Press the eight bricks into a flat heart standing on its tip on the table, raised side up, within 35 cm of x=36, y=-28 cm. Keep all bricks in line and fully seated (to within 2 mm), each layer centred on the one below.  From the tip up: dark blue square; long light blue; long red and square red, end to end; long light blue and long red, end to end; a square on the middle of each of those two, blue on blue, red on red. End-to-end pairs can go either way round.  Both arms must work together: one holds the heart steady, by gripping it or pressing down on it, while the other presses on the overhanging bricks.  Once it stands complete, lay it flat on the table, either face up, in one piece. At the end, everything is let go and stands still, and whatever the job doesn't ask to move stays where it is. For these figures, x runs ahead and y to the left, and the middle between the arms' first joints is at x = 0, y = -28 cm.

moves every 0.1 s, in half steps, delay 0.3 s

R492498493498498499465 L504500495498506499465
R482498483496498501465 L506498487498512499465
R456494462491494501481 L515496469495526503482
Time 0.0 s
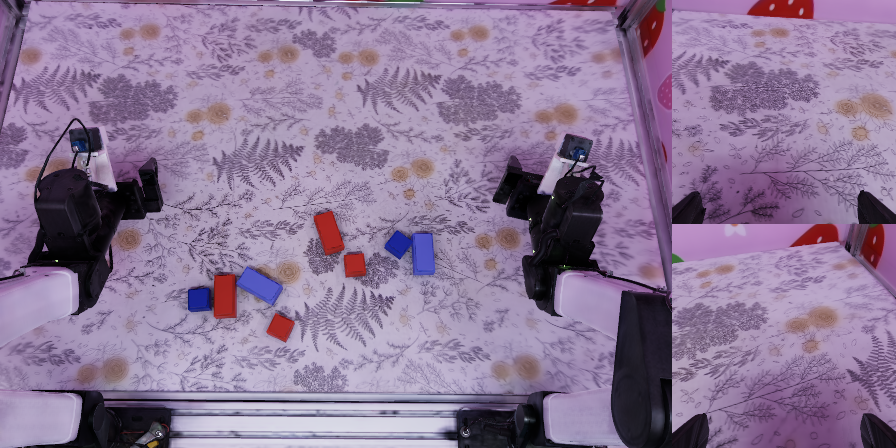C570 R580694345519543588598502478092 L417696345500548588600499501093

R434488444487490502500 L524492453493540502500
R410488417478490503500 L540488431488564504500
R398496396468490502500 L555494413484582505500
R390514376460492501492 L568504392478598509500
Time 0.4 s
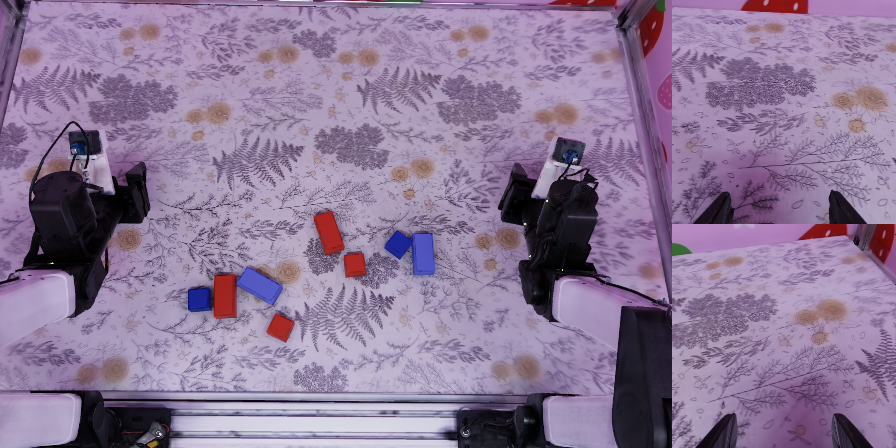C570 R577694343517545588598501481058 L417696344502549587600499498059

R394532365450494498492 L581510380473608510500
R410544368449498493500 L587508373475614513500
R420538380453502490500 L588500371477616511500
R444534409465508490500 L586500364481616513500
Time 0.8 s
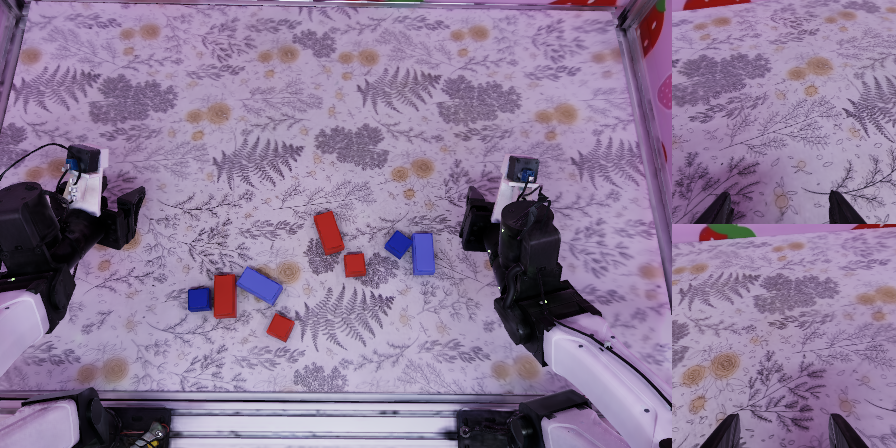C570 R553688328501553585600503497053 L420693332530555578593502463059

R462536432473512491500 L582504357481614513500
R491536463484516492500 L577512361482606511500
R505528485491516495500 L571514366484598509500
R508508503501514498500 L559518387487582506500
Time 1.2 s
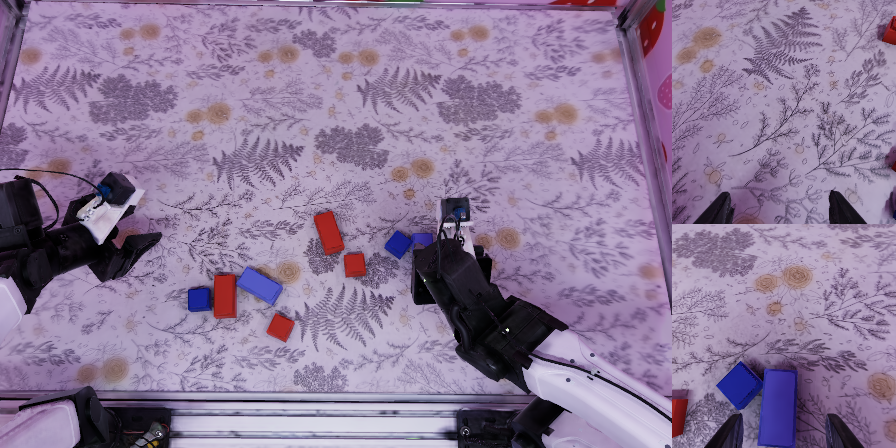C570 R534694310494571570600501508051 L430693318557567548562505421059

R506498506504510499500 L549520407492566506500
R506492508504508499500 L533518439492544504500
R504490508504506499500 L520518458495528503500
R504490508505506497500 L510514472492514499500
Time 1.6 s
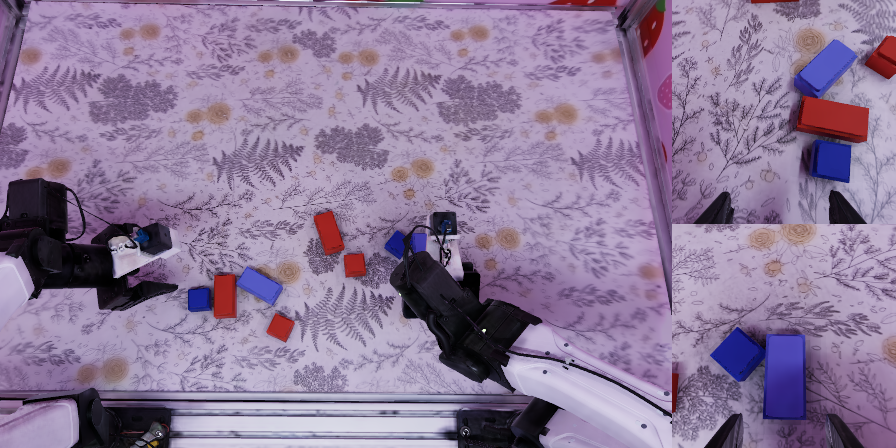C570 R534700306499576565600498504051 L440697302566574515519503402059

R504490508505506497500 L506510477492508499500
R504490508505504497500 L505506479492504497500
R502492507 L505504479492504497500
R501494504 L505504479491502497500
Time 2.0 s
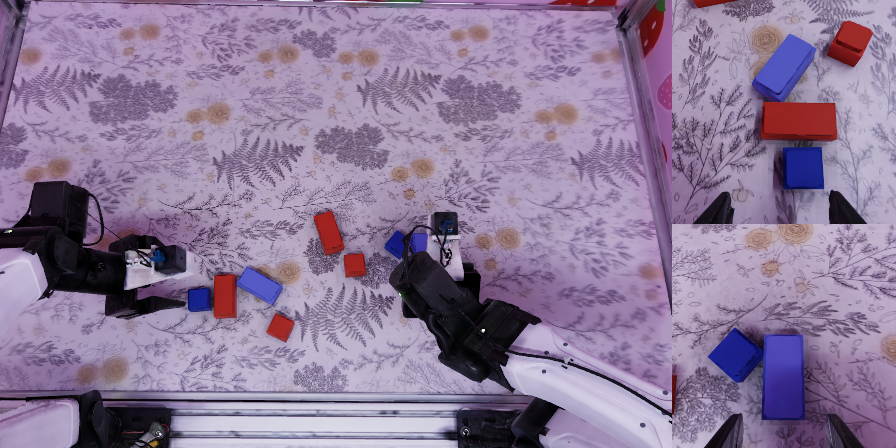C570 R534700306500576565600498502051 L443699298566575506505504400059

R499496502 L505502480491502497500
L505502480491502497500
L506500483492502497500
L504500487494502498500
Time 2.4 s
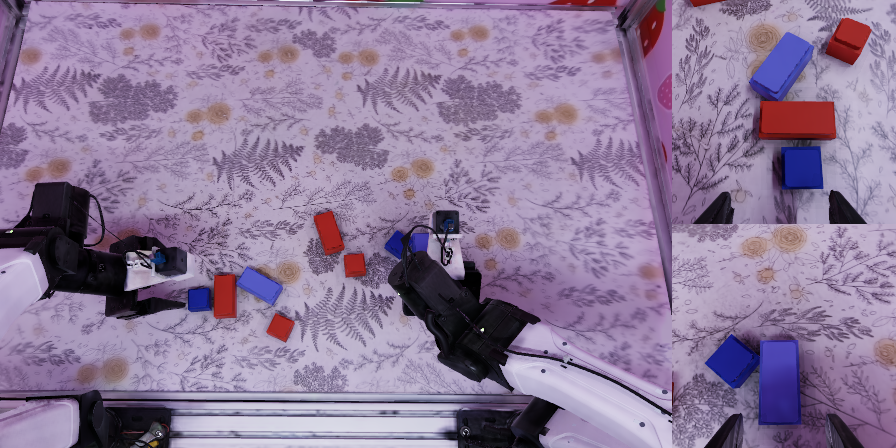C570 R534699307501575567600498501051 L443700298566575506504504400059

L504498493
L503498497
hold
hold
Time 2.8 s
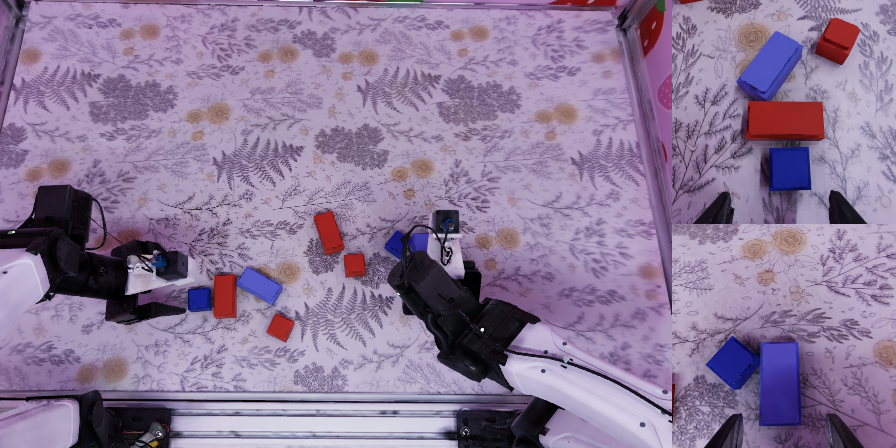C570 R534699307501574567600498501051 L443700296566575503503501400059

hold
R499506502 L504504501501498498500
R498512506 L508510501
R496528511 L516528501501494498500
R495542520 L523540506503492499500
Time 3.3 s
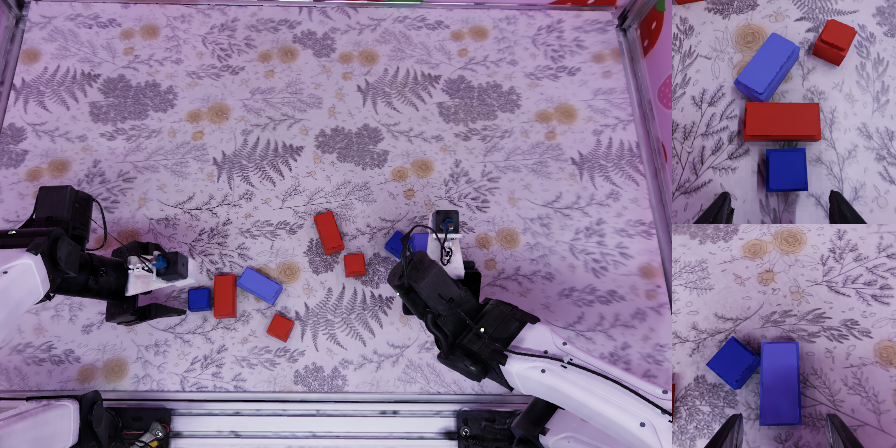C570 R534699307501574567600497501051 L443700295566575502503500400058

R495550521501498503500 L523548512503490499500
R498556518 L520546522506490500500
R498542512501496504500 L511534529508490501500
R495530509503494505500 L506522532511492499500
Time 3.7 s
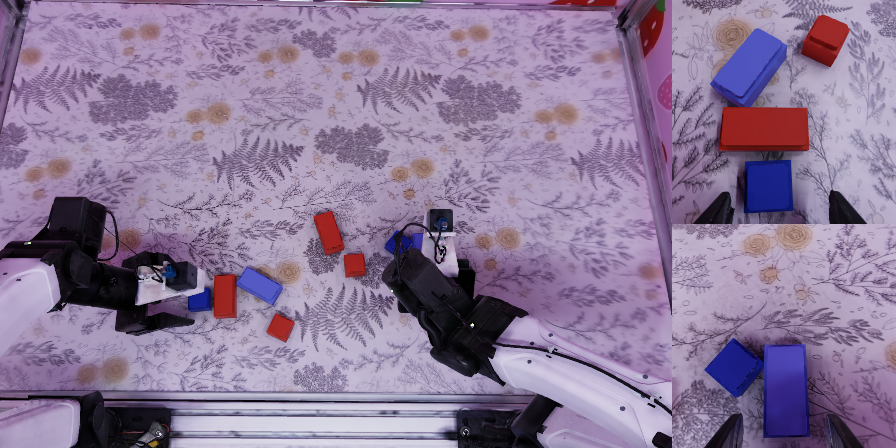C570 R533701308502575566600497501051 L446704293567575500503498400058

R496516507503494505500 L500510530511492499500
R497512501501496504500 L500504525510494501500
R503512499 L498504518506496502500
R504514495 L497504514505496504500
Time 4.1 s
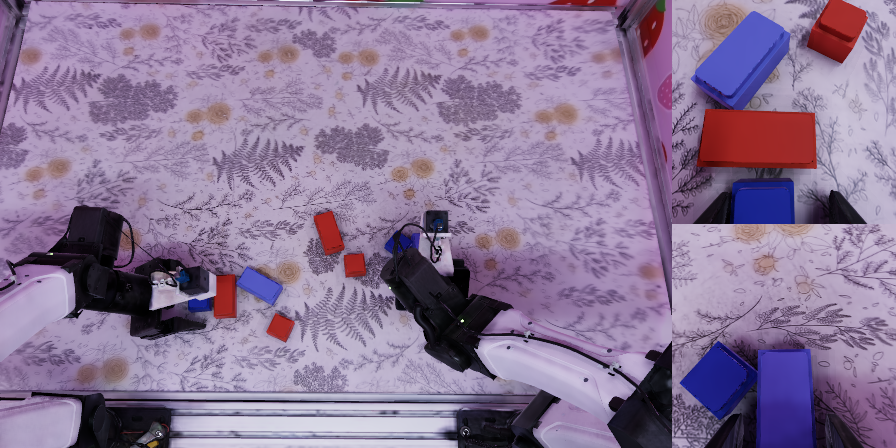C570 R533708311502574567600497500051 L448710293567574501505497400058

R506514494 L496504513505496504500
R506516494496496501500 L496504511503496503500
R504514493496496499500 L495504509
R501508496 L496502507
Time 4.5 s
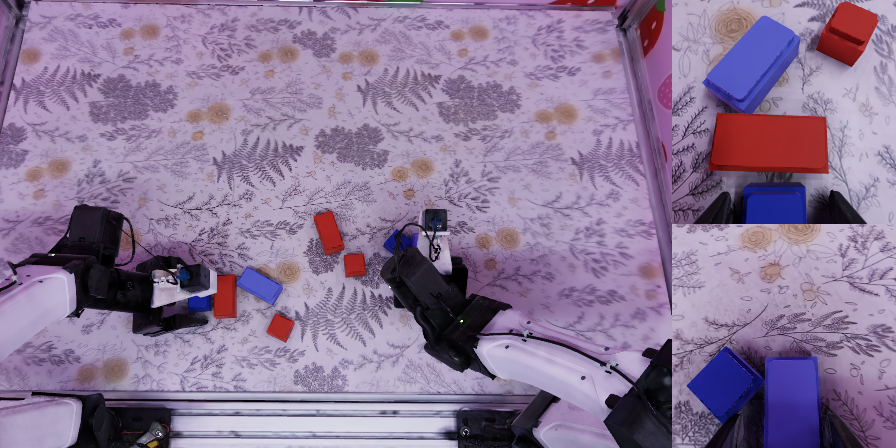C570 R532708312501573568600498500051 L449711294568573503506499400058

L496502505
L495502503
L496502501
L496502501
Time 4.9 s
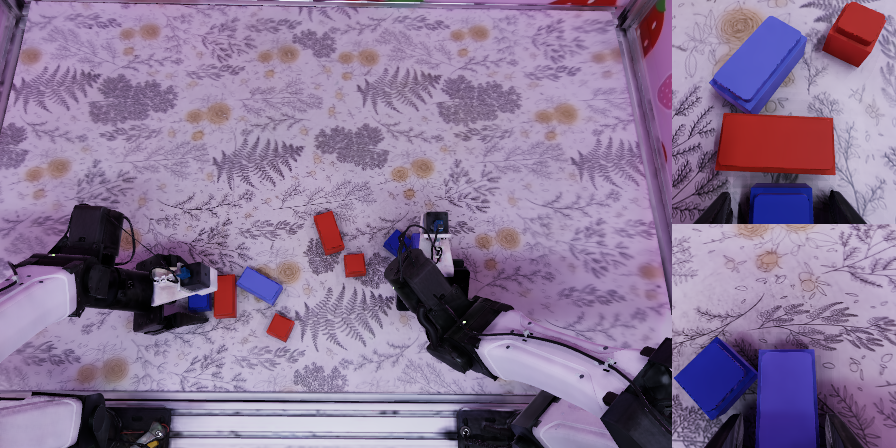C570 R533709311500574567600498502051 L449711295568573504507499400058

hold
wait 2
L497502501501500503460
L497502501501500503460
L499502496499500502461
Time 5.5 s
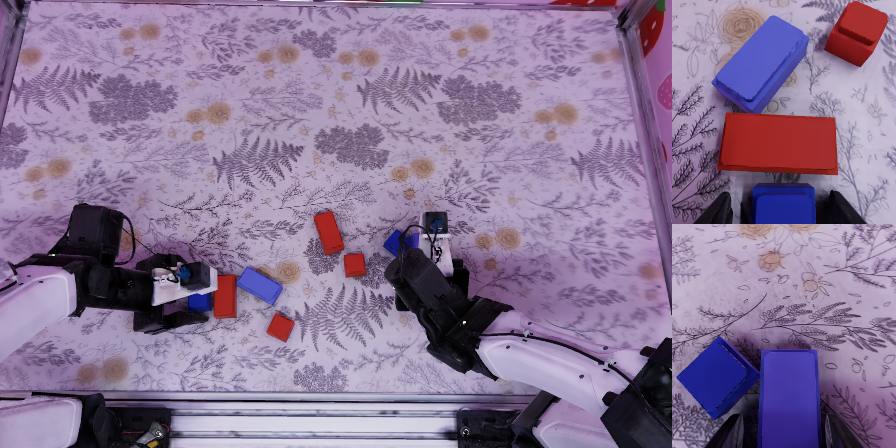C570 R533709311500574567600498502051 L449711295568574505507500400058

L499502496497500501470
L499502496497500501470
L499500497497500501470
L499490497
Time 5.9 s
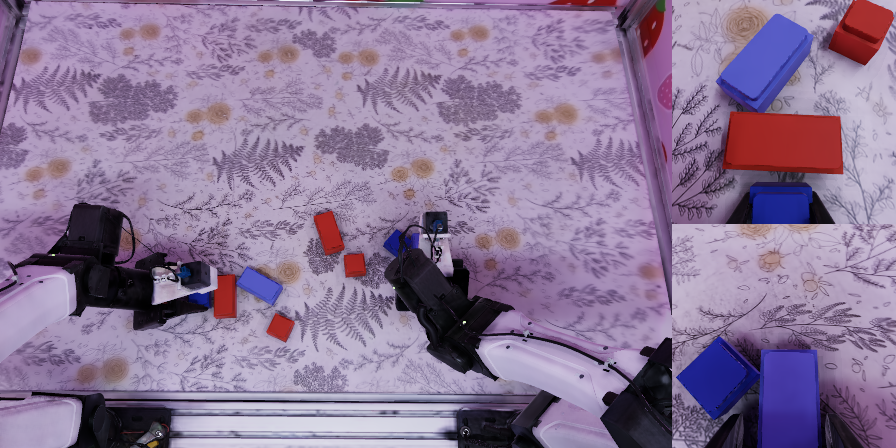C570 R533709311500574567600498502051 L449711296567574506507501400031

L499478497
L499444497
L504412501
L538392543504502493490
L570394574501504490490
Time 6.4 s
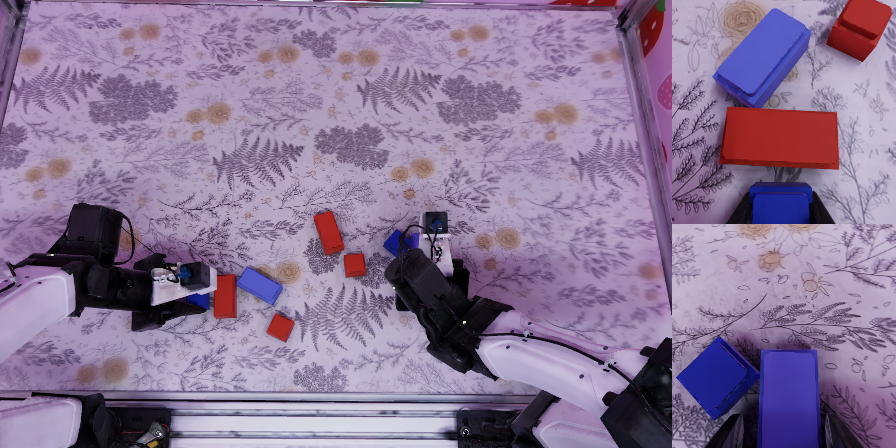C570 R533709311500574567600498502051 L448710295565576505508499400031

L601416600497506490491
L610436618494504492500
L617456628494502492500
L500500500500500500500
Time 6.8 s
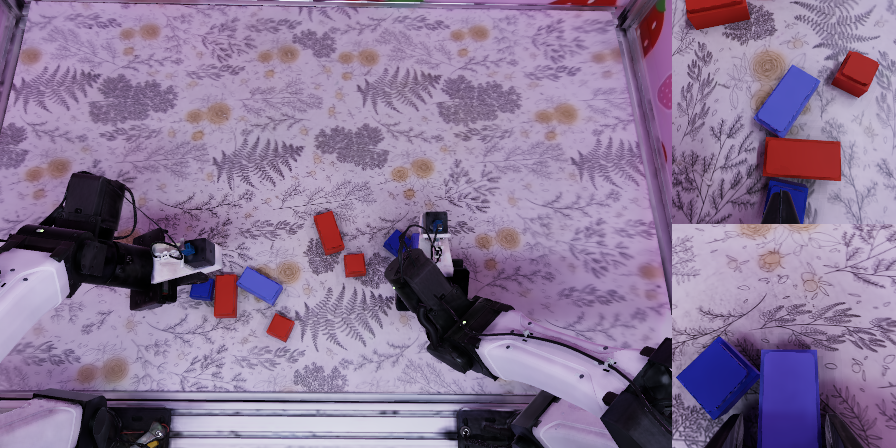C570 R533709311500574567600498502051 L453696302564577505505502400000

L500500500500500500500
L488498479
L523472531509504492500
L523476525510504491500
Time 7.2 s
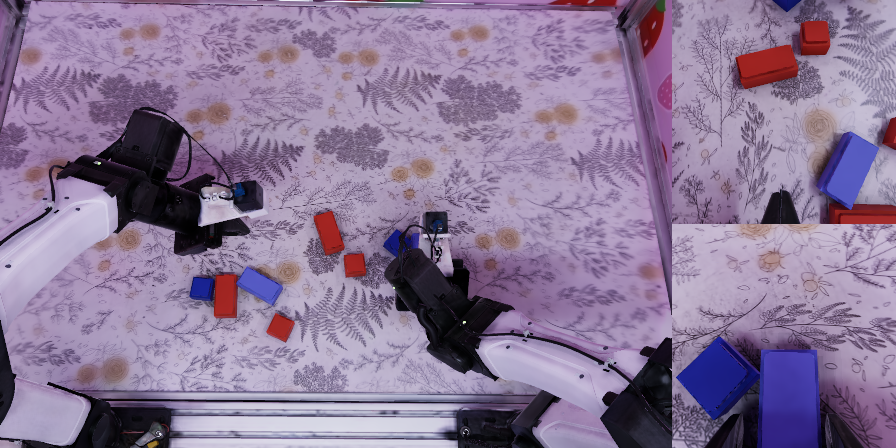C570 R533709311500574567600498502051 L463694313562578500503498400000

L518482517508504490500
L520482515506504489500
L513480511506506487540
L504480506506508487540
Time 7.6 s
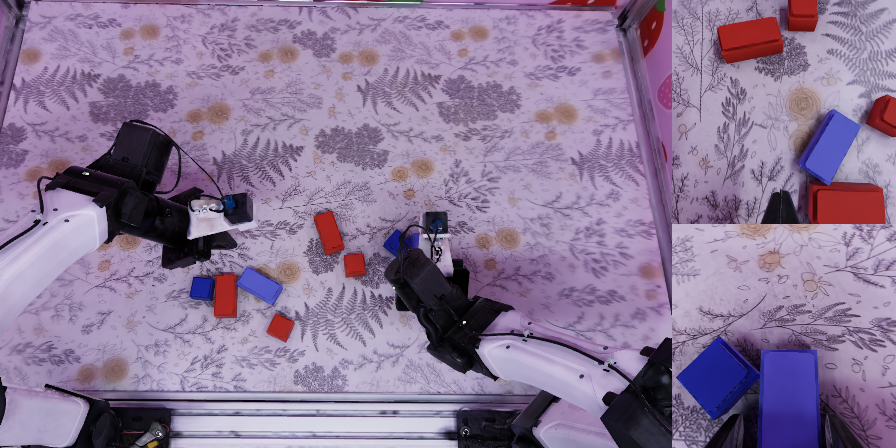C570 R533709311500574567600498502051 L461694312560580500504497400000

L482480492507514485535
L462478476508522484511
L440484459508528482506
L431492441507536479500
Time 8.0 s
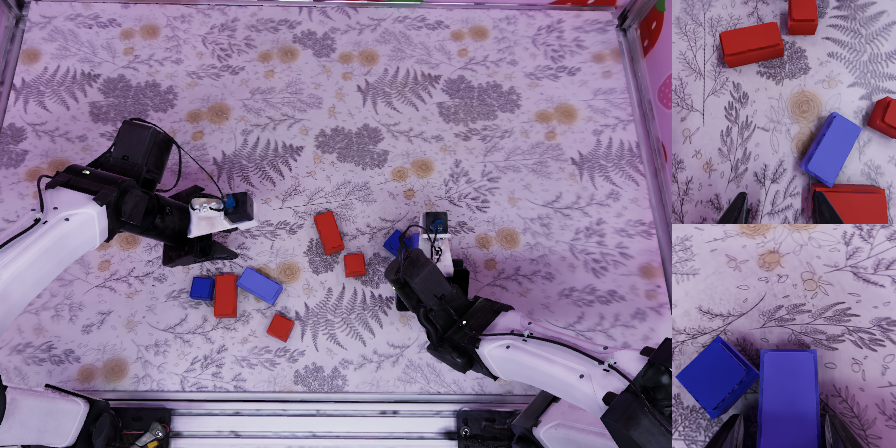C570 R533710311500574567600498502051 L461694312561579500502498400042

L450510437507534479500
L472526438505532480500
L498528451501524484500
L511522468500516487500
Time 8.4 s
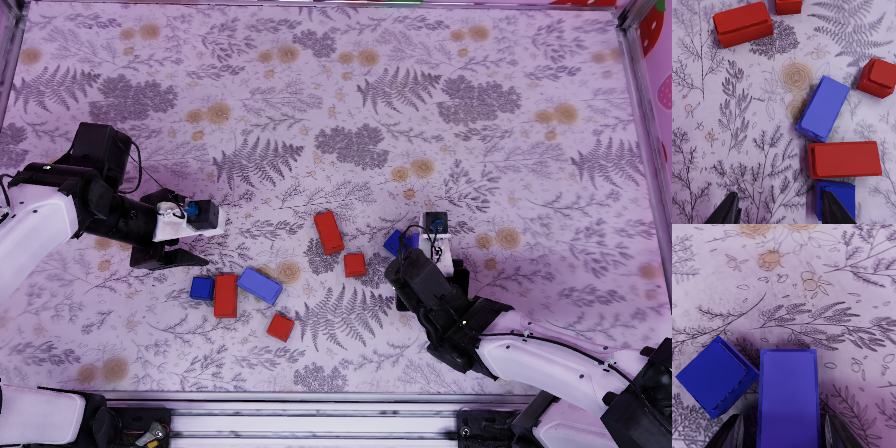C570 R533710311500574567600498502051 L450694310564576498494502400050

L513510481499510489500
L510502489499506489500
L510500491499504489500
L510498489498502489500
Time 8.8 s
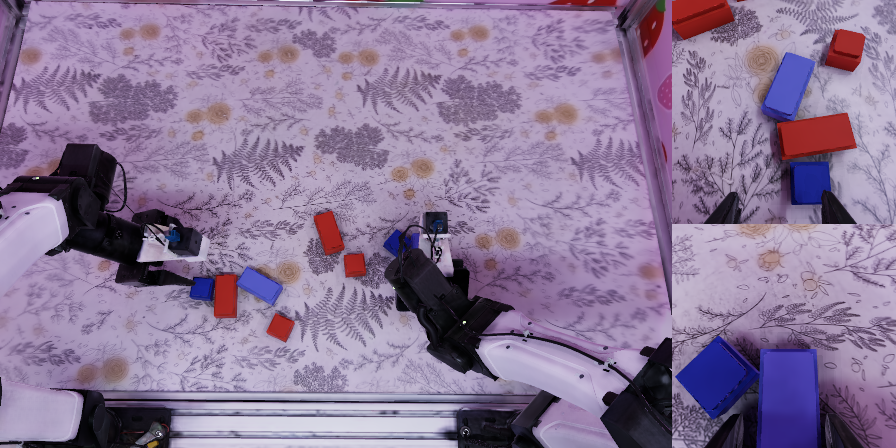C570 R533710311500574567600498502051 L448698305566575492484504401050

L510498489497500490500
L510498489497500490500
L508498490496500492500
L504498495
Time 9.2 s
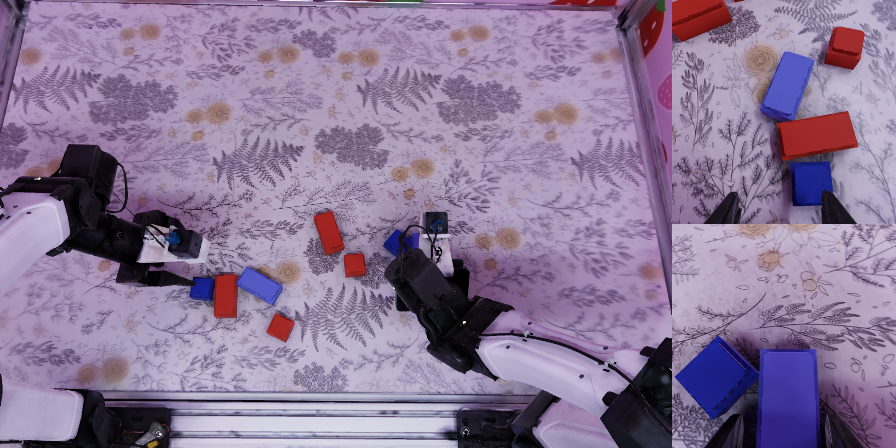C570 R533710311500574567600498502051 L448699305567574492482505402050

L503498497
hold
hold
hold
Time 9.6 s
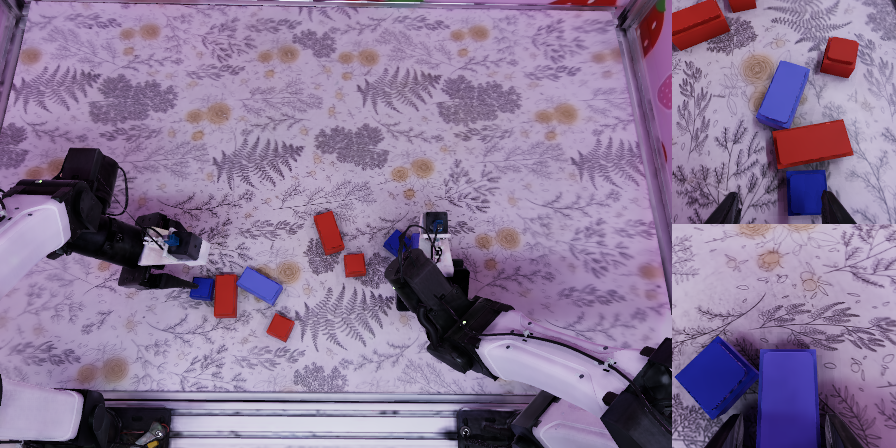C570 R533710311500574567600498502051 L449698304569572491482505402050

hold
L499504496
L501508492499496504500
L503518486498494506500
L504524487500492506500
L503518497502494507500
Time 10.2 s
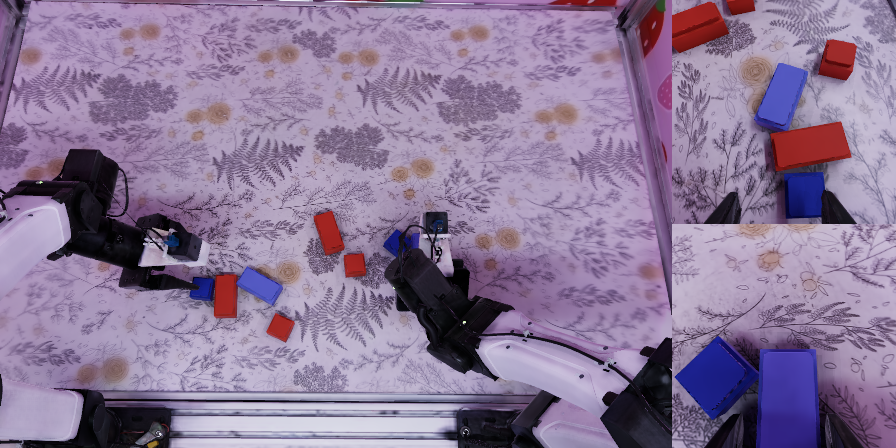C570 R533710311500574567600498502051 L449698303570571491482504402050

L502512507506494506500
L499504515509496505500
L498502512506496506500
L496498511506498506500
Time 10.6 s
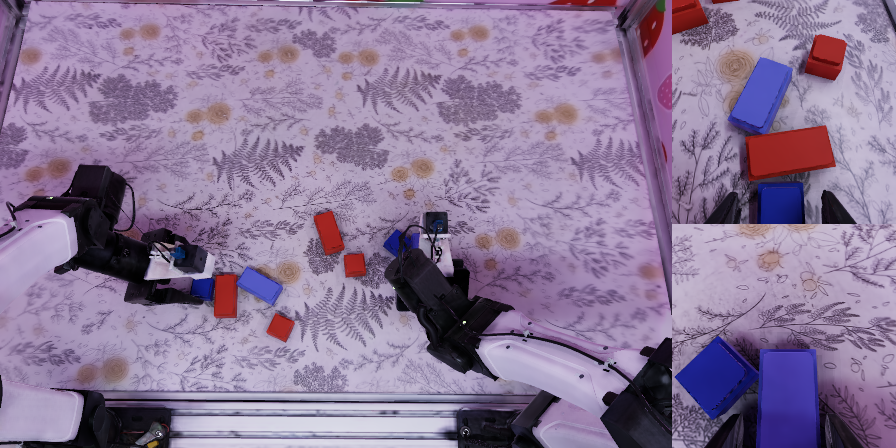C570 R533710311500574567600498502051 L450703299569571489485499401050

L497498509506498506500
L495498509506500506500
L495498509506500506500
L496498507505500504500
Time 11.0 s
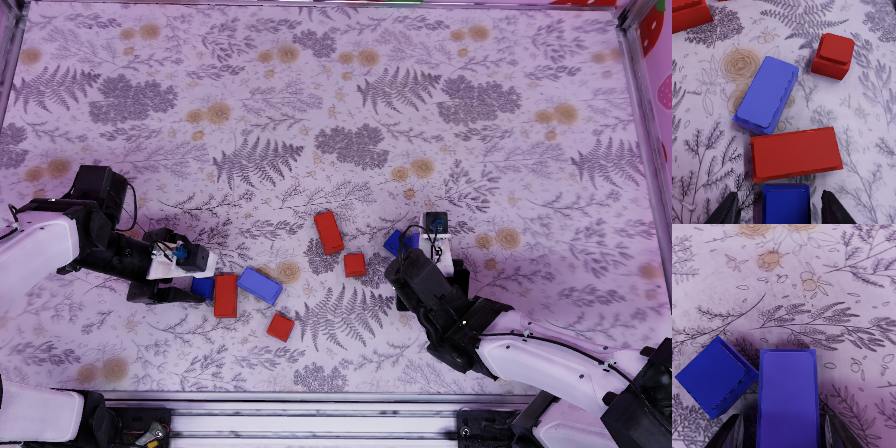C570 R533710311500574567600498502051 L450703300570571490486500401050

L497496508
L498498506
L499498504
L501498504
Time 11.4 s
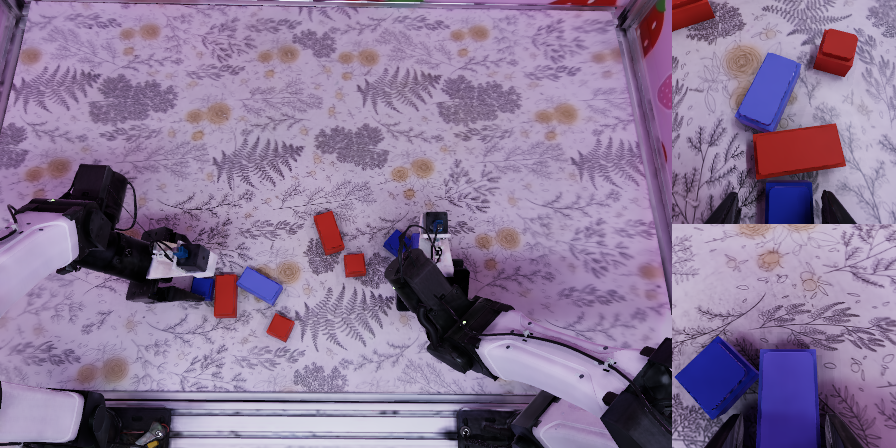C570 R533710311500574567600498502051 L450703300568573491486501401050

L501498504
hold
hold
hold
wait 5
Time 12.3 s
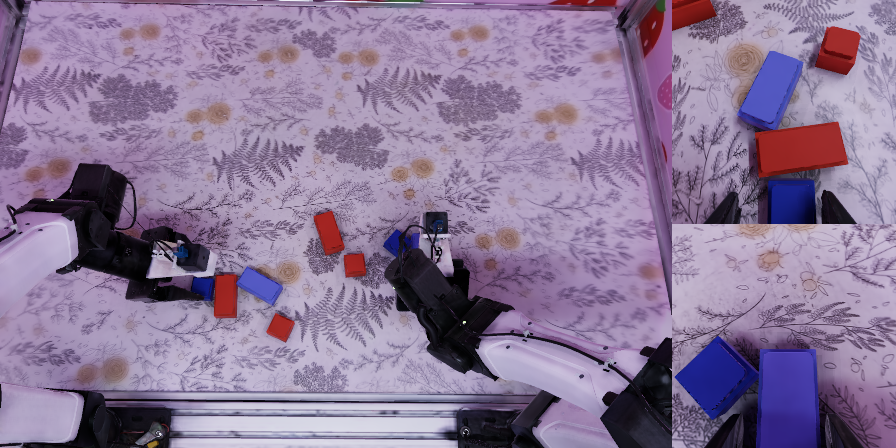C570 R533710311500574567600498502051 L450703301568573492486502401050

hold
L499506497499498502500
L499514497
L499530496
L499546491
L499550485494498504500
L499546483492498504500
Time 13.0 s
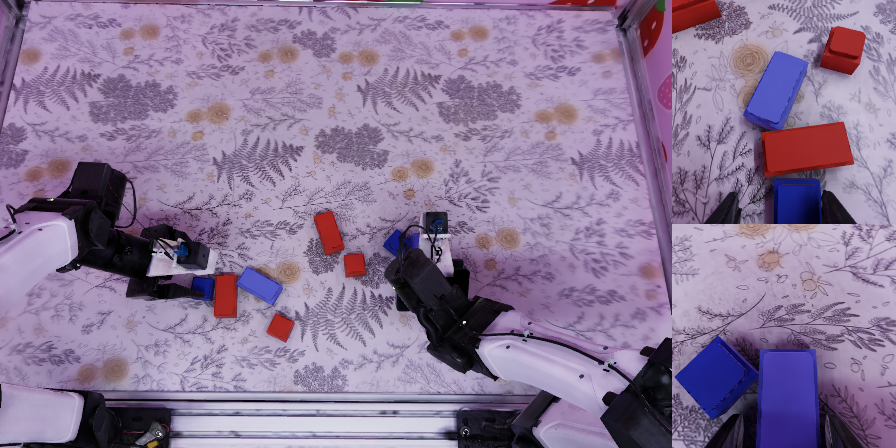C570 R533710311500574567600498502051 L450703302568573493486504401050

L498534487494500504500
L497534484494502504500
L495534484494502506500
L495534484495502509500
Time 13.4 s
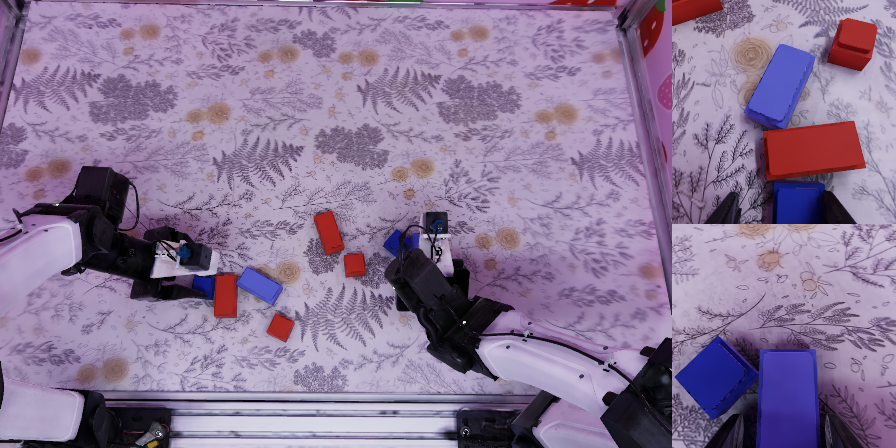C570 R533710311500574567600498502051 L450706302569572494488504401050

L493534483495502509500
L493534483495502509500
L491532482495502509500
L491532482494502511500
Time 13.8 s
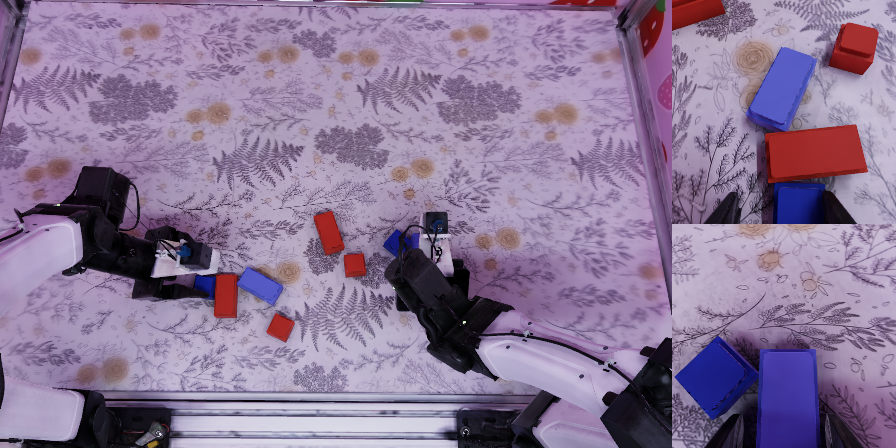C570 R533710311500574567600498502051 L451706302570571494488504401050

L489532482494502511500
L489532482494502511500
L489532482494502511500
L489532482494502511500
L489532482494502511500
L489520484494502511508
L489510484494502511508
L480478491494502511500
L471448499494502511500
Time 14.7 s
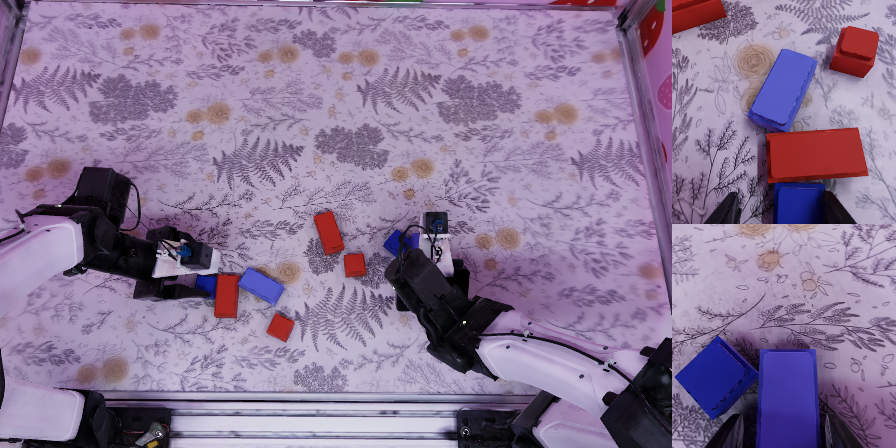C570 R533710311500574567600498502051 L451706302571571495488504401050

L448410529497502509500
L430382550
L430390533493502502494
L442418495485506499494
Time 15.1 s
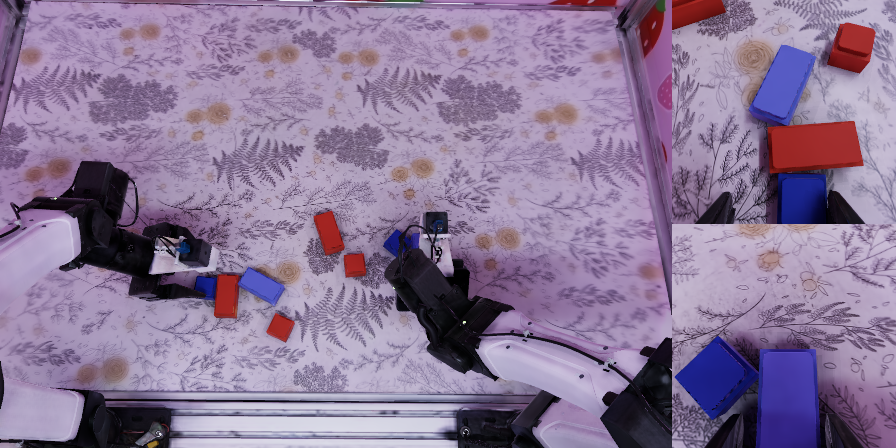C570 R533710311500574567600498502051 L449703304568573494487503401057

L494490430477508499500
L535542398478508497500
L549570405484504497500
L546568438494500498500
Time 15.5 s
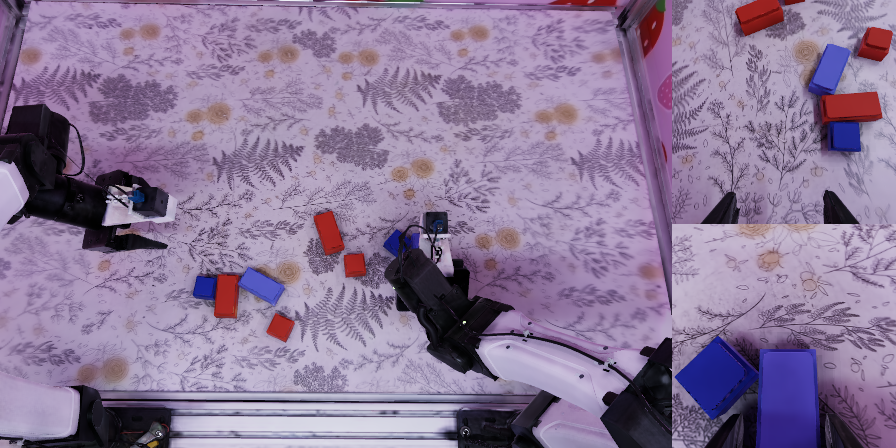C570 R533710311500574567600498502051 L439686315566575500489509401052

L527548488504496499500
L517534506505494497500
L509514511505494497500
L505508504
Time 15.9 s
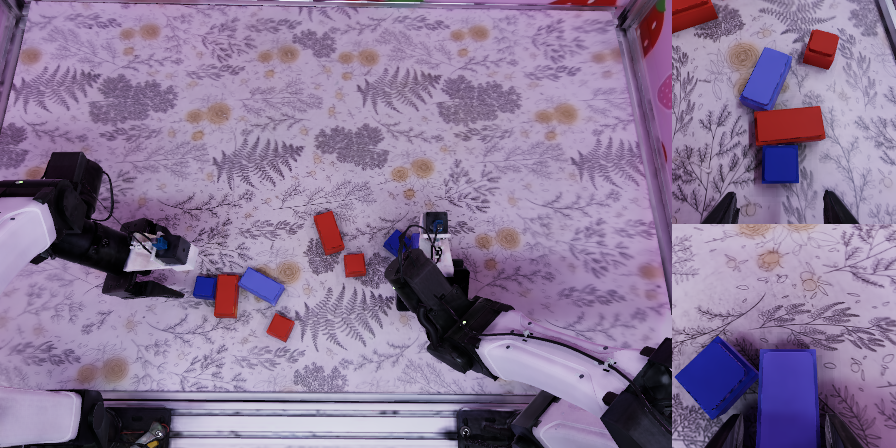C570 R533710311500574567600498502051 L444696300566574489484499401052

L503504497
L503502491494498498500
L504502489494498498500
L503502486492500497500
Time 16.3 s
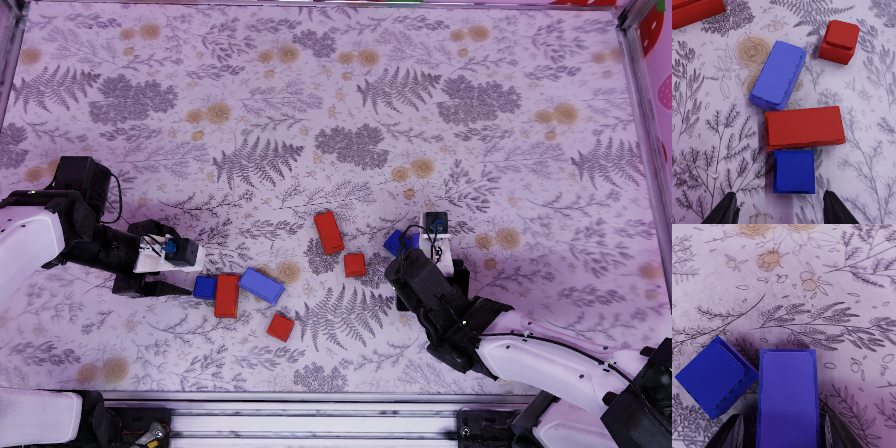C570 R533710311500574567600498502051 L446700302566575494486504401052

L502502488494500498500
L503500491
L503500492
L503498492
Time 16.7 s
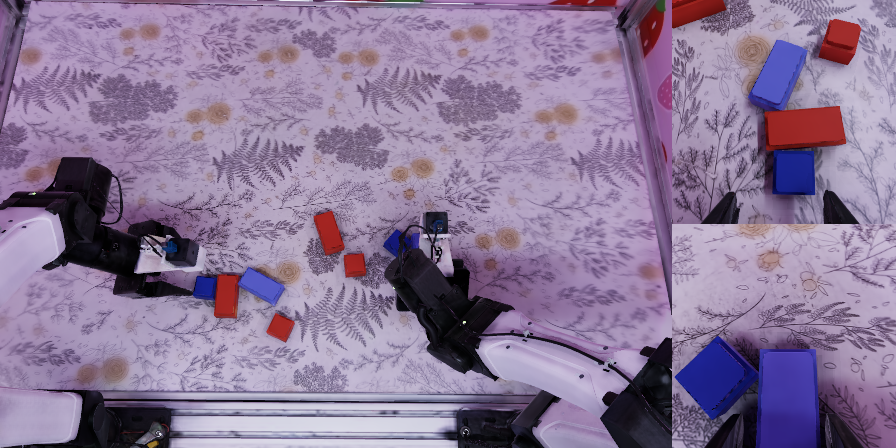C570 R533710311500574567600498502051 L446700302566575494487503401052

L501498496
L503498497
hold
hold
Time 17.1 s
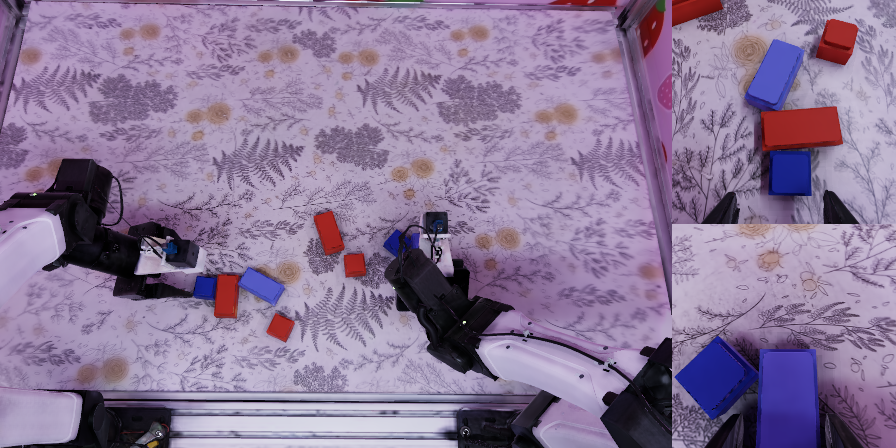C570 R533710311500574567600498502051 L446700301566575493487502401052

hold
hold
hold
L503506499
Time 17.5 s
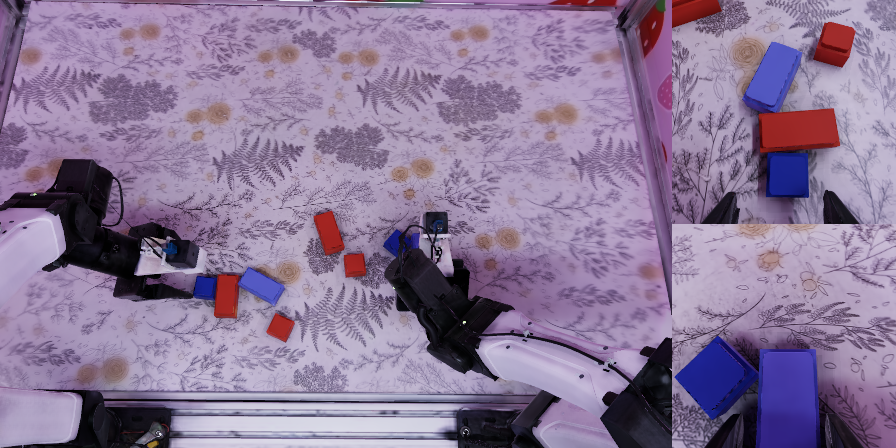C570 R533710311500574567600498502051 L446700301566574492487502401052

L504510499
L511526498
L515538501500502500500
L516546503
L513546511
L509534516509500499500
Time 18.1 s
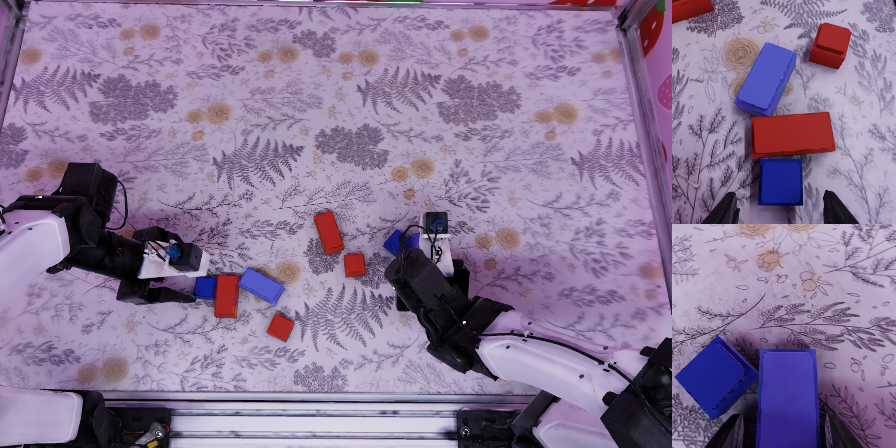C570 R533710311500574567600498502051 L448702299567574490486499401052

L506524519511498499500
L504512520511498499500
L501506515509500499500
L500502513507500498500
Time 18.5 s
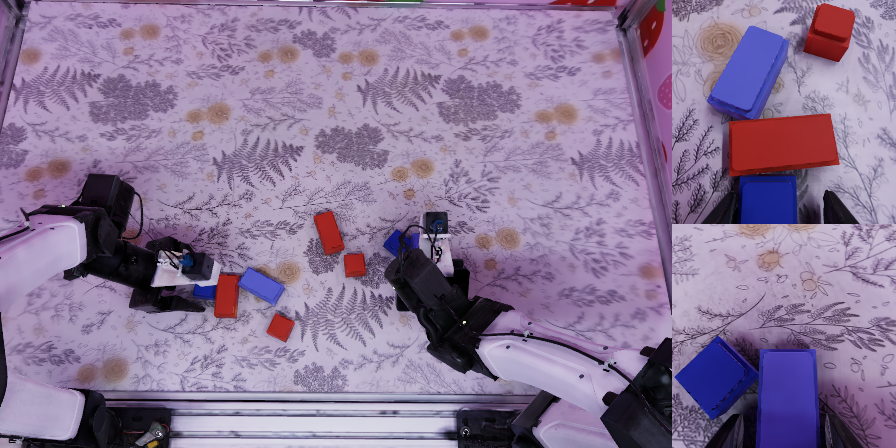C570 R533710311500574567600498502051 L450709298566574487485497401052

L501502511
L501500511
L499500510
L499502508
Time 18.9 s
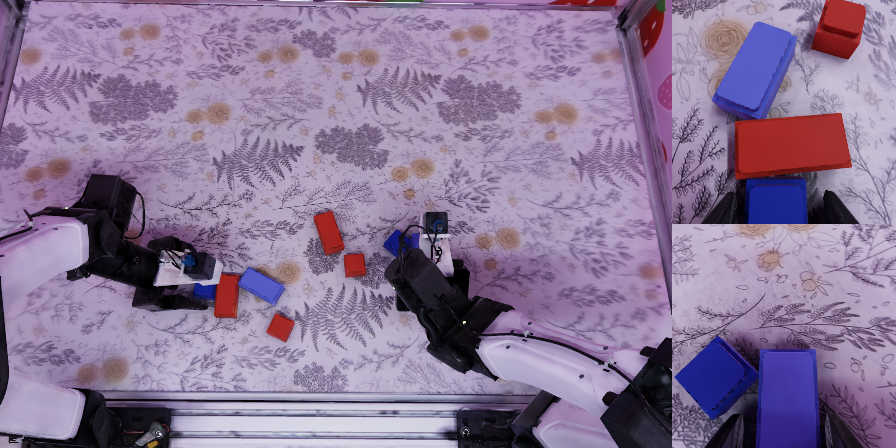C570 R533710311500574567600498502051 L450710299567574489485498401052

L500500506
L499500502
hold
hold
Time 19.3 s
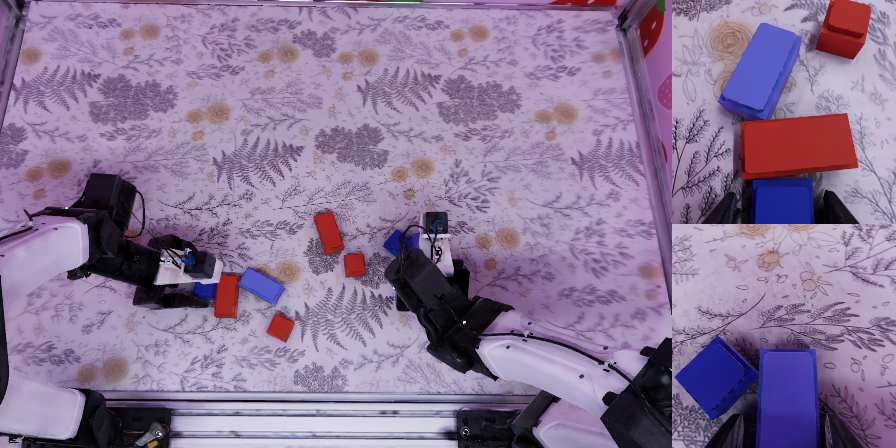C570 R533710311500574567600498502051 L450710300567574490485500401052

hold
L501500498500500500460
L501500498500500500460
L500500500499500502468
L500500500499500502470
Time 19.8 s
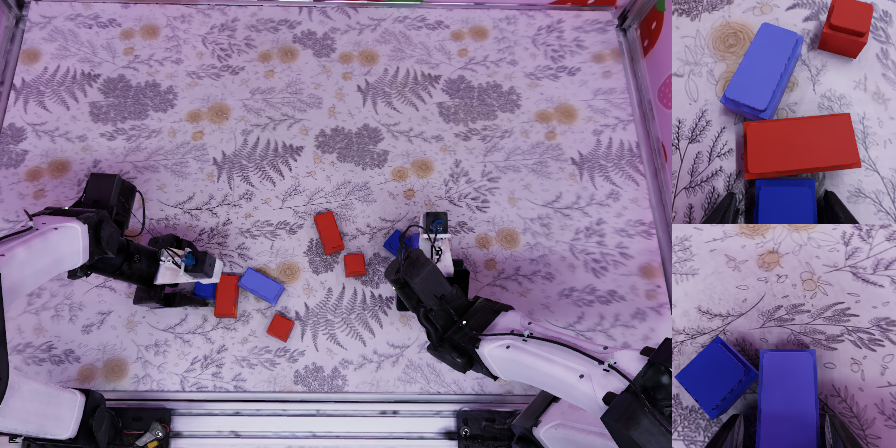C570 R533710311500574567600498502051 L450710300567574490485501401042

L499500502499500502470
L497500501499500502470
L497490501
L497480501
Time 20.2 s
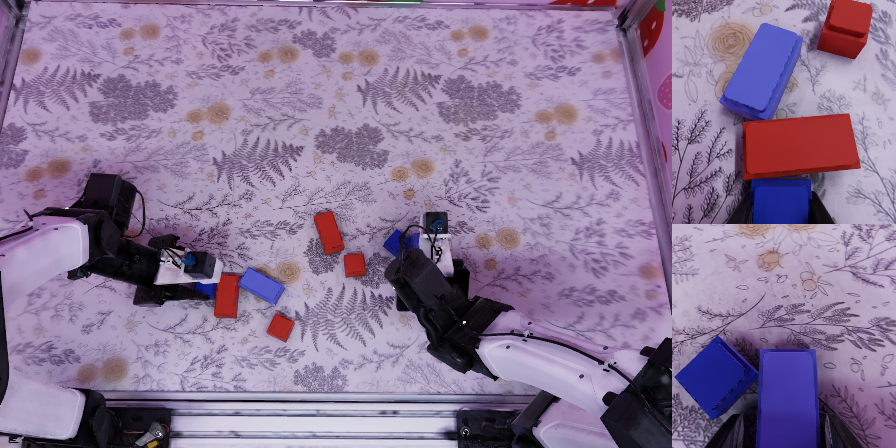C570 R533710311500574567600498502050 L450710300567573490485501401031

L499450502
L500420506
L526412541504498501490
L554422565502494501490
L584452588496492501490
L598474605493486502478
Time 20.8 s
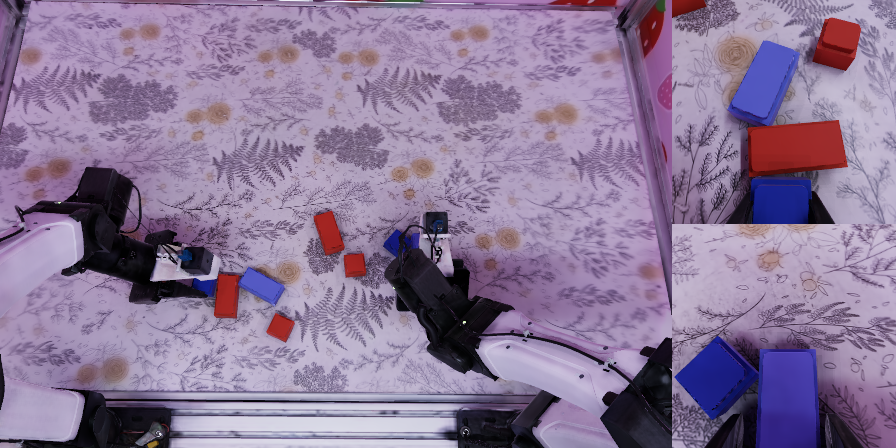C570 R533710311500574567600498502051 L450706300567573490485500401031

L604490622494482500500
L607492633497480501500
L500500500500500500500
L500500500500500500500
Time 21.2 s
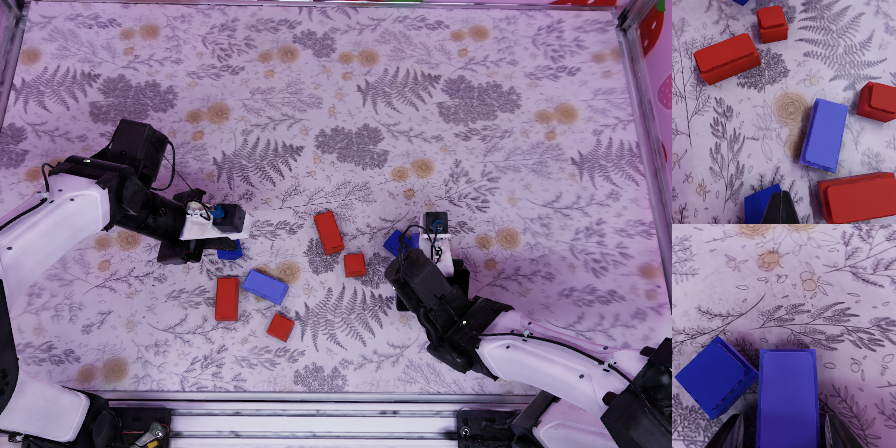C570 R533710311500574567600498502051 L464696314567573490485501401000

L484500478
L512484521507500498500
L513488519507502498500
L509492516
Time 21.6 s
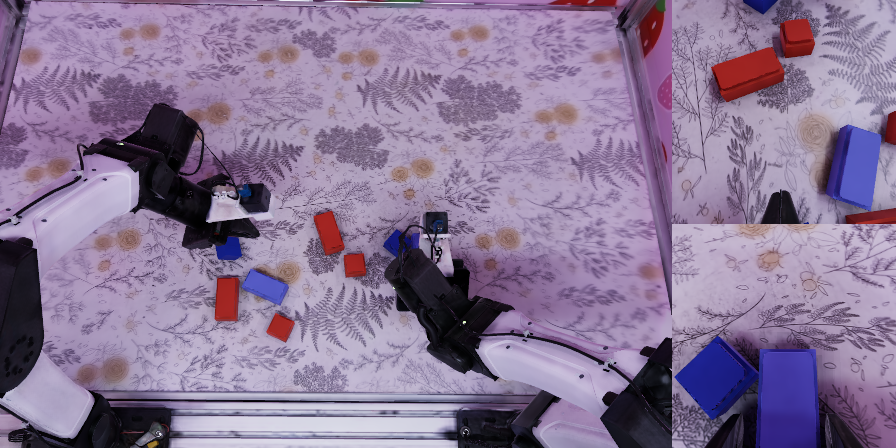C570 R533710311500574567600498502050 L469698317567573488487496401000

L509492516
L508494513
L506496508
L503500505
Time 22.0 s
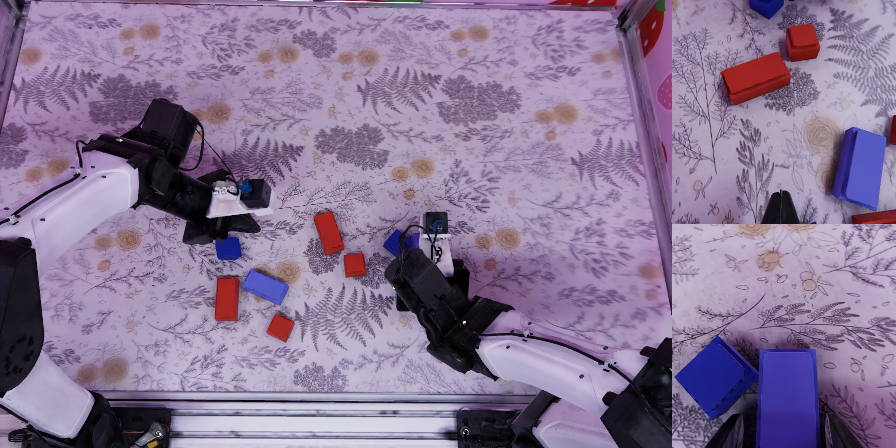C570 R533710311500574567600498502050 L470697319567573490487498401000

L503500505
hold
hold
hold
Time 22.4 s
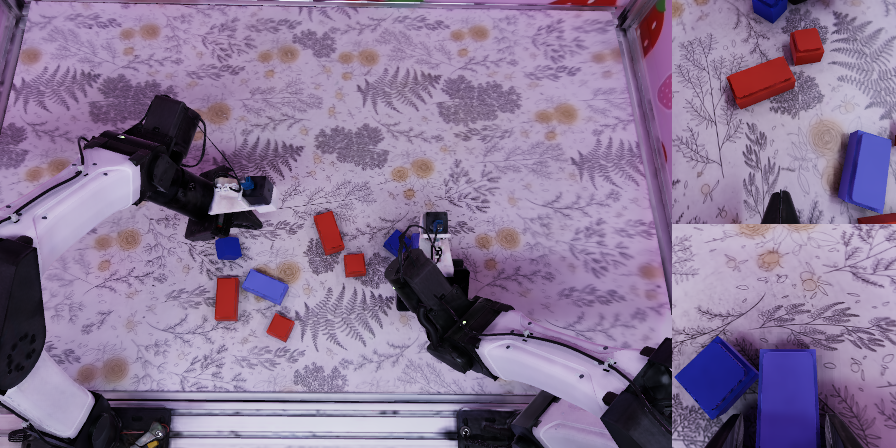C570 R533710311500574567600498502050 L470696320568573490487499401000

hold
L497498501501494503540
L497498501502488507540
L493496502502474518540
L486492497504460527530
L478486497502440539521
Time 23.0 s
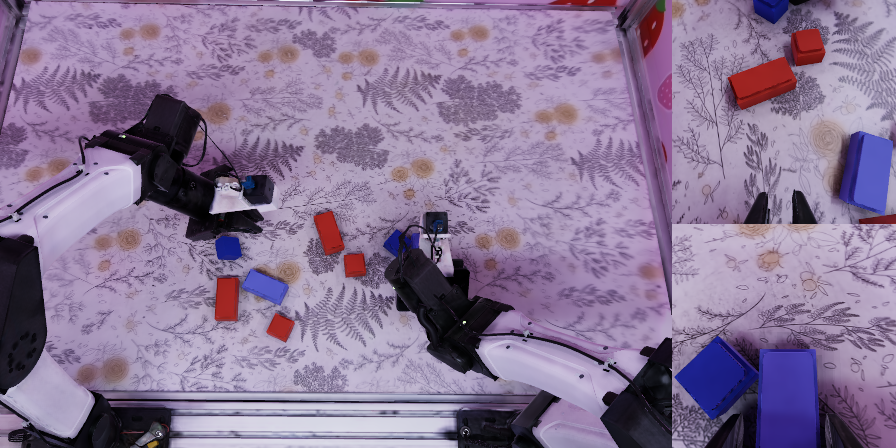C570 R533710311500574567600498502050 L471696320567573490487499401027

L472482503500424549507
L465488509494412555500
L457494509486402559500
L450494511480396559500
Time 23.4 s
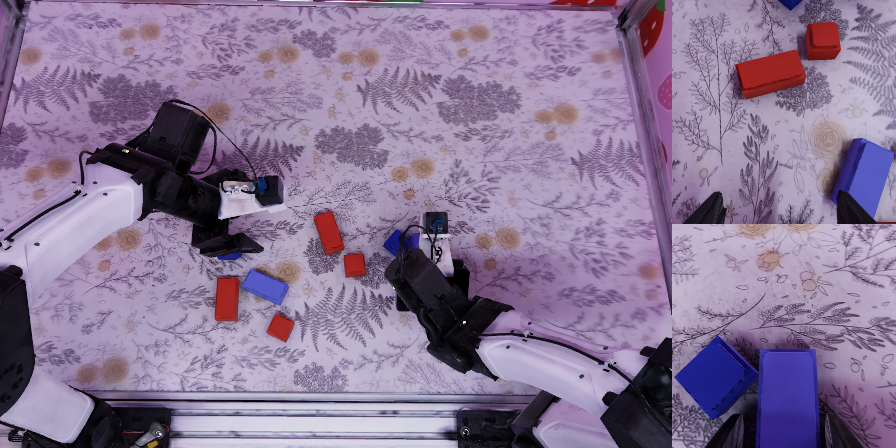C570 R533710311500574567600498502050 L471695319558581501504498400068

L447488512478394558500
L445494507471394556500
L439506494461394554500
L436508485454394550500
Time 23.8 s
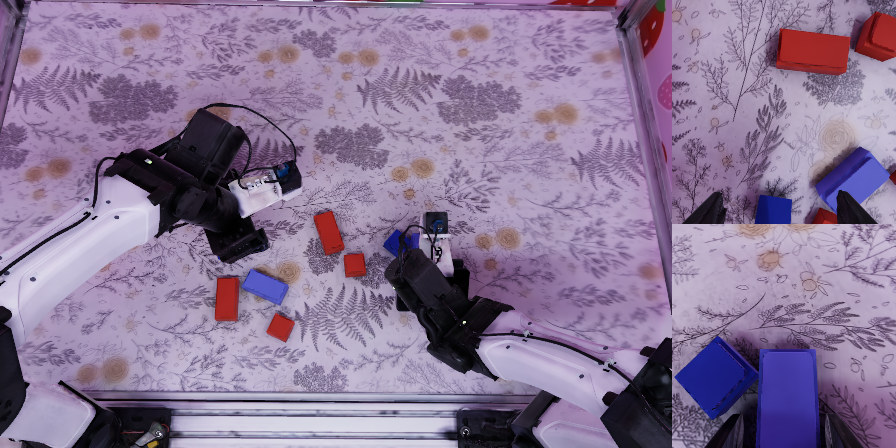C570 R533710311500574567600498502050 L470692319533594513543498410068

L438504477450396547500
L442504472447398539500
L444504466442400533500
L445508464441404524500
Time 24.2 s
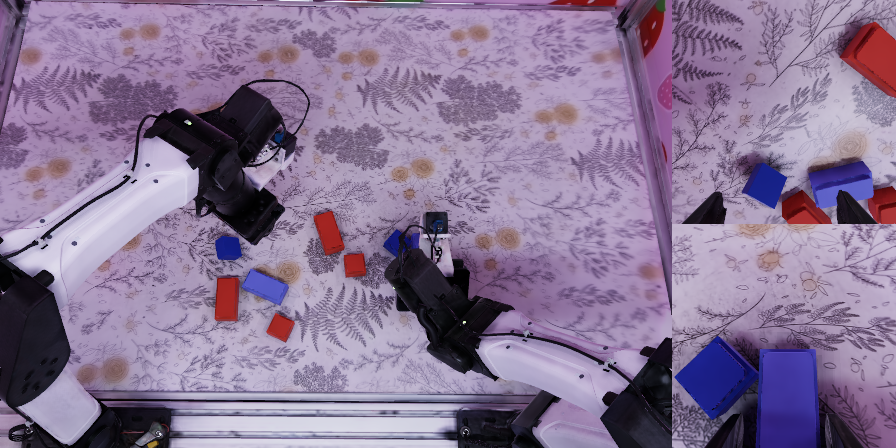C570 R533710311500574567600498502050 L467691321510599506577496436068

L451510462441410518500
L464514463449424512500
L474518466456436506500
L481520468466456506500
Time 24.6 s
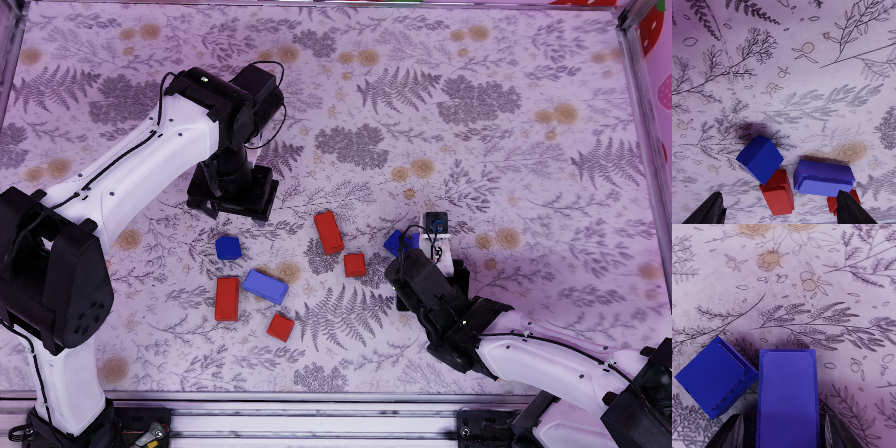C570 R533710311500574567600498502050 L463693320500598480599497484068

L486522474477470505500
L486516474483484507500
L485514476487490508500
L483510482489494507500
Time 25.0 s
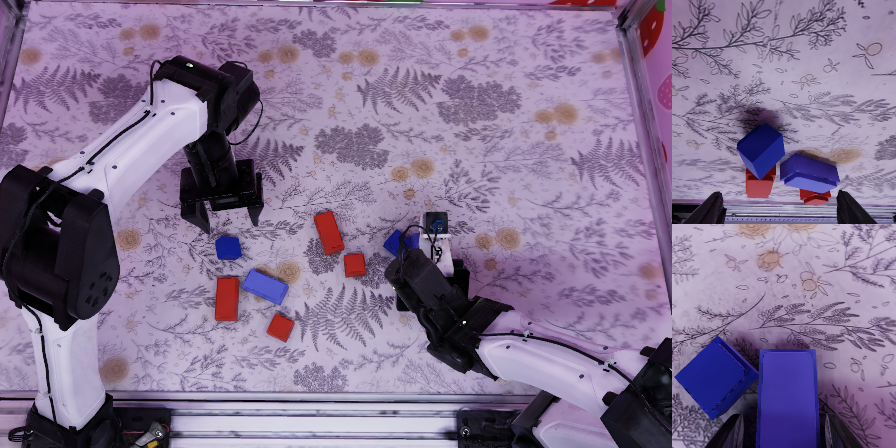C570 R533710311500574567600498502050 L461695318508593465599497515068

L482510483489496507500
L480510483489496507500
L480510483490498509500
L482508483491498508500
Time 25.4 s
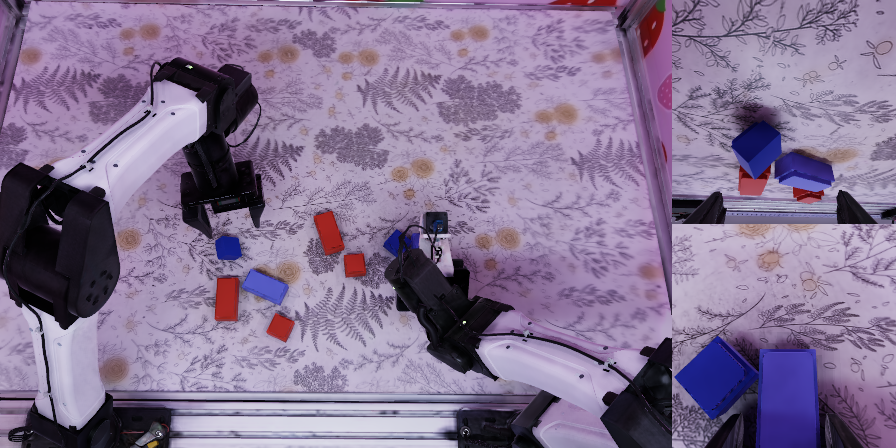C570 R533710311500574567600498502050 L461696317510592463598497519068

L486504487494498506500
L488500492496500505500
L491498495
L497498497
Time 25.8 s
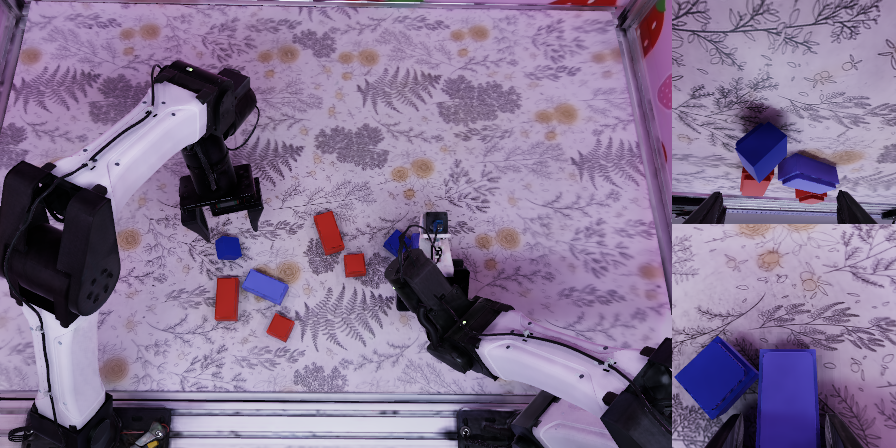C570 R533710311500574567600498502050 L460697316510591460598498520068

hold
hold
hold
hold
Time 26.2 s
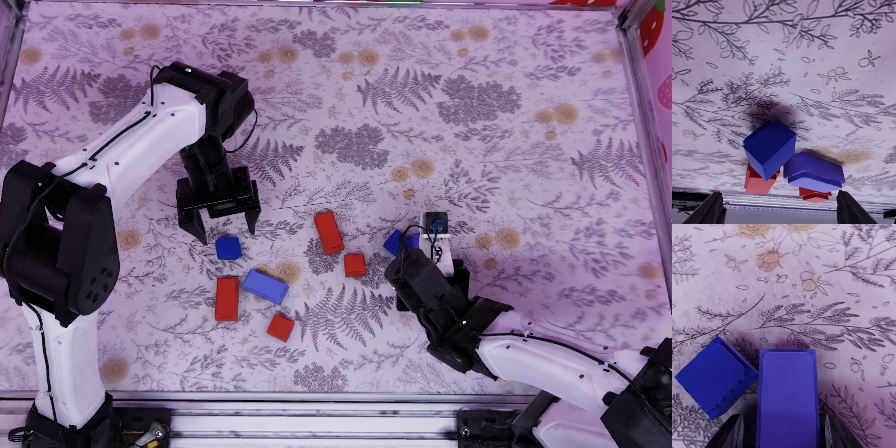C570 R533710311500574567600498502050 L459697315509591459598500521068

hold
L500498500504504501486
L497496501508508501486
L493492502520520503492
L492486504533532503500
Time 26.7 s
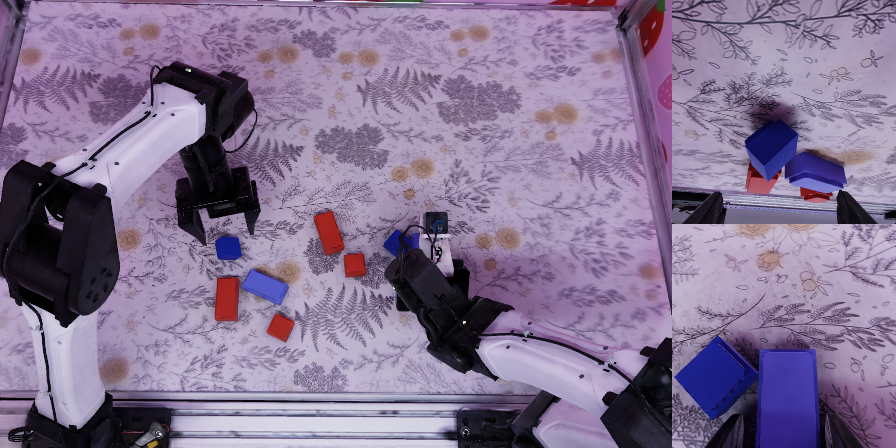C570 R533710311500574567600498502050 L459697315508591459598501520065

L492472510555548500500
L494462519571560495500
L493460527580568487500
L495464539586572483500
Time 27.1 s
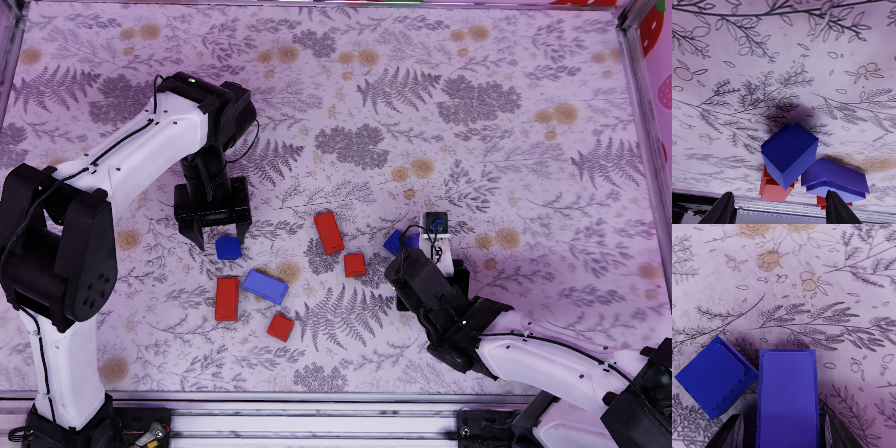C570 R533710311500574567600498502050 L456699312500592462599505512055

L497470546586574476500
L502470551587576473500
L509466556588576464500
L514460558588578458500
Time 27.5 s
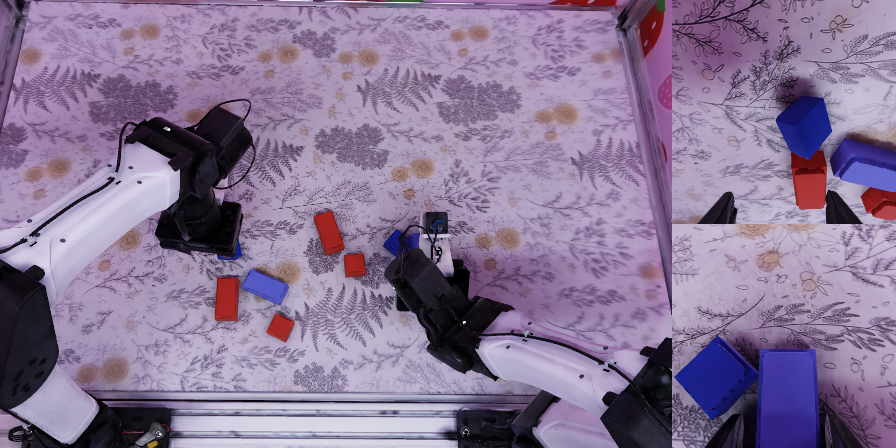C570 R533710311500574567600498502050 L453695309496599488599502486055

L516458558584578450500
L523454556582580443500
L529452552579584436500
L531450544578586431500
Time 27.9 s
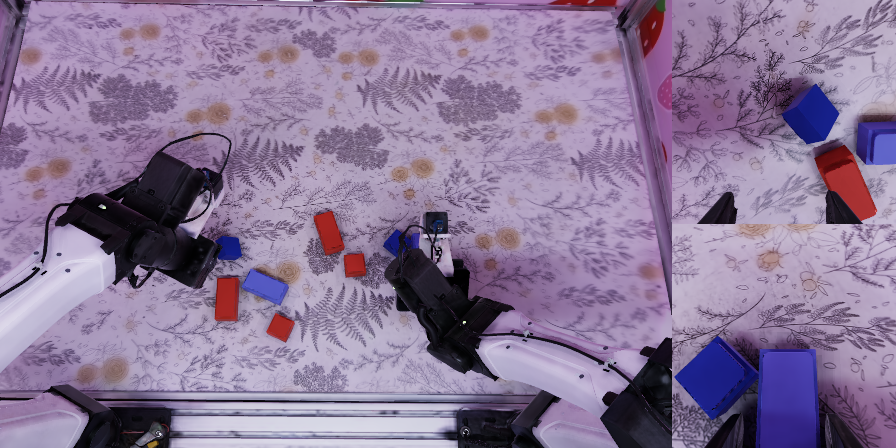C570 R533710311500574567600498502050 L447696307513597522586500450055

L535450539575586428500
L538450532575586428500
L540458524569580433500
L537468517564574437500
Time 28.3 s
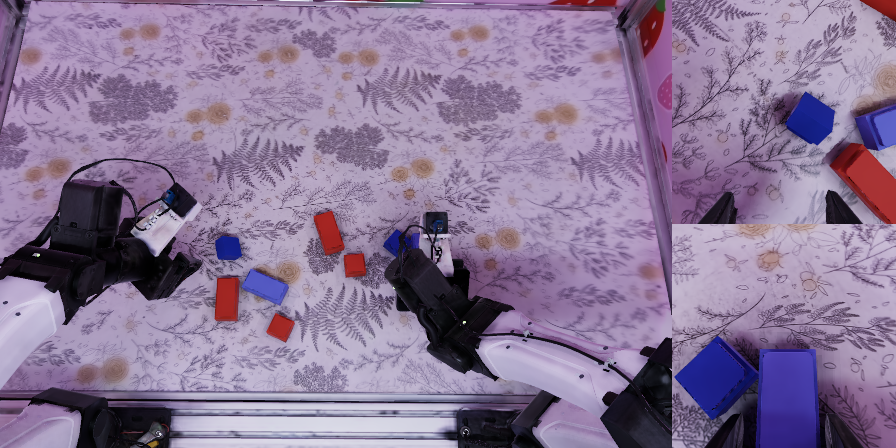C570 R533710311500574567600498502050 L443698309546581535568492427055

L533480513558560448500
L528488516553546455500
L523480527549532468500
L517474531546520477500
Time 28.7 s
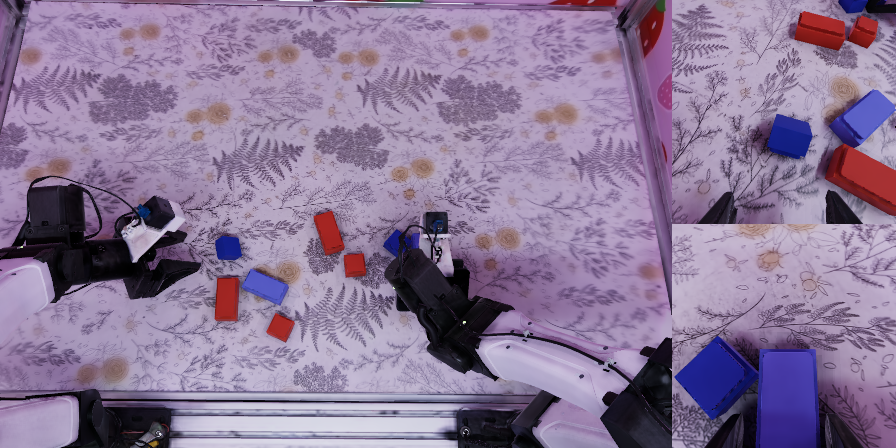C570 R533710311500574567600498502050 L445701311575560528544487411055

L509466535541512484500
L506464532534508488500
L506468527527506490500
L504470525522506491500
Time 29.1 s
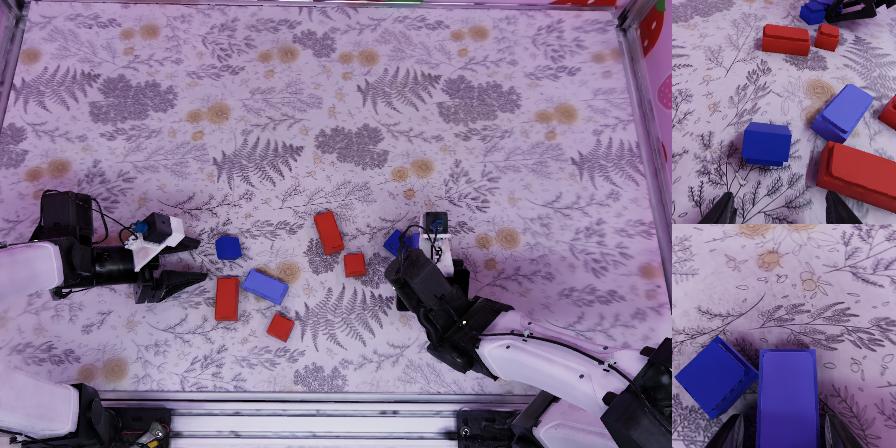C570 R533710311500574567600498502050 L448705309587545519526490404055

L504470525522504491500
L504472525522504491500
L504476520518504491500
L501482515513502494500
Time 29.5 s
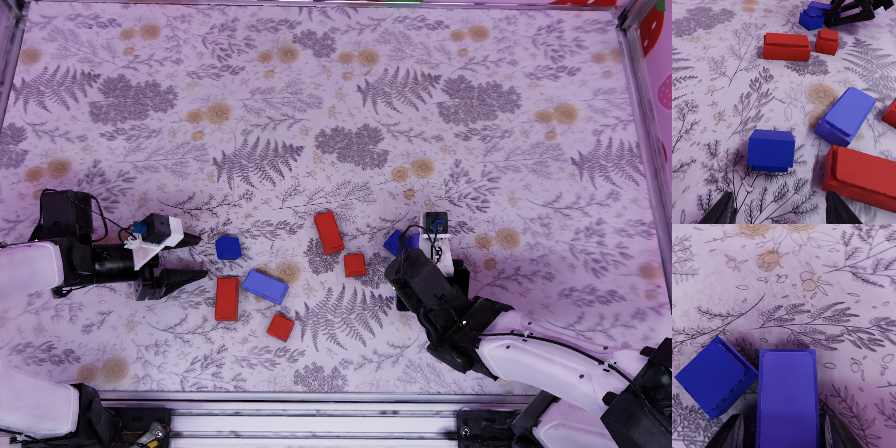C570 R533710311500574567600498502050 L448704310588543520525494403055

L501490509508502496500
hold
hold
hold
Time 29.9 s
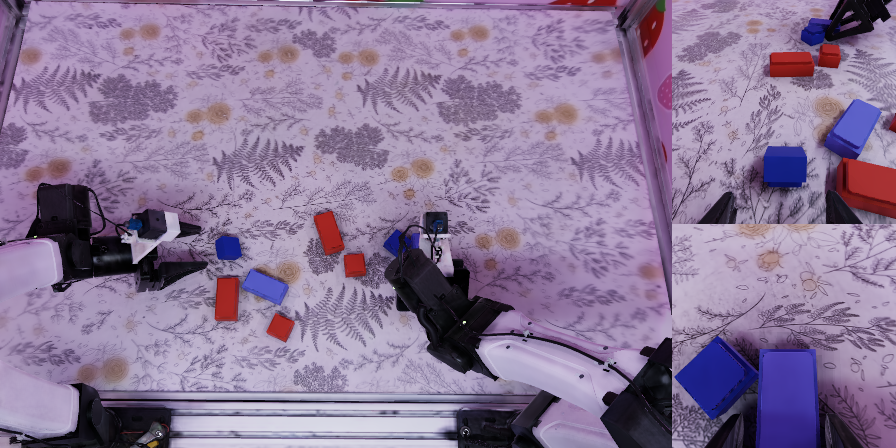C570 R533710311500574567600498502050 L449701313590538522523501403055

hold
L503504499
L504508501
L513514504
L521522505
L532528506495500503500
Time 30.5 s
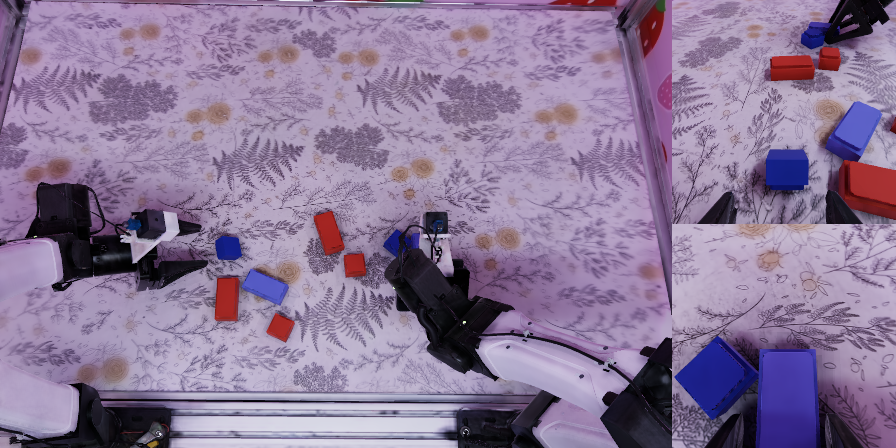C570 R533710311500574567600498502050 L449701314590537522523503403055

L539534505493500502500
L535534508492498504500
L532530511494494504500
L525524513498494506500
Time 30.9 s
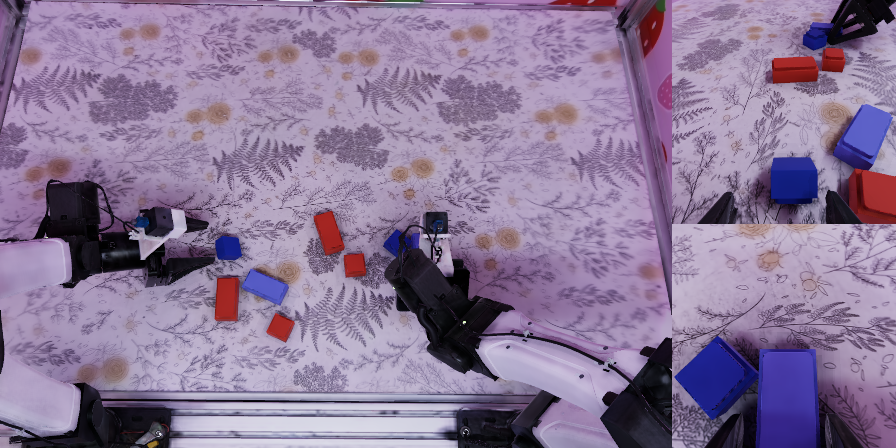C570 R533710311500574567600498502050 L452703315591536521521503402055

L522520510498494506500
L514516509498492506500
L509514505498492506500
L504514501496494505500
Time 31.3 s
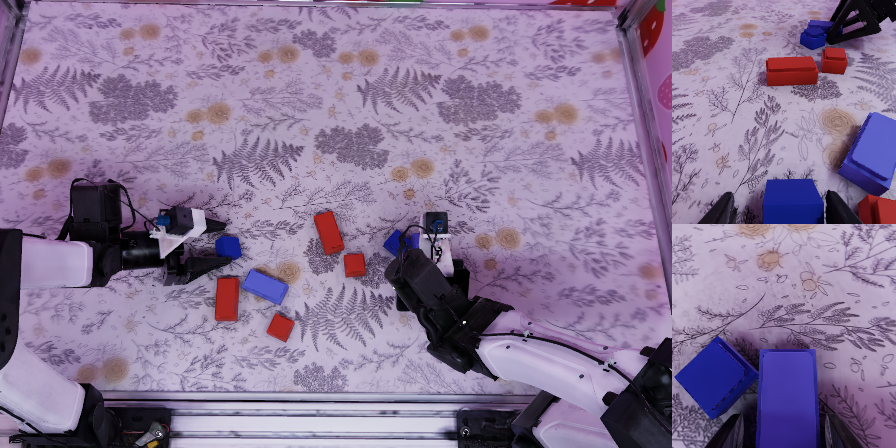C570 R533710311500574567600498502050 L458706316591535519520501402055

L503514499496494507500
L501514496496496507500
L501514496496496505500
L499512496498496506500
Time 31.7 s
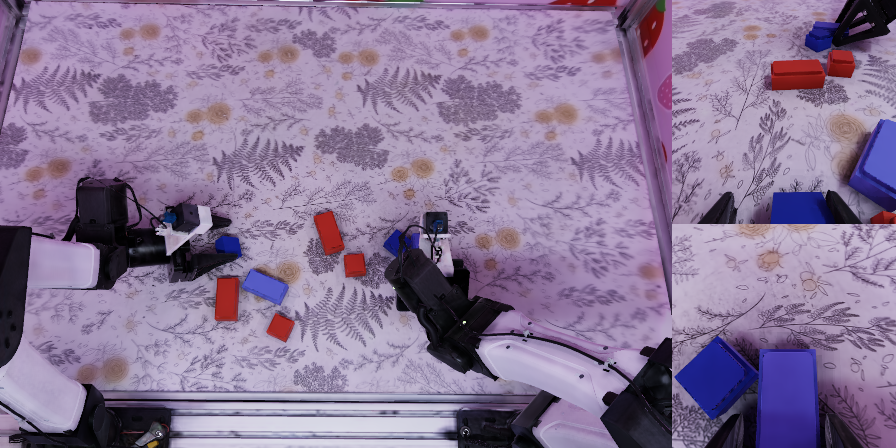C570 R533710311500574567600498502050 L459706318591535521522502402055

L499512496498496506500
L499512496496498505500
L501508498
hold
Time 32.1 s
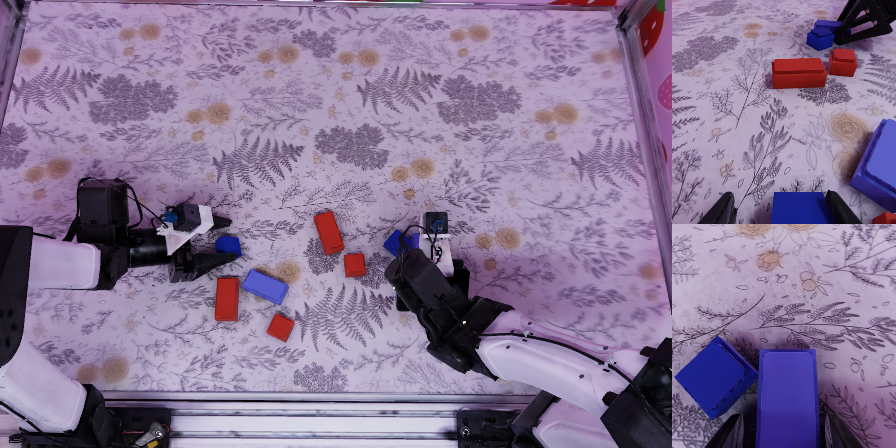C570 R533710311500574567600498502050 L459707318591536521522501403055

hold
hold
hold
L501504496500500500490
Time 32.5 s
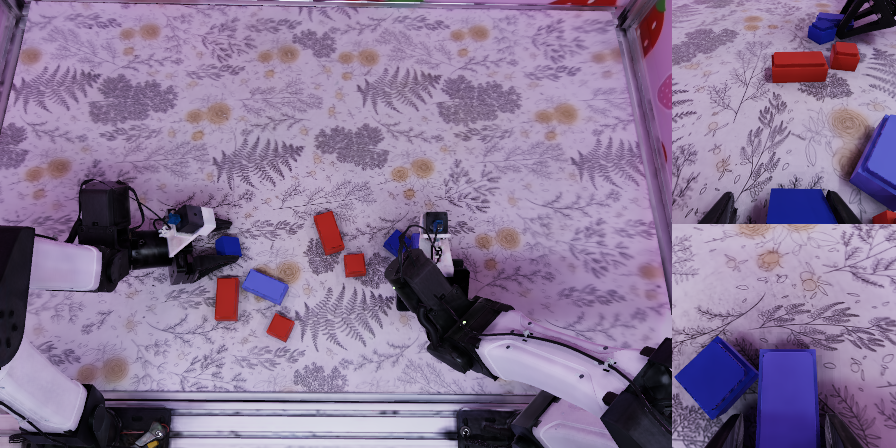C570 R533710311500574567600498502050 L459708317590538522523501403055

L501506492500500500490
L501506492500500500460
L501504496500500500460
L502500501503500499470
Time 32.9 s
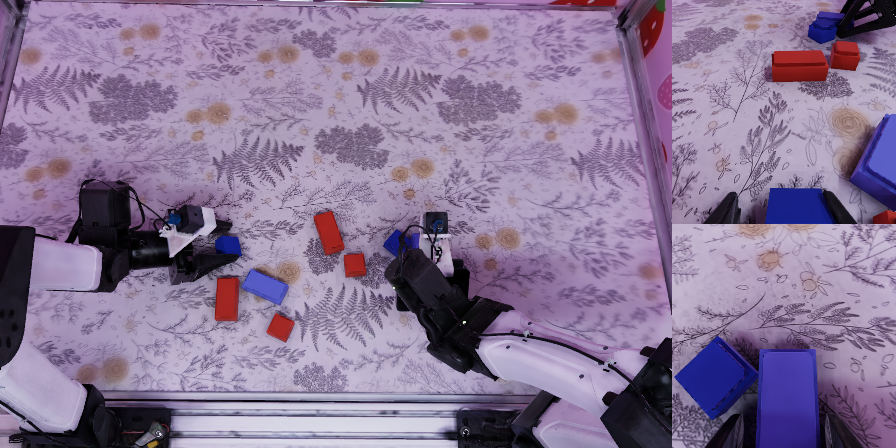C570 R533710311500574567600498502050 L459708317590538522523501403048

L502500501503500499470
L500500500502500501470
hold
hold
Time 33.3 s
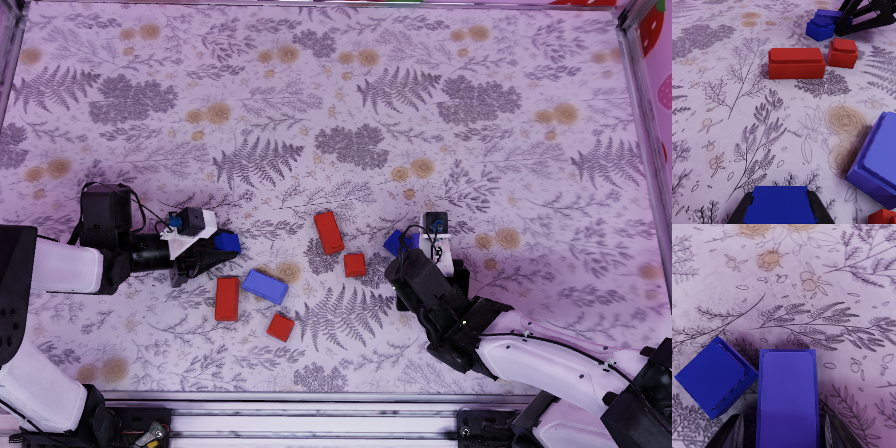C570 R533710311500574567600498502050 L459709316590538521523500403031

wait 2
L500494500
L500488500
L497472501499500510490
L495456503495500520490
L490450509492500542490
L484454516488500561490
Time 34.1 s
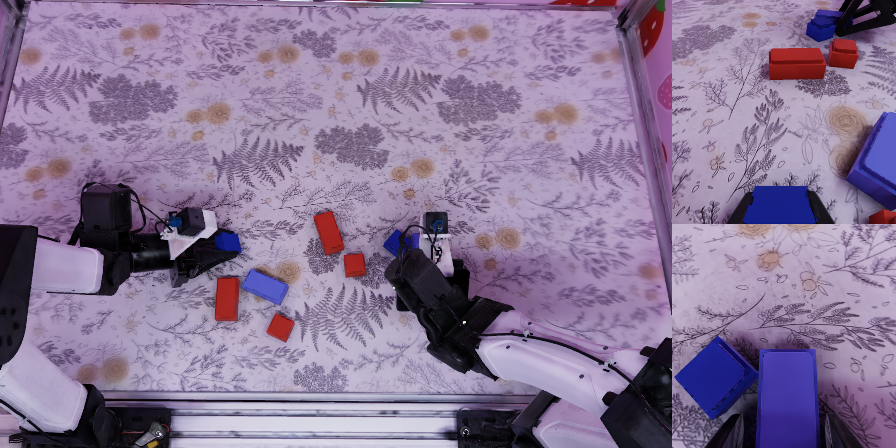C570 R533710311500574567600498502050 L459709317590538522523500403031

L478478509478500577490
L468500495470496587490
L458514486466494594490
L453516484467494597490
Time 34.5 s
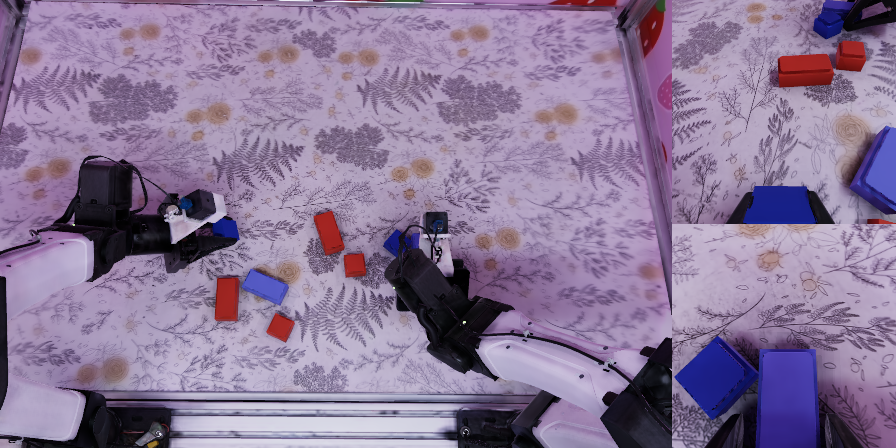C570 R533710311500574567600498502050 L460700320581555521522505403031

L448514491469494597490
L443516493469492597490
L439516492470490600490
L437508491472490600490
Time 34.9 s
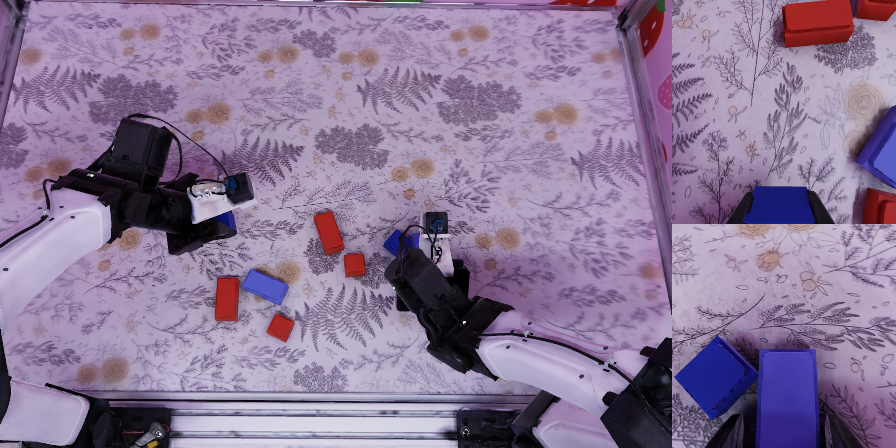C570 R533710311500574567600498502050 L459698321555582514520504402031

L437504491476490597490
L435500493476490597490
L436500491477490592490
L440500490479492586490
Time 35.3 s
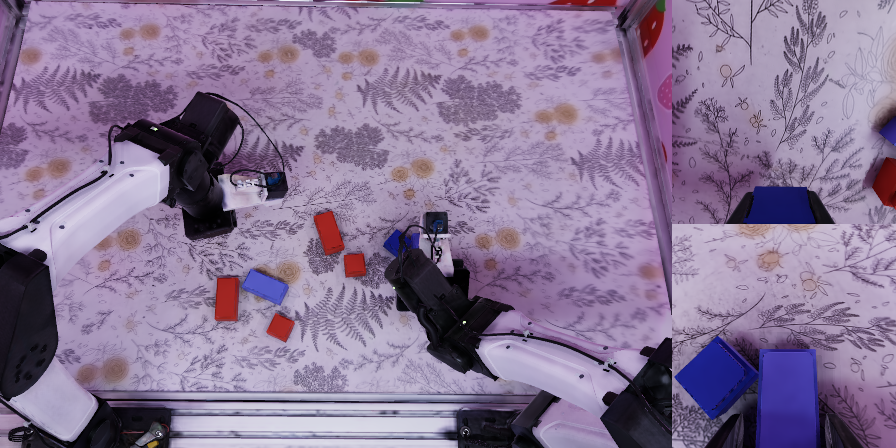C570 R533710311500574567600498502050 L456701324507600502518501402031

L446508486485494564490
L453514484489496545490
L462512487493496527490
L473512493496496518490
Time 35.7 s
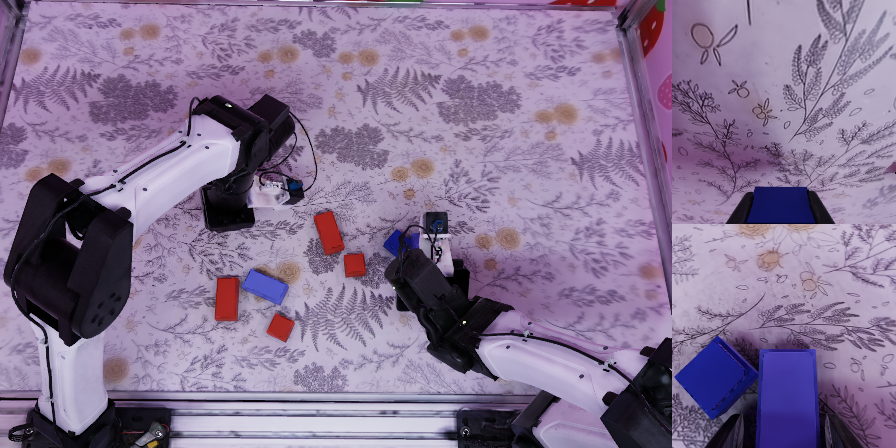C570 R533710311500574567600498502050 L453705325468595493520499402031

L478512490496498513490
L480512489494498511490
L484508492495498509490
L485504493496498507490
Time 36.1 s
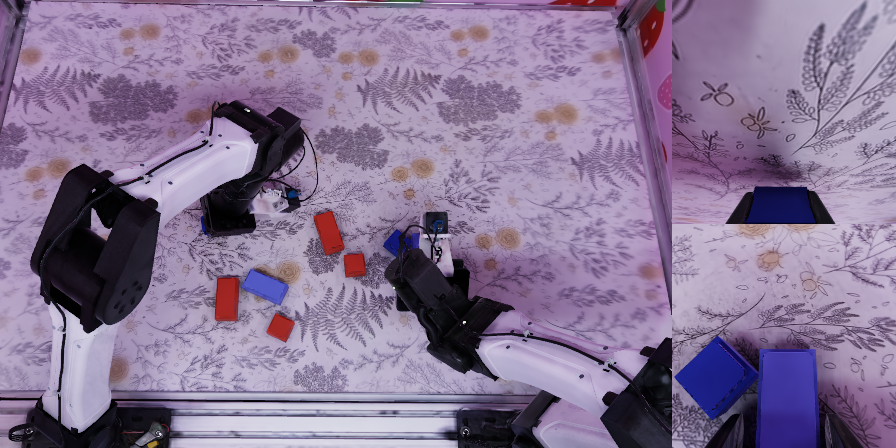C570 R533710311500574567600498502050 L450707324458590491521500402031

L485500493497498508540
L485500493496498507540
L485500493496498507532
L485498493496498507500
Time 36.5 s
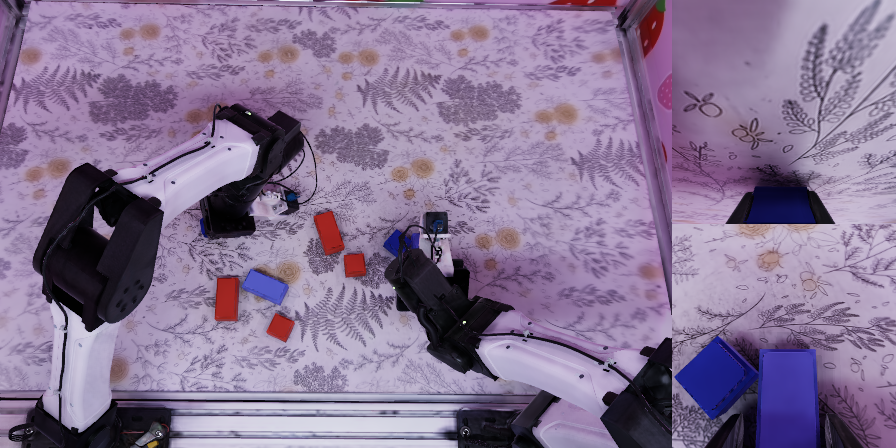C570 R533710311500574567600498502050 L449709324457590490521500402034

L487498494496498507500
L487498494496500507500
L492496493496500505500
L495496496
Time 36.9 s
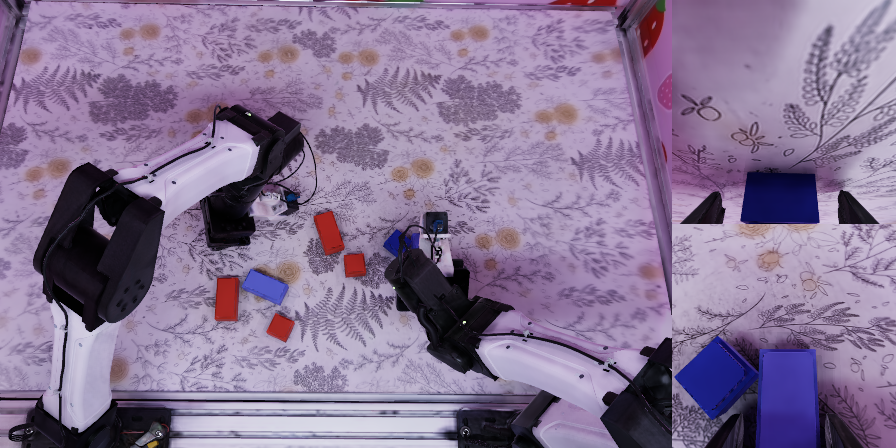C570 R533710311500574567600498502050 L449709324457590490522500402069

L498496499
hold
hold
L503498503
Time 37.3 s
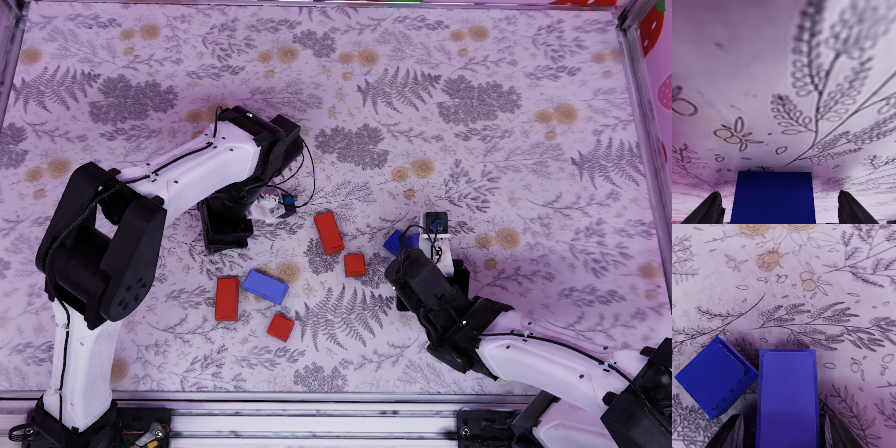C570 R533710311500574567600498502050 L448709323454588489522499402069

L503498503
L503498503
L503498503
hold
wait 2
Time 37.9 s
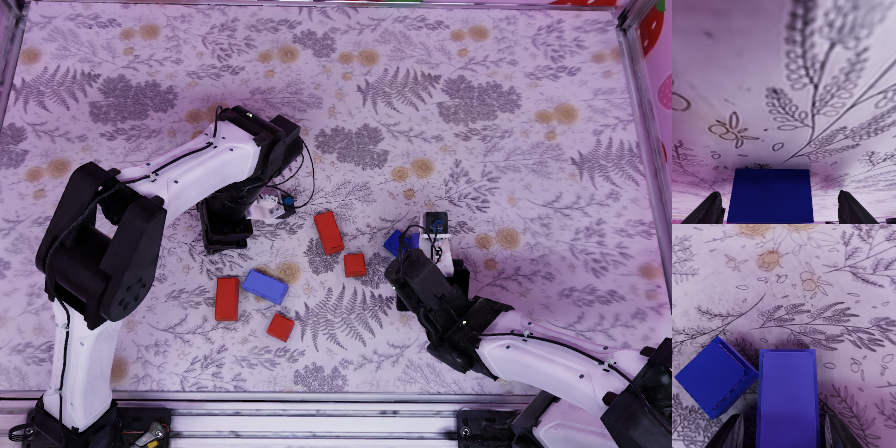C570 R533710311500574567600498502050 L448709323454588488522498402069

hold
L500494500
L500486500
L502472501504500482500
L506458502509500467500
L509452503515500442500
L518450510523502421500
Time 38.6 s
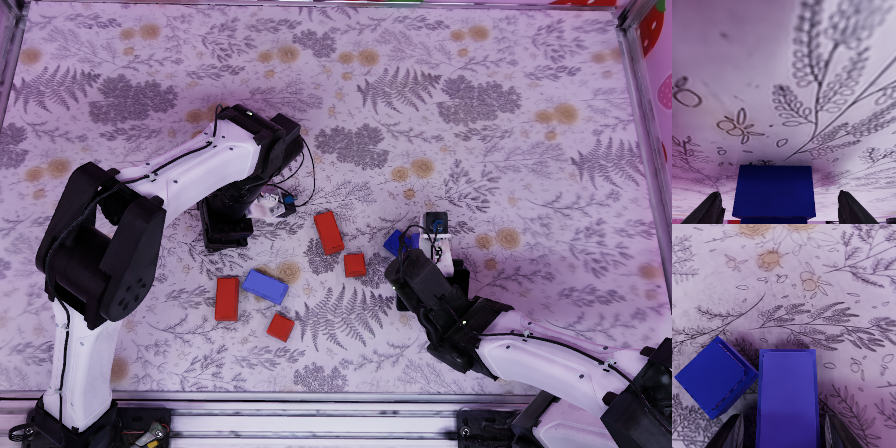C570 R533710311500574567600498502050 L448709323454588488522498402069

L526462515526504405500
L539478522528506398500
L549490525530508394500
L557492530535512391500
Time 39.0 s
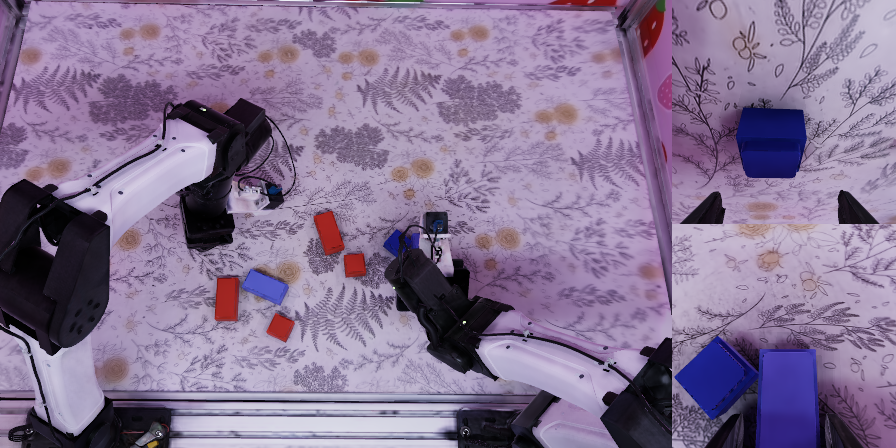C570 R533710311500574567600498502050 L445703322476597492525498403069

L560490535538512393500
L561484538542512394500
L559488539541512410500
L553494537538512424500
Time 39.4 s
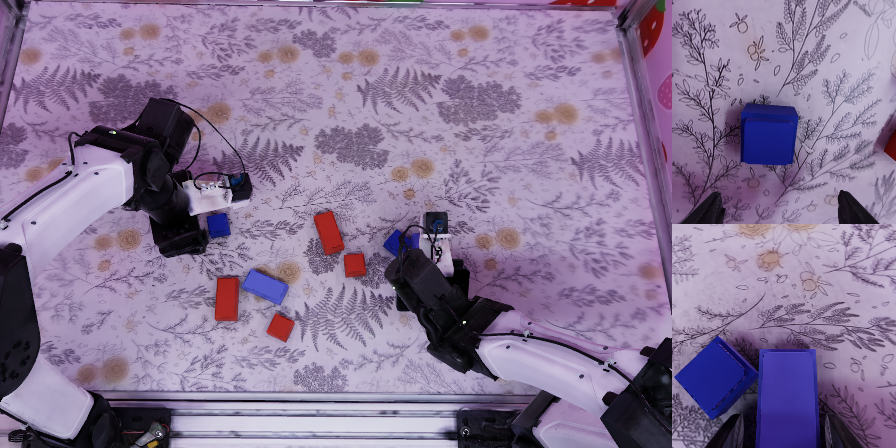C570 R533710311500574567600498502050 L445705321520598499528494404069

L547498535534512448500
L537508529527512465500
L526508522520510477500
L520504517518508483500
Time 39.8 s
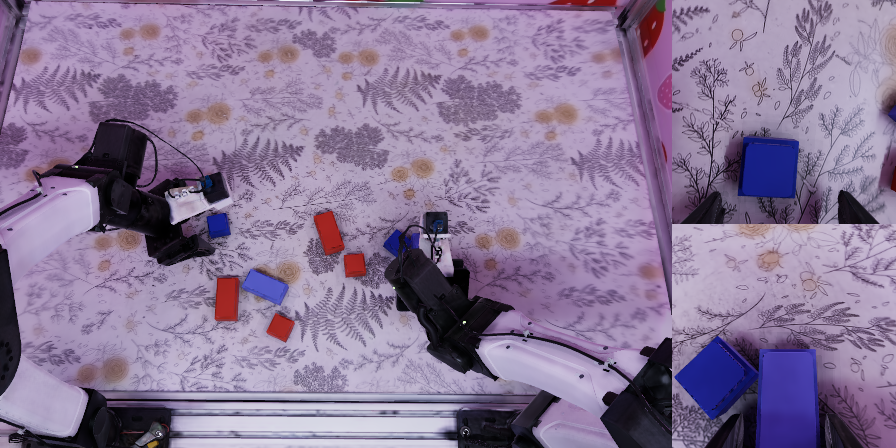C570 R533710311500574567600498502050 L448708322552585507527492404069

L514500509515506486500
L511500504510504489500
L510500501508504490500
L510500501508504490500
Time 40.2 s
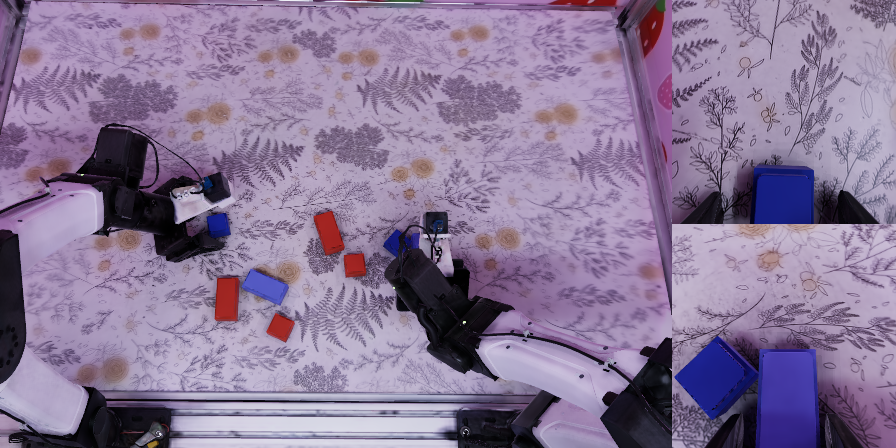C570 R533710311500574567600498502050 L451711325561578512523497403069

L508500501507504492500
L509498499507504492500
L507498498504504493500
L505498497504502495500
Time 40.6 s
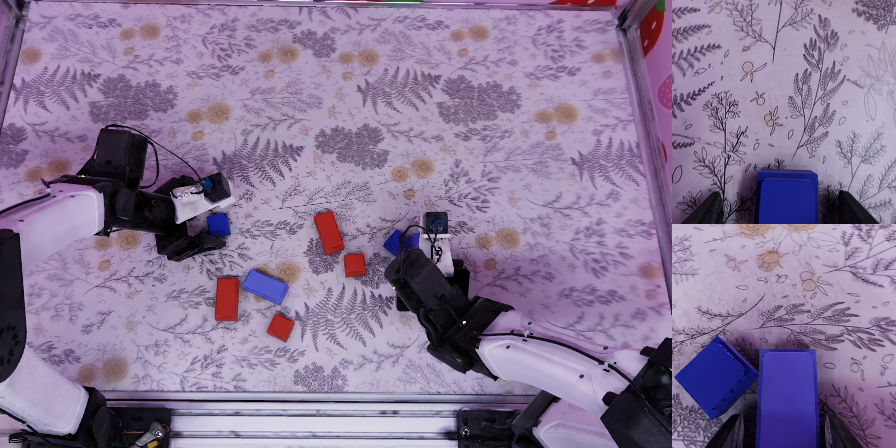C570 R533710311500574567600498502050 L452711325562577513523498403069

hold
hold
hold
hold
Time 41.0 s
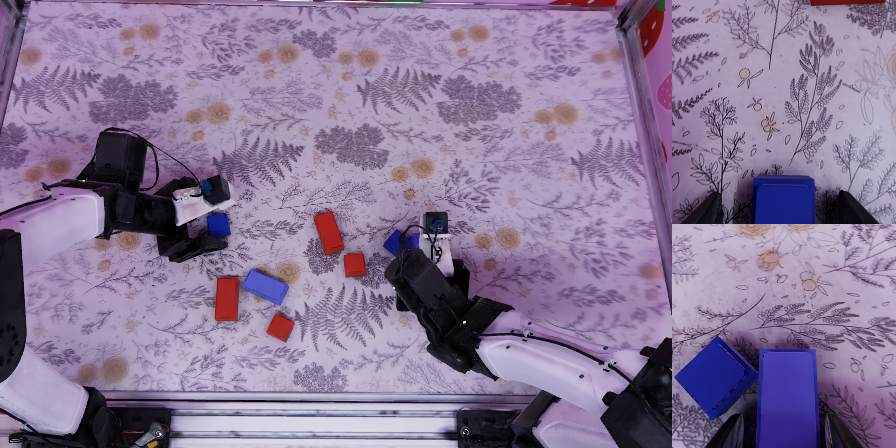C570 R533710311500574567600498502050 L453711325565575514521500402069

hold
R500500500500500500460 L500498500500500500460
R500500500500500500460 L500498500500500500460
R500500500500500500468 L500498500500500500460
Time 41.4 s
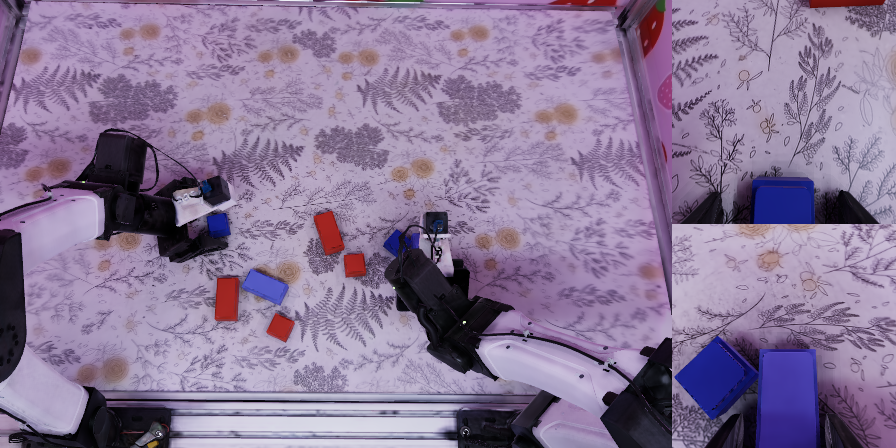C570 R533710311500574567600498502050 L453711325565575514521500402069

R500500500500500500470 L500498500500500500469
R500500500500500500470 L500498500500500500470
R500500500500500500470 L500498500500500500470
L499498502
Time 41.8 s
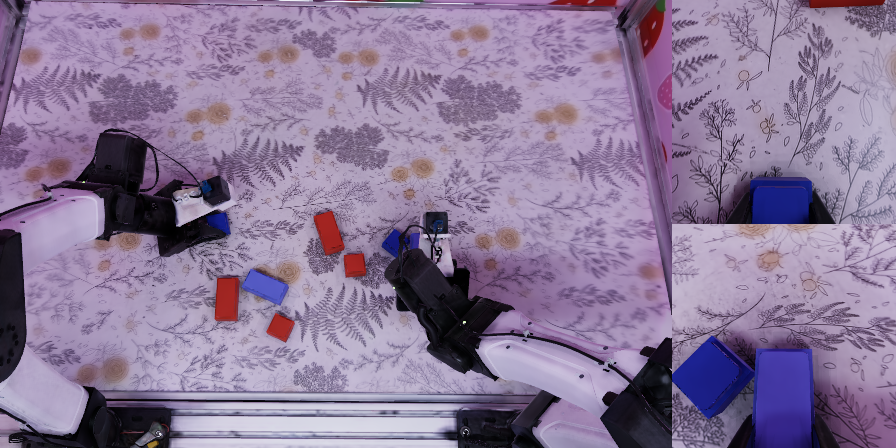C570 R533710311500574567600498502031 L453711325565575514521500402031

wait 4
L499486502
L499474502
L501440504
L501406509
L547402541506508500490
L595420562506516500490
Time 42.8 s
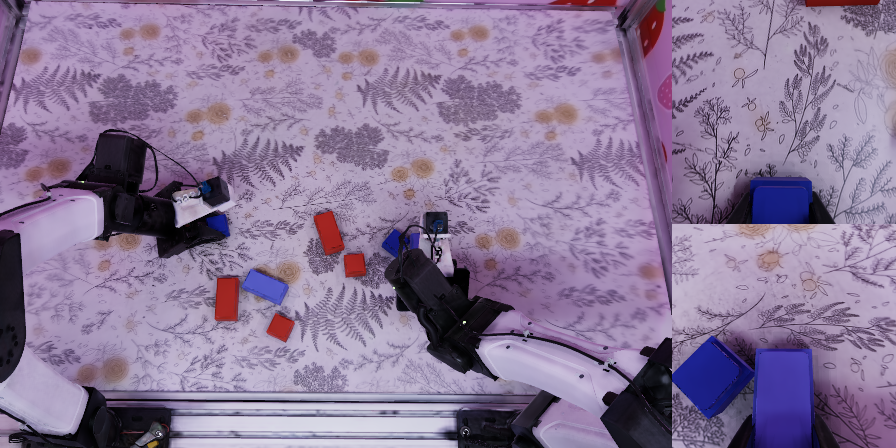C570 R533710311500574567600498502031 L453711324565575513521499402031

L636460573500522500490
L651496572493522502490
L638518572490518505490
L631518576494516504490
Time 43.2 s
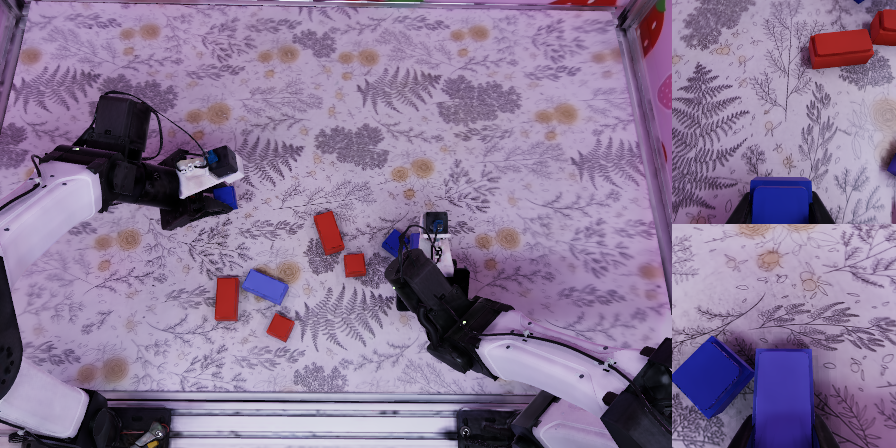C570 R533710311500574567600498502031 L458696330566573514517503402031

R500488500 L600536561498510506490
R500478500 L570556543498506506490
R500444500 L532576519496502505490
R497414503 L514582513
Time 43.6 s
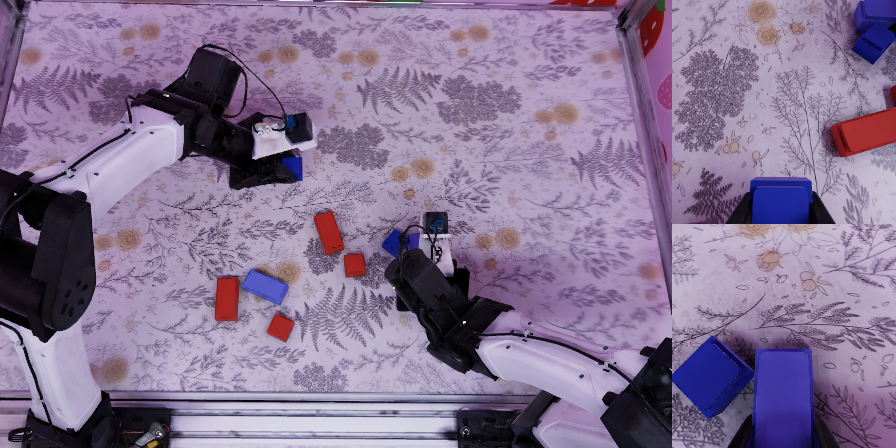C570 R533710311500574567600498502031 L483696343568573502502501400031

R484408528502470501490 L508562513
R478426547501440498490 L508546513506498502490
R474460559498410493490 L506532513506498502490
R452474562499386491490 L505524510
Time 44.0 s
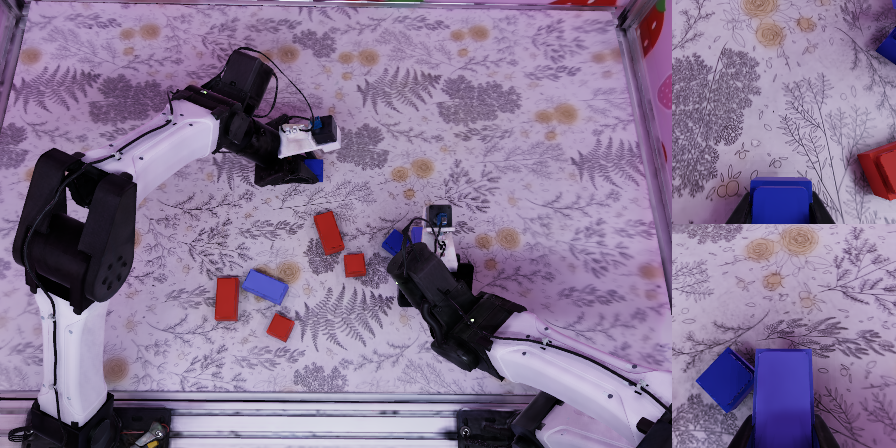C570 R533703311499574567600499502031 L491705346567574497498498400031

R426470570503370497490 L504524508
R414462574509362503490 L503524505
R410456571512360508490 L503524505501498503527
R414460560512360508490 L503524505501498503527
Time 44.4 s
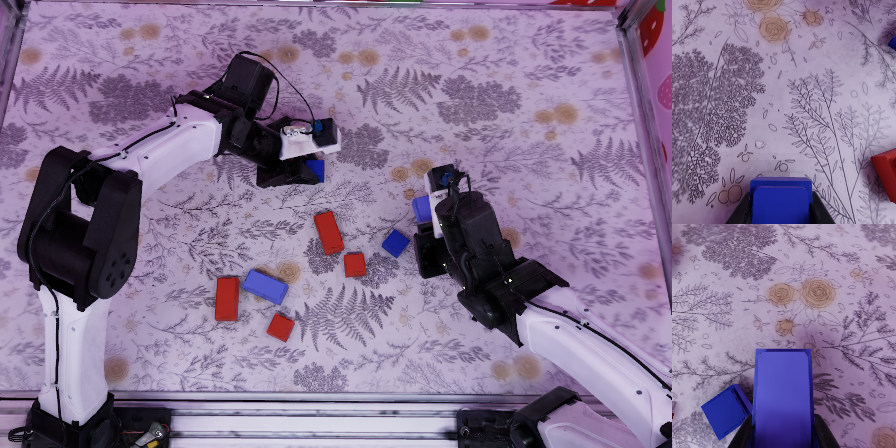C570 R534695321484575564596498527031 L491707347568574498498500400031

R416470548508362509490 L497514503501498503523
R422478537504366508490 L491502501
R420500513499386508490 L476472502501498498500
R417516491495406509490 L461450504501500492500
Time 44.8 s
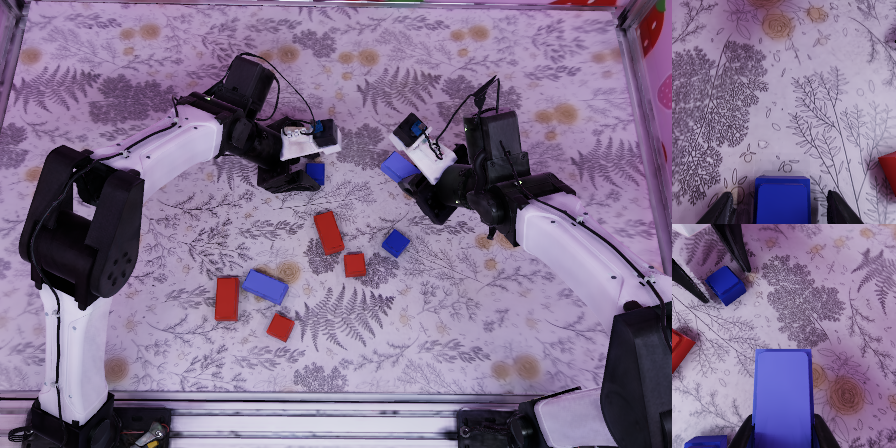C570 R525690340449575543560495580031 L491709348567574499498500400056

R422536461489438509490 L441434499501500473500
R423546453486460510490 L428416501501502452500
R437536455488478511490 L426420500506502439500
R453526469490486511490 L435432505511506430500
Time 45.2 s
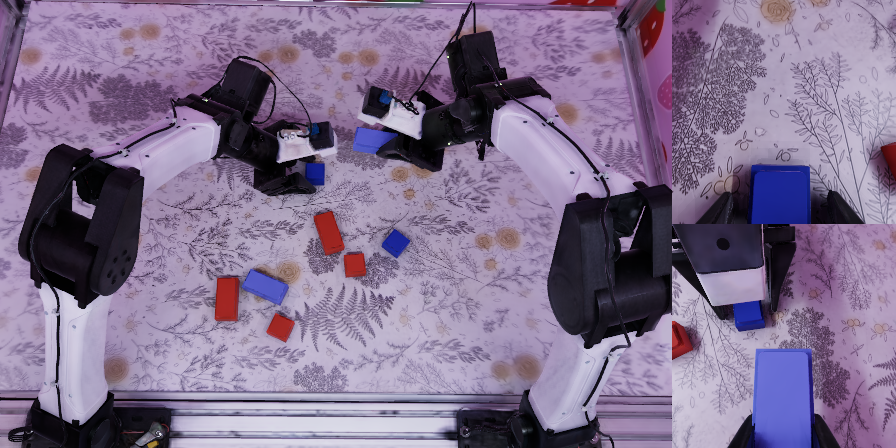C570 R515690351435574516514491599031 L488710347567574498499498400056

R471518480492492510490 L449450500514508435500
R479516480490494509490 L460458501515510442500
R482514479489494509490 L477466501514510454500
R482512477489494509490 L487478496510510463500
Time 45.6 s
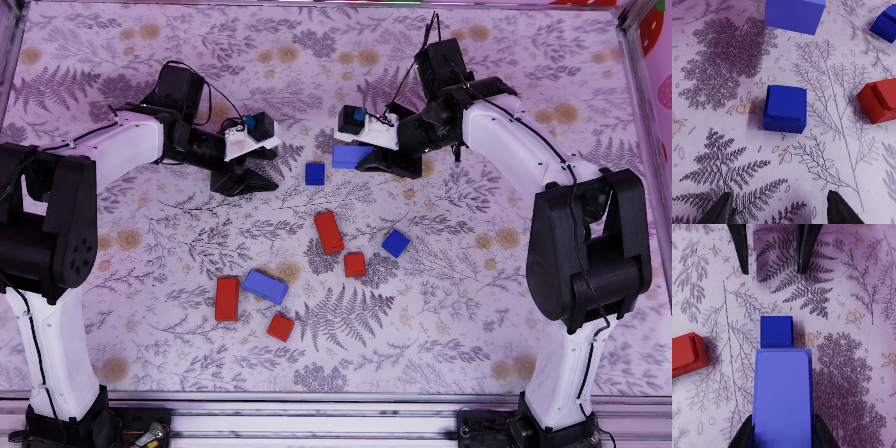C570 R508695347434575508503492600031 L473707348582557500504494400056

R482512477489494509490 L499484491506508475500
R482512477489494509490 L503482492504508482500
R484510480489494507490 L503482497504506487500
R489506484492496506490 L501482498503504491500
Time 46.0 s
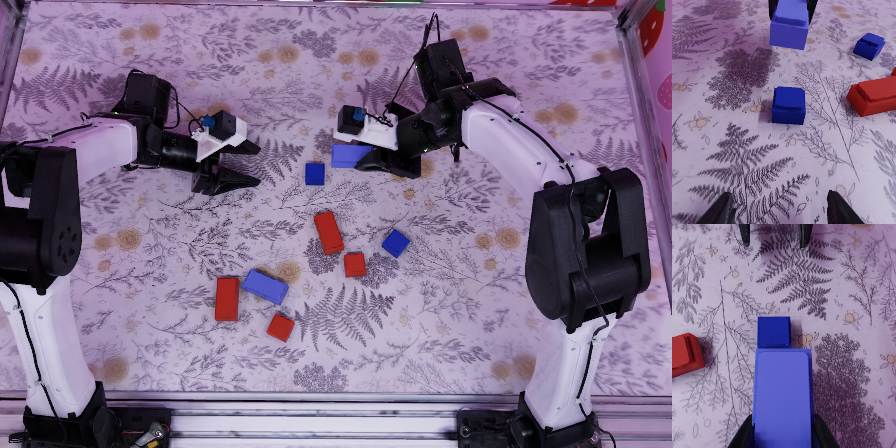C570 R508695348434574508503492600031 L468705349591542501502498400056

R495500490494498504490 L501484498501502492500
R500498494 L500484500501502492500
R501498496 L500486500500502494500
L500488500
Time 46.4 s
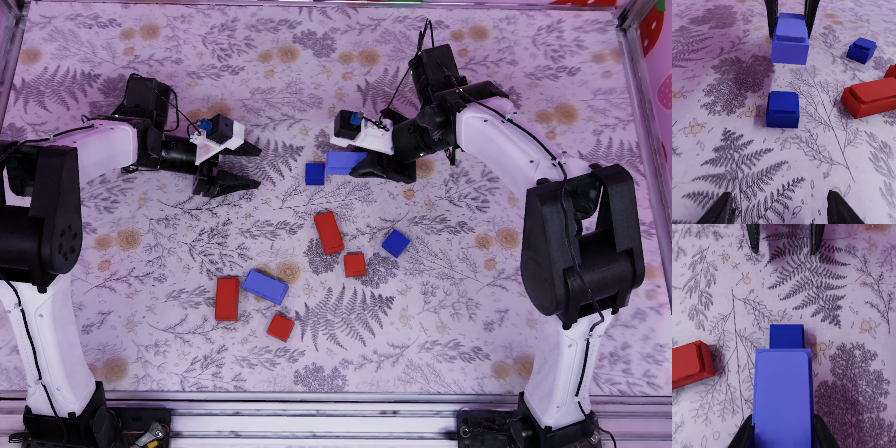C570 R506697346431573504501496600031 L468705348593538500500500400056

L499492502
L501494503
L501496504
hold
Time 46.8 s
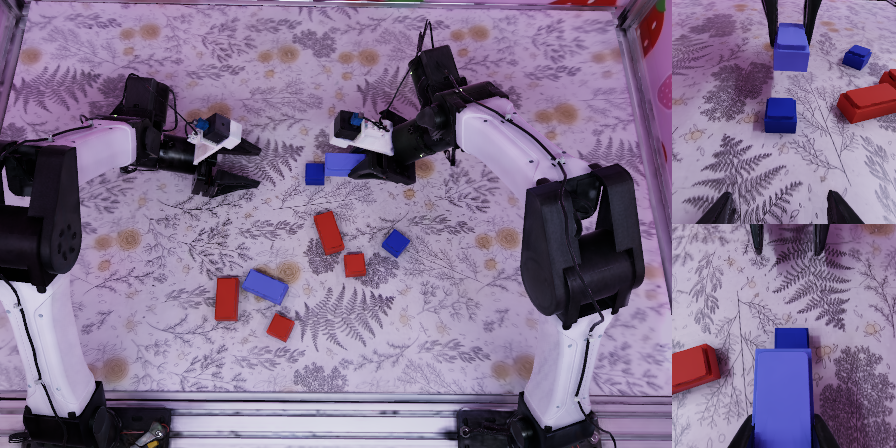C570 R505696345430572502500497600031 L469703347594535499499500400056

hold
hold
hold
hold
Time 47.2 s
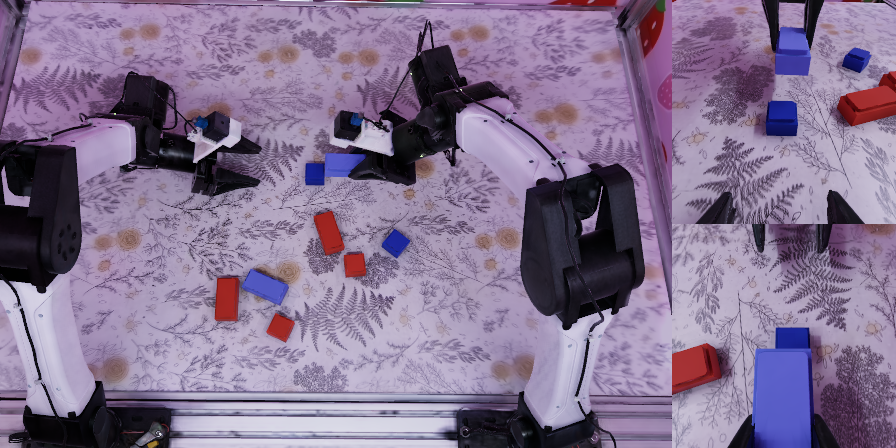C570 R505696345430572502500497600031 L469703348594534499499500400056

R497500503
R492502504
R483506507503500499490
R470510509
R456518512
R448524516503500497490
R452524522506502496490
R461518527508504496490
R473510529510506497490
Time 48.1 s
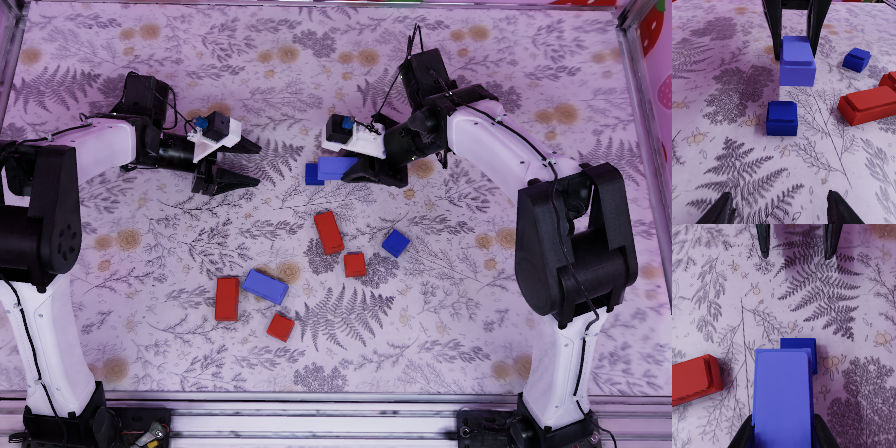C570 R501698344430572500499499600031 L469703348594534499499500400056

R482506528509506499490
R489500526509504499490
R490500522509504499490
R491500520507502498490
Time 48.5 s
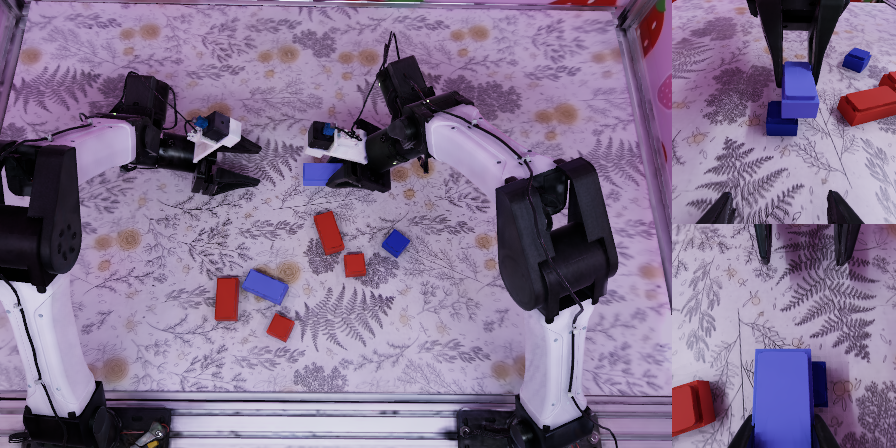C570 R496702344431572500498499600031 L469703348594534499499500400056

R492502518507502498490
R492502516505502497490
R493500515505502497490
R496496513
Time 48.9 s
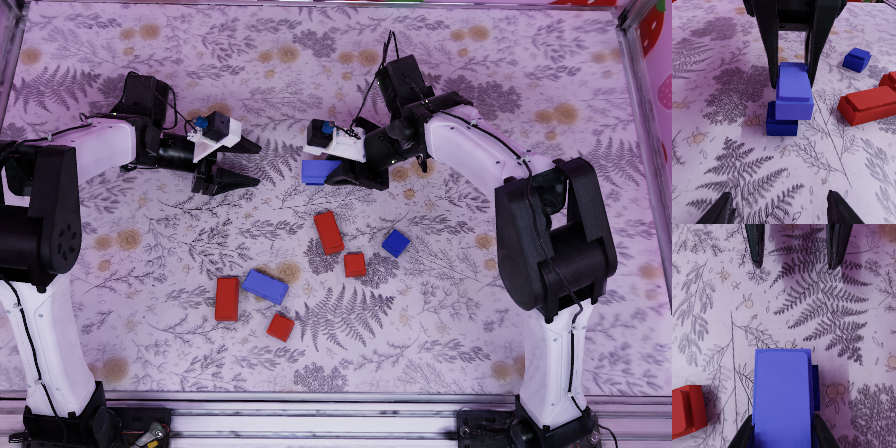C570 R496702345430572501499498600031 L469703348594534499499500400056

R499496508
R501498504
hold
hold
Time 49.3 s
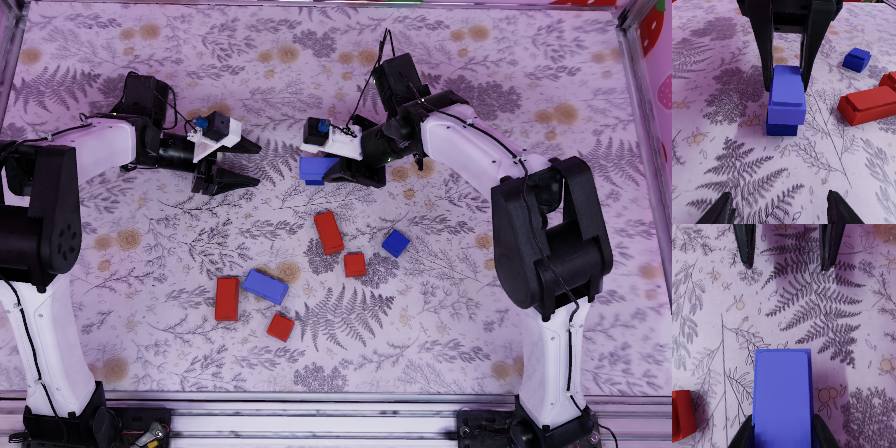C570 R495702346431573503500496600031 L469703348594534499499500400056

hold
R498506499
R496510499497502501490
R494510498
R492510497
R496510494
R498512493
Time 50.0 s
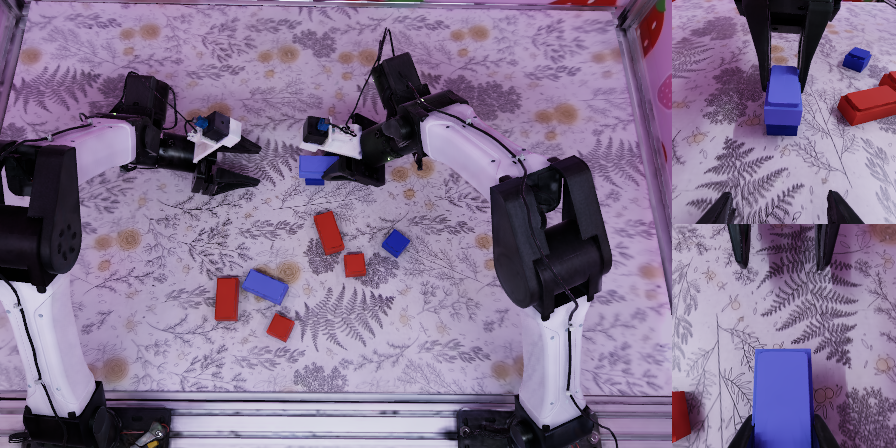C570 R495703347431573504501495600031 L469703348594535499499500400056

R500510494
R501510492
R501512490
R501510490
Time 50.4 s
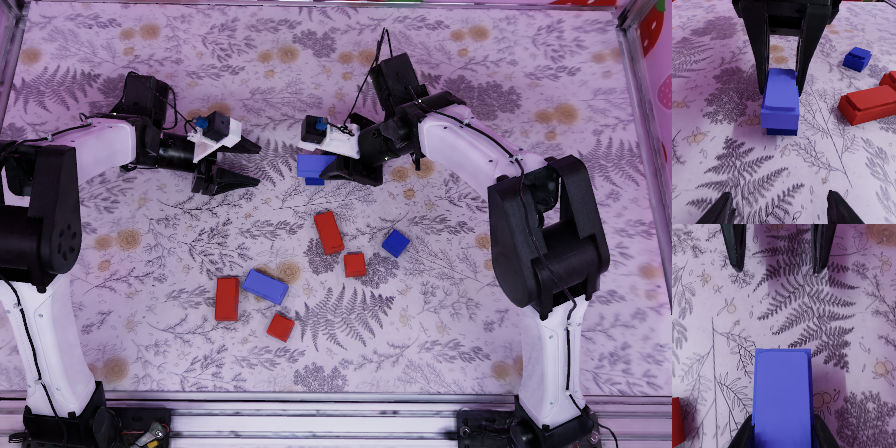C570 R494703348431572505501495600031 L469703348594535499499500400056

R501510490
R501510490
R501508490
R502506494
R500506494
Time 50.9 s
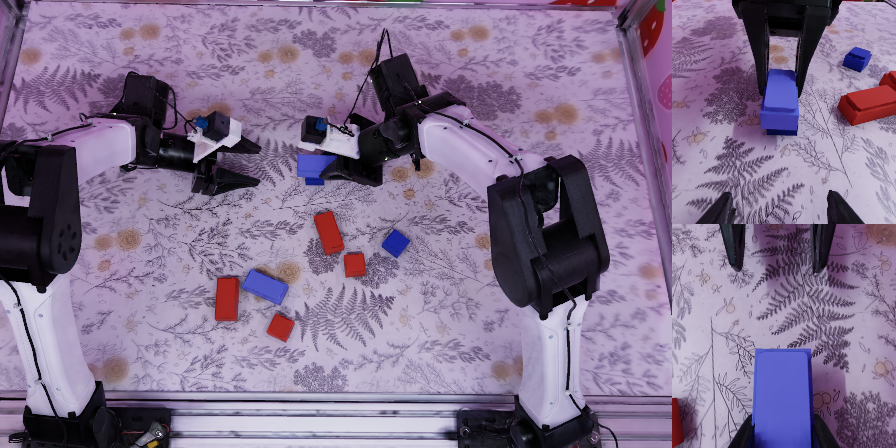C570 R494703348431572505501495600031 L469703348594535499499500400056

R502506494
R502506494
R502506494
R502506494
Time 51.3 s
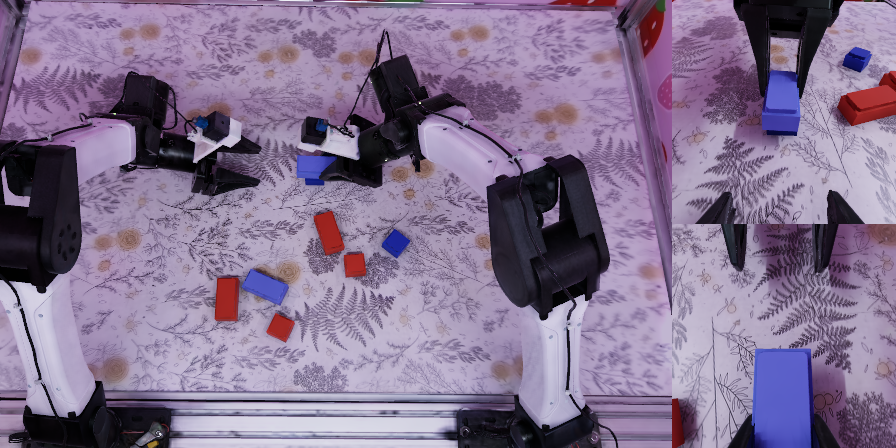C570 R494703347430572504501495600031 L469703348594535499499500400056

R502506494
R502506494
R504506495
R504506495
R501502496
R500498500499498497490
R501498498
R501498496
hold
R503498497
R503502497
R504504495499500497490
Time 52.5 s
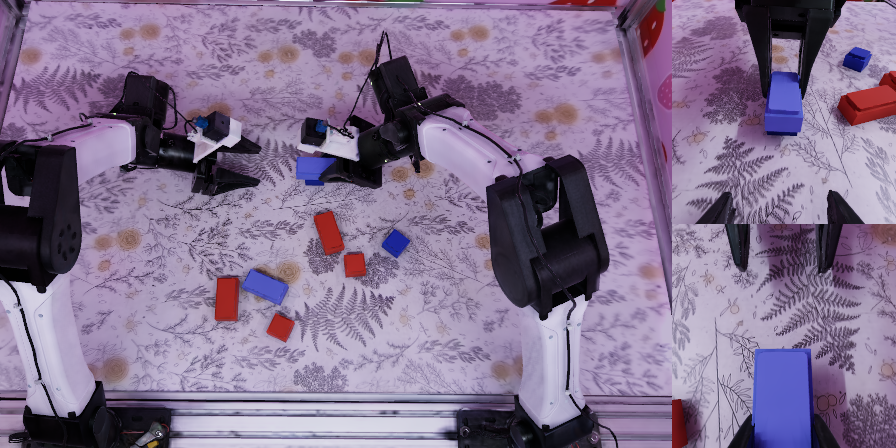C570 R494704347430572504501495600031 L469703348594535499499500400056

R504504495
R504504495
R504504495
R504504495
R504504495
R504504495
R504504495
R504504495
R504504495
R504504495
R504504495
R502502494
R501502496
R503506497
R503510497497500495490
R501510498
R497510501
R497510503
R496512505
R496512507
R495512509
R495512509
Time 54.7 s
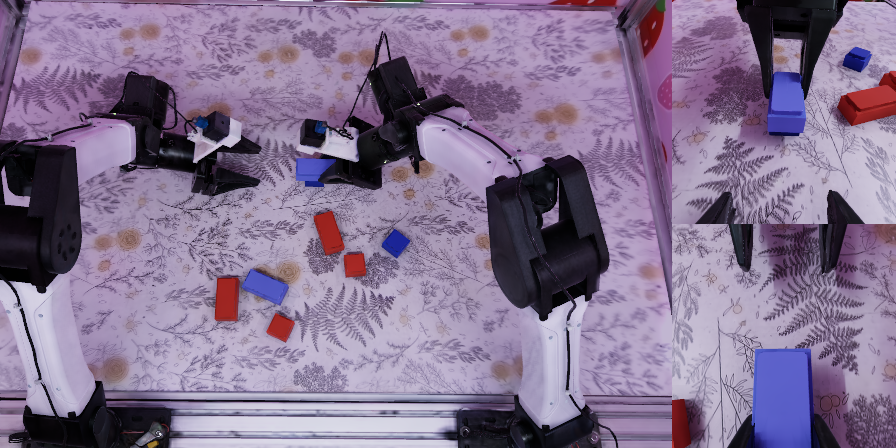C570 R493704346431572503500496600031 L469703348594535499499500400056

R495512509
R500518506
R506524502
R506528502497502495490
R508532501494502492490
R508532501491502490490
R508532503487502487490
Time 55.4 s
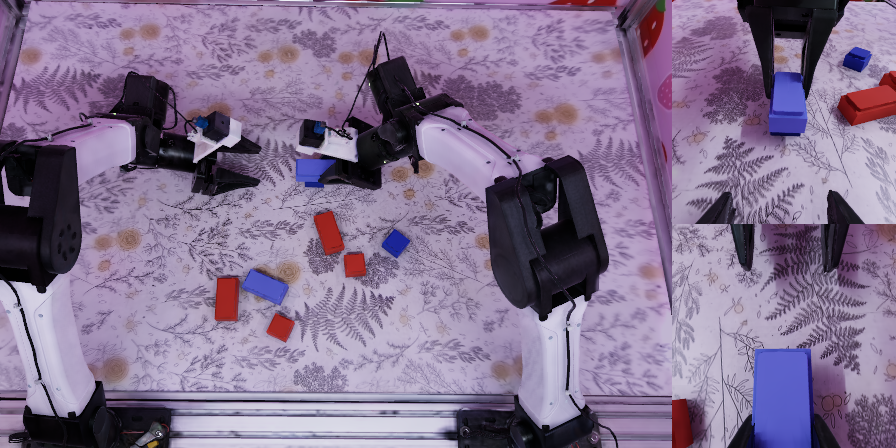C570 R493704346431573503500496600031 L469703348594535499499500400056

R508532501489502488490
R508532501493502489490
R508532501494502492490
R508532501496502492490
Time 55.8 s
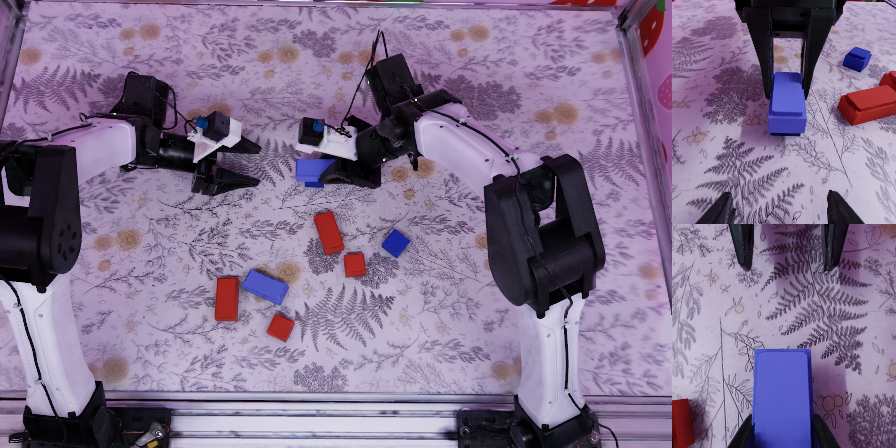C570 R493704346432573501500499600031 L469703348594535499499500400056

R508532501496502492490
R508532501496502492490
R508532501496502492490
R508532501496502492490
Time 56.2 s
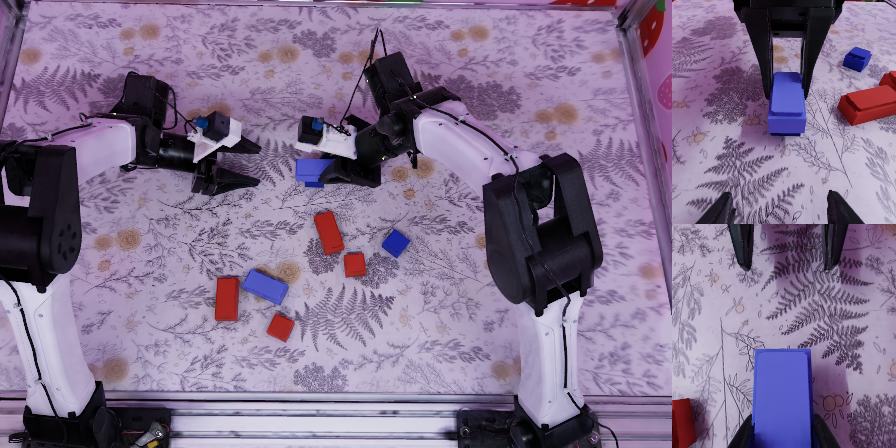C570 R493704346433574500500500600031 L469703348594535499499500400056

R508532501496502492490
R508532501496502492490
R508532501496502492490
R508532501496502492490
R508532501496502492490
R504520499503502499490
R503506497509502505490
R503508497508502503490
R503510497
R503512505
R499512508
R499512510
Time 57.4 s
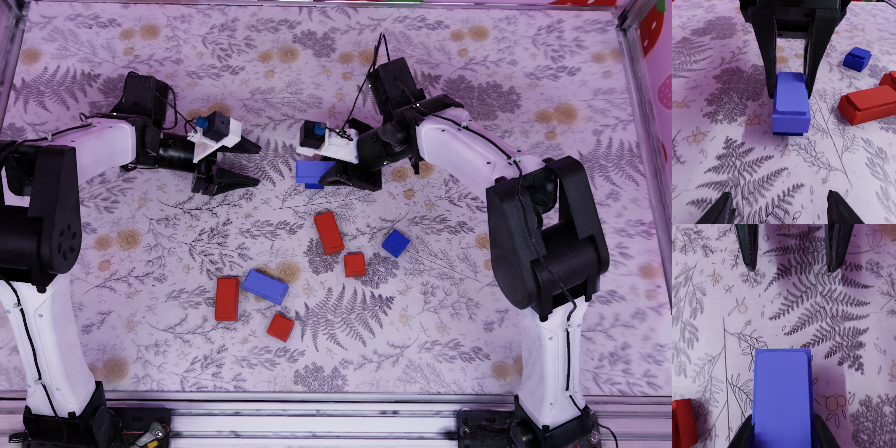C570 R493704345431573502500497600031 L469703348594535499499500400056

R496512511
R496512511
R496512513
R496512513
R496512513
R496512513
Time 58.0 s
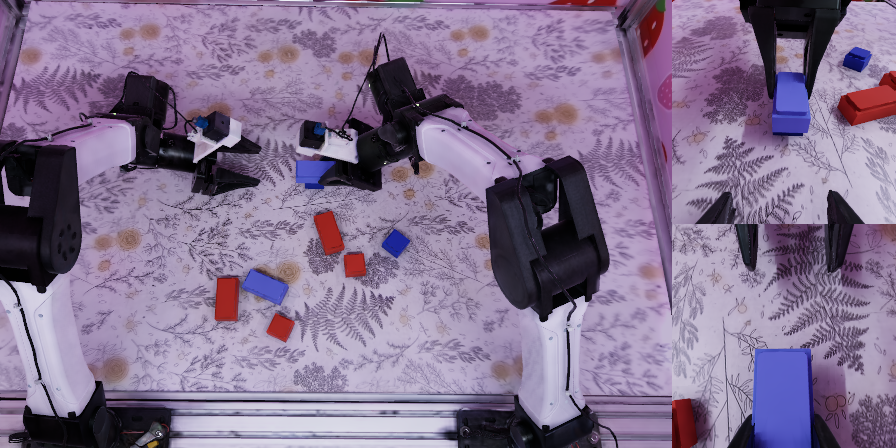C570 R493704345431573502500497600031 L469703348594535499499500400056

R496512513
R496512511
R496512511
R498512512
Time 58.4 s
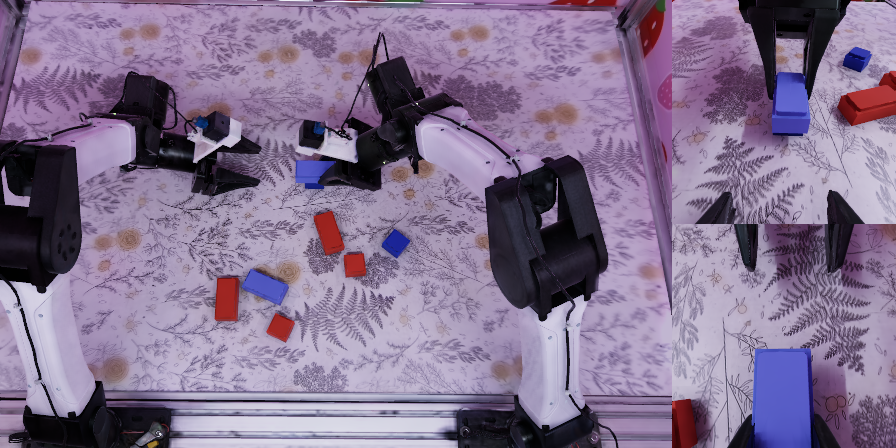C570 R493704345431573502500498600031 L469703348594535499499500400056

R498512512
R500506513
R500502513
R500502513
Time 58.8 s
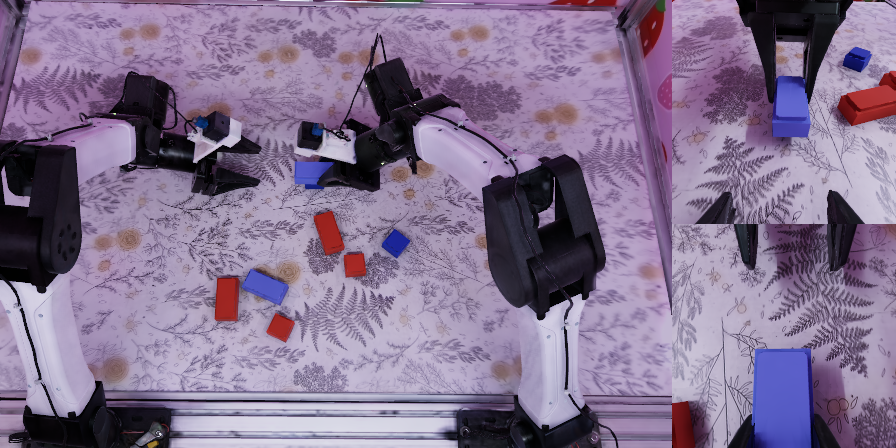C570 R493705345432573501500498600031 L469703348594535499499500400056

R500502513
R500504513
R500502513
R500502513
R500502513
R500502513
R500502513
R500502506502502501490
R501500498500500500490
R500500500500500500540
R500500500500500500540
R500498500500500500535
R492472512508500509500
R490464516509500511500
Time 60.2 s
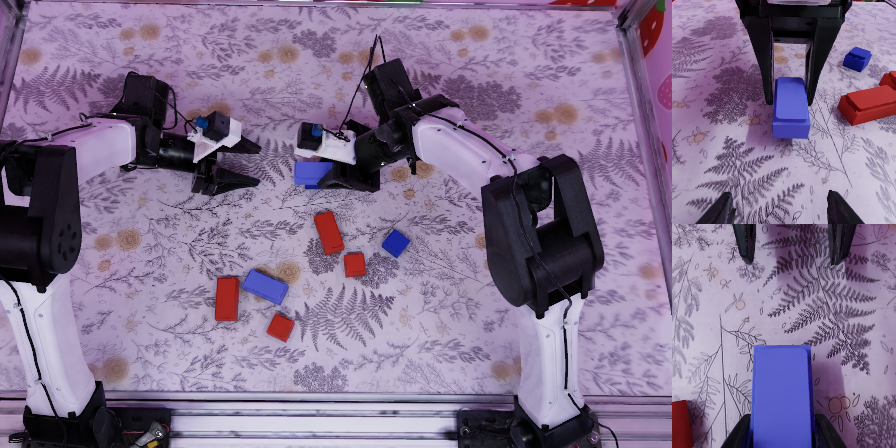C570 R494707344434575500500500600052 L469703348594535499499500400056

R490464516509500511500
R490464516509500511500
R490466516509500511500
R495456515508500509500 L504500499
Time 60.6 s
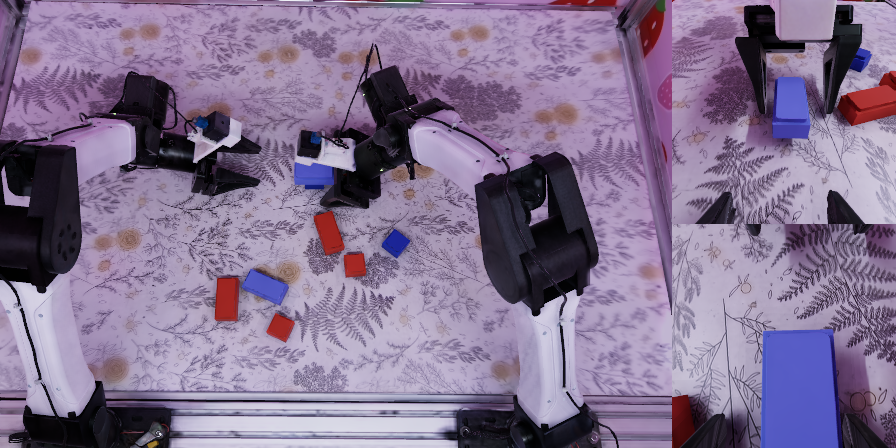C570 R494709343436577498500502600071 L469703348594535499499500400056

R499444516508500509500 L511502498
R508410520508500509500 L531506496
R518376523509500510500 L544510496
R547340529511516510500 L565516490
R574318529513532511500 L577516492
R585338523511562510500 L568514500
R584374514506588506500 L557512507
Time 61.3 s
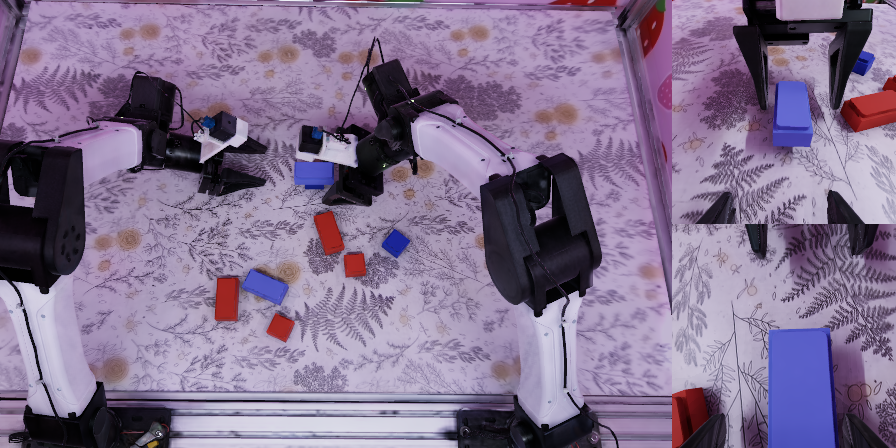C570 R495707343437577496501505600071 L471703348594534499499500400056

R553430486503604505500 L537512508
R525458477505614504500 L525514506
R484484448509618505470 L513514504
R455492432516620508470 L506512502
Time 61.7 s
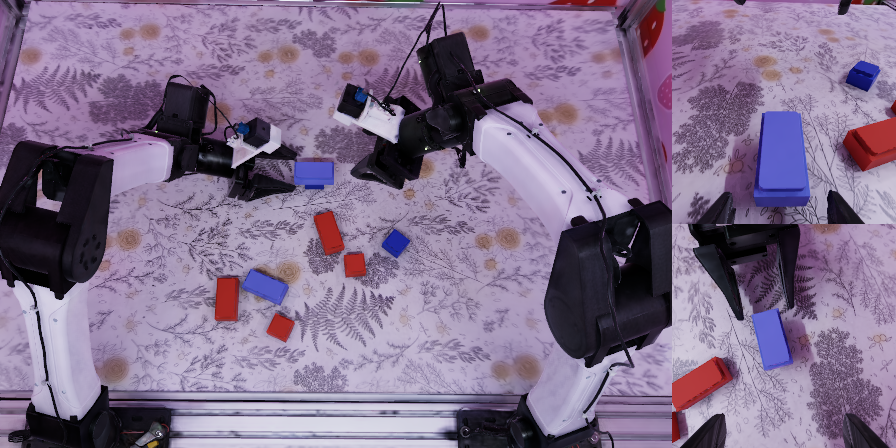C570 R509684344438576519531501595071 L483705346594534497497500400056

R445506437520614509484 L503512499
R451518452523610512500 L503510497
R469524492525594515500 L503510497
R482532515525578515500 L501512496
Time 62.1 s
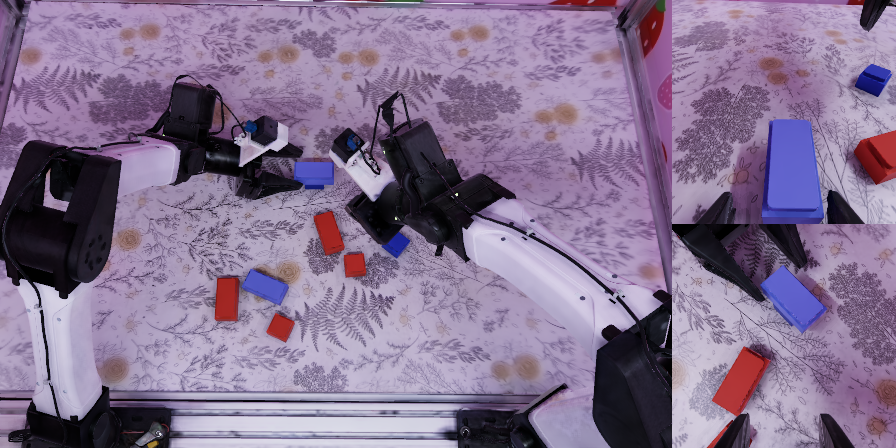C570 R505689324459582540570500571042 L485705347594534499499500400056

R494526536521556513500 L501510496
R496512543521538513500 L501508496
R491486539518524515500
R485474533518514515500
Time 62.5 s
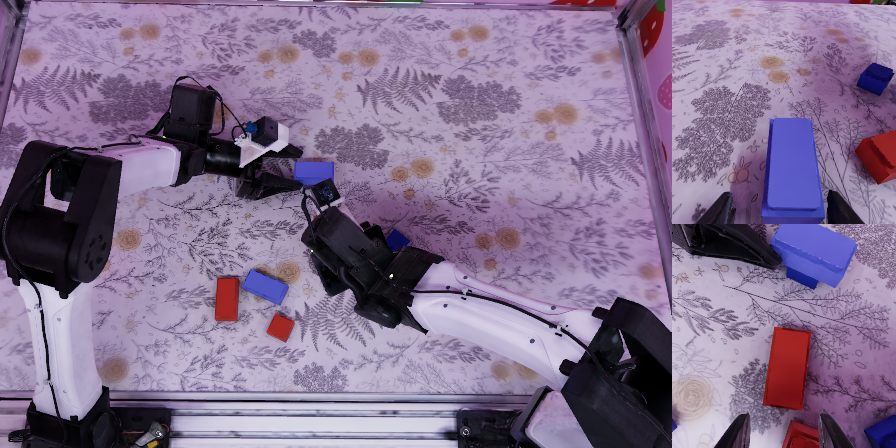C570 R499699315479581555591495542042 L485706347594535500500500400056

R485472526515510511500
R487476525514506509500
R489478521512506508500
R489478521512504508500
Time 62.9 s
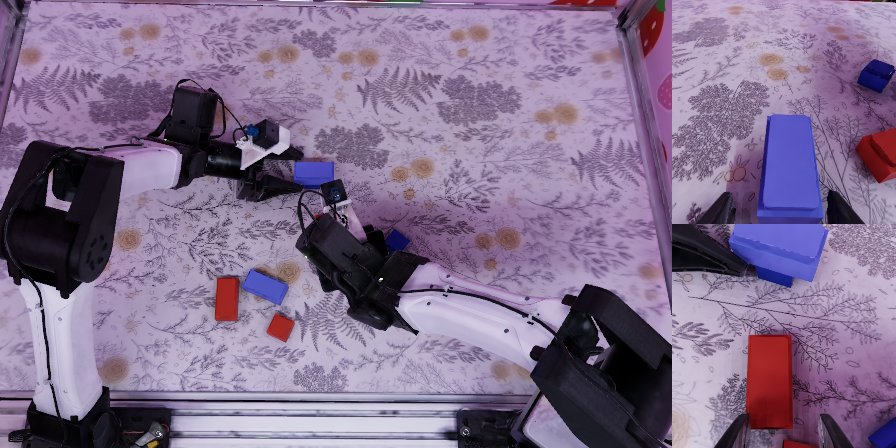C570 R500702317484579559595496532042 L486707347594535500500500400056

R490480518511504506500
R492484512507502504500
R495490509
R494492504
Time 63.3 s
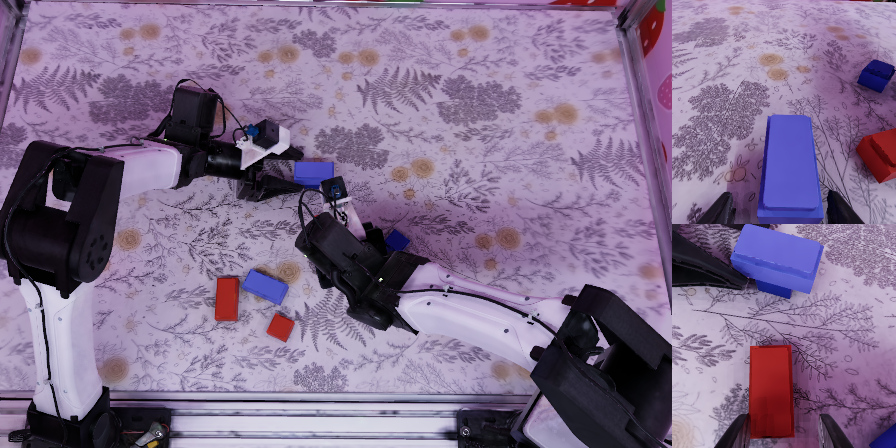C570 R500701319483577562595497530042 L486707347594535500500500400056

R495494503
R497496501
R497496501
R497496501
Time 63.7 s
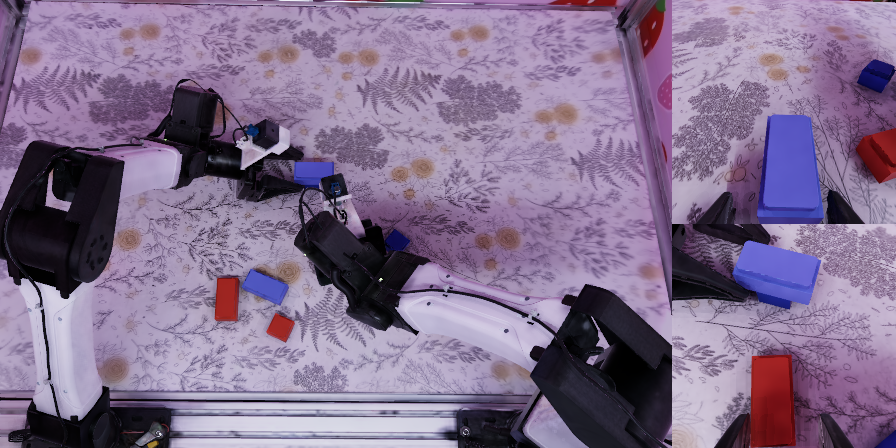C570 R499700320483575564596498529042 L486707347594535500500500400056

R497496501
R497496501
hold
hold
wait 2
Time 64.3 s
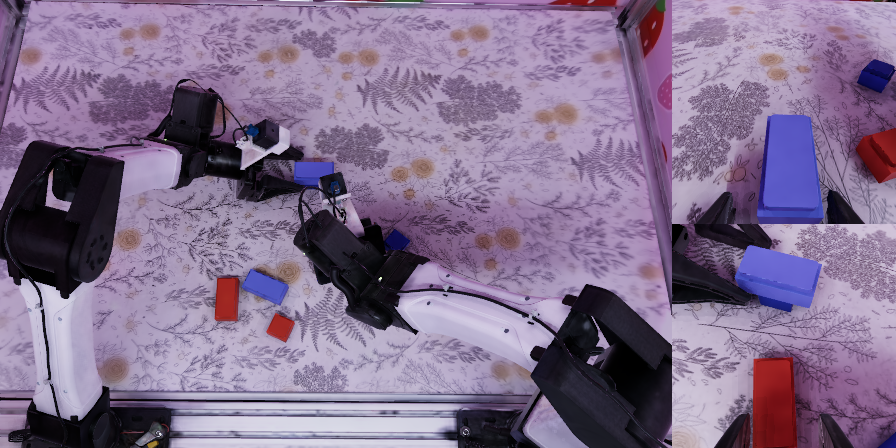C570 R499699320483575564596498529042 L486707347594535500500500400056

R496504501
R493506502500496500500
R488514504
R485526506498492499500
R485528506498492499500
R488522504500494500500
R490510503
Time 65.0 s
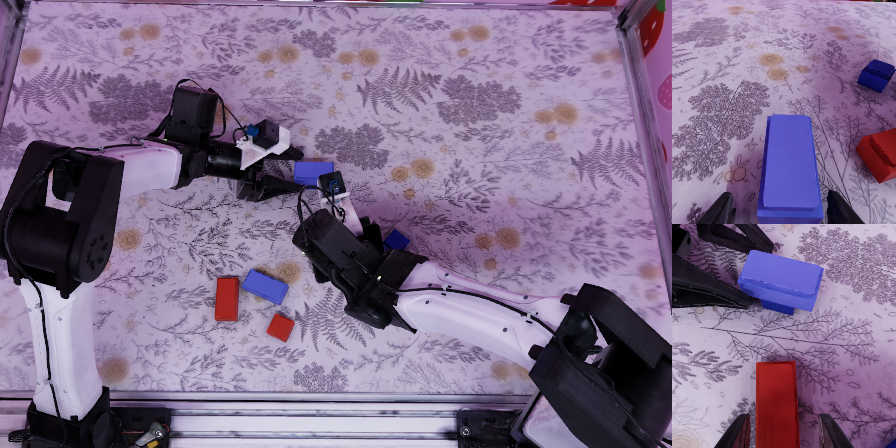C570 R498700321482574564596498529042 L486707347594535500500500400056

R495508503
R497508501
R498510499
R500510500
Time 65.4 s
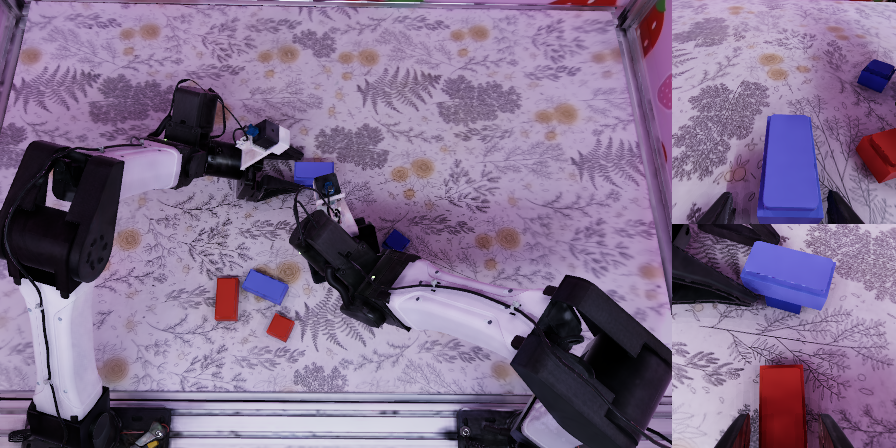C570 R497702321482574564595498530042 L486707347594535500500500400056

R501510498
R501510498
R501508498
R501506496
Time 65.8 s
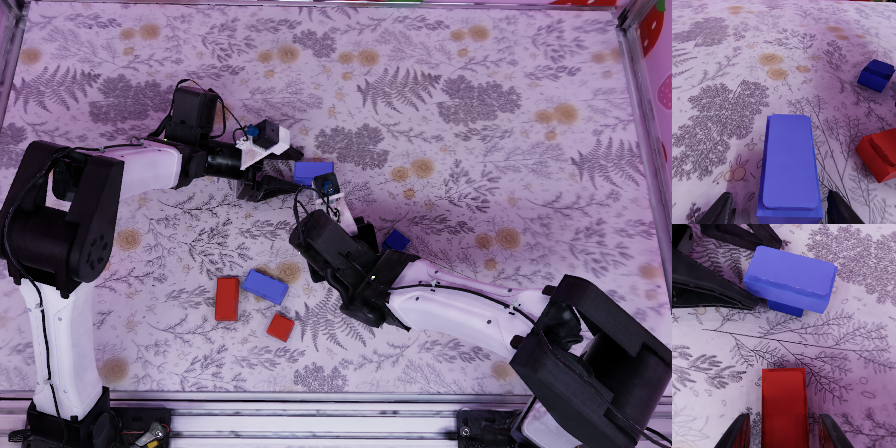C570 R496702321481574565595498530042 L486707347594535500500500400056

R501506496
R503504497
R503504497
R503504497
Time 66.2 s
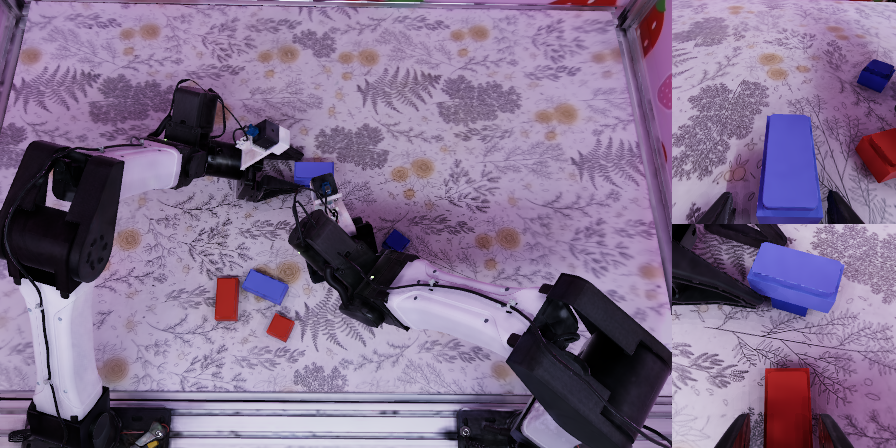C570 R496702321480574564595498531042 L486707347594535500500500400056

R503504497
R504502499
hold
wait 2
R500506500 L500498500500502500460
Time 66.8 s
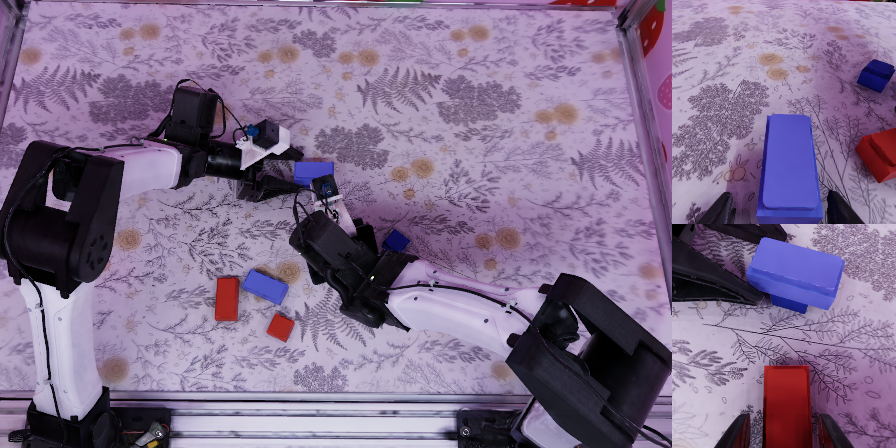C570 R496703321480574564595498532042 L486707347594535500500500400056

R501514503 L500498500500502500460
R501528504 L501498503501502498463
R499540508 L501498504503500499469
R499534510 L501498504503500499469
R498522512 L501498504503500499469
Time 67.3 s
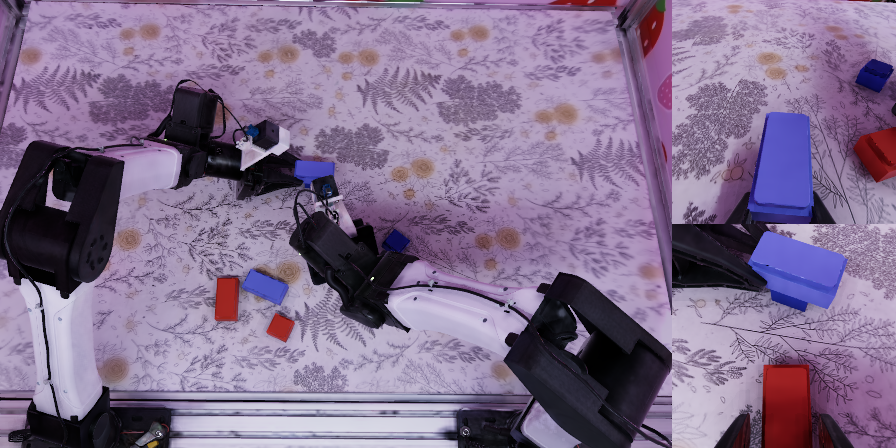C570 R496703321480574564595498532042 L486707347594535499499499400032

R496504511 L501498504
R499502508 L501498503
R500502506 L503498503
R501502504 L501498503
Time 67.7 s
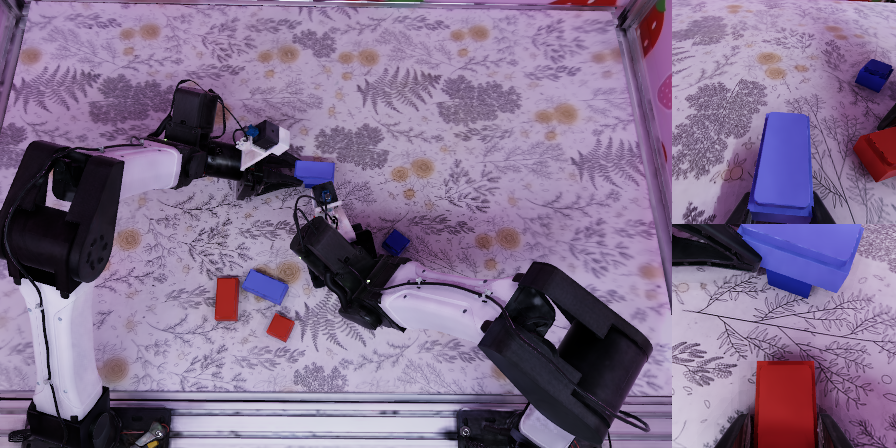C570 R496710321481575563595498532042 L486707346594535499499499400032

R503502505 L501496504
R503502505 L501498503
R503502503
hold
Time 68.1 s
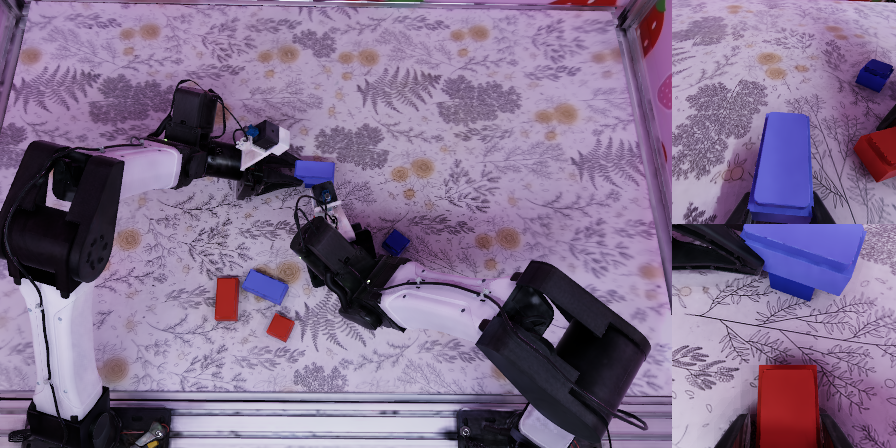C570 R496710322480575564595498532042 L486707347594535499499500400032

hold
hold
hold
R500502500498500499460
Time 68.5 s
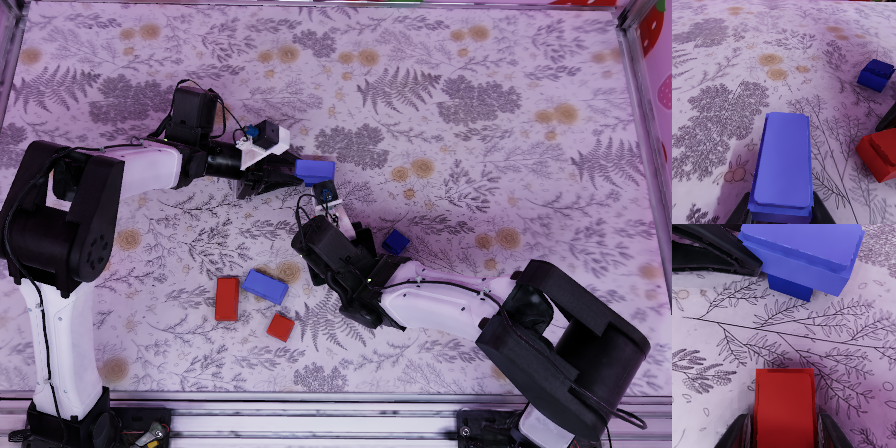C570 R496710322480574564595498532042 L486707347594535500499501400032

R500502500498500499460
R500502500498500499470
R501502498498500499470
R501502498498500499470
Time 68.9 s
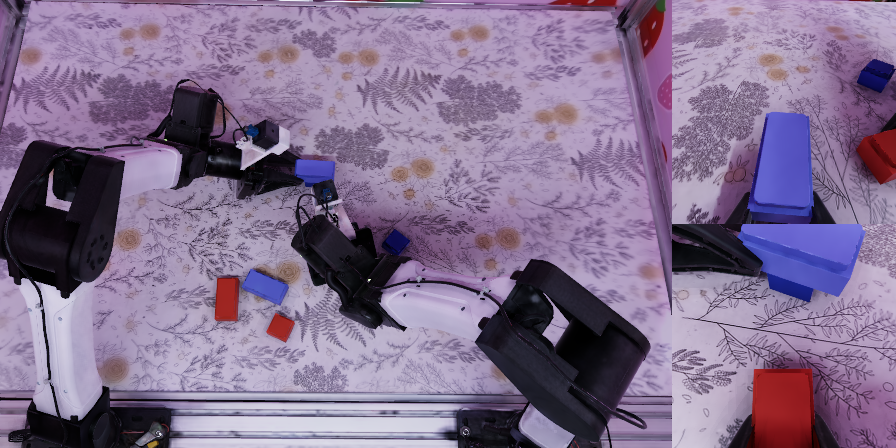C570 R496710322480574564595498532031 L486707347594535500499501400032

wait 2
R501490498
R500478500
R501446498
R500414500
R508398520506470502490
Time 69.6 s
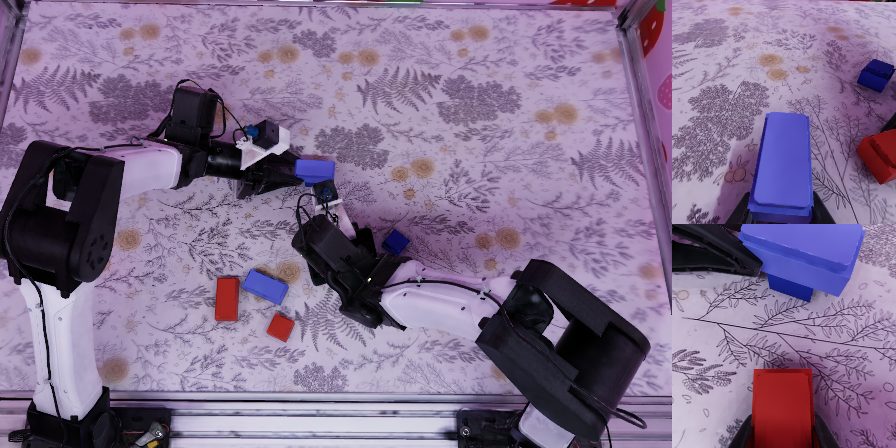C570 R496710322480574564595499532031 L486707347594535500499501400032

R512390544510440508490
R522410560513414506490
R517434556516394503490
R499448546516376503490
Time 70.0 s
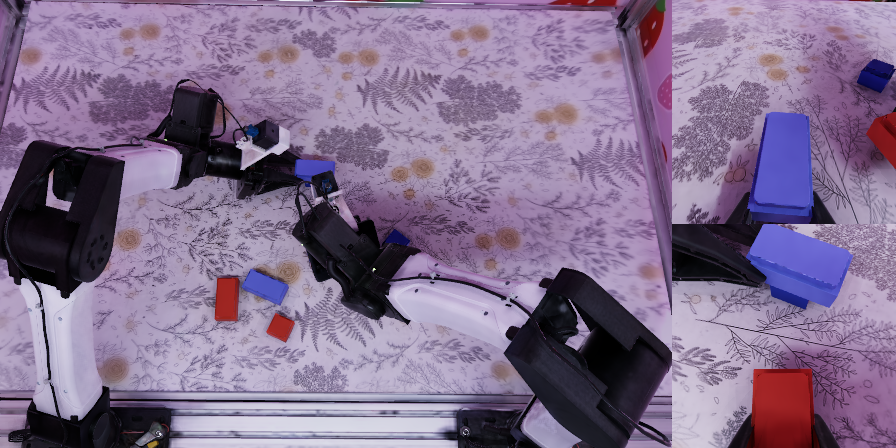C570 R498702323478577560593498537031 L486707347594535500499501400032

R485442544518368508490
R479446544518366508490
R481456532516366508490
R463482509510384508490
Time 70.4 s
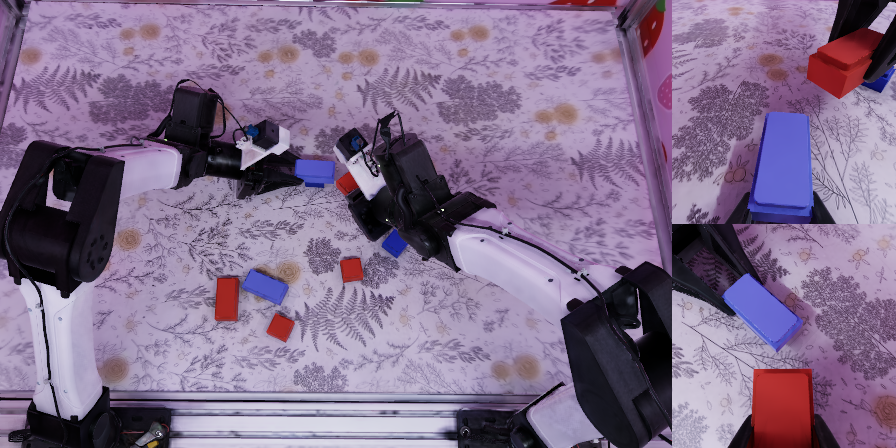C570 R507695336455576547571498570031 L486707347594535500499501400032

R449504487506402508490
R438524464500434506490
R432532458498458506490
R441520463500476506490
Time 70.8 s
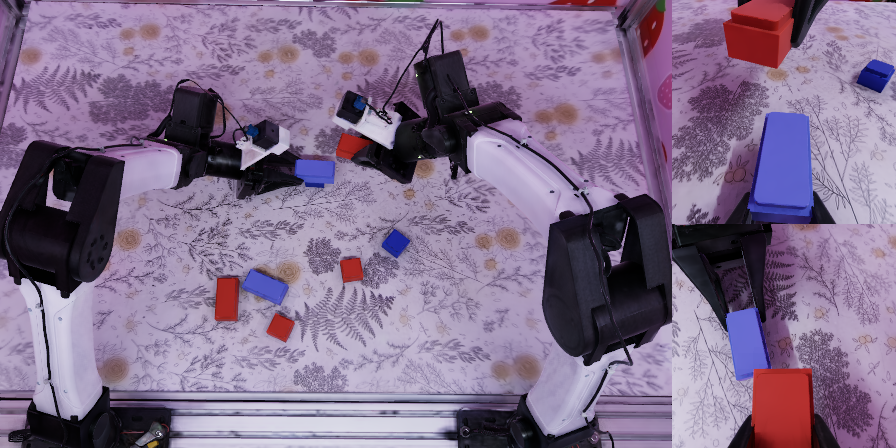C570 R507691349435573522524493597031 L486707347594535500499501400032

R448508478501486509490
R467498491503492510490
R479496493502494507490
R482494490500494506490
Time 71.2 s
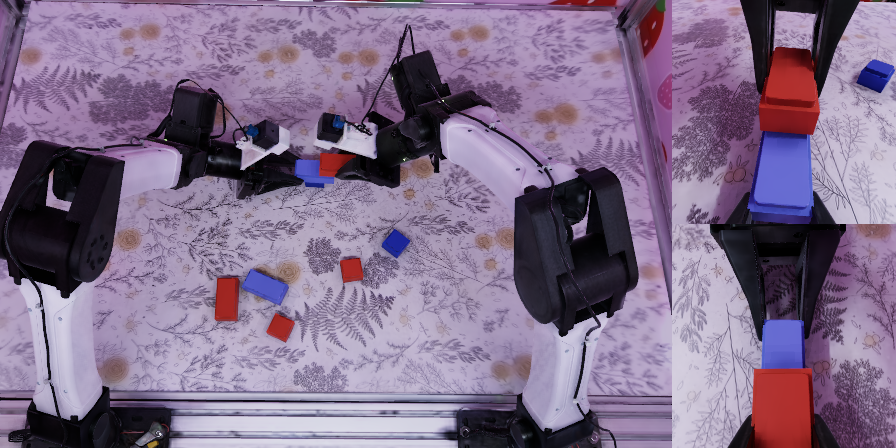C570 R500698345432573507505495600031 L486707347594535500499501400032

R483494488498496506490
R483494488498496506490
R483494488498496506490
R485496489498496506490
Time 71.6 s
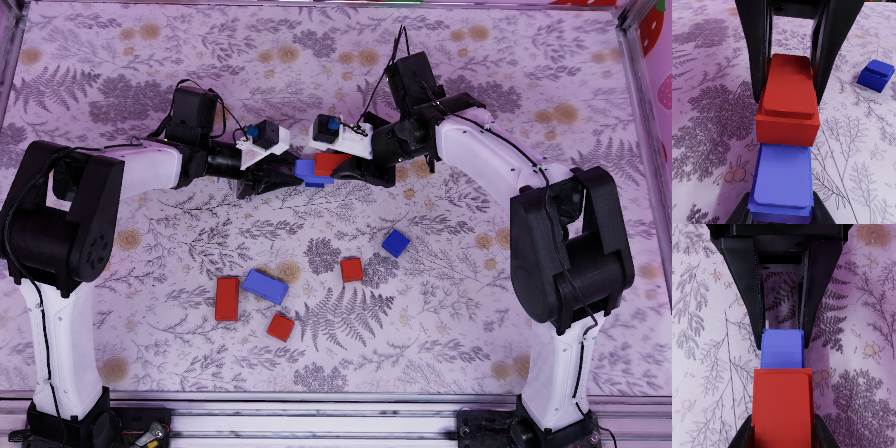C570 R498698346431572508503493600031 L486707347594535500499501400031

R489496490
R494498494
hold
hold
hold
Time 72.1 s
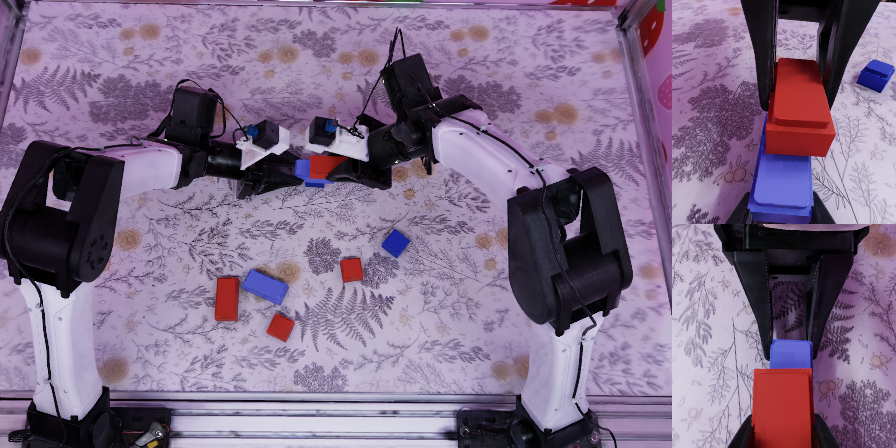C570 R496698344430571506501493600031 L486707347594535500499501400031

hold
R499500504500504500490
R494502506502510501490
R492502510502508501490
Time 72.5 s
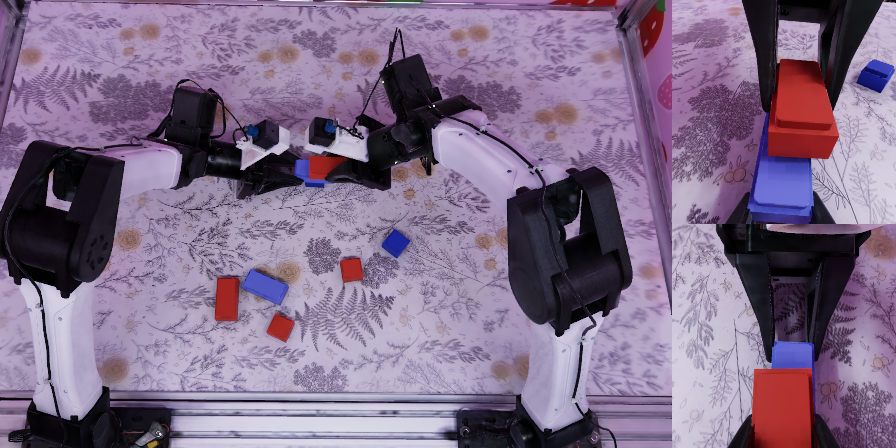C570 R496698344429570505501494600031 L486707347594535500499501400031

R492500512503506499490
R497496514505504497490
R502500513503504497490
R504500514504504495490
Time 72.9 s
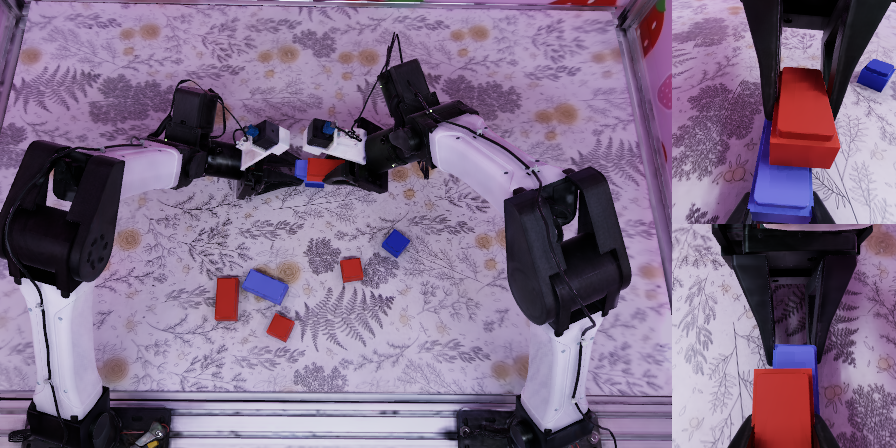C570 R495699344429570506504495600031 L486707347594535500499500400031

R504500512504504495490
R504500512504504495490
R504500512504504495490
R504500512506502496490
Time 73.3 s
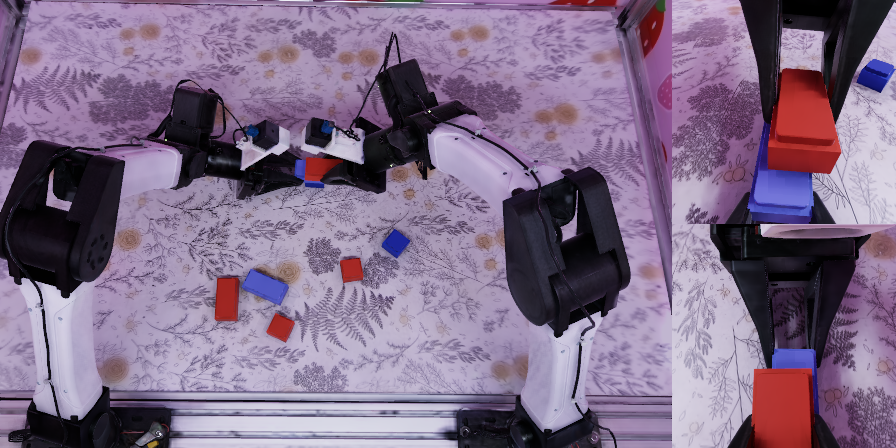C570 R495698344428570506504495600031 L486707347594535500499500400031

R502500511505502497490
R502500511
R503500510
R502500507
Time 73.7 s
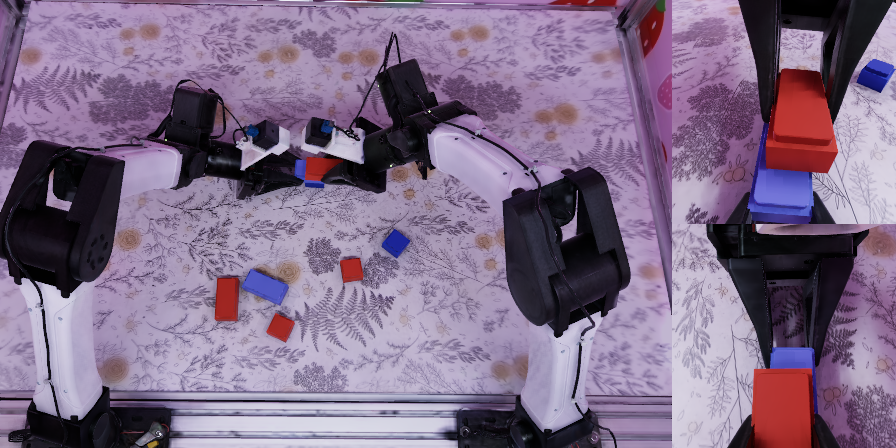C570 R495699344429570507505495600031 L486707347594535500499500400031

R501500504
hold
hold
hold
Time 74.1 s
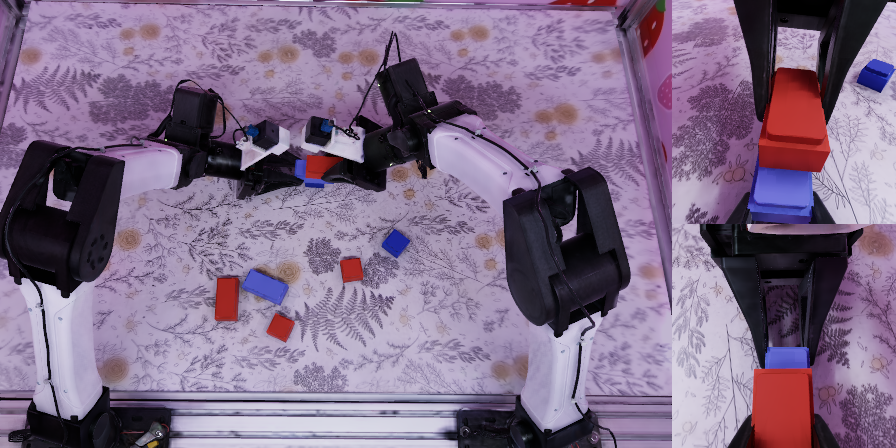C570 R495699345430570508505494600031 L486707347594535500499500400031

hold
R503506497498500499490
R506512496497500497490
R504512501
R499512508499502497490
R499512508
R498512506
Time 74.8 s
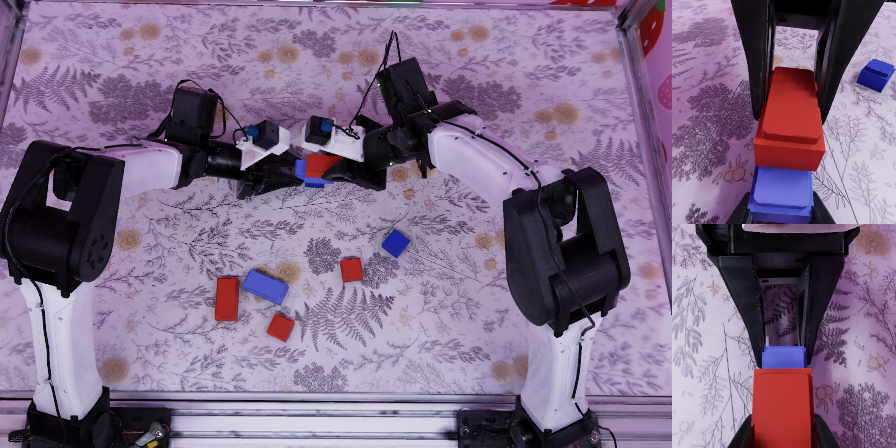C570 R495699345430571509506493600031 L486707347594535500499500400031

R497512503
R497514501
R499514497
R499514496
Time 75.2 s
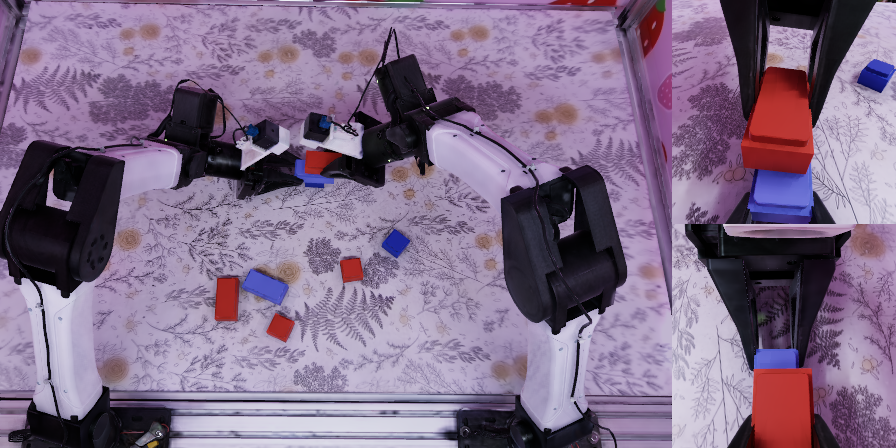C570 R495699347430571510506492600031 L486707347594535500500500400031

R504518489
R508522482
R508528482491500495490
R511532480487500489490
R513532481476500483490
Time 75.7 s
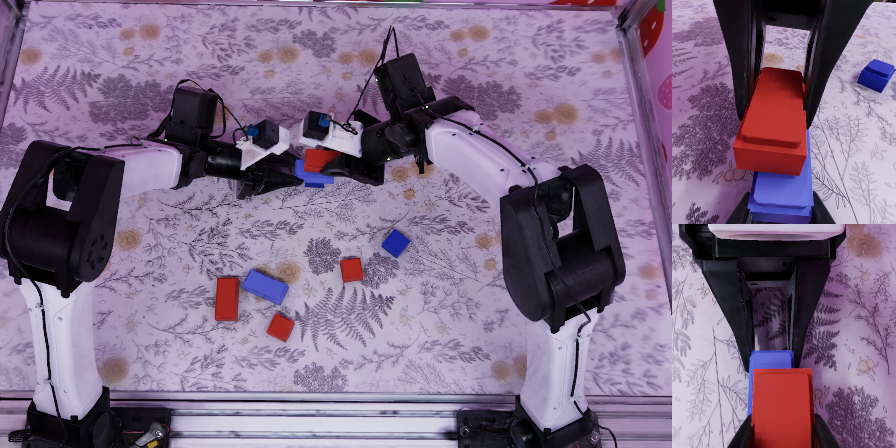C570 R494698348430570510506491599031 L486707347594535500500500400031

R512532483467500478490
R513532481474500483490
R515530474485500489490
R517530468488500492490
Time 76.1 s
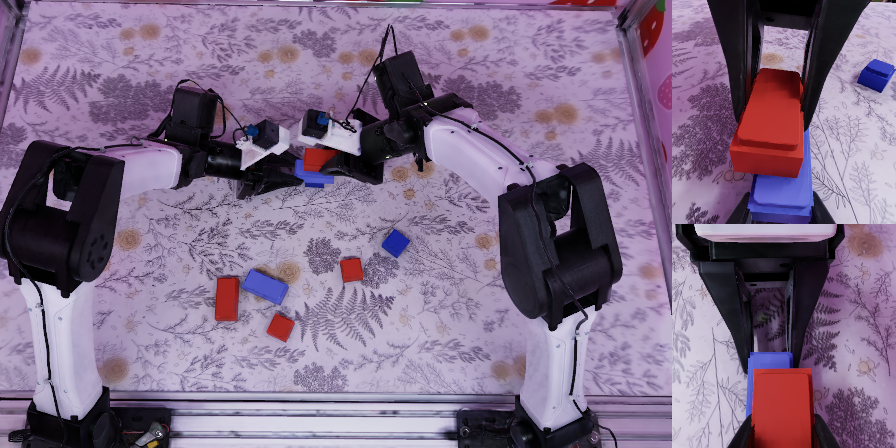C570 R494699348431572508506494600031 L486707347594535500500500400031

R515530467490500492490
R515530467488500492490
R517530468488500492490
R517530468486500491490
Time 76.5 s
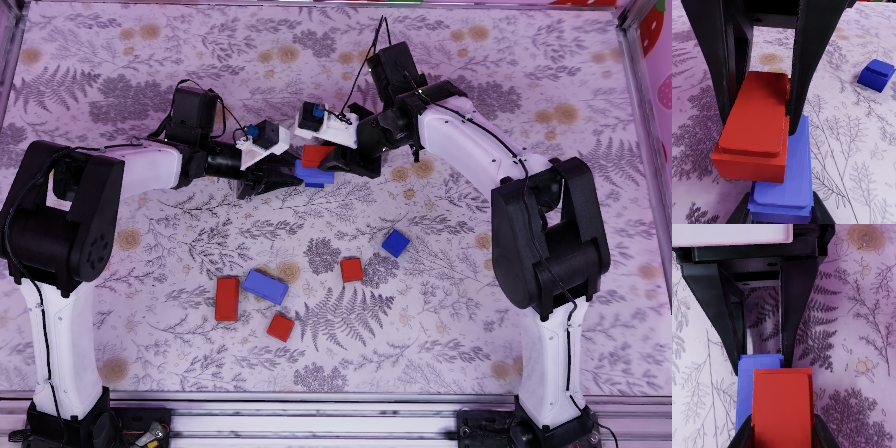C570 R493699350432573507506497600031 L486707347594535500500500400031

R515528469486500491490
R514528471486500491490
R514528471486500491490
R513526473488500492490
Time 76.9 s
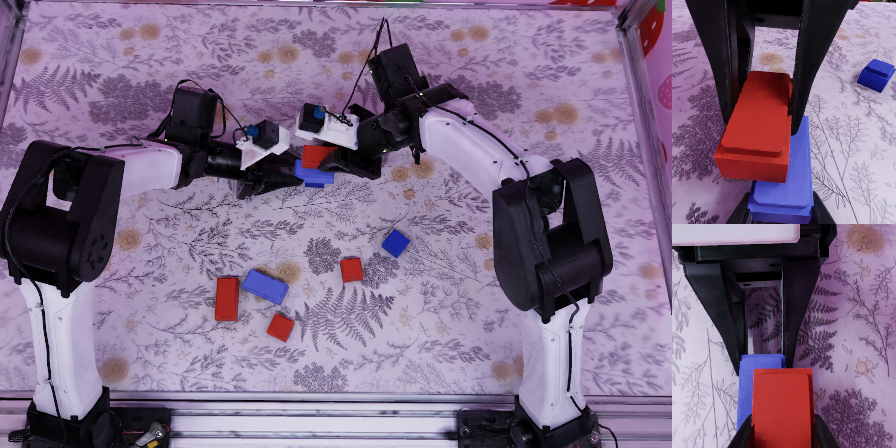C570 R494699349432573507506496600031 L486707347594535500500500400031

R513526475488500492490
R513526475488500492490
R513526475486500491490
R513526475486500491490
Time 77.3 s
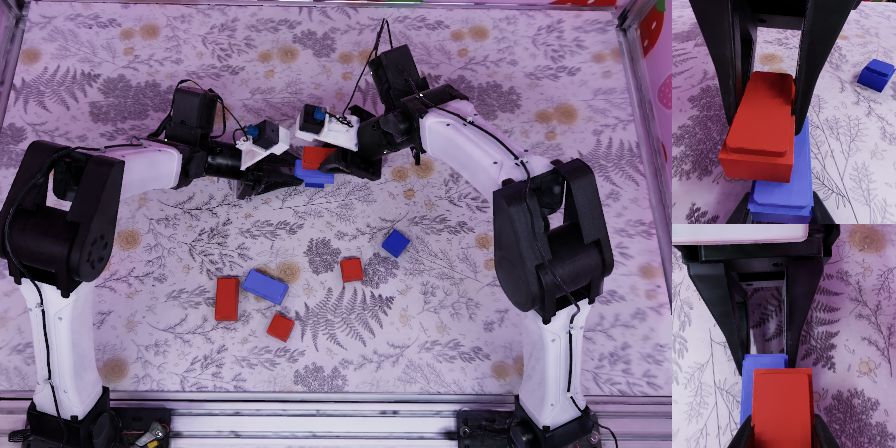C570 R494699349432573507506496600031 L486707347594535500500500400031

R513526475486500491490
R513526475486500491490
R513526475486500491490
R513526475486500491490
R513526475486500491490
R506504487493500496490
R502482501500500500490
R502470501
R502460501
R502462501
R498462506 L497498503
R495462509505500504490 L499498504
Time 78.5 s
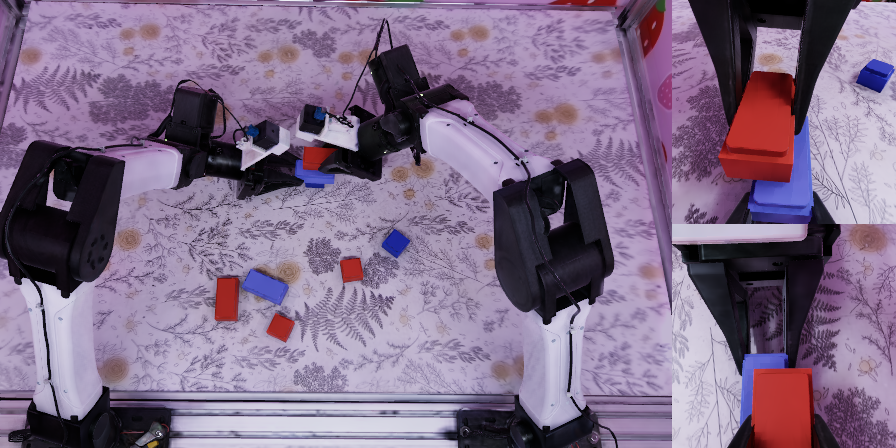C570 R494699349432573507506496600031 L486707347594535499499500400031

R495462509507500504490
R495462509507500504490 L499498504
R494464511507500504490 L499498504
R498464506511498510490
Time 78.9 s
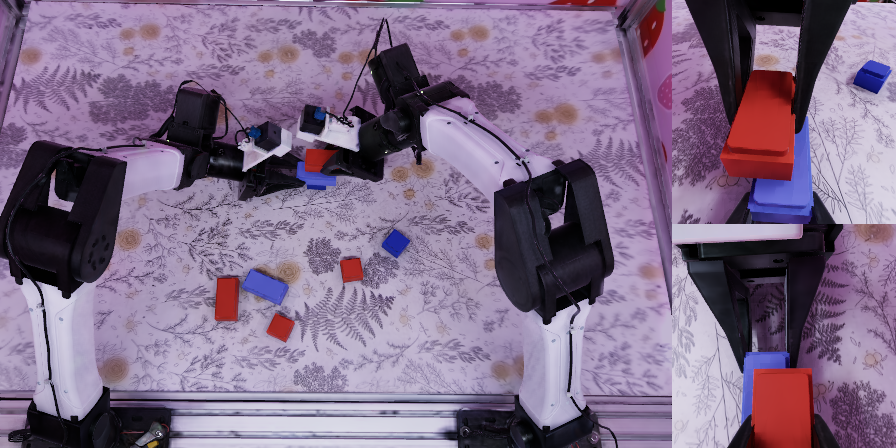C570 R495699348434575505507499600031 L486707346594535498498500400031

R501466503516496514490
R505472497518496515490
R506474496518496515490
R498478506516496514490
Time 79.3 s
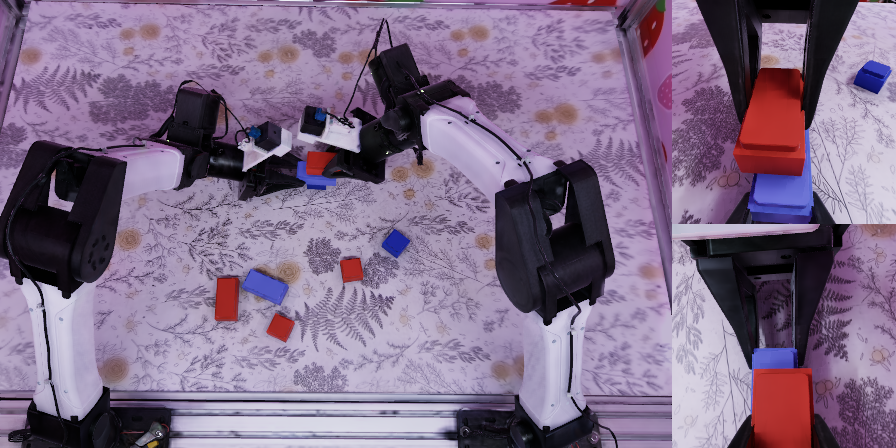C570 R495699346434575503506501600031 L487707346594534498498500400031

R494482513514496513490
R492480518513498513490
R492480518513498513490
R494480519513498513490
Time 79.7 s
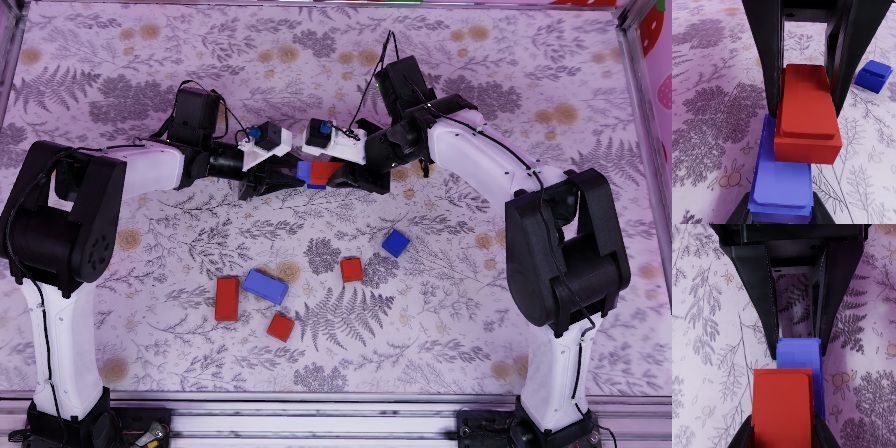C570 R497699342434575504505499600031 L486707346594534499498500400031

R494480519511498512490
R494480517511498512490
R494480517511498512490
R495480515511498510490
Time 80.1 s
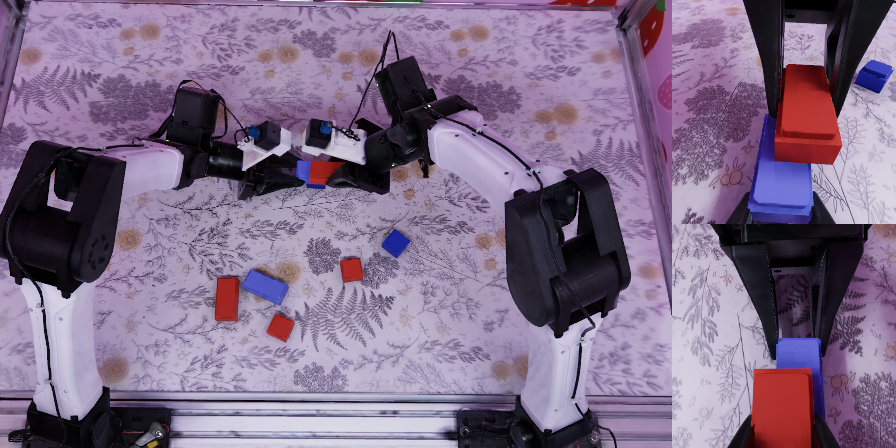C570 R497699342433574505505498600031 L486707346594534499499500400031

R494482513509498510490
R495482509506498506490
R494484506504498506490
R497488503
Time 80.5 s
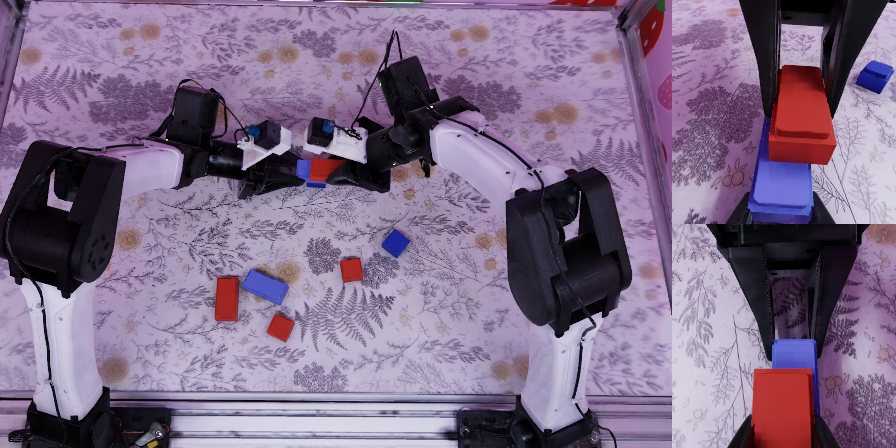C570 R497698344432573506505496600031 L486707347594534499499501400031

R497490503
R499494502
hold
hold
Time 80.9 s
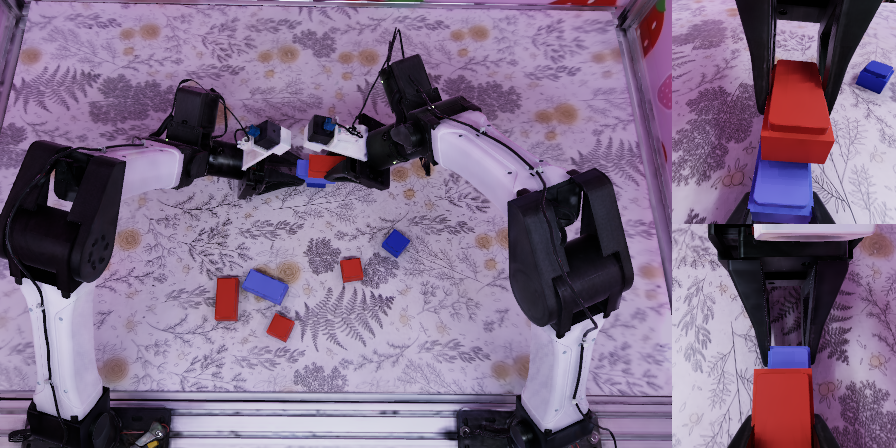C570 R496697344430571507504494600031 L486707347594534499499501400031

hold
R499504504499502497490
R498508506
R497510508
R497514508
R498518506
R499522504497504495490
R499522502497504495490
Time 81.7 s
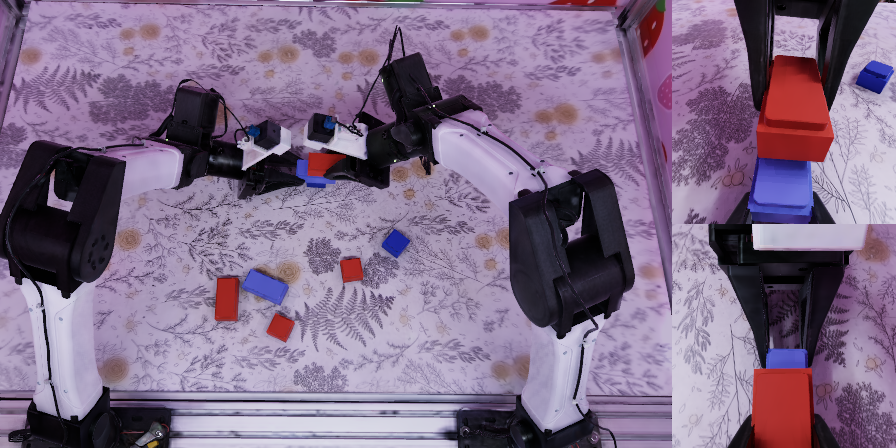C570 R496696345429570508504493600031 L486707347594534499499501400031

R499522502497502495490
R502524501496502494490
R500524500496502494490
R500524500496504494490
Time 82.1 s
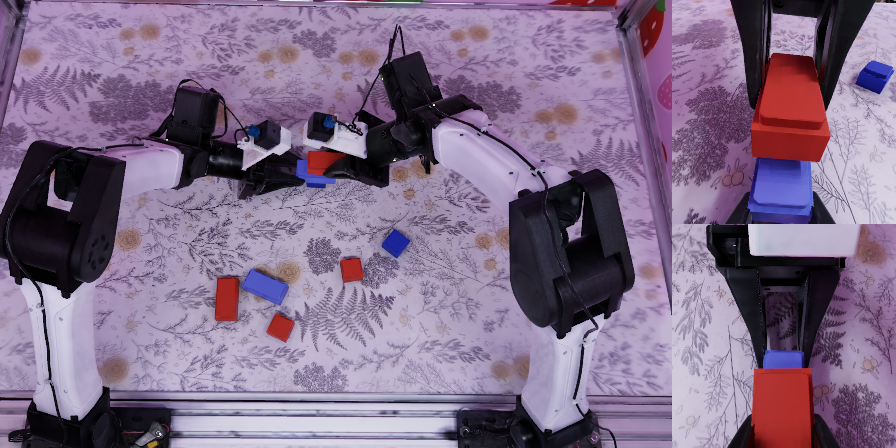C570 R496696345429570508504493600031 L486707347594534499499501400031

R502522501496502494490
R504522501495504496490
R502520501495502496490
R500516500
R500508500
hold
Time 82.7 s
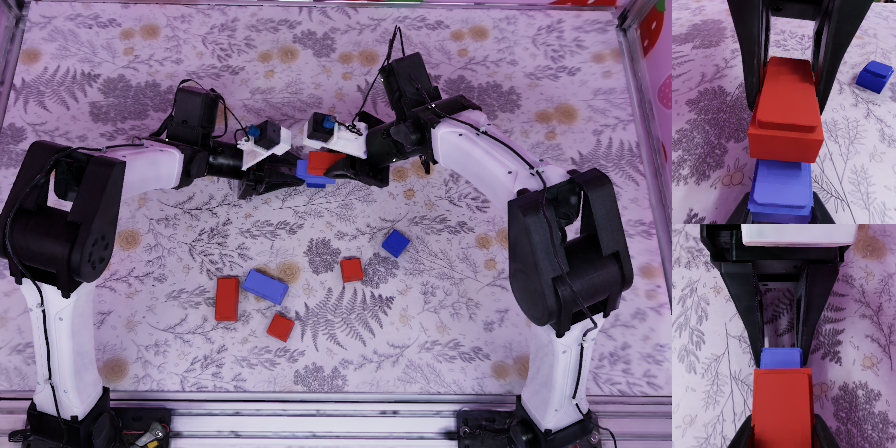C570 R496697346430571509505493600031 L486707347594534499499501400031

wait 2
R503506499
R506514496498502499490
R502514494
R498514493
R497516490
R495516490
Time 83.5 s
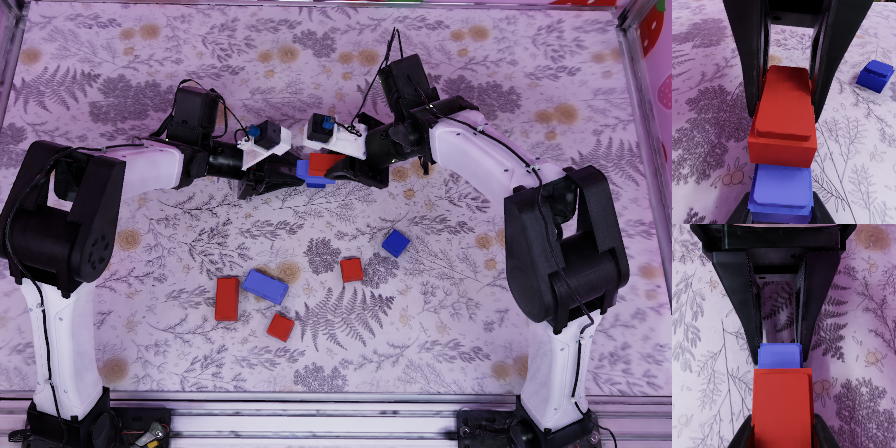C570 R496699346431572508506494600031 L486707347594535499499500400031

R496516488
R496516488
R496516488
R496516488
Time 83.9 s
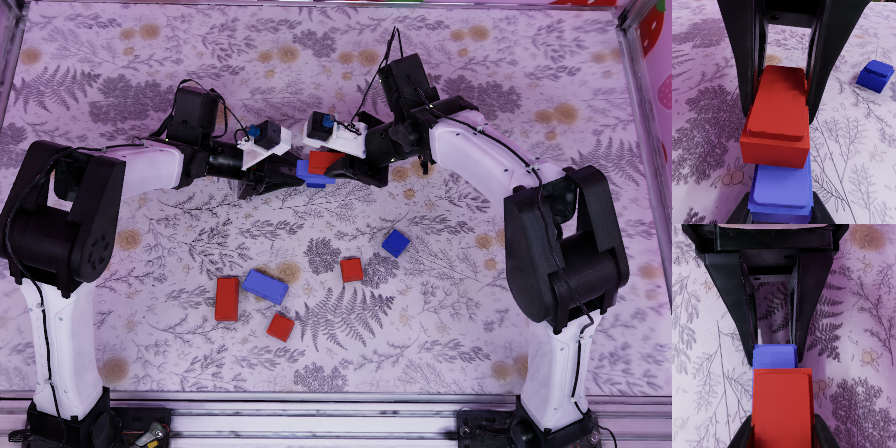C570 R496699347431572509507494600031 L486707347594535499499500400031

R496516486
R498514487
R500514487
R502516488495498496490
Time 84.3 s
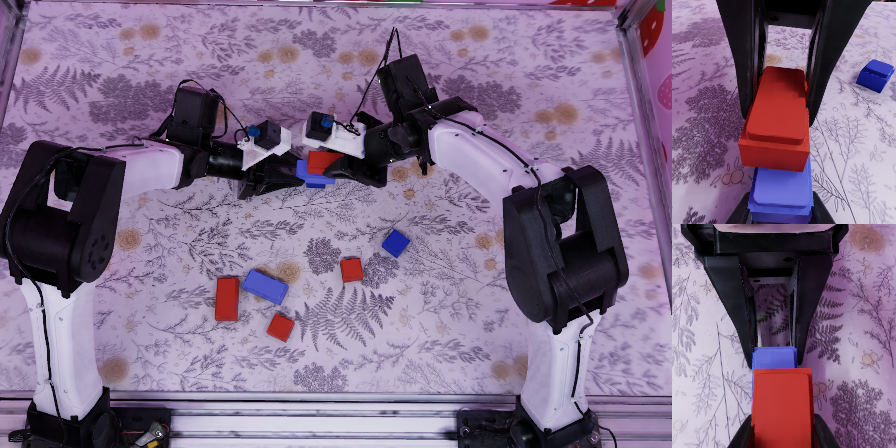C570 R495699347430571510507493600031 L486707347594535499499500400031

R503514486496498494490
R503516486496498494490
R502514488496498494490
R504514489495500496490
R504514489495500496490
R504514489495500496490
R504514489495500496490
R504514489496500494490
R504514489496500494490
R502506494497498497490
R499496502497498501490
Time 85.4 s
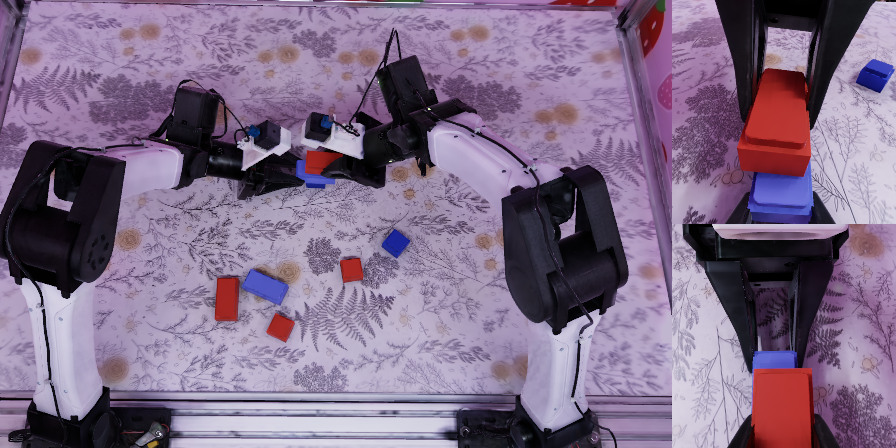C570 R495699347429570510507493600031 L486707347594535499499500400031

R501496496
R504496493
R505496491
R506498487
R506500487
R506504487
R506504487
R506504487
R506504487494500498490
R508504488495500496490
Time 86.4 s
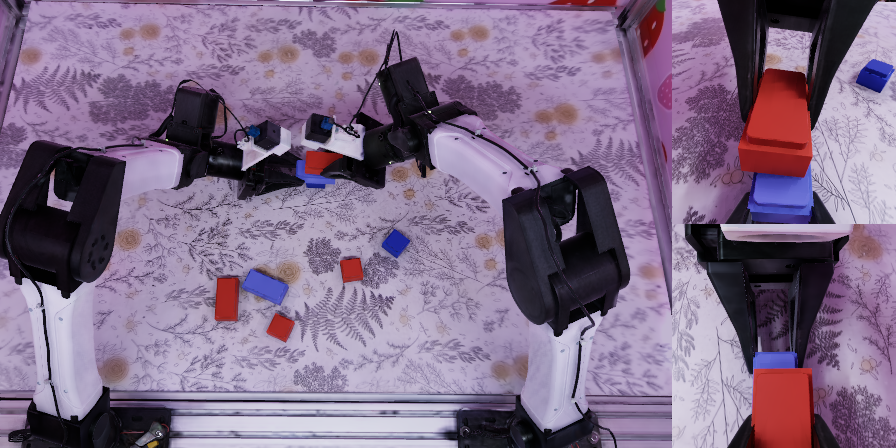C570 R495699347429569511507491599031 L486707347594535499499500400031

R508504488495500496490
R508504488495500496490
R508504488495500496490
R508504488495500496490
R508504488495500496490
R508504488495500496490
R508504488495500496490
R508504488495500496490
R508504488495500496490
R504500495494498498490
R499496502494498498490
R503496499494498498490
R504496495
R507496492
R508496490
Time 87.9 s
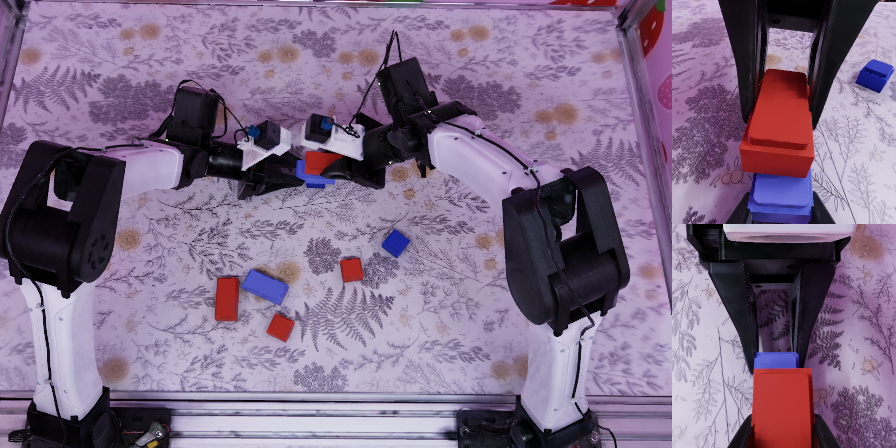C570 R495699346429570510506492599031 L486707347594535499499500400031

R508500488
R508504488
R508504488
R508504488
R508504488
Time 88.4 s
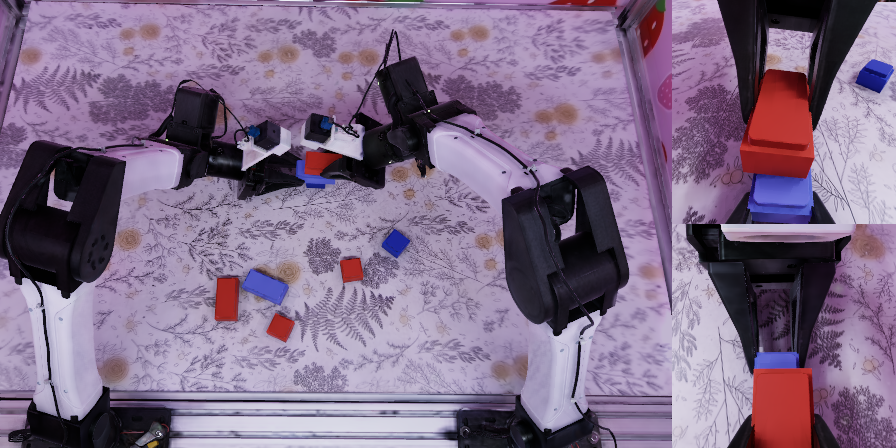C570 R494699346429570510506492599031 L486707347594535499499500400031

R508504488
R508504488495498496490
R508504488495498496490
R510504489495498496490
R510504489495498496490
R508504488495498496490
R510504489495498496490
R510504489495498496490
R508504488494500498490
R508504488494500498490
R506500496
R499496502
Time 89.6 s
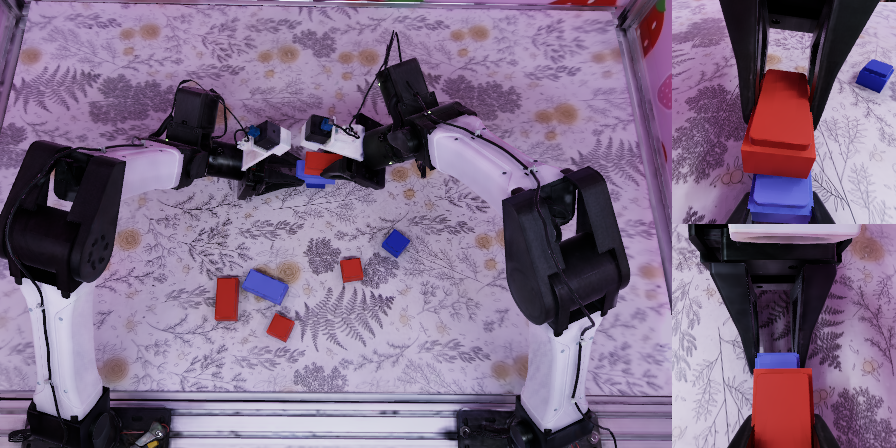C570 R494699346429569510506491599031 L486707347594535499499500400031

R503496499
R506496496
R507496492
R510496491
R510500491
R510504491
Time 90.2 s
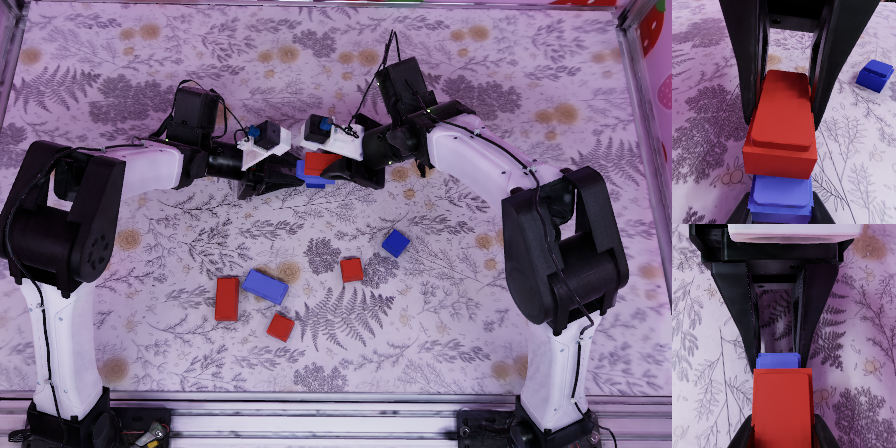C570 R494699346429570510506492600031 L486707347594535499499500400031

R510504491
R510504491
R510504491
R511504491
R511504491
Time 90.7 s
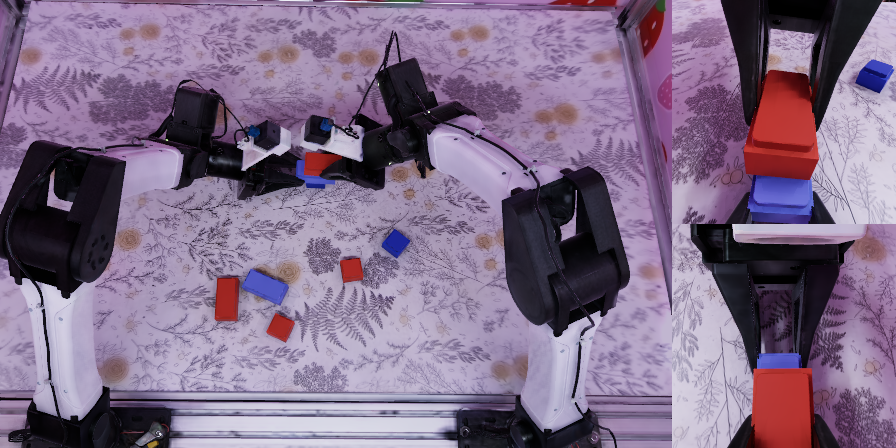C570 R494699346429569510506492599031 L486707347594535499499500400031

R511504491
R511504491
R511504491
R513502494
R511502493
R511502493
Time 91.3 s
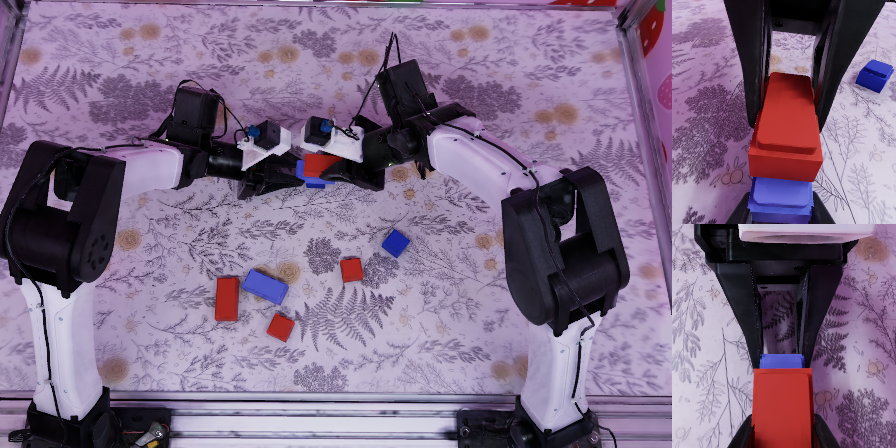C570 R494699345428569509505492600031 L486707347594535499499500400031

R511502493
R510502495
R508502494
R506502494
R504502495
R504502495
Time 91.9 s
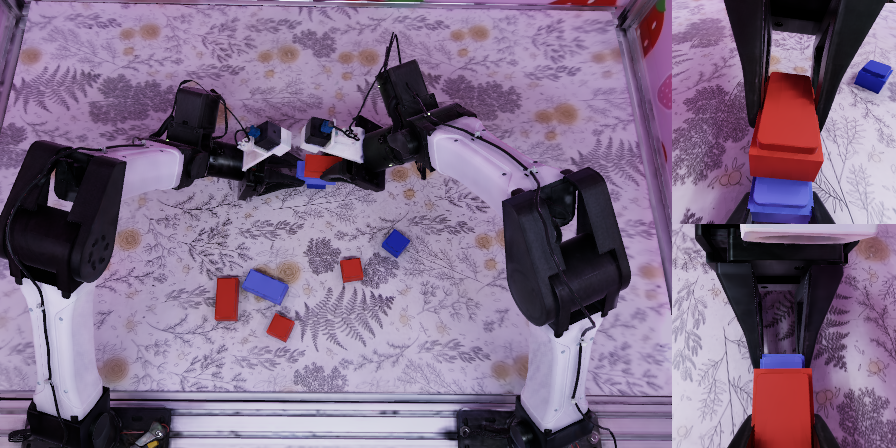C570 R494699345428569509505492600031 L486707346594535499499500400031

R503502497 L499500504
R503502497 L497500503
L497500503
L497500503
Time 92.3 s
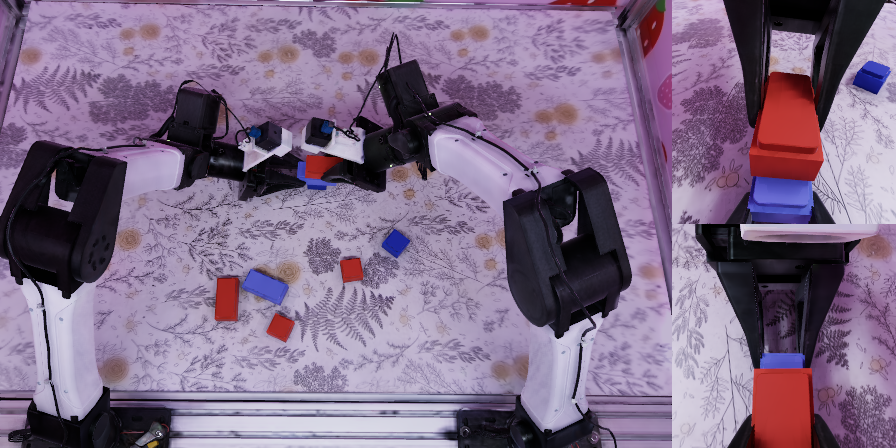C570 R495699345429570509505493600031 L487707346594535498498500400031

L497500503
L499500504
R500494500 L499500504
R499488502501502498490 L499500504
R499476504 L499500504
R498464506 L496500505
R497464508 L496500507
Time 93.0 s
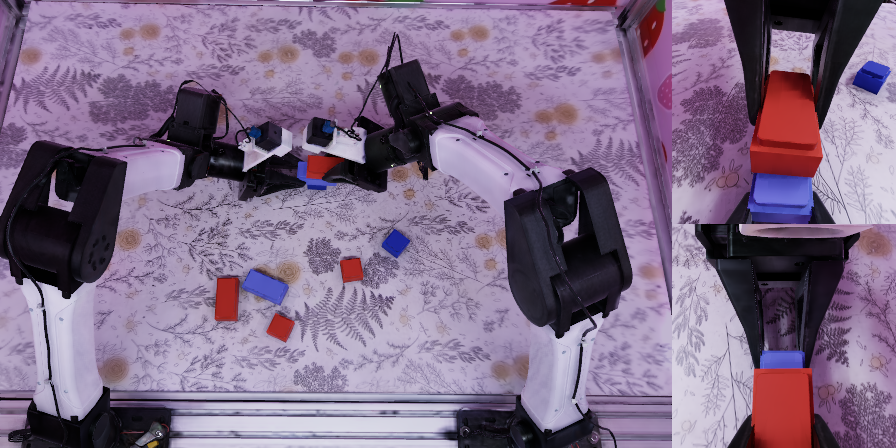C570 R495699345429570509506493600031 L487707346594534498498500400031

R495464509 L495500509
R494466511508502503490 L492502510
R496468511507502504490 L492502510
R494468511507500504490 L493502508
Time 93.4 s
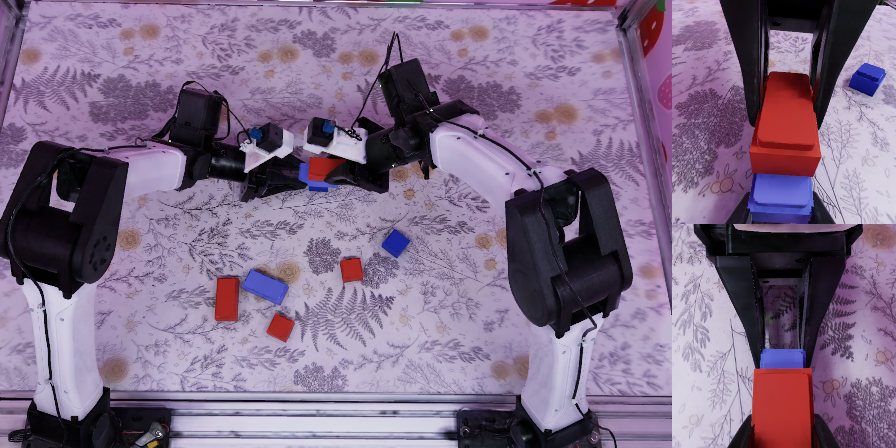C570 R496699344430572507506496600031 L487707345594534497497499400031

R494468511507500504490 L493502508
R499470510506500506490 L493504508
R502472511506498508490 L493504508
R506480508506498508490 L494506506
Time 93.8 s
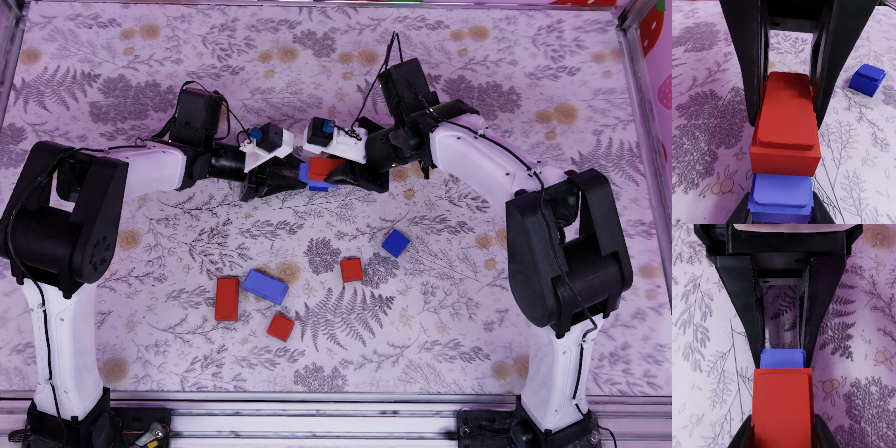C570 R496699344431572507506495600031 L487706345594533497497500400031

R498478525515498511490 L513502486496506501490
R491478533522498516490 L527502475496510501490
R484474541526496517490 L526502473494510500490
R478468545528496518490 L515504480494506500490
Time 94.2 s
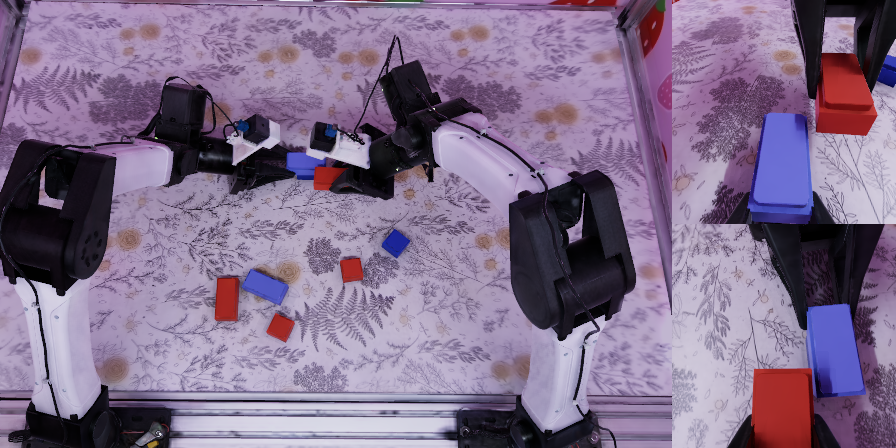C570 R498699340433574502506503600031 L482707350594535504503502400031

R476460553532496519490 L502504488494504500490
R476460553532498519490 L497504495
R476460553530498518490 L497502497
R476460553530498518490
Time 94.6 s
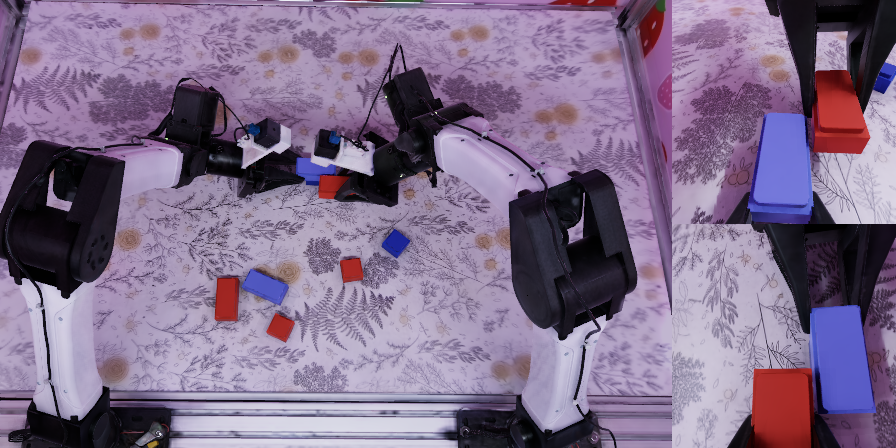C570 R500702337435576499506506600031 L486707347594535500500501400031

R476458553530498518490
R476460551530498518490
R477460549528498518490
R480462548526498515490 L501504496
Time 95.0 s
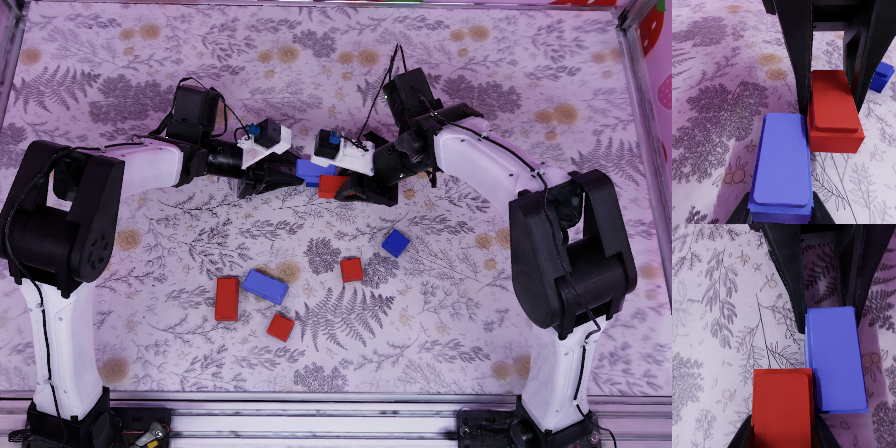C570 R500702338434575500506506600031 L486707347594535499499500400031

R483466545525500513490 L500504494
R486470542524500510490 L500506494
R488474540523502508490 L503506492
R490478537519502506490 L503508491
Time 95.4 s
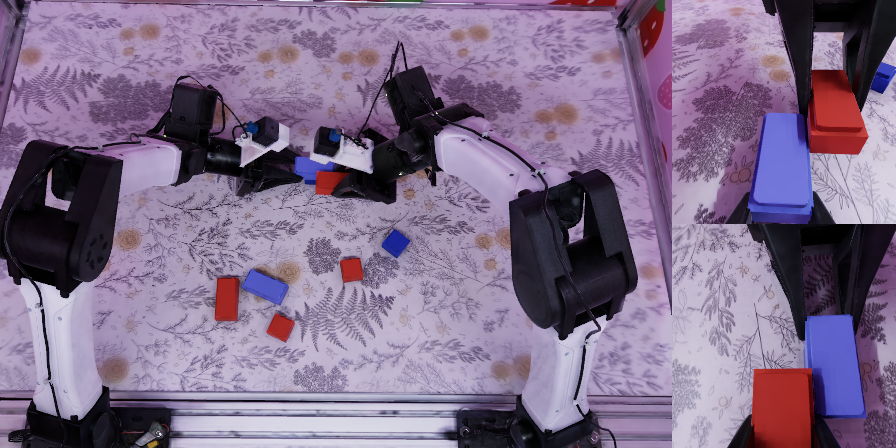C570 R499701339432573501505504600031 L485706348594535500499501400031

R492482535517502506490 L504508489
R494484532515502505490 L503510486
R494484532516502503490 L503510486493502502490
R496488524512502502490 L504510487
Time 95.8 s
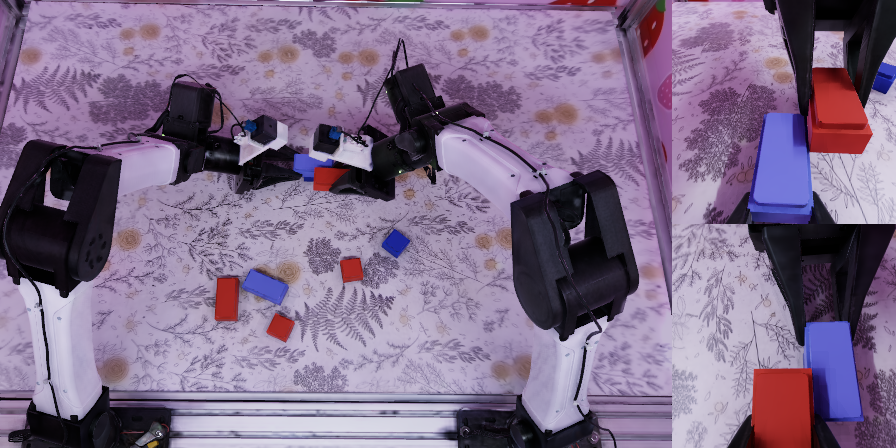C570 R498699340430571502504501600031 L485705349594534501500503400031

R496490524512502502490 L504510487
R497490522512502502490 L504510487
R497490522512502502490 L504510489
R497490520510502501490 L503510486
R497490520510502501490 L503510484
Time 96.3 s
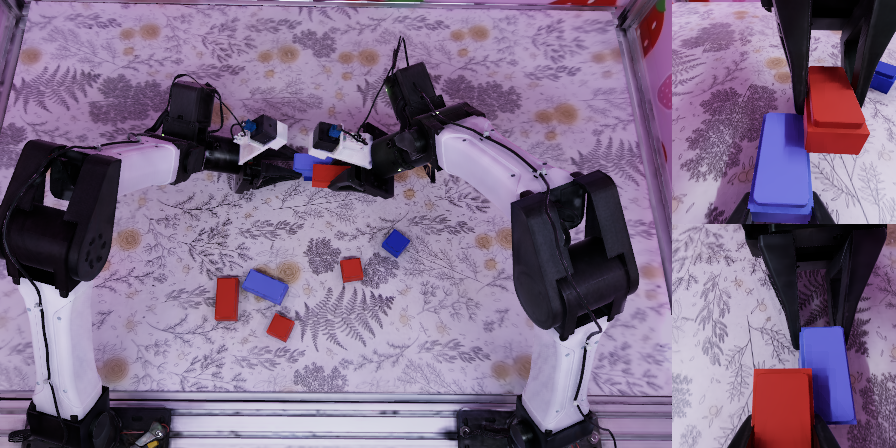C570 R497698341429570504504499600031 L485705349594534501500503400031

R498490518508502501490 L503510484494502500490
R498492518508502501490 L503510484494502500490
R498492518508502501490 L503510484494502500490
R499492516508502501490 L504510482494502500490
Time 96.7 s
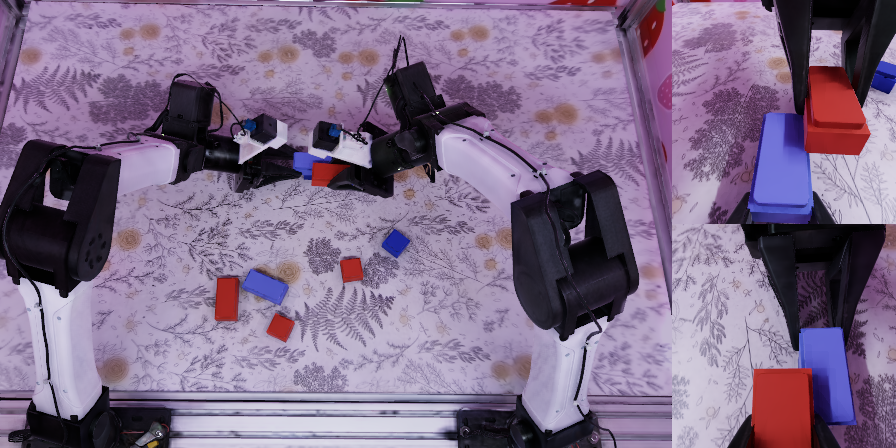C570 R497698341429570504504498600031 L485705349594534501500503400031

R499492516508502501490 L504512482494502500490
R499492515508502501490 L505512480494504500490
R499494515506502500490 L505512480494504500490
R499494515506502500490 L503512480493504502490
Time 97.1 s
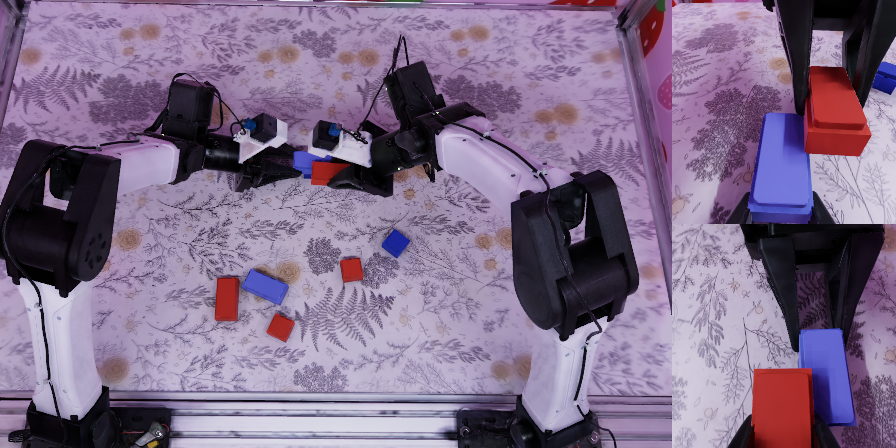C570 R497698342429570505504497600031 L485705350594534502501504400031

R499494515506502500490 L503512480493504502490
R500494513506502500490 L503512480493504502490
R499494515506502500490 L503512480493504502490
R500494513506502500490 L503512480493504502490
R499494515506502500490 L503512480493504502490
R499494515506502500490 L503512480493504502490
R500494513506502500490 L503512480493504502490
R500494513506502500490 L503512480493504502490
R501492511 L503512480493504502490
R501492509 L503512480493504502490
R501486504504500499490 L503514480493504502490
R503482499502500501490 L503514480493504502490
R503472497 L503516480491504501490
R504462495500500500490 L503518480491502501490
R504484482491498495490 L499514491
R501534452474494485490 L489510513504494501490
R501582435462494481490 L486510523507492504490
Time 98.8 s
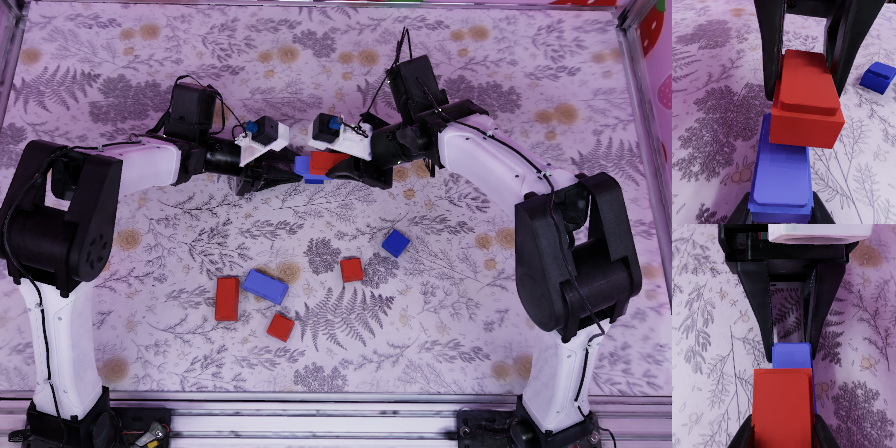C570 R496692347426566513506487599031 L486706347594535498498499400031

R502604427456494479490 L483512526507490504490
R503616423454494480490 L483514526506490506490
R502620420451494481490 L483514526506490506490
R502622418451492481490 L483514526506490506490
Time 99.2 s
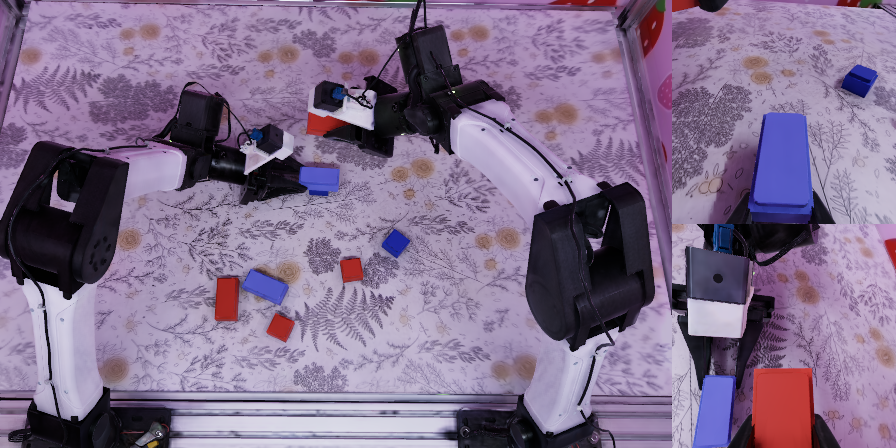C570 R496681354424561523508474596031 L487707343594534495496496400031

R502622414449492481490 L483514526506490506490
R502618412449492481490 L483514526506490506490
R503616410449492481490 L486514523506492506490
R503614410449492481490 L489514521504492506490
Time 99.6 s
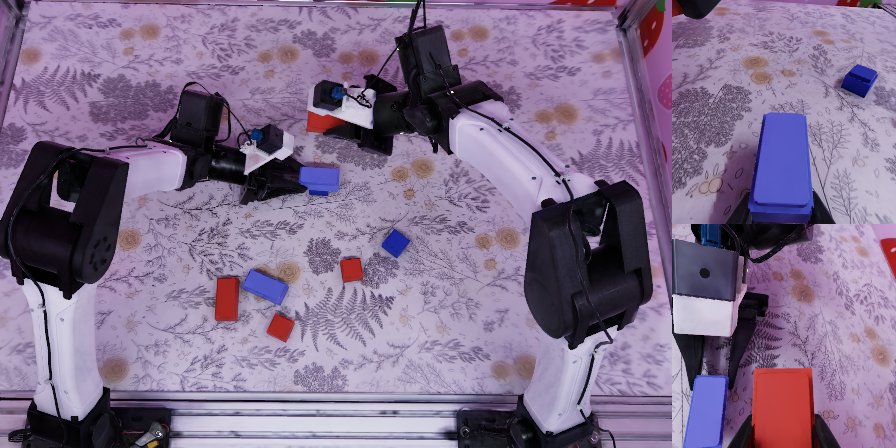C570 R496682356425561525509472596031 L487707343594534495496496400031

R503616410449492481490 L489514520504492506490
R506608413451492481490 L490514516503494505490
R513582424457496483490 L494512511501496504490
R517544444468498489490 L496512505
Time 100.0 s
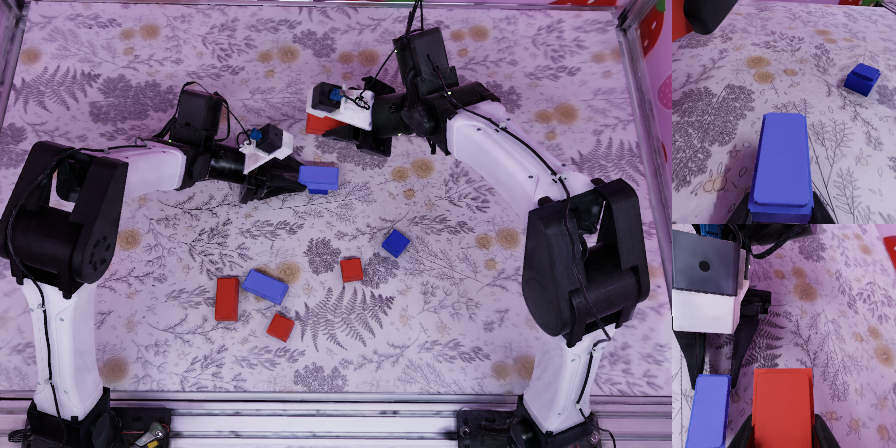C570 R495685355425562523508474596031 L487707344594534496497498400031

R515516461477500492490 L497512503
R512508472483500494490 L497510503
R510504478487500496490 L497510503
R508502484491500497490 L497510501
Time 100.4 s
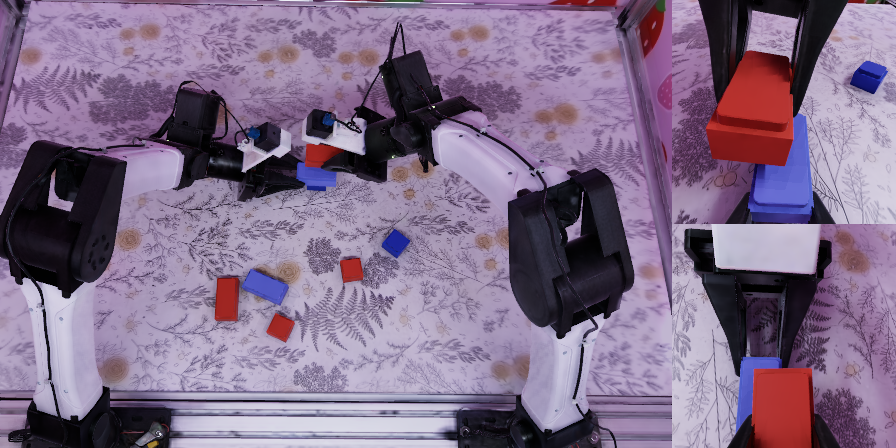C570 R495695348428568513505486599031 L486707346594534497497499400031

R503498491 L498510499
R501494496 L498510499
R499492502 L498510499
R499492504 L498508499
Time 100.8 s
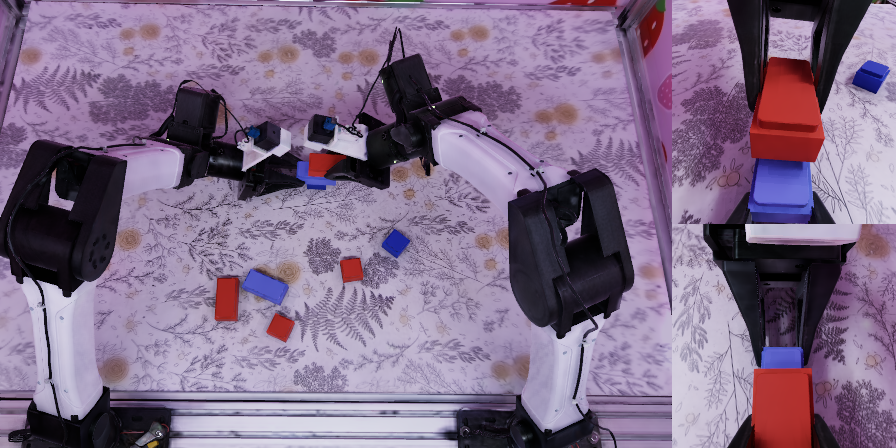C570 R496697345430571508504493600031 L486707346594534498497500400031

R498490506 L498508499
R498490506 L498508499
R498490506 L498508499
R498490506 L498508499
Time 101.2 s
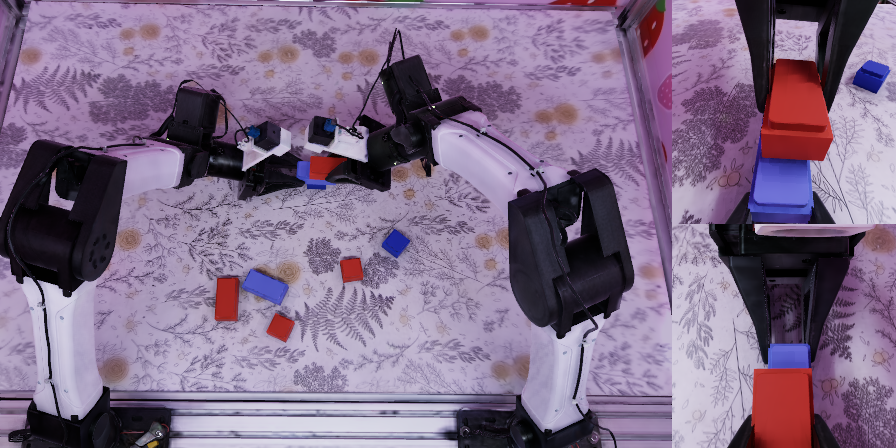C570 R496697344430571507504495600031 L486707346594534498498500400031

R498492506 L498508499
R498492506 L498508499
R499492504 L498508499
R499494504 L498508499
R499494502 L498508499
R499494502 L498508499
R497500503503502503490 L498508499
R494504504504504506490 L498508499
R494508504503504505490 L498508499
R496512499 L498508499
R500518494 L498508499
R502524488492502497490 L498508499
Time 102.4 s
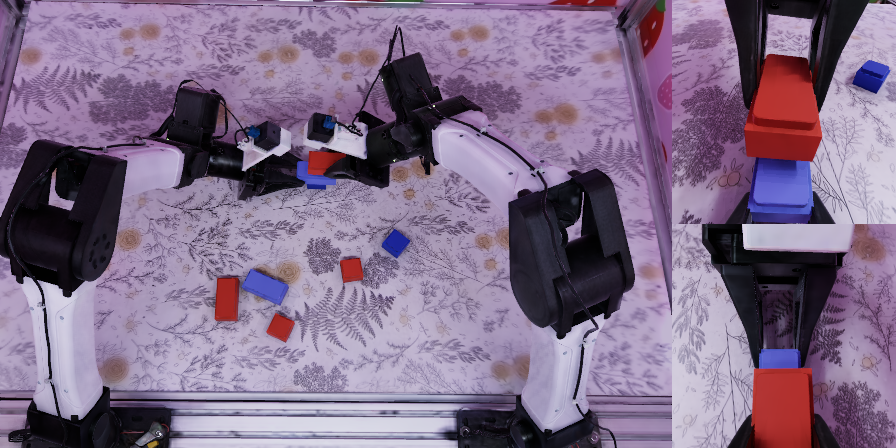C570 R496696346429570509505491600031 L486707346594534498498500400031

R503524486492502497490 L498508499
R503526486491502497490 L498508499
R503526486491502497490 L498508499
R503526486491502497490 L498508499
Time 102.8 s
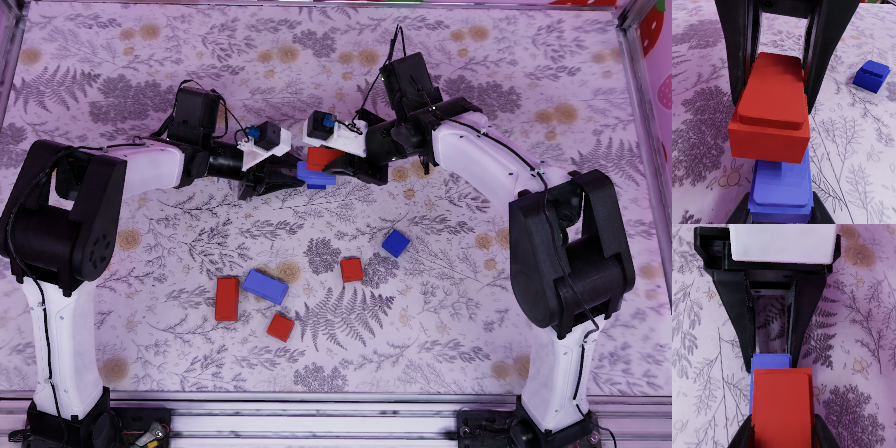C570 R495696347429569511505489599031 L486707346594534498498500400031

R503524486491502497490 L498508499
R503524486491502497490 L498508499
R504524487492502497490 L498508499
R504522489492502497490 L498508499
R501516492 L498508499
R499508497 L498508499
R498508499 L498508499
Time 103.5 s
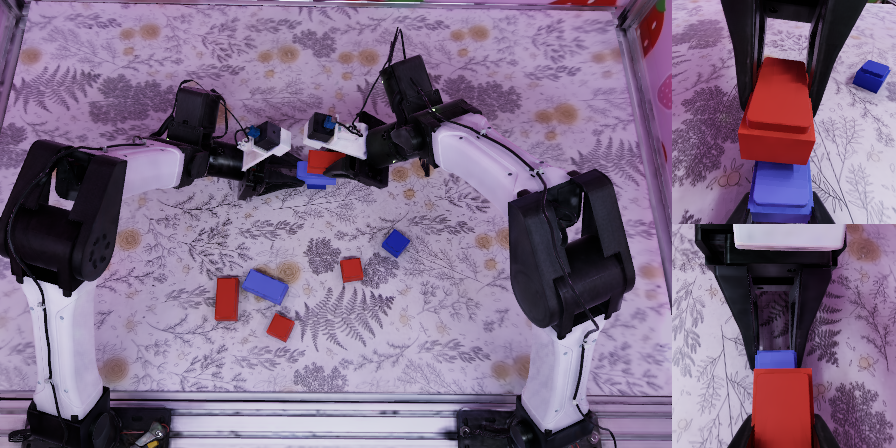C570 R496697346429570510506492599031 L486707346594534498498500400031

R500506500 L498508499
R500506500 L498508499
R502506501 L498508499
R502506501 L498508499
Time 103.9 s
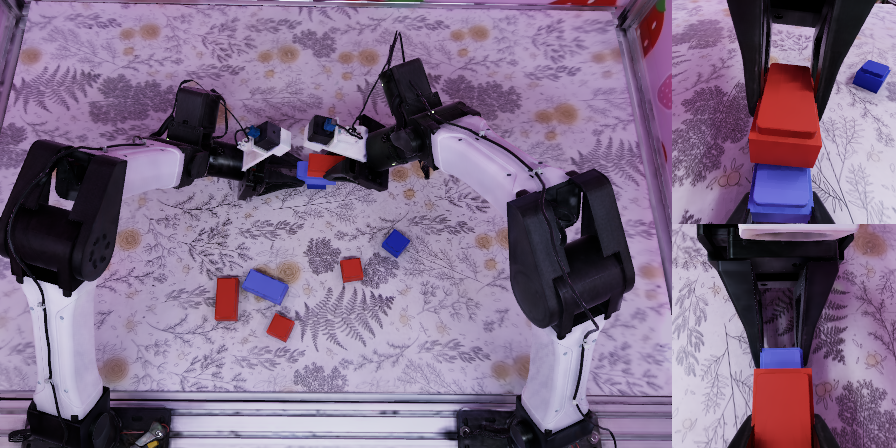C570 R496698345429570510507493600031 L486707346594534498498500400031

R502506501 L498508499
R500506500 L498508499
R500506500 L498508499
L498508499
L498508499
L498508499
R501498496 L498508499
R500496494498498499490 L498508499
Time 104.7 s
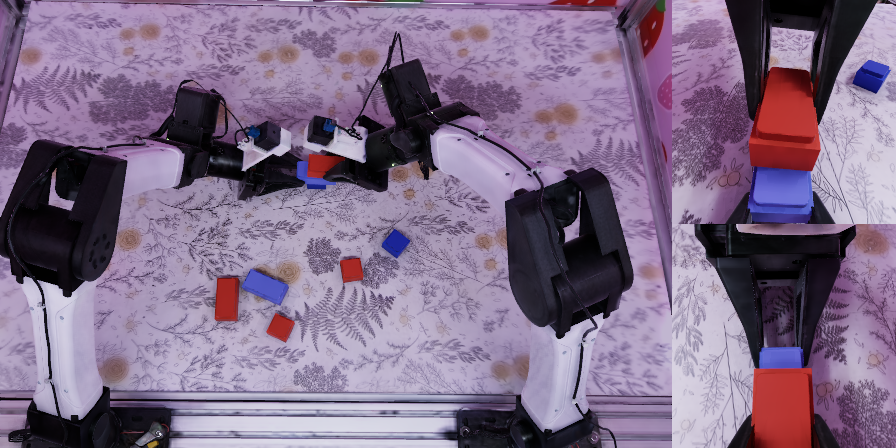C570 R496699345429570510507493600031 L486707346594534498498500400031

R503500492 L498508499
R503506492497498497490 L498508499
R503508491 L498508499
R506512489496500494490 L498506499
R501512490496500494490 L498508499
R499512491496500494490 L498506499
R497512490496498494490 L499508497
R496512492495498496490 L498508499
R496512492495500496490 L498506499
R496512492493500496490 L498506499
R496512492493500496490 L498506499
R496512492493500496490 L498506499
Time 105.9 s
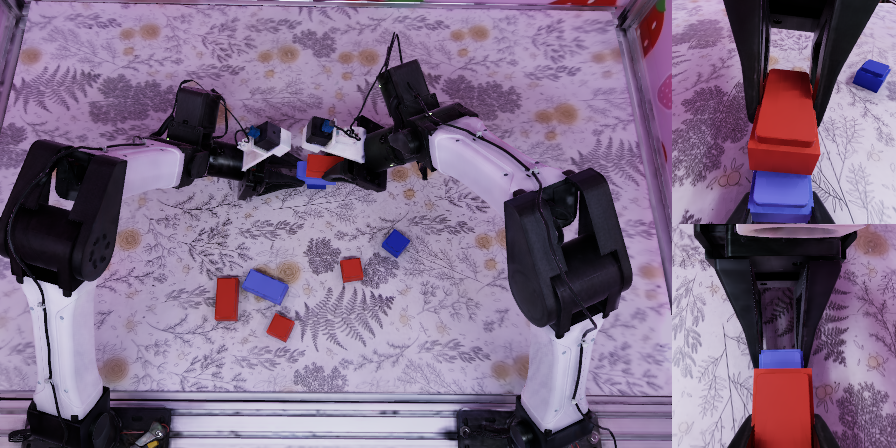C570 R495699345429570510506492600031 L486707346594534498497500400031

R498510493495500496490 L498508499
R496510492495500496490 L498508499
R496512492495500496490 L498506499
R498510493495500496490 L498508499
R498510493495500496490 L498506499
R498510493 L498506499
R498510493 L498506499
R498510493 L498506499
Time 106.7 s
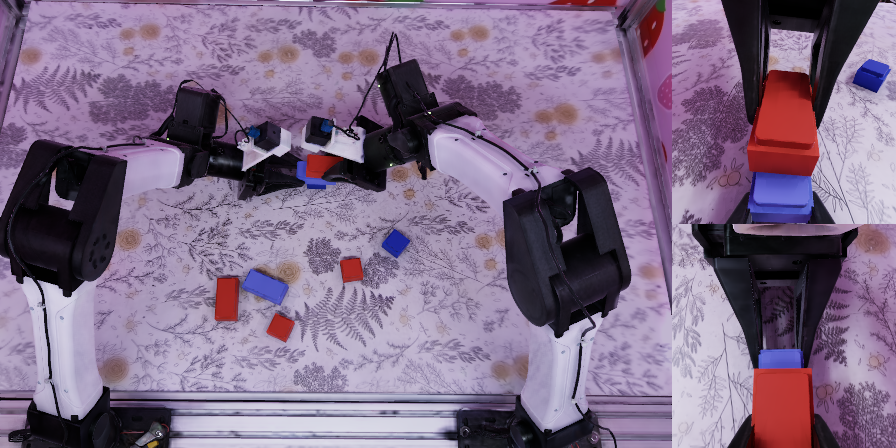C570 R495699345430571510507493600031 L486707346594534498497500400031

R498510493 L498508499
R498510493 L499506497
R498510493 L499506497
R498510493 L499506497
R498510493 L499508497
R503514492 L498508499
R507516492499498497490 L499506497
R507522492496498494490 L499506497
R510526491490498492490 L499508497
R509526492481498487490 L499508497
R509526492474498483490 L499506497
R510526491482498485490 L501506498
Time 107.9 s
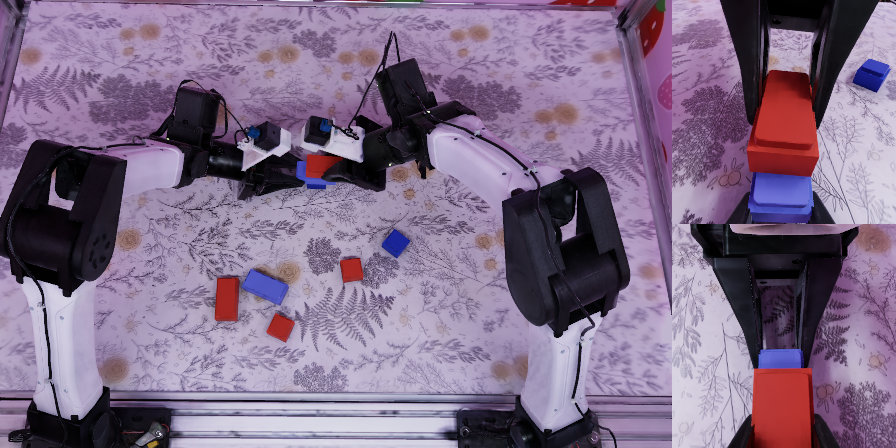C570 R495699345430571509507493600031 L486707346594534498497501400031

R510526489492498491490 L501508496
R513526486498498493490 L501508496
R518526489497500495490 L501508496
R519526487497500495490 L501506496
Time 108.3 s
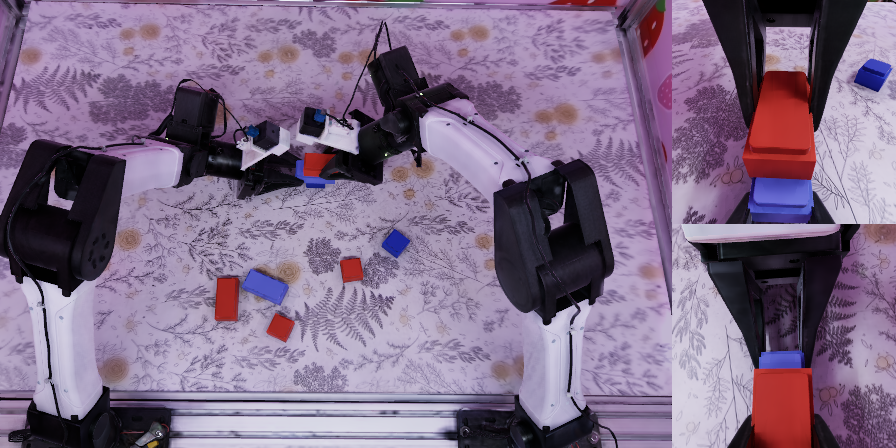C570 R494699346433574503506502600031 L486707347594534498498501400031

R520526486496500494490 L501508496
R522526486496500492490 L501506496
R522526486494500492490 L502508494
R522526486494500492490 L502508494
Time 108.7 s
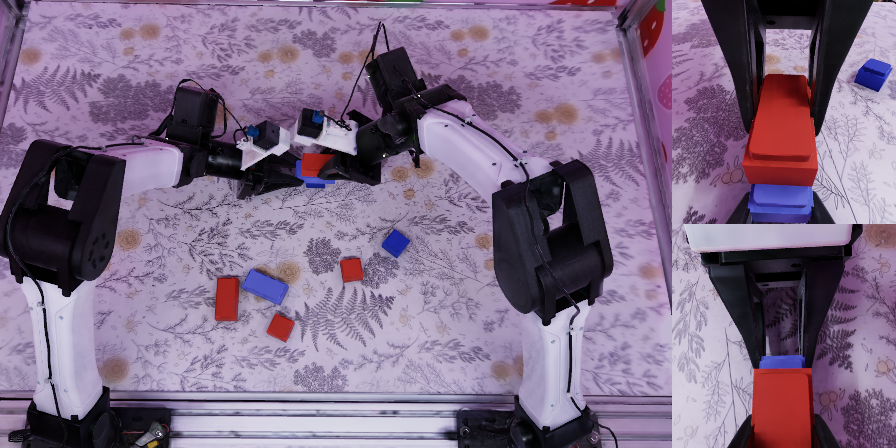C570 R493699346432573503505500600031 L486707347594534498498501400031

R522526486494500492490 L501506496
R522526486494500492490 L501508496
R522526486494500492490 L502508494
R522526486494500492490 L501506496
R522526486494500492490 L501506496
R523526487494500492490 L501506496
R511502493497500495490 L501508496
R501480498500500500490 L501508496
R503470499 L501506496
R506464500 L502508494
R511464506 L501506496
R511466510 L501506496
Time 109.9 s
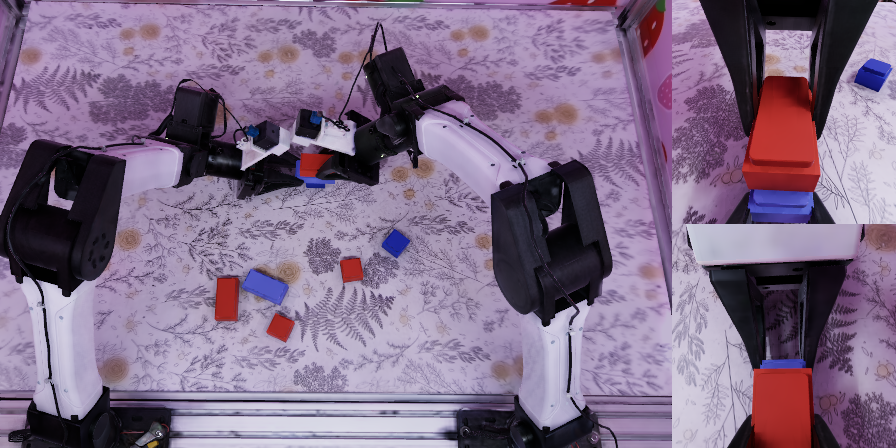C570 R492699345433574503505500600031 L486707347594534498498501400031

R511466512505502504490 L501506496
R510466514507502504490 L502506494
R514466513512500508490 L502508494
R521468511518500510490 L502508494
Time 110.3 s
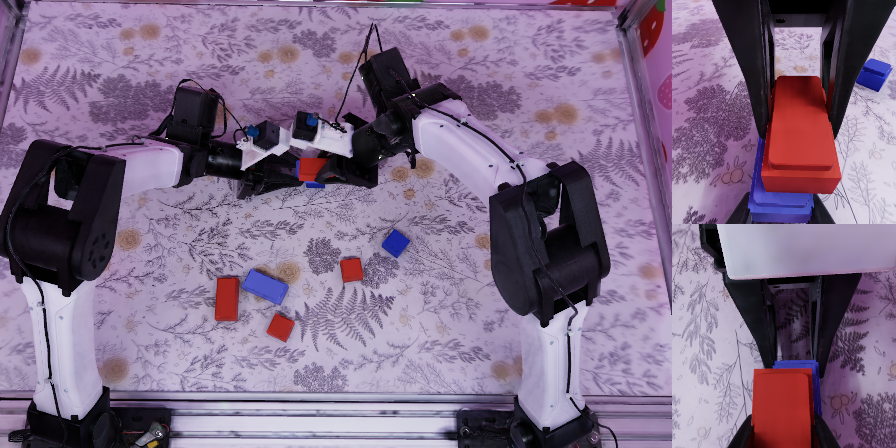C570 R492699344434575500504503600031 L486707347594534498498501400031

R523470508519500513490 L501508496
R528472505521500513490 L501506496
R522474510520498511490 L501506496
R515478511516498510490 L501506496
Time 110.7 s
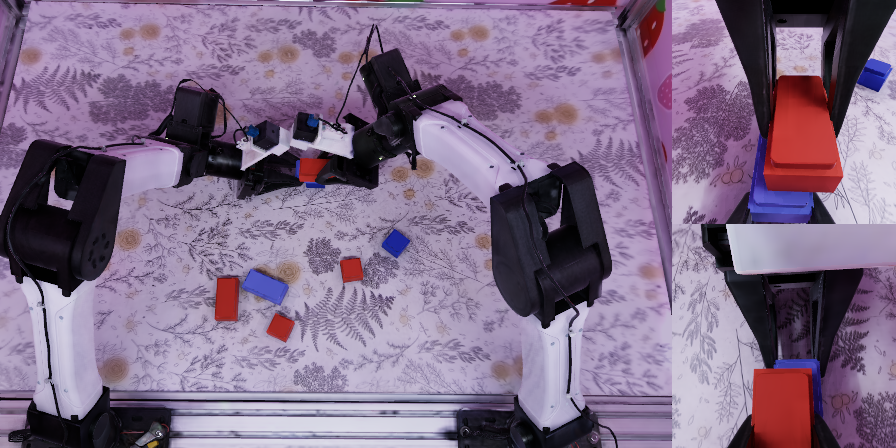C570 R493699343434575501504502600031 L486707347594534498498501400031

R509478511515498507490 L502508494
R509476510513498506490 L502508494
R509476510513498506490 L501508496
R509476510511498506490 L501508496
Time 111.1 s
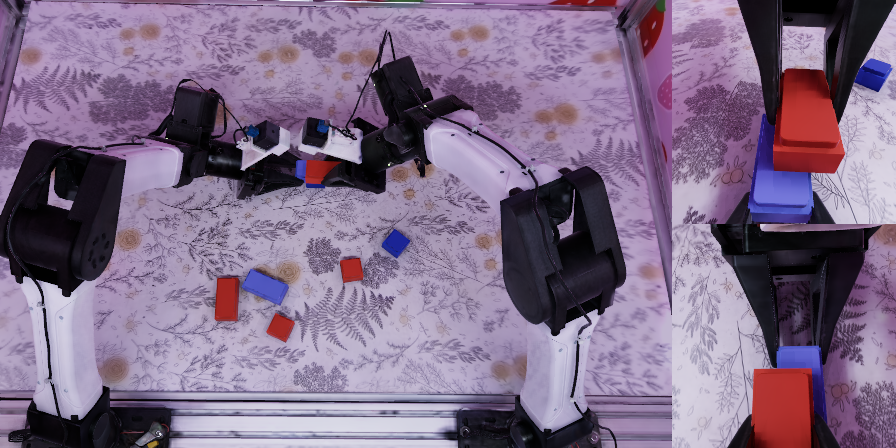C570 R495699343432573504505499600031 L486707347594534498498501400031

R509478510511498506490 L501506496
R509476510511500506490 L502506494
R509478510509500505490 L501506496
R506478508509500505490 L501508496
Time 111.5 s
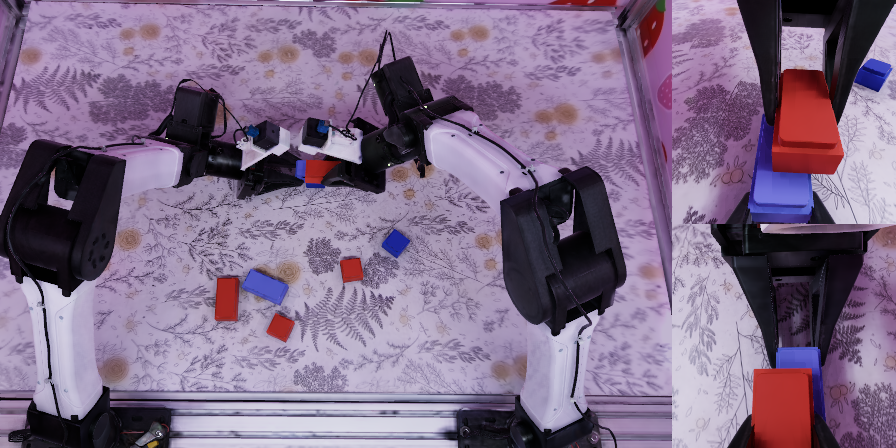C570 R495699343432573504504498600031 L486707347594534498498501400031

R497478508507498504490 L502506494
R494482504505498504490 L502506494
R493488502 L501508496
R493492502 L501508496
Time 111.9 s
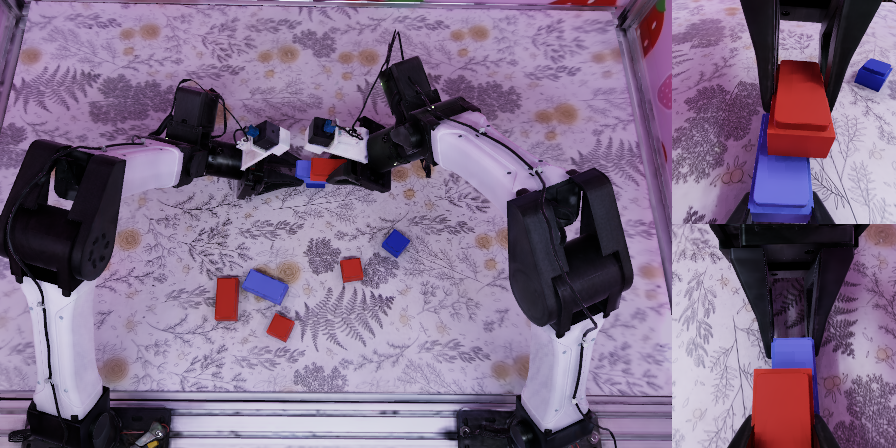C570 R497698344431572507505495600031 L486707347594534498498501400031

R494494500 L502506494
R496494501 L502506494
R496494501 L501508496
R497494503 L501508496
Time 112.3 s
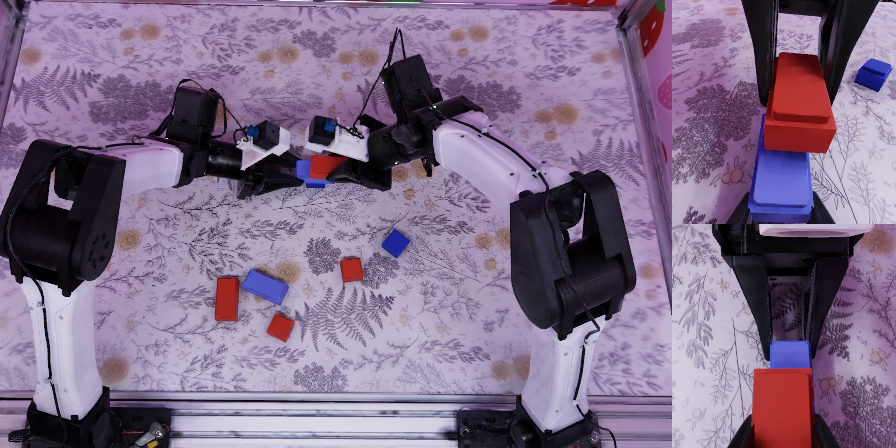C570 R497697344431572507504494600031 L486707347594534498498501400031

R497496503 L502506494
R499496504 L501506496
L502508494
L502508494
L501508496
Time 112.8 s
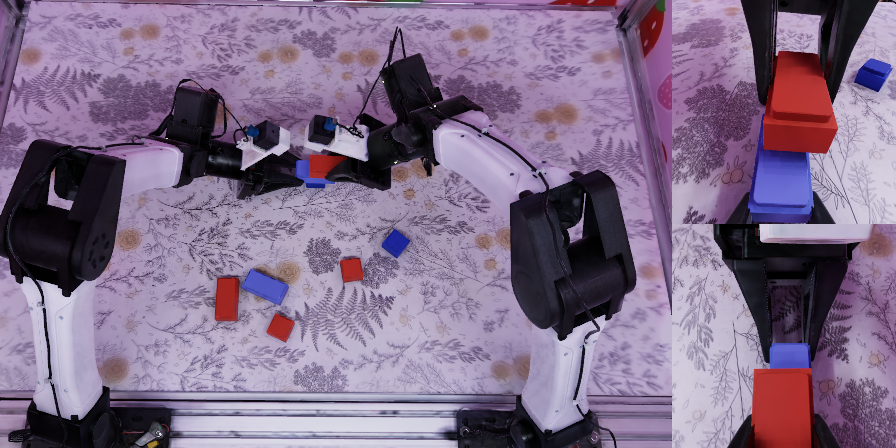C570 R496696344430571507504494600031 L486707347594534498498501400031

L501506496
L501506496
L502508494
R497506501499500502490 L502506494
R494512504 L501506496
R494516506 L502508494
R493520508 L502508494
R496526505 L502506494
R499534502 L502508494
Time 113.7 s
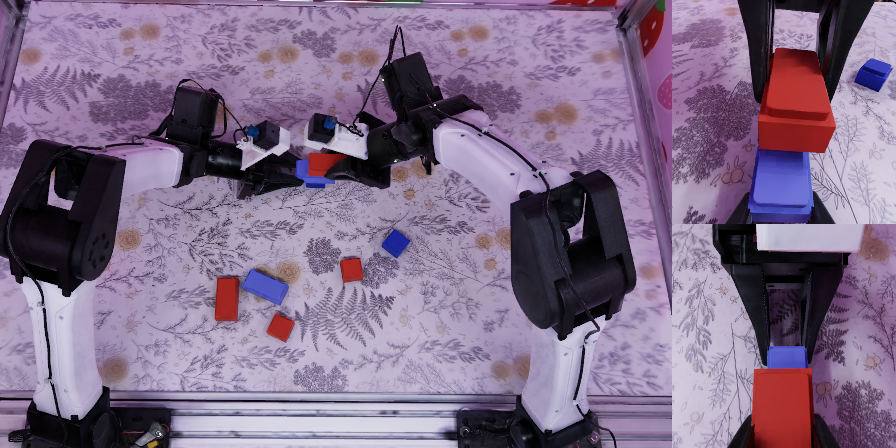C570 R496696345429570508504493600031 L486707347594534498498501400031

R501536498494502498490 L501506496
R502536494492502497490 L502508494
R503538492491502497490 L502506494
R503540492491502497490 L501506496
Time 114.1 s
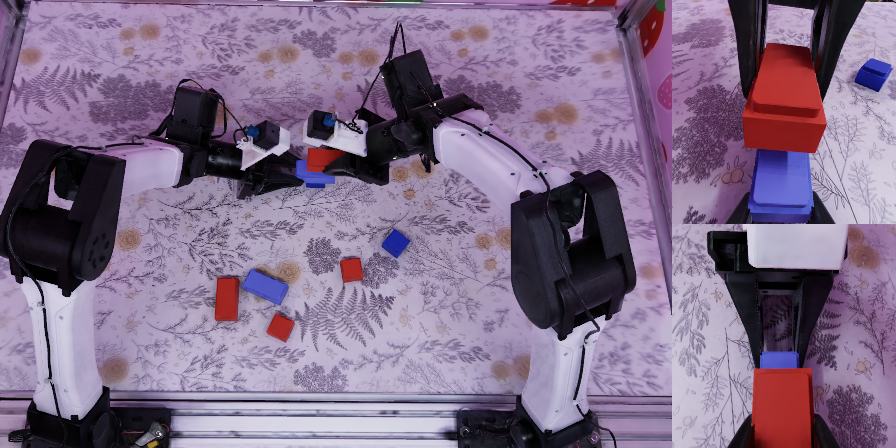C570 R495695346429569510504490599031 L486707347594534498498501400031

R503538491491502497490 L502508494
R503540491491502497490 L502508494
R503538491491502497490 L502506494
R503534491491500495490 L502506494
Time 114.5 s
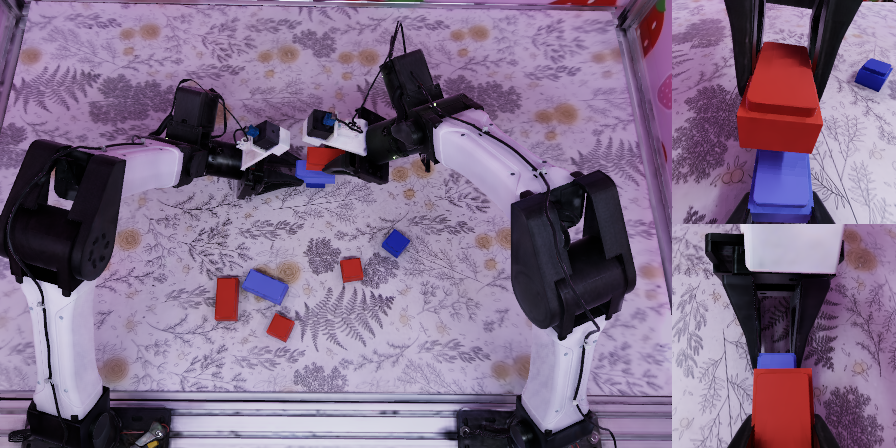C570 R495694346428569510504490599031 L486707347594534498498501400031

R503520492495500496490 L502508494
R501506496 L502508494
R501504496 L502506494
R501504496 L502508494
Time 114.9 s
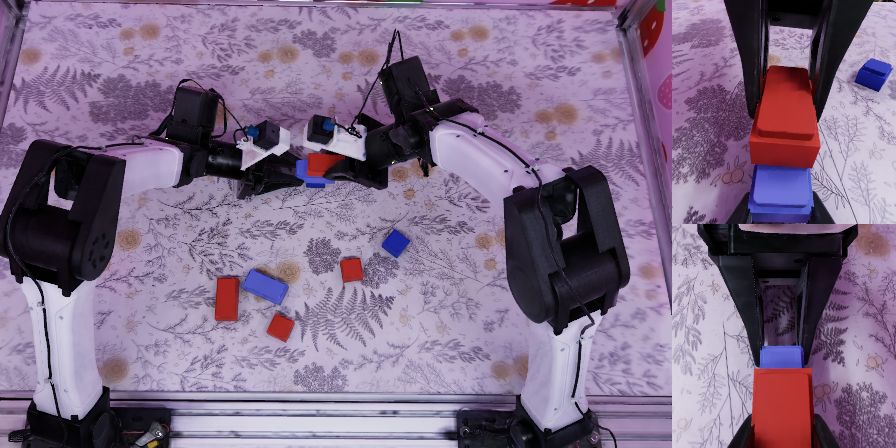C570 R495699346429570508505493600031 L486707347594534498498501400031

R503504497 L502506494
R503504497 L502508494
R501504496 L502508494
R501504496 L502506494
R501504496 L502506494
R503504497 L502506494
R503504497 L502506494
R504508495497500497490 L502506494
R504512493 L502506494
R505514491 L502506494
R505514491 L502506494
R503514492495500496490 L502506494
R498514493495500496490 L502506494
R496514494495500496490 L502506494
R493514496 L502506494
R492514497 L502506494
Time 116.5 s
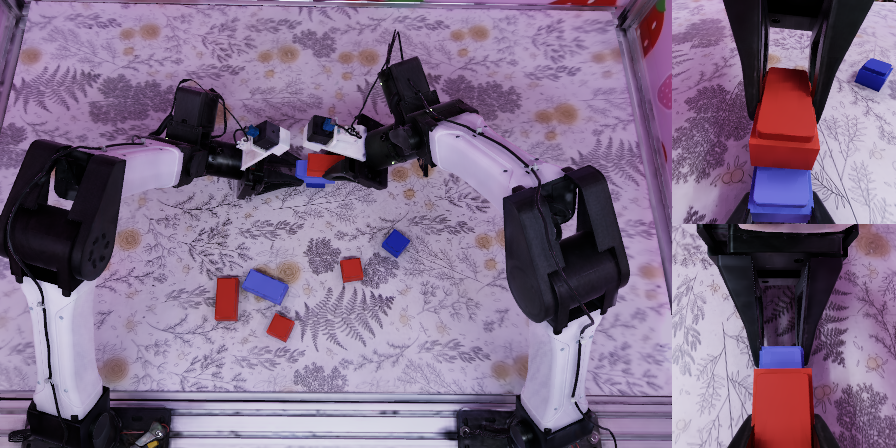C570 R495699346429570508505493600031 L486707347594534498498501400031

R492516497495500496490 L502506494
R497518497496500494490 L502506494
R499522496494500494490 L502506494
R504524495492500491490 L502506494
R506524494491500489490 L502508494
R508524494492500487490 L502506494
R510524495492500487490 L502508494
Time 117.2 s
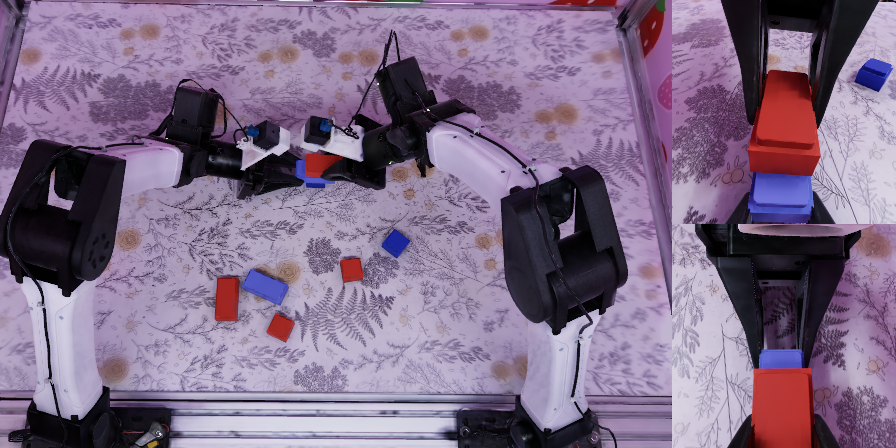C570 R495699346430570509504492600031 L486707347594534498498501400031

R510524495494500487490 L502506494
R510522495495500490490 L502506494
R511522493494500492490 L502506494
R509522492494500492490 L502506494
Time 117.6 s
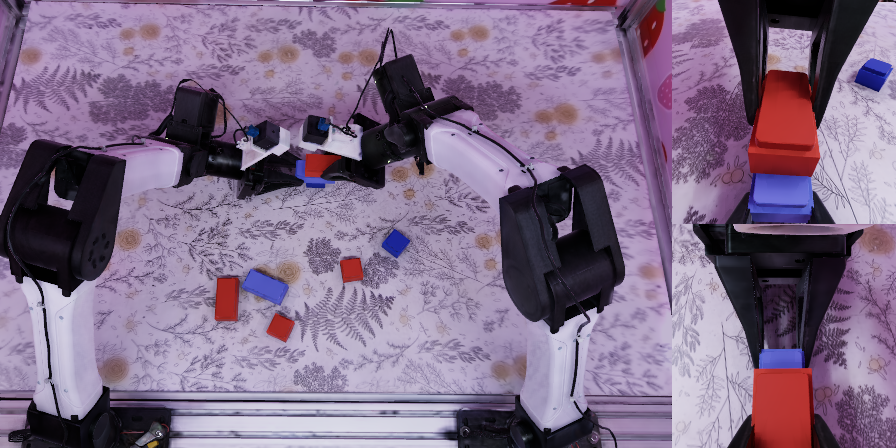C570 R495699346431572508504493600031 L486707347594534498498501400031

R509522492494500492490 L502506494
R509522492494502492490 L502506494
R509522492494502494490 L502506494
R509520492494502494490 L502506494
R508520494494502494490 L502506494
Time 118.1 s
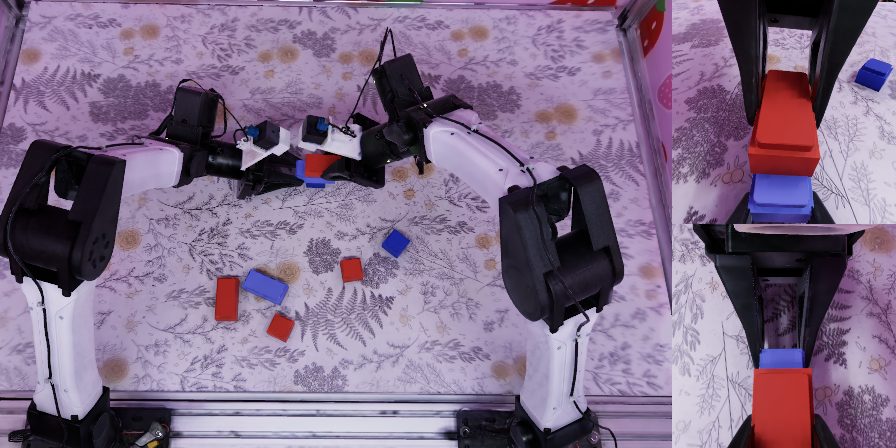C570 R495699346432573507504493600031 L486707347594534498498501400031

R508520494494502494490 L502506494
R508518494496502494490 L502506494
R508518494496502494490 L502506494
R508516494496502494490 L502506494
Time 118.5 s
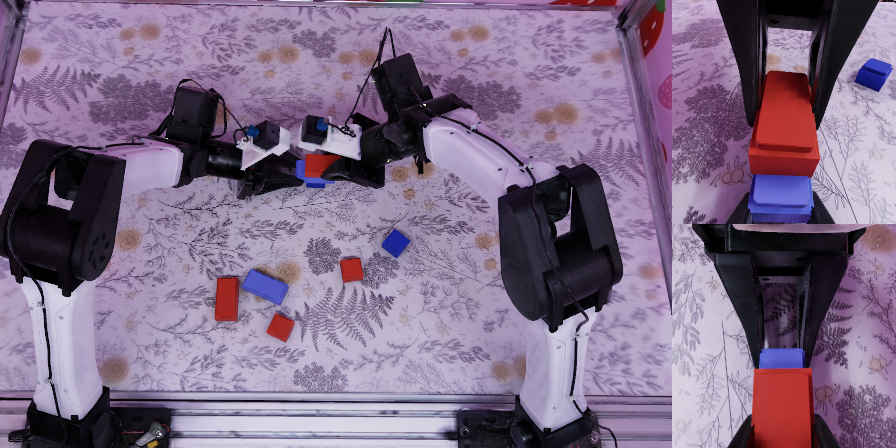C570 R495699346432573507504494600031 L486707347594534498498501400031

R508514494495502496490 L502506494
R509514492495502496490 L502506494
R509514492495502496490 L502508494
R509514492495502496490 L502508494
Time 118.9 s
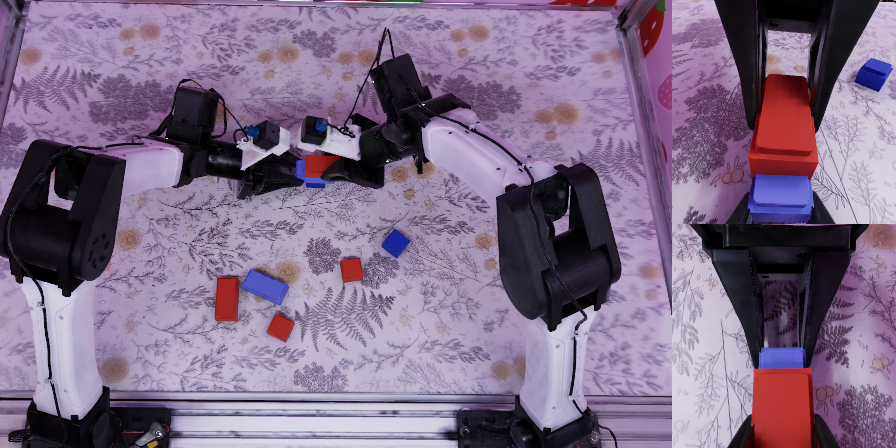C570 R495700346432573507503494600031 L486707347594534498498501400031

R508514494495502496490 L502506494
R509514492495502496490 L502506494
R508512494495502496490 L502508494
R508512494495502496490 L502506494
R508512494495502496490 L502506494
R508512494495502496490 L502506494
R508518494491502495490 L502506494
R510522495487502494490 L502508494
R510522495483502494490 L502506494
R510520495480502495490 L502506494
R510520495486502497490 L502506494
R510520495492502497490 L502506494
R510520495495502496490 L502506494
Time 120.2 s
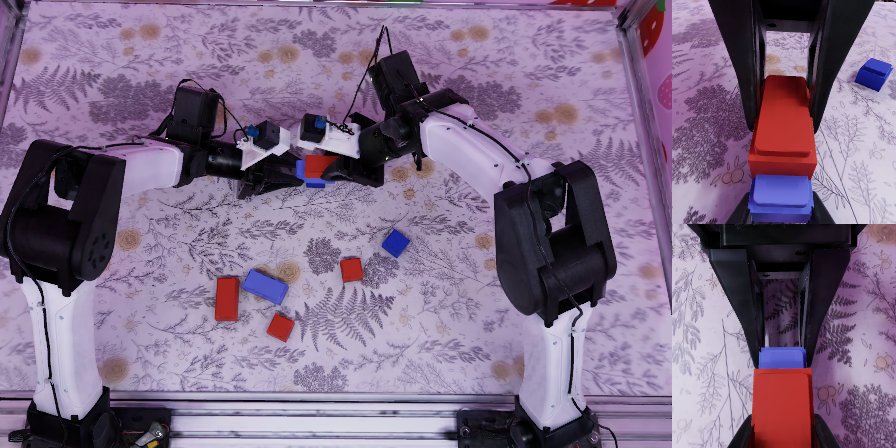C570 R495700346433574504503498600031 L486707347594534498498501400031

R510520495495502496490 L502506494
R510520495495502496490 L502506494
R510520495495502496490 L502506494
R510520495495502496490 L502506494
R510520495495502496490 L502506494
R510520495495502496490 L502506494
R510520495495502496490 L502506494
R510520495495502496490 L502506494
R510520495495502496490 L502506494
R510520495495502496490 L502506494
R510520495495502496490 L502506494
R510520495495502496490 L502506494
R505510497496500499490 L502506494
R501500498500500500490 L502506494
R501500498500500500540 L502506494
R501500498500500500540 L502506494
R498496499501500503534 L502506494
R484464516511498512500 L502506494
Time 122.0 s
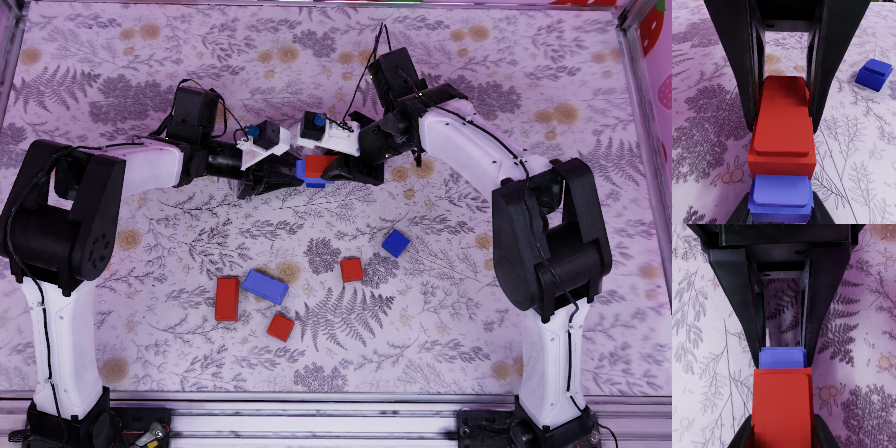C570 R495701346434575502503500600034 L486707347594534498498500400031

R473440529519496519500 L502506494
R473440531519496519500 L502506494
R475442530517498518500 L502506494
R481438525516498516500 L502506494
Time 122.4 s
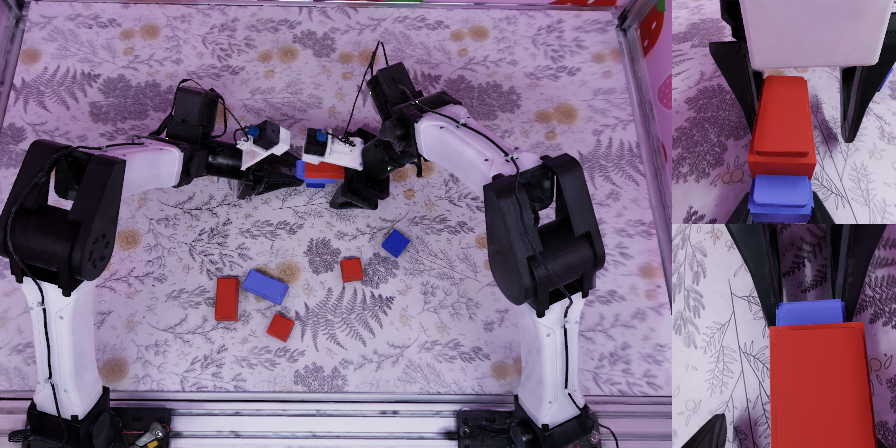C570 R498708342441580496505508600071 L486707347594534498498500400031

R492440518511498510500 L502506494
R506432513506498506500 L502506494
R521426507 L502506494
R533414484496504499500 L502506494
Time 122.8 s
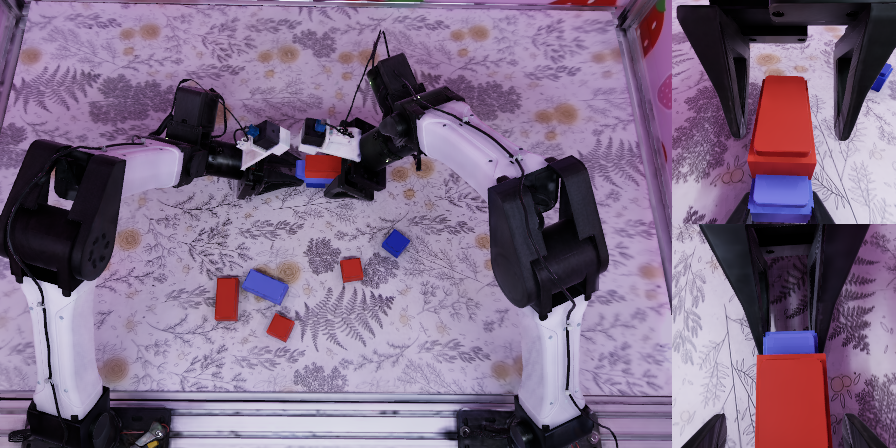C570 R496702345436577501503502600071 L486707347594534498498500400031

R542406464494508494500 L502506494
R516436417491518489500 L502506494
R482476380491528484500 L502506494
R455526354486536478500 L502506494
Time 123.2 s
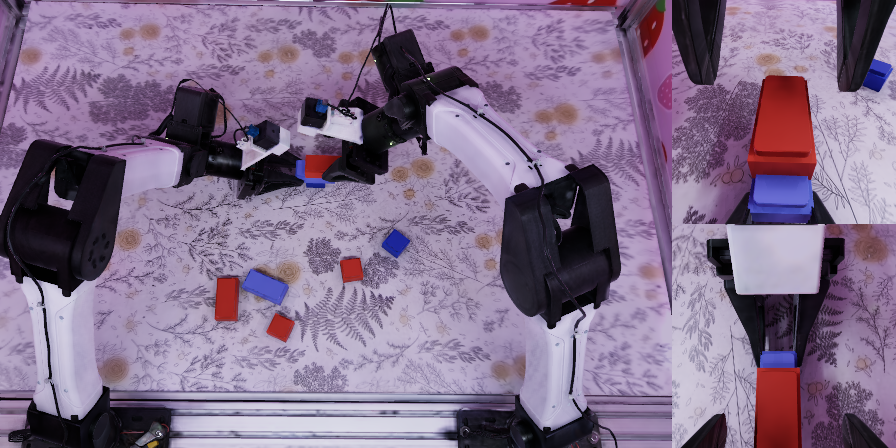C570 R496690346433575504502497600071 L486707347594534498498500400031

R433546361487540477500 L502506494
R432552390491548476477 L502506494
R438554409495556477477 L502506494
R447558427498554480487 L502506494
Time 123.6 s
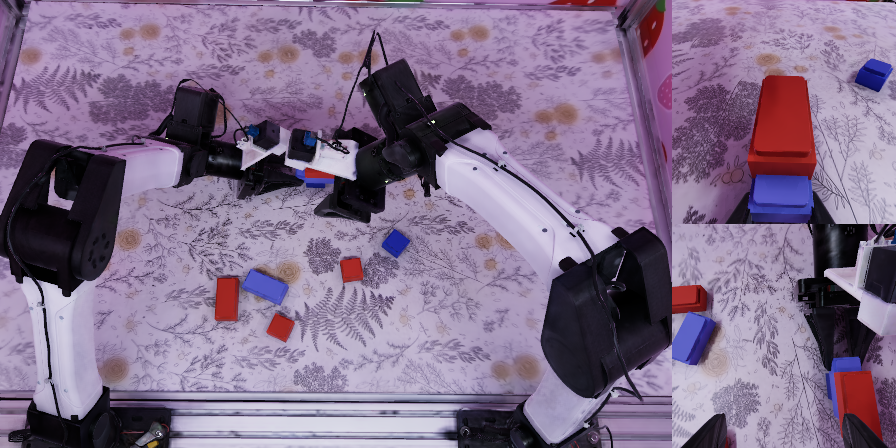C570 R491681324437578505508500600071 L486707347594534498498500400031

R453564438499552483500 L502506494
R466568469503548486500 L502506494
R475572492504542489500 L502508494
R489570513503534491500 L502506494
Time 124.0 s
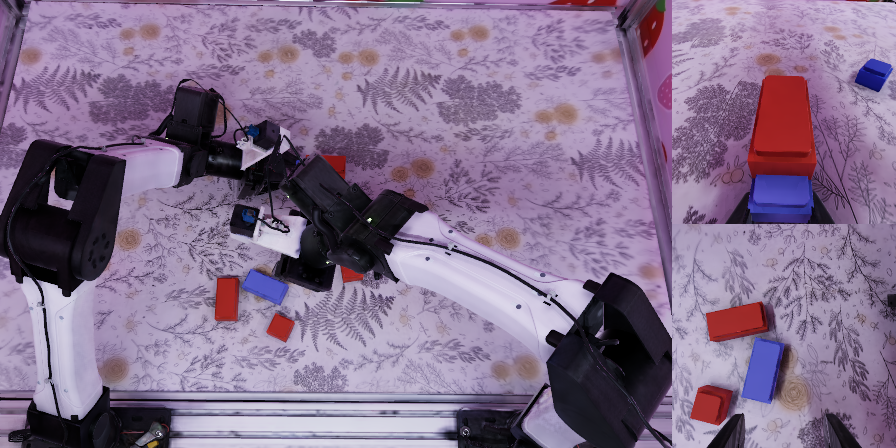C570 R479687304446584508518502598048 L486707347594534498498500400031

R499570521501526490500 L502506494
R507556522501518490500 L502506494
R509542518503514492500 L502506494
R510536514503510492500 L502506494
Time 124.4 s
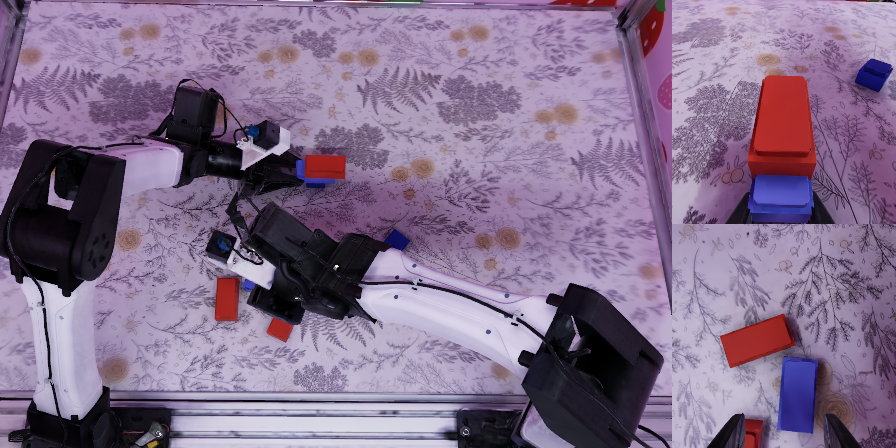C570 R472693296450585515531502595048 L486707347594534498498500400031

R513536513503510492500 L502506494
R513536511501510490500 L502506494
R516538510501508490500 L502506494
R515534507501508490500 L502506494
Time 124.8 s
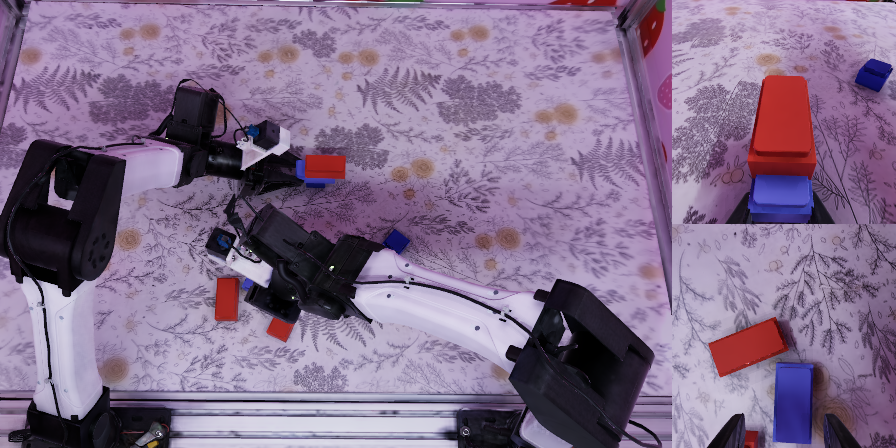C570 R471695298450585517535502594048 L486707347594534498498500400031

R511524504500504494500 L502506494
R505508504 L502506494
R499498504 L502506494
R499498504 L502506494
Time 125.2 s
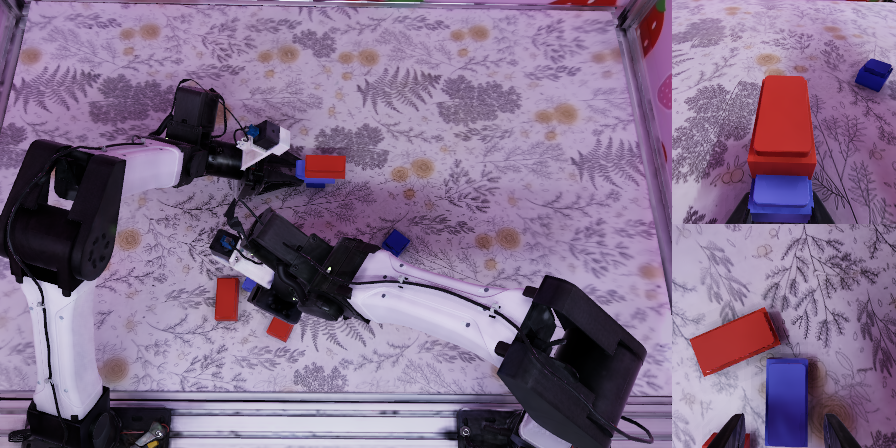C570 R473700299454587519538500592048 L486707347594534498498500400031

R499498502 L502506494
L502506494
R497504501 L502506494
R493508502 L502506494
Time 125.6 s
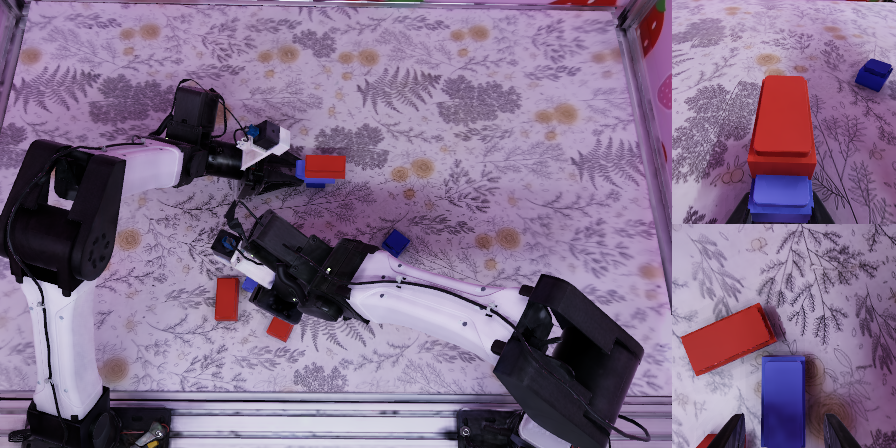C570 R473700299455587519539500592048 L486707347594534498498500400031

R488524504500502500500 L502506494
R484538505 L502506494
R481542506 L502506494
R482542504 L502506494
R485530501 L502506494
R489520501 L502506494
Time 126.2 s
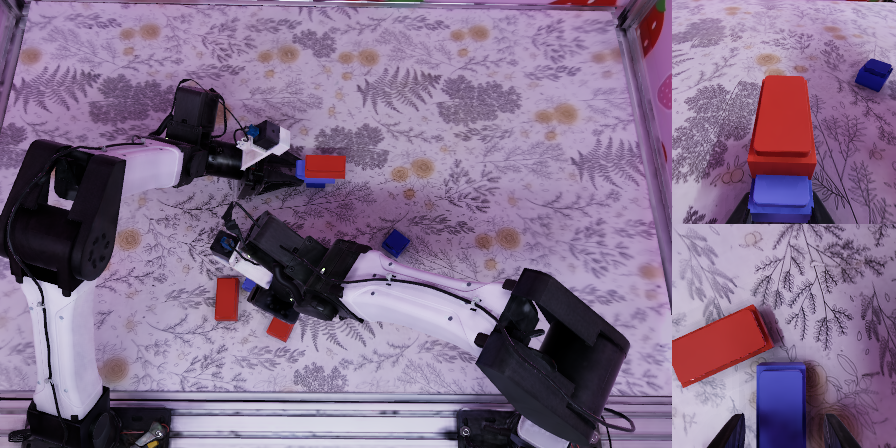C570 R472704300455587519539500592048 L486707347594534498498500400031

R492510497 L502506494
R495504496 L502506494
R497504495 L502506494
R500506494 L502506494
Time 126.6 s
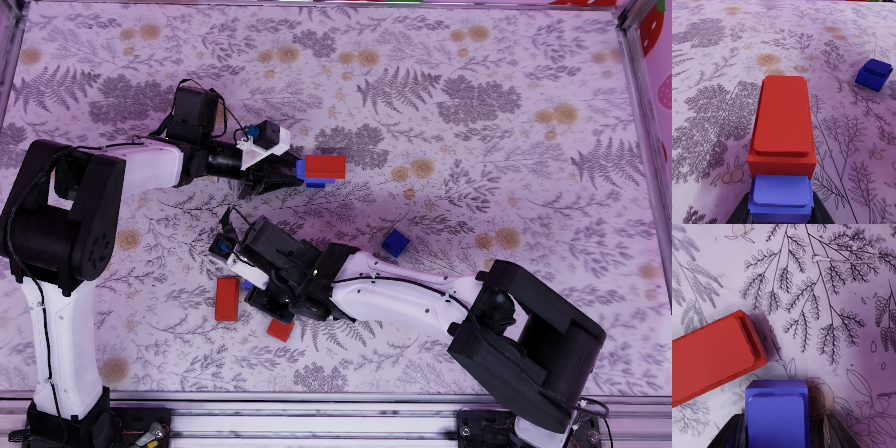C570 R470710301456587520540500592048 L486707347594534498498500400031

R500506494 L502506494
R501506492 L502506494
R501506492 L502506494
R502504494 L502506494
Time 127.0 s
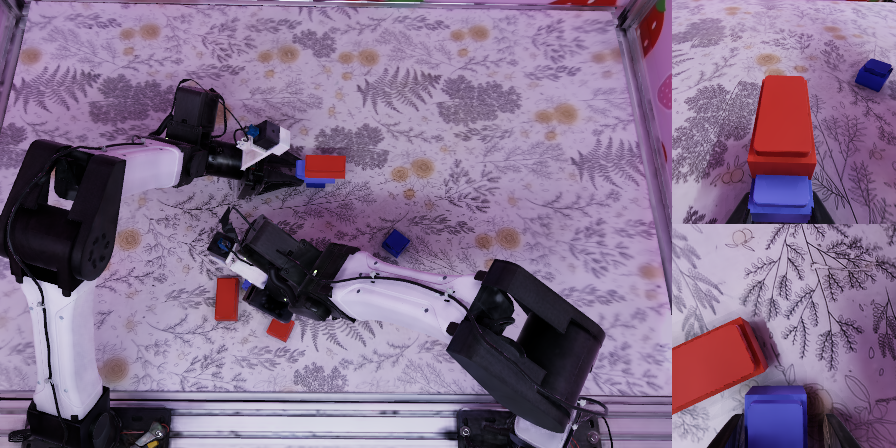C570 R470709301454587521540499592048 L486707347594534498498500400031

L502506494
L502506494
L502506494
L502506494
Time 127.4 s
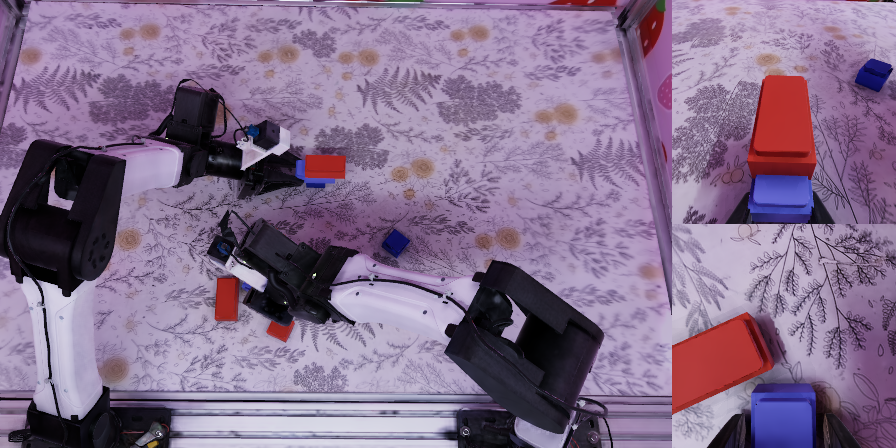C570 R470710300455587520540499592048 L486707347594534498498500400031

L502506494
R500500500500500500460 L502506494
R502502501500500500460 L502506494
R500502500500500500470 L502506494
R500500500500500500470 L502508494
R502502501500500500470 L502506494
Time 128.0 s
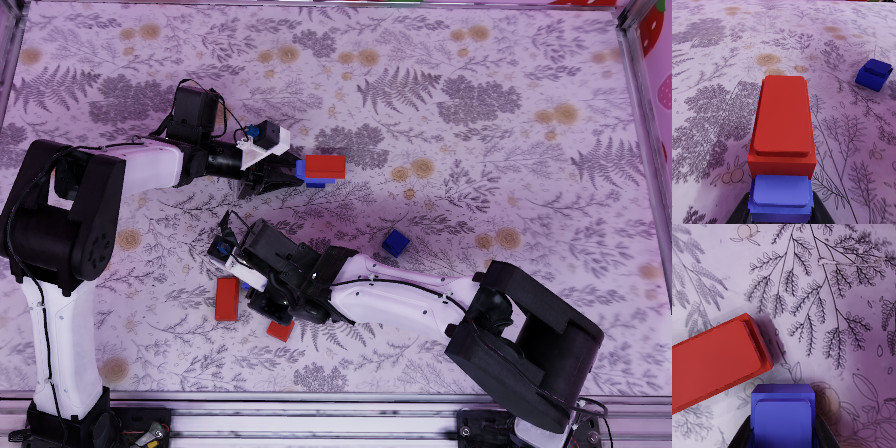C570 R470710300455587520540499592031 L486707347594534498498500400031

R502502501 L502506494
L502506494
R502490501 L502506494
R503480499 L502506494
R503446499 L502506494
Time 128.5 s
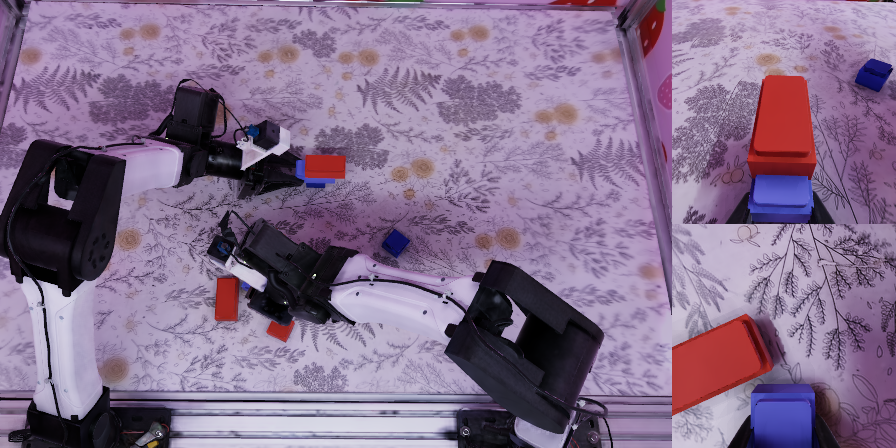C570 R469710300454587520540499592031 L486707347594534498498500400031

R503414499 L502506494
R530392536502492501490 L502506494
R553376575506484506490 L502506494
R585388609510474508490 L502506494
R603406619510466508490 L502506494
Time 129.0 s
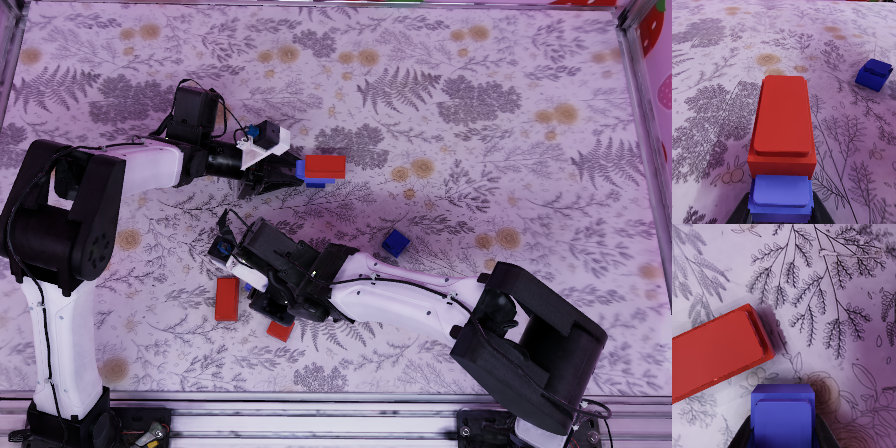C570 R471708300457588519539500592031 L486707347594534498498500400031

R603422609509456505490 L502506494
R595424600508450507490 L502506494
R587428597509446510490 L502506494
R586446595506444506490 L502506494
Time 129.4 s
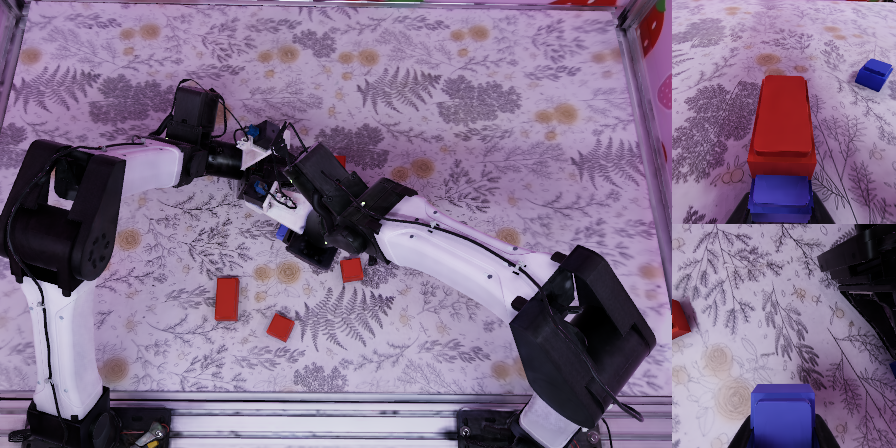C570 R483696317456587521538497592031 L486707347594534498498500400031

R552480570501448504490 L502506494
R519498549499454504490 L502506494
R476518509496464505490 L502506494
R449526487496472507490 L502506494
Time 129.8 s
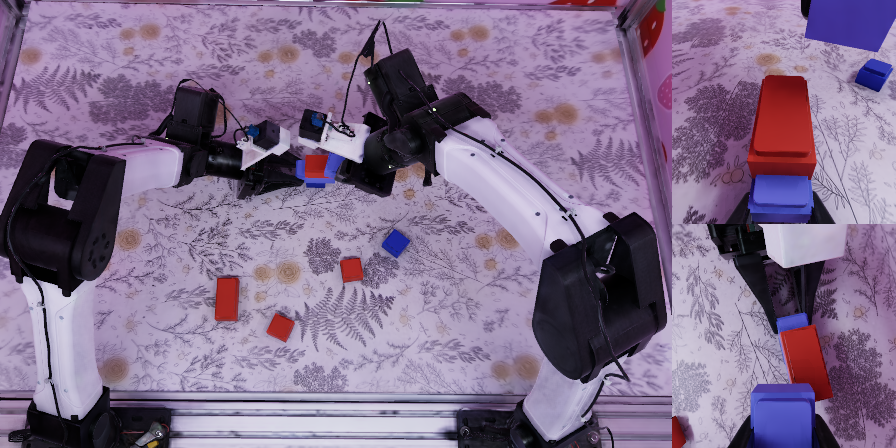C570 R501686339451585519524492597031 L486707347594534498498500400031

R451516481497482508490 L502506494
R453506488501488509490 L502506494
R470492496503492510490 L502506494
R482490498501494509490 L502506494
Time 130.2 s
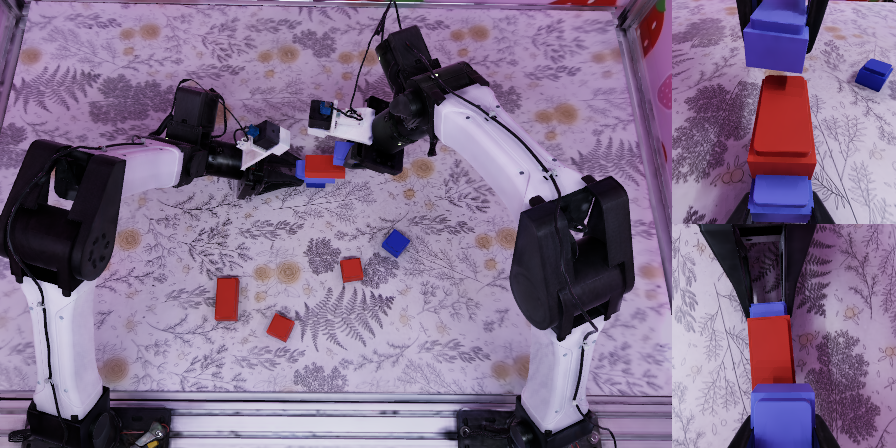C570 R504691347450586511510493599031 L486707347594534498498500400031

R487492496497494508490 L502506494
R488492492497494508490 L502506494
R490492492496496507490 L502506494
R490490492498496506490 L502506494
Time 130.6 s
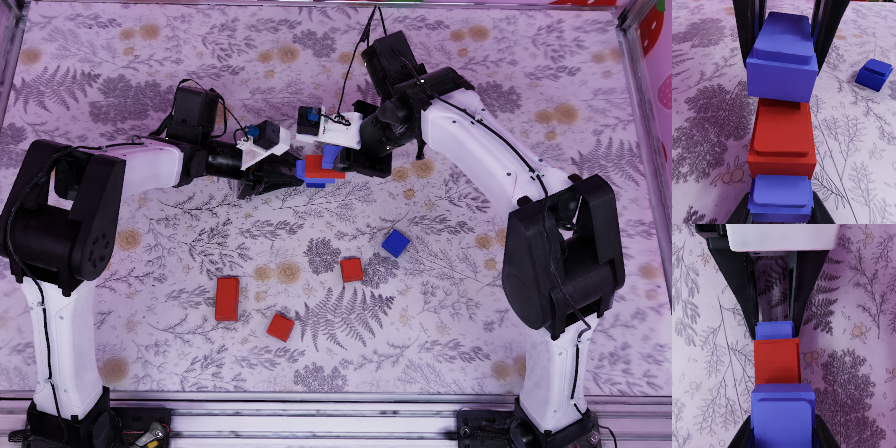C570 R499693346449585510506492599031 L486707347594534498498500400031

R492492493498496506490 L502506494
R493492496 L502506494
R495494496 L502506494
R498496499 L502506494
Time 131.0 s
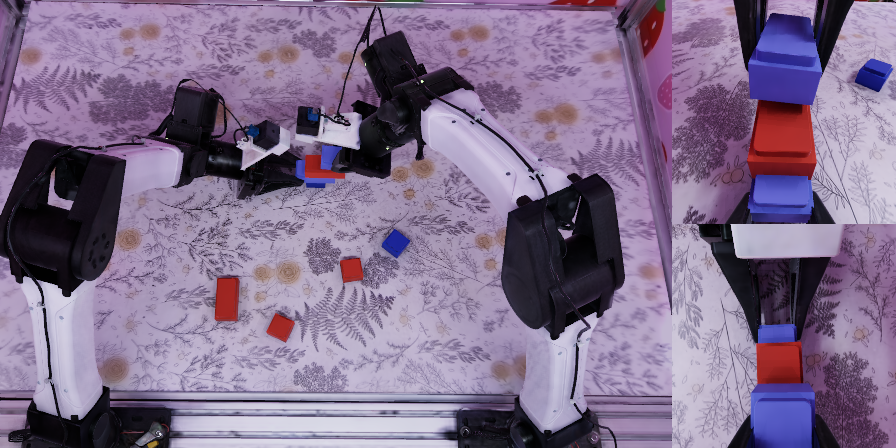C570 R499693346448585509506493600031 L486707347594534498498500400031

R498496499 L502506494
L502506494
R499496502 L502506494
R499496502 L502506494
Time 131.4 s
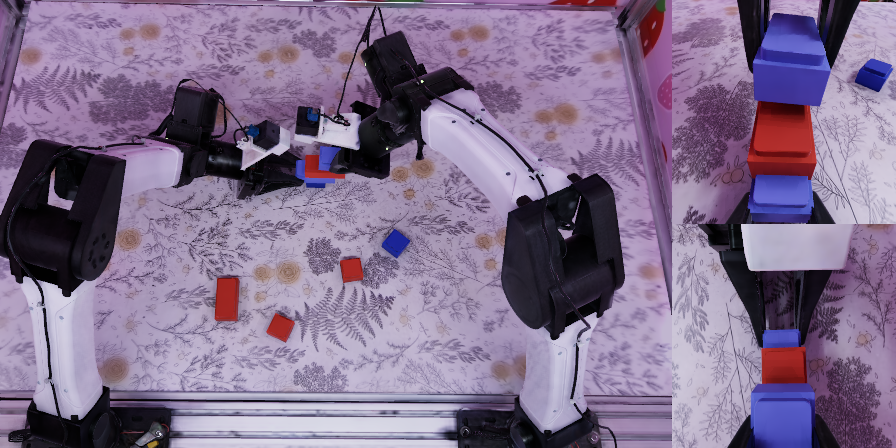C570 R498692345446584508505493600031 L486707347594534498498500400031

R499496502 L502506494
L502506494
L502506494
L502508494
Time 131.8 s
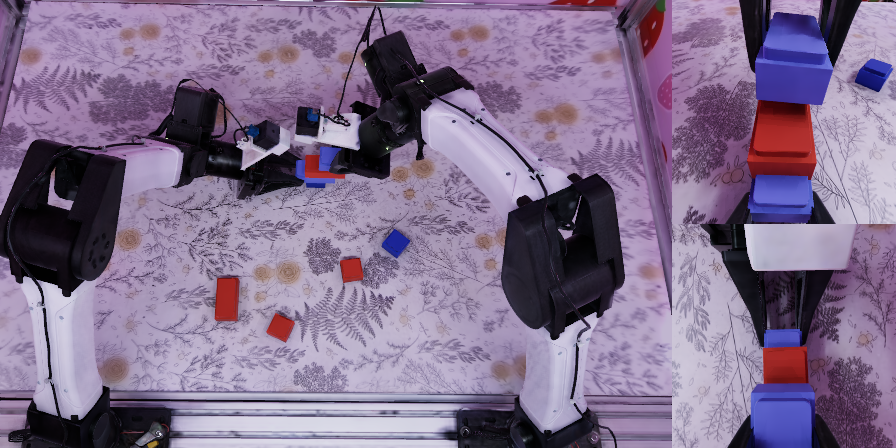C570 R498692345446584508505494600031 L486707347594534498498500400031

R497504503503496499490 L502506494
R495510503503492499490 L502506494
R492514504503494499490 L502506494
R496520501 L502506494
R498520499497498497490 L502506494
R501520498 L502506494
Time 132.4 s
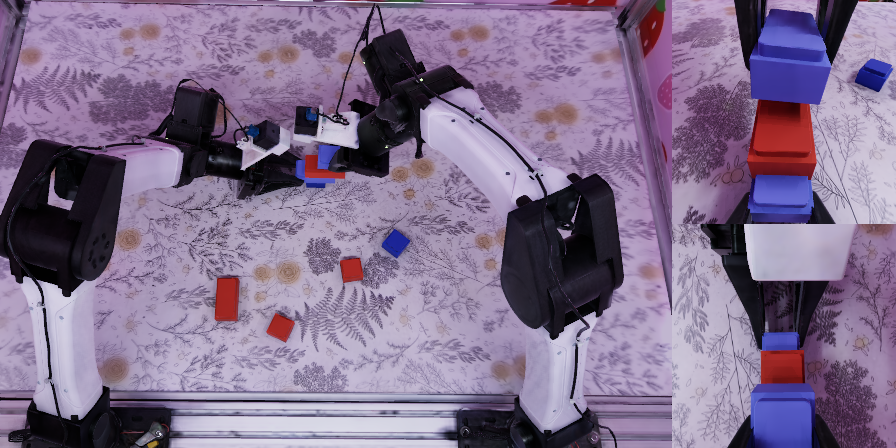C570 R497692346446584508503492600031 L486707347594534498498500400031

R503516499 L502506494
R503512499 L502506494
R503512499 L502506494
R503512499 L502506494
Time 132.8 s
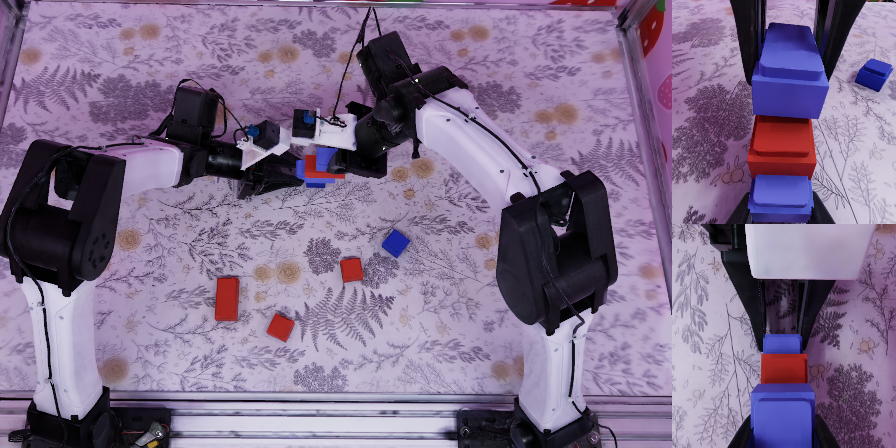C570 R497693345446584507501493600031 L486707347594534498498500400031

R503512499 L502506494
R503512499 L502506494
R503512499 L502506494
R503510499 L502506494
R503508499 L502506494
R503508499 L502506494
R503508499 L502506494
R503506497 L502506494
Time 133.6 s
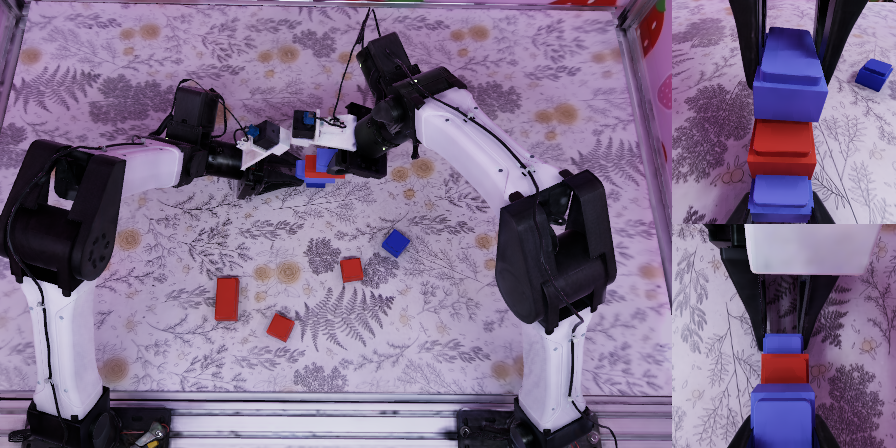C570 R497694345446584507501493600031 L486707347594534498498500400031

R503506497 L502506494
R503506497 L502506494
R503506497 L502506494
R503506497 L502506494
R503506497 L502506494
R503506497 L502506494
R504508495497500497490 L502506494
R504512495497500495490 L502506494
R504514495498500493490 L502506494
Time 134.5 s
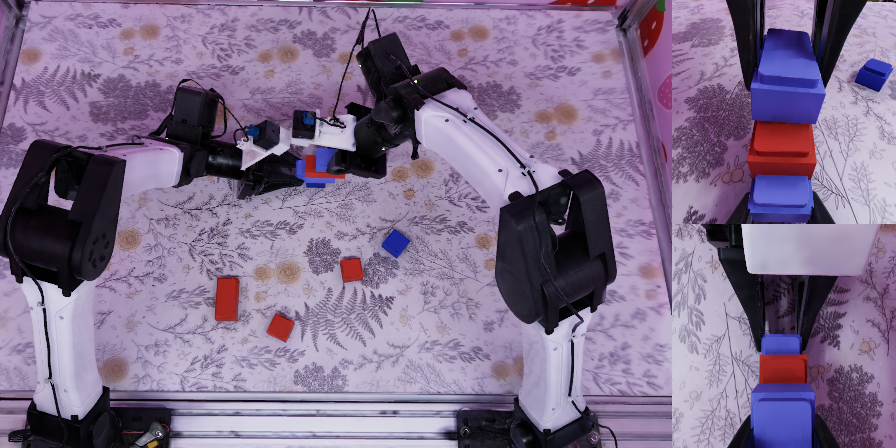C570 R497694346446584507501492600031 L486707347594534498498500400031

R506514496498500493490 L502506494
R502514494498500493490 L502506494
R499516496498500493490 L502506494
R497516497498500493490 L502506494
R497516497497500495490 L502506494
R496516499497500495490 L502506494
R496516499496500494490 L502506494
R499520497496500492490 L502506494
R501522498496500492490 L502506494
R503524497495500490490 L502506494
R506526496494500485490 L502506494
R508526496495500484490 L502506494
R510524495495500484490 L502506494
R508524496492500485490 L502506494
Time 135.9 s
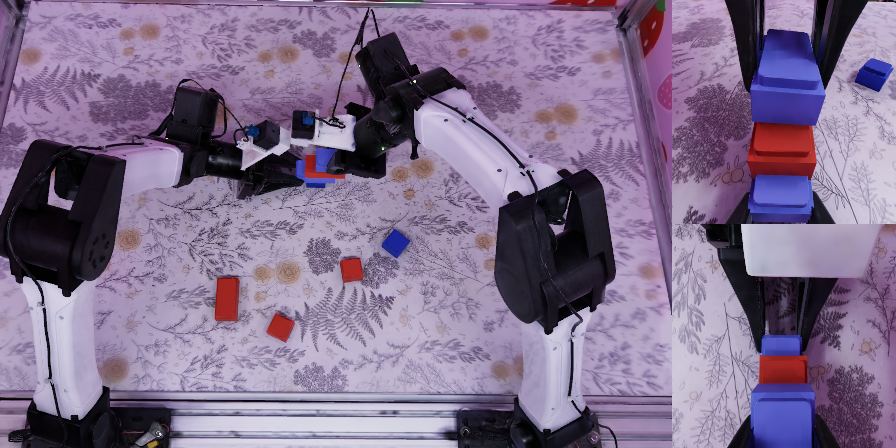C570 R497694346447584507501492600031 L486707347594534498498500400031

R507528498492502487490 L502506494
R507528498486502487490 L502506494
R507528498480502489490 L502506494
R508528496484502490490 L502506494
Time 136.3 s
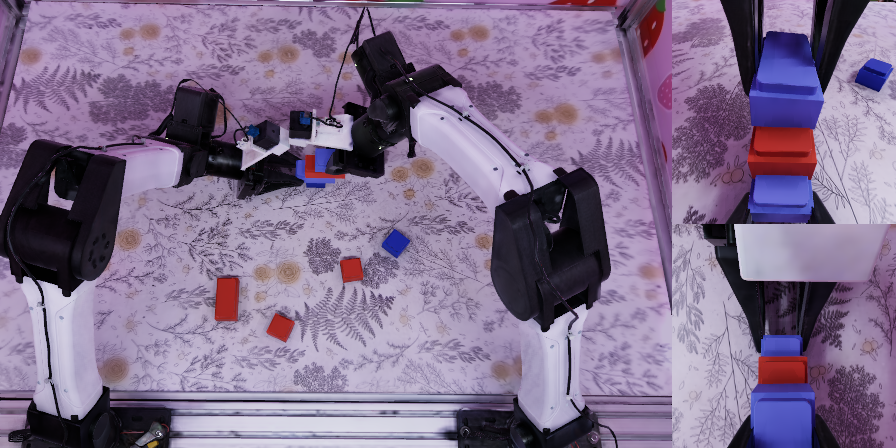C570 R496695346448586506501494600031 L486707347594534498498500400031

R508526496491502490490 L502506494
R508522496494502492490 L502506494
R508522496496502492490 L502506494
R509522499496502492490 L502506494
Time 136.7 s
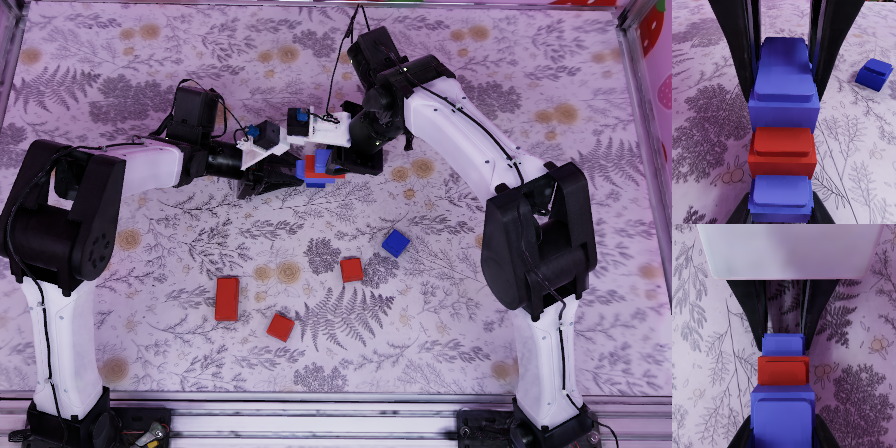C570 R496696346451587501500499600031 L486707347594535498498500400031

R507520498496502492490 L502506494
R507520498496500494490 L502506494
R505520497496500494490 L502506494
R505518497496500494490 L502506494
R505520497496500494490 L502506494
R505520497497500495490 L502506494
R505520497497500495490 L502506494
R505520497497500495490 L502506494
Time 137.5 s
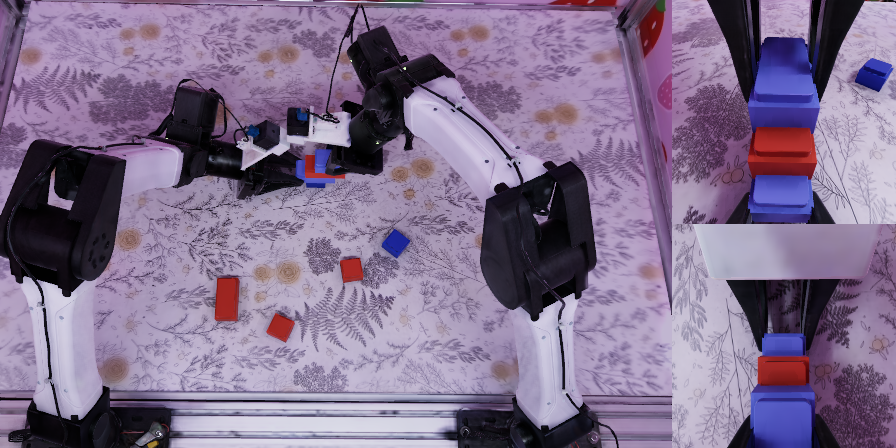C570 R496696346451587501501499600031 L486707347594535498498500400031

R506520496496500494490 L502506494
R508520496496500494490 L502506494
R503510499499500497490 L502506494
R500500500500500500490 L502506494
R500500500500500500540 L502506494
R501500498500500500540 L502506494
R501500498501500498534 L502506494
R497484501 L502506494
R493468508506500506500 L502506494
R491466508506500506500 L502506494
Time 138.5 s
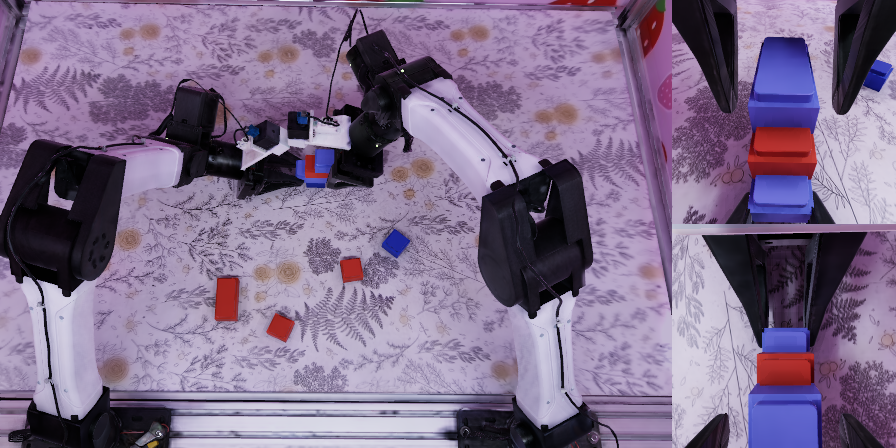C570 R497699345453588499501502600069 L486707347594534498498500400031

R491466508506500506500 L502506494
R493458508506500506500 L502506494
R497448509506500506500 L502506494
R504422512506500506500 L502506494
R514400513506500506500 L502506494
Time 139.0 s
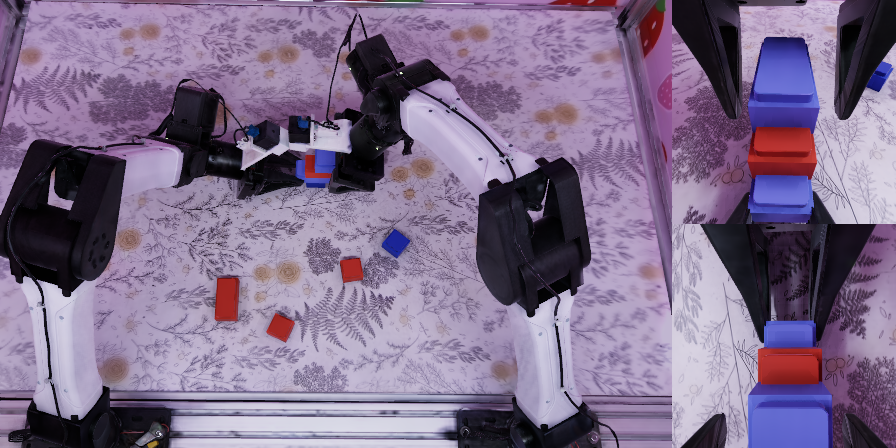C570 R498700345454589498501502600071 L486707347594534498498500400031

R542382500506506508500 L502506494
R568376481504514508500 L502506494
R593416437502536511500 L502506494
R600462399501556515500 L502506494
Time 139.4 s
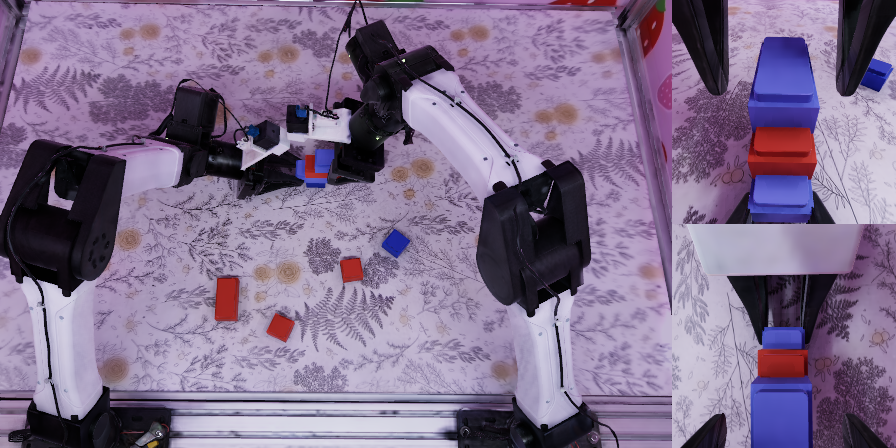C570 R497695346454589499501501600071 L486707347594534498498500400031

R590512376501572517486 L502506494
R571526404510582520486 L502506494
R552534446521580520492 L502506494
R545540467523576518500 L502506494
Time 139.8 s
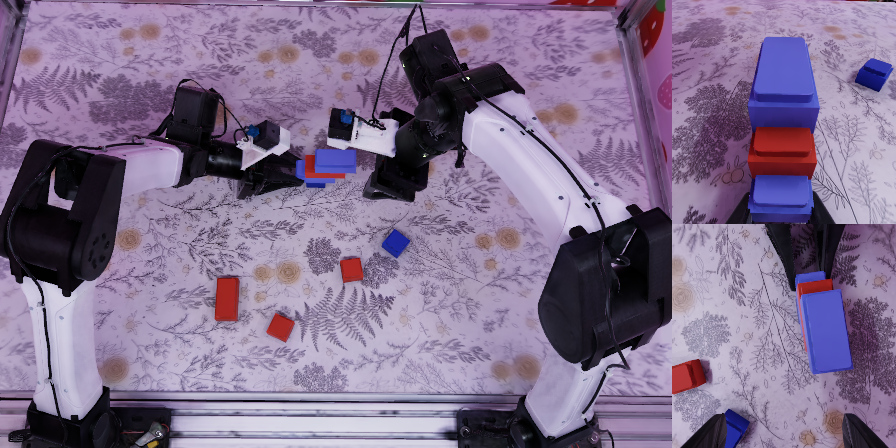C570 R513684331453588506518503598068 L486707347594534498498500400031

R525542500522562516500 L502506494
R511544516521548513500 L502506494
R496528537520532511500 L502506494
R493514540518522508500 L502506494
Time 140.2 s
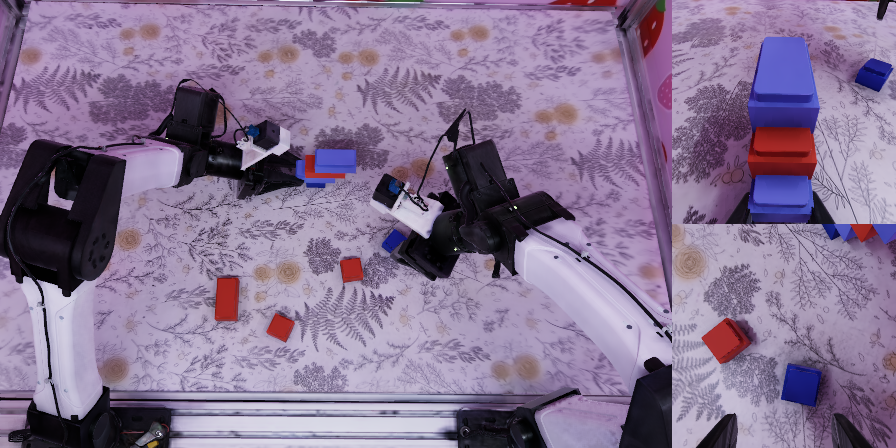C570 R524694312454586523550504586058 L486707347594534498498500400031

R490496541516514508500 L502506494
R494494532513510504500 L502506494
R497496520509506503500 L502506494
R499498515506506502500 L502506494
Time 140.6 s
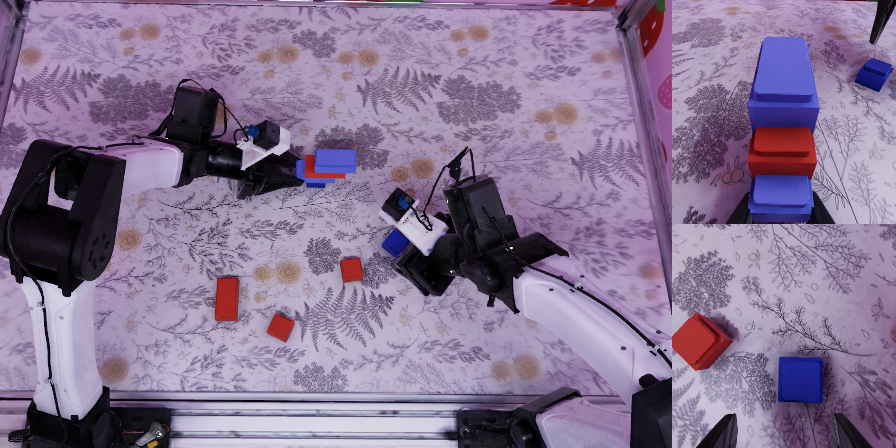C570 R525701312456584533562502579058 L486707347594534498498500400031

R500500513506504502500 L502506494
R501500511506504502500 L502506494
R501500509 L502506494
R502500507 L502506494
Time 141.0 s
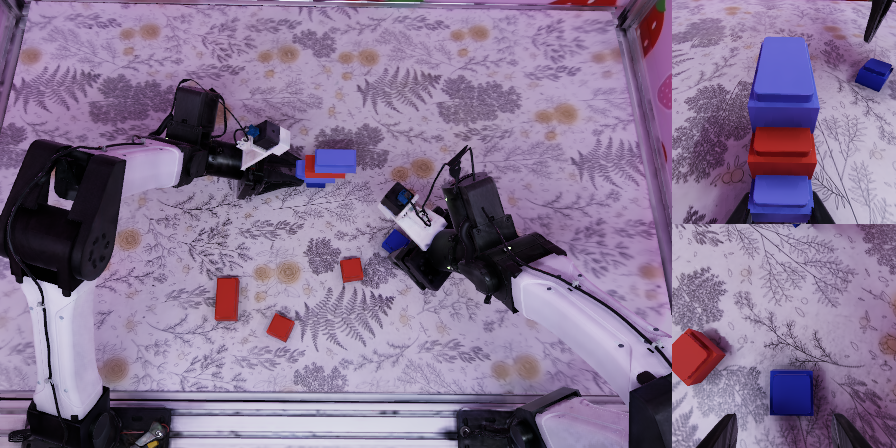C570 R524700314455582536563501578058 L486707347594534498498500400031

R500498506 L502506494
L502506494
L502506494
L502506494
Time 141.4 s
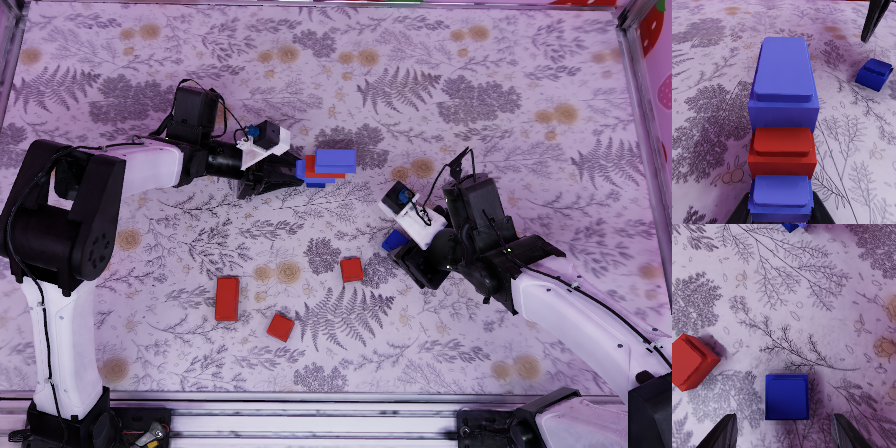C570 R524700315455581538564499577058 L486707347594534498498500400031

L502506494
R500506500 L502506494
R497512501 L502506494
R494528506 L502506494
R490540509 L502506494
R488544511 L502506494
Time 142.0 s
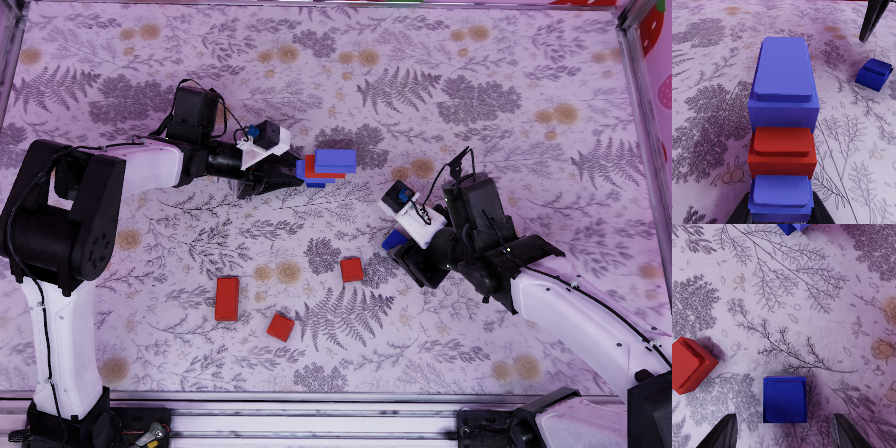C570 R524700316455581538564499577058 L486707347594534498498500400031

R485538512 L502506494
R485522514 L502506494
R487512513 L502506494
R491504508 L502506494
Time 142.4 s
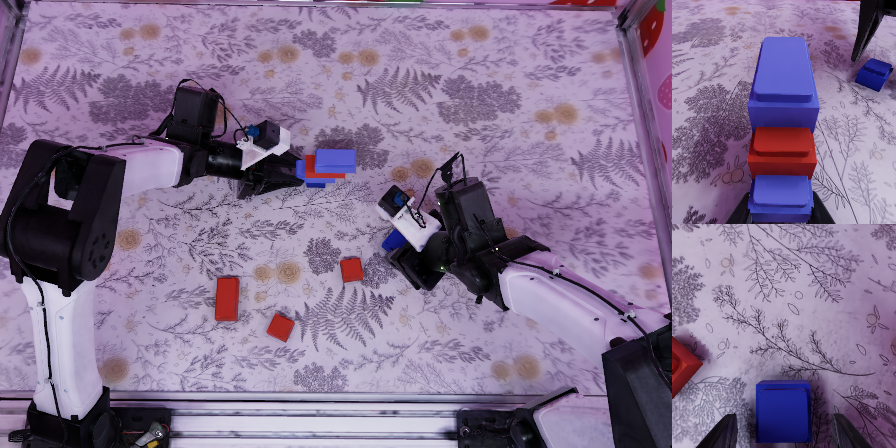C570 R524708316457583536565501576058 L486707347594534498498500400031

R495504503 L502506494
R497504497 L502506494
R497504497 L502506494
R497504495 L502506494
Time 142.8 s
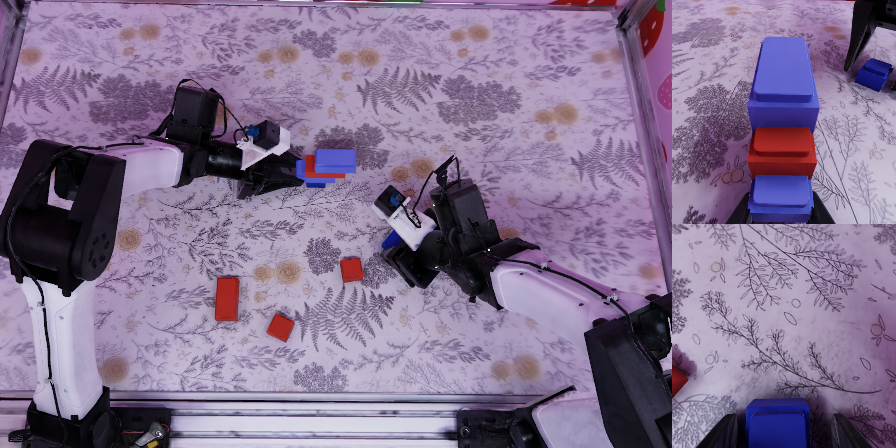C570 R523710318456581538565499576058 L486707347594534498498500400031

R497504495 L502506494
R497504495 L502506494
R499504496 L502506494
R499504496 L502506494
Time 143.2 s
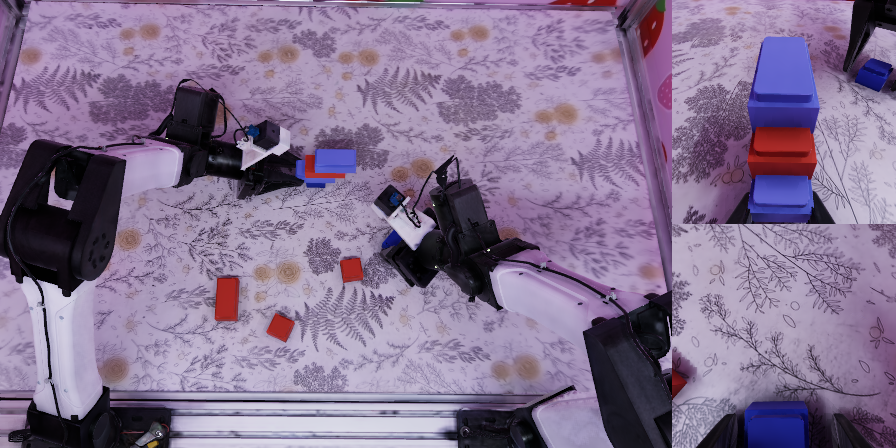C570 R522710318455581539565499576058 L486707347594534498498500400031

R501504496 L502506494
R501504496 L502506494
R501504496 L502506494
R501504496 L502506494
R501504496496500499460 L502506494
R501504496496500499460 L502506494
R504504495497500497461 L502506494
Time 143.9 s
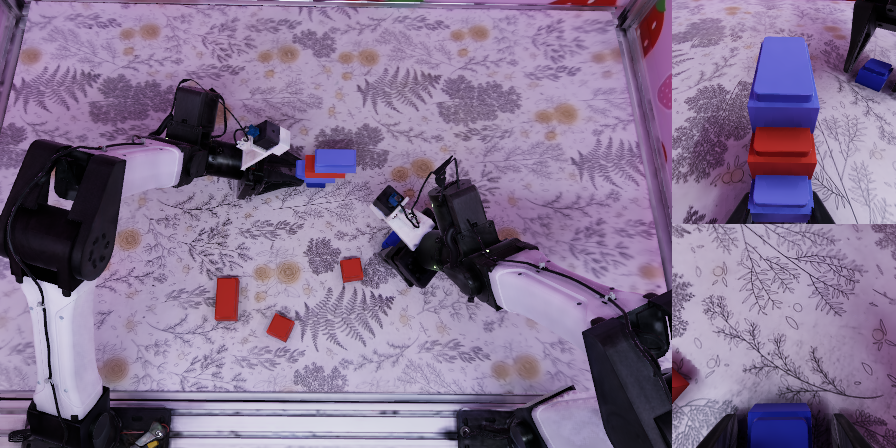C570 R522710318455580539564499577058 L486707347594534498498500400031

R503504497497500497470 L502506494
R503502497497500497470 L502506494
R503502497497500497470 L502506494
R503502497 L502506494
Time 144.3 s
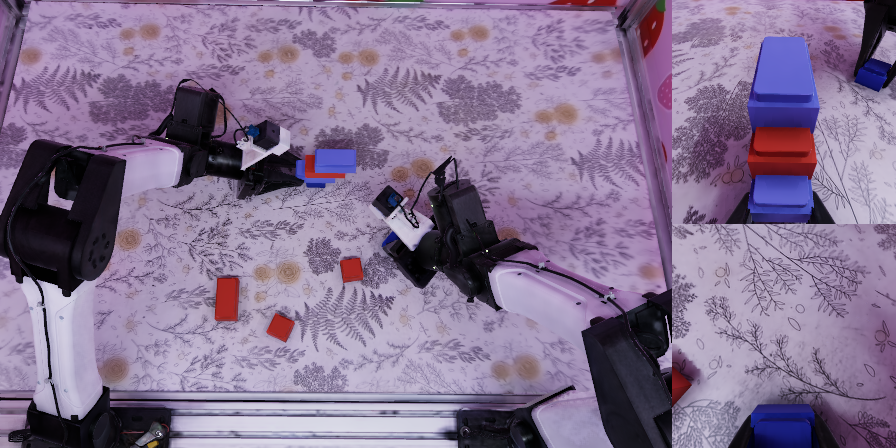C570 R522710318455580539564499577030 L486707347594534498498500400031

R501502496 L502506494
R501492496 L502506494
R501484496 L502506494
R501456496 L502506494
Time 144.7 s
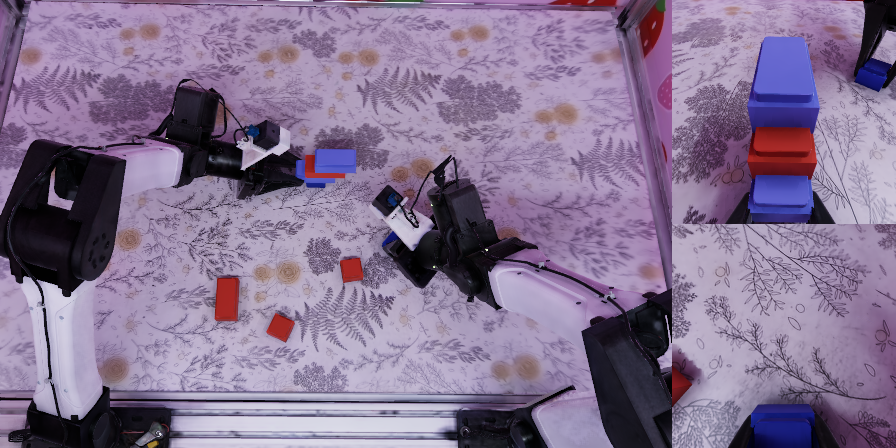C570 R522710318455581538564500577030 L486707347594534498498500400031

R501428498 L502506494
R488394530507482504490 L502506494
R469366566518464510490 L502506494
R452362604521438513490 L502506494
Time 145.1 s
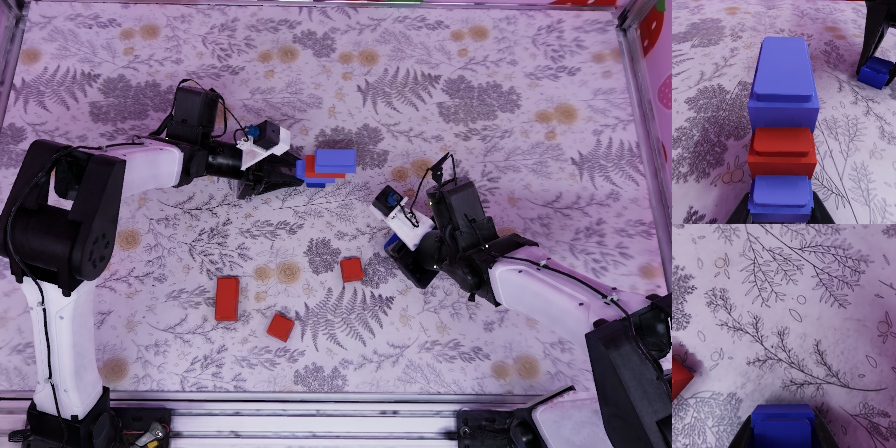C570 R523709316458584535564501576030 L486707347594534498498500400031

R447380613521420513490 L502506494
R439408606515408511490 L502506494
R435418592513402511490 L502506494
R426450557511420512490 L502506494
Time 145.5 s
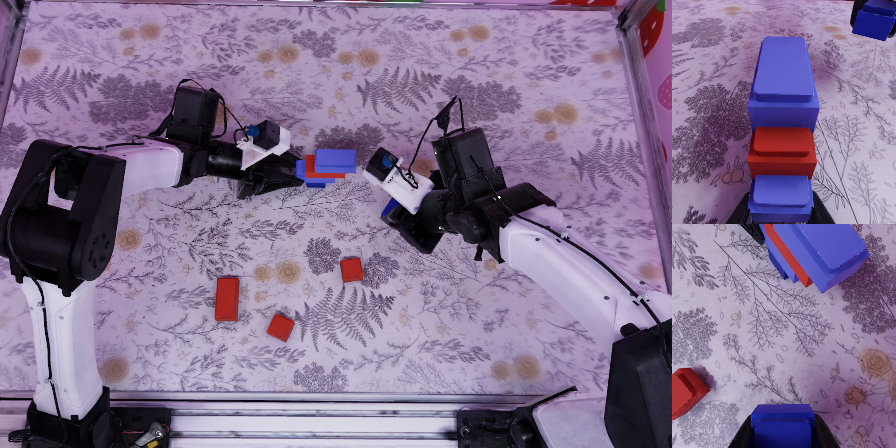C570 R519692328452582531552498586030 L486707347594534498498500400031

R421478526509440511490 L502506494
R433510492502464511490 L502506494
R432518488502476511490 L502506494
R447506501508486513490 L502506494
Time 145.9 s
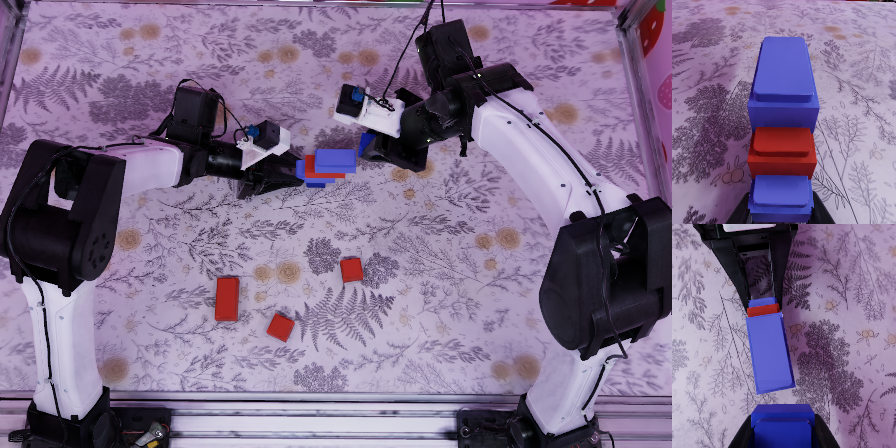C570 R509683347442580514515494599030 L486707347594534498498500400031

R460496512512494515490 L502506494
R473486518512496515490 L502506494
R480486516510498514490 L502506494
R480484514508498513490 L502506494
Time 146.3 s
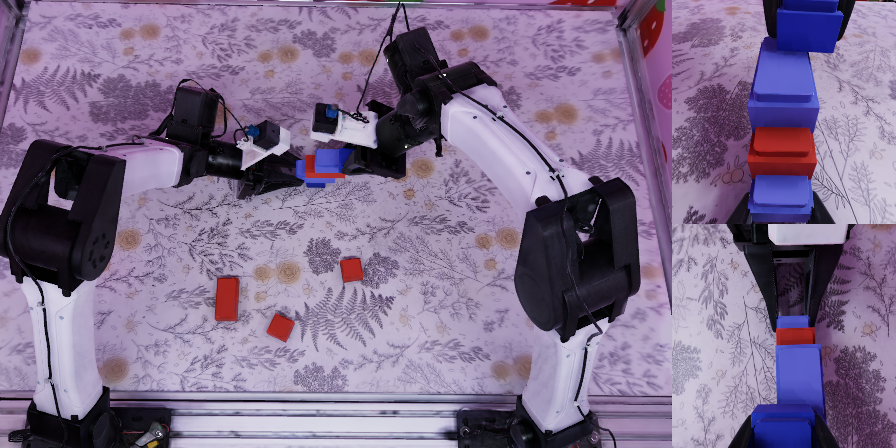C570 R502689343442581504503497600030 L486707347594534498498500400031

R483484513508498513490 L502506494
R483484513506498513490 L502506494
R484484511506498513490 L502506494
R484486509505498510490 L502506494
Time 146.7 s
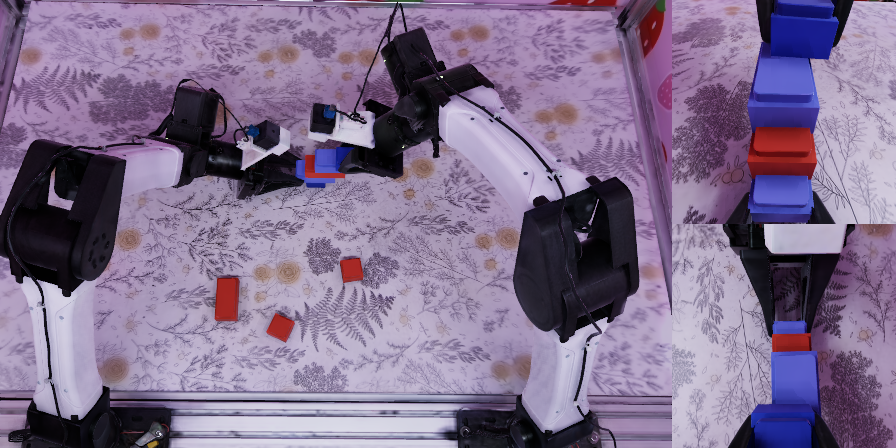C570 R501689344441581505503496600030 L486707347594534498498500400031

R489488507504498508490 L502506494
R494492504 L502506494
R497496503 L502506494
L502506494
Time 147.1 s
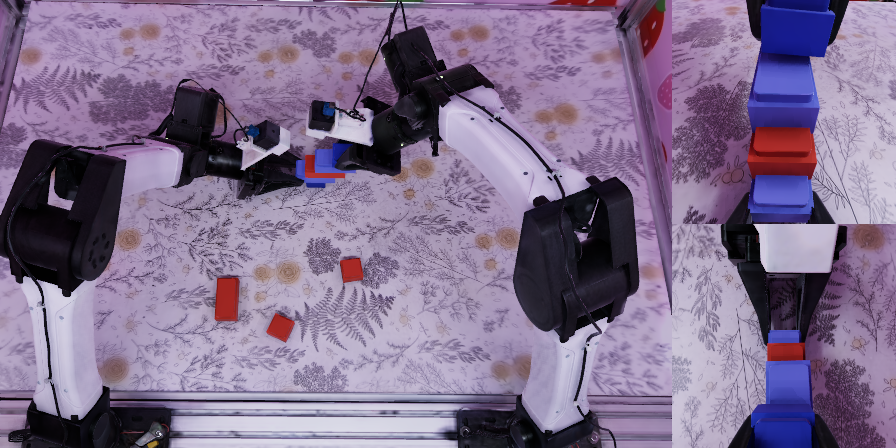C570 R500688345438578506502494600030 L486707347594534498498500400031

L502506494
L502506494
R497502503503498499490 L502506494
R495506503504496499490 L502506494
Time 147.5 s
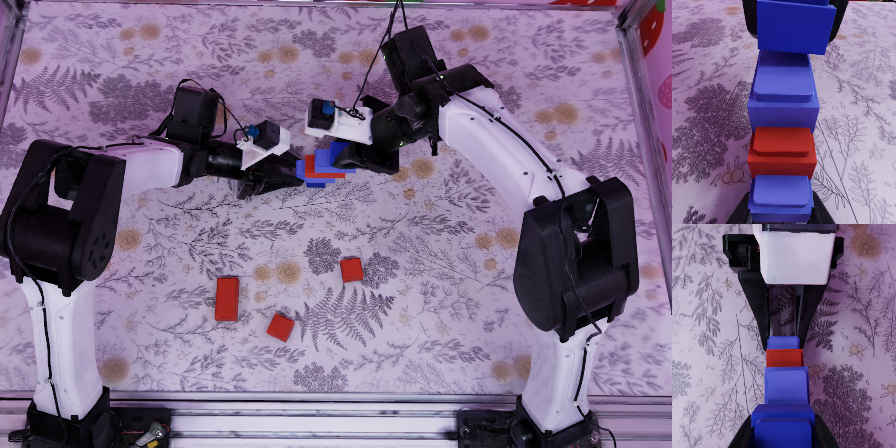C570 R499688345437577506502493600031 L486707347594534498498500400031

R492506504504496499490 L502506494
R492506504504496499490 L502506494
R495508503 L502506494
R498510499503498497490 L502506494
R500508500 L502506494
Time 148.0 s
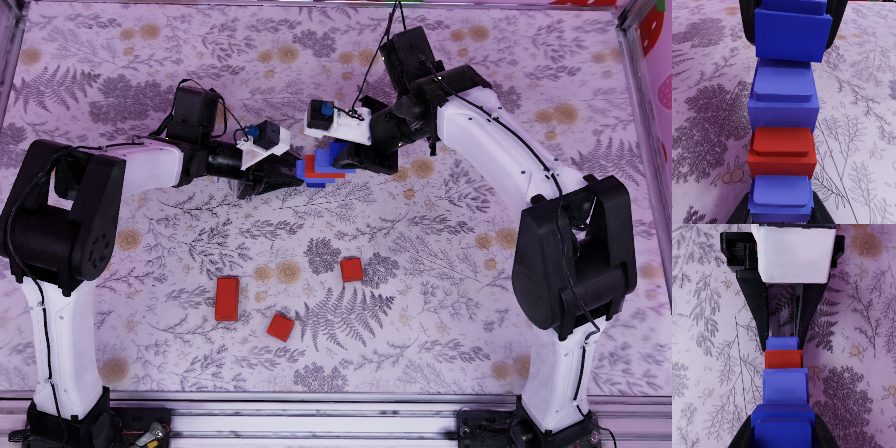C570 R499689345437577506502493600031 L486707347594534498498500400031

R501506498 L502506494
R501508496 L502506494
R503508497 L502506494
R503508497 L502506494
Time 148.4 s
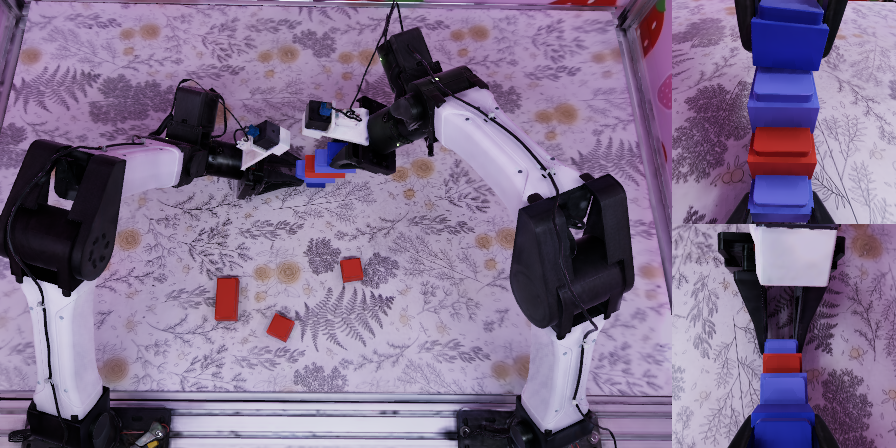C570 R498689346437577507501493600031 L486707347594534498498500400031

R503508497 L502506494
R503508497 L502506494
R503506497 L502506494
R503506497 L502506494
R505506497 L502506494
R505506497 L502506494
R506506496 L502506494
R506504496 L502506494
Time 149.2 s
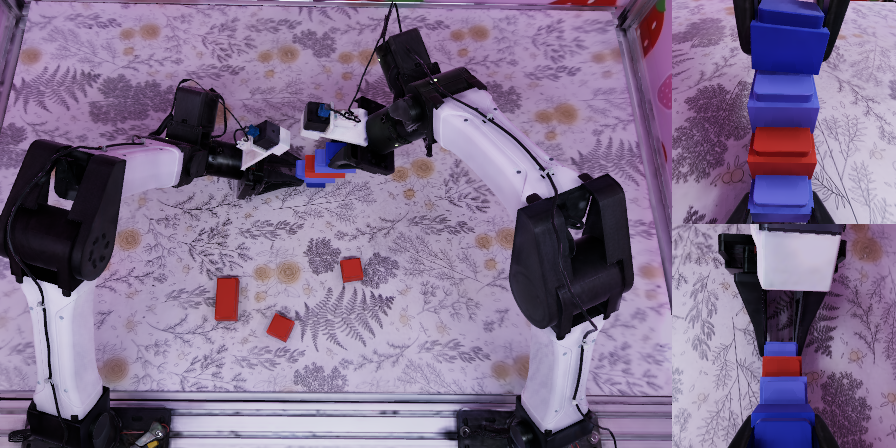C570 R497689346436577507500491600031 L486707347594535498498500400031

R506504496 L502506494
R506504496 L502506494
R505502497 L502506494
R505506497497502497490 L502506494
R503512497496504494490 L502506494
R501512496496502494490 L502506494
R499512496496502494490 L502506494
R501516496495502496490 L502506494
R501518496493502496490 L502506494
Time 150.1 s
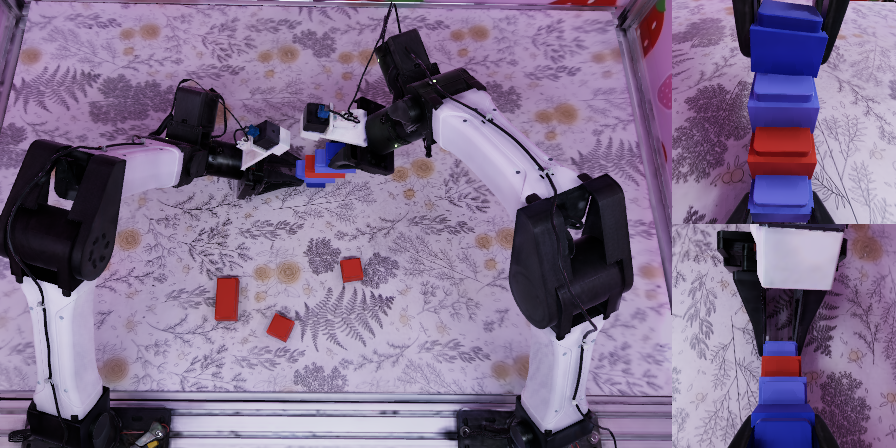C570 R497690346437577507500491600031 L486707347594535498498500400031

R503518497492502491490 L502506494
R504520495493502489490 L502506494
R506520496492502487490 L502506494
R508520496491504489490 L502506494
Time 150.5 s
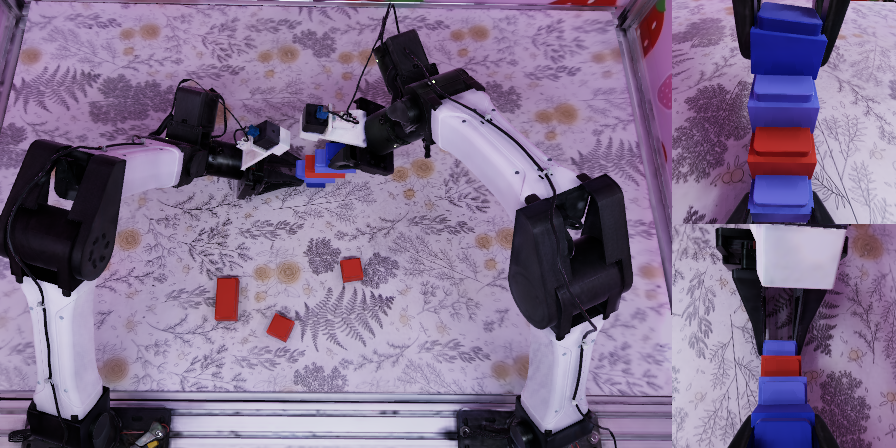C570 R497690346438578508500490600031 L486707347594535498498500400031

R506522496489504490490 L502506494
R505526497486504491490 L502506494
R505526497479504493490 L502506494
R504526499475504494490 L502506494
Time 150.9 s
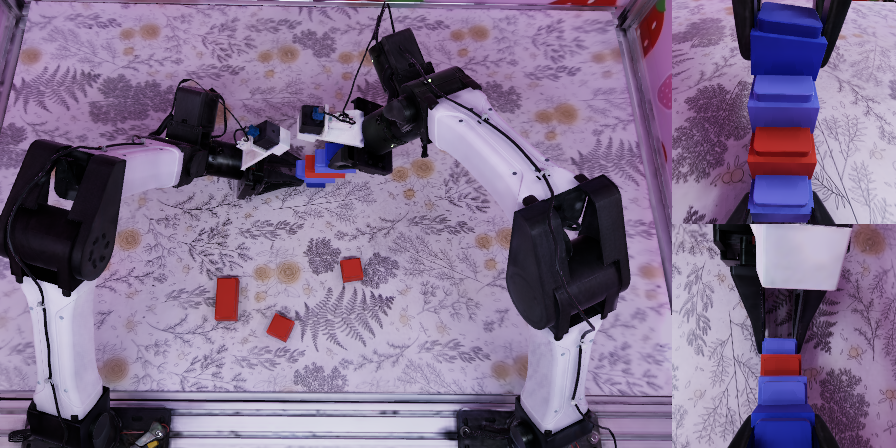C570 R497690346440580508500490599031 L486707347594535498498500400031

R505526497480504495490 L502506494
R507524498486504497490 L502506494
R507524498490504499490 L502506494
R505522497490504499490 L502506494
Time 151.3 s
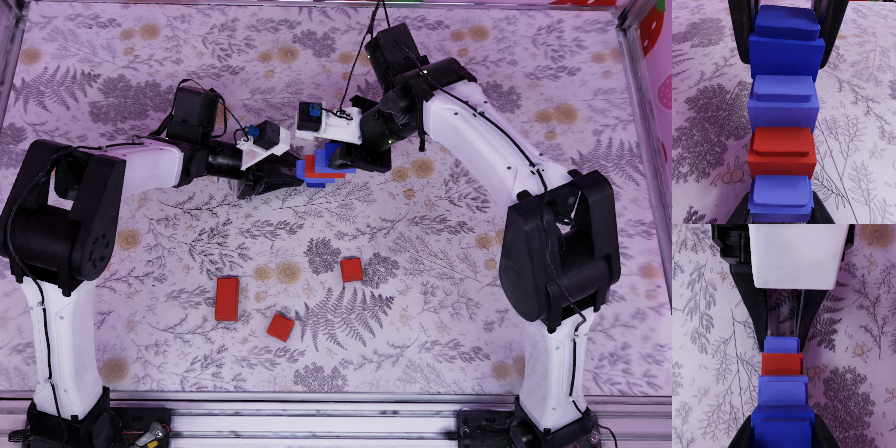C570 R497690346442582505500494600031 L486707347594535498498500400031

R505524497490502499490 L502506494
R503522497490502499490 L502506494
R503520497492502497490 L502506494
R503520497494502498490 L502506494
R505518497 L502506494
R504518499 L502506494
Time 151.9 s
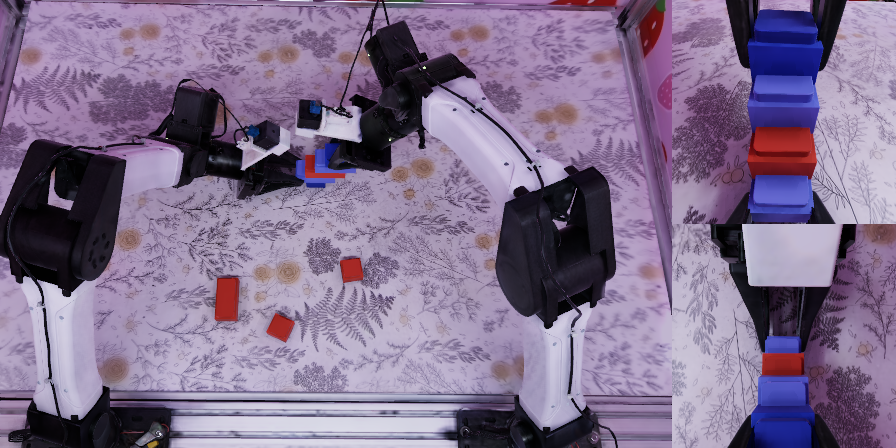C570 R497691346442581502500498600031 L486707347594535498498500400031

R504518499 L502506494
R504518499 L502506494
R504518499 L502506494
R504518499 L502506494
R504518499 L502506494
R504518499 L502506494
R504518499 L502506494
R504518499 L502506494
R503510499 L502506494
R500500500500500500490 L502506494
R500502500500500500540 L502506494
R500502500500500500540 L502506494
R500500500500500500535 L502506494
R494478506507500504505 L502506494
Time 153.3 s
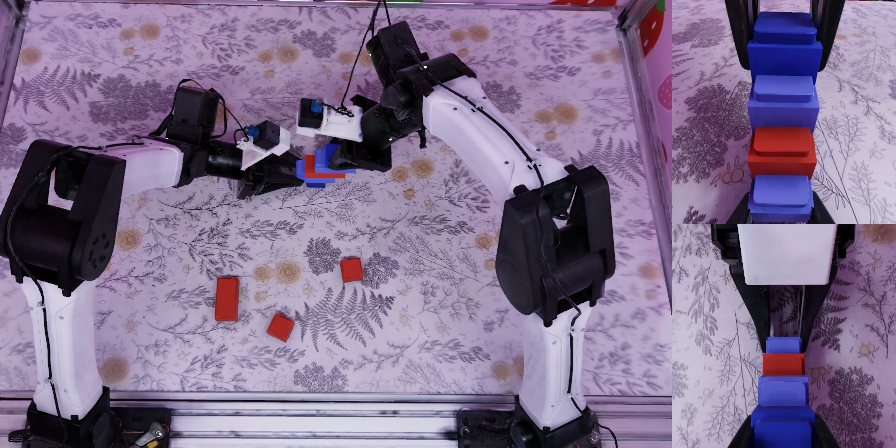C570 R497691346441581501500499600031 L486707347594535498498501400031

R489460515512500508500 L502506494
R487456514513500511500 L502506494
R487458514512498508500 L502506494
R487458513512500508500 L502506494
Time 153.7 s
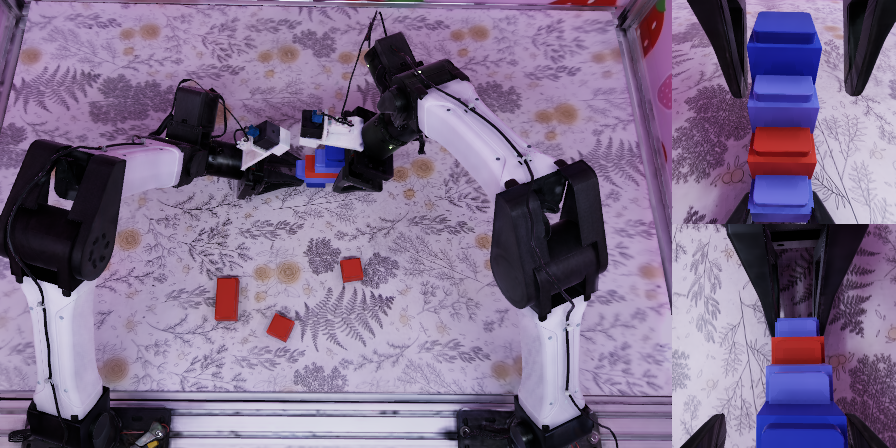C570 R499697344446584497501505600071 L486707347594535498498501400031

R490462509510500514500 L502506494
R493470508506498519500 L502506494
R501486504503498535500 L502506494
R511504499497498547500 L502506494
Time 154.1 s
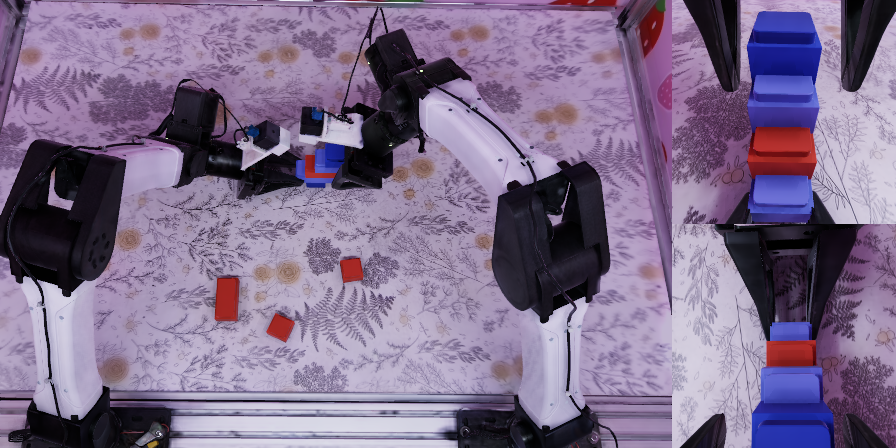C570 R499695345445584499501502600071 L486707347594535498498501400031

R522518499495498564500 L502506494
R519512506500496576500 L502506494
R511504506506494576500 L502506494
R503496505509492573500 L502506494
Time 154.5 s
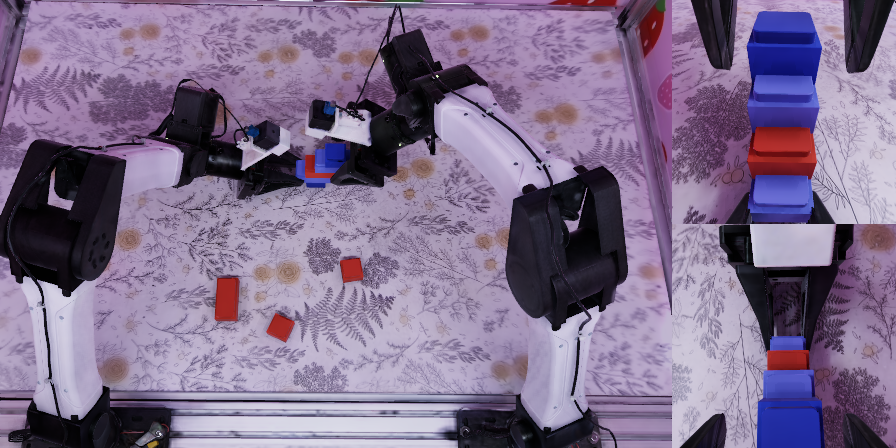C570 R500692345432574501502501600071 L486707347594535498498501400031

R495494503510492558500 L502506494
R496502501506494544500 L502506494
R496510499501494528500 L502506494
R498516499497496516500 L502506494
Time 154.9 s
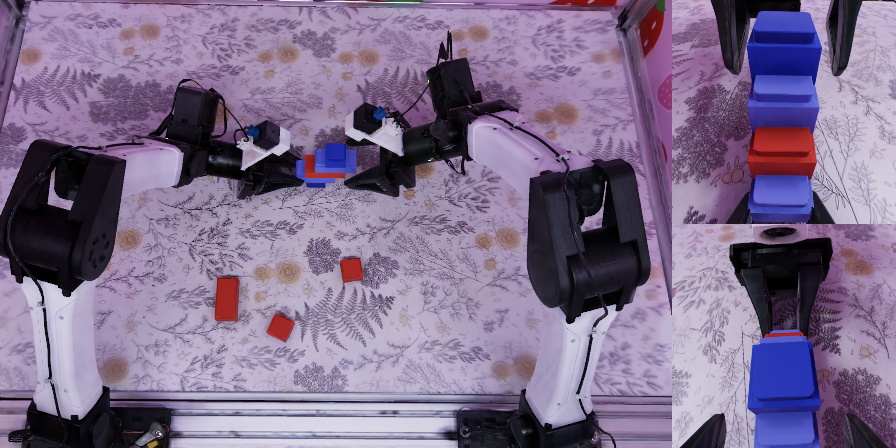C570 R504694346412548502503502600071 L486707347594535498498501400031

R501524498493498508500 L502506494
R504530495490500505500 L502506494
R504532495489500502500 L502506494
R504534493489500502500 L502506494
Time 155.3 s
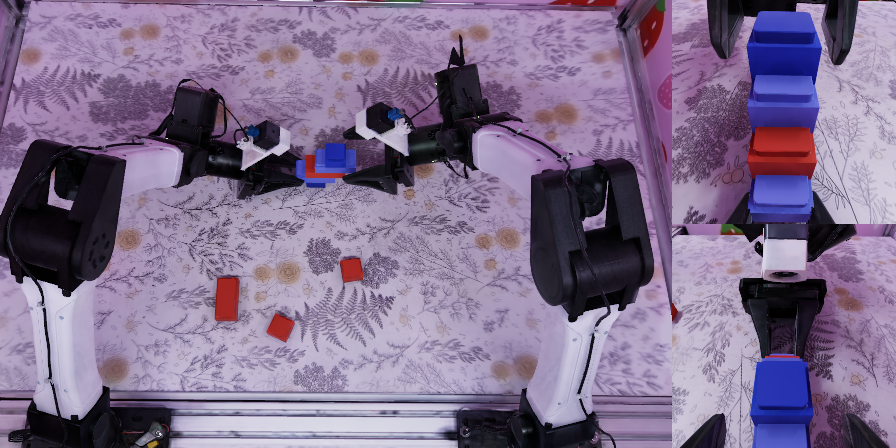C570 R503691346407536503501496600071 L486707347594535498498501400031

R504532493489500502500 L502506494
R504522493493500502500 L502506494
R503508497 L502506494
L502506494
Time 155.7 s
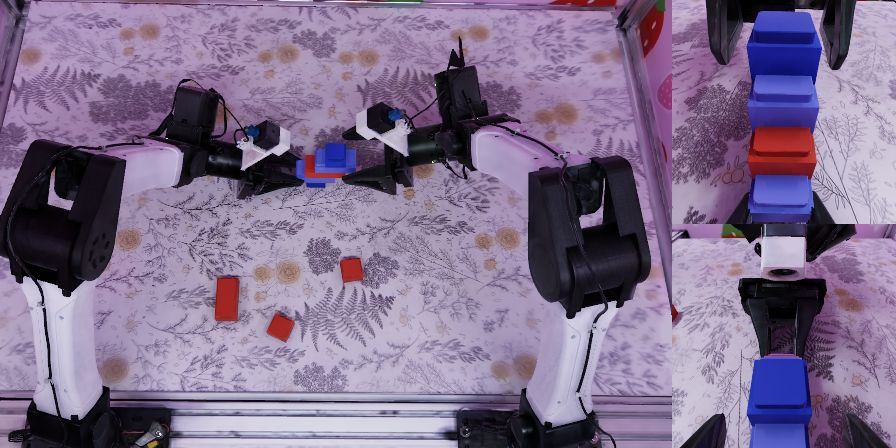C570 R503693346406534502501498600071 L486707347594535498498501400031

L502506494
L502506494
L502506494
R500500500501500498460 L502506494
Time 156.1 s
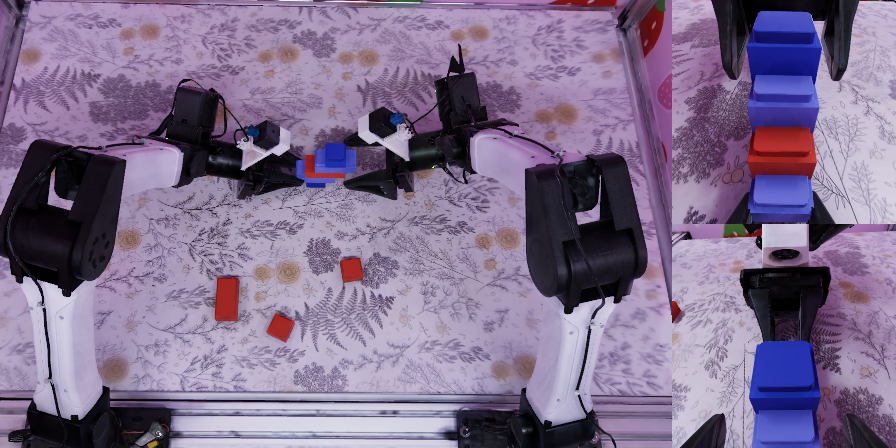C570 R503695346406534501501501600071 L486707347594535498498501400031

R500500500501500498460 L502506494
R500500500501500498460 L502506494
R500500500501500498467 L502506494
R500500500498500499469 L502506494
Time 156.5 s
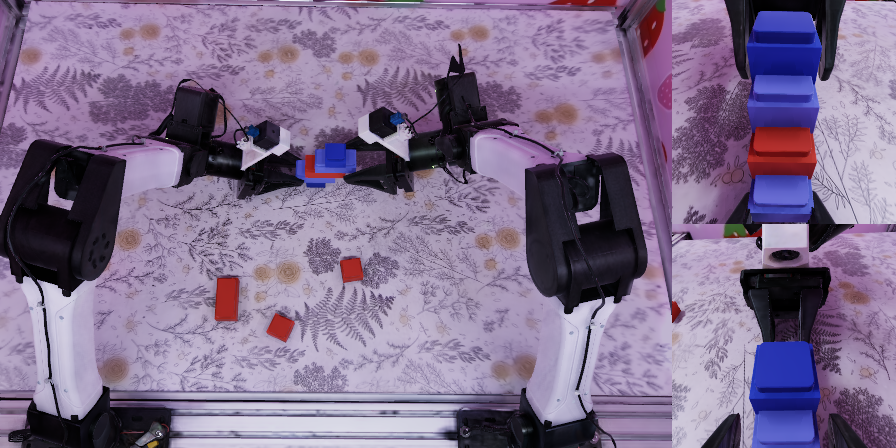C570 R503695346406534501501501600043 L486707347594535498498501400031

R500500500498500499470 L502506494
R500500500498500499470 L502506494
L501504498
L501500503500500500490
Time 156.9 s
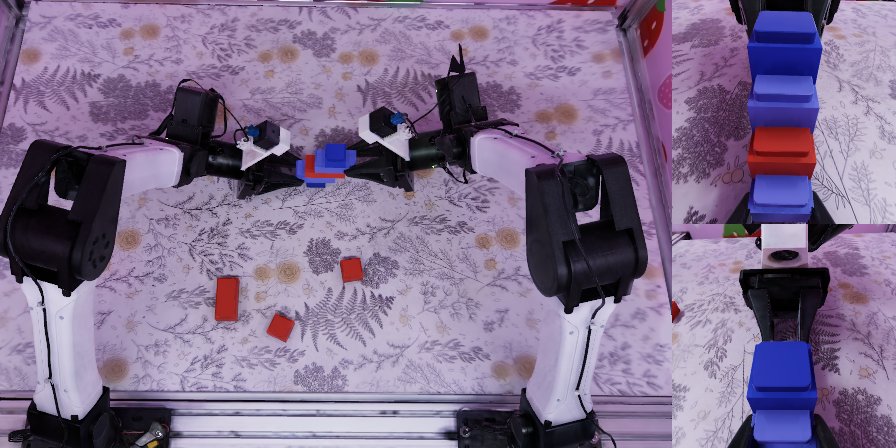C570 R503695346406534501501500600031 L486707347594535498498501400031

L501500503500500500540
L501500503500500500540
L503496499501502496534
L509474499503504491500
L510474497503504491500
L510474495501506490500
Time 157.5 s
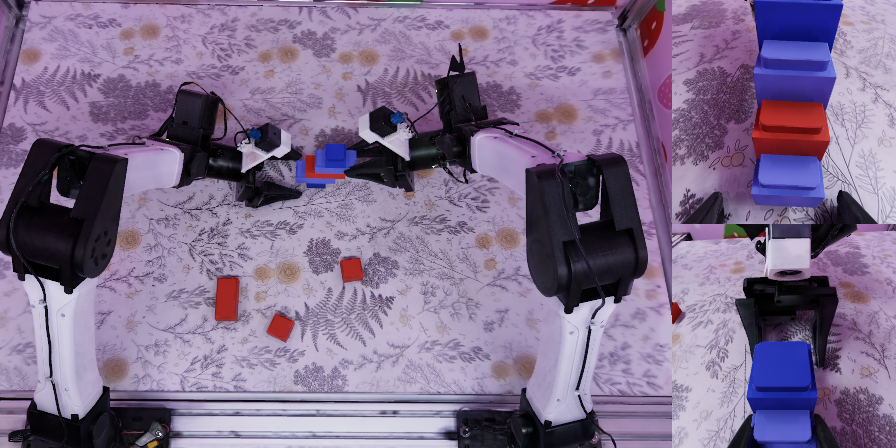C570 R503695345406534501501502600031 L485711347592538500500499400069

L509474492501506490500
L500470494501506490500
L489468494501504492500
L461452495503506492500
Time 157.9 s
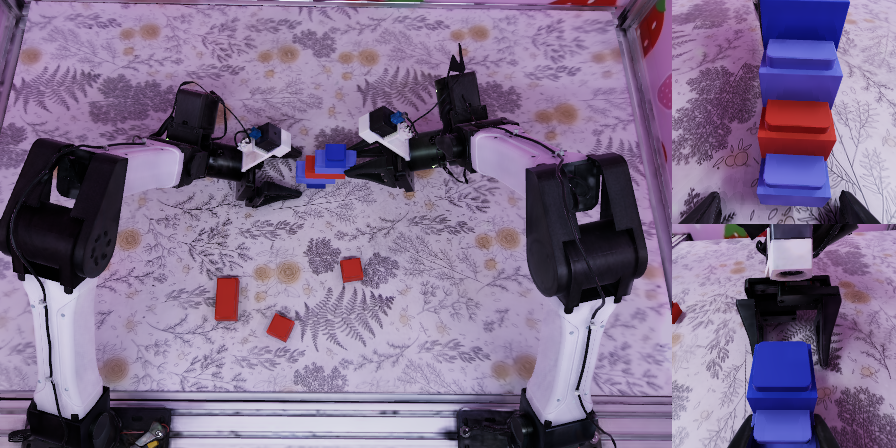C570 R503695345406534500501502600031 L485711348592539501501500400071

L436436495503506492500
L443410470503502503500
L464386444506500513500
L523384400510498527500
L571394376512498538500
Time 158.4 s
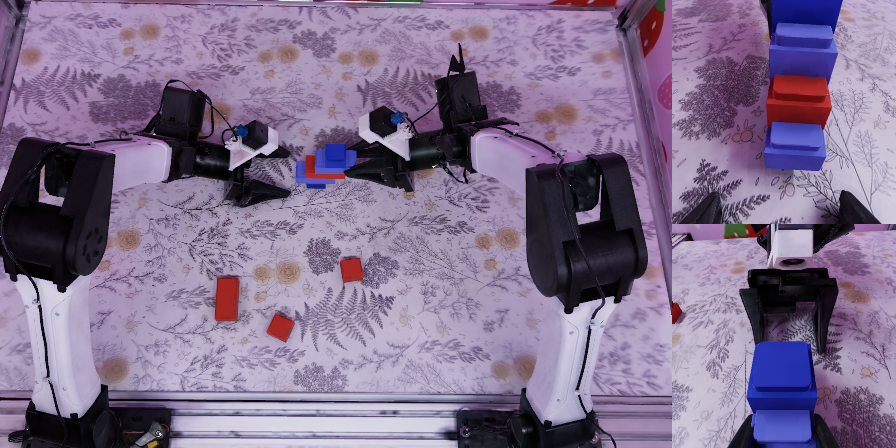C570 R503695345406534500501502600031 L478710348592540501503496400071

L601424365510494546486
L604448373507488549486
L588474395503480547492
L576490412502474545500
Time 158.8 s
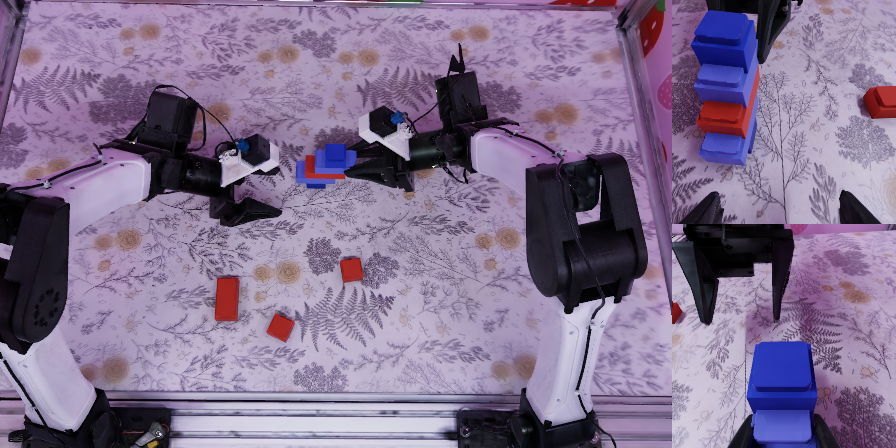C570 R503695345406534500501502600031 L477699335585553502506496400071

L558508441502476532500
L546514463503478522500
L534506493506484506500
L527504507504490499500
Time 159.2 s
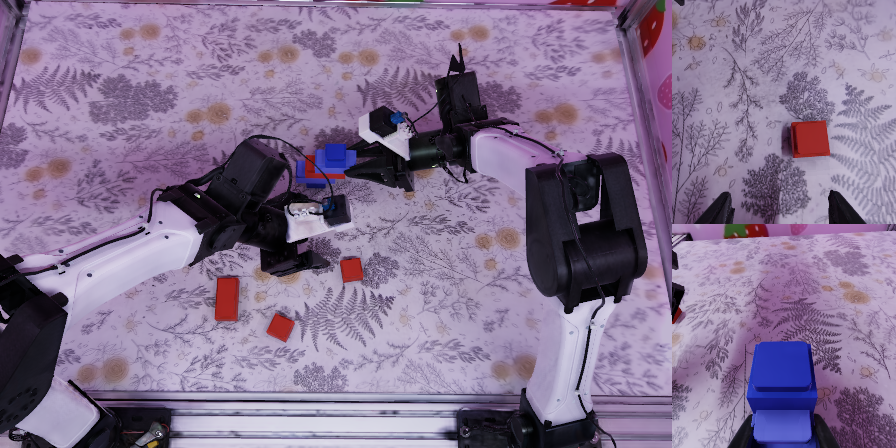C570 R503695346406534501501502600031 L495697312566575503507498400058

L525490513505496491500
L528476512507500485500
L530464510508504484500
L531462508508506482500
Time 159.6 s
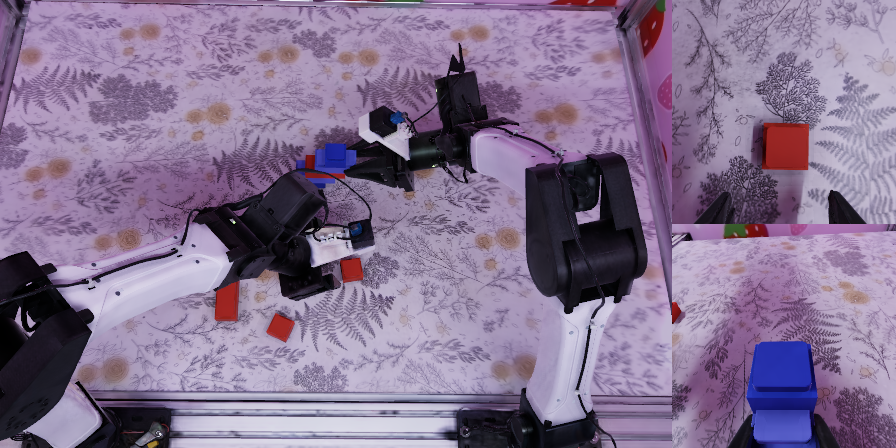C570 R503695346406534501501501600031 L497704306551585507517498401058

L530464506508506484500
L530464506508506484500
L528466505508506484500
L523468501504506487500
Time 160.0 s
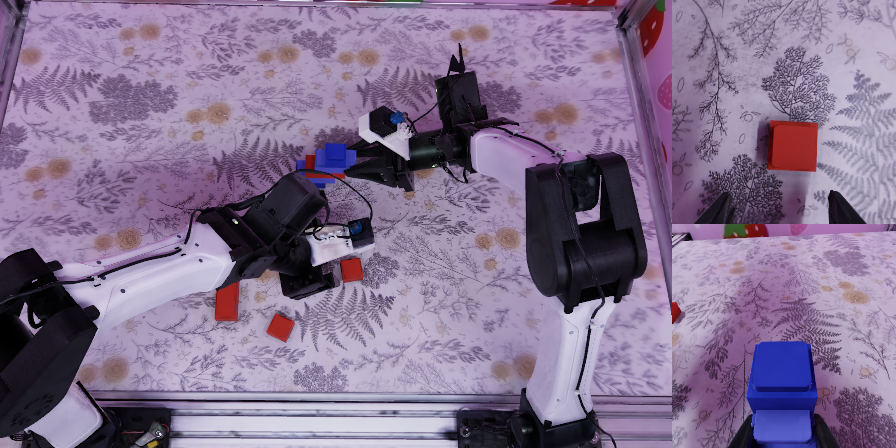C570 R503695346406534501501501600031 L497705307551586509519499402058

L519472500504506489500
L513476500503504492500
L510478501504502495500
L506484502
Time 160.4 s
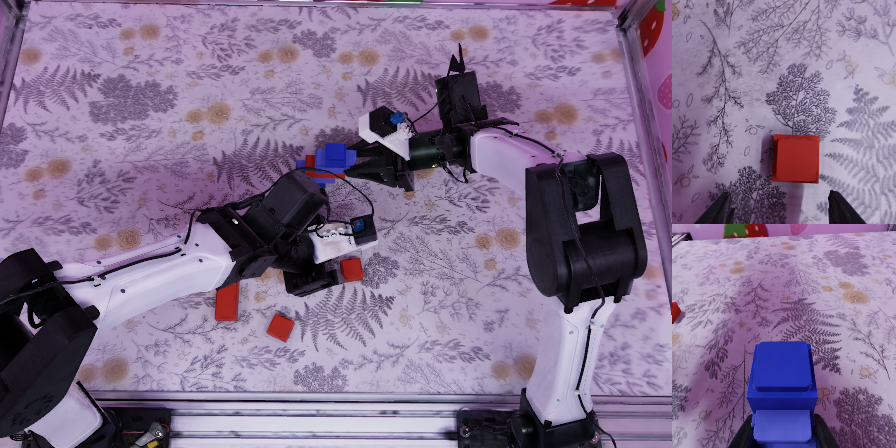C570 R503695346406534501501501600031 L499703308554583509518500402058

L502492501
hold
L498504499
L498504499
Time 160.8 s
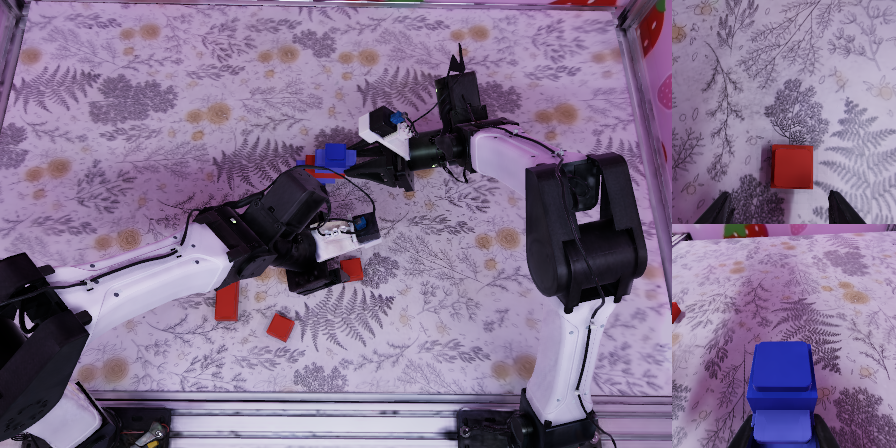C570 R503695346406534501501501600031 L501700308557581510517500401058

L498504499
L498504499
L497504501
L497504501
L497504501
L497504501
L497504501
L500510500
L504516499
L514532496499502502500
L522548497
L524562498
L521566501
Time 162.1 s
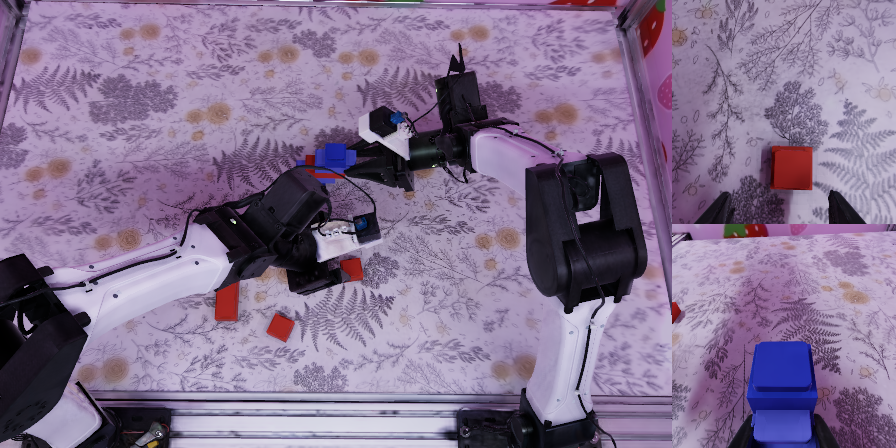C570 R503695346406534501501501600031 L502700307557581510516501401058

L516552503
L509540503
L502530501
L499526497
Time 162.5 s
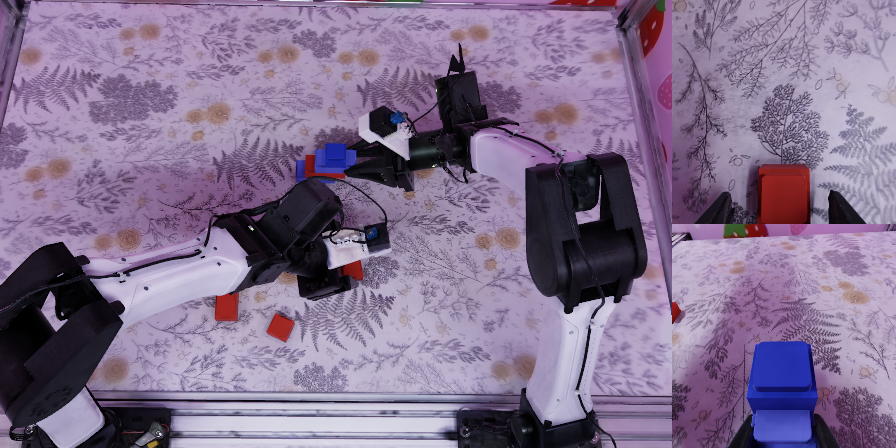C570 R503695346406534501501501600031 L505706307557582509514501401058

L495528496
L492530493494498504500
L492530493494498504500
L492530493494498504500
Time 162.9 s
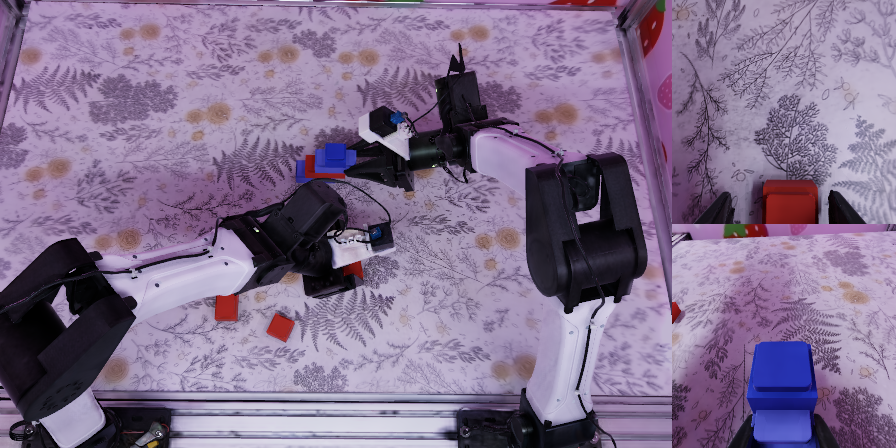C570 R503695346406534501501501600031 L507708308558581511514503401058

L492526493494498504500
L492518493
L493510496
L497504497
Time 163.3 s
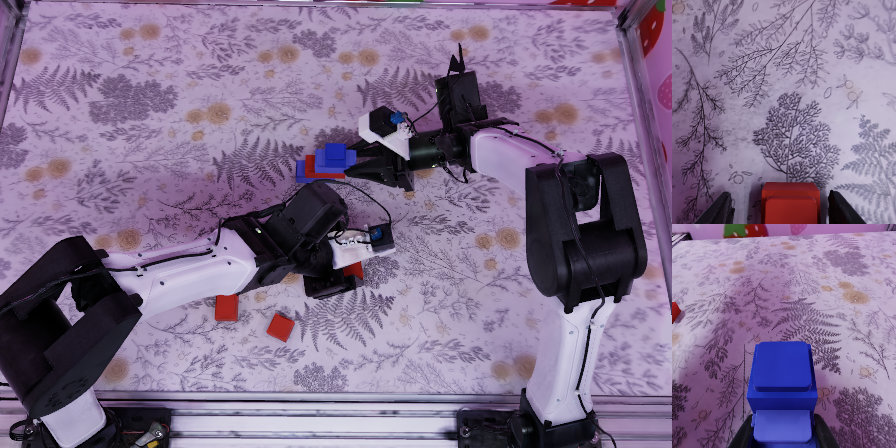C570 R503695346406534501501501600031 L507709308558581510514502401058

L497502497
L497502497
L497502497
L497502497
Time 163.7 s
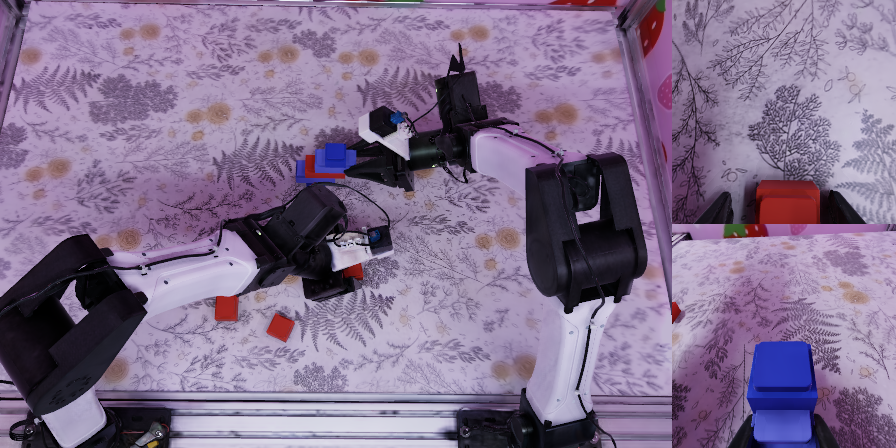C570 R503695346406534501501501600031 L506711307557581509515501401058

L496502499
L497502497
L497502497
L496502499
L497502497
L497502497499500502460
L497502497499500502460
L496502499499500502462
L496502499499500502470
L496502499499500502470
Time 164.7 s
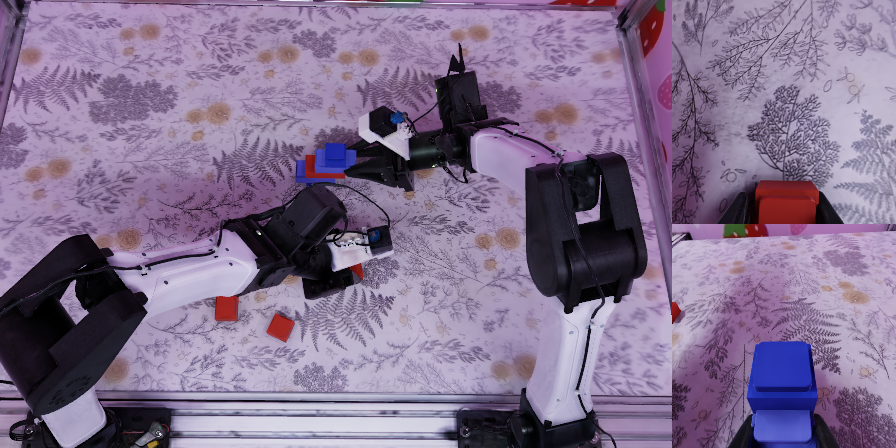C570 R503695346406534501501501600031 L506711307557581509515501401035

L496502499499500502470
L496502499
L496502499
L496492499
L496482499
L496452499
L500422500
R501502498 L480404533504504495490
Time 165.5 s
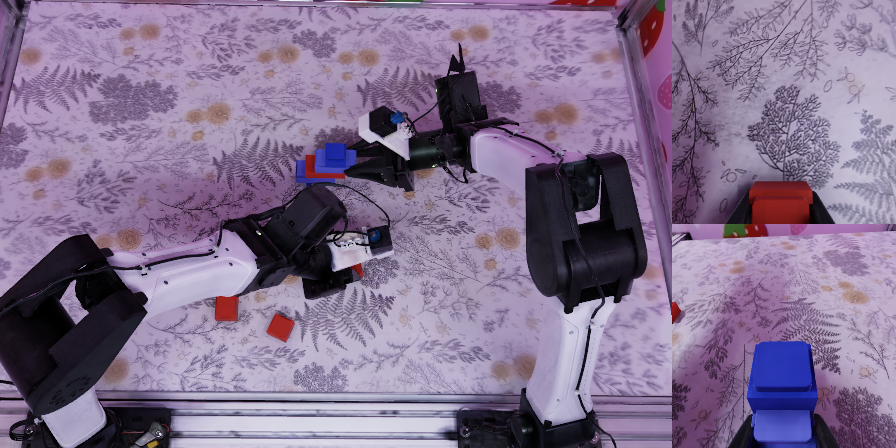C570 R503695346406534501501501600031 L506711307557581509515501401031

R501506498499500497490 L467386573510508489490
R501506498 L442394609514512484490
R501506498 L424408624515516482490
R501506498 L417426620514524484490
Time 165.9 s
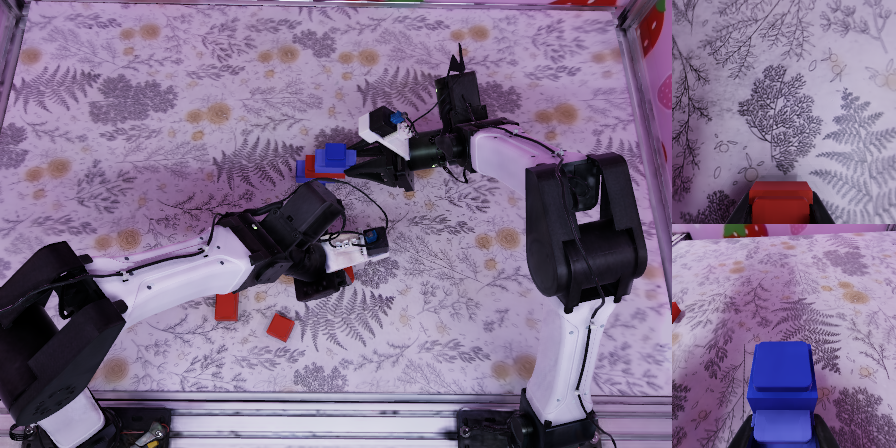C570 R503695346406534501501501600031 L502706306552585505514498401031

R501506498 L419434614514530484490
R503506499 L429448611514532484490
R503506499 L430464607513532486490
R503506499 L469488580511530487490
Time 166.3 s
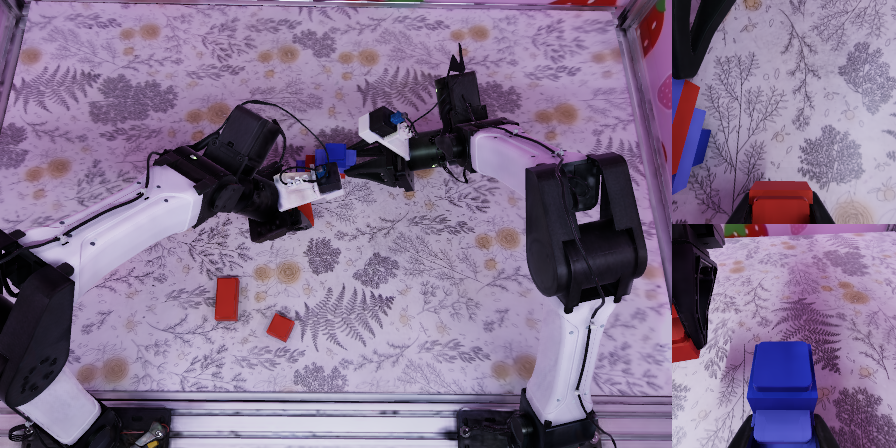C570 R503695346406534501501501600031 L488697324554584509515500401031

R501506498 L507504559509526486490
R501506498 L543516529508520488490
R501506498 L563520515506516487490
R503506499 L559508514509510486490
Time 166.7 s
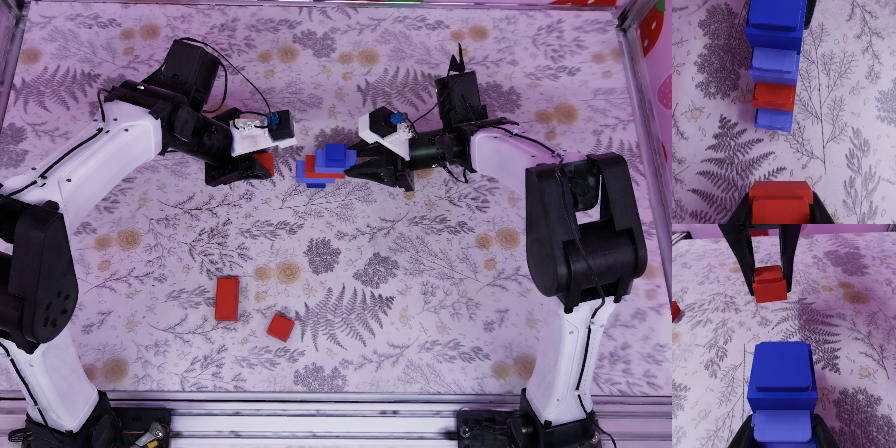C570 R503695346406534501501501600031 L472694344557582507506504400031

R503504499 L550498521511506487490
R502504501 L535488527511502487490
L525486525511500487490
L521484524508500488490
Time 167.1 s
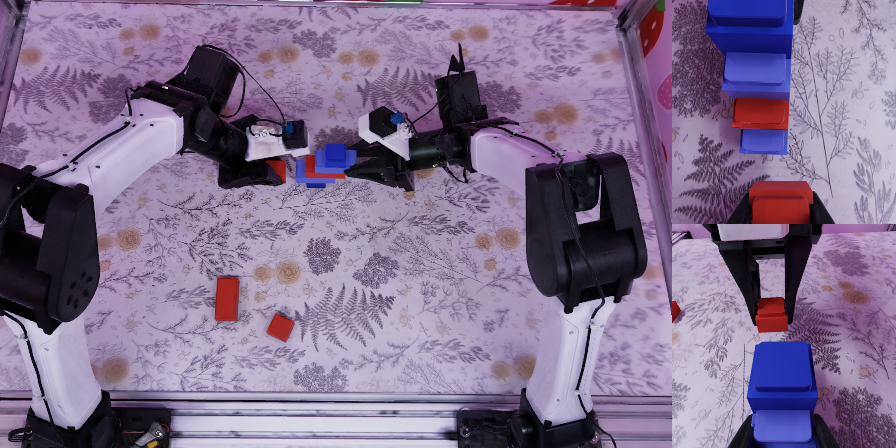C570 R503695346406534501501501600031 L477700344557582502499503400031

L522484522508502488490
L521486520506502489490
L521486518506502489490
L519484519508502490490
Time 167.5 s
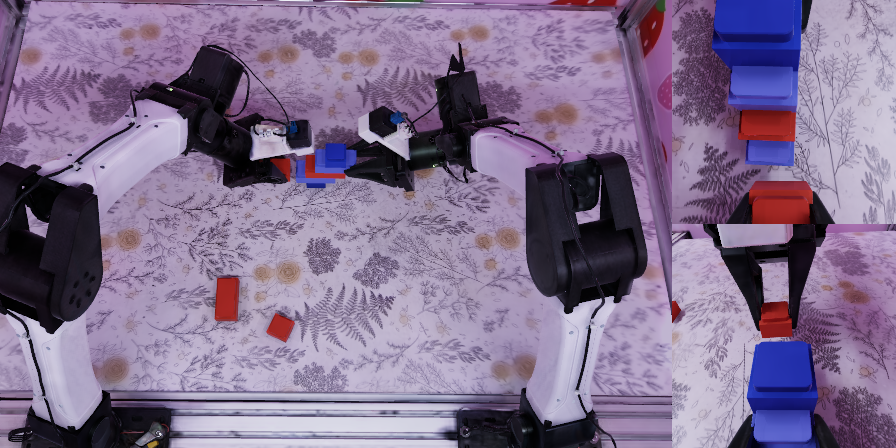C570 R503695346406534501501501600031 L479700345558581503499504400031

L516482516507502492490
L511484512506500494490
L506492506
hold
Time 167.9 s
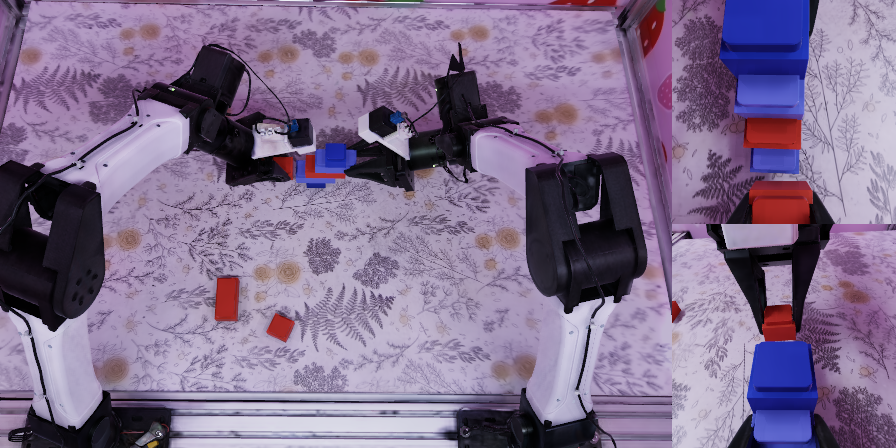C570 R503695346406534501501501600031 L480701346560580503499505400031

hold
L497500497
L497502497
L497502497
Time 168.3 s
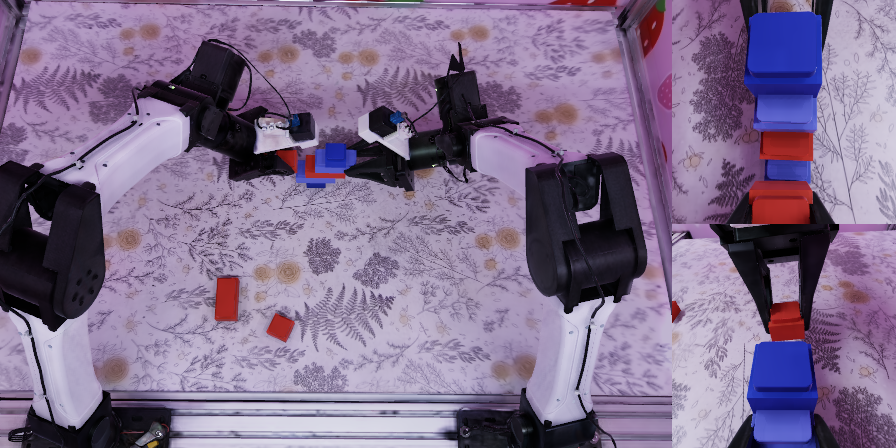C570 R503695346406534501501501600031 L481699347562578505499508400031

L497502497
L497502497
L497502497
L497502497
L497502497
L503506492497504497490
L510508491496510494490
L514508490496510494490
L514512490497508495490
L511516491496506499490
L507516492
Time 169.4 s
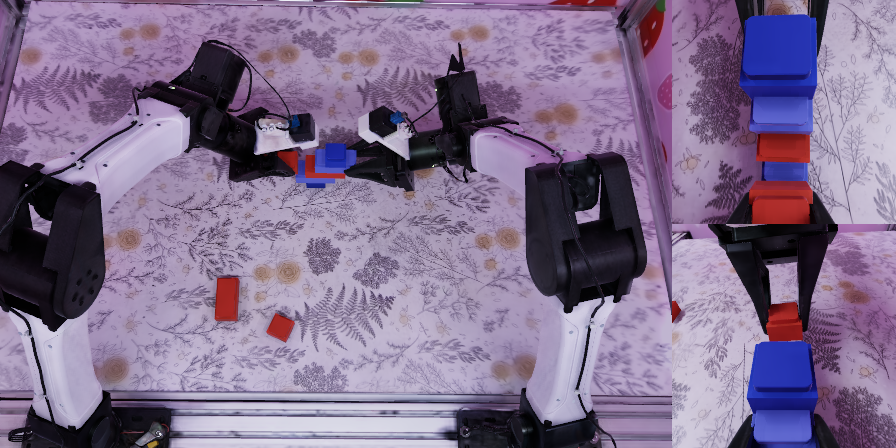C570 R503695346406534501501501600031 L482699347563577504498507400031

L504518495
L501516496
L501516496
L501516496
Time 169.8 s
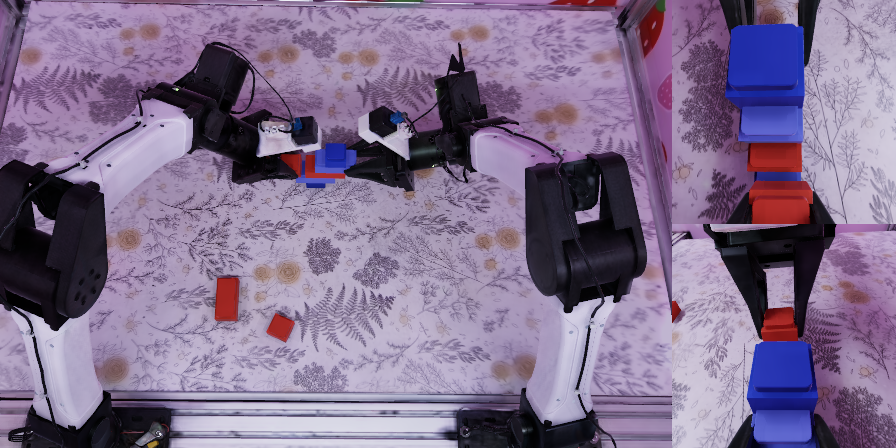C570 R503695346406534500501501600031 L483699346564577503496507400031

L501516496
L501516496
L501514496
L501508498
L498508499
L498508499
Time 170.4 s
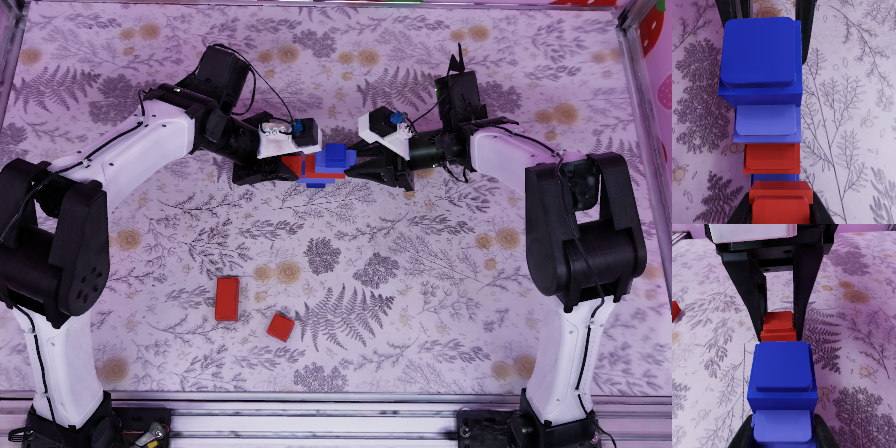C570 R503695346406534500501501600031 L483700346564577502495506400031

L496508499
L496508499
L496508499
L496506499
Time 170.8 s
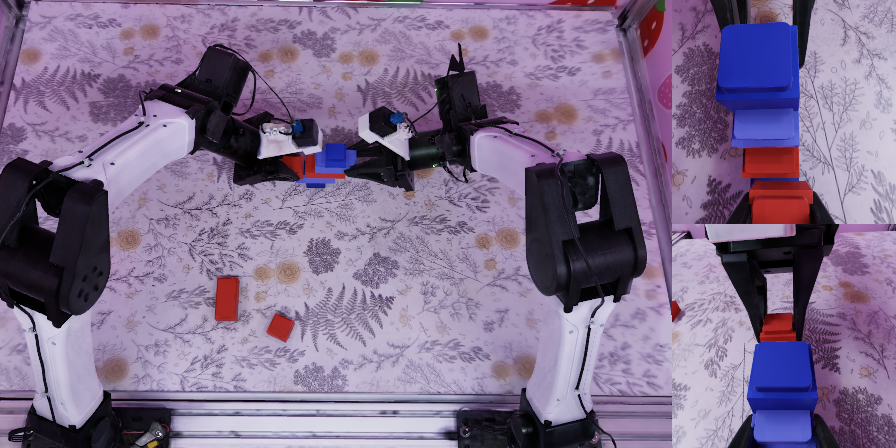C570 R503695346406534500501501600031 L484700346565576501494506400031

L496506499
L496506499
L496506499
L497500501501496504490
L499494502503494505490
L499494504503494505490
L501494504503496503490
L501496504503496503490
L500496506503496503490
L501498504
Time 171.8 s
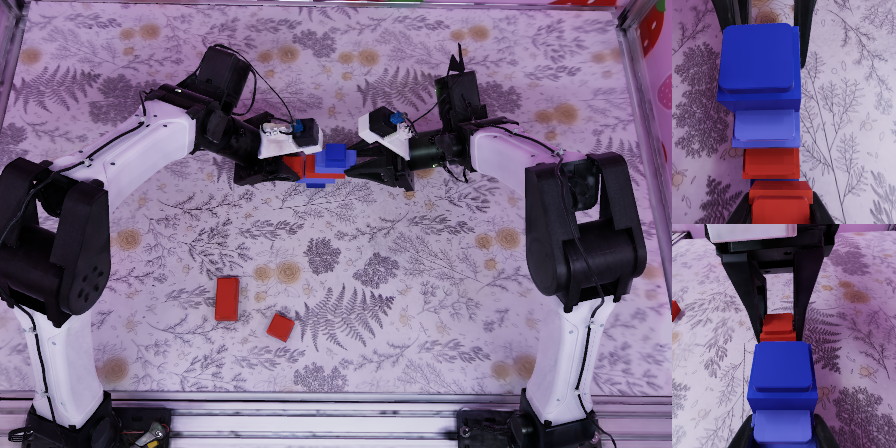C570 R503695346406534500501501600031 L484700346565576501495506400031

L501500504
L499504504503498505490
L497508503503498505490
L497508503503496505490
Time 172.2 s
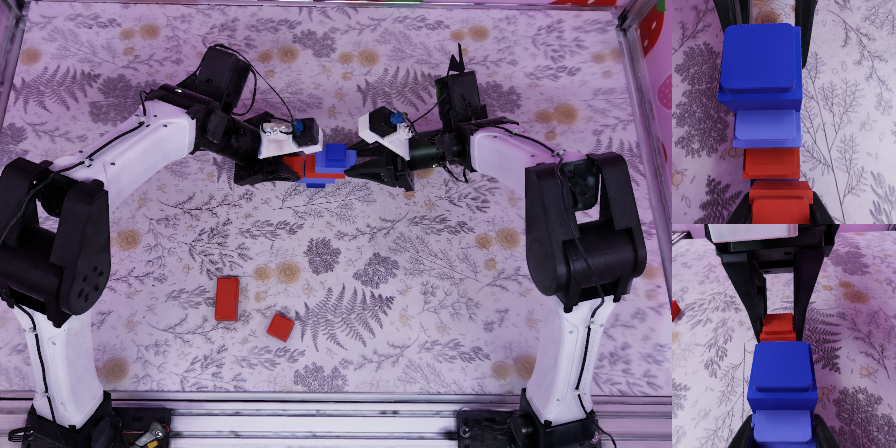C570 R503695346406534500501501600031 L484700346565576501495505400031

L497506503503496505490
L497506503503498505490
L497508503503498505490
L497508503503498505490
L497506503503498505490
L497506503503498505490
L497506503503498505490
L497506503503498505490
L497506503503498505490
L497506503503498505490
L497506503503498505490
L497506503503498505490
L497494501504496506490
L497482501506496506490
L497478503506496506490
L496474505504498506490
L496474505
L497474508
L497480509
L497486509
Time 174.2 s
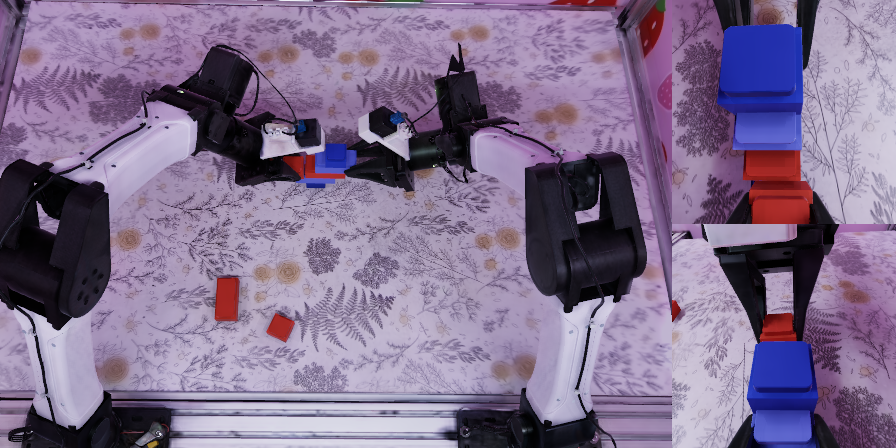C570 R503695346406534500501501600031 L484700346563577503496506400031

L497490508
L497496508
L497498508
L497500508
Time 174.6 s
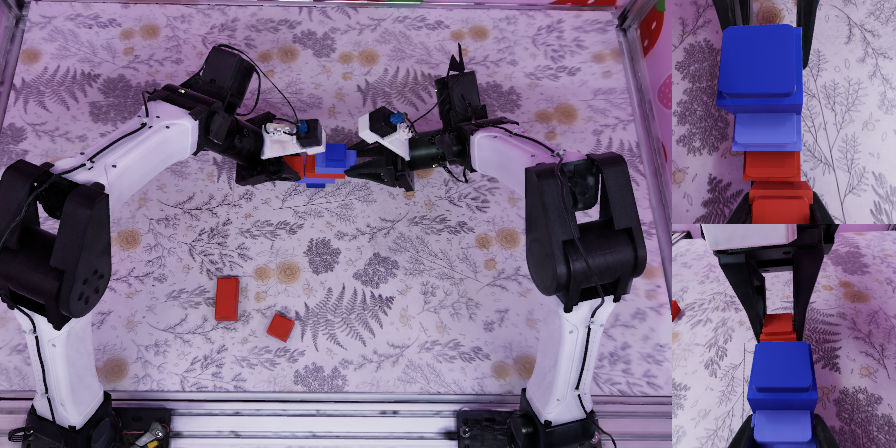C570 R503695346406534500501501600031 L484700346563578503496507400031

L496504505
L494508504501498503490
L494508504
L494508504
L494508504
L494508504
L494508504
L494508504
L494508504
L494508504
L494508504
L494508504
L494508504
L494508504
L494508504
L494496506
L496486507501496503490
L495484509
L496482511
L496486511
L496490511
L496494511
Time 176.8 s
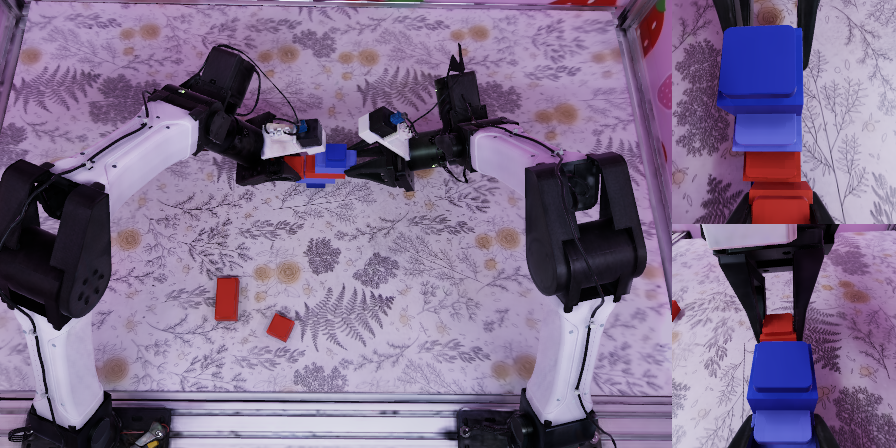C570 R503695346406534501501501600031 L484700346563578503496506400031

L496498511
L494502511
L493508508
L493508508
L493508508
L493506508
L493506508
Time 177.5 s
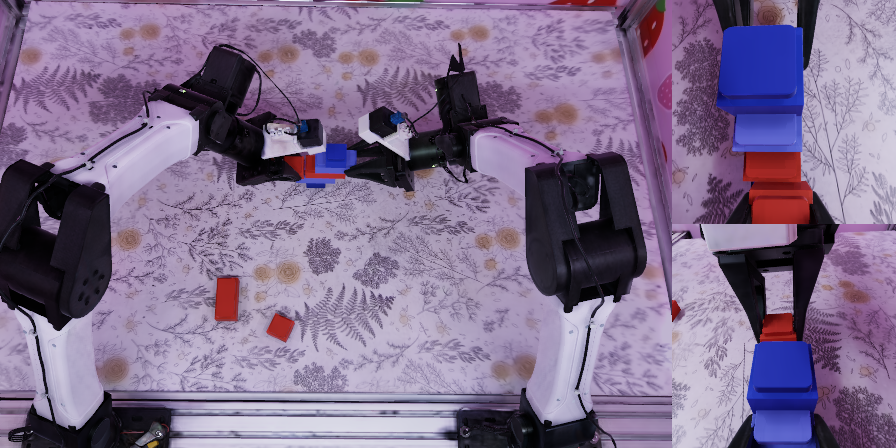C570 R503695346406534501501501600031 L484700346562578503496506400031

L493506508
L493506508
L493506508
L493508508
L493508508
L493506508
L493508508
L493506508
L493506508
L496496505
L497484503
L495474503
L492462504
L492462504
L492464506
L494464506
L496464507
L493464508
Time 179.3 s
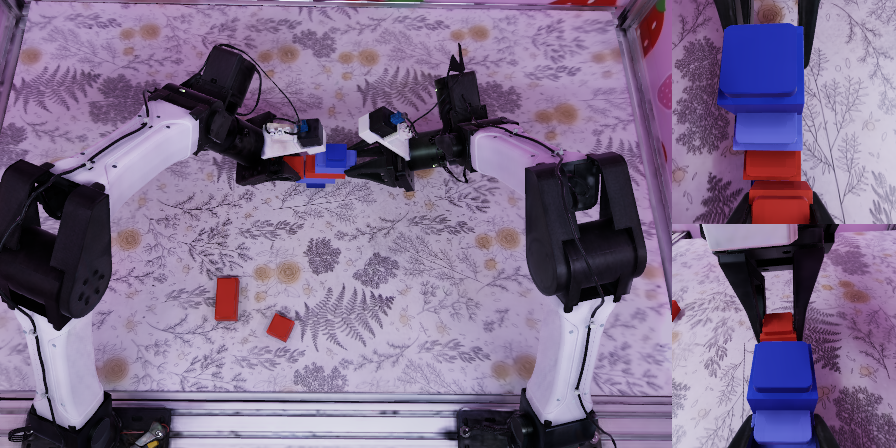C570 R503695346406534501501501600031 L484700346562579503497506400031

L492466510
L497472509504498495490
L501474511504500495490
L501480509504500495490
L501484509504500495490
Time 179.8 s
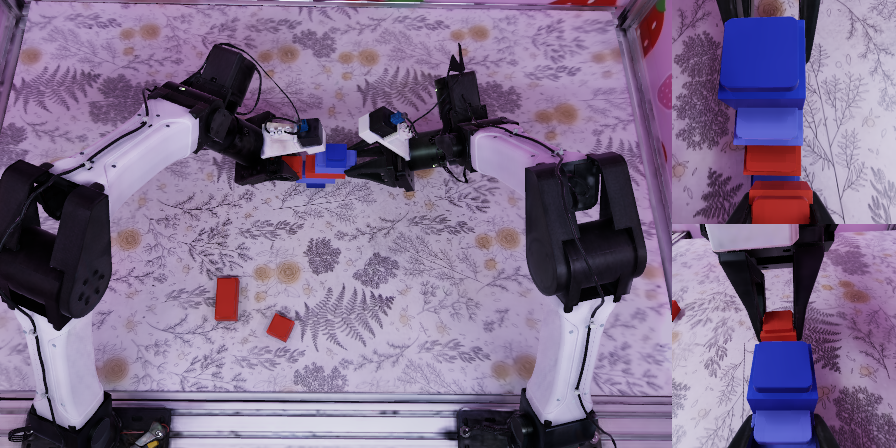C570 R503695346406534501501501600031 L483700346560580503497506400031

L501484509504500495490
L501484509504500495490
L501484509504500495490
L501484509504500495490
L499484508504500495490
L499486508504500495490
L499486508504500495490
L502486507504500495490
L502486507504500495490
L505486504504500495490
L508486503
L508488501
L507488498
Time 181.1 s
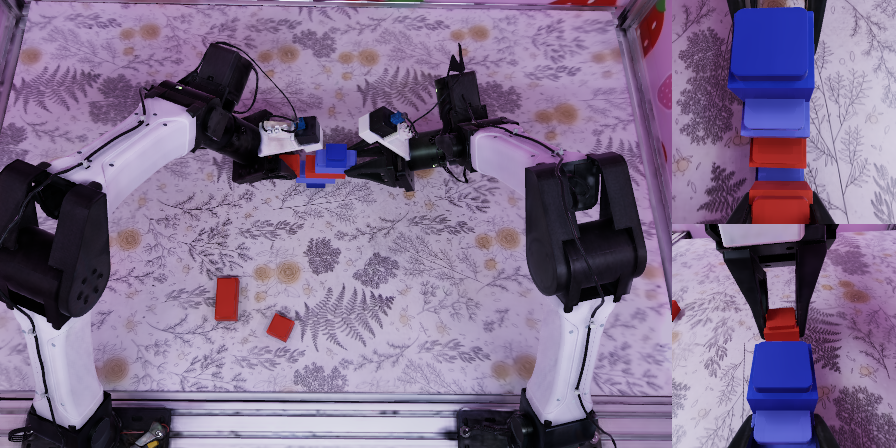C570 R503695346406534501501501600031 L482700346560580503498506400031

L505488497
L506490496
L504490495
L503492497
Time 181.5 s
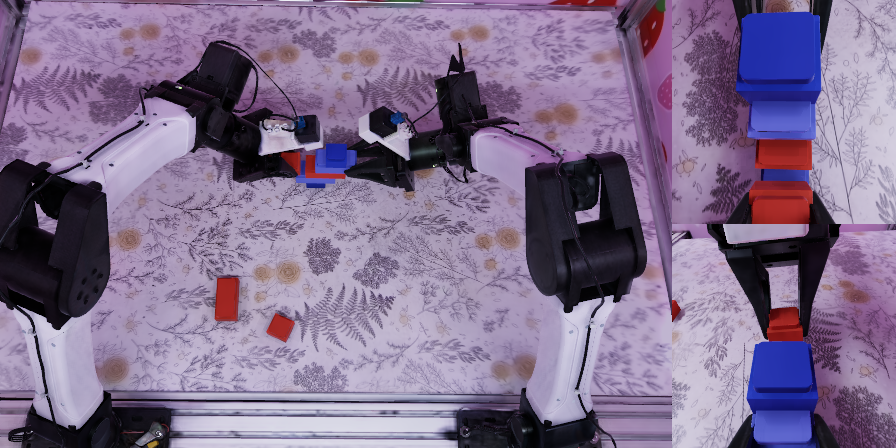C570 R503695346406534501501501600031 L483700347561579504498507400031

L501492498
L501496498
hold
hold
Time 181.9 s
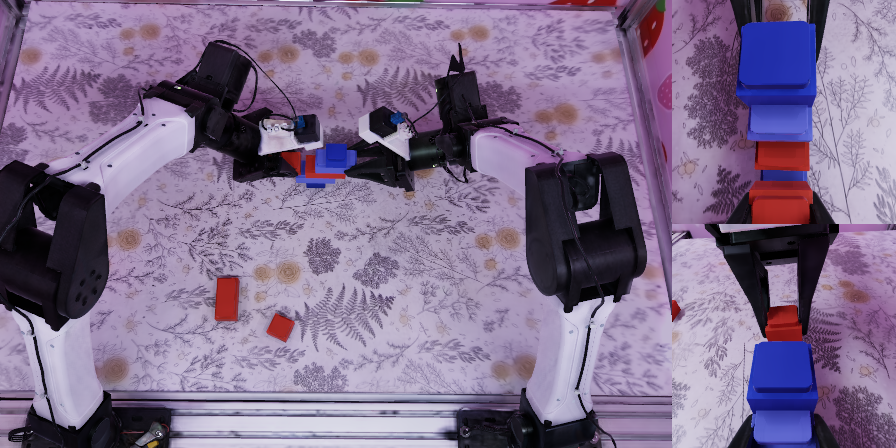C570 R503695346406534501501501600031 L483699347562579505498507400031

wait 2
L503506499498502499490
L505510497
L507512498
L507514498
L503518497
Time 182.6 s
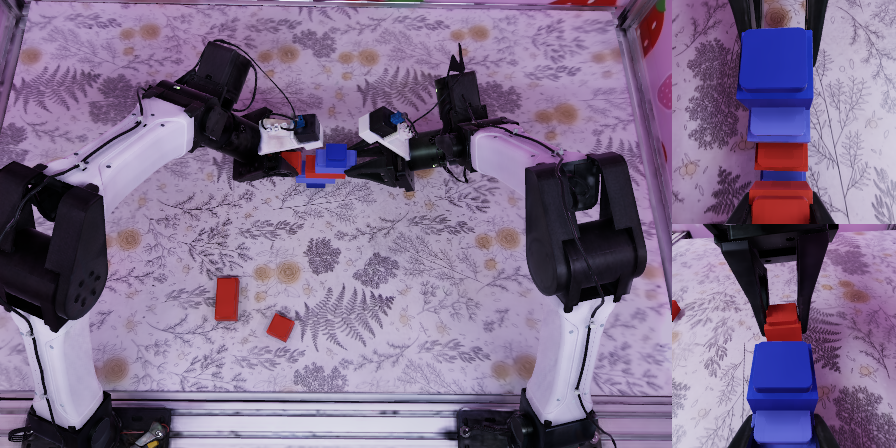C570 R503695346406534501501501600031 L483698347562578504498508400031

L499522496497502503490
L501520496
L501516498
L501516498
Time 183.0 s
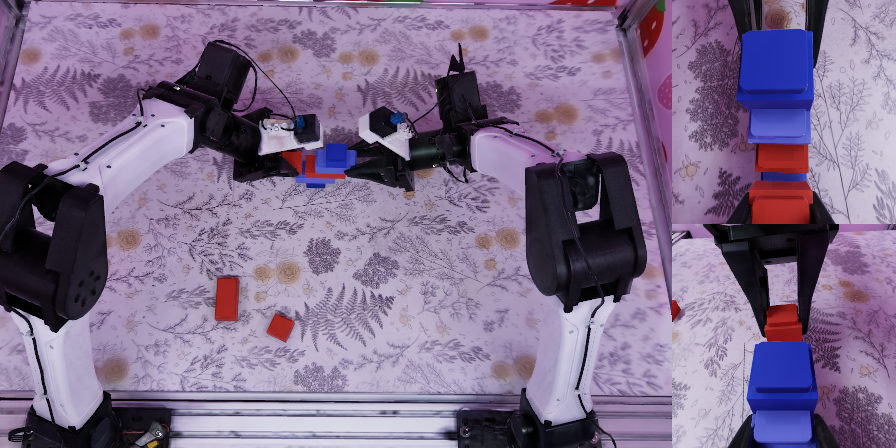C570 R503695346406534501501501600031 L483699347563578505498508400031

L501516498
L501516498
L501516498
L501516498
L501516498
L501516498
L501514498
L500508500
L499506502
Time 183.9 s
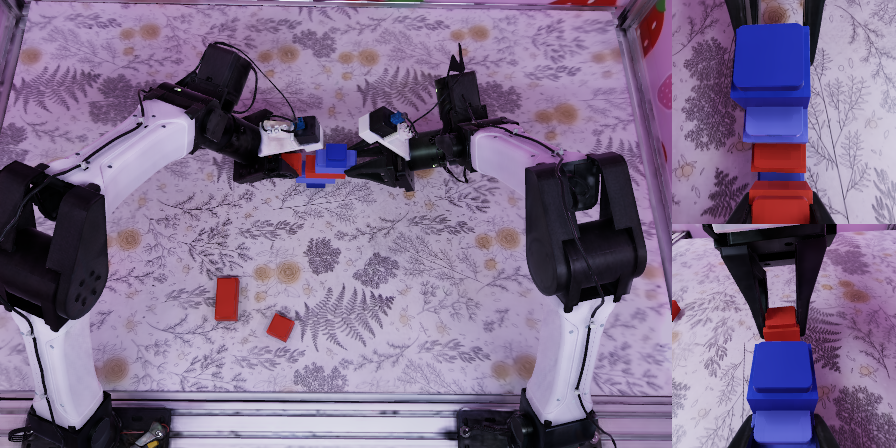C570 R503695346406534501501501600031 L483700346562578504497507400031

L499506502
L499506502
L498506499
L498506499
L498506499
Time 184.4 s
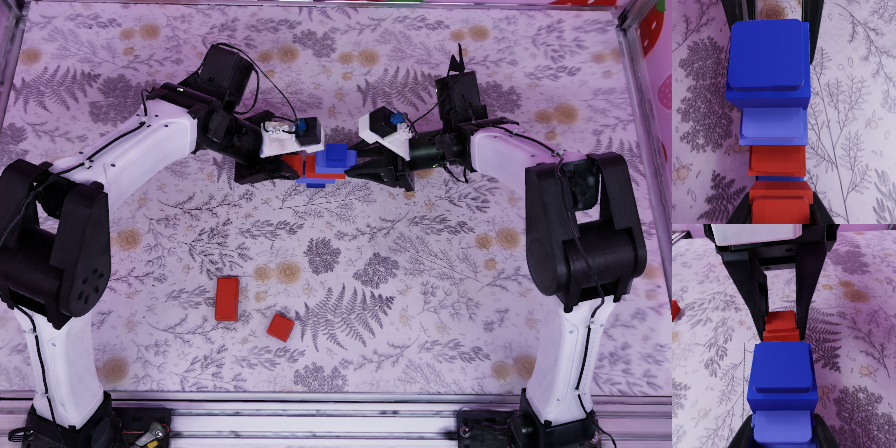C570 R503695346406534501501501600031 L484700346562578503497507400031

L498506499
L498504499
L498506499
L498504499
L501508498
L503510497
L505510497
L508510496
L508512494
L508512494
L506512496
L506510496
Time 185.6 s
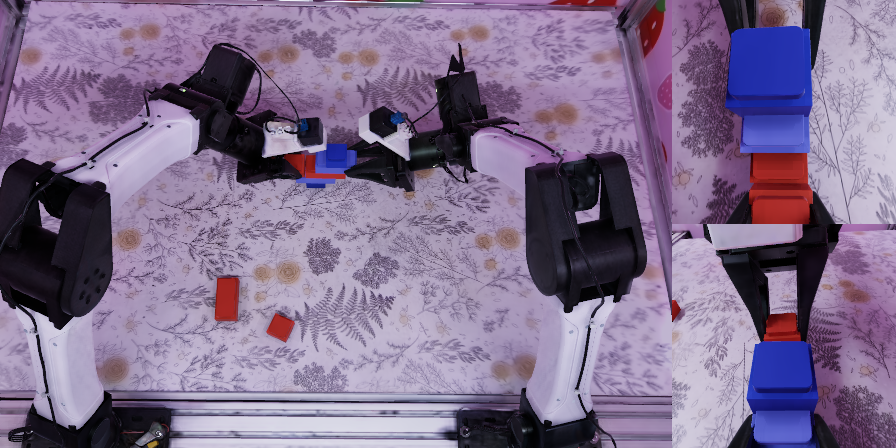C570 R503695346406534501501501600031 L485700347562578504496508400031

L501512496495498503490
L499516496495498503490
L497518497496498507490
L493520496496498511490
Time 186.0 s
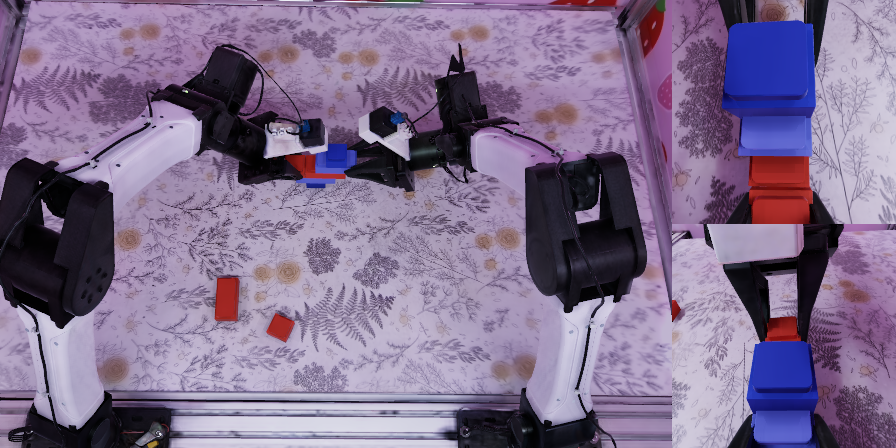C570 R503695346406534501501501600031 L485701347562579504497507400031

L493518496496498513490
L491518495496498513490
L491520495494498513490
L491524495492498510490
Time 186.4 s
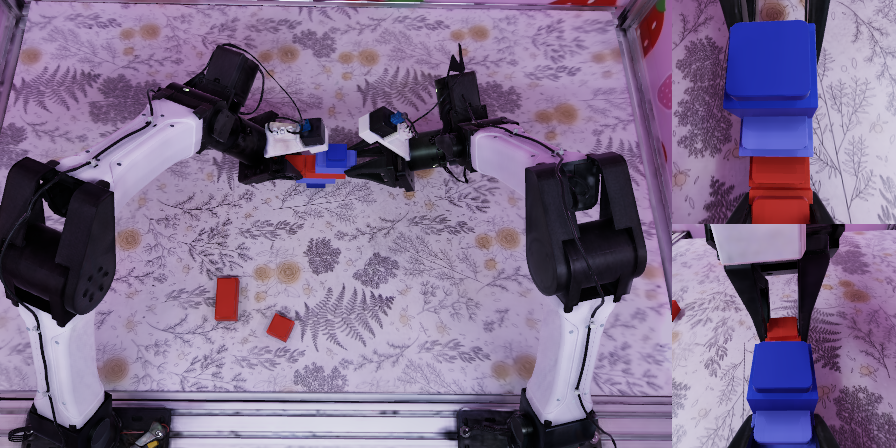C570 R503695346406534501501501600031 L485701347562579503497506400031

L491522495486498510490
L491522497482498509490
L491522497485498508490
L491522497492498506490
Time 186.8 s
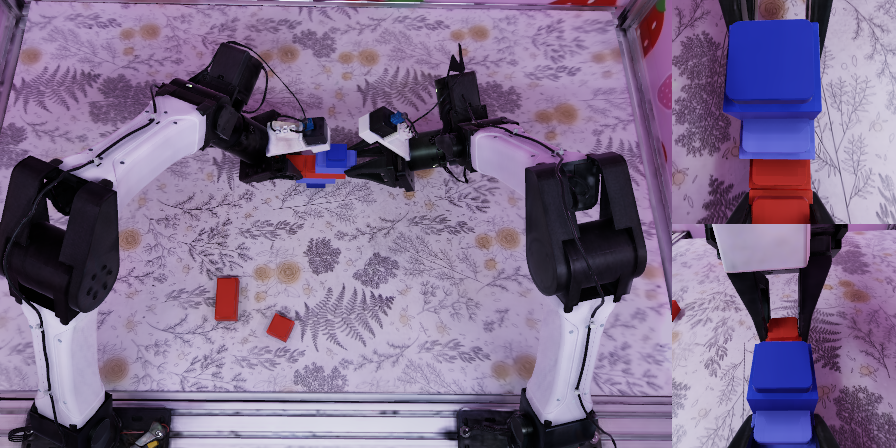C570 R503695346406534501501501600031 L485701347559581501496504400031

L491522497496496505490
L491522497496496505490
L491522497496496505490
L491522497496498505490
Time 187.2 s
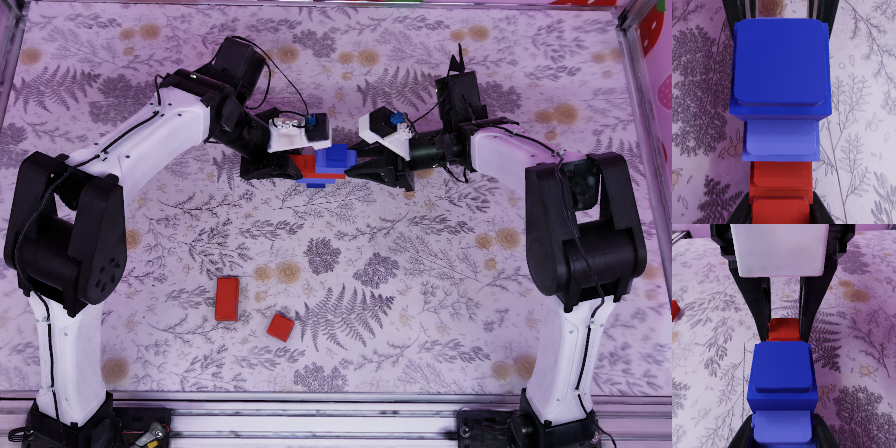C570 R503695346406534501501501600031 L485701347558582497496500400031

L491520495
L491520495
L491520495
L491520495
L491520495
L491520495
L491520495
L491520495
L491520495
L496512499499498502490
L500502500500500500490
L500502500500500500540
L497504501500500500540
L497502501500500500534
L502484501
L505468504506500494500
L507466504506500494500
L507466504506500494500
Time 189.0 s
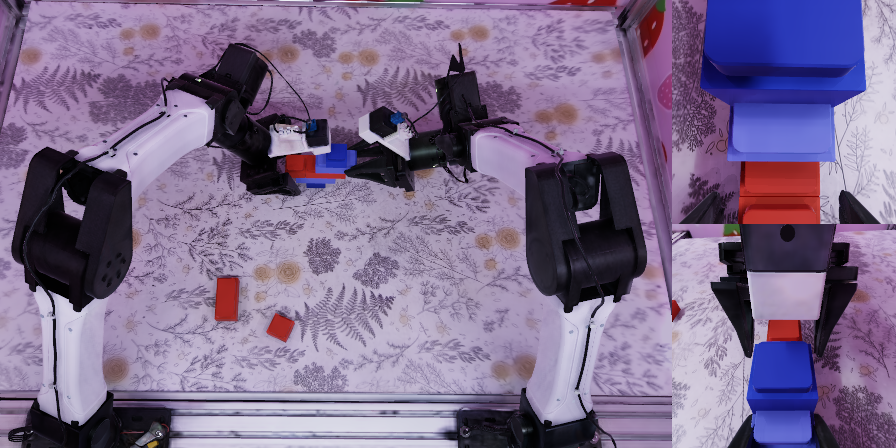C570 R503695346406534501501501600031 L484706346555584496497497400071

L507466504506500494500
L504456506506500494500
L500446506506500494500
L489422509504500495500
L479402512
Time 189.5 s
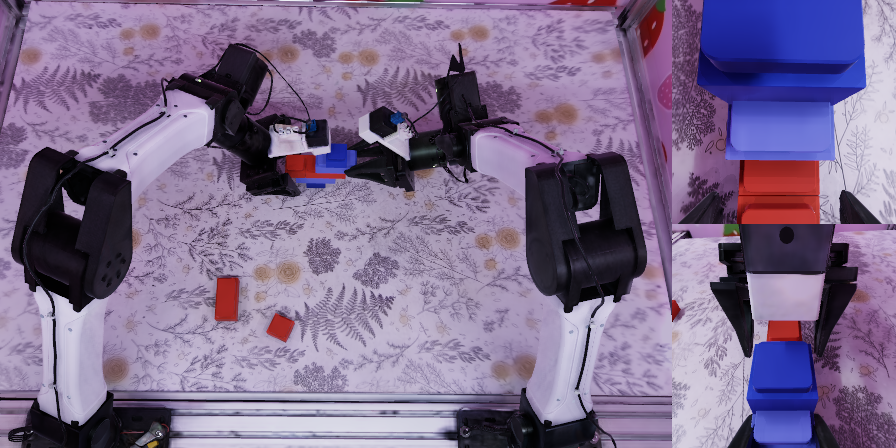C570 R503695346406534501501501600031 L483706346555584496497497400071

L449378495501488496500
L418364474501474496500
L392378427497446497500
L382402399495424496500
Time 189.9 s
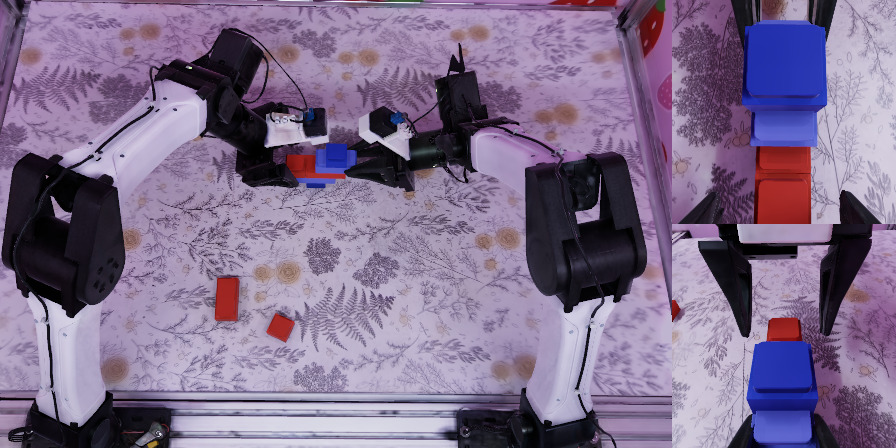C570 R503695346406534501501501600031 L482696348556583498497500400071

L389440384494404498500
L399458398498392499500
L423486409503382499500
L441508412503376499500
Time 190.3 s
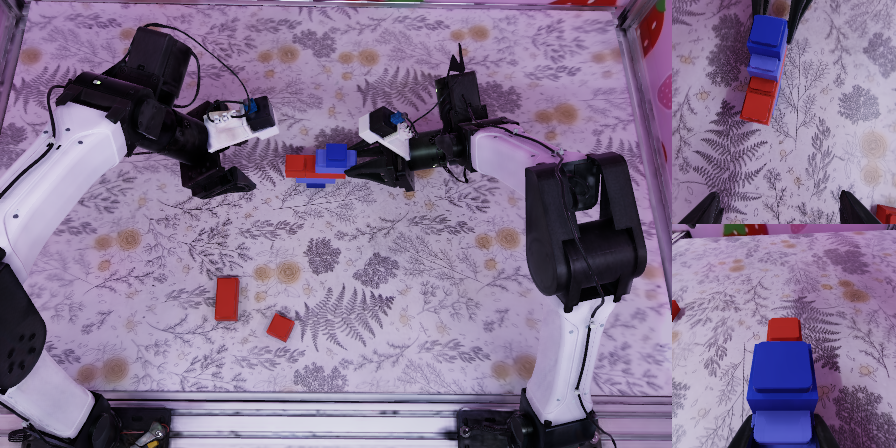C570 R503695346406534501501501600031 L465678333556582513522500403071

L471544410503372499486
L486564415503366499486
L491588432504366499492
L490596448509364499500
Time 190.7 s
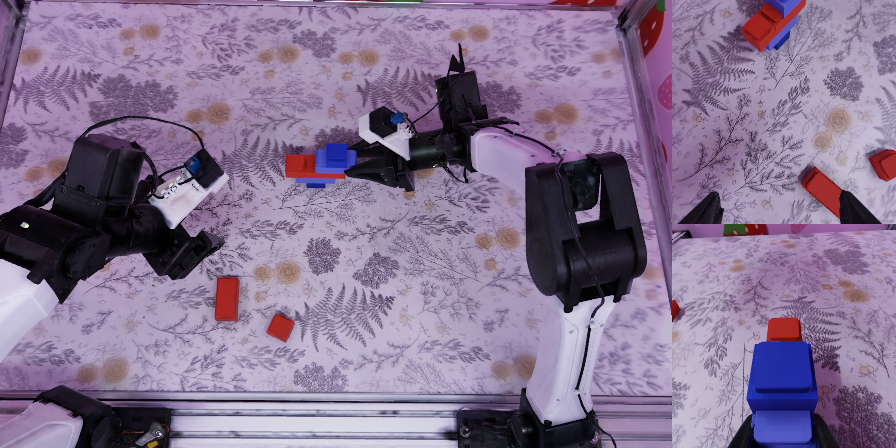C570 R503695346406534501501501600031 L455676309542583538567501425068

L484594478516382497500
L484588499518400496500
L483560520522426493500
L490530535523450489500
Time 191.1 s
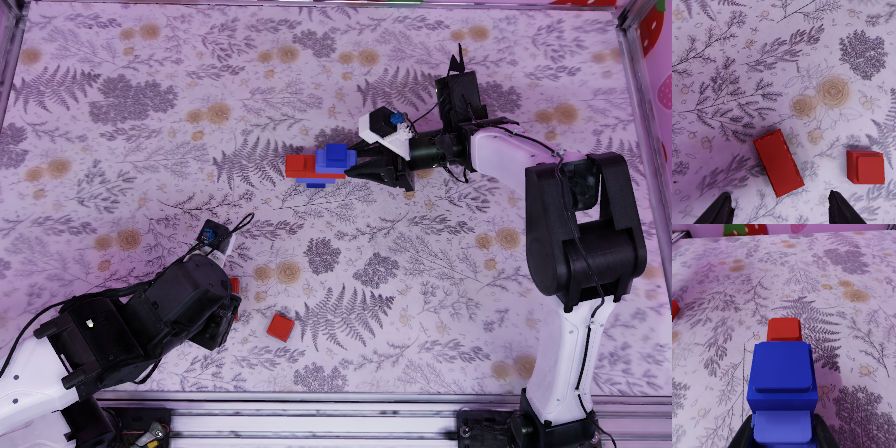C570 R503695346406534501501501600031 L458690291517586547592503462058

L499504534520470490500
L497498527516482495500
L495496520513488500500
L492498516511492504500
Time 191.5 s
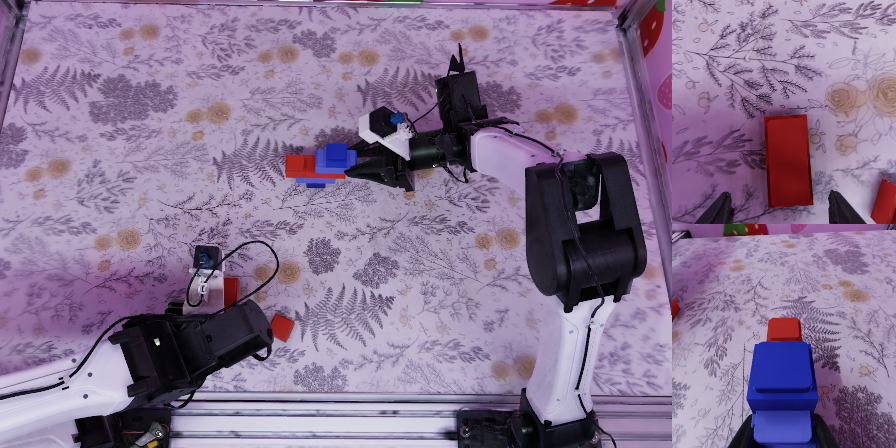C570 R503695346406534501501501600031 L457702289502585553600503493058

L490500516509492505500
L489500513508494507500
L490500511506496506500
L493500508505496504500
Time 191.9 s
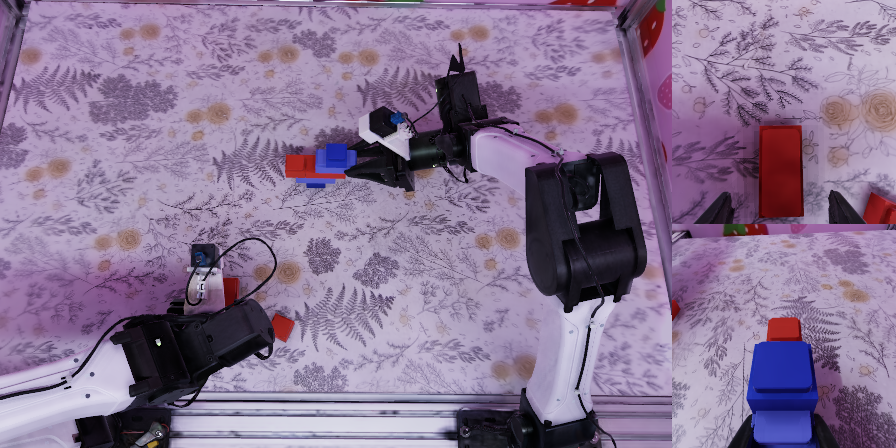C570 R503695346406534501501501600031 L458702290503583555600499496058

L496500505
hold
hold
hold
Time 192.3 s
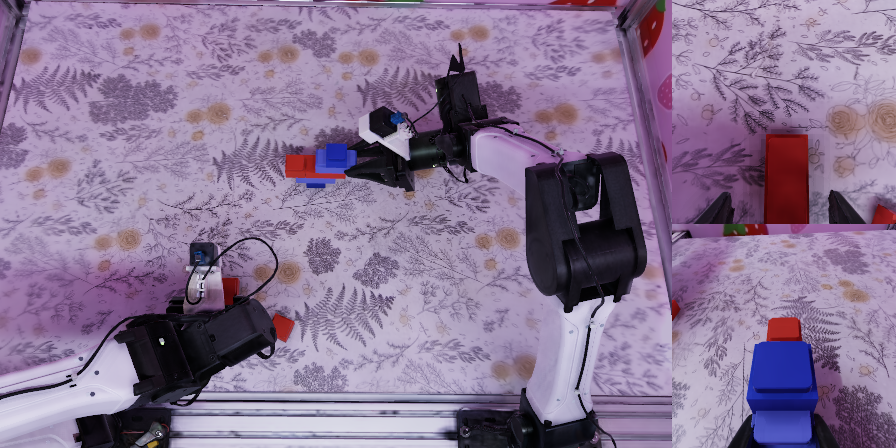C570 R503695346406534501501501600031 L457701292500581558600501499058

hold
L500506500
L501512503
L504526508
L507536511
L511542512
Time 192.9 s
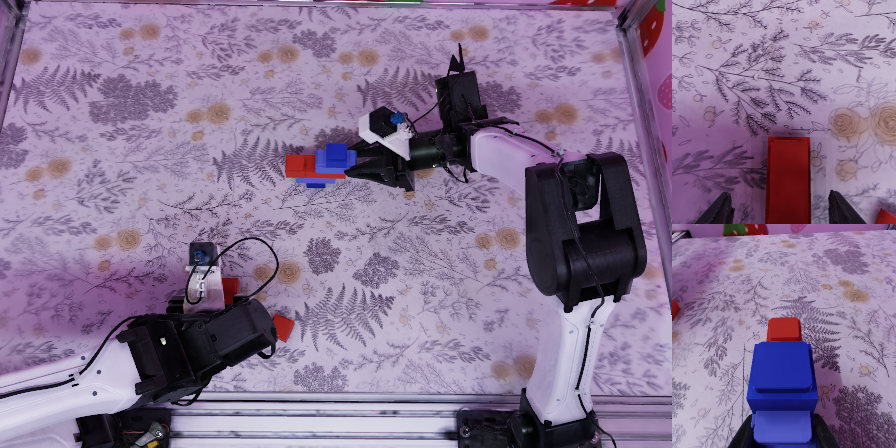C570 R503695346406534501501501600031 L457702292499581559600502499058

L513540513
L515528511
L516516510502504494500
L517506506501504496500
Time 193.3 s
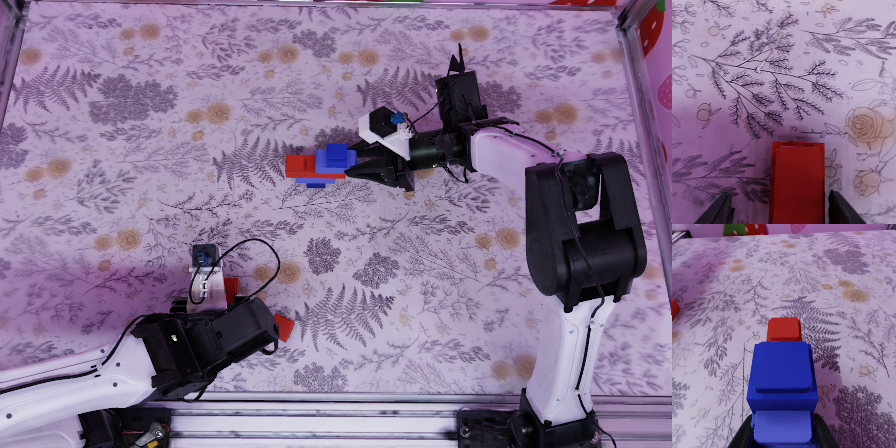C570 R503695346406534501501501600031 L455708293496581558600504501058

L510506501
L505504497
L503504497496504501500
L504504495496504501500
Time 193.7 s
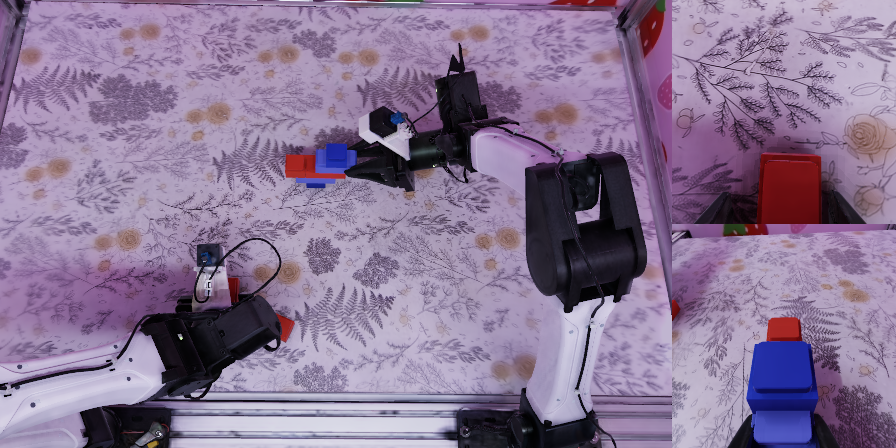C570 R504695346406534501501501600031 L457711295497580559600502501058

L502504494496504501500
L502504494496504501500
L502504494496504501500
L502504494
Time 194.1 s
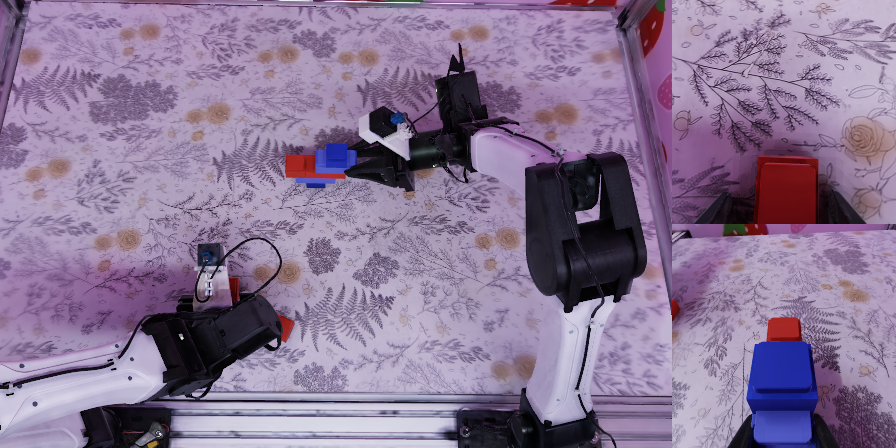C570 R504695346406534501501501600031 L457711295498580560600502501058

L502504494
L502504494
L501504496
L499504496
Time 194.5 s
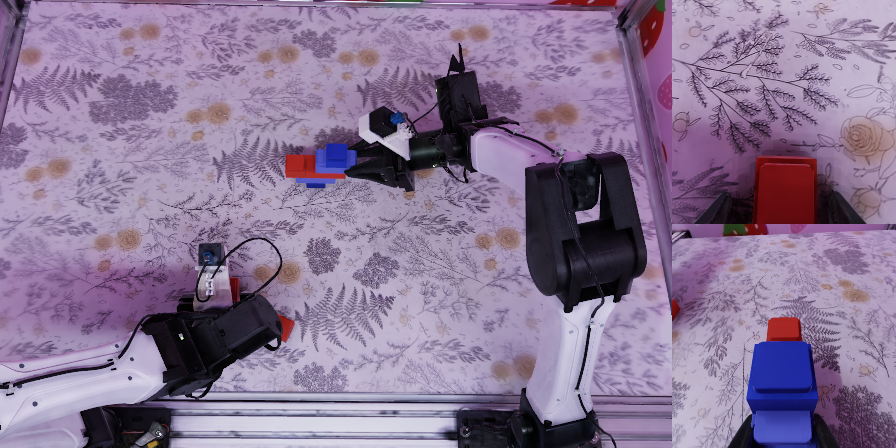C570 R504695346406534501501501600031 L457711295498580560600502501058

L499504496497502501460
L499504496497502501460
L497502497497500501462
L497502497497500501470
L497502497497500501470
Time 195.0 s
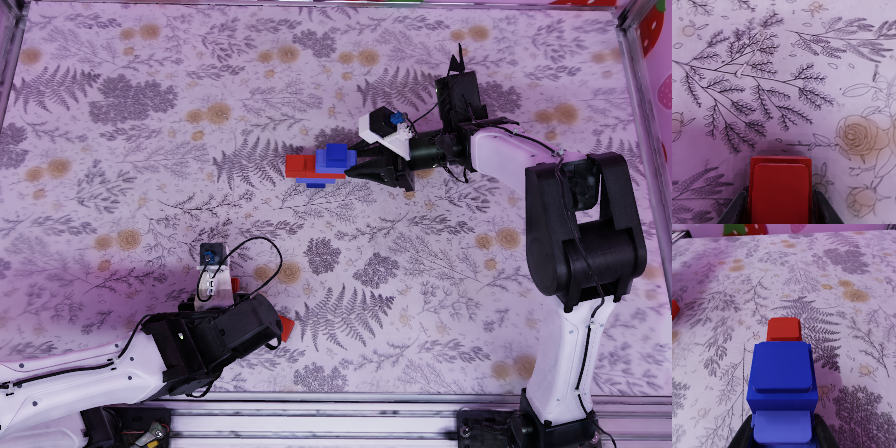C570 R504695346406534501501501600031 L458711295499580560600501500039

L497502497499500502470
hold
L497502497
L497490497
L499478497
L498444499
L499412502
L516396546508530496490
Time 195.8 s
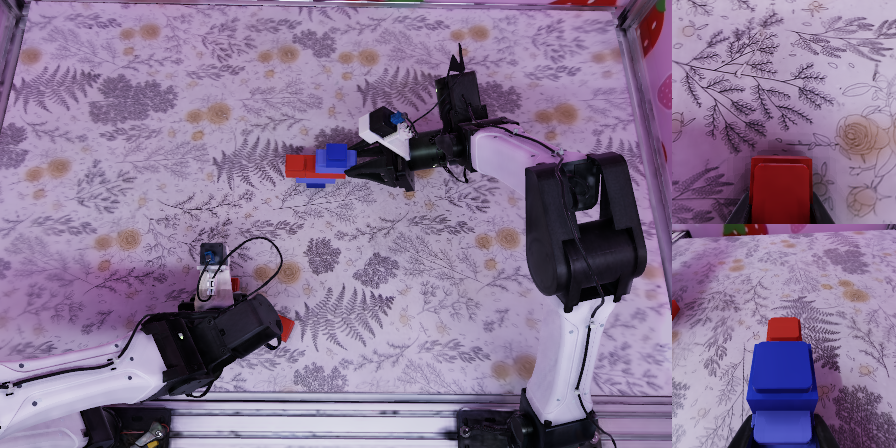C570 R504695346406534501501501600031 L458711295499580559600502499031

L530398586513560494490
L533420615514590496490
L553428624518612498490
L578422632522628493490
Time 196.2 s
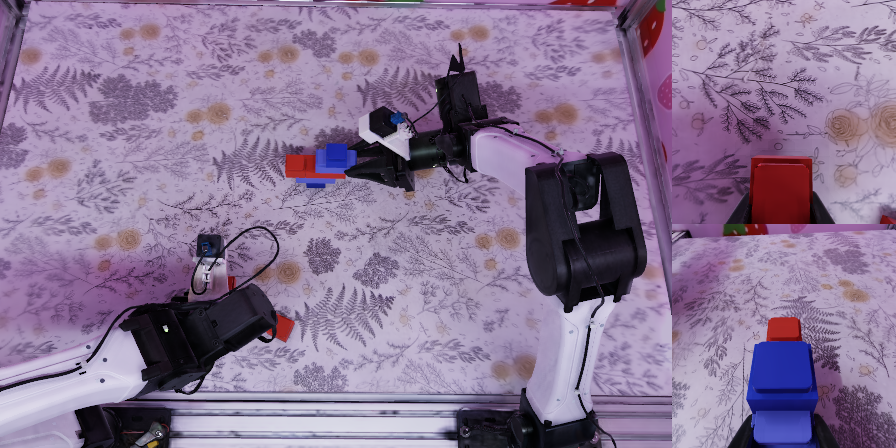C570 R504695346406534501501501600031 L457703294500584555600503495031

L589418638527636488490
L589418638530638487490
L582420631532638488490
L579428622529636489490
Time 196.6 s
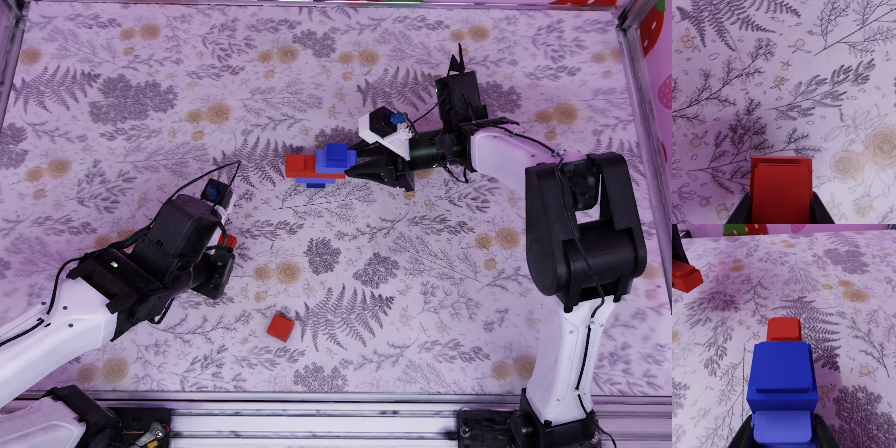C570 R504695346406534501501501600031 L457697312523587543588500452031

L572436611526632492490
L574464582521612494490
L573488552516594495490
L568516512511562498490
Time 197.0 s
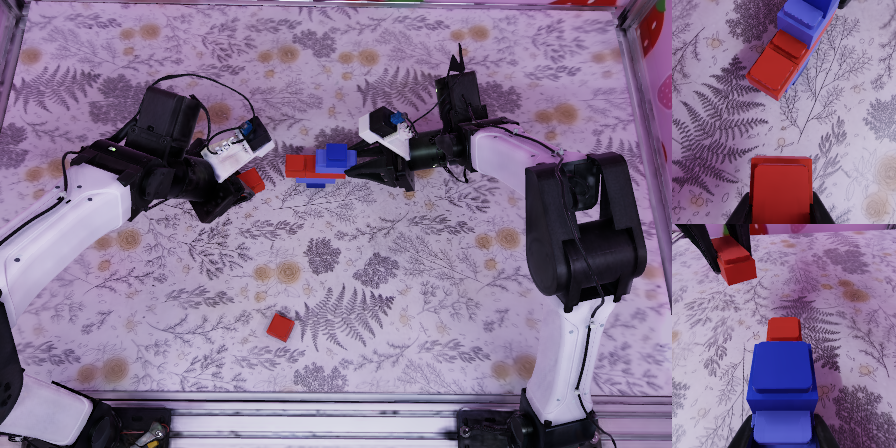C570 R504695346406534501501501600031 L465690333547584527551499414031

L566528499508536496490
L555524493508520496490
L544512507510510495490
L528504518512504496490
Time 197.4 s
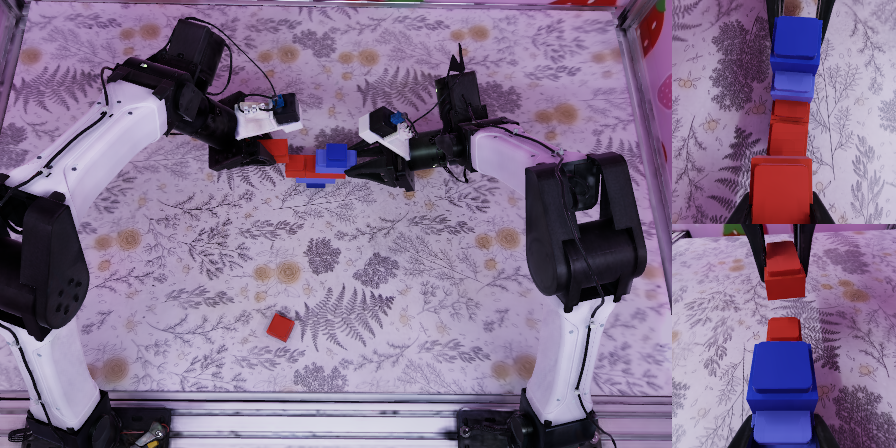C570 R504695346406534501501501600031 L476690346557582504504503400031

L519498523512500496490
L513498523512500496490
L514498522512500496490
L513498519510500495490
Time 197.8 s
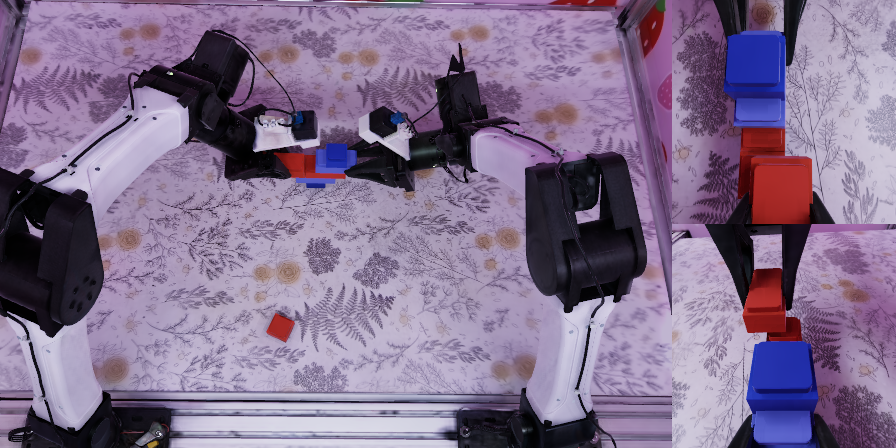C570 R504695346406534501501501600031 L481693343557582500497502400031

L513498519510500497490
L512498515508500496490
L509500511
L506498506
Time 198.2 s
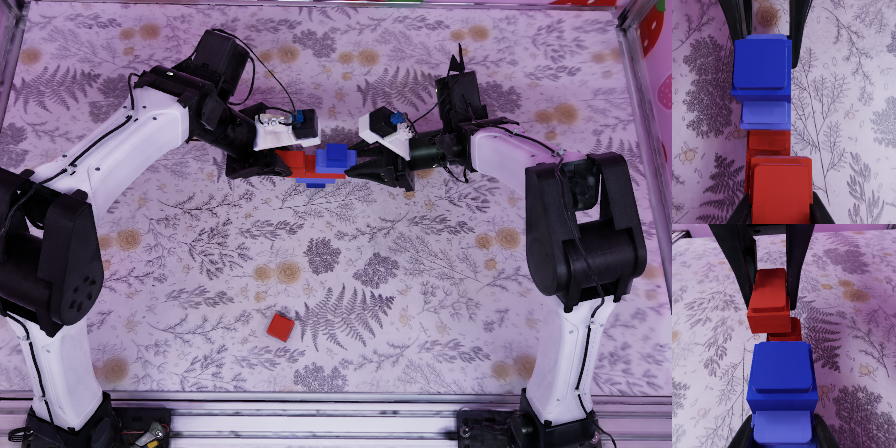C570 R504695346406534501501501600031 L481693345558581502497504400031

L503498503
L500500500
hold
hold
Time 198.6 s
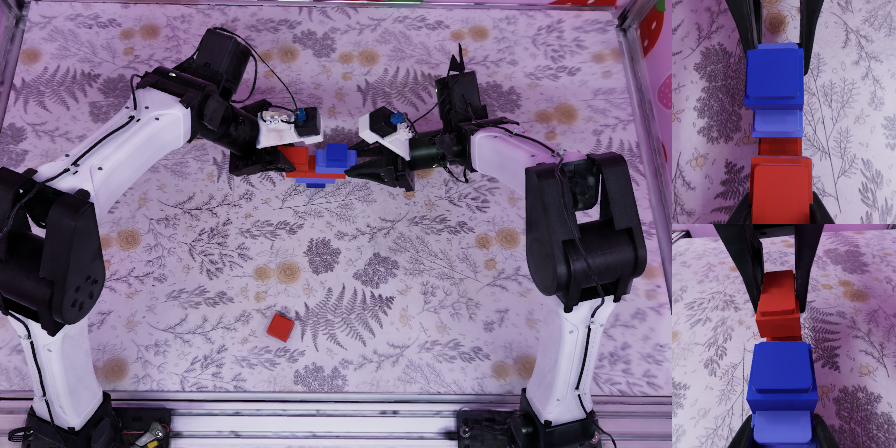C570 R504695346406534501501501600031 L482693346559581504497507400031

hold
L504506499
L509512499498502499490
L513514498
L515514501
L508510501498500499490
L504508501
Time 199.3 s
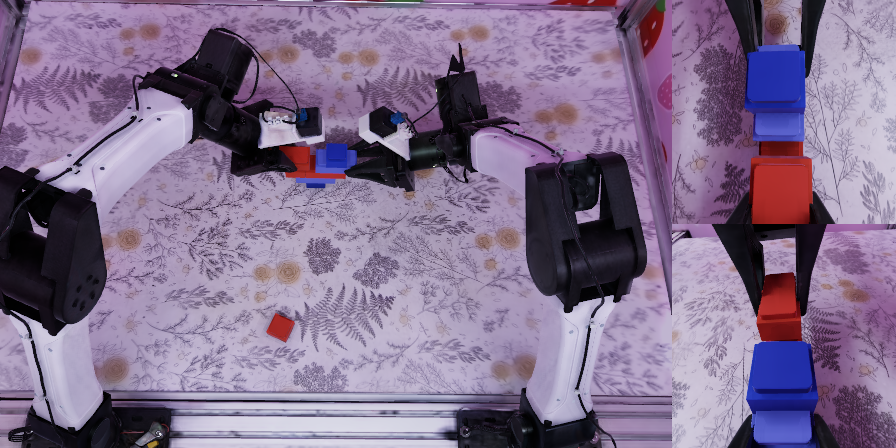C570 R504695346406534501501501600031 L483694346559581504497507400031

L500508500
L500508500
L498508499
L499508497
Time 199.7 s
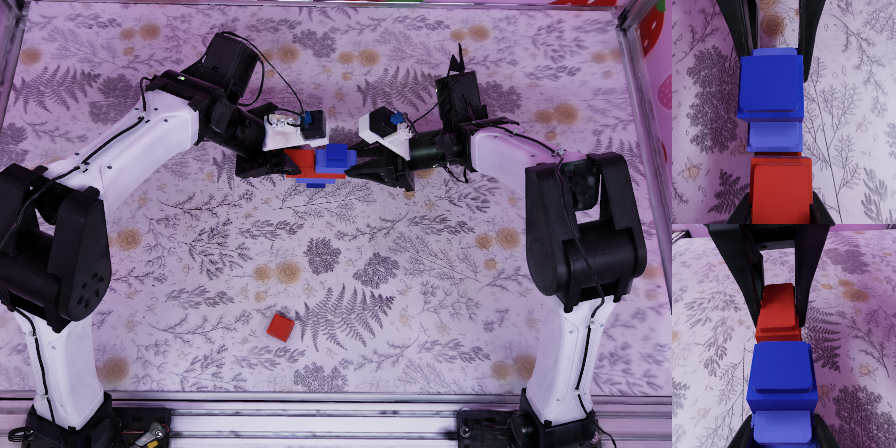C570 R504695346406534501501501600031 L484695346560580503496506400031

L499508497
L499508497
L499508497
L499508497
L499508497
L497508497
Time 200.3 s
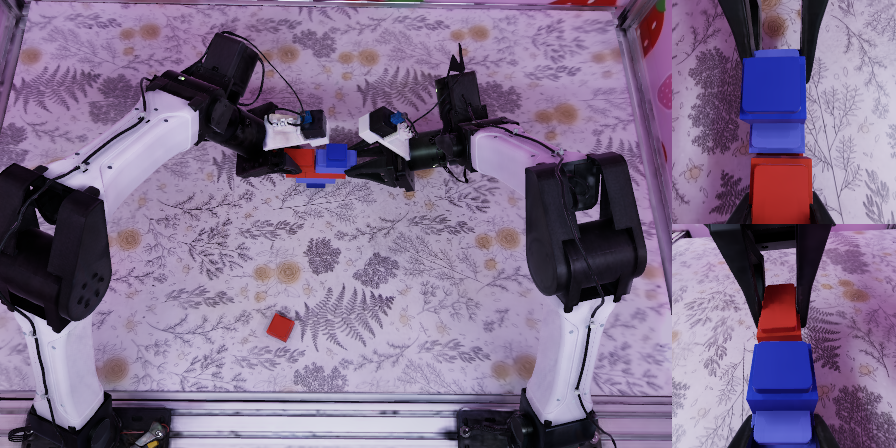C570 R504695346406534501501501600031 L485695346560580503496507400031

L496508499
L496508499
L496508499
L497510497496498505490
L497512497496496507490
L499512497496496507490
L501514496496496507490
L503514497497498508490
L504512499498500506490
L504514501500500506490
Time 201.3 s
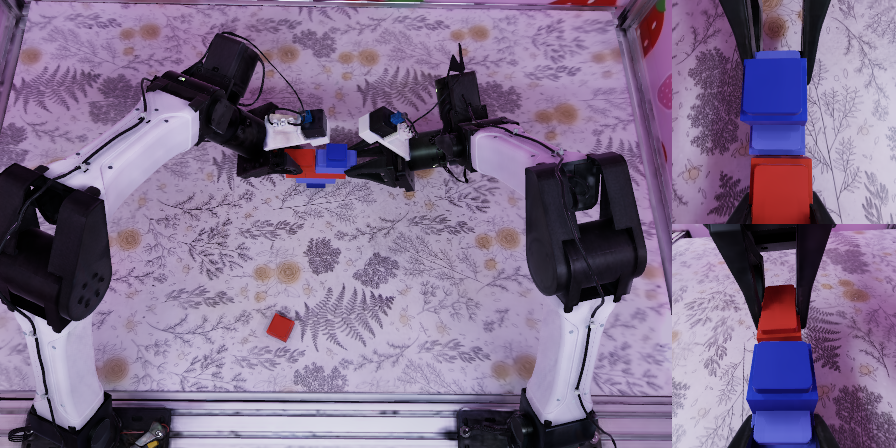C570 R504695346406534501501501600031 L485695346560580503497506400031

L503516505500500506490
L501518504499498508490
L499522504497498508490
L492524504497498509490
L490526503499498510490
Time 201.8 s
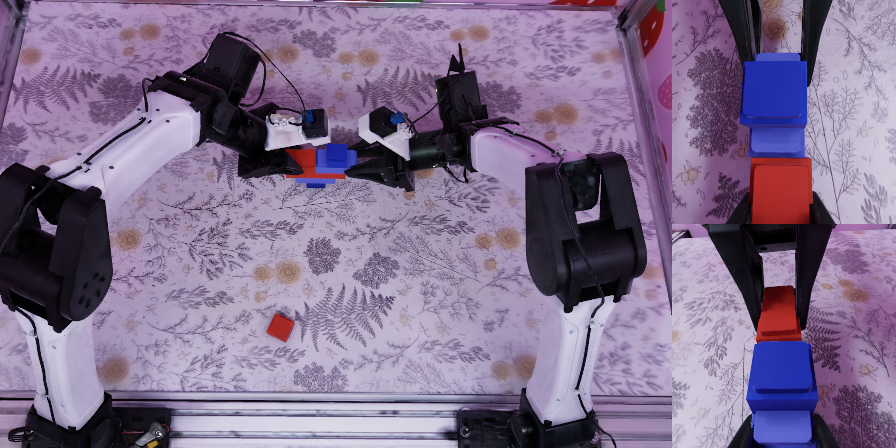C570 R504695346406534501501501600031 L485695346560580503498505400031

L489528502494498511490
L487532500492498510490
L489532501486498510490
L489532501482498511490
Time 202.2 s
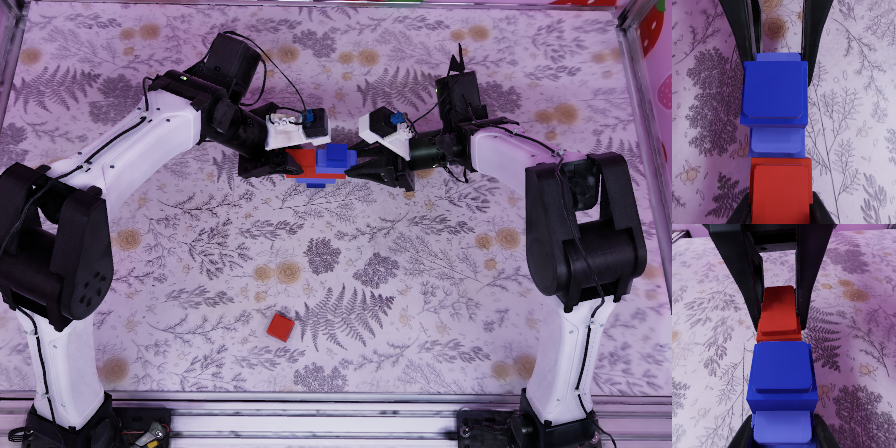C570 R504695346406534501501501600031 L485695346560580502498505400031

L489532501485500512490
L489530501492500510490
L490532499497498509490
L490532499497498509490
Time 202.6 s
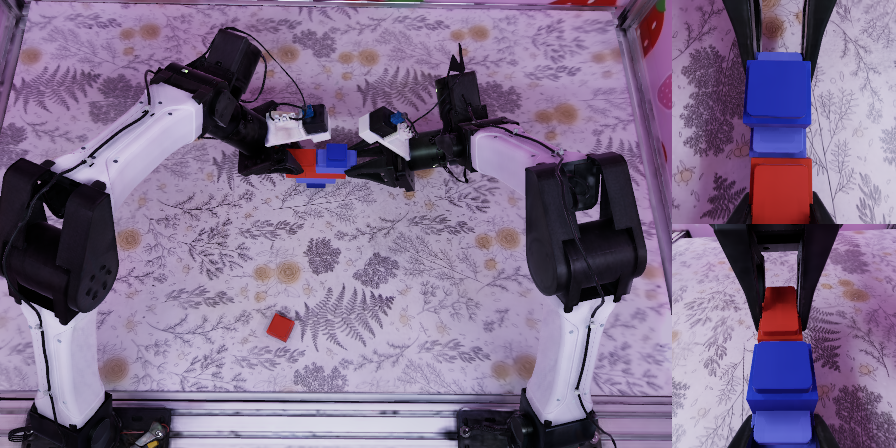C570 R504695346406534501501501600031 L485695346560580499498500400031

L488532498497498509490
L490532499497498509490
L490532499497498509490
L490532499497498509490
L490532499497498509490
L490532499497498509490
L490532499497498509490
L488532498497498509490
L488532498497498509490
L490532499497498509490
L488532498497498509490
L490524499501500509490
L490516499506500506490
L492514499510500508490
L493512502513500506490
L493508508513500506490
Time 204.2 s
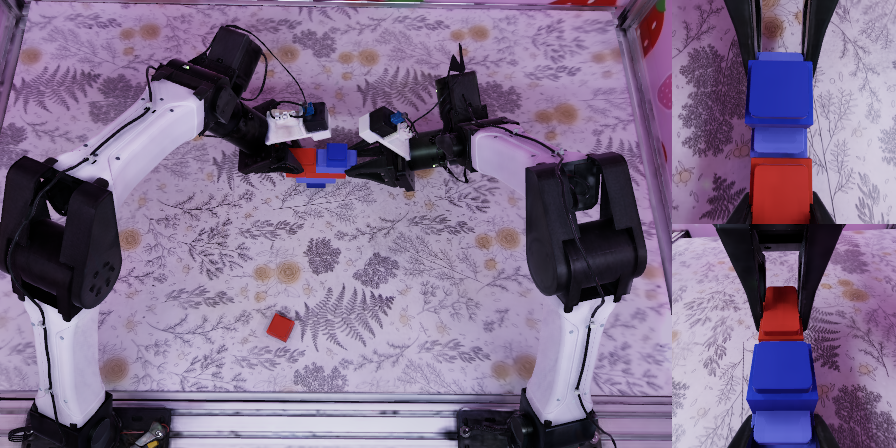C570 R504695346406534501501501600031 L485695346560580497498498400031

L494506513512498508490
L494504519512498508490
L494504523514498509490
L494504525514498509490
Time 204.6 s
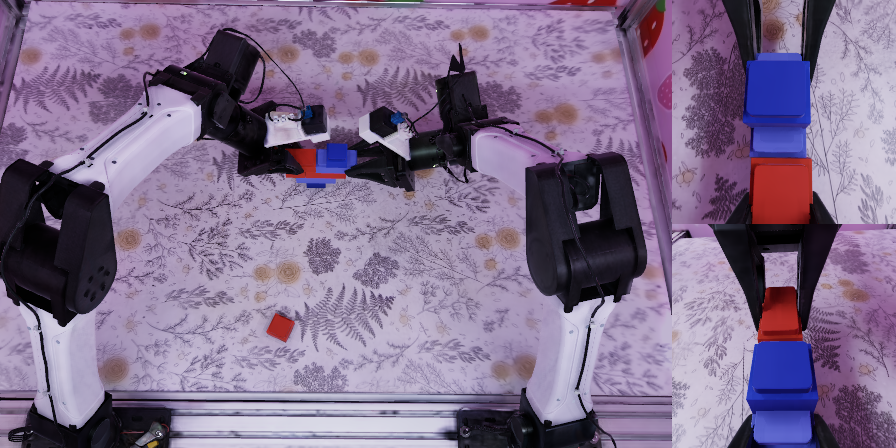C570 R504695346406534501501501600031 L485695346561579500498501400031

L494504525515498507490
L494506525514498509490
L494506525514498509490
L494506525514498509490
L494506525514498509490
L494506525514498509490
L494506525514498509490
L494506525514498509490
L494506525514498509490
L494506525512498508490
L494506525512498508490
L494506525514498509490
L494506525512498508490
L494506525512498508490
L494506525512498508490
L494506525514498509490
L496502513507500504490
L498496499500500500490
L497490501
L496484501
L494474500505500504490
L494466500506500506490
L493464502511500506490
L491464501513500504490
L491464501513500504490
L491464501511500504490
L493472502509500503490
L493482502509500503490
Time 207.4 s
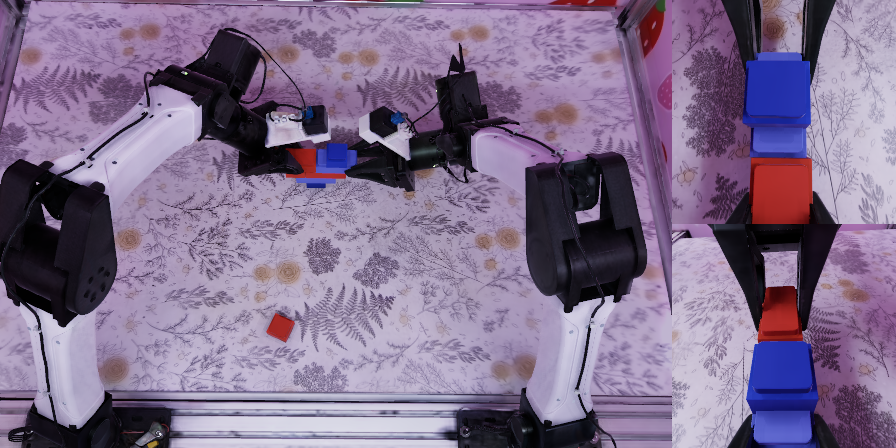C570 R504695346406534501501501600031 L485695346560580500498502400031

L493486502509500503490
L493492502509500503490
L493496502508500503490
L495500503508500503490
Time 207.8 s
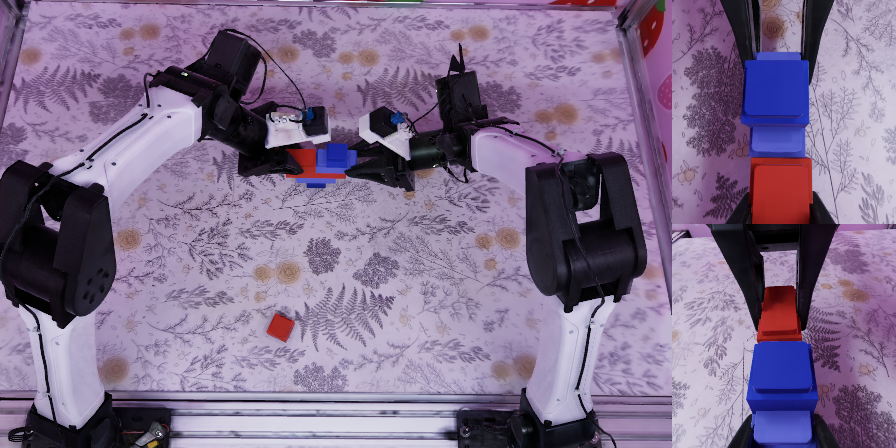C570 R504695346406534501501501600031 L485695346560580501498503400031

L494504500507500504490
L492506499504500506490
L492506499504500508490
L492506499504500508490
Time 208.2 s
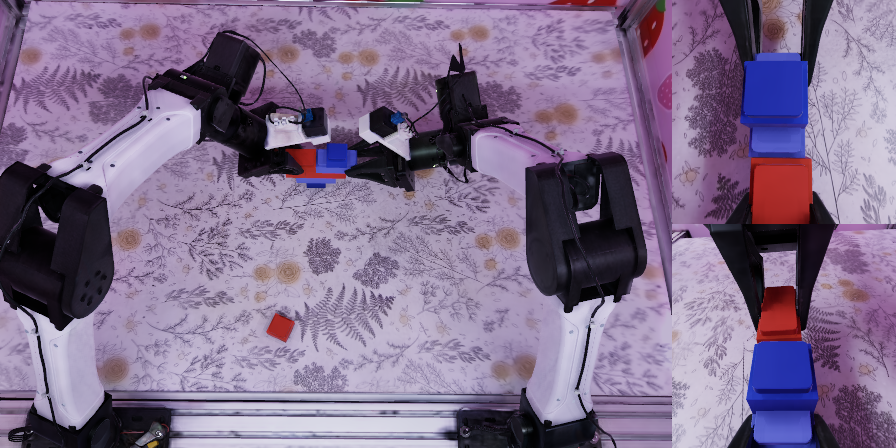C570 R504695346406534501501501600031 L485695346561579502498504400031

L492506499504500508490
L492506499502500507490
L492506499502500507490
L492506499502500507490
L492506499503500505490
L492506499503500505490
L492506499503500505490
L492506499502500507490
L492506499502500507490
L492506499502500507490
L492506499502500507490
L493504502506500506490
L492502506509500505490
L492502510511500506490
L490500516511500506490
L492498518511498506490
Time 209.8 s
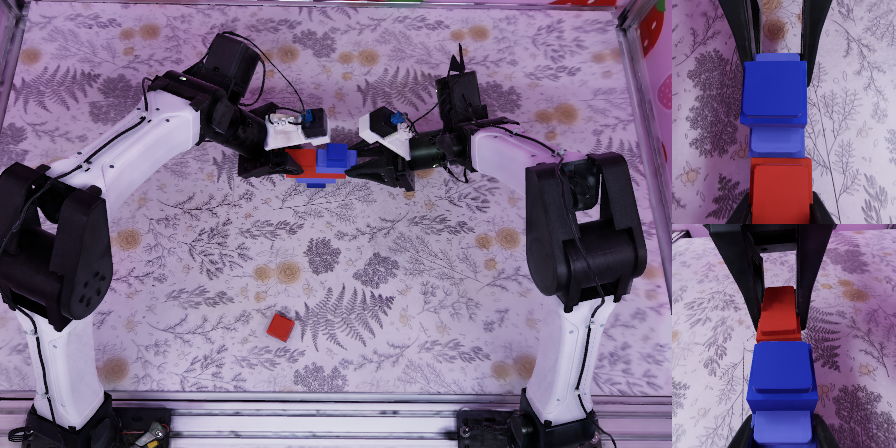C570 R504695346406534501501501600031 L485695346561579503497505400031

L490496522513498506490
L492496523513498506490
L492496525513498506490
L492496525513498506490
L492496525513498506490
L492498523513498506490
L492500523513498506490
L492500523511498506490
L492500523513498506490
L492500523511498506490
L492500523511498506490
L492500523513498506490
L492500523511498506490
L492500523511498506490
L492500523510498508490
L492500523511498506490
L492500523511498506490
L492500523511498506490
L492500523511498506490
L492500523511498506490
L494498511505498504490
L497496501500500500490
L496488501
L496480501
L493472502501500504490
L492462504503498505490
L492462504503498505490
L494464506
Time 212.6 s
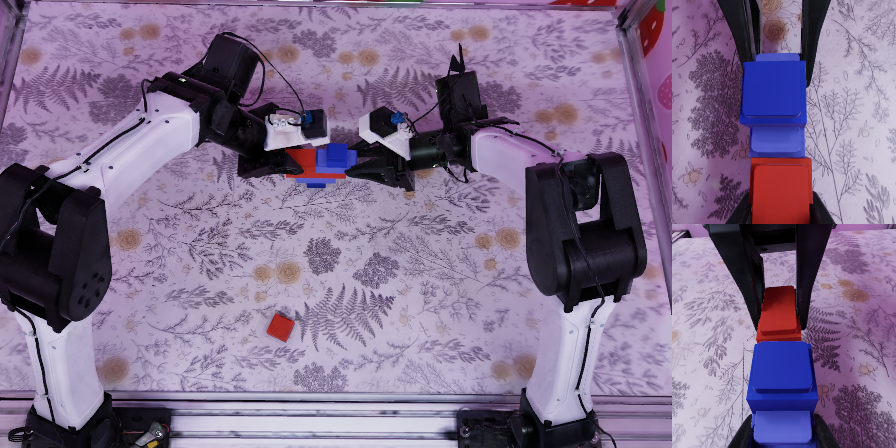C570 R504695346406534501501501600031 L485695346561579503497506400031

L493464508
L492464510505500497490
L492466510505500497490
L492468510505500497490
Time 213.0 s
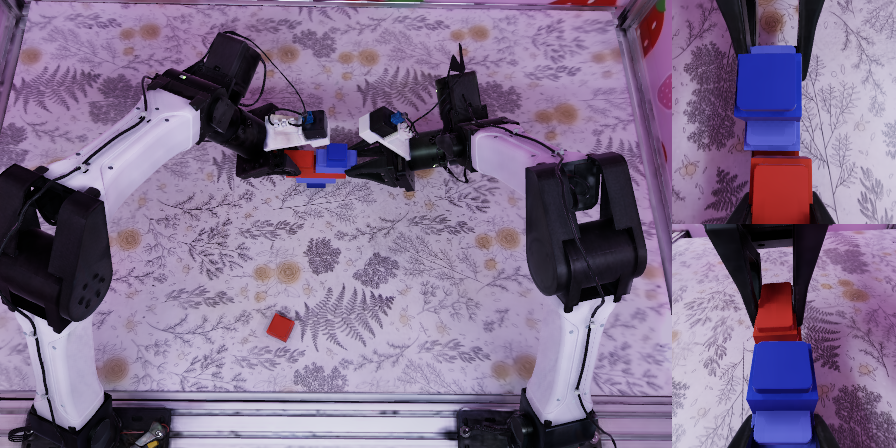C570 R504695346406534501501501600031 L484695346558581502497505400031

L495472509505500497490
L497476508505500497490
L497480508505500497490
L497482508505500497490
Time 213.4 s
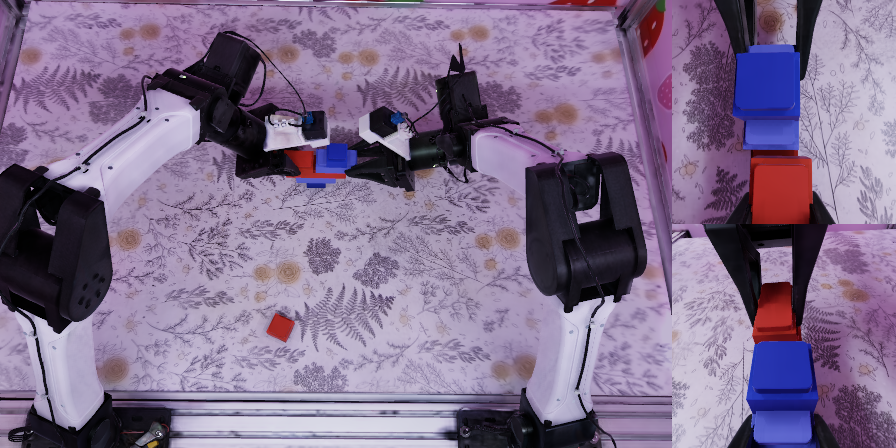C570 R504695346406534501501501600031 L484695345558582502497505400031

L496484507
L496484507
L496482507
L496484507
L496484507
L496484507
L498484506
L498484506
L498484506
L498484506
L498484506
L498484506
L498484506
L501486504
L503486503
L505486504
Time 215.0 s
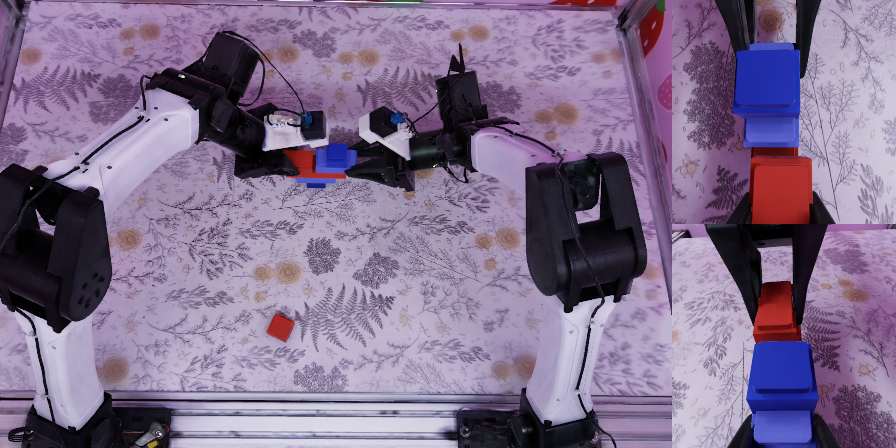C570 R504695346406534501501501600031 L484695346558581502496505400031

L505486504
L507486504
L508488503
L506490502
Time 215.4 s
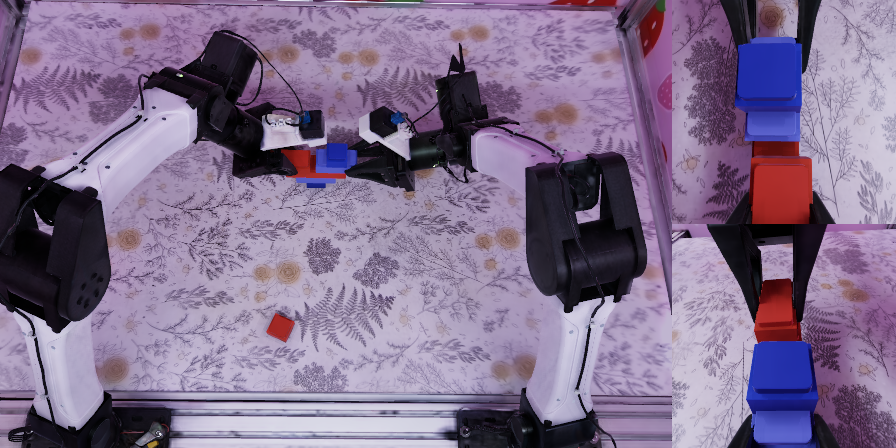C570 R504695346406534501501501600031 L483695346557582502497505400031

L506494500
L506498500
L506500500
L504500501
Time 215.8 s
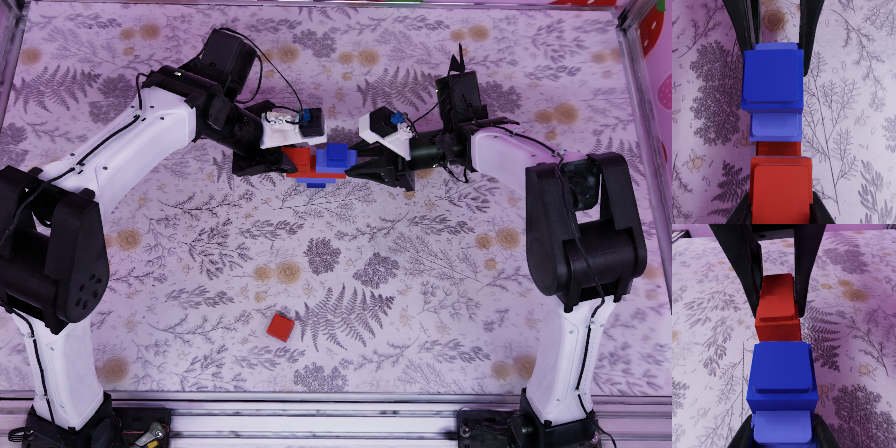C570 R504695346406534501501501600031 L483694346558582503497506400031

hold
hold
L504500499
hold
hold
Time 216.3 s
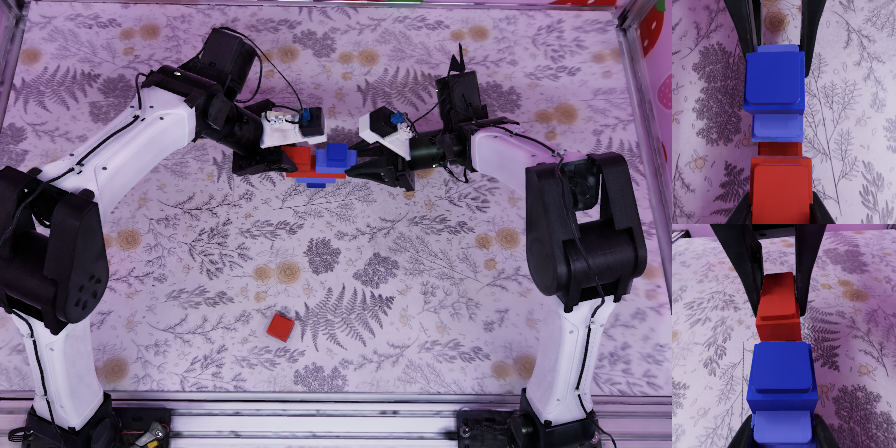C570 R504695346406534501501501600031 L483693346558582504497507400031

L503506499499500497490
L504510499499500496490
L504514499
L505520497
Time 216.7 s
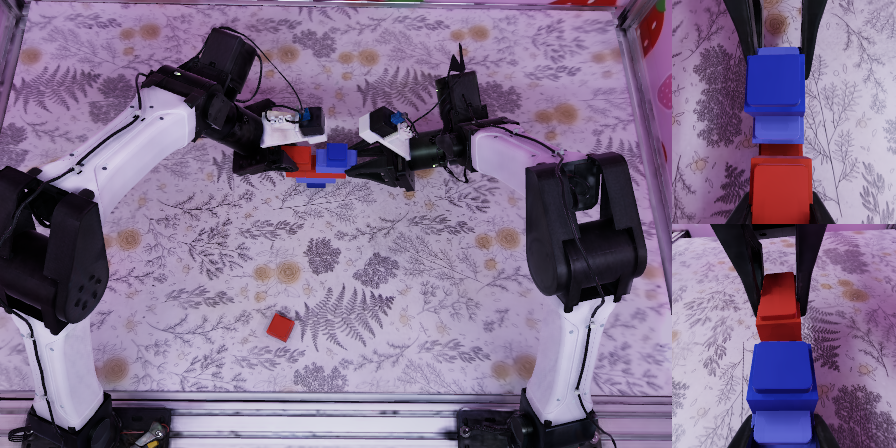C570 R504695346406534501501501600031 L483693346558581504497507400031

L501526492494500500490
L496532488492498504490
L494532487490498505490
L494534487490498505490
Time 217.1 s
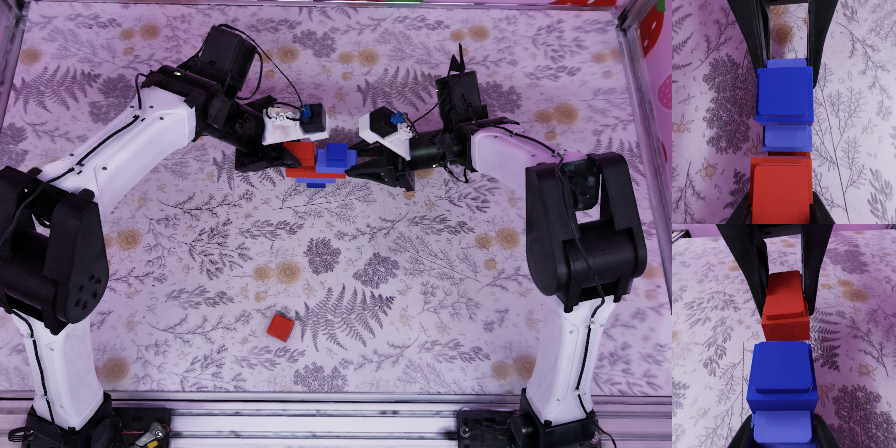C570 R504695346406534501501501600031 L485692348560579506497510401031

L492532487490498505490
L492532487490498505490
L492532487490498505490
L492532487490498505490
L494530487490498505490
L495526490492498504490
L496522494495500503490
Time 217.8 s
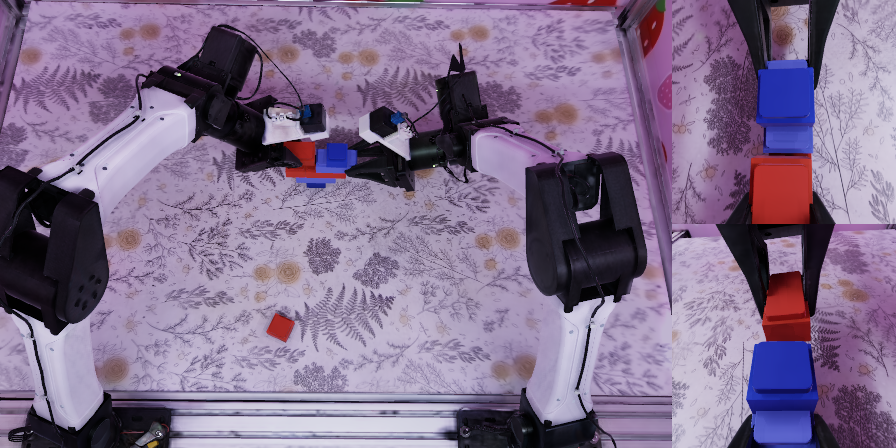C570 R504695346406534501501501600031 L485692348561579506497510401031

L497518497
L498512499
L500506500
L499506502
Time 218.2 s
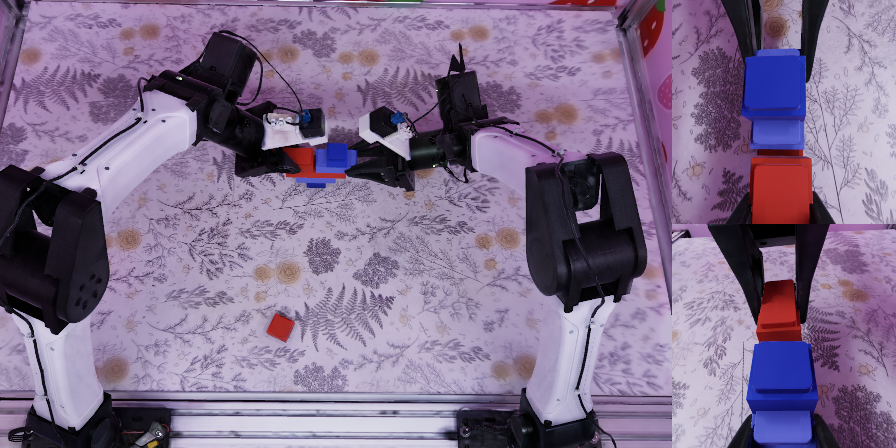C570 R504695346406534501501501600031 L484694346560580504497507400031

L500506500
L500506500
L497506501
L497506501
L497506501
L500504500
L498504499
L498504499
L495506503501500504490
L495506503503500505490
L495504509504500506490
L493504515504500506490
L492502518504498506490
L494502519507498504490
L493502515507498504490
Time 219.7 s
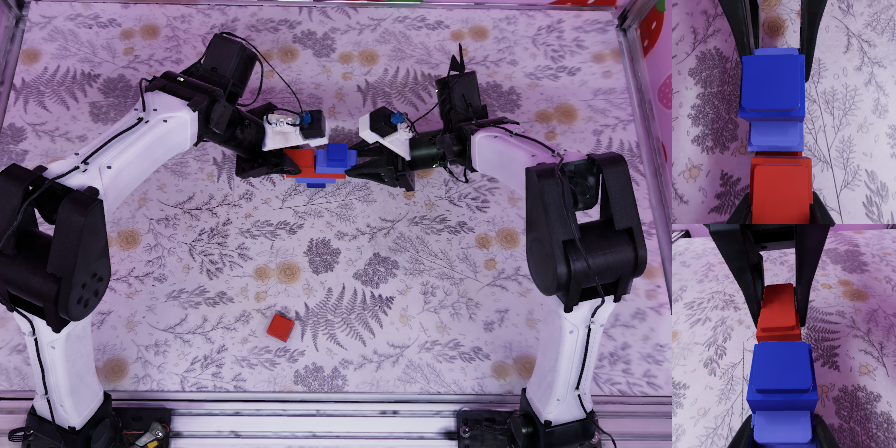C570 R504695346406534501501501600031 L484695346560580503497506400031

L493502515507498504490
L493502515507498504490
L493502515507498504490
L493502515507498504490
L493502515507498504490
L493502515507498504490
L493502515505498504490
L493502515505498504490
L494502513505498504490
L494502513505498504490
L494502513505496504490
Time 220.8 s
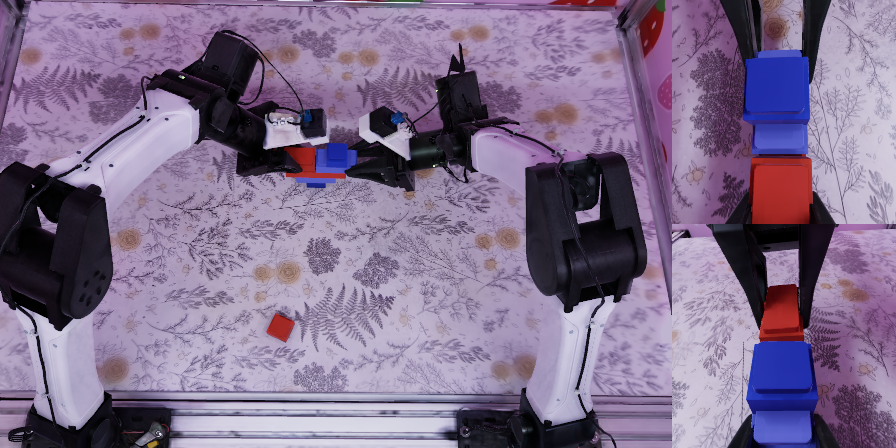C570 R504695346406534501501501600031 L485695347561580503496507400031

L494502513505496504490
L494502511505496504490
L494502511503496503490
L494502511503496503490
L494502511505496504490
L494502511503496503490
L494502511503496503490
L495506509503496505490
L496510507500496506490
L498512506498496506490
L501514504498496506490
L501516503498496506490
L504518501498498506490
L499520502497498508490
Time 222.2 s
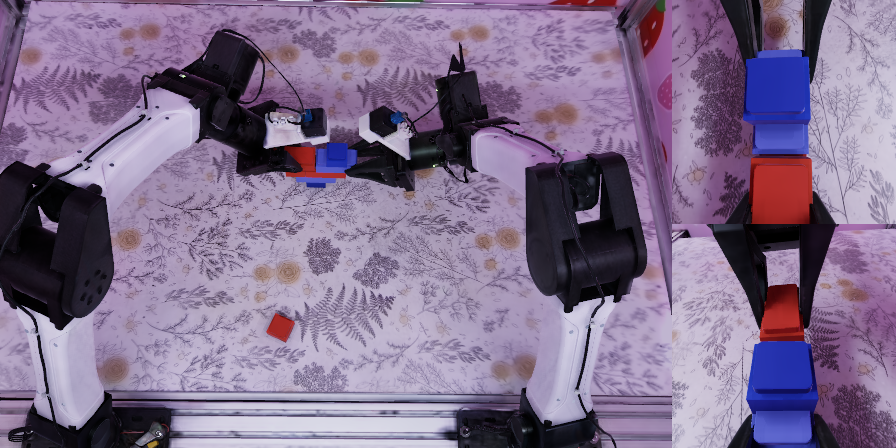C570 R504695346406535501502501600031 L485695347560580503496507400031

L496524501497496509490
L494526500495496509490
L492526499493496508490
L492530497491496508490
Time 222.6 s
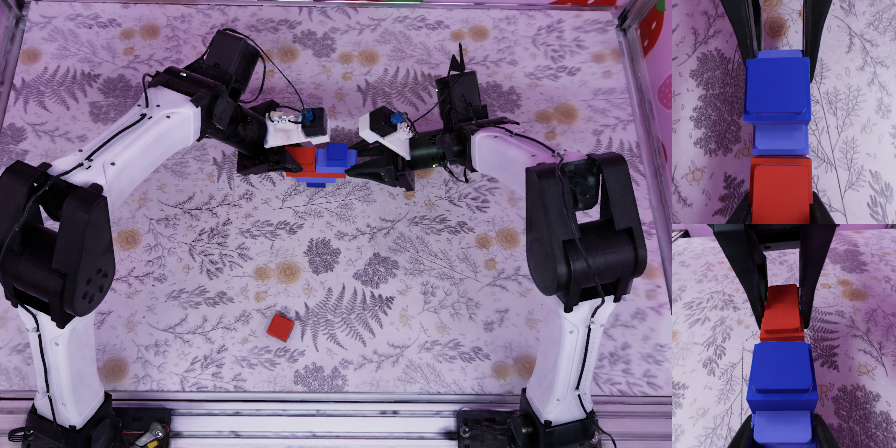C570 R504695346406535501502501600031 L485695347560580502495506400031

L491532495490496509490
L491532497487496508490
L491532497480496508490
L491532497485496508490
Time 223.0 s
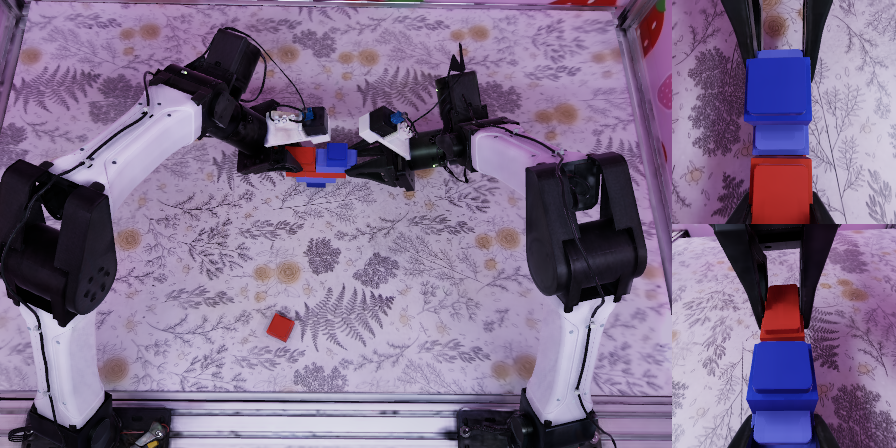C570 R504695346406535501502501600031 L485695347559580501495505400031

L491532497489496507490
L489530496494496506490
L489530496494496506490
L488522498496496507490
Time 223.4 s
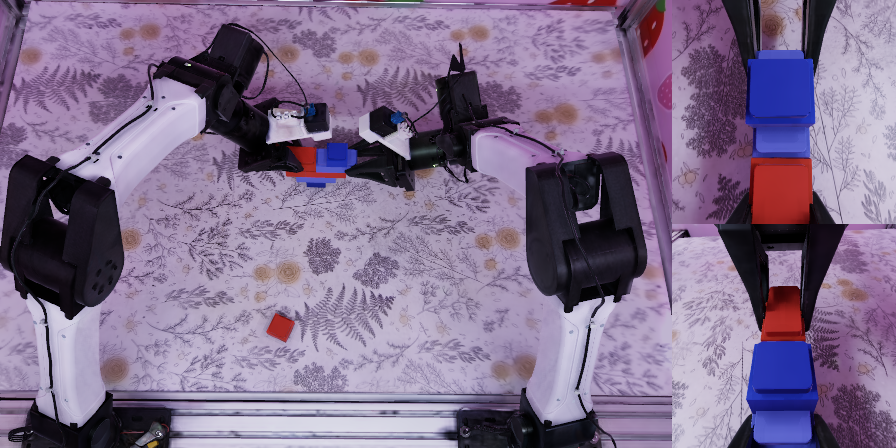C570 R504695346406535501502501600031 L485696347559581497495500400031

L489522496496496507490
L489522496496496507490
L488522498496496507490
L488522498496496507490
L489522496496496507490
L488522498496496507490
L488522498496496507490
L488522498496496507490
L489522496496496507490
L491522497496496507490
L494512498499498504490
L500502500500500500490
L500502500500500500540
L500502500500500500540
L501500498500500500534
L508480488496502492500
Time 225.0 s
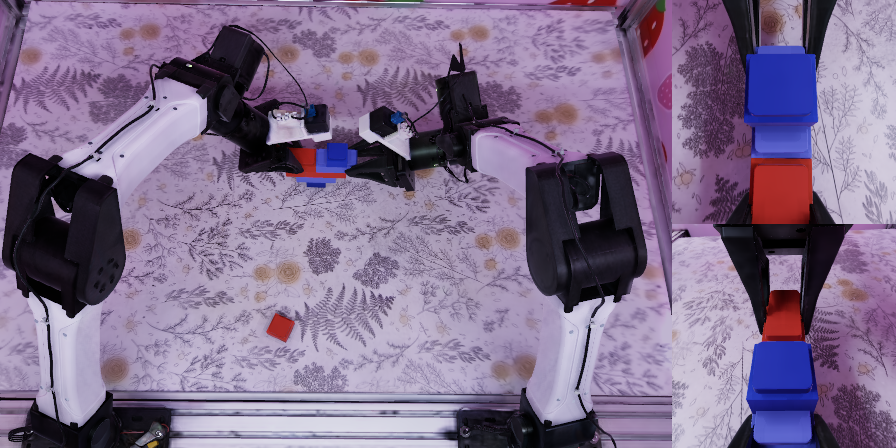C570 R504695346406535501501501600031 L485697347558581497495500400034

L513470486498502489500
L513470486498502489500
L513470486497502490500
L508460490499502491500
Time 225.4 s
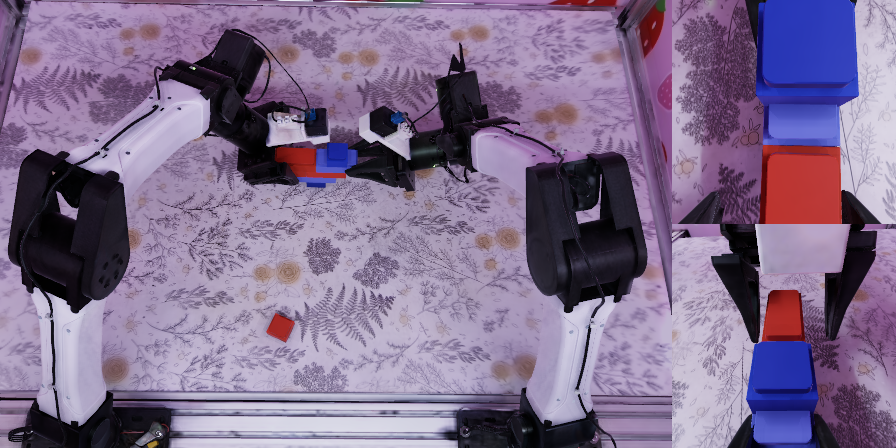C570 R504695346406535501501501600031 L483701349554584499497501400071

L504452495500502494500
L491428501
L482410509
L461382497503502497500
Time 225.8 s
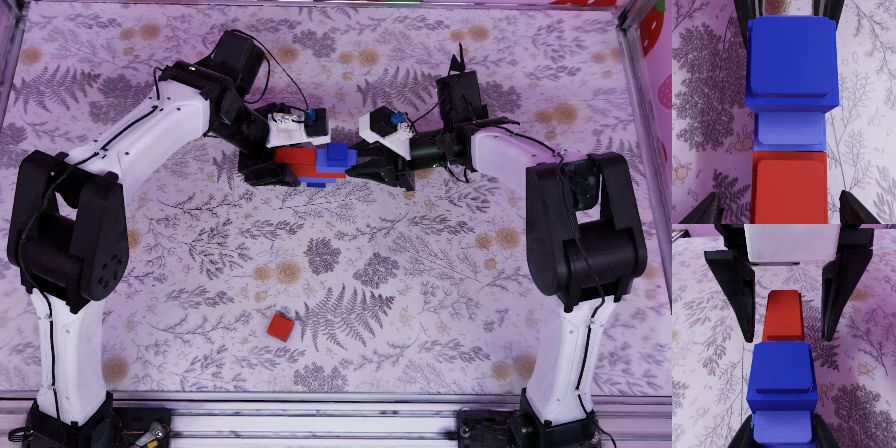C570 R504695346406535501501501600031 L484700348556583497496499400071

L444366479503506499500
L449378419500514500500
L463398371498524499500
L479442332496530501500
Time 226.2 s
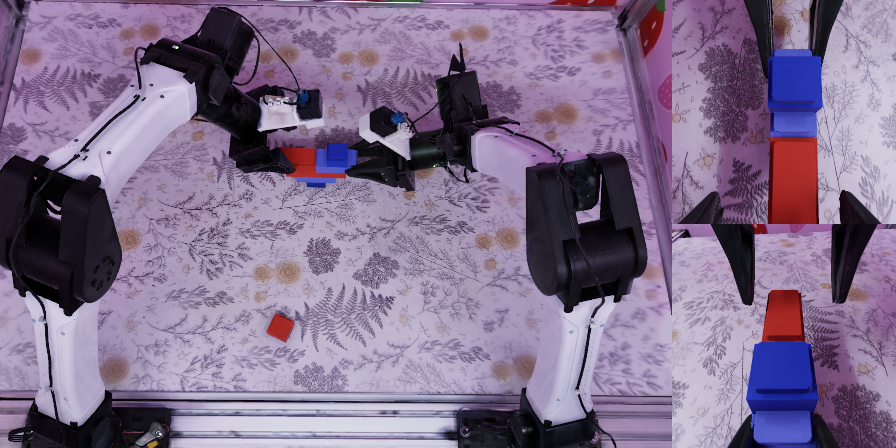C570 R504695346406535501501501600031 L481688349558582498496500400071

L490476317493536502500
L496520324495536503500
L496546338497534501500
L496572355500530500486
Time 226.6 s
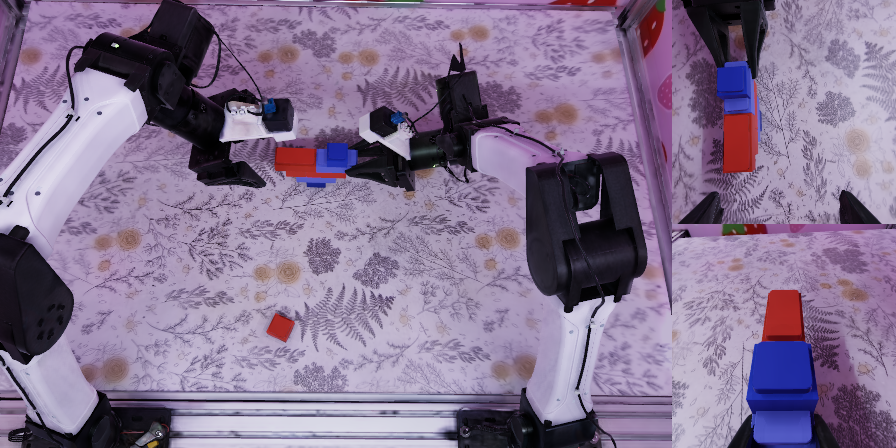C570 R504695346406535501501501600031 L474672336558581496489503401071

L500584375505528497486
L510592402506522496492
L516594423508518494500
L522584455508512494500
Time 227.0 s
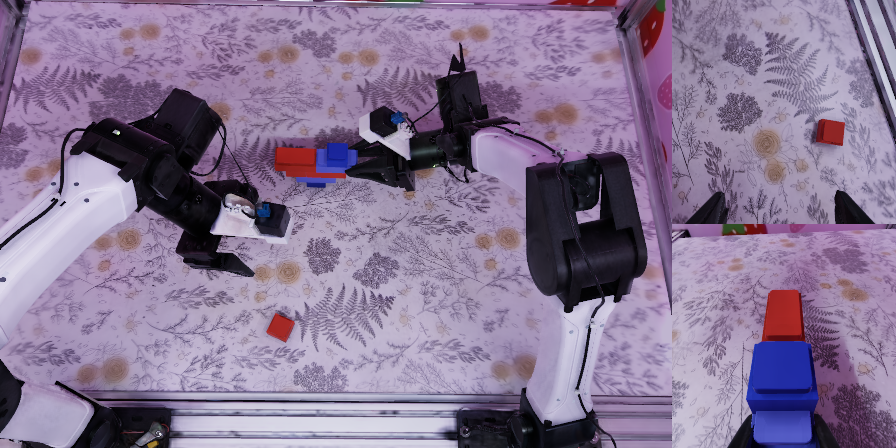C570 R504695346406535501501501600031 L472680302554582479470496405062

L525574477511508493500
L526550498511502493500
L521538505508500496500
L516524510
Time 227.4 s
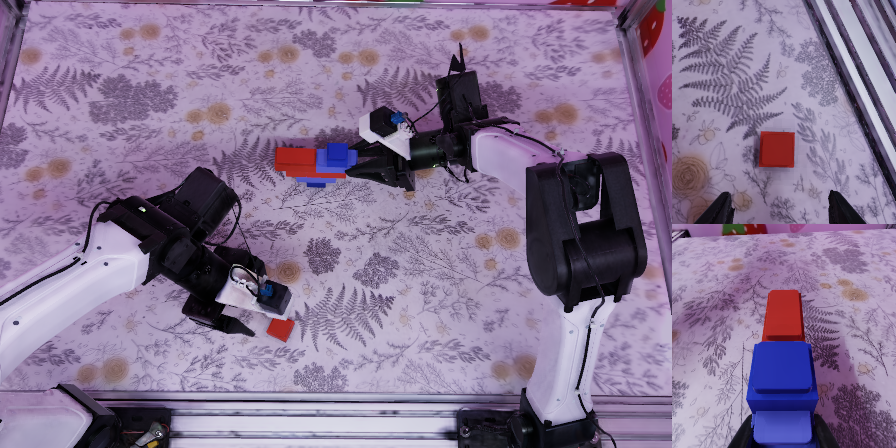C570 R504695346406535501501501600031 L473695286551582473459496409058

L509518510
L503518503
L500516500
L499516497496498505500
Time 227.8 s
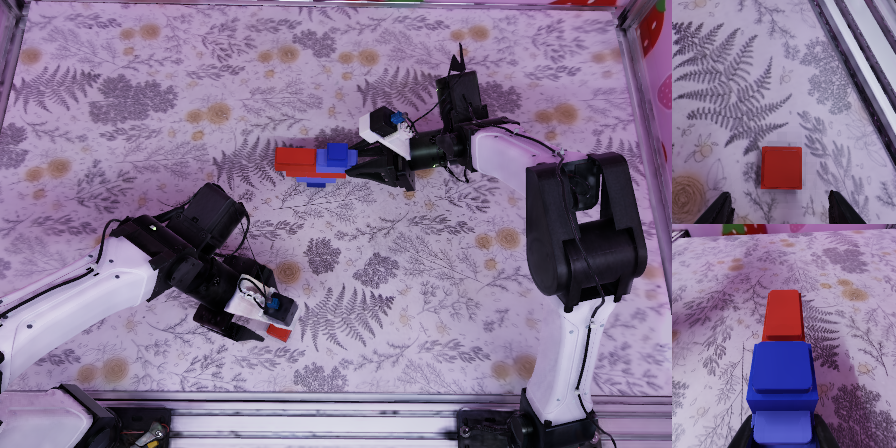C570 R504695346406535501501501600031 L475699286554581476458501409058

L497516497496498505500
L497514497496498505500
L497510497
L498506499
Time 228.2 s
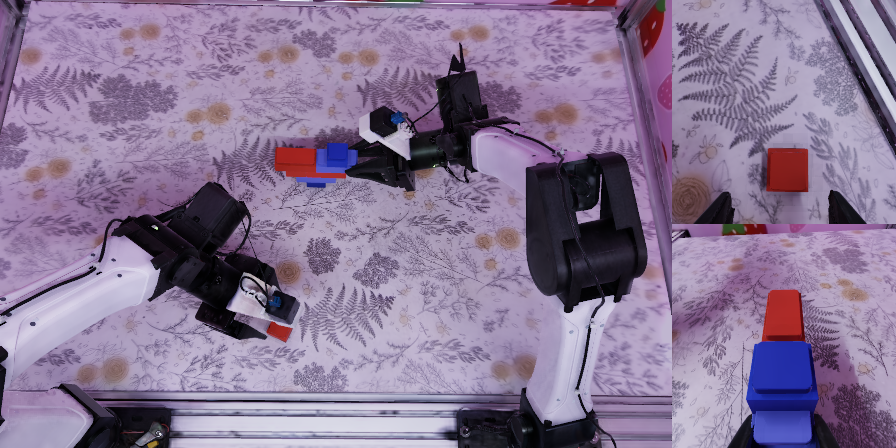C570 R504695346406535501501501600031 L476700287554581477458502409058

hold
hold
hold
L501506498
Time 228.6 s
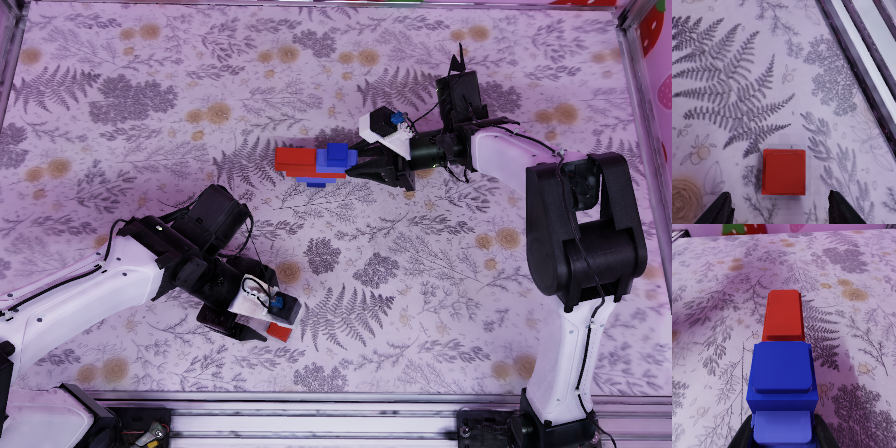C570 R504695346406535501501501600031 L476701286553581476459500409058

L503512497
L511526493
L516536491500502500500
L519542494
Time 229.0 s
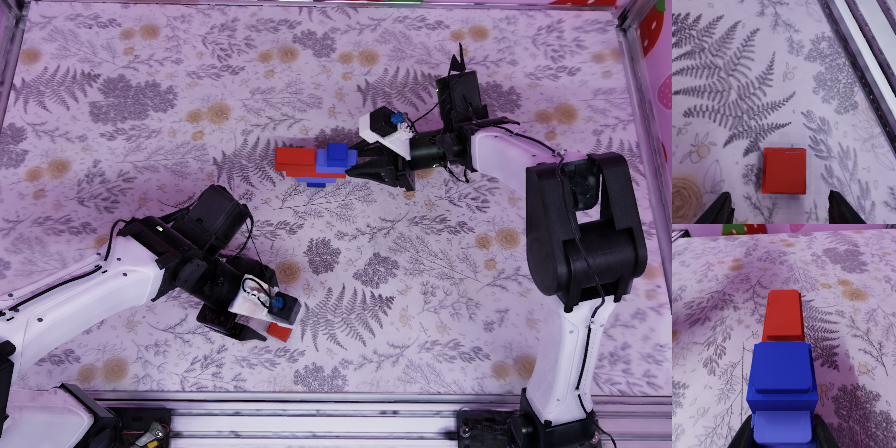C570 R504695346406535501501501600031 L476702286553581476459500409058

L520540498
L517528506506500496500
L514518509506498496500
L509508510506498496500
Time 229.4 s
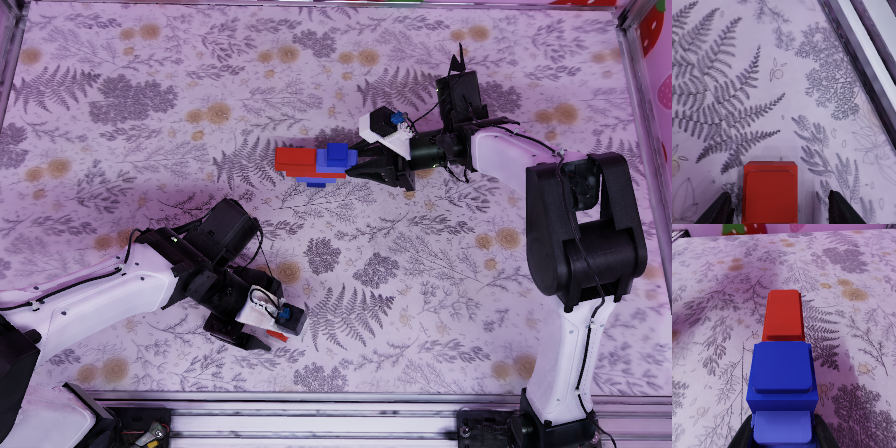C570 R504695346406535501501501600031 L477707283551582474458497409058

L504506506
L499506502
L498506499
L498506499
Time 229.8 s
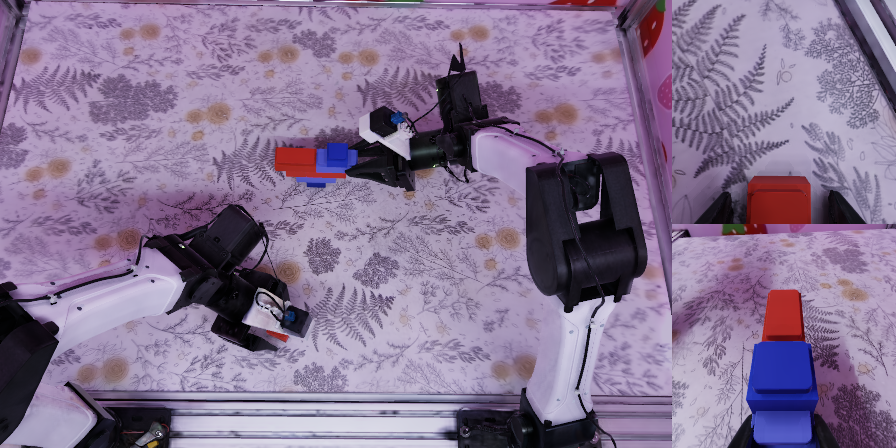C570 R504695346406535501501501600031 L479711284553581475458500409058

L498506499
L498506499
L498506499
L498506499
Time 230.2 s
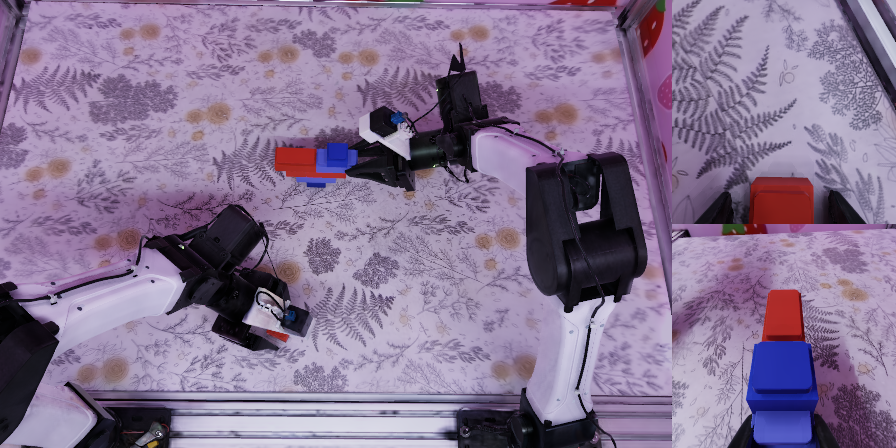C570 R504695346406535501501501600031 L479711284553581476458501409058

L498504499
L496506499
L496506499
L496504499
L496504499499500504460
L496504499499500504460
L494504498499500504462
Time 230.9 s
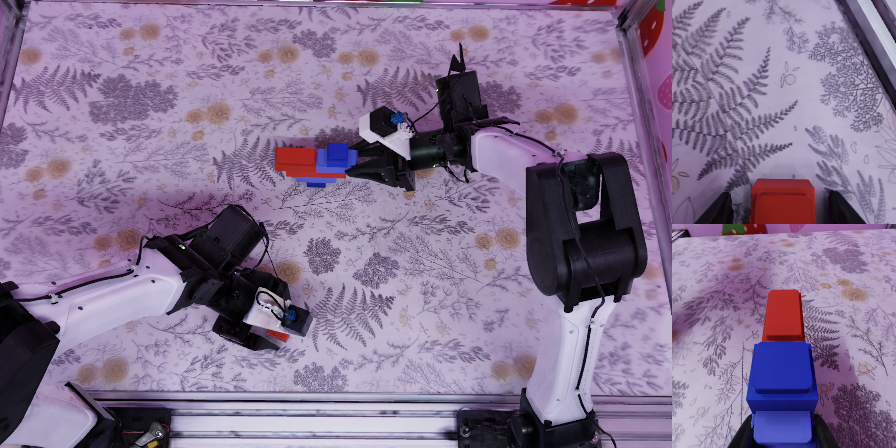C570 R504695346406535501501501600031 L480711284554581476458501409058

L494504500501500504470
L494504500501500504470
L494504500501500504470
L494504500
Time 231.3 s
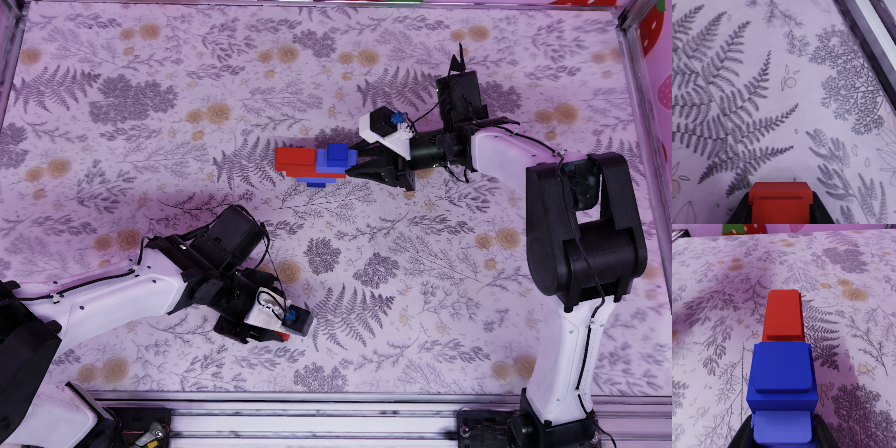C570 R504695346406535501501501600031 L480711284555580476458501409031

L494504500
L494492500
L494480500
L493444502
L495408503
L492386554501490498490
L495376608506482489490
L489388650506474487490
L483406657502474488490
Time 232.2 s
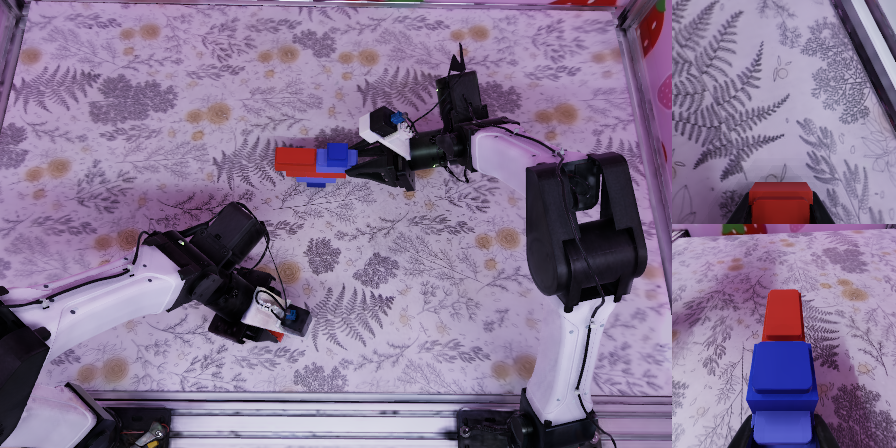C570 R504695346406535501501501600031 L478707284549583475459498409031

L483420650500476487490
L485420651501476485490
L490416653504474482490
L497412657505474480490
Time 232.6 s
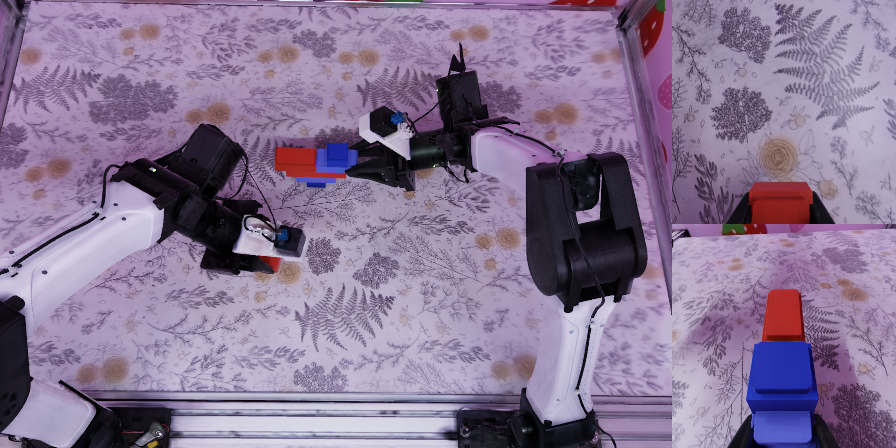C570 R504695346406535501501501600031 L476694310554583488474504404031

L519432631505478480490
L536452605502480482490
L554482554497488484490
L566498524499492485490
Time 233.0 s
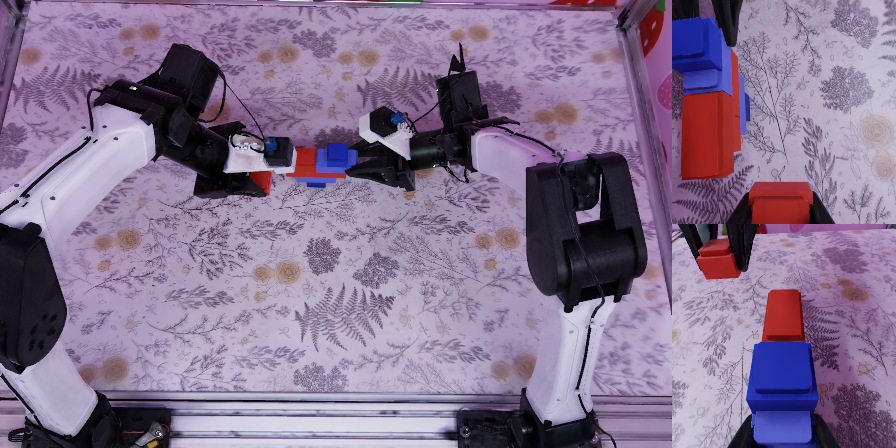C570 R504695346406535501501501600031 L472687337556583500489508401031

L560494510501498485490
L547486510505498485490
L527482513504498487490
L515482511504498489490
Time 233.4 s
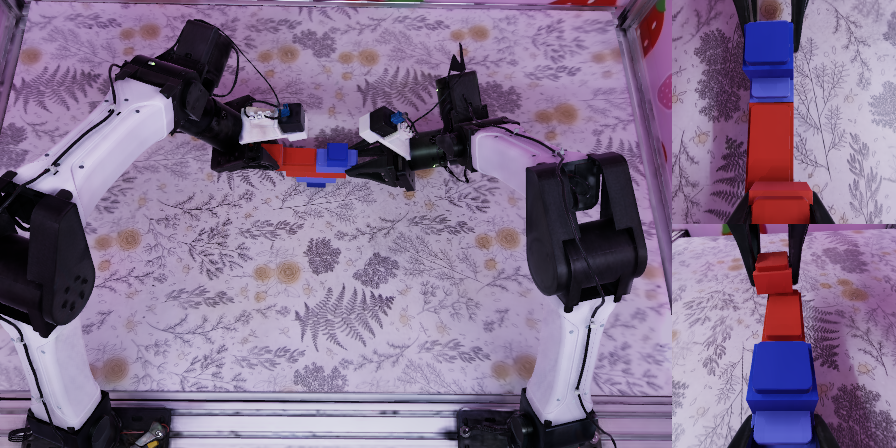C570 R504695346406535501501501600031 L478690345557582502495506400031

L510482508501498490490
L508482507501498490490
L506482506501498490490
L507482504501500490490
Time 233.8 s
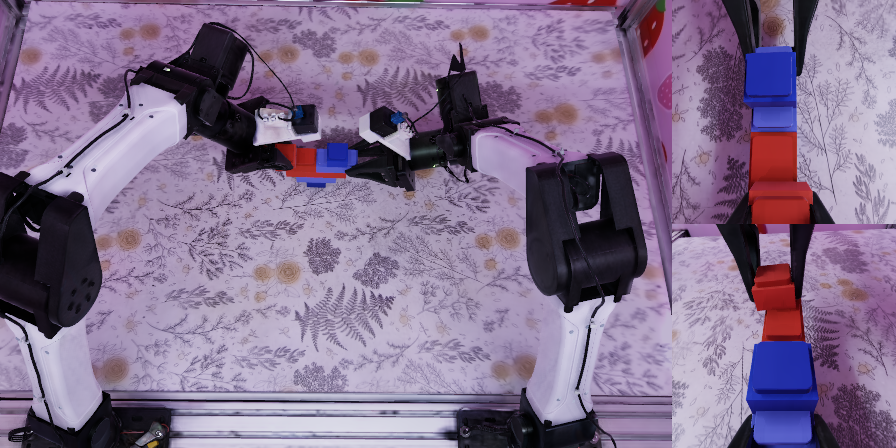C570 R504695346406535501501501600031 L482690346559581504496507400031

L507482504501500492490
L508482503501500492490
L508484501500500494490
L506486500
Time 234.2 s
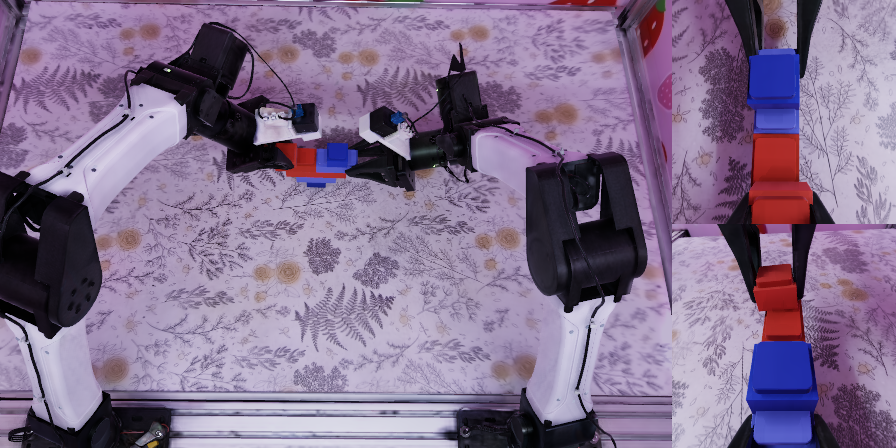C570 R504695346406535501501501600031 L482690346560580504496507400031

L504488501
L501488503
L501490503
L501490503
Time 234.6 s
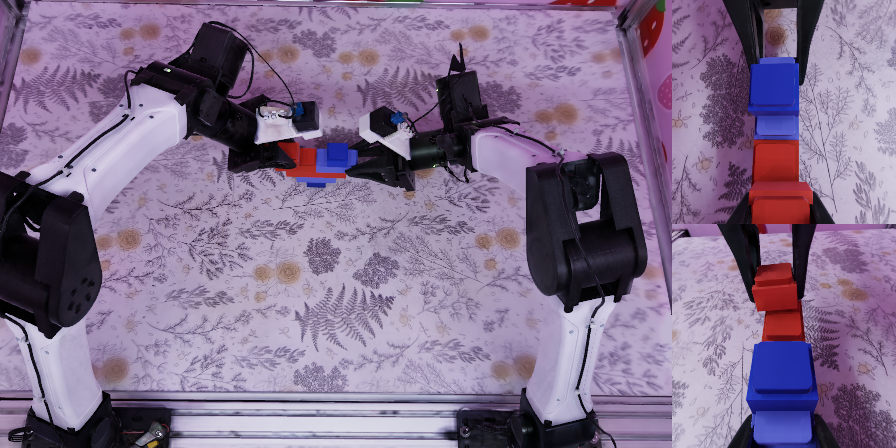C570 R504695346406535501501501600031 L483690346562579503497507400031

L501490503
L499492502
L499492502
L499492502
L501492503
L499492502
L499494502
hold
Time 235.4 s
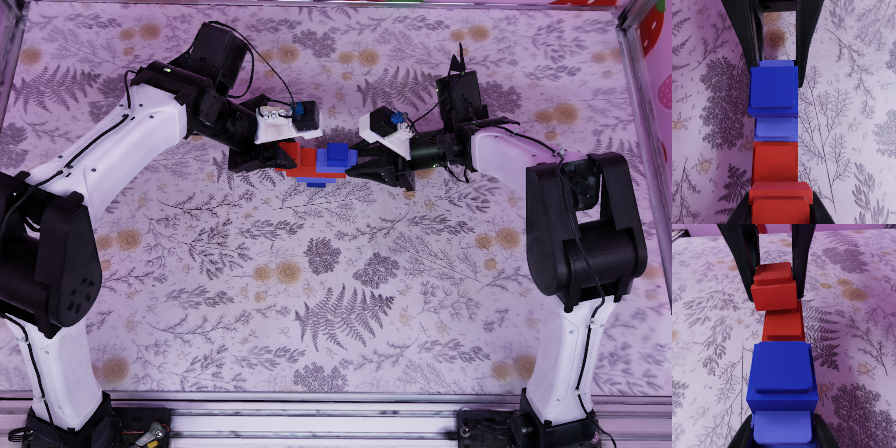C570 R504695346406535501502501600031 L483689346562578503497507400031

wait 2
L501502503502504501490
L506506506502508501490
L508510507502506501490
L509518505
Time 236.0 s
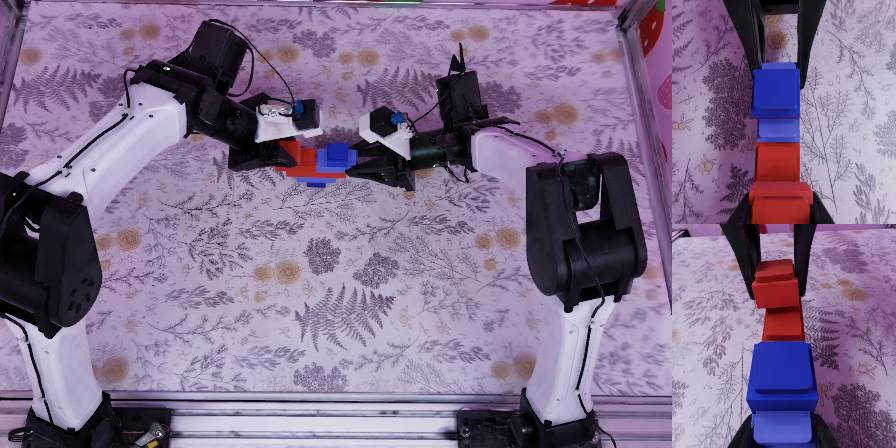C570 R504695346406535501502501600031 L483689346562578503497507400031

L503536499494504504490
L499540497494504504490
L497540497494502504490
L497538497494502504490
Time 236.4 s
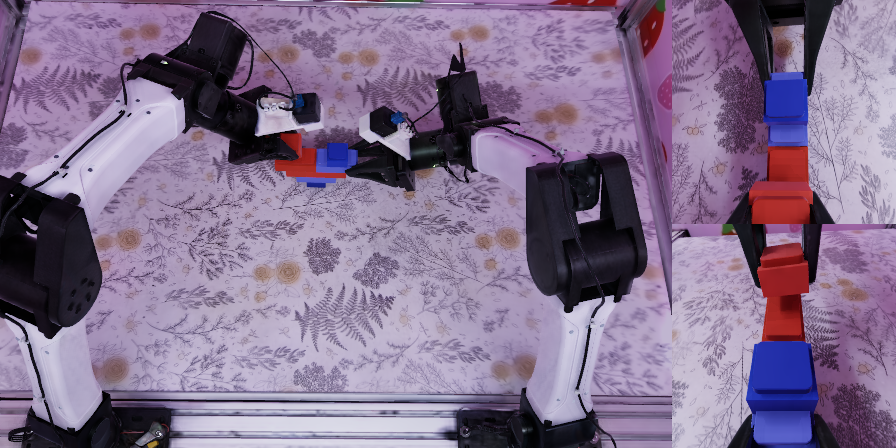C570 R504695346406535501502501600031 L484686348563578505496510401031

L499538497494502504490
L497538497494502504490
L497538497494502504490
L497538497494502504490
L499536497494502504490
L499526497
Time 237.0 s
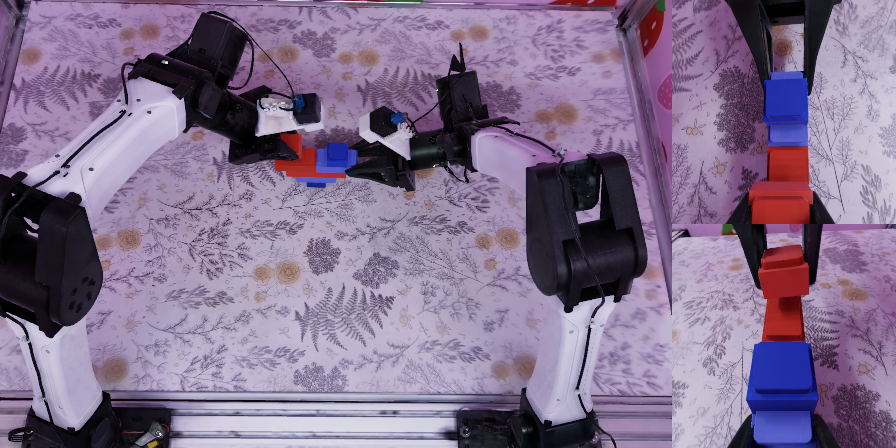C570 R504695346406535501502501600031 L484686348563578505495510401031

L499514497
L498506499
L498506499
L498506499
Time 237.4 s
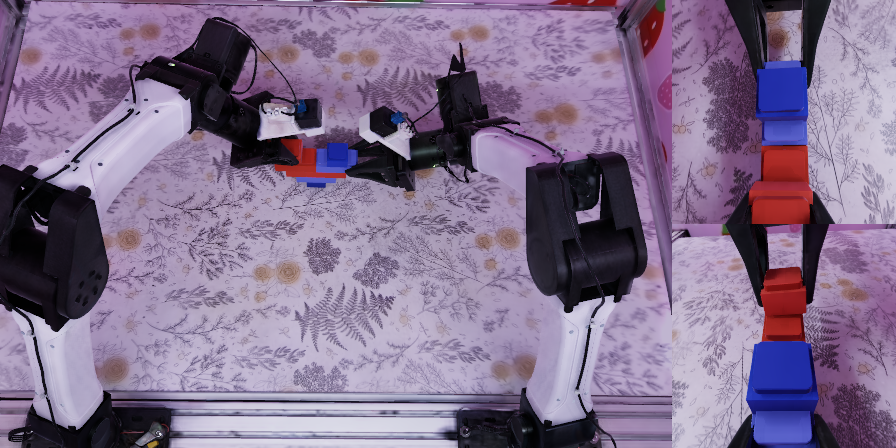C570 R504695346406535501501501600031 L484690348562579502494507400031

L498506499
L498506499
L498506499
L498506499
L498506499
L498506499
L498504499
L499504497
L499502496
L502502494
L503502492
L503502492
L503502491
L501502490
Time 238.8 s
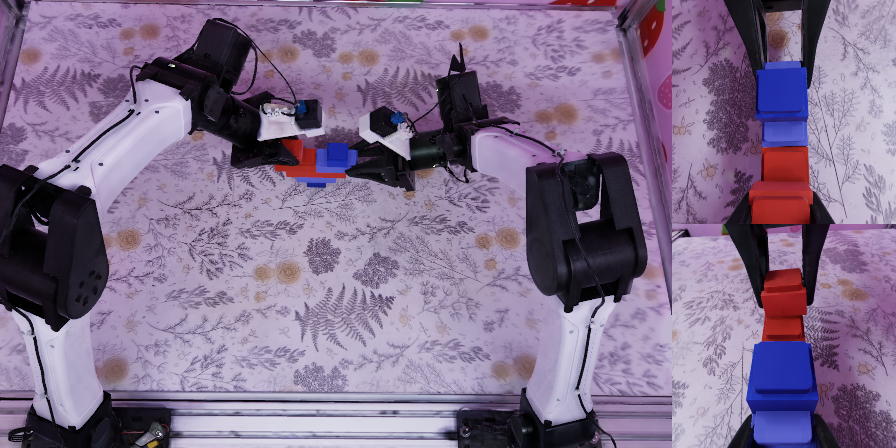C570 R504695346406535501501501600031 L484690348562578503494508401031

L501504490
L501504490
L501504492
L501504490
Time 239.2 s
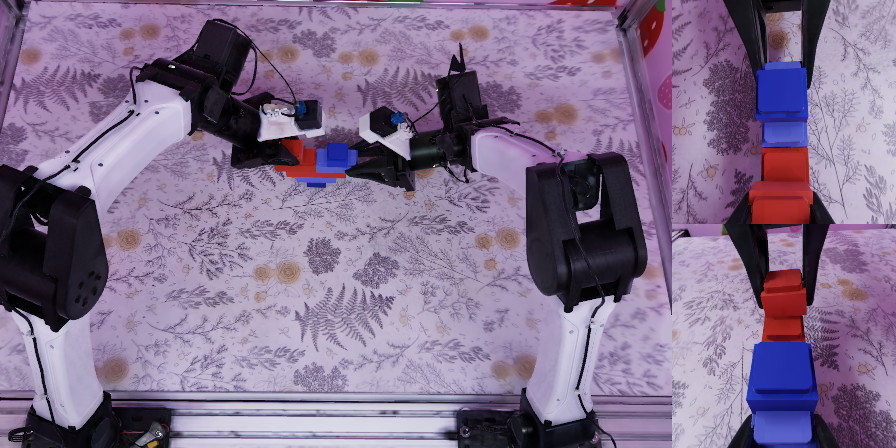C570 R504695346406535501501501600031 L484690348562578503494508401031

L501504490
L501504490496498505490
L501504490496498505490
L501504492
L501504492
L501504492
L501504490
L501502490
L501502490
L501502490
L500494494499500502490
L498484499
L498472499
L498462499497498503490
L499462502
L501466504
L503468505
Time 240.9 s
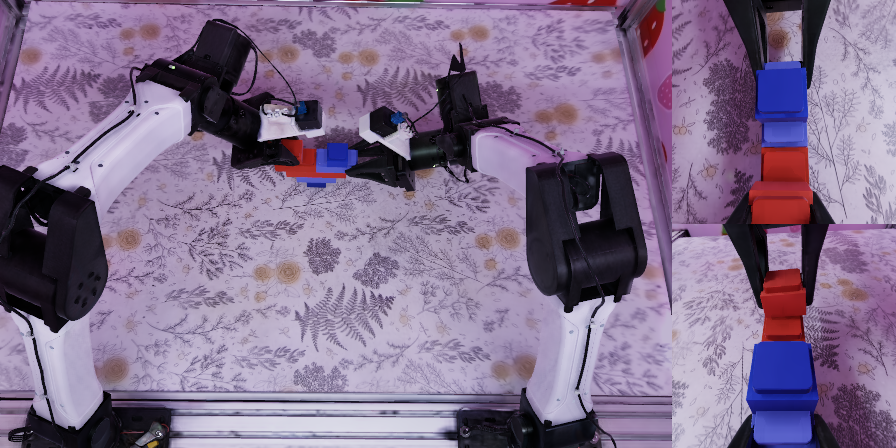C570 R504695346406535501501501600031 L484690347561579503494508400031

L506468506502498494490
L508470507504498493490
L509470505504500493490
L509476505504500493490
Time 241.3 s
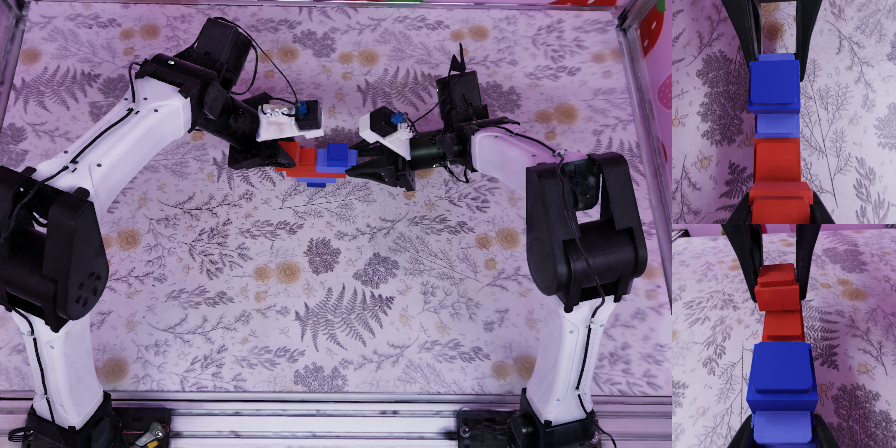C570 R504695346406535501502501600031 L483690346559581501495505400031

L509480503504500493490
L509484503504500493490
L509488503504500493490
L510488501504500493490
L510484501504500493490
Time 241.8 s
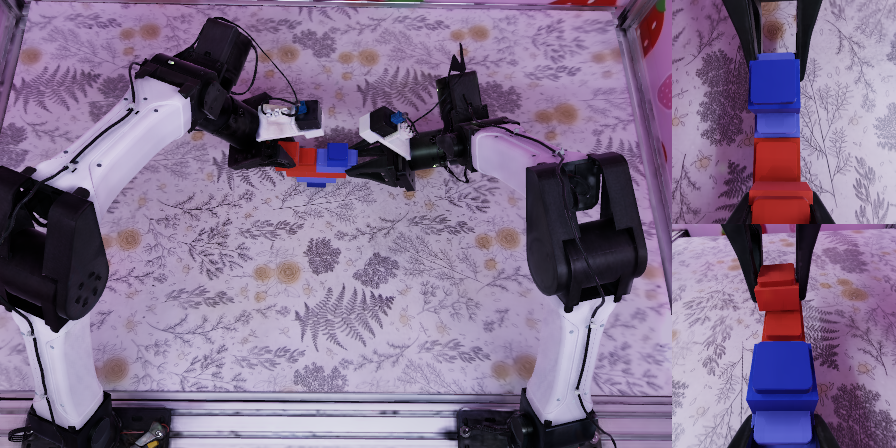C570 R504695346406535501502501600031 L483690346559581501495505400031

L508484501504500495490
L508484501
L508484501
L506486500
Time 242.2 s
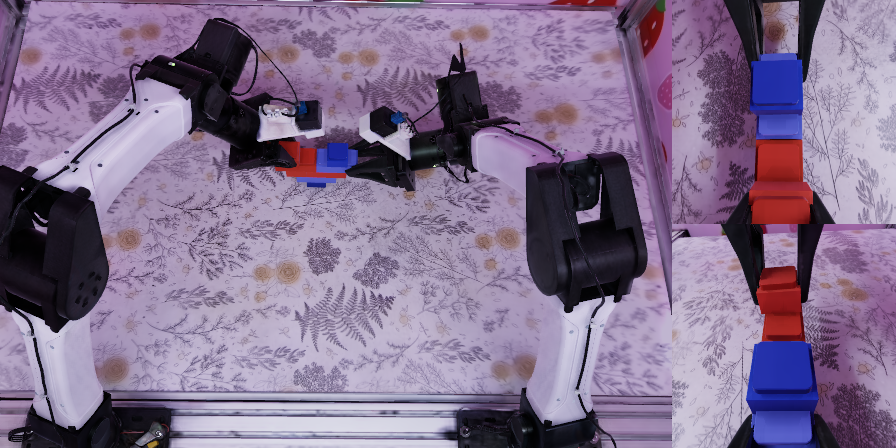C570 R504695346406535501502501600031 L483690347559580502495506400031

L504486499
L503486499
L503486499
L503486499
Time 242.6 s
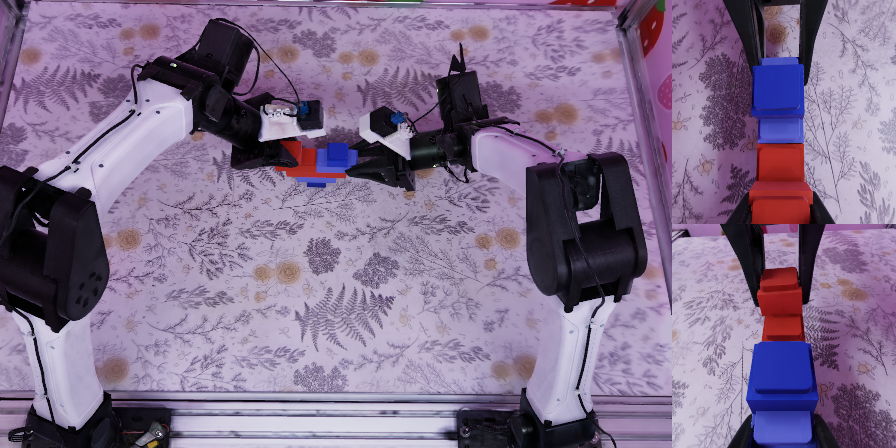C570 R504695346406535501502501600031 L484690347560580502495507400031

L503488499
L500488500
L500488500
L500490500
L500494500
hold
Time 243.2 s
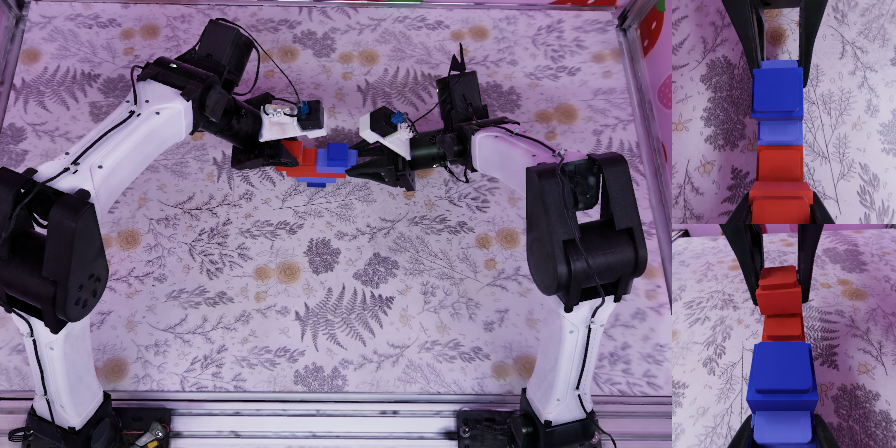C570 R504695346406535501502501600031 L484690347560580503495507400031

hold
hold
L502504501499500497490
L504508501
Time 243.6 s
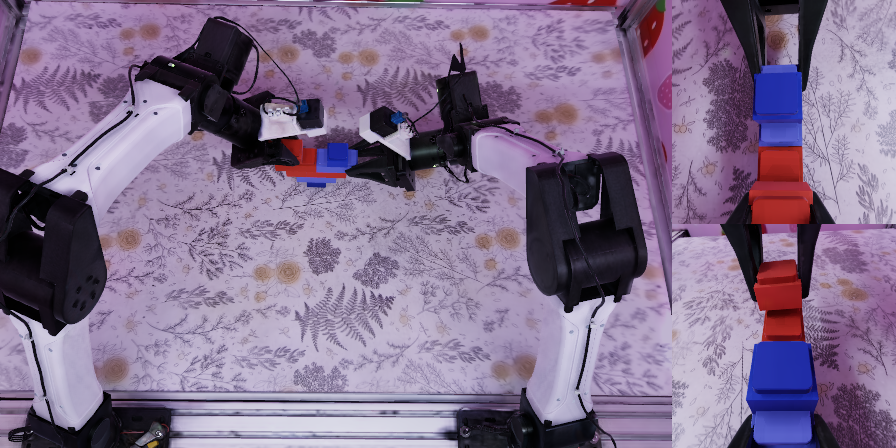C570 R504695346406535501502501600031 L484689347561579503495508400031

L506510502
L506514502
L504518501
L502520501497500501490
L502518501
L502516501
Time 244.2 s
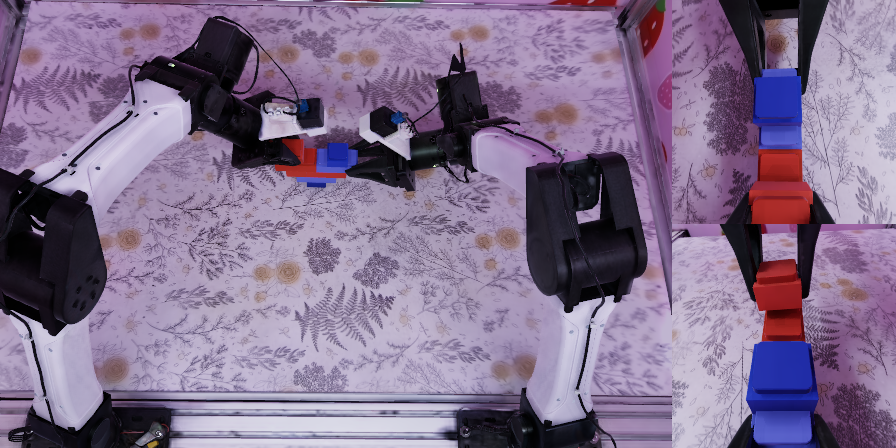C570 R504695346406535501502501600031 L484688347562579503495508400031

L502516501
L502516501
L502516501
L502516501
L502516501
L502516501
L500516500
L500514500
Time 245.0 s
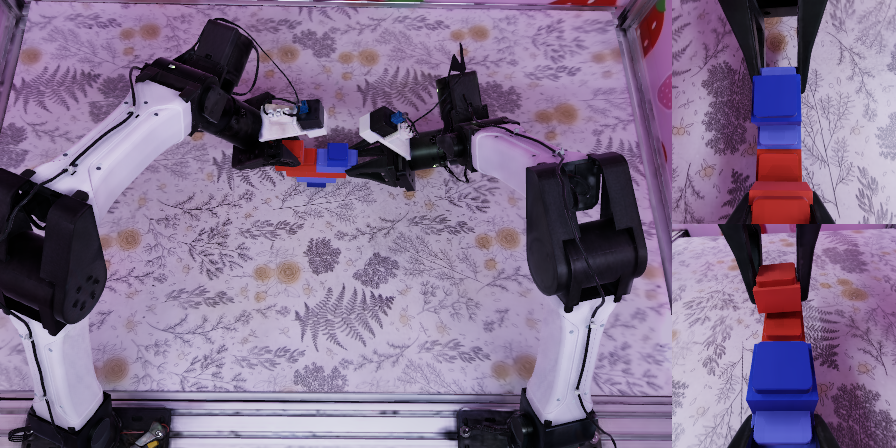C570 R504695346406535501502501600031 L484689347562579503495508400031

L500514500
L500512500
L500506500
L500504500
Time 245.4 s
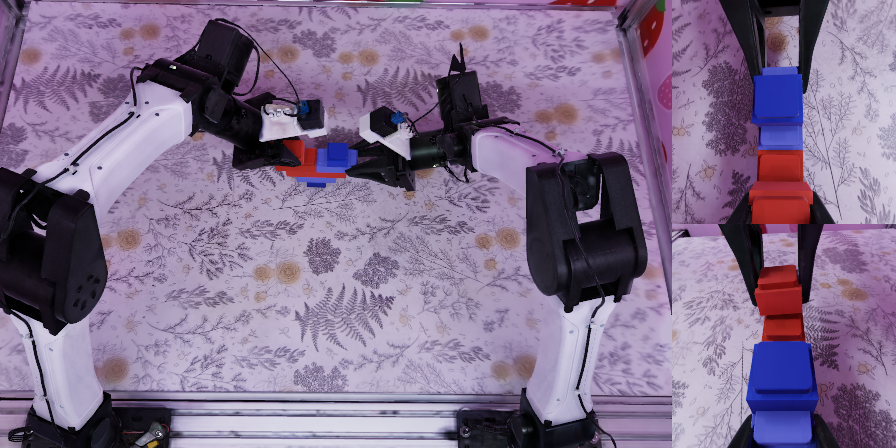C570 R504695346406535501502501600031 L485689347562579503495508400031

L500504500
L500504500
L500504500
L498504499
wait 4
L496506499
L494510498
L494510504501498503490
L492508510
L493508515503498503490
L492508516
L492508516
L491506514505496504490
L494506511505496504490
L494508511503496503490
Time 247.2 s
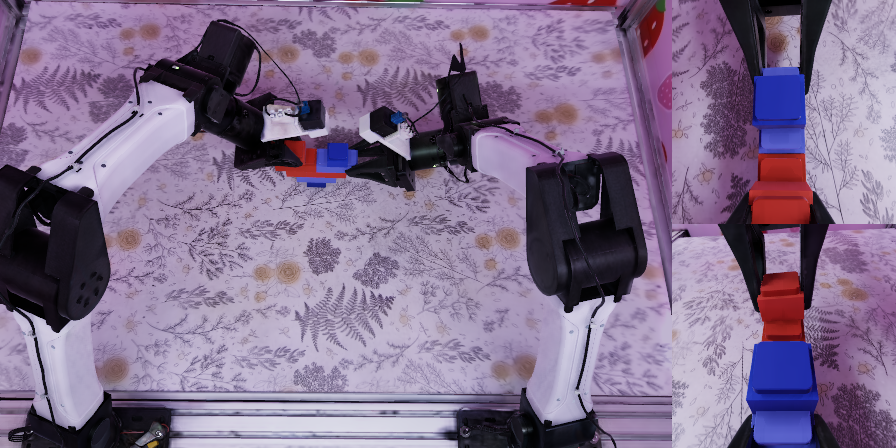C570 R504695346406535501502501600031 L485690347562578502495507400031

L497508509
L499510508503498505490
L500510506
L500512506
L500510506
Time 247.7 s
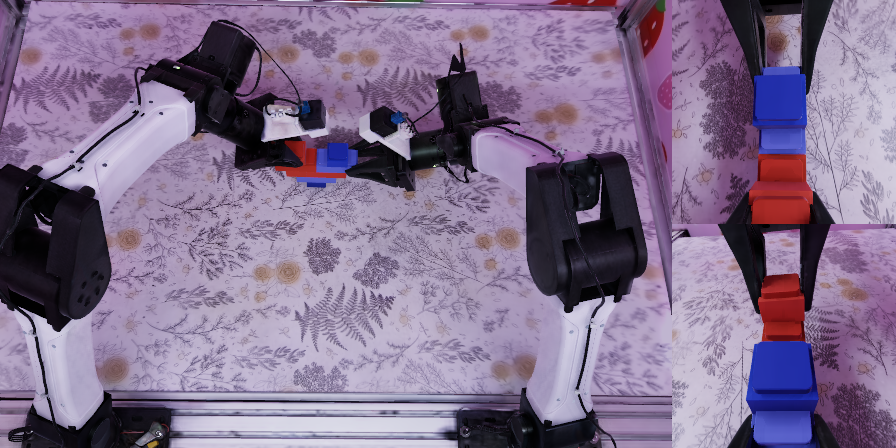C570 R504695346406535501502501600031 L485691347562578502495506400031

L500510506
L498510506
L500510506
L500510506
L501508504
L501506504
L501506504
L501506504
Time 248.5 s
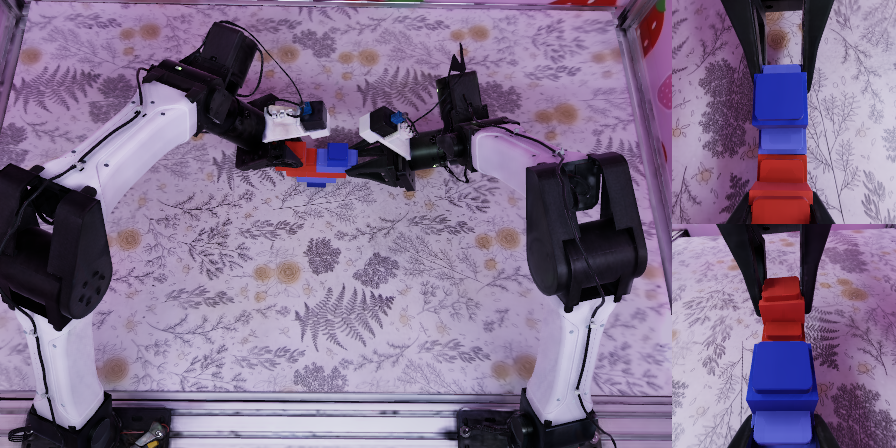C570 R504696346406535501502501600031 L485691347561579502495507400031

L501506504
L501506504
L501506504
L501506504
L501506504
L501506504
L501506504
L496514501496500505490
L492522497490500509490
L491526497487498513490
L491528497484498516490
L491528497485498514490
L491526497487498514490
L491526497492498510490
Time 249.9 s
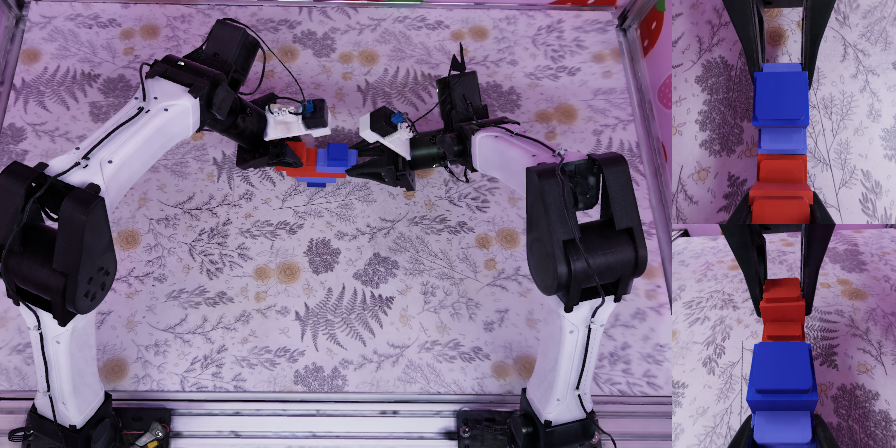C570 R504696346406535501502501600031 L485692347560580500495503400031

L491524497497498509490
L491526497497498508490
L491526497497498508490
L491526497497498508490
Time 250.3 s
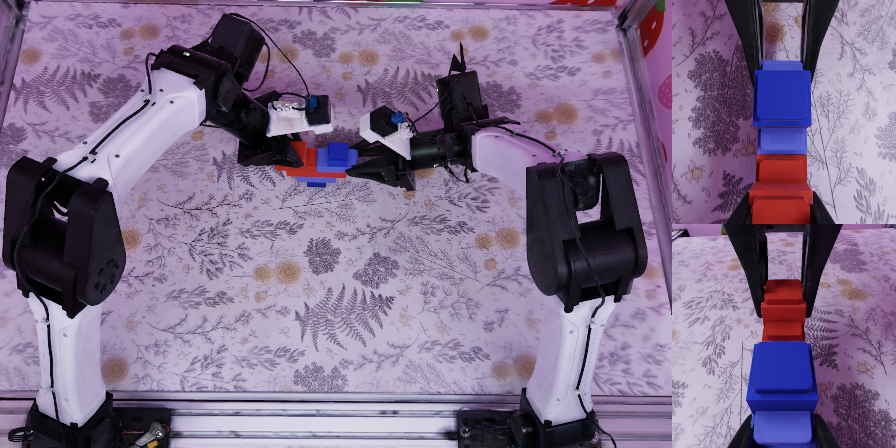C570 R504696346406535501502501600031 L485692347558582496496499400031

L491524497497498508490
L491526497497498508490
L491526497497498508490
L491524497497498508490
L491524497497498508490
L491526497497498508490
L491526497497498508490
L491526497497498508490
L491526497497498508490
L491526497497498508490
L494514498499500504490
L498502499500500500490
L498502499500500500540
L498502499500500500540
L499502497499500502534
L499490491
L500476494
L500474494
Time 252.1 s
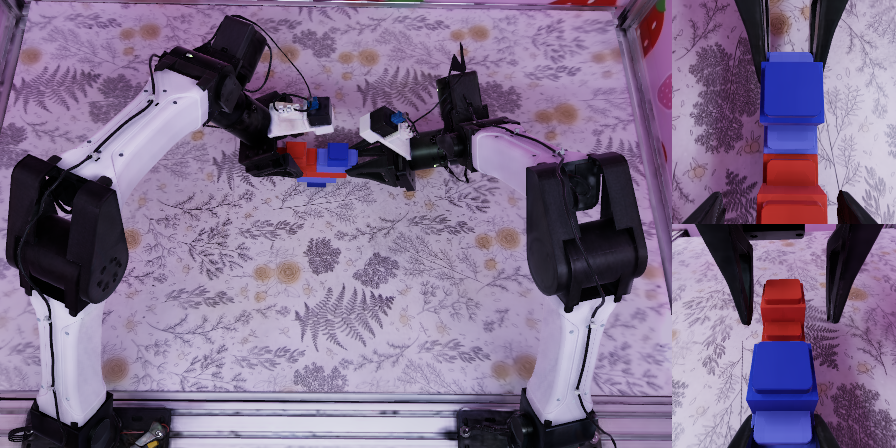C570 R504695346406535501502501600031 L485695348556583497496499400069

L500476494
L501476496
L499466497
L497456501502500494500
L489428507504502495500
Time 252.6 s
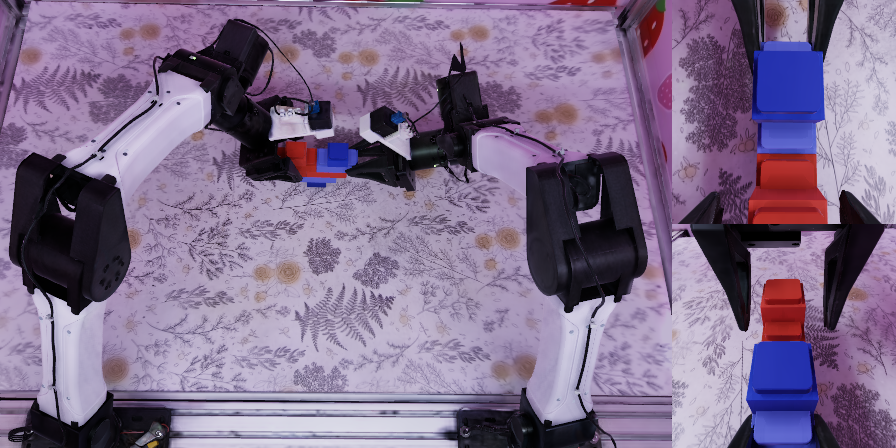C570 R504695346406535501502501600031 L485696348555584496496498400071

L485406514504502495500
L471388511506490489500
L458388499504476487500
L473426474503452480521
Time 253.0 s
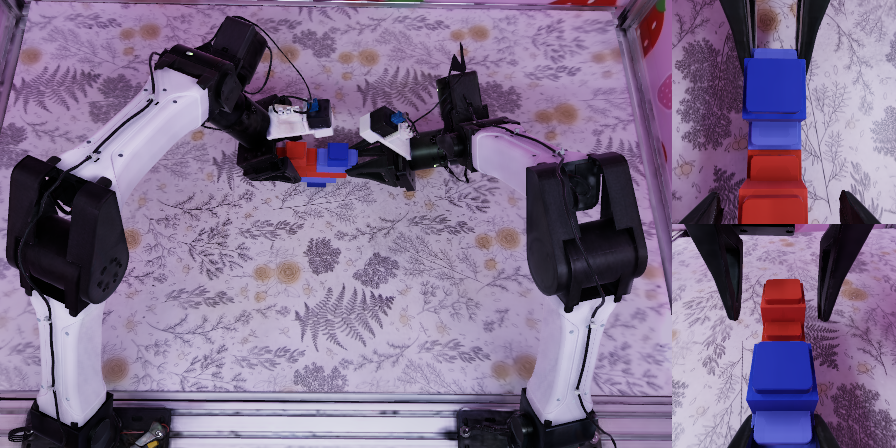C570 R504695346406535501502501600031 L484693346555583494496496400071

L496458461503434473521
R500502500500500500527 L522488467509420467511
R500502500500500500527 L541492493520412465500
R500500500500500500523 L547488516531404464500
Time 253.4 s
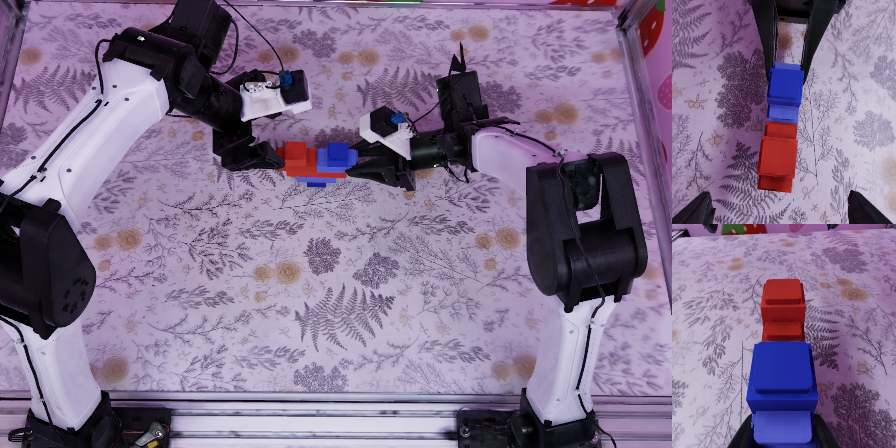C570 R504695346406535501502501600031 L479678346559581503506499400081

R499494504 L544478527538398462500
R498490506 L539470534544394462500
R498488506505500504500 L533466534549392462500
R498490506 L526464534552388465500
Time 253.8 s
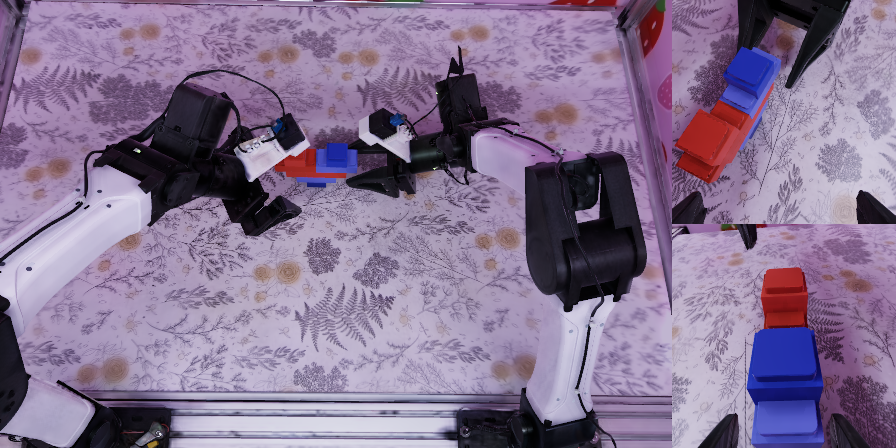C570 R504697345407537501502504600056 L481684329561575527545496411091

R499490504 L519464532554386465500
R499490502 L509468529557384469500
R498492499 L501488522556382472500
R498492499 L483526530547398480500
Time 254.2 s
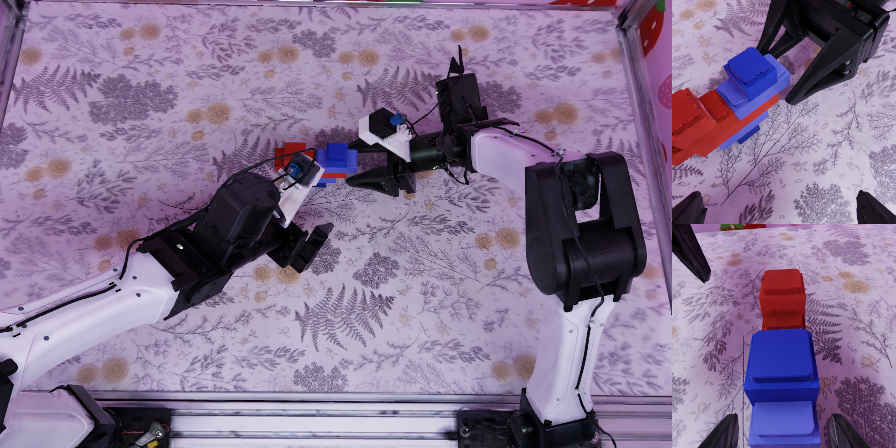C570 R504697346407536501502503600056 L489687323548563561577503436091

R498492499 L477542543542414481500
R498490499 L478534560536438481500
R498492499 L485528564530458481500
R500492500 L495508553523474481500
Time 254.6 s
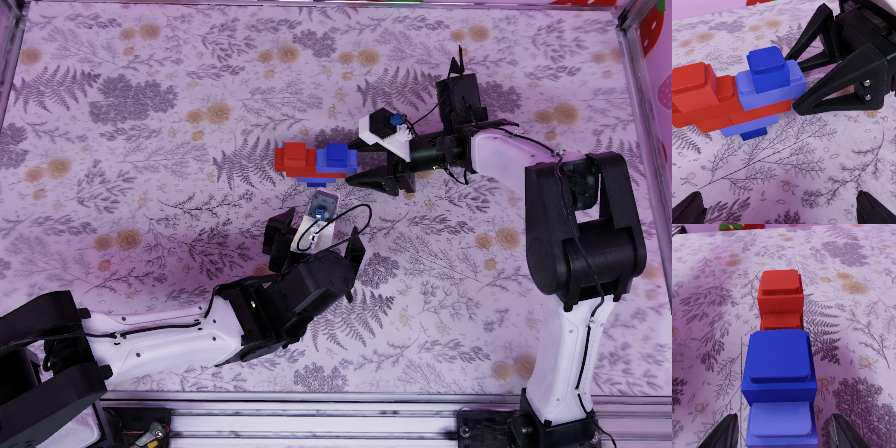C570 R504697346407536502503502600056 L494694320519547586596510473091

R500494500 L499496546521480482500
R500494500 L504484533518486485500
R500494500 L504482525515488488500
R500494500 L499484521513488492500
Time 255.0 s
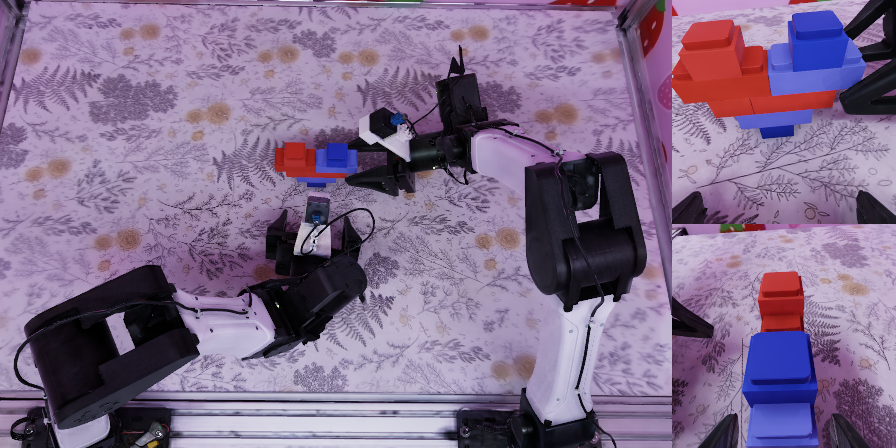C570 R504697346407535501502502600056 L492704326506541591599509489091

R500496500 L498488518510488495500
R500496500 L496490518510488497500
R500496500 L494492517510488497500
R500496500 L494494513507490498500
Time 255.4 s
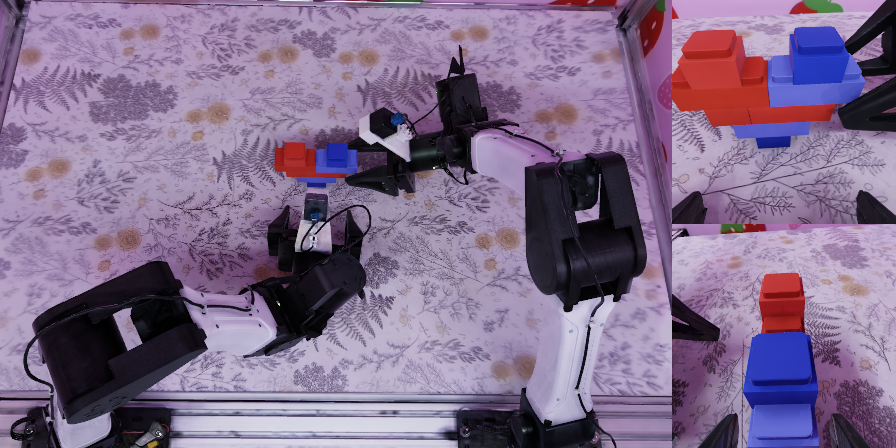C570 R504697346406535501502502600056 L493703327507537592600504491091

R500496500 L493498508505494497500
R500496500 L499496504
R500496500
hold
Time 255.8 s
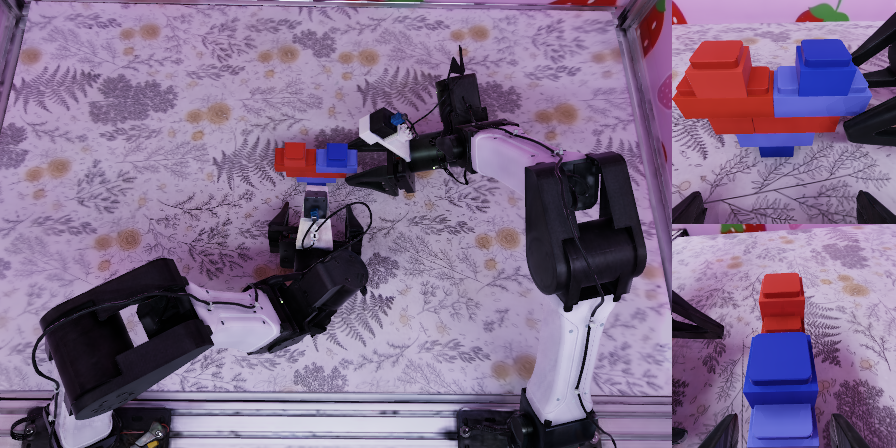C570 R504697346406535501502502600056 L492702329503535594600504495091

hold
hold
hold
hold
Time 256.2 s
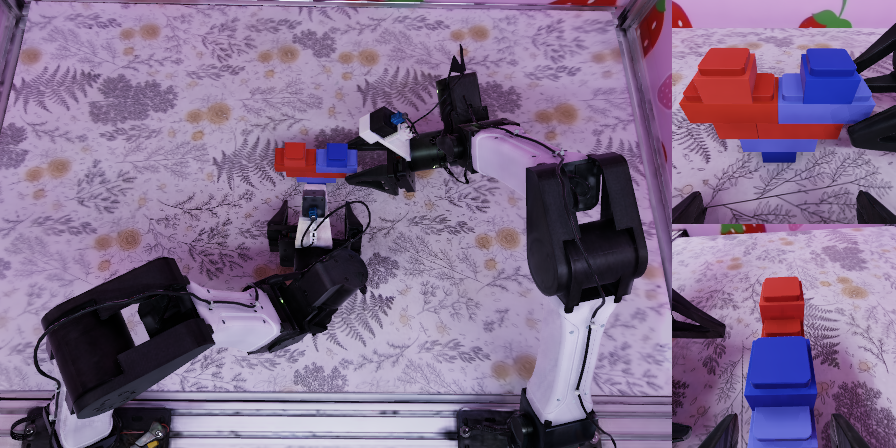C570 R504696346406535501502502600056 L492701330502533594600503497091

L502504501
L501506503
L499514508
L499518515
L501522523
L503524528
L506522534500502500500
L509520537
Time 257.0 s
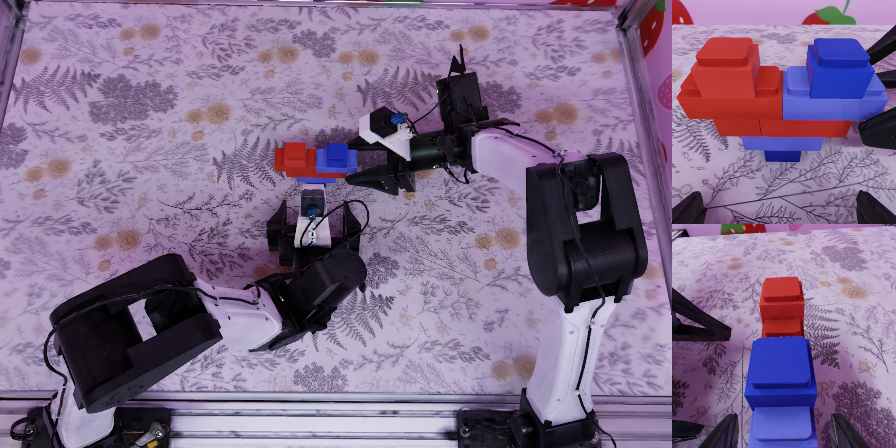C570 R504696346406535501502502600056 L491704331501533594600503498091

L509512537
L509508535
L509504530500506500500
L510504527500506500500
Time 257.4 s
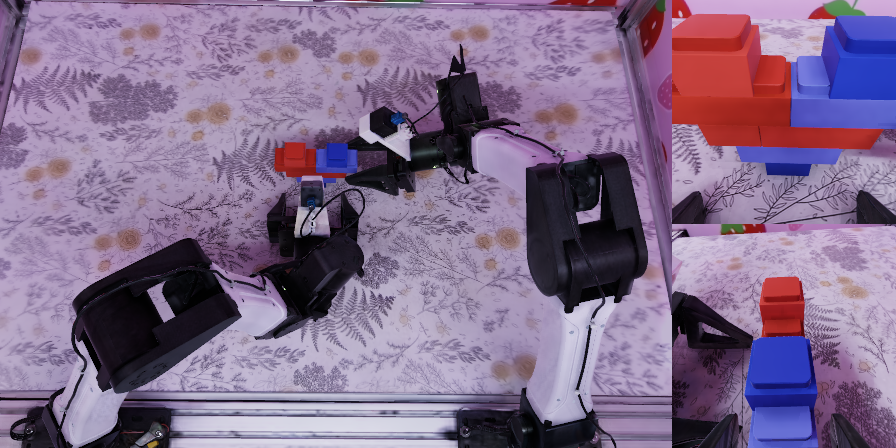C570 R504696346406535501502502600056 L490708337499533594600503500091

L508502520499506502500
L508502515499506502500
L507500511499506502500
L508502507499506502500
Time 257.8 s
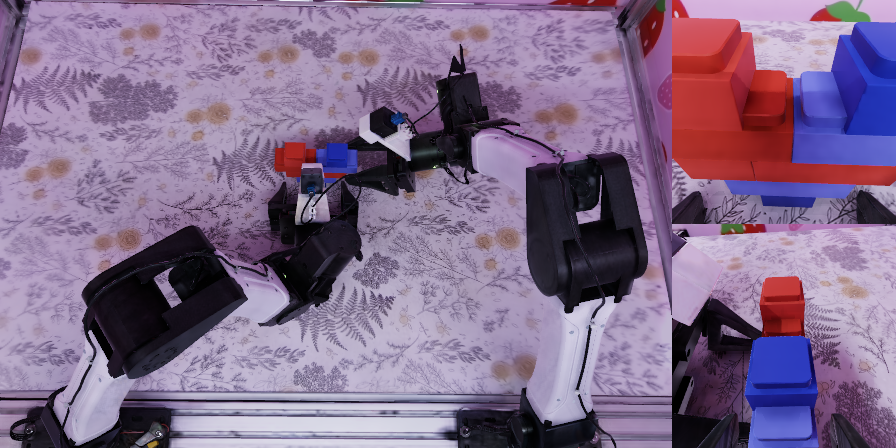C570 R504696346406535501502502600056 L491709341499533594600502500091

L507502504497506501500
L506502502497506501500
L506502502
L504502499
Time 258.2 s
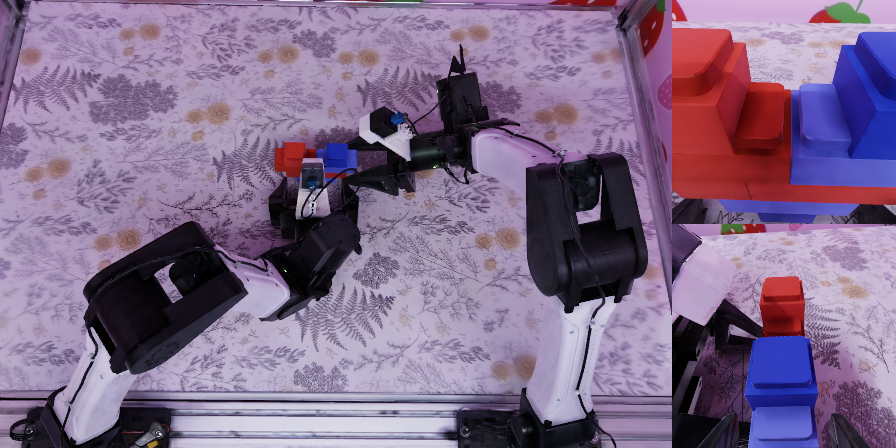C570 R504696346406535501502502600056 L491709344500533594600503499091

L504502499
L504502499
hold
hold
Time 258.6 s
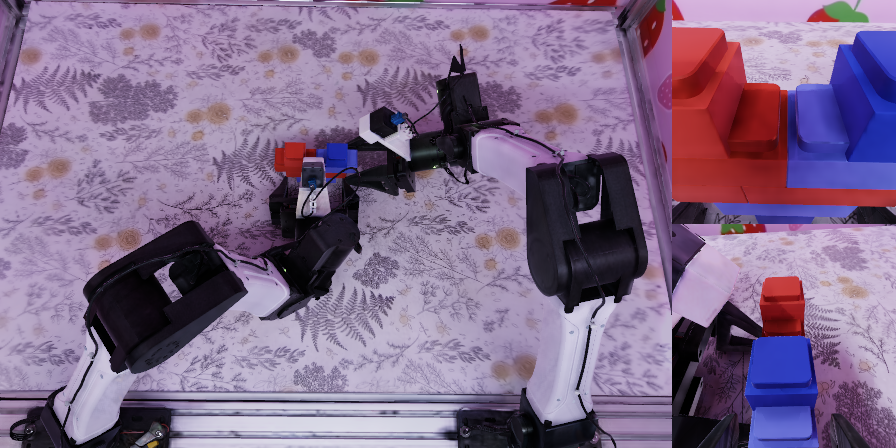C570 R504696346406535501502502600056 L491709344500533594600502499091

hold
hold
hold
L498496499500500500490
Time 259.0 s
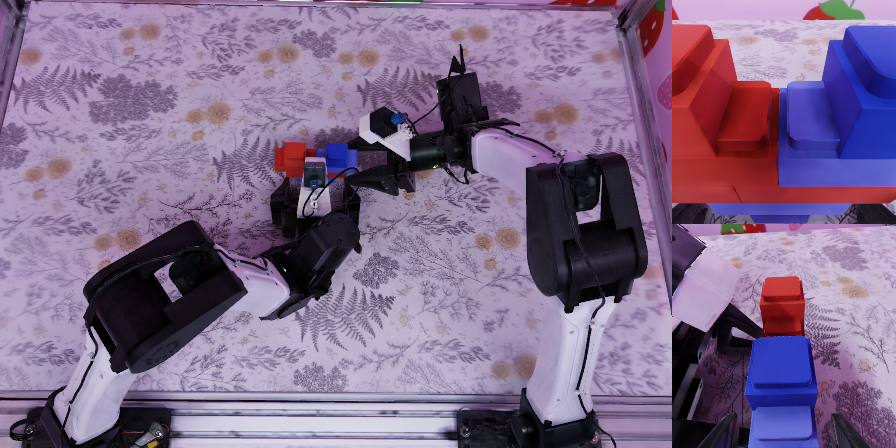C570 R504696346406535501502502600056 L492709344502534594600503497091

L498494499500500500490
L498494499500500500460
L498494499500500500460
L500496500500500500460
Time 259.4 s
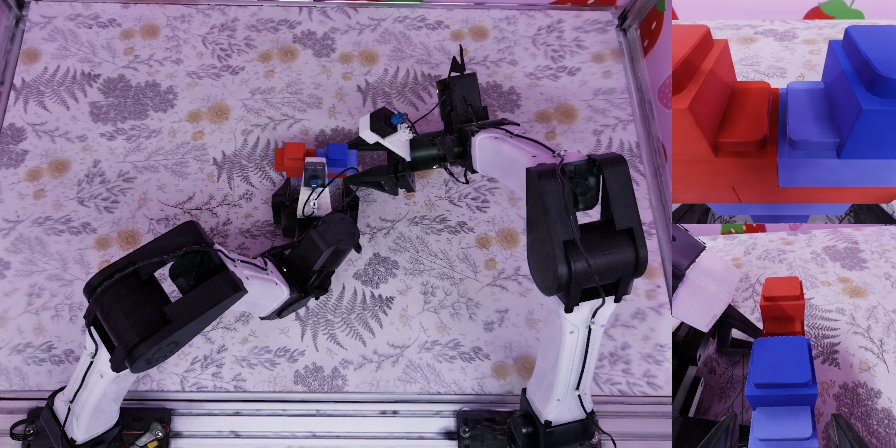C570 R504696346406535501502502600056 L492709344502534594600503497085

L500496500500500500460
L500494500500500500460
L500494500500500500460
R510500501 L500496500
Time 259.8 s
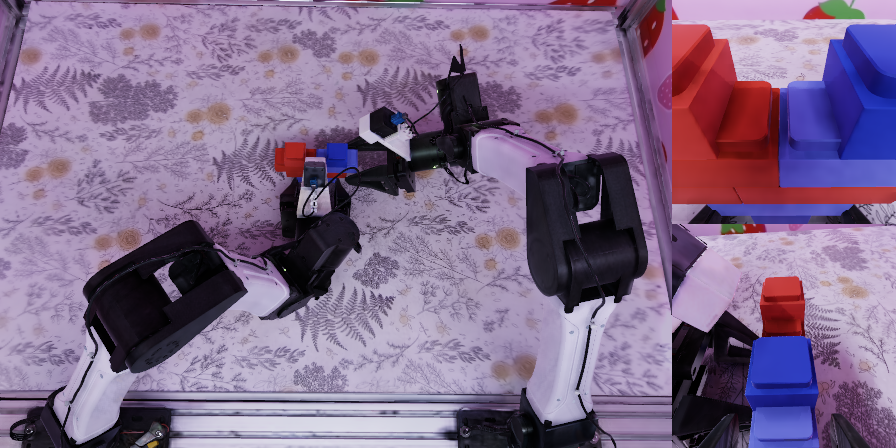C570 R504696346406535501502502600056 L492709344502534594600503497063

R519498500 L498496499
R544490500 L498496499
R566482503 L500496500
R597468507 L500496500
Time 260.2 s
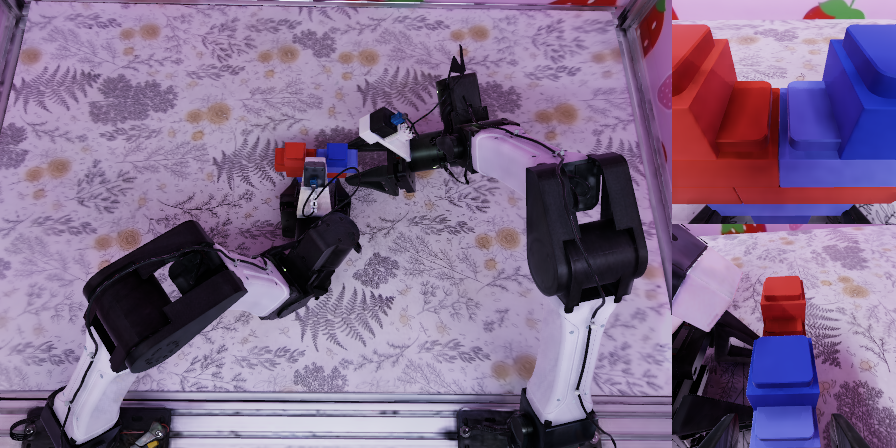C570 R504696346406535501502502600056 L492709344502534594600503497063

R609454509505500504500 L500496500
R597452499505496504500 L500496500
R580460489501494504500 L500496500
R553478480496494505500
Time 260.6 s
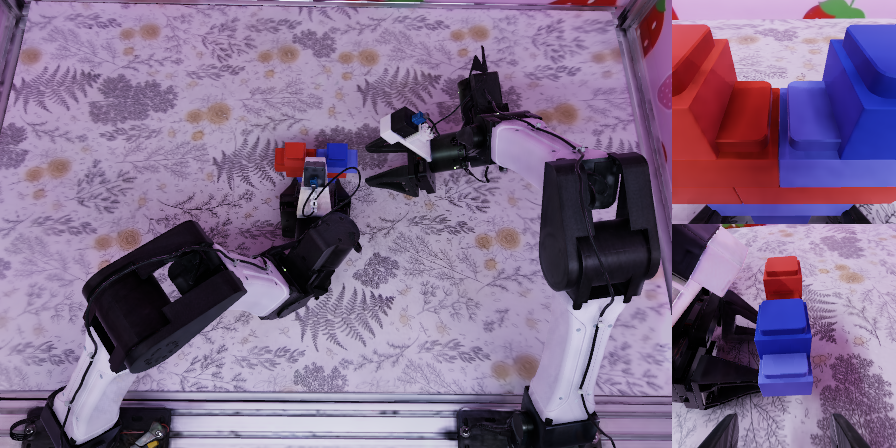C570 R514695346407537502503503600056 L492709344502534594600504497063

R536492481492494506500
R518504483490496505500
R511508491492498506500
R510510497492500504500
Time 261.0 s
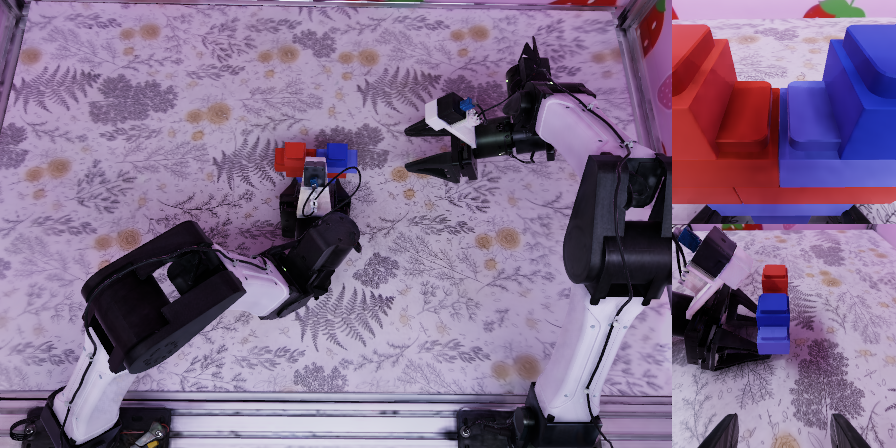C570 R527687347407537503503498600056 L491709344502535594600504497063

R508510501494502504500
R509510503494502504500
R509510505494502504500
R507510504494502504500
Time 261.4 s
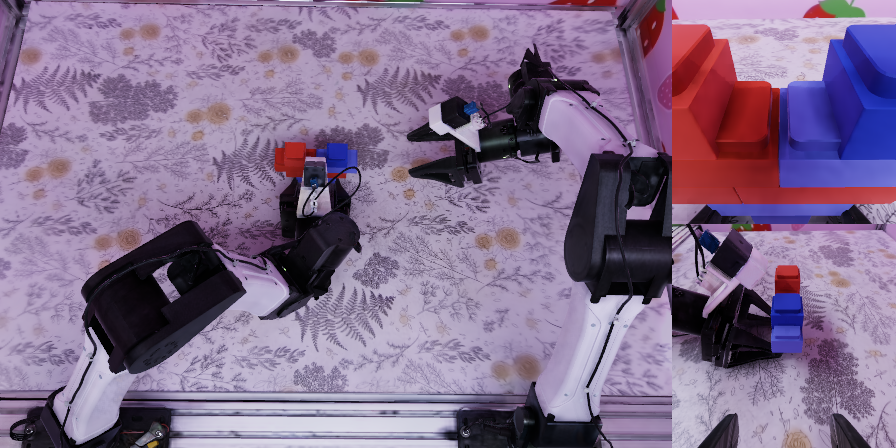C570 R527687345407537501500499600056 L491709344502535594600504497063

R505506504
hold
R499496502
hold
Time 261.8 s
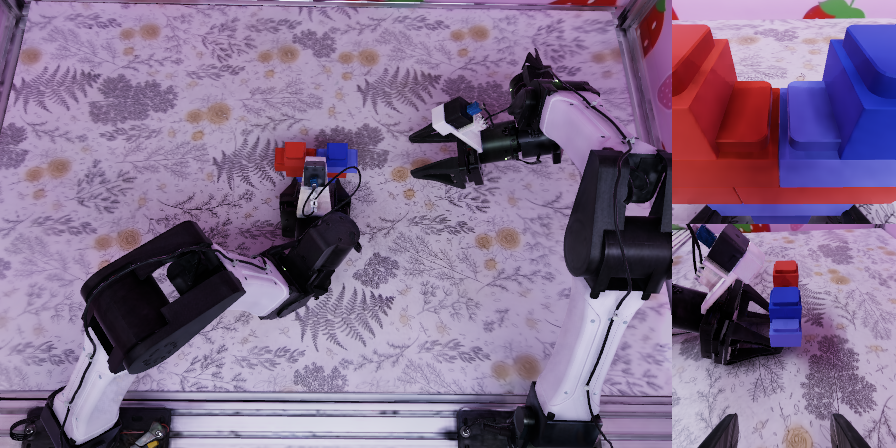C570 R528688345407536501501501600056 L492709344502534594600504497063

hold
hold
hold
L500492500
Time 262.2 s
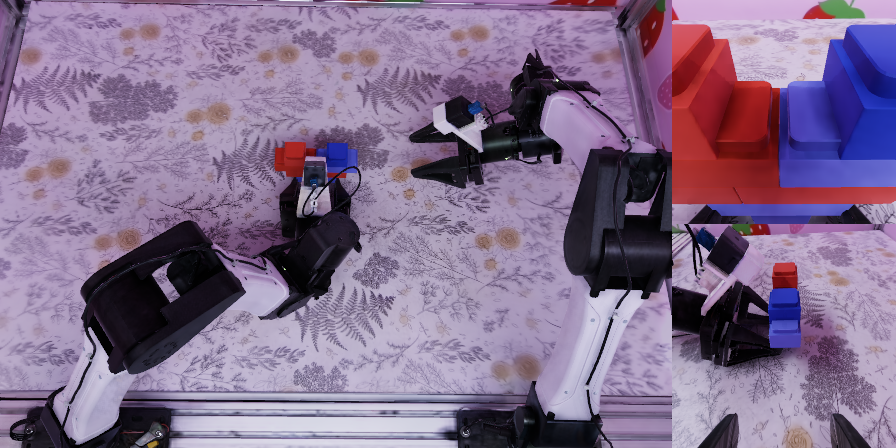C570 R528688346406534501501501600056 L492709344502534594600504497063

L501484498
L494470492487500500490
L488460485475500500490
L480466472455500502490
L472482463439498505490
L469508454423500508490
L462528443414500511490
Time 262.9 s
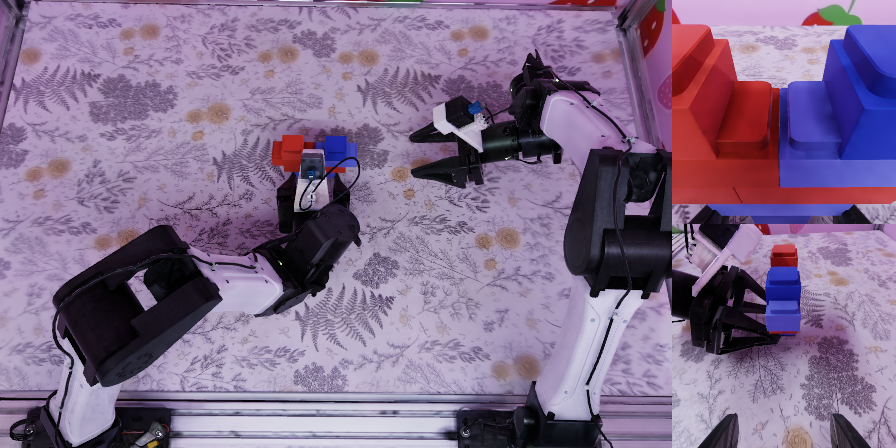C570 R528688346406534501501501600056 L491702343503538592600502496063

L454542431407502513490
L450544422404502514490
L450538418403502513490
L453528414405502512490
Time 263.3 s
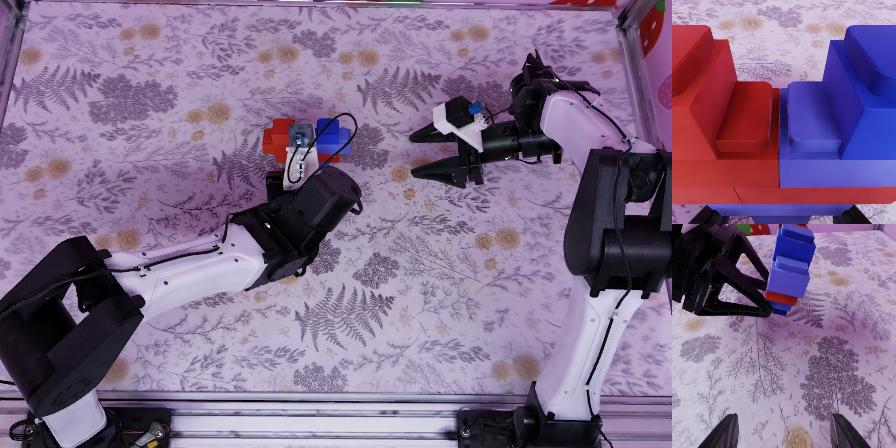C570 R528688346406534501501501600056 L489695341505559581600498496063

L456526413406502510490
L453536408403502512490
L452548406400502515490
L451548401399504517490
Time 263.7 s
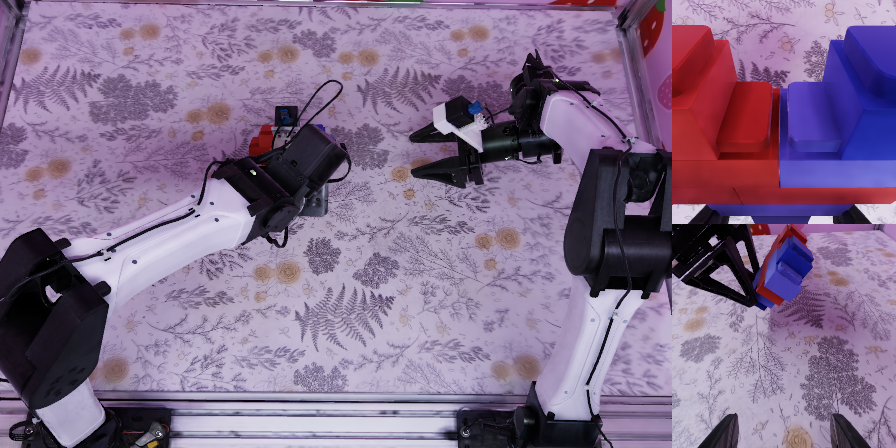C570 R528688346406534501501501600056 L483695335504585552600498496063

L453540402404504514490
L456530405410506512490
L461526411416506512490
L463526416422504512490
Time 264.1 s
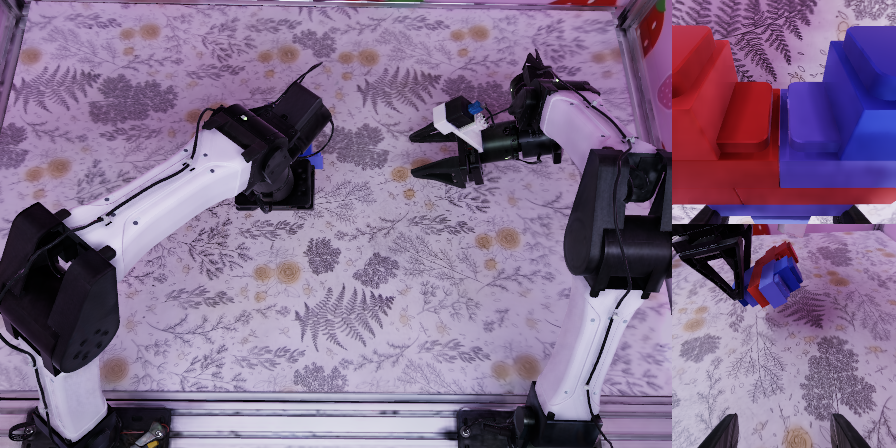C570 R528688346406534501501501600056 L478696328504599512600496497063

L472538427437504510490
L478546435452502511490
L484546448465502509490
L487546458471502509490
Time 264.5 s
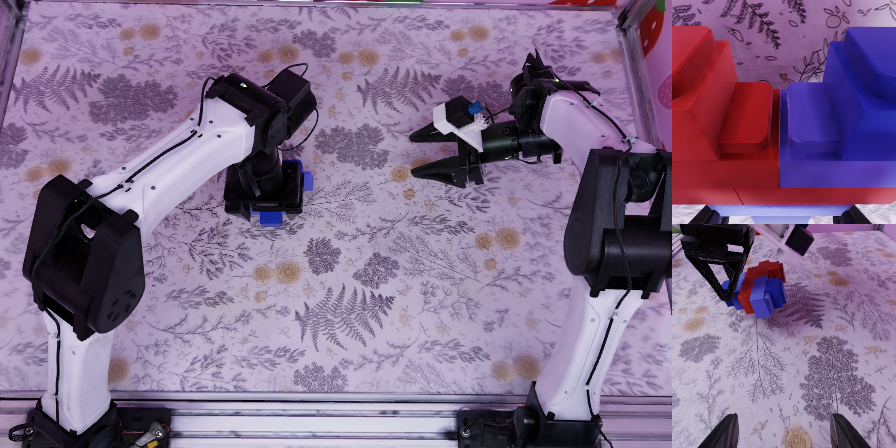C570 R528688346406534501501501600056 L474699323503598482600497497063

L486544459475500511490
L487542464478500509490
L485534463478500509490
L486528466478500509490
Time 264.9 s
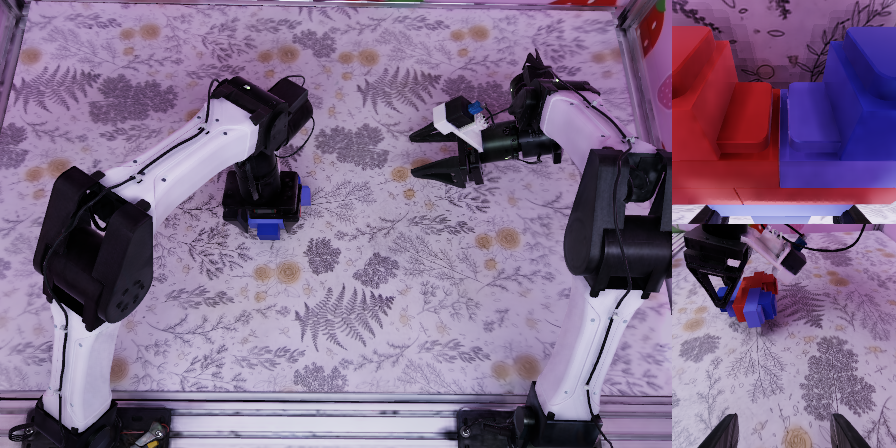C570 R528688346406534501501501600056 L473702320502597474600496496063

L486524468478500509490
L486522466478498509490
L486522466477498511490
L486524466477498511490
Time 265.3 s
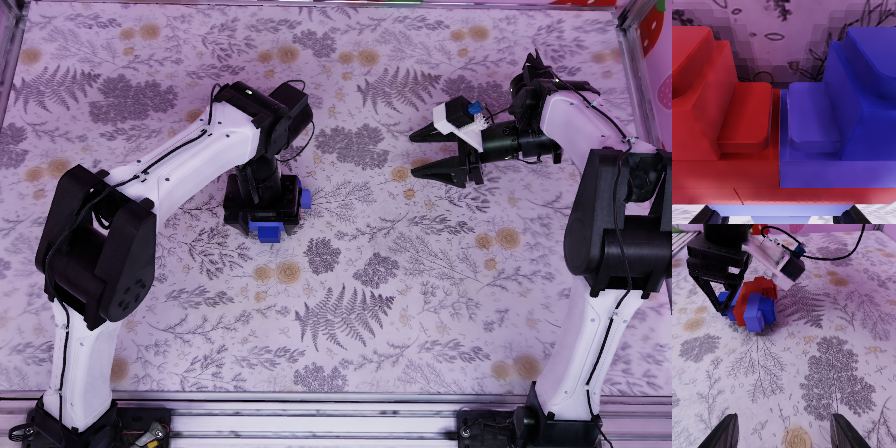C570 R528688346406534501501501600056 L473704320503596474600496495063

L486518468480498510490
L484516471482500511490
L487516475486500510490
L489514482489500507490
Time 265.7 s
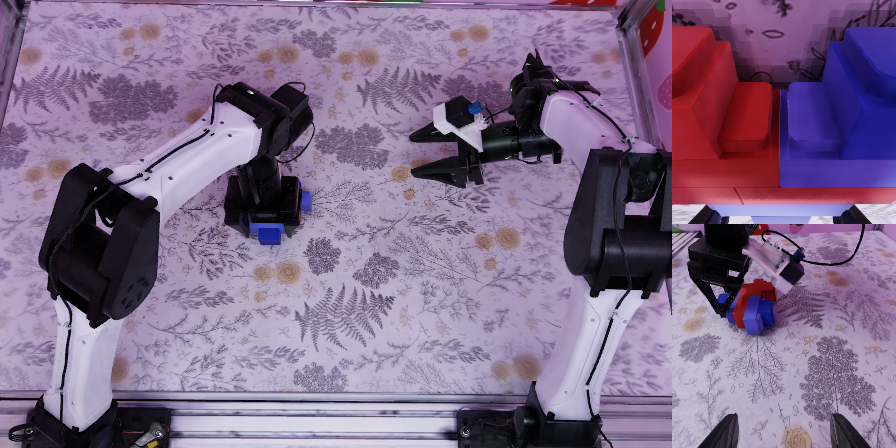C570 R528688346406534501501501600056 L473705319503596472600496495063

L491514484492500506490
L491514484492500506490
L492514487494500506490
L494514487494500504490
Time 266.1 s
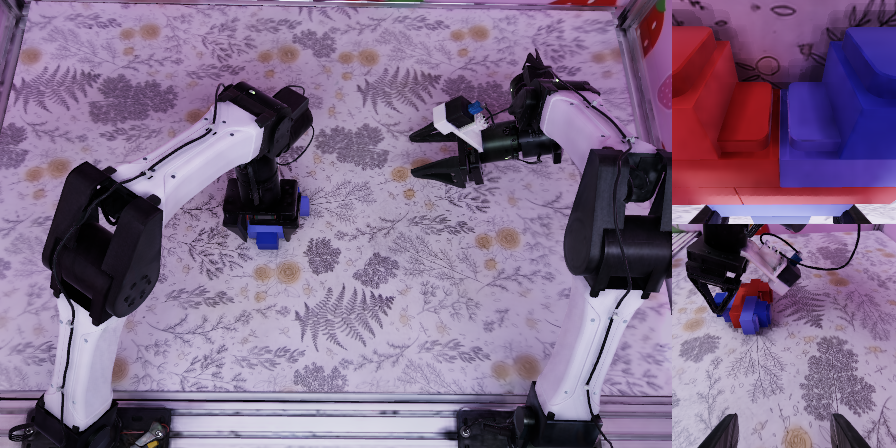C570 R528688346406534501501501600056 L472705317501595468600498496063

L495514490494500504490
L493514489494500504490
L493514489494500504490
L493514489494500504490
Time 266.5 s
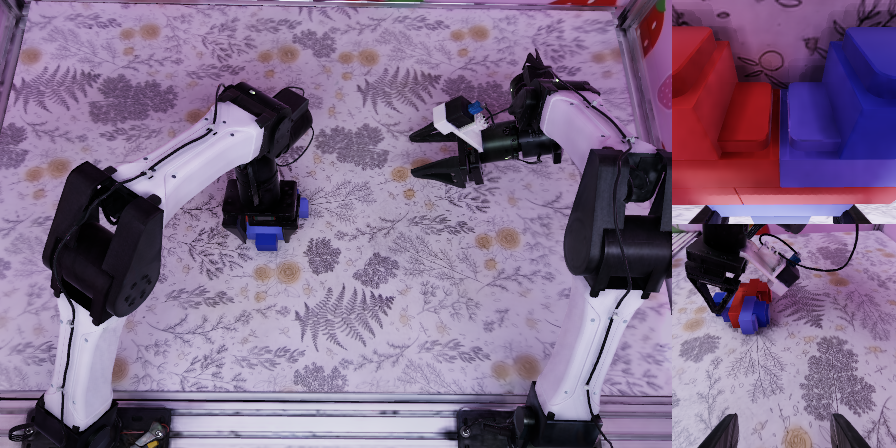C570 R528688346406534501501501600056 L472705317500594467600498496063

L495514490494500504490
L495514490494500504490
L495514490494500504490
L493514489494500504490
L495514490494500504490
L497508495497500501490
L500502500500500500490
L500502500500500500531
L501502498500500500531
L501502498500500500526
L503490503
L508482509506502496500
L508480509506500494500
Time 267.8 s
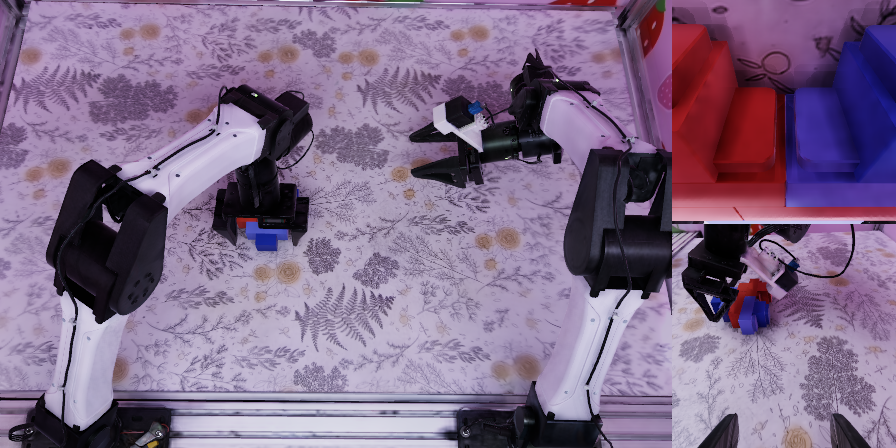C570 R528688346406534501501501600056 L472707316499594465600500496091

L507472504508500494500
L506464500510500495500
L505440491525500496500
L504418482540500494500
L506400483561500495500
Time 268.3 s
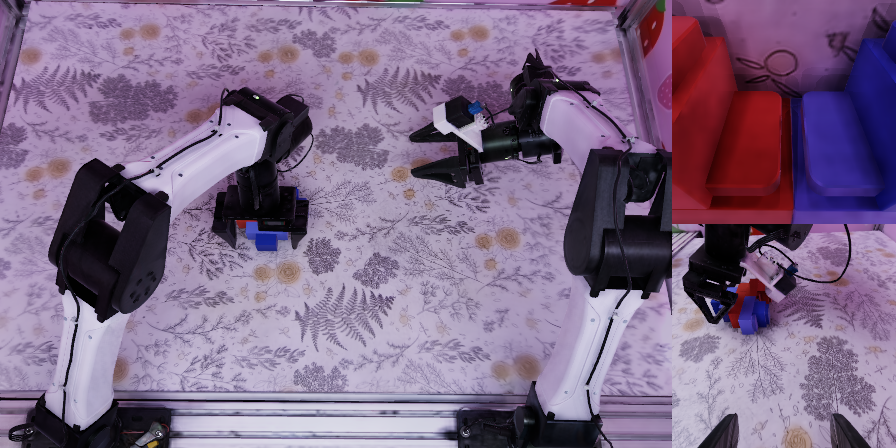C570 R528688346406534501501501600056 L471708315499593464600500496092

L510398495576498494500
L509418510576496494500
L507438523570494494500
L506460532556492496500
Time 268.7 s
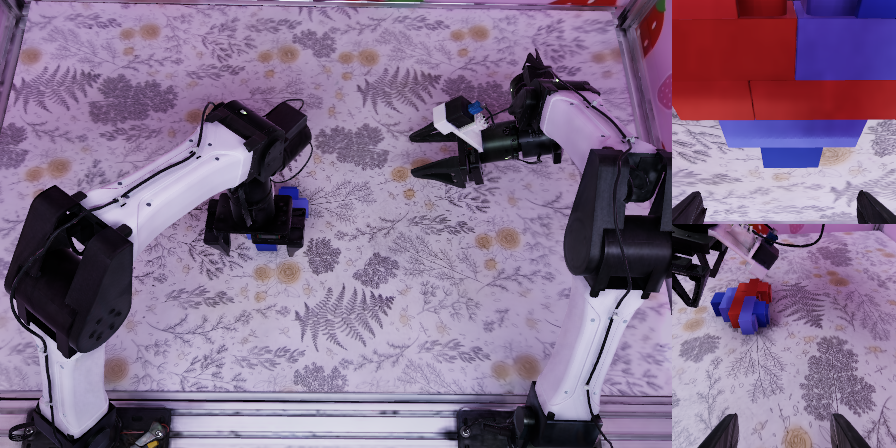C570 R528688346406534501501501600056 L471698309499597478600499494092

L506472534543492498500
L506478532533492496500
L507480530525494496500
L504480525518496496500
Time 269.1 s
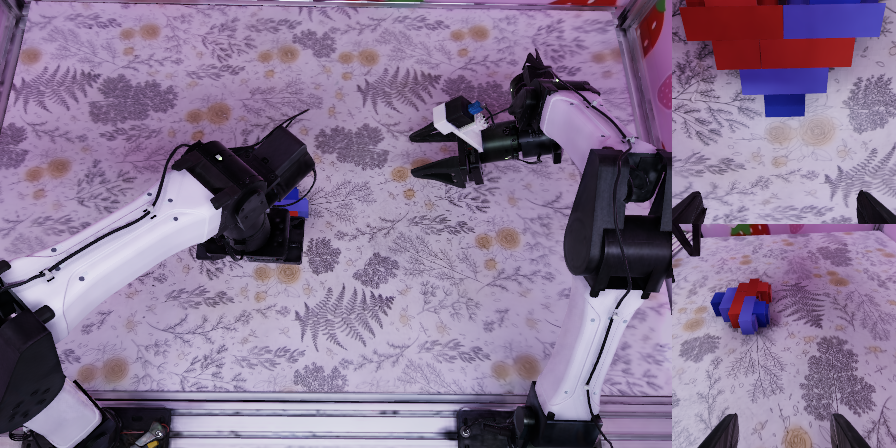C570 R528688346406534501501501600056 L471690307501600503600499493092

L506478521516498495500
L506478519516498495500
L506480515515498494500
L505486510510498497500
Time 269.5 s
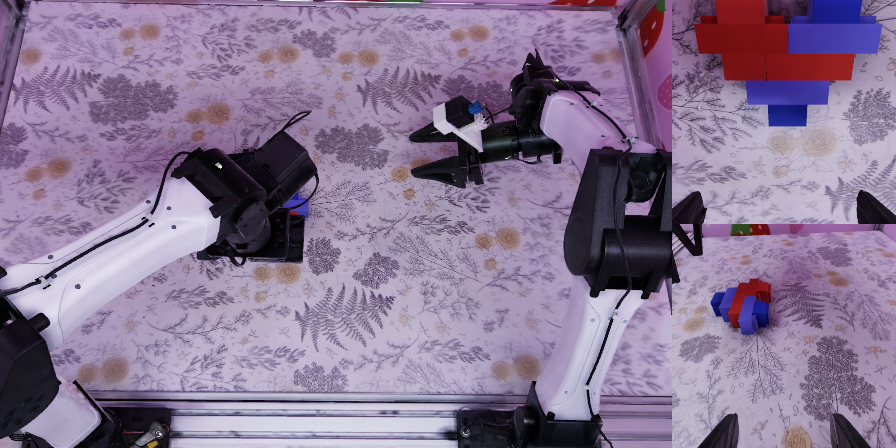C570 R528688346406534501501501600056 L471690308499600510600501495092

L503496505
hold
hold
hold
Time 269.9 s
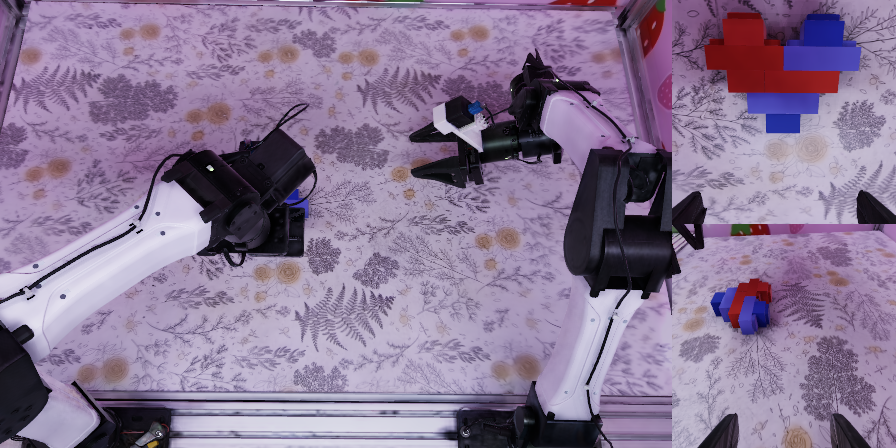C570 R528688346406534501501501600056 L472687310502599517600499496092

hold
hold
hold
hold
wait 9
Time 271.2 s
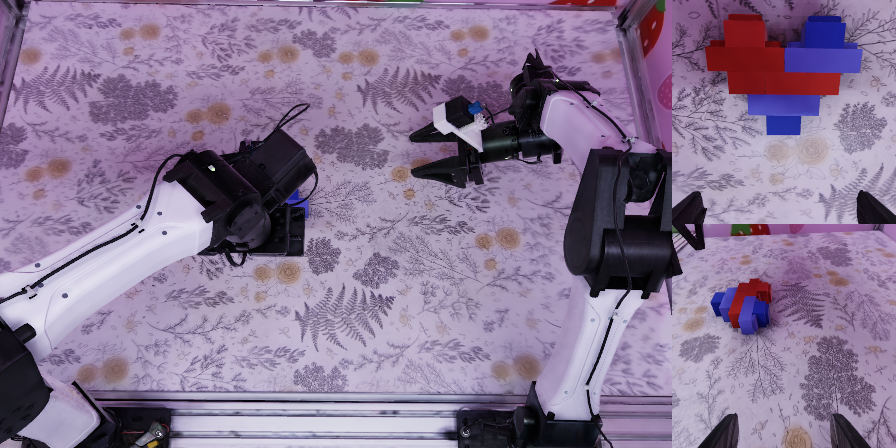C570 R528688346406534501501501600056 L472687310501599517600499497092

hold
hold
hold
hold
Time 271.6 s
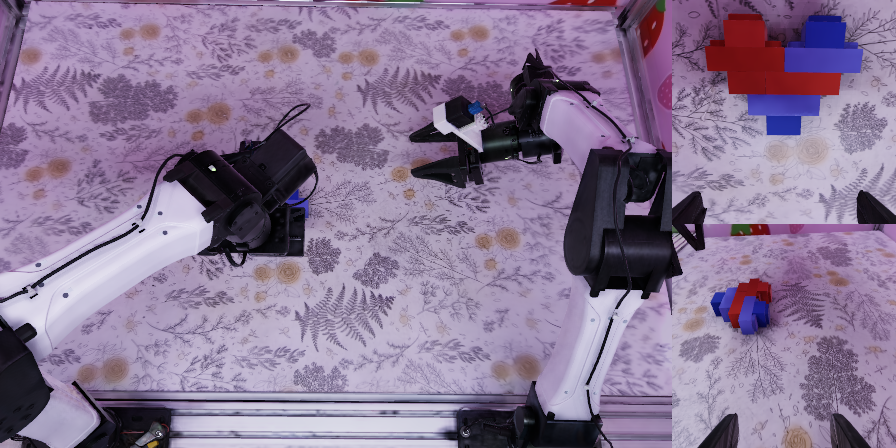C570 R528688346406534501501501600056 L472687310501599517600499497092

done
